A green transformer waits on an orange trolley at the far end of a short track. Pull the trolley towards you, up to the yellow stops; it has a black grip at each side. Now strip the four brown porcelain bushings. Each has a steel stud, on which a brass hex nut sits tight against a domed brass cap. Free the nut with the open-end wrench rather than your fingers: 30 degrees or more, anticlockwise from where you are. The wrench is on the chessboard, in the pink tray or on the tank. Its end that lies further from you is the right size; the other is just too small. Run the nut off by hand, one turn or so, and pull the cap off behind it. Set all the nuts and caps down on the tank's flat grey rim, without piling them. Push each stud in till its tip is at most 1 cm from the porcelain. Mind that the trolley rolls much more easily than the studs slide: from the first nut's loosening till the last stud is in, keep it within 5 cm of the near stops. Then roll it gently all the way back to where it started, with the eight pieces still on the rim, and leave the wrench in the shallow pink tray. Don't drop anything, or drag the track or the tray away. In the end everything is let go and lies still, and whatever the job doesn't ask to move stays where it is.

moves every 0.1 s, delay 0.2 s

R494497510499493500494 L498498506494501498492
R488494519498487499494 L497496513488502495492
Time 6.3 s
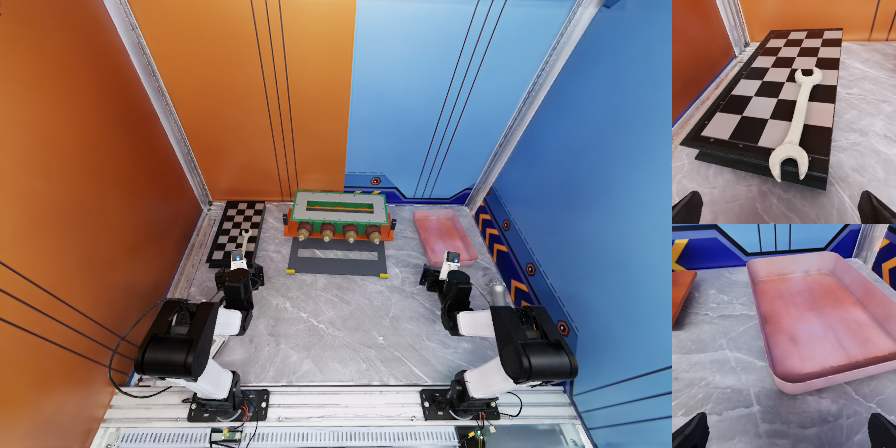C548 R592702377515538591599499484094 L422703374467535588594515530094

R482491529497481499491 L496492519483503493487
R478490532496477498494 L497491520481504492491
R475494530495475498491 L499501514477505491487
R474498528493474498494 L499510509473506491491
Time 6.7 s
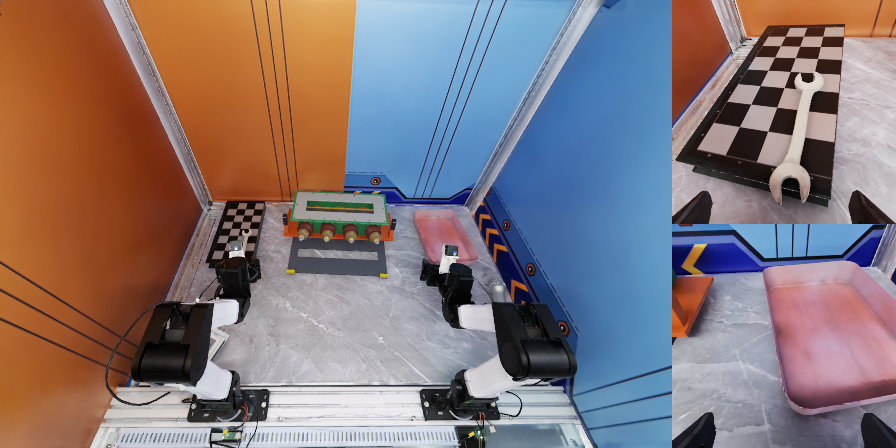C548 R588698385503538593600499497084 L420698381469544584595514527079

R473500526493474498491 L500514508472506490487
R473500526493473498494 L500517508471506490491
R473499525493473498491 L501518507471506490487
R473499524493473498494 L501516506471506490491
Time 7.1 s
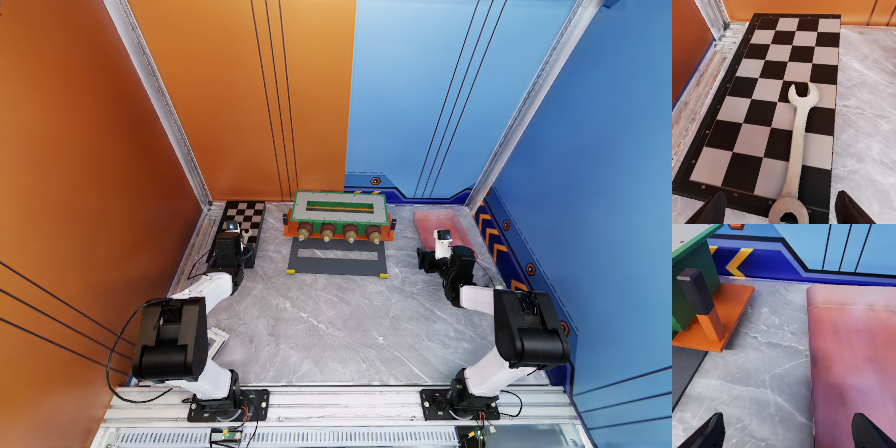C548 R581695396479542589597498524071 L419696389478564573598510520060

R473499523493473498491 L501514505472506490487
R473500522493473498494 L501512504472507491491
R475502520492475499491 L501512502473506491487
R478503515492477499494 L502511499475506492491
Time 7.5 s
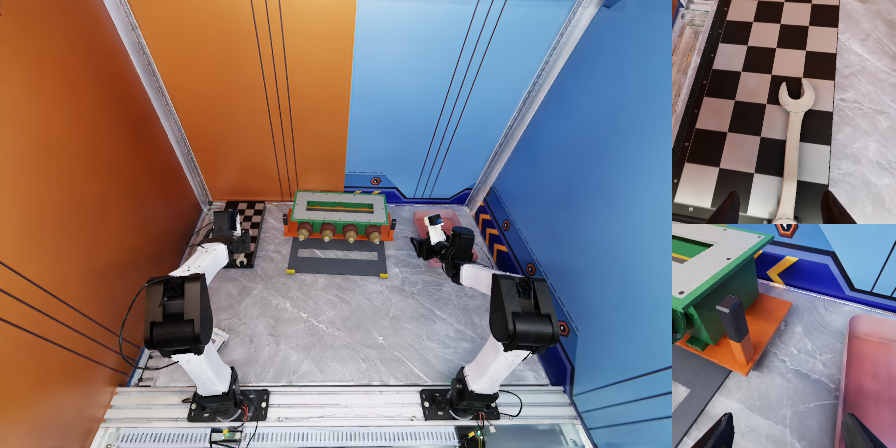C548 R574691407460545580588497547061 L418696397488580559599506513044

R481505510493480499500 L502511494478505493495
R484506505493483500494 L503511488483504494500
R486507503494486500494 L503510486488503496500
R488507502495488500500 L502508487491502497500
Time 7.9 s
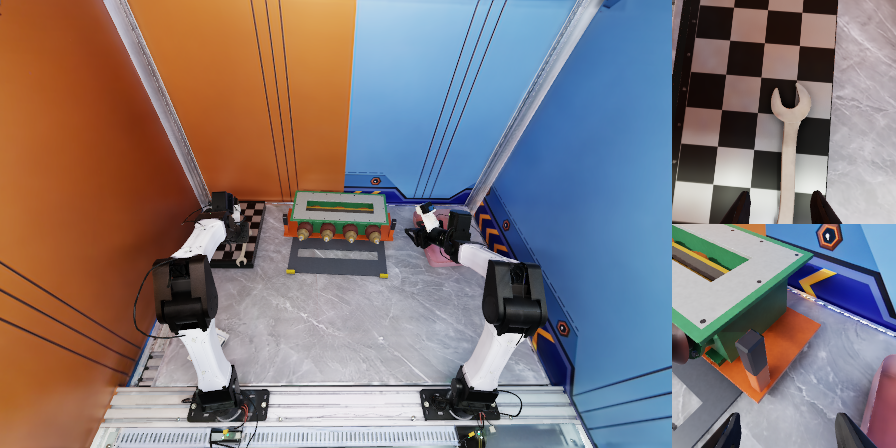C548 R570690412448548571580497560054 L418697400494588547600502509037

R489506502496490500500 L501505491494501498500
R490504502496491500500 L500503495496501499500
R490503503496491500500 L500502496497501499500
R491503503497492501500 L499502498
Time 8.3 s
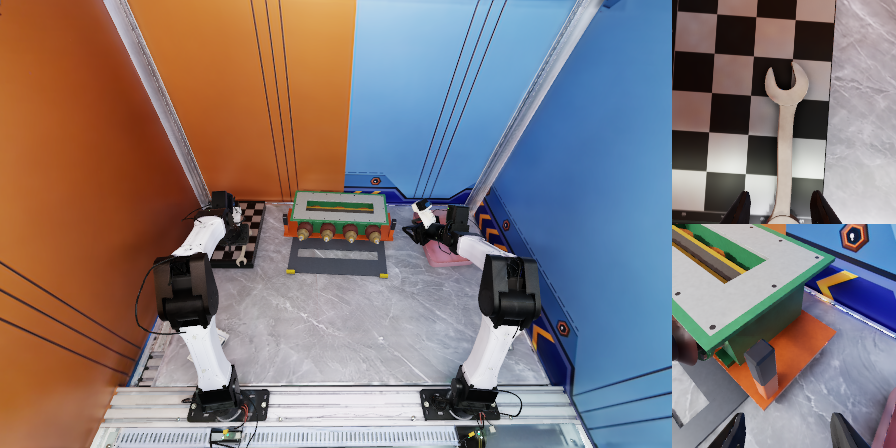C548 R567690414442550564574499567051 L418699397496591542600501508037

R492504501497493501500
R493506499497494501500
R495505498497496501500
R496504499498497501500
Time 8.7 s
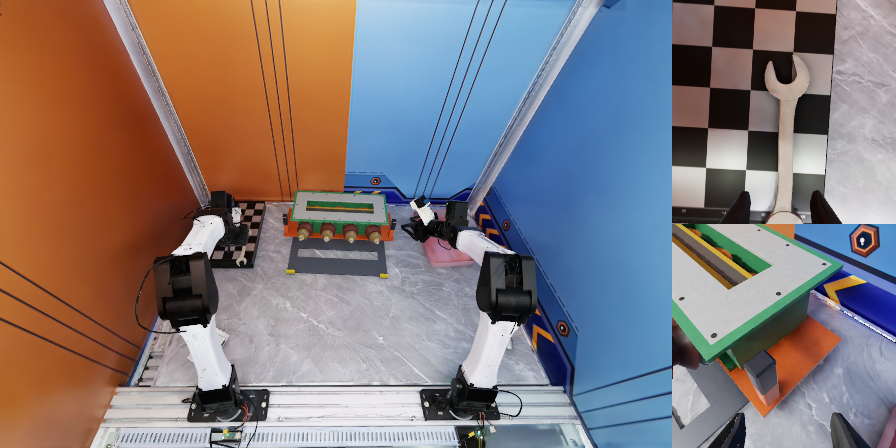C548 R566690416440551562571499570051 L418699396497592540600500508037

R496503499498497501500
R496503499498497501500
R497503499
R498503499
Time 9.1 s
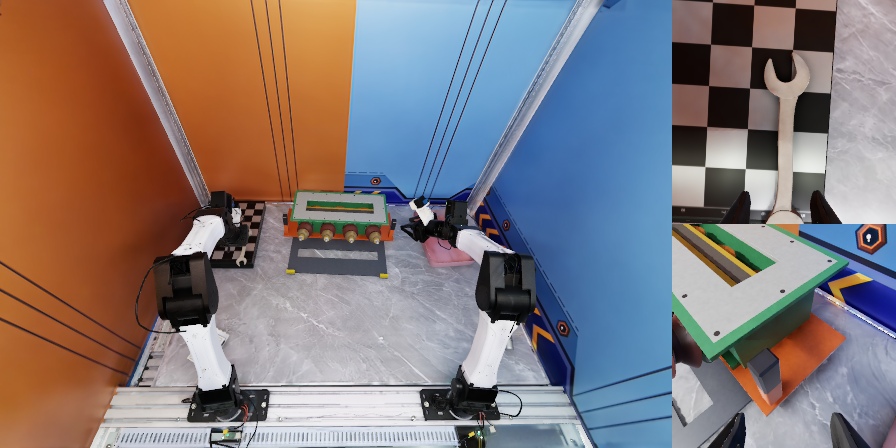C548 R566690415439551560570500571051 L418699396497592540600500507037

R498502499
hold
hold
hold
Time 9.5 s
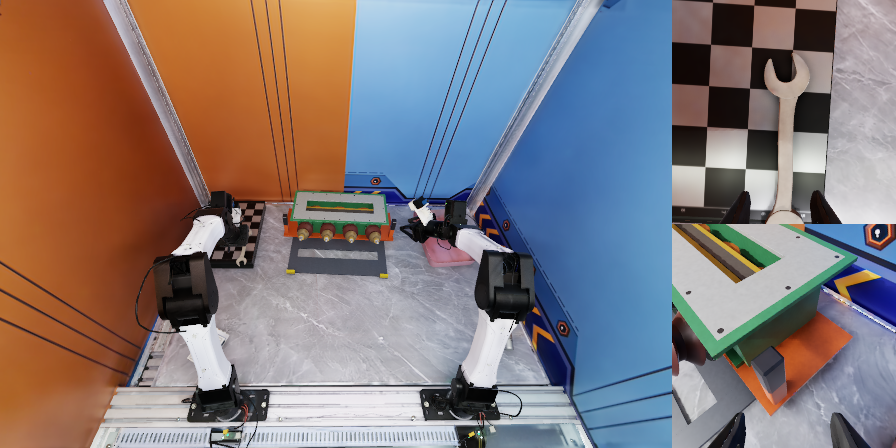C548 R566691415437552558569502572051 L418699396497592540600500507037

R489503504 L503510506
R481507506 L505519509500502500500
R480508506 L506520510
R482508509 L504520509
R489506512502504499500 L504515509
R492505514502504499500 L504513508
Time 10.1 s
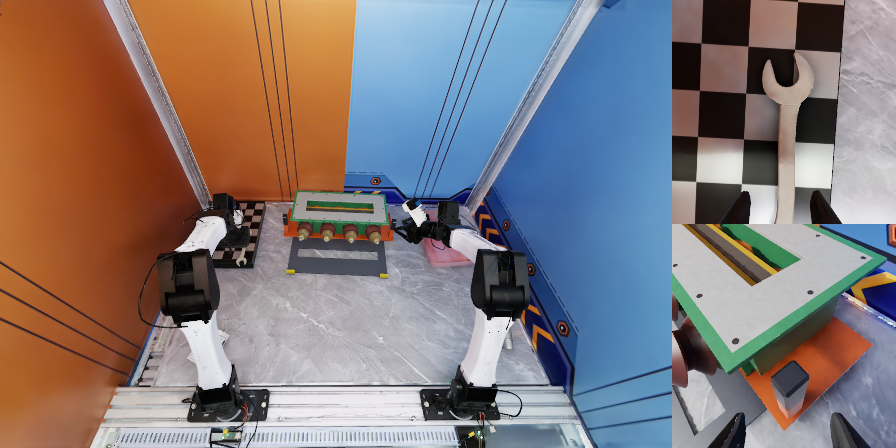C548 R559694415435552555566503575051 L418705398497592539600500507037

R495503513502504499500 L505512506
R496501512502504500500 L505511504
R497501511502504500500 L505510503
R496502511502504500500 L505510503
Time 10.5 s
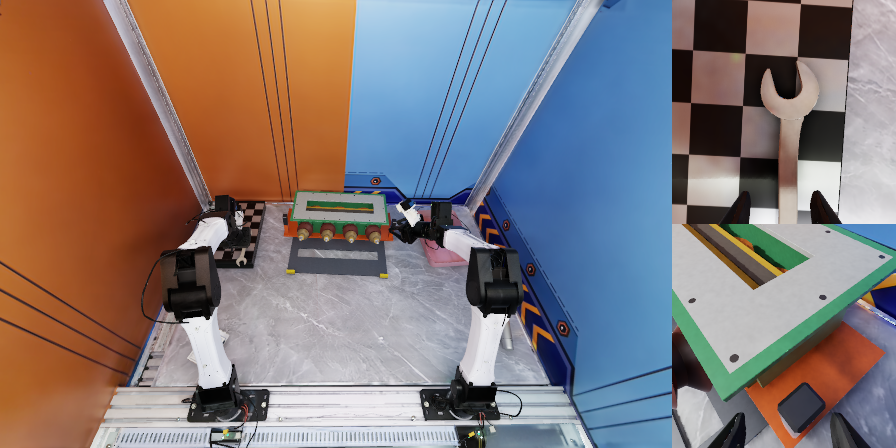C548 R556696417436552556567502575051 L417707400497592540600500507037

R495502512502503500500 L505511503
R496503512502503499500 L505512502
R497501510502503499500 L506510502
R499500508501504499500 L506507501
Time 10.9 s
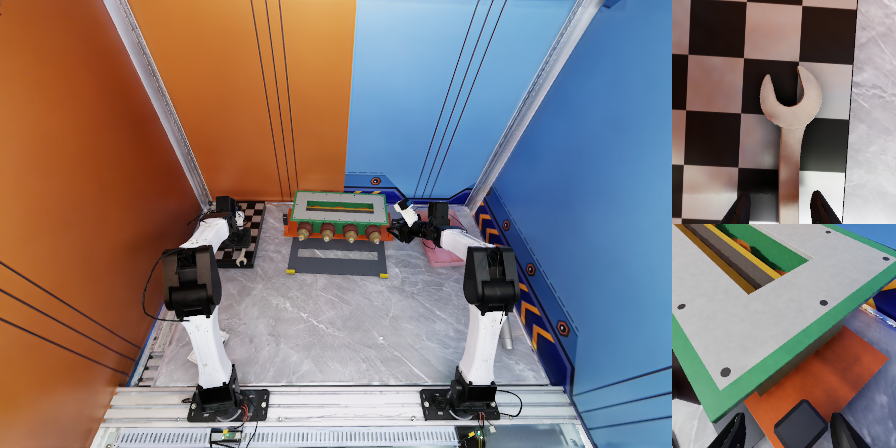C548 R554697420436552556567502574051 L417710401497592540600500507037

R500499506501504500500 L506505500
R501498506501503500500 L505505500
R502499505501503500500 L505505499
R502499505501503500500 L505505499
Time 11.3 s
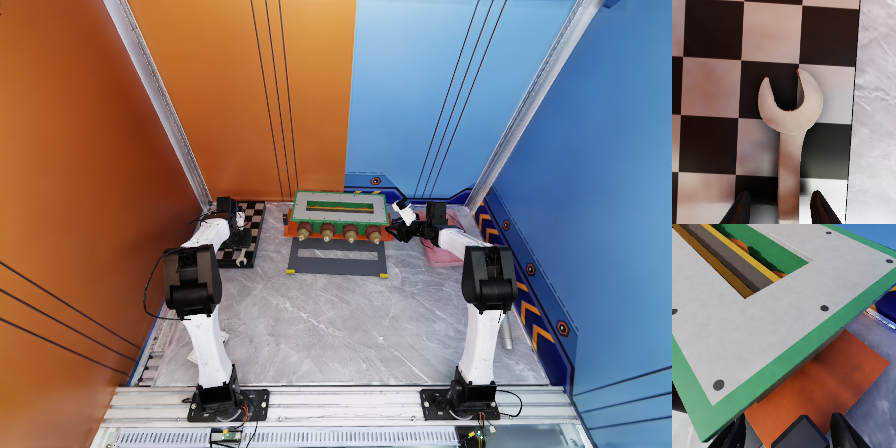C548 R554698420436552557567501574051 L417710402497591540600500507037

R501499504 L505505499
R501500503 L503506498
L501505497
L500504497
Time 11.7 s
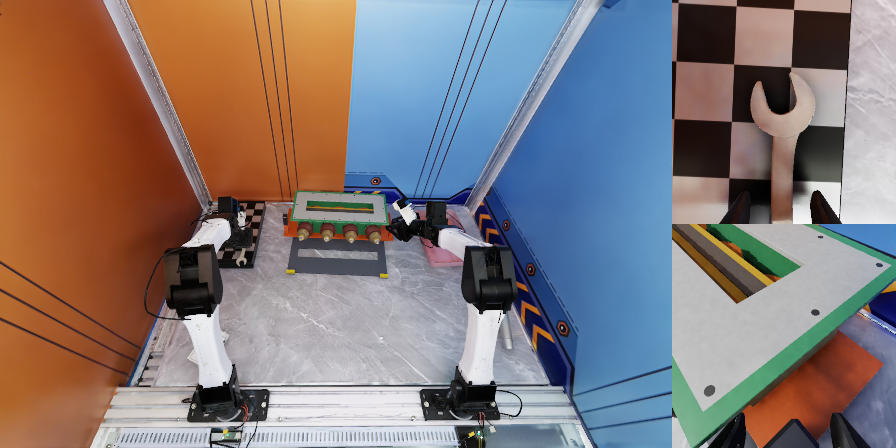C548 R554697421438551559569501572051 L419711402497591541600500506037

L500501499
hold
hold
hold
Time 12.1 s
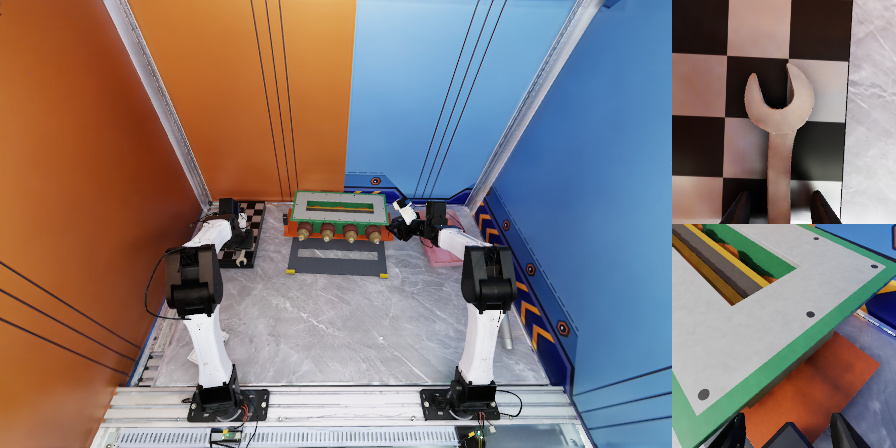C548 R554697422438551559569501572051 L419711401497592540600500506037

R499501499500500500480 L500501500501500500493
R499502498499500500480 L500502500501500500493
R499502498499500500489 L500503500500500500489
R500502498 L500503499500500500492
R501502498499500500469 L500503498500500500473
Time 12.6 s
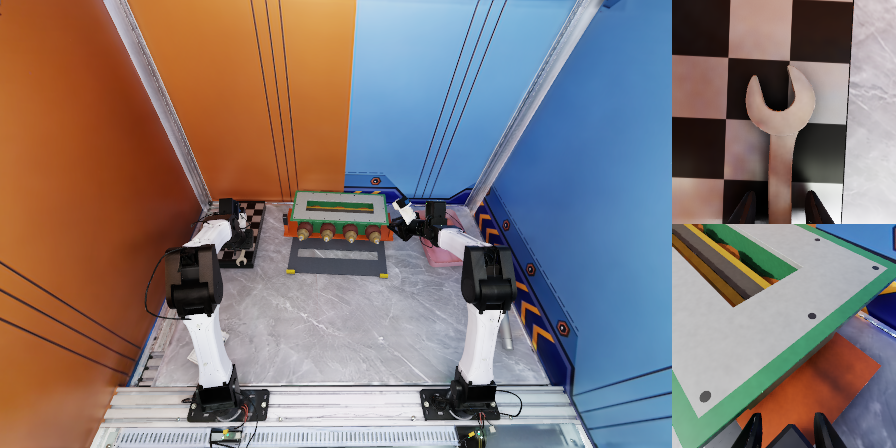C548 R554697421438551559569500572032 L419711402497591541600501506027

R501502498499500500469 L501503498500500500477
R501502499499500500479 L501504497499500499488
R501502499499500500479 L501503497499500499488
R501502499499500500479 L501503497499500499488
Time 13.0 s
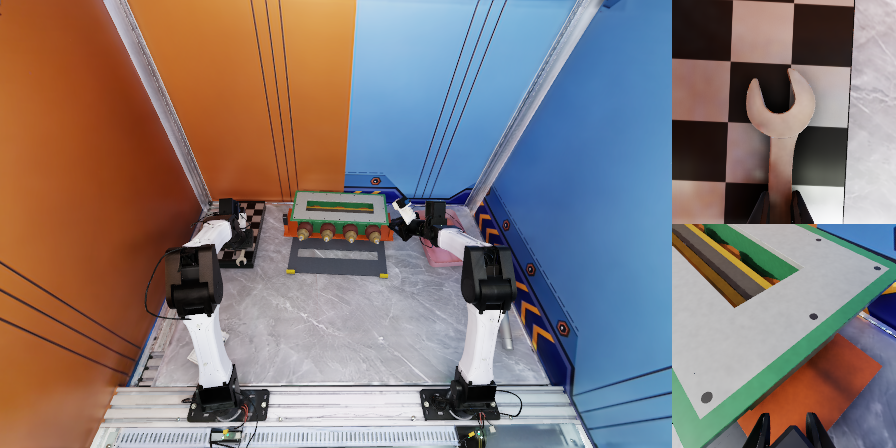C548 R554697421438551559569501572023 L419711402497591541600501506013

R501502499 L501503497
R501502499 L501503497
R501502495 L501489497
R501502491 L501474497
R500502484 L503463488500504503490
R500503477 L504453480503509507490
R500503471 L504453473507514511490
R500503468 L504455469510517515490
R500503468498499498490 L503461471512519517490
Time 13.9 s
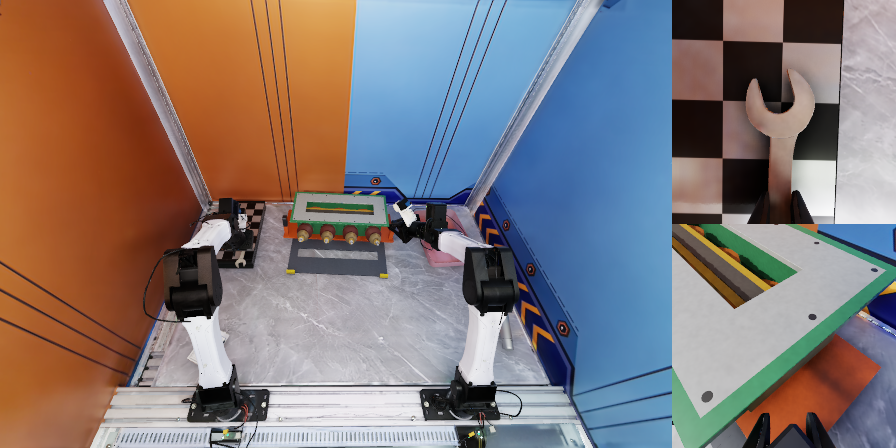C548 R554697418437549560569500572023 L420708395498592538600503500013

R500503468498499498490 L501466475514520518490
R500503468498499498490 L500467479515521519490
R500503469497499498490 L500466481517521519490
R500503469498499498490 L501464483518521519490
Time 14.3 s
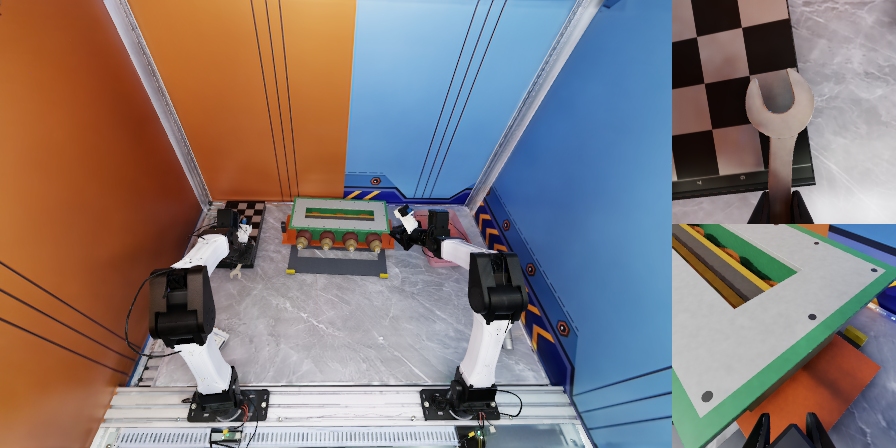C548 R554697410437549560569500572023 L423705381495591542597514481013

R500503468498499498490 L502464483518521519490
R500504467497499498490 L503464484517521519490
R500503468498499498490 L504465484517521519490
R500504468498499498490 L505466483517521519490
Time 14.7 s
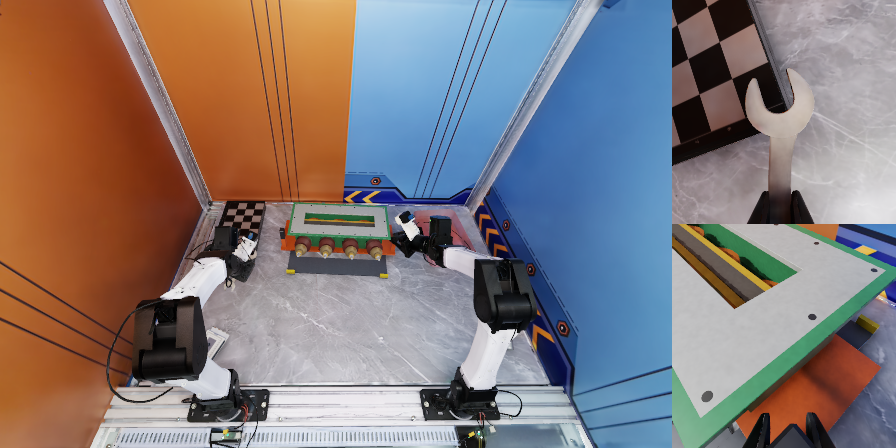C548 R553697402437549560569500572023 L426702368492585552587532461013

R500504468498499498490 L506467482517520519490
R500504468498499498490 L508467482516520519490
R500504468498499498490 L509467482516520519490
R500504468498499498490 L510468482516520519490
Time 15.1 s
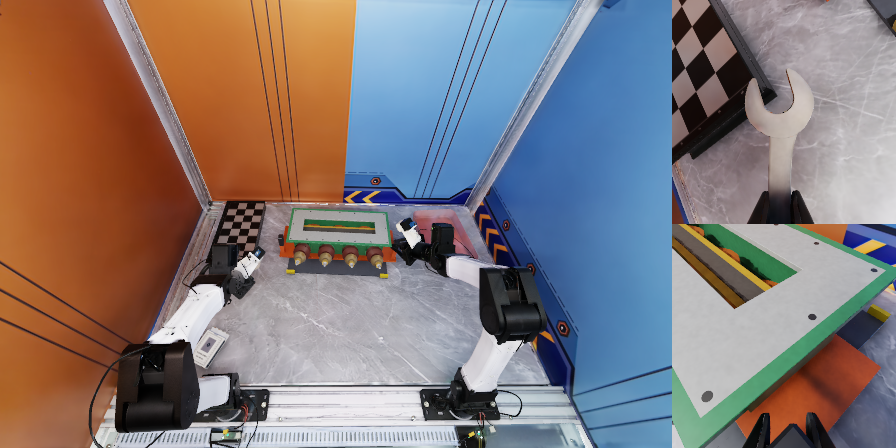C548 R553697395437549560569500572023 L429699359492580560573545449013

R500504468498499498490 L511469480515519518490
R500504470498499498490 L512470480515519518490
R500504472498499498490 L512472478514519518490
R500504476498499498490 L512475475512518518490
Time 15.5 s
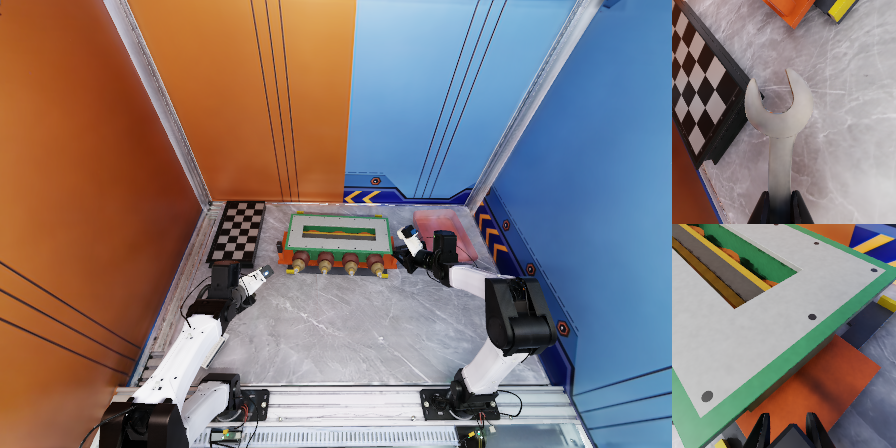C548 R553697388437549560569500572023 L434695351495571570553561441013

R500504479498499498490 L512478474511517518490
R500504484498499498490 L507481483508512514490
R500504487498499498490 L505484485507510513490
R500504490498499498490 L504484487507508512490
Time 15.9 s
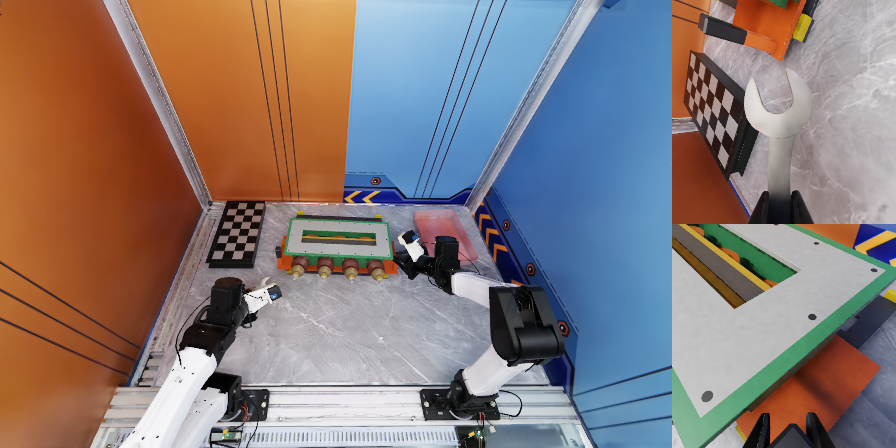C548 R553697383437549560569500572023 L440690342501563577529574439013

R500504490498499498490 L506484486507509511490
R500504490498499498490 L503484490507506508490
R500504490498499498490 L500485499507502506490
R500504491498499498490 L500488506506501505490
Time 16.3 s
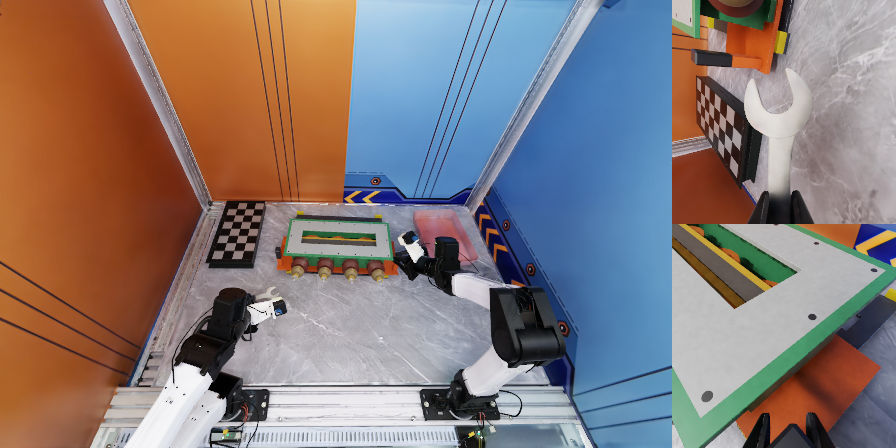C548 R553697383437549560570500572023 L443690338504562578517577438013

R500504493 L501491509506500504490
R500503496 L502488512507500503490
R500502497 L503484514509500502490
R500502497 L504480516510500501490
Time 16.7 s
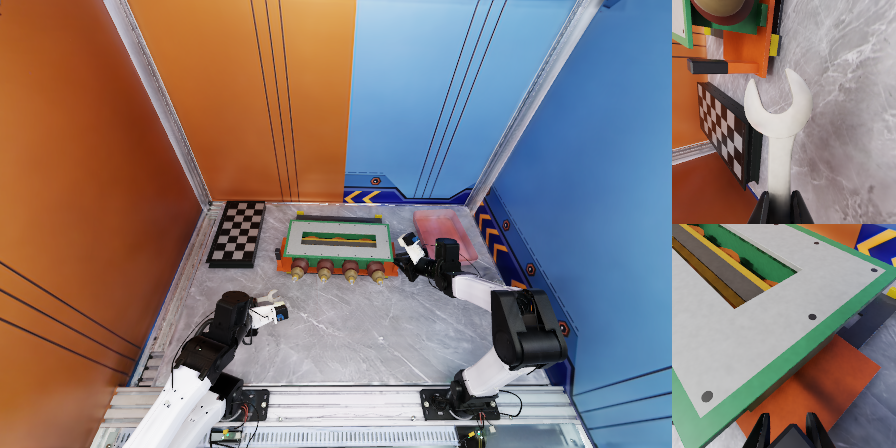C548 R553697382437549560570500572023 L444693337503564577511576436013

R500502497 L503479516511500500490
R500502496 L502479514510499500490
R500502496 L500478512510499499490
R500502497 L500478510510499499490
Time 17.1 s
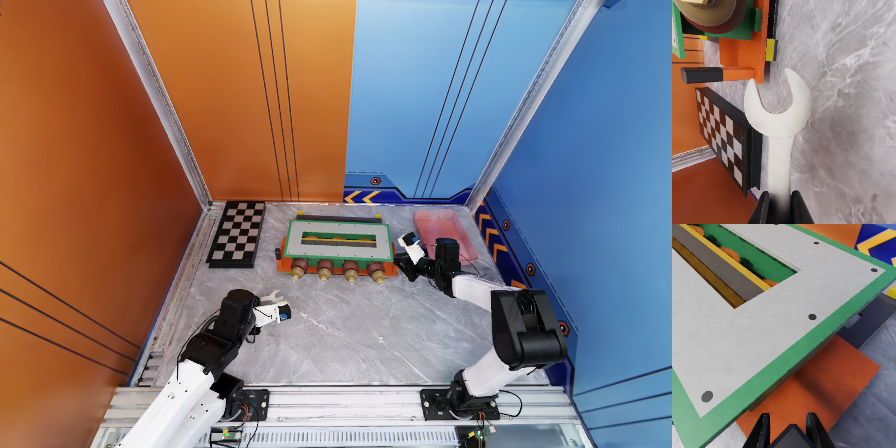C548 R553697382437549560570500572023 L445693339503564577509577436013

R500502497 L499478509510498499490
R500502497 L499478509509498499490
R500502497 L499479508509498499490
R500502497 L499481508508499499490
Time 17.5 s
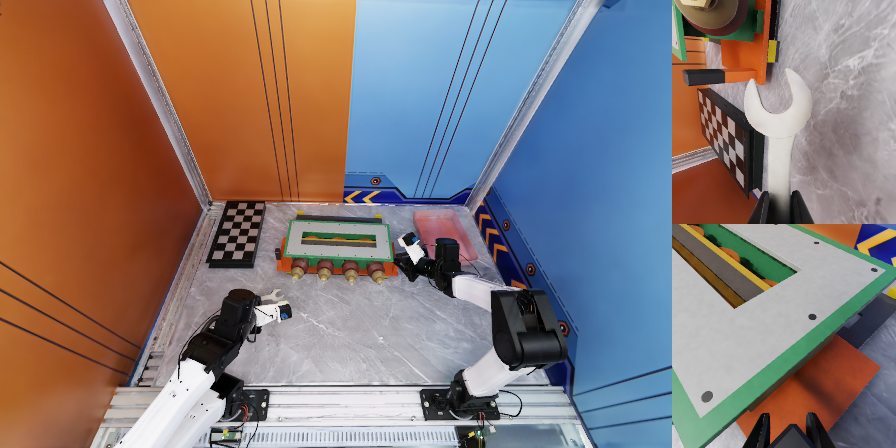C548 R553697382437550560570500572023 L446693340503563578509577437013

R500502497 L500483506506499499490
R500502497 L500487504505500499490
R500502497 L500489503503500499490
R500502497 L500492502
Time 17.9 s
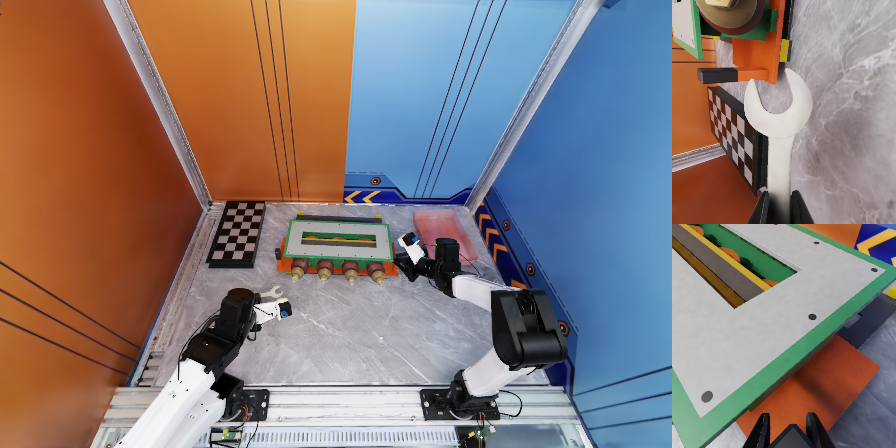C548 R553697382438550560570500572023 L445691341502560580509580441013

R500502497 L500495501
R500502497
R500502497
R500502497
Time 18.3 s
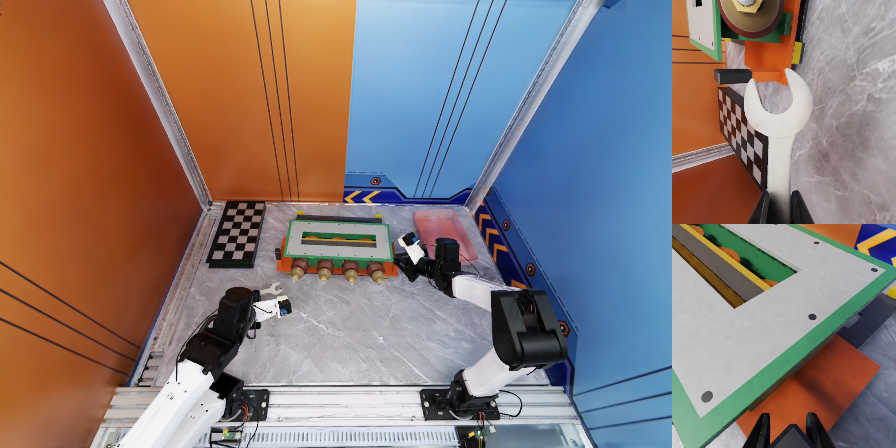C548 R553697382438550560570500572023 L446688342503557582510581443013

R500502497
R500502497
R500502497
R500502497
R500502497
R500502497
R500502497
R500502497 L506499503499502501490
R500502497 L510497505499503501490
R500502497 L513495507499504501490
R500502497 L511497506499503501490
R500502497 L509498506
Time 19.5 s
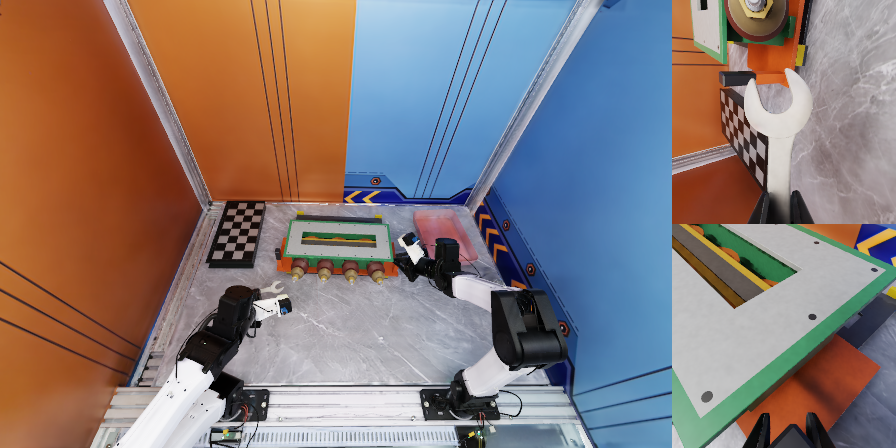C548 R553697382438550560570500572023 L447687343504558582509581442013

R500502497 L508497507
R500502497 L506496506
R500502497 L507494507503500499490
R500502497 L507494508503499499490
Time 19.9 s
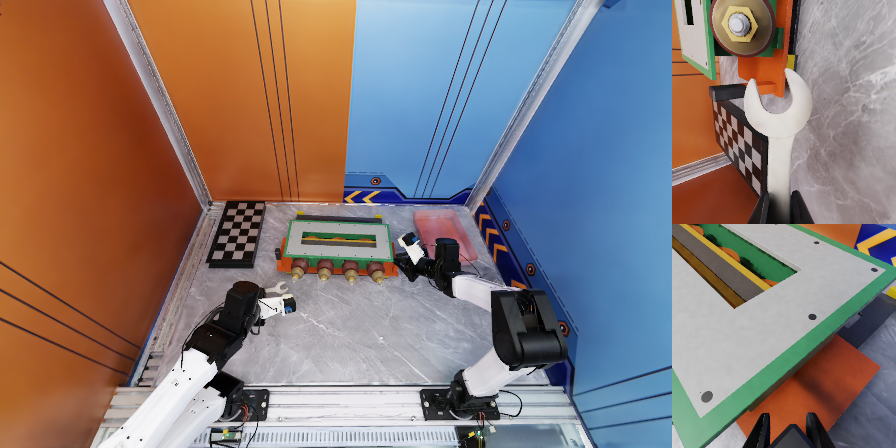C548 R553697382438550560570500572023 L450688344506561579506579439013

R500502497 L508495508503499499490
R500502497 L507495508503498499490
R500502497 L504494507503498498490
R500502497 L502494506503498498490
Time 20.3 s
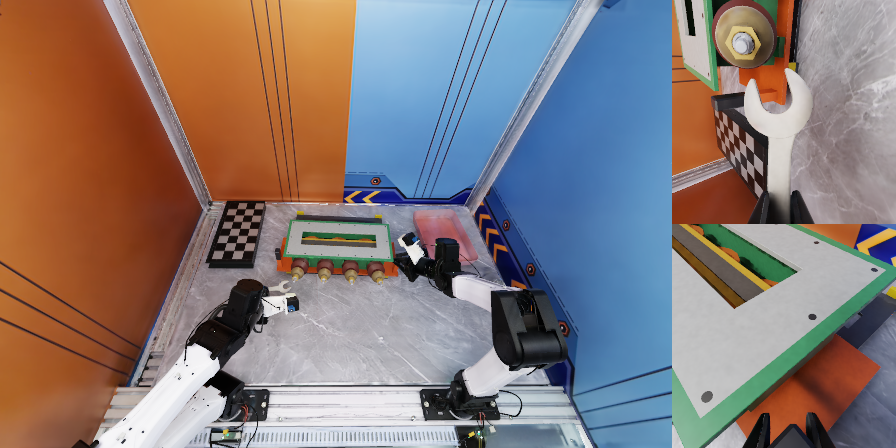C548 R553697382438550560570500572023 L452688345506561579504579439013

R500502497 L501494505503498498490
R500502497 L501495504503498499490
R500502497 L501496503502498499490
R500502497 L500496504502498499490
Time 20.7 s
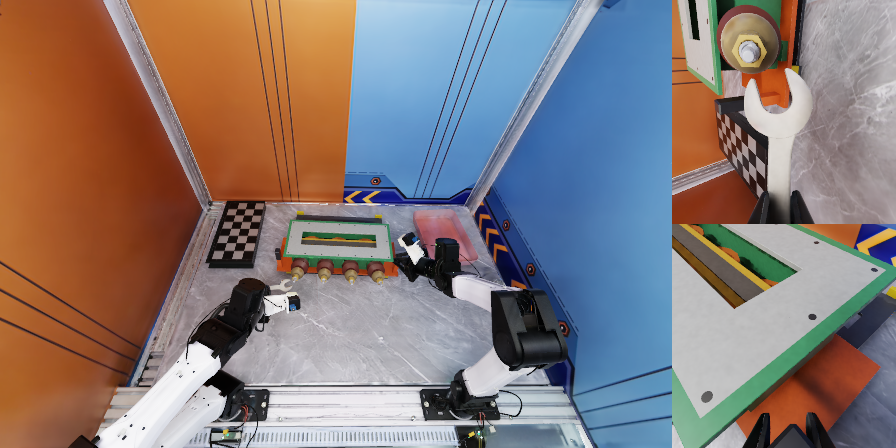C548 R553697382438550560570500572023 L452688345507561579505579439013

R500502497 L501497503502498499490
R500502497 L501497502
R500502497
R500502497
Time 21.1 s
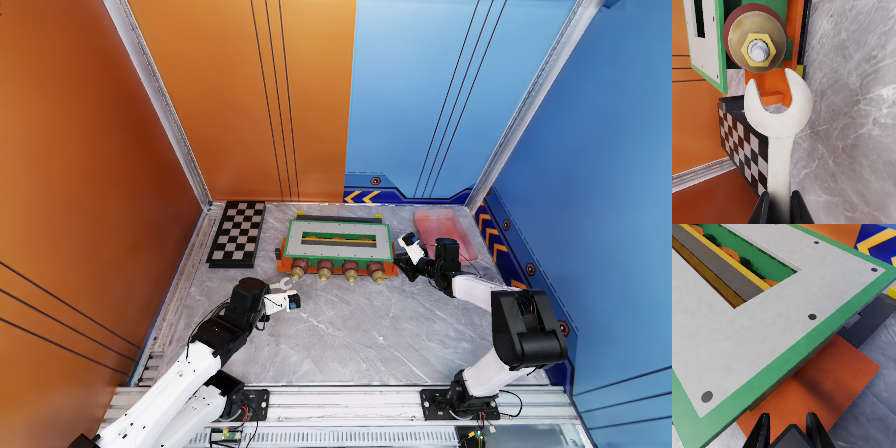C548 R553697382438550560570500572023 L452687346506559580506580441013

R500502497
R500502497
R500502497
R500502497 L502500501
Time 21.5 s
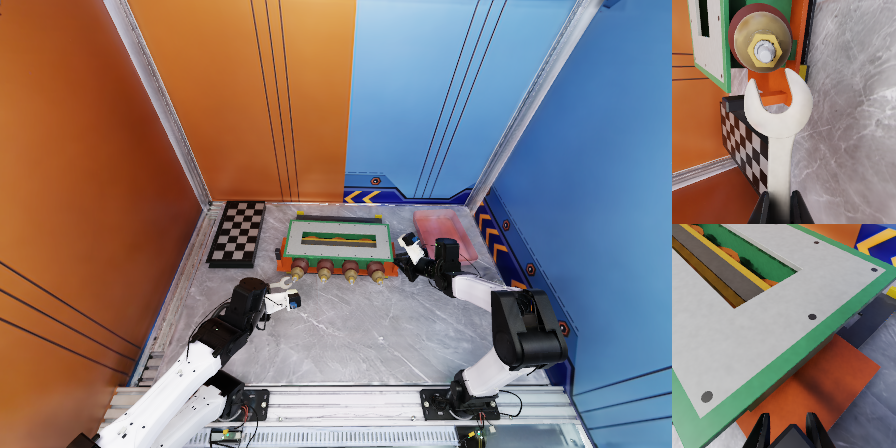C548 R553697382438550560570500572023 L452687347505559581507580441013

R500502497 L504500502
R500502497 L505500503
R500502497 L505499504
R500502497 L505499504
R500502497 L505499504
R500502497 L505499503
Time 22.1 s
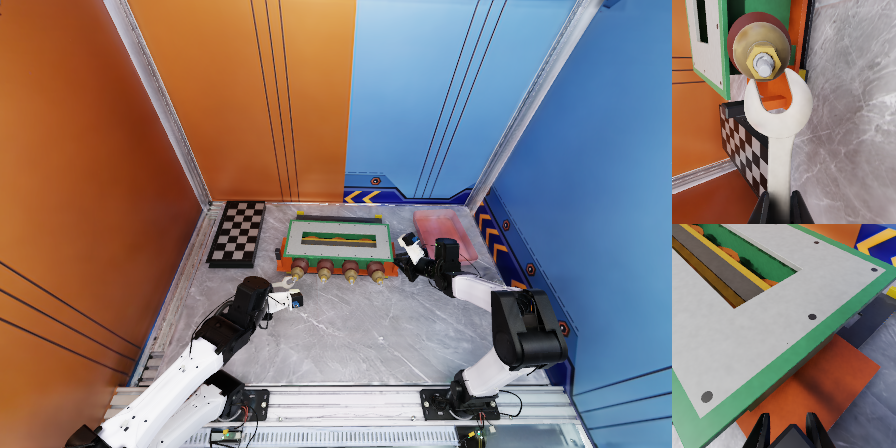C548 R553697382438550560570500572023 L454687347506559580506580440013

R500502497 L505500503
R500502497 L503500502
R500502497
R500502497
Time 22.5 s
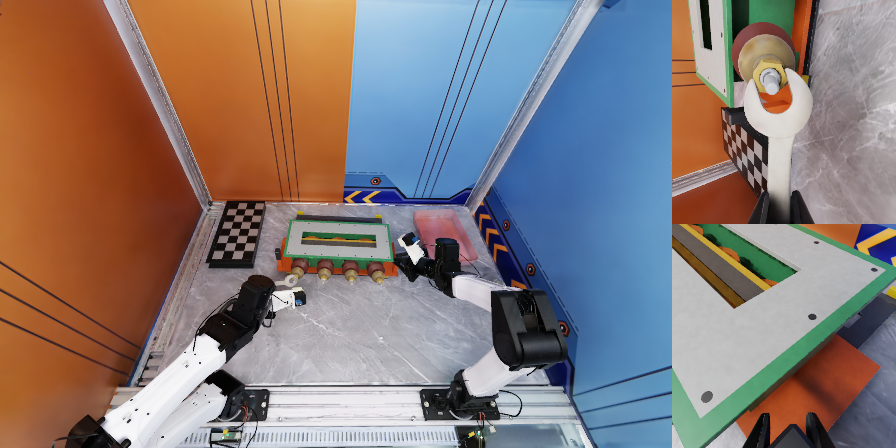C548 R553697382438550560570500572023 L456687348506559581506580441013

R500502497
R500502497
R500502497
R500502497
R500502497
R500502497
R500502497
R500502497
R500502497
R500502497
R500502497 L502500501
R500502497 L504500501
R500502497 L505500502
R500502497 L505499502
R500502497 L505501501500498497490
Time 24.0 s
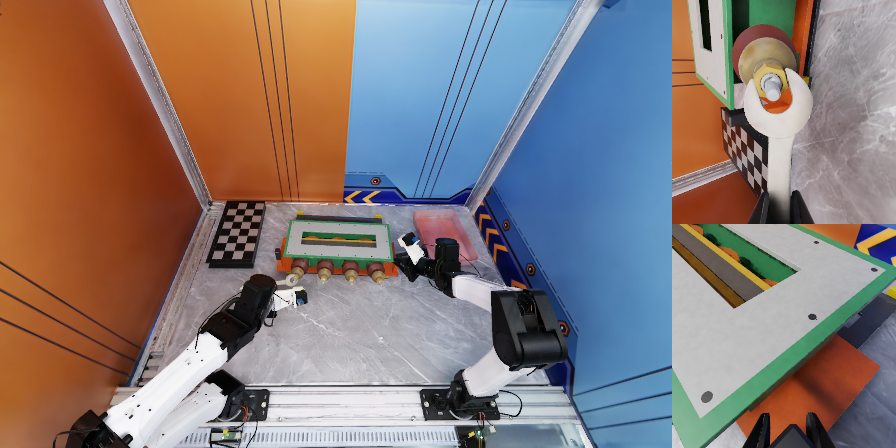C548 R553697382438550560570500572023 L456687349505559581506580441013

R500502497 L505502500499497495490
R500502497 L503504498499493489490
R500502497 L500507497498491484490
R500502497 L501509495498489481490
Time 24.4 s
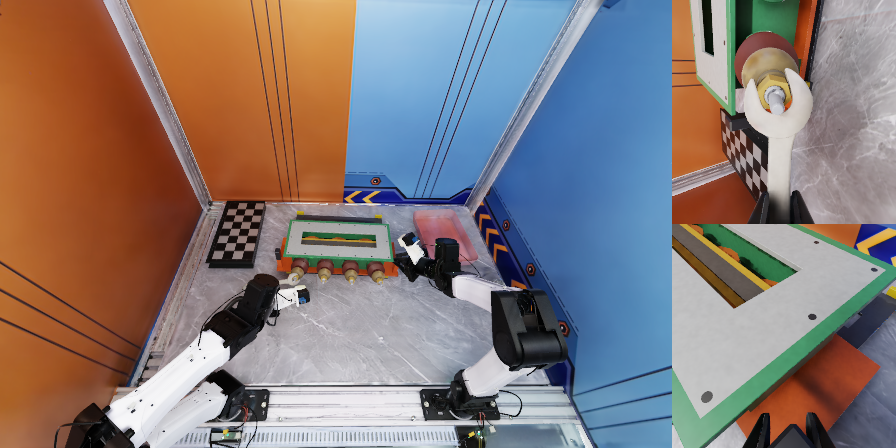C548 R553697382438550560570500572023 L458687349505559581511580441013

R500502497 L502511494498489478490
R500502497 L505512493498489476490
R500502497 L505512493498488476490
R500502497 L506511494498488475490
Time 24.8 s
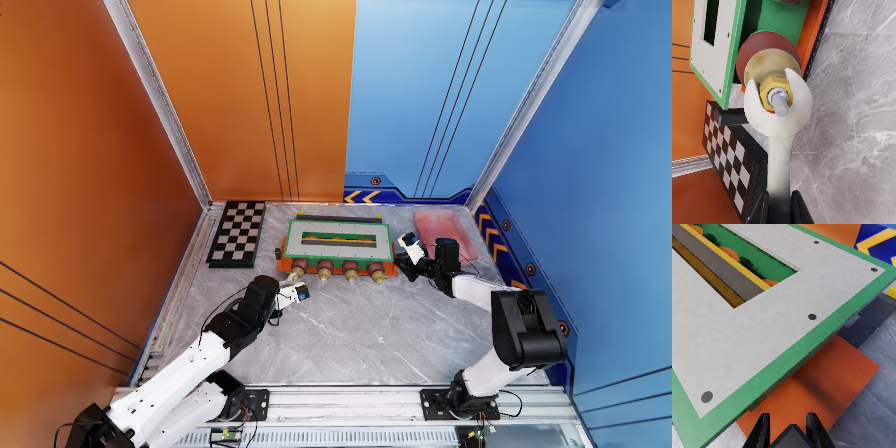C548 R553697382438550560570500572023 L458690348508560580534574441013

R500502497 L506511494498488475490
R500502497 L507510494499488475490
R500502497 L508509494499488475490
R500502497 L508509494499488475490
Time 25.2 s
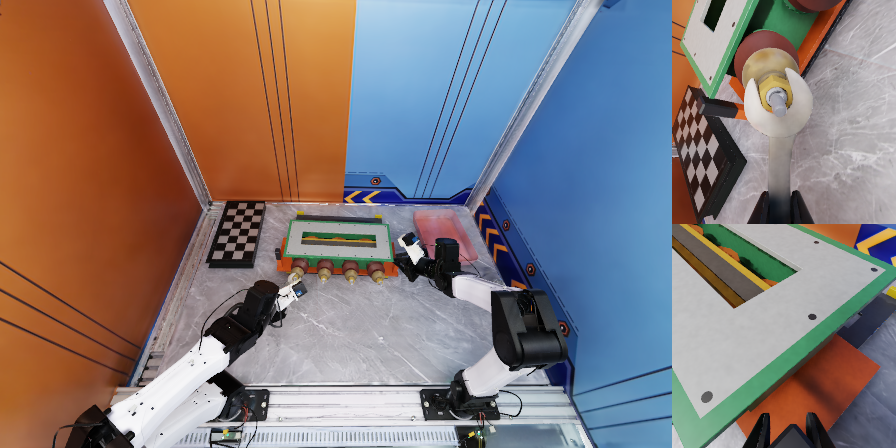C548 R553697382438550560570500572023 L460692346511560579553564444013

R500502497 L509509495498488475490
R500502497 L509508495498488475490
R500502497 L510508495498488475490
R500502497 L507506497500491481490
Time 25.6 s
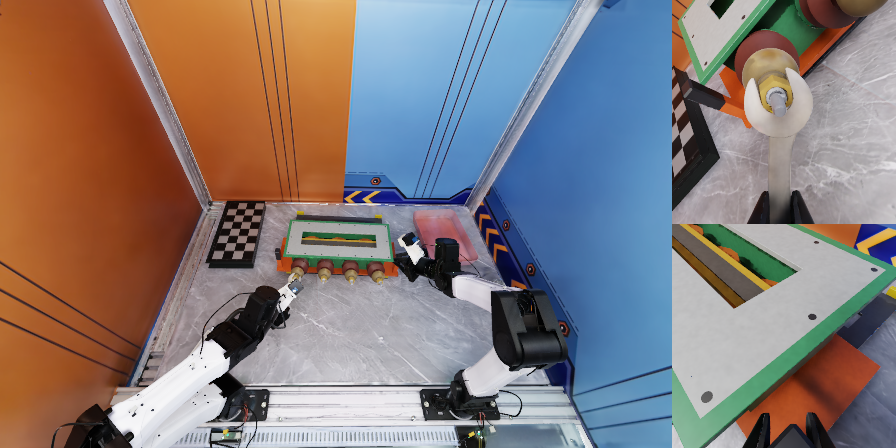C548 R553697382438550560570500572023 L462694345514559580572549451013

R500502497 L507505497500492481490
R500502497 L508505497500492481490
R500502497 L507504498500493483490
R500502497 L505503498500495488490
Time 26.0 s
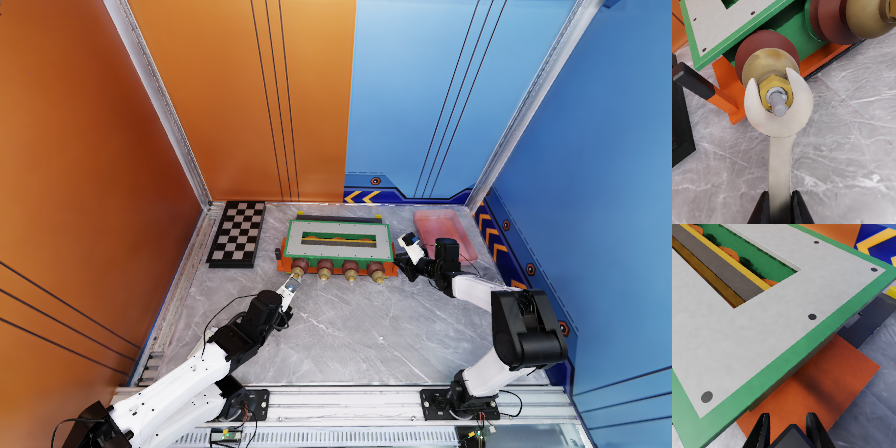C548 R553697382438550560570500572023 L464696344517557580583535457013

R500502497 L503502499500497493490
R500502497 L498501500501500500490
R500502497 L495500502502503505490
R500502497 L494500502502503507490
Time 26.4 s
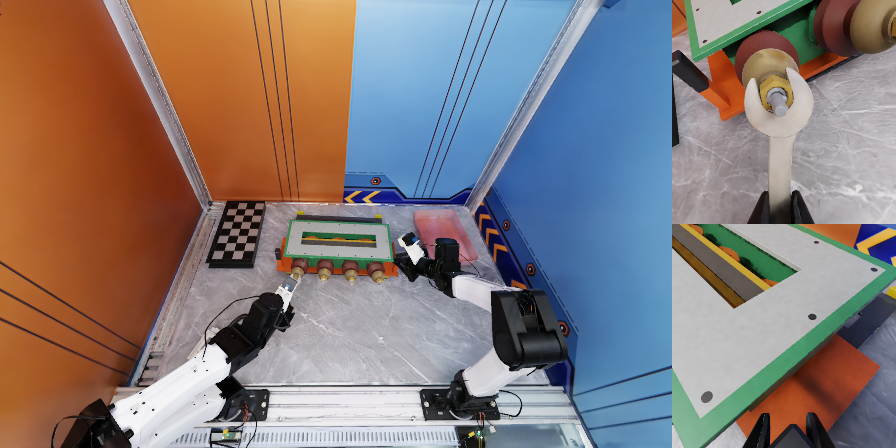C548 R553697382438550560570500572023 L465696343518557580588528460013

R500502497 L497500501502503506490
R500502497 L498500500502503504490
R500502497 L498500500502502503490
R500502497 L498500500
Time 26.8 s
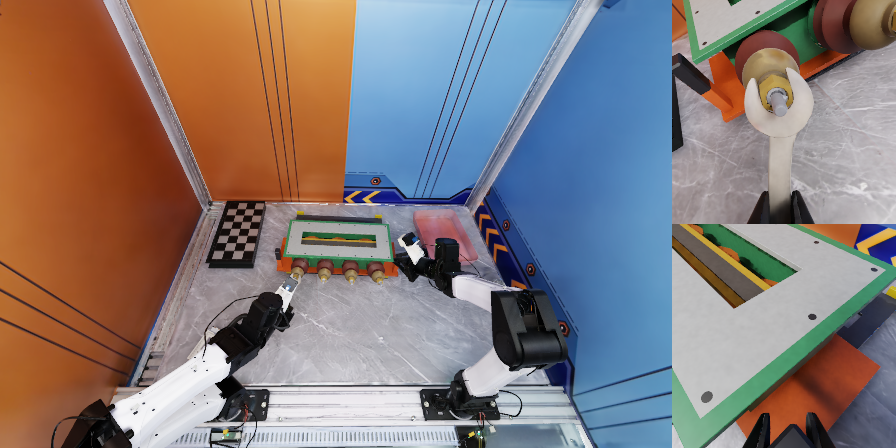C548 R553697382438550560570500572023 L465696344518557581586531459013

R500502497
R500502497
R500502497
R500502497
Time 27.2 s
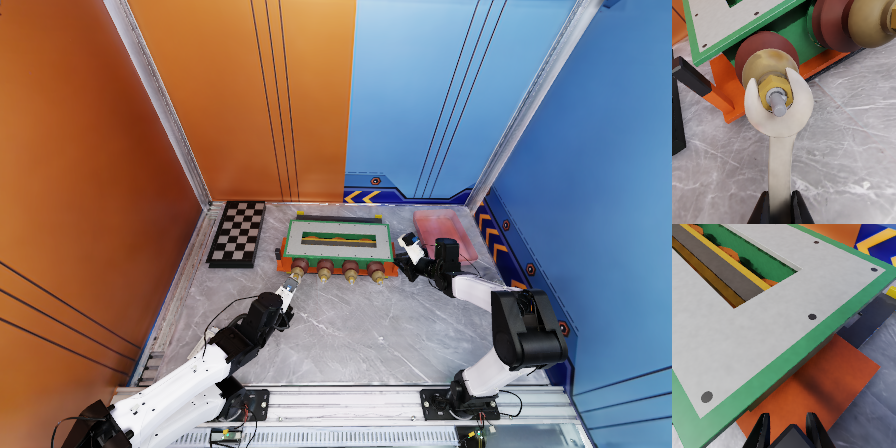C548 R553697382438550560570500572023 L465696344518556581584533458013

R500502497
R500502497
R500502497
R500502497
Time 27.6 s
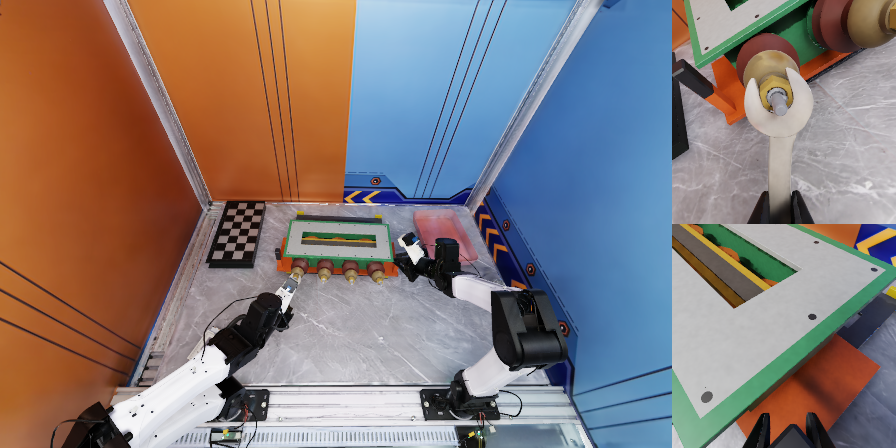C548 R553697382438550560570500572023 L465696344518555581584534458013

R500502497
R500502497 L501501496
R500502497 L501501493498500500490
R500502497 L500501489
R500502497 L498502487
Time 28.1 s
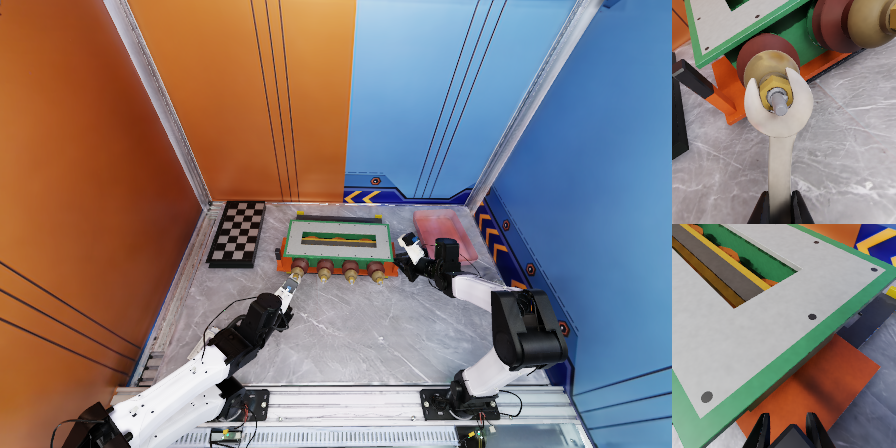C548 R553697382438550560570500572023 L464696344518555582584534458013

R500502497 L496505484497499502490
R500502497 L494508482496499502490
R500502497 L493510480496498503490
R500502497 L490513477495498504490
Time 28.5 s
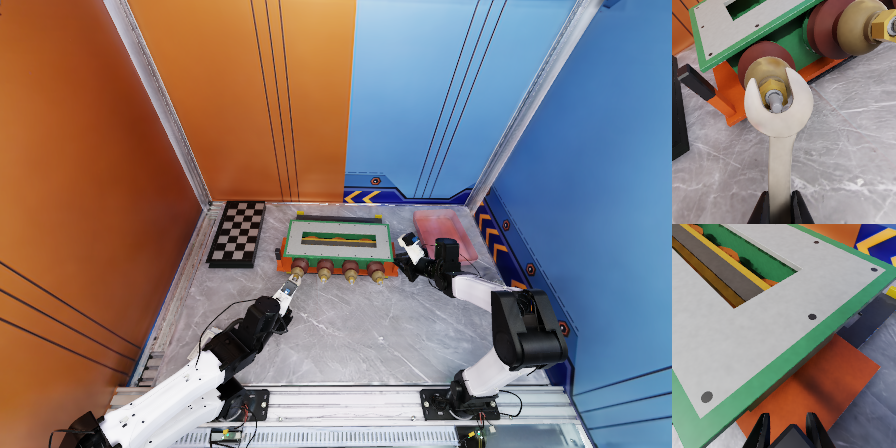C548 R553697382438550560570500572023 L465693341521552583585533458013

R500502497 L493513480496501511490
R500502497 L495512483496504518490
R500502497 L497509491498507524490
R500502497 L496502497499508527490
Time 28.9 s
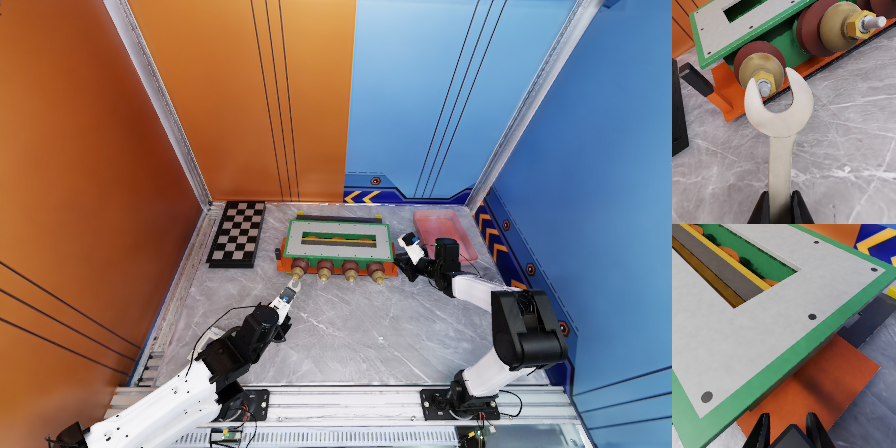C548 R553697382438550560570500572023 L466693335522553582581537455014

R500502497 L496494503501509528490
R500502497 L498488506503510528490
R500502497 L499487506503512528490
R500502497 L499489506503512529490
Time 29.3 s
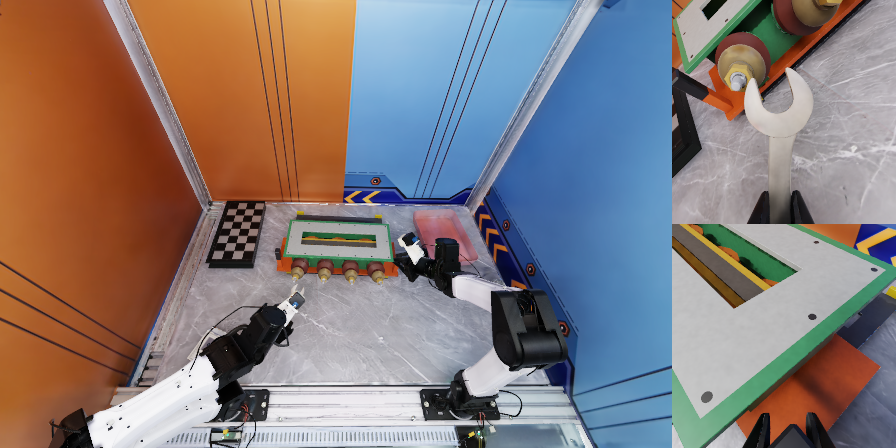C548 R553697382438550560570500572023 L466693336516557581568553449014

R500502497 L499488507503513528490
R500502497 L499488507502513529490
R500502497 L499489507502513529490
R500502497 L499489507502512529490
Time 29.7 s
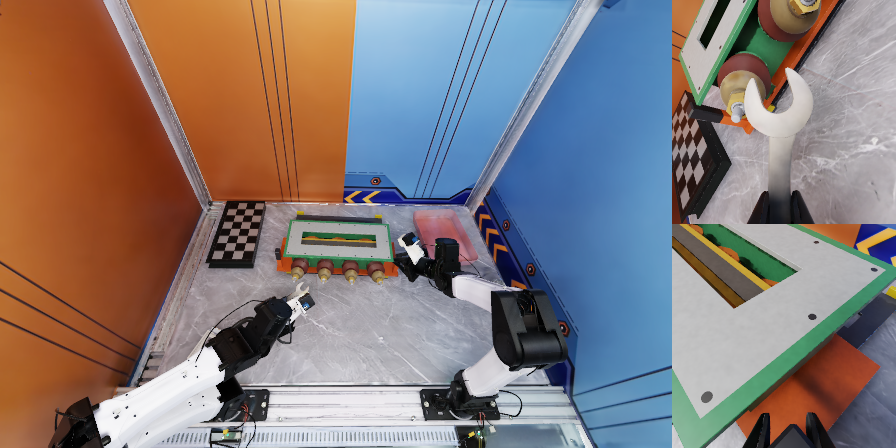C548 R553697382438550560570500572023 L467690339514557581547569444013

R500502497 L499489507502512529490
R500502497 L498490508502512529490
R500502497 L499489508502512529490
R500502497 L499490508502512529490
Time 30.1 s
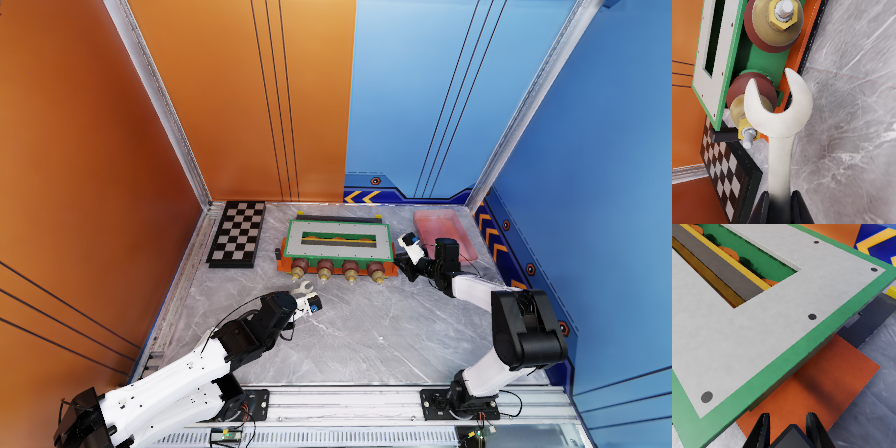C548 R553697382438550560570500572023 L469686342511557582522579442014

R500502497 L501490508502512529490
R500502497 L502491508502513529490
R500502497 L502494507501509522490
R500502497 L501496506500505515490
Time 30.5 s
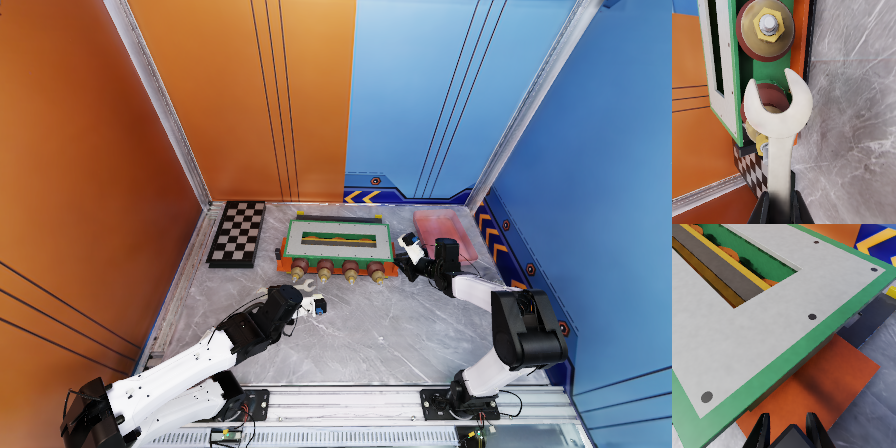C548 R553697382438550560570500572023 L470684345508556583495583444013

R500502497 L503497505500502509490
R500502497 L505497504500501505490
R500502497 L504496503500500503490
R500502497 L505495504
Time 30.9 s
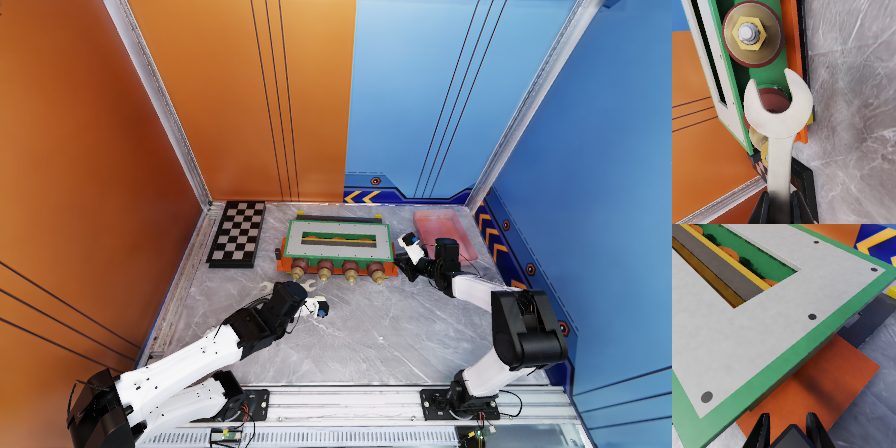C548 R553697382438550561570500572023 L471684346506557582483582445013

R500502497 L506495505
R500502497 L507495505
R500502497 L507496504
R500502497 L506495503
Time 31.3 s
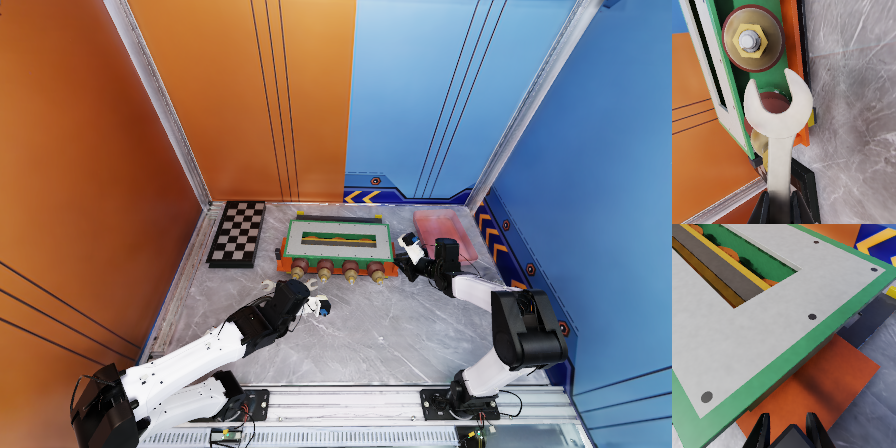C548 R553697382438550561570500572023 L472684348506557582483581444013

R500502497 L504495502
R500502497 L503494501
R500502497 L502495500
R500502497 L502495500
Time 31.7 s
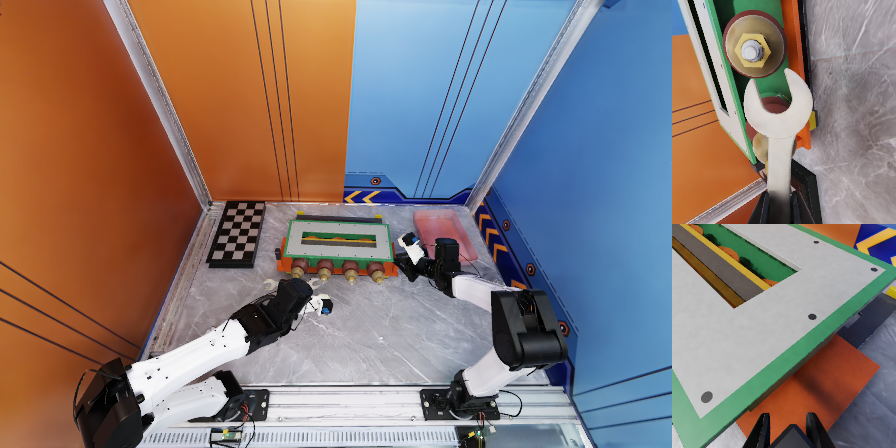C548 R553697382438550561570500572023 L473684348506557582482581445013

R500502497 L502495500
R500502497 L501497500
R500502497 L498501499
R500502497 L497504498
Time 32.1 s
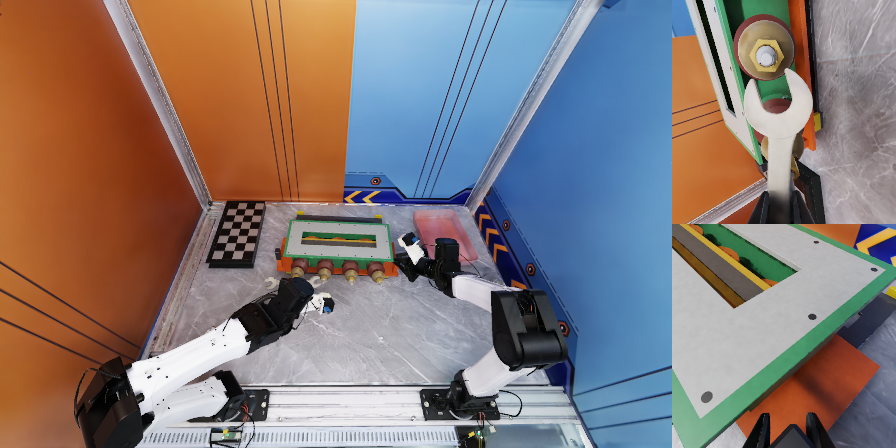C548 R553697382438550561570500572023 L474682349506555583483582446013

R500502497 L498504498
R500502497 L499502499
R500502497
R500502497
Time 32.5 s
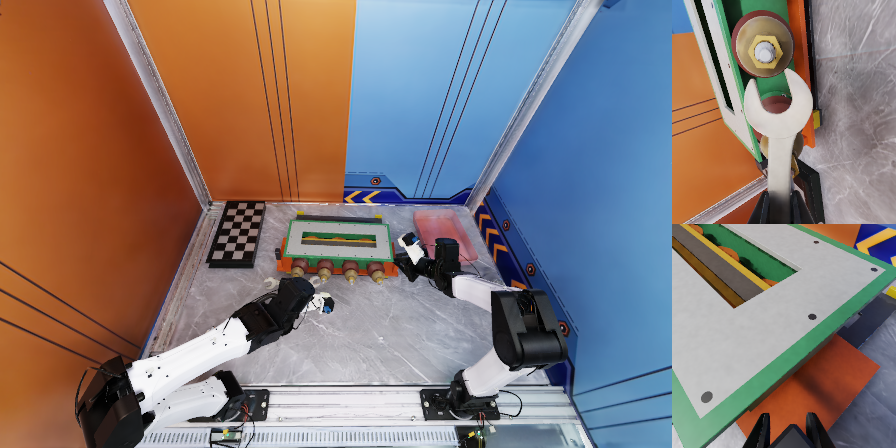C548 R553697382438550561570500572023 L473683348504557582482581445013

R500502497
R500502497
R500502497 L502499502
R500502497 L504498503
R500502497 L506499504
R500502497 L507499504
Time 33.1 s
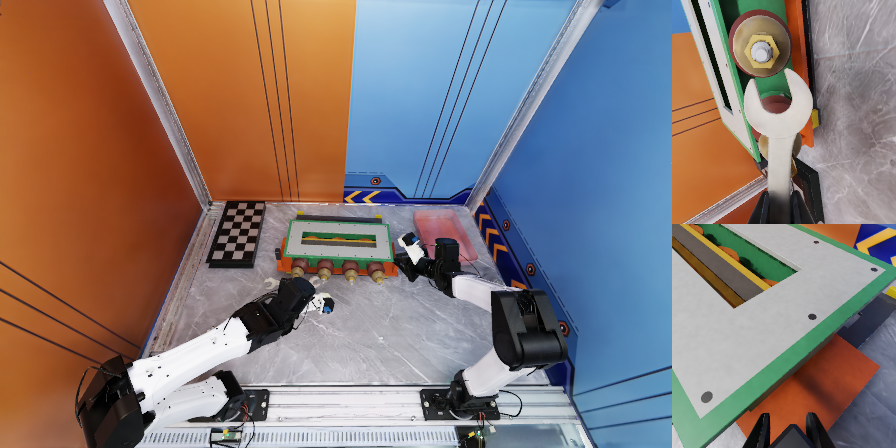C548 R553697382438550561570500572023 L474683349504557582482581444013

R500502497 L507500503
R500502497 L507499503
R500502497 L507499503
R500502497 L508499503
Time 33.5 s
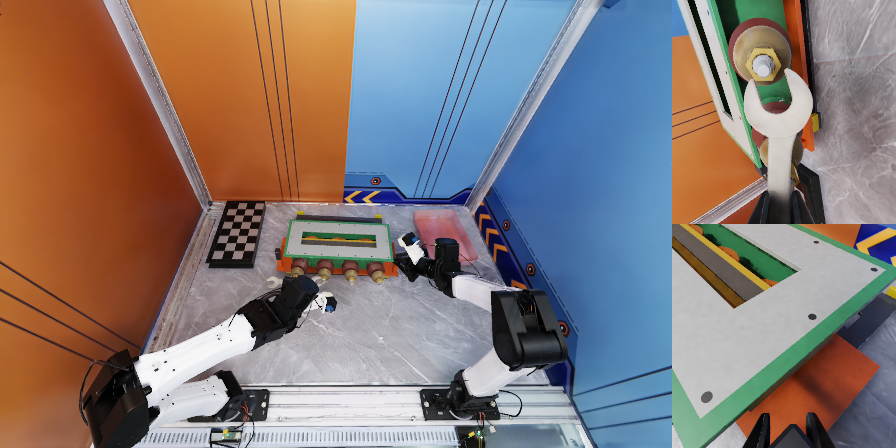C548 R553697382438550561570500572023 L475683349504558582481581444013

R500502497 L506499502
R500502497 L505499502
R500502497 L503500501
R500502497 L503499501
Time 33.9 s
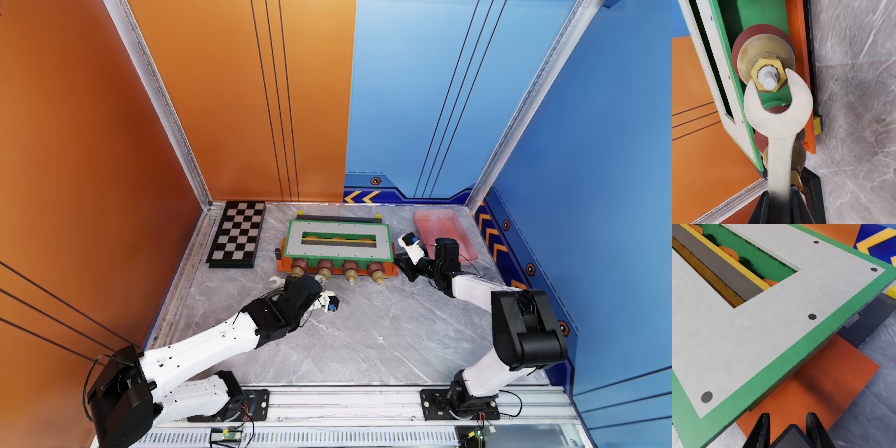C548 R553697382438550561570500572023 L476683350503557582481581444013

R500502497 L503499501
R500502497 L503499501
R500502497 L502500501
R500502497
R500502497
R500502497
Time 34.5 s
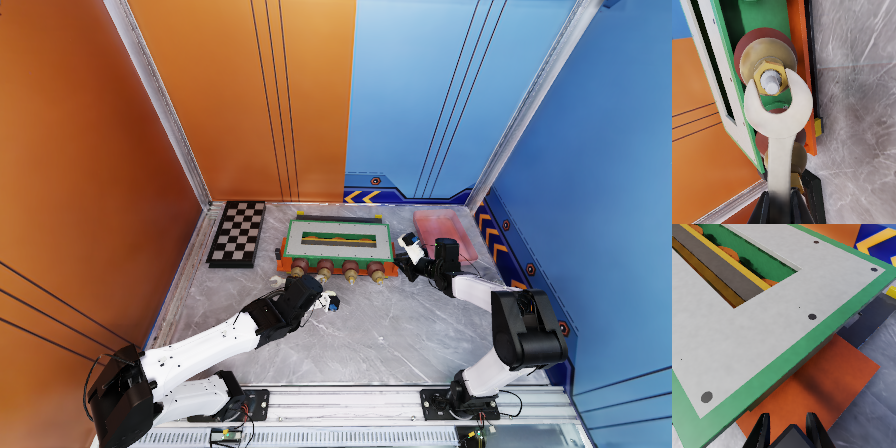C548 R553697382438550561570500572023 L477683350504557582482581445013

R500502497
R500502497
R500502497
R500502497 L503500500
R500502497 L505500500
R500502497 L506501501
R500502497 L505500502
R500502497 L502501502500498498490
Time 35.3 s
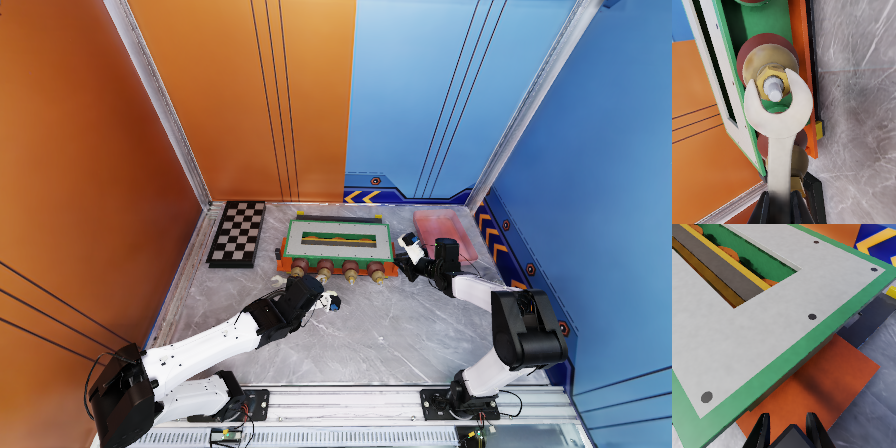C548 R553697382438550561570500572023 L479684350505557582482581445013

R500502497 L500502501499497495490
R500502497 L500504498499494489490
R500502497 L500508495498492484490
R500502497 L501510494498490479490
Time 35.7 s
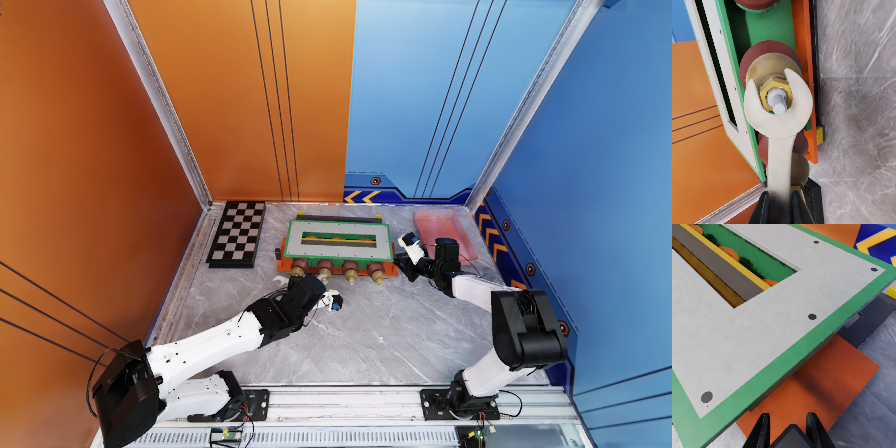C548 R553697382438550561570500572023 L479684351505556582486582445013

R500502497 L501511493498489476490
R500502497 L502511493498488475490
R500502497 L503511493498488475490
R500502497 L504510493498488474490
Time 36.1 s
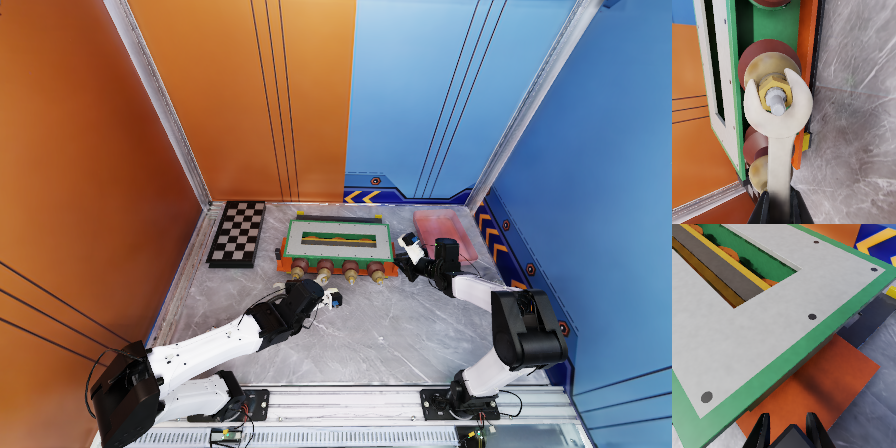C548 R553697382438550561570500572023 L479688349507556583511582444013

R500502497 L504511493498488474490
R500502497 L505510493498489474490
R500502497 L506510493498489474490
R500502497 L507509493498488474490
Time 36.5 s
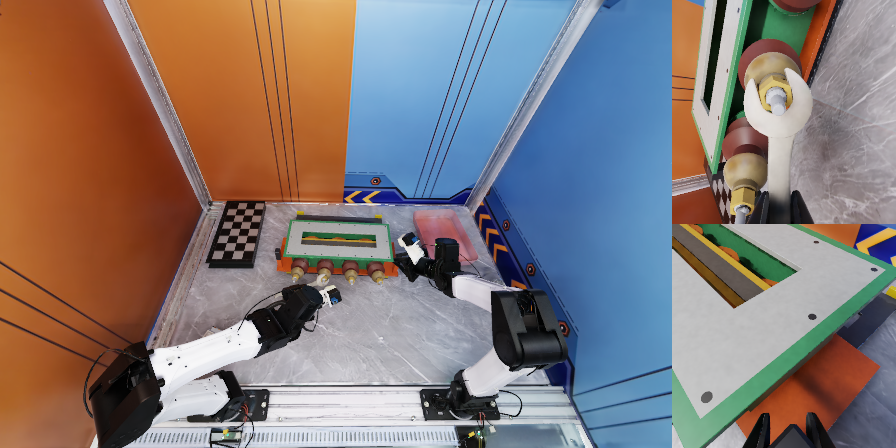C548 R553697382438550561570500572023 L480691347510554583536576446013

R500502497 L508509493498488474490
R500502497 L508508494498488475490
R500502497 L509508494499488475490
R500502497 L507505495499492481490
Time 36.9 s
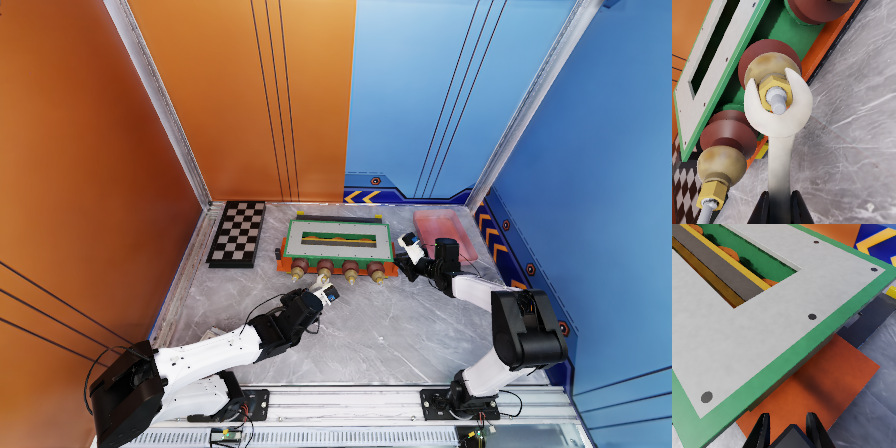C548 R553697382438550561570500572023 L482693346512553584556566450013

R500502497 L507505496499492482490
R500502497 L507504496499492482490
R500502497 L507504497499492484490
R500502497 L505503498500495489490
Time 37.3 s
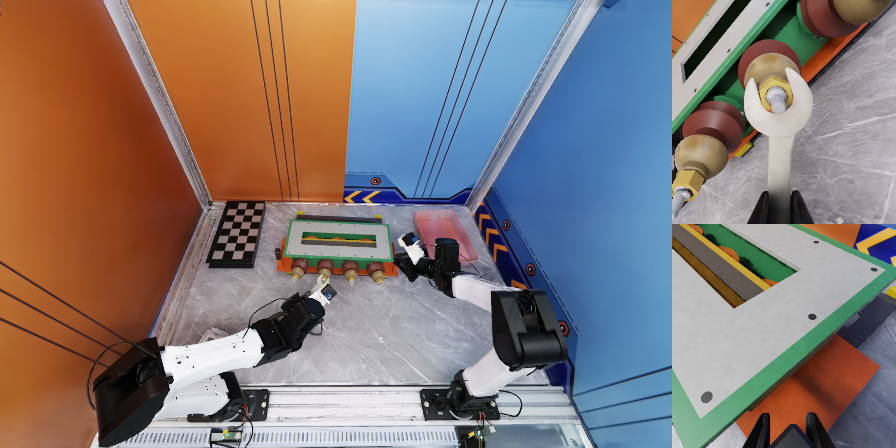C548 R553697382438550561570500572023 L484695345514551585571554455013

R500502497 L503502499500497493490
R500502497 L500500501501501500490
R500502497 L496498502501503505490
R500502497 L496498502501503506490
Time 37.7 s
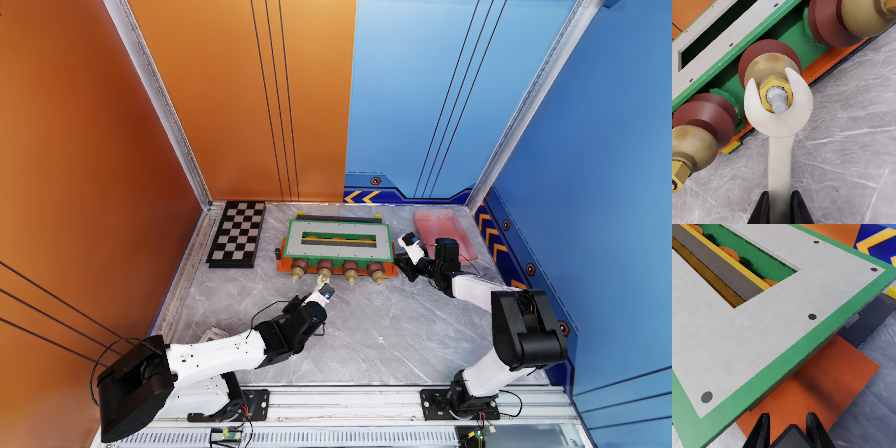C548 R553697382438550561570500572023 L485696344514551585577548458013

R500502497 L497498501501504505490
R500502497 L498498500500503504490
R500502497 L499498500500503503490
R500502497 L499498500
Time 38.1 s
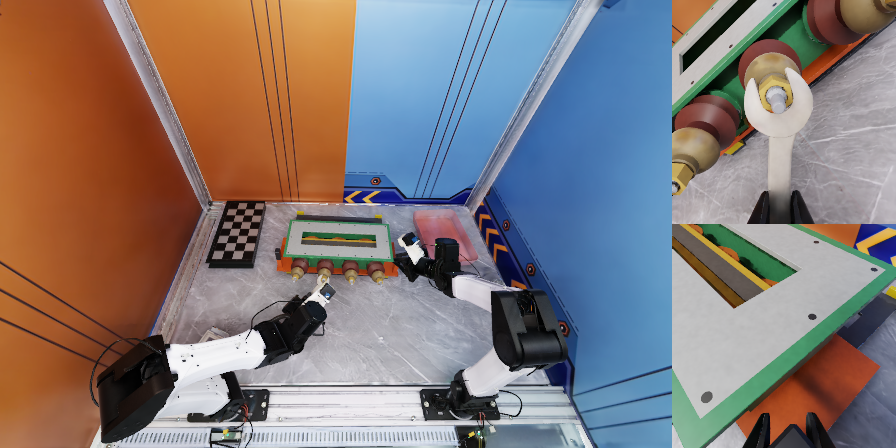C548 R553697382438550561570500572023 L484696345514551585574552458013

R500502497
R500502497
R500502497
R500502497
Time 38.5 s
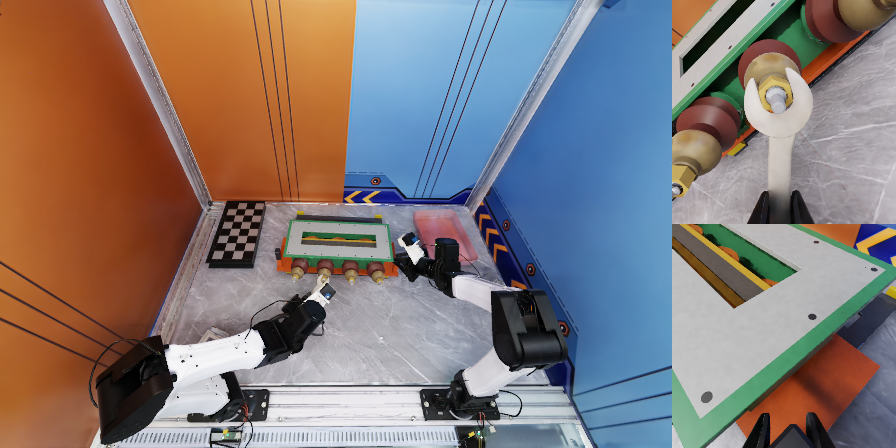C548 R553697382438550561570500572023 L484695345514551585573553456013

R500502497
R500502497
R500502497
R500502497
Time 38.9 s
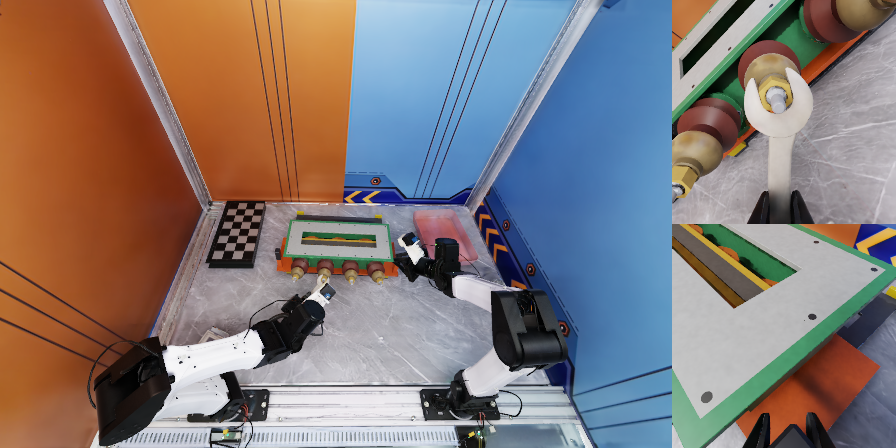C548 R553697382438550561570500572023 L484695345515551585572553456013

R500502497
R500502497 L501500496
R500502497 L501500492
R500502497 L499500490
R500502497 L497502488
R500502497 L494505486
R500502497 L491508485499498502490
R500502497 L487509483499497503490
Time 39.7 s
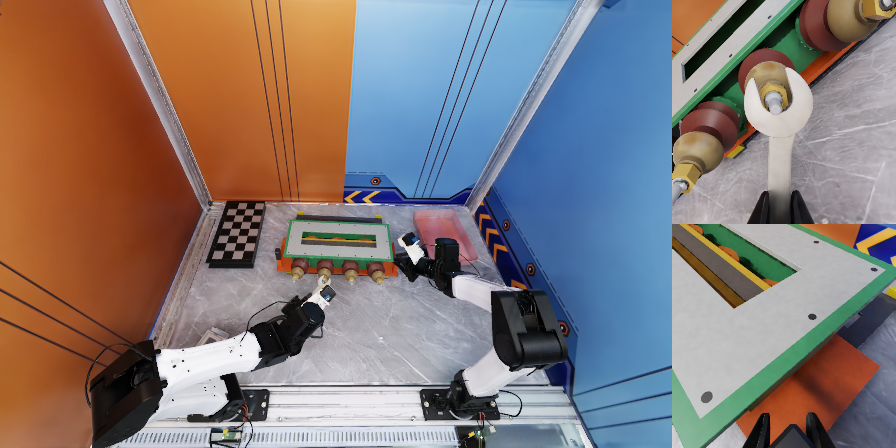C548 R553697382438550561570500572023 L485693342518550585573551454013

R500502497 L485511481499496504490
R500502497 L498517482499496507490
R500502497 L511522485499496510490
R500502497 L515523489499495511490
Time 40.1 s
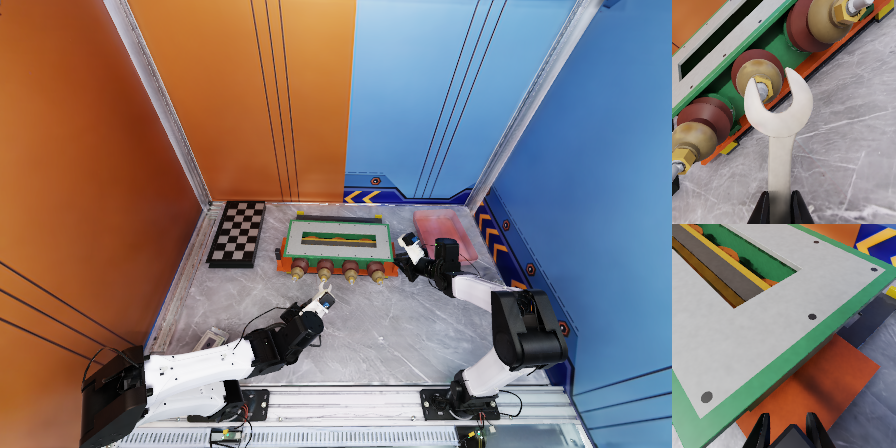C548 R553697382438550561570500572023 L487694335521550584572551452013

R500502497 L518513498501494509490
R500502497 L518501506503494506490
R500502497 L518498509504494505490
R500502497 L515501507503495506490
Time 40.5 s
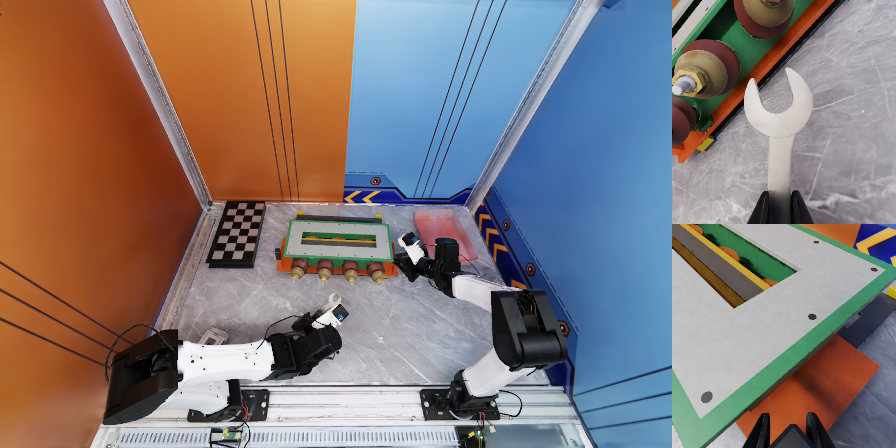C548 R553697382438550561570500572023 L494699333518553583568554451013

R500502497 L509502505503496506490
R500502497 L501502507503496505490
R500502497 L495500509503495505490
R500502497 L495499510503495505490
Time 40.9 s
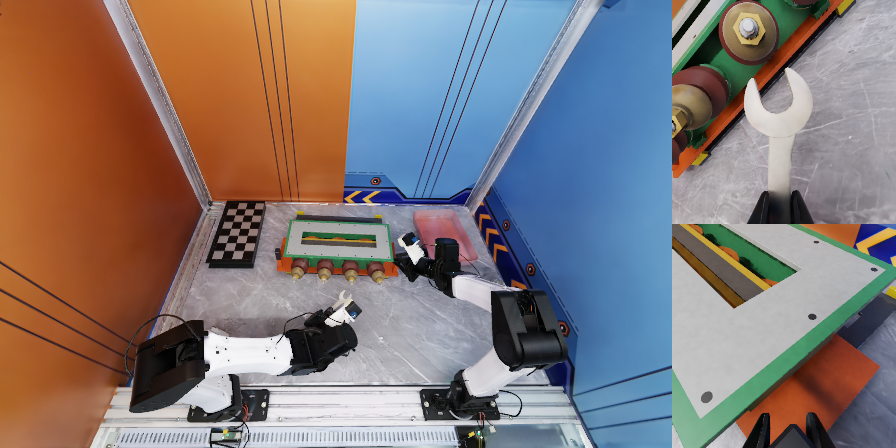C548 R553697382438550561570500572023 L500699335517553583567556451013

R500502497 L497499511503496505490
R500502497 L497499512503496505490
R500502497 L497499512502496505490
R500502497 L499499511502497505490
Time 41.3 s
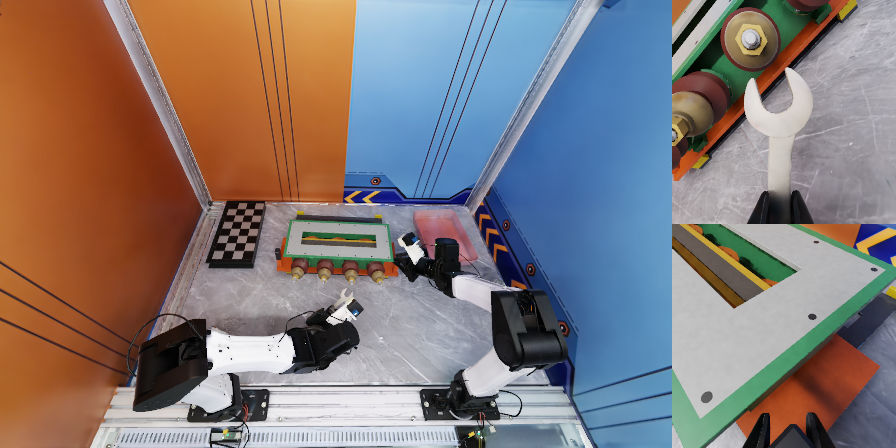C548 R553697382438550561570500572023 L501698336516552584568556452013

R500502497 L500498510502497505490
R500502497 L498501507501498505490
R500502497 L497503505501498505490
R500502497 L496504504501498505490
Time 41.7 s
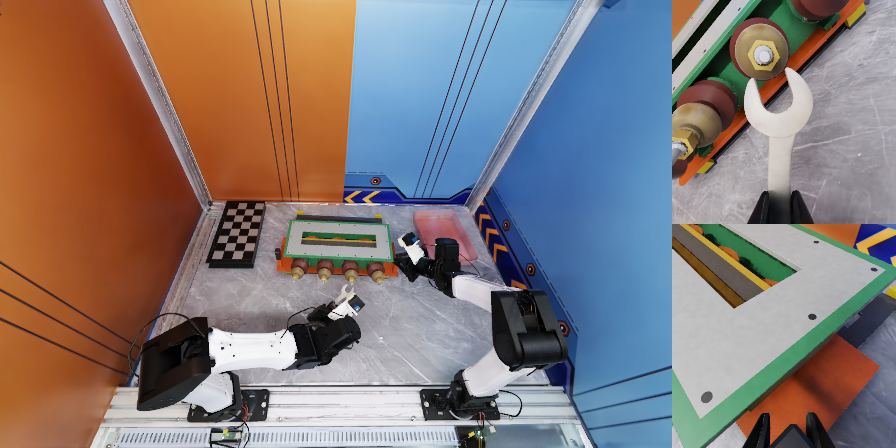C548 R553697382438550561570500572023 L502696339515552584568556453013

R500502497 L496505503501498504490
R500502497 L496504503501498504490
R500502497 L496505503500497504490
R500502497 L496504503500497504490
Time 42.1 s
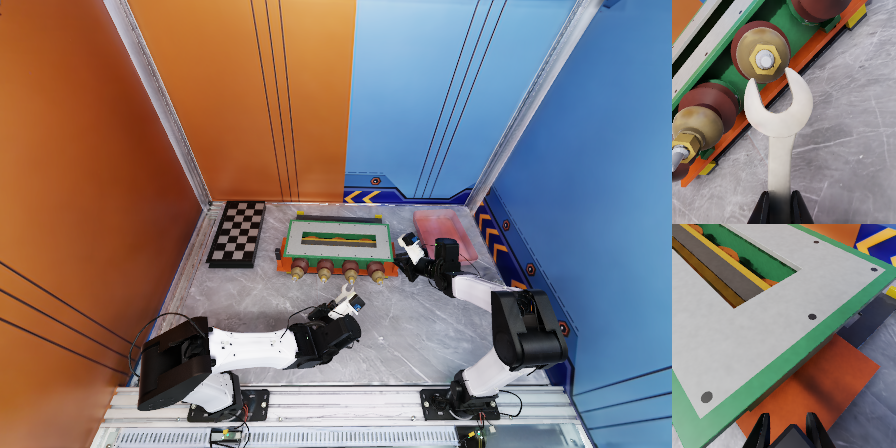C548 R553697382438550561570500572023 L502697339515552584568557453013

R500502497 L496502502501498504490
R500502497 L495500501501498502490
R500502497 L496500501
R500502497 L497500500
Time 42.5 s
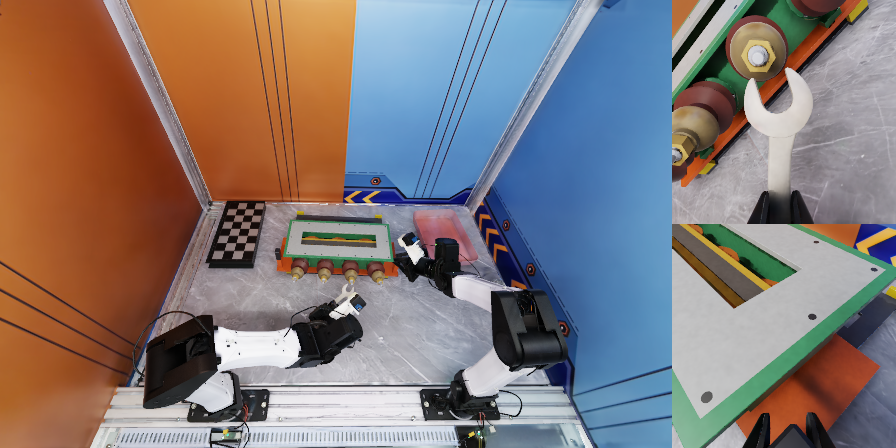C548 R553697382438550561570500572023 L501697339513552585567559454013

R500502497 L498500500
R500502497
R500502497
R500502497
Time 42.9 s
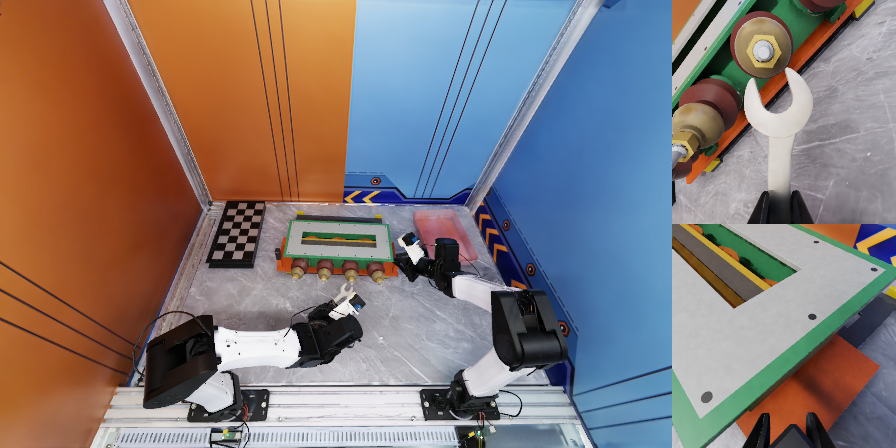C548 R553697382438550561570500572023 L501697339511552585566560455013

R500502497
R500502497 L501499502
R500502497 L501498504
R500502497 L503496505
R500502497 L505495505
R500502497 L507496504
R500502497 L507497504
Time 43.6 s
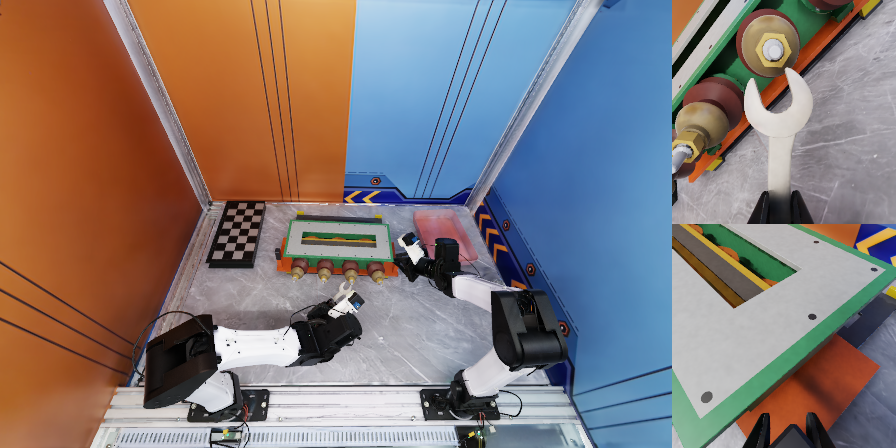C548 R553697382438550561570500572023 L500697341511551585567559456013

R500502497 L508497505
R500502497 L509496506
R500502497 L508495505
R500502497 L508495503
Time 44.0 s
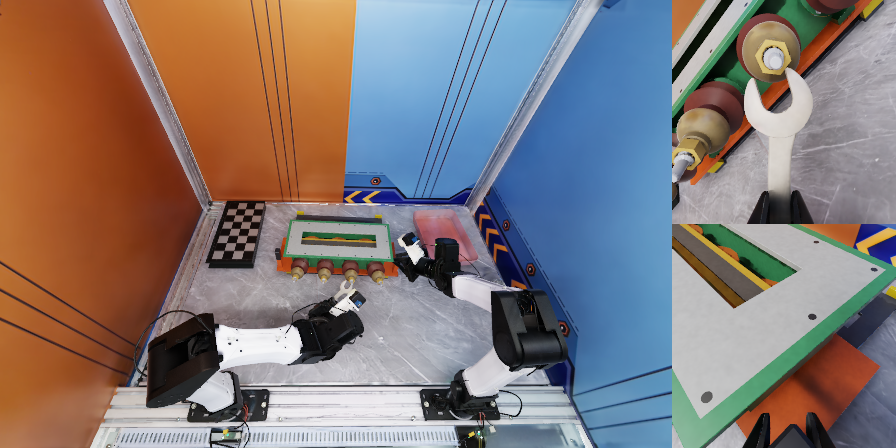C548 R553697382438550561570500572023 L501697342510552585566560456013

R500502497 L507495502
R500502497 L507495502
R500502497 L507495503
R500502497 L507495503
R500502497 L507495502
R500502497 L506495502
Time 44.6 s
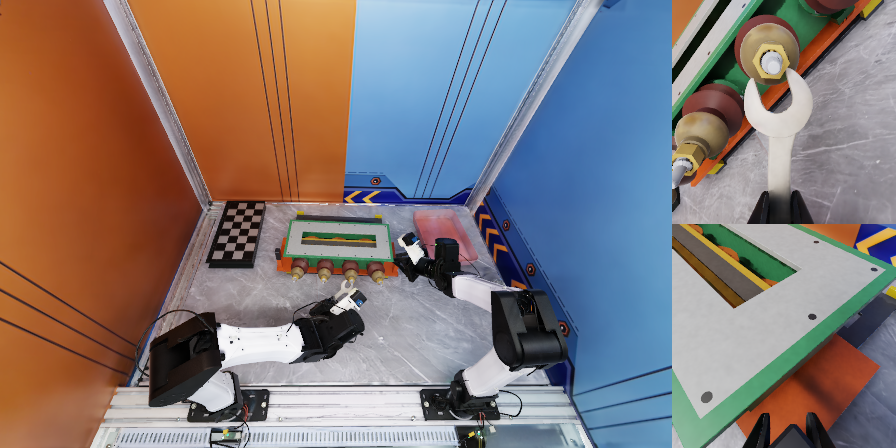C548 R553697382438550561570500572023 L501697342510553584566560455013

R500502497 L504496501
R500502497 L503497501
R500502497 L503497501
R500502497 L502497501
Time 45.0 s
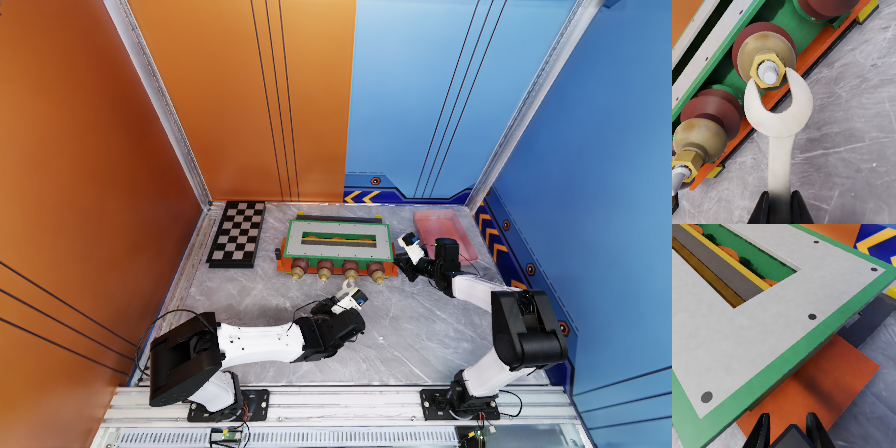C548 R553697382438550561570500572023 L502696342511553584566560454013

R500502497 L502497501
R500502497 L502497501
R500502497 L502497501
R500502497 L502497501
R500502497 L502497501
R500502497 L502497501
R500502497 L502497501
R500502497 L502498501
R500502497 L505498500501499496490
R500502497 L507498498501497493490
R500502497 L507498498501497494490
R500502497 L507498499501496491490
R500502497 L507499499501495490490
R500502497 L508499499501494488490
R500502497 L508500499501494488490
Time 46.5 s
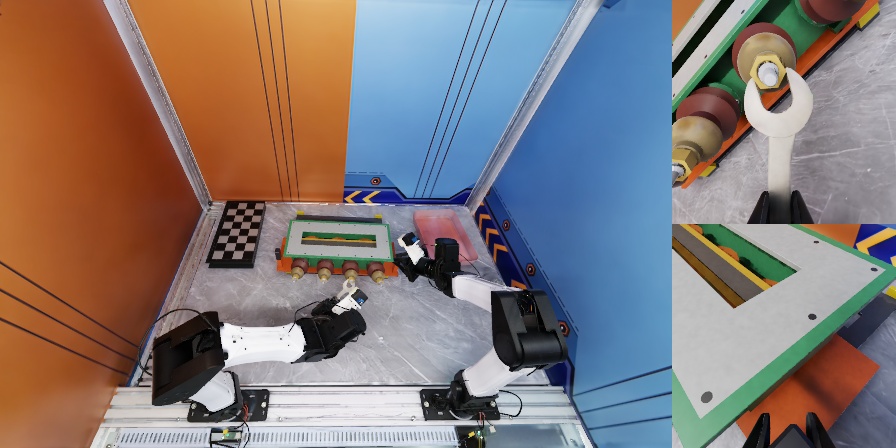C548 R553697382438550561570500572023 L503697342512552585571555456013

R500502497 L500509495498496496490
R500502497 L497510495498497500490
R500502497 L495508495498499502490
R500502497 L495508495498499504490
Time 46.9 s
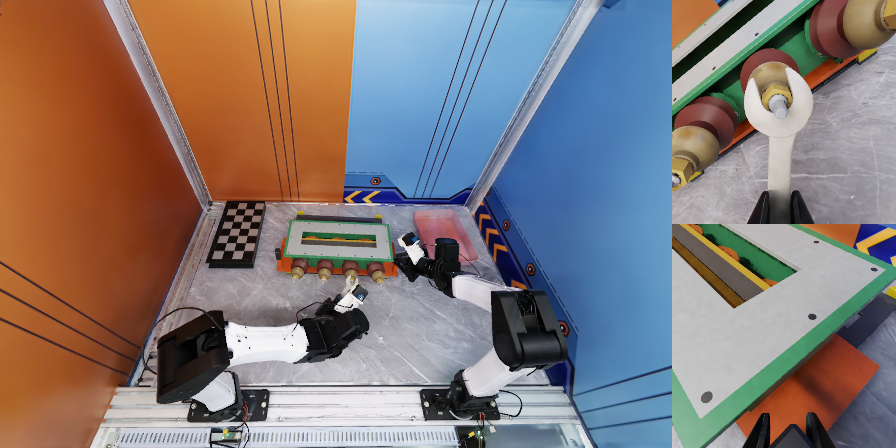C548 R553697382438550561570500572023 L507695343514548586580545461013

R500502497 L494508495498500505490
R500502497 L494508495498500505490
R500502497 L494508495498500505490
R500502497 L494508495499500505490
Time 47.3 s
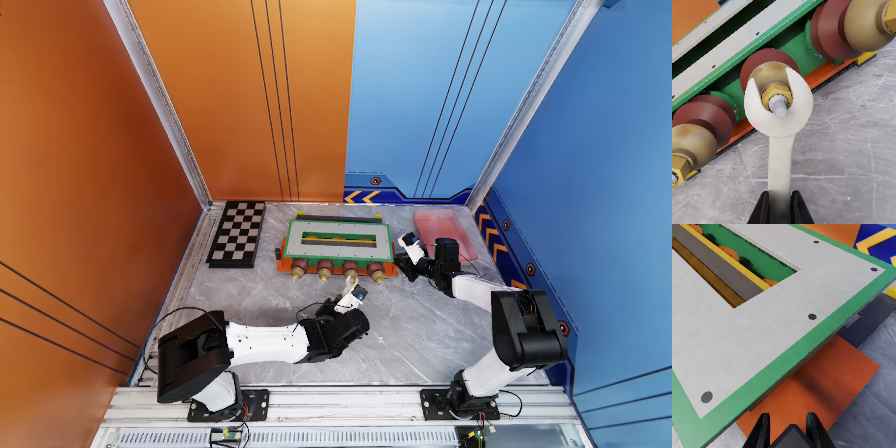C548 R553697382438550561570500572023 L507695343514548586581544462014

R500502497 L494508496498500506490
R500502497 L494508497498500506490
R500502497 L494508498498500505490
R500502497 L496506498498501504490
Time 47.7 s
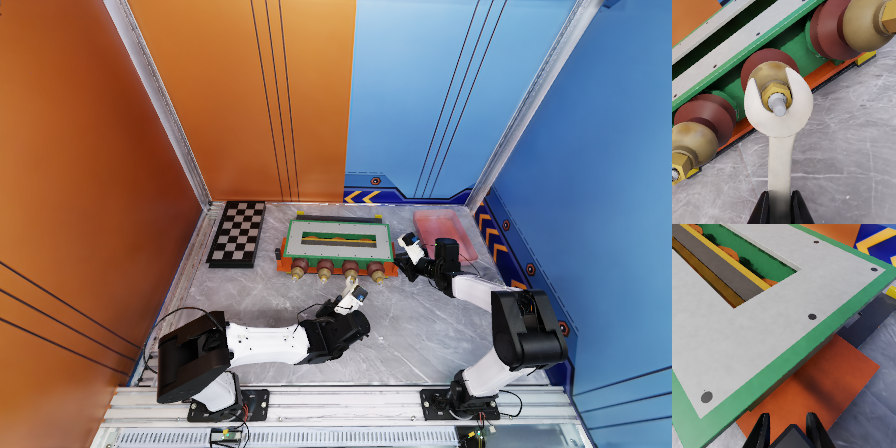C548 R553697382438550561570500572023 L506695342513548587581546462014

R500502497 L497505499499501503490
R500502497 L498504499
R500502497 L498504499
R500502497 L498504499
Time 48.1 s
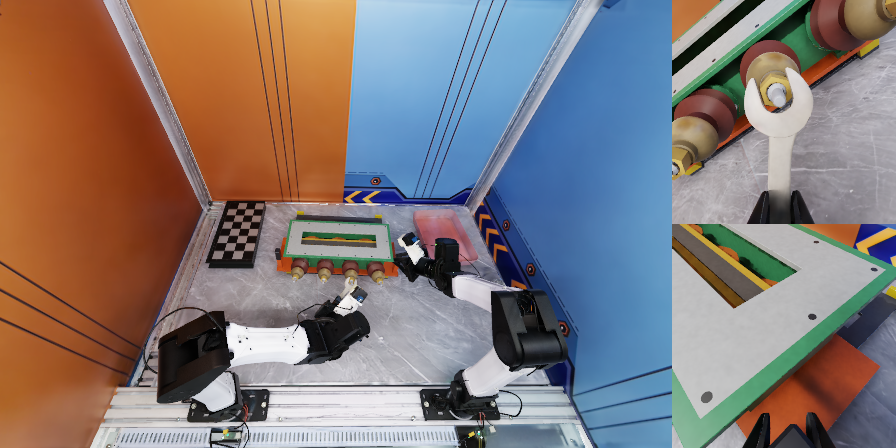C548 R553697382438550561570500572023 L506696342512549586580547462014

R500502497 L499504499
R500502497 L499503499
R500502497 L499503499
R500502497 L499502499
R500502497 L499502500
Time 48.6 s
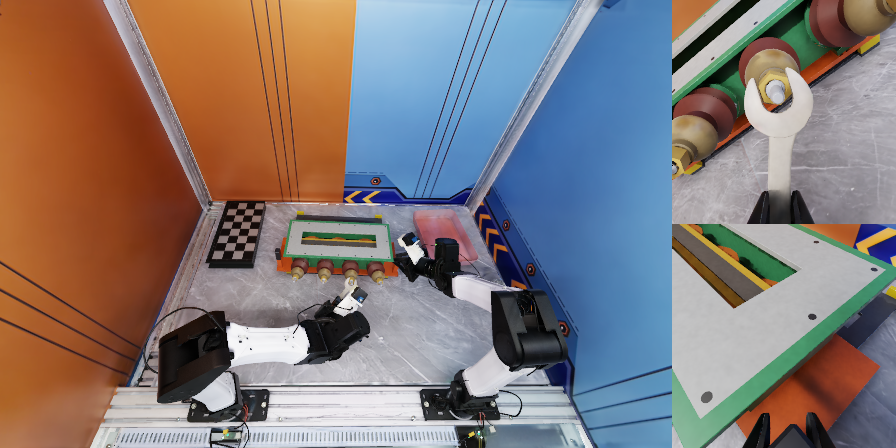C548 R553697382438550561570500572023 L506696342512549586579548462014

R500502497
R500502497
R500502497
R500502497
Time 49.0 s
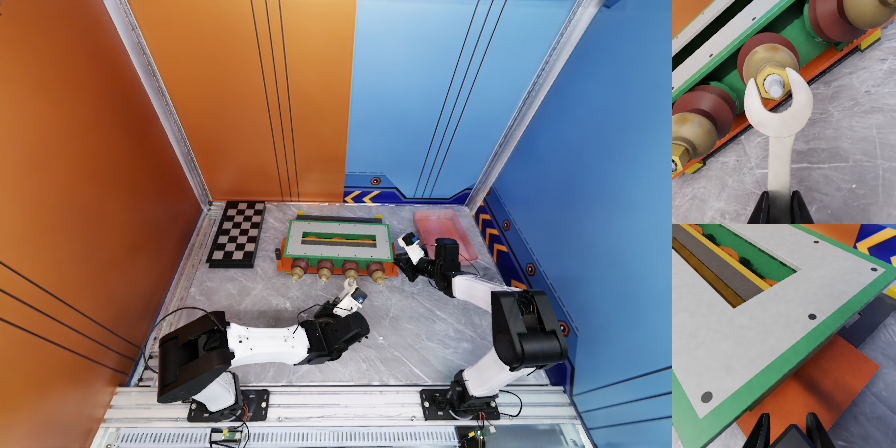C548 R553697382438550561570500572023 L505697342512550586578549461014

R500502497 L502499500
R500502497 L502499500
R500502497 L502499500
R500502497
R500502497
R500502497
R500502497
R500502497
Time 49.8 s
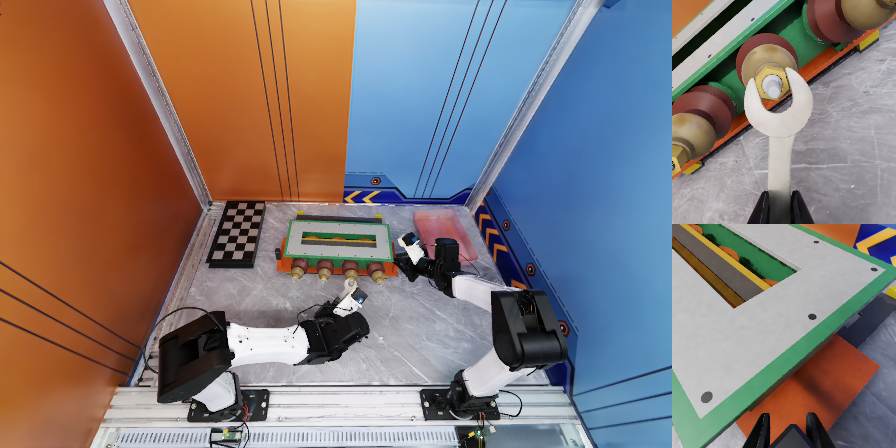C548 R553697382438550561570500572023 L506697342512550586579548461014

R500502497 L499500502
R500502497 L499499504500499500490
R500502497 L500499504
R500502497 L501498504
R500502497 L503498504499498497490
R500502497 L506498503499498495490
R500502497 L509498502500495489490
R500502497 L512498501500492483490
R500502497 L514498500500489478490
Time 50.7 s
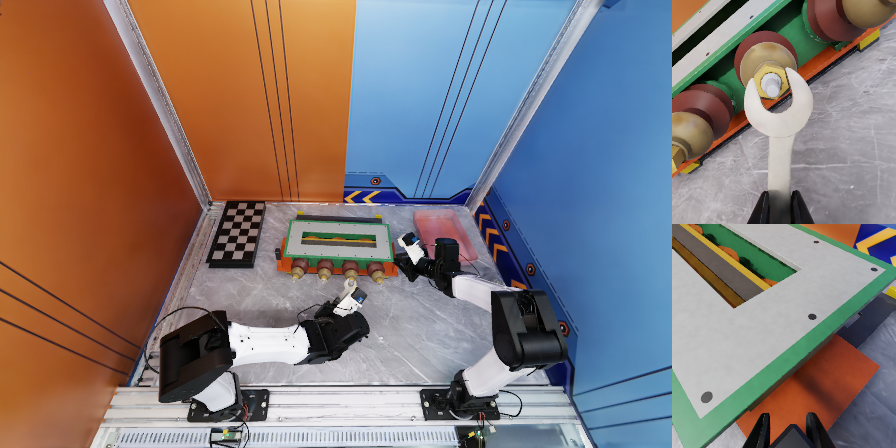C548 R553697382438550561570500572023 L506698342512550586580546462014

R500502497 L514498501500488476490
R500502497 L514498502500487475490
R500502497 L514497502500487475490
R500502497 L514497502500487475490
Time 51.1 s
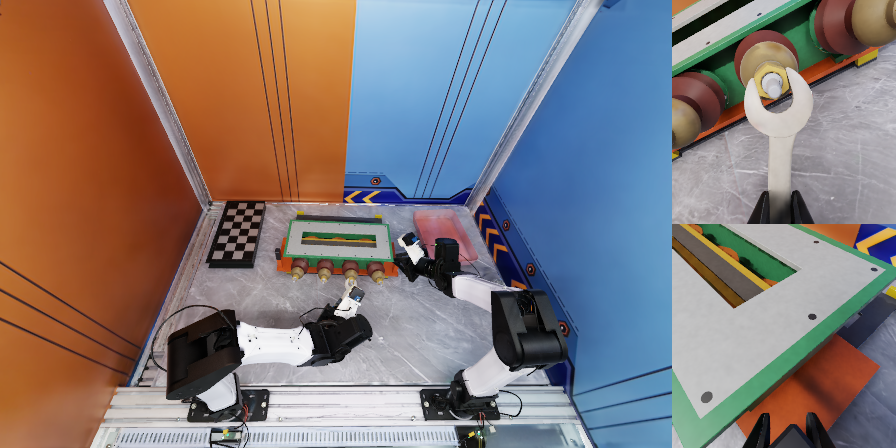C548 R553697382438550561570500572023 L509699342513548587590530470013

R500502497 L515496502500487475490
R500502497 L515495502500486474490
R500502497 L515495503500486474490
R500502497 L514494503500486474490
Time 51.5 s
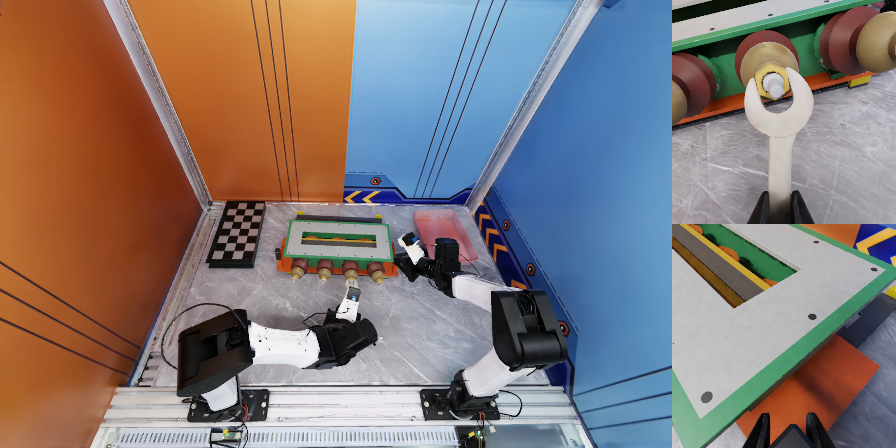C548 R553697382438550561570500572023 L512700341513545588597510480013

R500502497 L514493504500486474490
R500502497 L511493503501490481490
R500502497 L510493504501490481490
R500502497 L510492503501490481490
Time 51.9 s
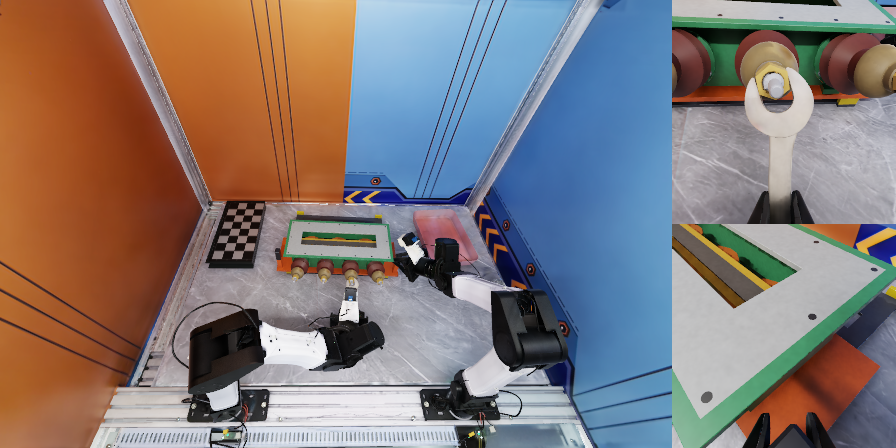C548 R553697382438550561570500572023 L516700341513543589599490490013

R500502497 L509492504501490483490
R500502497 L506493504501492488490
R500502497 L503493504501495493490
R500502497 L499494504501498500490
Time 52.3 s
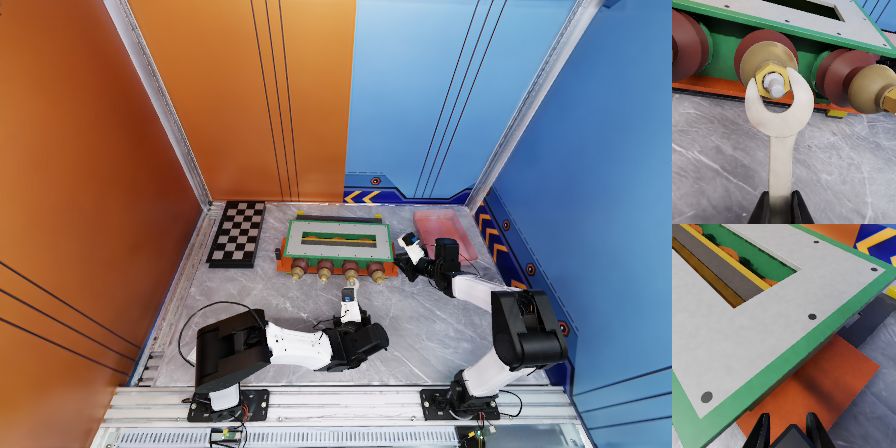C548 R553697382438550561570500572023 L518700341513542590597476497013

R500502497 L495495504502500506490
R500502497 L495496505502501506490
R500502497 L495496504501500505490
R500502497 L496496504501500504490
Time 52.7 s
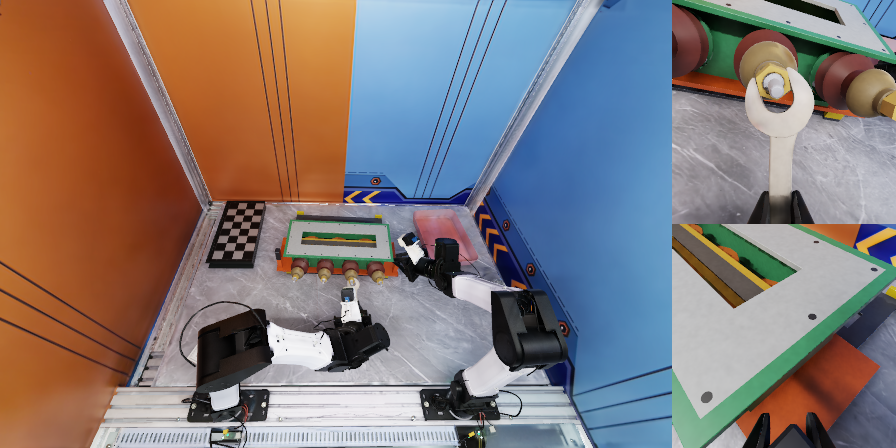C548 R553697382438550561570500572023 L518699341513542590597477497013

R500502497 L496495504
R500502497 L496495504
R500502497 L496495504
R500502497 L497495504
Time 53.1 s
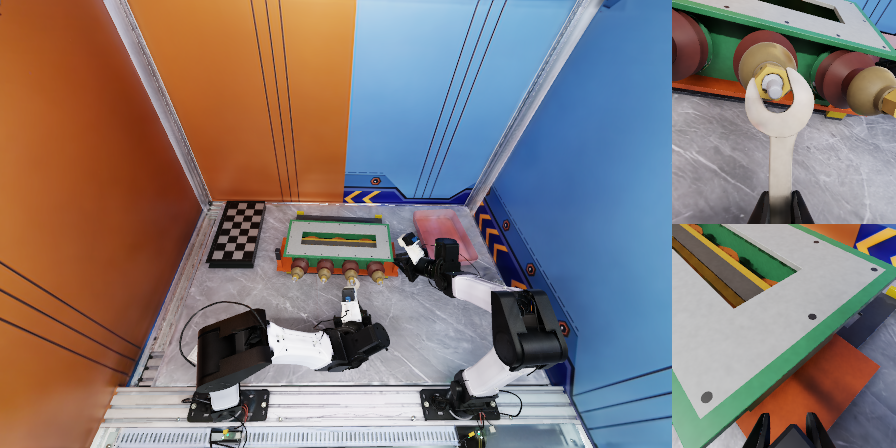C548 R553697382438550561570500572023 L518700341513542590598478496013

R500502497 L497495504
R500502497 L498495503
R500502497 L498495503
R500502497 L499495503
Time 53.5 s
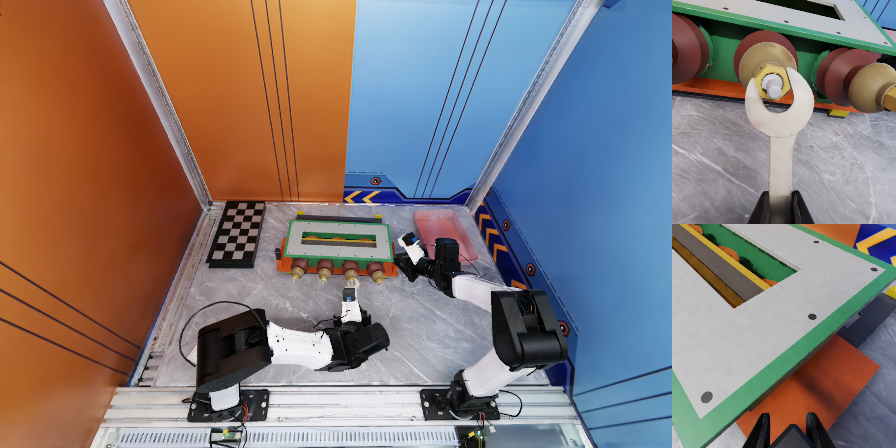C548 R553697382438550561570500572023 L518700341512542590598482495013

R500502497 L499496503
R500502497 L499496503501498498490
R500502497 L499497503501498498490
R500502497 L499497503501498498490
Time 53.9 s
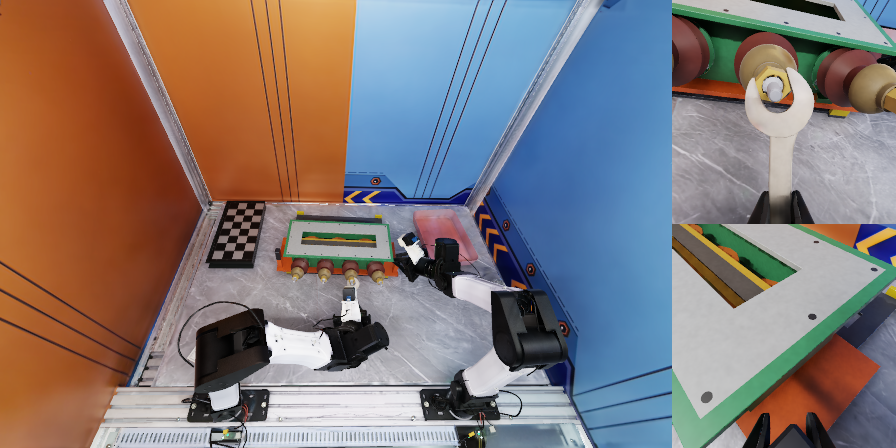C548 R553697382438550561570500572023 L518699341513542590598481495013

R500502497 L499497503501498498490
R500502497 L499497503
R500502497 L500497502
R500502497 L500497502
R500502497 L500497502
R500502497 L500497502
R500502497 L500497502
R500502497 L500497502
R500502497 L500497502
R500502497 L500497502
R500502497 L501497498
R500502497 L502497494
R500502497 L502497491
R500502497 L503498486
R500502497 L505500480
R500502497 L505501477
R500502497 L505502474
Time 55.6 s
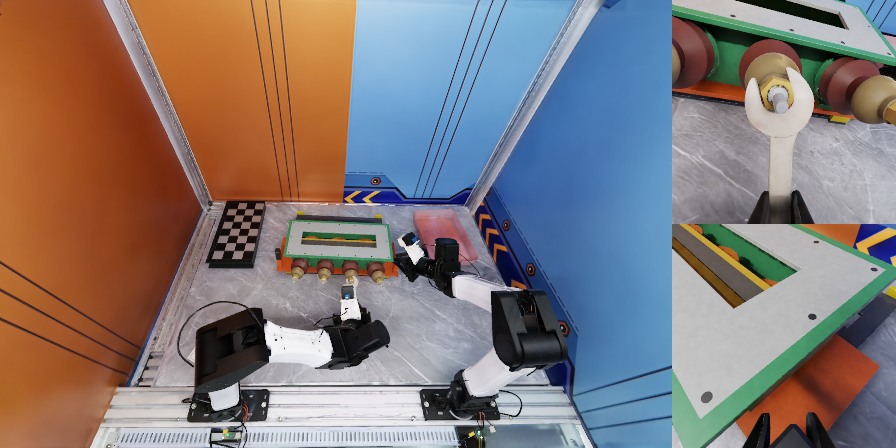C548 R553697382438550561570500572023 L517698342511542590598478498013

R500502497 L507504470500502503490
R500502497 L517508472498505508490
R500502497 L526513475496508514490
R500502497 L532520478495509520490
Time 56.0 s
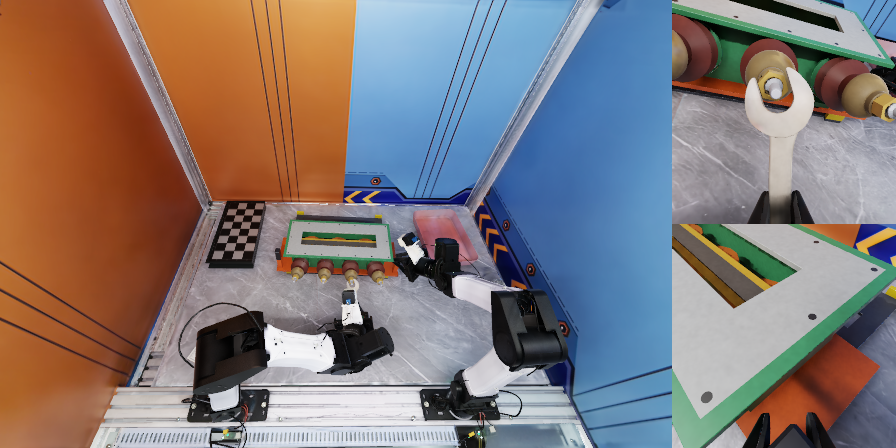C548 R553697382438550561570500572023 L519696337511541591597477499013

R500502497 L543522476494513522490
R500502497 L543518474493515515490
R500502497 L552514471491518511490
R500502497 L562513469488521507490
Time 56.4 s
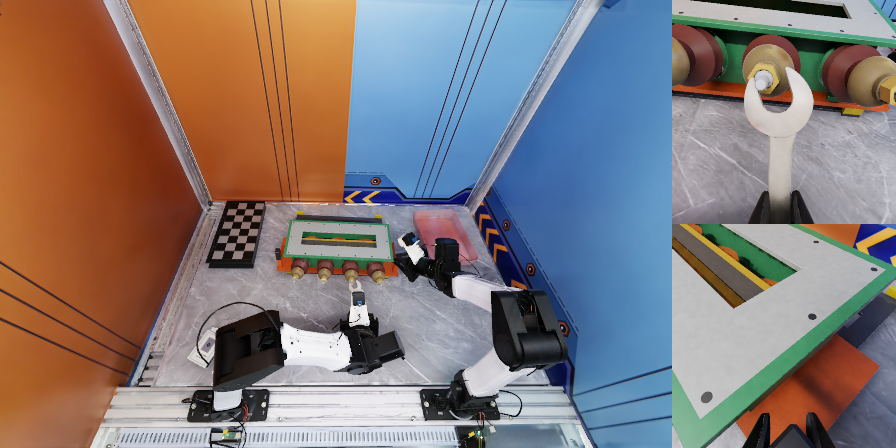C548 R553697382438550561570500571023 L518699339496541591600500505013

R500502497 L568514468488522507490
R498502497 L568513468488522501490
R495502496 L565513468489521497490
R491502495498497501490 L562513468489521496490
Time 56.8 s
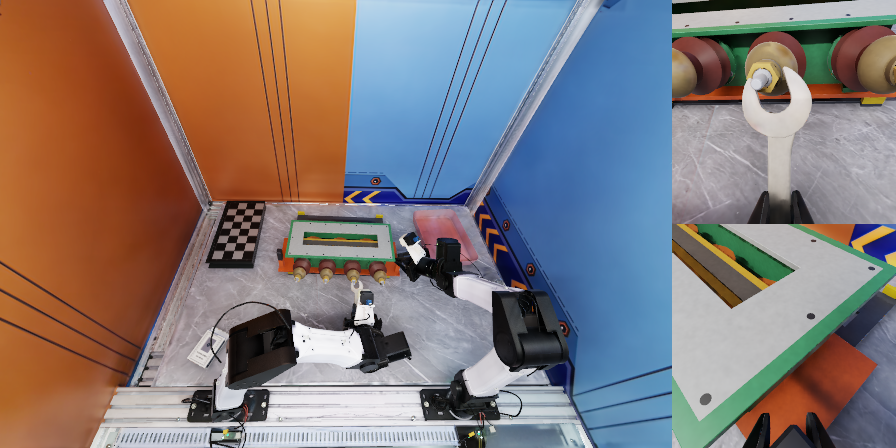C548 R555697383440551562571498570023 L520699339491543590599512505013

R490502494499496502490 L560512472489521495490
R490502494499496502490 L559512475489520494490
R490502494498496502490 L559512475490520494490
R490502494498496502490 L559511477490520494490
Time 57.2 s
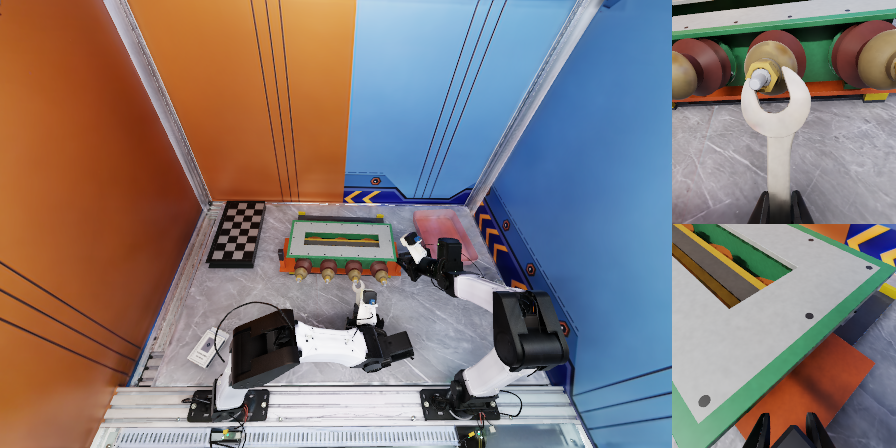C548 R556697383441551562571498570023 L520699339490543590599514504013

R490502494499496502490 L558510480490520494490
R490502494499496502490 L558509482490520493490
R490502494499496502490 L558507484490520493490
R490502494499496502490 L558506486490520493490
R490502494499496502490 L558505488490519492490
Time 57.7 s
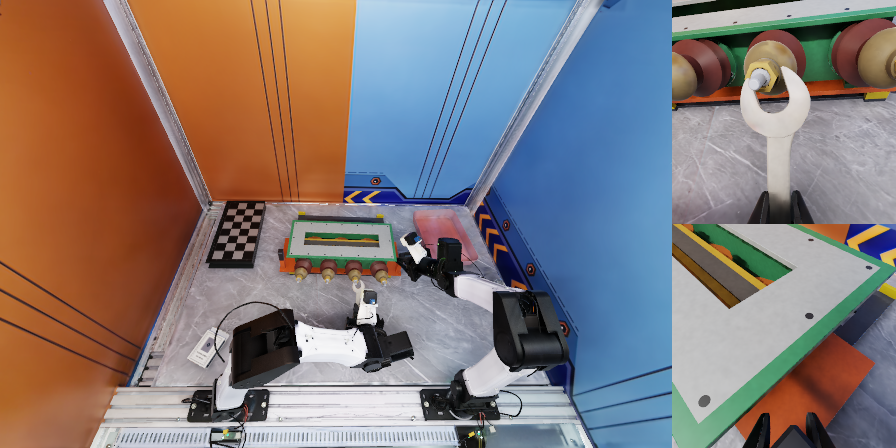C548 R556697383441551562572498570023 L520699339490543590599516504014

R490502494498496502490 L559505486490519491490
R490502494498496502490 L560505485490519490490
R489502494498496502490 L560504485490519489490
R489502493498496502490 L560505485490519489490
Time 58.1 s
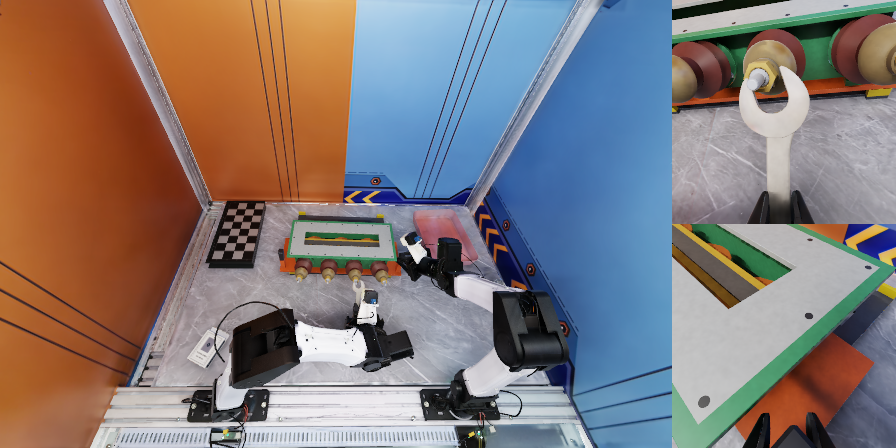C548 R556697383441551563572498569023 L519699339490544589598518502014

R489502493498496502490 L560505484490519489490
R489502493498495502490 L560505484490518488490
R489502493498495502490 L560505484490518488490
R489502493498495502490 L560505484490518488490
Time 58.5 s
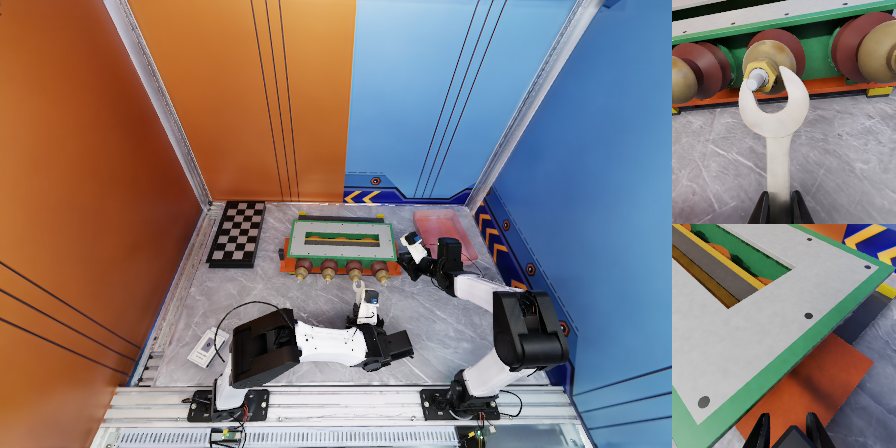C548 R556697383441551563572498569023 L519699339490544589598519502014

R489502493498495502490 L560504484490518488490
R489502493498495502490 L560504484490518488490
R489502493498495502490 L560504484490518488490
R489502493498495502490 L560504484490518488490
R489502493498495502490 L560504484490518488490
R489502493498495502490 L500500500500500500490
R489502493498495502490
R489502493498495502490 L502504495
R489502493498495502490 L504505491
R489502493498495502490 L504506491
R489502493498495502490 L504506491498502502490
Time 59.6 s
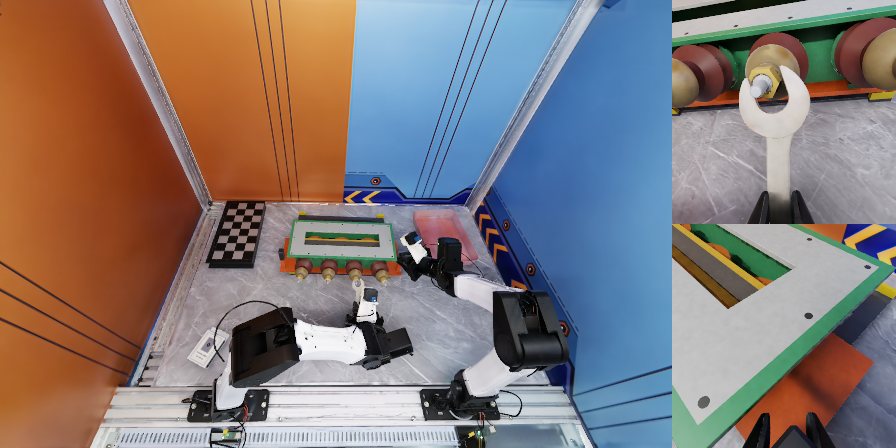C548 R556697383441551563572498569023 L519699340489543589598517503014

R489502493498495502490 L503506491498502502490
R490502493499496502490 L503506491498503502490
R490502493499496502490 L503506490498503503490
R490502493498496502490 L503507490498503503490
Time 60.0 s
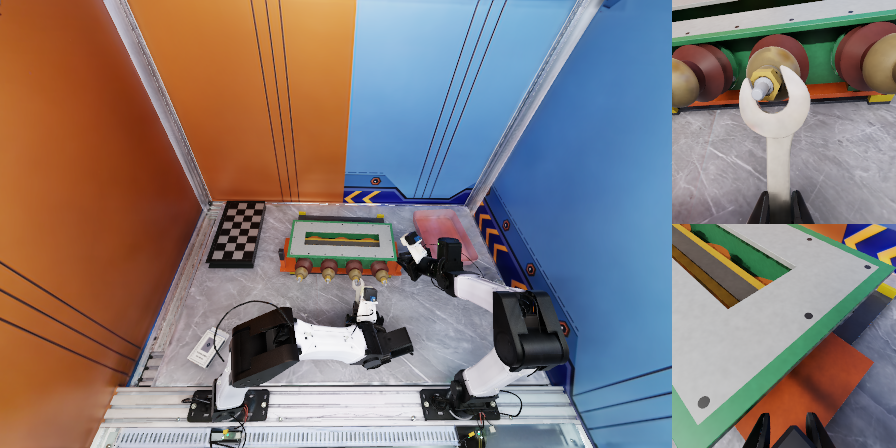C548 R556697383441551563572498569023 L519699341489543589599516504014

R490502493498496502490 L502507489498503503490
R490502494499496502490 L501507489498503503490
R490502494499496502490 L500508488499503502490
R490502494499496502490 L499508487499502502490
R490502495499496502490 L499509485499502502490
R490502495499496502490 L499510483499502502490
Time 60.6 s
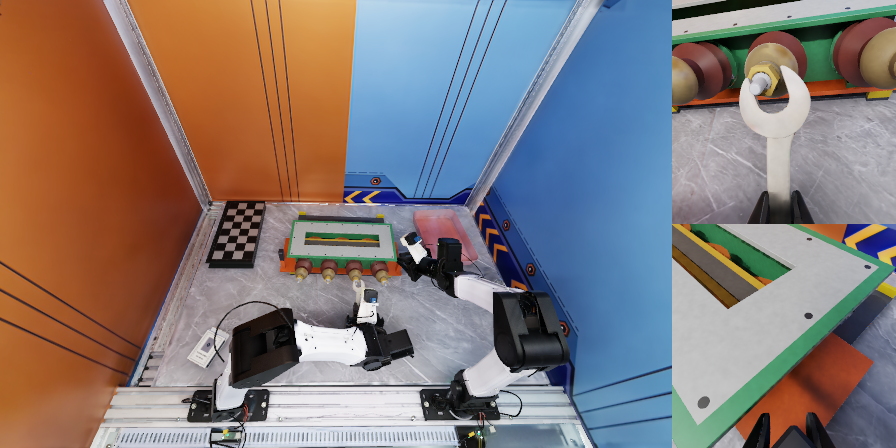C548 R556697383442552563572498569023 L520699339490544589599517503014

R490502495499496502490 L499509485499502503490
R490502495499496502490 L499509485499501503490
R490502495499496502490 L498510487499500503490
R490502495499496502490 L497510488499500504490
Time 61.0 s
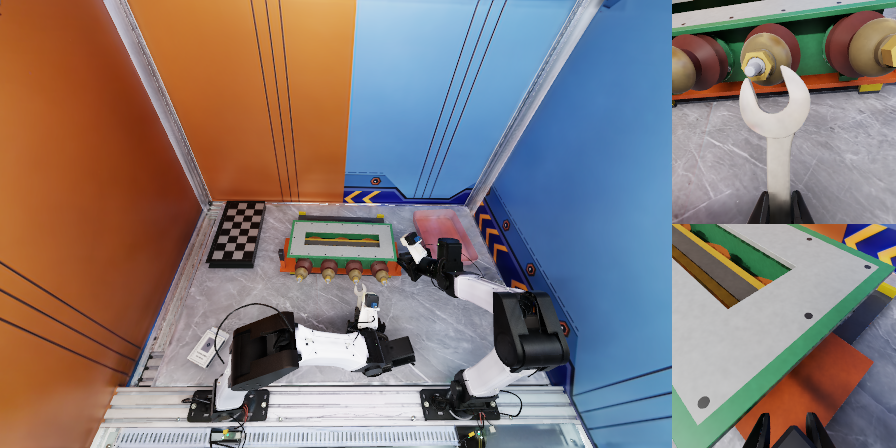C548 R556697383442552563572498569023 L521699335492544589599515501014

R490502495499496502490 L497510488500500504490
R490502495499496502490 L497510490500500504490
R490502495499496502490 L496510493500500505490
R490502495499496502490 L496508496500500505490
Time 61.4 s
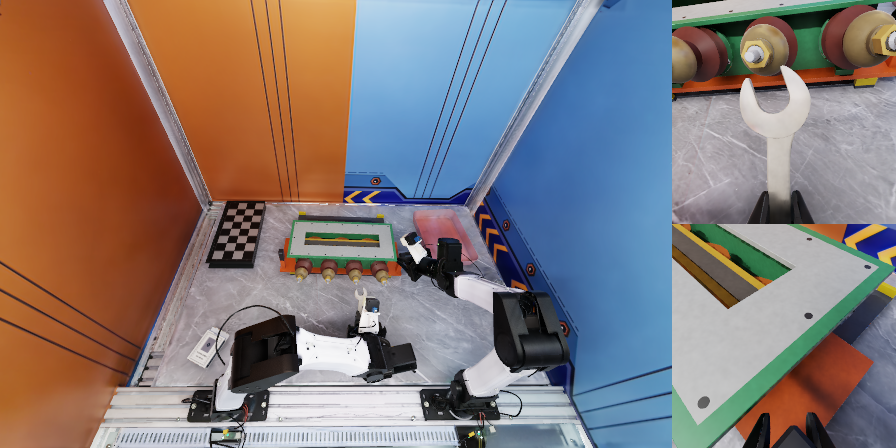C548 R556697383442552563572498569023 L521700332492545589599514501014

R490502495499496502490 L496508497500500505490
R490502495499496502490 L497508497500500505490
R490502495499496502490 L497508497500500504490
R490502495499496502490 L497507498500500504490
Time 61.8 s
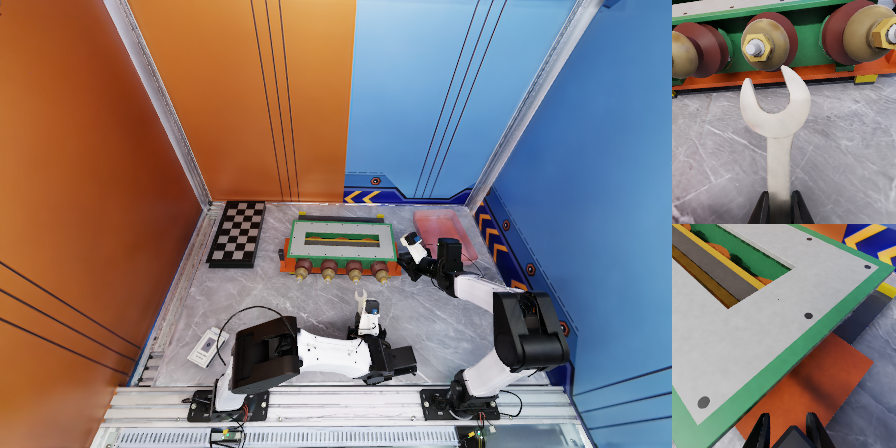C548 R556697383442552563572498569023 L521700332492545589599515502014

R490502495499496502490 L498504498
R490502495499496502490 L498501499
R490502495499496502490
R490502495499496502490
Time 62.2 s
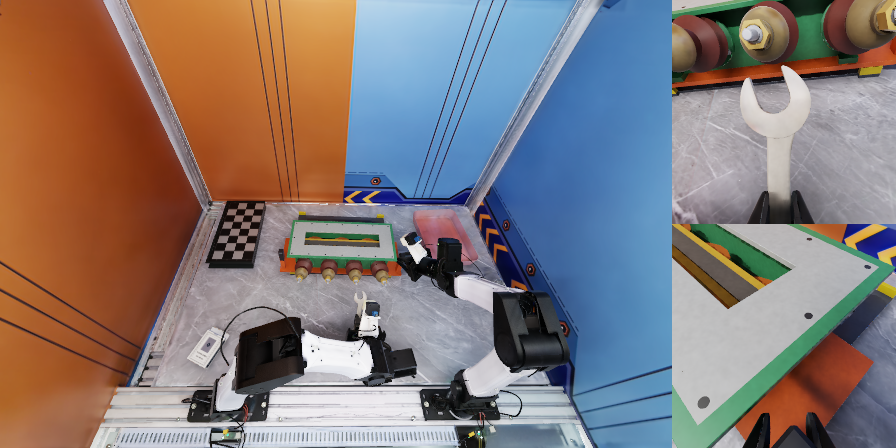C548 R556697383442552563572498569023 L520702331490545589598518502014

R490502495499496502490
R490502495499496502490
R493502496499497502490 L516500501498504498490
R495502496499498502490 L531500502494508497490
R496501496 L536500502493509496490
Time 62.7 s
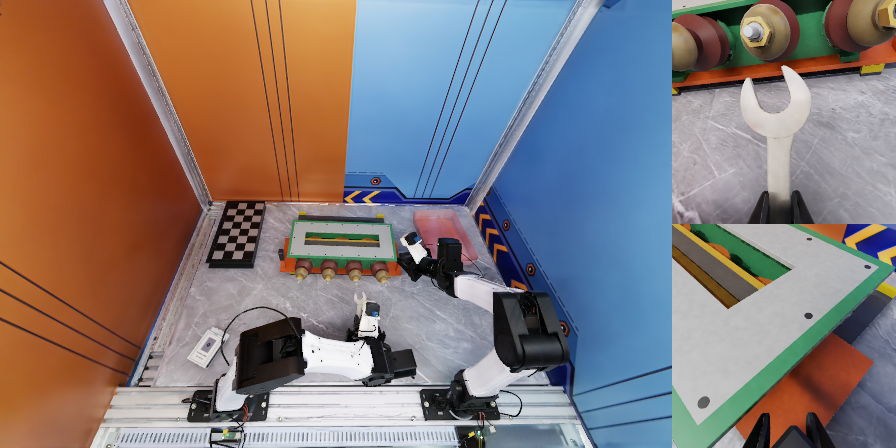C548 R556697383442552563572498569023 L520702331490545589598519501014

R497501496 L539502501491510496490
R497502497499499501490 L536504499491511496490
R498501497 L535506498491510497490
R498501497 L531505498492510497490
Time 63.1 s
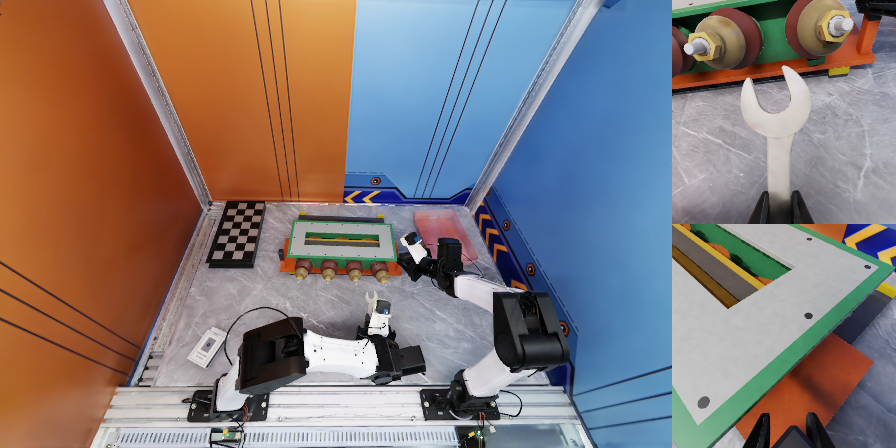C548 R556697383442552563572498569023 L530701331499550587599515492014

R498502497 L527504499493508497490
R500501497500500500490 L517502502495506497490
R501501498 L511501505496504497490
R501501497 L507500508497503497490
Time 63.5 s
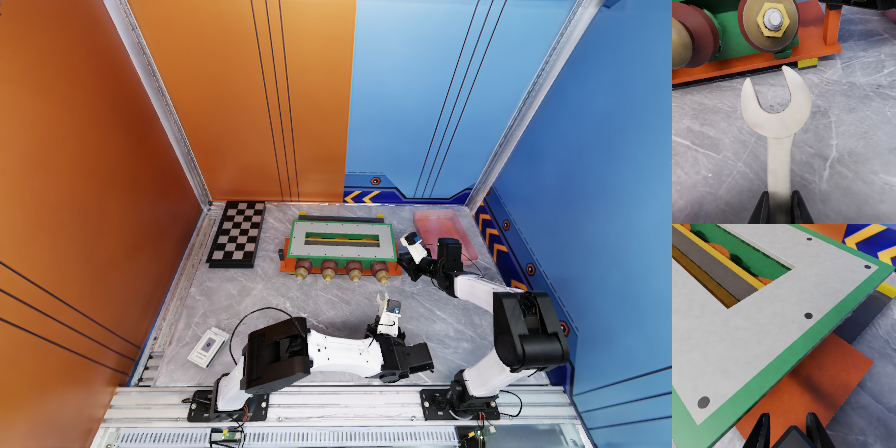C548 R556697383442552563572498569023 L537702331505554584598514485014

R501501498 L505498510497502497490
R501501498 L504497511498501497490
R501501498 L504496510498501497490
R501501498 L505495510498502497490
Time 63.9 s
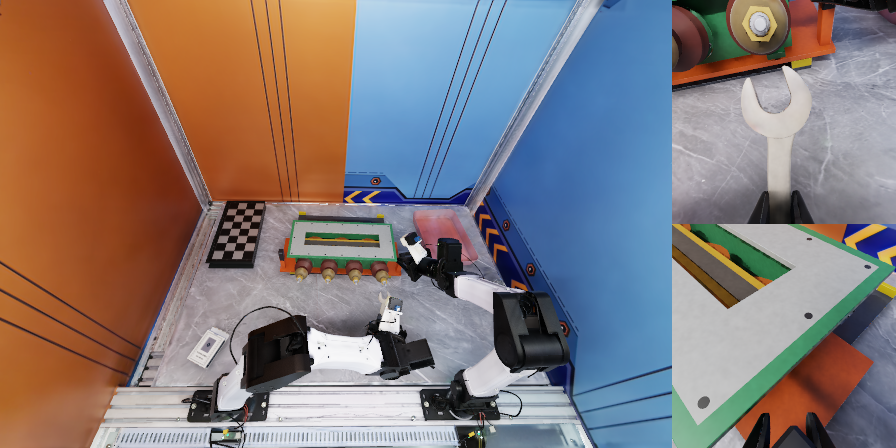C548 R556697383442552563572498569023 L537702333505555583598514484013

R501501498 L505494509498502496490
R501501498 L506493507498502496490
R501501498 L506494505498502496490
R501501498 L506494503498502496490
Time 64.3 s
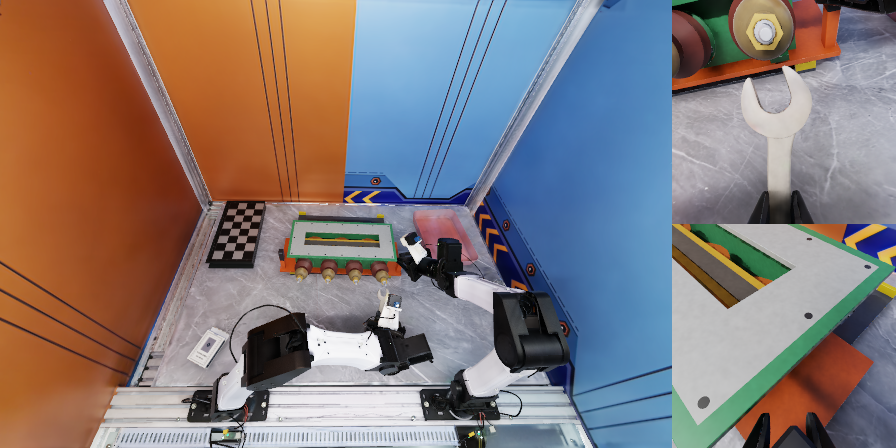C548 R556697383442552563572498569023 L536702335505555583597516484013

R501501498 L506493503498501495490
R501501498 L506493503498501495490
R501501498 L506493503498501495490
R501501498 L506493503499501495490
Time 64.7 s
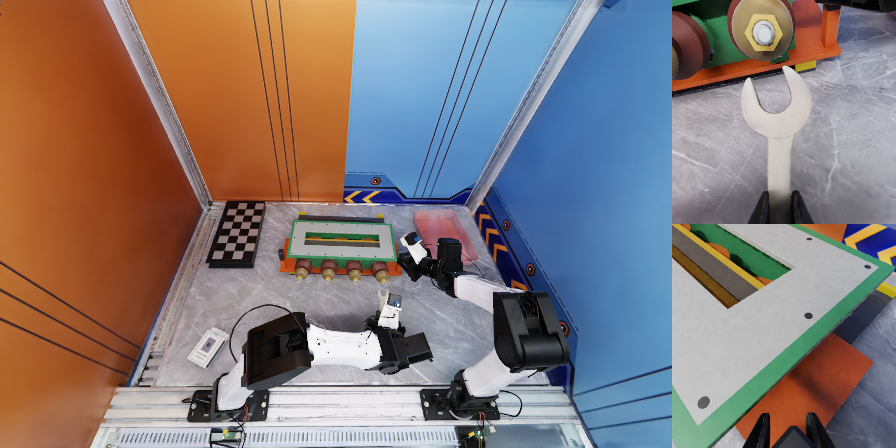C548 R556697383442552563572498569023 L536703335505556583597516483013

R501501498 L505492502500501496490
R501501498 L504492501500501496490
R501501498 L502492500
R501501498 L501493500
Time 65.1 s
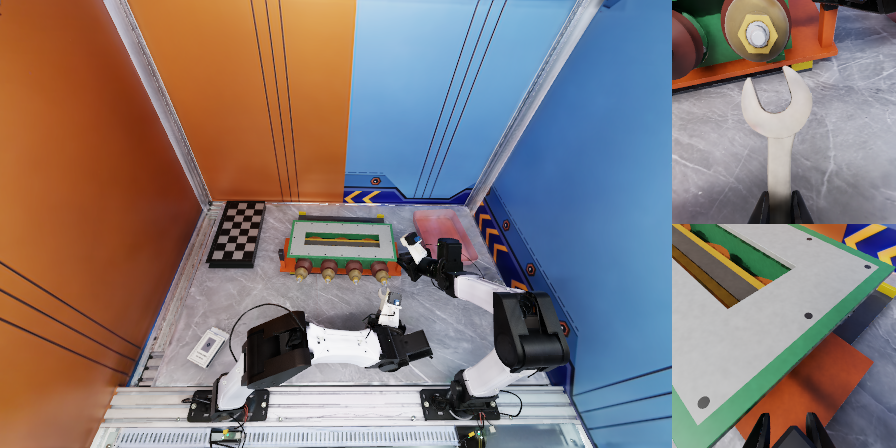C548 R556697383442552563572498569023 L538703335507557582598513482013

R501501498 L499497501
R501501498 L498501501
R501501498 L498503500
R501501498 L498503500
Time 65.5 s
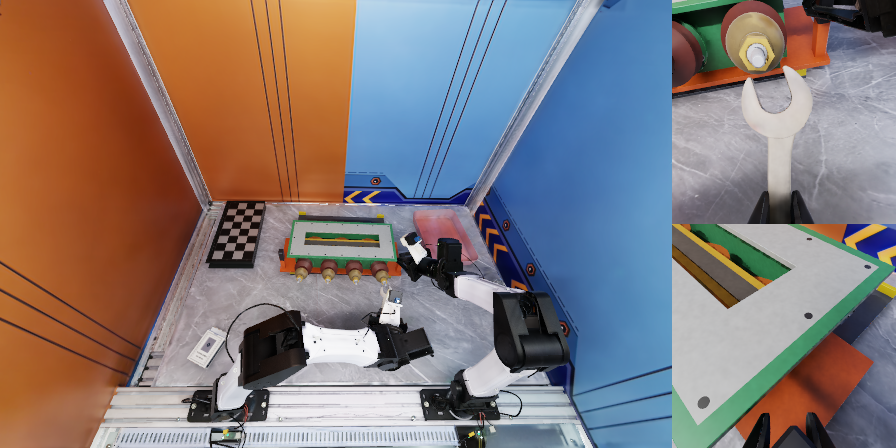C548 R556697383442552563572498569023 L538700335509556582598510482013

R501501498 L498503499
R501501498 L498503499
R501501498 L498503499
R501501498 L498503499
R501501498 L498503499
R501501498 L498503499
R501501498 L499502499
R501501498
R501501498
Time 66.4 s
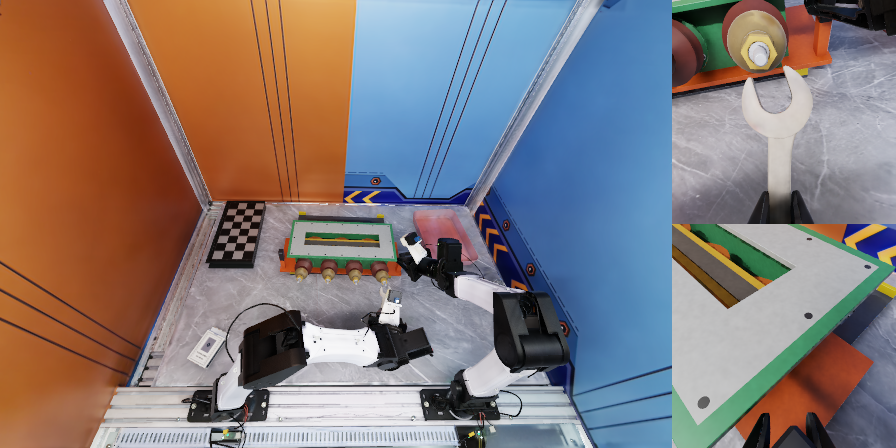C548 R556697383442552563572498569023 L538701335509556582598511482013

R501501498
R501501498 L498500502
R501501498 L497499503
R501501498 L497498505
R501501498 L498496506
R501501498 L499494507
R501501498 L500493507
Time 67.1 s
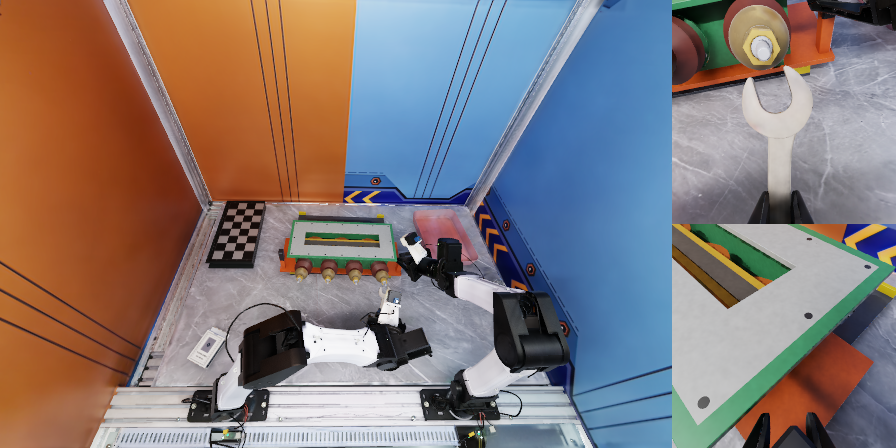C548 R556697383442552563572498569023 L537701336508556582598512482013

R501501498 L501492507
R501501498 L502491507
R501501498 L503491506
R501501498 L503491504
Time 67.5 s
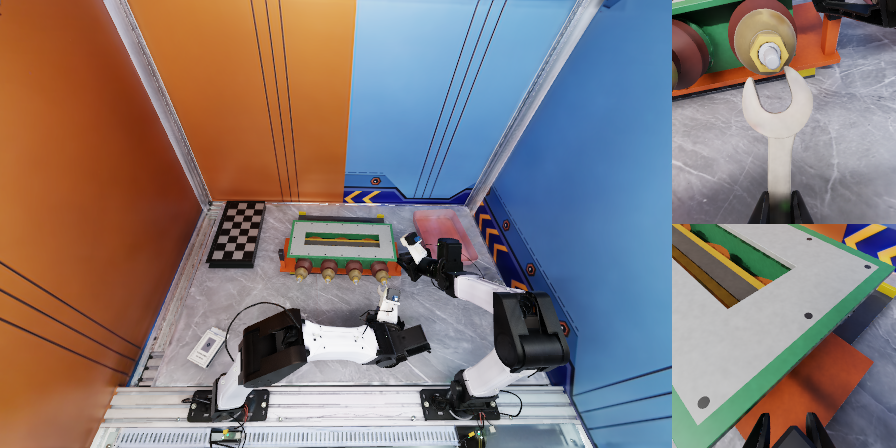C548 R556697383442552563572498569023 L536701338507557582598514483013

R501501498 L504490503
R501501498 L504490503500500497490
R501501498 L504490503500500497490
R501501498 L504491503501500497490
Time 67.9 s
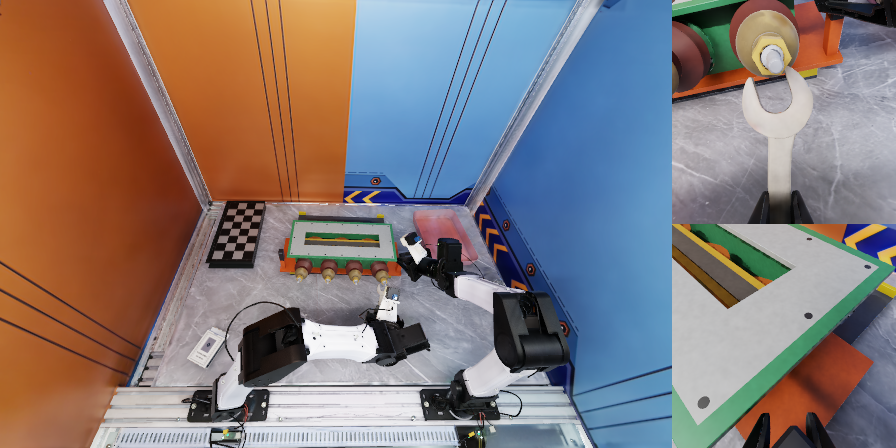C548 R556697383442552563572498569023 L536701338507557582597514482013

R501501498 L504491503
R501501498 L504492503
R501501498 L503493503
R501501498 L501495502
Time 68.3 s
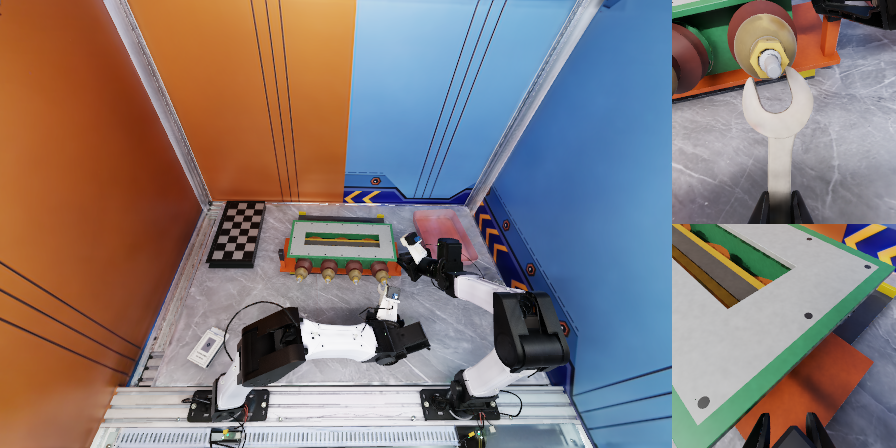C548 R556697383442552563572498569023 L537700338508557582597513482013

R501501498 L499497502
R501501498
R501501498
R501501498 L499502499
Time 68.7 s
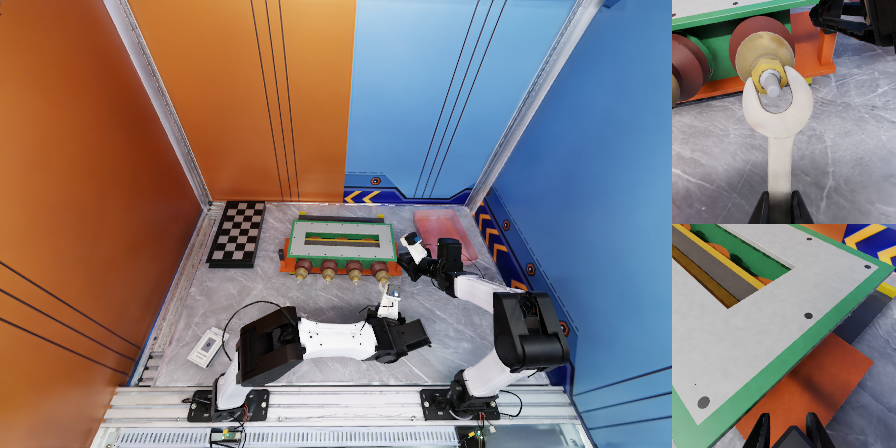C548 R556697383442552563572498569023 L537698339509556582598511482013

R501501498 L499503499
R501501498 L500503499
R501501498 L500503499
R501501498 L500503499
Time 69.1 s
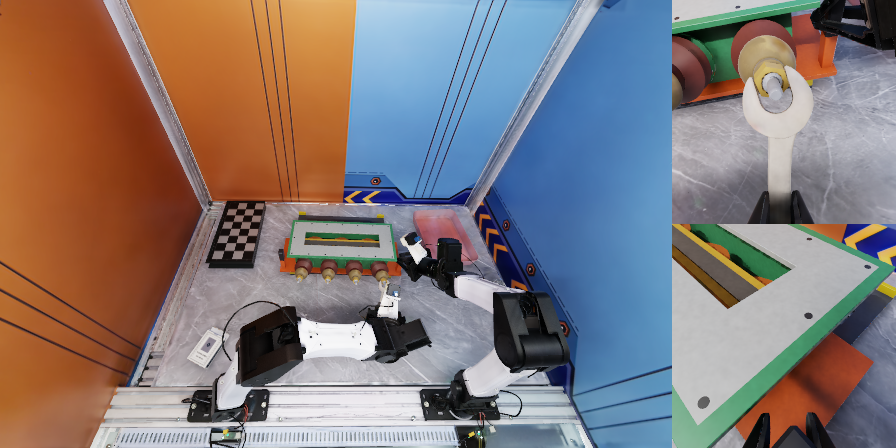C548 R556697383442552563572498569023 L537698339509556582598511483013

R501501498 L500503499
R501501498 L500503499
R501501498 L500503501
R501501498 L500503502
R501501498 L500502503
R501501498 L500501504
R501501498 L502500505499498499490
R501501498 L503500505498497497490
R501501498 L507501503498494490490
R501501498 L510506500499492485490
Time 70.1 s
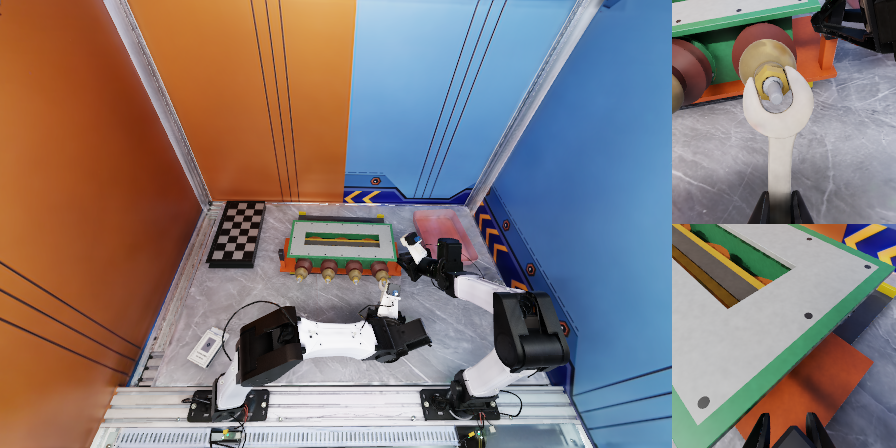C548 R556697383442552563572498569023 L538696340509555583598508484013

R501501498 L512508499499490481490
R501501498 L514508500500488478490
R501501498 L514507502500487477490
R501501498 L514507502500487477490
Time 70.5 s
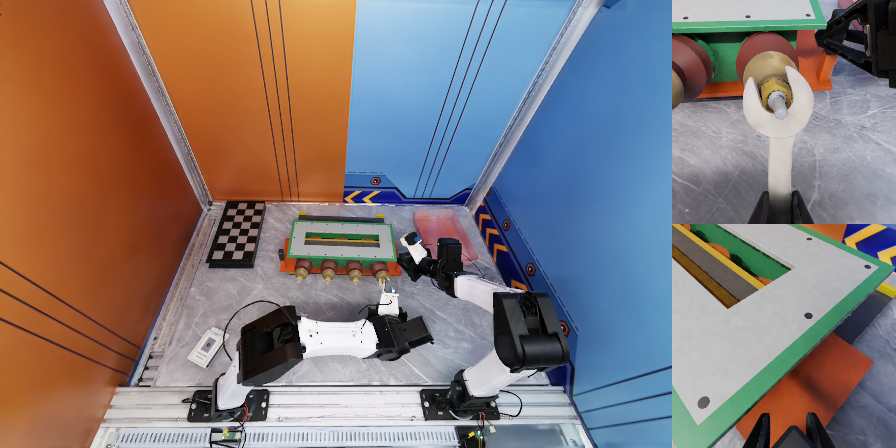C548 R556697383442552563572498569023 L540696340510554583599494492013

R501501498 L514506503500487476490
R501501498 L515505503501487476490
R501501498 L515505503501487476490
R501501498 L515504504501487475490
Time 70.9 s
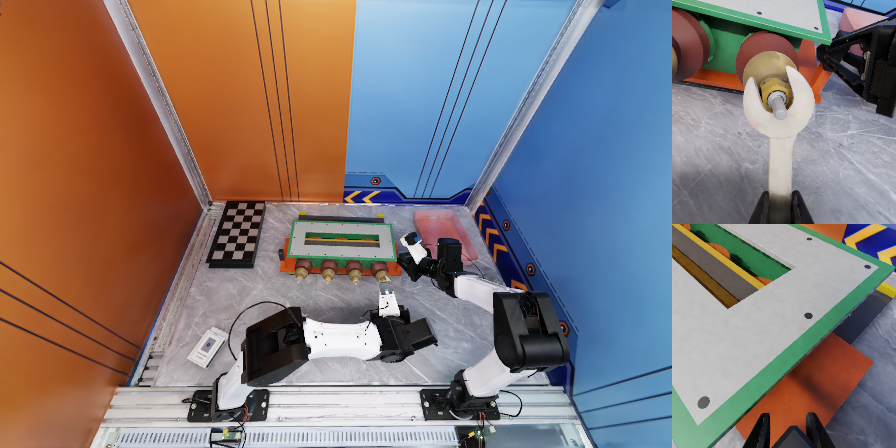C548 R556697383442552563572498569023 L543696340511551585596472504013

R501501498 L515503505501487475490
R501501498 L516502504500488474490
R501501498 L516501504500488474490
R501501498 L516500504500488474490
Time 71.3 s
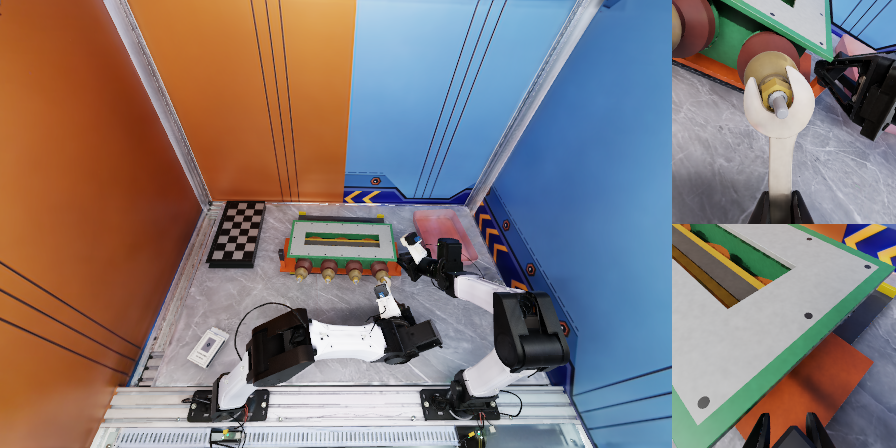C548 R556697383442552563572498569023 L546695341511547588586452515013

R501501498 L515499505501488474490
R501501498 L515498506501488474490
R501501498 L512500504501491480490
R501501498 L510502503500495486490
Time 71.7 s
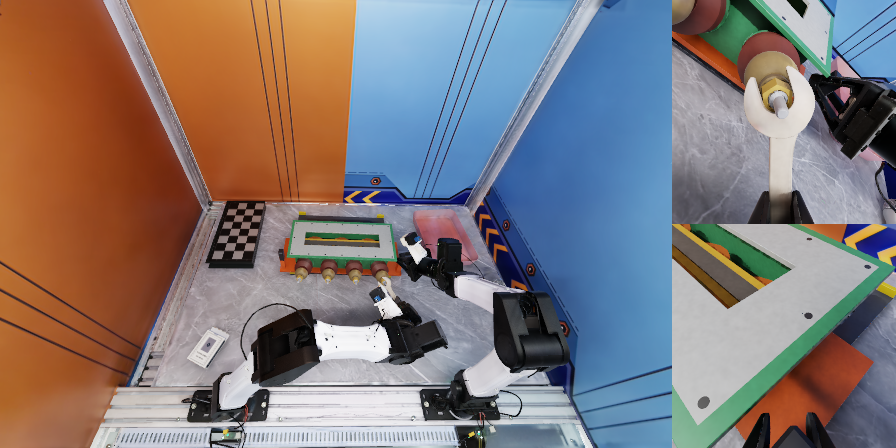C548 R556697383442552563572498569023 L549693342511543590569432524013

R501501498 L507505501500500496490
R501501498 L505508499499504504490
R501501498 L505508499499504505490
R501501498 L505508499499504505490
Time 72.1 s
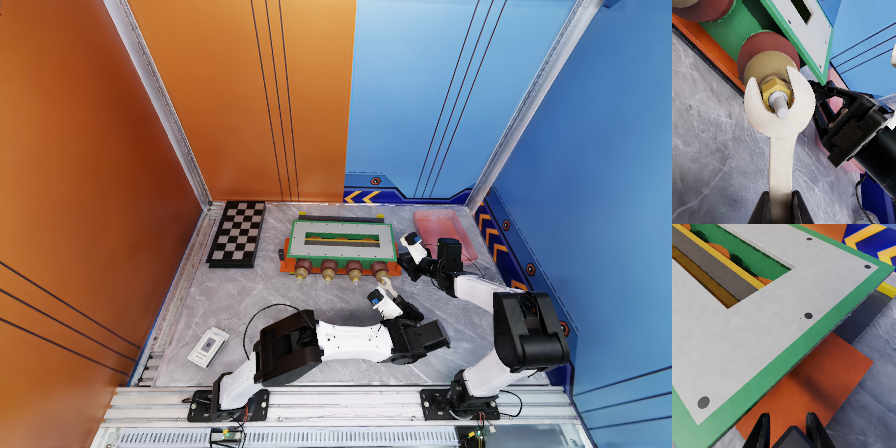C548 R556697383442552563572498569023 L550693342511542590565428526013

R501501498 L505508499499503503490
R501501498 L505508499499503503490
R501501498 L506508499499503502490
R501501498 L505508499499503502490
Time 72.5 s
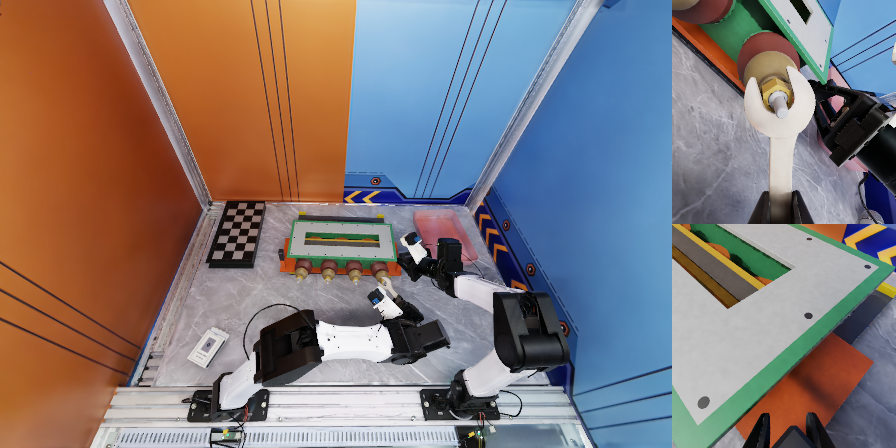C548 R556697383442552563572498569023 L549693342511542590566429525013

R501501498 L505507500499503502490
R501501498 L505507500
R501501498 L506506499
R501501498 L506506499
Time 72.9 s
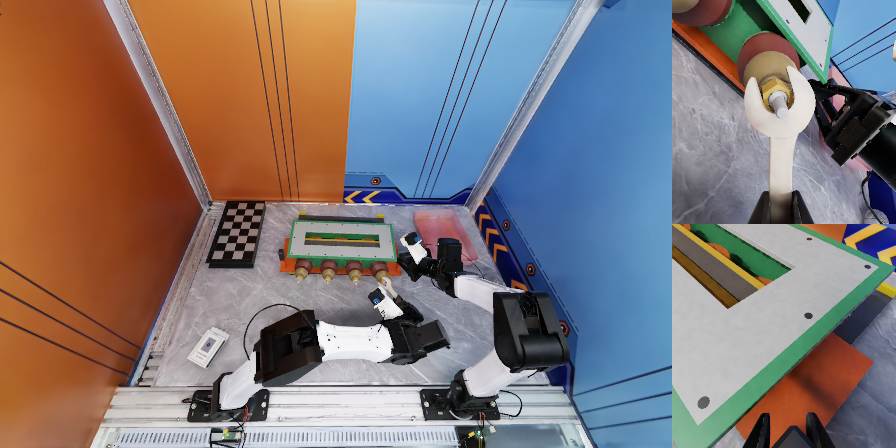C548 R556697383442552563572498569023 L549693342510542590568431525013

R501501498 L506506499
R501501498 L506506499
R501501498 L506506499499502498490
R501501498 L506506499499502498490
R501501498 L506505499498502498490
R501501498 L506505499498502498490
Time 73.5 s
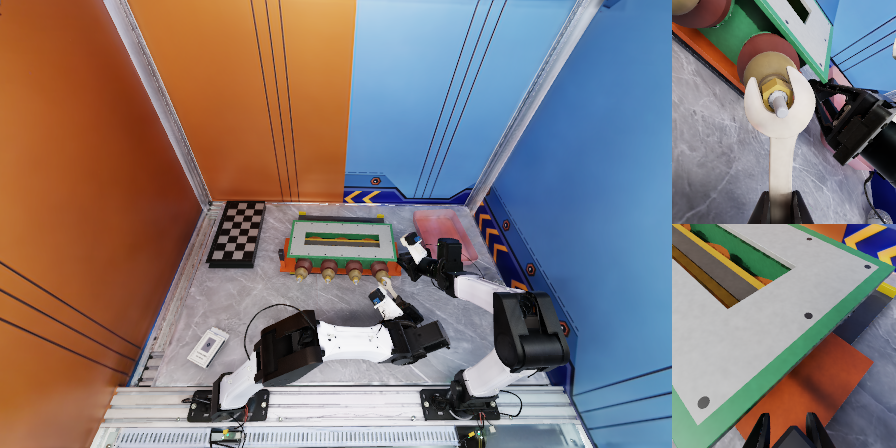C548 R556697383442552563572498569023 L549693342510542590569432524013

R501501498 L506505499498502497490
R501501498 L504506497497504503490
R501501498 L501506495495507508490
R501501498 L501506495495507508490
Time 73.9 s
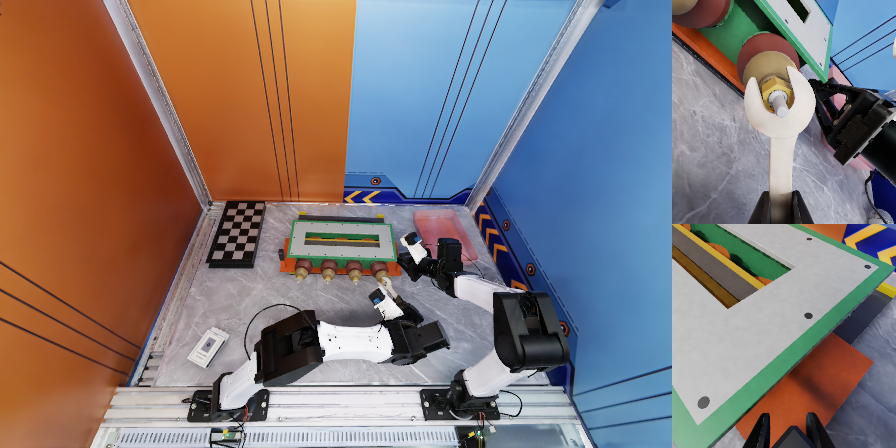C548 R556697383442552563572498569023 L549693342510542590570432524013

R501501498 L498506496495507510490
R501501498 L494505498496507512490
R501501498 L490503500498504511490
R501501498 L488502503500502509490
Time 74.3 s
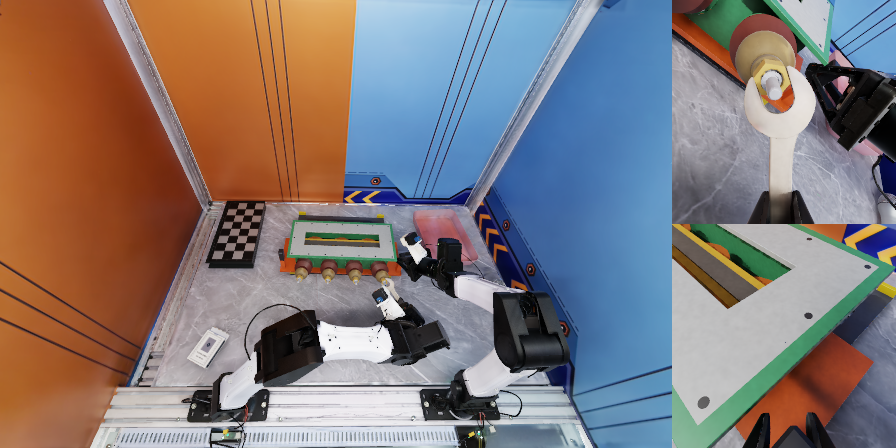C548 R556697383442552563572498569023 L551696341514546587576438521013

R501501498 L487501506500499506490
R501501498 L486500506500498505490
R501501498 L485499505500497504490
R501501498 L485499505500496504490
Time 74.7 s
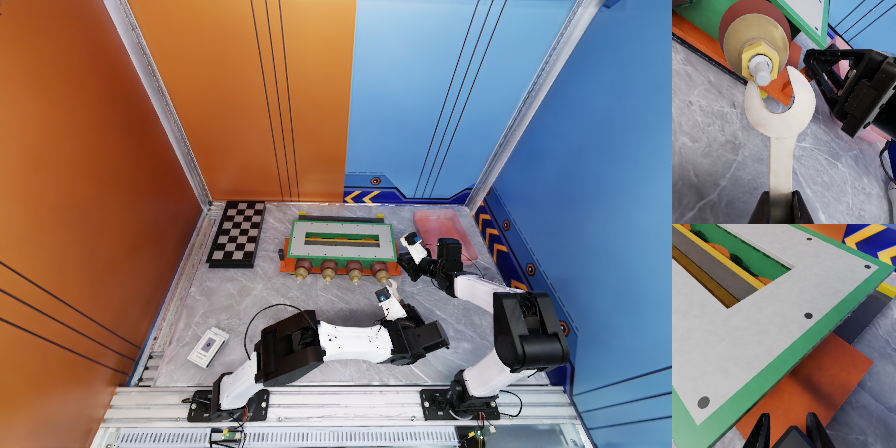C548 R556697383442552563572498569023 L552697341516548586579441518013

R501501498 L484499504500496504490
R501501498 L484499504500496504490
R501501498 L484499504500496504490
R501501498 L484499504500496504490
R501501498 L485499504501496504490
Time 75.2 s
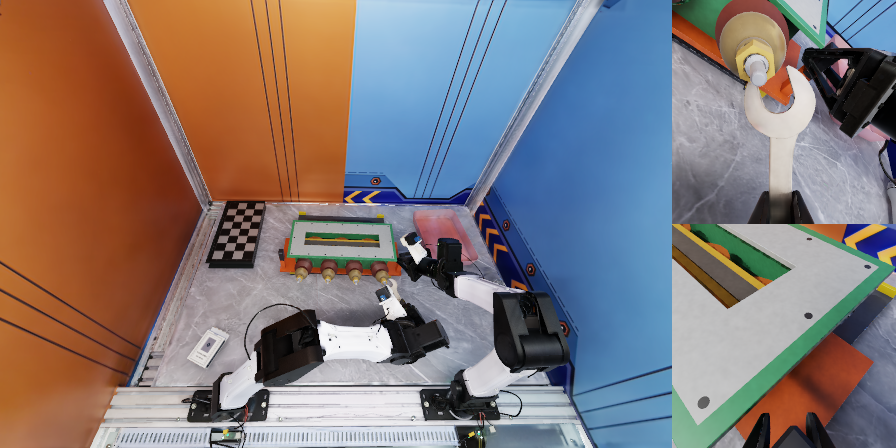C548 R556697383442552563572498569023 L552697341516548586579441518013

R501501498 L487497504501497503490
R501501498 L491495502501497501490
R501501498 L492495502501497501490
R501501498 L492495502502497501490
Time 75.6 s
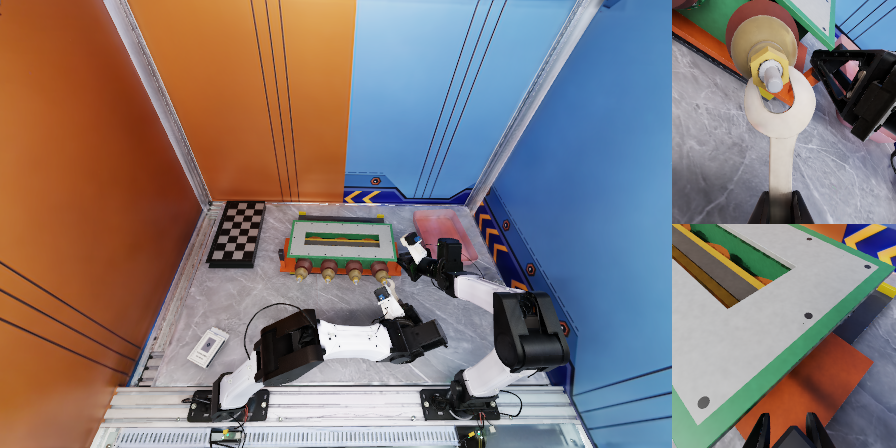C548 R556697383442552563572498569023 L551698341515549586580443519013

R501501498 L493495502502498501490
R501501498 L493495503502498501490
R501501499 L493496503502498501490
R502501499 L494496503502497501490
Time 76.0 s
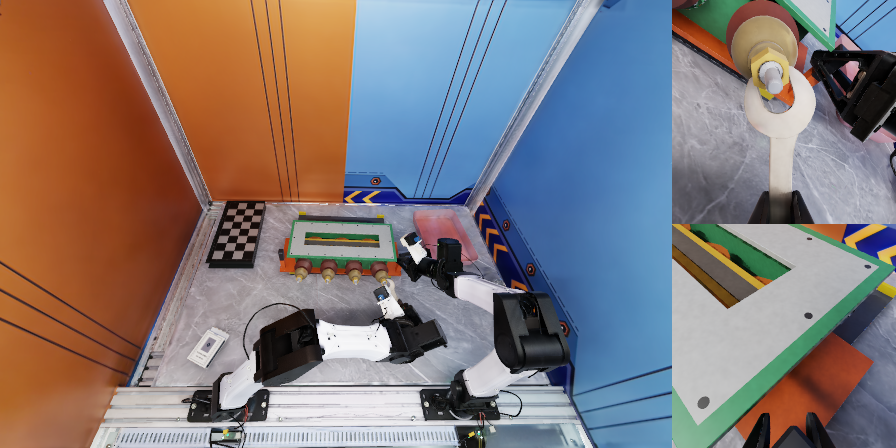C548 R556697382442552563573498569023 L550697341515549586580443519013

R502501499 L494496503502497501490
R502501499 L494496503502497501490
R501501499 L494496504502497502490
R502501499 L494496504502497502490
R502501499 L494496504502497502490
L494496503502497502490
L494496504502497501490
R501501499 L494496504502497501490
R501501499 L494496504502497501490
R502501499 L496500501503501506490
R502501499 L497504499503503509490
R502501499 L498506497503505511490
L499506497503505509490
R502501499 L498506497502506512490
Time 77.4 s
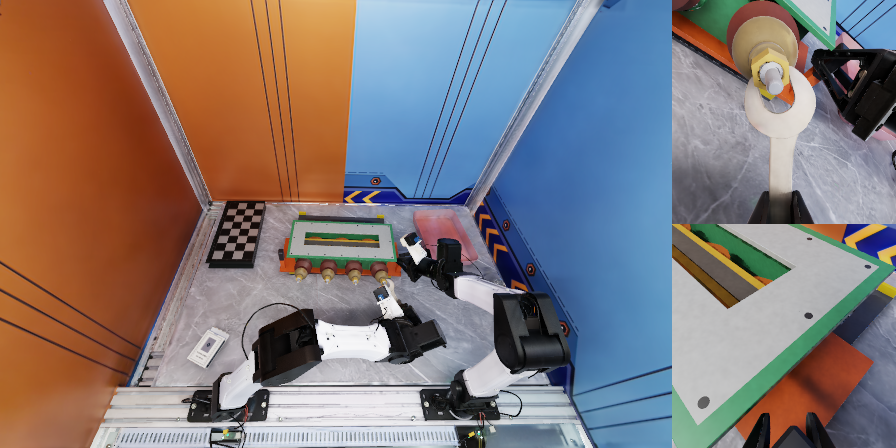C548 R556697382442552563573498569023 L549698341515550586583447517013

L496506497502507514490
R502501499 L497506497502507513490
R502501499 L499504495501505510490
R502501499 L501501494501504506490
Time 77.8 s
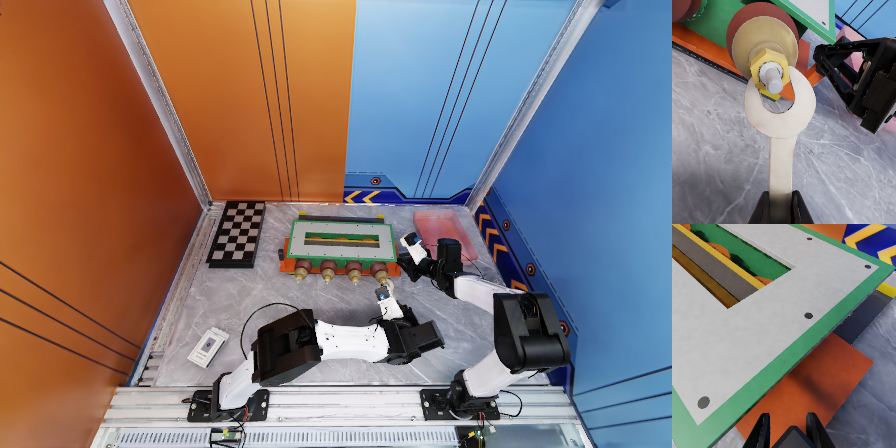C548 R556697382442552563573498569023 L548699341514550585588454513013

R502501499 L501500494501503504490
R502501499 L501498494501502503490
R502501499 L501498495501502502490
L501498495
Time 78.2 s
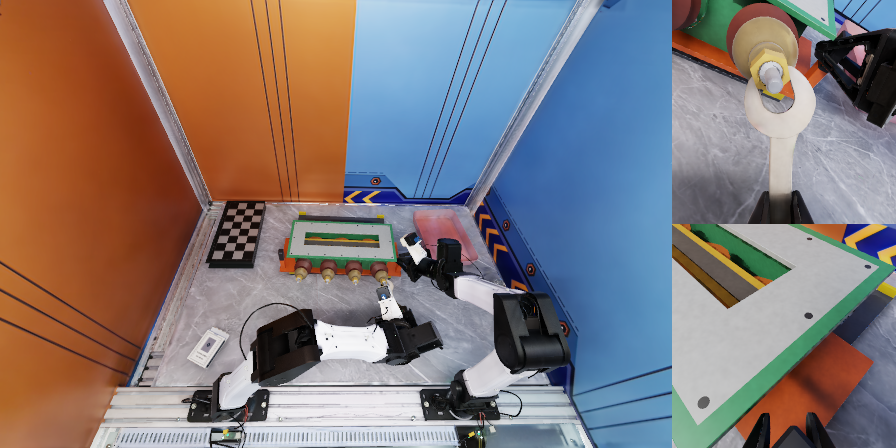C548 R556697382442552563573498569023 L547699340513550585590457511013

R502501499 L502498495
L502498495
L502498495
R502501499 L502498495
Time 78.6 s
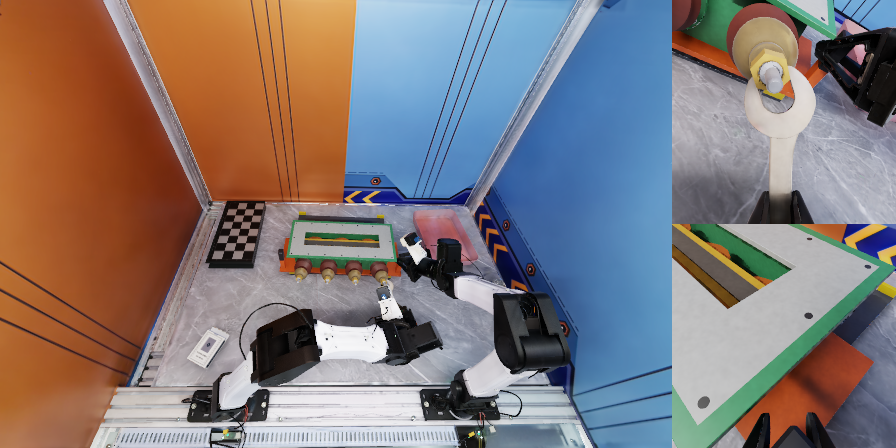C548 R556697382442552563573498569023 L547699340513551585590458511013

R502501500 L502498495
R502501499 L502499496
R502501500 L503500497
R502501500 L504501498
R502501499 L508505497497503499490
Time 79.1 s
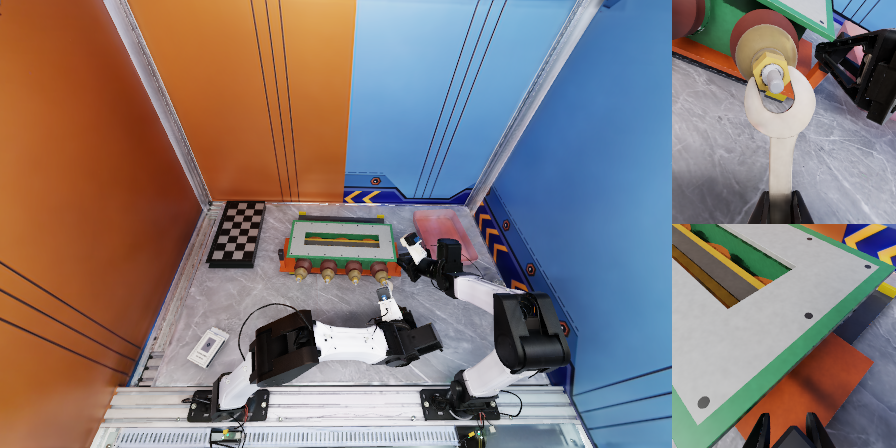C548 R556697382442552563573498569023 L546698340511548587591460511013

R502501500 L509507496497503498490
R502501500 L509507496497503498490
R502501499 L510506500495501493490
L511504504494498488490
R502501500 L513502505495495482490
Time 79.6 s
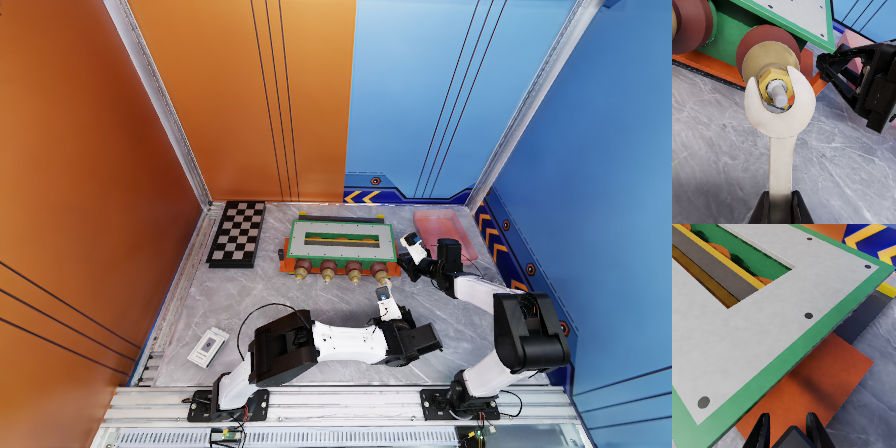C548 R556697382442552563573498569023 L546697340511548587591460511013

R502501500 L515500507496492478490
L516499506497490475490
R502501499 L516499505498490476490
R502501499 L515502504498491480490
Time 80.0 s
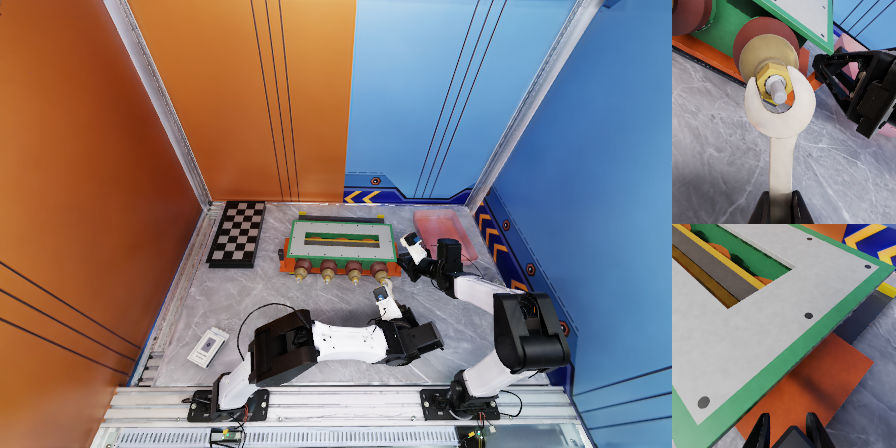C548 R556697382442552563573498569023 L548696340514548587582446517013

R502501499 L515502505499491480490
R502501500 L515501506500489479490
R502501499 L512502505500491484490
R502501499 L510505504500494490490
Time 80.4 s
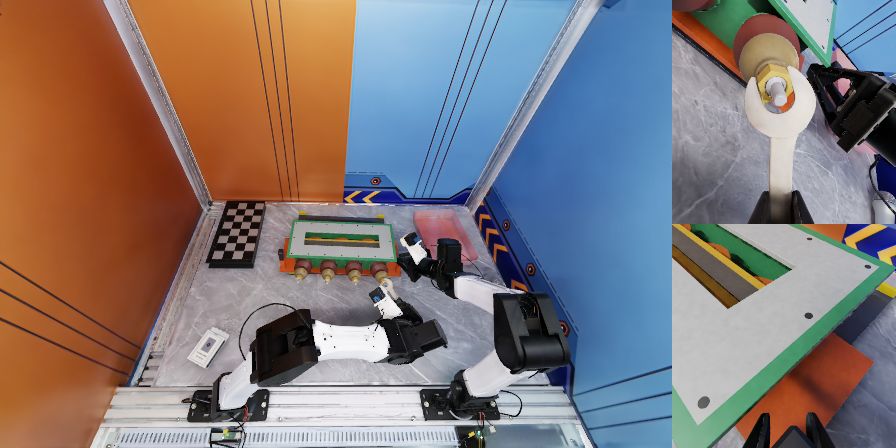C548 R556697382442552563573498569023 L550694341515546587568431525013

R502501499 L506507502500499499490
R502501500 L504510501500502505490
R502501500 L503510501500502505490
R502501500 L503510501500502505490
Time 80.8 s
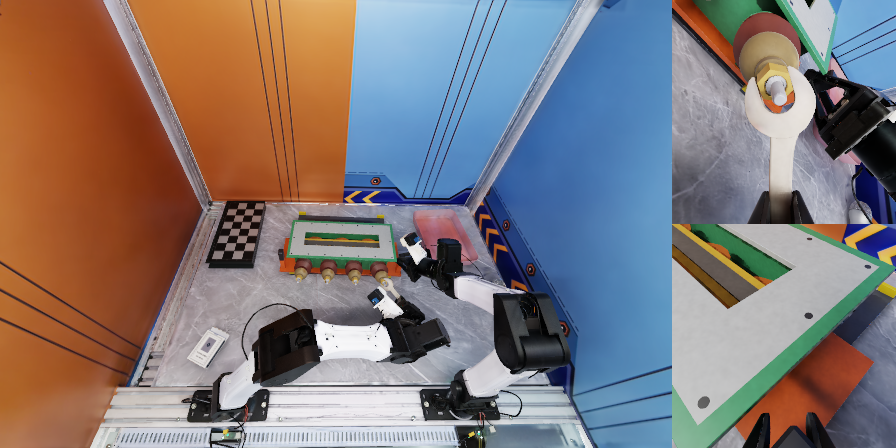C548 R556697382442552563573498569023 L551693342515545588562426527013

L503510501500502504490
R502501499 L504510501500502504490
L503510501500502504490
R502501500 L504510501500501503490
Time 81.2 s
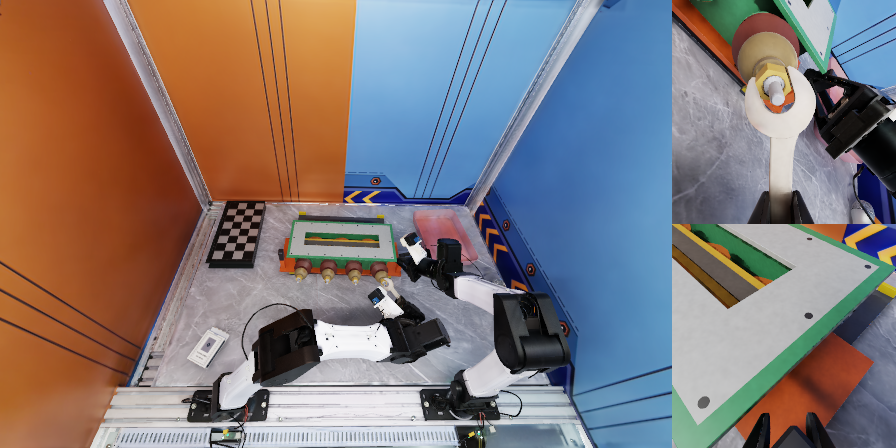C548 R556697382442552563573498569023 L551693342515545588563427527013

L503510501
R502501500 L503508501
R502501500 L503506501
R502501499 L503505501
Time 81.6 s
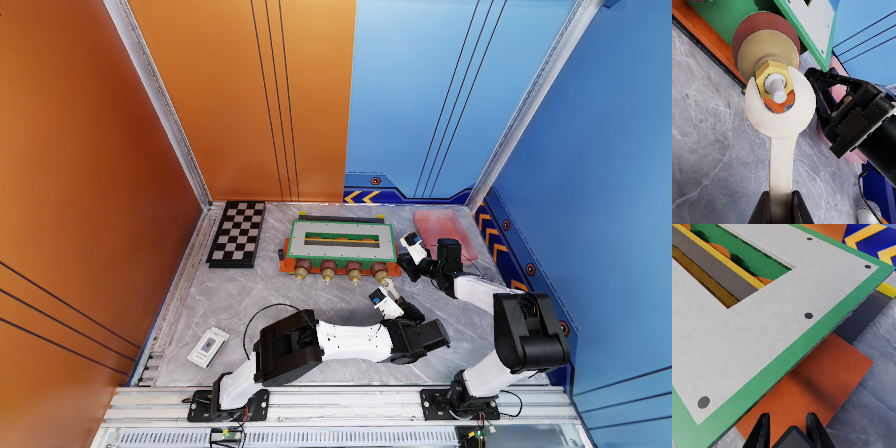C548 R556697382442552563573498569023 L551694342514545588565429526013

R502501499 L503505500
R502501500 L503505500
R502501500 L503504500
R502501500 L503504500
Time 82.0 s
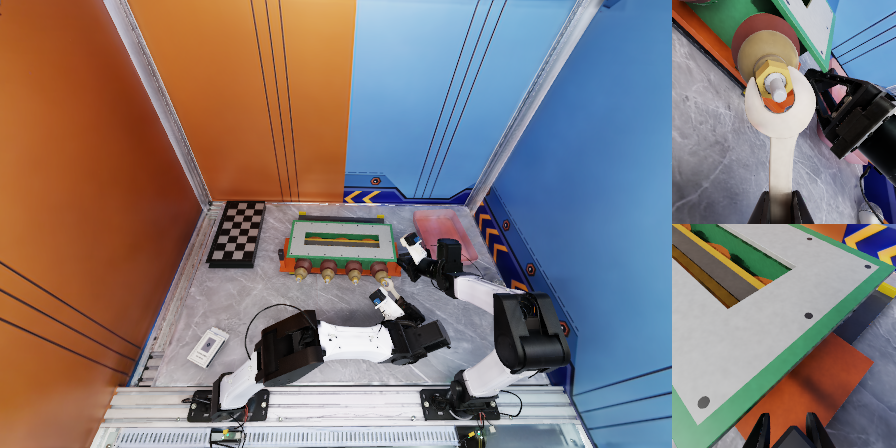C548 R556697382442552563573498569023 L551694342513544589566429525013

R502501500 L502503500
R502501500 L502503500
R502501500 L502503500
R502501500 L502503500
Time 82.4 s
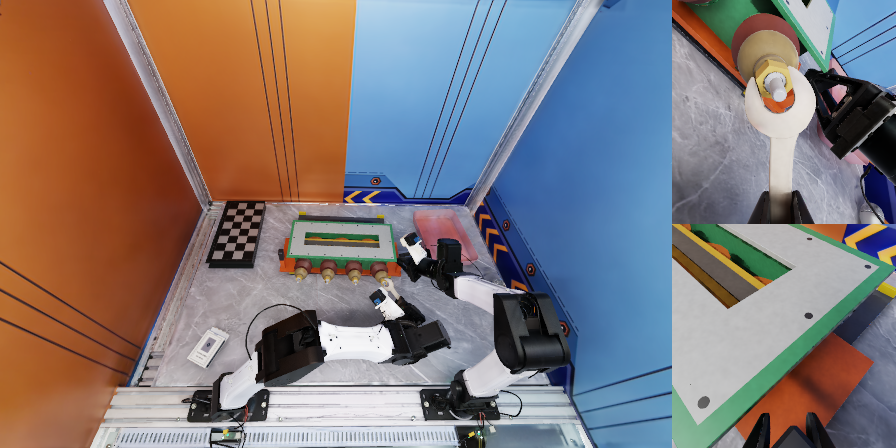C548 R556697382442552563573498569023 L552694342513544589565429525013

R502501500 L502503500
R502501499 L502503500
R502501499 L502503500
R502501500 L502503500
R502501500 L502503500
R502501500 L502503500
R502501500 L502502497
R502501500 L503501495
R502501499 L503500493
R502501500 L503499491
R502501500 L503498488
R502501499 L500496487
R502501500 L497489485504499503490
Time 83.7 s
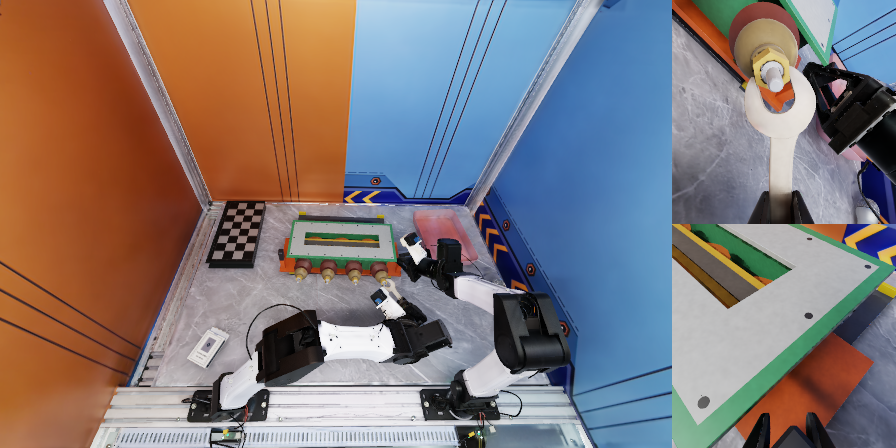C548 R556697382442552563573498569023 L554696341517548586564428528013

L497479486506498502490
R502501499 L498474487508497501490
R502501500 L498474488508497501490
L496477489509496501490
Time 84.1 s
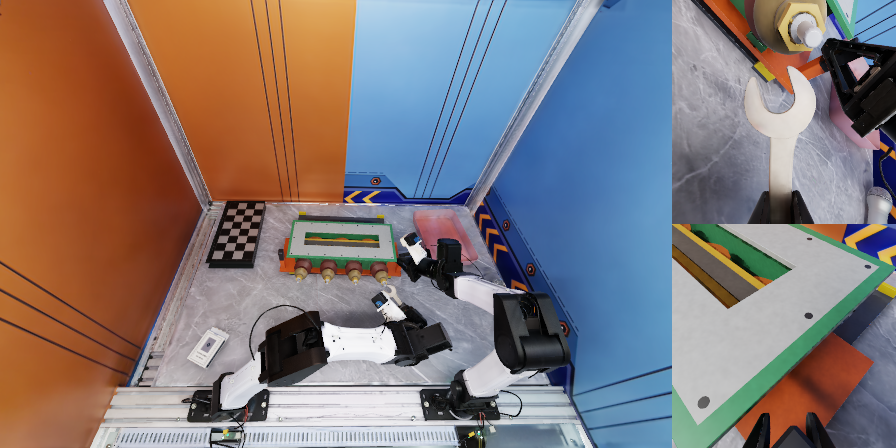C548 R556697382442552563573498569023 L555698338518552584565430530013

R502501500 L495479490509496502490
L495479490509496502490
R502501500 L496477489510496502490
R502501500 L494475492510496502490
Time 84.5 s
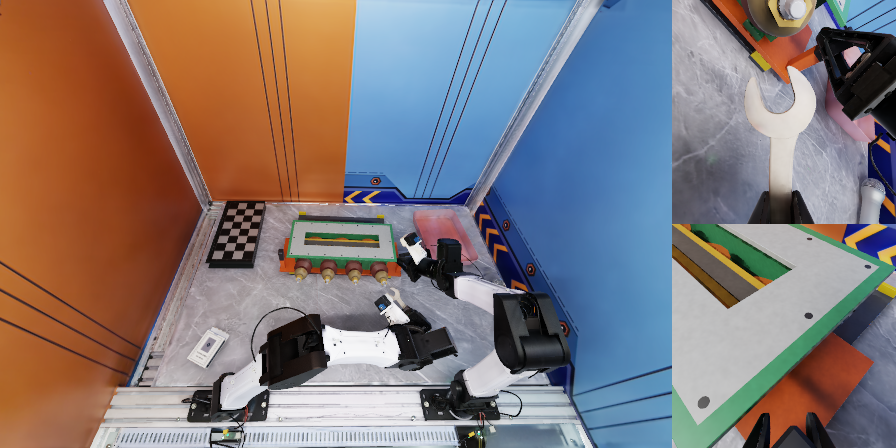C548 R556697382442552563573498569023 L556698335518553583565430530013

R502501500 L493476494510496502490
R502501500 L491476497511496503490
R502501499 L490477499511496502490
R502501499 L491477499511496502490
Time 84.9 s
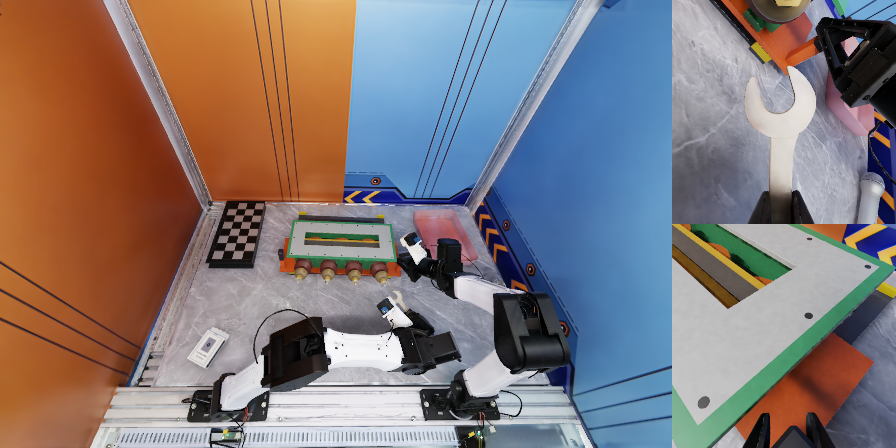C548 R556697382442552563573498569023 L557698334518553583565430531013

R502501500 L491477499511496502490
R502501500 L491477500511496502490
R502501500 L491478502510495501490
R502501499 L491479505508495500490
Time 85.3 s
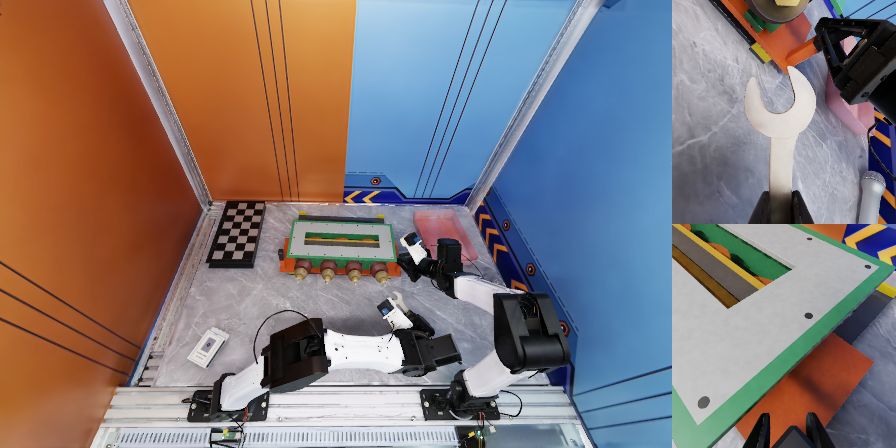C548 R556697382442552563573498569023 L557697332518552584566431528013

R502501500 L493481507507496500490
R502501500 L495483506505497499490
R502501500 L498485504504498498490
R502501500 L499488503502499498490
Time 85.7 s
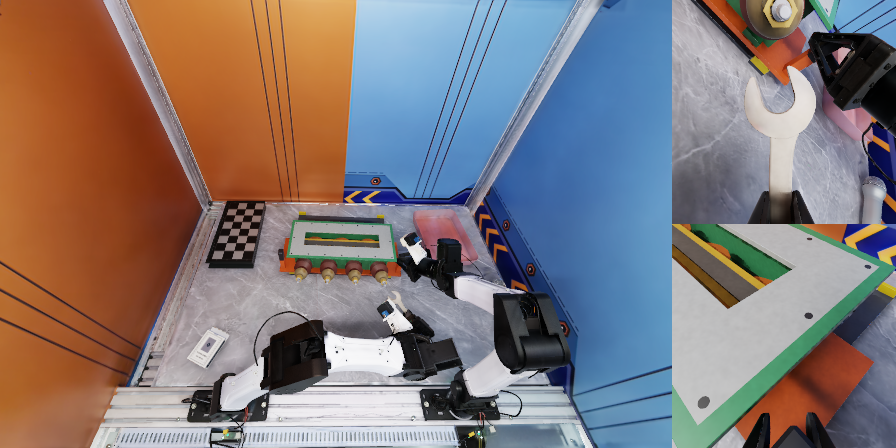C548 R556697382442552563573498569023 L555695333514548587567431527013

L500492501
R502501500 L501497500
R502501500
L500503500
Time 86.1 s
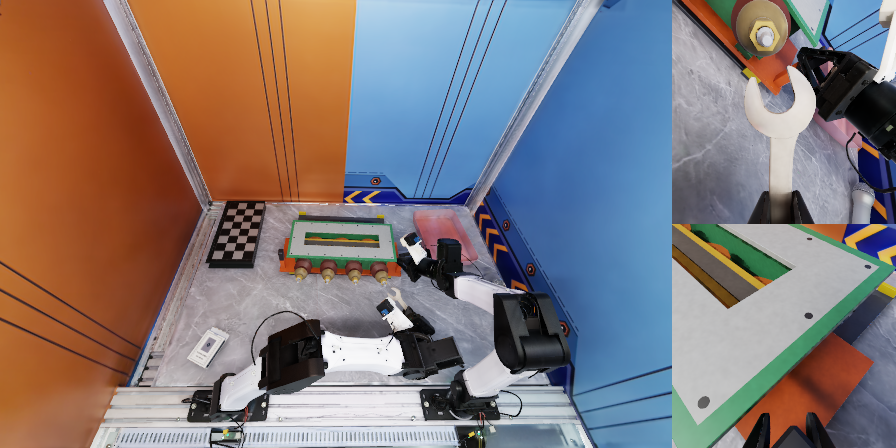C548 R556697382442552563573498569023 L555691333514545588565429526013

R502501500 L500504500
R502501500 L500504500
R502501500 L501503499
R502501500 L500503499
R502501500 L501503499
R502501500 L500503499
L500503499
R502501500 L497507497499504507490
R502501499 L494510495499507513490
R502501500 L491514493499510518490
R502501500 L489514493499511521490
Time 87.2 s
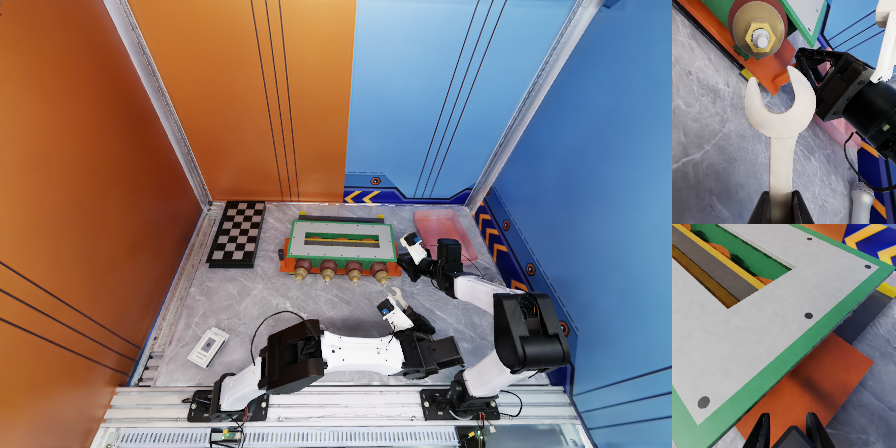C548 R556697382442552563573498569023 L554693333514546588571434524013

R502501500 L488512495499511522490
R502501500 L488511497499511522490
R502501500 L486512498498512523490
L484513498498512524490
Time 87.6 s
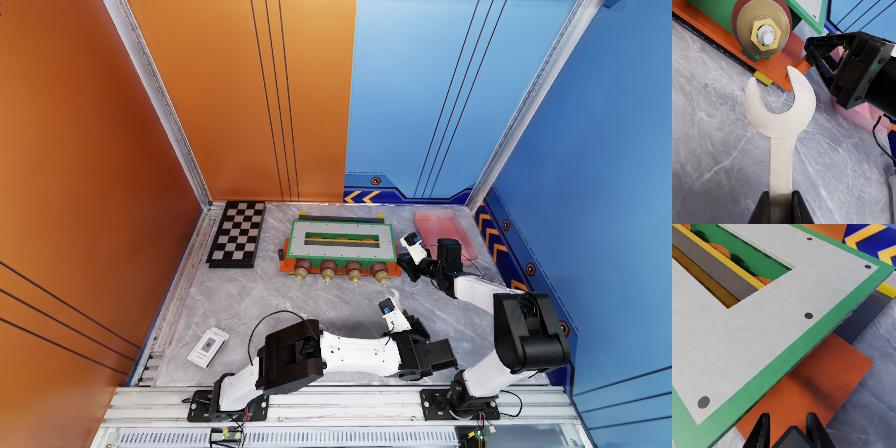C548 R556697382442552563573498569023 L552696332513549586583447517013

L484513498498513524490
L483512499498512524490
R502501500 L483512500499512524490
R502501500 L483512502499512524490
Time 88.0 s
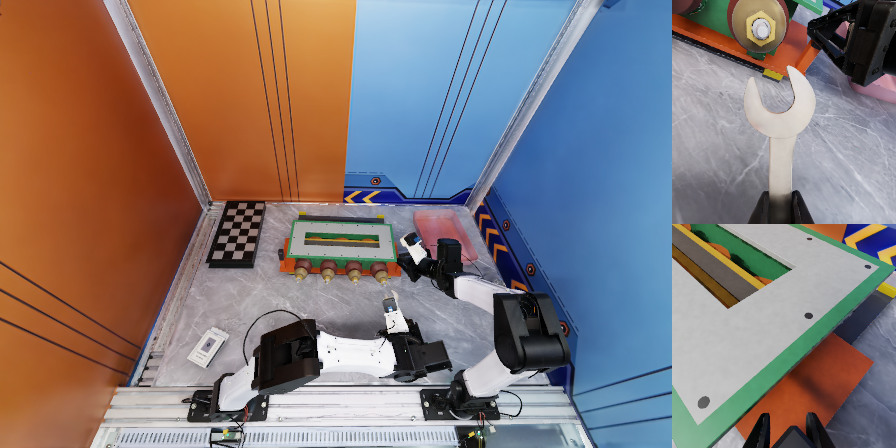C548 R556697382442552563573498569023 L547699330512553584595470505013

R502501500 L481513502499512524490
R502501500 L482513503498512524490
R502501500 L486509502498508517490
R502501500 L491505504499505511490
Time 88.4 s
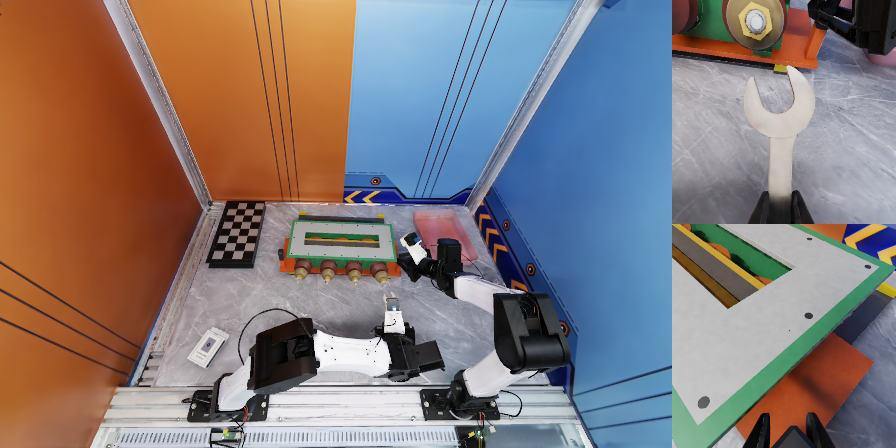C548 R556697382442552563573498569023 L543702331510555583599489495013

R502501500 L492503506499502506490
R502501500 L492502508499501503490
R502501500 L492501509
R502501500 L494500509
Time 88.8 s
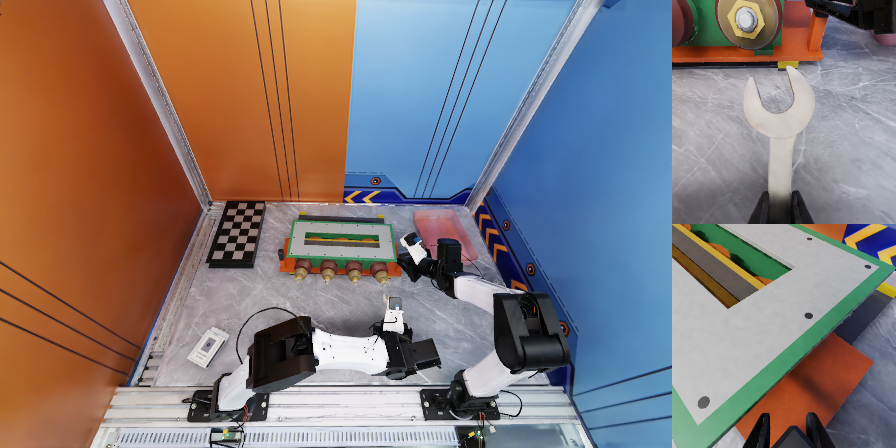C548 R556697382442552563573498569023 L541702332509556582600498491013

R502501500 L496499509
L497499508
R502501500 L497499507
L497500505
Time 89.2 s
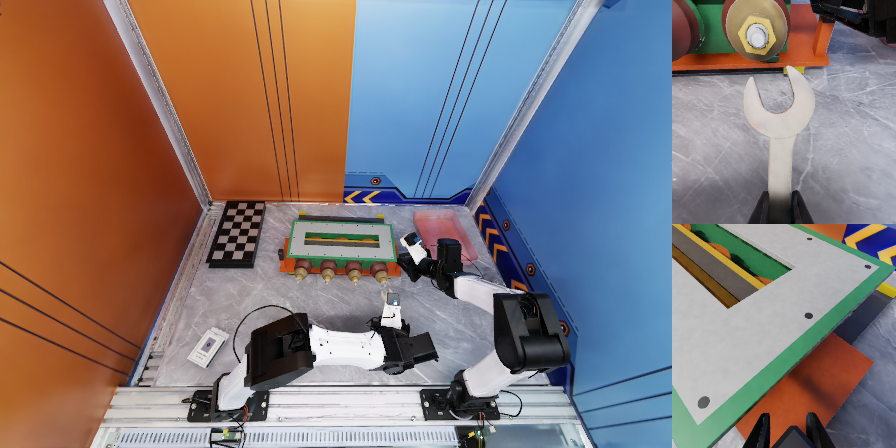C548 R556697382442552563573498569023 L541702334508557582600499491013

R502501500 L498501503
L498502502
L498502502
L498502502
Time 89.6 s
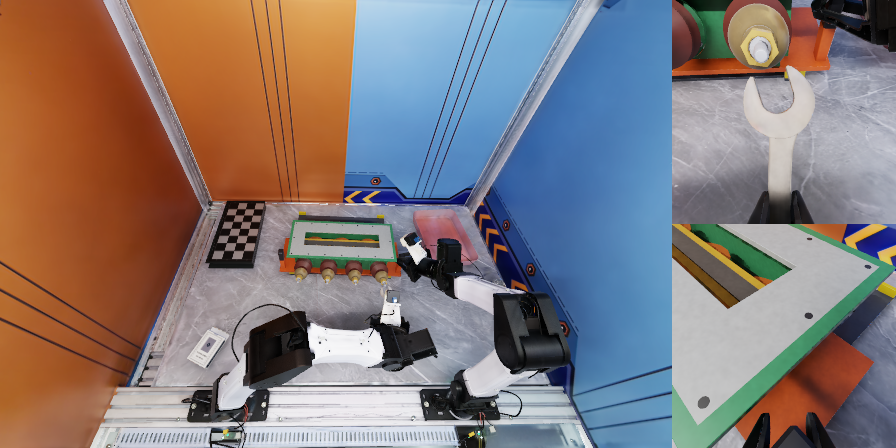C548 R556697382442552563573498569023 L540701335508557582600499490013

R502501500 L498502502
R502501500 L498502501
hold
R502501500
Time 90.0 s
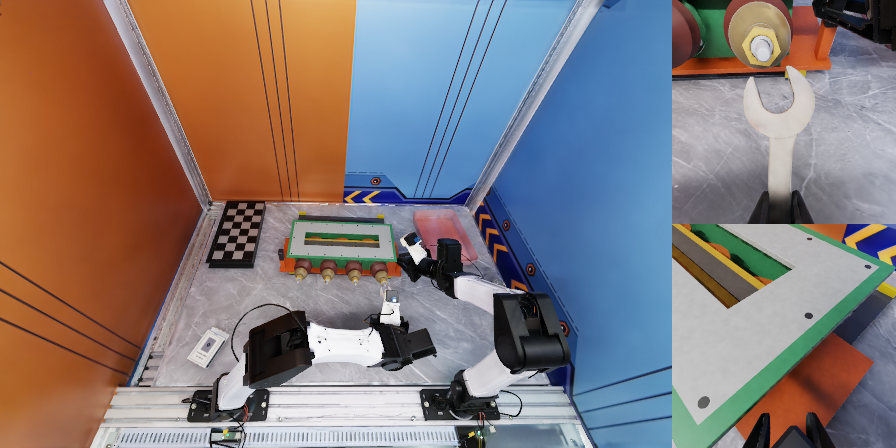C548 R556697382442552563573498569023 L540702336508557582600499491013

R502501500
R502501500
R502501500
R502501500
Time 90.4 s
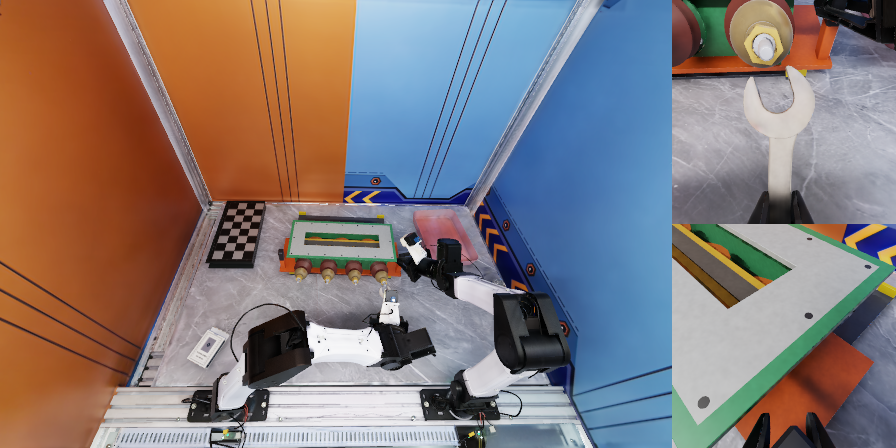C548 R556697382442552563573498569023 L540702336509557582600498491013

R502501500 L500498501
L500496502
L500495503
R502501499 L499494503
R502501500 L500494504
R502501500 L500494504
R502501500 L500495505
R502501500 L500495505
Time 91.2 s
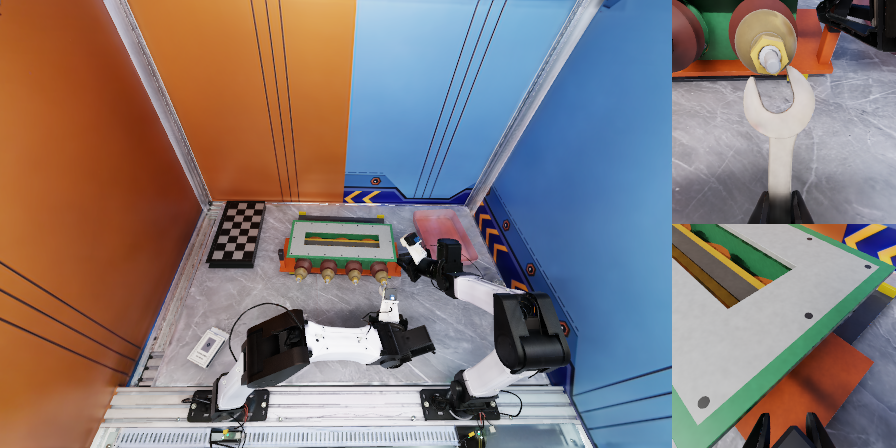C548 R556697382442552563573498569023 L539700337509557582600497491013

R502501500 L500495504
R502501500 L500494504
R502501500 L501495503
R502501500 L500495503
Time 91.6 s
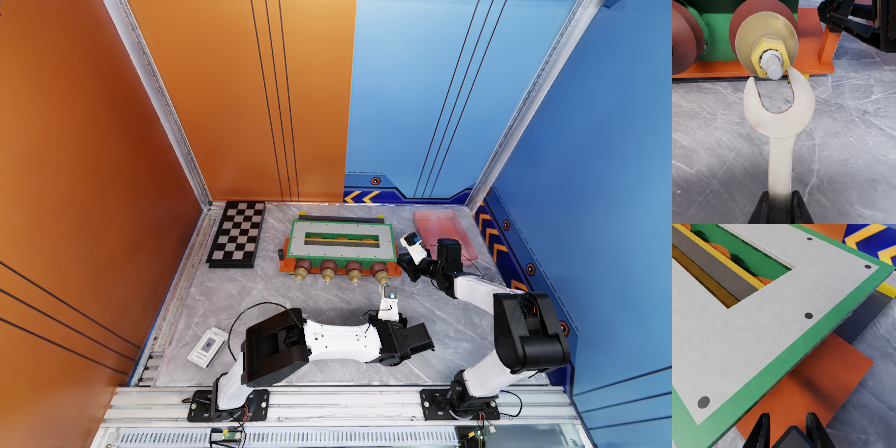C548 R556697382442552563573498569023 L539700337509558581600498491013

R502501500 L500495503
R502501500 L500495503
L500495503
L501495503
R502501500 L501495502
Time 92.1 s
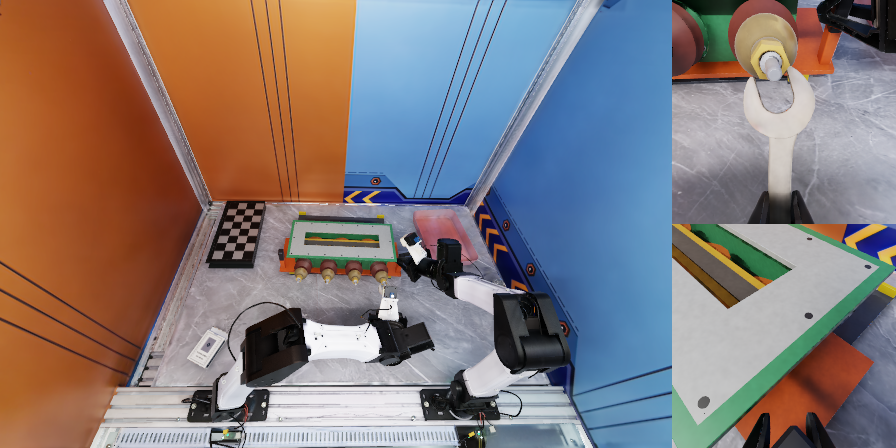C548 R556697382442552563573498569023 L539700337509558581600498490013

L501496502
L501496502
R502501500 L500497501
L500498501
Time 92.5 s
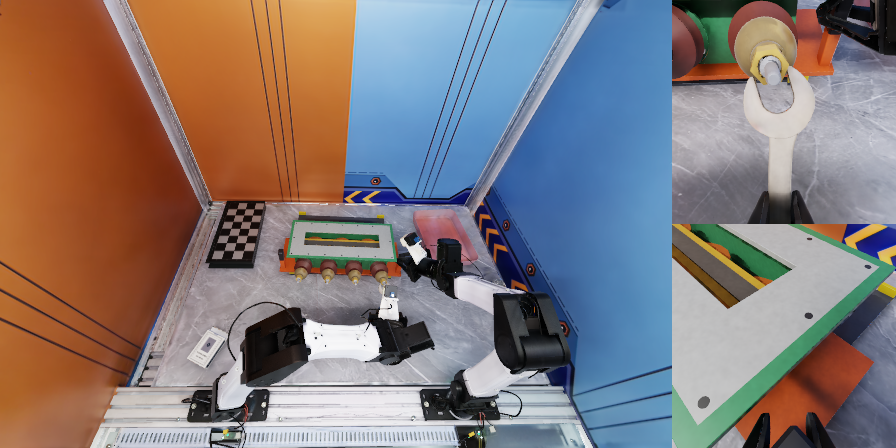C548 R556697382442552563573498569023 L539700338509558581600498490013

R502501500
R502501500
R502501500 L504498500502497494490
R502501500 L508497500503494488490
R502501499 L512497500503491482490
R502501500 L514497501503489478490
R502501500 L515496502504487476490
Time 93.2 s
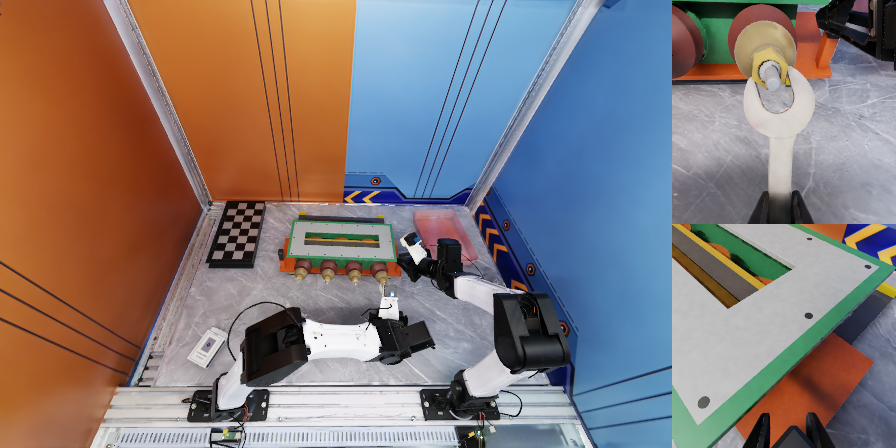C548 R556697382442552563573498569023 L541699338511558581599492493013

R502501500 L516497503504486476490
R502501500 L516496505505485476490
L515496505505484477490
R502501500 L514496506506484477490
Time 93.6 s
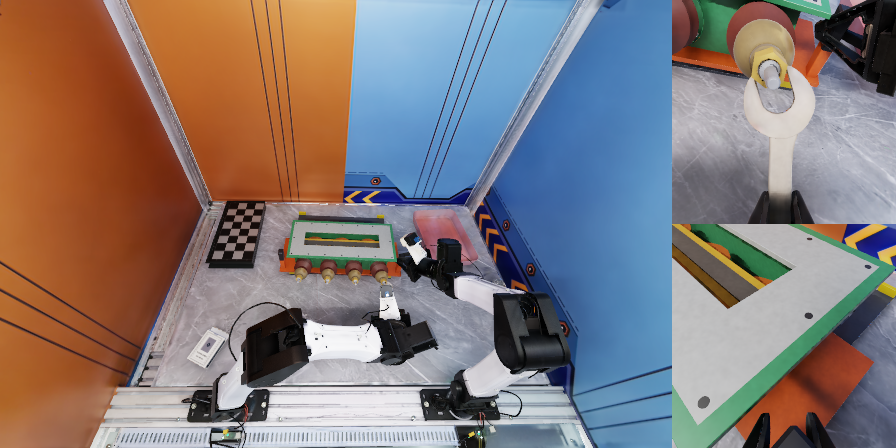C548 R556697382442552563573498569023 L545698338515556581595468505013

R502501500 L514496506507484477490
R502501500 L513496507507485477490
L512496507507485478490
L511495507507485478490
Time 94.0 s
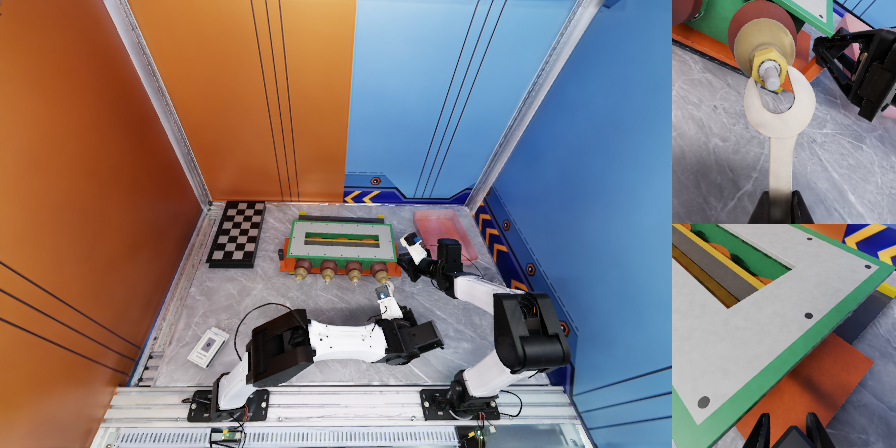C548 R556697382442552563573498569023 L548696338516553583586450515013

L511495507506484478490
L510494508506484478490
R501501499 L509494507506485479490
R502501500 L507494508506485480490
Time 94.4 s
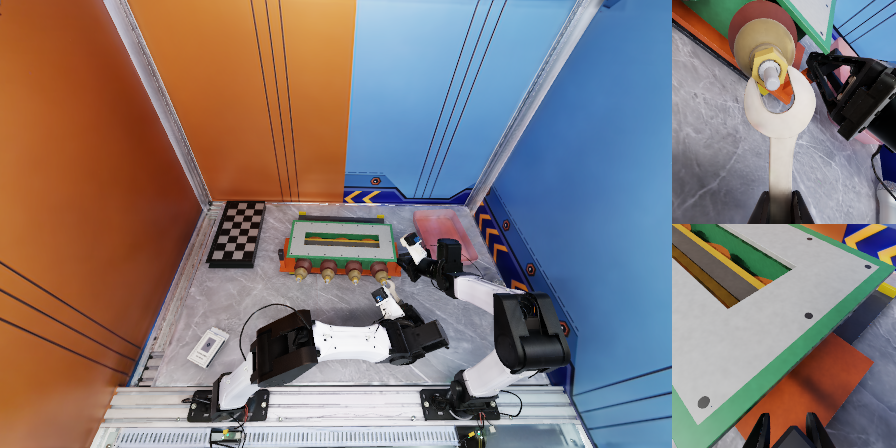C548 R556697382442552563573498569023 L552694340517549586570433525013

R502501500 L507494508506485480490
L504497507506488486490
L502500505506491492490
L503503501505494497490
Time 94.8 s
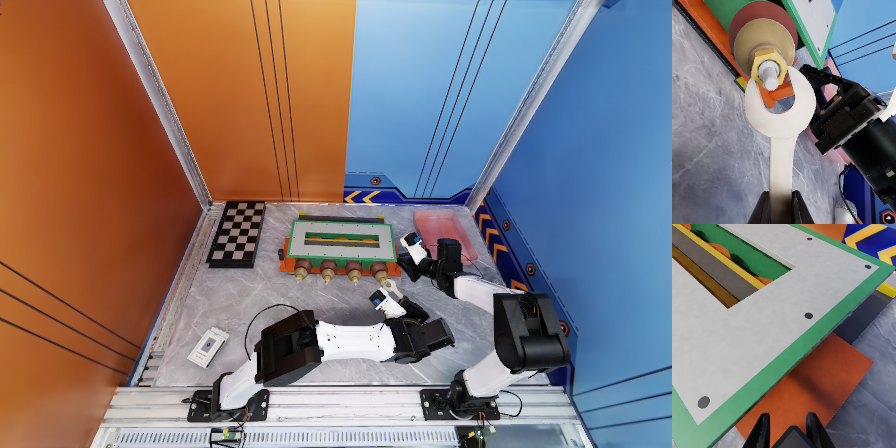C548 R556697382442552563573498569023 L554691342516545588551420531013

L505504499505496500490
R502501499 L506505498505497502490
R502501500 L507506495505498505490
R502501500 L508507494505500506490
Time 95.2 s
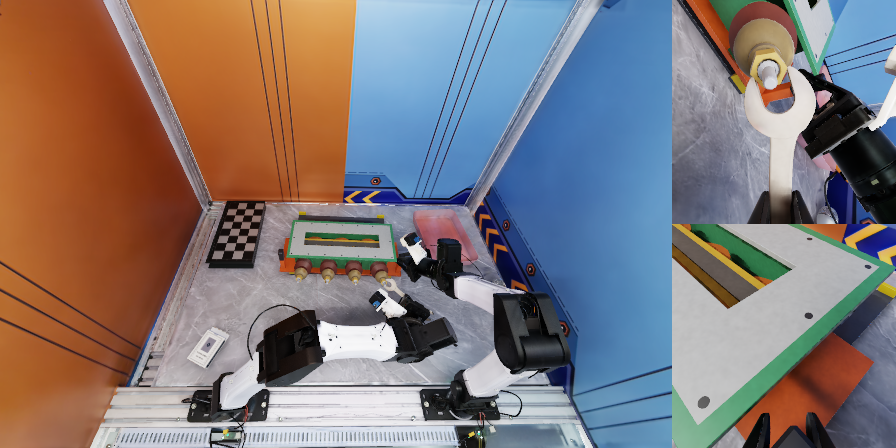C548 R556697382442552563573498569023 L555690342515544589546418533013

L508507493504501508490
L506508493504501508490
L504510495504501508490
L502519495502501508490
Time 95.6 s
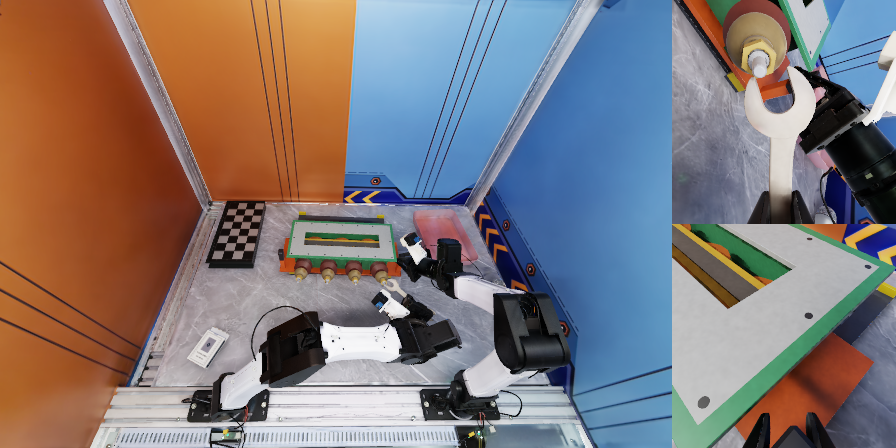C548 R556697382442552563573498569023 L557687341514541590546417531013

R502501500 L502526493499502509490
L503527492499502508490
L504527492498503508490
L504524493498503507490
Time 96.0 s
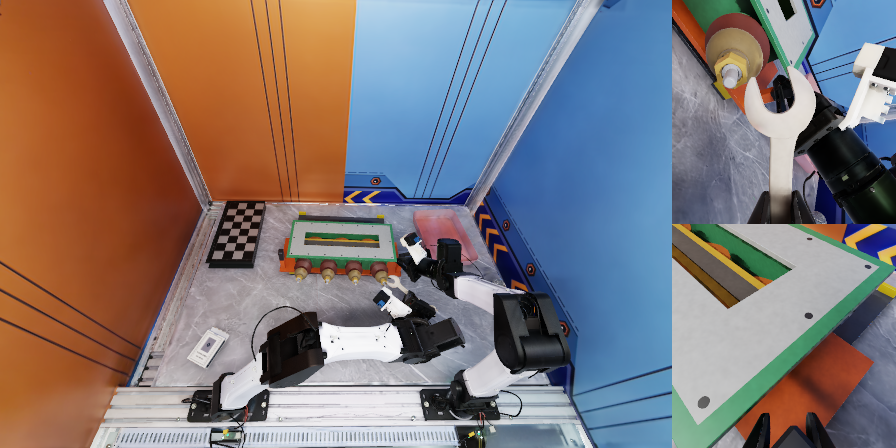C548 R556697382442552563573498569023 L556687342512539591547417529013

R502501500 L502517495498502505490
L501509497499501502490
L500504499
L501502499
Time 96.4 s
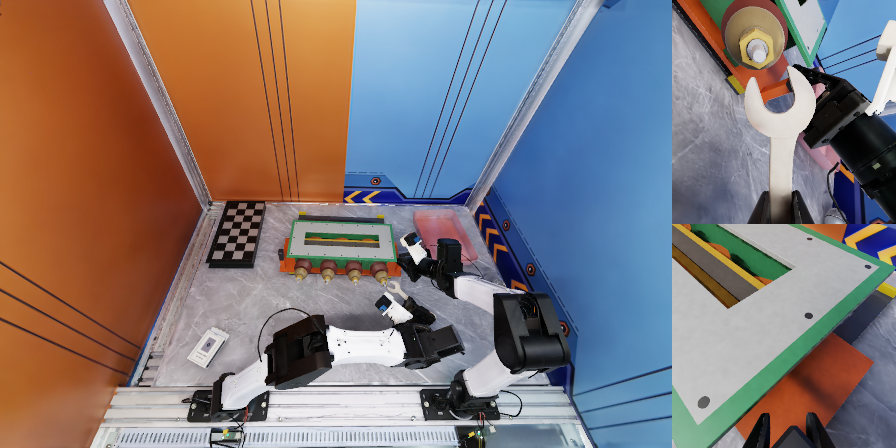C548 R556697382442552563573498569023 L557691340512540591552420529013

R501501500 L501502500
R501501500 L501502499
R502501500 L501502499
R502501500 L500502499
R502501500 L500502500
R502501500 L500502500
hold
L496504495499506504490
L493506490499513509490
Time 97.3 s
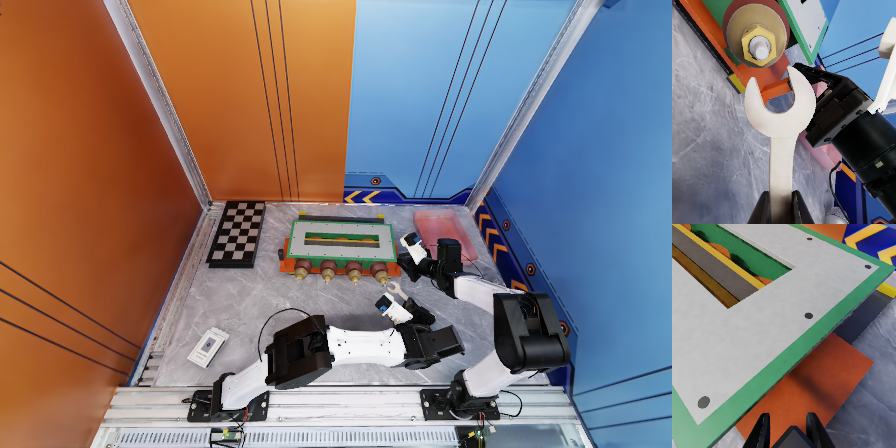C548 R556697382442552563573498569023 L557692340512541591552420529013

R502501499 L490504486499518512490
R501501500 L494487485500520508490
L500472486501521503490
L502470486501522503490
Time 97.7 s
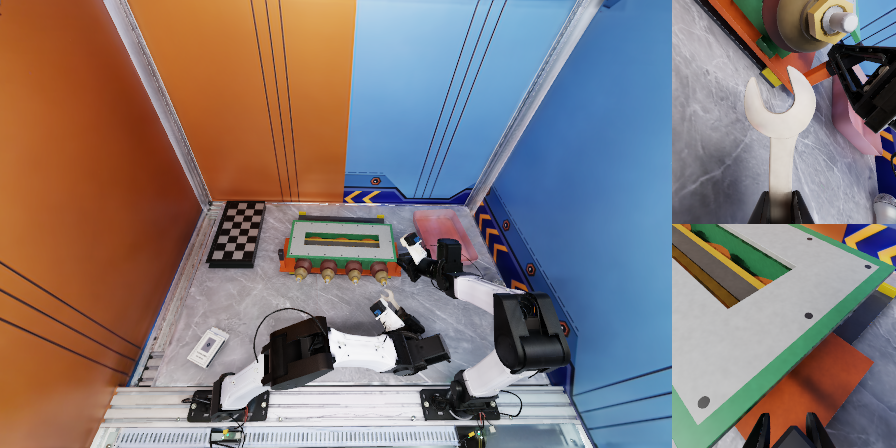C548 R556697382442552563573498569023 L551703336517547586571433522013

L500476488501522505490
R502501500 L498482489500522507490
R502501500 L496485489500522507490
L496485490500522507490
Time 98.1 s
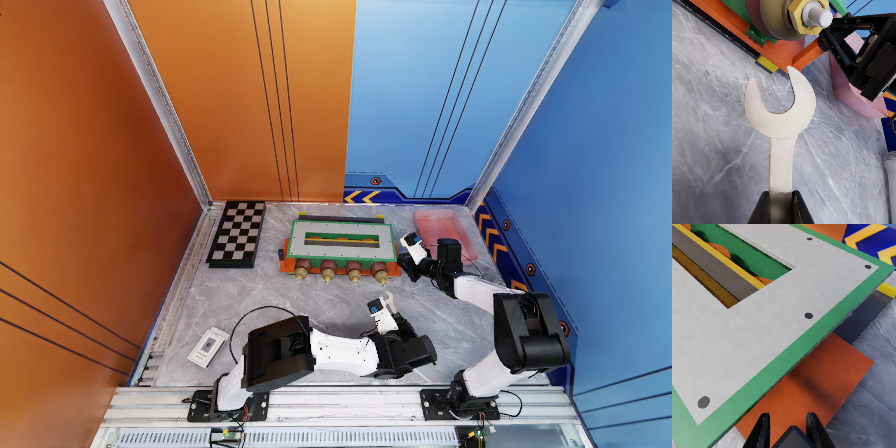C548 R556697382442552563573498569023 L547703331529551581581442507013

L495484490500523506490
L495483492500523506490
R502501500 L494483495500522506490
L494483496500522506490
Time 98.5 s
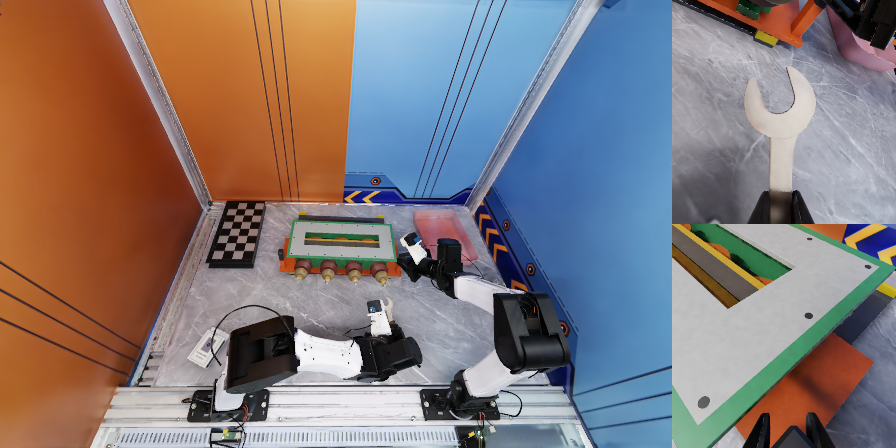C548 R556697382442552563573498569023 L544705327538558573588453492014

L493484496500522506490
L491485496500523507490
L490486497500523507490
R502501500 L490487497500523507490
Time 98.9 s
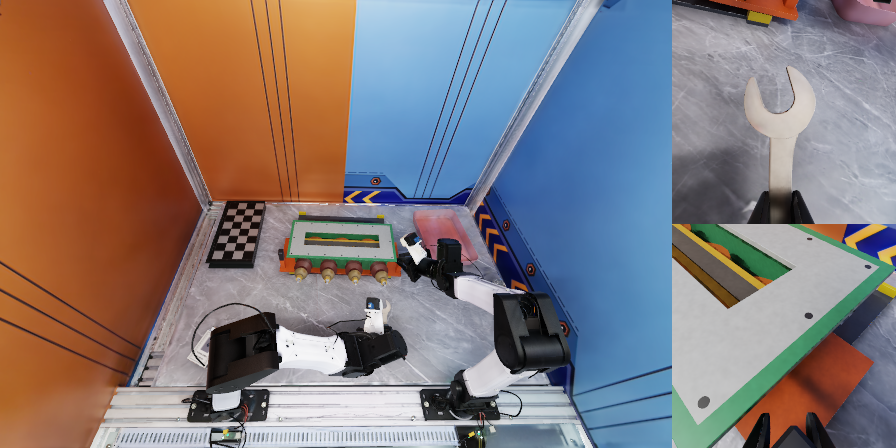C548 R556697382442552563573498569023 L539706325544564563590464475013

R502501500 L488489497500523508490
L486490497500524509490
L485491497499524510490
L484491496499524510490
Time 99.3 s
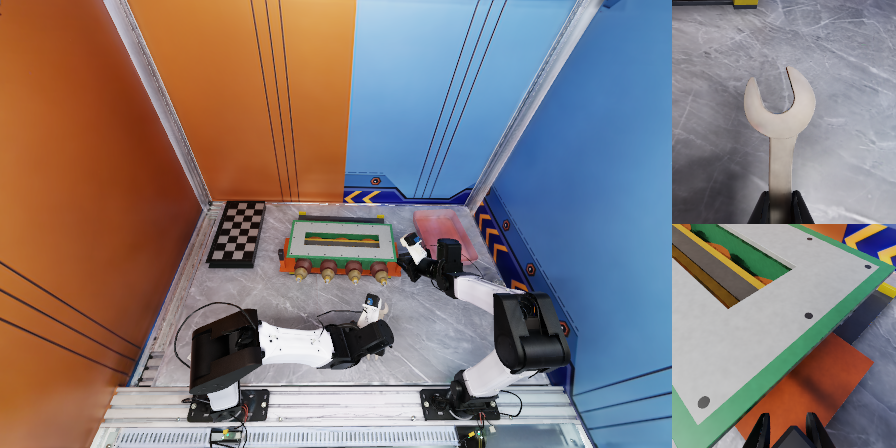C548 R556697382442552563573498569023 L533707325548572551586475455013

R502501500 L485492495499524510490
R501501500 L483494494499525510490
L483495495499525510490
L482495496499524510490
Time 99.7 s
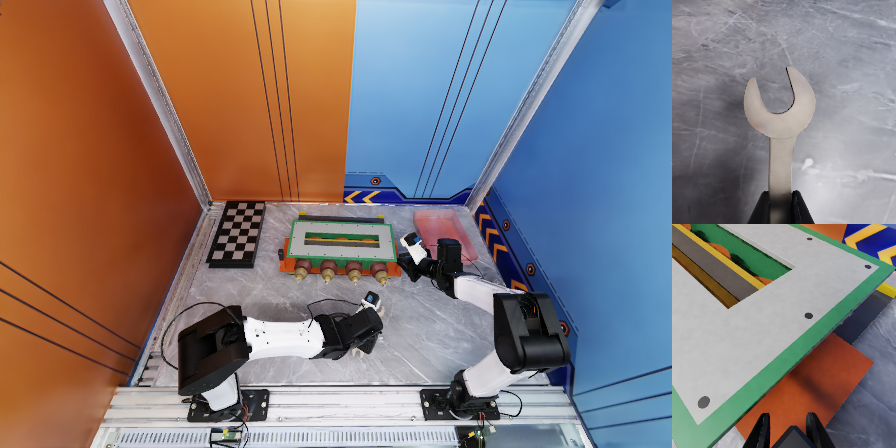C548 R556697382442552563573498569023 L528708324547579540578484440013

L482494495499524510490
R502501500 L483493495499524509490
R502501500 L484491497499524509490
R502501500 L486489499499524508490
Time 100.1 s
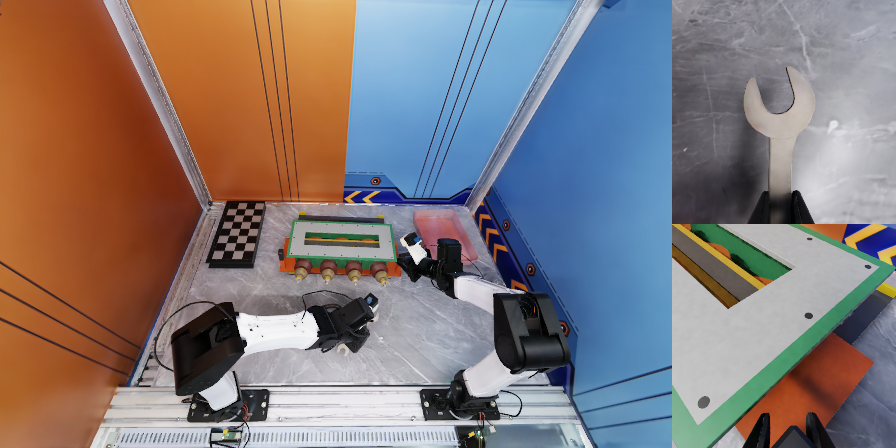C548 R556697382442552563573498569023 L520712324541587528565494425013

R501501500 L488489500500525507490
L488493500500525507490
R502501500 L491501499499520505490
R502501500 L496506499499515503490
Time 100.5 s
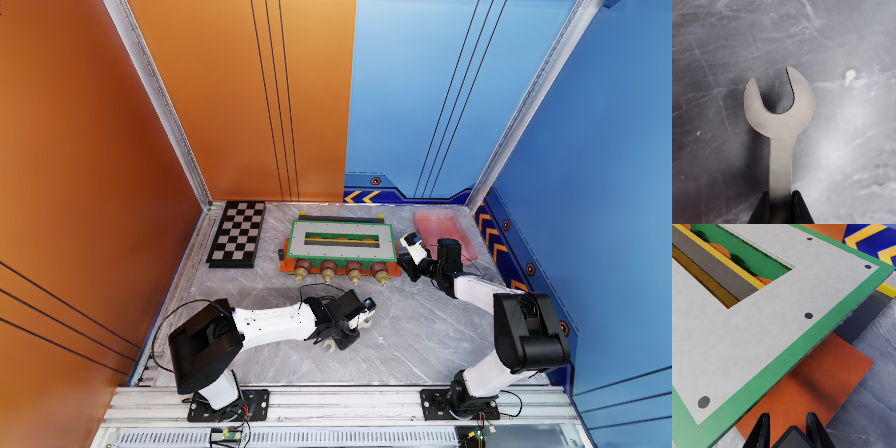C548 R556697382442552563573498569023 L513713324535592519548500412013

L500509499499511501490
L502506499499507500490
L503505500499504498490
L504505501498502497490
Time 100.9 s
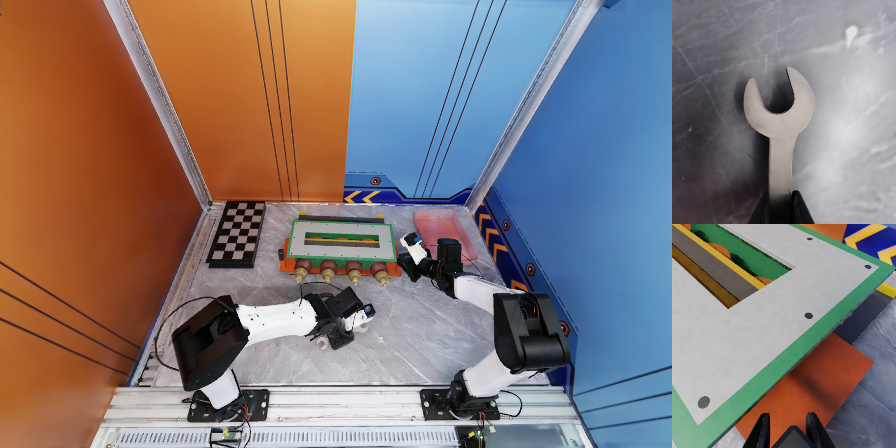C548 R556697382442552563573498569023 L511717323531594514536502407013

L504506501498501496490
L504506501498500496490
R502501500 L504502501499500496490
L506502501499500495490
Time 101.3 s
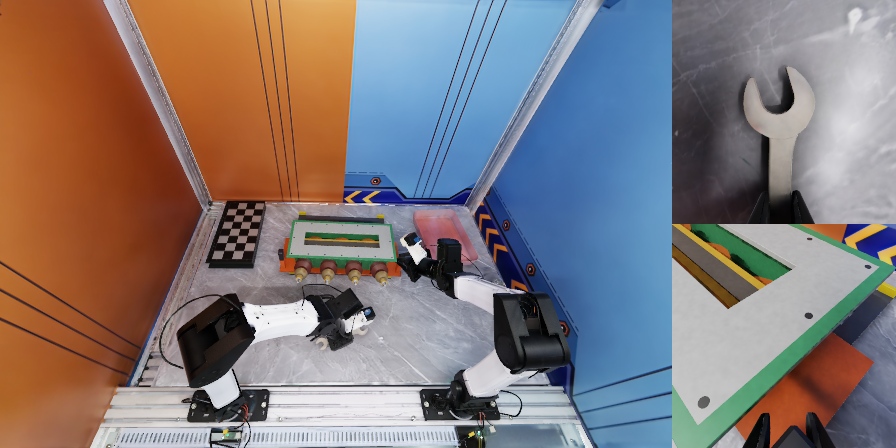C548 R556697382442552563573498569023 L510720323530594513535502406014

L506503502499500495490
R502501500 L505503501499500496490
L504501501498500497490
R502501500 L502501500498500497490
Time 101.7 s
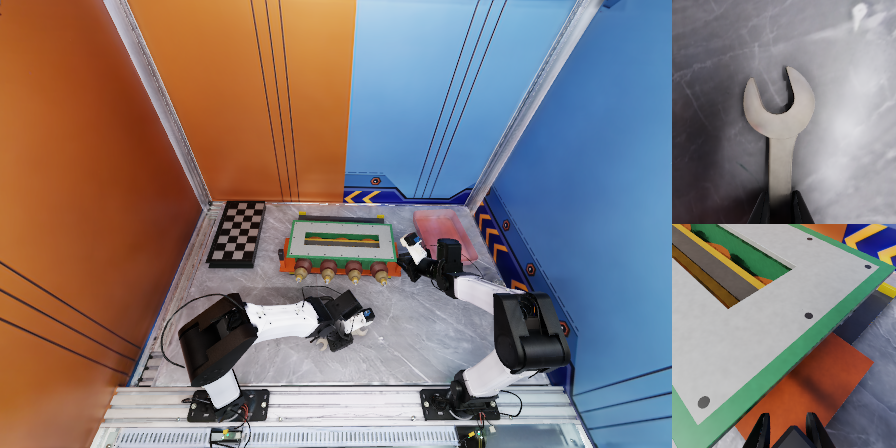C548 R556697382442552563573498569023 L511721324532594514535503406014

R502501500 L501501499498500498490
R502501500 L501501499498500498490
R502501500 L501501499497499498490
L501500499497499498490
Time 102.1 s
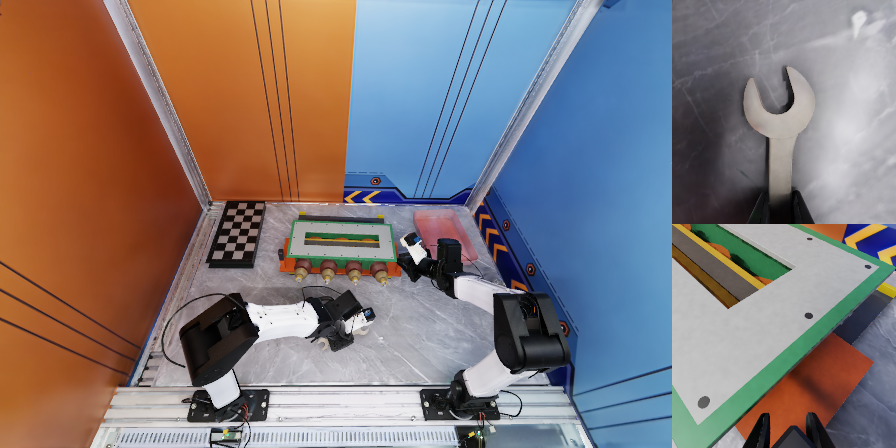C548 R556697382442552563573498569023 L512721324533593515534503406014

hold
hold
R502501500
hold
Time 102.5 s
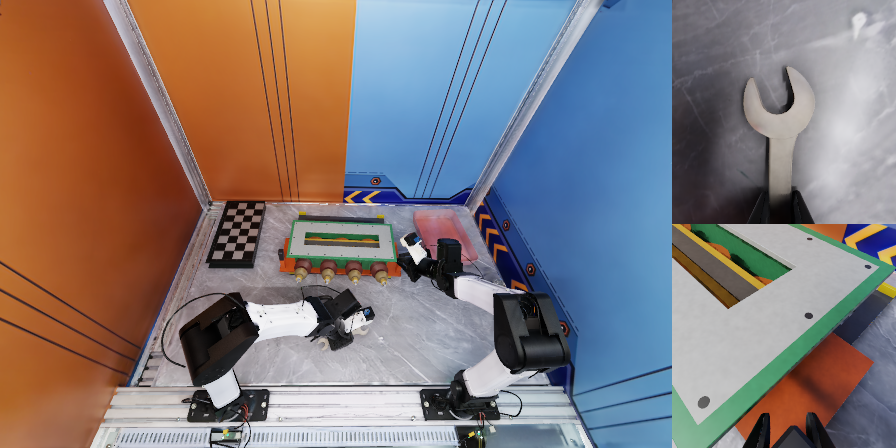C548 R556697382442552563573498569023 L511721324534593513535501406014

hold
R502501500
hold
L501500499500500500518
L501500499500500500518
L500500499500500500515
hold
L498500501
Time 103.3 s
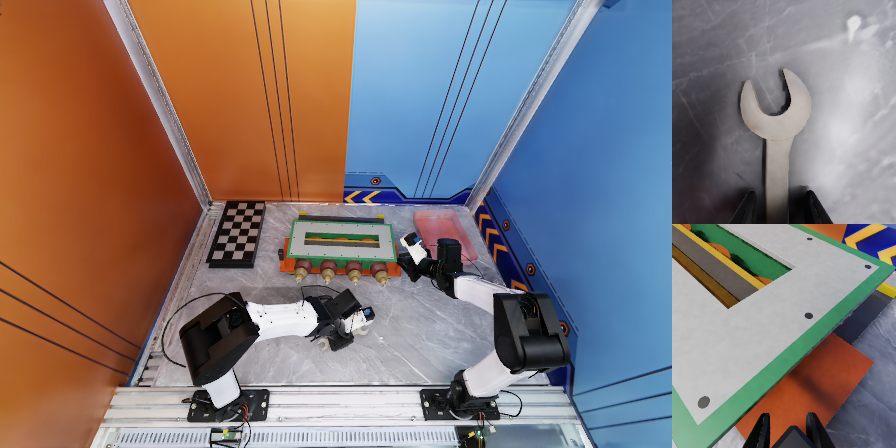C548 R556697382442552563573498569023 L512721323535593512535499406030

L498500501
L498500501
L498500501
R502501500 L496483501
L494465500
L499453501506503505500
L508444506512507507500
L513452510517509511500
L510465508518510515500
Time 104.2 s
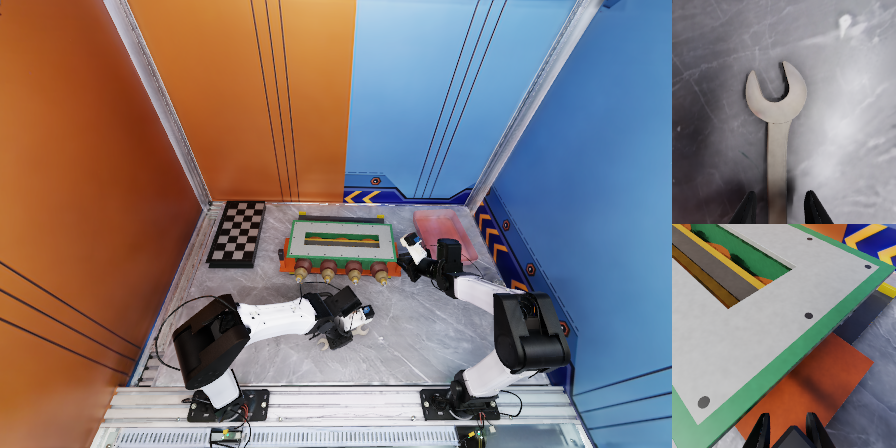C548 R556697382442552563573498569023 L512712324532594515534503406030

L506476509518510518506
L505482512519509520506
L505482514519509520505
L507478515520509519500
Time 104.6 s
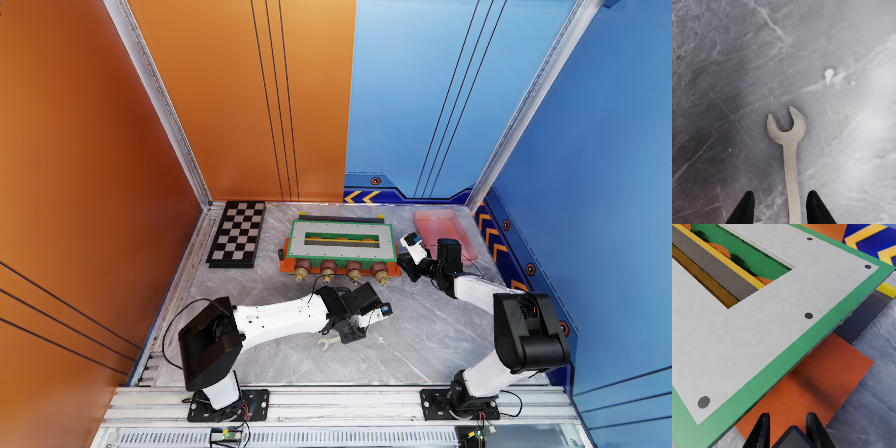C548 R556697382442552563573498569023 L519702326522593529521525405036

R502501500 L507476516521510519500
R502501500 L508475516521510519500
R502501500 L507475515521510519500
L508475515521510519500
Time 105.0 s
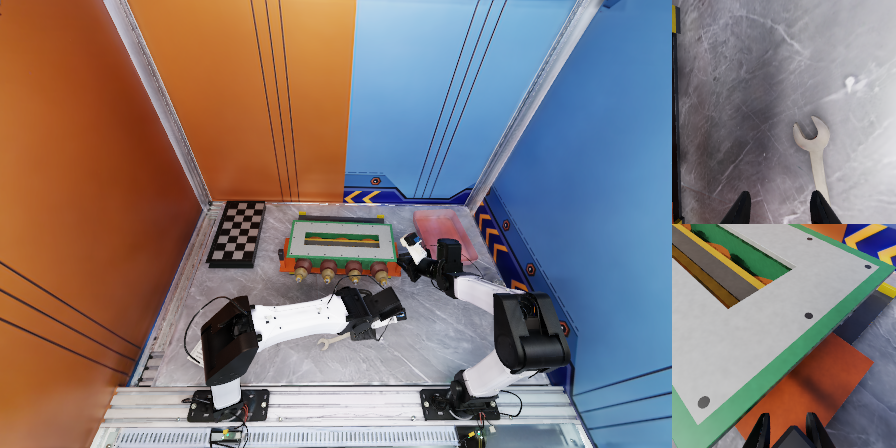C548 R556697382442552563573498569023 L523698329512590542509541409037

L507475516522510520506
L508474516522510520506
L509475517522509520505
L509475517522509519500
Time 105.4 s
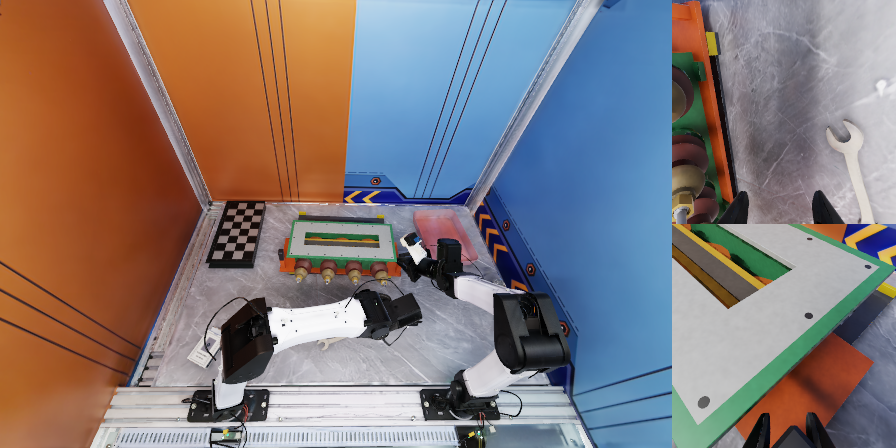C548 R556697382442552563573498569023 L528692333504582557492557419042

L510476518522509519500
L510478518522510519500
R502501500 L513481520522510519505
R501501500 L514483521522510519505
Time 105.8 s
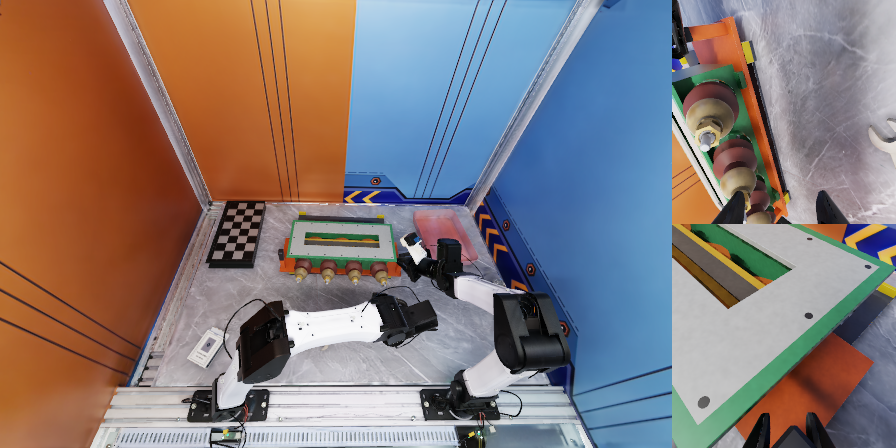C548 R556697382442552563573498569023 L533688337498570571474568432044

L516488527521509516500
L514490529519507513500
R502501500 L512491529516506510500
L508492522513504508500
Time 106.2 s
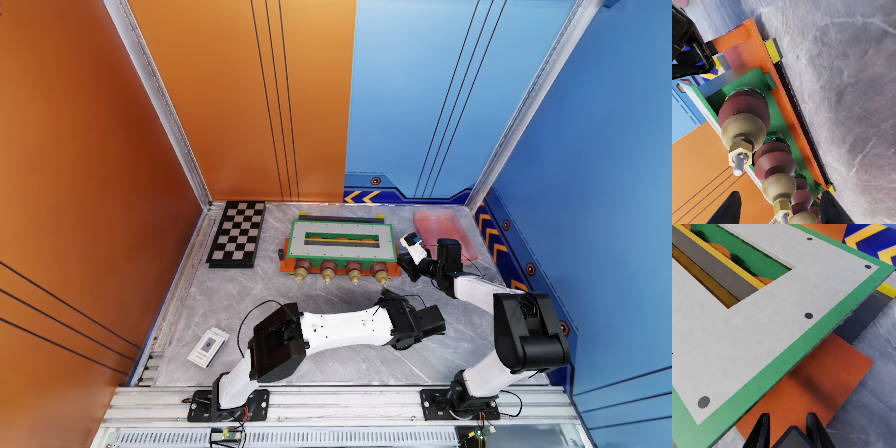C548 R556697382442552563573498569023 L537688343495557582456573447048

R502501500 L503495521509502506500
L500499519507500504500
L499501517505499503500
R502501500 L498503516504499503500
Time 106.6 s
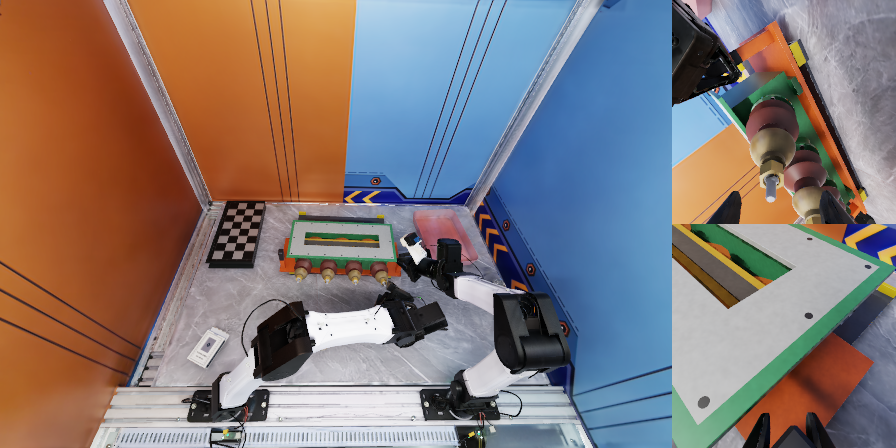C548 R556697382442552563573498569023 L539687348497550586451574455048

L498502514503499502500
L498502514503499502500
L499503513503499502500
L499503512503499502500
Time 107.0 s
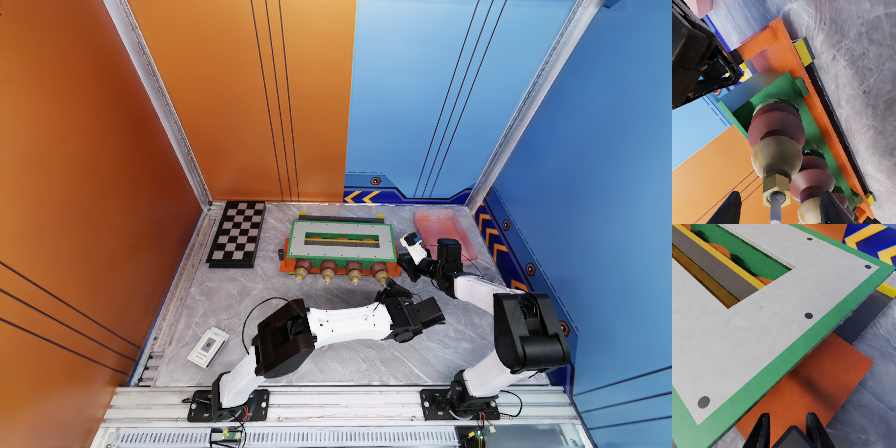C548 R556697382442552563573498569023 L539688351496549587450575456048

R502501500 L499503508502499502500
L498501506502499502500
L498500505
L498499505
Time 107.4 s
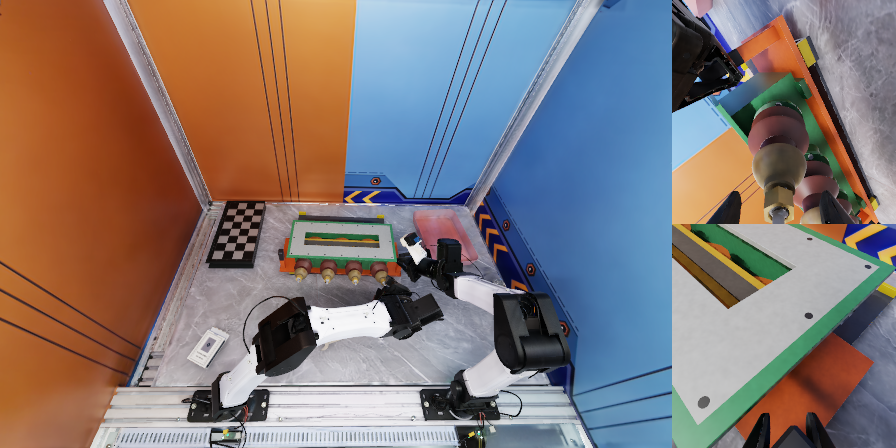C548 R556697382442552563573498569023 L539689353496549587450575456048

L498500505
L498500504
L498499503
R501501500 L499498502
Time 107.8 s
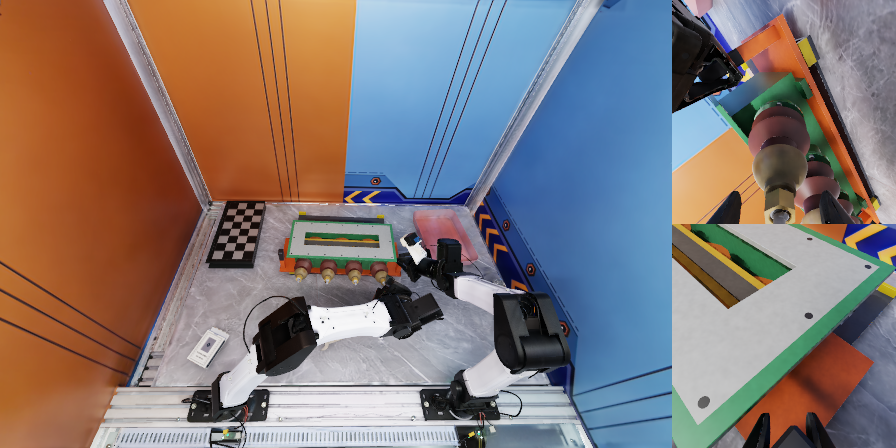C548 R556697382442552563573498569023 L539689353496548587450574456048

L500497501
R502501500 L500498501
L500498500
hold
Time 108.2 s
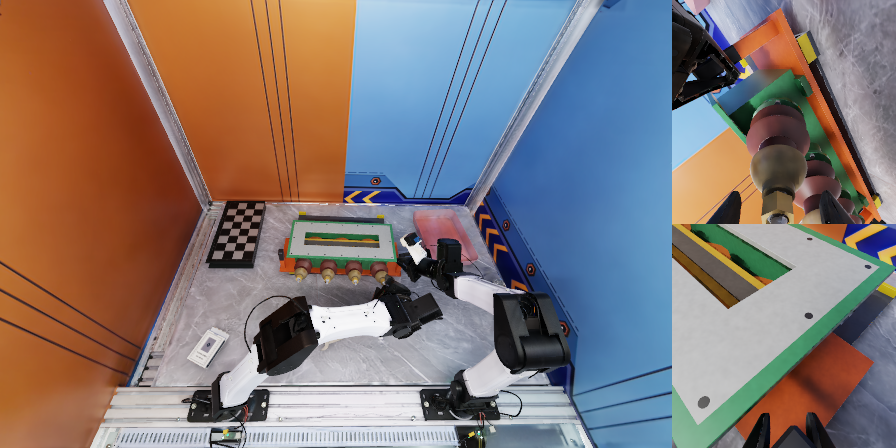C548 R556697382442552563573498569023 L539689354495547588449574457048

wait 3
R502501500
R502501500 L500498500500500495479
R502501500 L500497501501500491479
L499498500500500492469
L499492500500500493479
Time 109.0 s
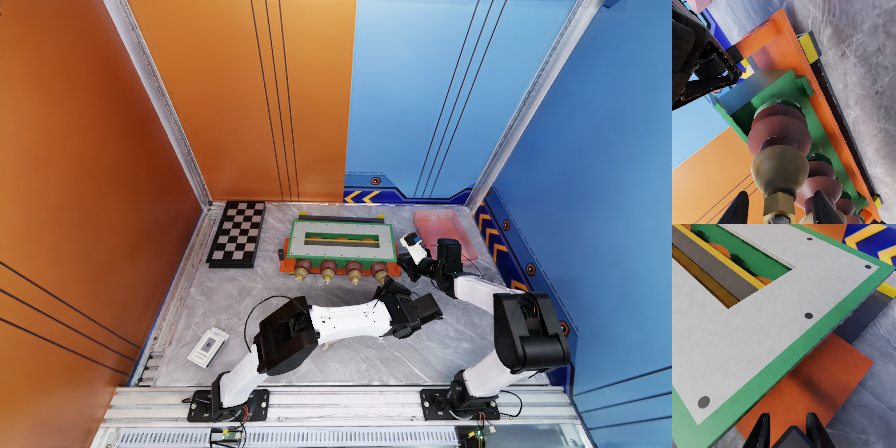C548 R556697382442552563573498569023 L539690354495547588450575457029

L498495498498500497489
L497495497498500497489
L497495497498500497489
L497495497498500497490
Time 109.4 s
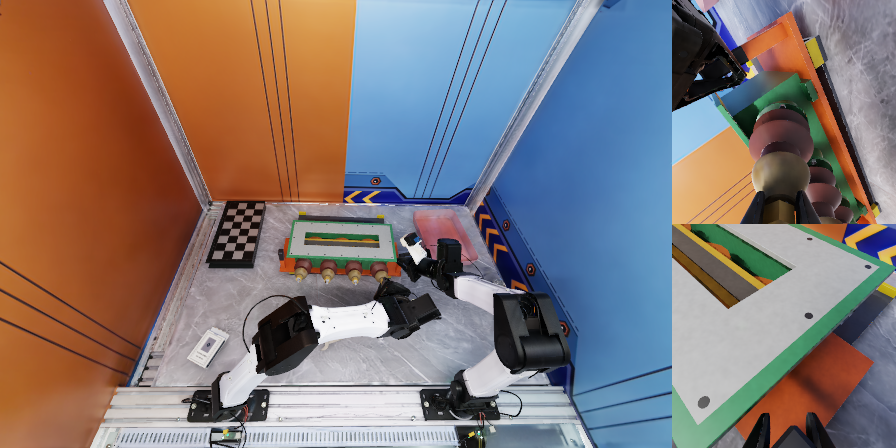C548 R556697382442552563573498569023 L539690355497545589453578458019

L497495497
L497496497499491480490
L497496498500480462490
L497497499501472447490
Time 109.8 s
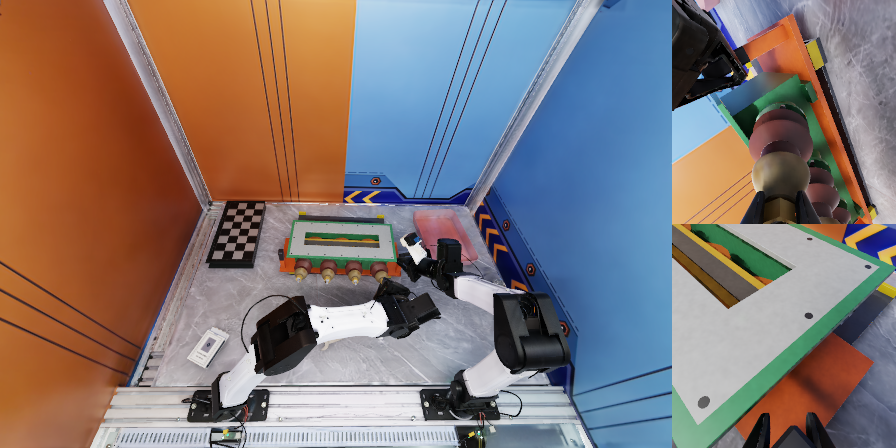C548 R556697382442552563573498569023 L539689354498547588459580456019

L497497499501467440490
L497498499501465436490
L497498499501464434490
L497499498501463433490
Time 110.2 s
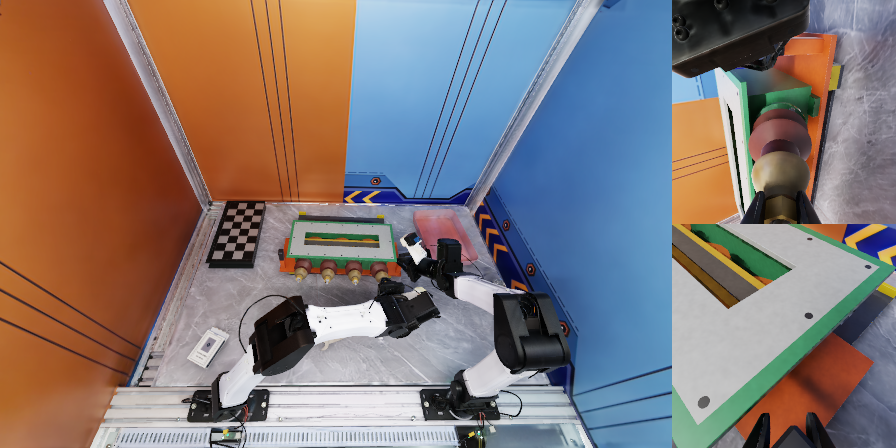C548 R556697382442552563573498569023 L539689354499547588527585455019

L497500498501463433490
L498500498501463433490
L498500498500463433490
L498501498500464433490
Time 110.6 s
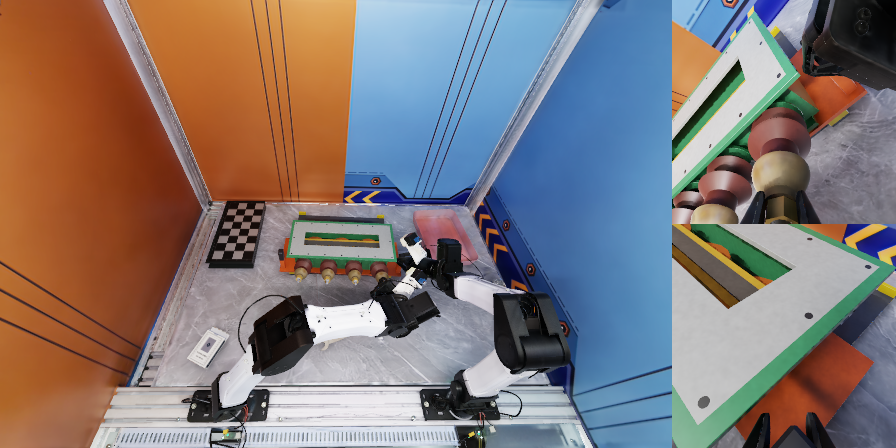C548 R556697382442552563573498569023 L539688354498547588586546477019

L499501497500464433490
L500501497500464433490
L500501497501464433490
L501501497501464432490
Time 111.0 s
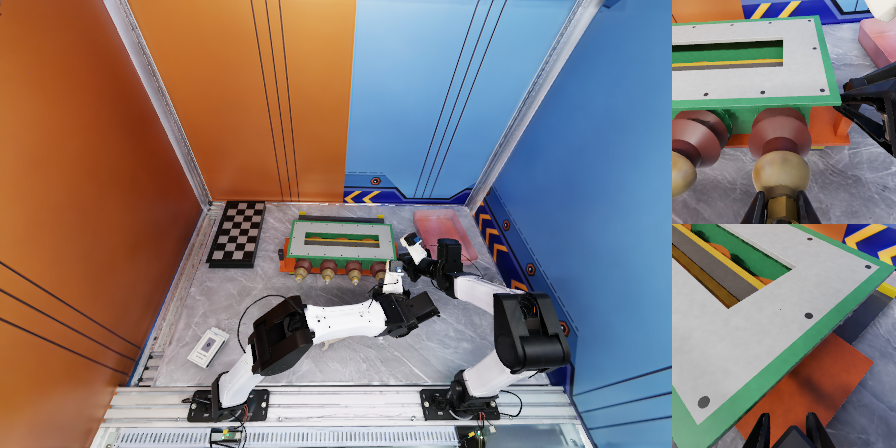C548 R556697382442552563572498569023 L539688354498548588599491508019

L501501497501464432490
L502501497501474451490
L502501497500485470490
L502500498500493486518
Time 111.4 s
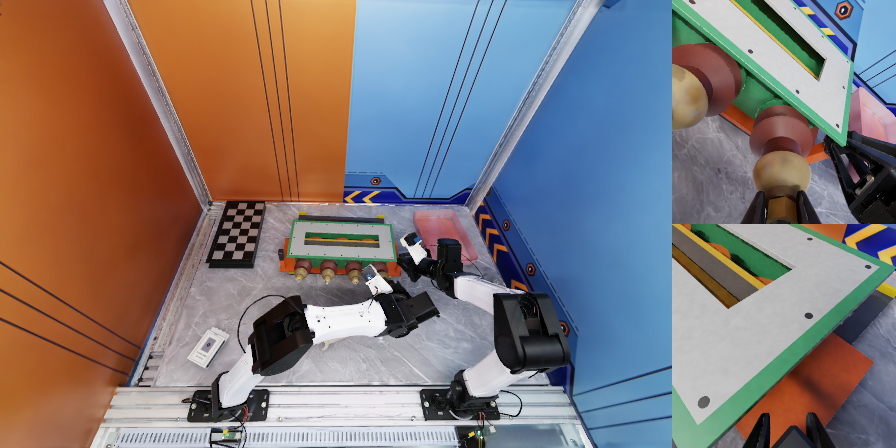C548 R556697382442552563572498569023 L539688354498548588567436537019

L502500498500497494518
L503500498500499498514
L503500498
L503499498
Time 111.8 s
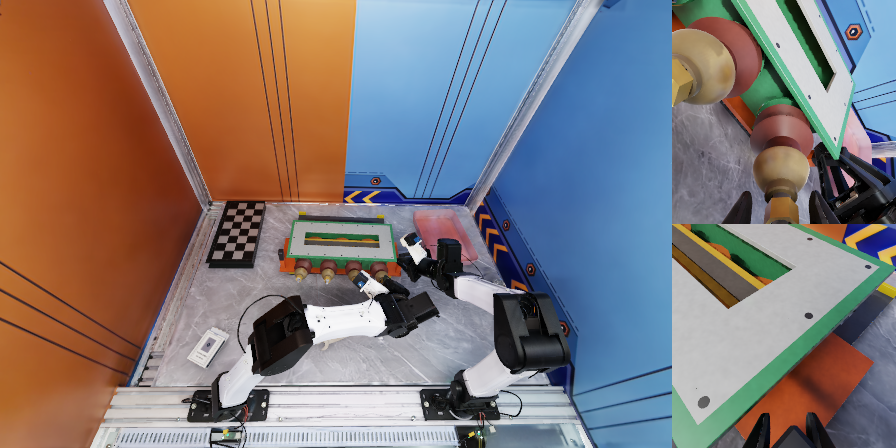C548 R556697382442552563572498569023 L539689354498549587555428542036

L502499499
L502499500
L502499501
hold
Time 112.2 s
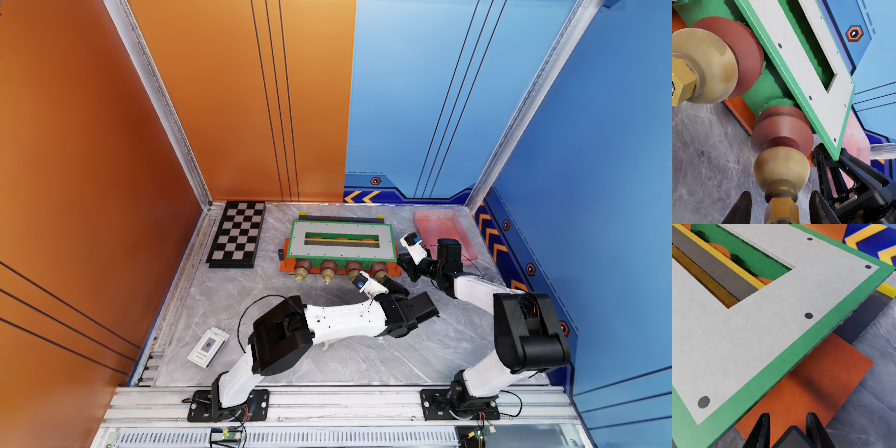C548 R556697382442552563572498569023 L539688354498549587555428542036

hold
L500503500
L499504500
L499503500
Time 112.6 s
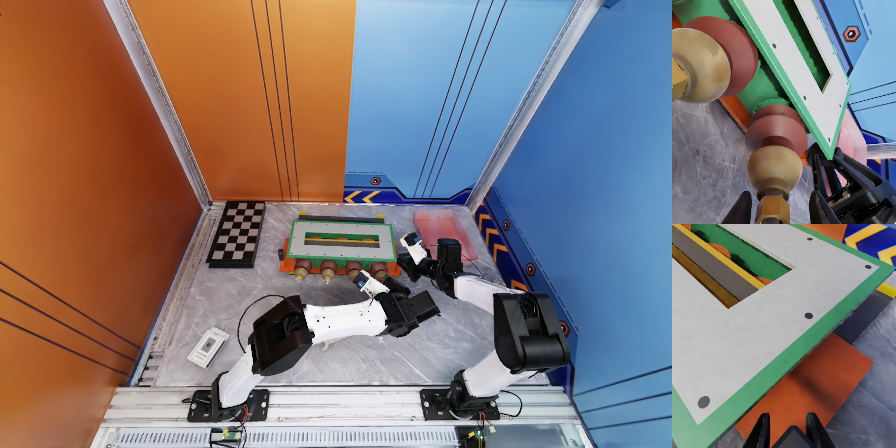C548 R556697382442552563572498569023 L539687354498548587554427542036

L500503500
L500503500
L500503500
L500503500
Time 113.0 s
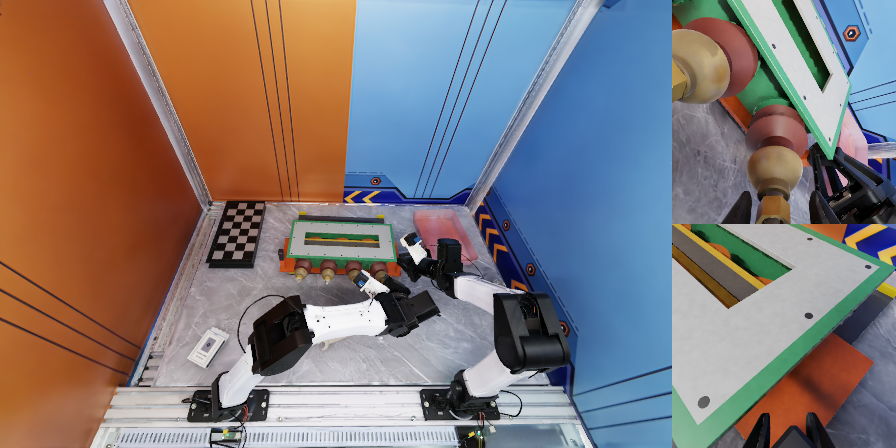C548 R556697382442552563572498569023 L539688354498549587555428542036

L500503500
L500503500
hold
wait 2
L499499500500511519500
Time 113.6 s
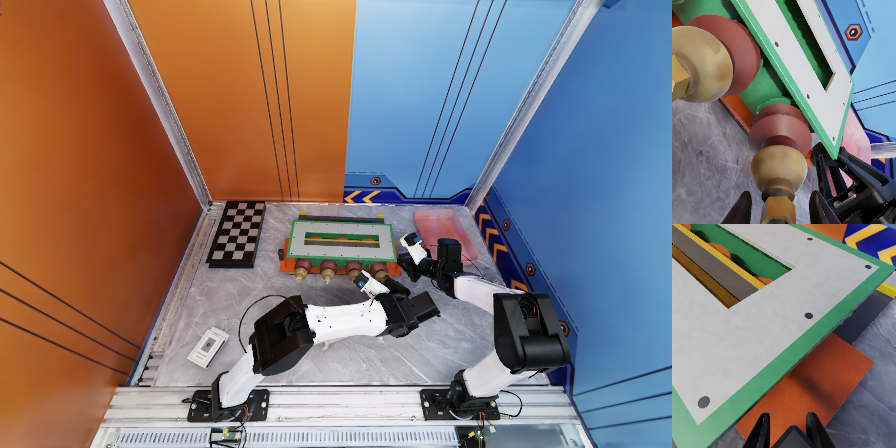C548 R556697382442552563572498569023 L539688354498549587556428542036

L499499500500521539500
L499500500500530556500
L499500500500534564500
L499500500500536568500
L499500500499537570500
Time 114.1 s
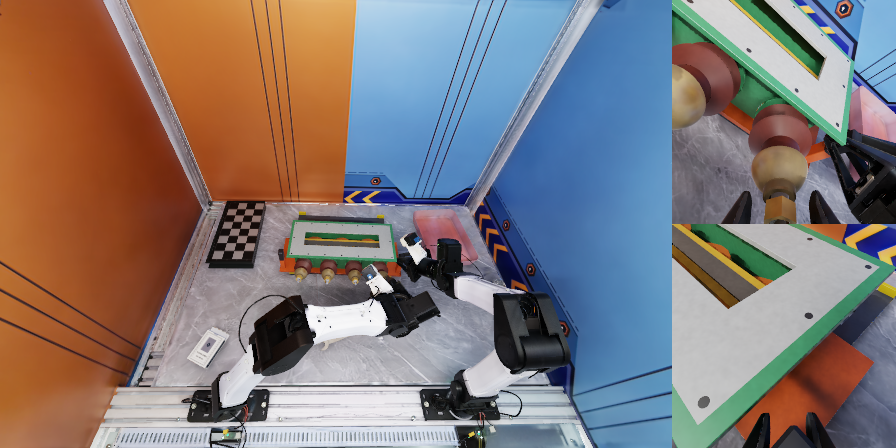C548 R556697382442552563572498569023 L539689354497549587588460525036

L499500500499538571500
L499500500499538571500
L499500500499538571500
L499500500499538571500
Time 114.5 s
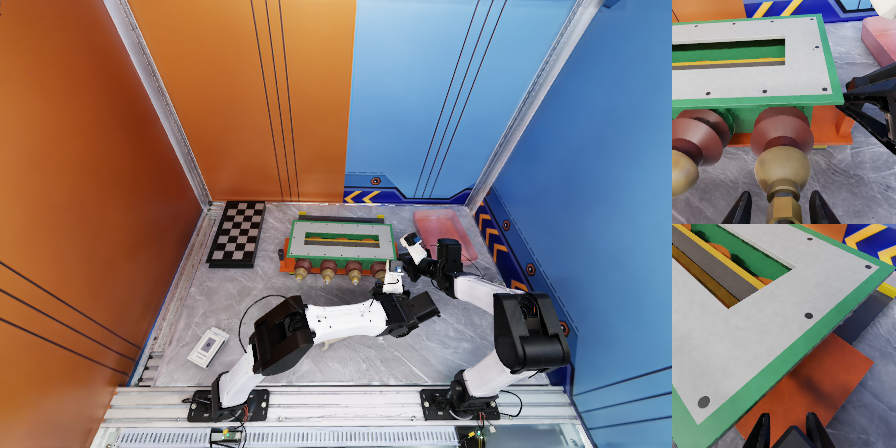C548 R556697382442552563572498569023 L538689354497548588593533485036

L499500500499538571500
L500500500499538571500
L500500500499538571500
L500500500499538571500
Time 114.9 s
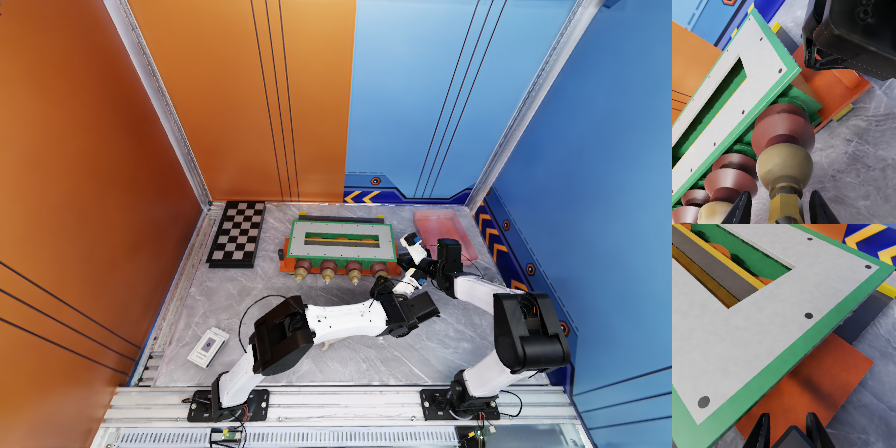C548 R556697382442552563572498569023 L538689354496548588549578460036

L501499500499538570500
L501499500499538570500
L501499500499538569500
L502500500499538569500
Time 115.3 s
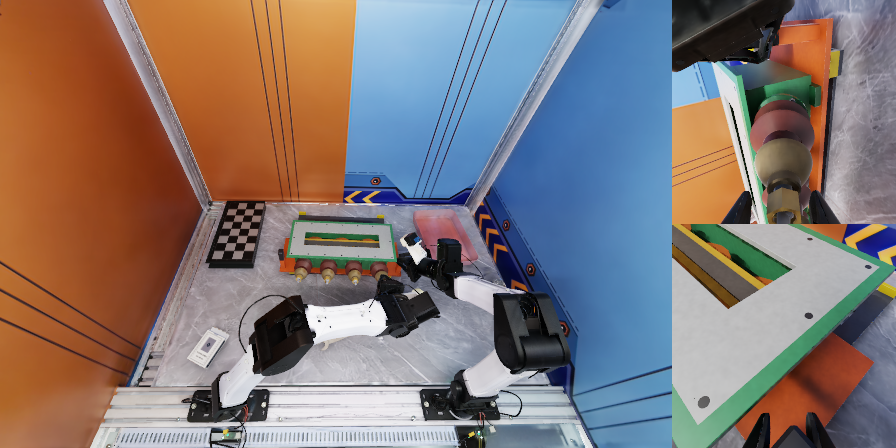C548 R556697382442552563572498569023 L538688354496547588472584454036

L502500500499538569500
L502500500499538569500
L502500500499528549472
L502500500499517530472
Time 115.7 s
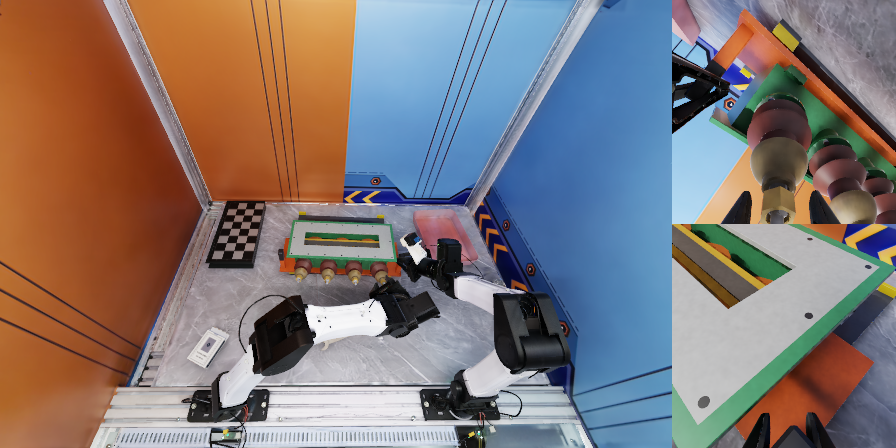C548 R556697382442552563572498569023 L538688354496547588413541474036

L502500500500509514486
L499501499499504507492
L499501500499502503492
L499501499499501501492
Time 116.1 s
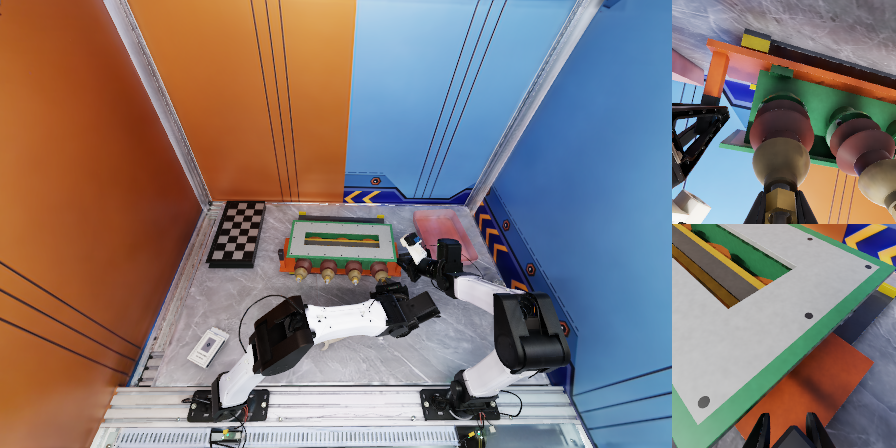C548 R556697382442552563572498569023 L539688354498547588402518488017

hold
hold
L499501499500489478490
L499501499500478458490
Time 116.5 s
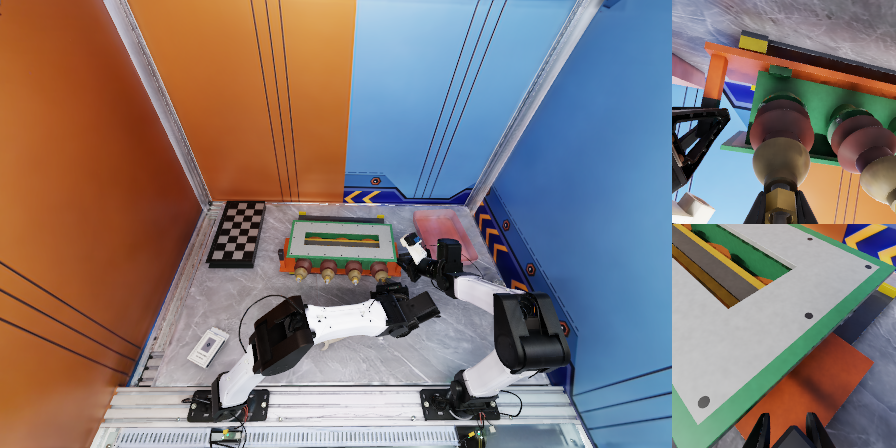C548 R556697382442552563572498569023 L539688354498547588402517489017

L499501499500469441490
L499501499500464431490
L500500499501462427490
L500500499501461424490
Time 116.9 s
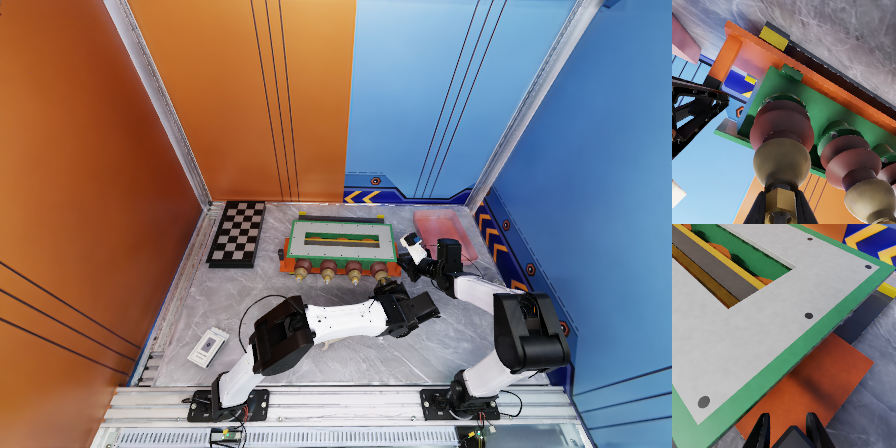C548 R556697382442552563572498569023 L538688354497547588428561466017

L501500499501460422490
L501499499501460421490
L502498499501459420490
L502498500501459420490
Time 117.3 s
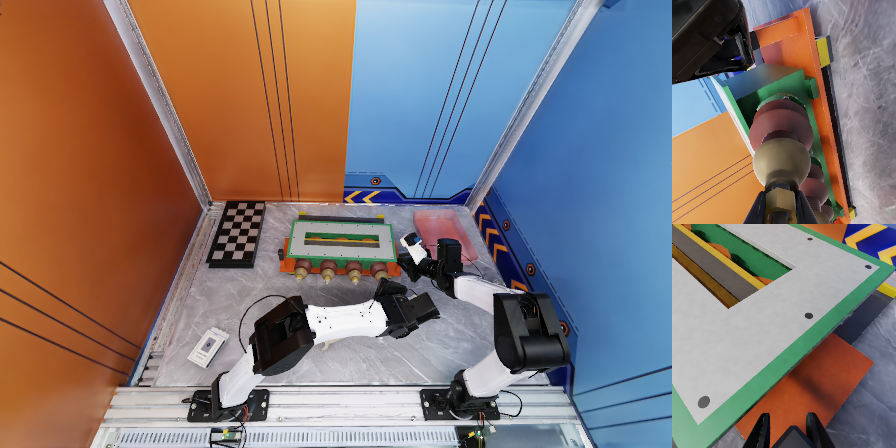C548 R556697382442552563572498569023 L538689354496547588488587453017

L502497500502459420490
L502497500502459420490
L502496500502459420490
L502495501502458420490
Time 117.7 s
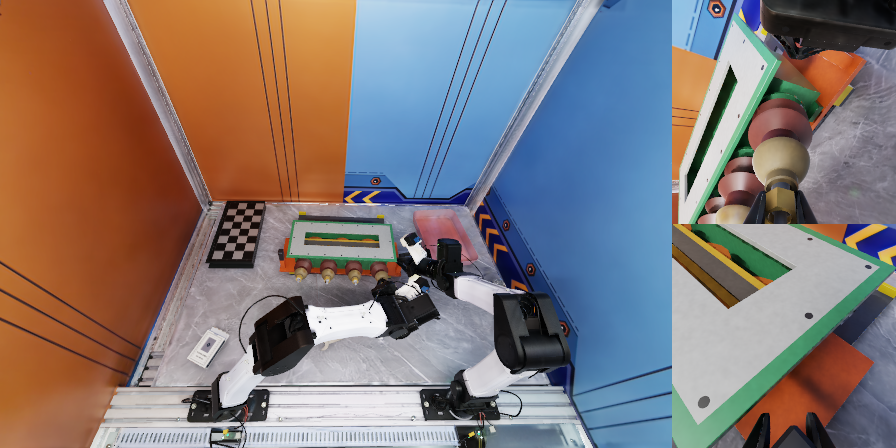C548 R556697382442552563572498569023 L538689353496548588563569465017

L502495501503458420490
L502495501503458420490
L501495501503458421490
L500494501502458421490
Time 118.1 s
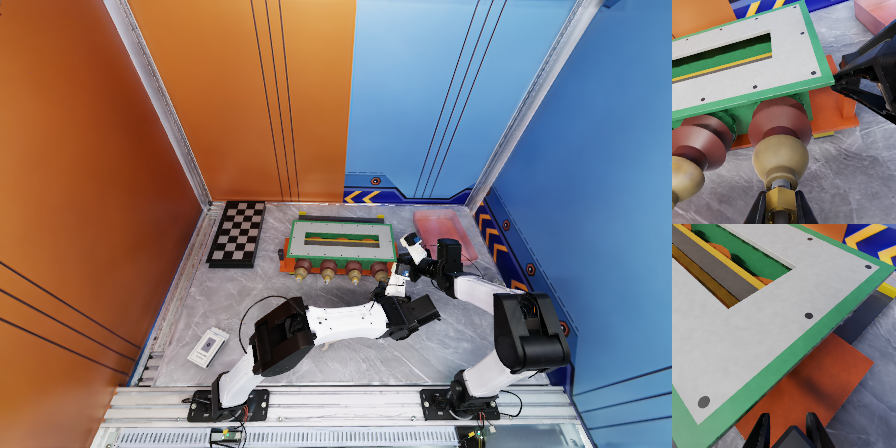C548 R556697382442552563572498569023 L539690352497549587600507499017

L500494499502469442490
L500493496501480463490
L501492494501490480490
L499492495501494489490
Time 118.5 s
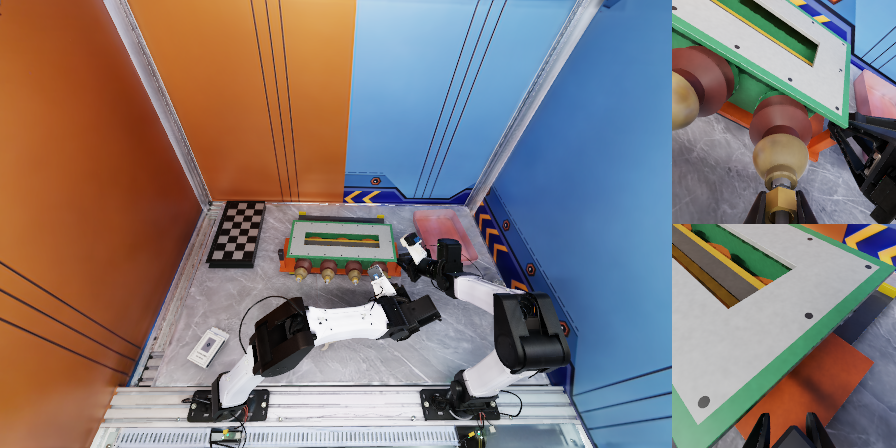C548 R556697382442552563572498569023 L540689352498549587580449530017

L498492496501497494490
L498492497501498497490
L498492497
L498493497
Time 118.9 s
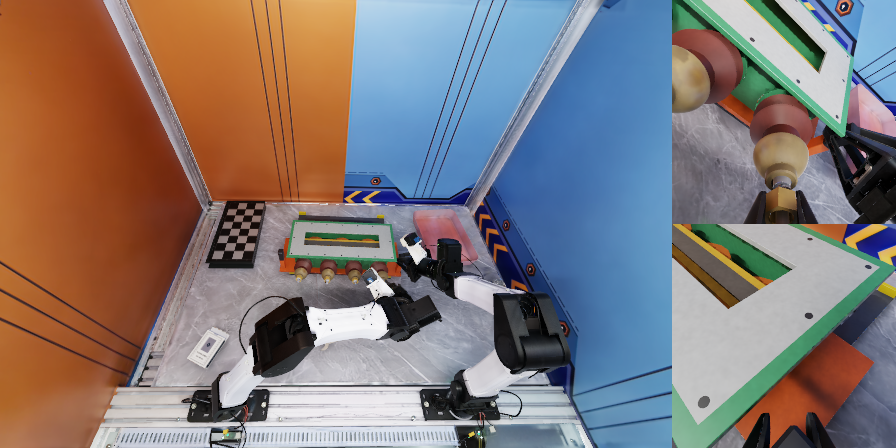C548 R556697382442552563572498569023 L540689352498549587576444533017

L498493497
L499493498
L499492499
L499493499
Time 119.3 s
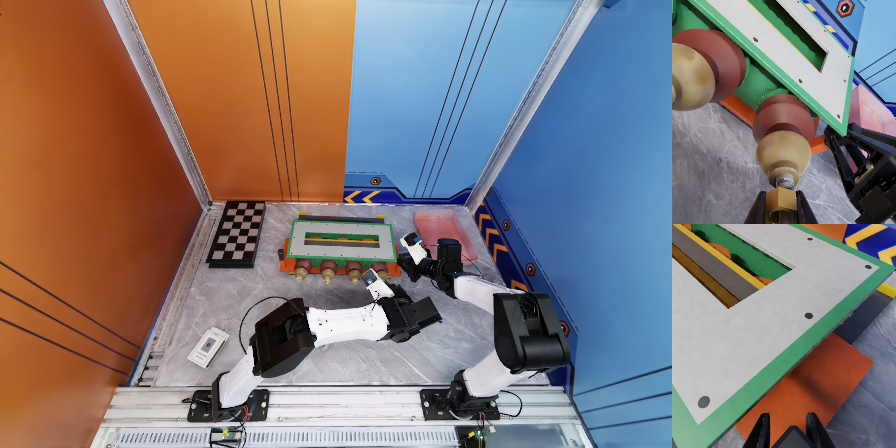C548 R556697382442552563572498569023 L540689351498548587576444533017

L499493500
L500494501
L500495502
L500496502
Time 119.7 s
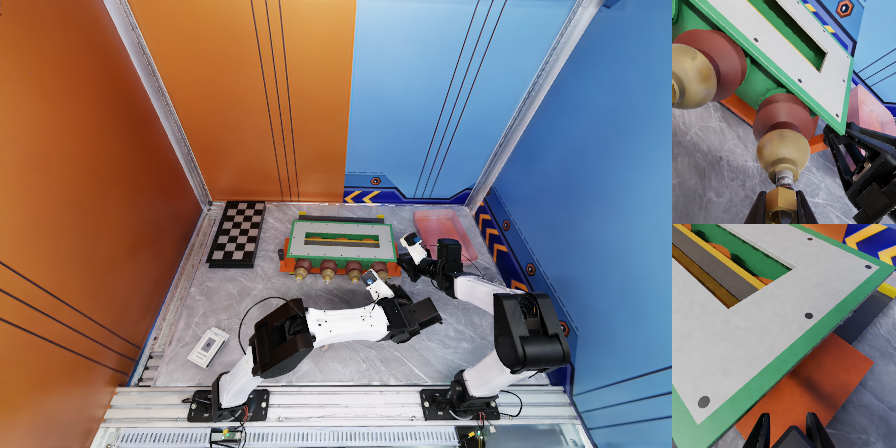C548 R556697382442552563572498569023 L540688351498549587576444533017

L500496502
L500496501
L501496501
L501496501
L501497501
L501497501
L501497500
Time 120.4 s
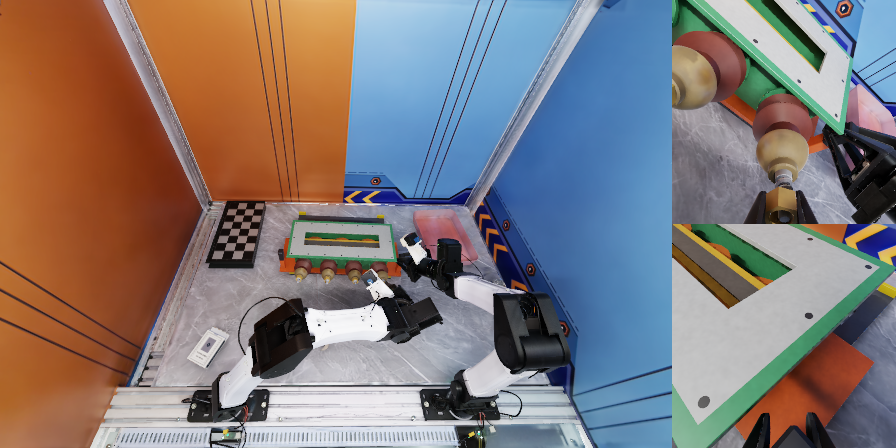C548 R556697382442552563572498569023 L540688351498549587576444533017

L501497500
L501497501
L501497501
L501498501
L501498500
L501498500
L501498500
L500498500
L500493492
L500489484
L499485479
L498486476
L487488492494503503490
L477492506487508506490
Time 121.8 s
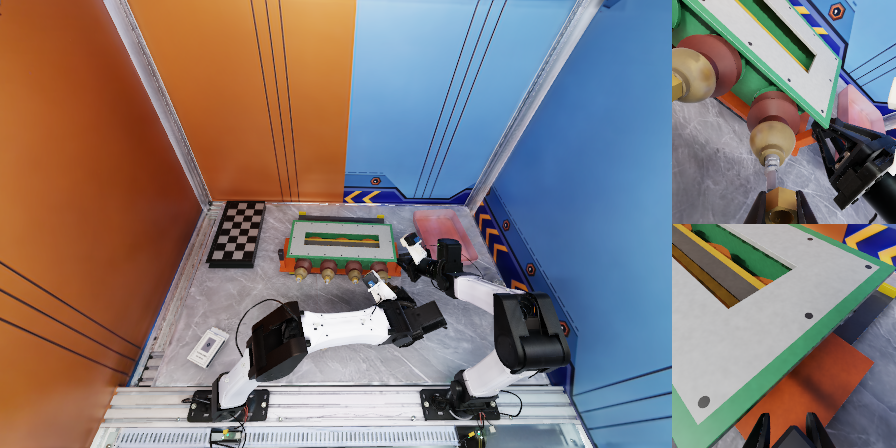C548 R556697382442552563572498569023 L541679345501547588573439531017

L474501523481513507490
L476510535478517509490
L489525523481516509490
L500537520480519510490
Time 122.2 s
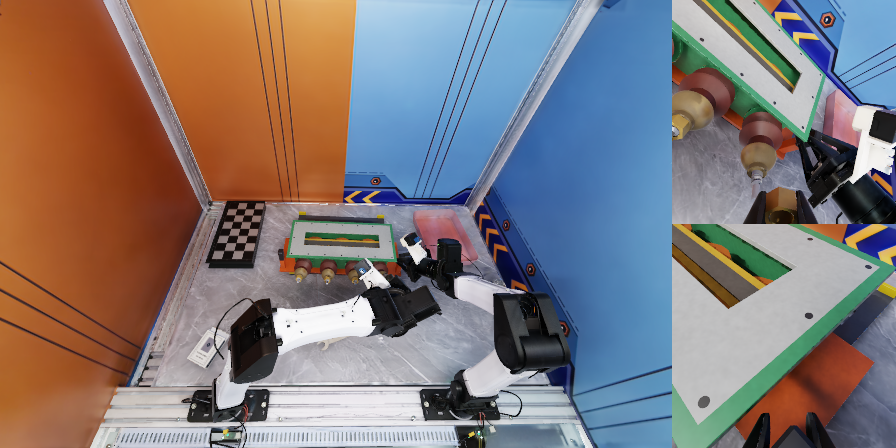C548 R556697382442552563572498569023 L531668354506555583574441534017

L504540519478521509490
L505536516481519507490
L501531525481518505490
L502531527479520505490
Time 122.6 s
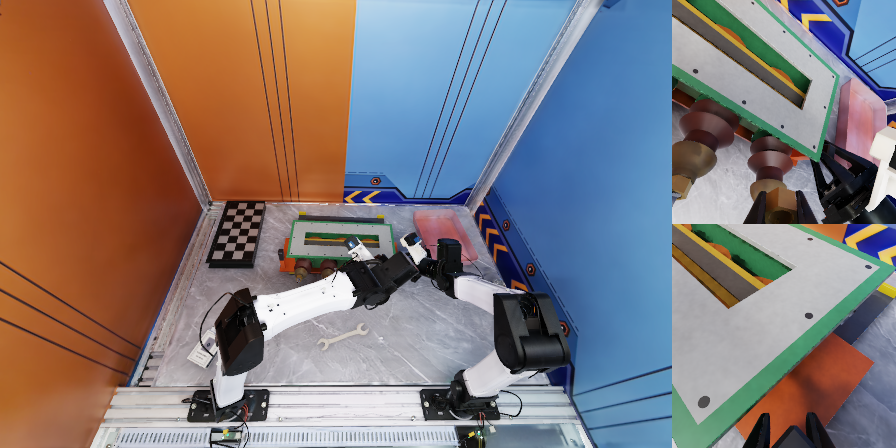C548 R556697382442552563572498569023 L528671361512565575579448532017

L506531520481519505490
L504537524479519506490
L504545520478520508490
L506546517478519507490
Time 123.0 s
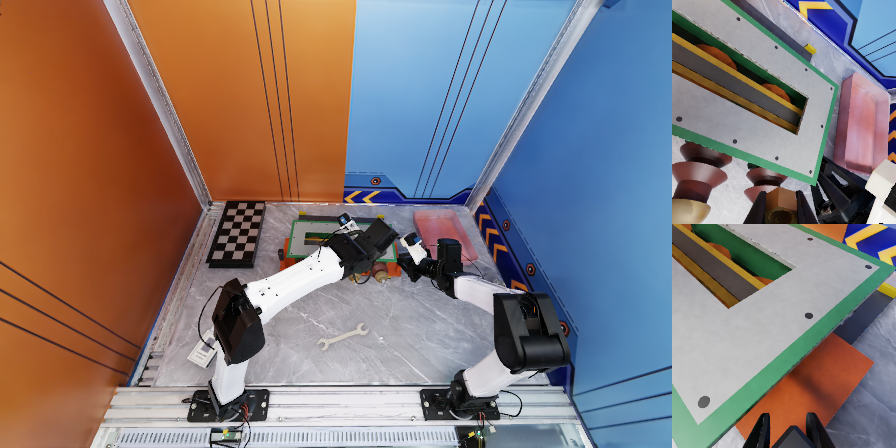C548 R556697382442552563572498569023 L524668372520572566582451529017

L505550512480517506490
L506553506482515506490
L508553503484513505490
L509551503486511504490
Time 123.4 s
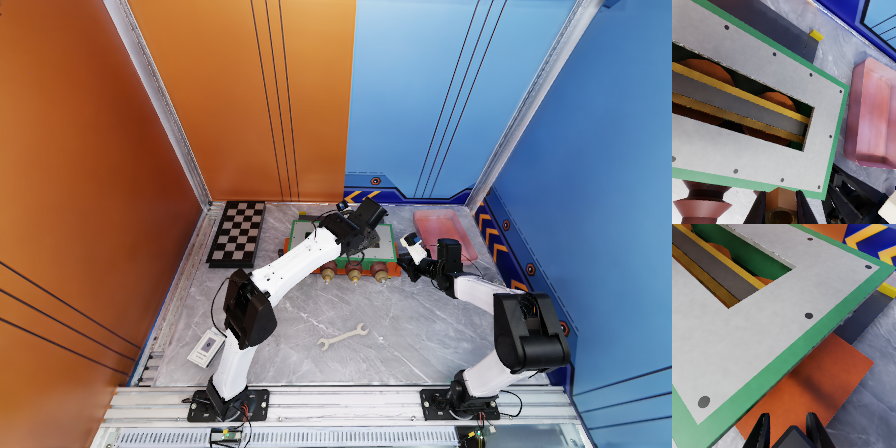C548 R556697382442552563572498569023 L523671379525580555587456525017

L508547503488509503490
L508540502490507502490
L509539500491506502490
L510540500491505502490
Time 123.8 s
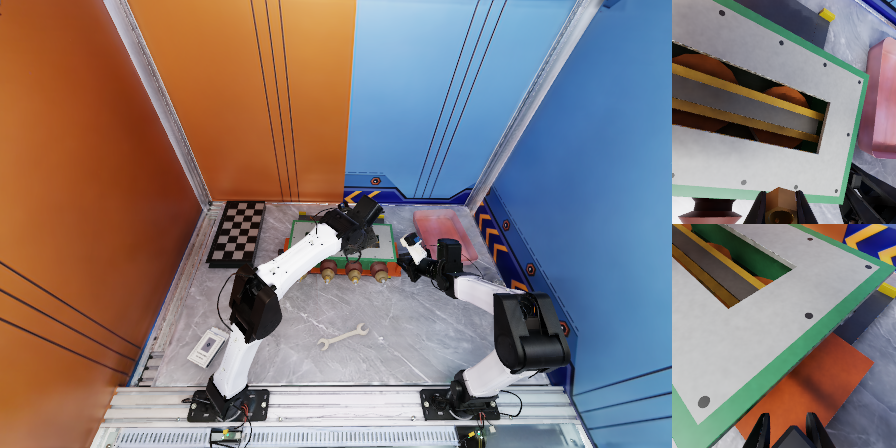C548 R556697382442552563572498569023 L523676380526583549589459522017

L509543500492505502490
L509545501492504502490
L509544501492504501490
L508543500492504501490
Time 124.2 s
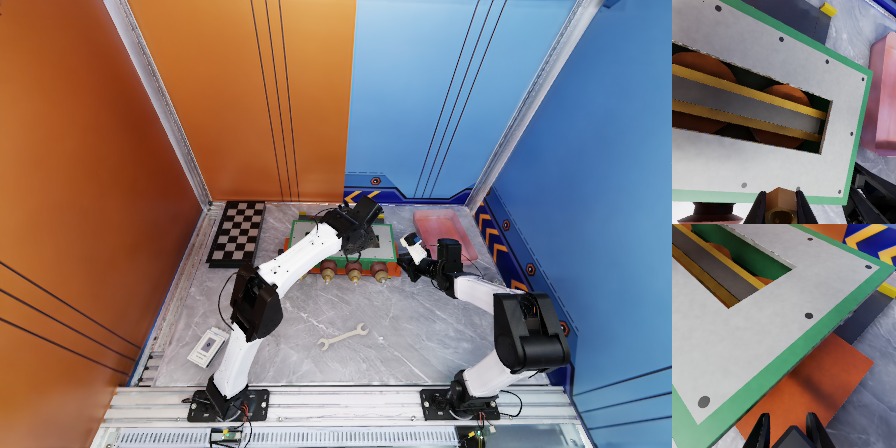C548 R556697382442552563572498569023 L524677380526584548589460521017

L508542500492504502490
L507540500492503502490
L507539500492503502490
L507539500492503502490
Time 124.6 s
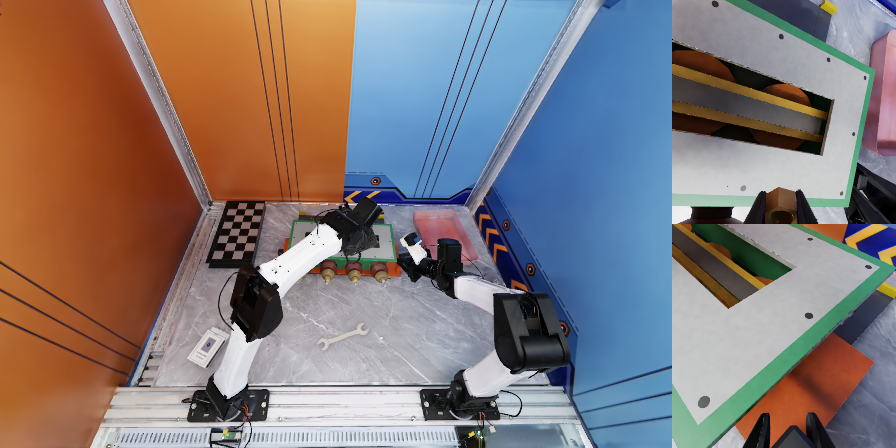C548 R556697382442552563572498569023 L524678380527584548589460521017

L506536500493503502490
L503526499495502501490
L502511499
L502499500
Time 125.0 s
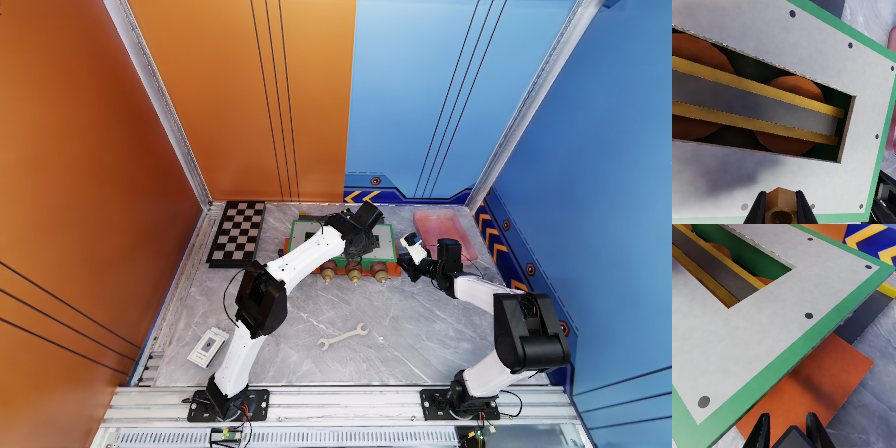C548 R556697382442552563572498569023 L525688380526587541590463522017

L500498500
L499498500
L499498500
L499497500
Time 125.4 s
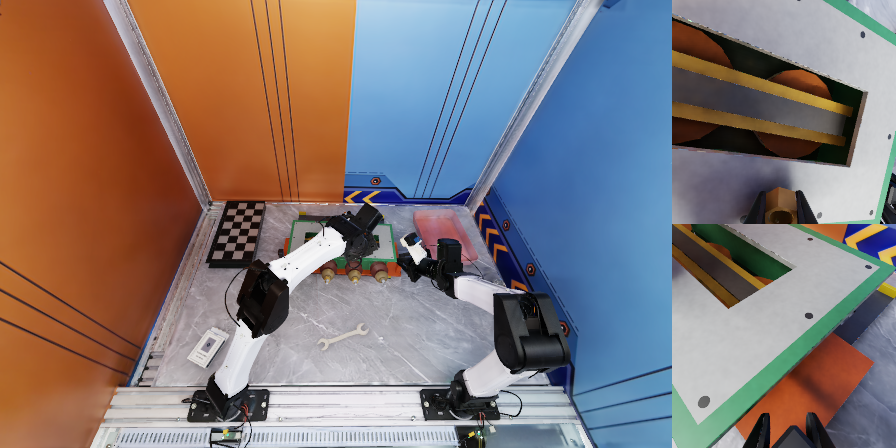C548 R556697382442552563572498569023 L526688380527587541590462521017

L499497500
L499497500
L499497500
L499497500
L499497500
L499497500500500500514
L499498500500500500513
L499498500500500501511
L497500499
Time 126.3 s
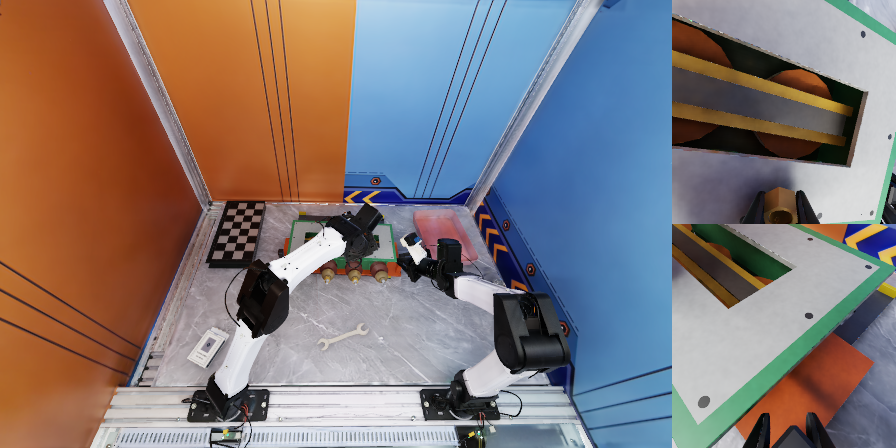C548 R556697382442552563572498569023 L526688381528587541590461521028

L497500499
hold
hold
hold
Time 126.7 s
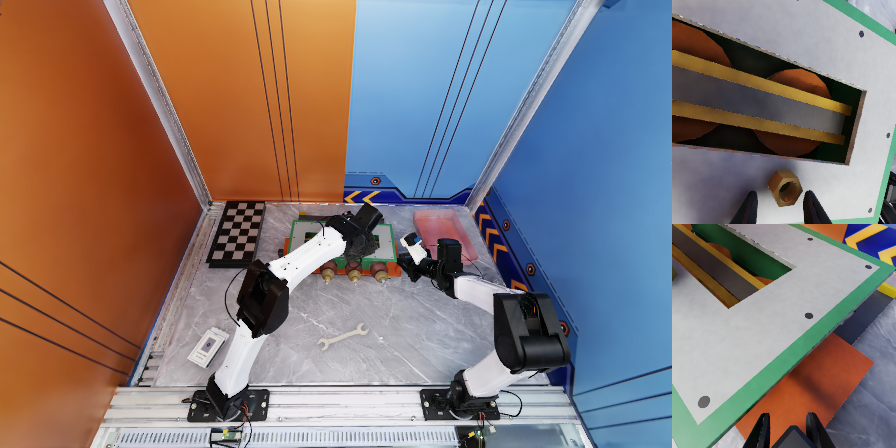C548 R556697382442552563572498569023 L526688380527587541590462521029

L502485494503500501500
L505470487505501503500
L512469478511501506508
L519472471516502509508
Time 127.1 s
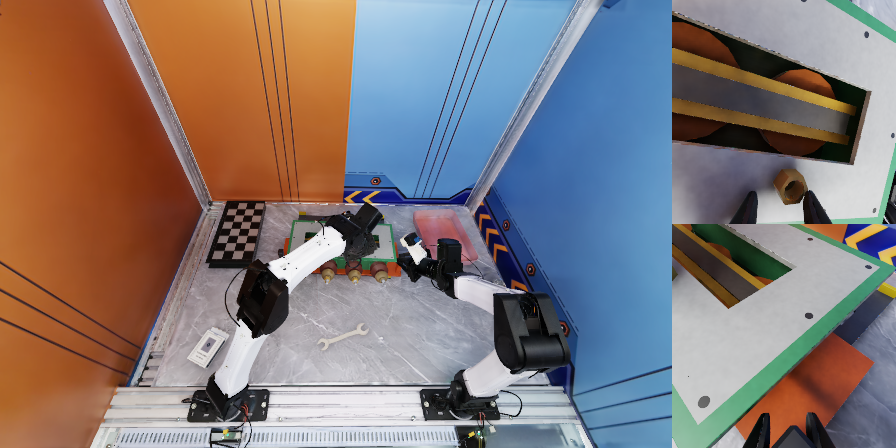C548 R556697382442552563572498569023 L524686380524588541591465522029

L522482464519502511511
L520487466521501512507
L515490473523499512510
L513489479524497511507
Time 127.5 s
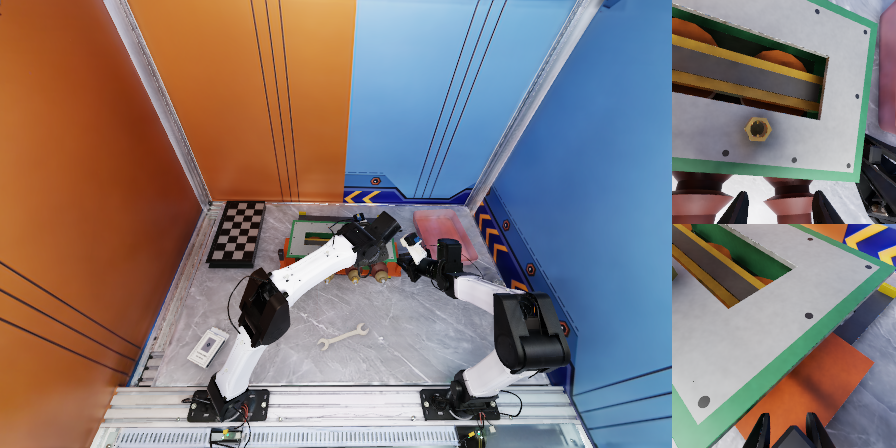C548 R556697382442551563572498569023 L532682369517583553596474511043

L511492480525497510509
L510495480526497509506
L507503480526498509510
L507505481526498509507
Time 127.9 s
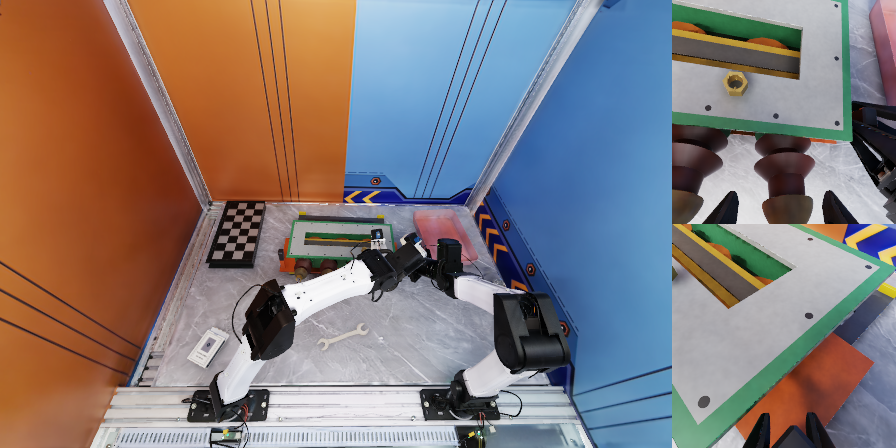C548 R556697382442551563572498569023 L536684360506573568599488504054

L507506490525498507508
L507505498523498505505
L505508503518498503500
L503510508512499502500
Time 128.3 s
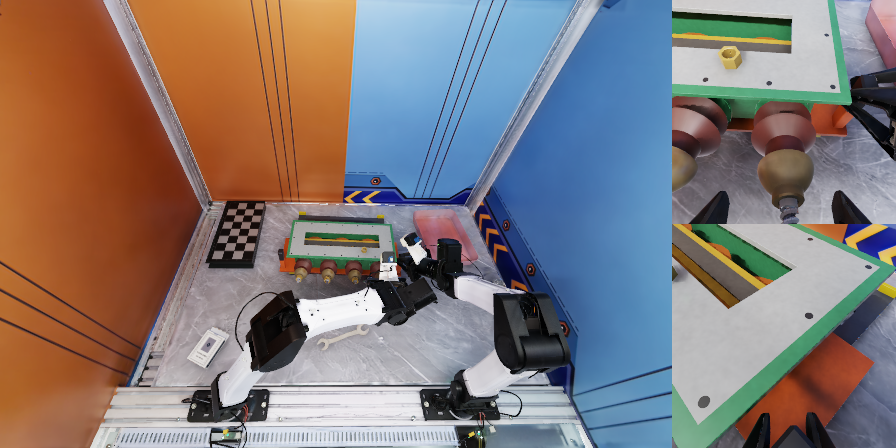C548 R556697382442551563572498569023 L539688354500557582600499501065

L502512511507499502500
L502513511504499501500
L500514512503499501500
L499515511
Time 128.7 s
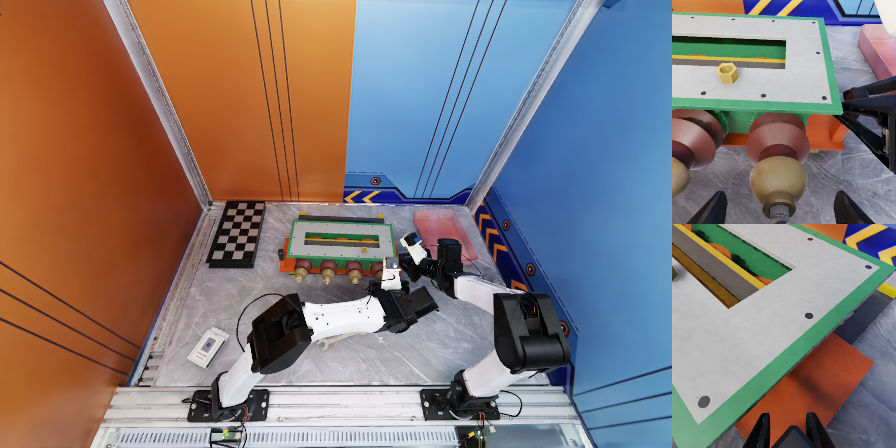C548 R556697382442551563572498569023 L539688356499550587600499501065

L499515510
L500516508
L500517507
L500517504
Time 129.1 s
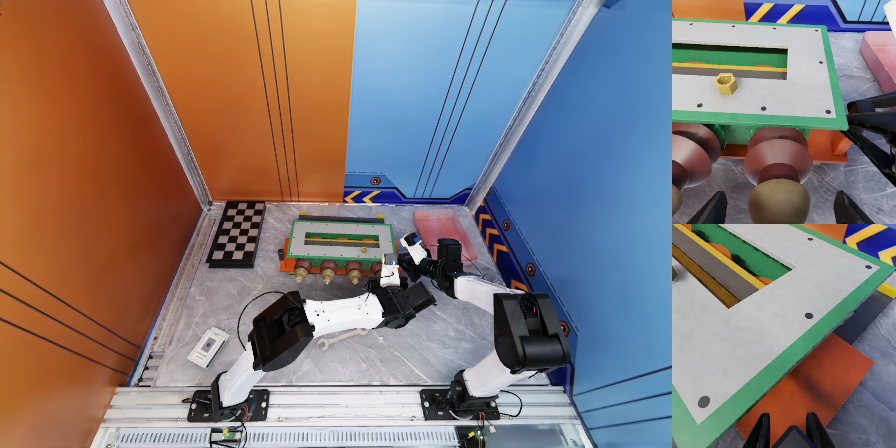C548 R556697382442551563572498569023 L539689360499548588600499502065

L500516502
L500515500
L500515500
L499515500
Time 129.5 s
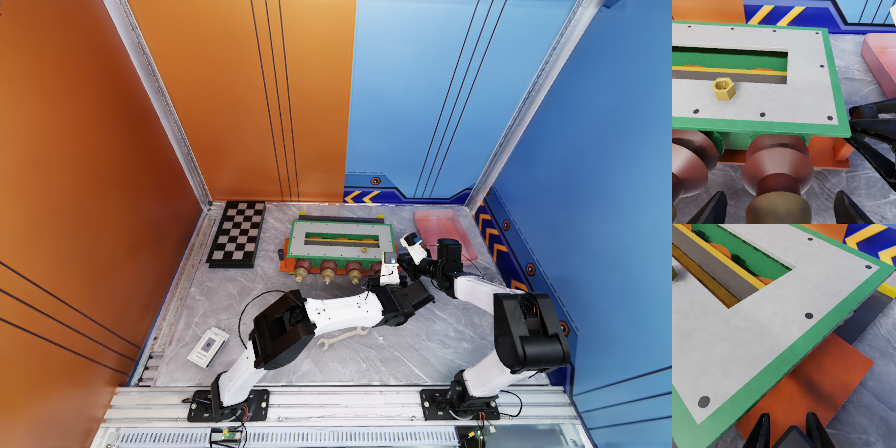C548 R556697382442551563572498569023 L539689361499548588600499502065

L499515500
L499514499
L500508500
hold
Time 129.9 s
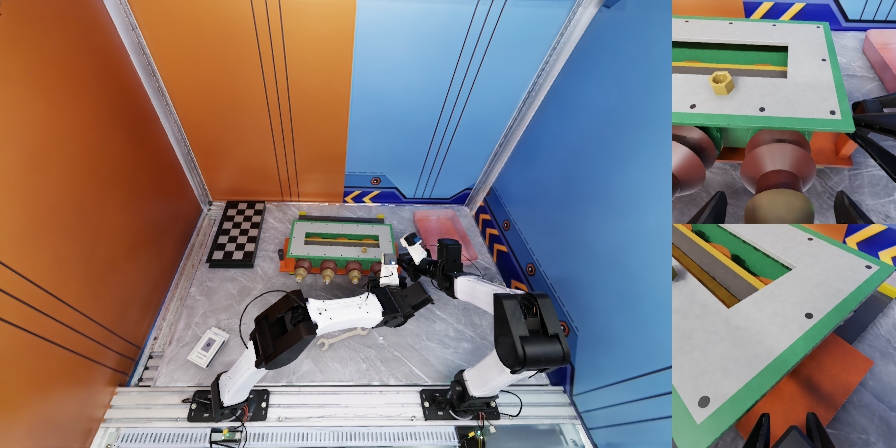C548 R556697382442551563572498569023 L539692361498548588600501502065

L501497500
L500497500
L500498500
L500498500
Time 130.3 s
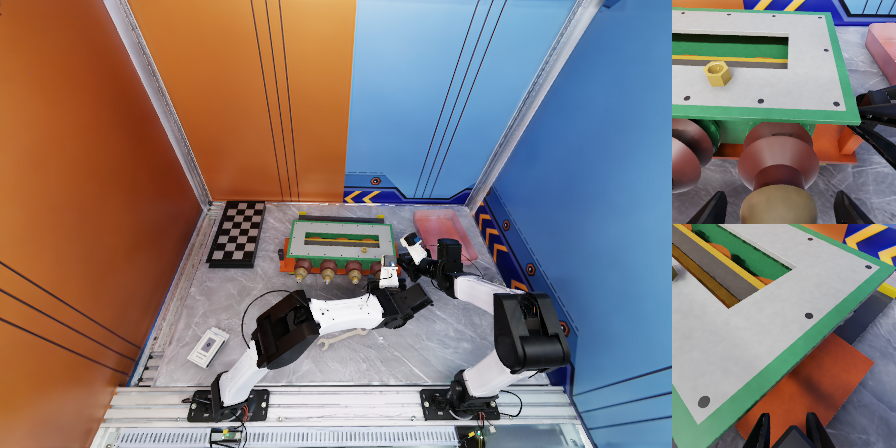C548 R556697382442551563572498569023 L539693361498548588600500502065

L500498500
L500498500
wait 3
L501499498501498501484
L502499497501497502484
L502499497501498501470
L501500498500498501478
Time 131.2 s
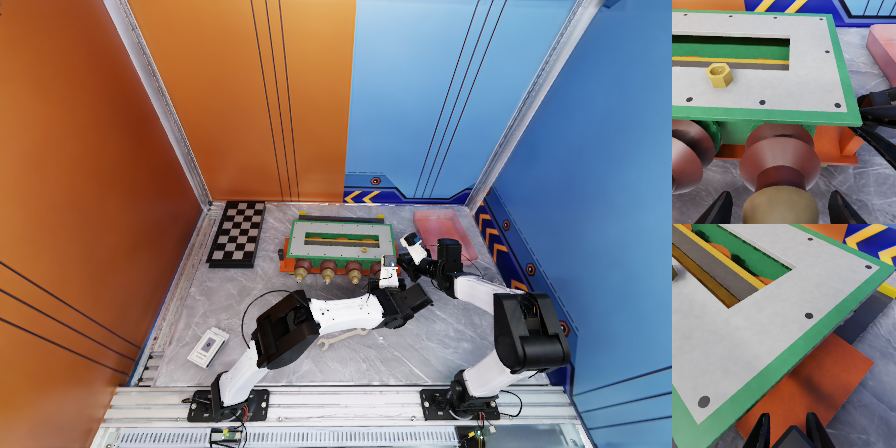C548 R556697382442551563572498569023 L539693361496547588600501503050

L500501497500499501488
L500501497500499501489
L501502497500499501489
L501502497500500501489
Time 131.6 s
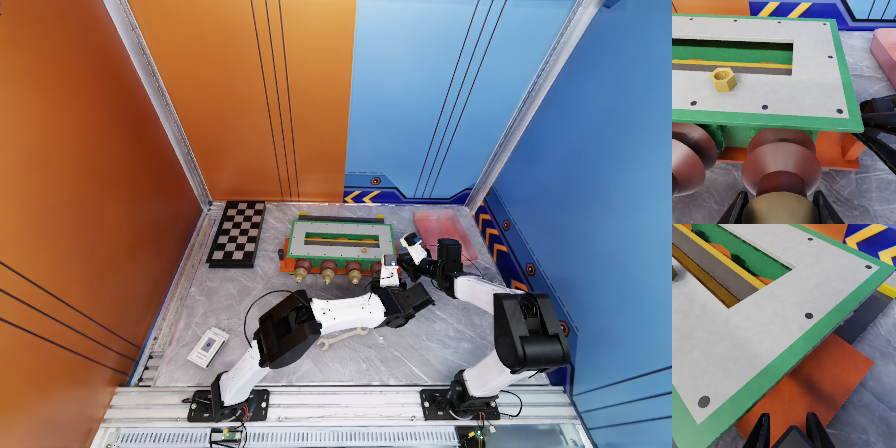C548 R556697382442551563572498569023 L539693362495547588600501505039

L501502497
L501502497
L501496487
L502491476
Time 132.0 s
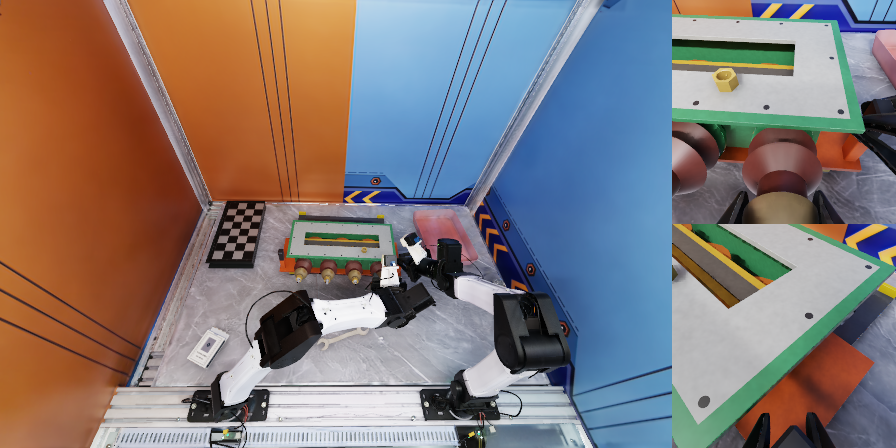C548 R556697382442551563572498569023 L539692362494546588600502506039

L502485467
L502482461
L503480456497503500490
L503479454496503499490
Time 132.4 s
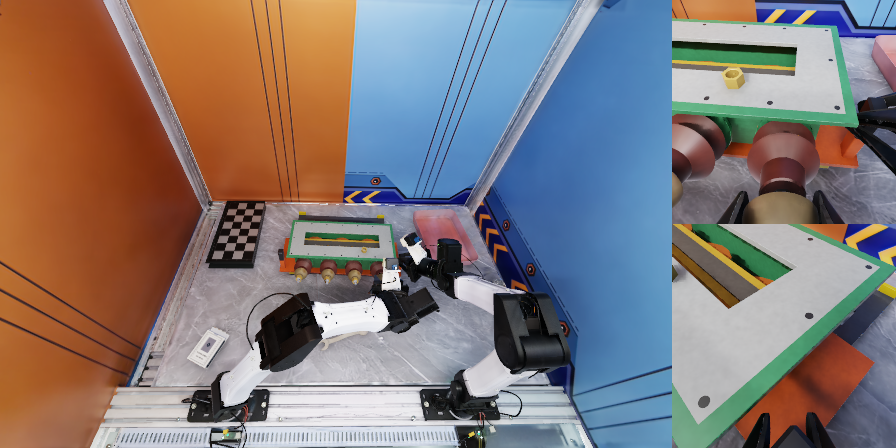C548 R556697382442551563572498569023 L539690357492543590600502508039

L489477466490505499490
L475474480485507498490
L467472494484506498490
L462471512483506497490
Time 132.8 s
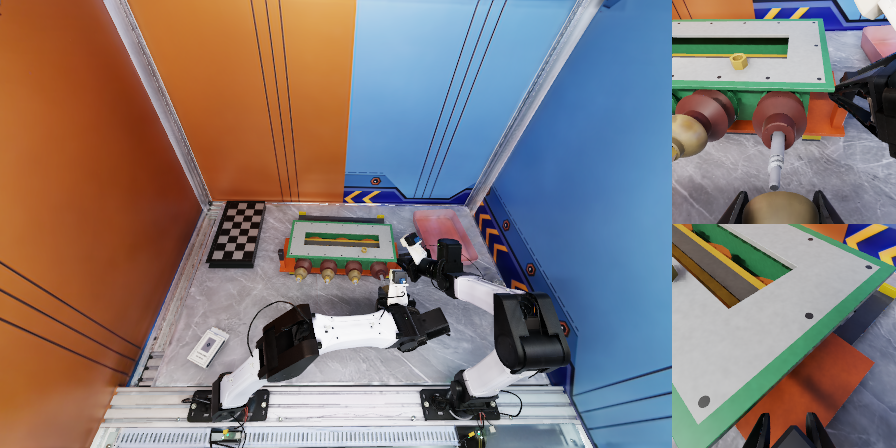C548 R556697382441551563572498569023 L539687344495548588600506502039

L464479522482508499490
L472491519484509501490
L477495521484511501490
L481495523483513500490
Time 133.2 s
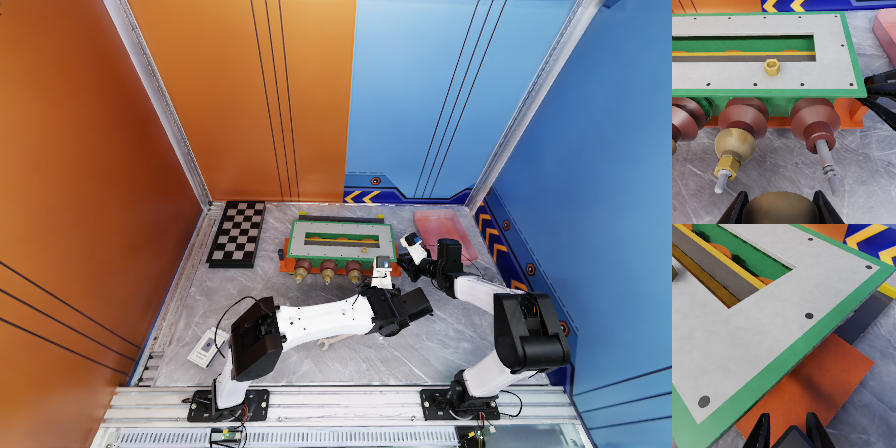C548 R556697382441551563572498569023 L525680351496562579600507499039

L484494521484512499490
L482490526485512497490
L482487527485513497490
L486483525486513495490
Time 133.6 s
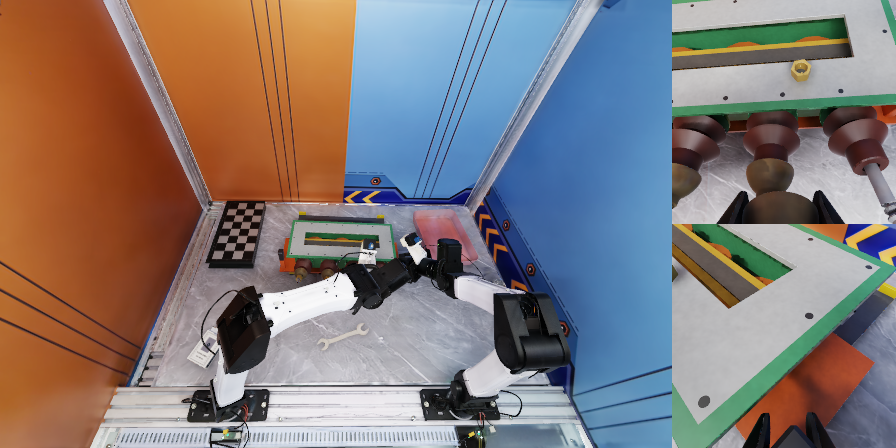C548 R556697382441551563572498569023 L518683358497573569599510493039

L486481528486513495490
L485485528485515496490
L487491524486514497490
L485502525484514499490
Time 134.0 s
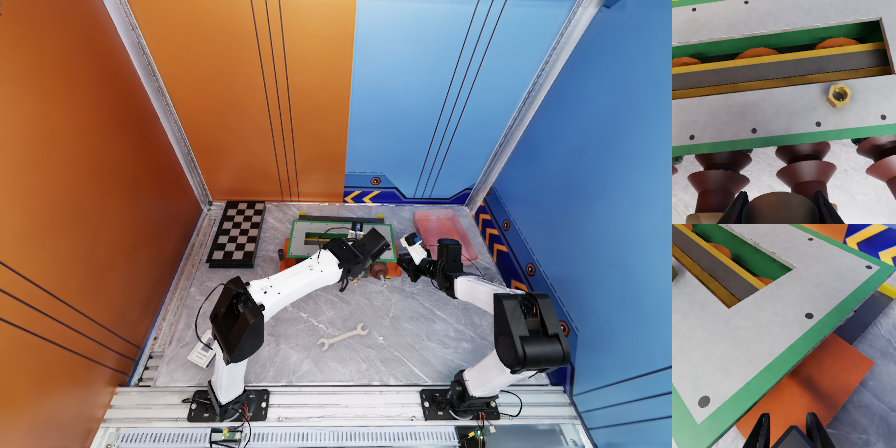C548 R556697382441551563572498569023 L511678368503581558599507485039

L486508522483515500490
L487506522484514499490
L491502513489512498490
L496505506492510497490
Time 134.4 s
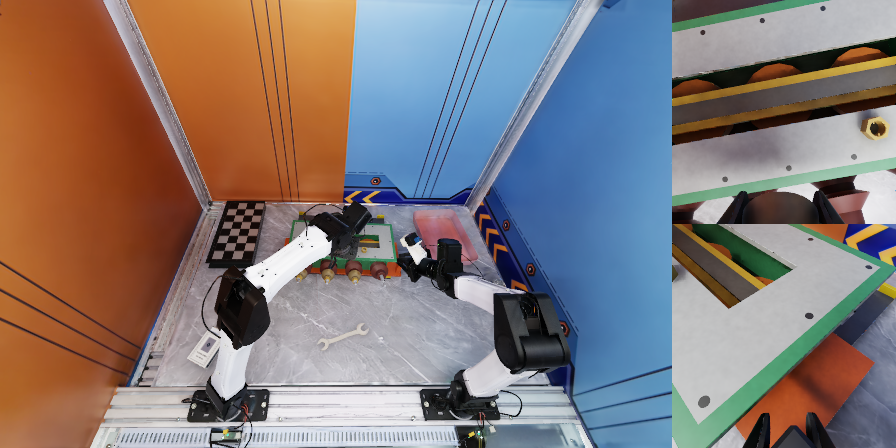C548 R556697382441551563572498569023 L504680378505589545597506477039

L500508502494509497490
L503509505496508496490
L504509508497506496490
L502507509498505495490
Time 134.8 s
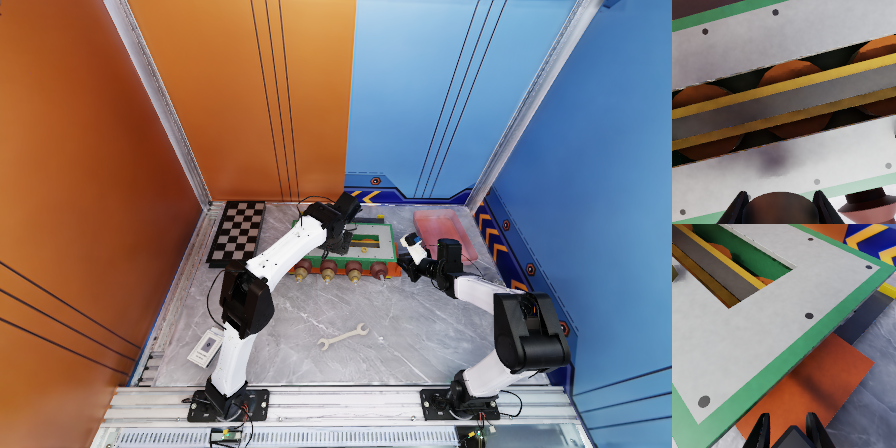C548 R556697382441551563572498569023 L502683380506592538596505471039

L502503509499504495490
L504502508500503495490
L505503507500503495490
L506505507501503495490
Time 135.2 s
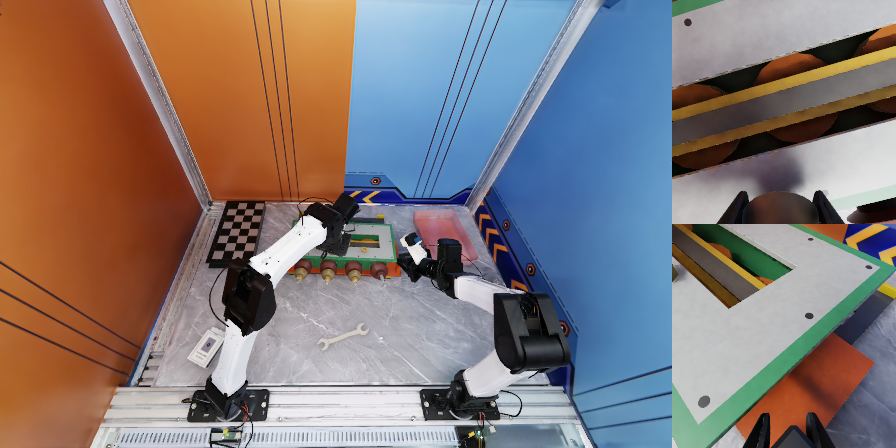C548 R556697382441551563572498569023 L501686380506594535595505470039

L505506507501503494490
L505505507501503494490
L504501507501502494490
L505497507502502494490
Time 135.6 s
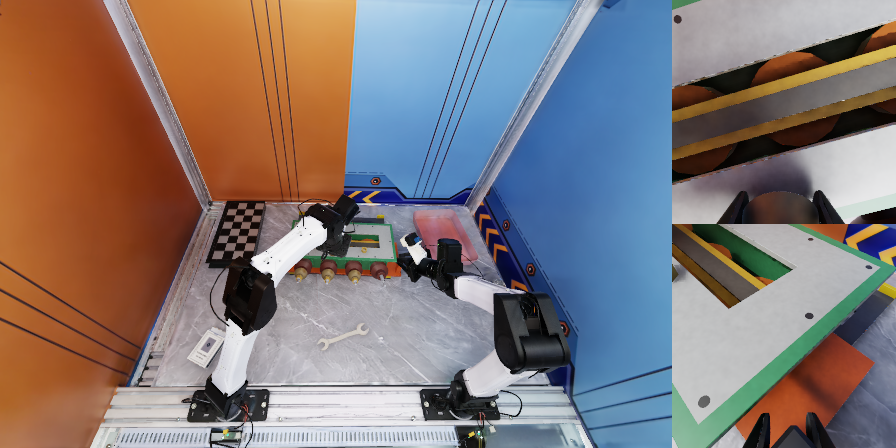C548 R556697382441551563572498569023 L501689380506594534595505469039

L505496507502502495490
L504497506502502495490
L504497506501502495490
L503497505501502495490
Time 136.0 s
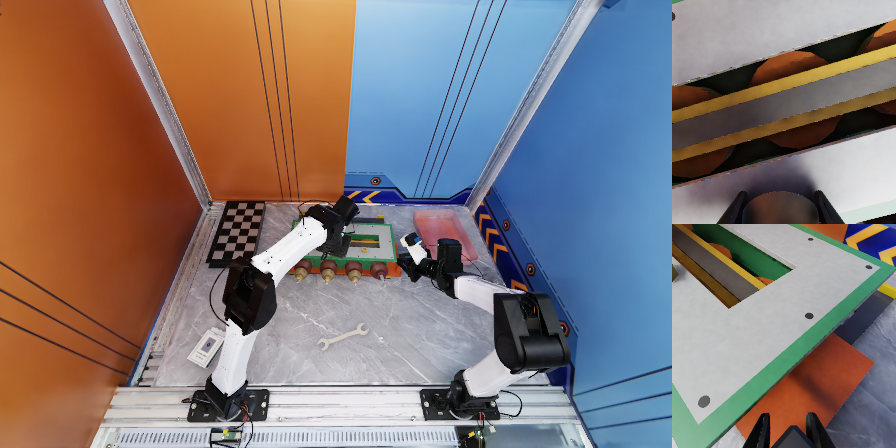C548 R556697382441551563572498569023 L502688381508594534595504469039

L502497503501501497490
L502497501
L502497499
L501497499
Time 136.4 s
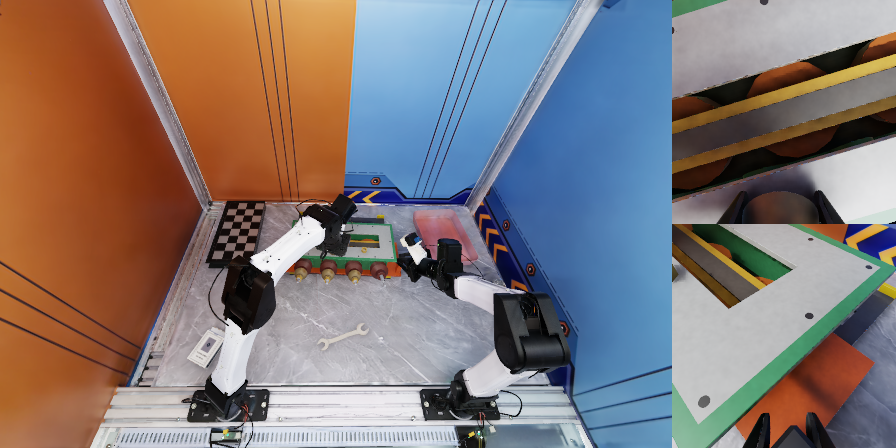C548 R556697382441551563572498569023 L502689383510593535595502468039

L501497499
L500497499
L500497499
L500497499
L500497499
L499497499
L499497499
L500497499500500499517
L500497499500500499517
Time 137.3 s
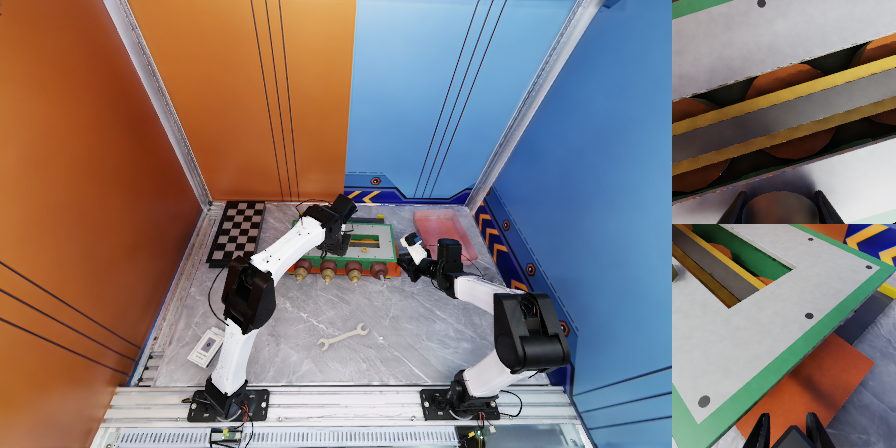C548 R556697382441551563572498569023 L502689383511593535595501468039

L500497499500500499512
L500498499
hold
hold
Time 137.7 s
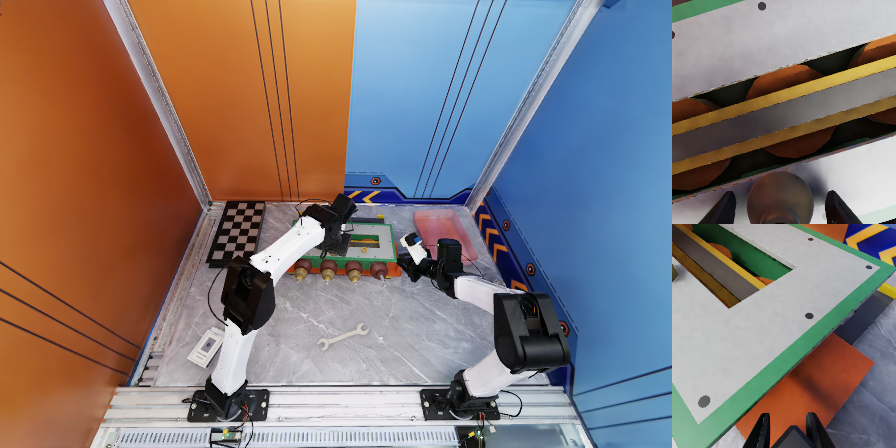C548 R556697382441551563572498569023 L502688383511593536595501468055

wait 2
L500487495500503503500
L501472491501505505500
L502469488503510509500
L503476486505514514500
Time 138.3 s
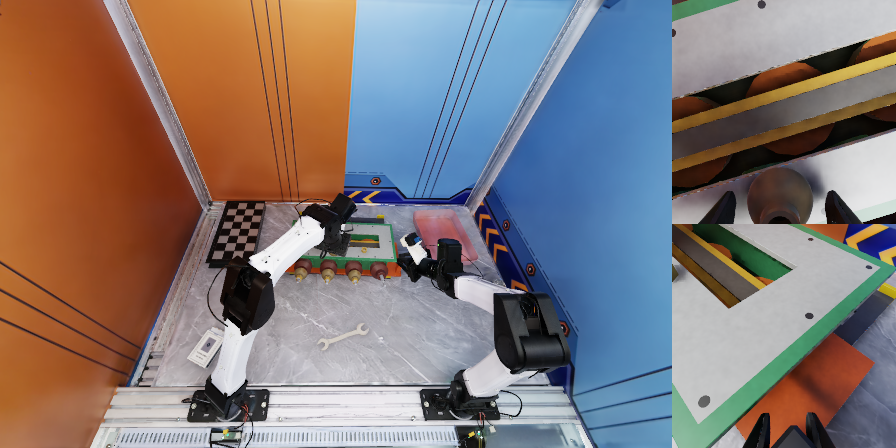C548 R556697382441551563572498569023 L502685382511593535594501467055

L500494482504517519500
L498499483504518521500
L496497487506518521500
L495496488506518521500
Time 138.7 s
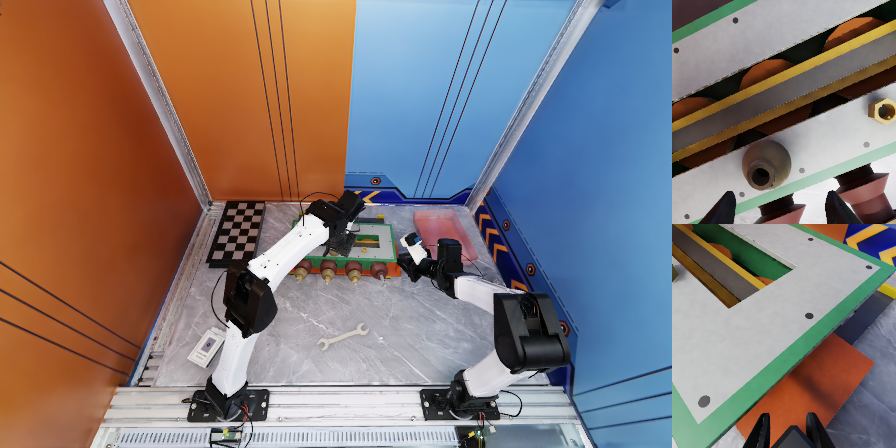C548 R556697382441551563572498569023 L505680377507593537587513453055

L495497488507518522500
L496497488507519522500
L496498488507519522500
L496498489507518521500
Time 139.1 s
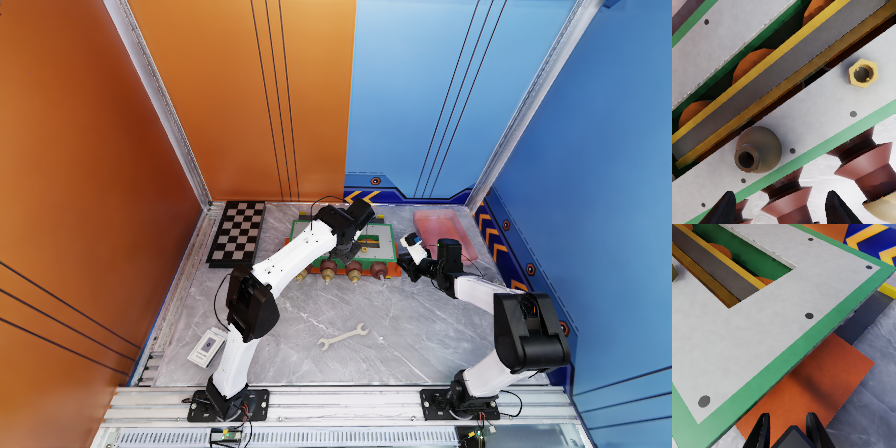C548 R556697382441551563572498569023 L506679373498591542573530438055

L497497490508518521500
L498496491508518521500
L500496493509518520500
L501496494509518520500
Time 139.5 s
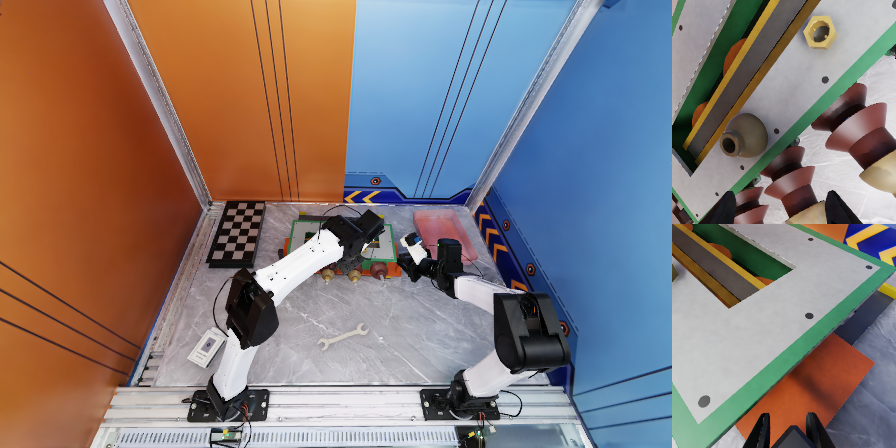C548 R556697382441551563572498569023 L506680367489587548550546427055

L501496494509518520500
L502495494509519519500
L502495494509519519500
L503494494509518519500
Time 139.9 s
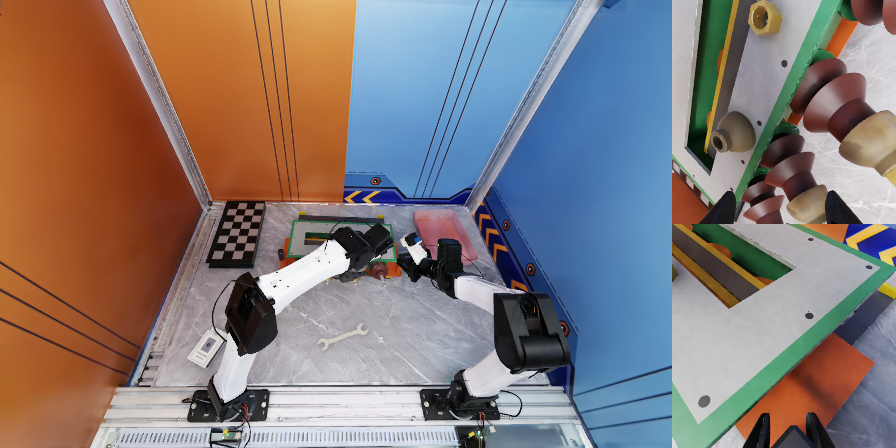C548 R556697382441551563572498569023 L507680363484583554528556422055

L504494495510518519500
L505495495510518519500
L504496494510518519500
L505495495510518519500
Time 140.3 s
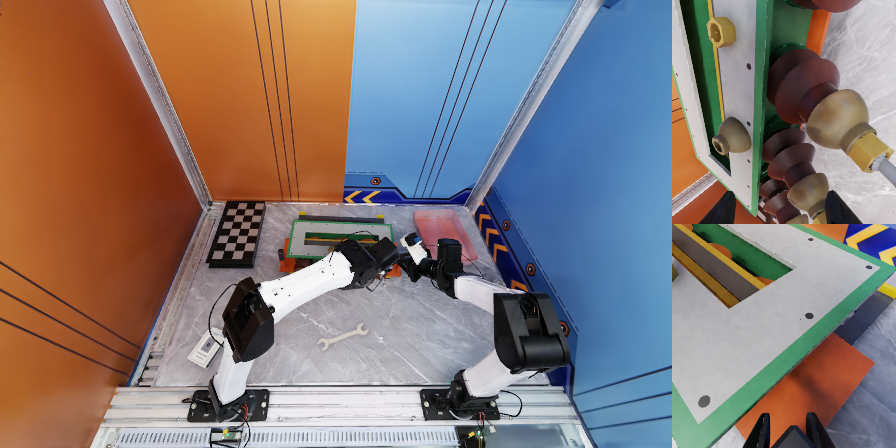C548 R556697382441551563572498569023 L508681359482577561502563422055

L505494495510518518500
L506494495510518518500
L506494494510518518500
L507494495510518518500
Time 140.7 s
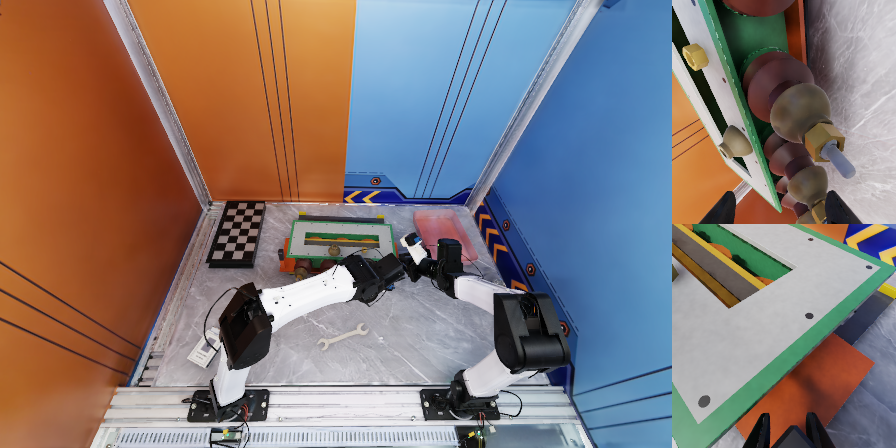C548 R556697382441551563572498569023 L510682355482569570473565429055

L507495494510518518500
L508495495510518518500
L508495494510518519500
L509495495510518518500
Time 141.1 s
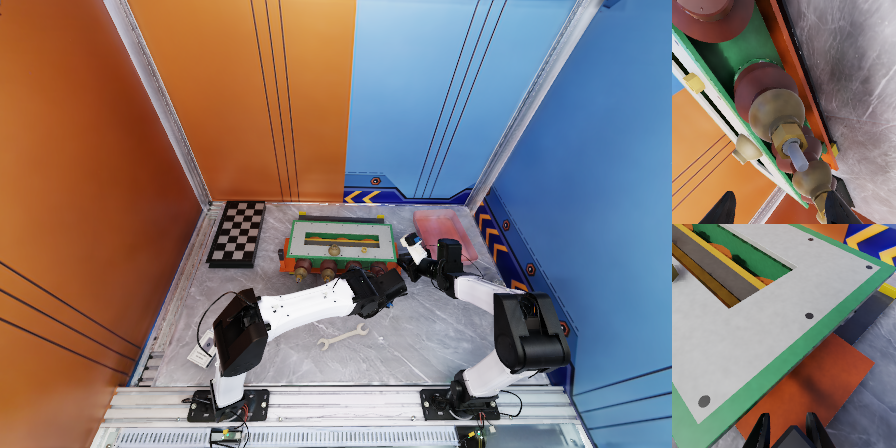C548 R556697382441551563572498569023 L511682352485563576452562438055

L509496495510518518500
L508496495510518518500
L509497495510518518500
L510497495510518518500
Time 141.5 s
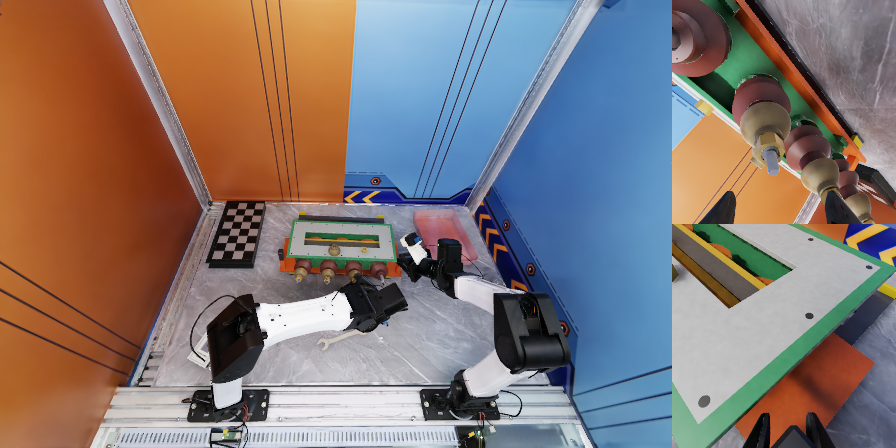C548 R556697382441551563572498569023 L513684349490557582431555453055

L510500501510518518500
L510503507510517517500
L508502514508512512500
L508500516507507507500
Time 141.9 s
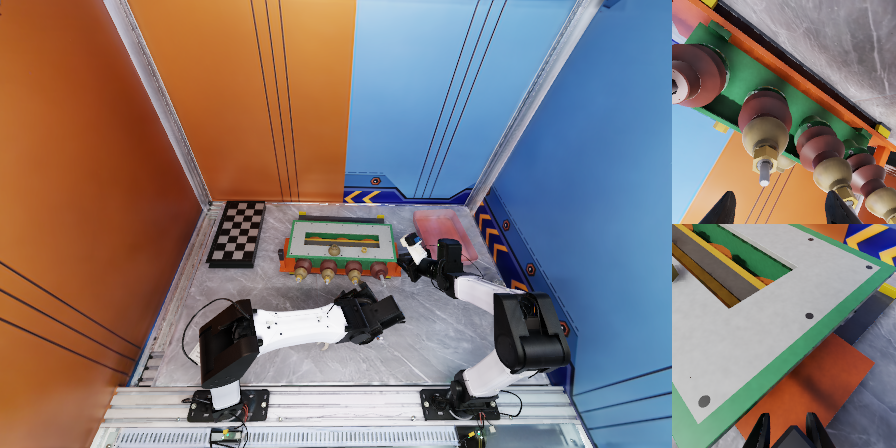C548 R556697382441551563572498569023 L515687347498551586413541473055

L507497517505503502500
L504500516504500501500
L501504514
L501507512
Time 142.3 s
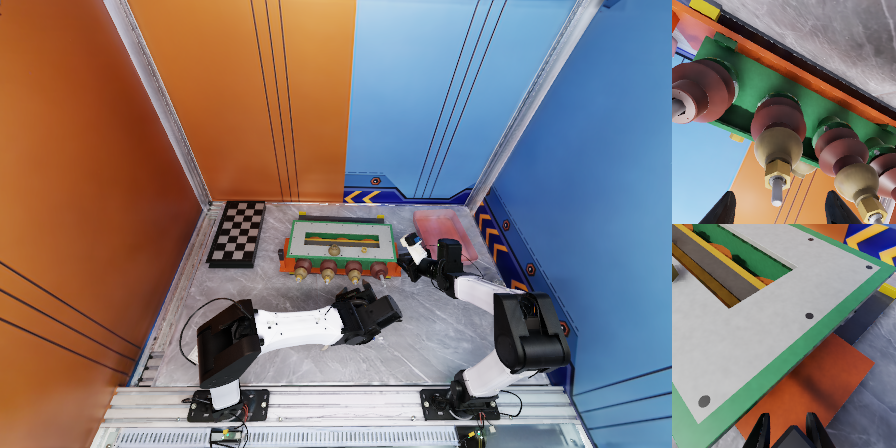C548 R556697382441551563572498569023 L517686350501548588411540479055

L501510512
L501512511501500502495
L502513508
L502513505
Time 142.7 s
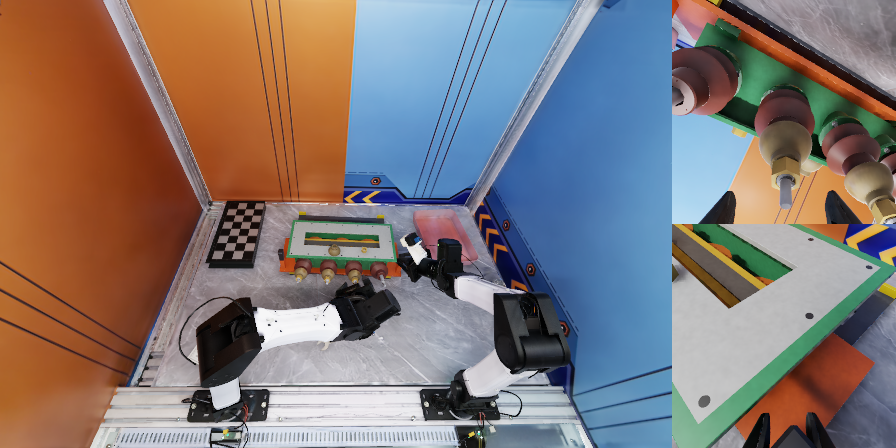C548 R556697382441551563572498569023 L517685353501546589411541480053

L503512504
L502512504
L502512503
L501511503499499503500
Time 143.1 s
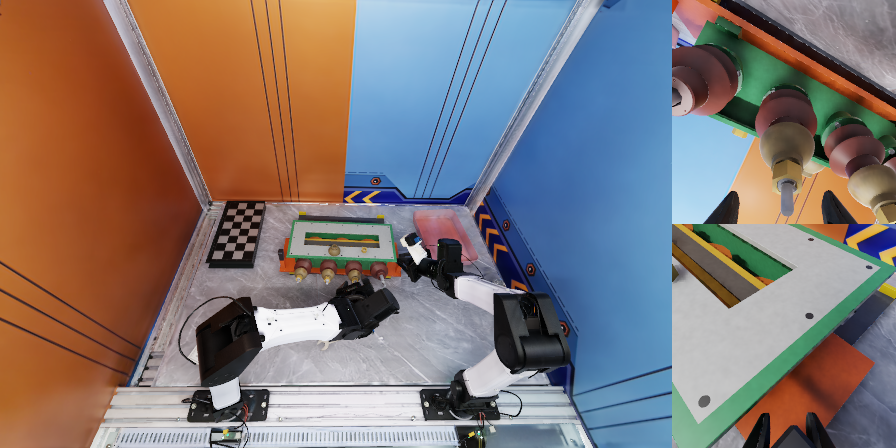C548 R556697382441551563572498569023 L517685354502545589411541481051

L500507502
L500502502
L500498501
L500497501
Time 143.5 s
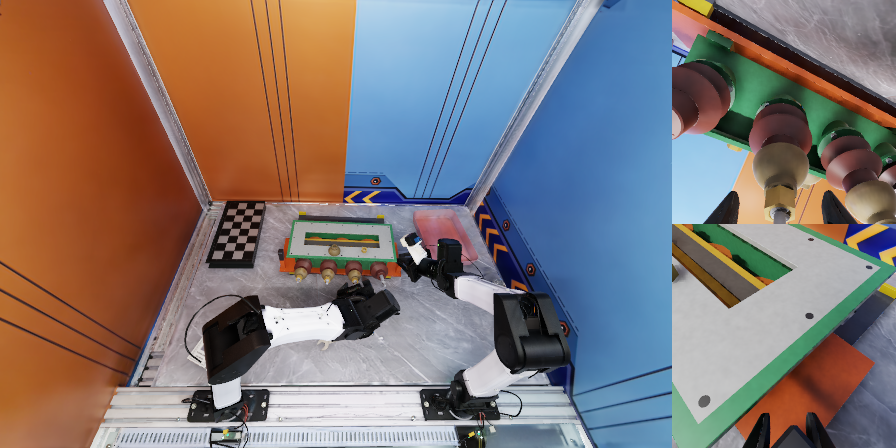C548 R556697382441551563572498569023 L517689354500546589410538480051

L500497500
L500497500
L500497500
L500497500
L501497501
L500498500
hold
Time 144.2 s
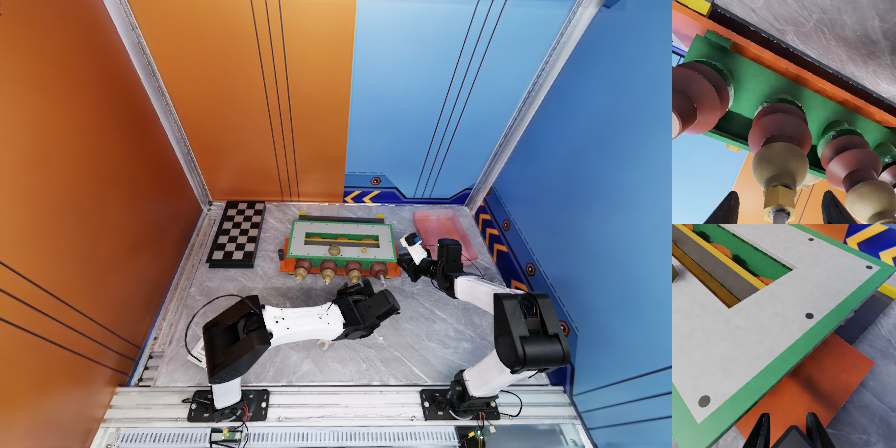C548 R556697382441551563572498569023 L517688354500547588410538480051

hold
hold
L500500501500500499477
L500501501501501498477
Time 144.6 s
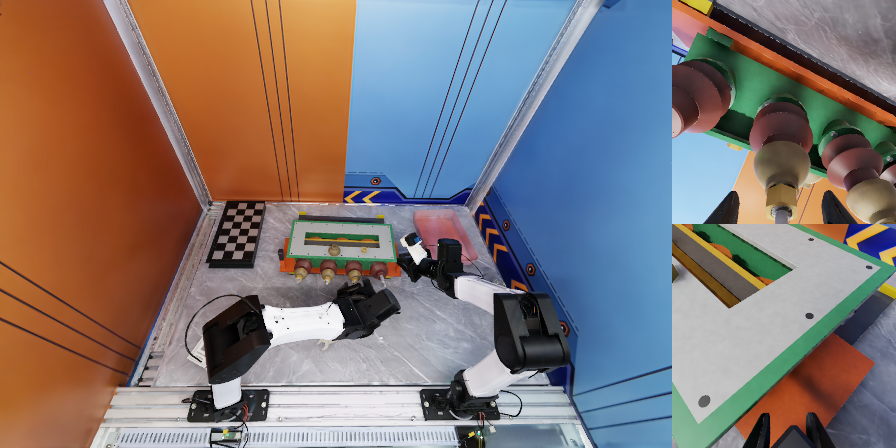C548 R556697382441551563572498569023 L517688354500547588410538480051

L500501501500501498469
L499501501500501499480
L499501500500501499490
L500501500500501499493
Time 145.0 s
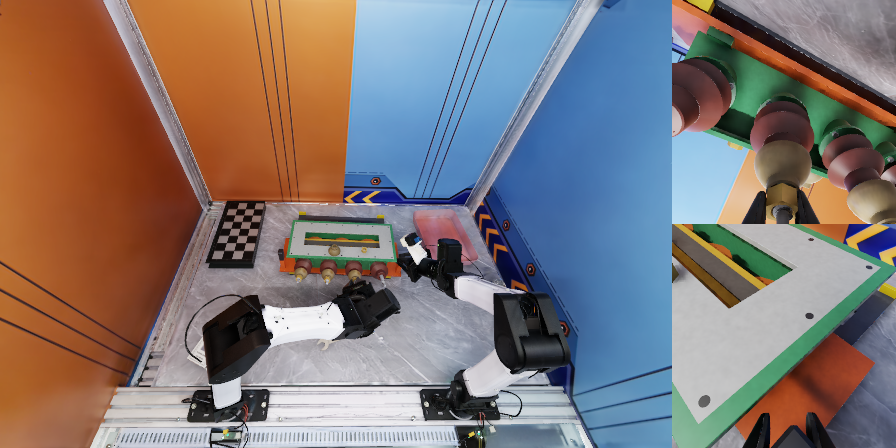C548 R556697382441551563572498569023 L517688355500546589410539480016

L500501500500501499493
L500501500500501499493
hold
hold
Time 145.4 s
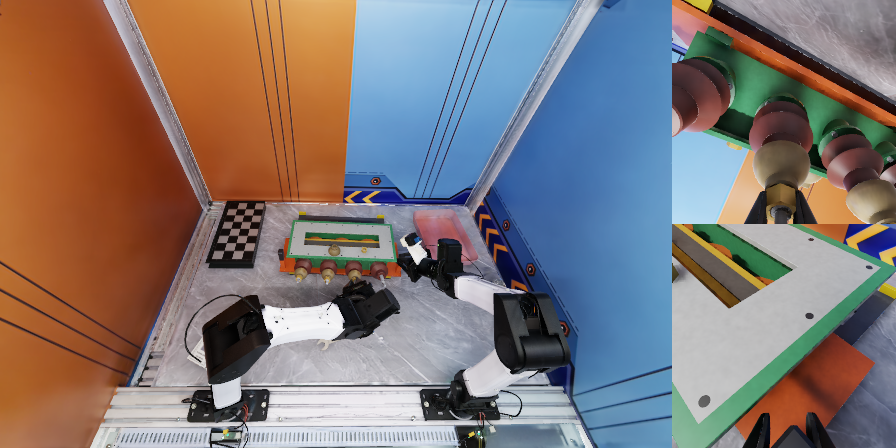C548 R556697382441551563572498569023 L517688355500546589410539480016

L500501500499491480490
L500501500499481460490
L500501500498472444490
L500501500498467435490
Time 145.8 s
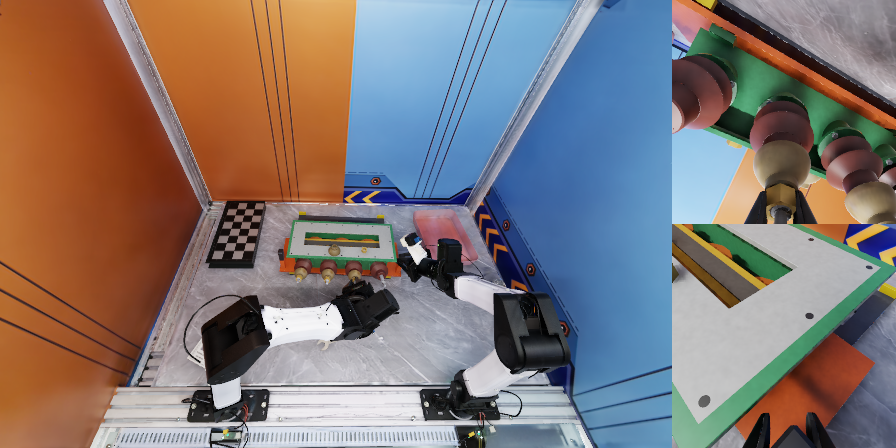C548 R556697382441551563572498569023 L517688355501545589417550476016

L501500500498465431490
L501500499498464428490
L501500499498464427490
L501500500498463427490
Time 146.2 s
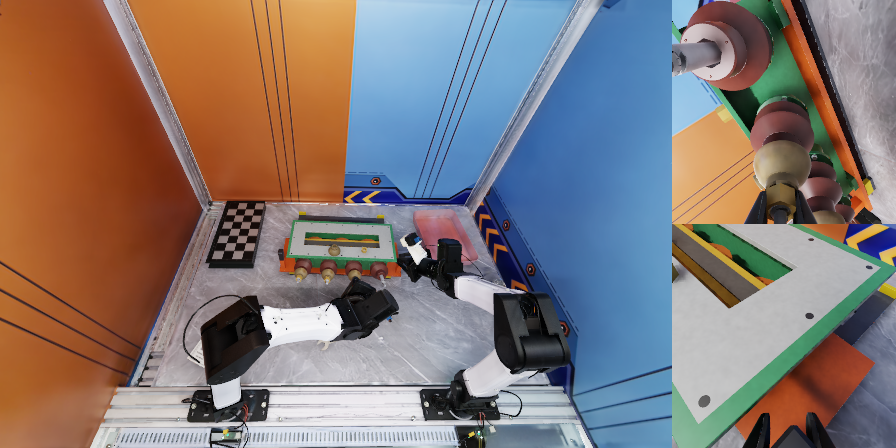C548 R556697382441551563572498569023 L517688354500545589480587456016

L501499500498463426490
L501499500498463426490
L501499500498463426490
L501498500498462426490
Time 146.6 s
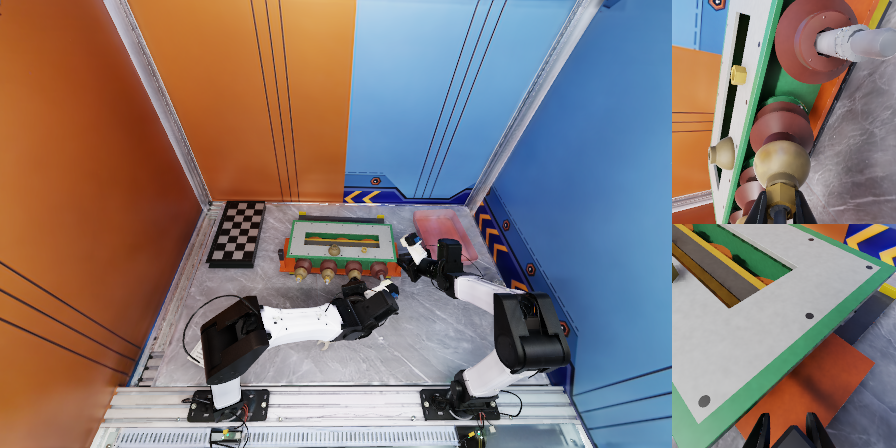C548 R556697382441551563572498569023 L517689354500546589544580458016

L501498500499462426490
L501498500499462426490
L501498500499462427490
L501498500499462427490
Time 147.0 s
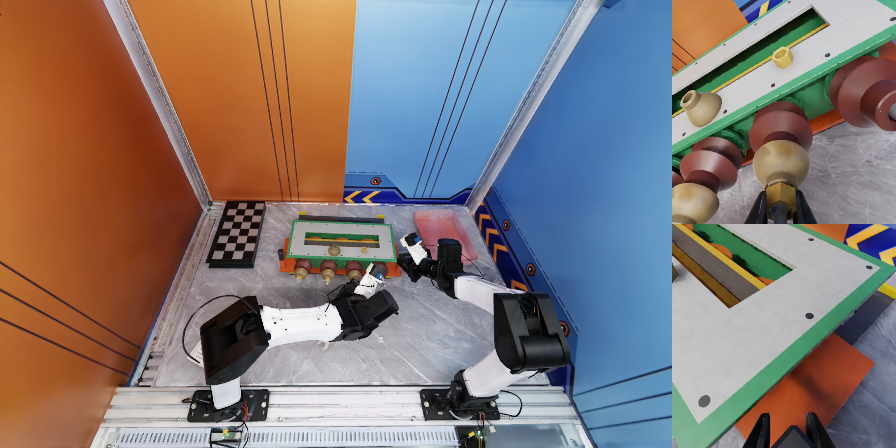C548 R556697382441551563572498569023 L517689354501547588594529484016

L500497501499462427490
L500497501499462427490
L499497501499462428490
L499498501499461428490
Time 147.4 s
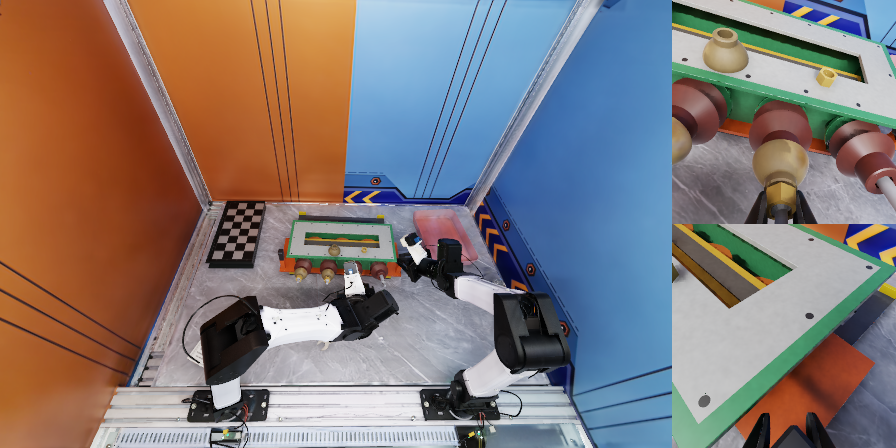C548 R556697382441551563572498569023 L518689353502548588591463518016

L499498501499471448490
L498498501500482468490
L498498501500490484521
L498498500500494492521
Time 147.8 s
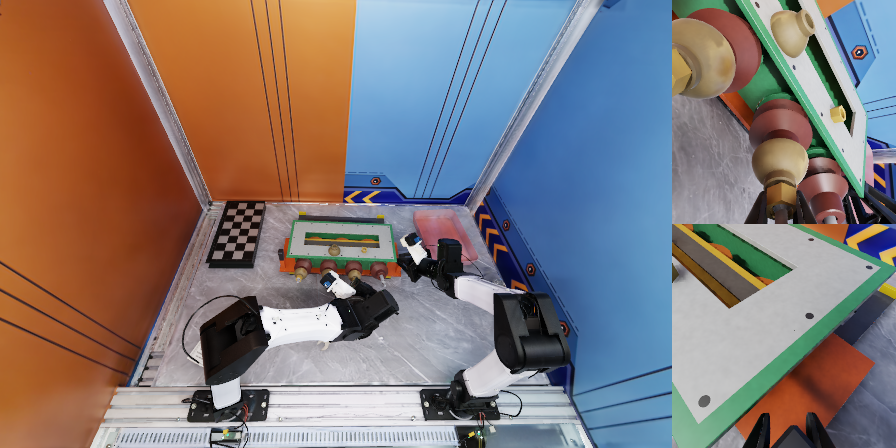C548 R556697382441551563572498569023 L518689354503547588547422541018

L498499500500496497516
L498499499
L499499499
hold
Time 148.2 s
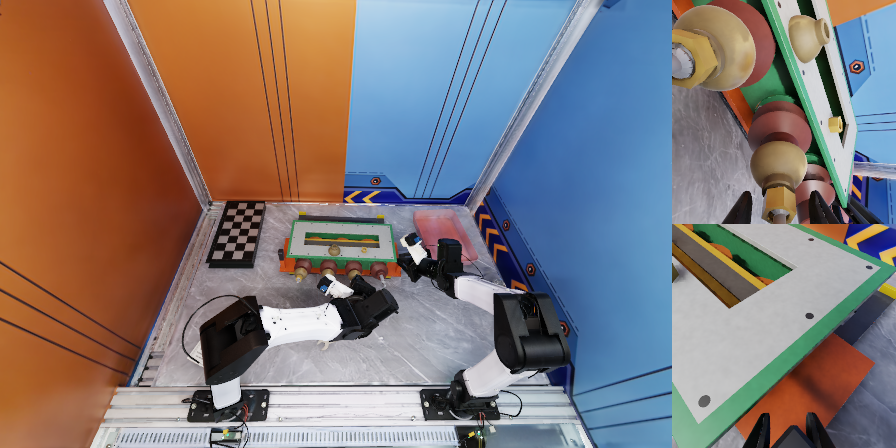C548 R556697382441551563572498569023 L518689354502548588539419543035

hold
hold
hold
hold
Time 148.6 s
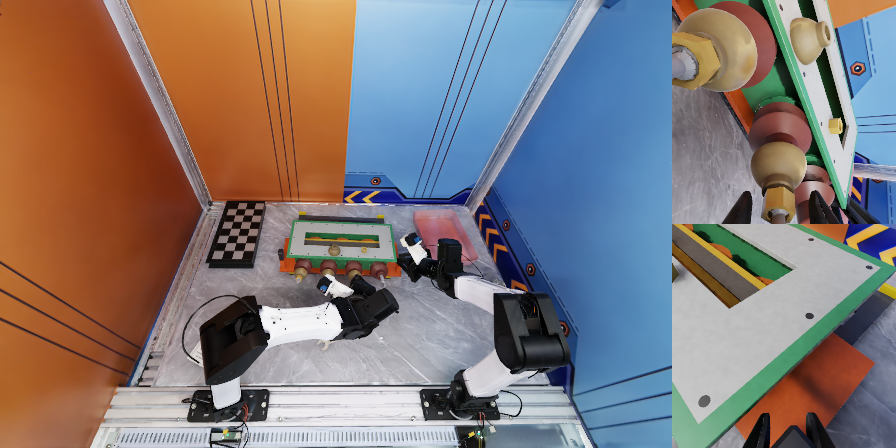C548 R556697382441551563572498569023 L518688354502548588540419543035

hold
hold
hold
hold
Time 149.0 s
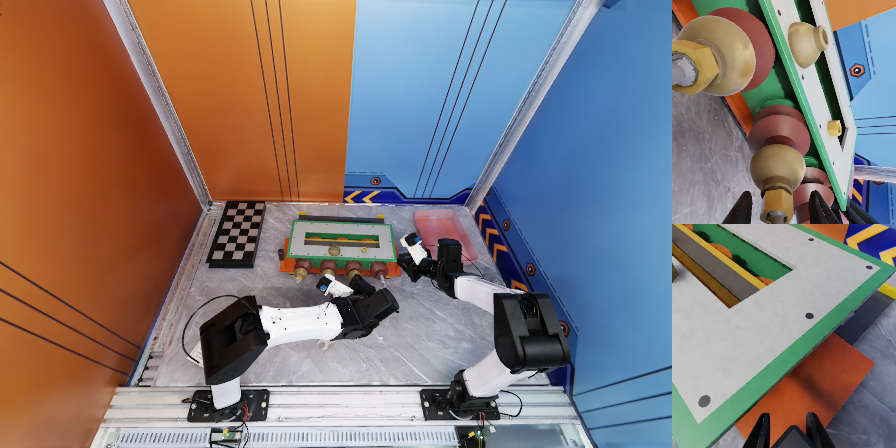C548 R556697382441551563572498569023 L518688354500547588540419543035

hold
hold
hold
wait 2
L500500500501511519500
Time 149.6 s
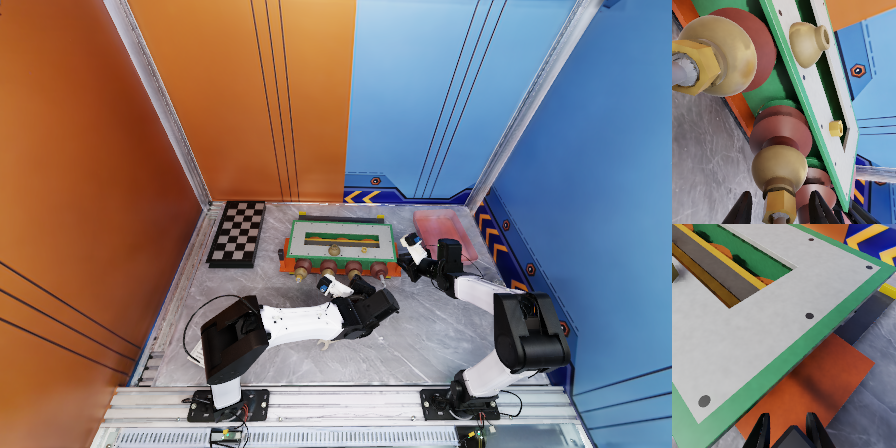C548 R556697382441551563572498569023 L517688354500547588541420543035

L500500500501521539500
L500500500501529555500
L499501499501533564500
L500501499501535568500
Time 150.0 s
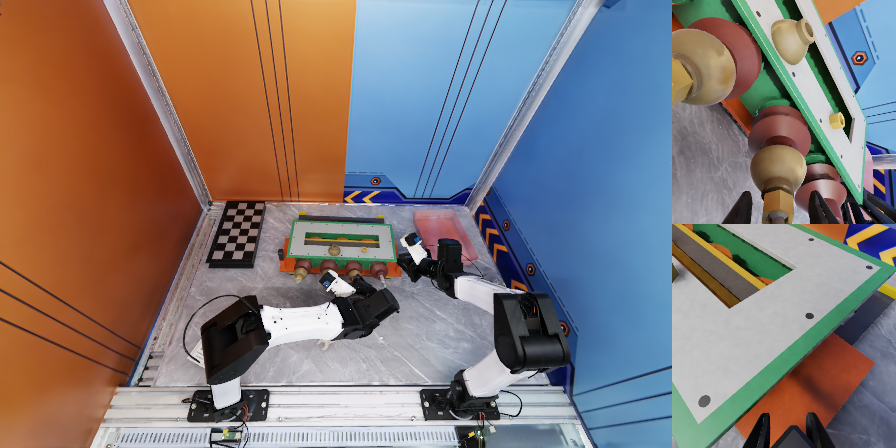C548 R556697382441551563572498569023 L518688354500547588567434535035

L500501499501537570500
L499501500501537571500
L499501500501537572500
L499501499501537572500
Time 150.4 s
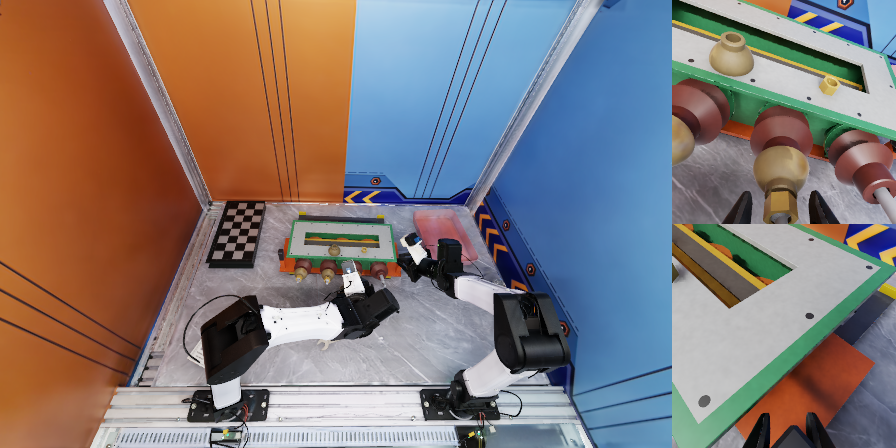C548 R556697382441551563572498569023 L517688354500547588600491505035

L500501499501537572500
L500501499501537572500
L499501500501537572500
L499501500501537572500
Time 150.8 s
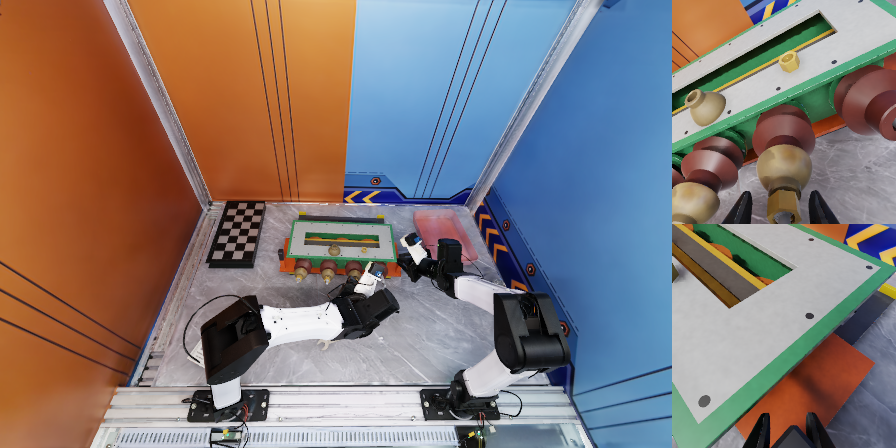C548 R556697382441551563572498569023 L517688354499547589578556471035

L500500500501537572500
L500501499501537571500
L500501499501537571500
L500501500501537571500
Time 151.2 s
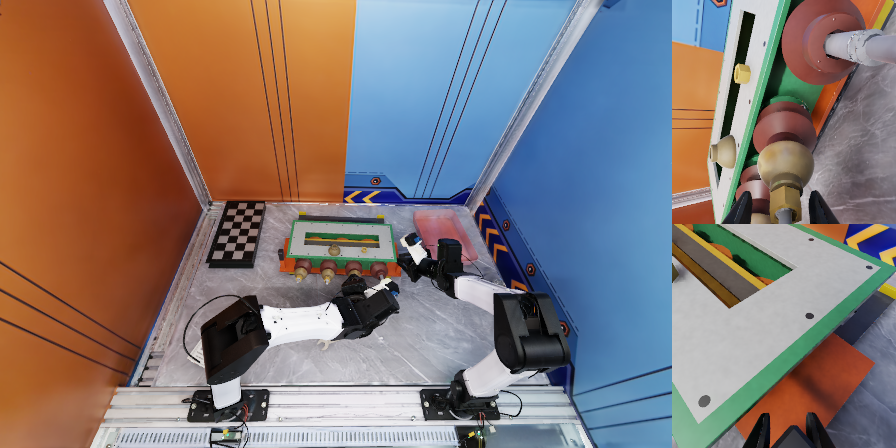C548 R556697382441551563572498569023 L516688354499546589509588454035

L500501500501537571500
L501501500501537570500
L501501499501537570500
L501501499500527550472
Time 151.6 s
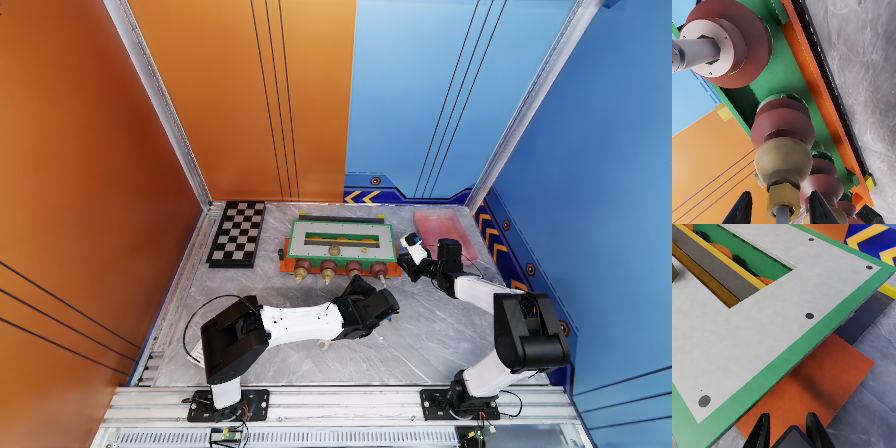C548 R556697382441551563572498569023 L516688354500546589436568465035

L501501499500517530472
L501501499500509514487
L501502499499504506491
L501502499499502502491
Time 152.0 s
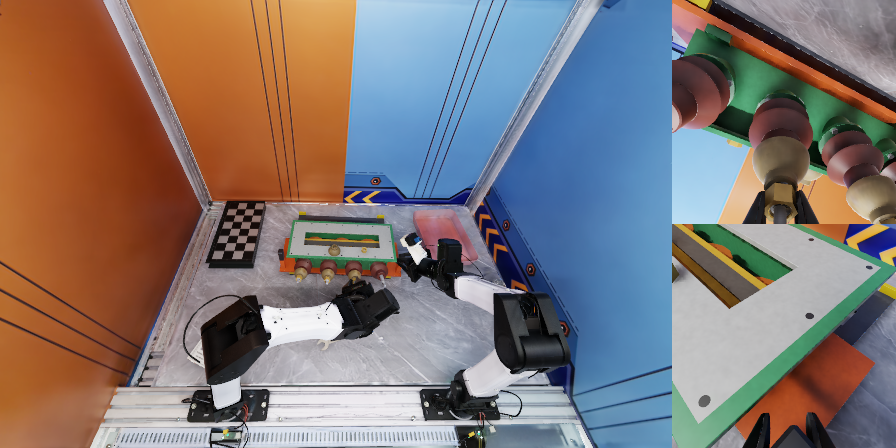C548 R556697382441551562572498569023 L517688354500546589408535482018

L500502499499501500491
hold
L501502499
L501501499499490478490
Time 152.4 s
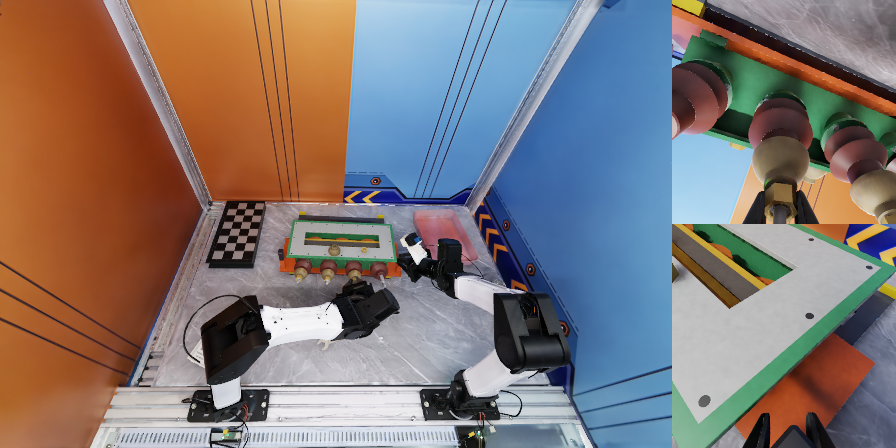C548 R556697382441551562572498569023 L517687355500546589407532484018

L501501499499480457490
L500501499498471440490
L500501498498466431490
L501501498498463426490
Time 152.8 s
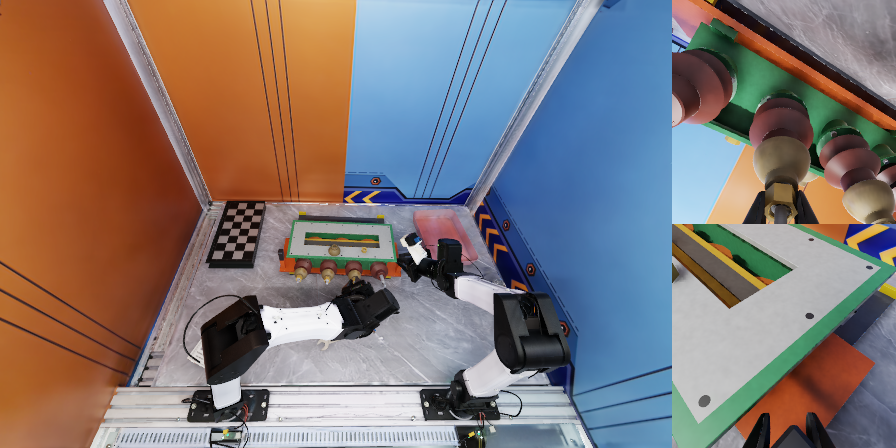C548 R556697382441551562572498569023 L517688354500545589421555472017

L502501498498462423490
L502500499499462421490
L502499499499461421490
L502499499499461420490
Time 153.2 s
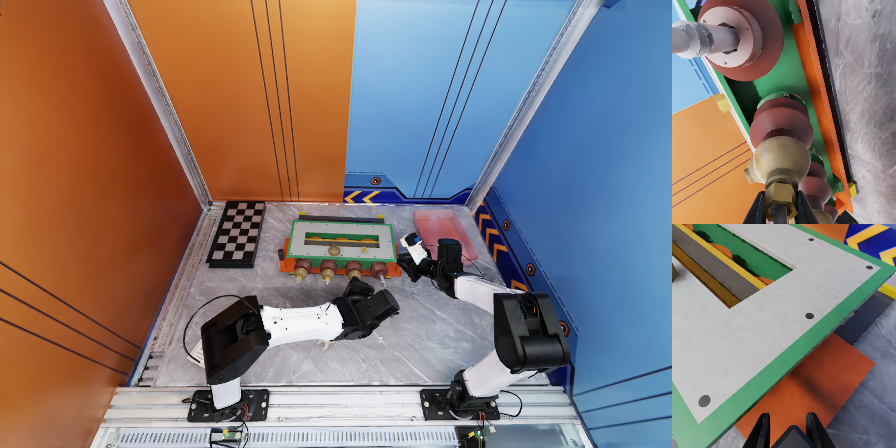C548 R556697382441551562572498569023 L516688354499546589484588454017

L502498500499461420490
L502497500499460420490
L502497500500460420490
L503496500500460419490
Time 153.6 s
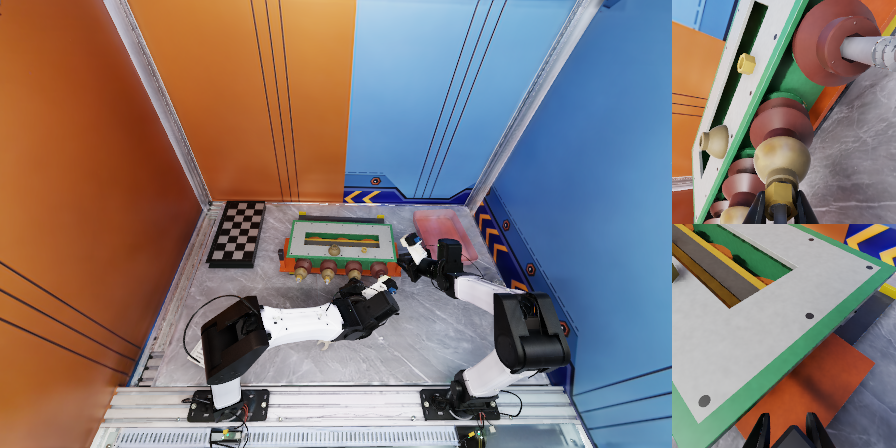C548 R556697382441551562572498569023 L516689353499547588560571463017

L502496500500460420490
L502494498500470441490
L502493496501481462490
L501492494501490479490
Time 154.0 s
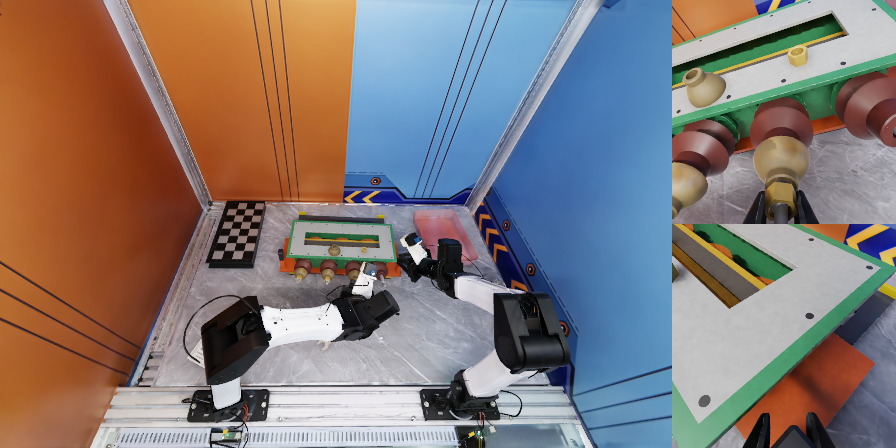C548 R556697382441551562572498569023 L517690353500548588599509495018

L500492495502494488490
L499492496502496493490
L499492497501498495490
L499493497501499497490
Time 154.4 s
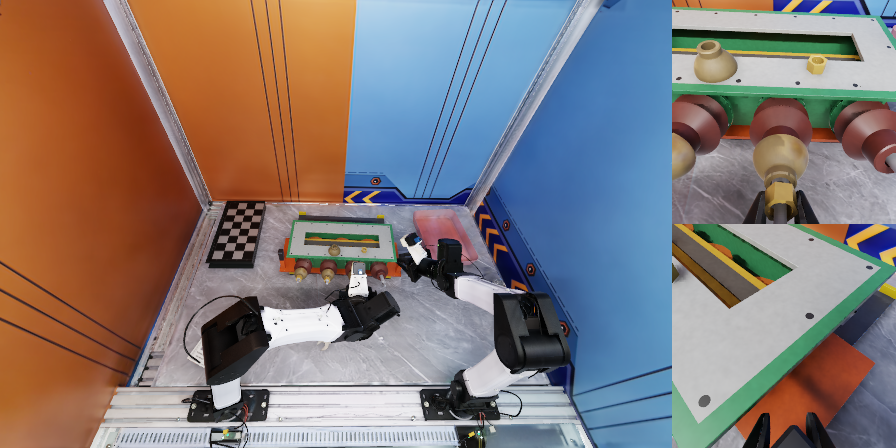C548 R556697382441551562572498569023 L518689352500548588600498501018

L499493497501499497490
L499493497
L499493497
L499493498
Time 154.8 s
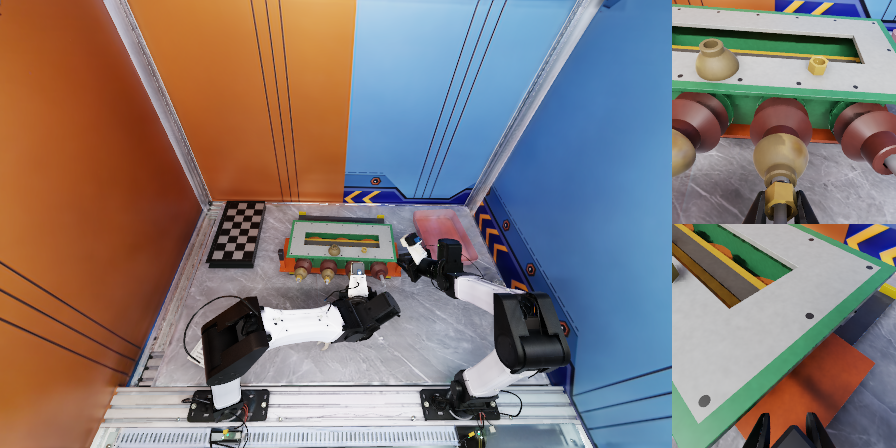C548 R556697382441551562572498569023 L518689352500548588600496502018

L499494499
L499496501
L499496502
L499496502
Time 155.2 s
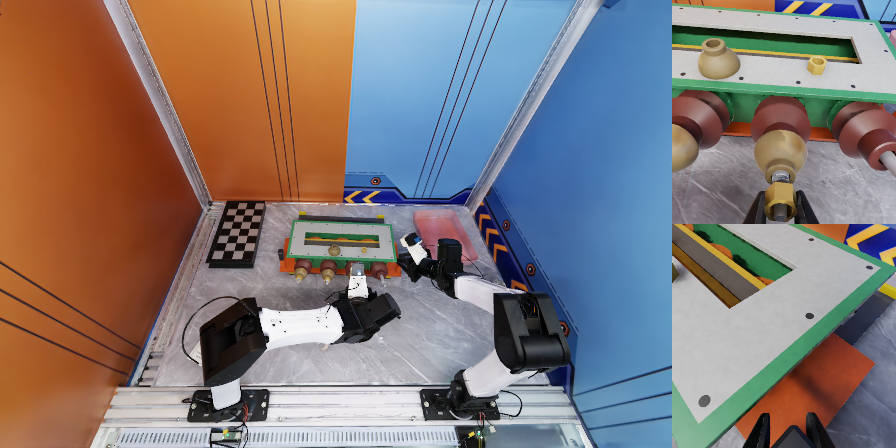C548 R556697382441551562572498569023 L518689351501548588600496502018

L499496502
L499497502
L500497502
L501497502
L501497501
L501497501
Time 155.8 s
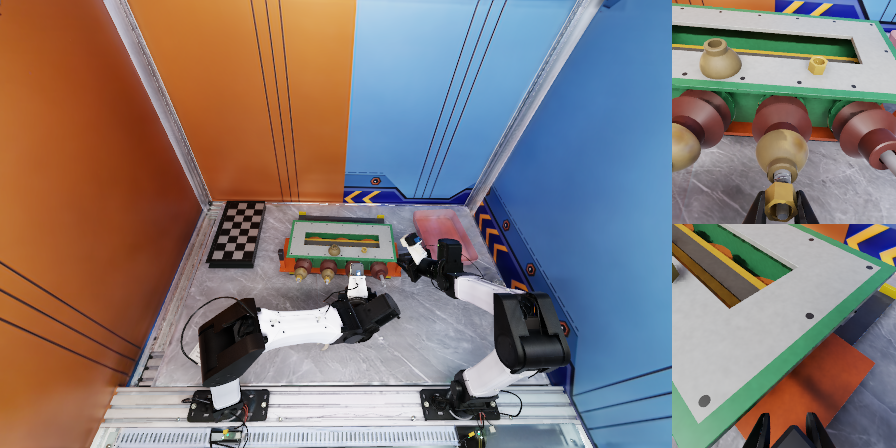C548 R556697382441551562572498569023 L517688351501548588600495502018

L501497501
L501497501
L501493493
L501489485
L500485478
L500483474
L496480488494502503490
L490481504486505508490
L489489518480509511490
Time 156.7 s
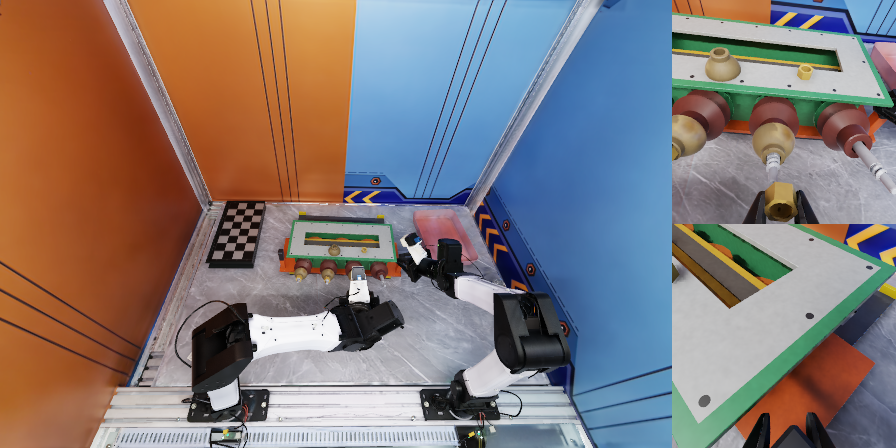C548 R556697382441551562572498569023 L519681344504545589600490500018

L490499525476513513490
L494514525473517515490
L499524523471520516490
L503530524470522515490
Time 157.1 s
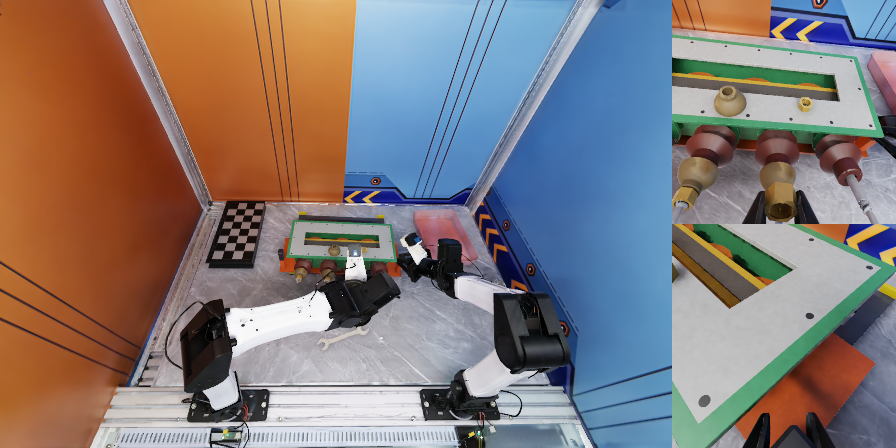C548 R556697382441551562572498569023 L515669357507557582600492497018

L505538525469522516490
L504542524468523516490
L504541522468522514490
L503539520468522513490
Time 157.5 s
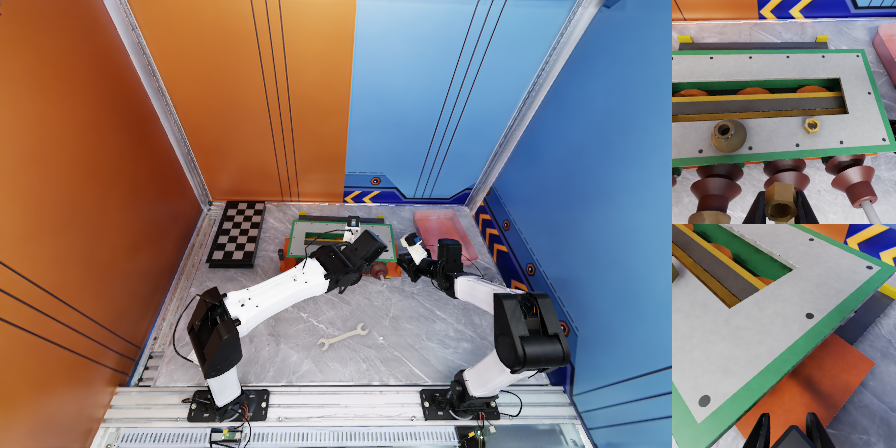C548 R556697382441551562572498569023 L514669369511571570599497487018

L503538515469521512490
L502539505473518510490
L500545495475515509490
L500548489478512508490
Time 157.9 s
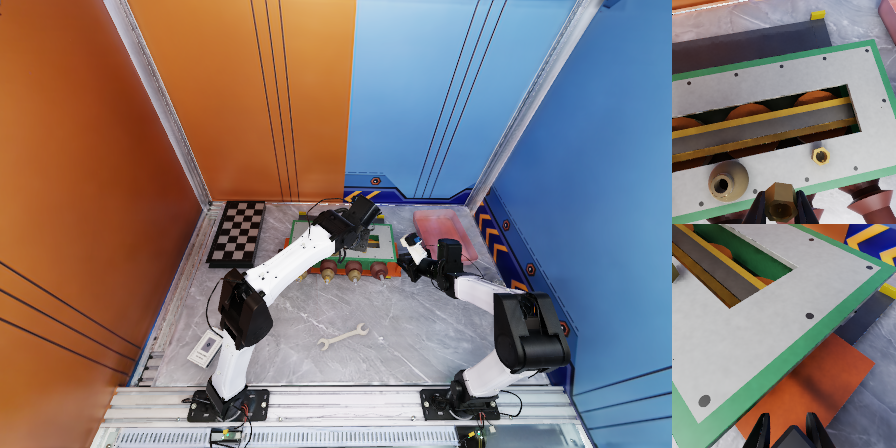C548 R556697382441551562572498569023 L515670382515582556597500474018

L502546491481510507490
L502543494483508505490
L502539495485507504490
L501534494487505503490
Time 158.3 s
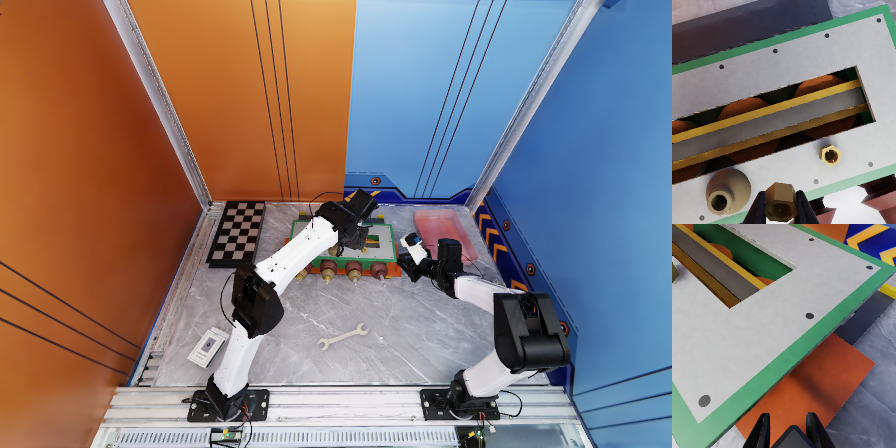C548 R556697382441551562572498569023 L515676382514588546594502467018

L502533493488504503490
L503533492489504502490
L503536493489504502490
L503538493489503502490
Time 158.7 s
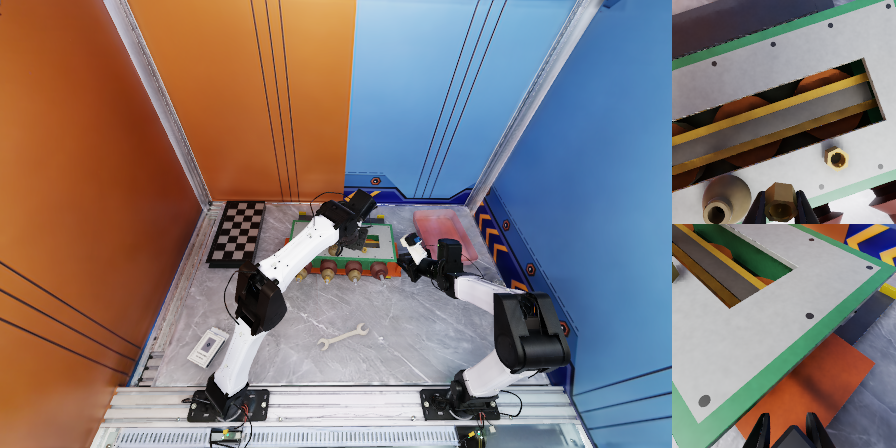C548 R556697382441551562572498569023 L514678382514589544594502465018

L502537493489503502490
L502533493490503502490
L502530494490503502490
L502529494490503502490
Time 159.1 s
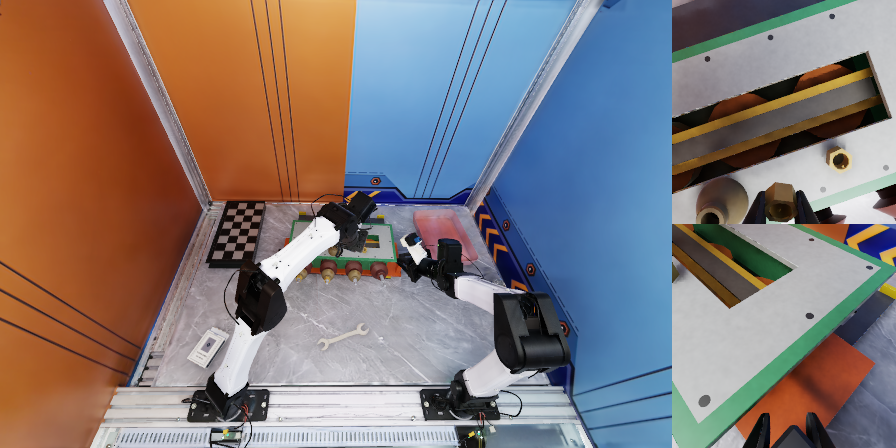C548 R556697382441551562572498569023 L514680382514589543594502465018

L502528494490503502490
L502528493490502502490
L501525494491502502490
L500517494493501501490
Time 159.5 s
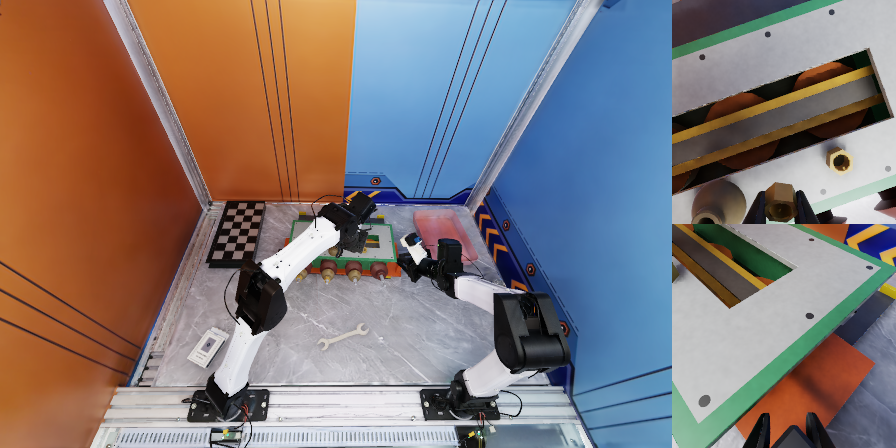C548 R556697382441551562572498569023 L515683382514590540593501464018

L500507495496501500490
L499500497
L499499498
hold
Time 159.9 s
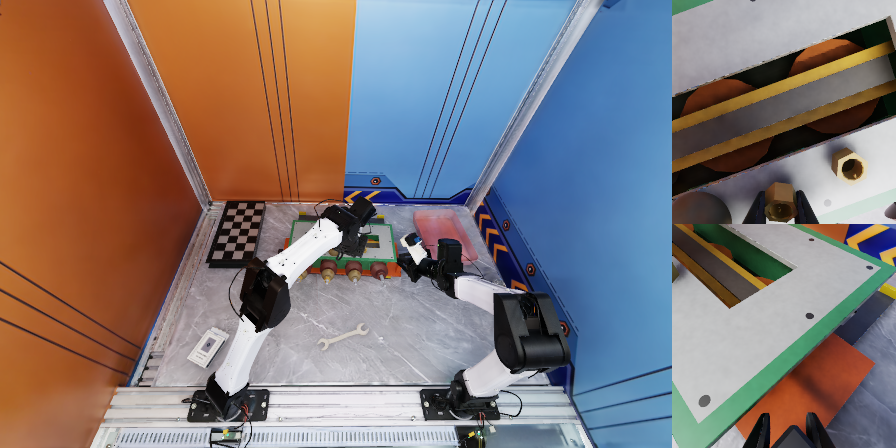C548 R556697382441551562572498569023 L515688381514593534593500462018

L499498500
L499498500
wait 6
L499499500501500500514
L499499500501500500513
L500498500501500500510
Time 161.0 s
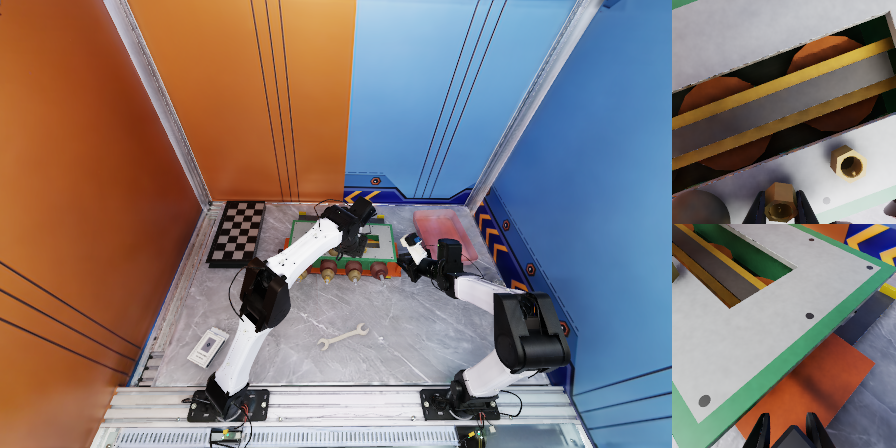C548 R556697382441551562572498569023 L515688380514593534593500462019

L501494502
L501493502
L501494502
L501494502
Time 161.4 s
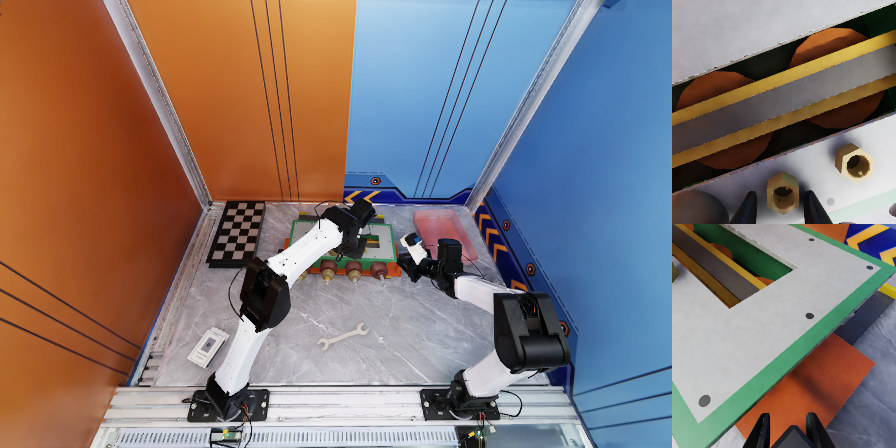C548 R556697382441551562572498569023 L515689380513594533593500462029

L501494502
L502481495504500500500
L502468488506500500500
L503469478511498500508
L505476470516496500508
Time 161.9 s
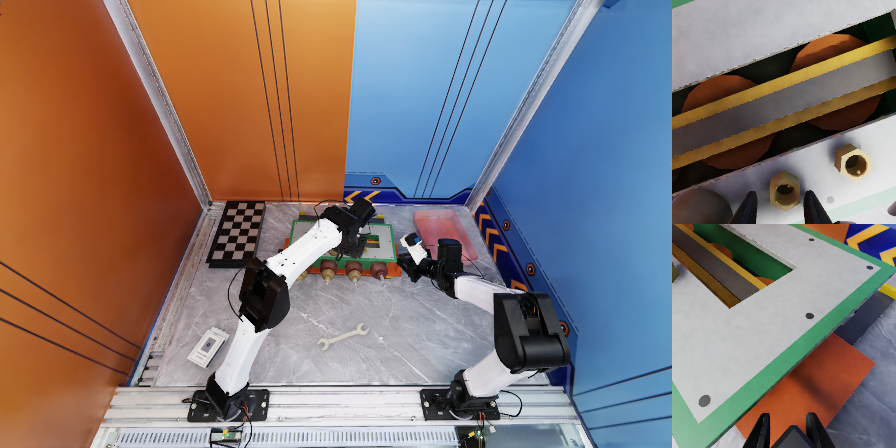C548 R556697382441551562572498569023 L514686380513592536593502463029

L506491464519495501511
L509499470522493500507
L509503479524491499510
L508502483525490498506
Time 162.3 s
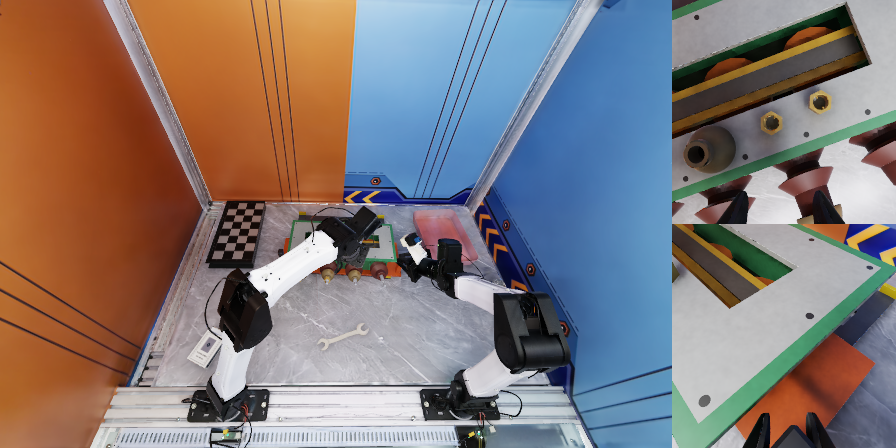C548 R556697382441551562572498569023 L514680367511586550592510463043

L508502485526490497509
L507503485526490497507
L506508486526490497510
L505512487526490497507
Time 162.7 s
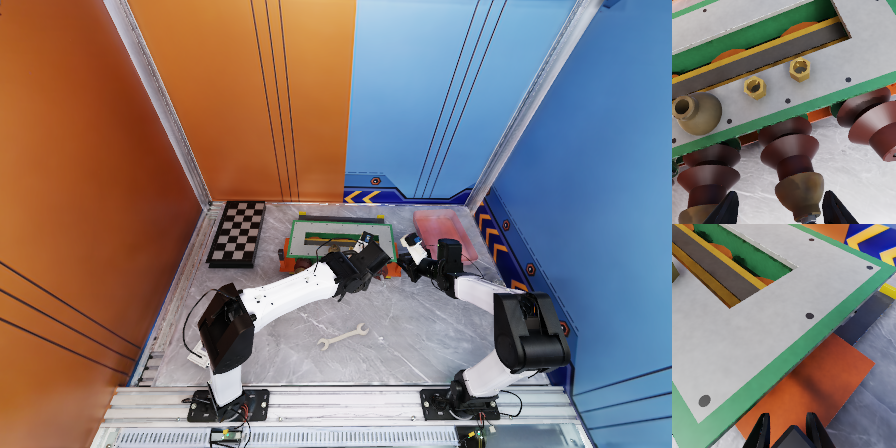C548 R556697382441551562572498569023 L516683357507571571594520471056

L504517497524490496508
L503516505522491496505
L503512511518492495500
L503511514512494496500
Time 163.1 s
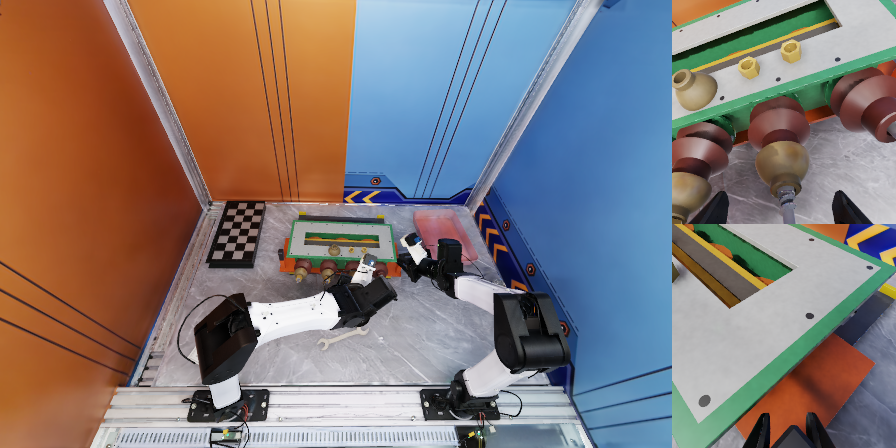C548 R556697382441551562572498569023 L517688354504556583595525479065

L503514515507496499500
L502517513503498502500
L499521512501498503500
L498522511500498504500
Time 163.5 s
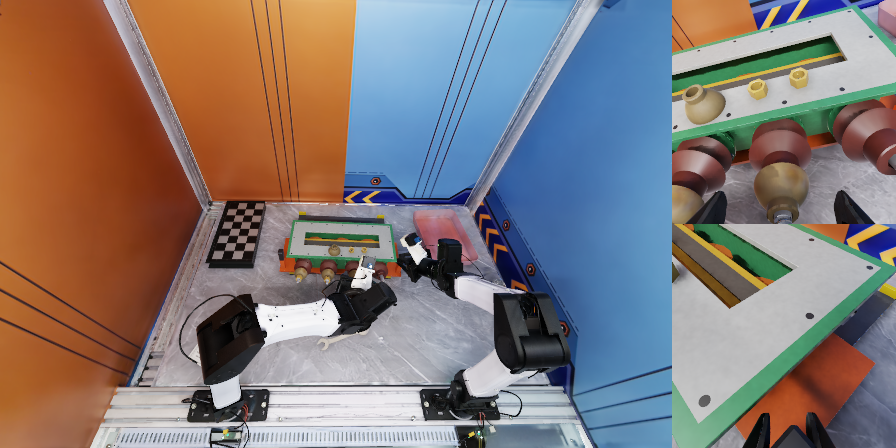C548 R556697382441551562572498569023 L518686358504546589597520486065

L498524510499499505500
L498525509499499505500
L499524507498499505500
L499523504498500505500
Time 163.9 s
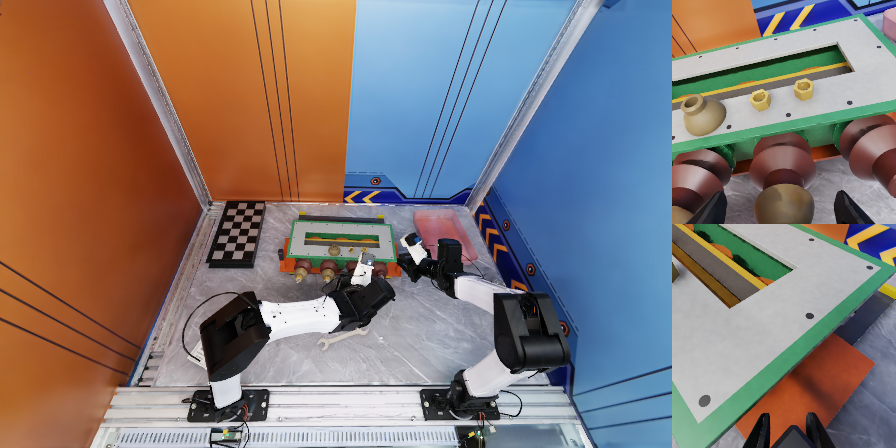C548 R556697382441551562572498569023 L518687361503545589597520487065

L500522501498500505500
L500520501498500504500
L500521500498500504500
L500521500498500504500
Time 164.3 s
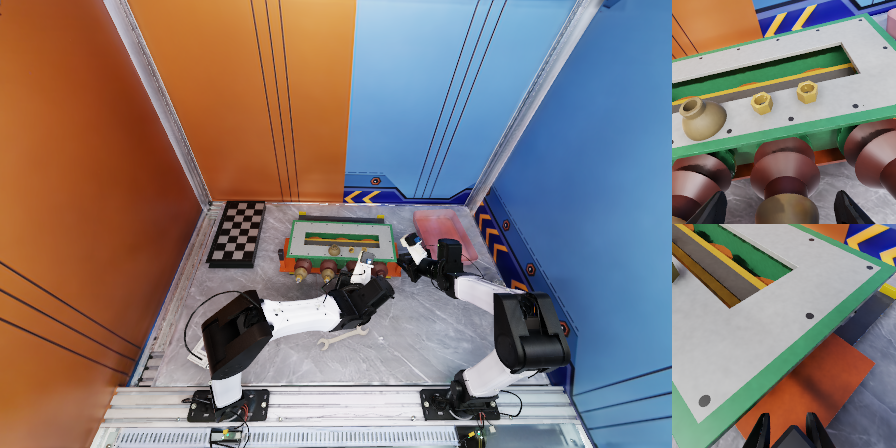C548 R556697382441551562572498569023 L518688362502545589597520487065

L499519500498500504500
L498513500498500503500
L499504500
hold
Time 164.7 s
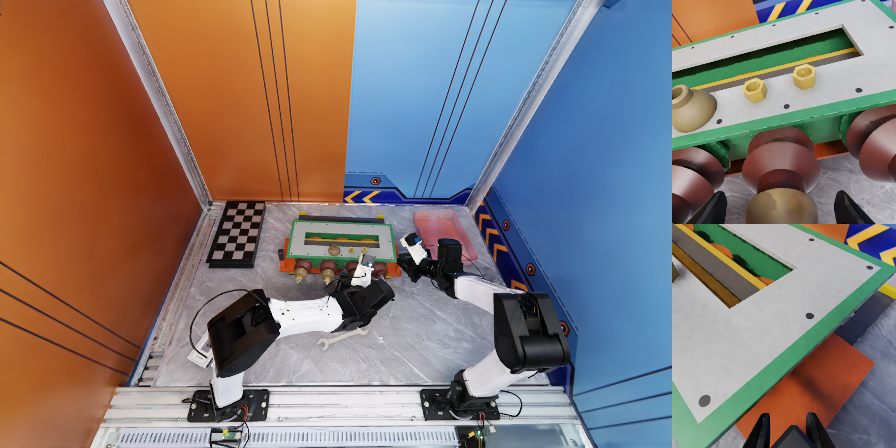C548 R556697382441551562572498570023 L518693362501547588596524487065

hold
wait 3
L501500498500500501483
L503501497500500501483
L503501497500500501470
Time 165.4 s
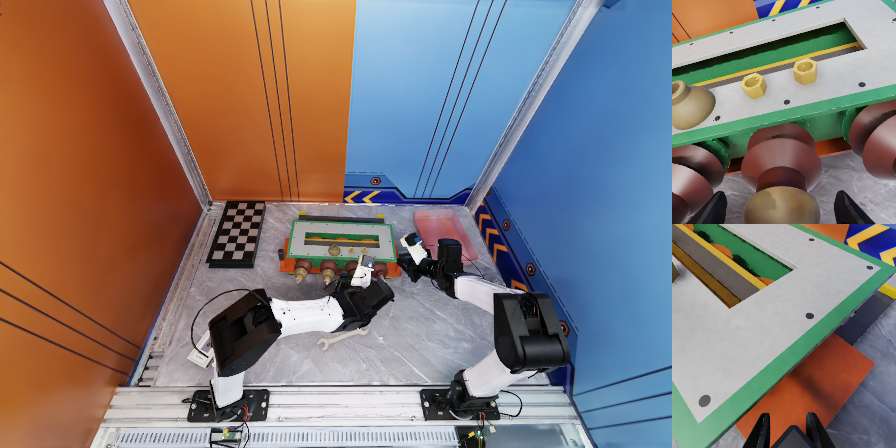C548 R556697382441551562572498570023 L517693362500547588596524487058

L502500497500500501479
L502499498500500501488
L501499498500500501488
L501499499500500501488
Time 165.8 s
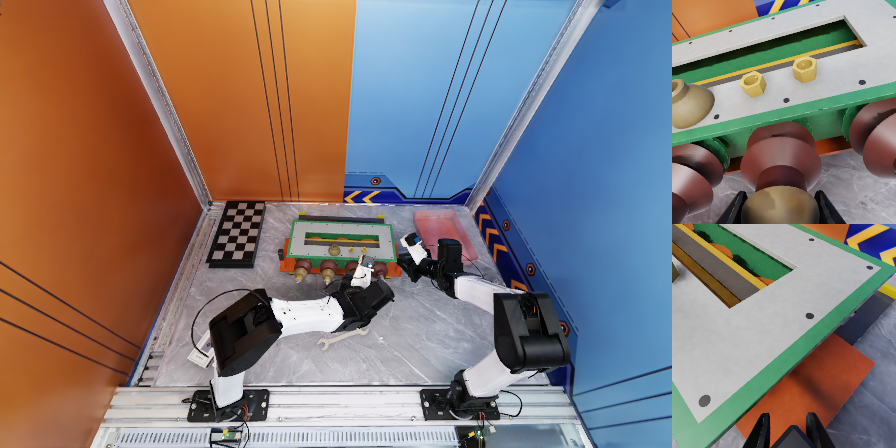C548 R556697382441551562572498570023 L517693362500547588596524487041

L501499499
L501499499
L501494488
L500488478
L500483468
L500480461
L500477456
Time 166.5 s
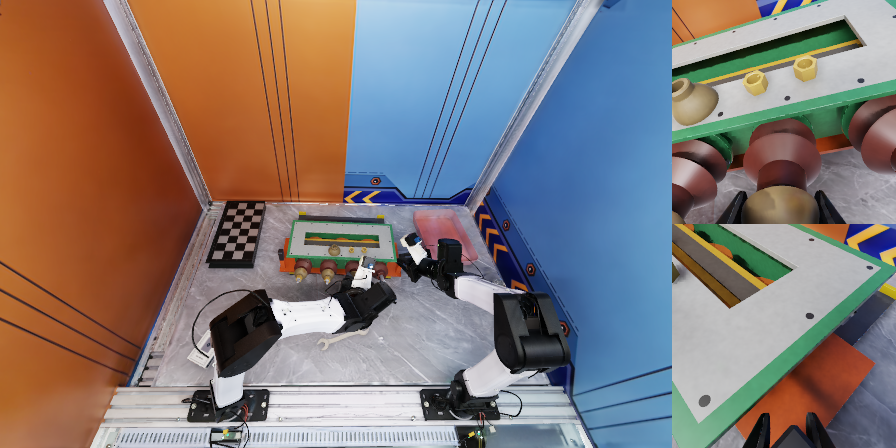C548 R556697382441551562572498570023 L517692359498546589596525489041

R501501501 L500472448
R502501503 L486466454494504501490
R502501504500503499490 L473468472488503498490
R502501504500503499490 L466475493486500496490
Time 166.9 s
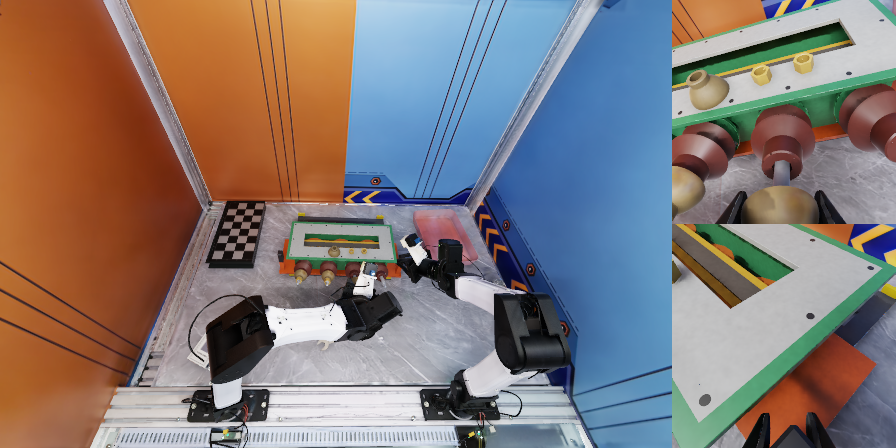C548 R555697381440551561571499571023 L518687347499547588595527487041

R502501504500503499490 L464481513483498495490
R502501504500503499490 L470487522481501495490
R502501504500503499490 L478490522482503495490
R502501504500503499490 L481491524482505495490
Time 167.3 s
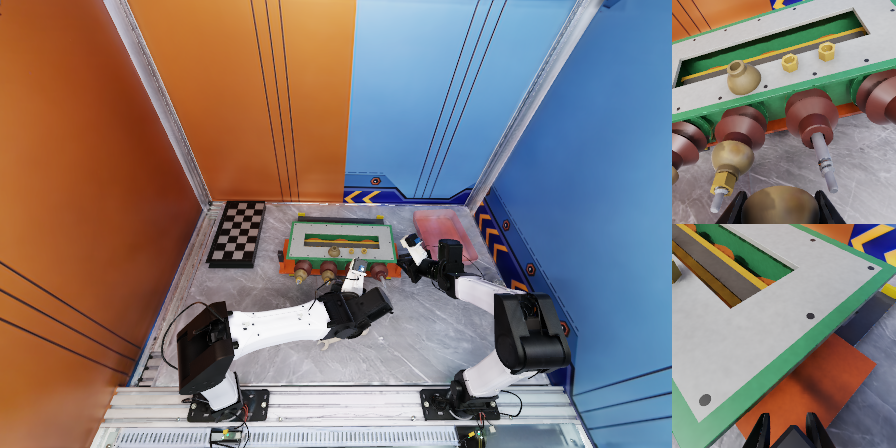C548 R555697381440551561571499571023 L507681350498560580596522486040

R502501504500503499490 L486490524482507495490
R502501504500503499490 L488488525483507494490
R502501504500503499490 L487492529483506495490
R502501504500503499490 L488500528481508496490
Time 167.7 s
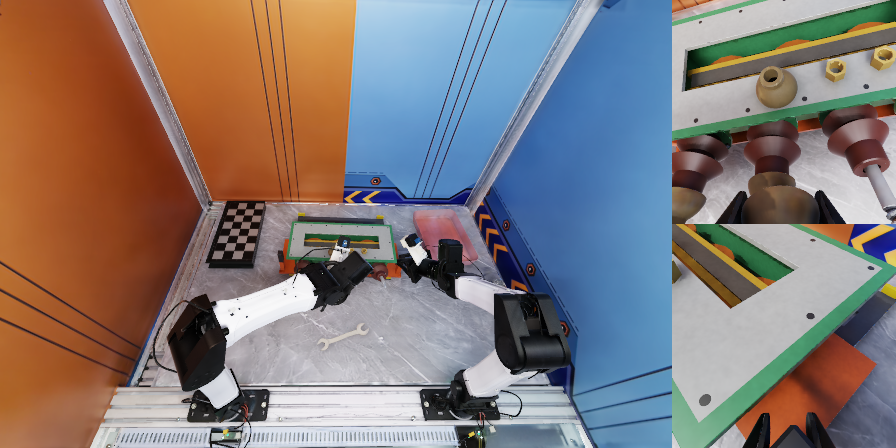C548 R555697381440551561571499571023 L499678361499573569597516484040

R502501504500503499490 L489505526481508497490
R502501504500503499490 L487506526481508496490
R502501504500503499490 L487505525481508496490
R502501504500503499490 L489504524483508495490
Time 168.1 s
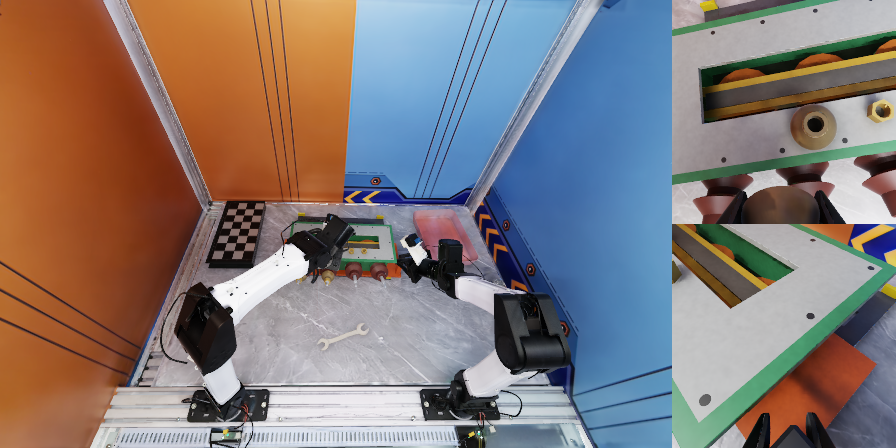C548 R555697381440551561571499571023 L492678372502583555598511482040

R502501504500503499490 L494504513487507496490
R502501504500503499490 L498509506489507496490
R502501504500503499490 L500511503491506497490
R502501503 L502511506493505496490
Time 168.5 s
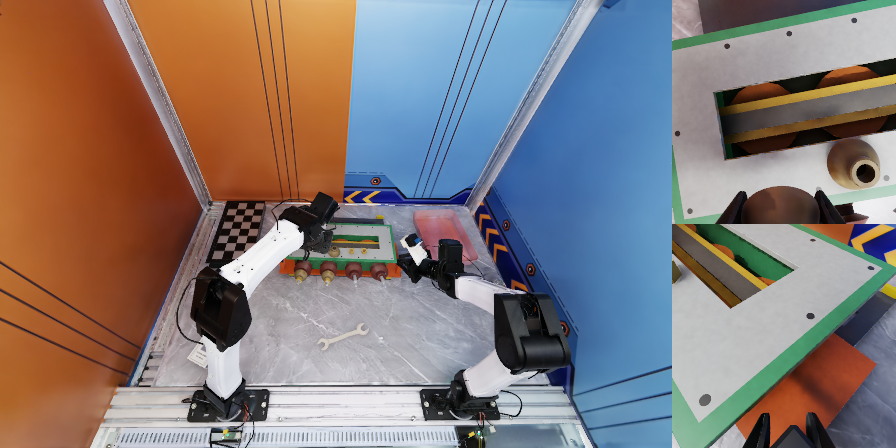C548 R555697381440551561571499571023 L486680380504590543598506479040

R502501503 L501511508495504496490
R502502503 L500508508497503496490
R502502503 L502502506499503496490
R502502503 L505501505500503496490
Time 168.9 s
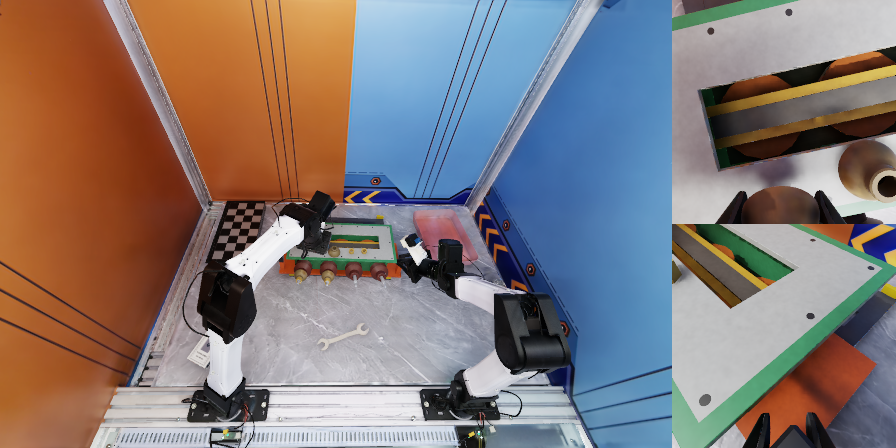C548 R555697381440551561571499571023 L486685381505593536597504476040

R502502503499503499490 L505501505501502496490
R502502502499503499490 L505504505501502496490
R502502503499503499490 L505506505501502497490
R502502503 L505507505501502497490
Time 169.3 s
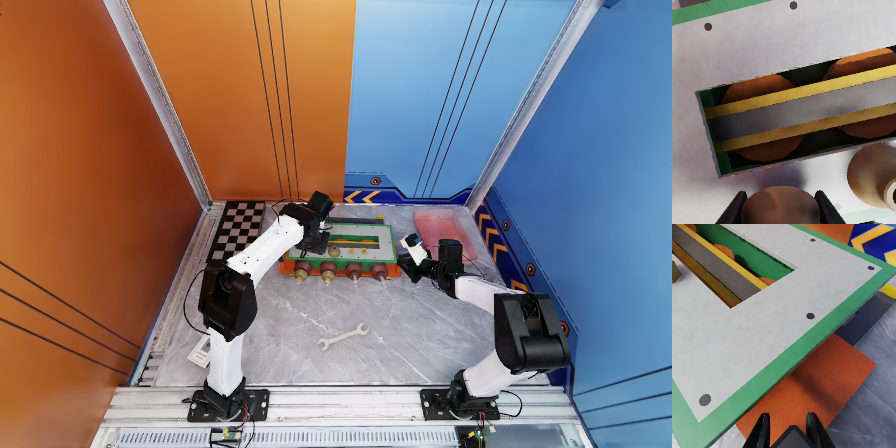C548 R555697381440551561571499571023 L486686382506593535597503475040

R502502503 L504508504501502497490
R502502503 L504506503500501497490
R502502503 L504505503500501497490
R502502503 L504502503501501497490
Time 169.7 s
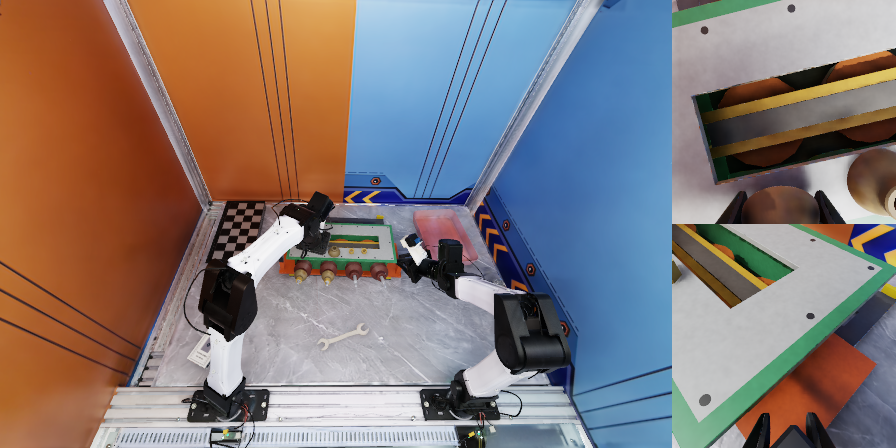C548 R555697381440551561571499571023 L486687382506593536597503475040

R502502503 L504502503501501497490
R502502503 L503502503501501497490
R502502503 L502501502
R502502503
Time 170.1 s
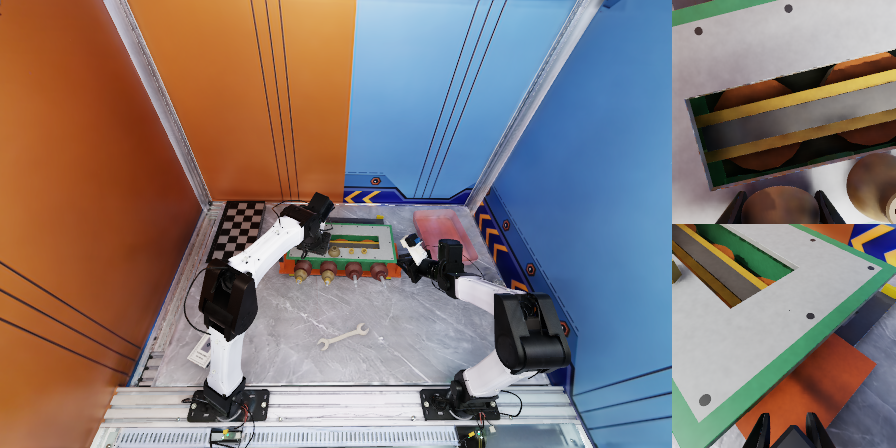C548 R555697381440551561571499571023 L487688383508593536597502474040

R502502503
R502502503
R502502503
R502502503
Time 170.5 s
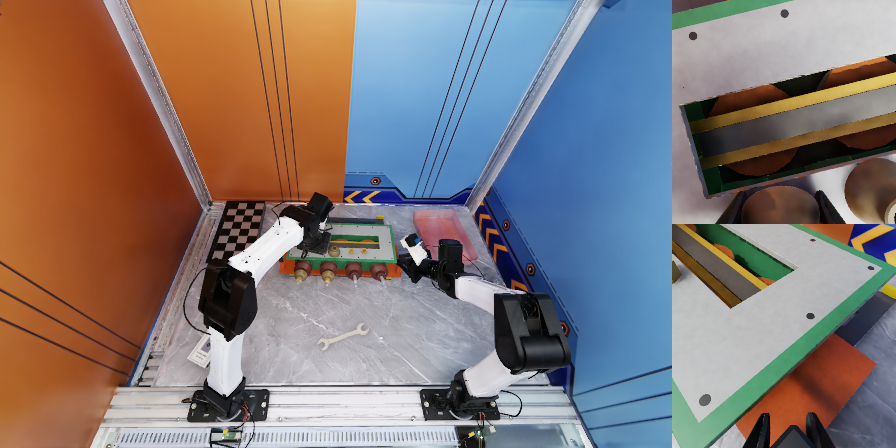C548 R555697381440551561571499571023 L487688383509593536597501474040

R502502503 L499499499
R502502503
R502502503 L499498499
R502502503 L500497500
R502502503 L500497500
R502502503 L500497500500500500516
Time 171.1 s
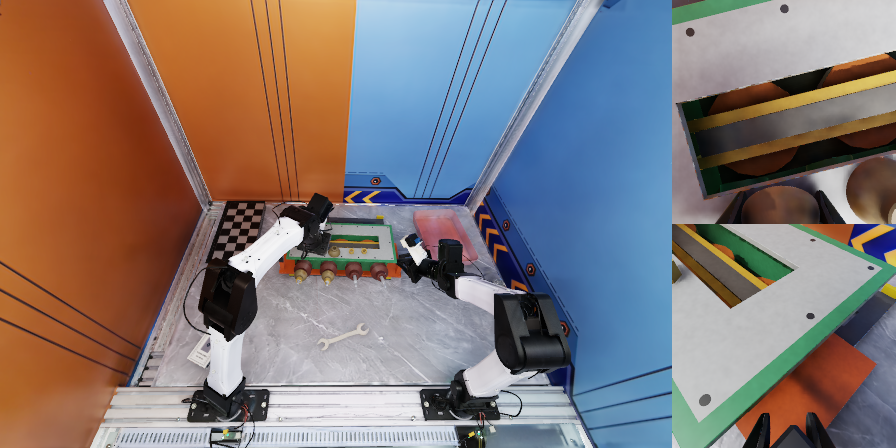C548 R555697381440551561571499571023 L487689383509593536597501474040

R502502503 L500497500500500500516
R502502503 L500497500500500500512
R502502503 L500497500
R502502503 L500497500
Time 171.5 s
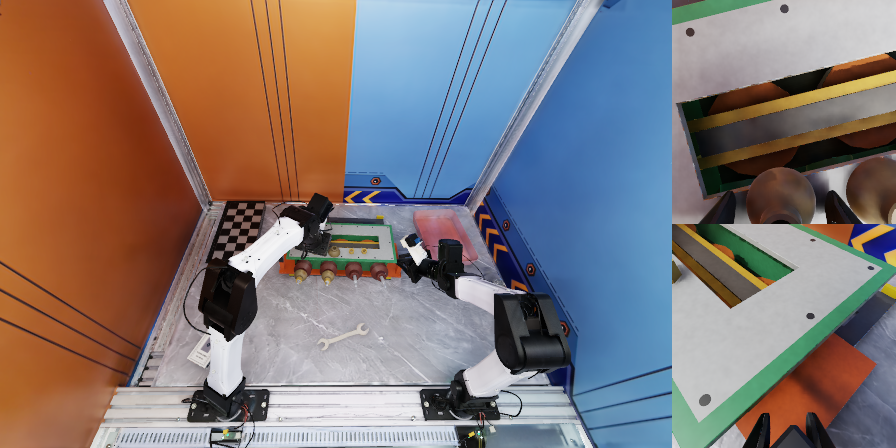C548 R555697381440551561571499571023 L487689383509593536597501474055

R502502503 L500497500
R502502503 L500497500
R502502503
R502502503 L501486495501503502500
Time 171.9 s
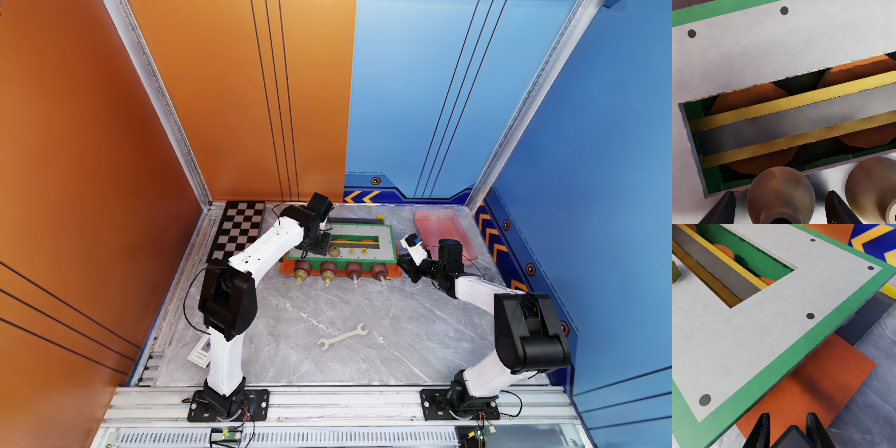C548 R555697381440551561571499571023 L487688383509593536597501474055

R502502503 L501471490501505504500
R502502503 L502470486503510509500
R502502503 L500476483504514513500
R502502503 L499490478504517517500
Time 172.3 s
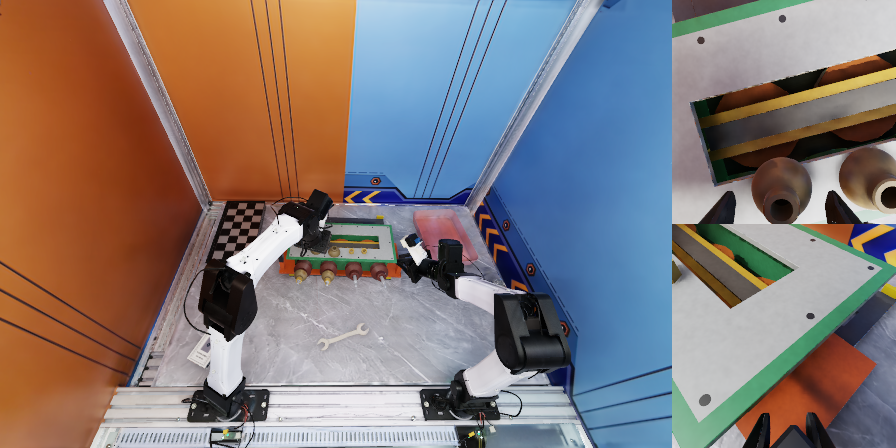C548 R555697381440551561571499571023 L487682383509592537596502471055

R502502503 L497495479505518519500
R502502503 L495497481506518520500
R502502503 L494498483506518521500
R502502503 L495498484507518520500
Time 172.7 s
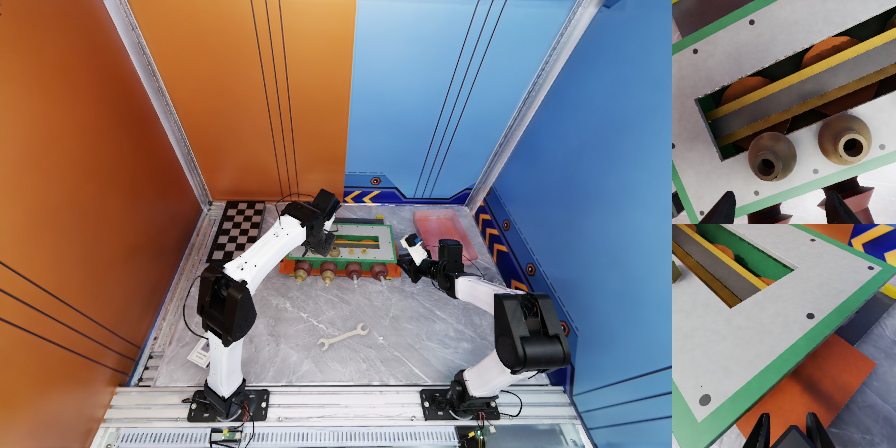C548 R555697381440551561571499571023 L488679377502592540587518455055

R502502503 L495498485507518520500
R502502503 L495498485507518520500
R502502503 L497496488508518519500
R502502503 L497496489509518519500
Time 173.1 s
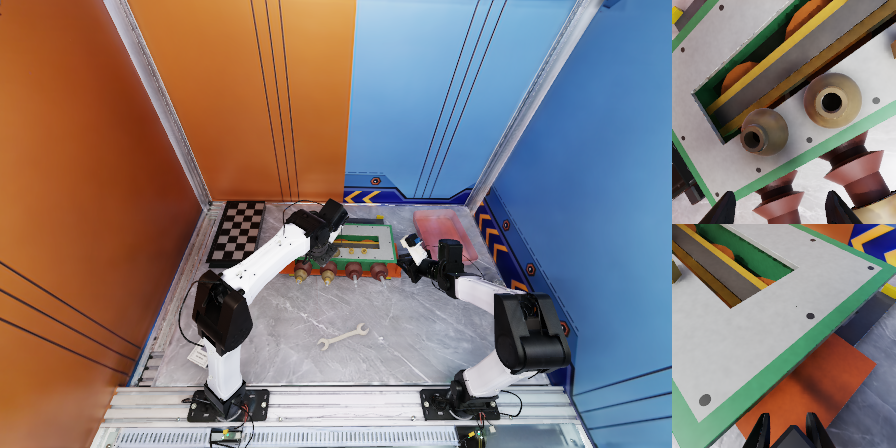C548 R555697381440551561571499571023 L488679371494590544572534440055

R502502503 L498496489509518519500
R502502503 L498495489509518519500
R502502503 L499495490510518518500
R502502503 L498496490510518518500
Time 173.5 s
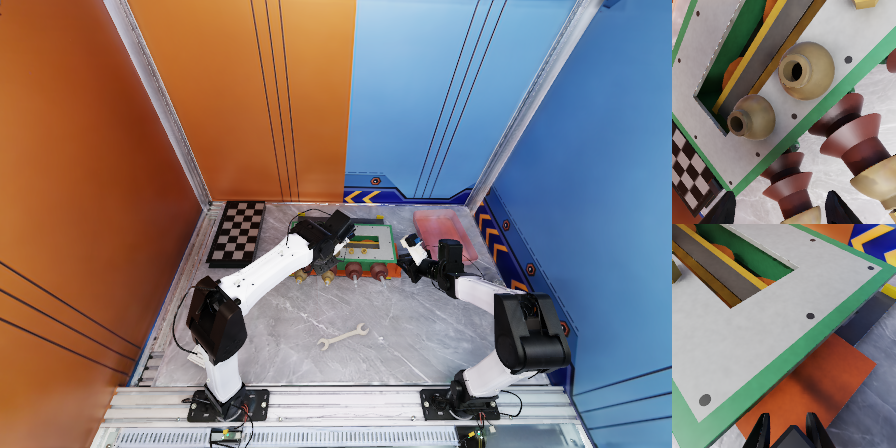C548 R555697381440551561571499571023 L488679367487586550552549430055

R502502503 L499496490510518518500
R502502503 L500496491510518518500
R502502503 L501496491510518518500
R502501503 L501497491509517518500
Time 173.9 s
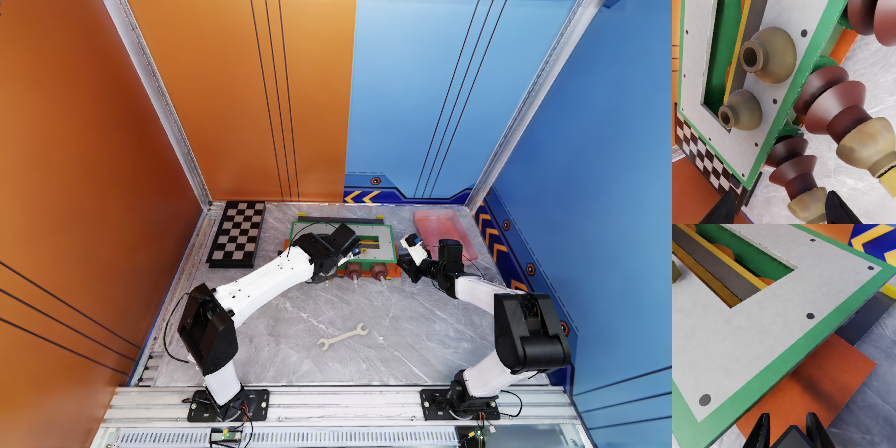C548 R555697381440551561571499571023 L488678362484580558528560425055

R502502503 L501497491509517518500
R502502503 L501498492510517517500
R502502503 L501498491510518517500
R502502503 L502498491510518517500
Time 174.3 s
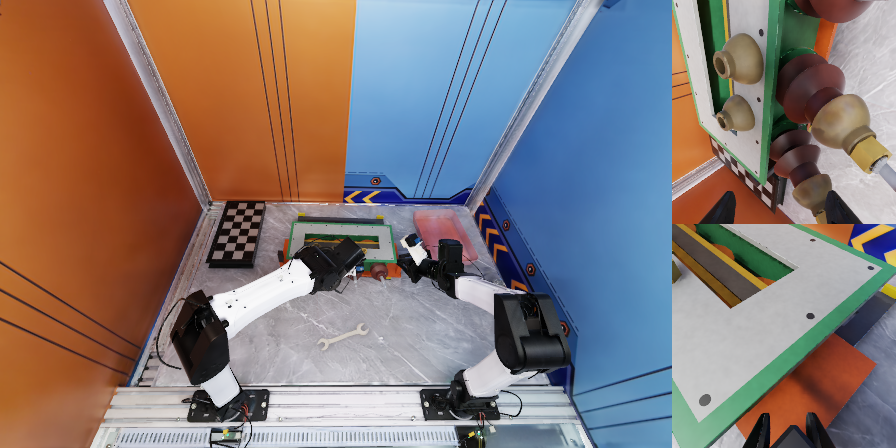C548 R555697381440551561571499571023 L489679358483574565503566425055

R502502503 L504497492510518517500
R502502503 L504499492510518517500
R502502503 L504501492510517517500
R502502503 L504501492510517517500
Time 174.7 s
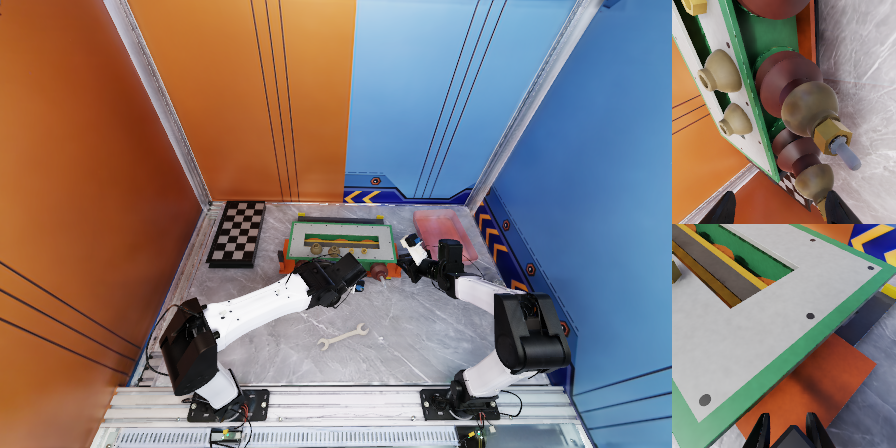C548 R555697381440551561571499571023 L490679355485567573477569431055

R502502503 L505501492510517517500
R502502503 L506501492510518517500
R502502503 L506501491510518517500
R502502503 L506500491510518516500
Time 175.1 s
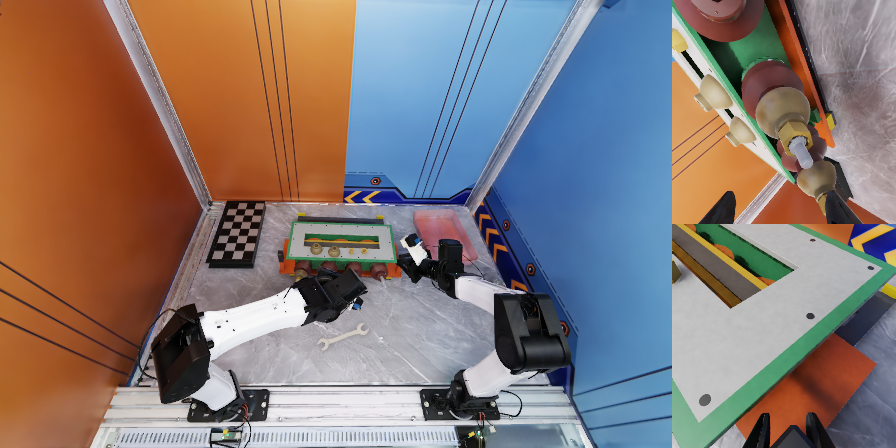C548 R555697381440551561571499571023 L491681351488561579452566442055

R502502503 L507500492510517516500
R502502503 L507500492510517516496
R502502503 L508501492510517516500
R502502503 L508505499509517516500
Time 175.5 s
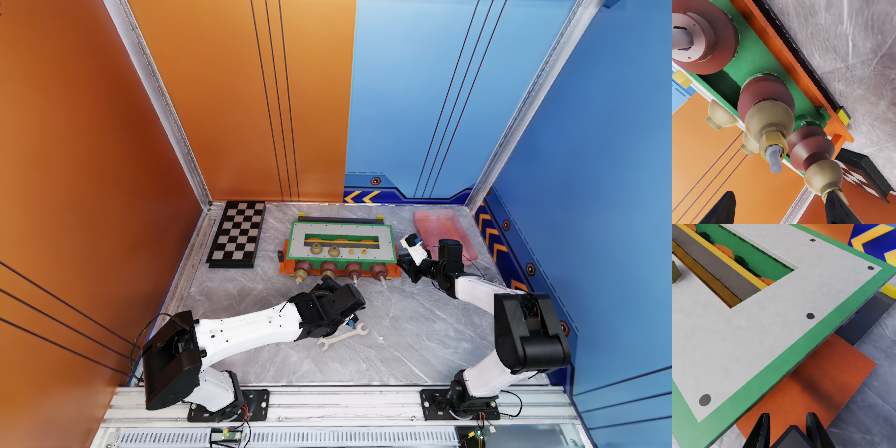C548 R555697381440551561571499571023 L493683348495555584432559457054

R502502503 L508507506509516515500
R502502503 L506505508508511510500
R502502503 L505503510506507505500
R502502503 L503502512505503501500
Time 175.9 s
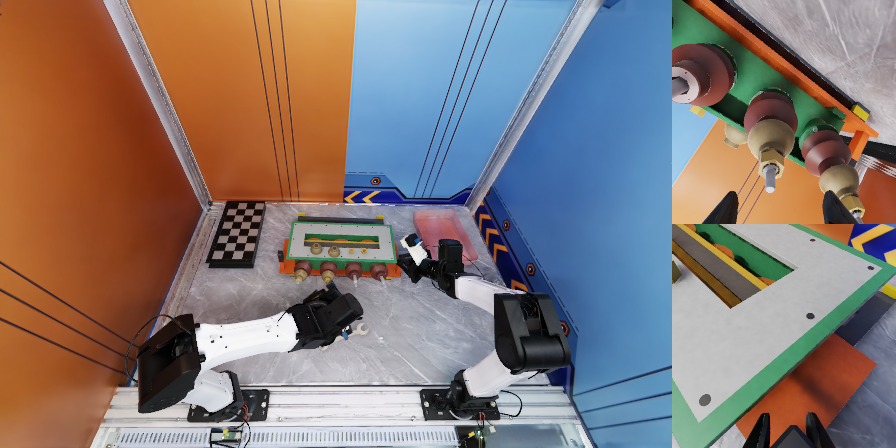C548 R555697381440551561571499571023 L495686347501550587416548474052

R502502503 L502505513503501499500
R502502503 L502509510
R502502503 L502512509
R502502503 L501514508
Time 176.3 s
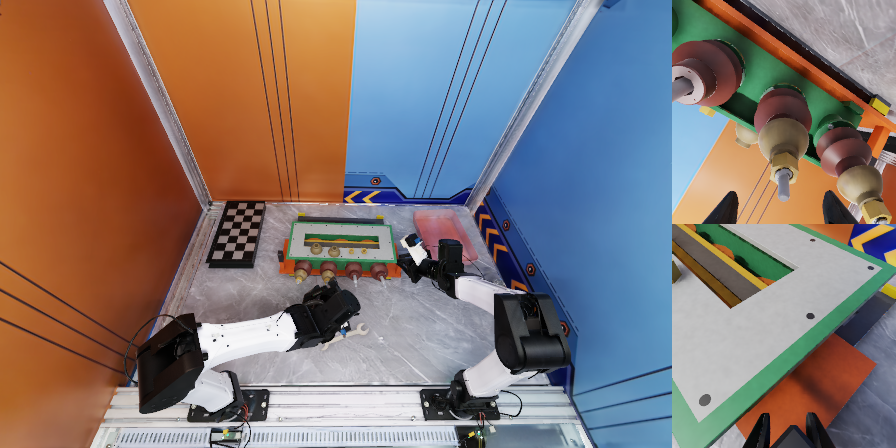C548 R555697381440551561571499571023 L496684351503546589416549477052

R502502503 L501515508
R502502503 L501514506
R502502503 L501513503
R502502503 L500511501
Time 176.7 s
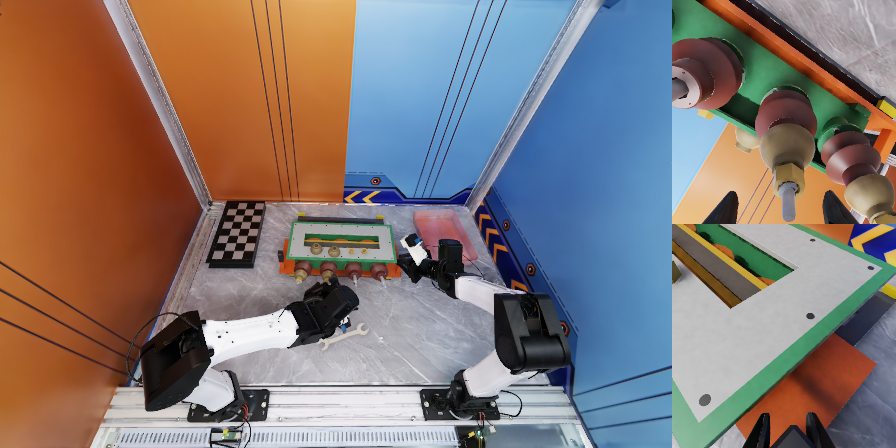C548 R555697381440551561571499571023 L496686353503546589415549478052

R502502503 L500511500
R502502503 L499511500
R502502503 L499511500
R502502503 L499510500
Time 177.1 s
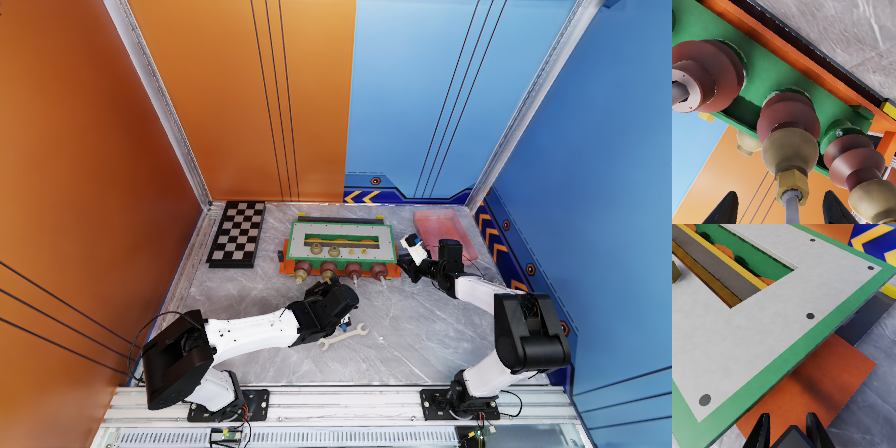C548 R555697381440551561571499571023 L496686354504546589416549478052

R502502503 L500505500
R502502503
R502502503
R502502503
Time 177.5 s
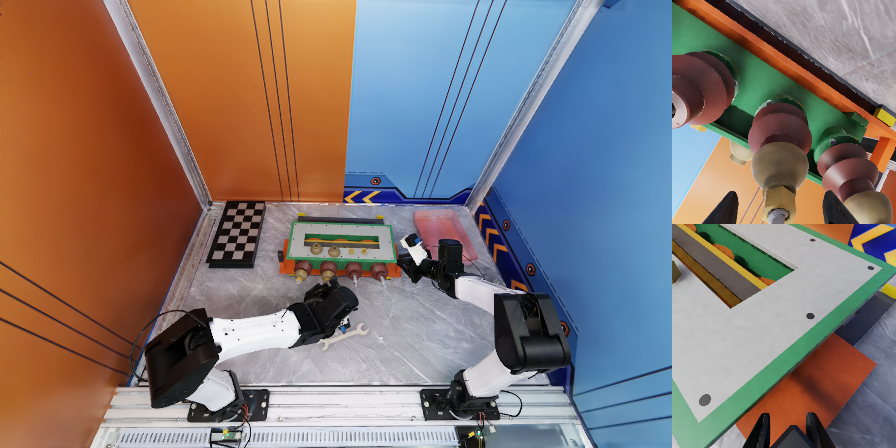C548 R555697381440551561571499571023 L496688354503546589415548478052

R502502503
R502502503
R502502503
R502502503 L499501500500501502476
R502502503 L500501500499502503476
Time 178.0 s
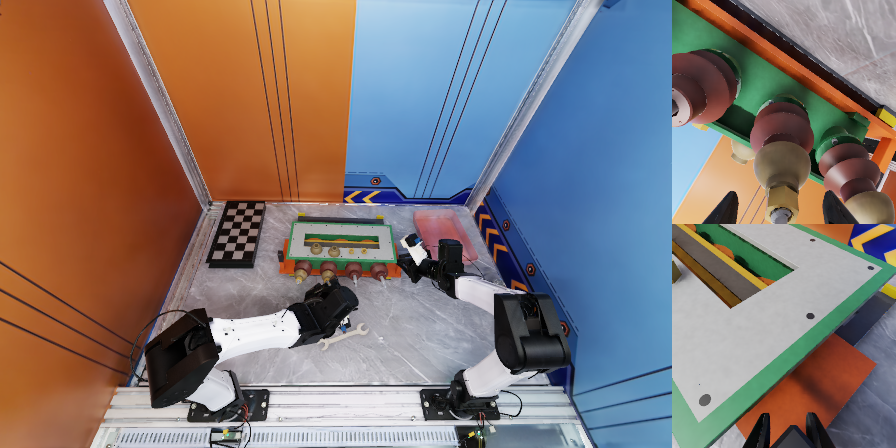C548 R555697381440551561571499571023 L496688354503546589415549478052

R502502503 L500500500499502503468
R502502503 L500500500500502503479
R502502503 L500499500500501503490
R502502503 L499499500500501502492
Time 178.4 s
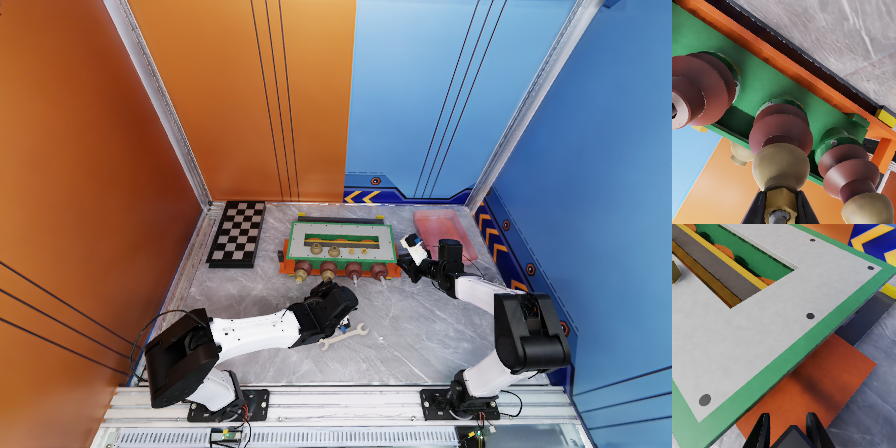C548 R555697381440551561571499571023 L496688354504546588415548478017

R502502503 L499500500500501502492
R502502503 L499500500500501502492
R502502503
R502502503
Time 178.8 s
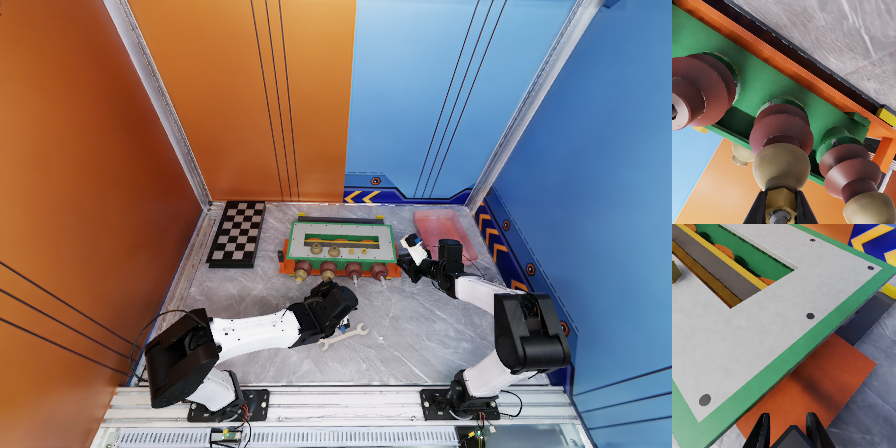C548 R555697381440551561571499571023 L496688354504546588414547479017

R502502503 L499499500499489480490
R502502503 L499499500498479460490
R502502503 L499499499497470443490
R502502503 L499499499497466434490
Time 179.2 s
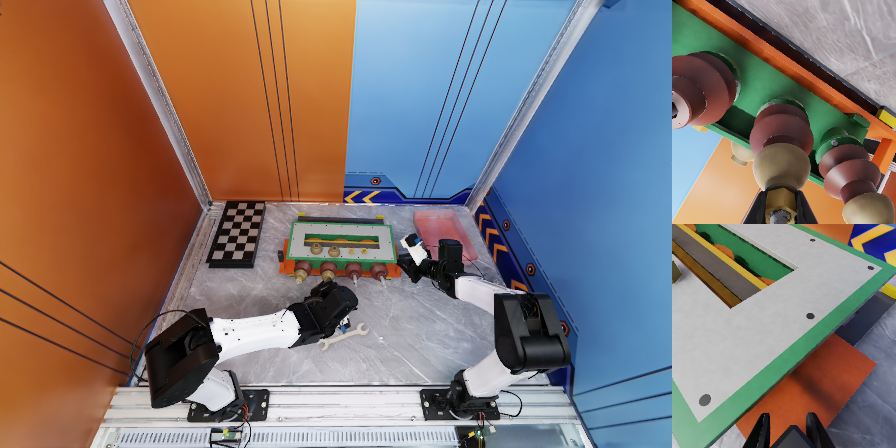C548 R555697381440551561571499571023 L496688354504546589421556474017

R502502503 L499499499497463430490
R502502503 L499499499496462428490
R502502503 L499499499496461427490
R502502503 L500499499496461426490
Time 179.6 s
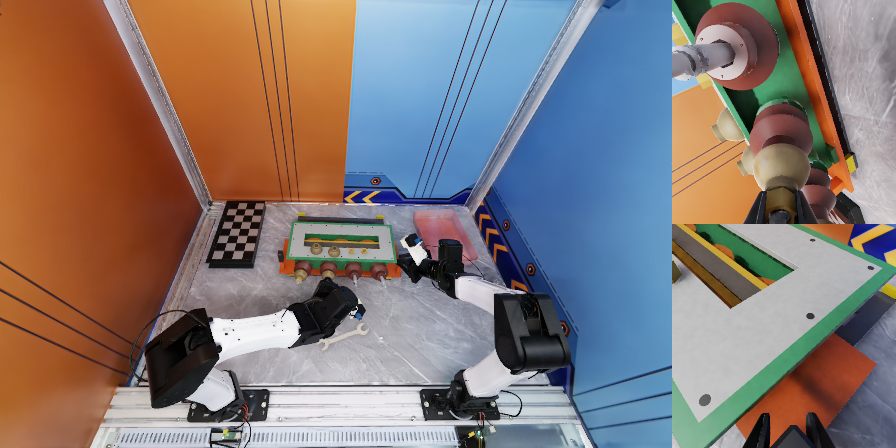C548 R555697381440551561571499571023 L496689354503546589479587455017

R502502503 L499499499497461426490
R502502503 L499499499497461426490
R502502503 L499499499497461426490
R502502503 L499499499496461425490
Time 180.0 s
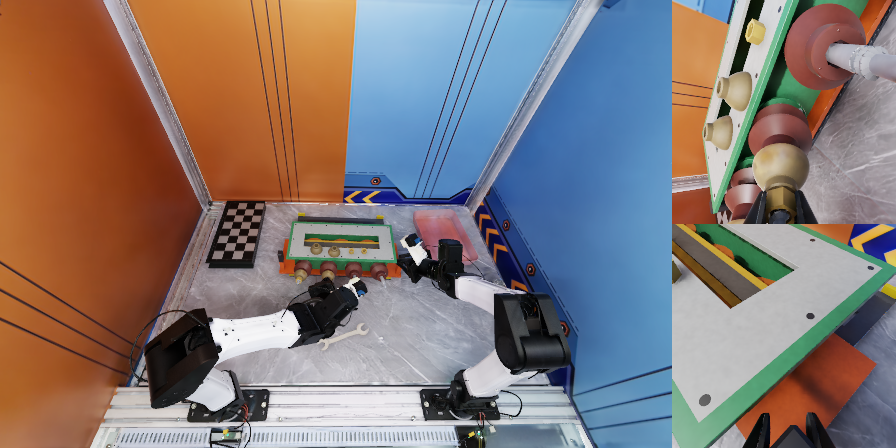C548 R555697381440551561571499571023 L496689353503547588562569461017

R502502503 L499499499496461425490
R502502503 L499499499496461425490
R502502503 L499499499496461426490
R502502503 L499499499496461426490
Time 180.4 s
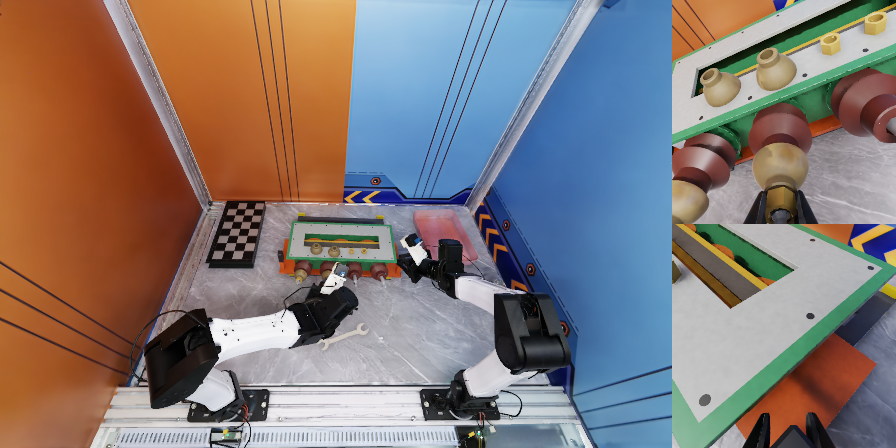C548 R555697381440551561571499571023 L497689353503547588598518487017

R502502503 L499499499496461426490
R502502503 L499499499496461426490
R502502503 L499499499496461426490
R502502503 L499499499496461426490
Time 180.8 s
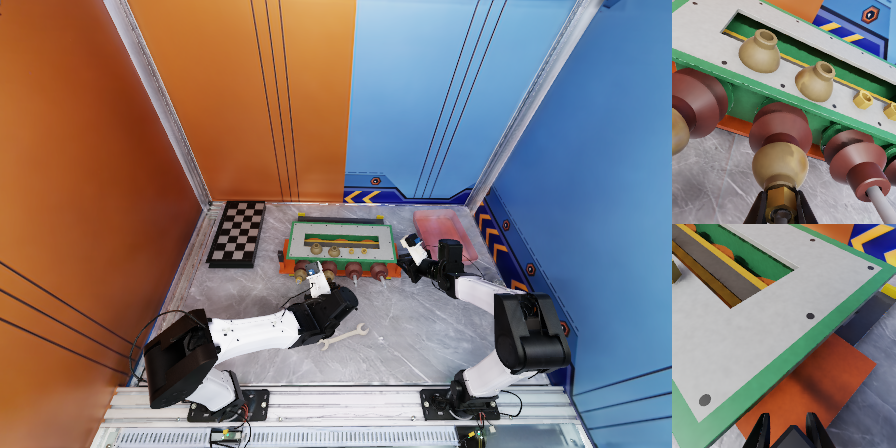C548 R555697381440551561571499571023 L497689353504548588578444527017

R502502503 L499499499497471447490
R502502503 L499499499498482467490
R502502503 L499499499499490483520
R502502503 L499499500500495491520
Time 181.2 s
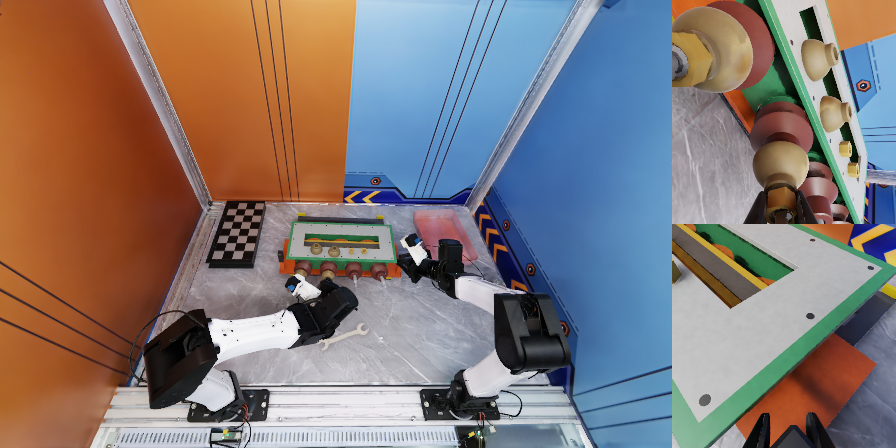C548 R555697381440551561571499571023 L497689353504548588535417544017

R502502503 L499499500500497495516
R502502503 L499499500500498498500
R502502503
R502502503
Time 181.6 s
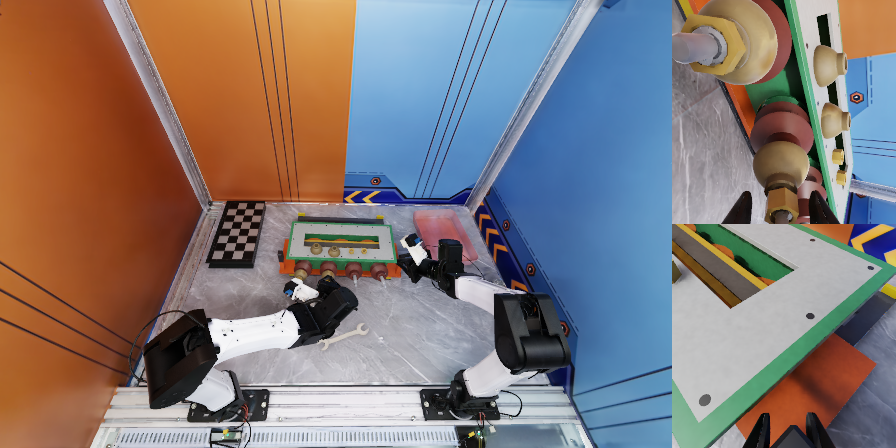C548 R555697381440551561571499571023 L497689353504548588527415545036

R502502503
R502502503
R502502503
R502502503 L500498500
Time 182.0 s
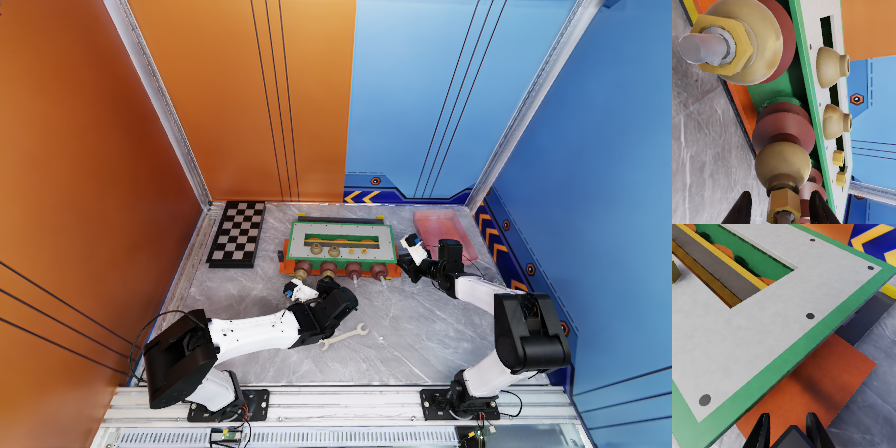C548 R555697381440551561571499571023 L497689353504548588526415546036

R502502503 L500498500
R502502503 L501497500
R502502503 L501497500
R502502503 L501497501
R502502503 L501497501
R502502503 L501498501
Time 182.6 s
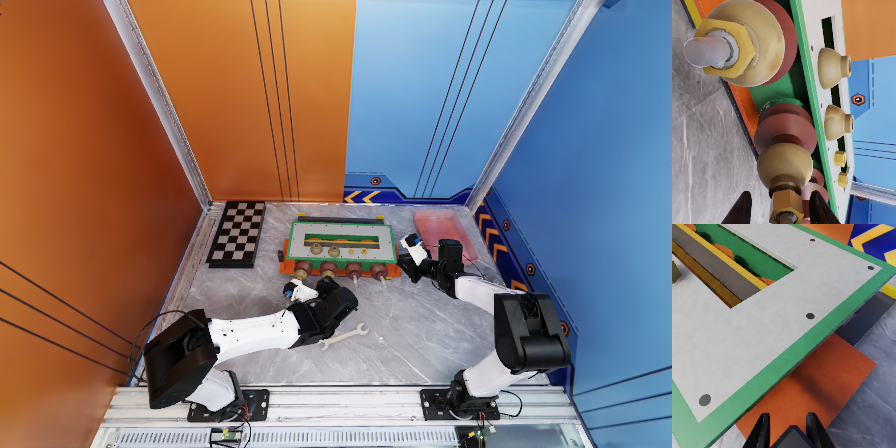C548 R555697381440551561571499571023 L497689353503548588527415546036

R502502503
R502502503
R502502503
R502502503
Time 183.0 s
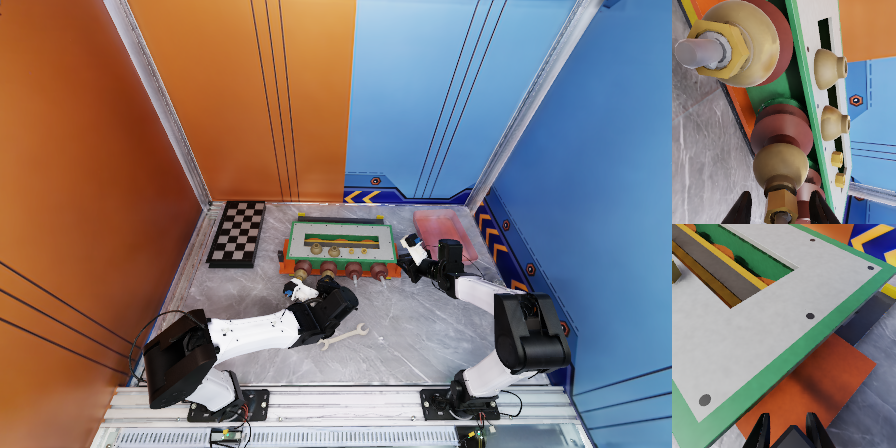C548 R555697381440551561571499571023 L497688353503548588528415545036

R502502503 L500500500501511520500
R502502503 L500500500502521539500
R502502503 L500500500502529555500
R502502503 L501500500503534564500
R502502503 L501500500503536568500
R502502503 L501500500503537570500
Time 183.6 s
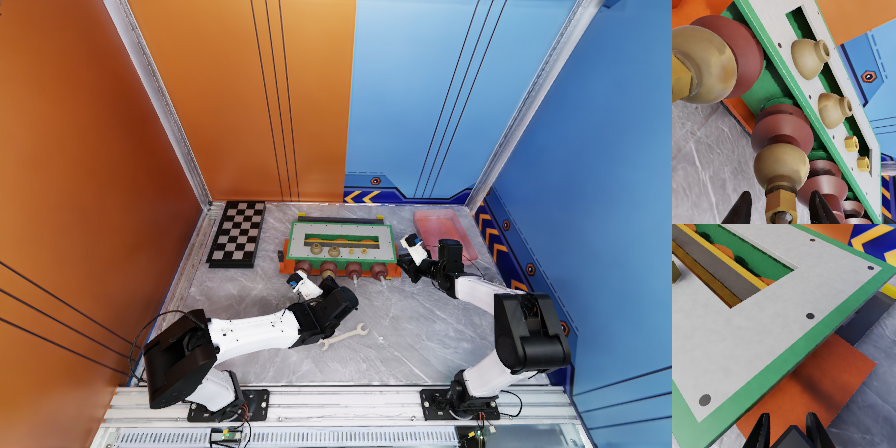C548 R555697381440551561571499571023 L496689353503548588568435533036

R502502503 L501500500503537571500
R502502503 L501500500503538571500
R502502503 L500500500503538572500
R502502503 L500500500503538572500
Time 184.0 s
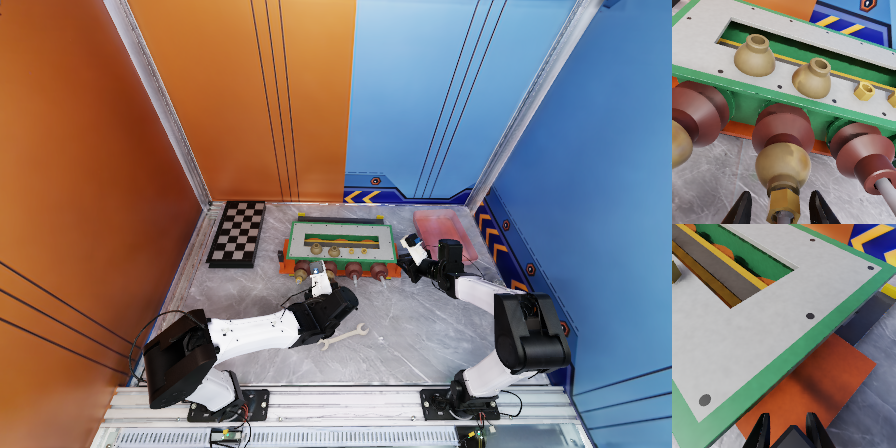C548 R555697381440551561571499571023 L496689353502548588600494501036

R502502503 L501500500503538572500
R502502503 L501500500503538571500
R502502503 L501500500503537571500
R502502503 L501500500503537571500
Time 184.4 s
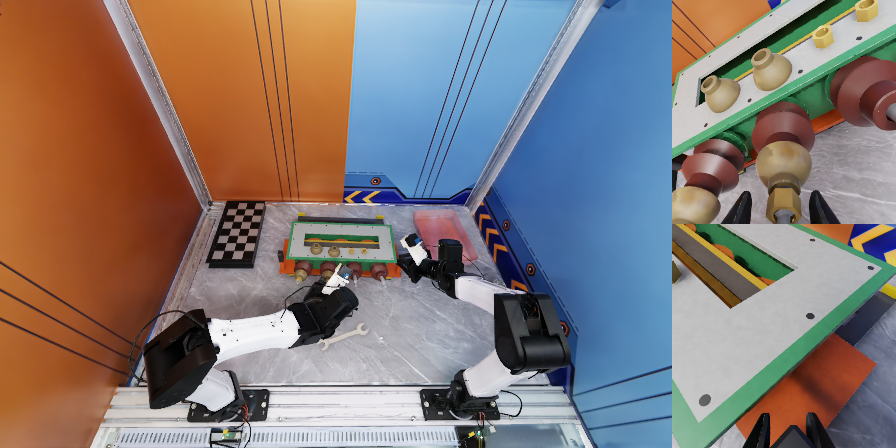C548 R555697381440551561571499571023 L496689353502547588574559467036

R502502503 L501500500503537571500
R502502503 L501500500503538571500
R502502503 L501500500502538571500
R502502503 L502500500502538570500
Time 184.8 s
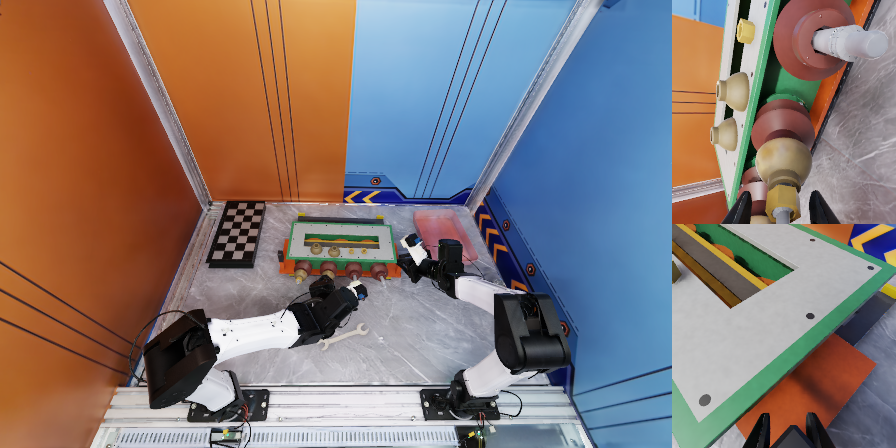C548 R555697381440551561571499571023 L495688353502547588505588453036

R502502503 L502500499502538570500
R502502503 L503500500502538569500
R502502503 L503500500502528550472
R502502503 L503500500501517530472
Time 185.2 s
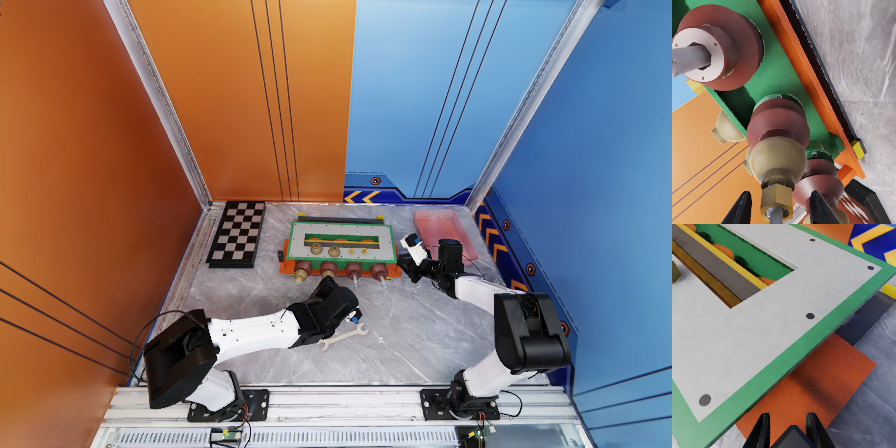C548 R555697381440551561571499571023 L495688353502547588433566467036

R502502503 L503500500501509514486
R502502503 L501502499500504506491
R502501503 L500502499500502503491
R502502503 L500502499499501500491
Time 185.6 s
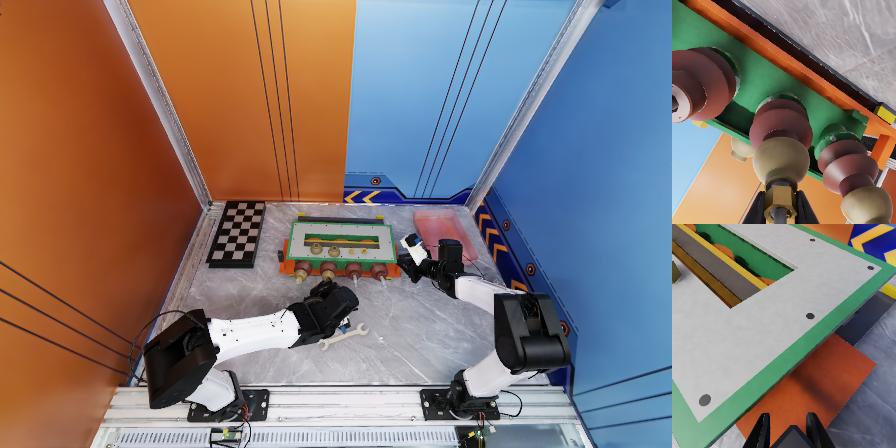C548 R555697381440551561571499571023 L496688353503546589414547478018

R502502503
R502502503 L500502499
R502502503 L501502499499490480490
R502502503 L501502499498481461490
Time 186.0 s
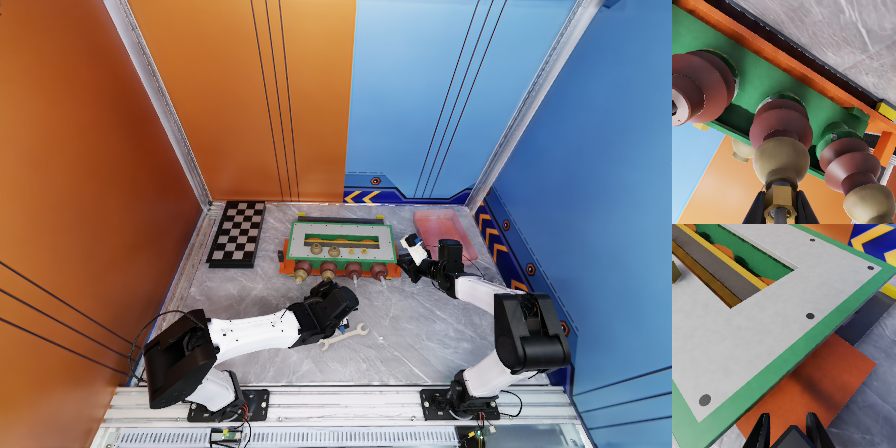C548 R555697381440551561571499571023 L496688353503546589413545479018

R502502503 L500502499497472445490
R502502503 L500502499497468437490
R502502503 L501501499497466432490
R502502503 L501501499497464430490
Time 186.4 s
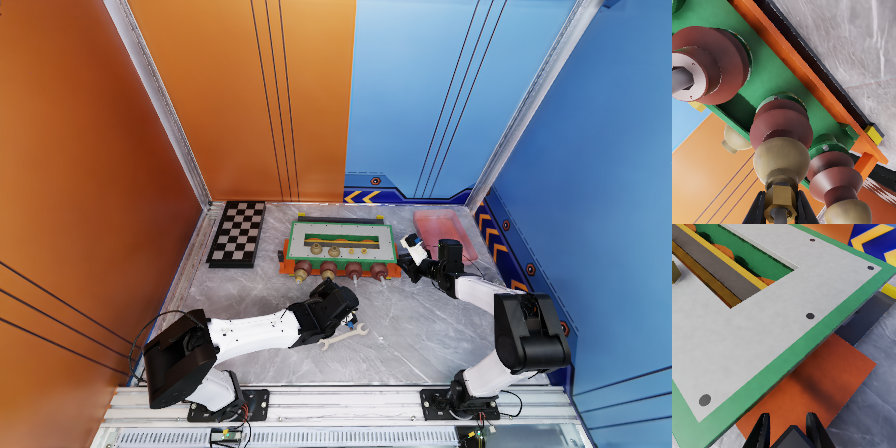C548 R555697381440551561571499571023 L496688353502546589443573463018

R502502503 L501500499497464428490
R502502503 L501500499497463427490
R502502503 L501499500497463427490
R502502503 L501499500498463427490
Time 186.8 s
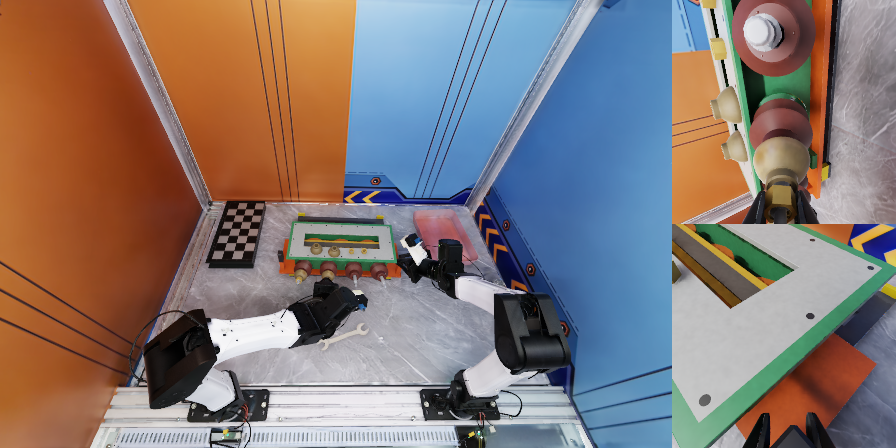C548 R555697381440551561571499571023 L495688353502547588511588453018

R502502503 L501499500498463427490
R502502503 L501498500498463427490
R502502503 L501498500498462427490
R502502503 L501497500498462427490
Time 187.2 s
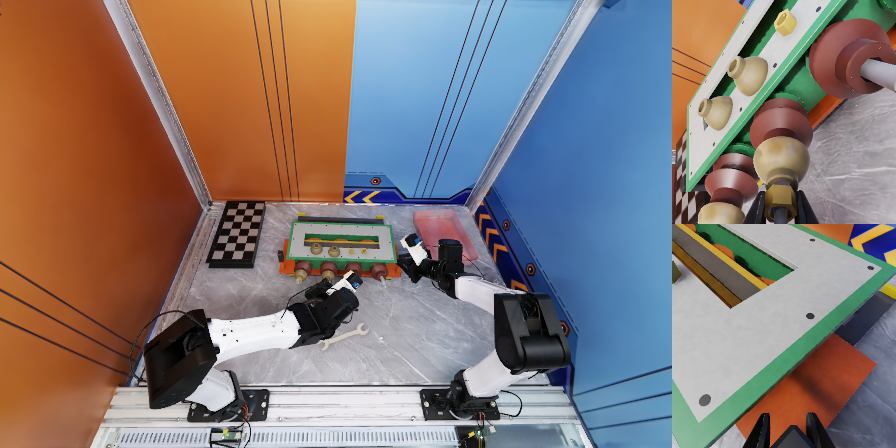C548 R555697381440551561571499571023 L496689352502548588575557467018

R502502503 L501497500498462427490
R502502503 L500497501498462427490
R502502503 L500496498499472447490
R502502503 L501495495500483466490
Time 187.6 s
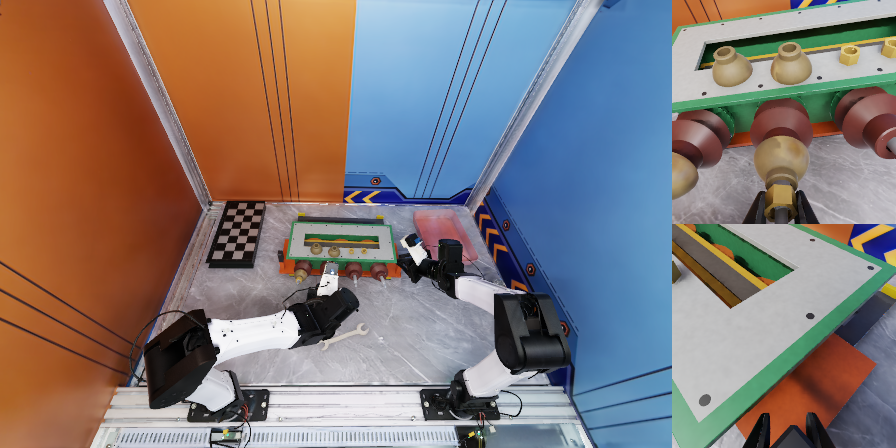C548 R555697381440551561571499571023 L497689352503548587600496499018

R502502503 L500494494500491482490
R502502503 L498494495501494490490
R502502503 L498495496501497494490
R502502503 L498495497501498497490
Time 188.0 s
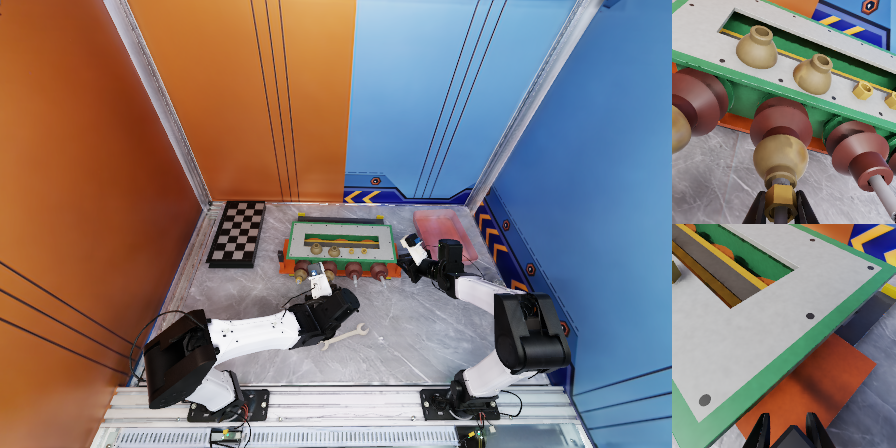C548 R555697381440551561571499571023 L497689351503548587594469514018

R502502503 L498495498
R502502503 L498495498
R502502503 L498495498
R502502503 L498496498
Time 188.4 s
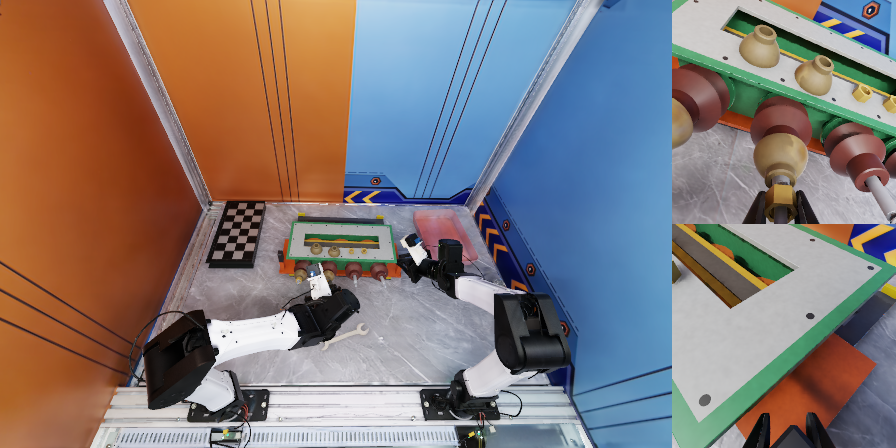C548 R555697381440551561571499571023 L497689351503548587594468514018

R502502503 L498497499
R502502503 L498498500
R502502503
R502502503
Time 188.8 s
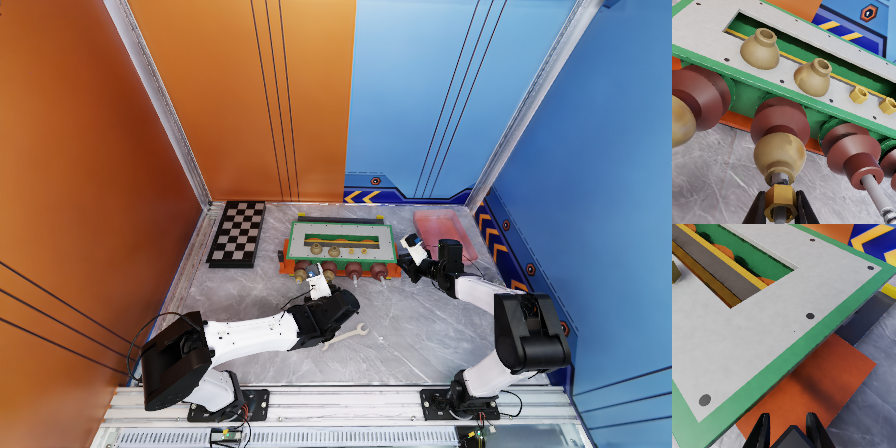C548 R555697381440551561571499571023 L497688351503548588593467514018

R502502503
R502502503
R502502503 L498496493
R502502503 L498491484
R502502503 L497488477
R502502503 L497487476
R502502503 L490480499494501502490
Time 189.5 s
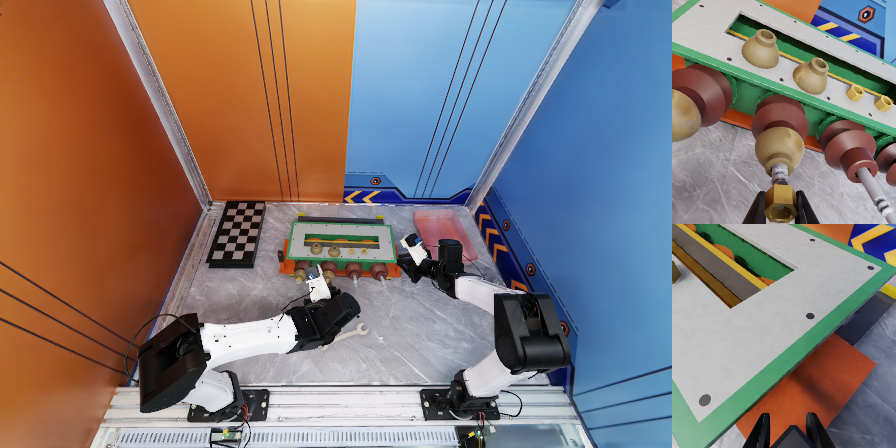C548 R555697381440551561571499571023 L497685345504547588593467513018

R502502503 L484472522488503503490
R502502503 L485474539486505503490
R502502503 L493485541484510504490
R502502503 L503502534483515506490
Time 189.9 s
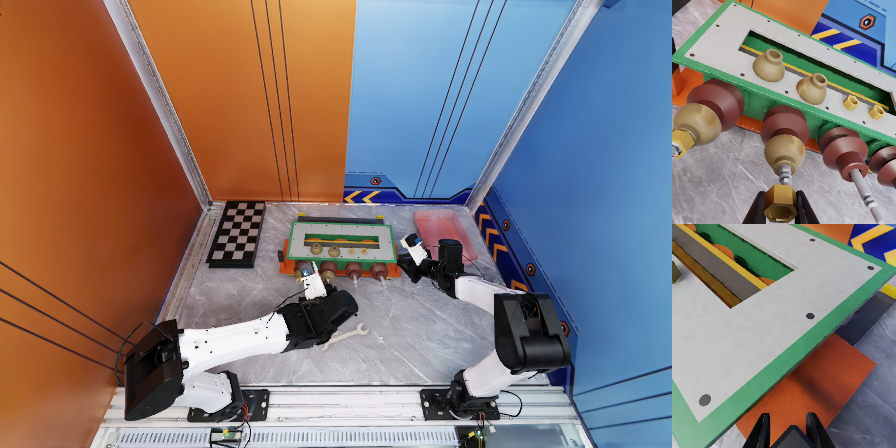C548 R555697381440551561571499571023 L491676351500550587592466519018

R502502503 L508510534482516506490
R502502503 L510512536482516506490
R502502503 L510509536484516504490
R502502503 L510508537485516503490
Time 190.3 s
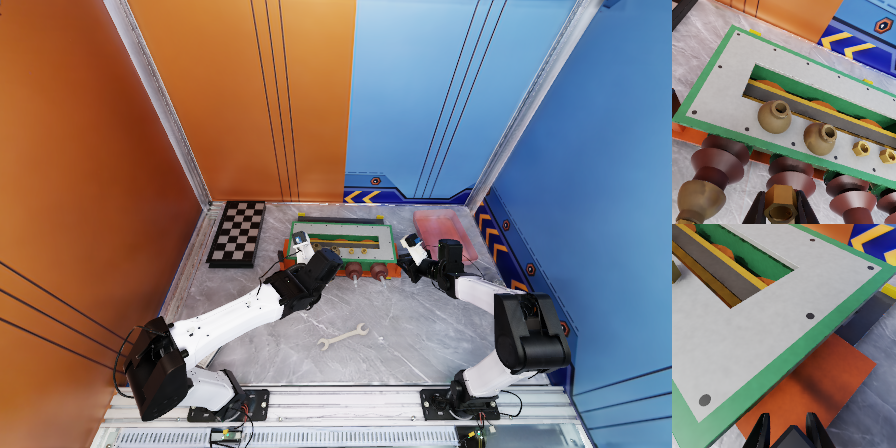C548 R555697381440551561571499571023 L488674364502561579594472518018

R502502503 L509508538485515503490
R502502503 L509508538485515502490
R502502503 L508510539484514502490
R502502503 L506512538484514502490
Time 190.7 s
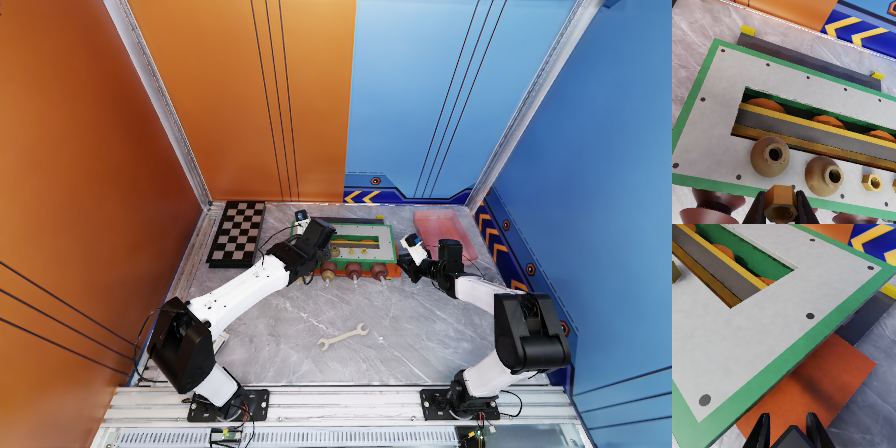C548 R555697381440551561571499571023 L487673378506570572596477515018

R502502503 L506513536484514502490
R502502503 L504518535484514502490
R502502503 L503521533484514502490
R502502503 L502523531484513501490
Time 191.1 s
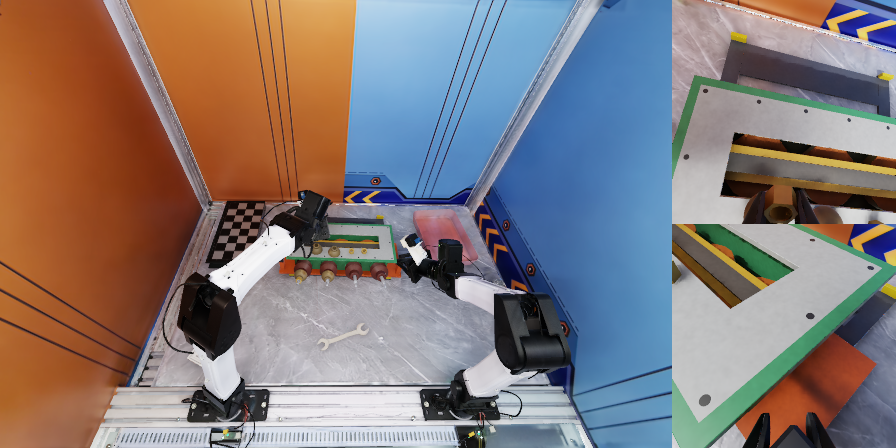C548 R555697381440551561571499571023 L486673393508577563598481511018

R502502503 L503521519487511500490
R502502503 L505525511488510500490
R502502503 L506527505490509499490
R502502503 L507526509492508498490
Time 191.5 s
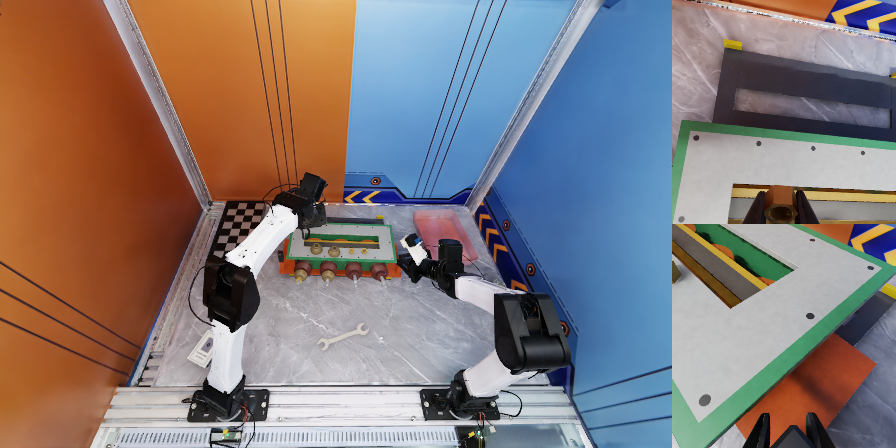C548 R555697381440551561571499571023 L484677402510584554599485506018

R502502503 L505526510493506498490
R502502503 L505523510494505498490
R502502503 L506517508496505497490
R502502503 L507516506497505497490
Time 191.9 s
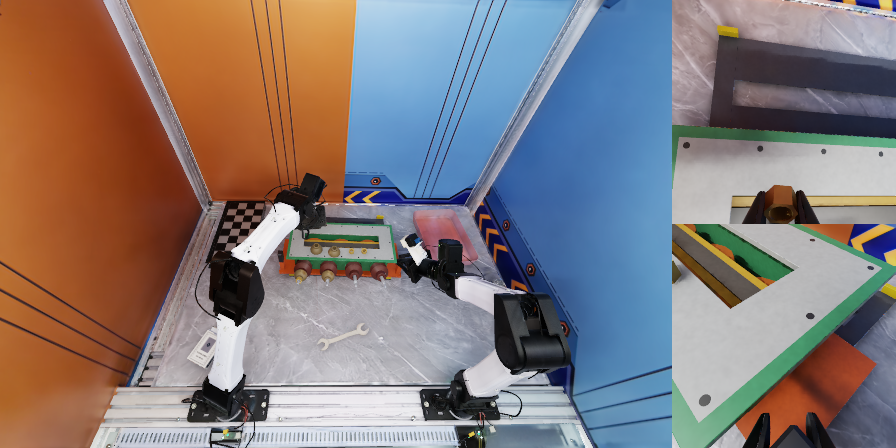C548 R555697381440551561571499571023 L484682404510586550599486505018

R502502503 L507516506497504497490
R502502503 L507519506497504497490
R502502503 L507521506497504497490
R502502503 L507521506498504497490
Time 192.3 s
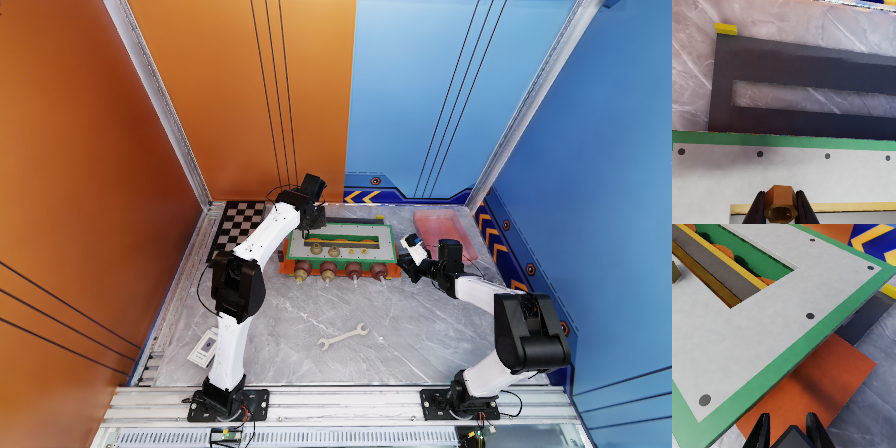C548 R555697381440551561571499571023 L484682404510586550599486504018

R502502503 L506521506497504497490
R502502503 L506519505497504497490
R502502503 L507515506498503496490
R502502503 L506515505498503496490
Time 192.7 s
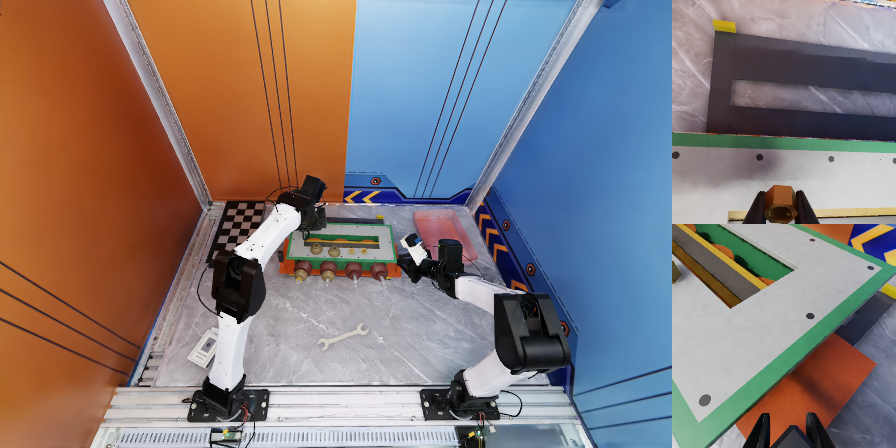C548 R555697381440551561571499571023 L484684404510586549599486504018

R502502503 L506515505497503497490
R502502503 L506515504497503497490
R502502503 L505513504498503497490
R502502503 L505507503499502498490
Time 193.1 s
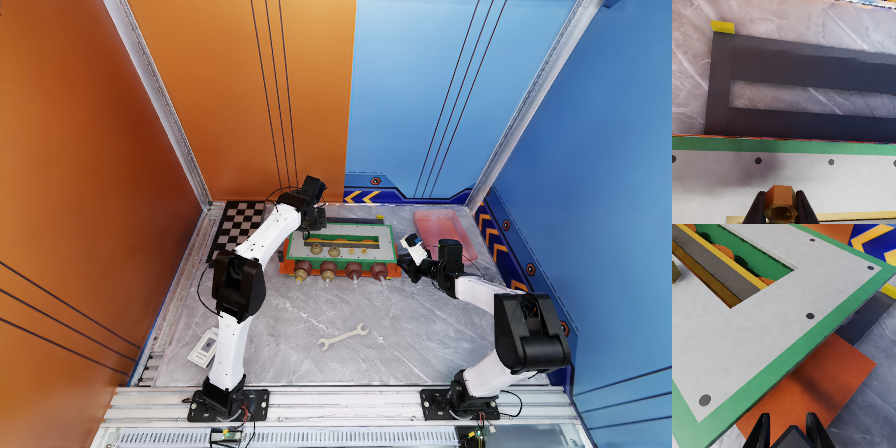C548 R555697381440551561571499571023 L484686405511587549599486503018

R502502503 L503500502
R502502503
R502502503
R502502503
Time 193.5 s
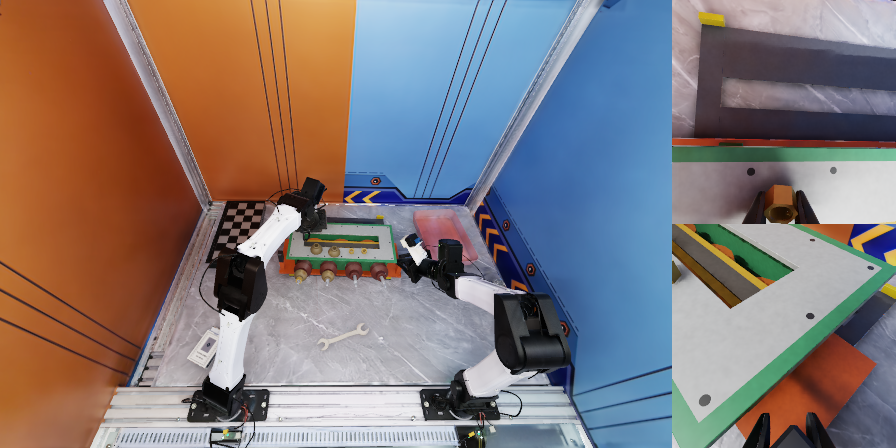C548 R555697381440551561571499571023 L485688406514587547599484502018

R502502503
R502502503 L500498501
R502502503 L500498501
R502502503
R502502503
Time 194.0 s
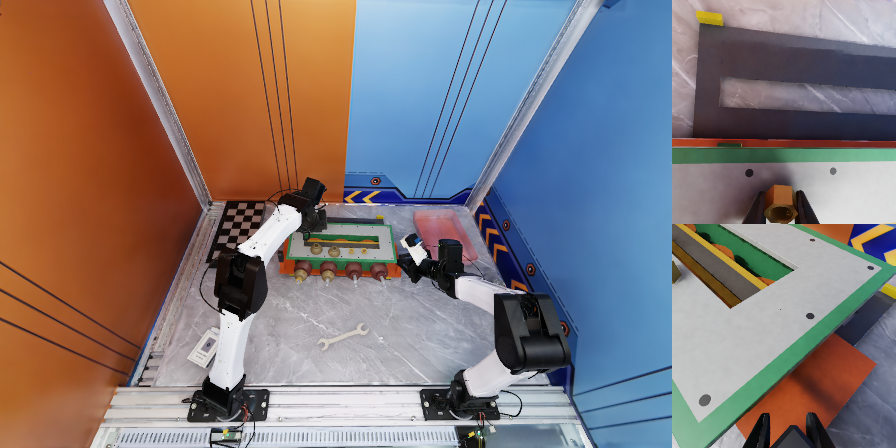C548 R555697381440551561571499571023 L485688406514587547599484501018

R502502503
R502502503
R502502503
R502502503 L500500499500500500514
R502502503 L500500499500500500512
R502502503 L500500499500500500509
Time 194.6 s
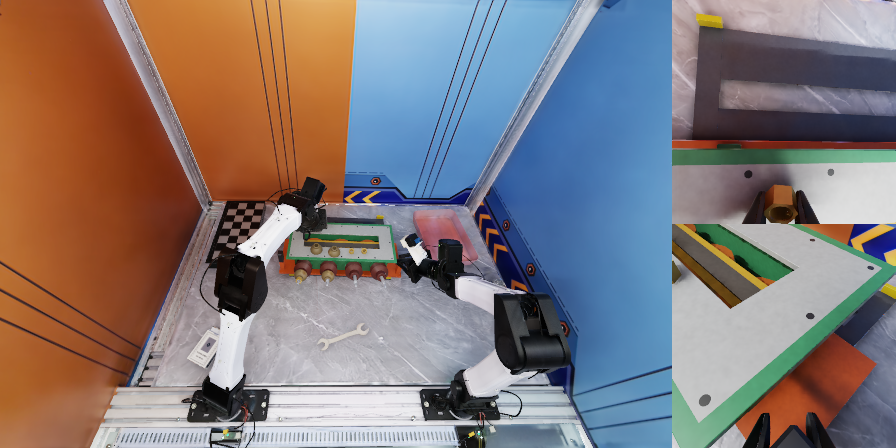C548 R555697381440551561571499571023 L485688406514587548599484501020

R502502503
R502502503
R502502503
R502502503
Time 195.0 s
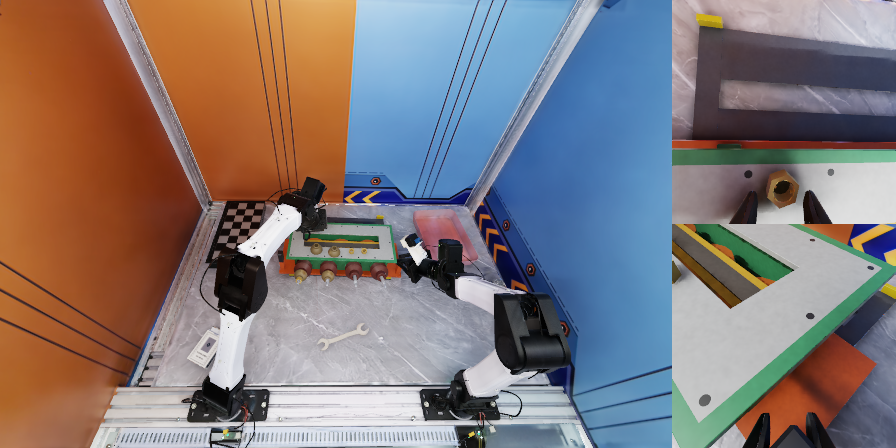C548 R555697381440551561571499571023 L485688406514587548599484501029

R502502503
R502502503 L501486491501501500500
R502502503 L503471483502502501500
R502502503 L504468469506502503508
R502502503 L504466458511502505508
R502502503 L505468456514503505500
R502502503 L507469463518502504507
R502502503 L506473469520501504507
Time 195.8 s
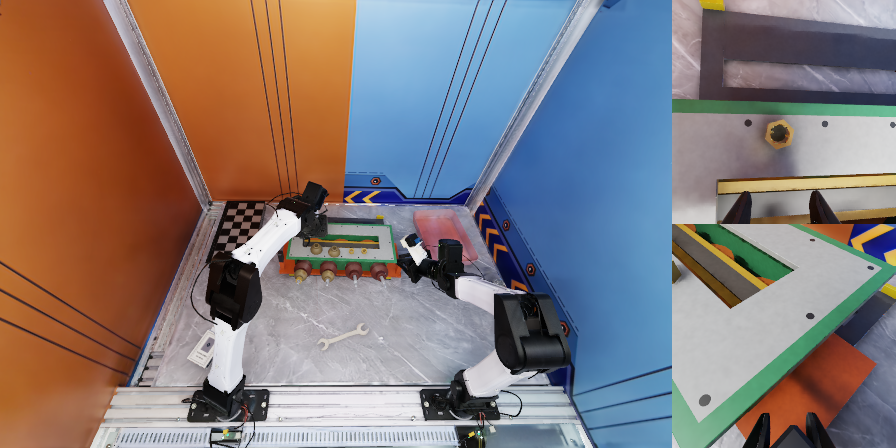C548 R555697381440551561571499571023 L487684393512587549599488497036

R502502503 L505478472518500505500
R502502503 L507478470519499505506
R502502503 L507476470520499504506
R502502503 L505479470519498504500
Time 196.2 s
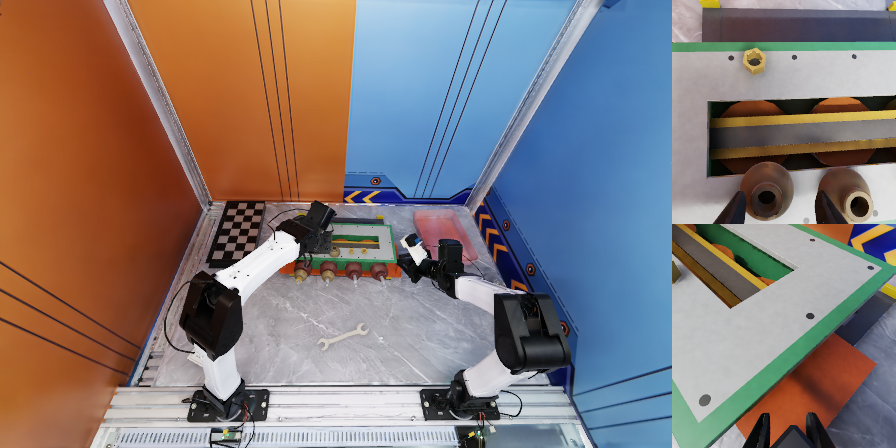C548 R555697381440551561571499571023 L490681381509580559599495491045

R502502503 L505482470520498503508
R502502503 L504486470521497503508
R502502503 L503491471519497503500
R502502503 L503497474520497503507
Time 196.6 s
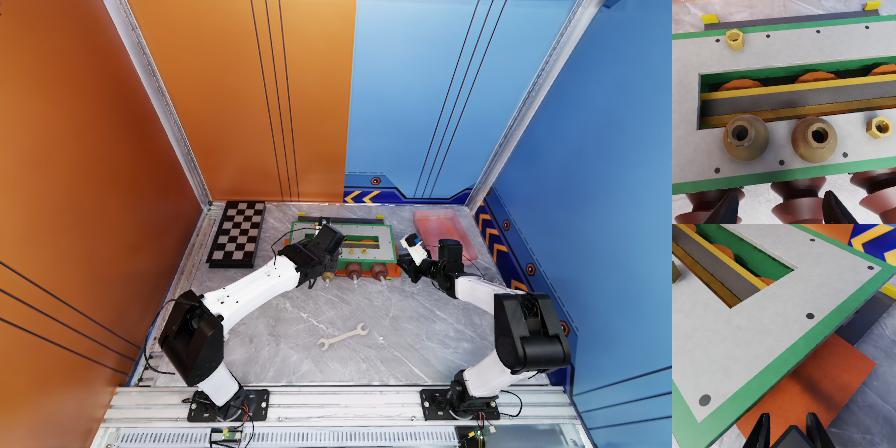C548 R555697381440551561571499571023 L494681367507571570599504486055

R502502503 L502502477521497502507
R502502503 L500506478520496502500
R502502503 L501507488518496501500
R502502503 L501504498517496498500
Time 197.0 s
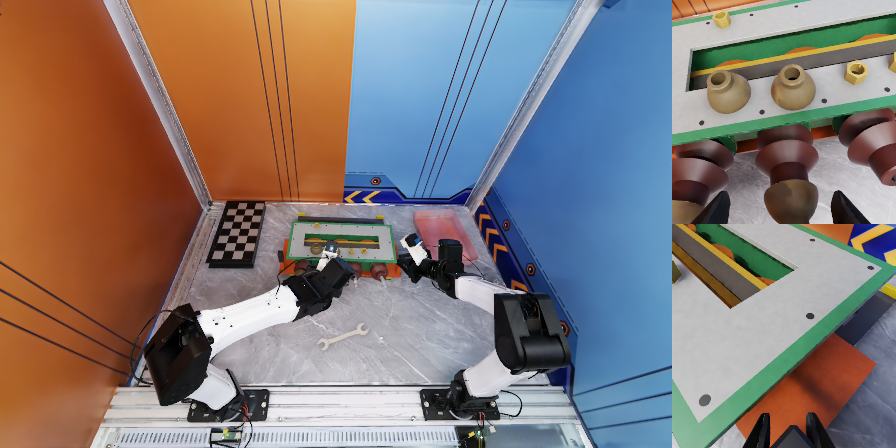C548 R555697381440551561571499571023 L496687356505562578597514483062

R502502503 L501503504516496497500
R502502503 L501501504512497498500
R502502503 L502499509509497499500
R502502503 L500498512507497499500
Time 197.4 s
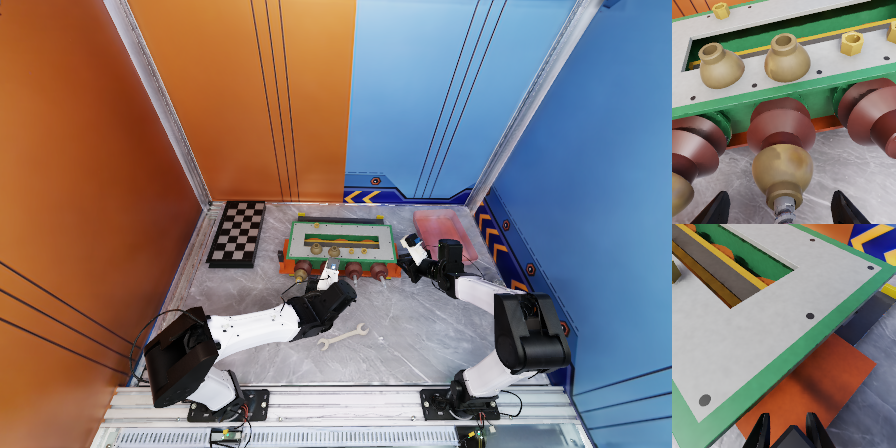C548 R555697381440551561571499571023 L496692354504553585598516485062

R502502503 L498500513505497500500
R502502503 L497502511504498500500
R502502503 L495503512503498501500
R502502503 L495503511502498501500
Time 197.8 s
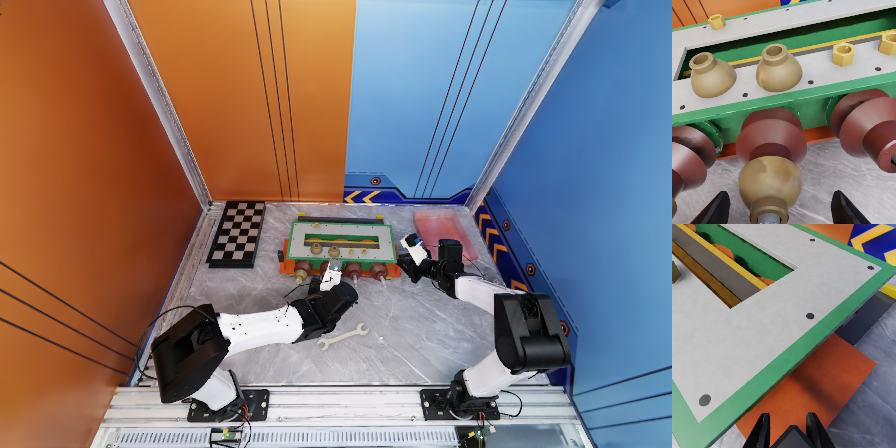C548 R555697381440551561571499571023 L498692357505549587598516486062

R502502503 L496504511
R502501503 L497504509
R502502503 L499502506
R502502503 L500500503
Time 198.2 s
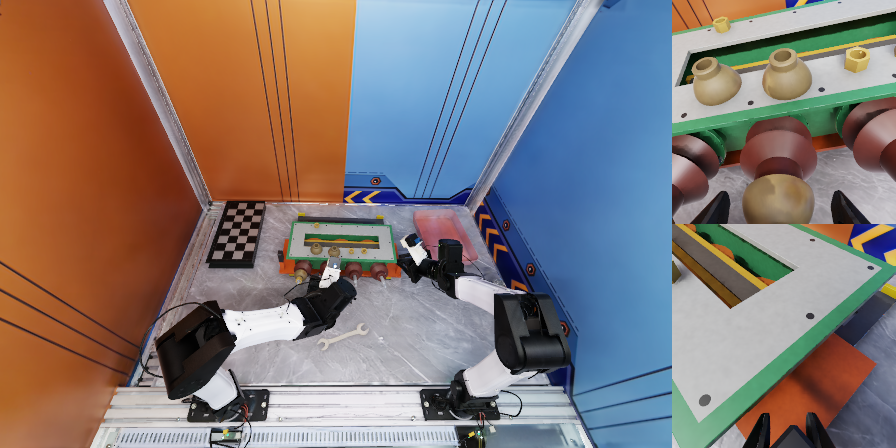C548 R555697381440551561571499571023 L497693360503548588598517488062

R502501503 L500500502
R502502503 L499500502
R502502503 L499500502
R502501503
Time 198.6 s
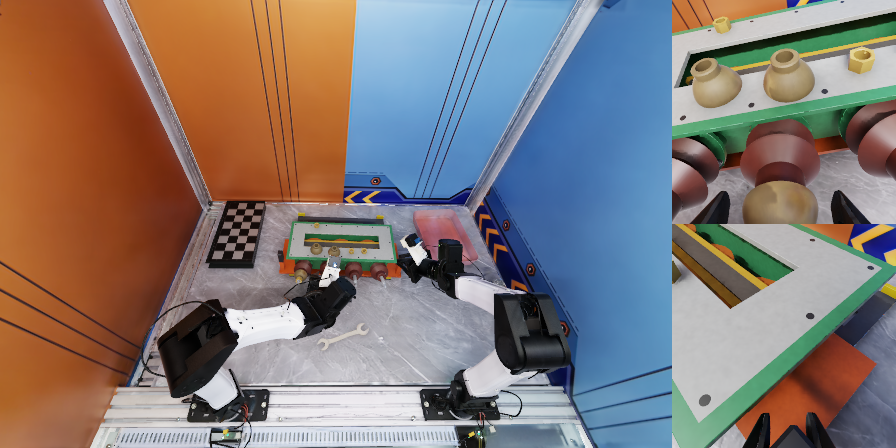C548 R555697381440551561571499571023 L497693360503548588598517488062

R502502503
R502502503
R502502503 L499502500
R502502503 L499502499
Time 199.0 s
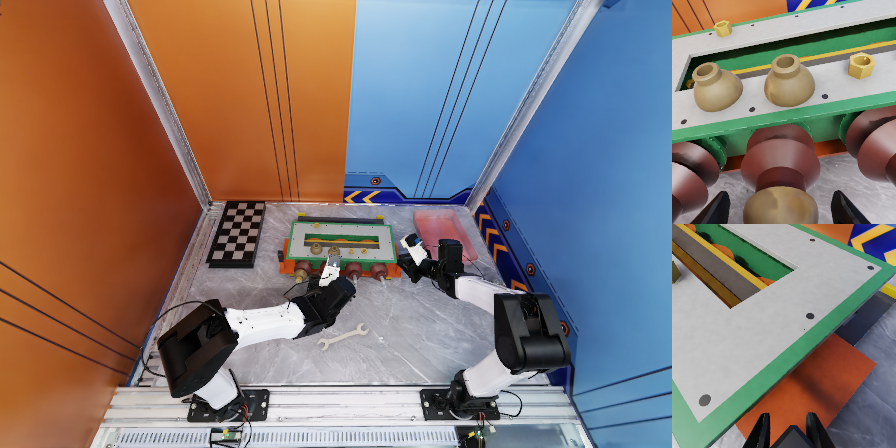C548 R555697381440551561571499571023 L497692361503547588598516488062

R502502503
R502502503
R502502503
R502502503
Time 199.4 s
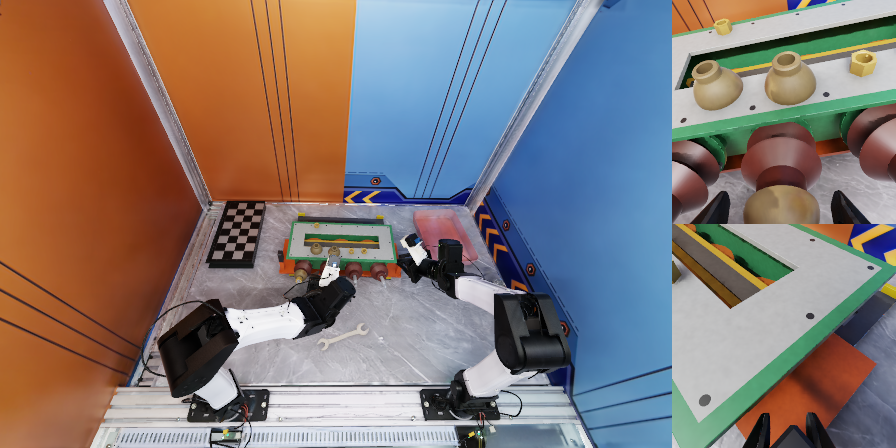C548 R555697381440551561571499571023 L497693361503548588598517488062

R502502503
R502502503 L501500499500499500487
R502502503 L503500498501499501487
R502502503 L503500498501499501472
R502502503 L501499499501499500478
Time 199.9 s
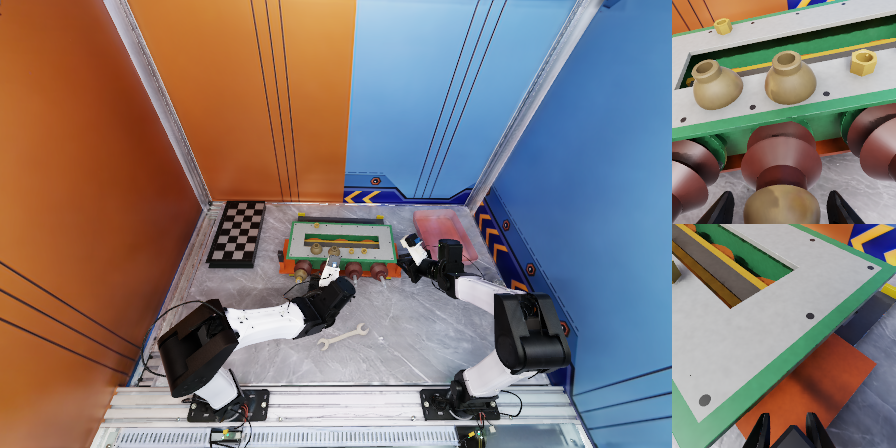C548 R555697381440551561571499571023 L497693361503548588598517488050

R502502503 L500496500501499500488
R502502503 L500496500501499500489
R502502503 L501496500501499500489
R502502503 L501496500
R502502503 L500496500
R502502503 L500495498
R502502503 L500495496
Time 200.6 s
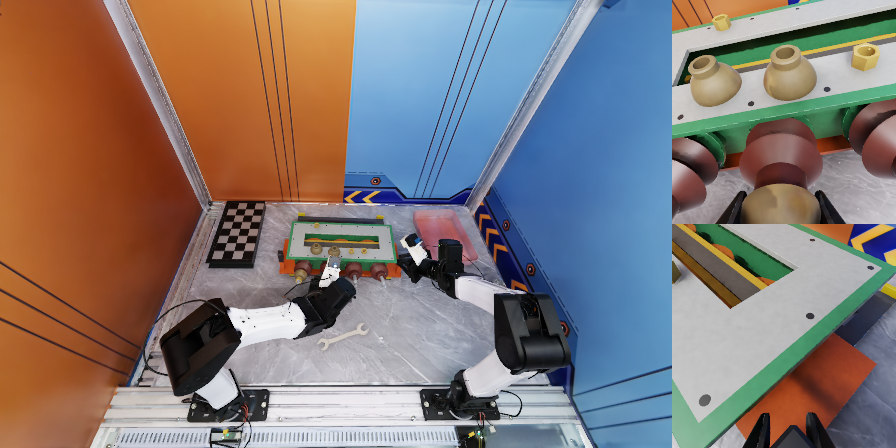C548 R555697381440551561571499571023 L497694361502548588598518488040

R502502503 L500494494
R502502503 L500493492
R502502503 L500492490
R502502503 L501491488
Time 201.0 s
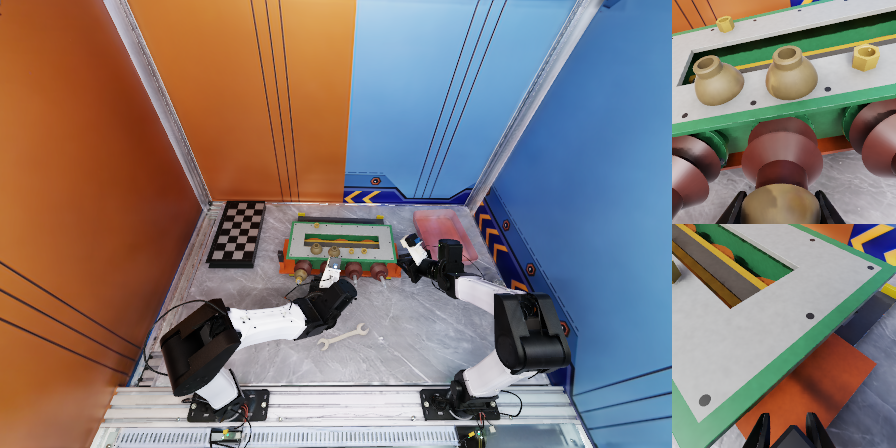C548 R555697381440551561571499571023 L496694360500547588598518490040

R502502503 L501490486
R502502503 L501489485
R502502503 L500486478
R502502503 L500482470
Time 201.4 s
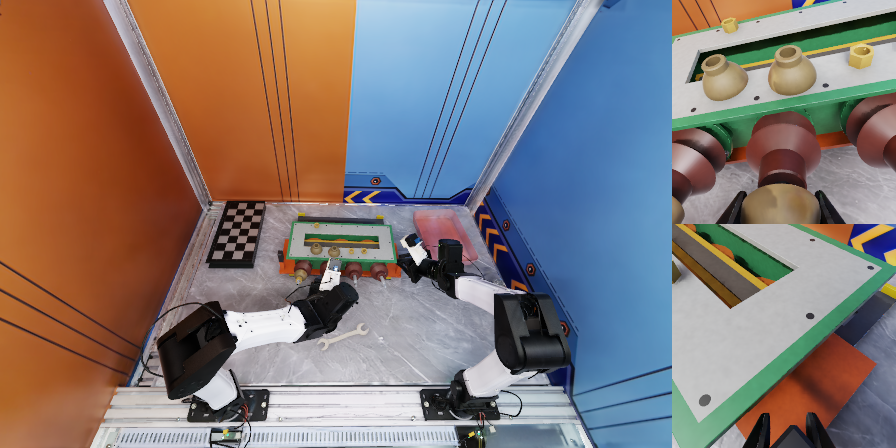C548 R555697381440551561571499571023 L496692357500546589598519490040

R502502503 L499480466
R502502503 L499479465
R502502503 L484472483494499498490
R502502503 L469463501489497497490
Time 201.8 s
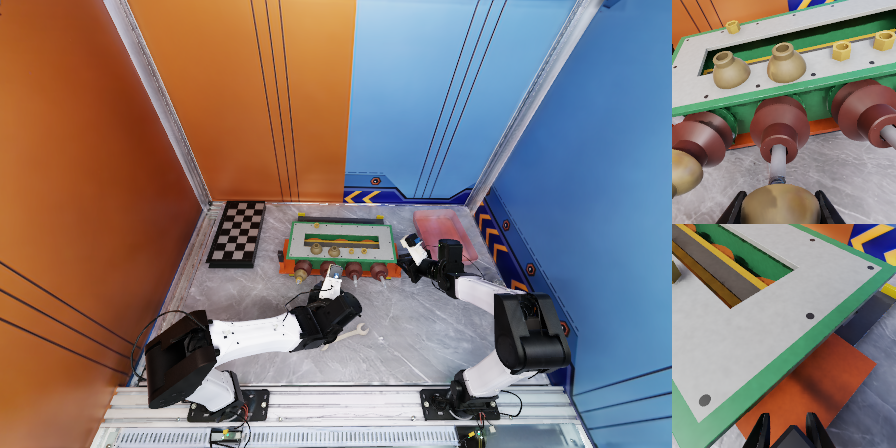C548 R555697381440551561571499571023 L498687346503548588597520487040

R502502503 L464466522487497496490
R502502503 L470477531485499497490
R502502503 L483494529485504500490
R502502503 L491502529484507501490
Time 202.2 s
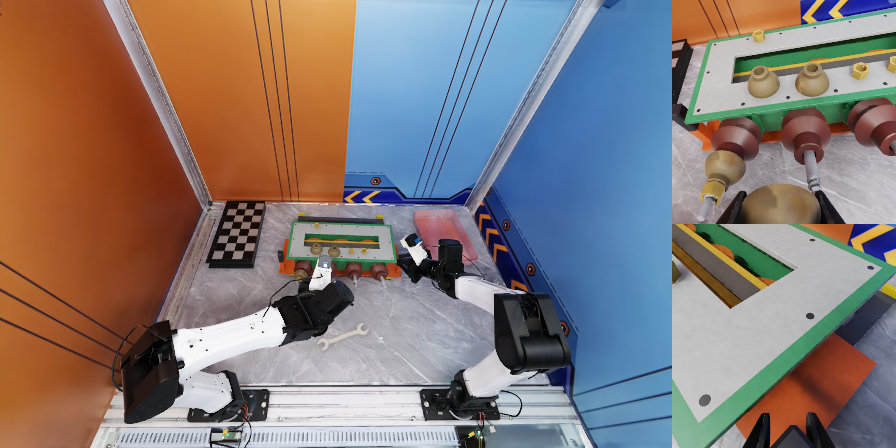C548 R555697381440551561571499571023 L488676352499554584599513493040

R502502503 L495503532484508500490
R502502503 L497501532486507499490
R502502503 L497499534487507498490
R502502503 L497499535487508498490
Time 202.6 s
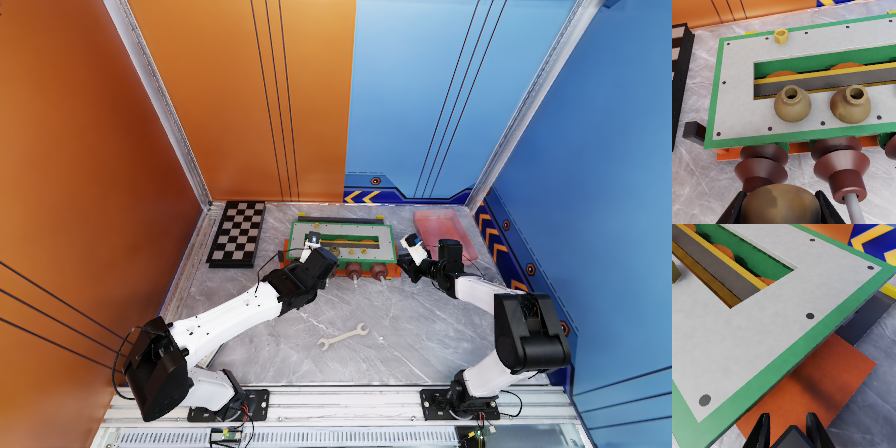C548 R555697381440551561571499571023 L482677364498565576599512492040

R502502503 L496498534488507498490
R502502503 L496499534488507497490
R502502503 L496500534487507497490
R502502503 L496500533488507497490
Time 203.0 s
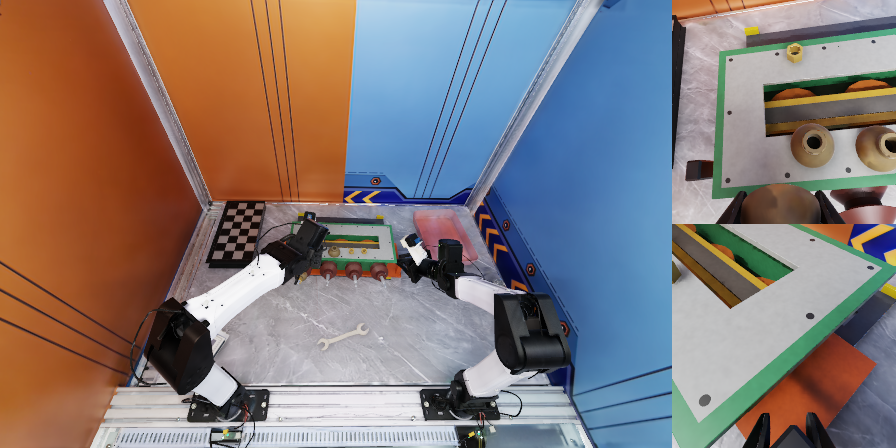C548 R555697381440551561571499571023 L479676376500574568599510489040

R502502503 L494502534488506497490
R502502503 L493503532487506497490
R502502503 L493503531487506497490
R502502503 L492506531487506497490
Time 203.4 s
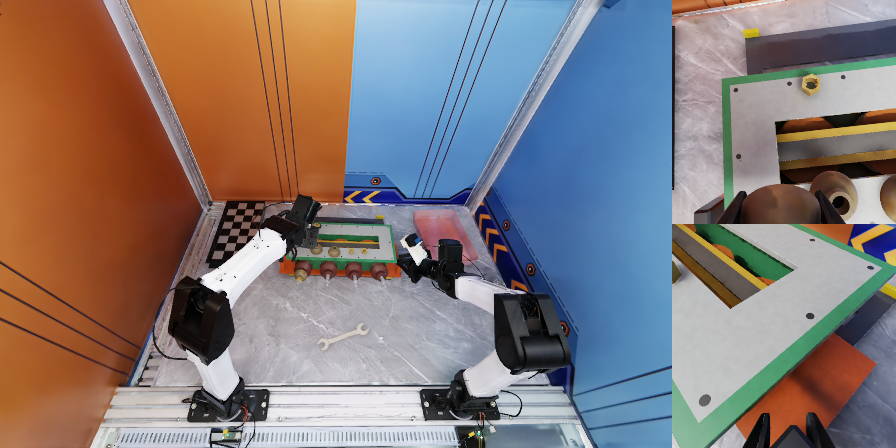C548 R555697381440551561571499571023 L476677390502580559599507487040

R502502503 L491508528487506498490
R502502503 L492509525487505498490
R502502503 L495508514490505498490
R502502503 L497513506491504498490
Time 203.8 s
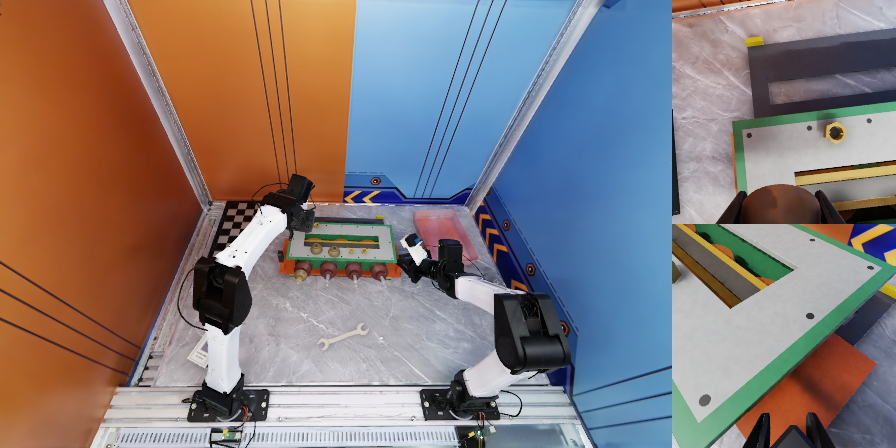C548 R555697381440551561571499571023 L472678403503586551599504486040

R502502503 L499515501493504498490
R502502503 L500515505495504497490
R502502503 L499514507496503497490
R502502503 L499510507497503497490
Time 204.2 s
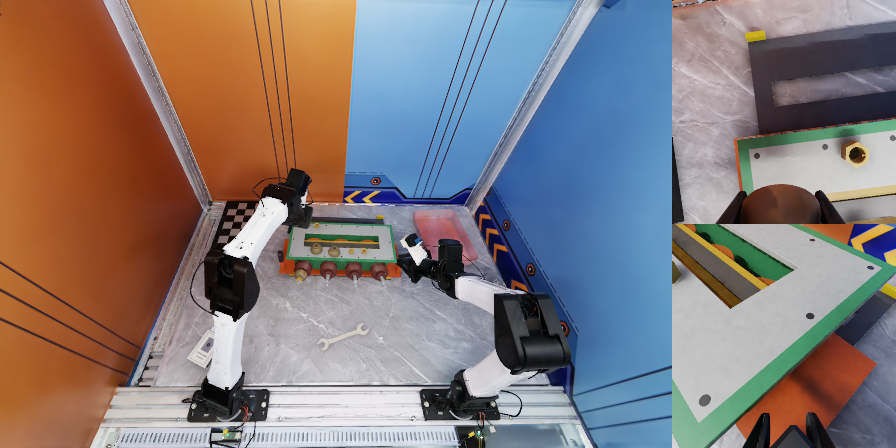C548 R555697381440551561571499571023 L471682405504589545599504484040

R502502503 L500505507499502497490
R502502503 L501504505500502497490
R502502503 L501505504500502497490
R502502503 L501507504500502497490
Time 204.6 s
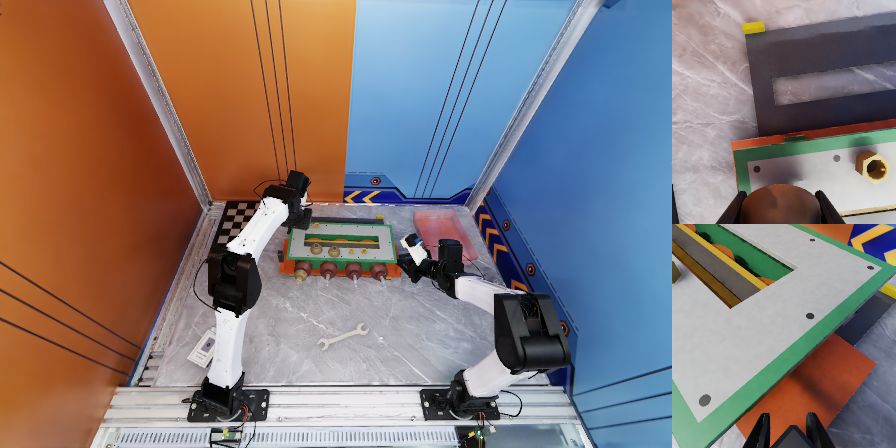C548 R555697381440551561571499571023 L471685406504590543599503484040

R502502503 L501510504500502497490
R502502503 L501509503500502497490
R502502503 L501506504500502497490
R502502503 L501502504501502497490
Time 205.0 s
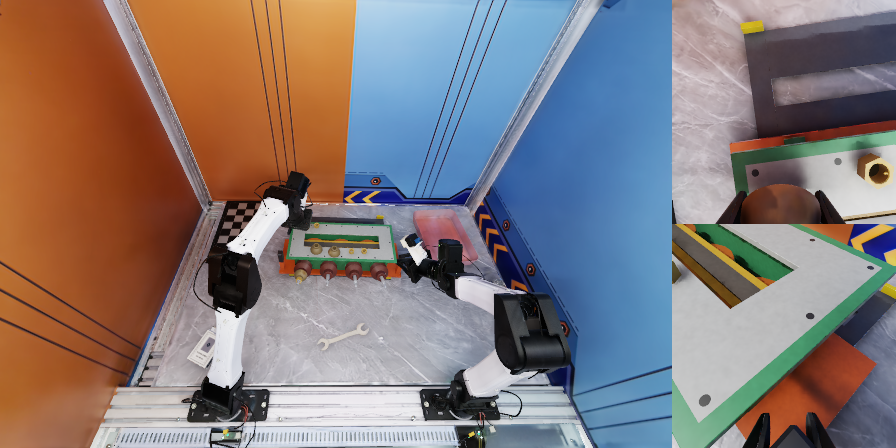C548 R555697381440551561571499571023 L471687406504590542599503484040

R502502503 L501501504501502497490
R502502503 L501501504500502497490
R502502503 L500501503500502497490
R502502503 L500501502
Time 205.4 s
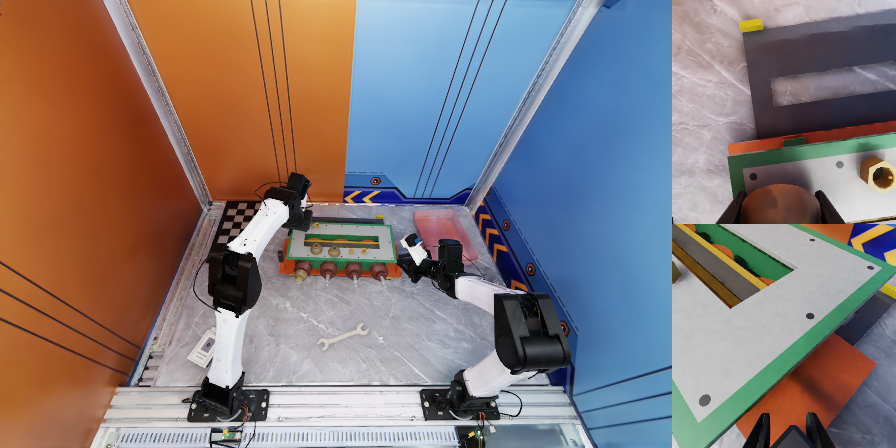C548 R555697381440551561571499571023 L471687406505590543599502484040

R502502503 L501501502
R502502503 L502502501
R502502503 L502502500
R502502503 L501502499
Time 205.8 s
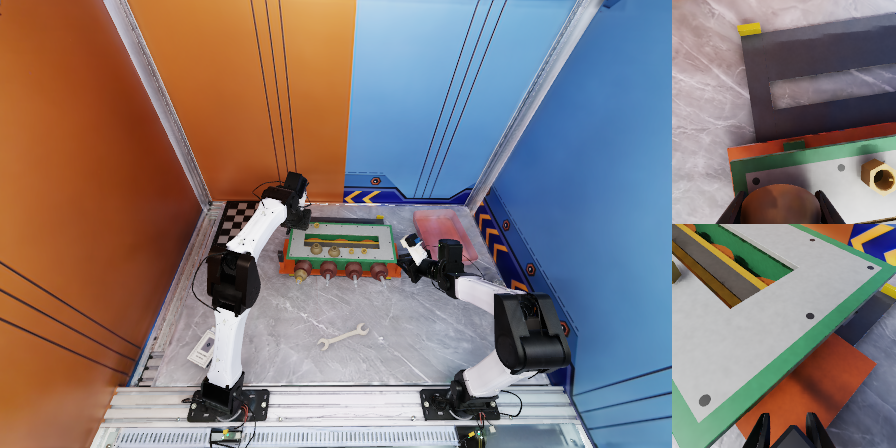C548 R555697381440551561571499571023 L471687407507590543598500482040

R502502503 L500503499
R502502503 L500502499
R502502503
R502502503
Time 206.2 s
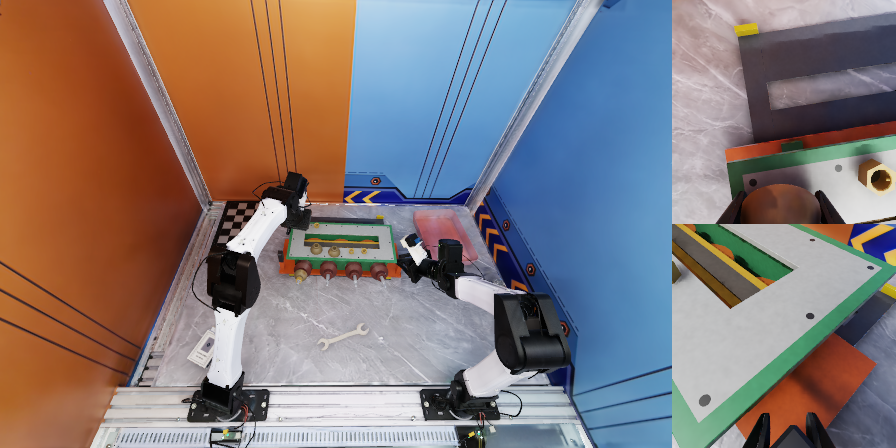C548 R555697381440551561571499571023 L471688407508590543598500482040

R502502503
R502502503 L500501500500500501516
R502502503 L500501500500500501516
R502502503 L500500500500500501512
R502502503
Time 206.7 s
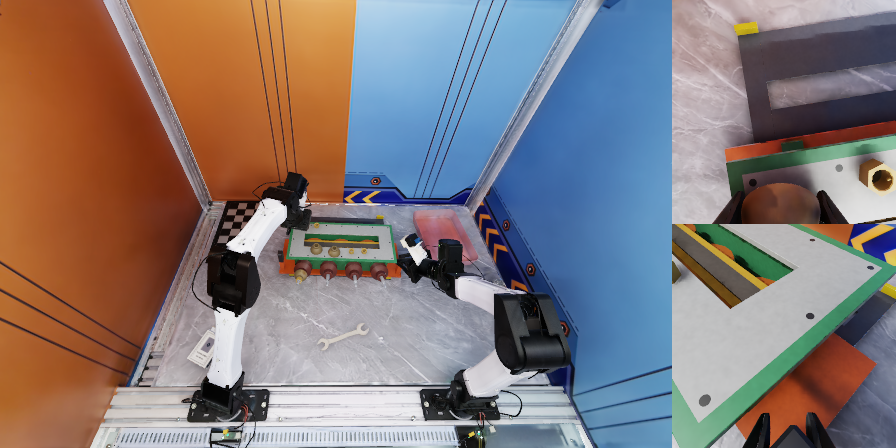C548 R555697381440551561571499571023 L471688407508590543598500482054

R502502503
R502502503
R502502503
R502502503
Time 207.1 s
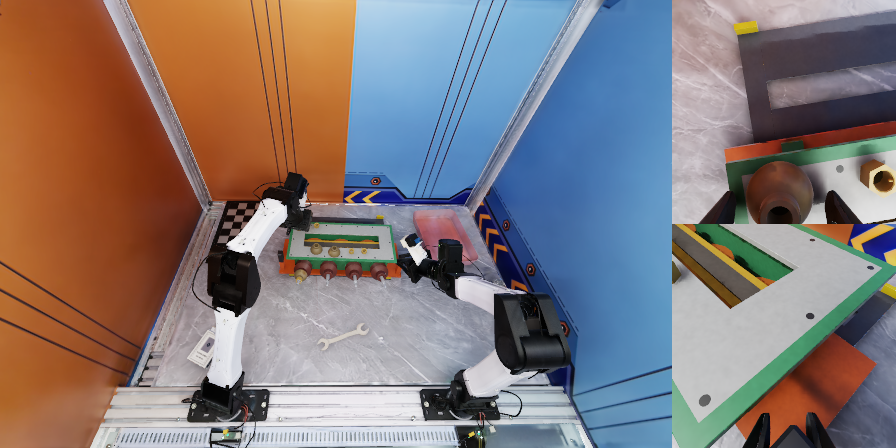C548 R555697381440551561571499571023 L471688407508590543598500482055

R502502503 L501483494501502502500
R502502503 L502467488501504504500
R502502503 L500465481503509508500
R502502503 L501469474505513513500
R502502503 L500479466505516516500
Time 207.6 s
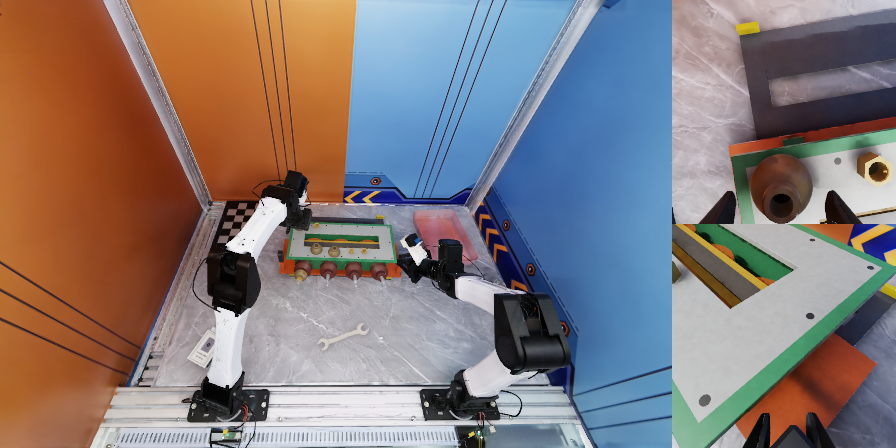C548 R555697381440551561571499571023 L471683405506590544597504478055

R502502503 L499478465507518517500
R502502503 L498474471510518517500
R502502503 L498473476512518517500
R502502503 L498474478513518517500
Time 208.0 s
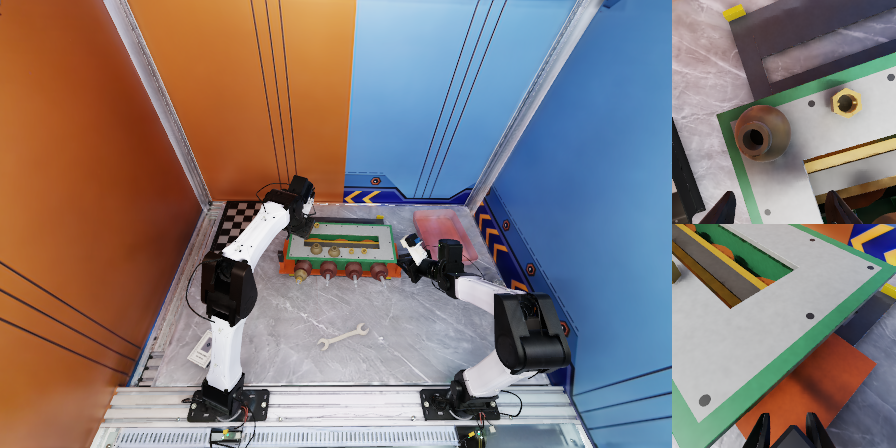C548 R555697381440551561571499571023 L471682394499590543589521460055

R502502503 L498477478512518517500
R502502503 L498477478512518517500
R502502503 L498477479512518516500
R502502503 L498478478512518516500
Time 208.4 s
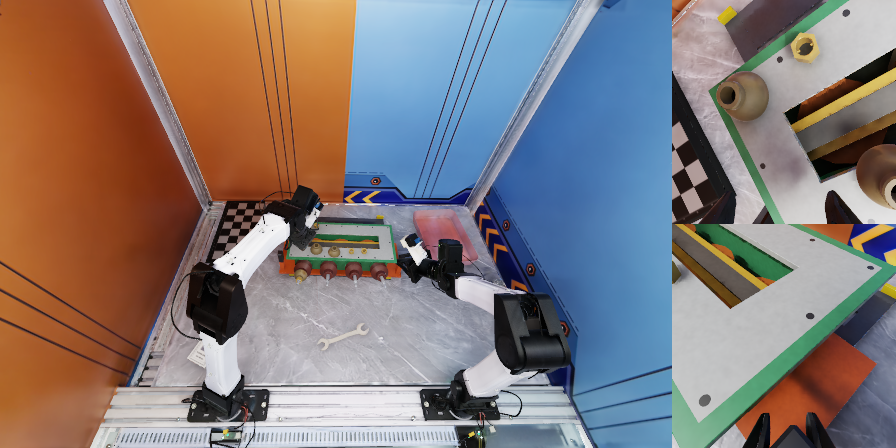C548 R555697381440551561571499571023 L472681387493587549577536447055

R502502503 L498478478512518516500
R502502503 L499479478513518516500
R502502503 L499479478513518516500
R502502503 L499480477512517516500
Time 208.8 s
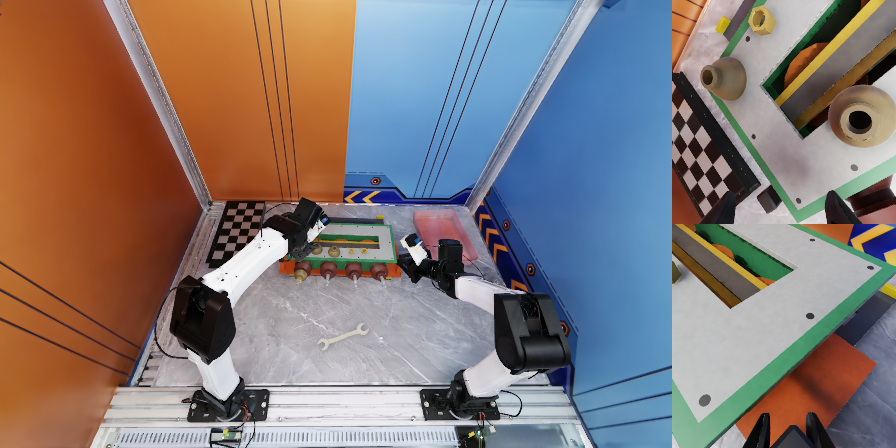C548 R555697381440551561571499571023 L472679379489582556558551436055

R502502503 L499480478512517516500
R502502503 L498481478512517516500
R502502503 L498483477512517516500
R502502503 L498483477511517516500
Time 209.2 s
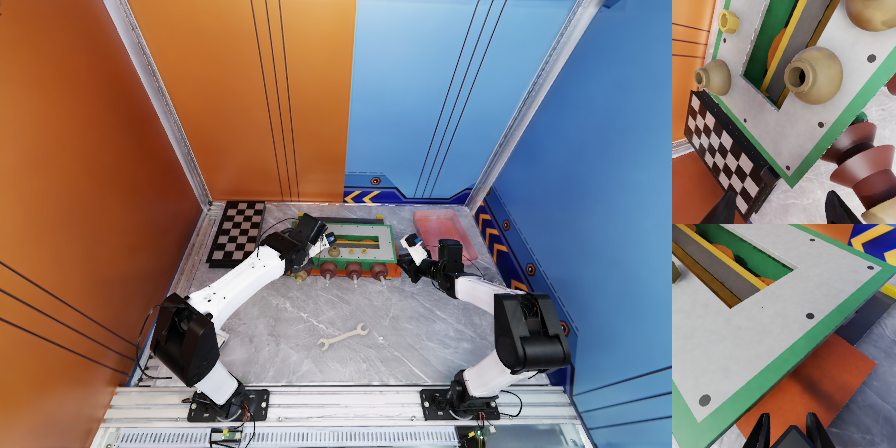C548 R555697381440551561571499571023 L472678370487576564535563431055

R502502503 L498483478511517516500
R502502503 L498484478511517516500
R502502503 L498486478511517516500
R502502503 L498487478511517515500
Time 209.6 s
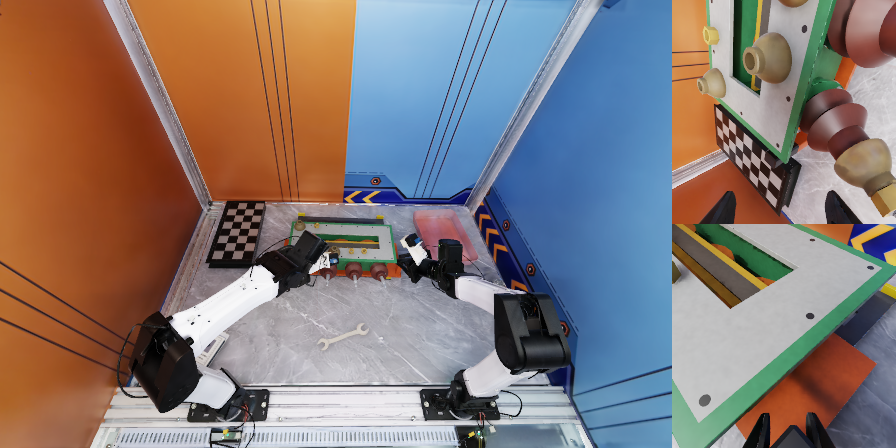C548 R555697381440551561571499571023 L472677362488570571509572431055

R502502503 L499487479511517515500
R502502503 L499488480511516515500
R502502503 L500490480511516515500
R502502503 L499493481511516516500
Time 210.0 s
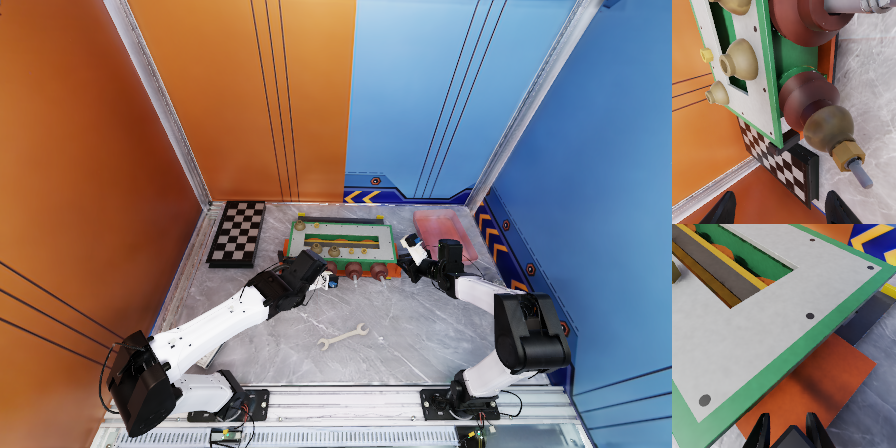C548 R555697381440551561571499571023 L473676355491563577483575436055

R502502503 L498494482510516516500
R502502503 L499496485510516515500
R502502503 L500498487510516515500
R502502503 L501504491510517515496
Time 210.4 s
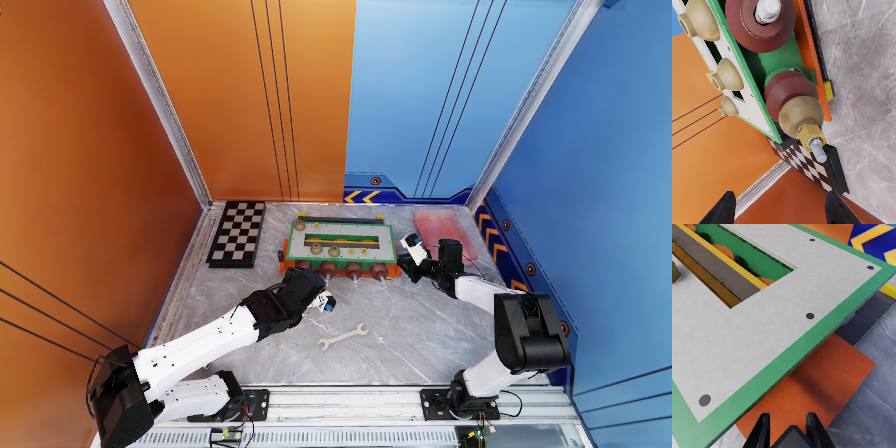C548 R555697381440551561571499571023 L473677348496557582459574446055

R502502503 L501509494510517515500
R502502503 L502512504510515513500
R502502503 L504510510510514510500
R502502503 L506506513509512506500
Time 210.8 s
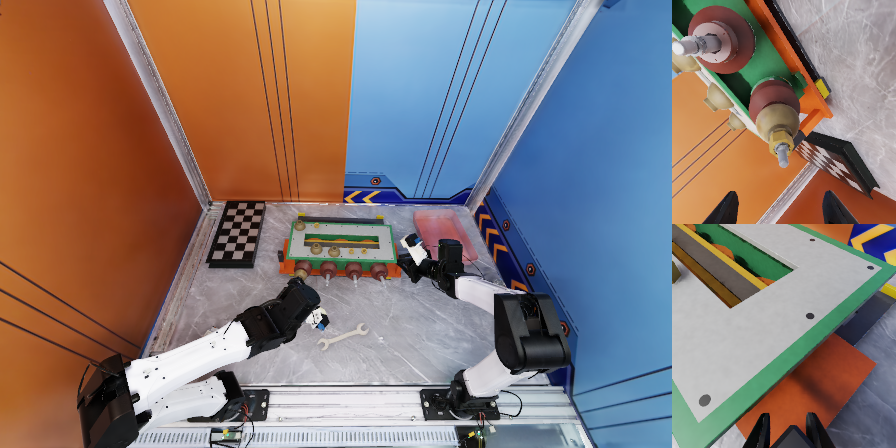C548 R555697381440551561571499571023 L473685345501552585435565461052

R502502503 L507502515507508502500
R502502503 L508499515506506499500
R502502503 L507498514504504497500
R502502503 L505498511503502496500
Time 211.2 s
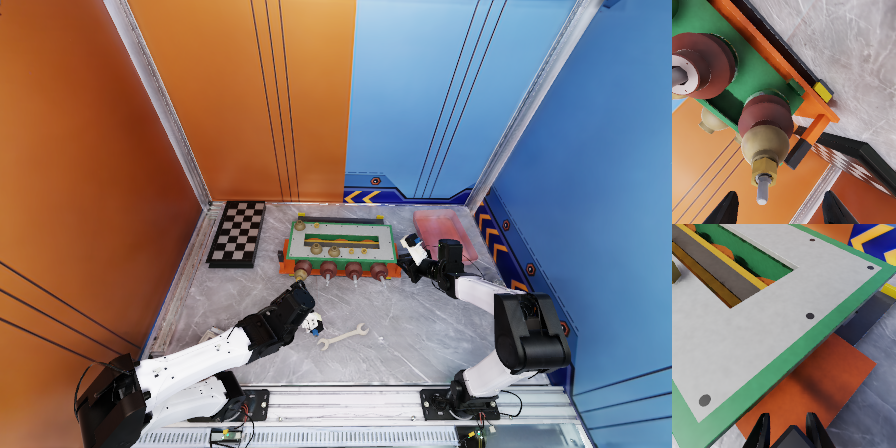C548 R555697381440551561571499571023 L473688349503549587428561468052

R502502503 L505498510503502496500
R502502503 L504500509502502496500
R502502503 L503500509502501496500
R502502503 L503500507502501496500
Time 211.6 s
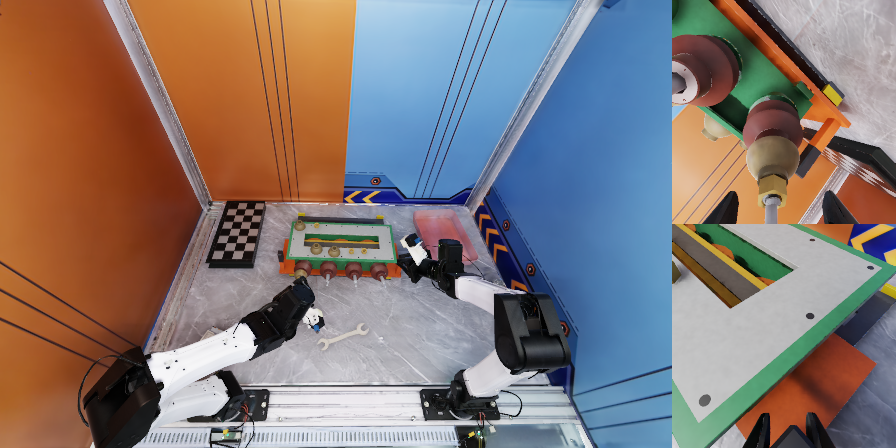C548 R555697381440551561571499571023 L474688352504548588427562470052

R502502503 L503499504502501496500
R502502503 L502497502502501496500
R502502503 L501497500502501496500
R502502503 L500498500501501496500
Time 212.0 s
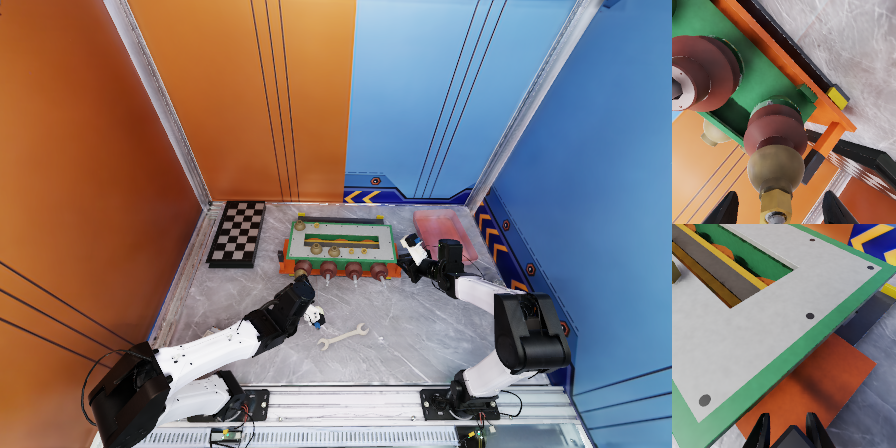C548 R555697381440551561571499571023 L475689354505547588428562470052

R502502503 L500497500501500497500
R502502503 L500495500501500497500
R502502503 L501494500
R502502503 L501496500
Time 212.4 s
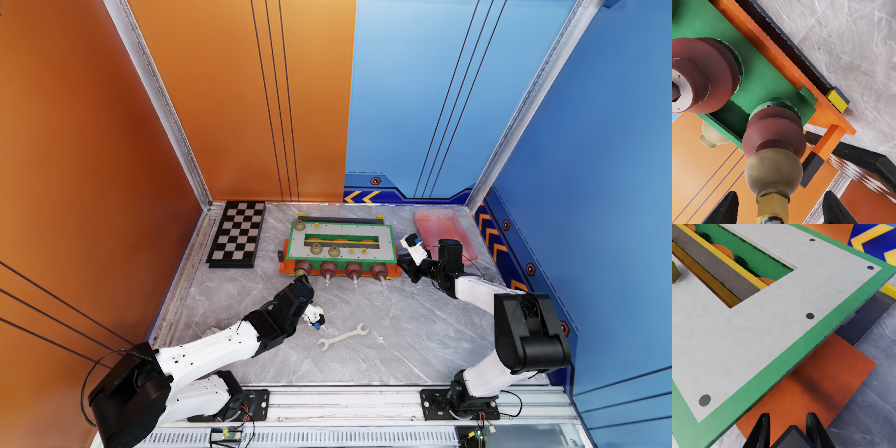C548 R555697381440551561571499571023 L475690354506547588428563471052

R502502503
R502502503
R502502503
R502502503
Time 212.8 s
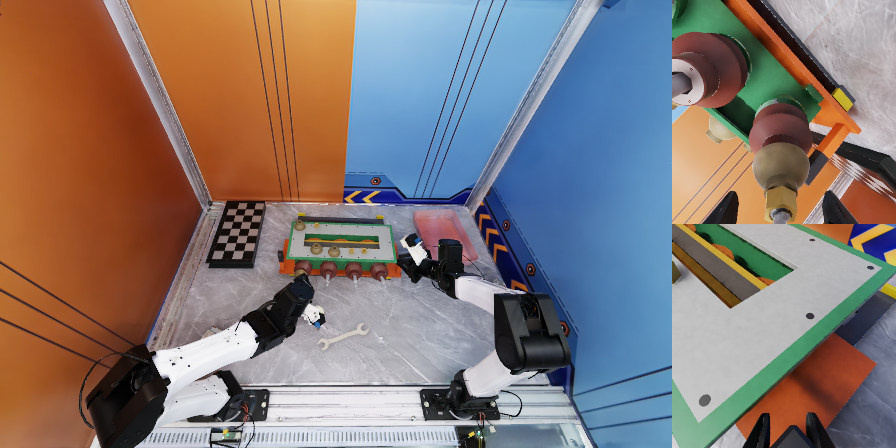C548 R555697381440551561571499571023 L475688354507546588429565472052

R502502503
R502502503 L501500499501501502476
R502502503 L502500499502502504476
R502502503 L502500499502502504468
R502502503 L500501499501501504480
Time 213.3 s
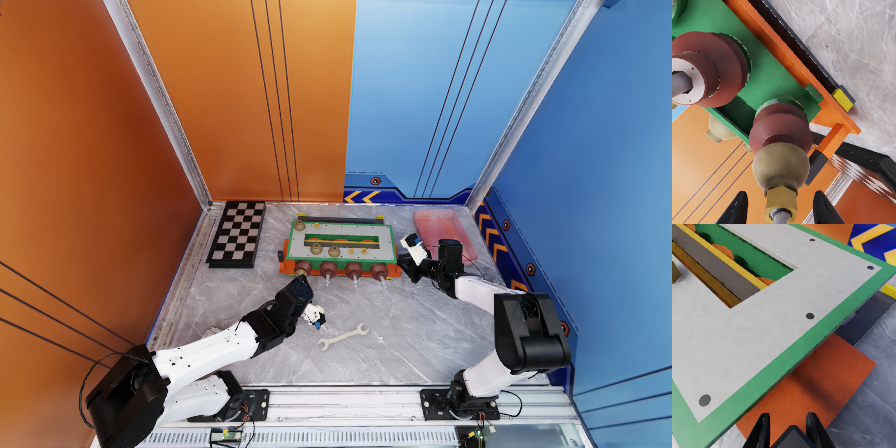C548 R555697381440551561571499571023 L475688354507546588429565472028

R502502503 L500501499501501503490
R502502503 L500500500501501502492
R502502503 L500500500501501502493
R502502503 L500500500501500502493
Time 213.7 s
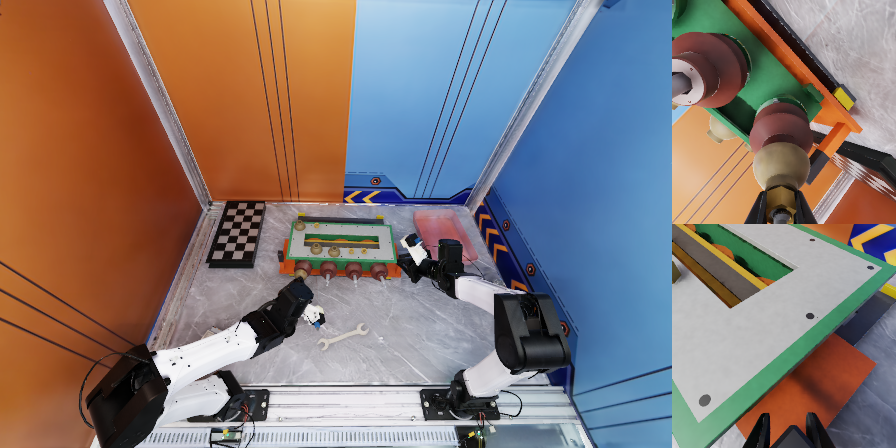C548 R555697381440551561571499571023 L475688354507546589428564473016

R502502503
R502502503
R502502503 L500500500498490480490
R502502503 L500500500496480460490
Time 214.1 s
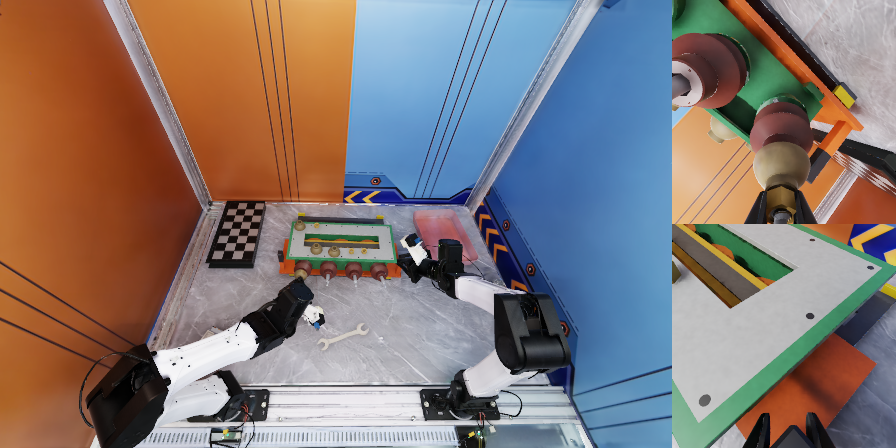C548 R555697381440551561571499571023 L475688354507545589427563473016

R502502503 L500500499495471443490
R502502503 L500500499494467434490
R502502503 L500500499494465429490
R502502503 L500500499493464427490
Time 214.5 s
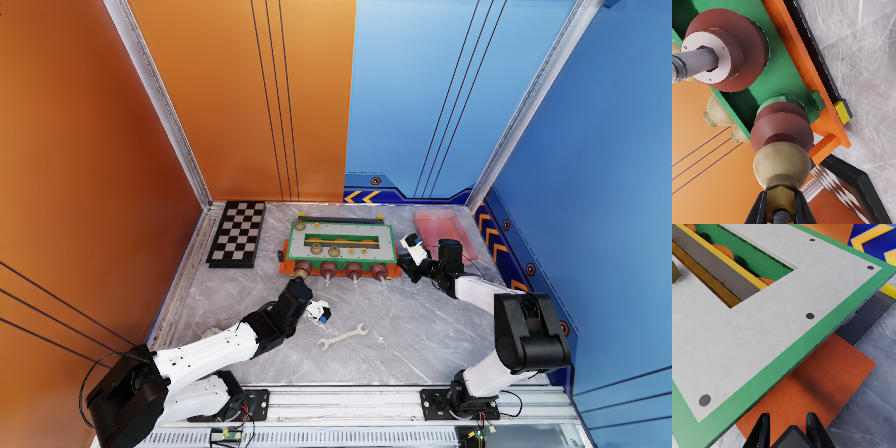C548 R555697381440551561571499571023 L475688354506545589465584460016

R502502503 L500500499493463426490
R502502503 L500500499493463425490
R502502503 L500500499493463425490
R502502503 L500500499493463425490
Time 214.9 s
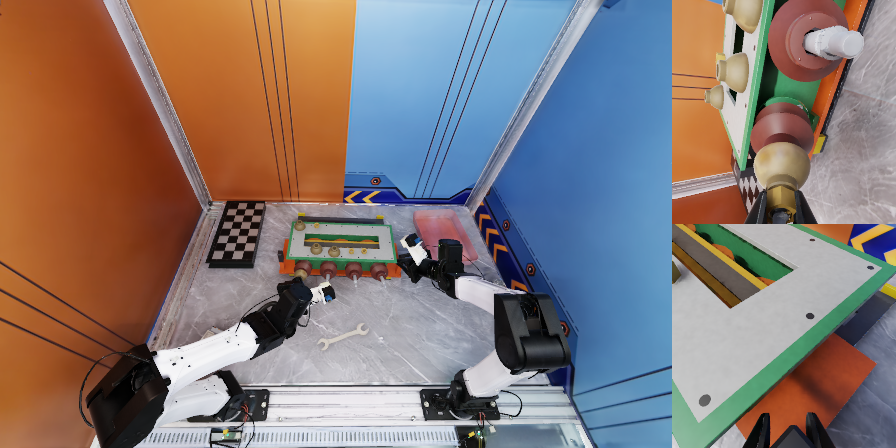C548 R555697381440551561571499571023 L475689354506545589539581456016

R502502503 L500500499493463424490
R502502503 L500500499493463424490
R502502503 L500500499493463424490
R502502503 L500500499493463425490
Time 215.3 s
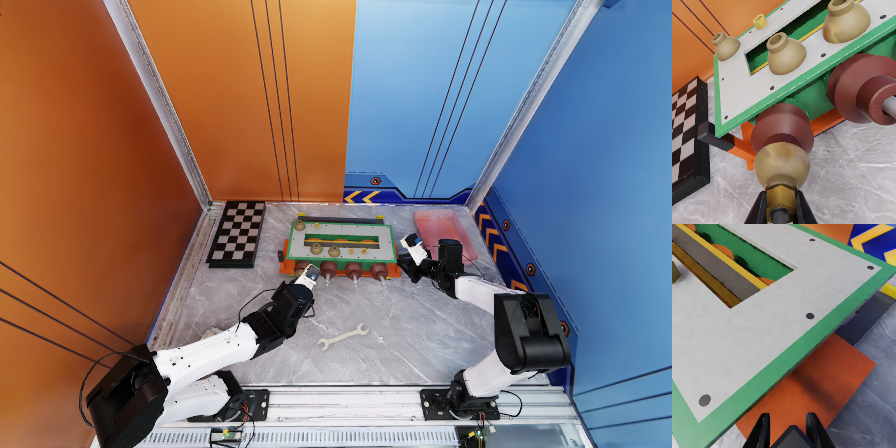C548 R555697381440551561571499571023 L475689353506545589596523482016

R502502503 L500500499493463425490
R502502503 L500500499493463425490
R502502503 L500500499493463425490
R502502503 L500500499493464425490
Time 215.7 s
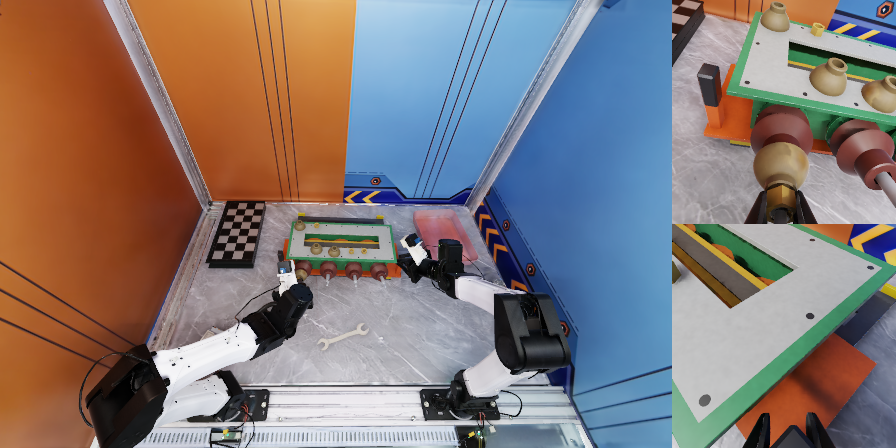C548 R555697381440551561571499571023 L475689353506546589592463513016

R502502503 L500500499493464425490
R502502503 L500500499493464425490
R502502503 L500500499494474445490
R502502503 L501500499496484465490
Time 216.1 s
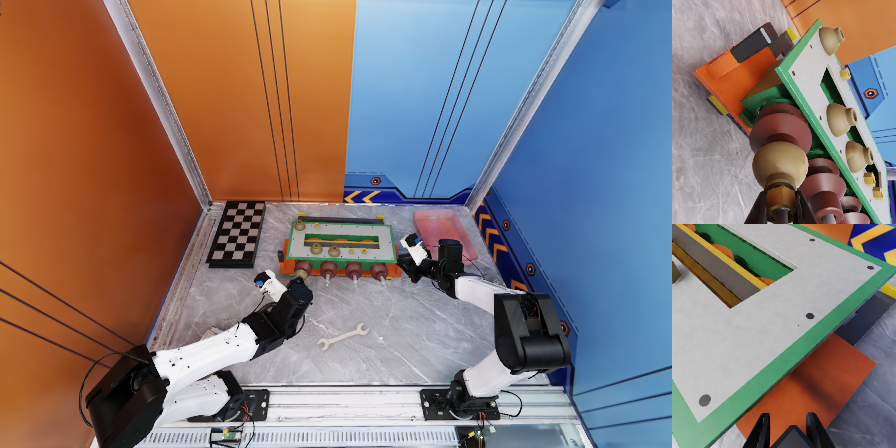C548 R555697381440551561571499571023 L475688353506546589537417540016

R502502503 L500500499497492482521
R502502503 L500500499498496490521
R502502503 L501500499499498494516
R502502503 L500500499499499497500
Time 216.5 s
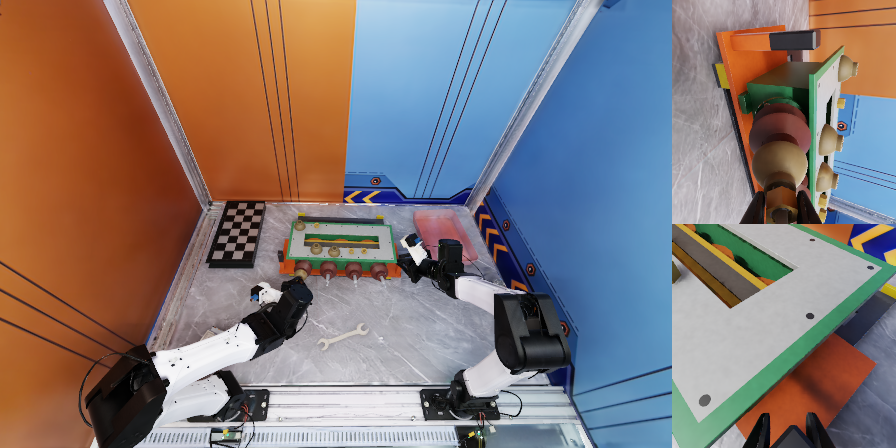C548 R555697381440551561571499571023 L476688353506546589508411545035

R502502503
R502502503
R502502503
R502502503
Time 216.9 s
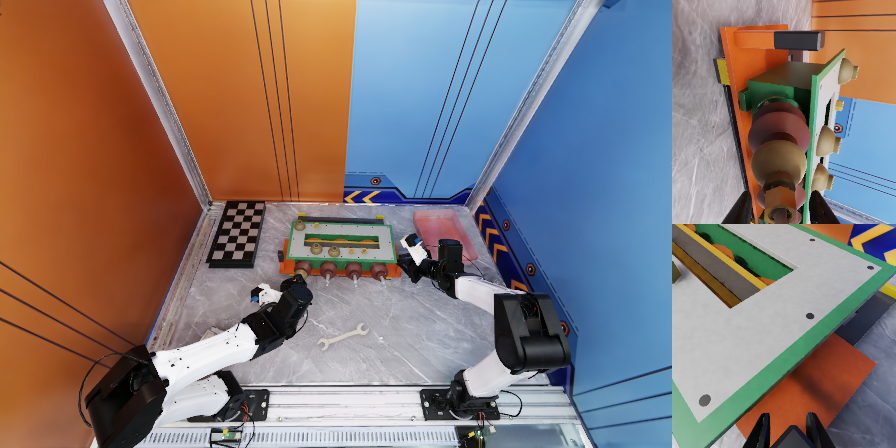C548 R555697381440551561571499571023 L476688353507545589504411545036

R502502503
R502502503
R502502503
R502502503
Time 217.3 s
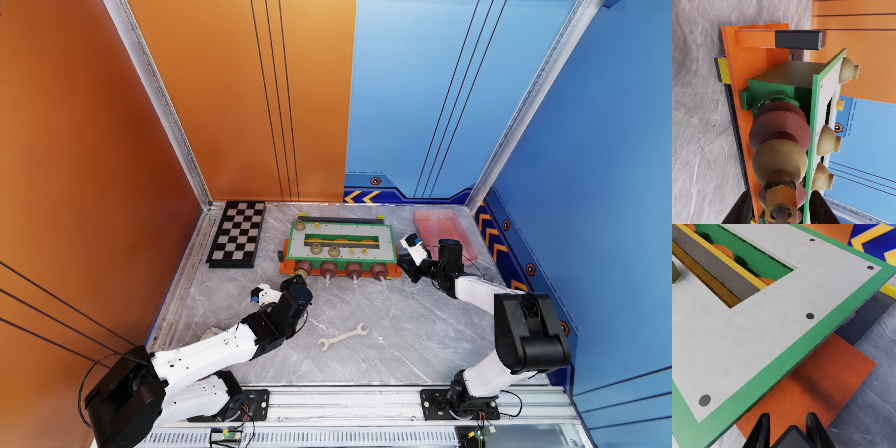C548 R555697381440551561571499571023 L476688353507546588504411546036

R502502503
R502502503
R502502503
R502502503
R502502503
R502502503
R502502503
R502502503 L501499501502510519500
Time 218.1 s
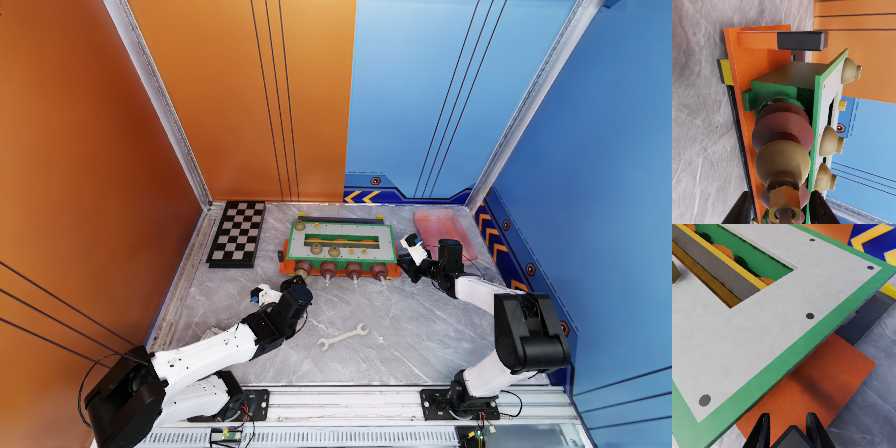C548 R555697381440551561571499571023 L476689353507546588505411546036

R502502503 L501499501503520539500
R502502503 L501499501505528556500
R502502503 L501499500506533564500
R502502503 L501499500506535568500
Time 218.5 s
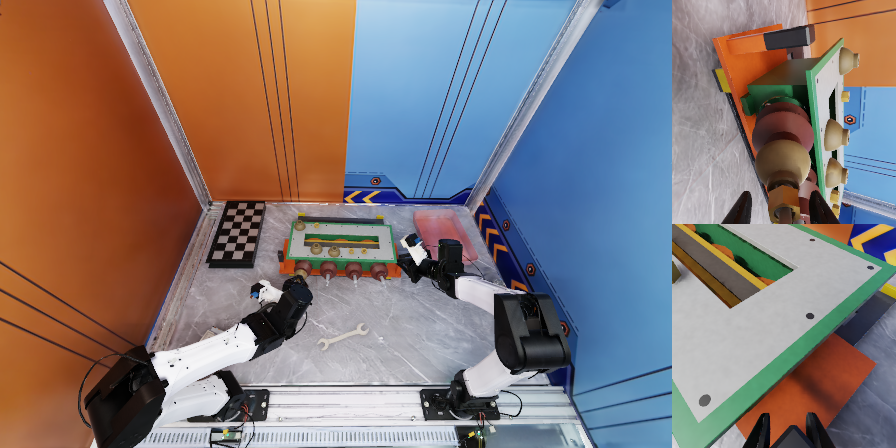C548 R555697381440551561571499571023 L475689353507547588535416542036

R502502503 L501499501506536570500
R502502503 L501499501506536572500
R502502503 L501499500506536572500
R502502503 L501499501507537572500
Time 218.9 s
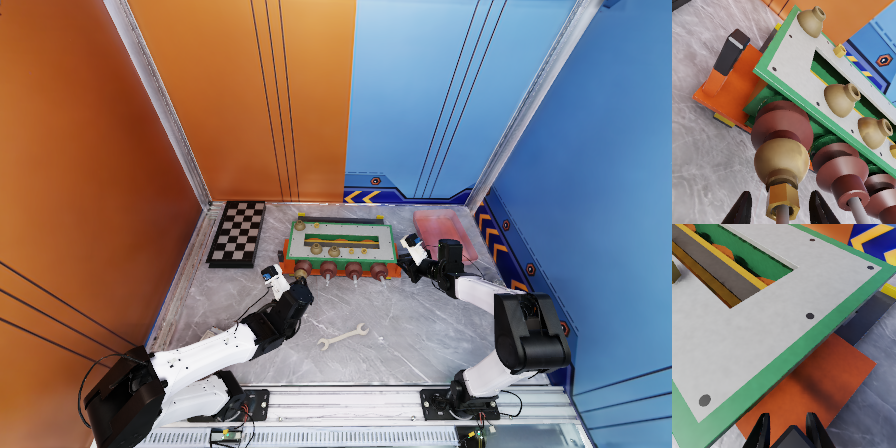C548 R555697381440551561571499571023 L475689352506547588589457516036

R502502503 L501498501507537572500
R502502503 L501498501507537572500
R502502503 L502498501507537572500
R502502503 L501498501507536572500
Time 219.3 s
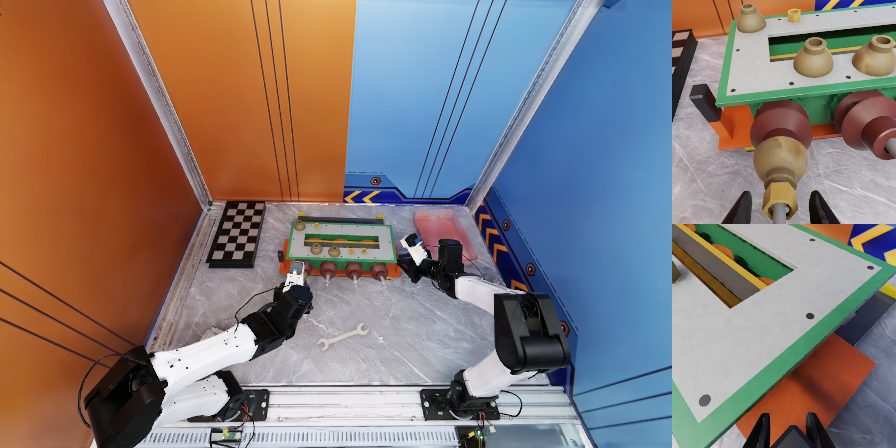C548 R555697381440551561571499571023 L475689352506547588595525480036

R502502503 L501498501507536571500
R502502503 L501498501507536571500
R502502503 L501498502507536571500
R502502503 L501498502507536571500
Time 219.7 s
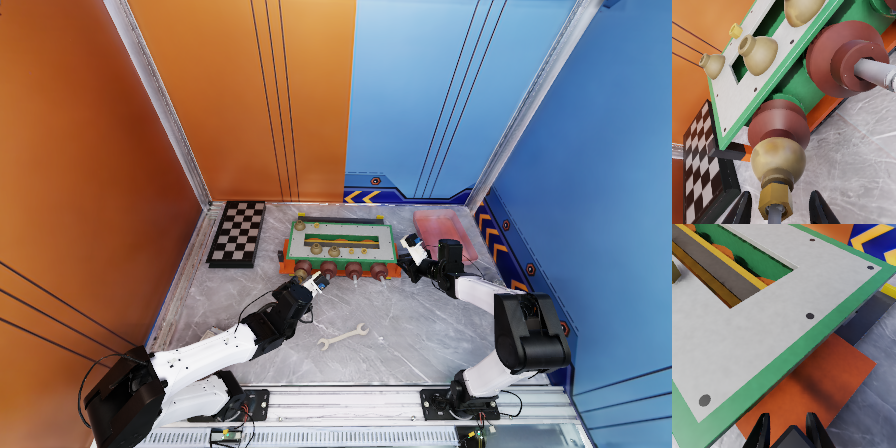C548 R555697381440551561571499571023 L475689352506546588545578456036

R502502503 L501498502507536571500
R502502503 L501498502507536571500
R502502503 L501498501507536571500
R502502503 L501498501505526551472
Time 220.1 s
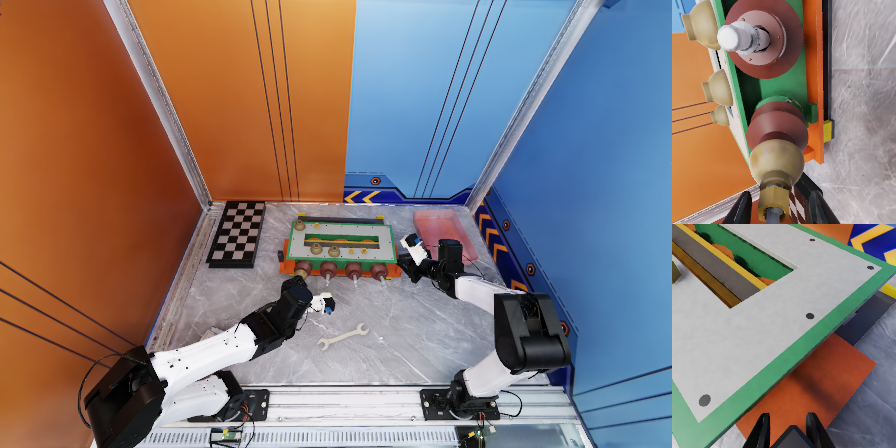C548 R555697381440551561571499571023 L475689353506546588468585458036

R502502503 L501498501504516531472
R502502503 L501498502502507514486
R502502503 L500500501501503507491
R502502503 L500499501501501502491
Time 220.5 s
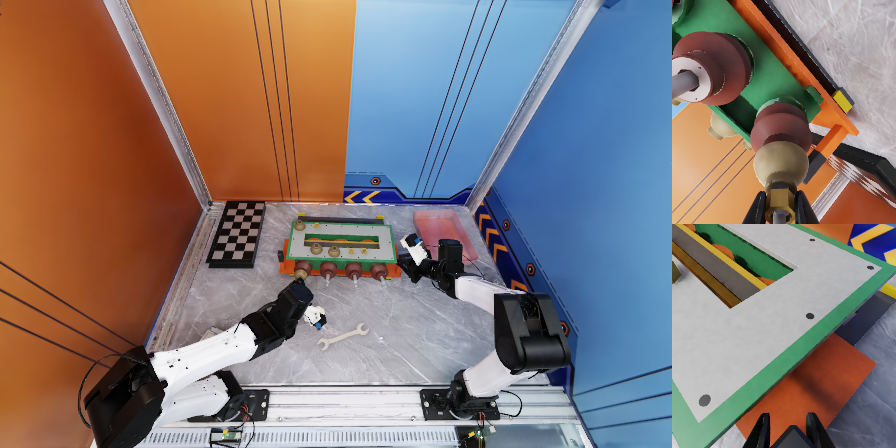C548 R555697381440551561571499571023 L475688353507546589429564473018

R502502503 L500500501501500501491
R502502503
R502502503
R502502503 L500499501499489480490
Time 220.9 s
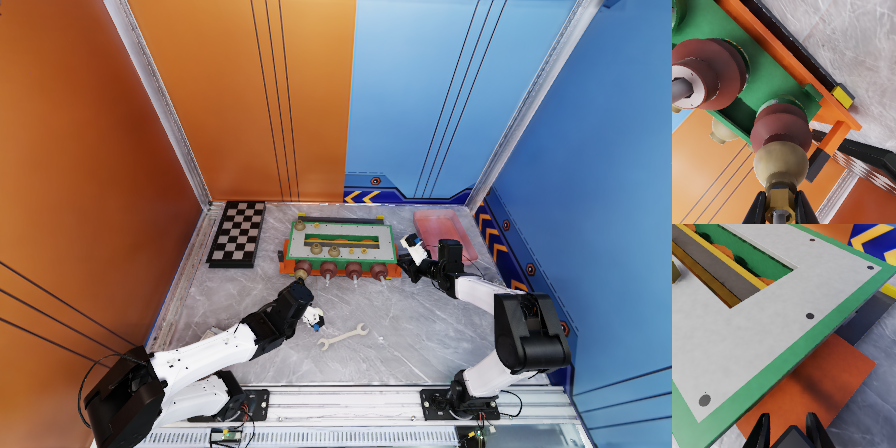C548 R555697381440551561571499571023 L475688353507546589426562474018

R502502503 L500499501497480461490
R502502503 L500499501496472445490
R502502503 L500500501495468437490
R502502503 L500500500494466433490
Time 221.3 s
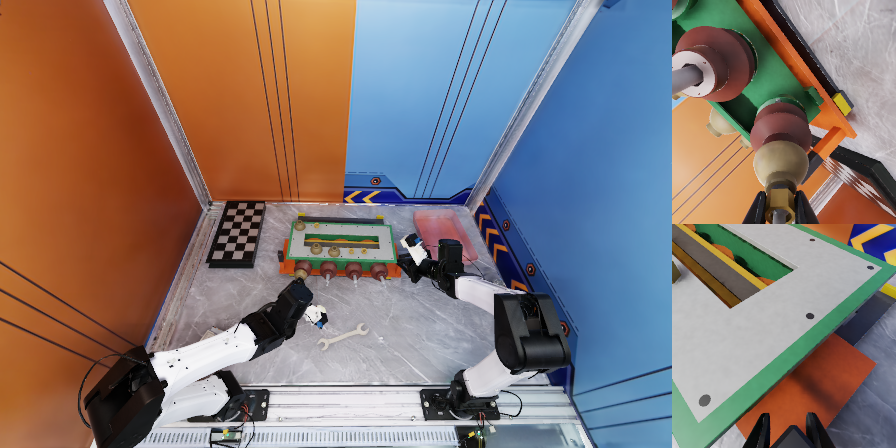C548 R555697381440551561571499571023 L475688353507546589447577465018

R502502503 L499500500494465431490
R502502503 L499500500494465430490
R502502503 L499500499494464430490
R502502503 L500501499494465430490
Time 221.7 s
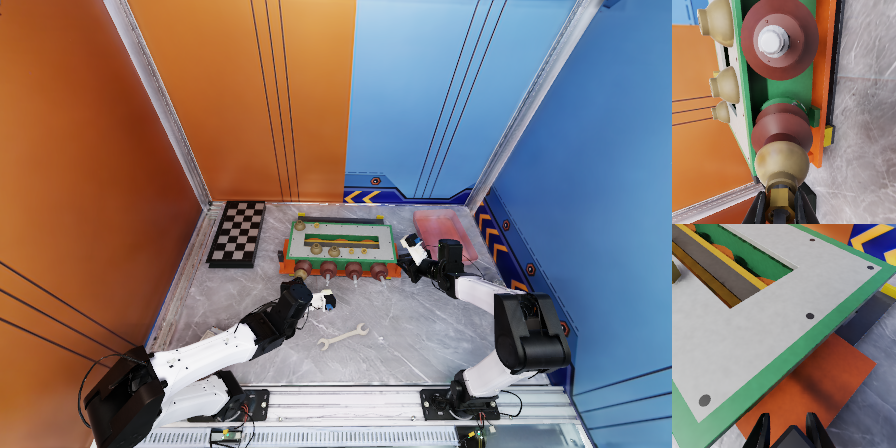C548 R555697381440551561571499571023 L475688353507545589523586454018

R502502503 L500501499493464430490
R502502503 L499501499493464430490
R502502503 L499501499493465429490
R502502503 L499501499493465430490
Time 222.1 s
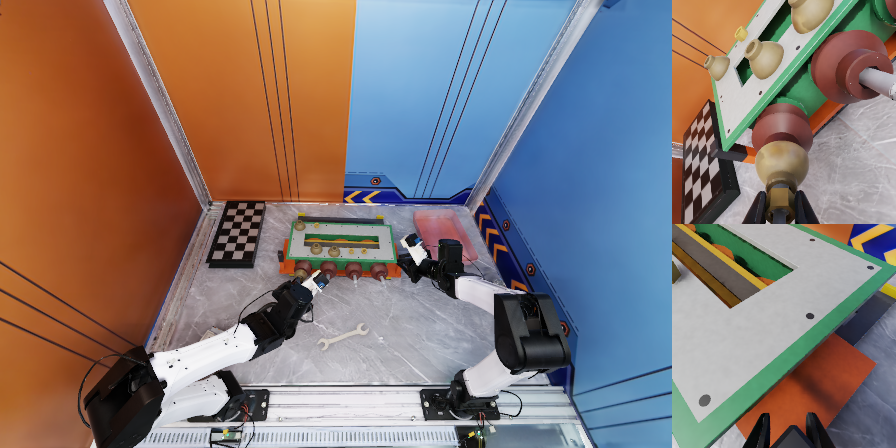C548 R555697381440551561571499571023 L475688353506545589577555467018

R502502503 L500502499493465430490
R502502503 L501502498493466430490
R502502503 L500502499493466430490
R502502503 L500501496495475448490
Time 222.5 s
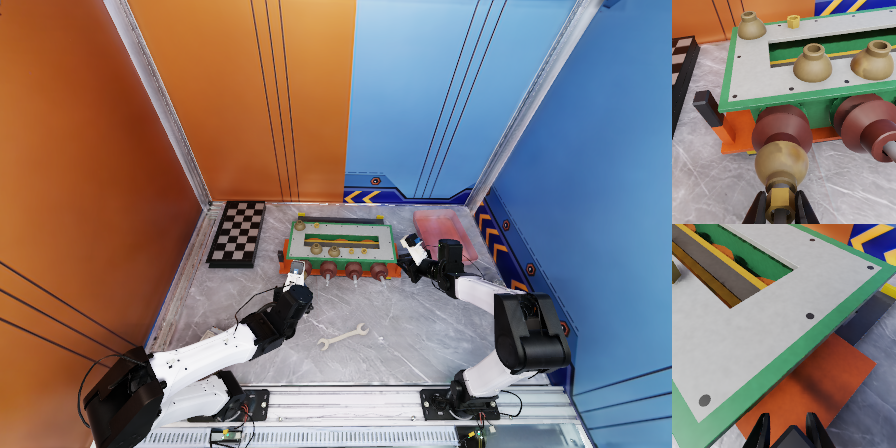C548 R555697381440551561571499571023 L475688353506545589600493497018

R502502503 L501499493496485467490
R502502503 L501499493498492483490
R502502503 L500500494498496491490
R502502503 L501501496499498495490
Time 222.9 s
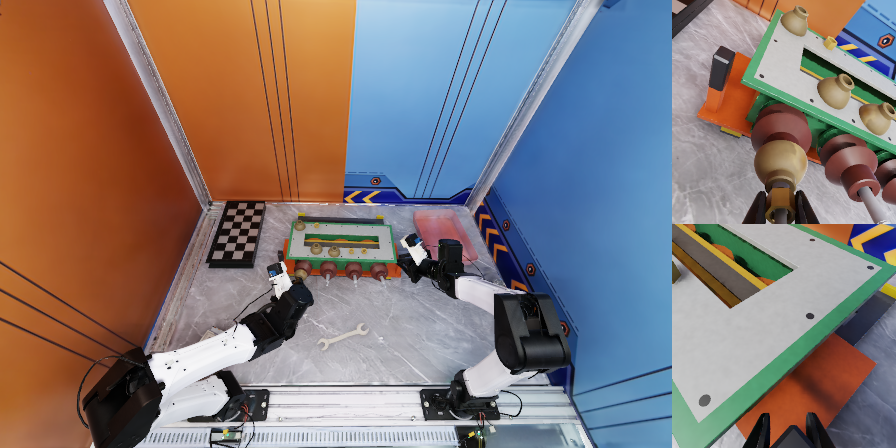C548 R555697381440551561571499571023 L475687352506546589587455517018

R502502503 L501501497499499497490
R502502503 L501501497
R502502503 L501501497
R502502503 L501501497
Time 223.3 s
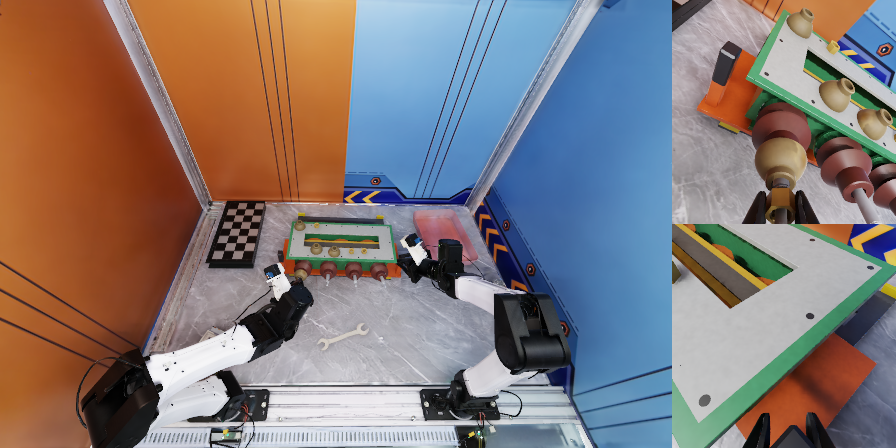C548 R555697381440551561571499571023 L475687352506546589585452519018

R502502503 L501501498
R502502503 L501501498
R502502503
R502502503
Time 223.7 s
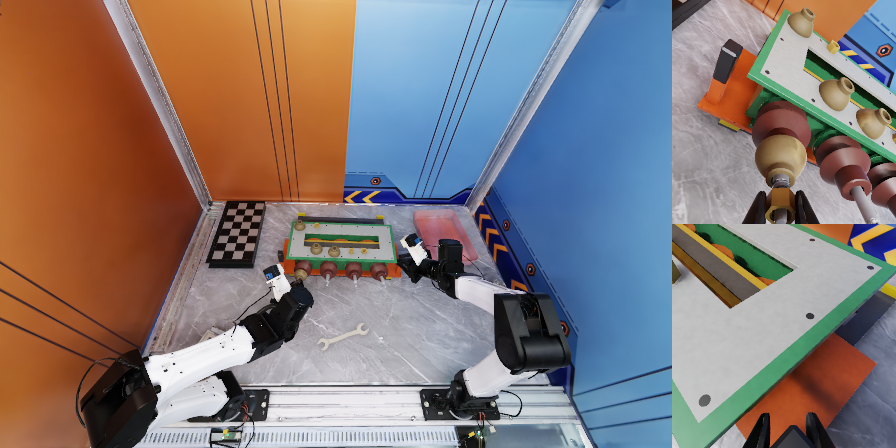C548 R555697381440551561571499571023 L475687351506546589585451520018

R502502503
R502502503
R502502503
R502502503 L499497492
R502502503 L498493484
R502502503 L498489477
R502502503 L497489475
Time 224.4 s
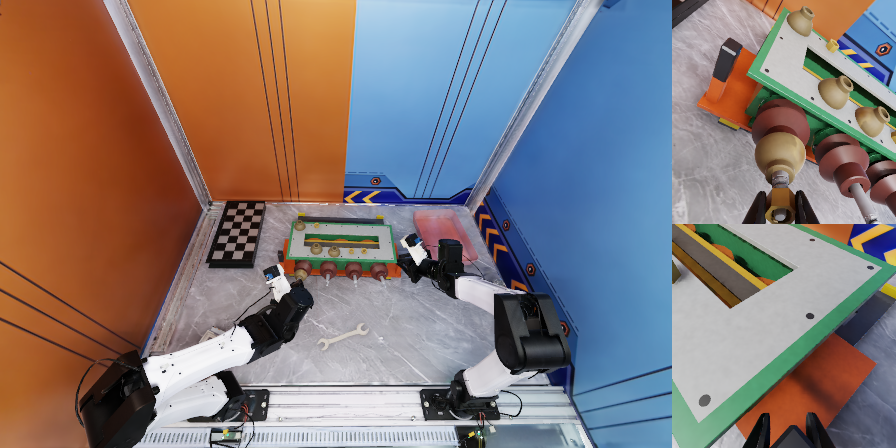C548 R555697381440551561571499571023 L475686349507546589585451519018

R502502503 L493482494493500504490
R502502503 L486473514488500507490
R502502503 L486476532484502509490
R502502503 L492491537481507511490
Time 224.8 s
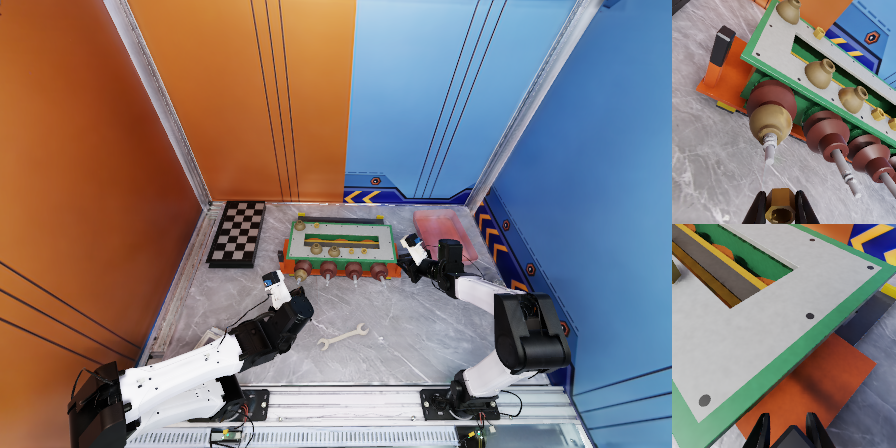C548 R555697381440551561571499571023 L475679345509549587585450519018

R502502503 L498511525482510512490
R502502503 L501516524481512511490
R502502503 L501510528482512509490
R502502503 L501504530486510507490
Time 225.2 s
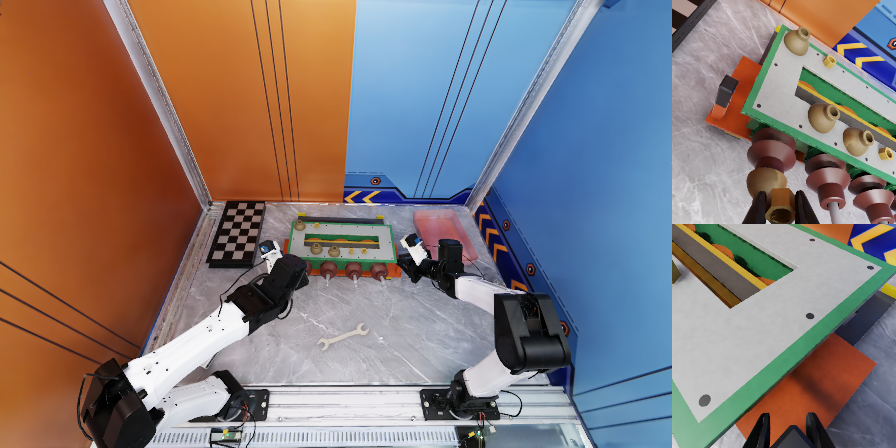C548 R555697381440551561571499571023 L473676356507563577589460524018

R502502503 L501504533486510507490
R502502503 L501507533484511507490
R502502503 L500506531485509507490
R502502503 L498507533485509507490
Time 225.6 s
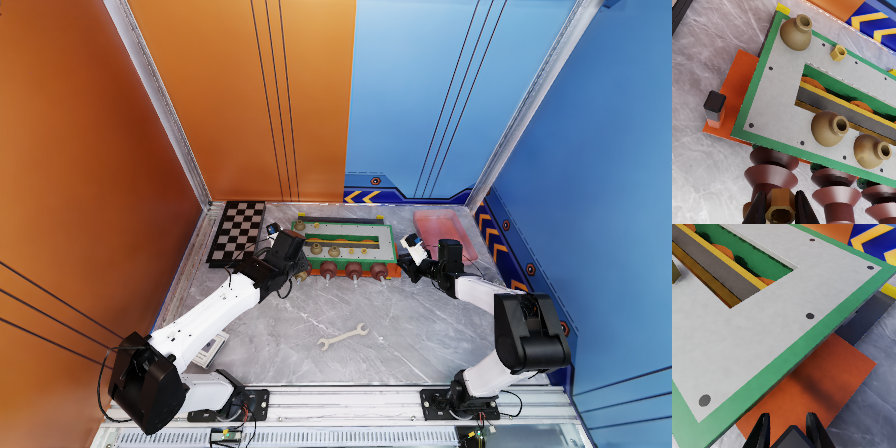C548 R555697381440551561571499571023 L473676370509575565592469523018

R502502503 L497510531483510508490
R502502503 L496509529485508507490
R502502503 L494512530484508507490
R502502503 L494514525483509507490
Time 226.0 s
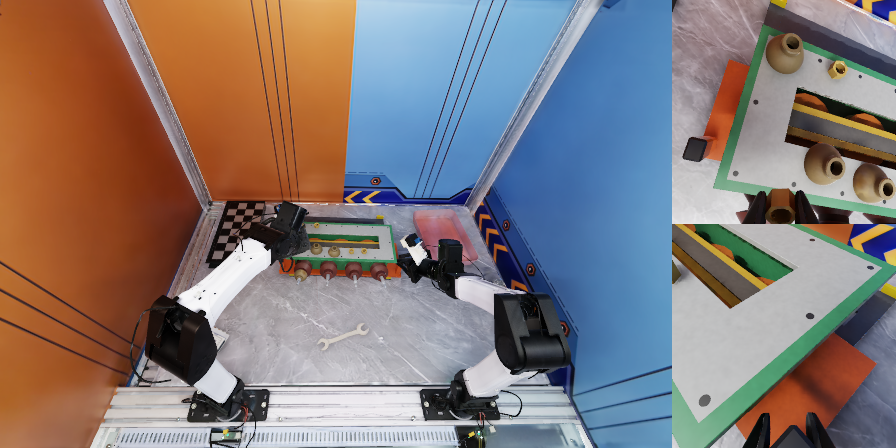C548 R555697381440551561571499571023 L473675381509582556595475521018

R502502503 L494513527484508507490
R502502503 L493514515487506506490
R502502503 L493520505489505505490
R502502503 L494523501491504504490
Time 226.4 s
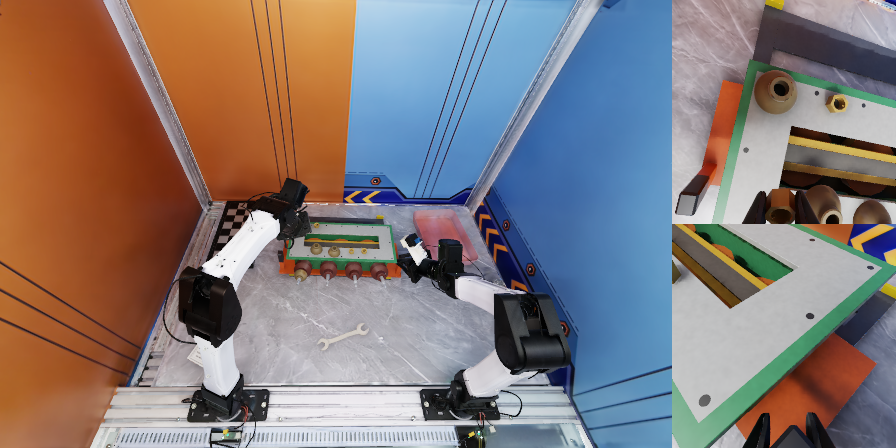C548 R555697381440551561571499571023 L472676391508589546597482518018

R502502503 L495523506493503503490
R502502503 L495522510494502503490
R502502503 L495519510496502503490
R502502503 L495514508497501502490
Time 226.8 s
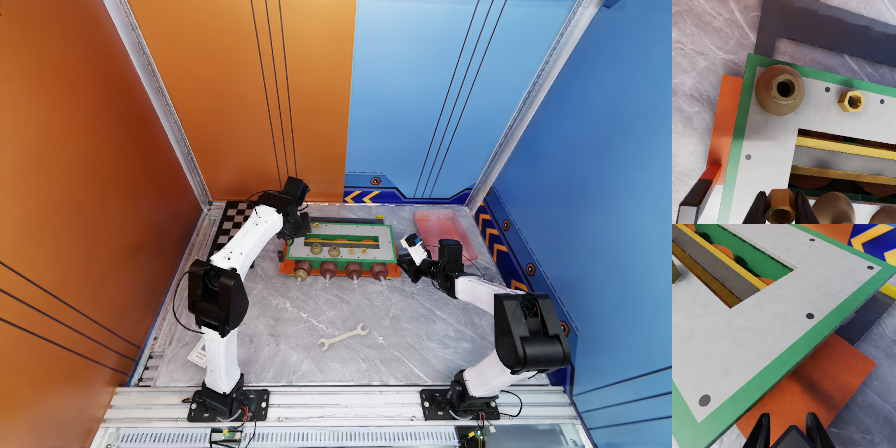C548 R555697381440551561571499571023 L472681391507592539598486516018

R502502503 L495513506498501502490
R502502503 L495514506
R502502503 L495517506
R502502503 L495519506
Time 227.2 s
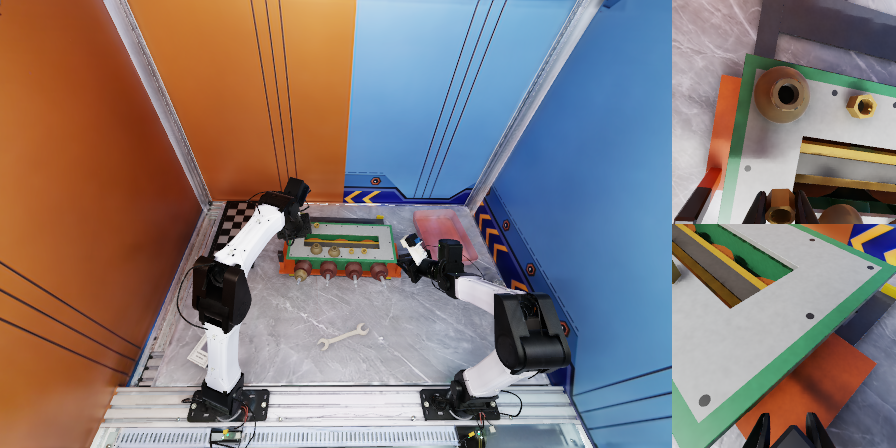C548 R555697381440551561571499571023 L472682392507592538598486515018

R502502503 L495519506
R502502503 L495517505
R502502503 L495514506
R502502503 L495514505
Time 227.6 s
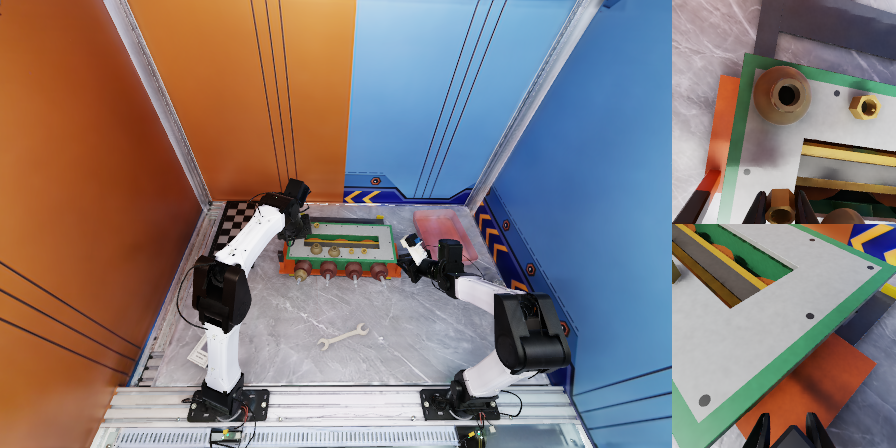C548 R555697381440551561571499571023 L472684392507592538598486515018

R502502503 L495514505
R502502503 L495515505
R502502503 L496513504
R502502503 L497509502
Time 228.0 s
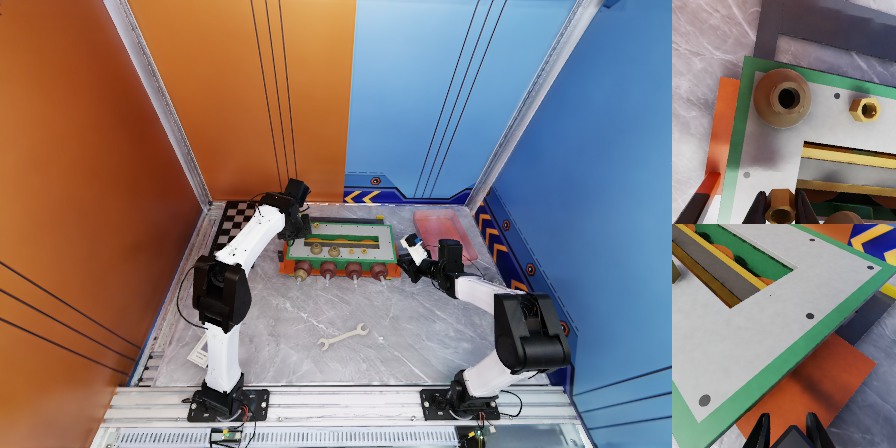C548 R555697381440551561571499571023 L472685393507592538598487515018

R502502503 L499503500
R502502503
R502502503
R502502503
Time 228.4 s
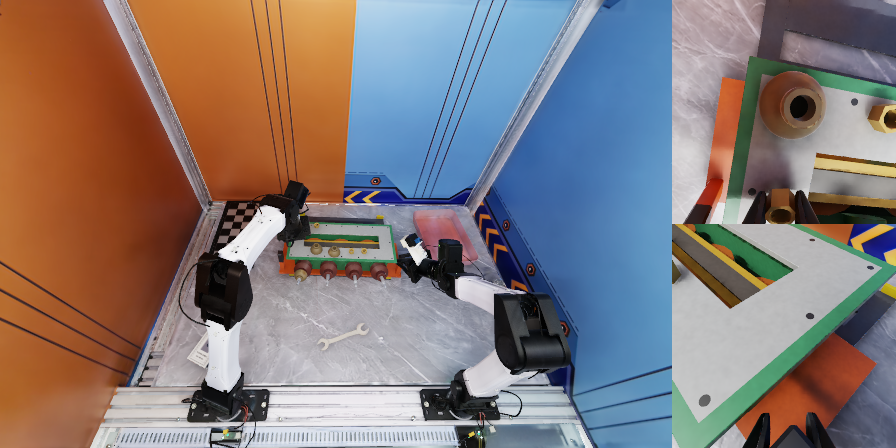C548 R555697381440551561571499571023 L471688393506593537598488515018

R502502503
R502502503 L500499500500500500514
R502502503 L500499500500500500512
R502502503 L500499500500500500509
R502502503
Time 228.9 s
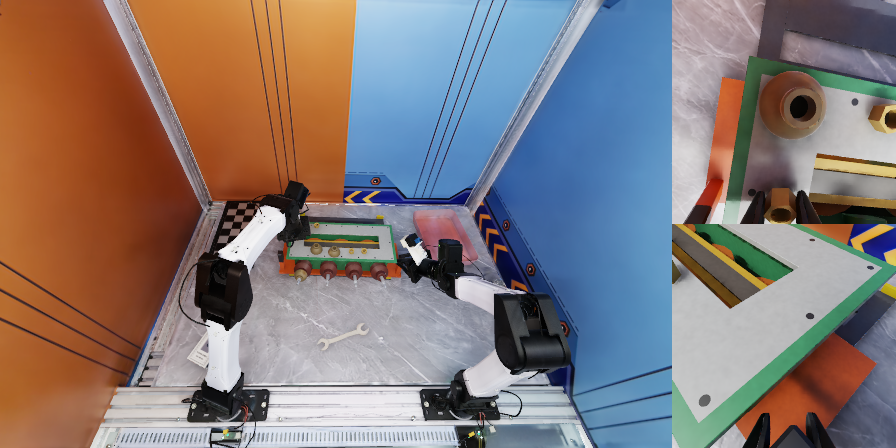C548 R555697381440551561571499571023 L471688393506593537598488515029

R502502503
R502502503
R502502503
R502502503
R502502503 L501484491503501501500
R502502503 L503470483505503502500
R502502503 L504471469512505504509
R502502503 L504473459518507506509
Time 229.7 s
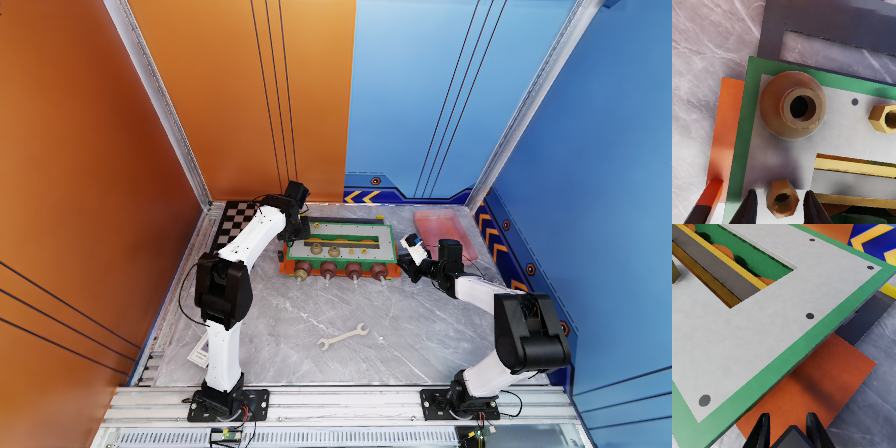C548 R555697381440551561571499571023 L471687393506593537598488515029

R502502503 L505481454523509508511
R502502503 L507482464528509508506
R502502503 L506484471530508507509
R502502503 L505484474531508507507
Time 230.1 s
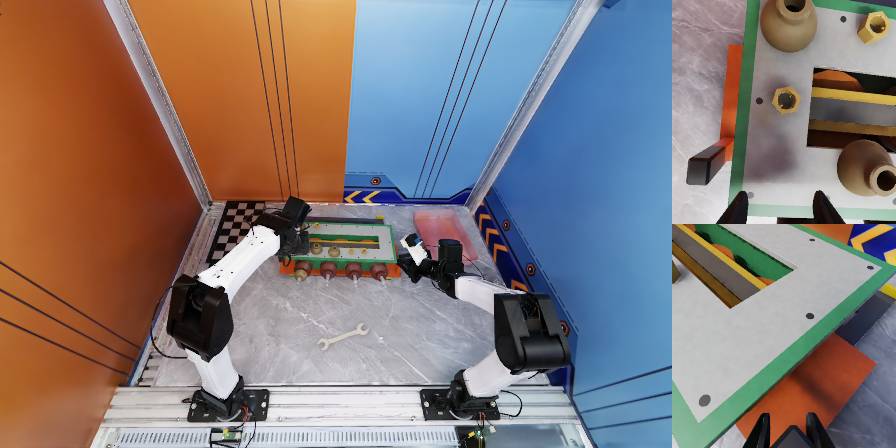C548 R555697381440551561571499571023 L472684374503588548600494504043

R502502503 L505483475531507507510
R502502503 L505482475532507506506
R502502503 L506487477532506506509
R502502503 L505492478531506506507
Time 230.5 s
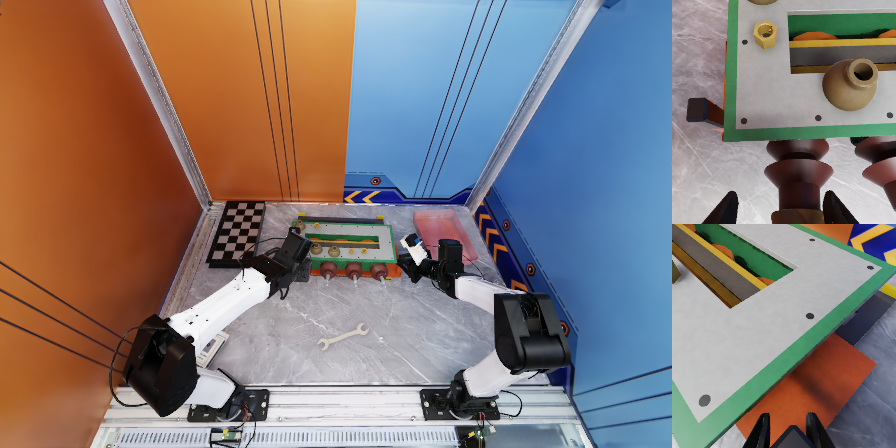C548 R555697381440551561571499571023 L473686361504575566600503491054

R502502503 L503489490524503503500
R502502503 L503494501522501502505
R502502503 L504497509521501500505
R502502503 L503505507519502501500
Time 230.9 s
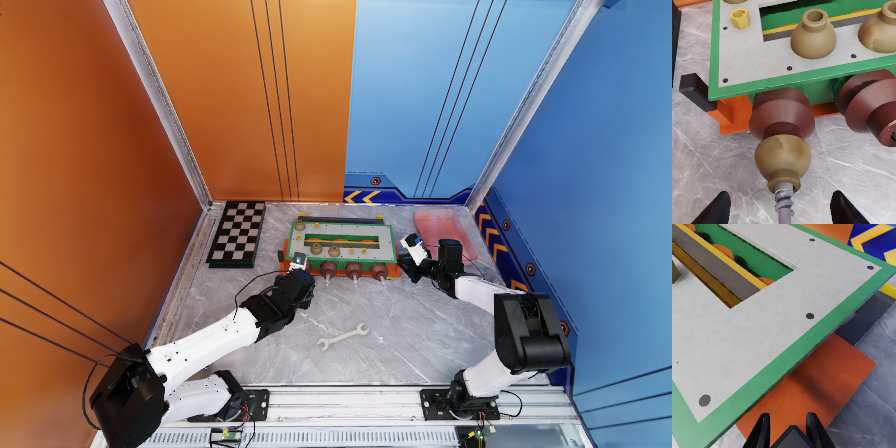C548 R555697381440551561571499571023 L475688353506560580598513484063

R502502503 L504499506514501500500
R502502503 L506491512512500498500
R502502503 L506489516509499497500
R502502503 L504494515507499497500
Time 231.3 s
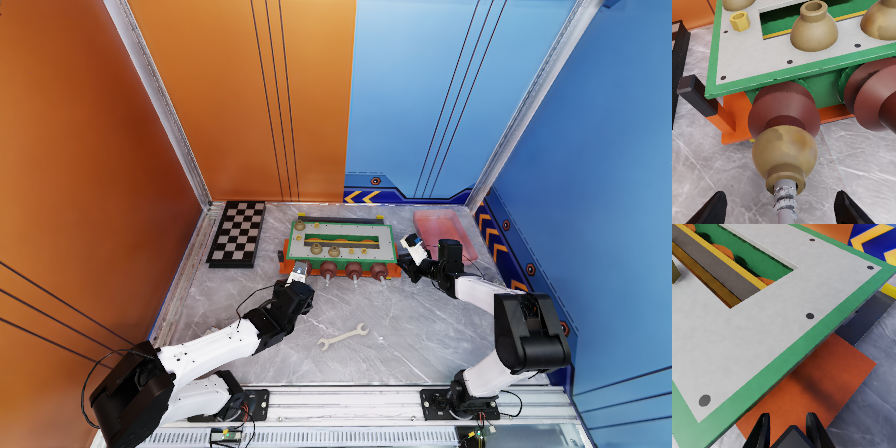C548 R555697381440551561571499571023 L474693354506552586597517483065

R502502503 L502497513505499498500
R502502503 L501496512505499498500
R502502503 L502497511504500498500
R502502503 L503498511503500498500
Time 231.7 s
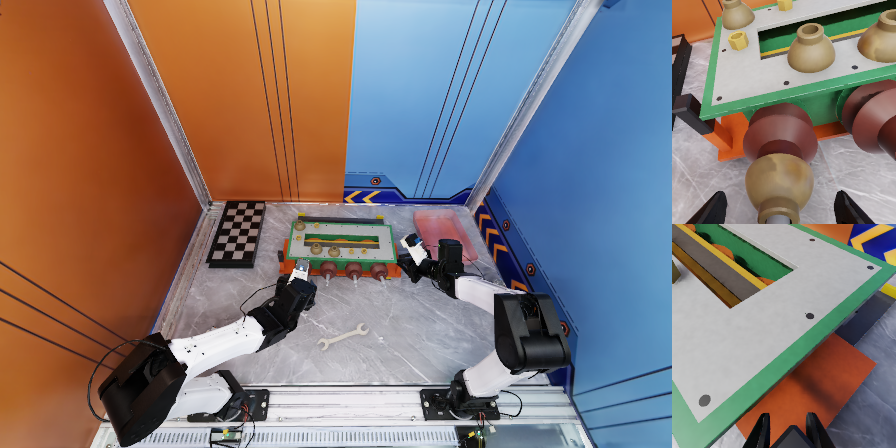C548 R555697381440551561571499571023 L475693358505549587597518484065

R502502503 L503498510503500497500
R502502503 L504496507503500497500
R502502503 L504493505503501497500
R502502503 L504492504503501497500
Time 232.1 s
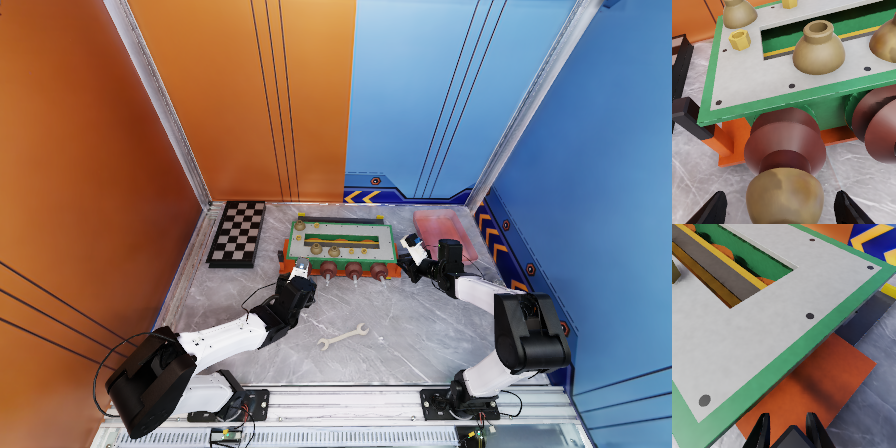C548 R555697381440551561571499571023 L475695360504549587597519485065

R502502503 L504493503503501497500
R502502503 L504493503503500497500
R502502503 L503494503503500497500
R502502503 L502496502
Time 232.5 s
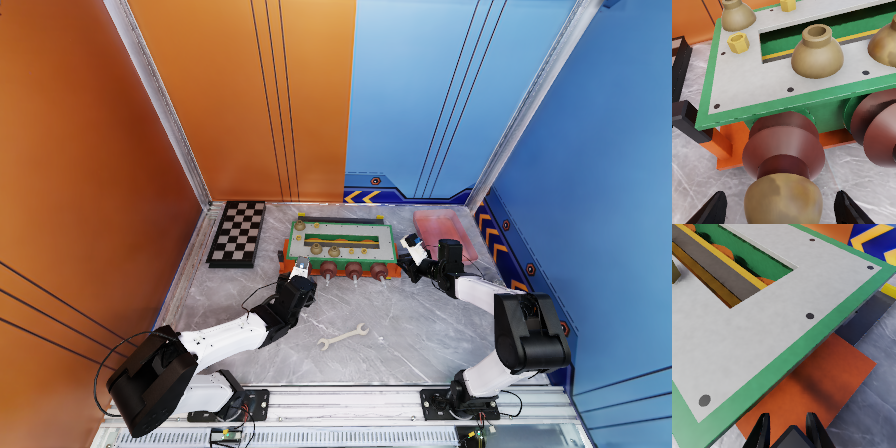C548 R555697381440551561571499571023 L475694360505548588597518484065

R502502503 L501498501
R502502503
R502502503
R502502503 L500502499
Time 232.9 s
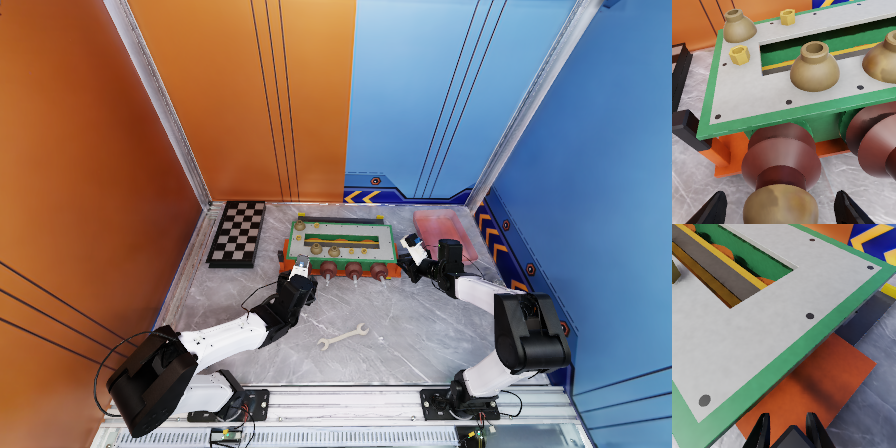C548 R555697381440551561571499571023 L476692361506545589598516485065

R502502503 L500502499
R502502503 L499502499
R502502503 L499502499
R502502503 L500502499
R502502503 L499502499
R502502503 L500502499
R502502503 L499503499498500502483
R502502503 L499503499498500503483
R502502503 L499503499498500502470
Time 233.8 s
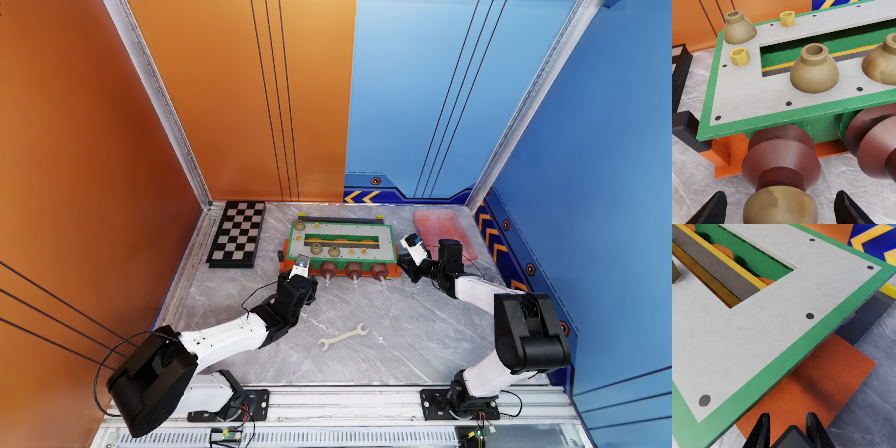C548 R555697381440551561571499571023 L476692361506545589598516485058

R502502503 L500502500498500502479
R502502503 L500500500499500501488
R502502503 L500500500499500501489
R502502503 L500500500499500501489
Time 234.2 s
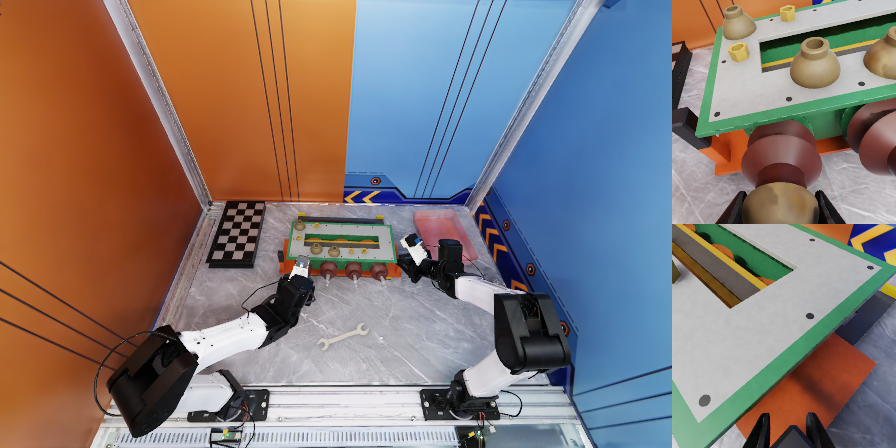C548 R555697381440551561571499571023 L476693361506546588597517485040

R502502503
R502502503
R502502503 L501499498
R502502503 L502499496500501500490
R502502503 L501497493
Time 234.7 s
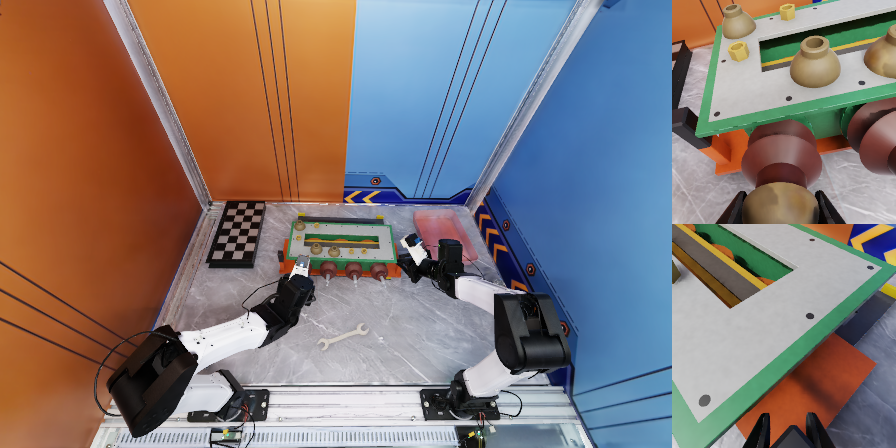C548 R555697381440551561571499571023 L476693361506547588597517484040

R502502503 L499496492
R502502503 L499494489
R502502503 L498494487
R502502503 L498493486
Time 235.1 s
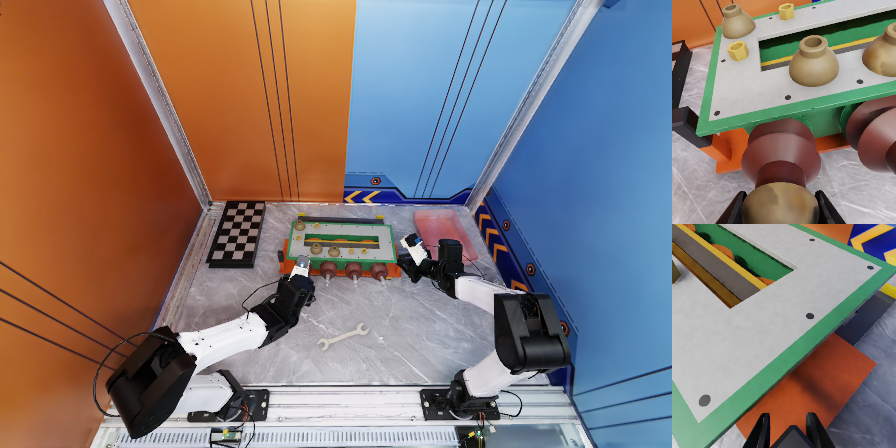C548 R555697381440551561571499571023 L476693360506548588597518484040

R502502503 L498493485
R502502503 L498489478
R502502503 L497486471
R502502503 L496483466
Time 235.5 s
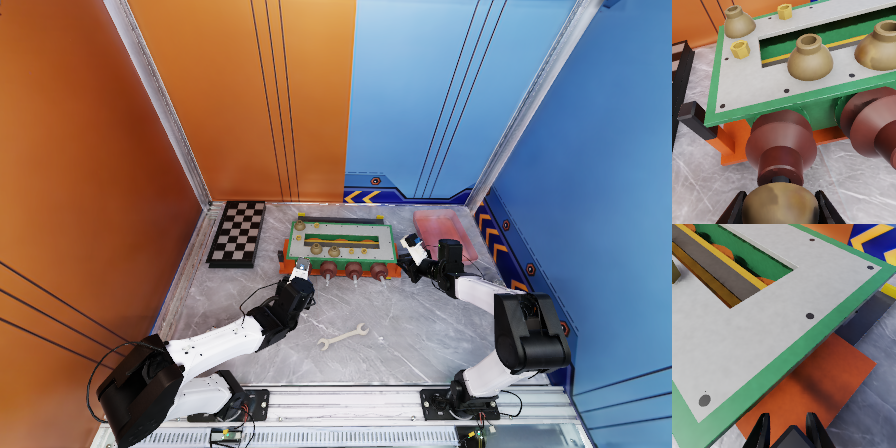C548 R555697381440551561571499571023 L475691356505548588597519484040

R502502503 L496483465
R502502503 L492476482493497498490
R502502503 L489469501486495498490
R502502503 L488469523481494498490
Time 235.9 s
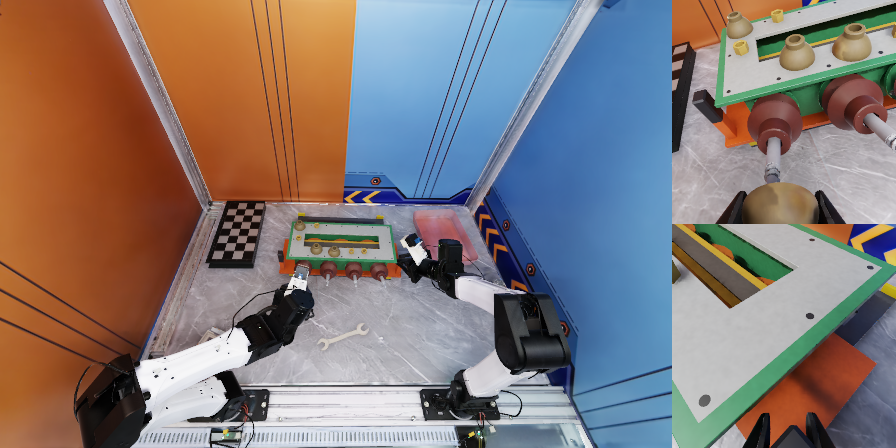C548 R555697381440551561571499571023 L476686345509550586596519479040

R502502503 L491482531477497498490
R502502503 L494504532474500499490
R502502503 L498512531473503499490
R502502503 L502509520480505498490
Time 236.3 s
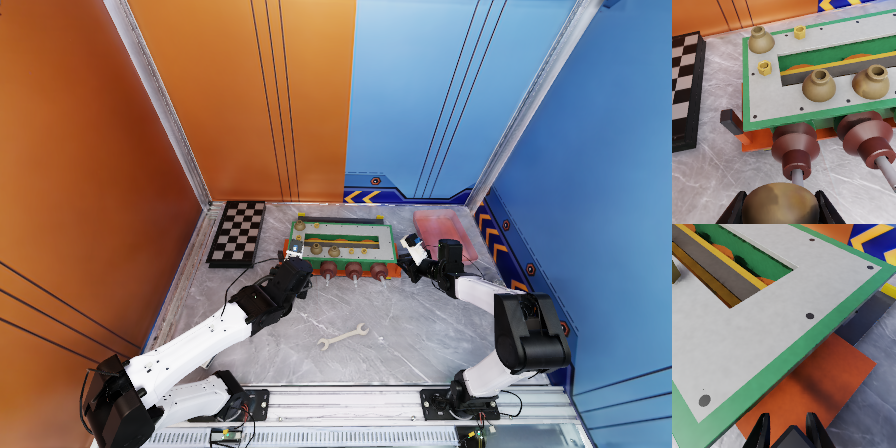C548 R555697381440551561571499571023 L472675357502565576598513487040

R502502503 L504504522482505497490
R502502503 L503502526482504497490
R502502503 L502500526486503497490
R502502503 L500504528485502498490
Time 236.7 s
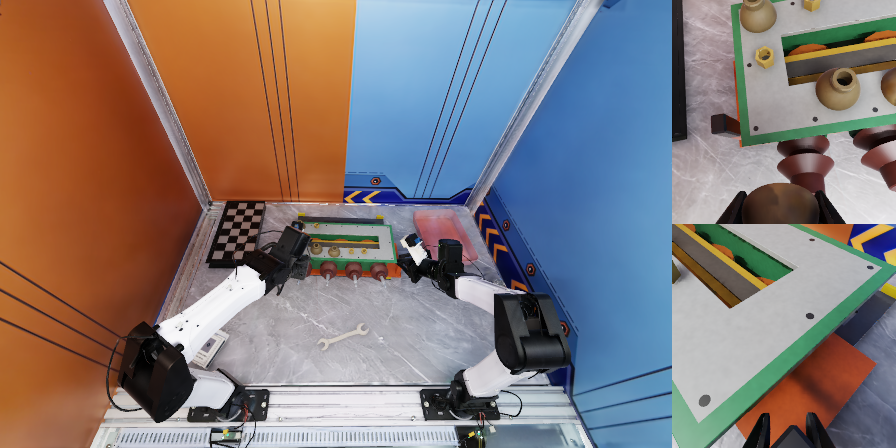C548 R555697381440551561571499571023 L472678367503580559598509484040

R502502503 L500506523483503498490
R502502503 L500503525485503498490
R502502503 L499510518488502498490
R502502503 L499514507490503499490
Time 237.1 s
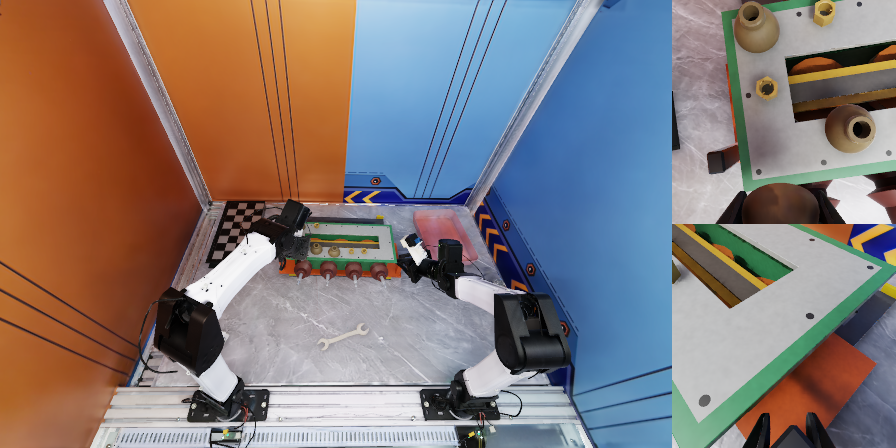C548 R555697381440551561571499571023 L471679378504588547599504483040

R502502503 L501514504493502499490
R502502503 L501511507495502498490
R502502503 L501508508497501498490
R502502503 L500503508
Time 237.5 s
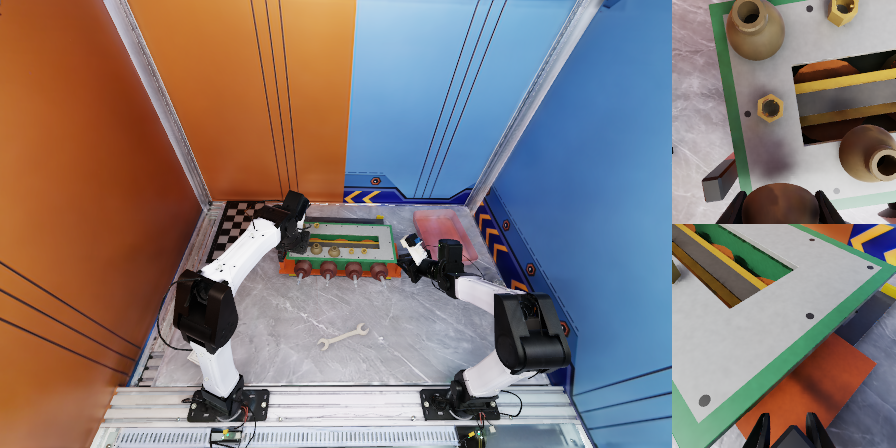C548 R555697381440551561571499571023 L471685380504593537598503482040

R502502503 L501503506
R502502503 L501504505
R502502503 L501506505
R502502503 L501509506
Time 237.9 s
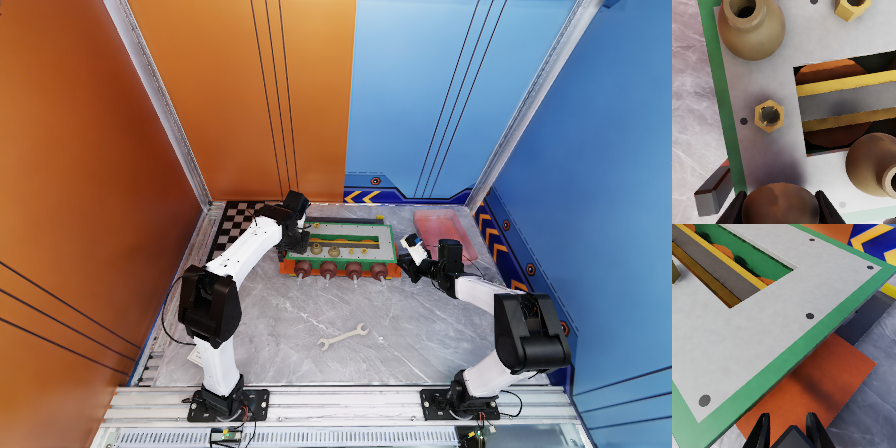C548 R555697381440551561571499571023 L471686381505594535598502482040

R502502503 L500509505
R502502503 L500509504
R502502503 L500507504
R502502503 L500505505
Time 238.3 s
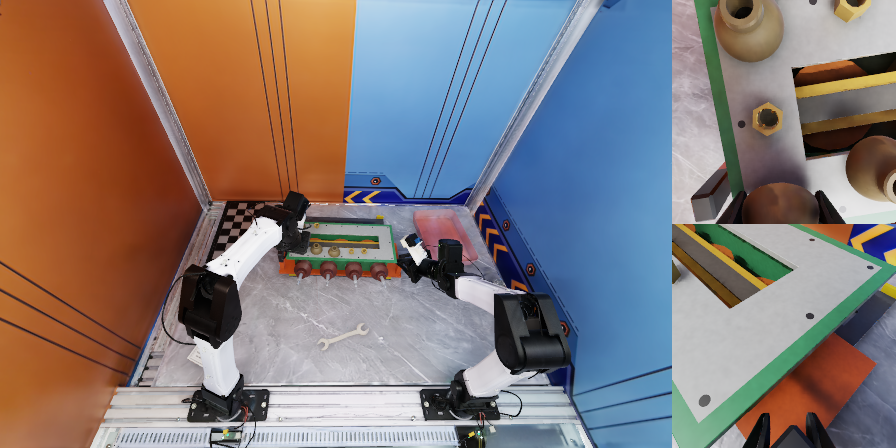C548 R555697381440551561571499571023 L471687381505593535598502482040

R502502503 L500505504
R502502503 L500505504
R502502503 L500505503
R502502503 L500503502
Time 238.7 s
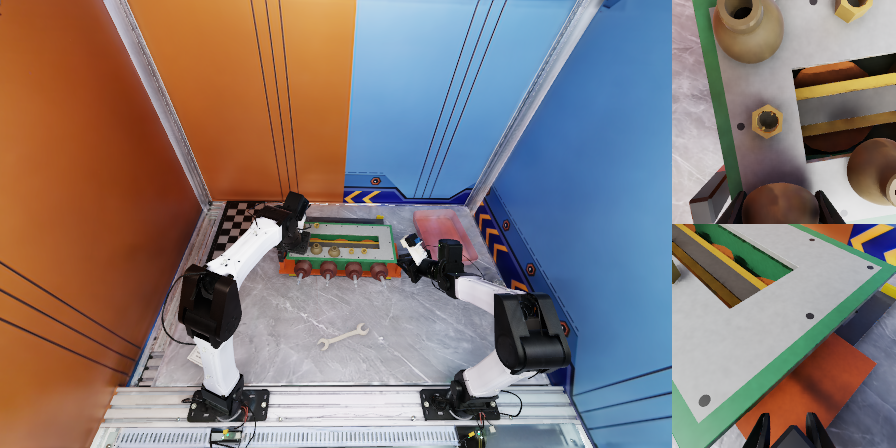C548 R555697381440551561571499571023 L471688382505593536598501482040

R502502503
R502502503
R502502503
R502502503
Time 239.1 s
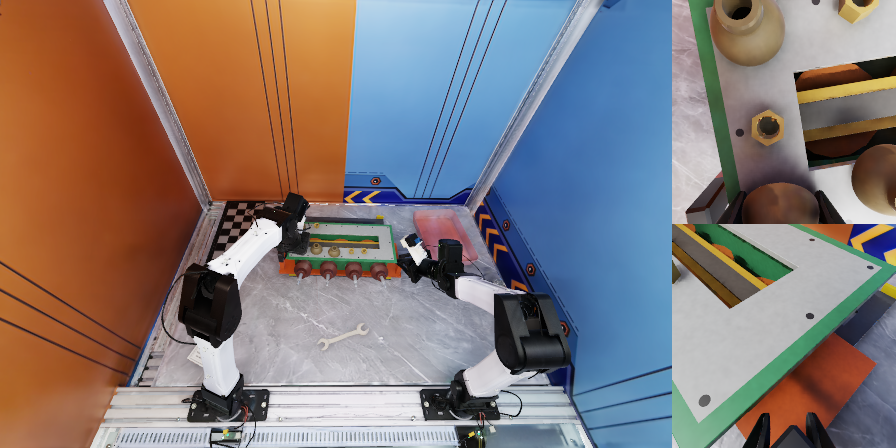C548 R555697381440551561571499571023 L471689382506593536598501481040

R502502503
R502502503
R502502503 L500499500500500500516
R502502503 L500499500500500500516
R502502503 L500499500500500500512
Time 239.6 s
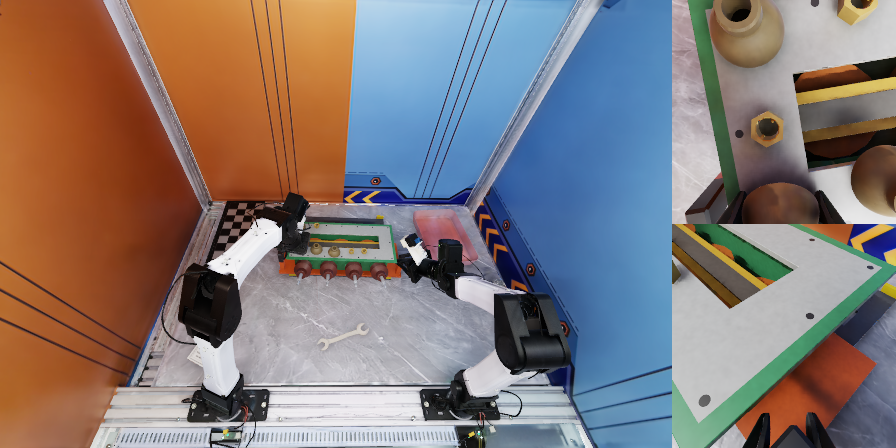C548 R555697381440551561571499571023 L471689382506593536598501481049

R502502503
R502502503
R502502503
R502502503
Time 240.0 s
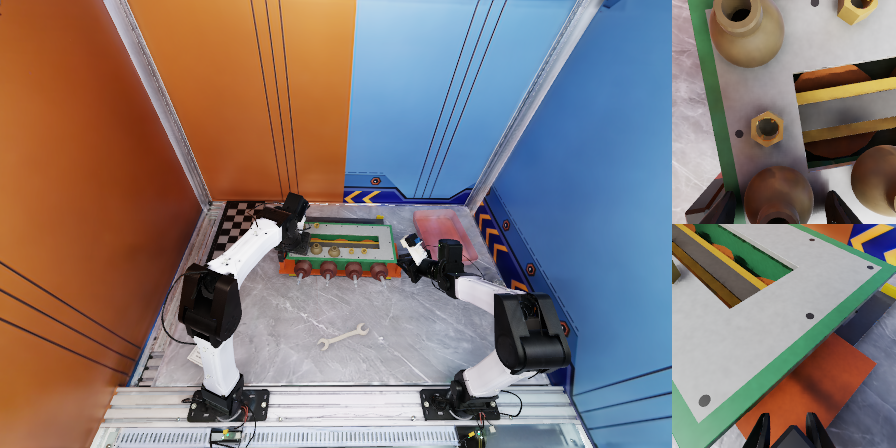C548 R555697381440551561571499571023 L471689382506593536598501481055

R502502503
R502502503 L504483495500502500539
R502502503 L507467491500503500539
R502502503 L520464484501509500521
R502502503 L530469478501514500500
R502502503 L531483473499516500500
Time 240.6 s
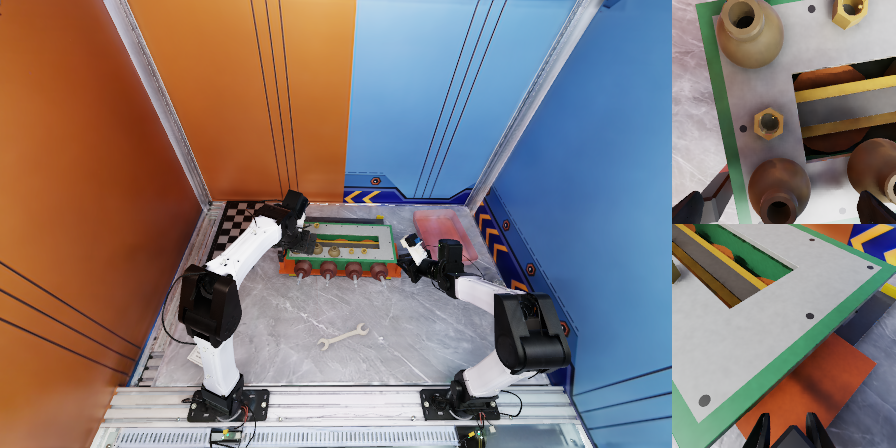C548 R555697381440551561571499571023 L472682383507592538598501480093

R502502503 L534484472500518500500
R502502503 L534481475502518499500
R502502503 L529480479503515498500
R502502503 L535482478504517497500
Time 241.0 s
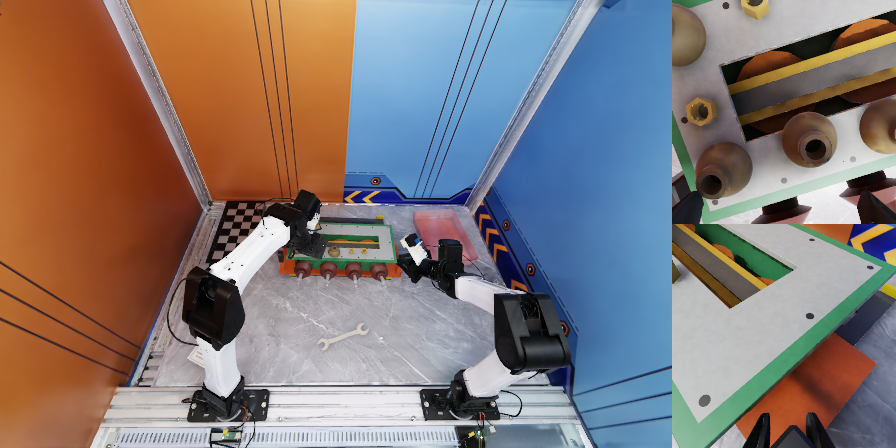C548 R555697381440551561571499571023 L482682376511594533593502464093

R502502503 L537483478504518497500
R502502503 L532484481504516497500
R502502503 L536487480504517497500
R502502503 L538489481504518497500
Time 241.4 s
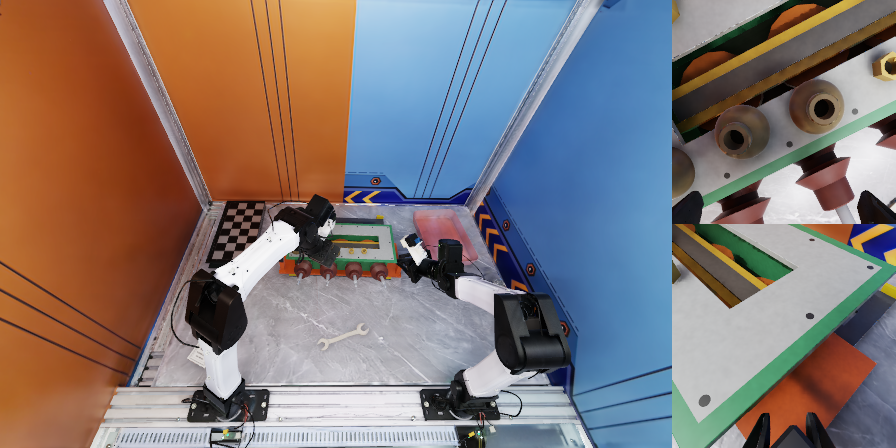C548 R555697381440551561571499571023 L492682370517594530586501448093

R502502503 L534489484504516497500
R502502503 L539491484504518497500
R502502503 L541494485504518496500
R502502503 L537495488504516497500
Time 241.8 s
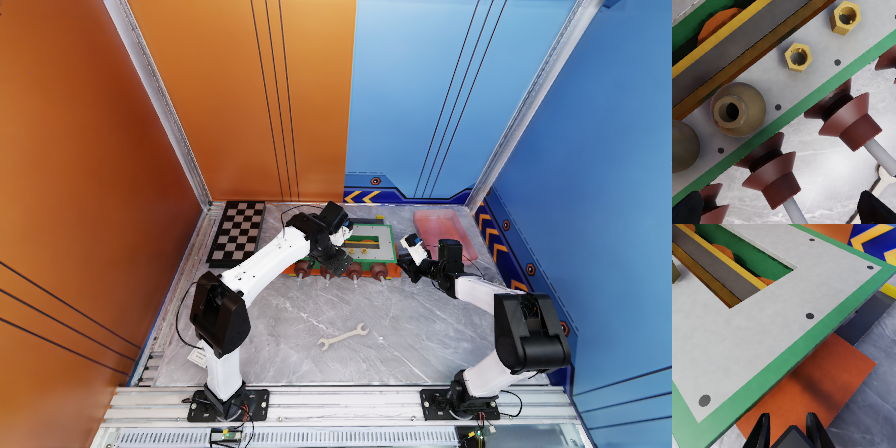C548 R555697381440551561571499571023 L502681364523593528576501435093

R502502503 L541500487502517497500
R502502503 L543502487502518497500
R502502503 L539501489502516497500
R502502503 L541502487502518497500
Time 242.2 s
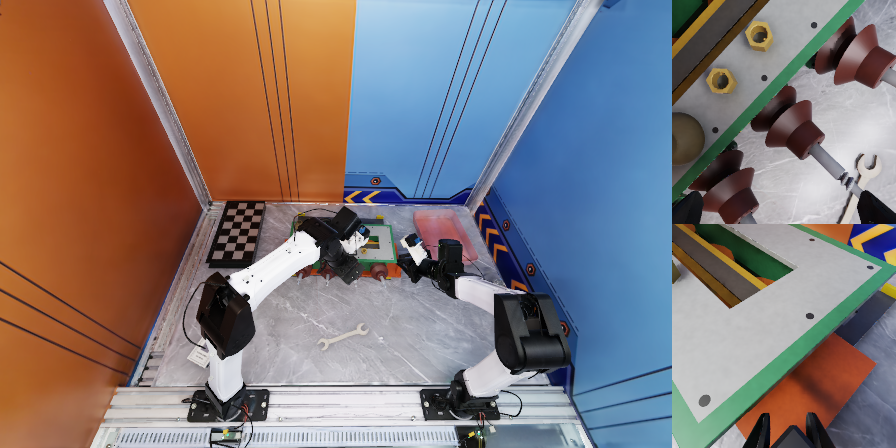C548 R555697381440551561571499571023 L512682360528592525564501424093

R502502503 L544502487502519497500
R502502503 L540501490502517497500
R502502503 L538503490502516497500
R502502503 L533503491502515498500
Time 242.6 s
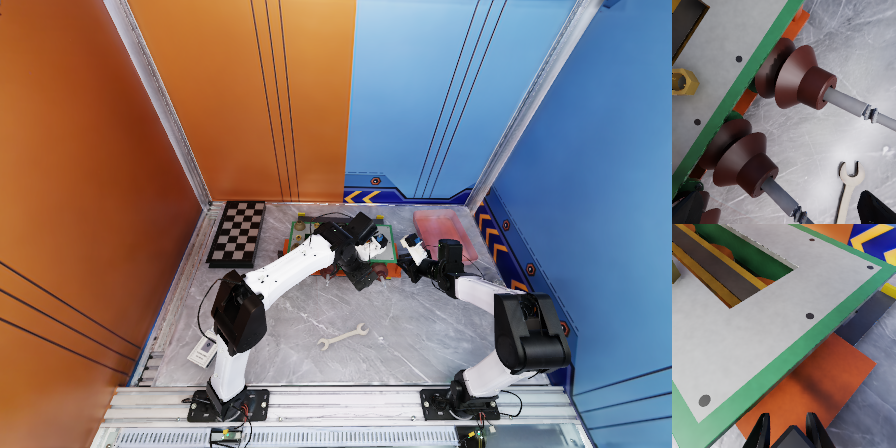C548 R555697381440551561571499571023 L525684356533592520549501413093

R502502503 L531502493502513497500
R502502503 L529501493501512497500
R502502503 L524501493501510498500
R502502503 L518501497501507498500
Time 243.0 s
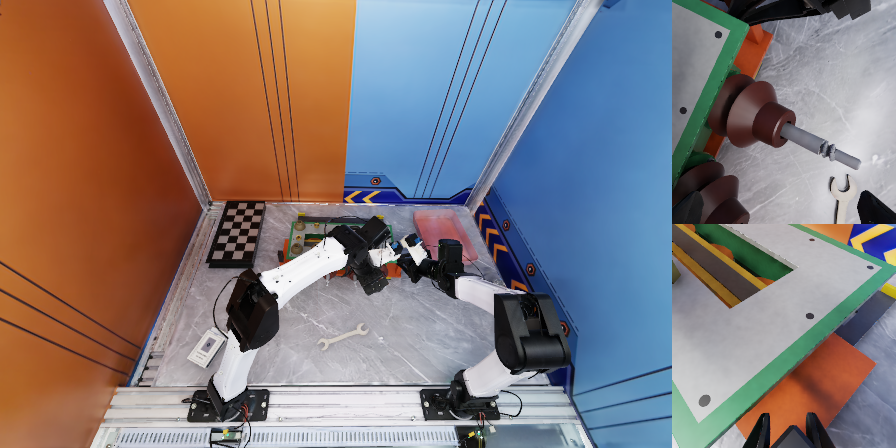C548 R555697381440551561571499571023 L531686355536592517540502408093

R502502503 L513502500500505498500
R502502503 L510504502500503498500
R502502503 L510504504500503498500
R502502503 L510504504500503498500
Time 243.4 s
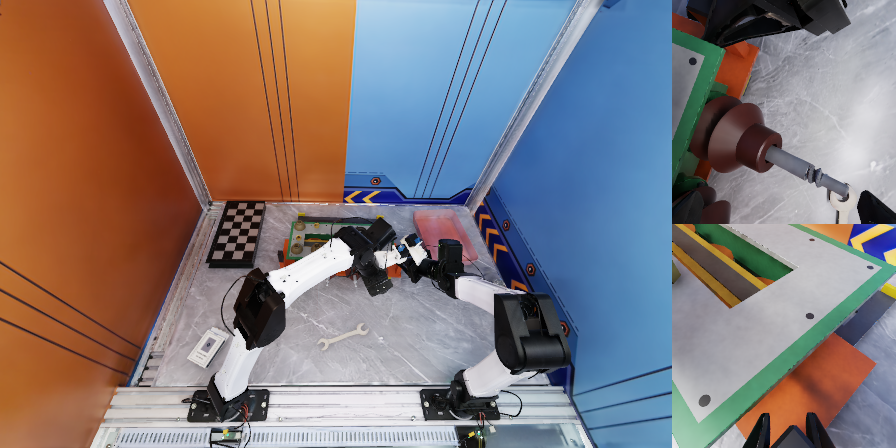C548 R555697381440551561571499570023 L534688355537592516535502406093

R502502503 L510503505500503498500
R502502503 L509501504501502498500
R502502503 L507499503
R502502503 L506497502
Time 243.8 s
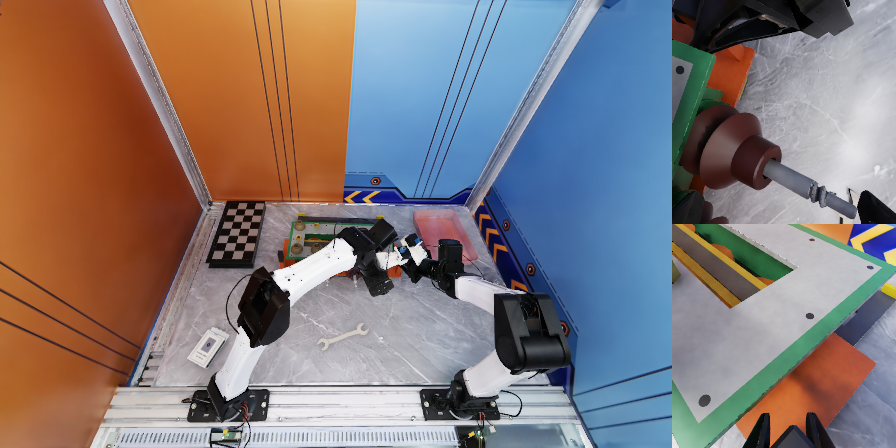C548 R555697381440551561571499570023 L536690356537592515533502406093

R502502503 L506497502
R502502503 L506497501
R502502503 L506497501
R502502503 L505497501
R502502503 L504499500
R502502503 L503500499
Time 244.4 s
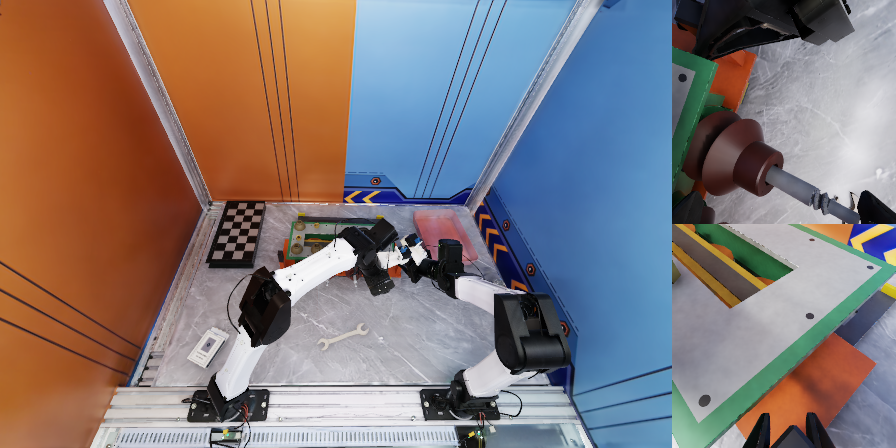C548 R555697381440551561571499570023 L537689357538591516533503406093

R502502503 L502500499
R502502503
R502502503
R502502503
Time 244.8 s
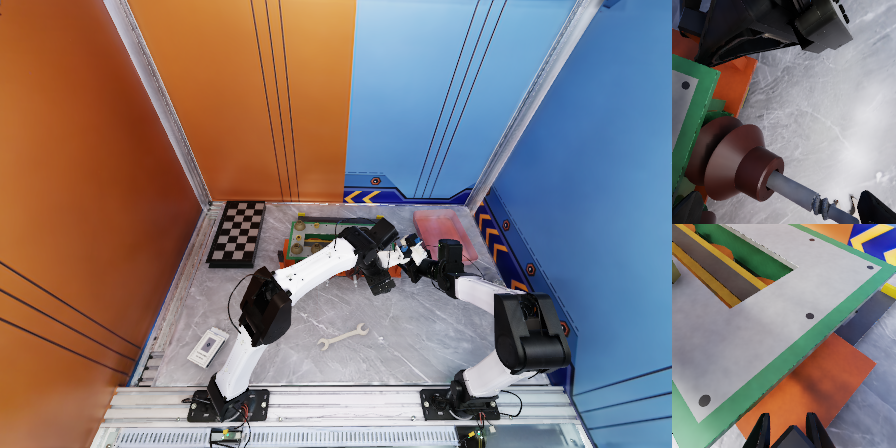C548 R555697381440551561571499570023 L537689357538591516533502406093

R502502503
R502502503 L497498501499501499500
R502502503 L495496503499502498500
R502502503 L495497504497503497500
R502502503 L495499507495504497500
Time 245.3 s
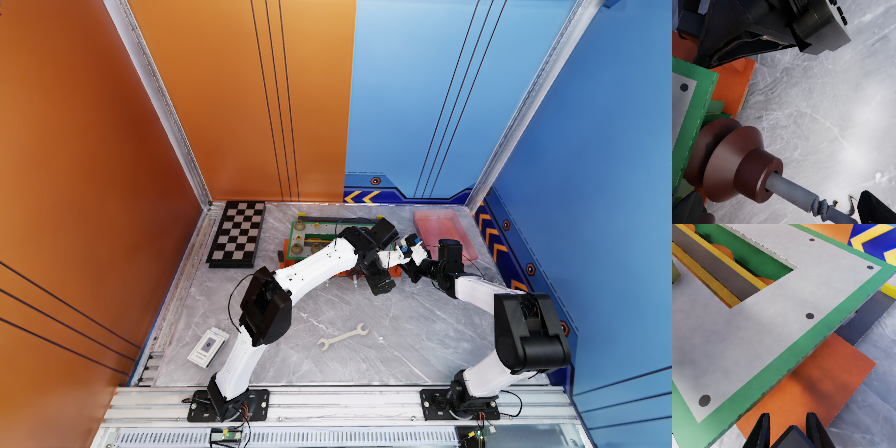C548 R555697381440551561571499570023 L538689356539591515531502405093

R502502503 L497501506491505496500
R502502503 L499505502488507497500
R502502503 L499507498486507497500
R502502503 L499508498485507496500
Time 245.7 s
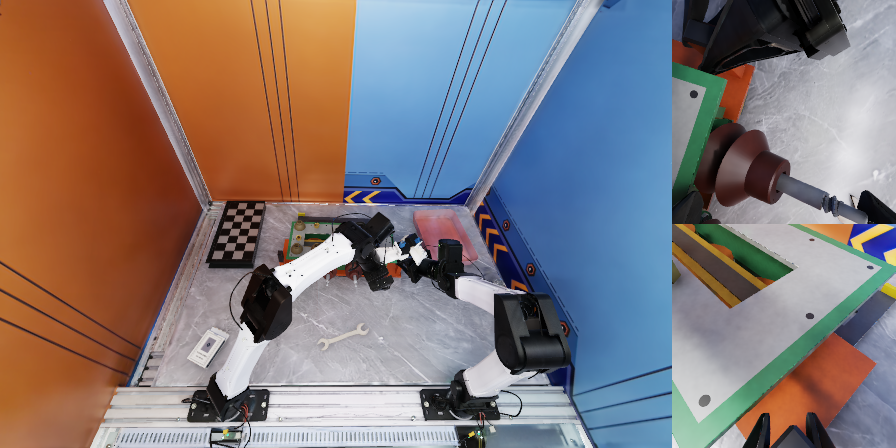C548 R555697381440551561571499570023 L538689358544590506527494404094

R502502503 L498506498489505497500
R502502503 L496504498493503499500
R502502503 L495502499497501500500
R502502503 L495502499
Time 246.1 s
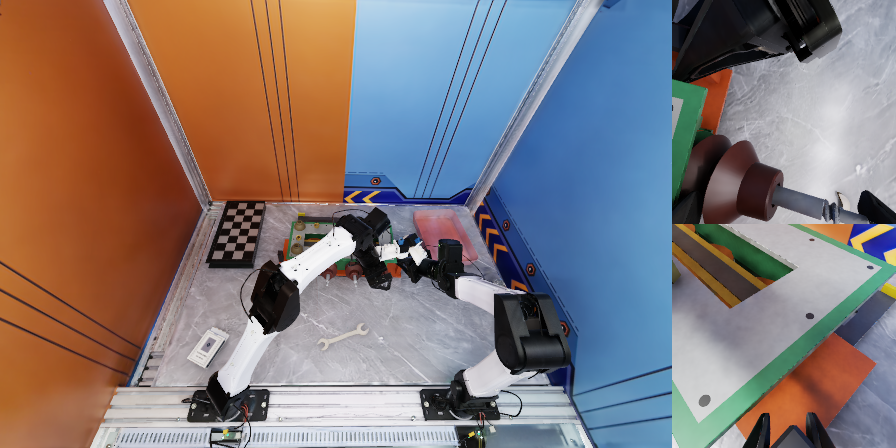C548 R555697381440551561571499570023 L539690358548588494521482404094

R502502503 L495502499
R502502503 L495502499
R502502503 L495502499
R502502503 L495502499
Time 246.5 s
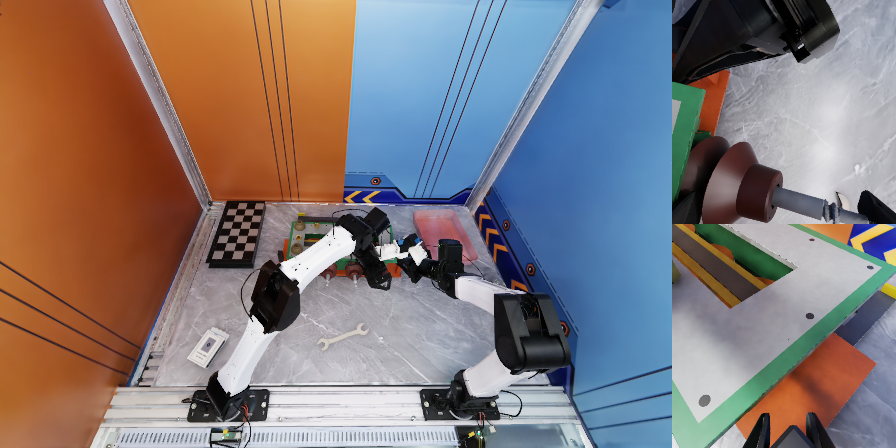C548 R555697381440551561571499570023 L538690358548588493520481404094

R502502503 L496502499
R502502503 L497502499
R502502503 L497502500
R502502503 L498502500
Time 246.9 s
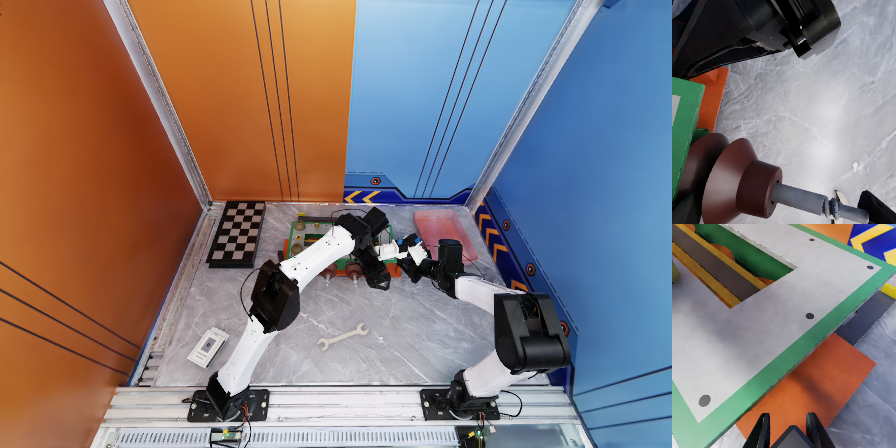C548 R555697381440551561571499570023 L538690358548587492520480404094

R502502503 L498501500
R502502503 L498501500
R502502503
R502502503
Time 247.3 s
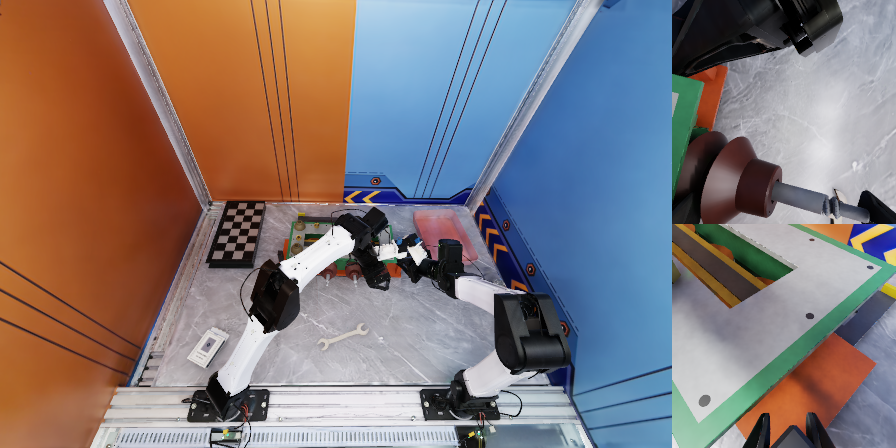C548 R555697381440551561571499570023 L538691358548587491520480404094

R502502503
R502502503
R502502503 L501499499502500501490
R502502503 L501499497502500502490
R502502503 L501500501504499502485
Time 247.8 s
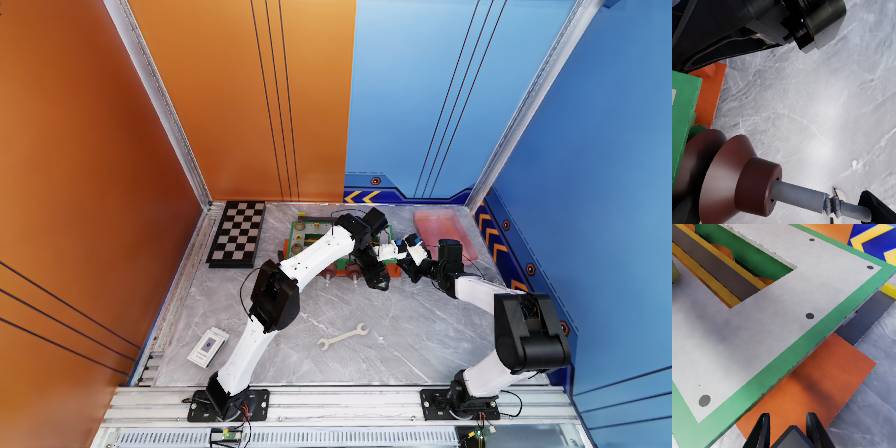C548 R555697381440551561571499570023 L538691357548587491520479404090

R502502503 L500501504505498502489
R502502503 L500502505505498502485
R502502503 L500501505505498501490
R502502503 L500501505506497502487
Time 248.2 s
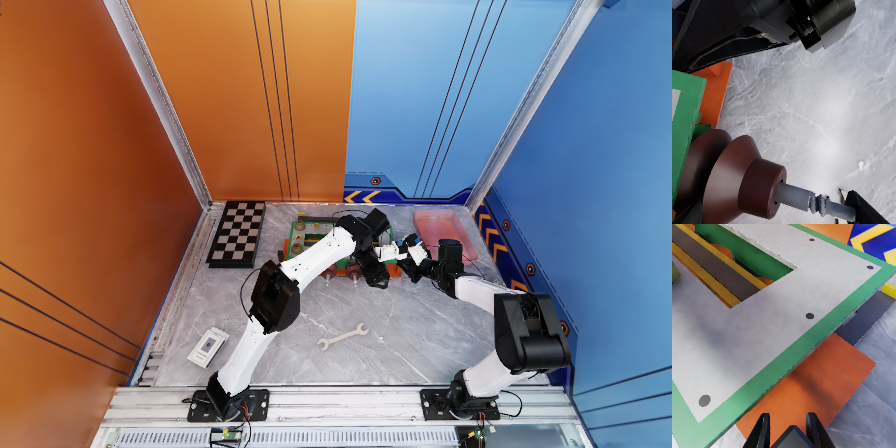C548 R555697381440551561571499570023 L537692359545589497522485404073

R502502503 L500501505506497501491
R502502503 L500501505506496501489
R502502503 L500501504506496501493
R502502503 L500501504507496502490
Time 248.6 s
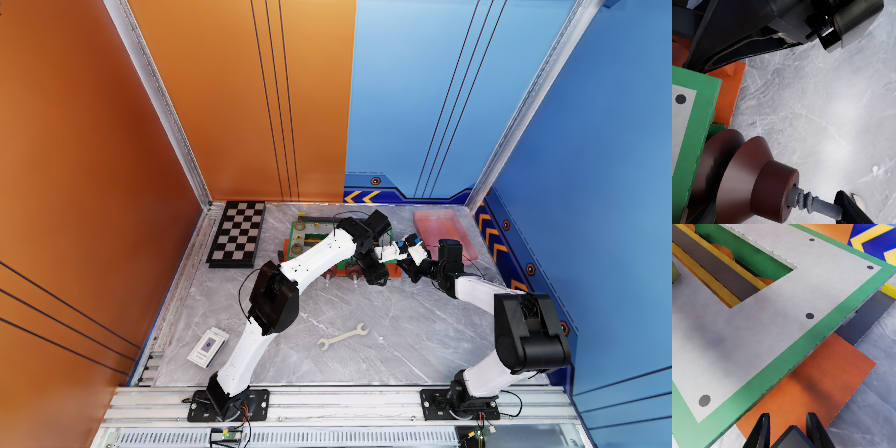C548 R555697381440551561571499570023 L537693360544590503525491404061

R502502503 L500500504507496502492
R502502503 L500500503507495502491
R502502503 L500500503507495502493
R502502503 L500499502507495502492
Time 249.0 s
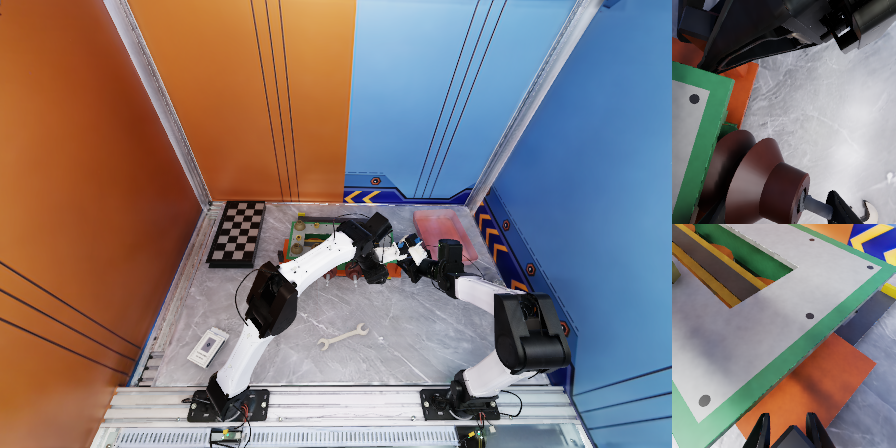C548 R555697381440551561571499570023 L537693362542590509527497404054

R502502503 L500499502506495502494
R502502503 L500499501506495502492
R502502503 L501499500505496502493
R502502503 L501499500505496502488
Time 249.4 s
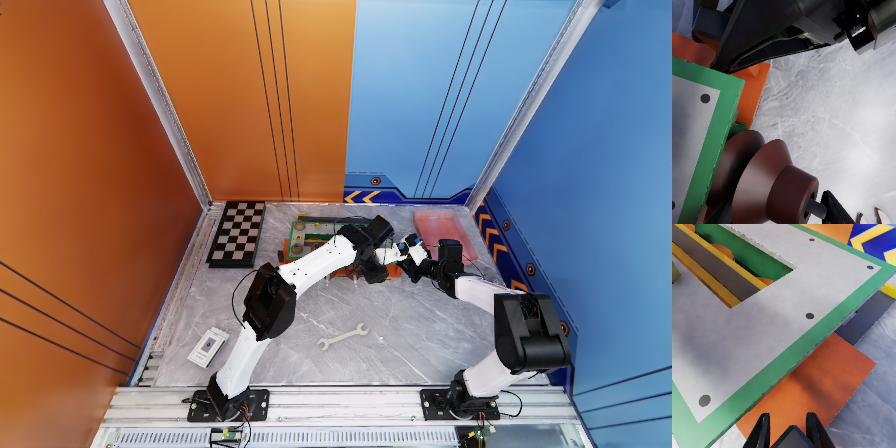C548 R555697381440551561571499570023 L537694363540590517530505405047

R502502503 L501499498505496501489
R502502503 L499499500504495501489
R502502503 L500499499503496501490
R502502503 L499499499502496502490
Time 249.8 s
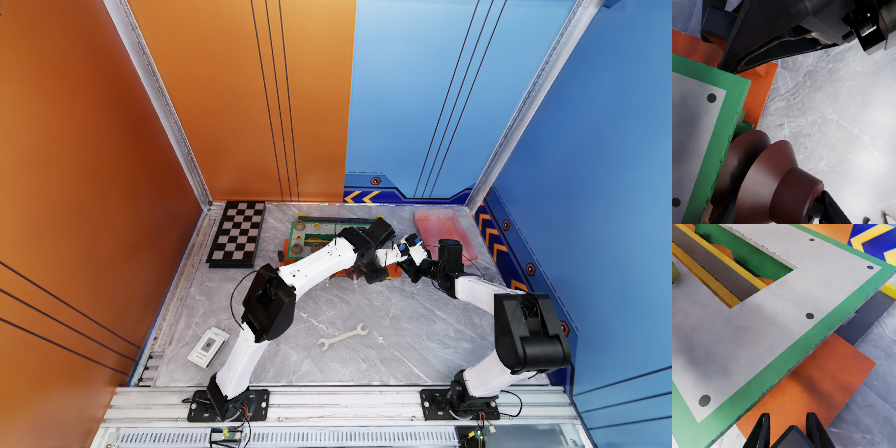C548 R555697381440551561571499570023 L537694363539590520531507405045

R502502503 L499499500502496502490
R502502503 L499499499502496502490
R502502503 L499499499502496502490
R502502503 L499499500502496502490
R502502503 L499499500502496502490
R502502503 L499499500502496502490
R502502503 L499499500502496502490
R502502503 L499499500502496502490
R502502503 L499499500502496502490
R502502503 L499499500502496502490
R502502503 L499499500502496502514
R502502503 L499499500502496502509
R502502502 L500498500501498500506
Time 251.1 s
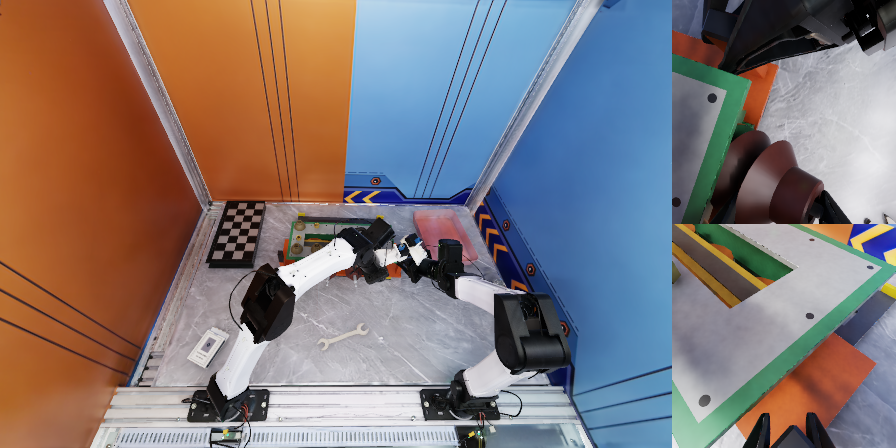C548 R555697381440551561571499570023 L537694363538590522533509406048

R502502503 L501494501499502497500
R502502503 L504493500498504495500
R502502503 L504493500498504496500
R502502503 L504493500499504496500
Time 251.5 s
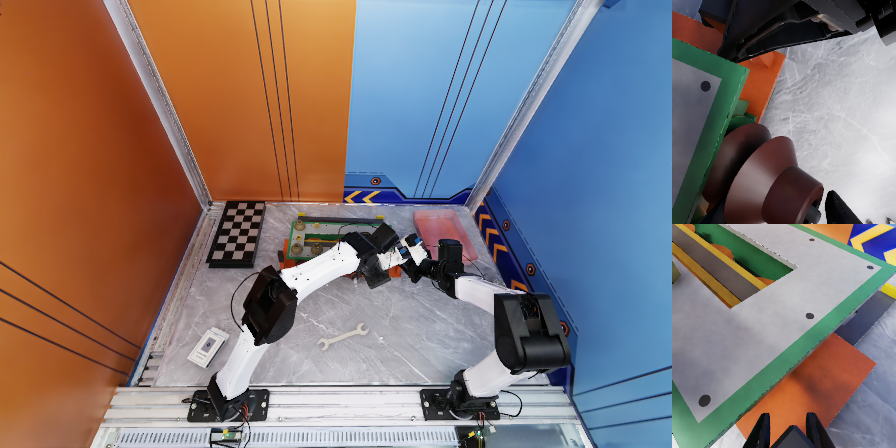C548 R555697381440551561571499570023 L536695362533591525536512408055

R502502503 L504493500499503496500
R502502503 L504494500500503497500
R502502503 L497482498501502498500
R502502503 L490471496
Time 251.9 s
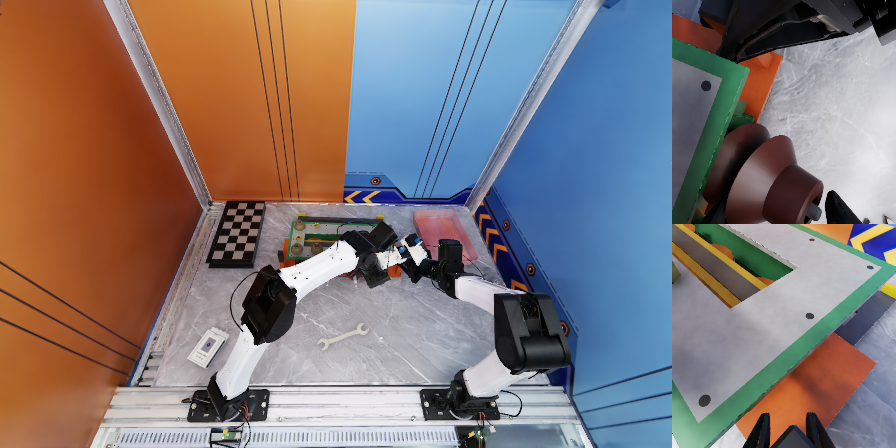C548 R555697381440551561571499570023 L536695362535591523535510407055

R502502503 L477469491499503500540
R502502503 L466471487498505501540
R502502503 L465482486496506502521
R502502503 L464498482494507505500
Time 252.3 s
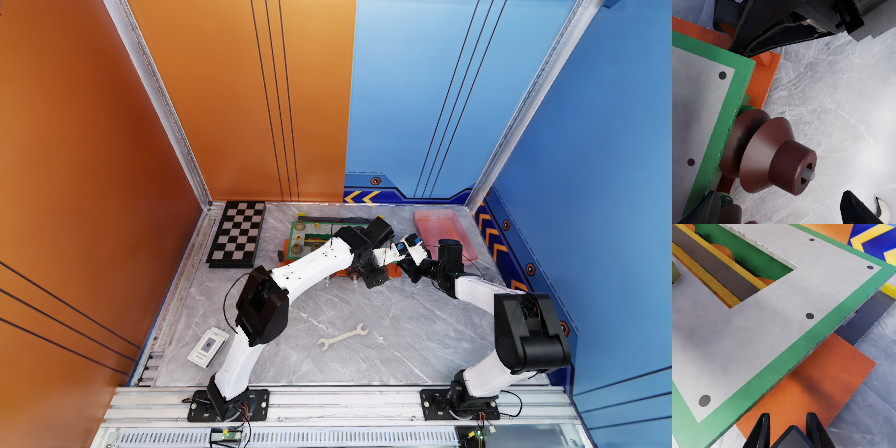C548 R555697381440551561571499570023 L530684361538590522532510406093

R502502503 L469509482493507506500
R502502503 L473514481493507506500
R502502503 L476512484494506505500
R502502503 L480507486495505504500
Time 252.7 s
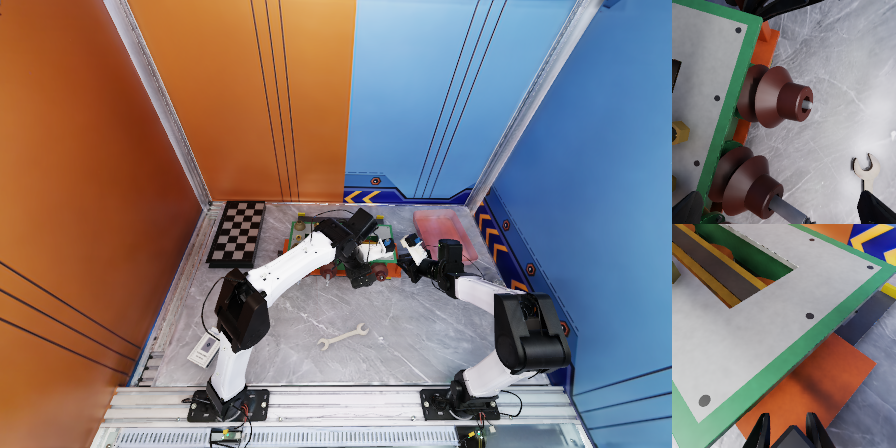C548 R555697381440551561571499570023 L521683357537591517527507404093

R502502503 L486505490496504503500
R502502503 L491509494497503503500
R502502503 L494513497497502503500
R502502503 L495516499497502503500
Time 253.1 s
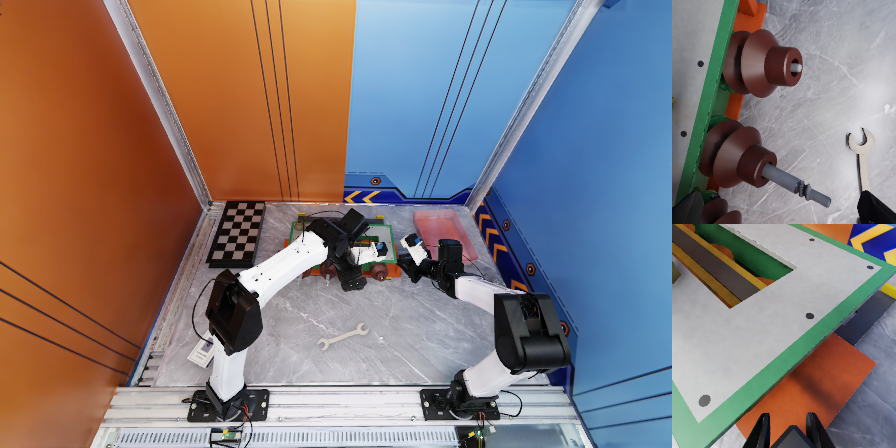C548 R555697381440551561571499570023 L517683355536592514523505403093

R502502503 L495517500497501502500
R502502503 L496519501497501502500
R502502503 L497518501497501502500
R502502503 L500514502
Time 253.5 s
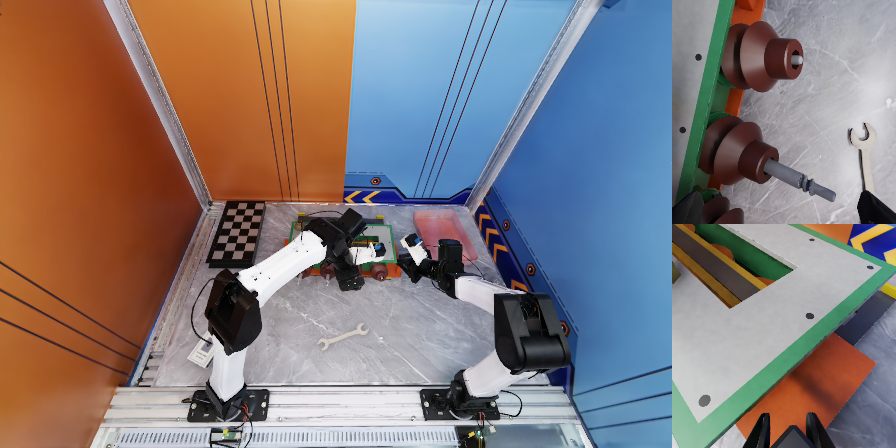C548 R555697381440551561571499570023 L516684356536593512522504403093

R502502503 L501513501
R502502503 L501513500
R502502503 L501513500498500502500
R502502503 L501514500498500502500
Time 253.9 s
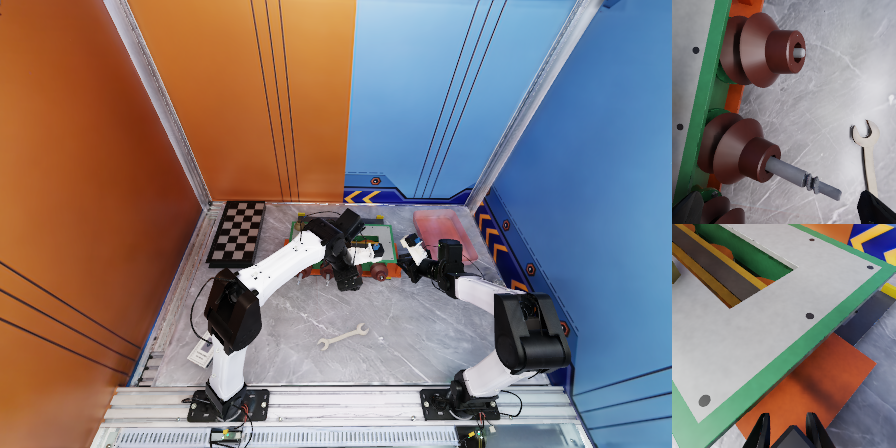C548 R555697381440551561571499570023 L515685356536592512522505402093

R502502503 L501513500498500502500
R502502503 L501513500498500502500
R502502503 L500513499497500502500
R502502503 L500511499498500502500
R502502503 L500507499
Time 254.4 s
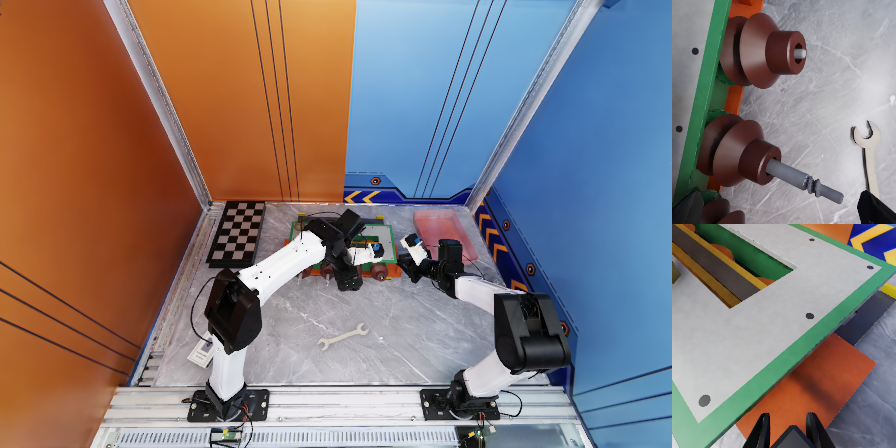C548 R555697381440551561571499570023 L516686356536593512521504402093

R502502503 L501502500
R502502503
R502502503
R502502503 L500499503
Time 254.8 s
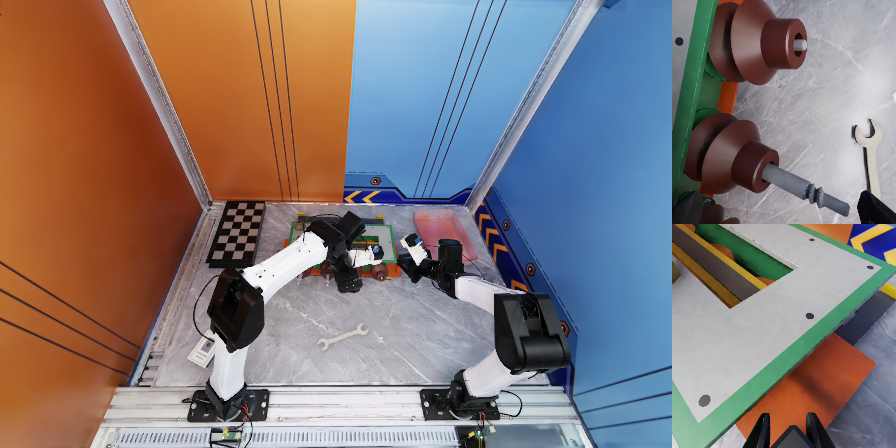C548 R555697381440551561571499570023 L515688356534593510521503402093

R502502503 L500499507
R502502503 L500499509498501498500
R502502503 L500499511495502498500
R502502503 L500498508491503497500
R502502503 L500499503488505497500
R502502503 L501499500487506496500
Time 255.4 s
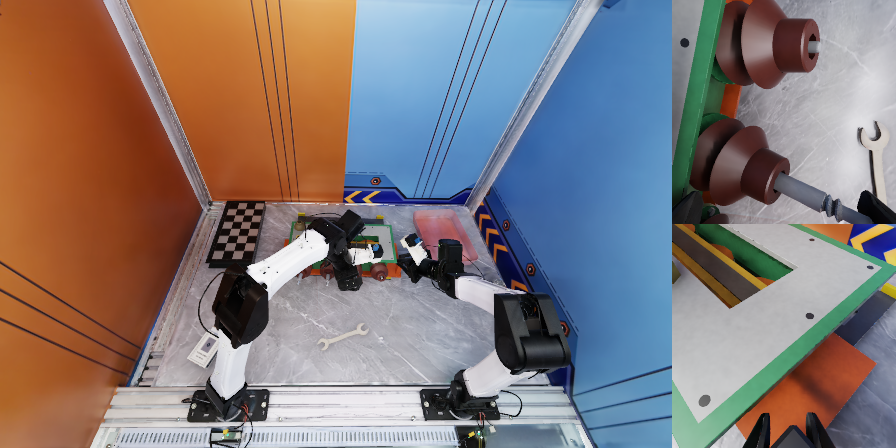C548 R555697381440551561571499570023 L516690359535593505520498402093

R502502503 L501499500486507495500
R502502503 L500498501491505496500
R502502503 L499496501495503497500
R502502502 L499497501
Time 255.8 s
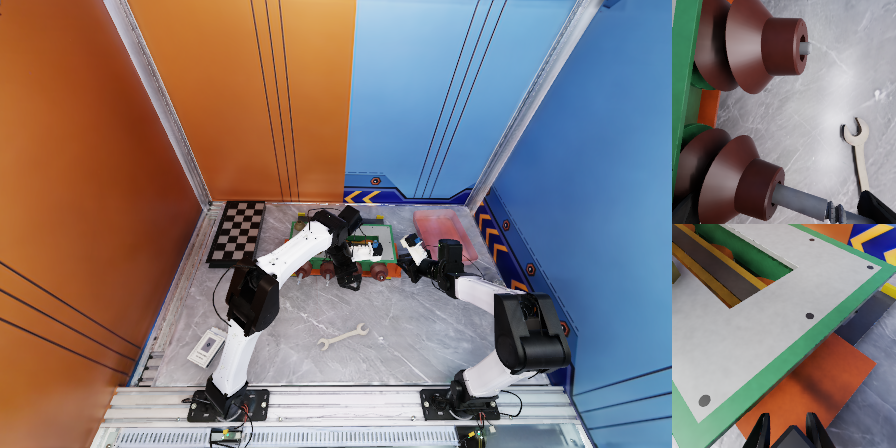C548 R555697381440551561571499570023 L517691358538592490514483402094

R502502502 L499497501
R502502502 L499497502
R502502502 L499497501
R502502503 L499498501
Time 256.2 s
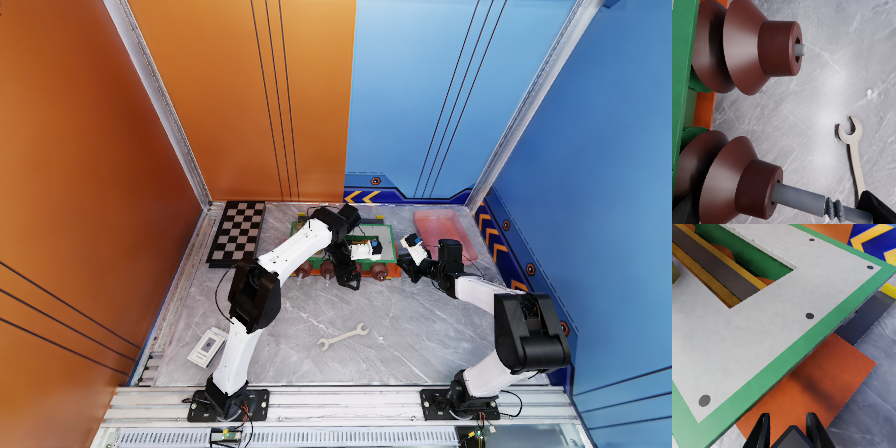C548 R555697381440551561571499570023 L517691358539591488513482402094

R502502503 L499498501
R502502502 L499498501
R502502502 L499498501
R502502502 L499498501
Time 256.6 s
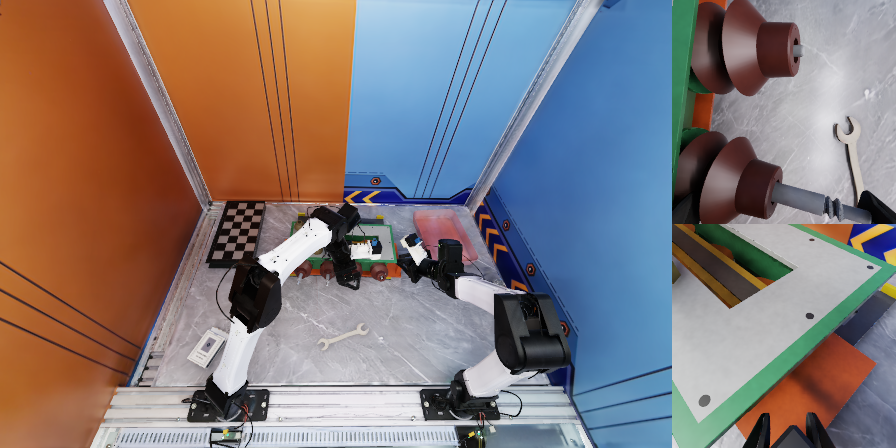C548 R555697381440551561571499570023 L517691358539591487512481403094

R502502502 L499498502
R502502502 L499499502
R502502502
R502502502
R502502502
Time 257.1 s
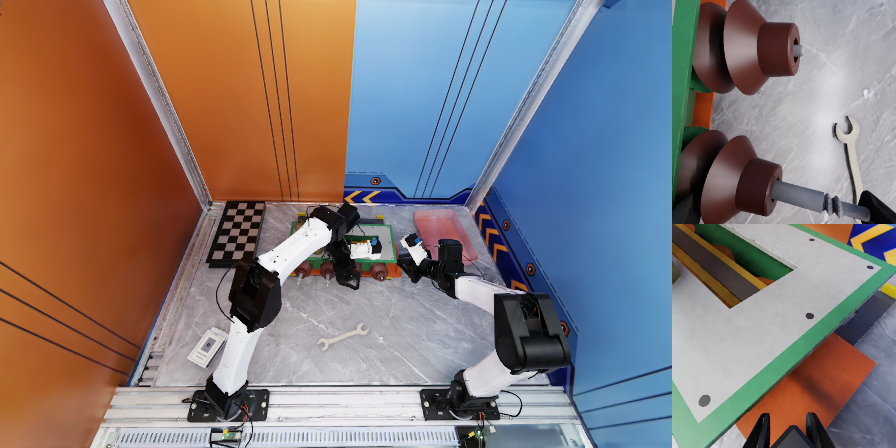C548 R555697381440551561571499570023 L516691358539591487513481403094

R502502502 L501500499502500501490
R502502503 L502499498502500501490
R502502503 L502500502505499501485
R502502502 L501501505506498501489
R502502502 L501501506507497501485
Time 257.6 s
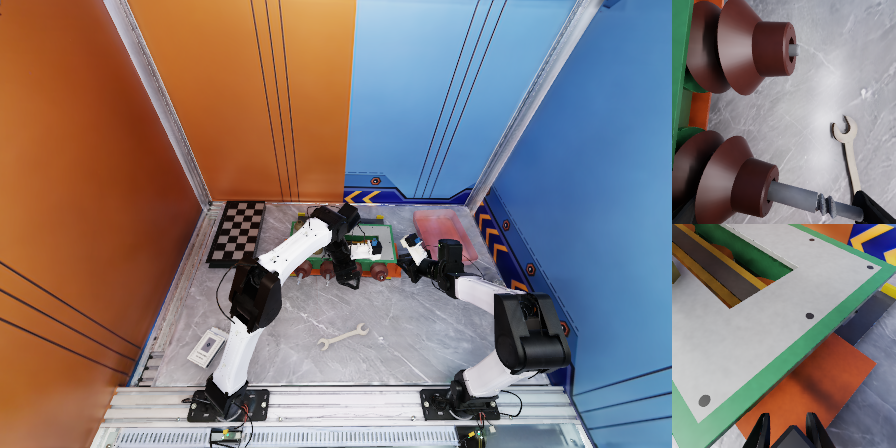C548 R555697381440551561571499570023 L517691358539591488513481403083

R502502502 L501501505507497500490
R502502502 L501501506508497500487
R502502502 L501501505508496500491
R502502502 L501501505509496501489
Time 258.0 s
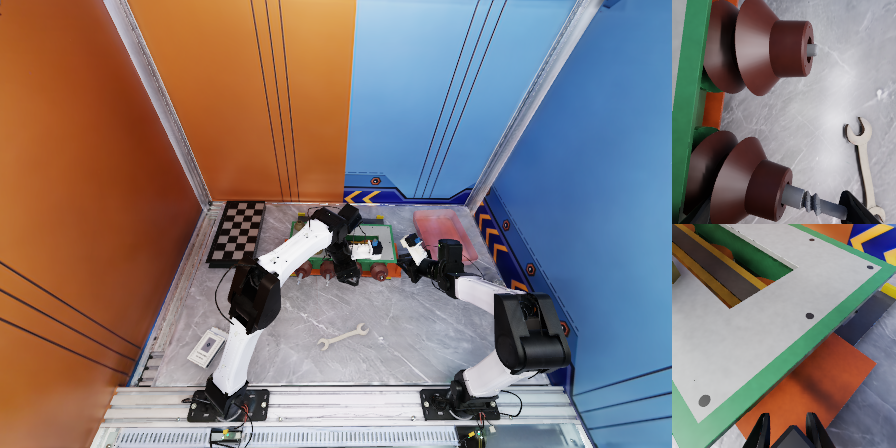C548 R555697381440551561571499570023 L516692360538592493514487402068

R502502502 L501500505509496501492
R502502502 L501500505509496502490
R502502503 L501500504510495502493
R502502503 L501500504510495502491
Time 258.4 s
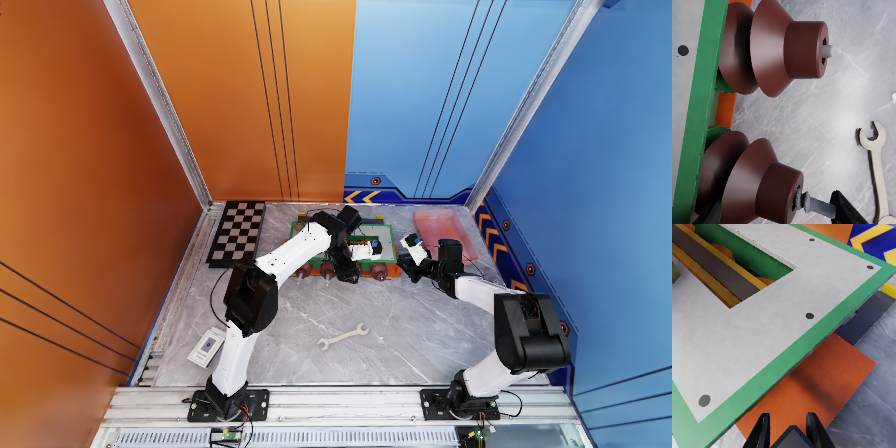C548 R555697381440551561571499570023 L516693361537593501517494402056

R502502502 L501500504510495502493
R502502502 L500499504510494502492
R502502502 L500499503509495502494
R502502502 L500499503509495502492
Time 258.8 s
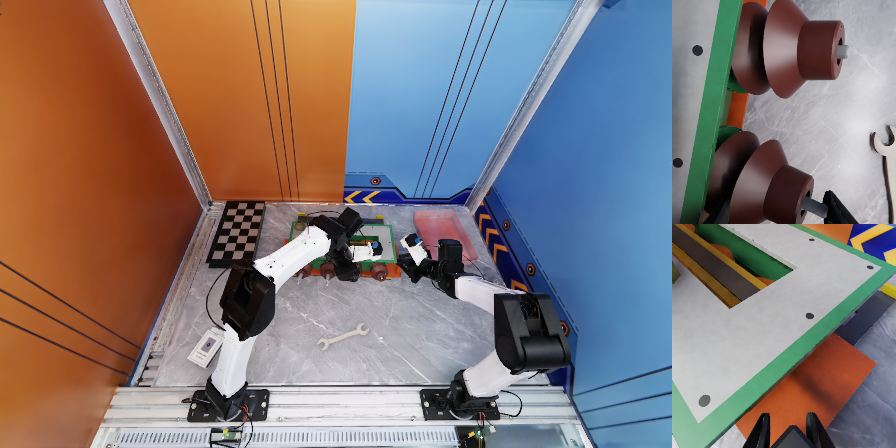C548 R555697381440551561571499570023 L516693363536593508519501402049

R502502502 L500499502508495502494
R502502502 L501499501508495501488
R502502502 L501499500508495501489
R502502502 L500498500507495501490
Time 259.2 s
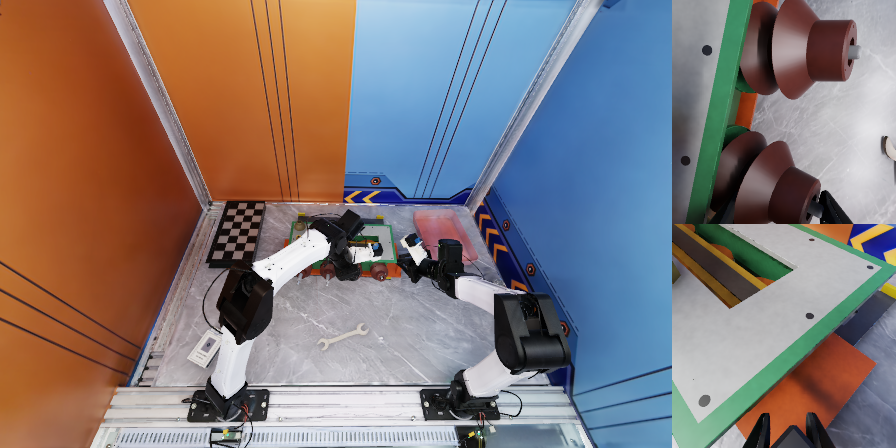C548 R555697381440551561571499570023 L516693363535593513521505402046

R502502503 L500498500506495502491
R502502502 L500498500506495502491
R502502502 L500498500505495502490
R502502502 L500498500505495503490
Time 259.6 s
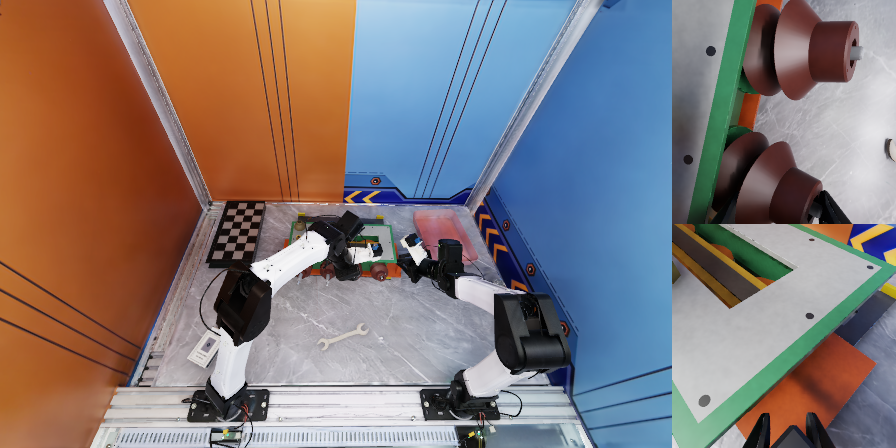C548 R555697381440551561571499570023 L516693363536592514521507403045

R502502502 L499498500505495503490
R502502502 L499498500505495503490
R502502502 L499498500505496503490
R502502502 L499498500504496503490
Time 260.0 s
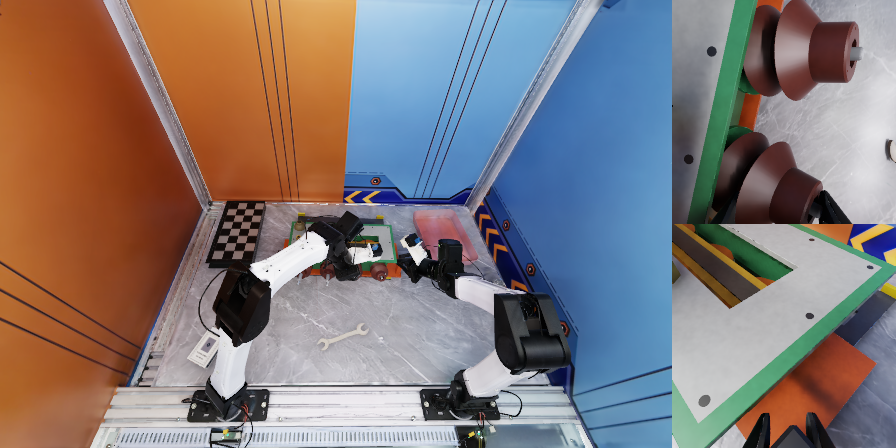C548 R555697381440551561571499570023 L516693363537592515522507403045

R502502503 L499498500504496504490
R502502502 L499498500504496504490
R502502502 L499498500504496504490
R502502502 L499498500504496504490
R502502502 L499498500504496504514
R502502502 L499498500504496504509
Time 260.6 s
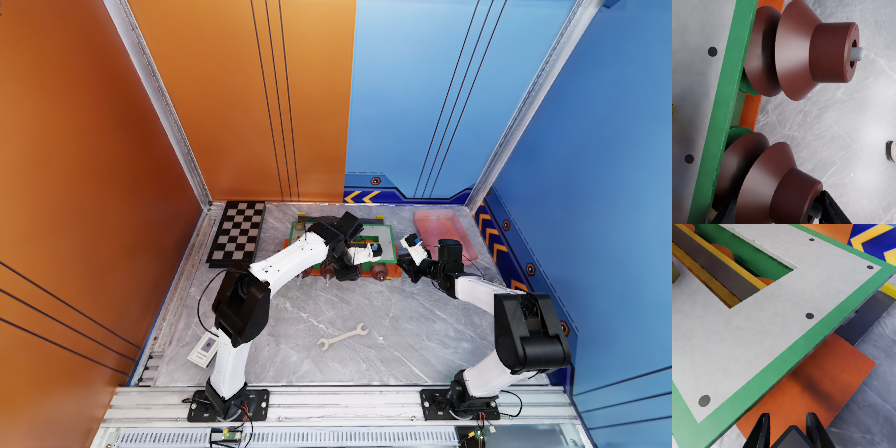C548 R555697381440551561571499570023 L516693363537592515522507403045

R502502502 L499498500503497502506
R502502503 L497497500
R502502502 L498496499
R502502502 L500495498
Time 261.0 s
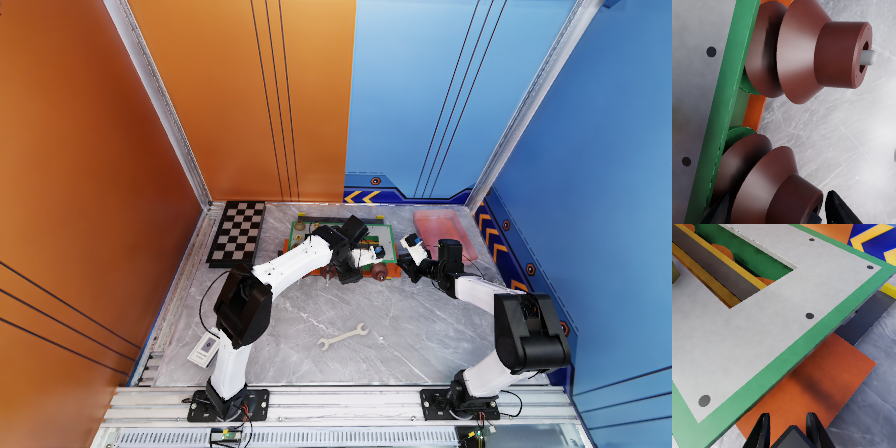C548 R555697381440551561571499570023 L517694363531593521526513404055

R502502502 L501497499499502498500
R502502502
R502502502
R502502503 L495488496
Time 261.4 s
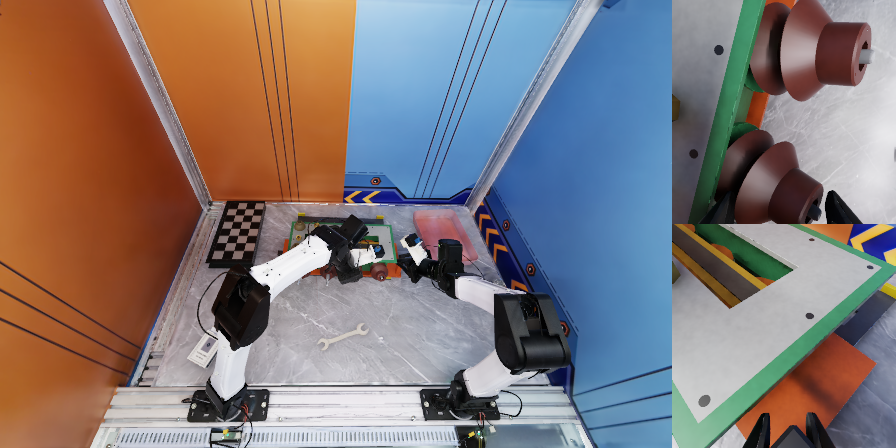C548 R555697381440551561571499570023 L517693363532592522526513404055

R502502503 L489477494
R502502502 L476474488497503501540
R502502502 L467475483496505502540
R502502502 L467482482496506503521
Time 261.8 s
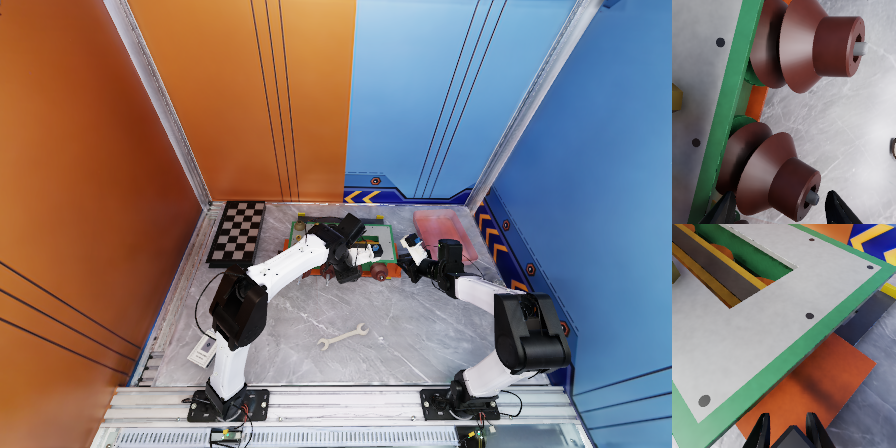C548 R555697381440551561571499570023 L514690362533592520525512404073

R502502502 L466493480495507505500
R502502502 L469504479493507506500
R502502502 L471509481492507506500
R502502502 L476507484493506505500
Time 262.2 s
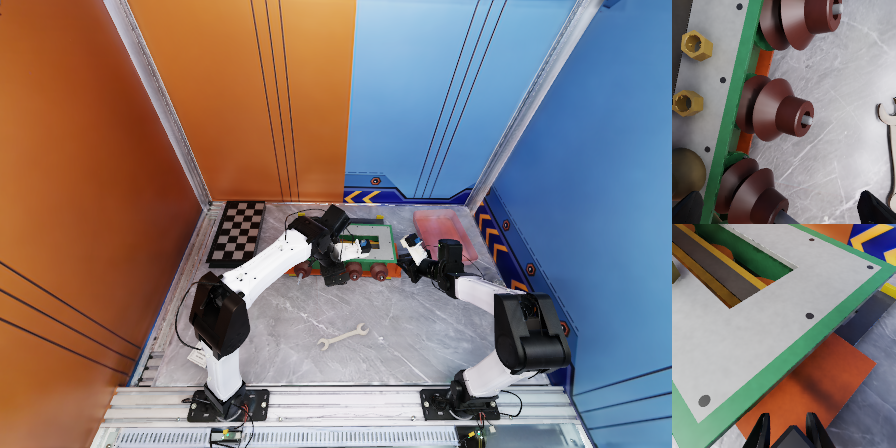C548 R555697381440551561571499570023 L504683359533593518522511403093

R502502503 L480505486495506504500
R502502502 L486503488496505503500
R502502503 L491506492496504502500
R502502502 L495508496496503502500
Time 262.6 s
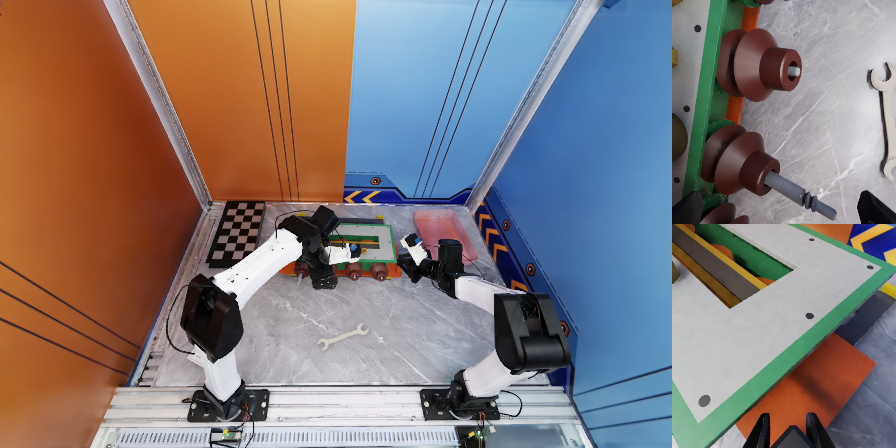C548 R555697381440551561571499570023 L497684356530594513517508402093

R502502502 L496511498496502502500
R502502502 L496513500496502502500
R502502502 L497516501496502502500
R502502502 L497517501496502502500
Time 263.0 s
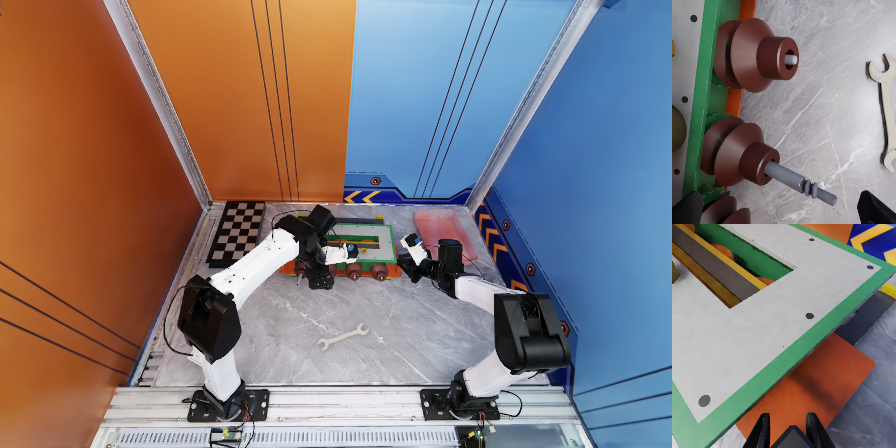C548 R555697381440551561571499570023 L496684356531594513516508402093

R502502502 L499516500496502502500
R502502503 L500515499496502502500
R502502502 L501514499496501502500
R502502502 L501514499496501502500
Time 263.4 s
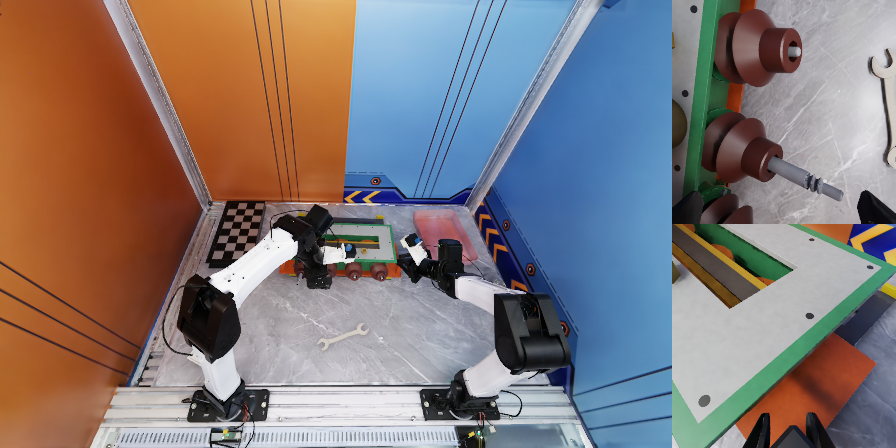C548 R555697381440551561571499570023 L495684357531594512515508401093

R502502502 L501514499496501502500
R502502502 L501514499496501502500
R502502502 L501513499497501502500
R502502502 L500509499497500502500
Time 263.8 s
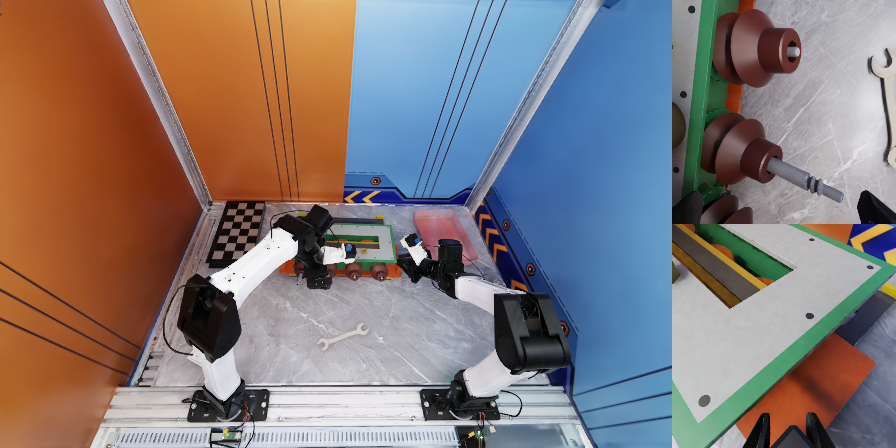C548 R555697381440551561571499570023 L495685357530595511515507401093

R502502503 L501504499
R502502502
R502502503 L501498499
R502502502 L500497500
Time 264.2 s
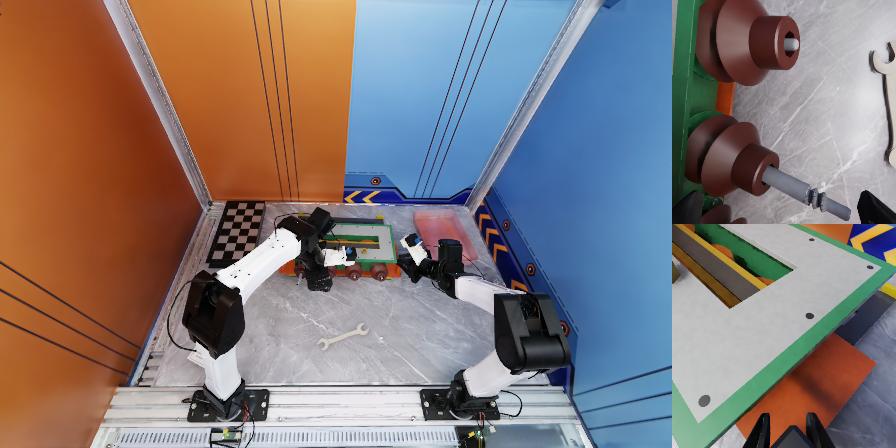C548 R555697381440551561571499570023 L495688357529595508514504401093

R502502502 L500497500
R502502502 L500497500
R502502502 L501497500
R502502502 L501498501
R502502502
R502502502
R502502502
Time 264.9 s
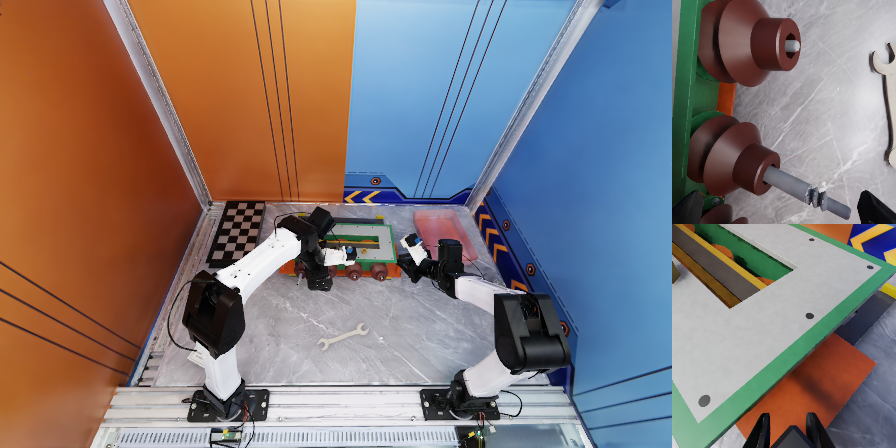C548 R555697381440551561571499570023 L495688357529595509514505401093

R502502503
R502502502
R502502502 L499500503
R502502502 L498500506
R502502502 L498501507497502500500
R502502503 L498503508495503500500
R502502503 L498505505490504499500
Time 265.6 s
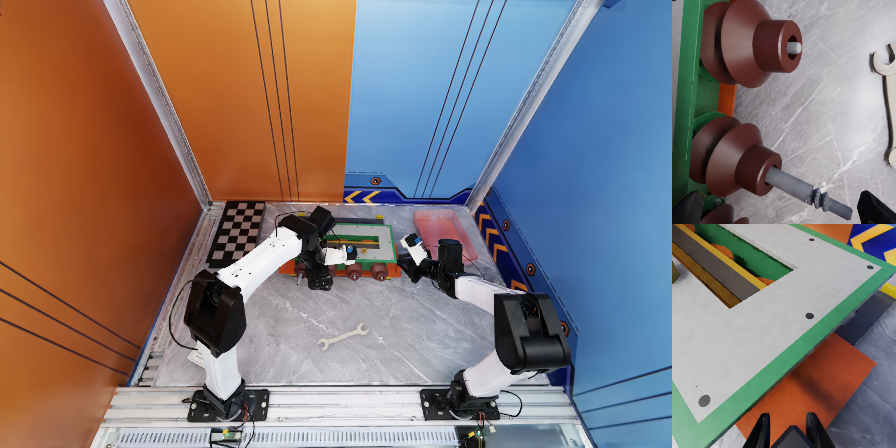C548 R555697381440551561571499570023 L495688358529596508514504401093

R502502502 L499506500487505498500
R502502502 L500507499486506498500
R502502502 L500507498485506497500
R502502502 L499504498490505498500
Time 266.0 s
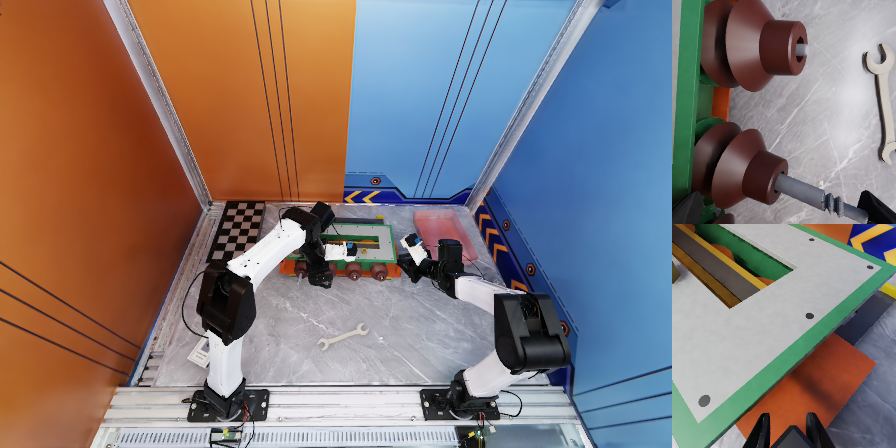C548 R555697381440551561571499570023 L496689359529595495511491401094

R502502502 L499502499495504498500
R502502503 L498501500499503499500
R502502503
R502502503 L498500501
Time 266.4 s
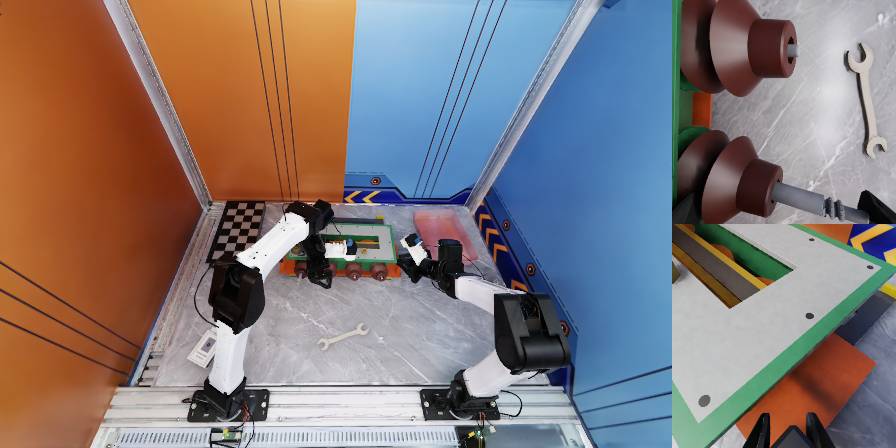C548 R555697381440551561571499570023 L496690359530594486508483402094

R502502502 L498500501
R502502502 L498500501
R502502502 L498501501
R502502502 L498500501
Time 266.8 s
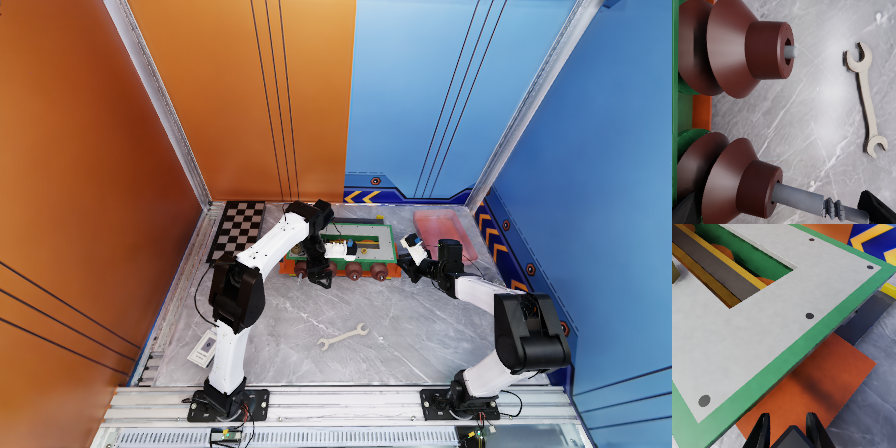C548 R555697381440551561571499570023 L496690359531594486506483402094

R502502502 L498500501
R502502502 L498500501
R502502502
R502502503
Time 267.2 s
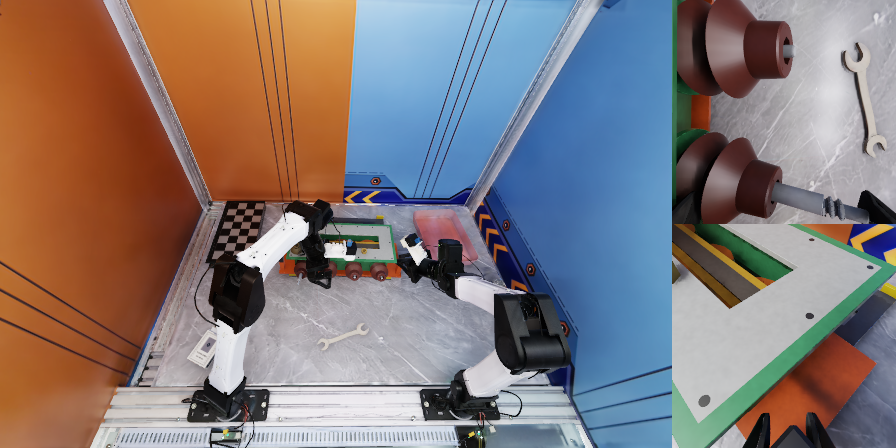C548 R555697381440551561571499570023 L496690359531594485506482402094

R502502502
R502502502 L500500500501499501490
R502502502 L501499498502499501490
R502502502 L501500502504499501485
R502502503 L501501506506498500489
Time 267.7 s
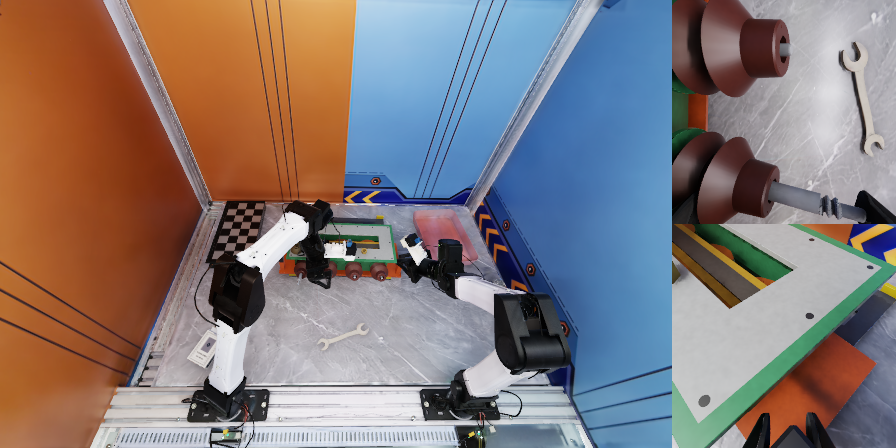C548 R555697381440551561571499570023 L496690358531594484506482402087

R502502502 L501501506507498500485
R502502502 L501501505507497500490
R502502502 L501501505508497500487
R502502502 L501500506508496500491
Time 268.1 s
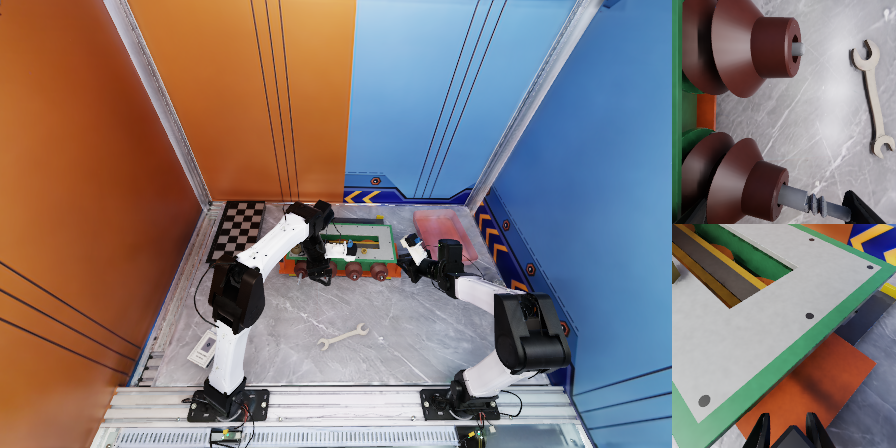C548 R555697381440551561571499570023 L496691360530595490507487401069

R502502502 L501500505509496500489
R502502502 L501500505509496500493
R502502502 L501500504509496501490
R502502502 L501500504509496501493
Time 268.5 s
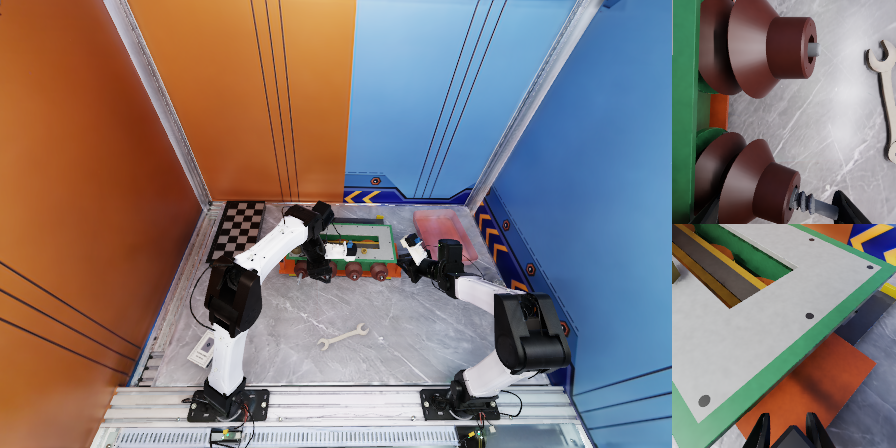C548 R555697381440551561571499570023 L496692361530595496508493401060

R502502502 L501500503509495501491
R502502502 L501499503509495501493
R502502502 L501499502509495501492
R502502502 L501499502509495501494
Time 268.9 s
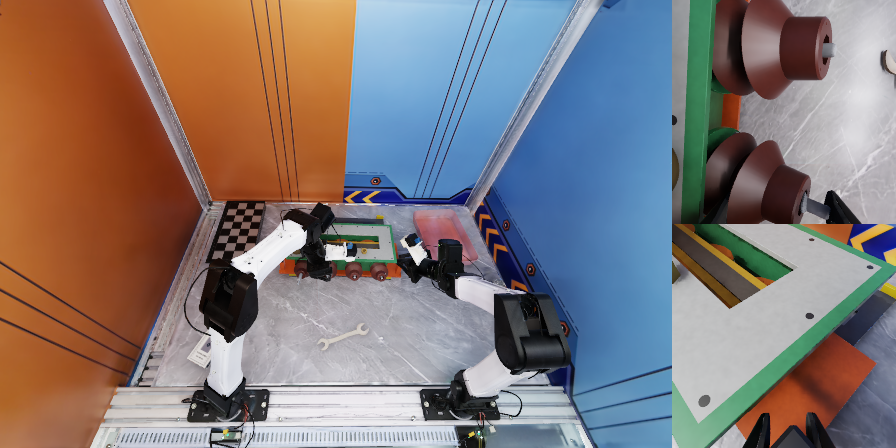C548 R555697381440551561571499570023 L496693363529596503511500401051

R502502502 L501498501509496501492
R502502502 L501499500508496501494
R502502502 L501498499507496501488
R502502502 L500498499507495501489
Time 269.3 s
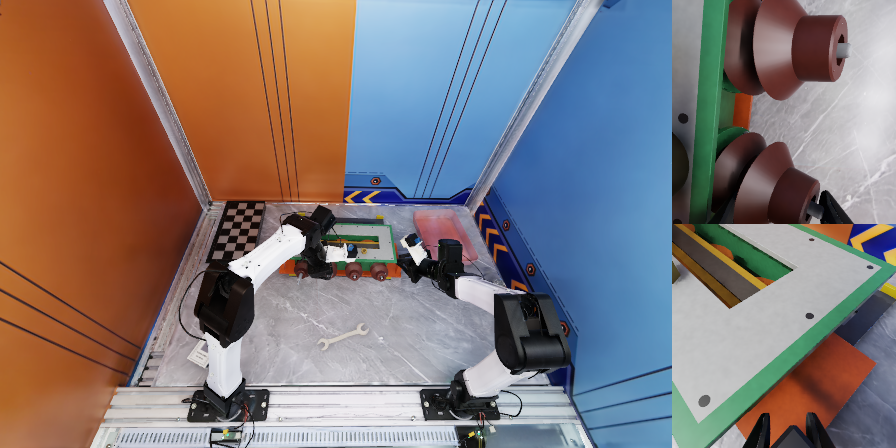C548 R555697381440551561571499570023 L496693364529595510512507401046

R502502502 L499498499506495501490
R502502502 L499498499505496501490
R502502502 L499498499505496501491
R502502502 L499498499505496502490
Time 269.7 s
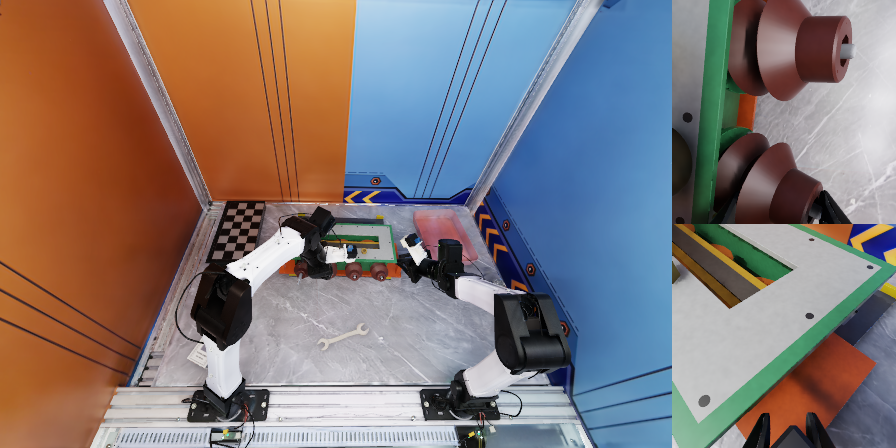C548 R555697381440551561571499570023 L496693364529595512513509401045

R502502502 L499498499505496502490
R502502502 L499498499504496502490
R502502502 L499498499504496502490
R502502502 L499498499505496502490
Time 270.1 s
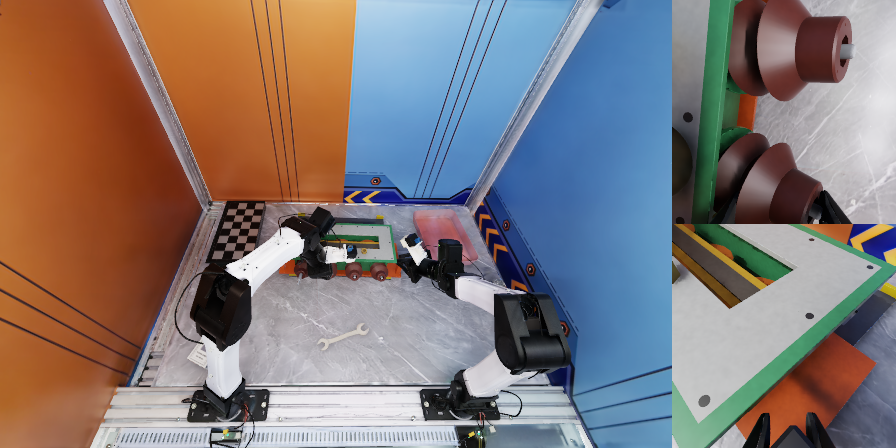C548 R555697381440551561571499570023 L496693364530595512513509401045

R502502502 L499498499505496502490
R502502502 L499498499504496502490
R502502502 L499498499504496503490
R502502502 L499498499503496503490
R502502502 L499498499503496503490
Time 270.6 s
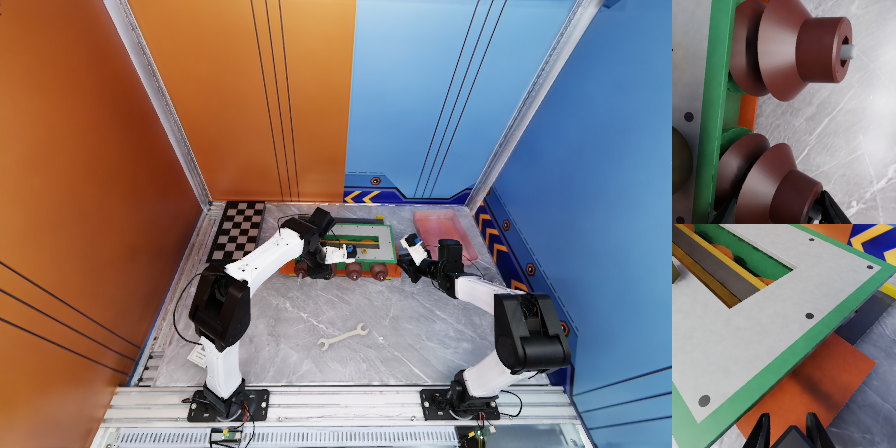C548 R555697381440551561571499570023 L496693364530594513513510401045

R502502503 L499498499503496503514
R502502502 L499498499504496503509
R502502502 L499498499503497501506
R502502502 L502495499
R502502502 L504494499500502496500
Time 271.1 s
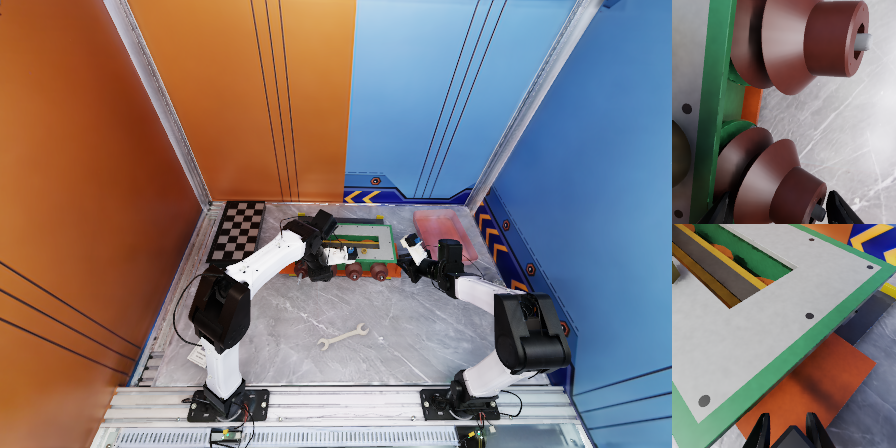C548 R555697381440551561571499570023 L495694364523596518517514403055

R502502502 L504496498499503496500
R502502502 L504498497498503497500
R502502502 L505499497498503497500
R502502502 L504499497499503498500
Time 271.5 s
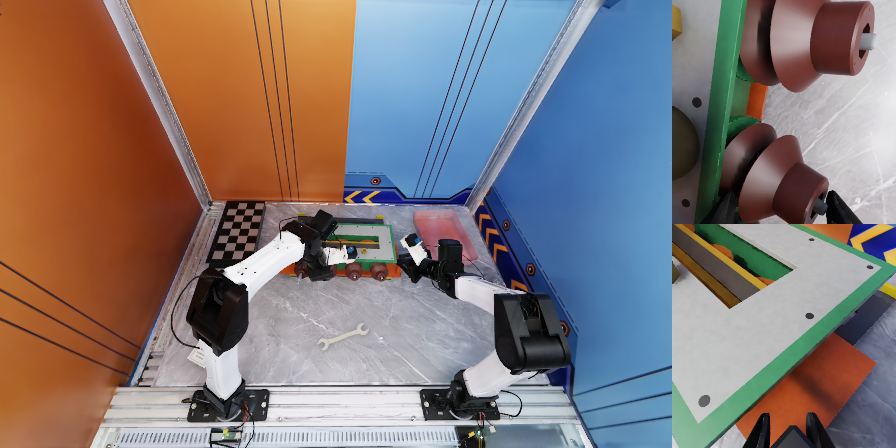C548 R555697381440551561571499570023 L495693364525595519518515403055

R502502502 L497486496
R502502502 L489474495499501499500
R502502502 L476472490498501498540
R502502502 L464475486496501497540
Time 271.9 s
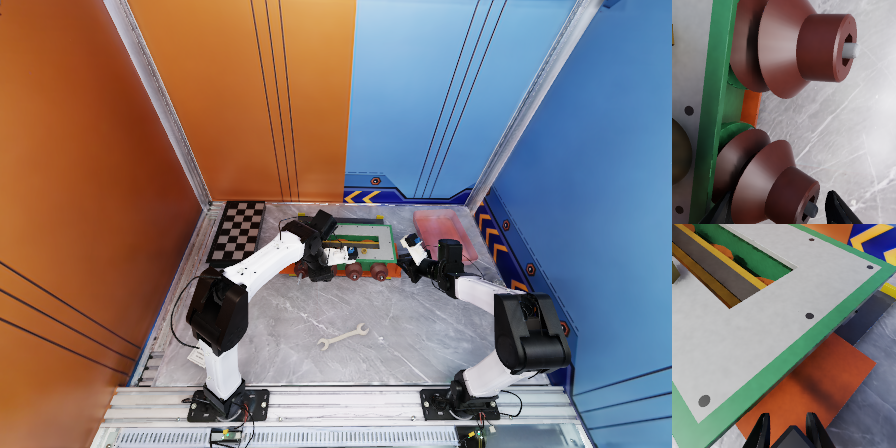C548 R555697381440551561571499570023 L495690363527595517516513402064

R502502502 L460486482495502497521
R502502502 L461499479492503498500
R502502502 L467507479491504498500
R502502502 L472509482491504498500
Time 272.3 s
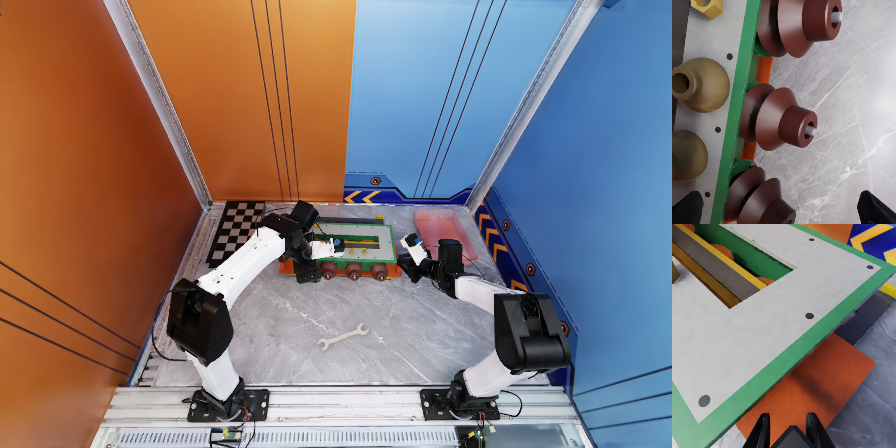C548 R555697381440551561571499570023 L484682360532593518518513402093

R502502502 L477507484493504498500
R502502502 L482505485494504499500
R502502502 L487504487495504499500
R502502502 L491507491495503499500
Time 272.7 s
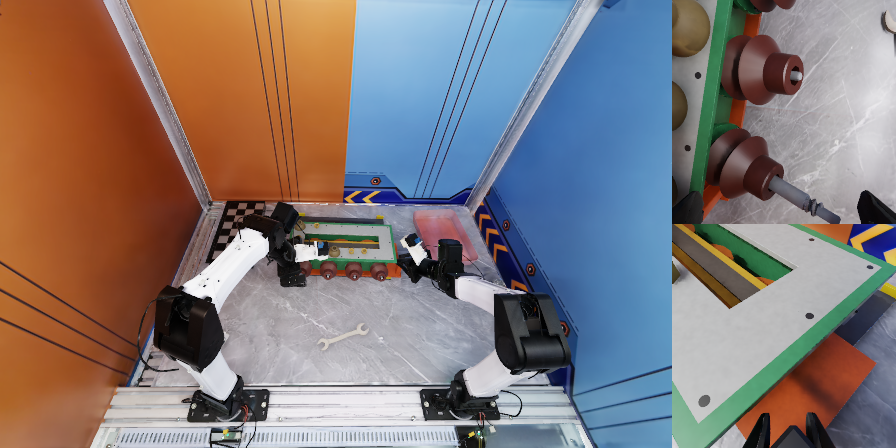C548 R555697381440551561571499570022 L476683357534593513516508402093

R502502503 L494510494495502500500
R502502502 L495512497495501500500
R502502502 L496514499495501500500
R502502502 L495516500495501500500
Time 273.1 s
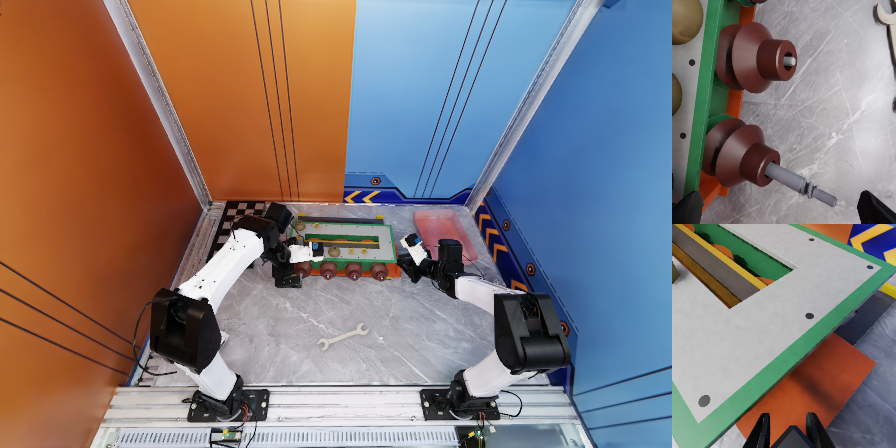C548 R555697381440551561571499570022 L475683357536593512514507401093

R502502502 L496517500495500501500
R502502503 L497517499495500501500
R502502502 L498516499495500501500
R502502502 L498515499495500501500
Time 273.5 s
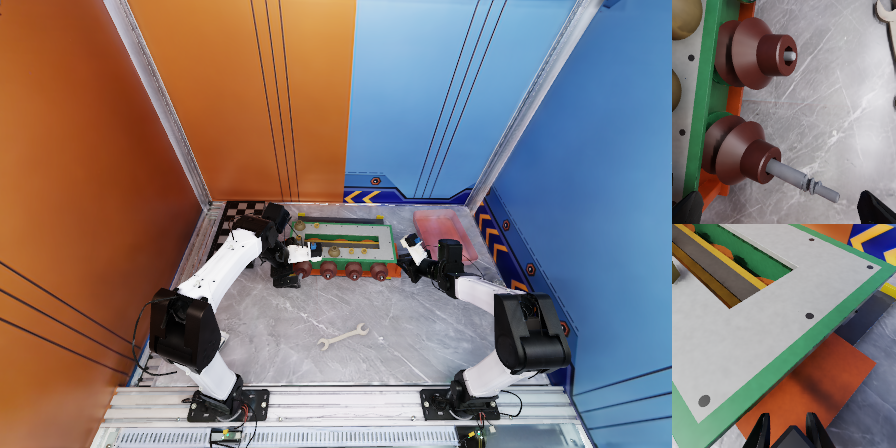C548 R555697381440551561571499570022 L474684357537592511513507401093

R502502502 L498514499495500501500
R502502502 L498514499495500501500
R502502502 L498514499495500501500
R502502502 L498512499495500501500
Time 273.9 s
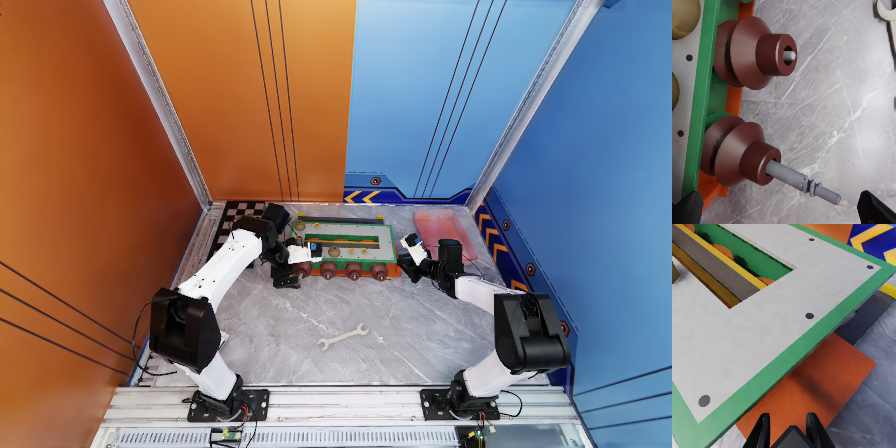C548 R555697381440551561571499570022 L474685357537592511513507401093

R502502503 L499507499497500501500
R502502502 L500502499
R502502502
R502502502
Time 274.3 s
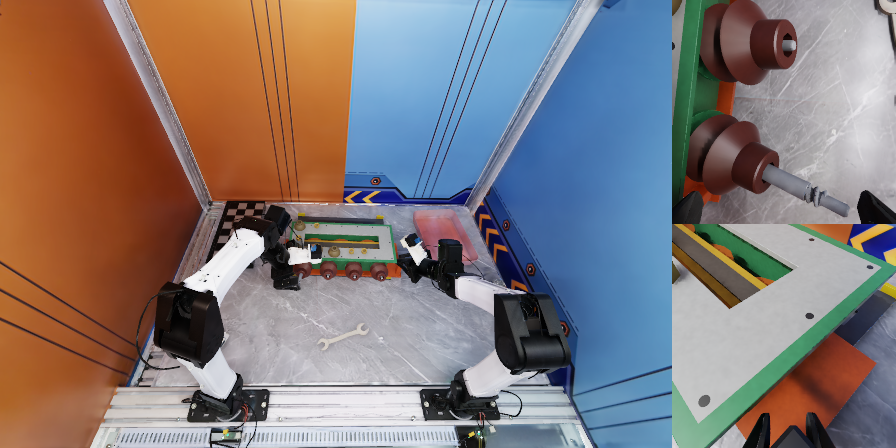C548 R555697381440551561571499570022 L473688357536593508513503401093

R502502502
R502502502
R502502502 L500499503
R502502502 L499499507
R502502502 L500500509498501500500
R502502502 L500500512495502499500
R502502502 L501501508492504498500
R502502502 L501502503488505498500
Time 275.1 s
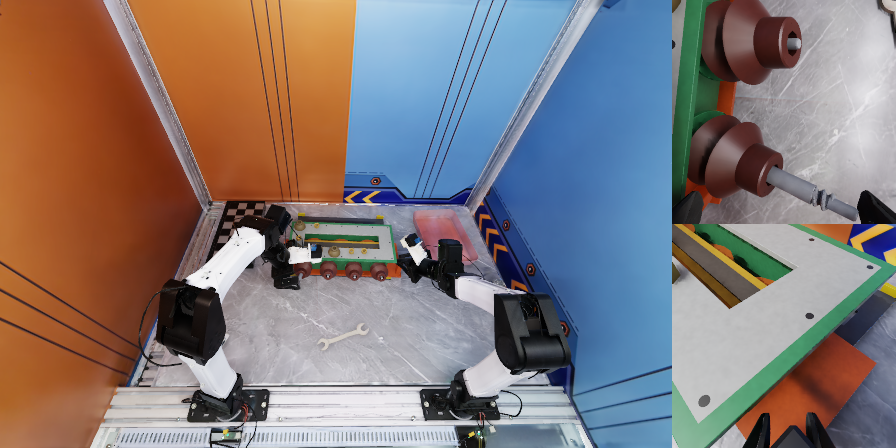C548 R555697381440551561571499570022 L473689359536593504512499401093

R502502502 L501502500487506498500
R502502502 L502502499486506498500
R502502502 L501500500491505498500
R502502502 L500498500496503499500
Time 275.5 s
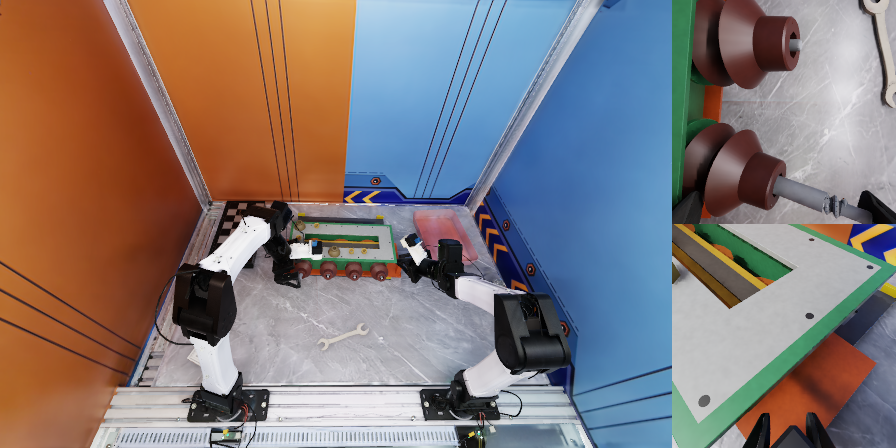C548 R555697381440551561571499570022 L474691359537592489507485401094

R502502502 L500497502
R502502502 L500497503
R502502502 L500497503
R502502502 L500497503
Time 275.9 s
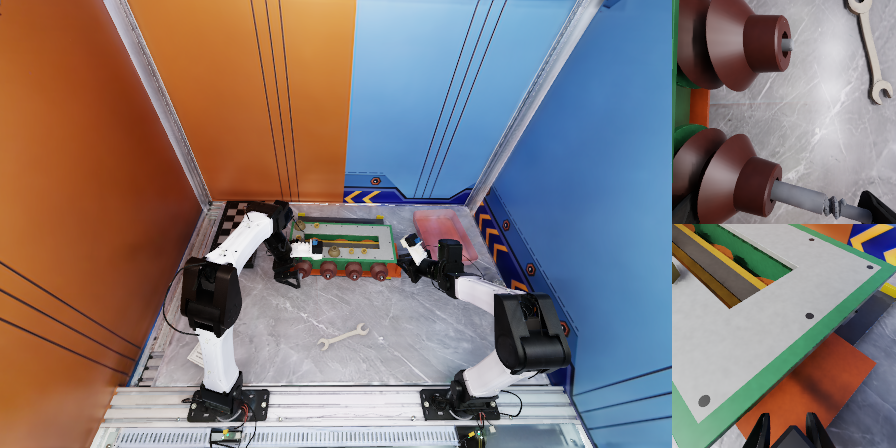C548 R555697381440551561571499570022 L474691359538591485505482402094

R502502502 L500498502
R502502502 L500499502
R502502502 L500499502
R502502502 L500499502
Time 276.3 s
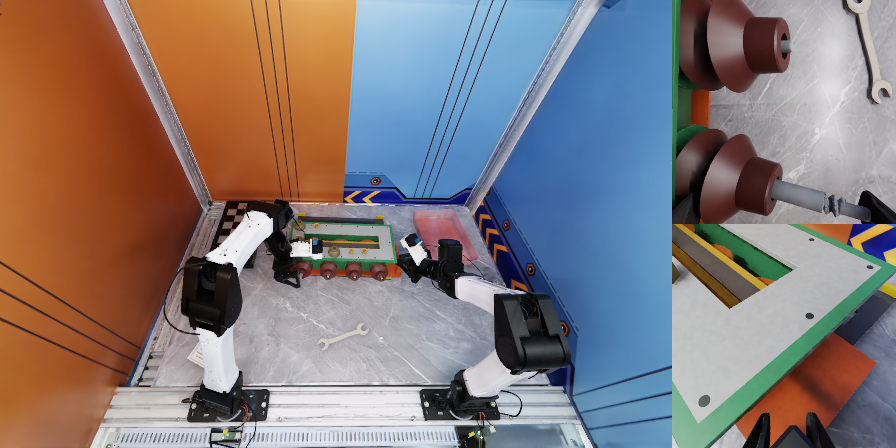C548 R555697381440551561571499570022 L474691359538591484504482402094

R502502502 L500499502
R502502502 L500499502
R502502502 L500499502
R502502502 L500499502
R502502502
R502502502
R502502502
R502502502 L500500501502499499490
R502502502 L501500500503499498490
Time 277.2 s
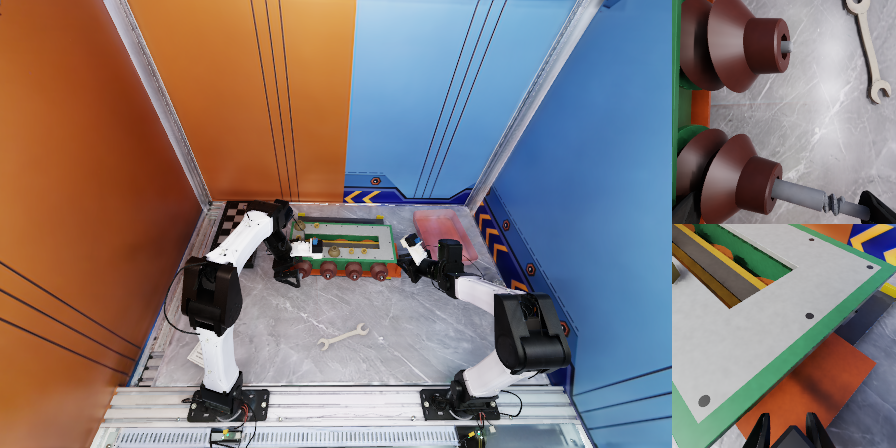C548 R555697381440551561571499570022 L474690359538591484504481402094

R502502502 L501501503505499498485
R502502502 L502502505507499499489
R502502502 L502502506508498500485
R502502502 L502501505508498500490
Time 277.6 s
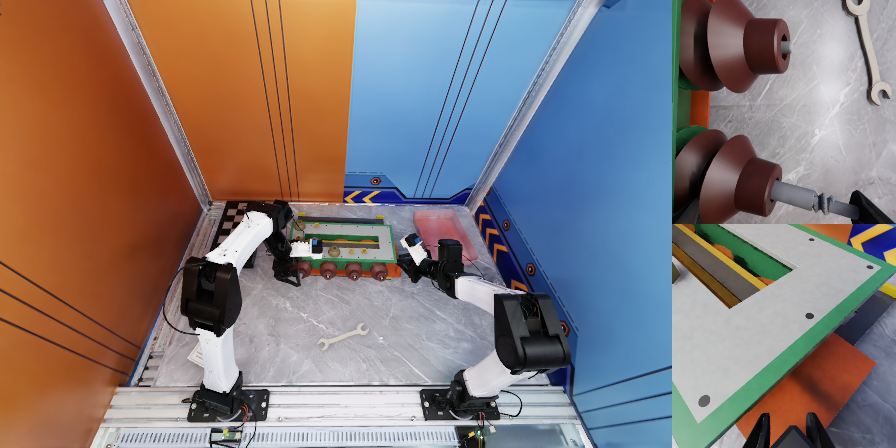C548 R555697381440551561571499570022 L474691359539591486505483402078

R502502502 L502501506509497501487
R502502502 L502501505509497501492
R502502502 L502501505510497501490
R502502502 L502501505510497502493
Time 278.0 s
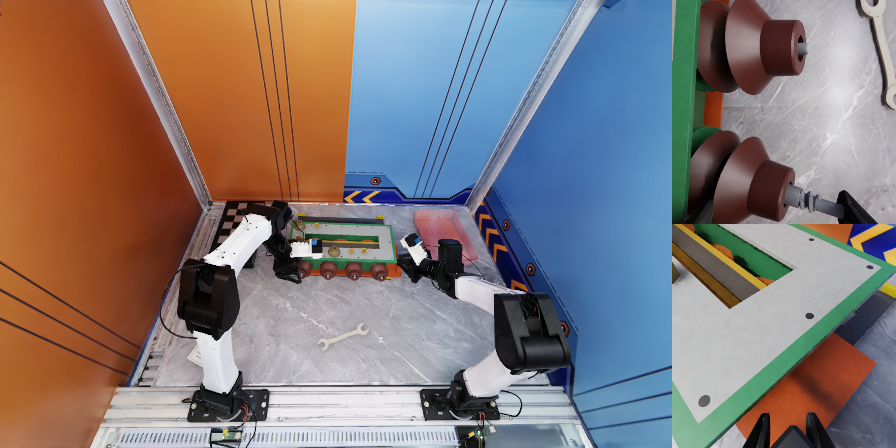C548 R555697381440551561571499570022 L475692361540591492507488401064

R502502502 L501501505510496502490
R502502502 L500500505510496503493
R502502502 L500500505510496503491
R502502502 L500500505510496503493
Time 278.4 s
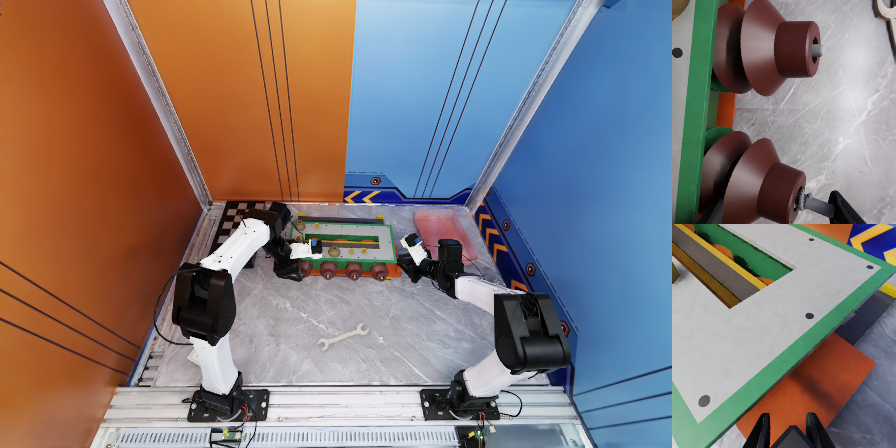C548 R555697381440551561571499570022 L475693363540591500510496401055

R502502502 L500500505510495504492
R502502502 L500499504510495503494
R502502502 L500499503510495503492
R502502502 L500499502509496503493
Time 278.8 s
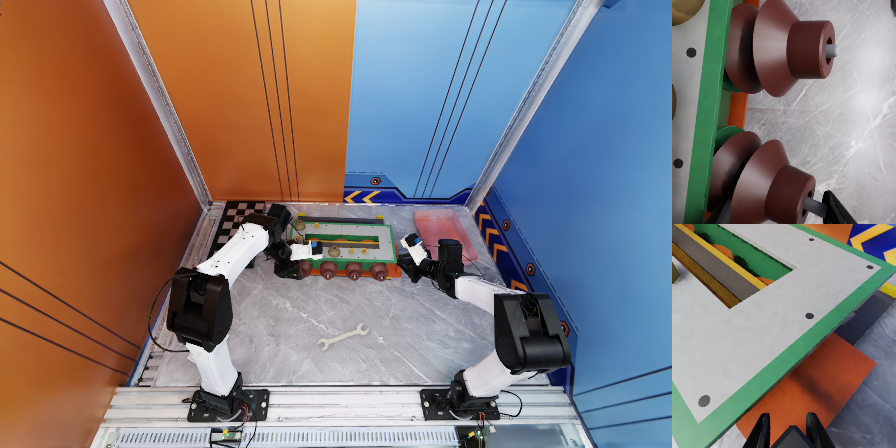C548 R555697381440551561571499570022 L475693364539592506512502401049

R502502502 L500499501508496503488
R502502502 L500499500508496503489
R502502502 L500499500507496503490
R502502502 L500499500506497503490
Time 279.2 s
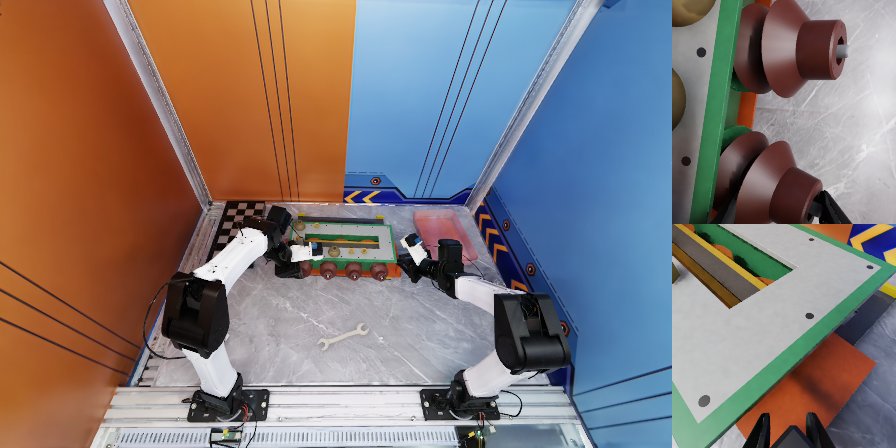C548 R555697381440551561571499570022 L475693364539591512514507401045

R502502502 L499498500505497504490
R502502502 L499499500505497504490
R502502502 L499499500505497504490
R502502502 L500498500505497503490
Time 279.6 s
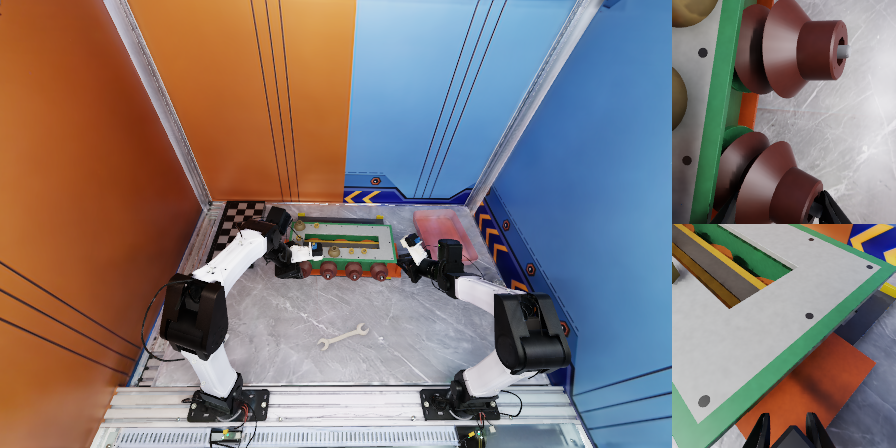C548 R555697381440551561571499570023 L475693364539591513514508401045

R502502502 L500498501505498503490
R502502502 L500498501504498503490
R502502502 L500498501504498504490
R502502502 L500498501504498504490
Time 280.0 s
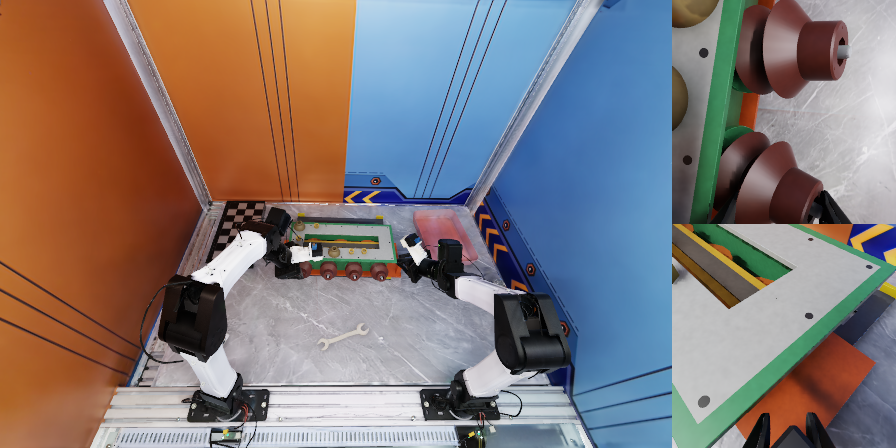C548 R555697381440551561571499570023 L475693364540591513515508401046

R502502502 L500498501504498503490
R502502502 L500498501504498503490
R502502502 L500498501504498503490
R502502502 L500498502504498503490
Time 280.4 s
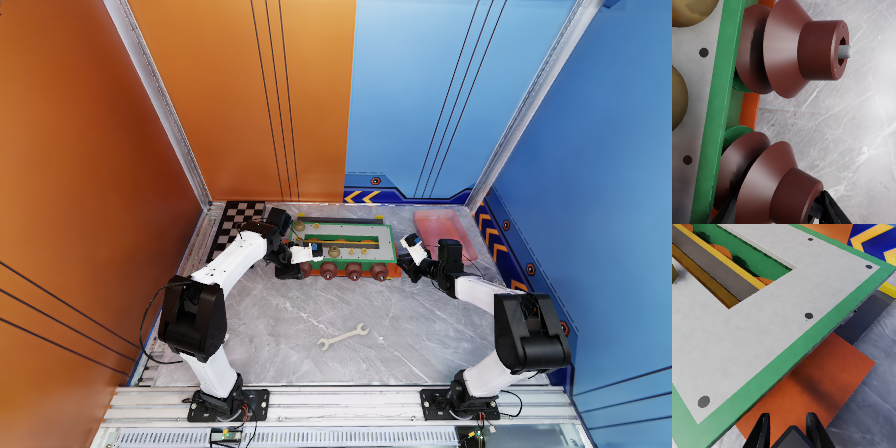C548 R555697381440551561571499570023 L475693363539591514515508402046

R502502502 L500498502504499503490
R502502502 L500498502504499503490
R502502502 L500498502504499503514
R502502502 L500498502504499503509
R502502502 L499498501503499502506
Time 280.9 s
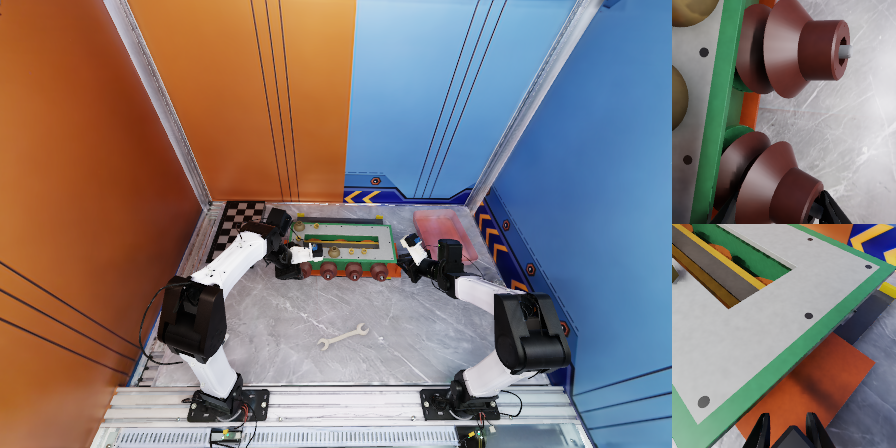C548 R555697381440551561571499570022 L475693364537591517516511402052

R502502502 L498501499
R502502502 L498502498
R502502502 L498502498
R502502502 L498502498
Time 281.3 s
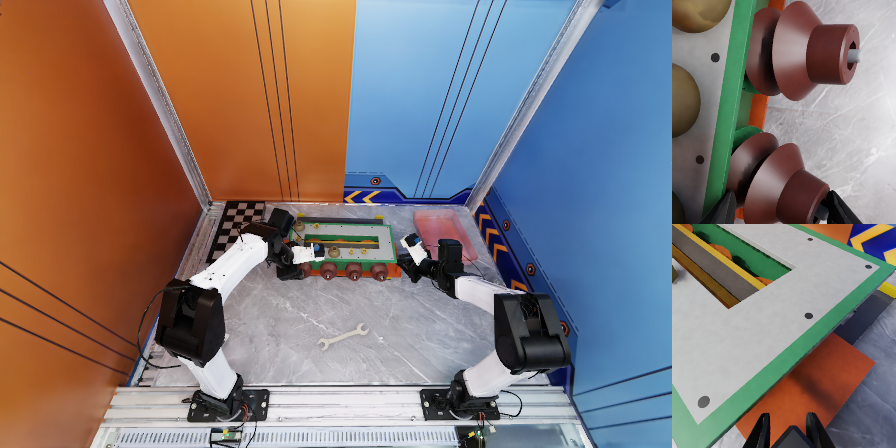C548 R555697381440551561571499570022 L475693364536591519517514402055

R502502502 L499502498
R502502502 L500502497
R502502502 L495491496
R502502502 L489481494498500500500
R502502502 L480474489498494499500
R502502502 L475468486500489498500
R502502502 L473471481500485497500
R502502502 L472480478498482497500
R501502502500501499490 L471491476494480497500
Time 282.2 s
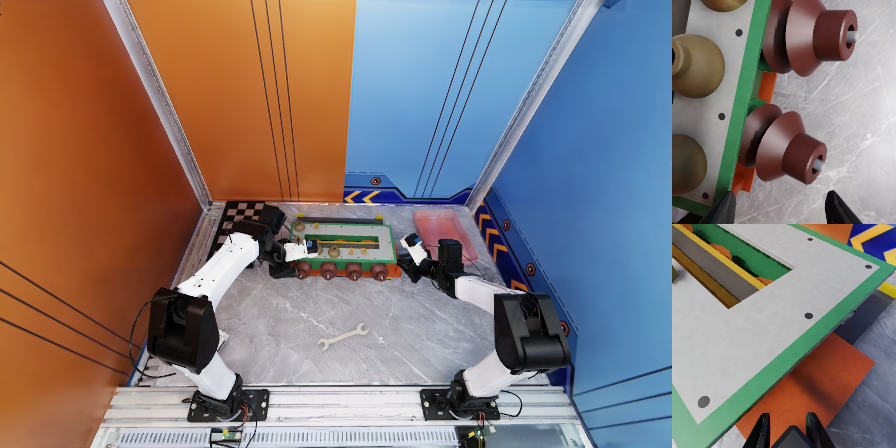C548 R555697381440551561571499570022 L469684363535590525525517405055

R499501502500500500490 L471495477493479497500
R500501505 L471494479494478497500
R500501508 L472492479495478496500
R500501512 L481495484496485497500
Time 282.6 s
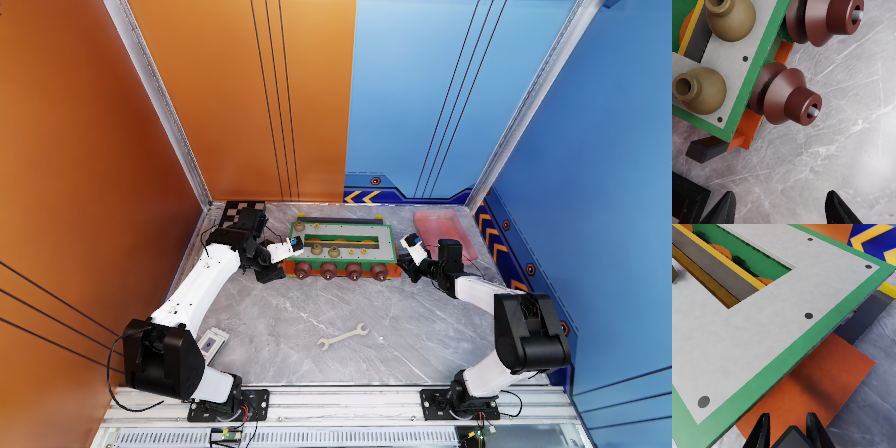C548 R555697381440551561571499570022 L458679356532589532547515413055

R500500515 L490499489496491498500
R500500518 L497504493495496499500
R500500519 L498506494495497500500
R500500520 L498505495495498500500
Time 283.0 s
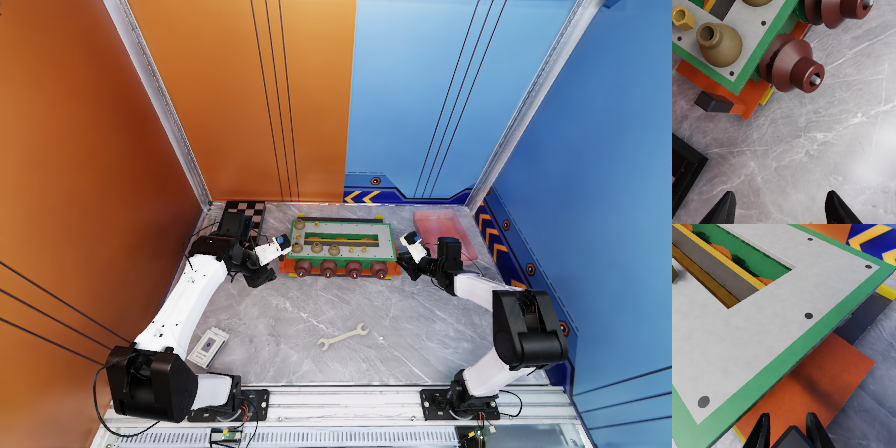C548 R555697384440551561571499570022 L455677354531588536555514417055

R500500521 L499505495495498500500
R500500521 L499504496496499500500
R500500521 L499503498
R500500520 L500502500
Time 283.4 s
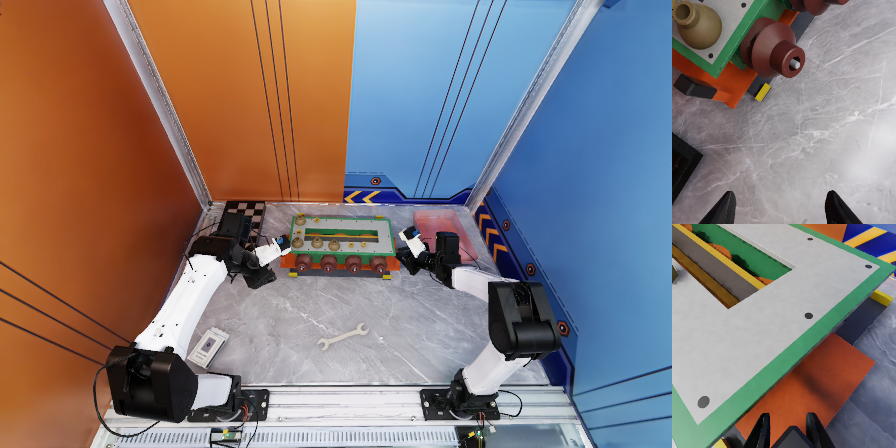C548 R555697389440552561571499570022 L455678353530589534556512418055

R500500520
R500500520
R500500521 L500499502
R500500521 L500497502
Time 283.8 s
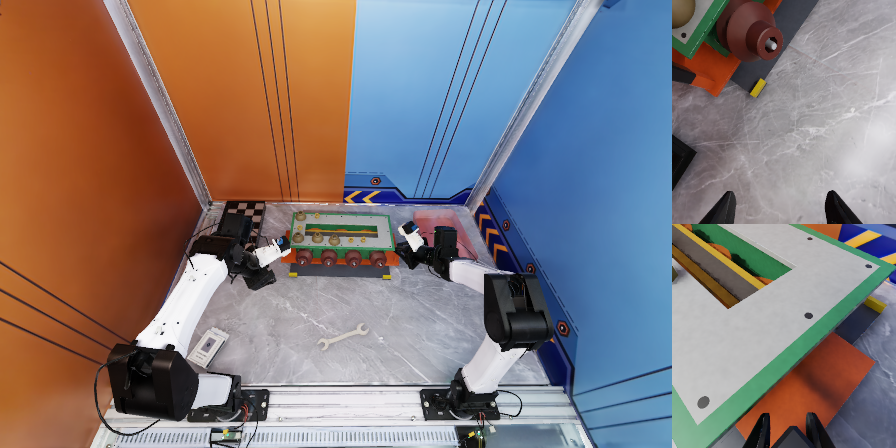C548 R555697395440552561571499570022 L455679352530590532556510418055

R500500521 L500497501
R500500521 L500498501
R500500521 L500498501
R501499521 L500498501
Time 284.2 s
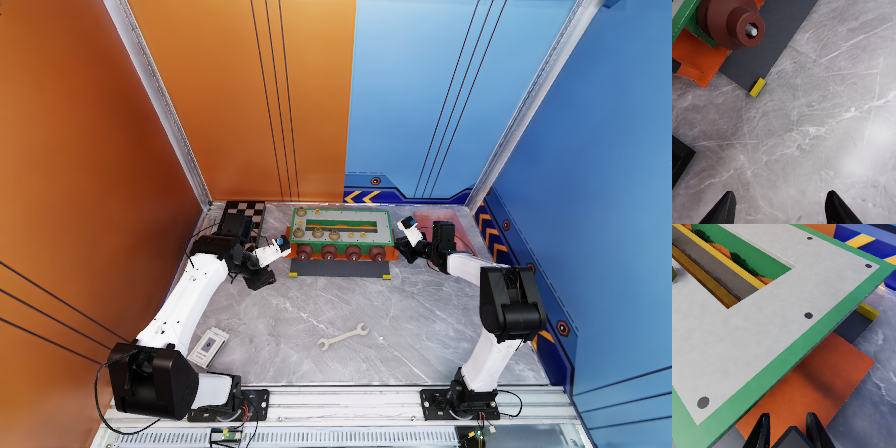C548 R555697400440552561571499570022 L455679352530590532556510418055

R501499521 L500498501
R501499521 L500498501
R501499521 L501498501
R501499521 L501498501
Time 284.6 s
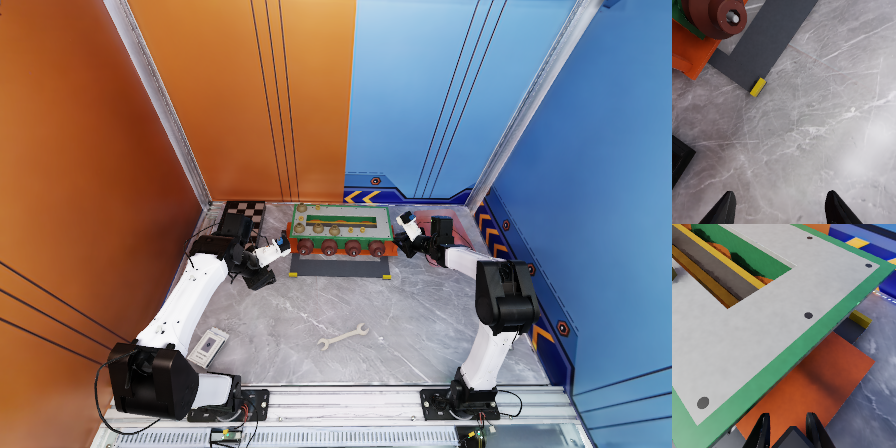C548 R555697405441552561571499570022 L454679352530590532556510418055

R501499521
R501499521
R501499521
R501499521
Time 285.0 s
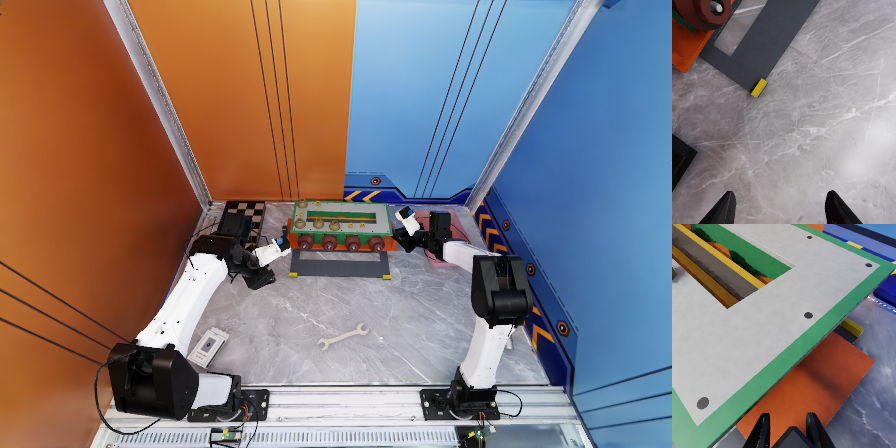C548 R555697411441552561571499570022 L455679352530590532556510418055

R501499520
R501499516
R501499514
R501499513
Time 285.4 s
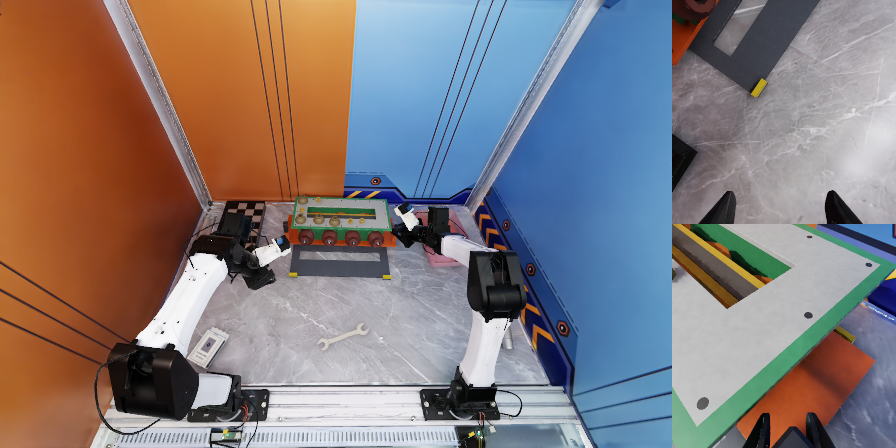C548 R555697416441553561571499570022 L455679352530590532556510418055

R501499514
R501499515
R501499515
R501499512
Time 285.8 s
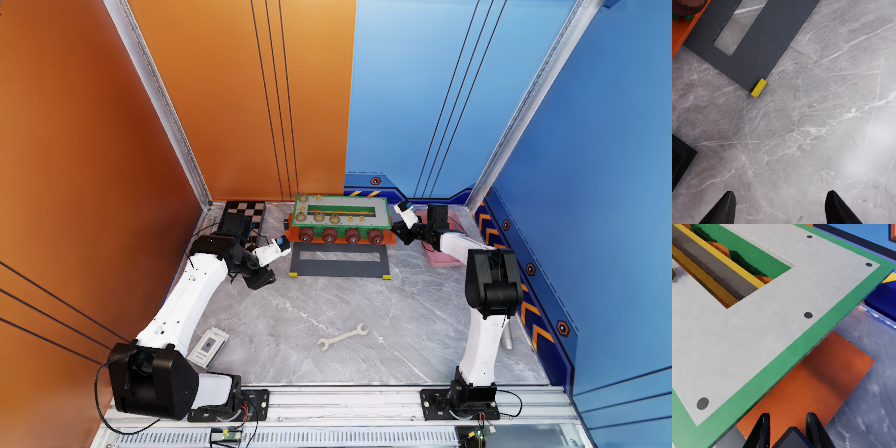C548 R555697418441553561571499570022 L455679352530590532556510418055

R501499509
R501499507
R501499506
R501499506
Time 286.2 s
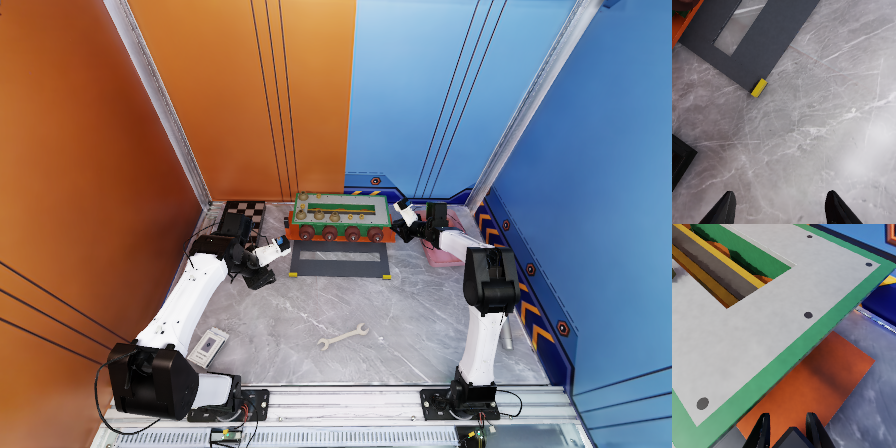C548 R555697420441553561571499570022 L455679352530590532556510418055

R501499505
R501499503
R501499503
R501499503
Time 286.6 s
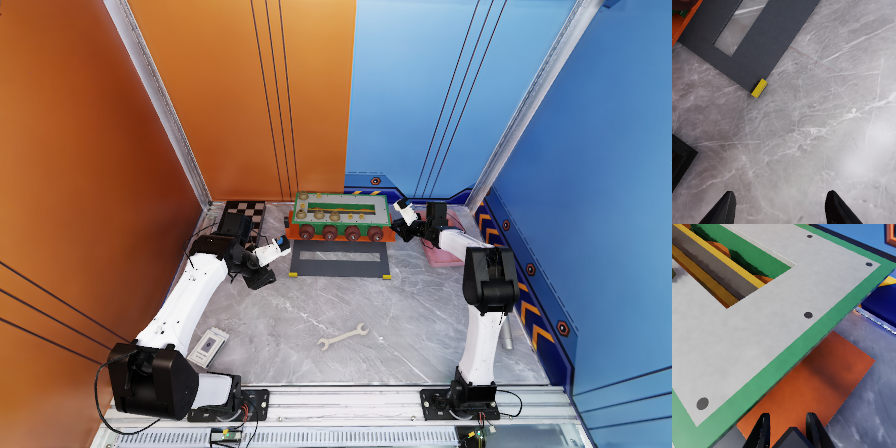C548 R555697421441553561571499570024 L455678353530590532556511418054

R501499503
R501499503
R501499503
R501499503
R501499503
R501499503
R501499503
R501499503501499501529
R501499503501499501529
R502498504502500501524
R504485507505502501500
R505475510508503501500
R505475509508503501500
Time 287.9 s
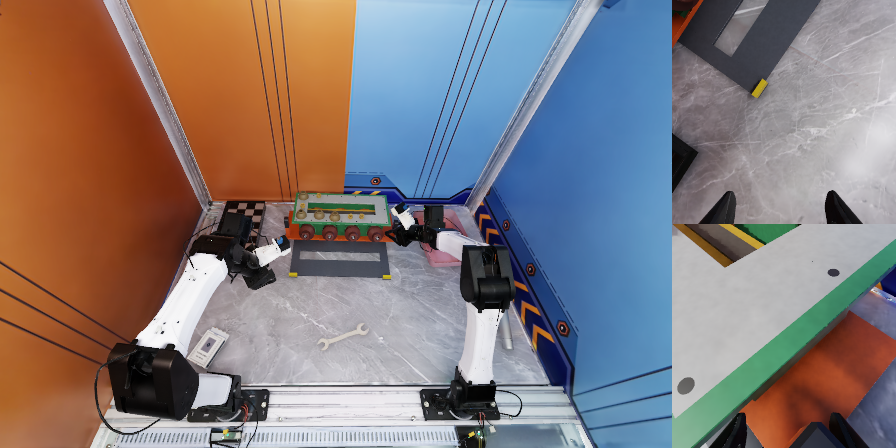C548 R554703419439556556569503572050 L455678353530590532556511418054

R505476508507503501500
R505479506505502500500
R513475494504502500500
R523475482
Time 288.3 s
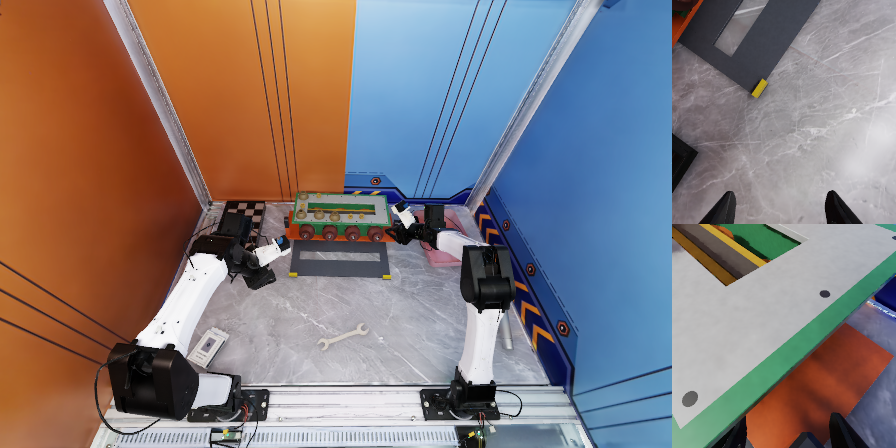C548 R554700420439553559569500572050 L455678353530590532556511418054

R527473471501500500500
R527477464500498499500
R516493468497496498500
R501510461493491496500
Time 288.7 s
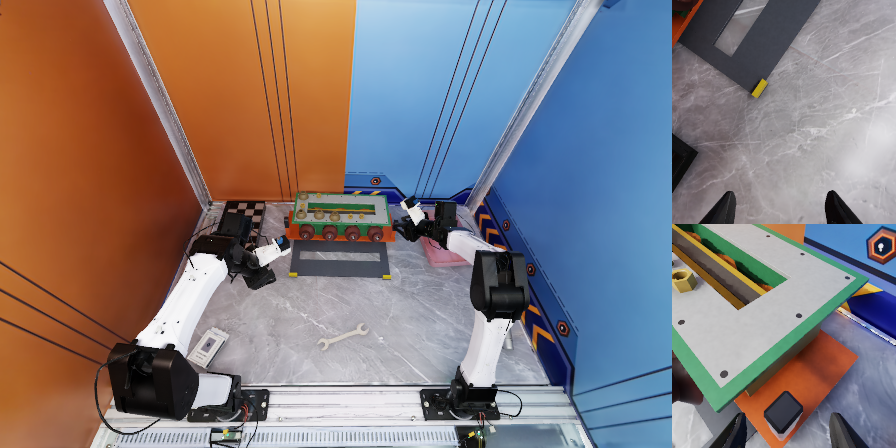C548 R562687416441549564572495570050 L455678353530590532556511418054

R492521455491487494500
R488524450491486493500
R486521447492484492500
R484519446493483492500
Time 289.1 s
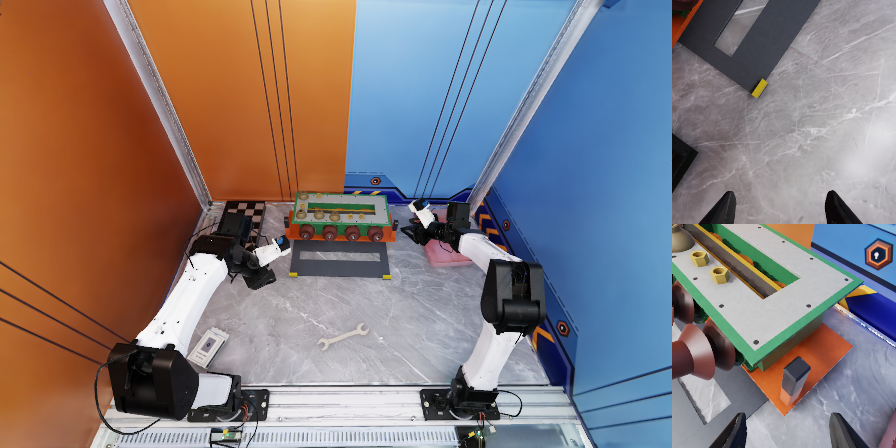C548 R564686406439552559566494575050 L455678353530590532556511418054

R482519448493483492500
R481521447492483491500
R480523445492482491500
R482523447492483491500
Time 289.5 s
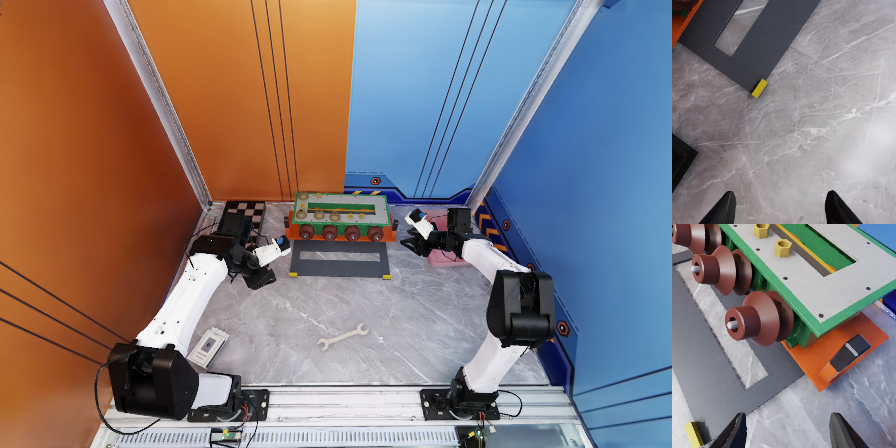C548 R560686393436558550555489583050 L455678353530590532556511418054

R481524447491483491495
R481524447491483491495
R482524450491485491500
R482526449491485490500
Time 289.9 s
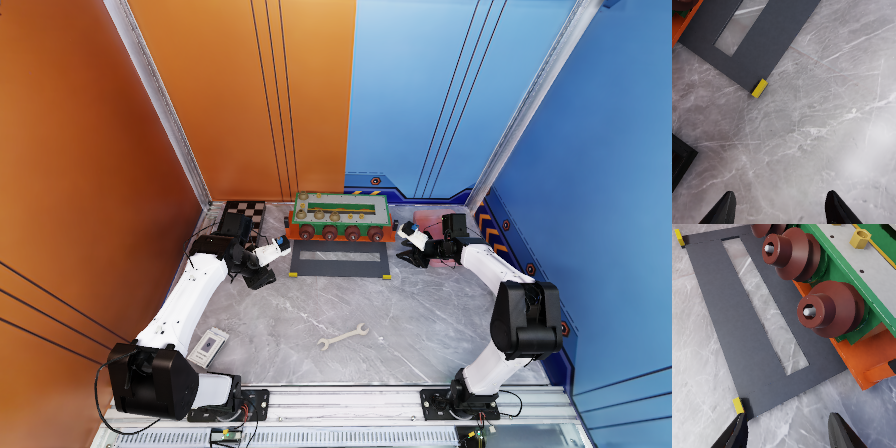C548 R554688381434564539540487590046 L455678353530590532556511418054

R481526449491484489500
R482526452491485489500
R481526453491485488500
R480528453491486488500
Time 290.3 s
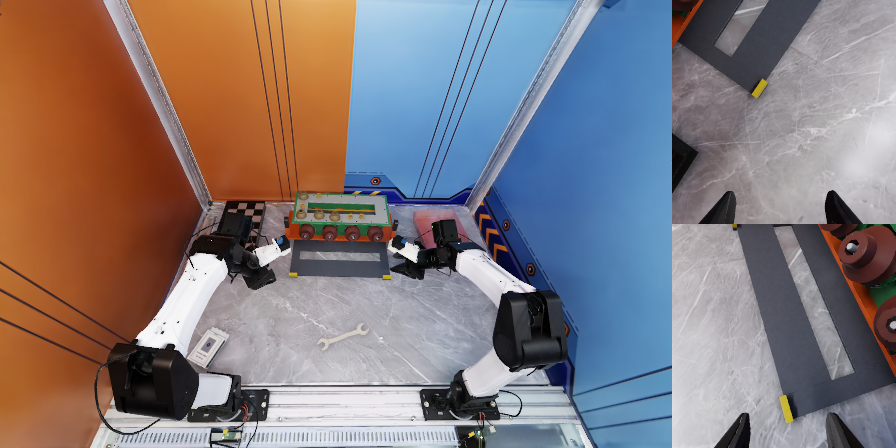C548 R547690369434569528525486596046 L455678353530590532556511418054

R481527456491487488500
R480528456491486488495
R480527457492486487495
R481527458492487488500
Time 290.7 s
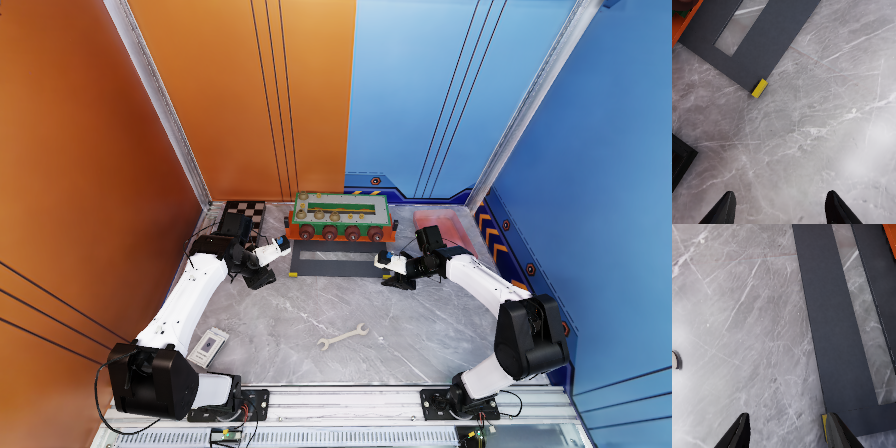C548 R538694359436575517510486599044 L455678353530590532556511418054

R481528457492487487500
R482528457492487487500
R483527459492488487500
R484528458491488486500
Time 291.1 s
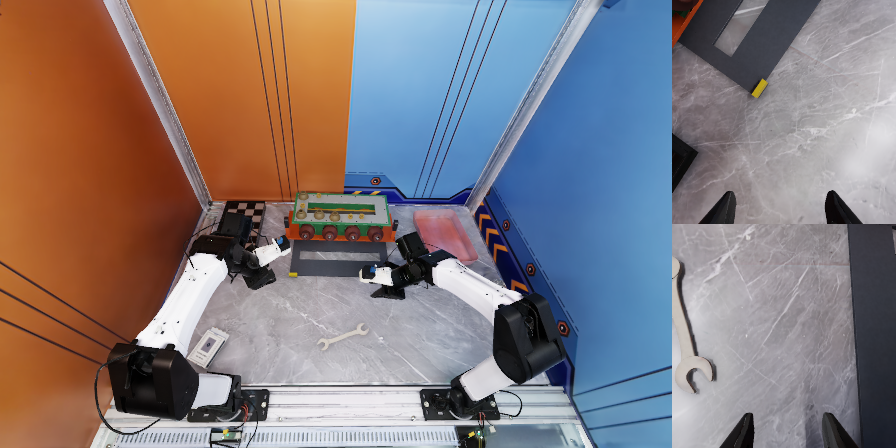C548 R528697349441580507494486599041 L455678353530590532556511418054

R487530459491488485500
R489531461490489485500
R496527471491493487500
R498523477492495488495
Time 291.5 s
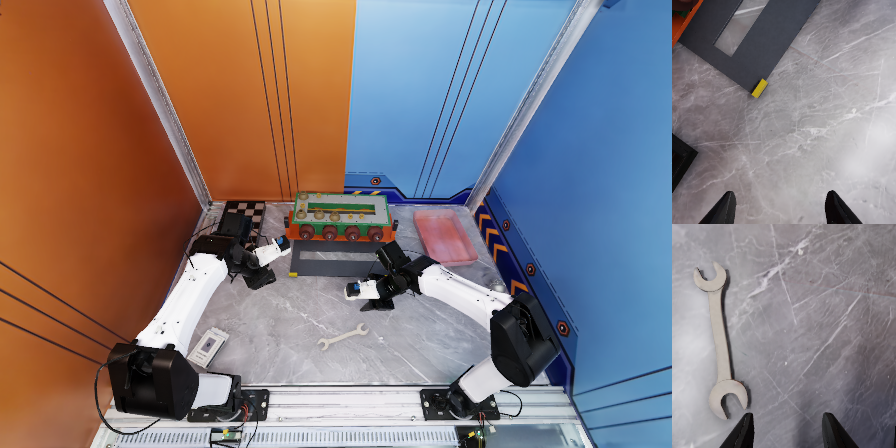C548 R520701339447585498478489597041 L455678353530590532556511418054

R498519480493496489495
R497519478493495489500
R499519479493495490500
R502519481493497490500
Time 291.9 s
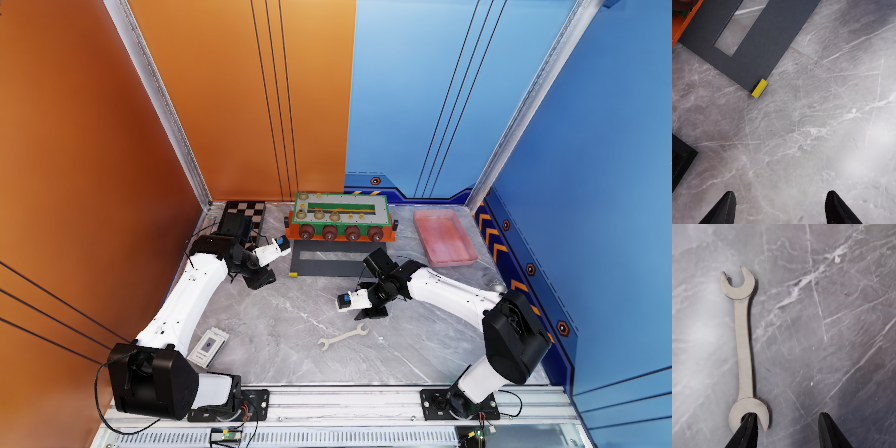C548 R516703334451587494471491595037 L455678353530590532556511418054

R503518483493497490500
R503518484493497490500
R503518484493497490500
R504518484493498490500
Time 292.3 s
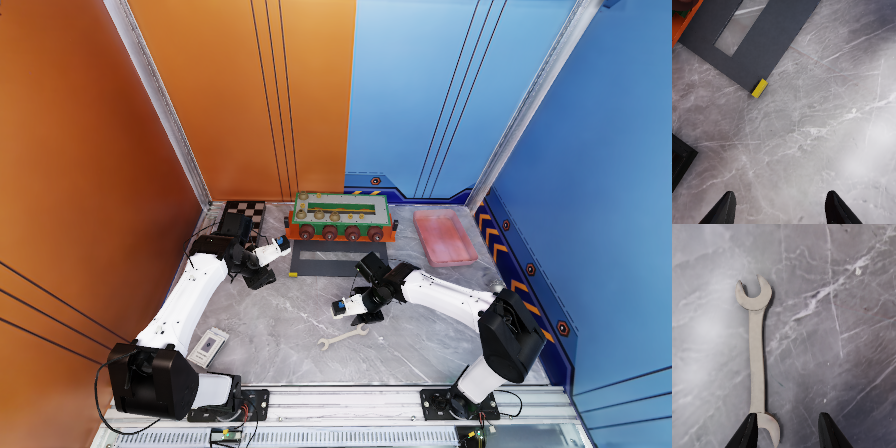C548 R513704331454588491467492594037 L455678353530590532556511418054

R505517485494498491500
R507516488494499491500
R509515490494500492500
R509515491494500492500
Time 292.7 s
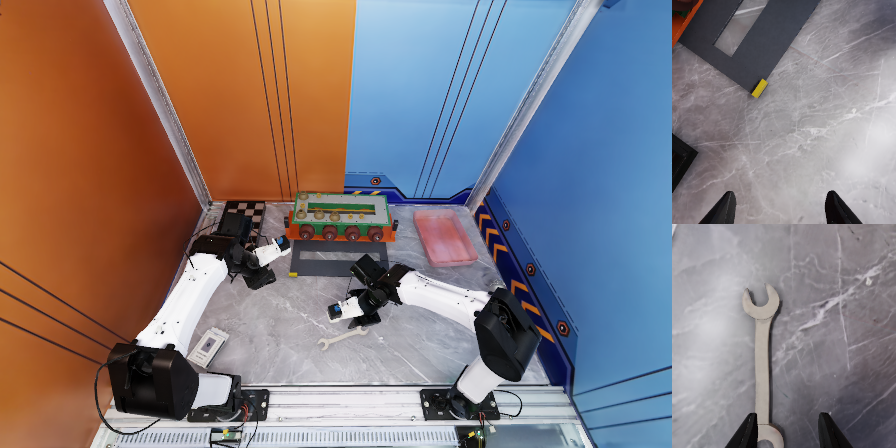C548 R512704329455589490465492593037 L455678353530590532556511418054

R509515491494500492500
R509515490494500492500
R508513491495500493500
R506508494496500495500
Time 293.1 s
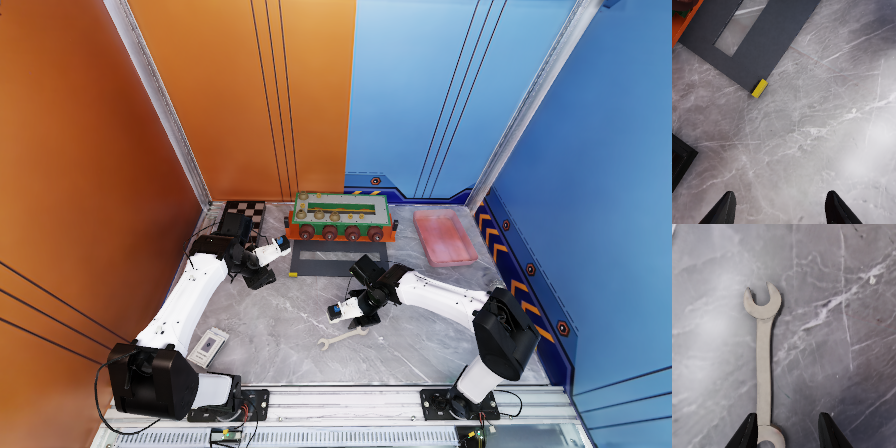C548 R513706329458590489465495594037 L455678353530590532556511418054

R504504497498500498500
R502501499
hold
hold
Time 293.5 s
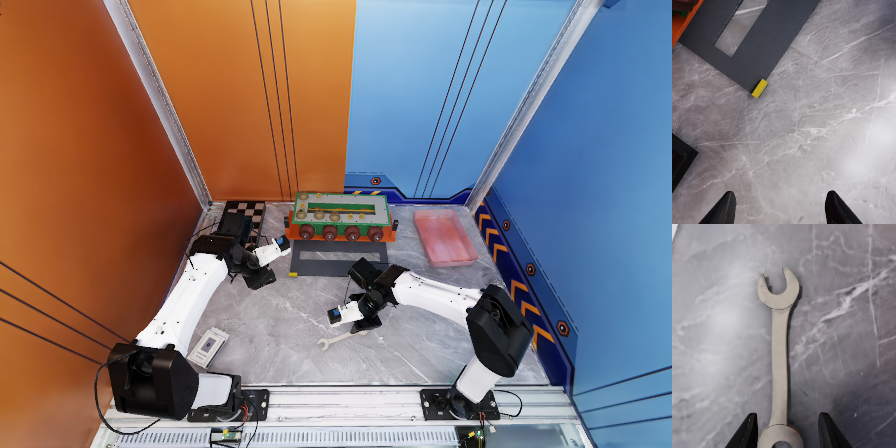C548 R514708327461591486465500594037 L455678353530590532556511418054

R495509497
R491517494
R490522492
R491524492500499500500
R492520496
R492516498
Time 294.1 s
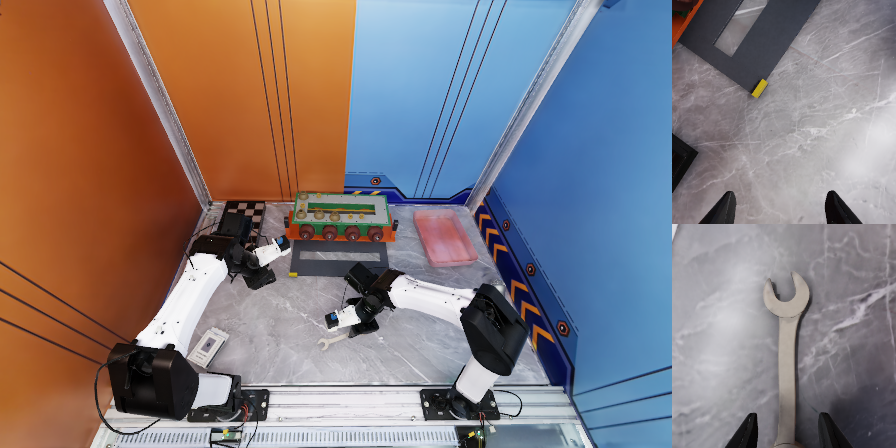C548 R512713324463591484464502593037 L455678353530590532556511418054

R494514498
R495513498
R496513498
R496514498
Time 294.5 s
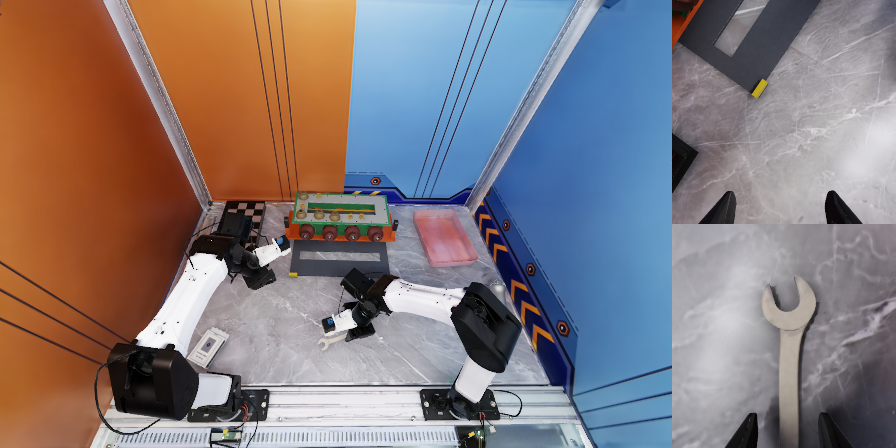C548 R510717324462591484464501593037 L455678353530590532556511418054

R496514497
R497512497
R498509498
R499506499
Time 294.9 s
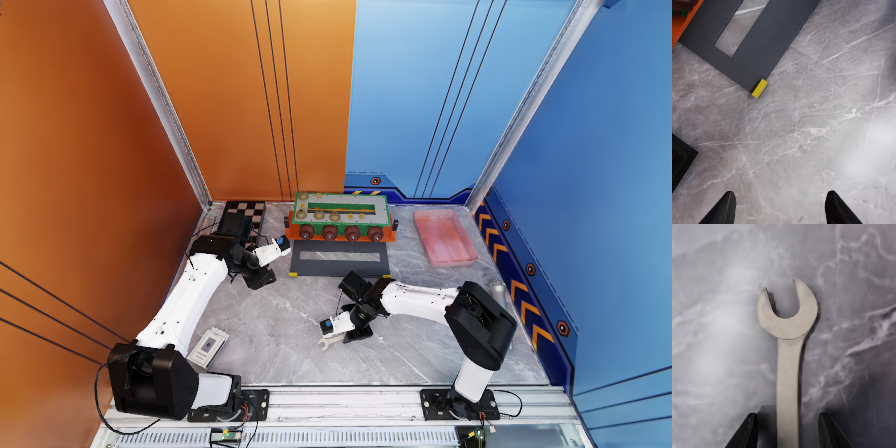C548 R509719323462591485464501593037 L455678353530590532556511418054

R500505499
R501505498
R501506498
R501505498
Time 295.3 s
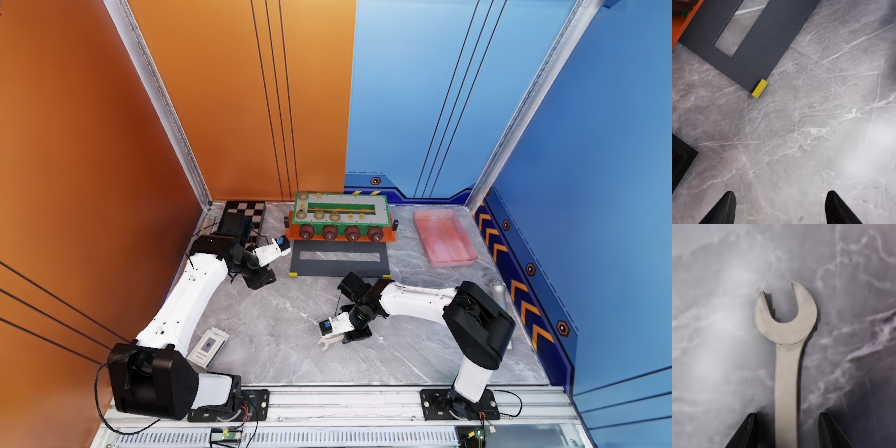C548 R508719323461591485464500593037 L455678353530590532556511418054

R500503499
R500503499
R500503499
R501503499
R500503499
R500503499
R500503499
R501503499
R500503499
R500503499
R500504499500500500494
R499505500500500500494
R499506500500500500488
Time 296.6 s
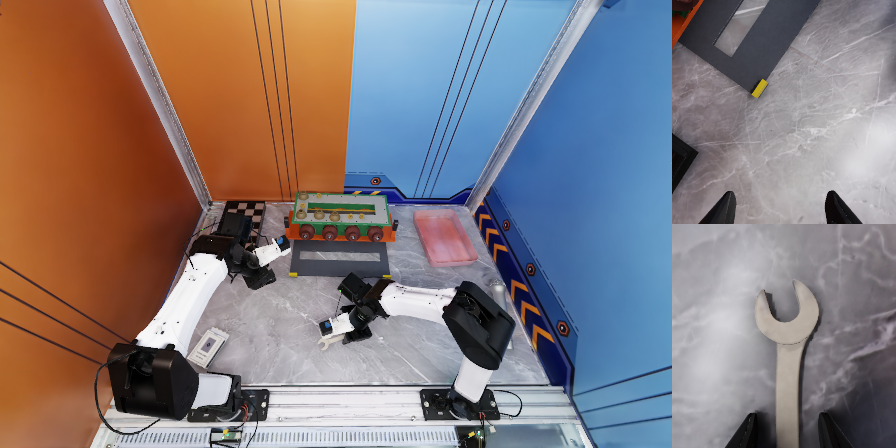C548 R509720323461591485464500593035 L455678353530590532556511418054

R500507501500500499491
R500507501500500499473
R501507501500500499477
R502505501501499498487
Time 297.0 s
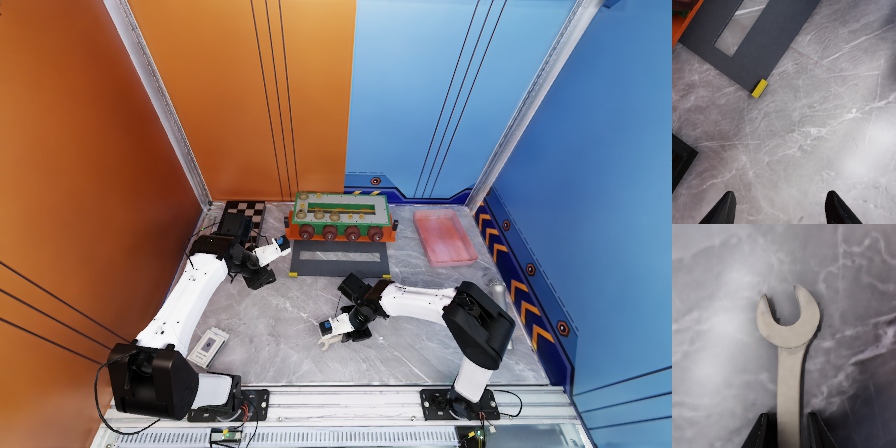C548 R508720323460590484464500593014 L455678353530590532556511418054

R502505502501499498488
R502505502501499498487
R502505502
R502505502
R502488502
R502471501
R506455507501502498490
R509440512501504500490
R517443521501509503490
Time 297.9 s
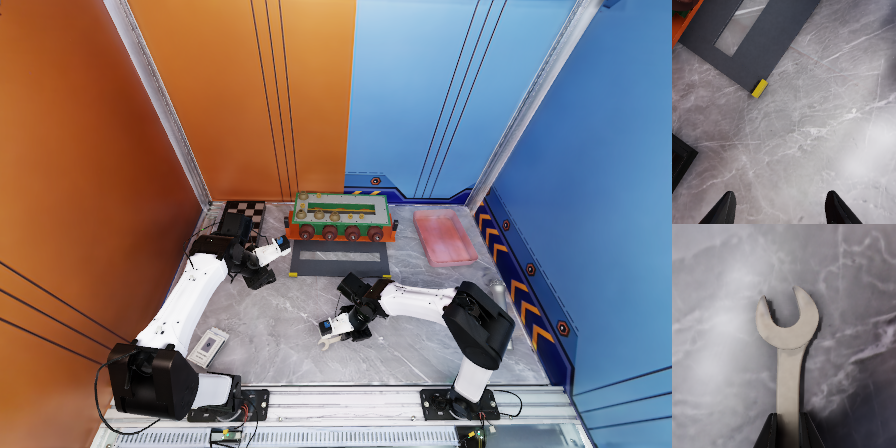C548 R509716323464592484465502594014 L455678353530590532556511418054

R526451528502513503490
R531465528501514502490
R531474528500514502490
R530477529501515503490
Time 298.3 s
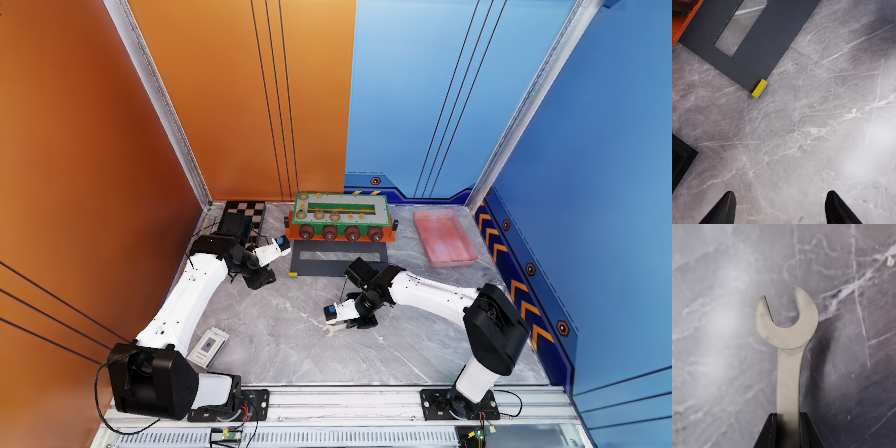C548 R516707332462592490477501597014 L455678353530590532556511418054

R530477531502515504490
R531477531502516504490
R531479530502516503490
R531480529502516503490
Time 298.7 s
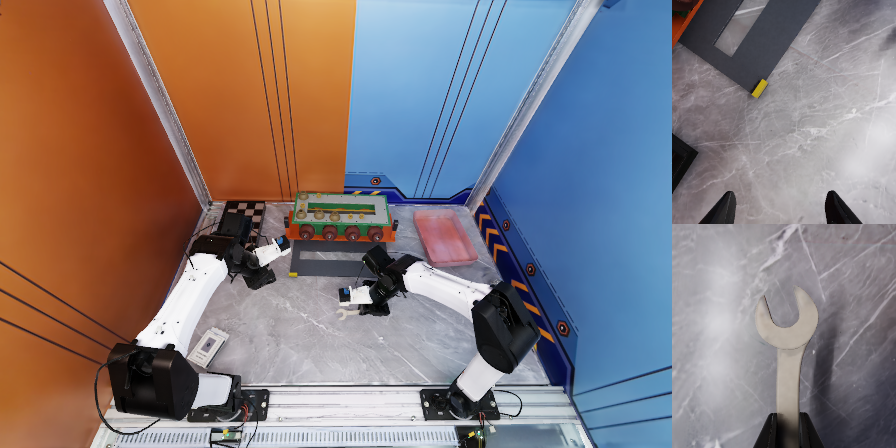C548 R525706341461592495491501600014 L455678353530590532556511418054

R531479530502516503490
R531479531502516503490
R530478532503516503490
R529478535503516503490
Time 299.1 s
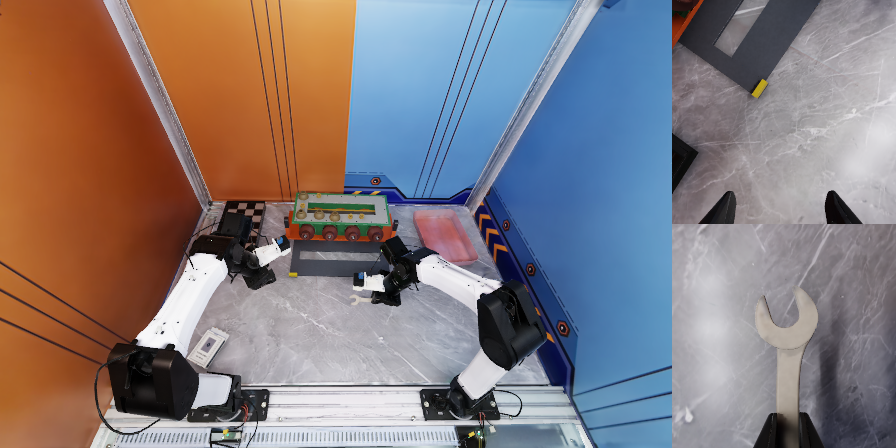C548 R536706350461592501509502600013 L455678353530590532556511418054

R529479536503517503490
R530481536503517503490
R531483535502517502490
R531483536502517502490
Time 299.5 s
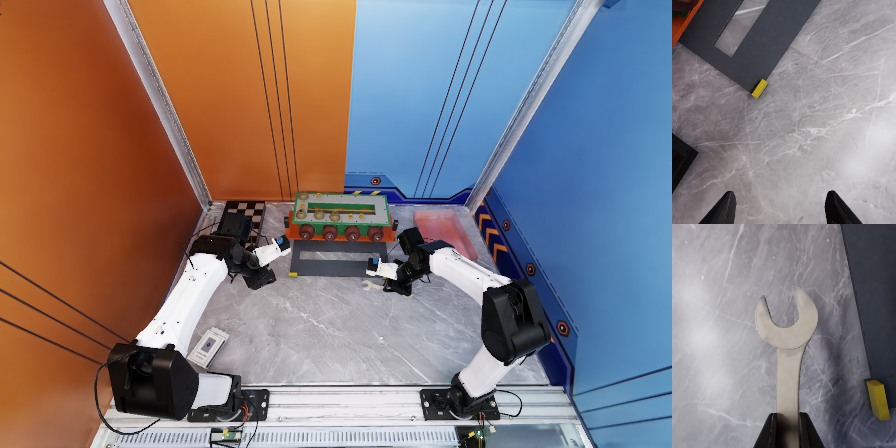C548 R546704360462592509526501597013 L455678353530590532556511418054

R530483536502516502490
R531482536503517502490
R532482535502517502490
R532482535502517502490
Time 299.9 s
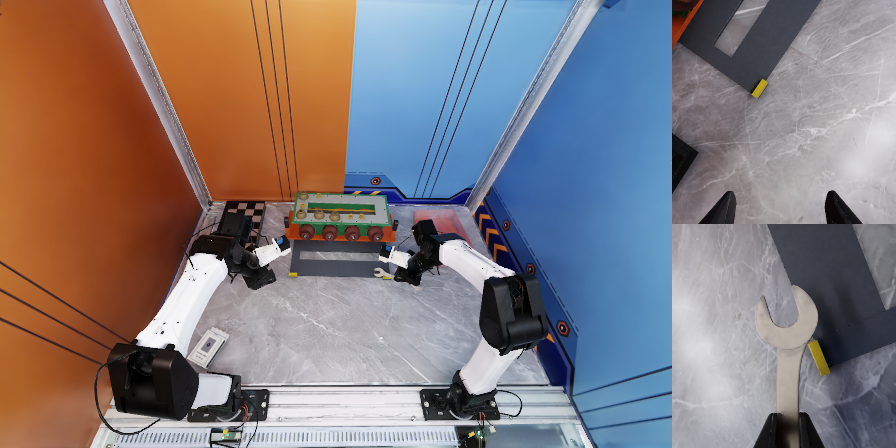C548 R556704370464592515542502591013 L455678353530590532556511418054

R533482536503517502490
R533483535503518502490
R533483534502518502490
R533482536503518501490
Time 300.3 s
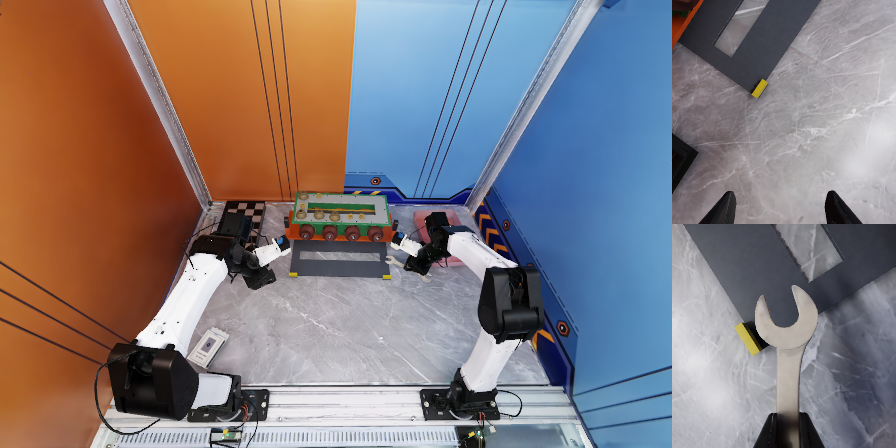C548 R567703381468592521559502581014 L455678353530590532556511418054

R534481537503518501490
R534481535503518501490
R535482534502518501490
R536482534502518501490
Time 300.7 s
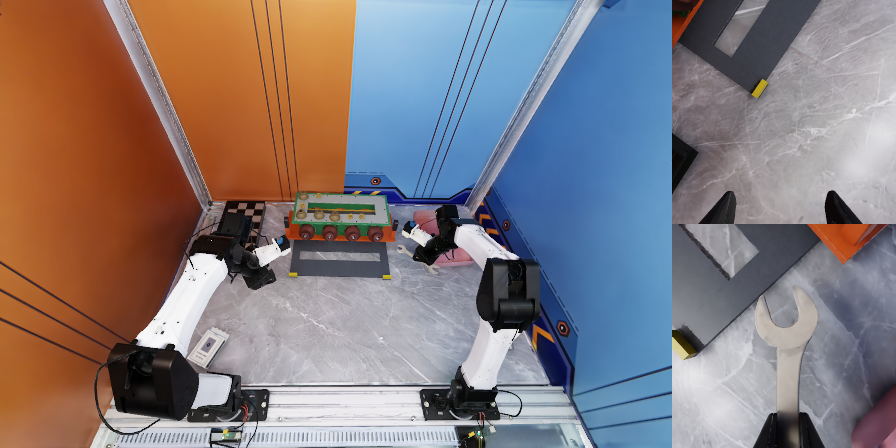C548 R575703390472592527570501571014 L455678353530590532556511418054

R536482533502518501490
R536482533502518501490
R537482533502519501490
R537482532502519501490
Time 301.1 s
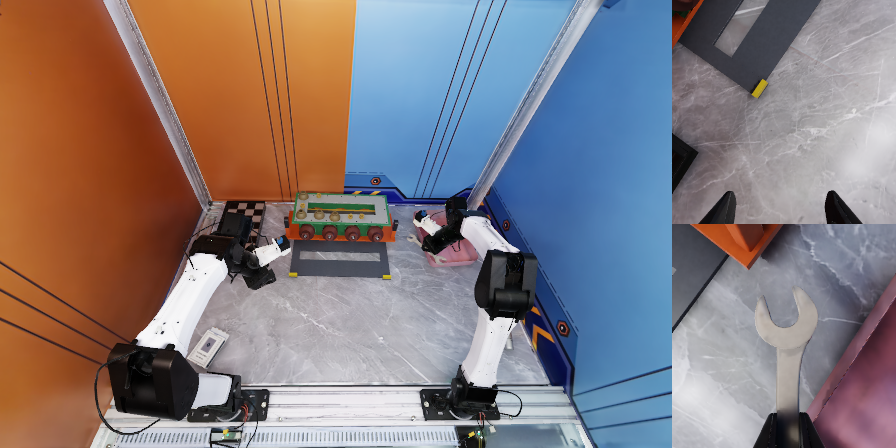C548 R587703402477592532582501557014 L455678353530590532556511418054

R537482531502519501490
R538482531502519501490
R537481530502519501490
R538485529502519501490
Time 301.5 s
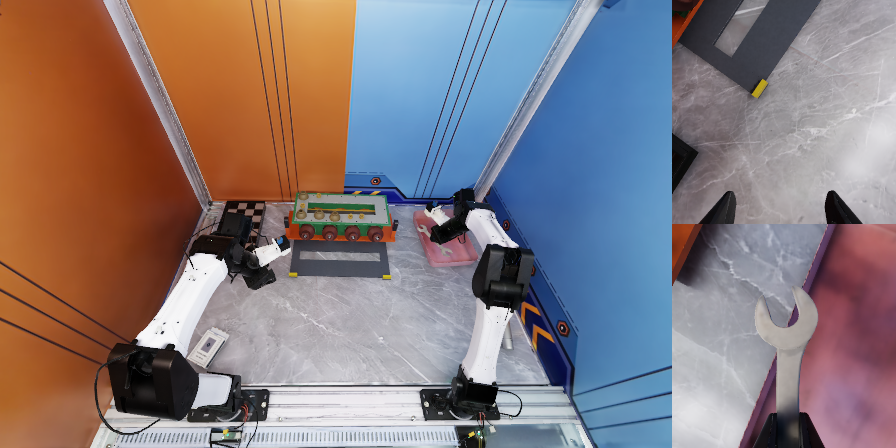C548 R597702413484592535591500541014 L455678353530590532556511418054

R538488528501519501490
R534491523501517501490
R526503514501513501490
R518513505500510501490
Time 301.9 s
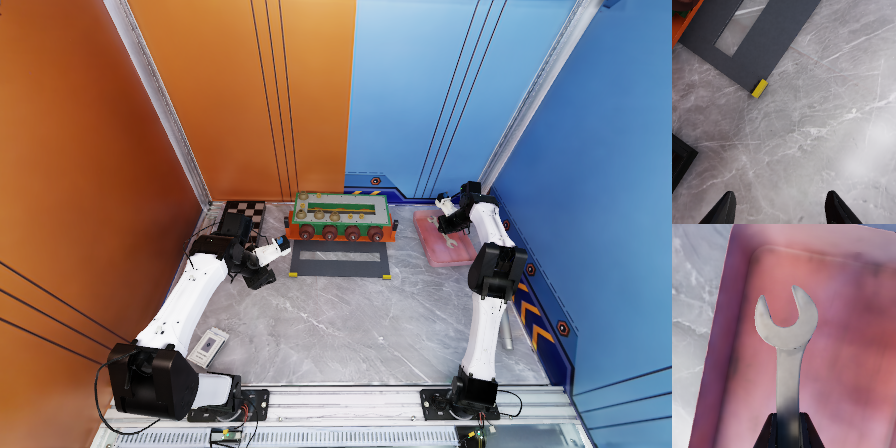C548 R606703423489592539596500527014 L455678353530590532556511418054

R512507502501506501490
R510508506503504500490
R509507507505503500490
R509508507505503499490
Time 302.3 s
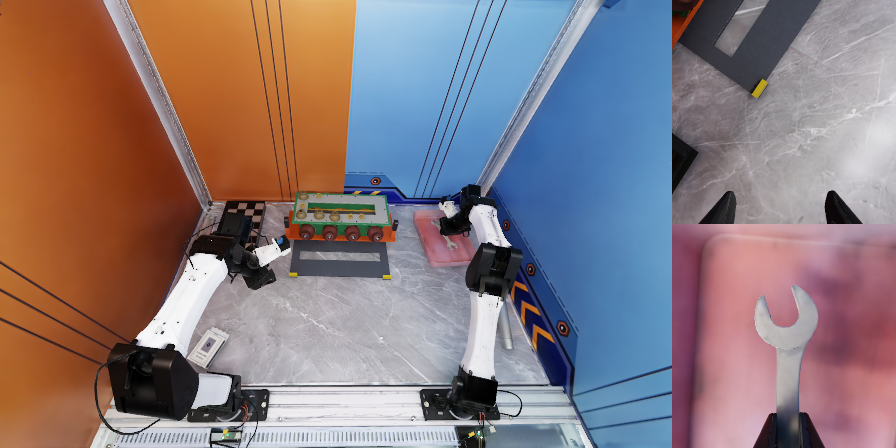C548 R608710423491593535598502521014 L455678353530590532556511418054

R509500508506502499490
R510492511508502499490
R509491510507502499490
R508493507506502499490
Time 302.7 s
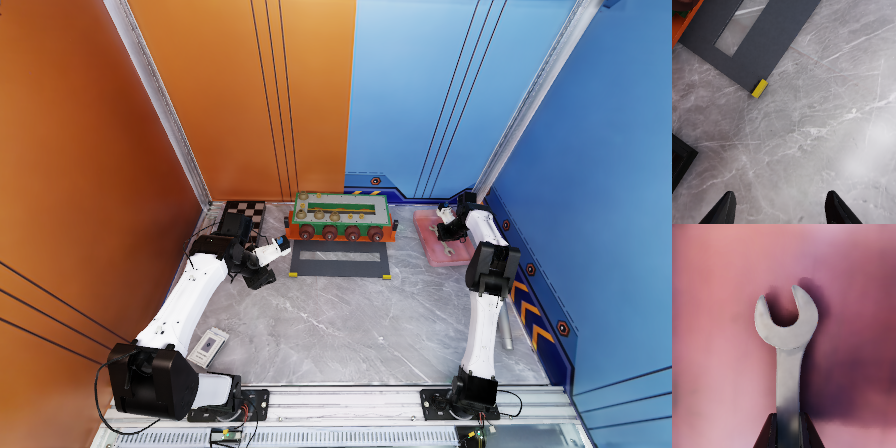C548 R608718423491593536598502520014 L455678353530590532556511418054

R508494502503502500490
R507495499
R507496497
R507499496
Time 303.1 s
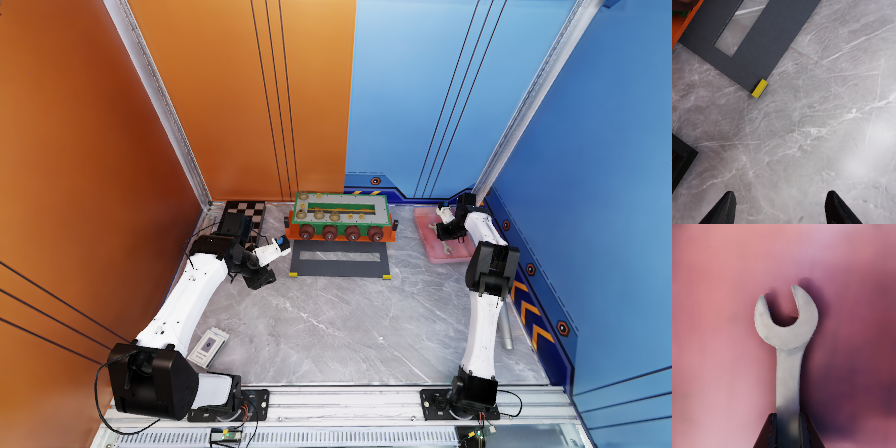C548 R609719425491591540598500520014 L455678353530590532556511418054

R506501495
R506500494
R506500493
R506500492
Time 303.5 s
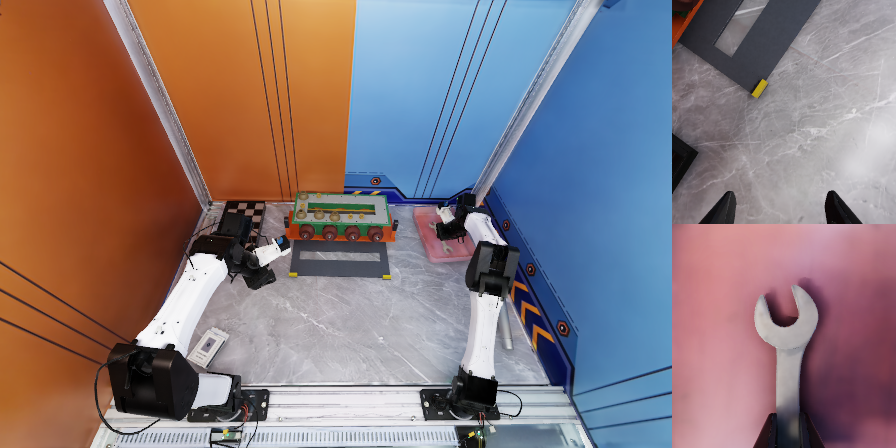C548 R609719426492591541598500520014 L455678353530590532556511418054

R506500492
R506500492
R506500492
R506500492
R506500493
R505499494
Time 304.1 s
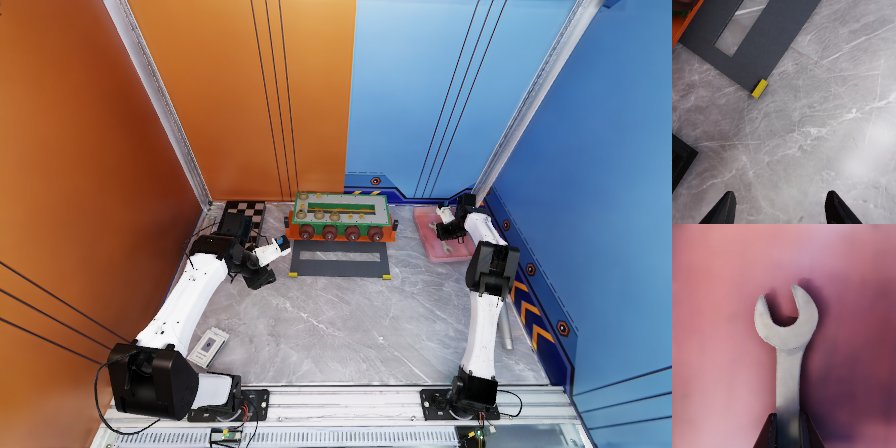C548 R609719426492591541598500520014 L455678353530590532556511418054

R504499495
R502499496
R500499497
R499499497
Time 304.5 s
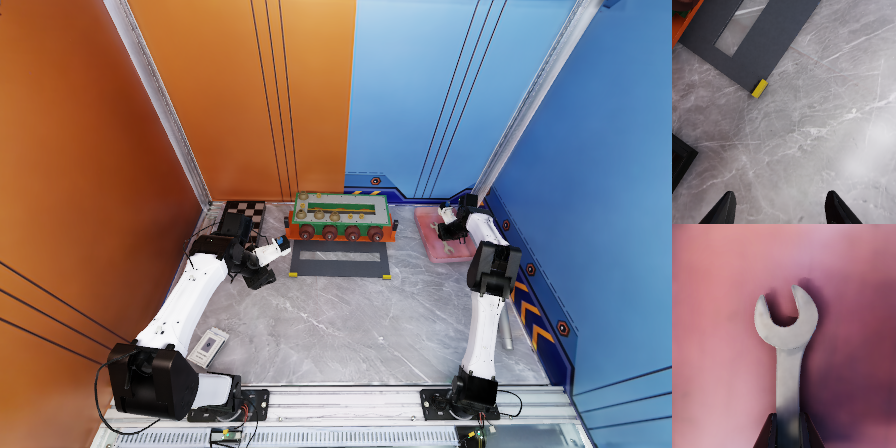C548 R610719425491591541598501519014 L455678353530590532556511418054

R499499497
R499499498
R499499498
R499499498
R499499498
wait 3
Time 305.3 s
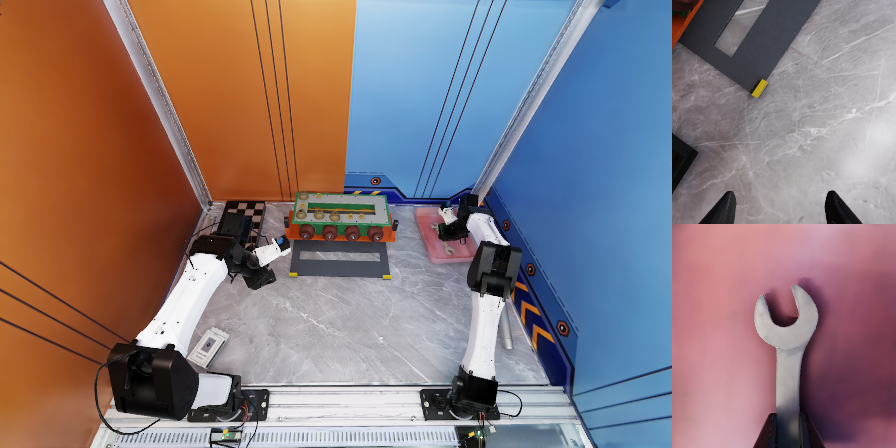C548 R610719425491591540598501519014 L455678353530590532556511418054

hold
R499500501501499500523
R500500501501499500523
R499499502501499500519
R501499505
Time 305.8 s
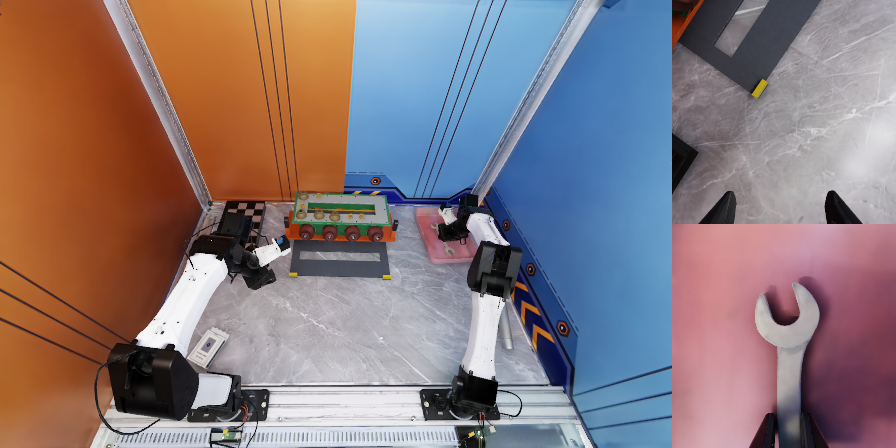C548 R610719424491592539598502519035 L455678353530590532556511418054

R501499505
R501499505
R501499505
R501500505
R500486502
R500473499
R500458495
R499445493504500499500
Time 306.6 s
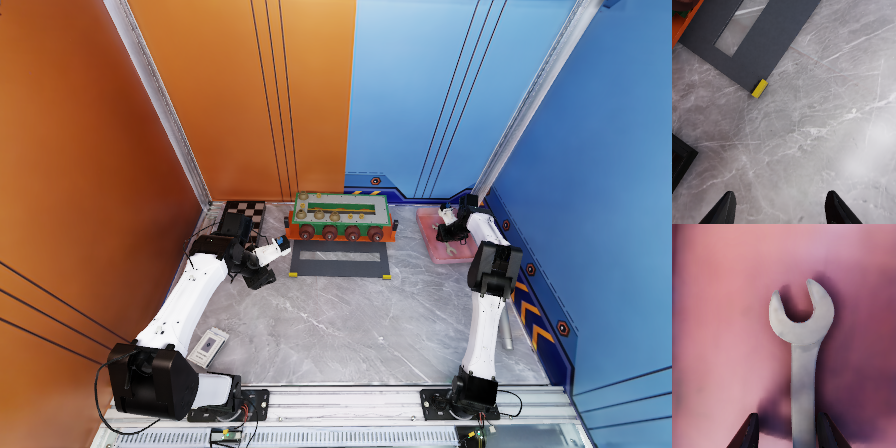C548 R610719422492593537598502518036 L455678353530590532556511418054

R494432487506499499500
R490422482508498499500
R487422475508498499500
R487430471507498500500
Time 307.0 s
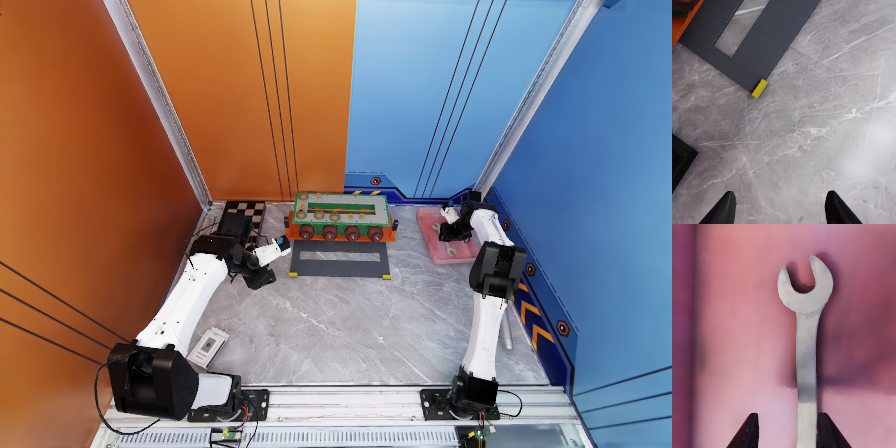C548 R609708417492594534598502518036 L455678353530590532556511418054

R491453480505499500500
R494471492504499500500
R496485501504499500500
R496490503503499501500
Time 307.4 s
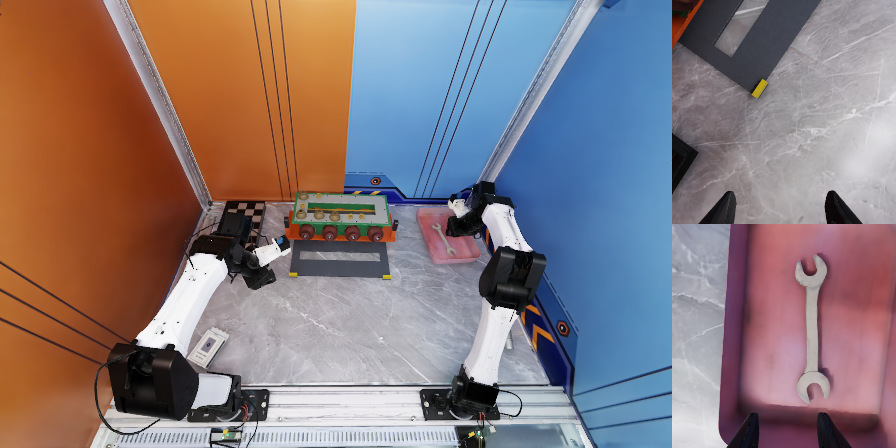C548 R608692409493593537598501518036 L455678353530590532556511418054

R496489504504499501500
R496488505505499500500
R496488506505499500500
R497489506505499500500
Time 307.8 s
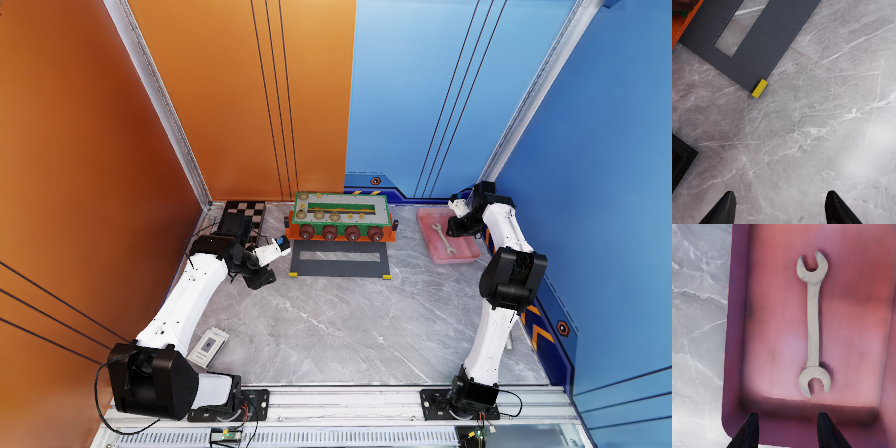C548 R608693408493593536598501518036 L455678353530590532556511418054

R497489505504499500500
R497490504504499501500
R497493503
R498496503
R499500501
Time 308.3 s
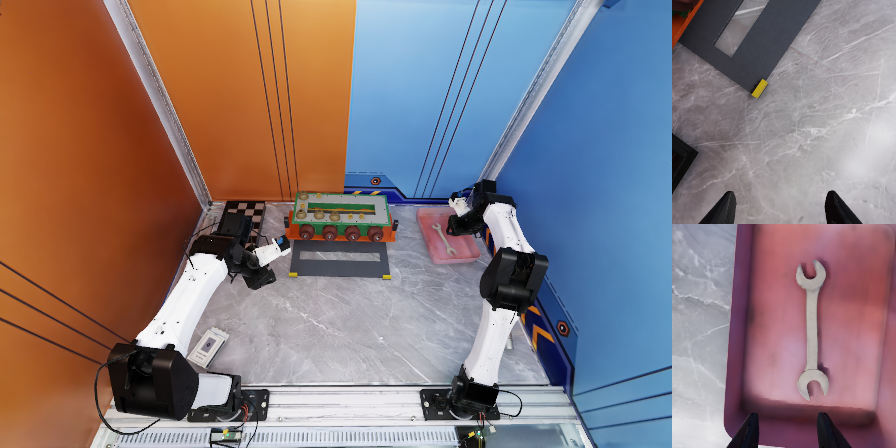C548 R607690409492592539598500518036 L455678353530590532556511418054

hold
hold
hold
hold
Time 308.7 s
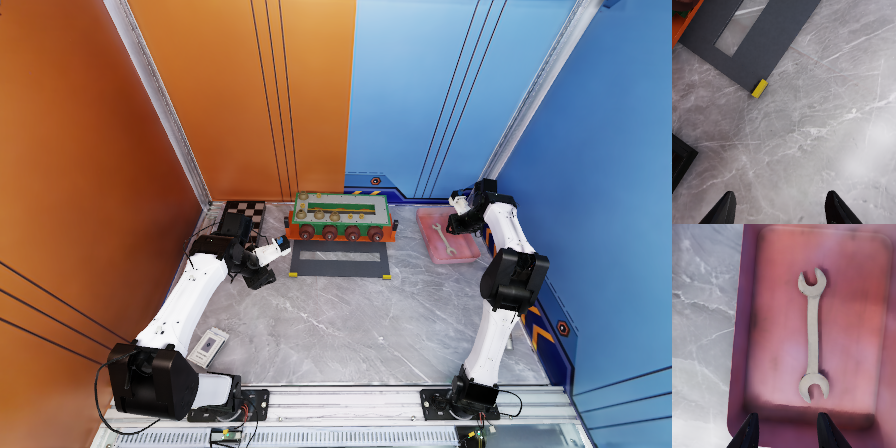C548 R607690409492591540598501519036 L455678353530590532556511418054

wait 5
R495514492499500499484
R490526485499500499484
R490524484500500499491
R491520489503501499487
R494517494506501498487
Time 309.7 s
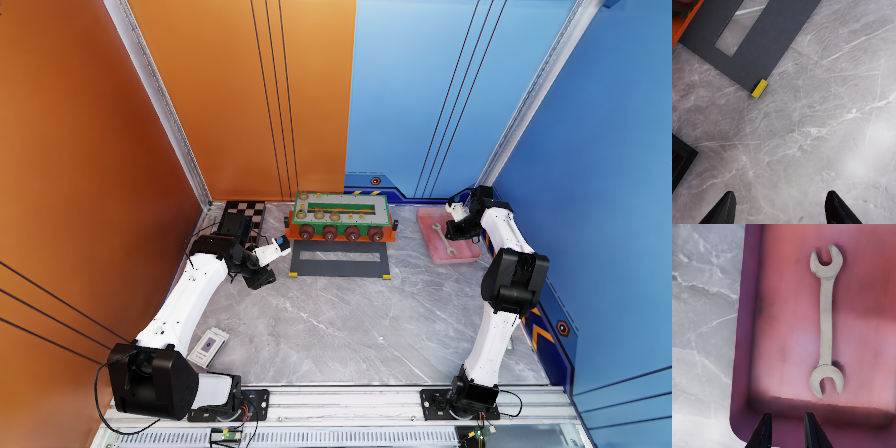C548 R603699403490593534598503520020 L455678353530590532556511418054

R497511496506502498494
R499513501505502498500
R501514506505503498500
R501517504504503498500
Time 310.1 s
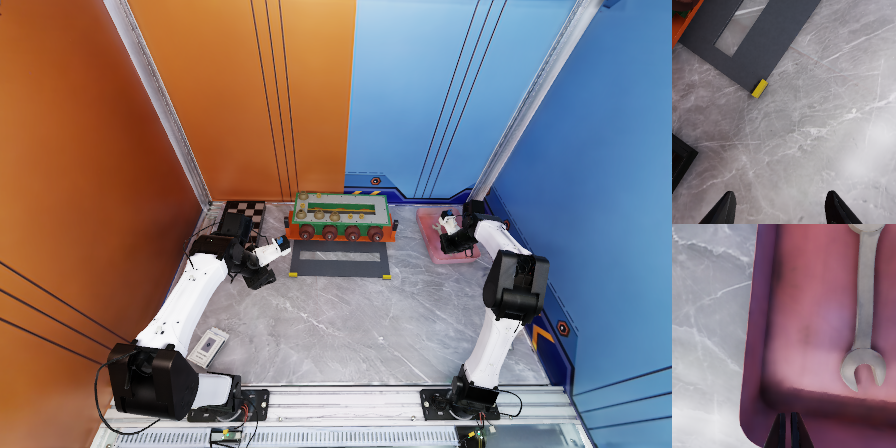C548 R601706399490593536598503521005 L455678353530590532556511418054

R501519502503503498500
R499511501503502498500
R497505499503502498500
R496499498503502499500
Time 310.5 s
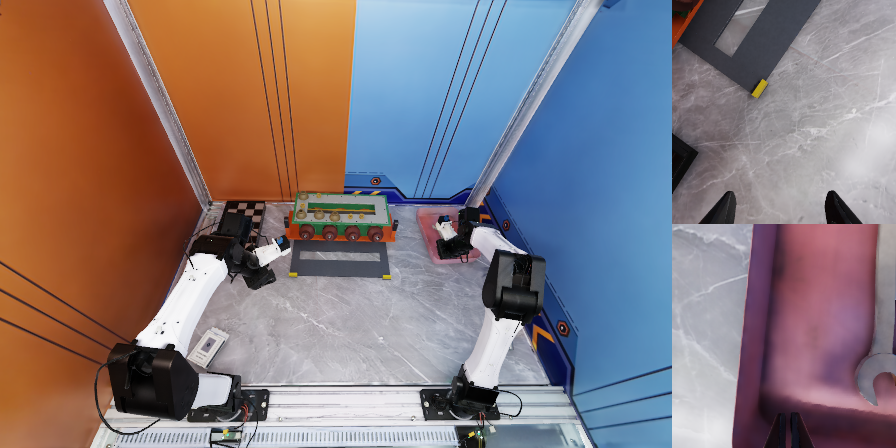C548 R600712399490592537598502521005 L455678353530590532556511418054

R495495496502503499500
R496493496502503499500
R495495495502503499500
R495497494501503498500
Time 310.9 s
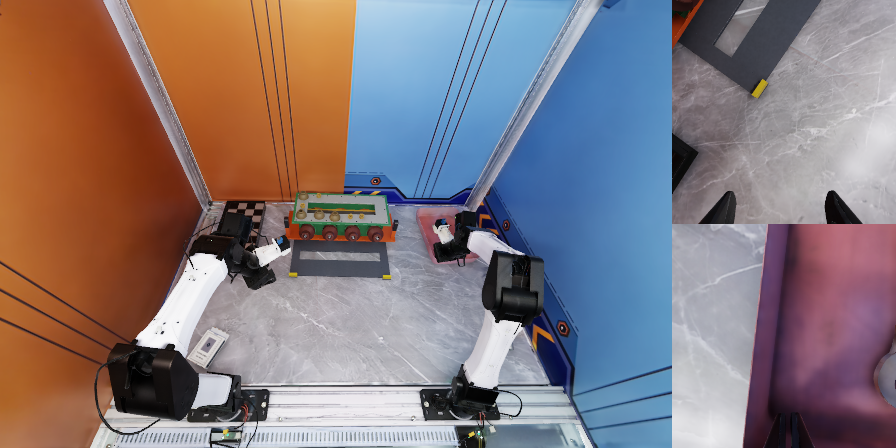C548 R597713397490592539598502521005 L455678353530590532556511418054

R494498492500503499500
R494498492
R494499491
R497499493
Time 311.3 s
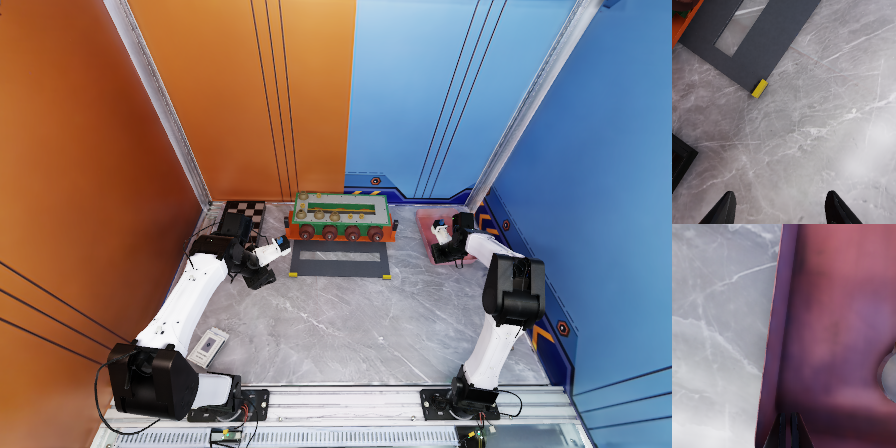C548 R594712395490591540598501521005 L455678353530590532556511418054

R500500495
R507498500500503499500
R512496503500503499500
R512483501500503499509
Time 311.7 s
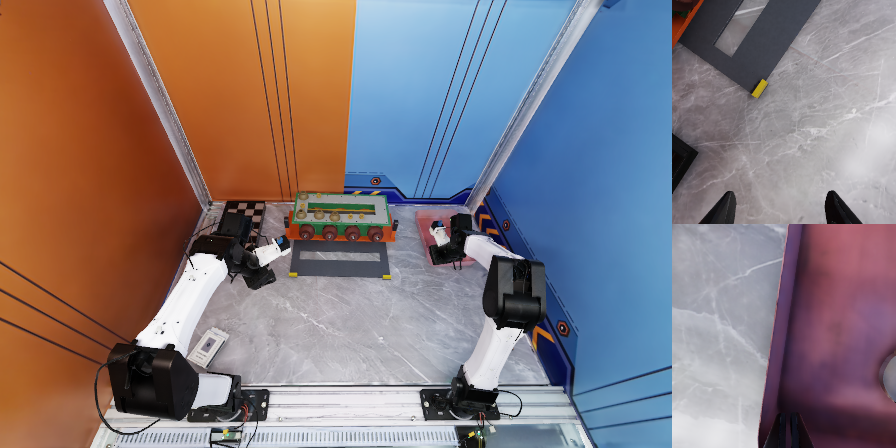C548 R593712394490591540598501521005 L455678353530590532556511418054

R510471498500503499509
R509460496500503499517
R508453493500502499512
R507452491499502499518
R507456489498502499512
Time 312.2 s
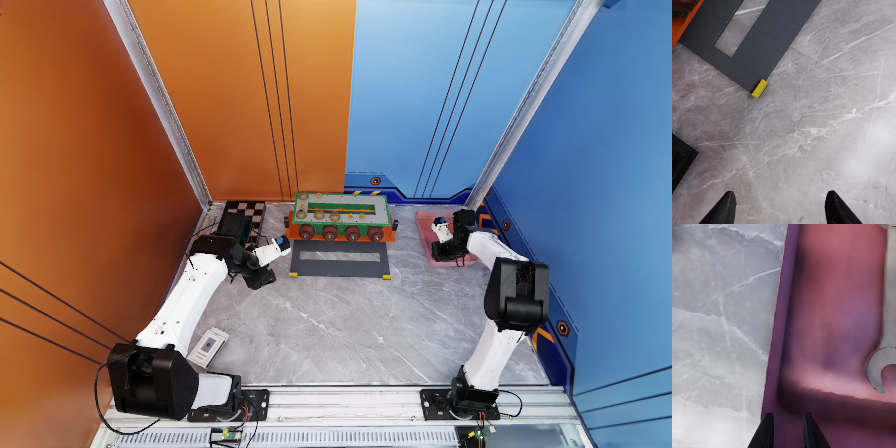C548 R594701394490590542598501520027 L455678353530590532556511418054

R507472489497502499506
R506486490496502499500
R507496491496502499500
R507498494497502499500
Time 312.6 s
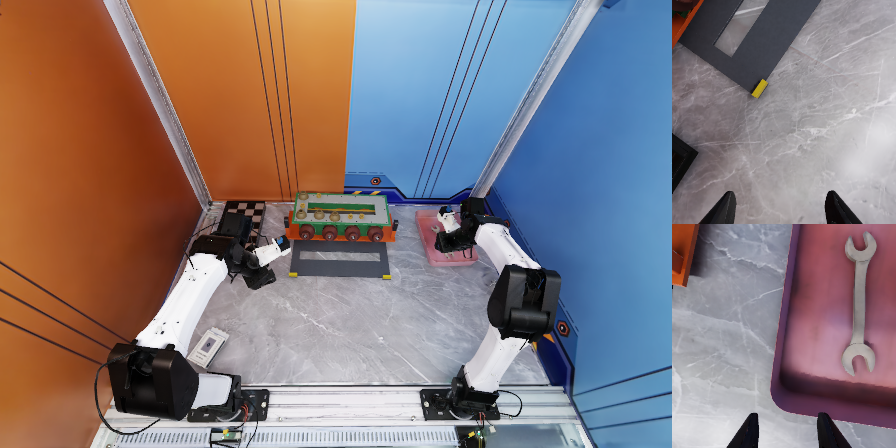C548 R594692393491590542598501520036 L455678353530590532556511418054

R507497497
R508496499
R507496500
R505496501
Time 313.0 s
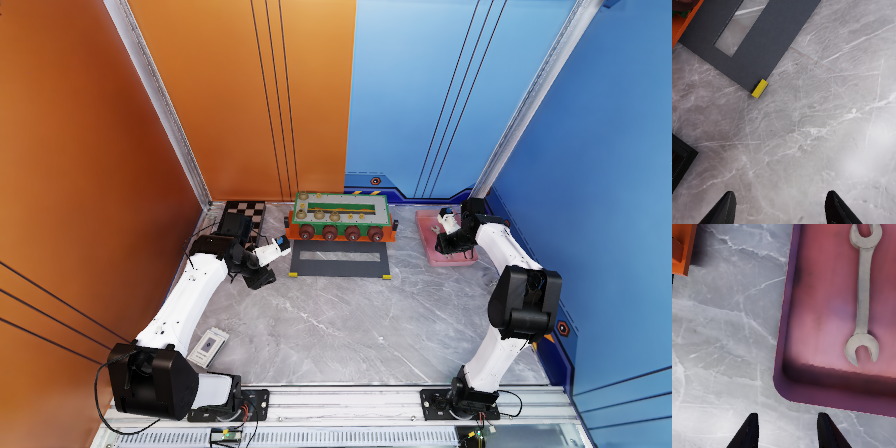C548 R594693391491592539598502520036 L455678353530590532556511418054

R502499500
hold
hold
hold
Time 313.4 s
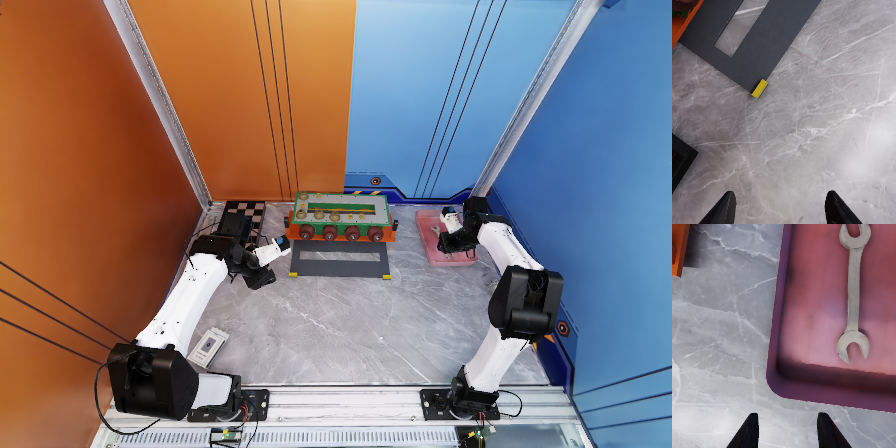C548 R595692391492592539598501519036 L455678353530590532556511418054

hold
hold
hold
hold
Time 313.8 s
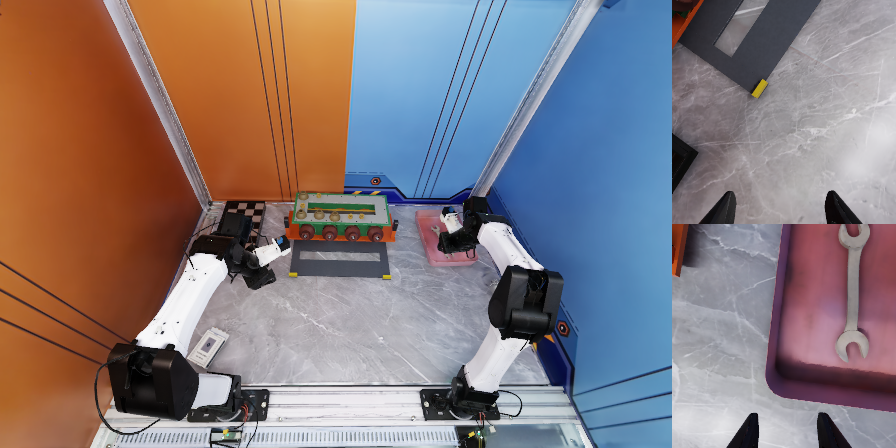C548 R596692391492592539598500518036 L455678353530590532556511418054

hold
hold
hold
hold
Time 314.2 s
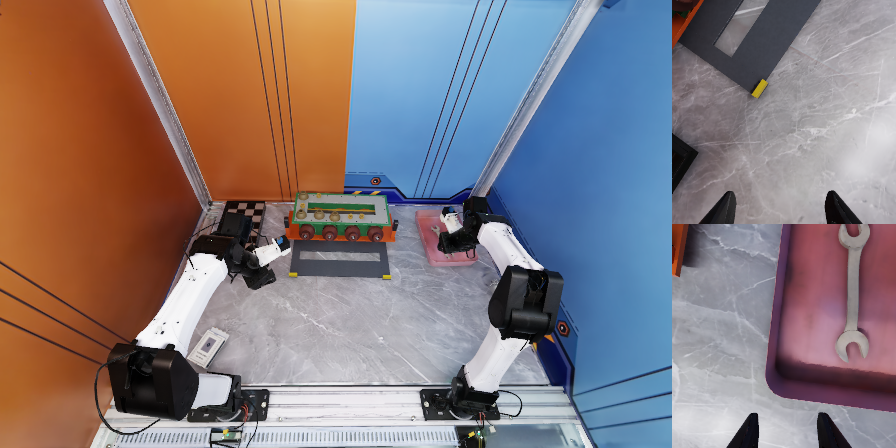C548 R596692391492592539598500518036 L455678353530590532556511418054

hold
hold
hold
hold
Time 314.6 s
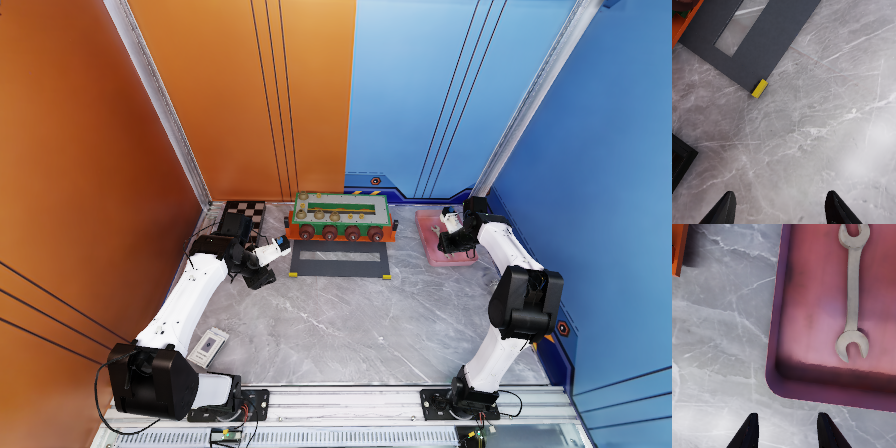C548 R596692391492592539598500518036 L455678353530590532556511418054

done
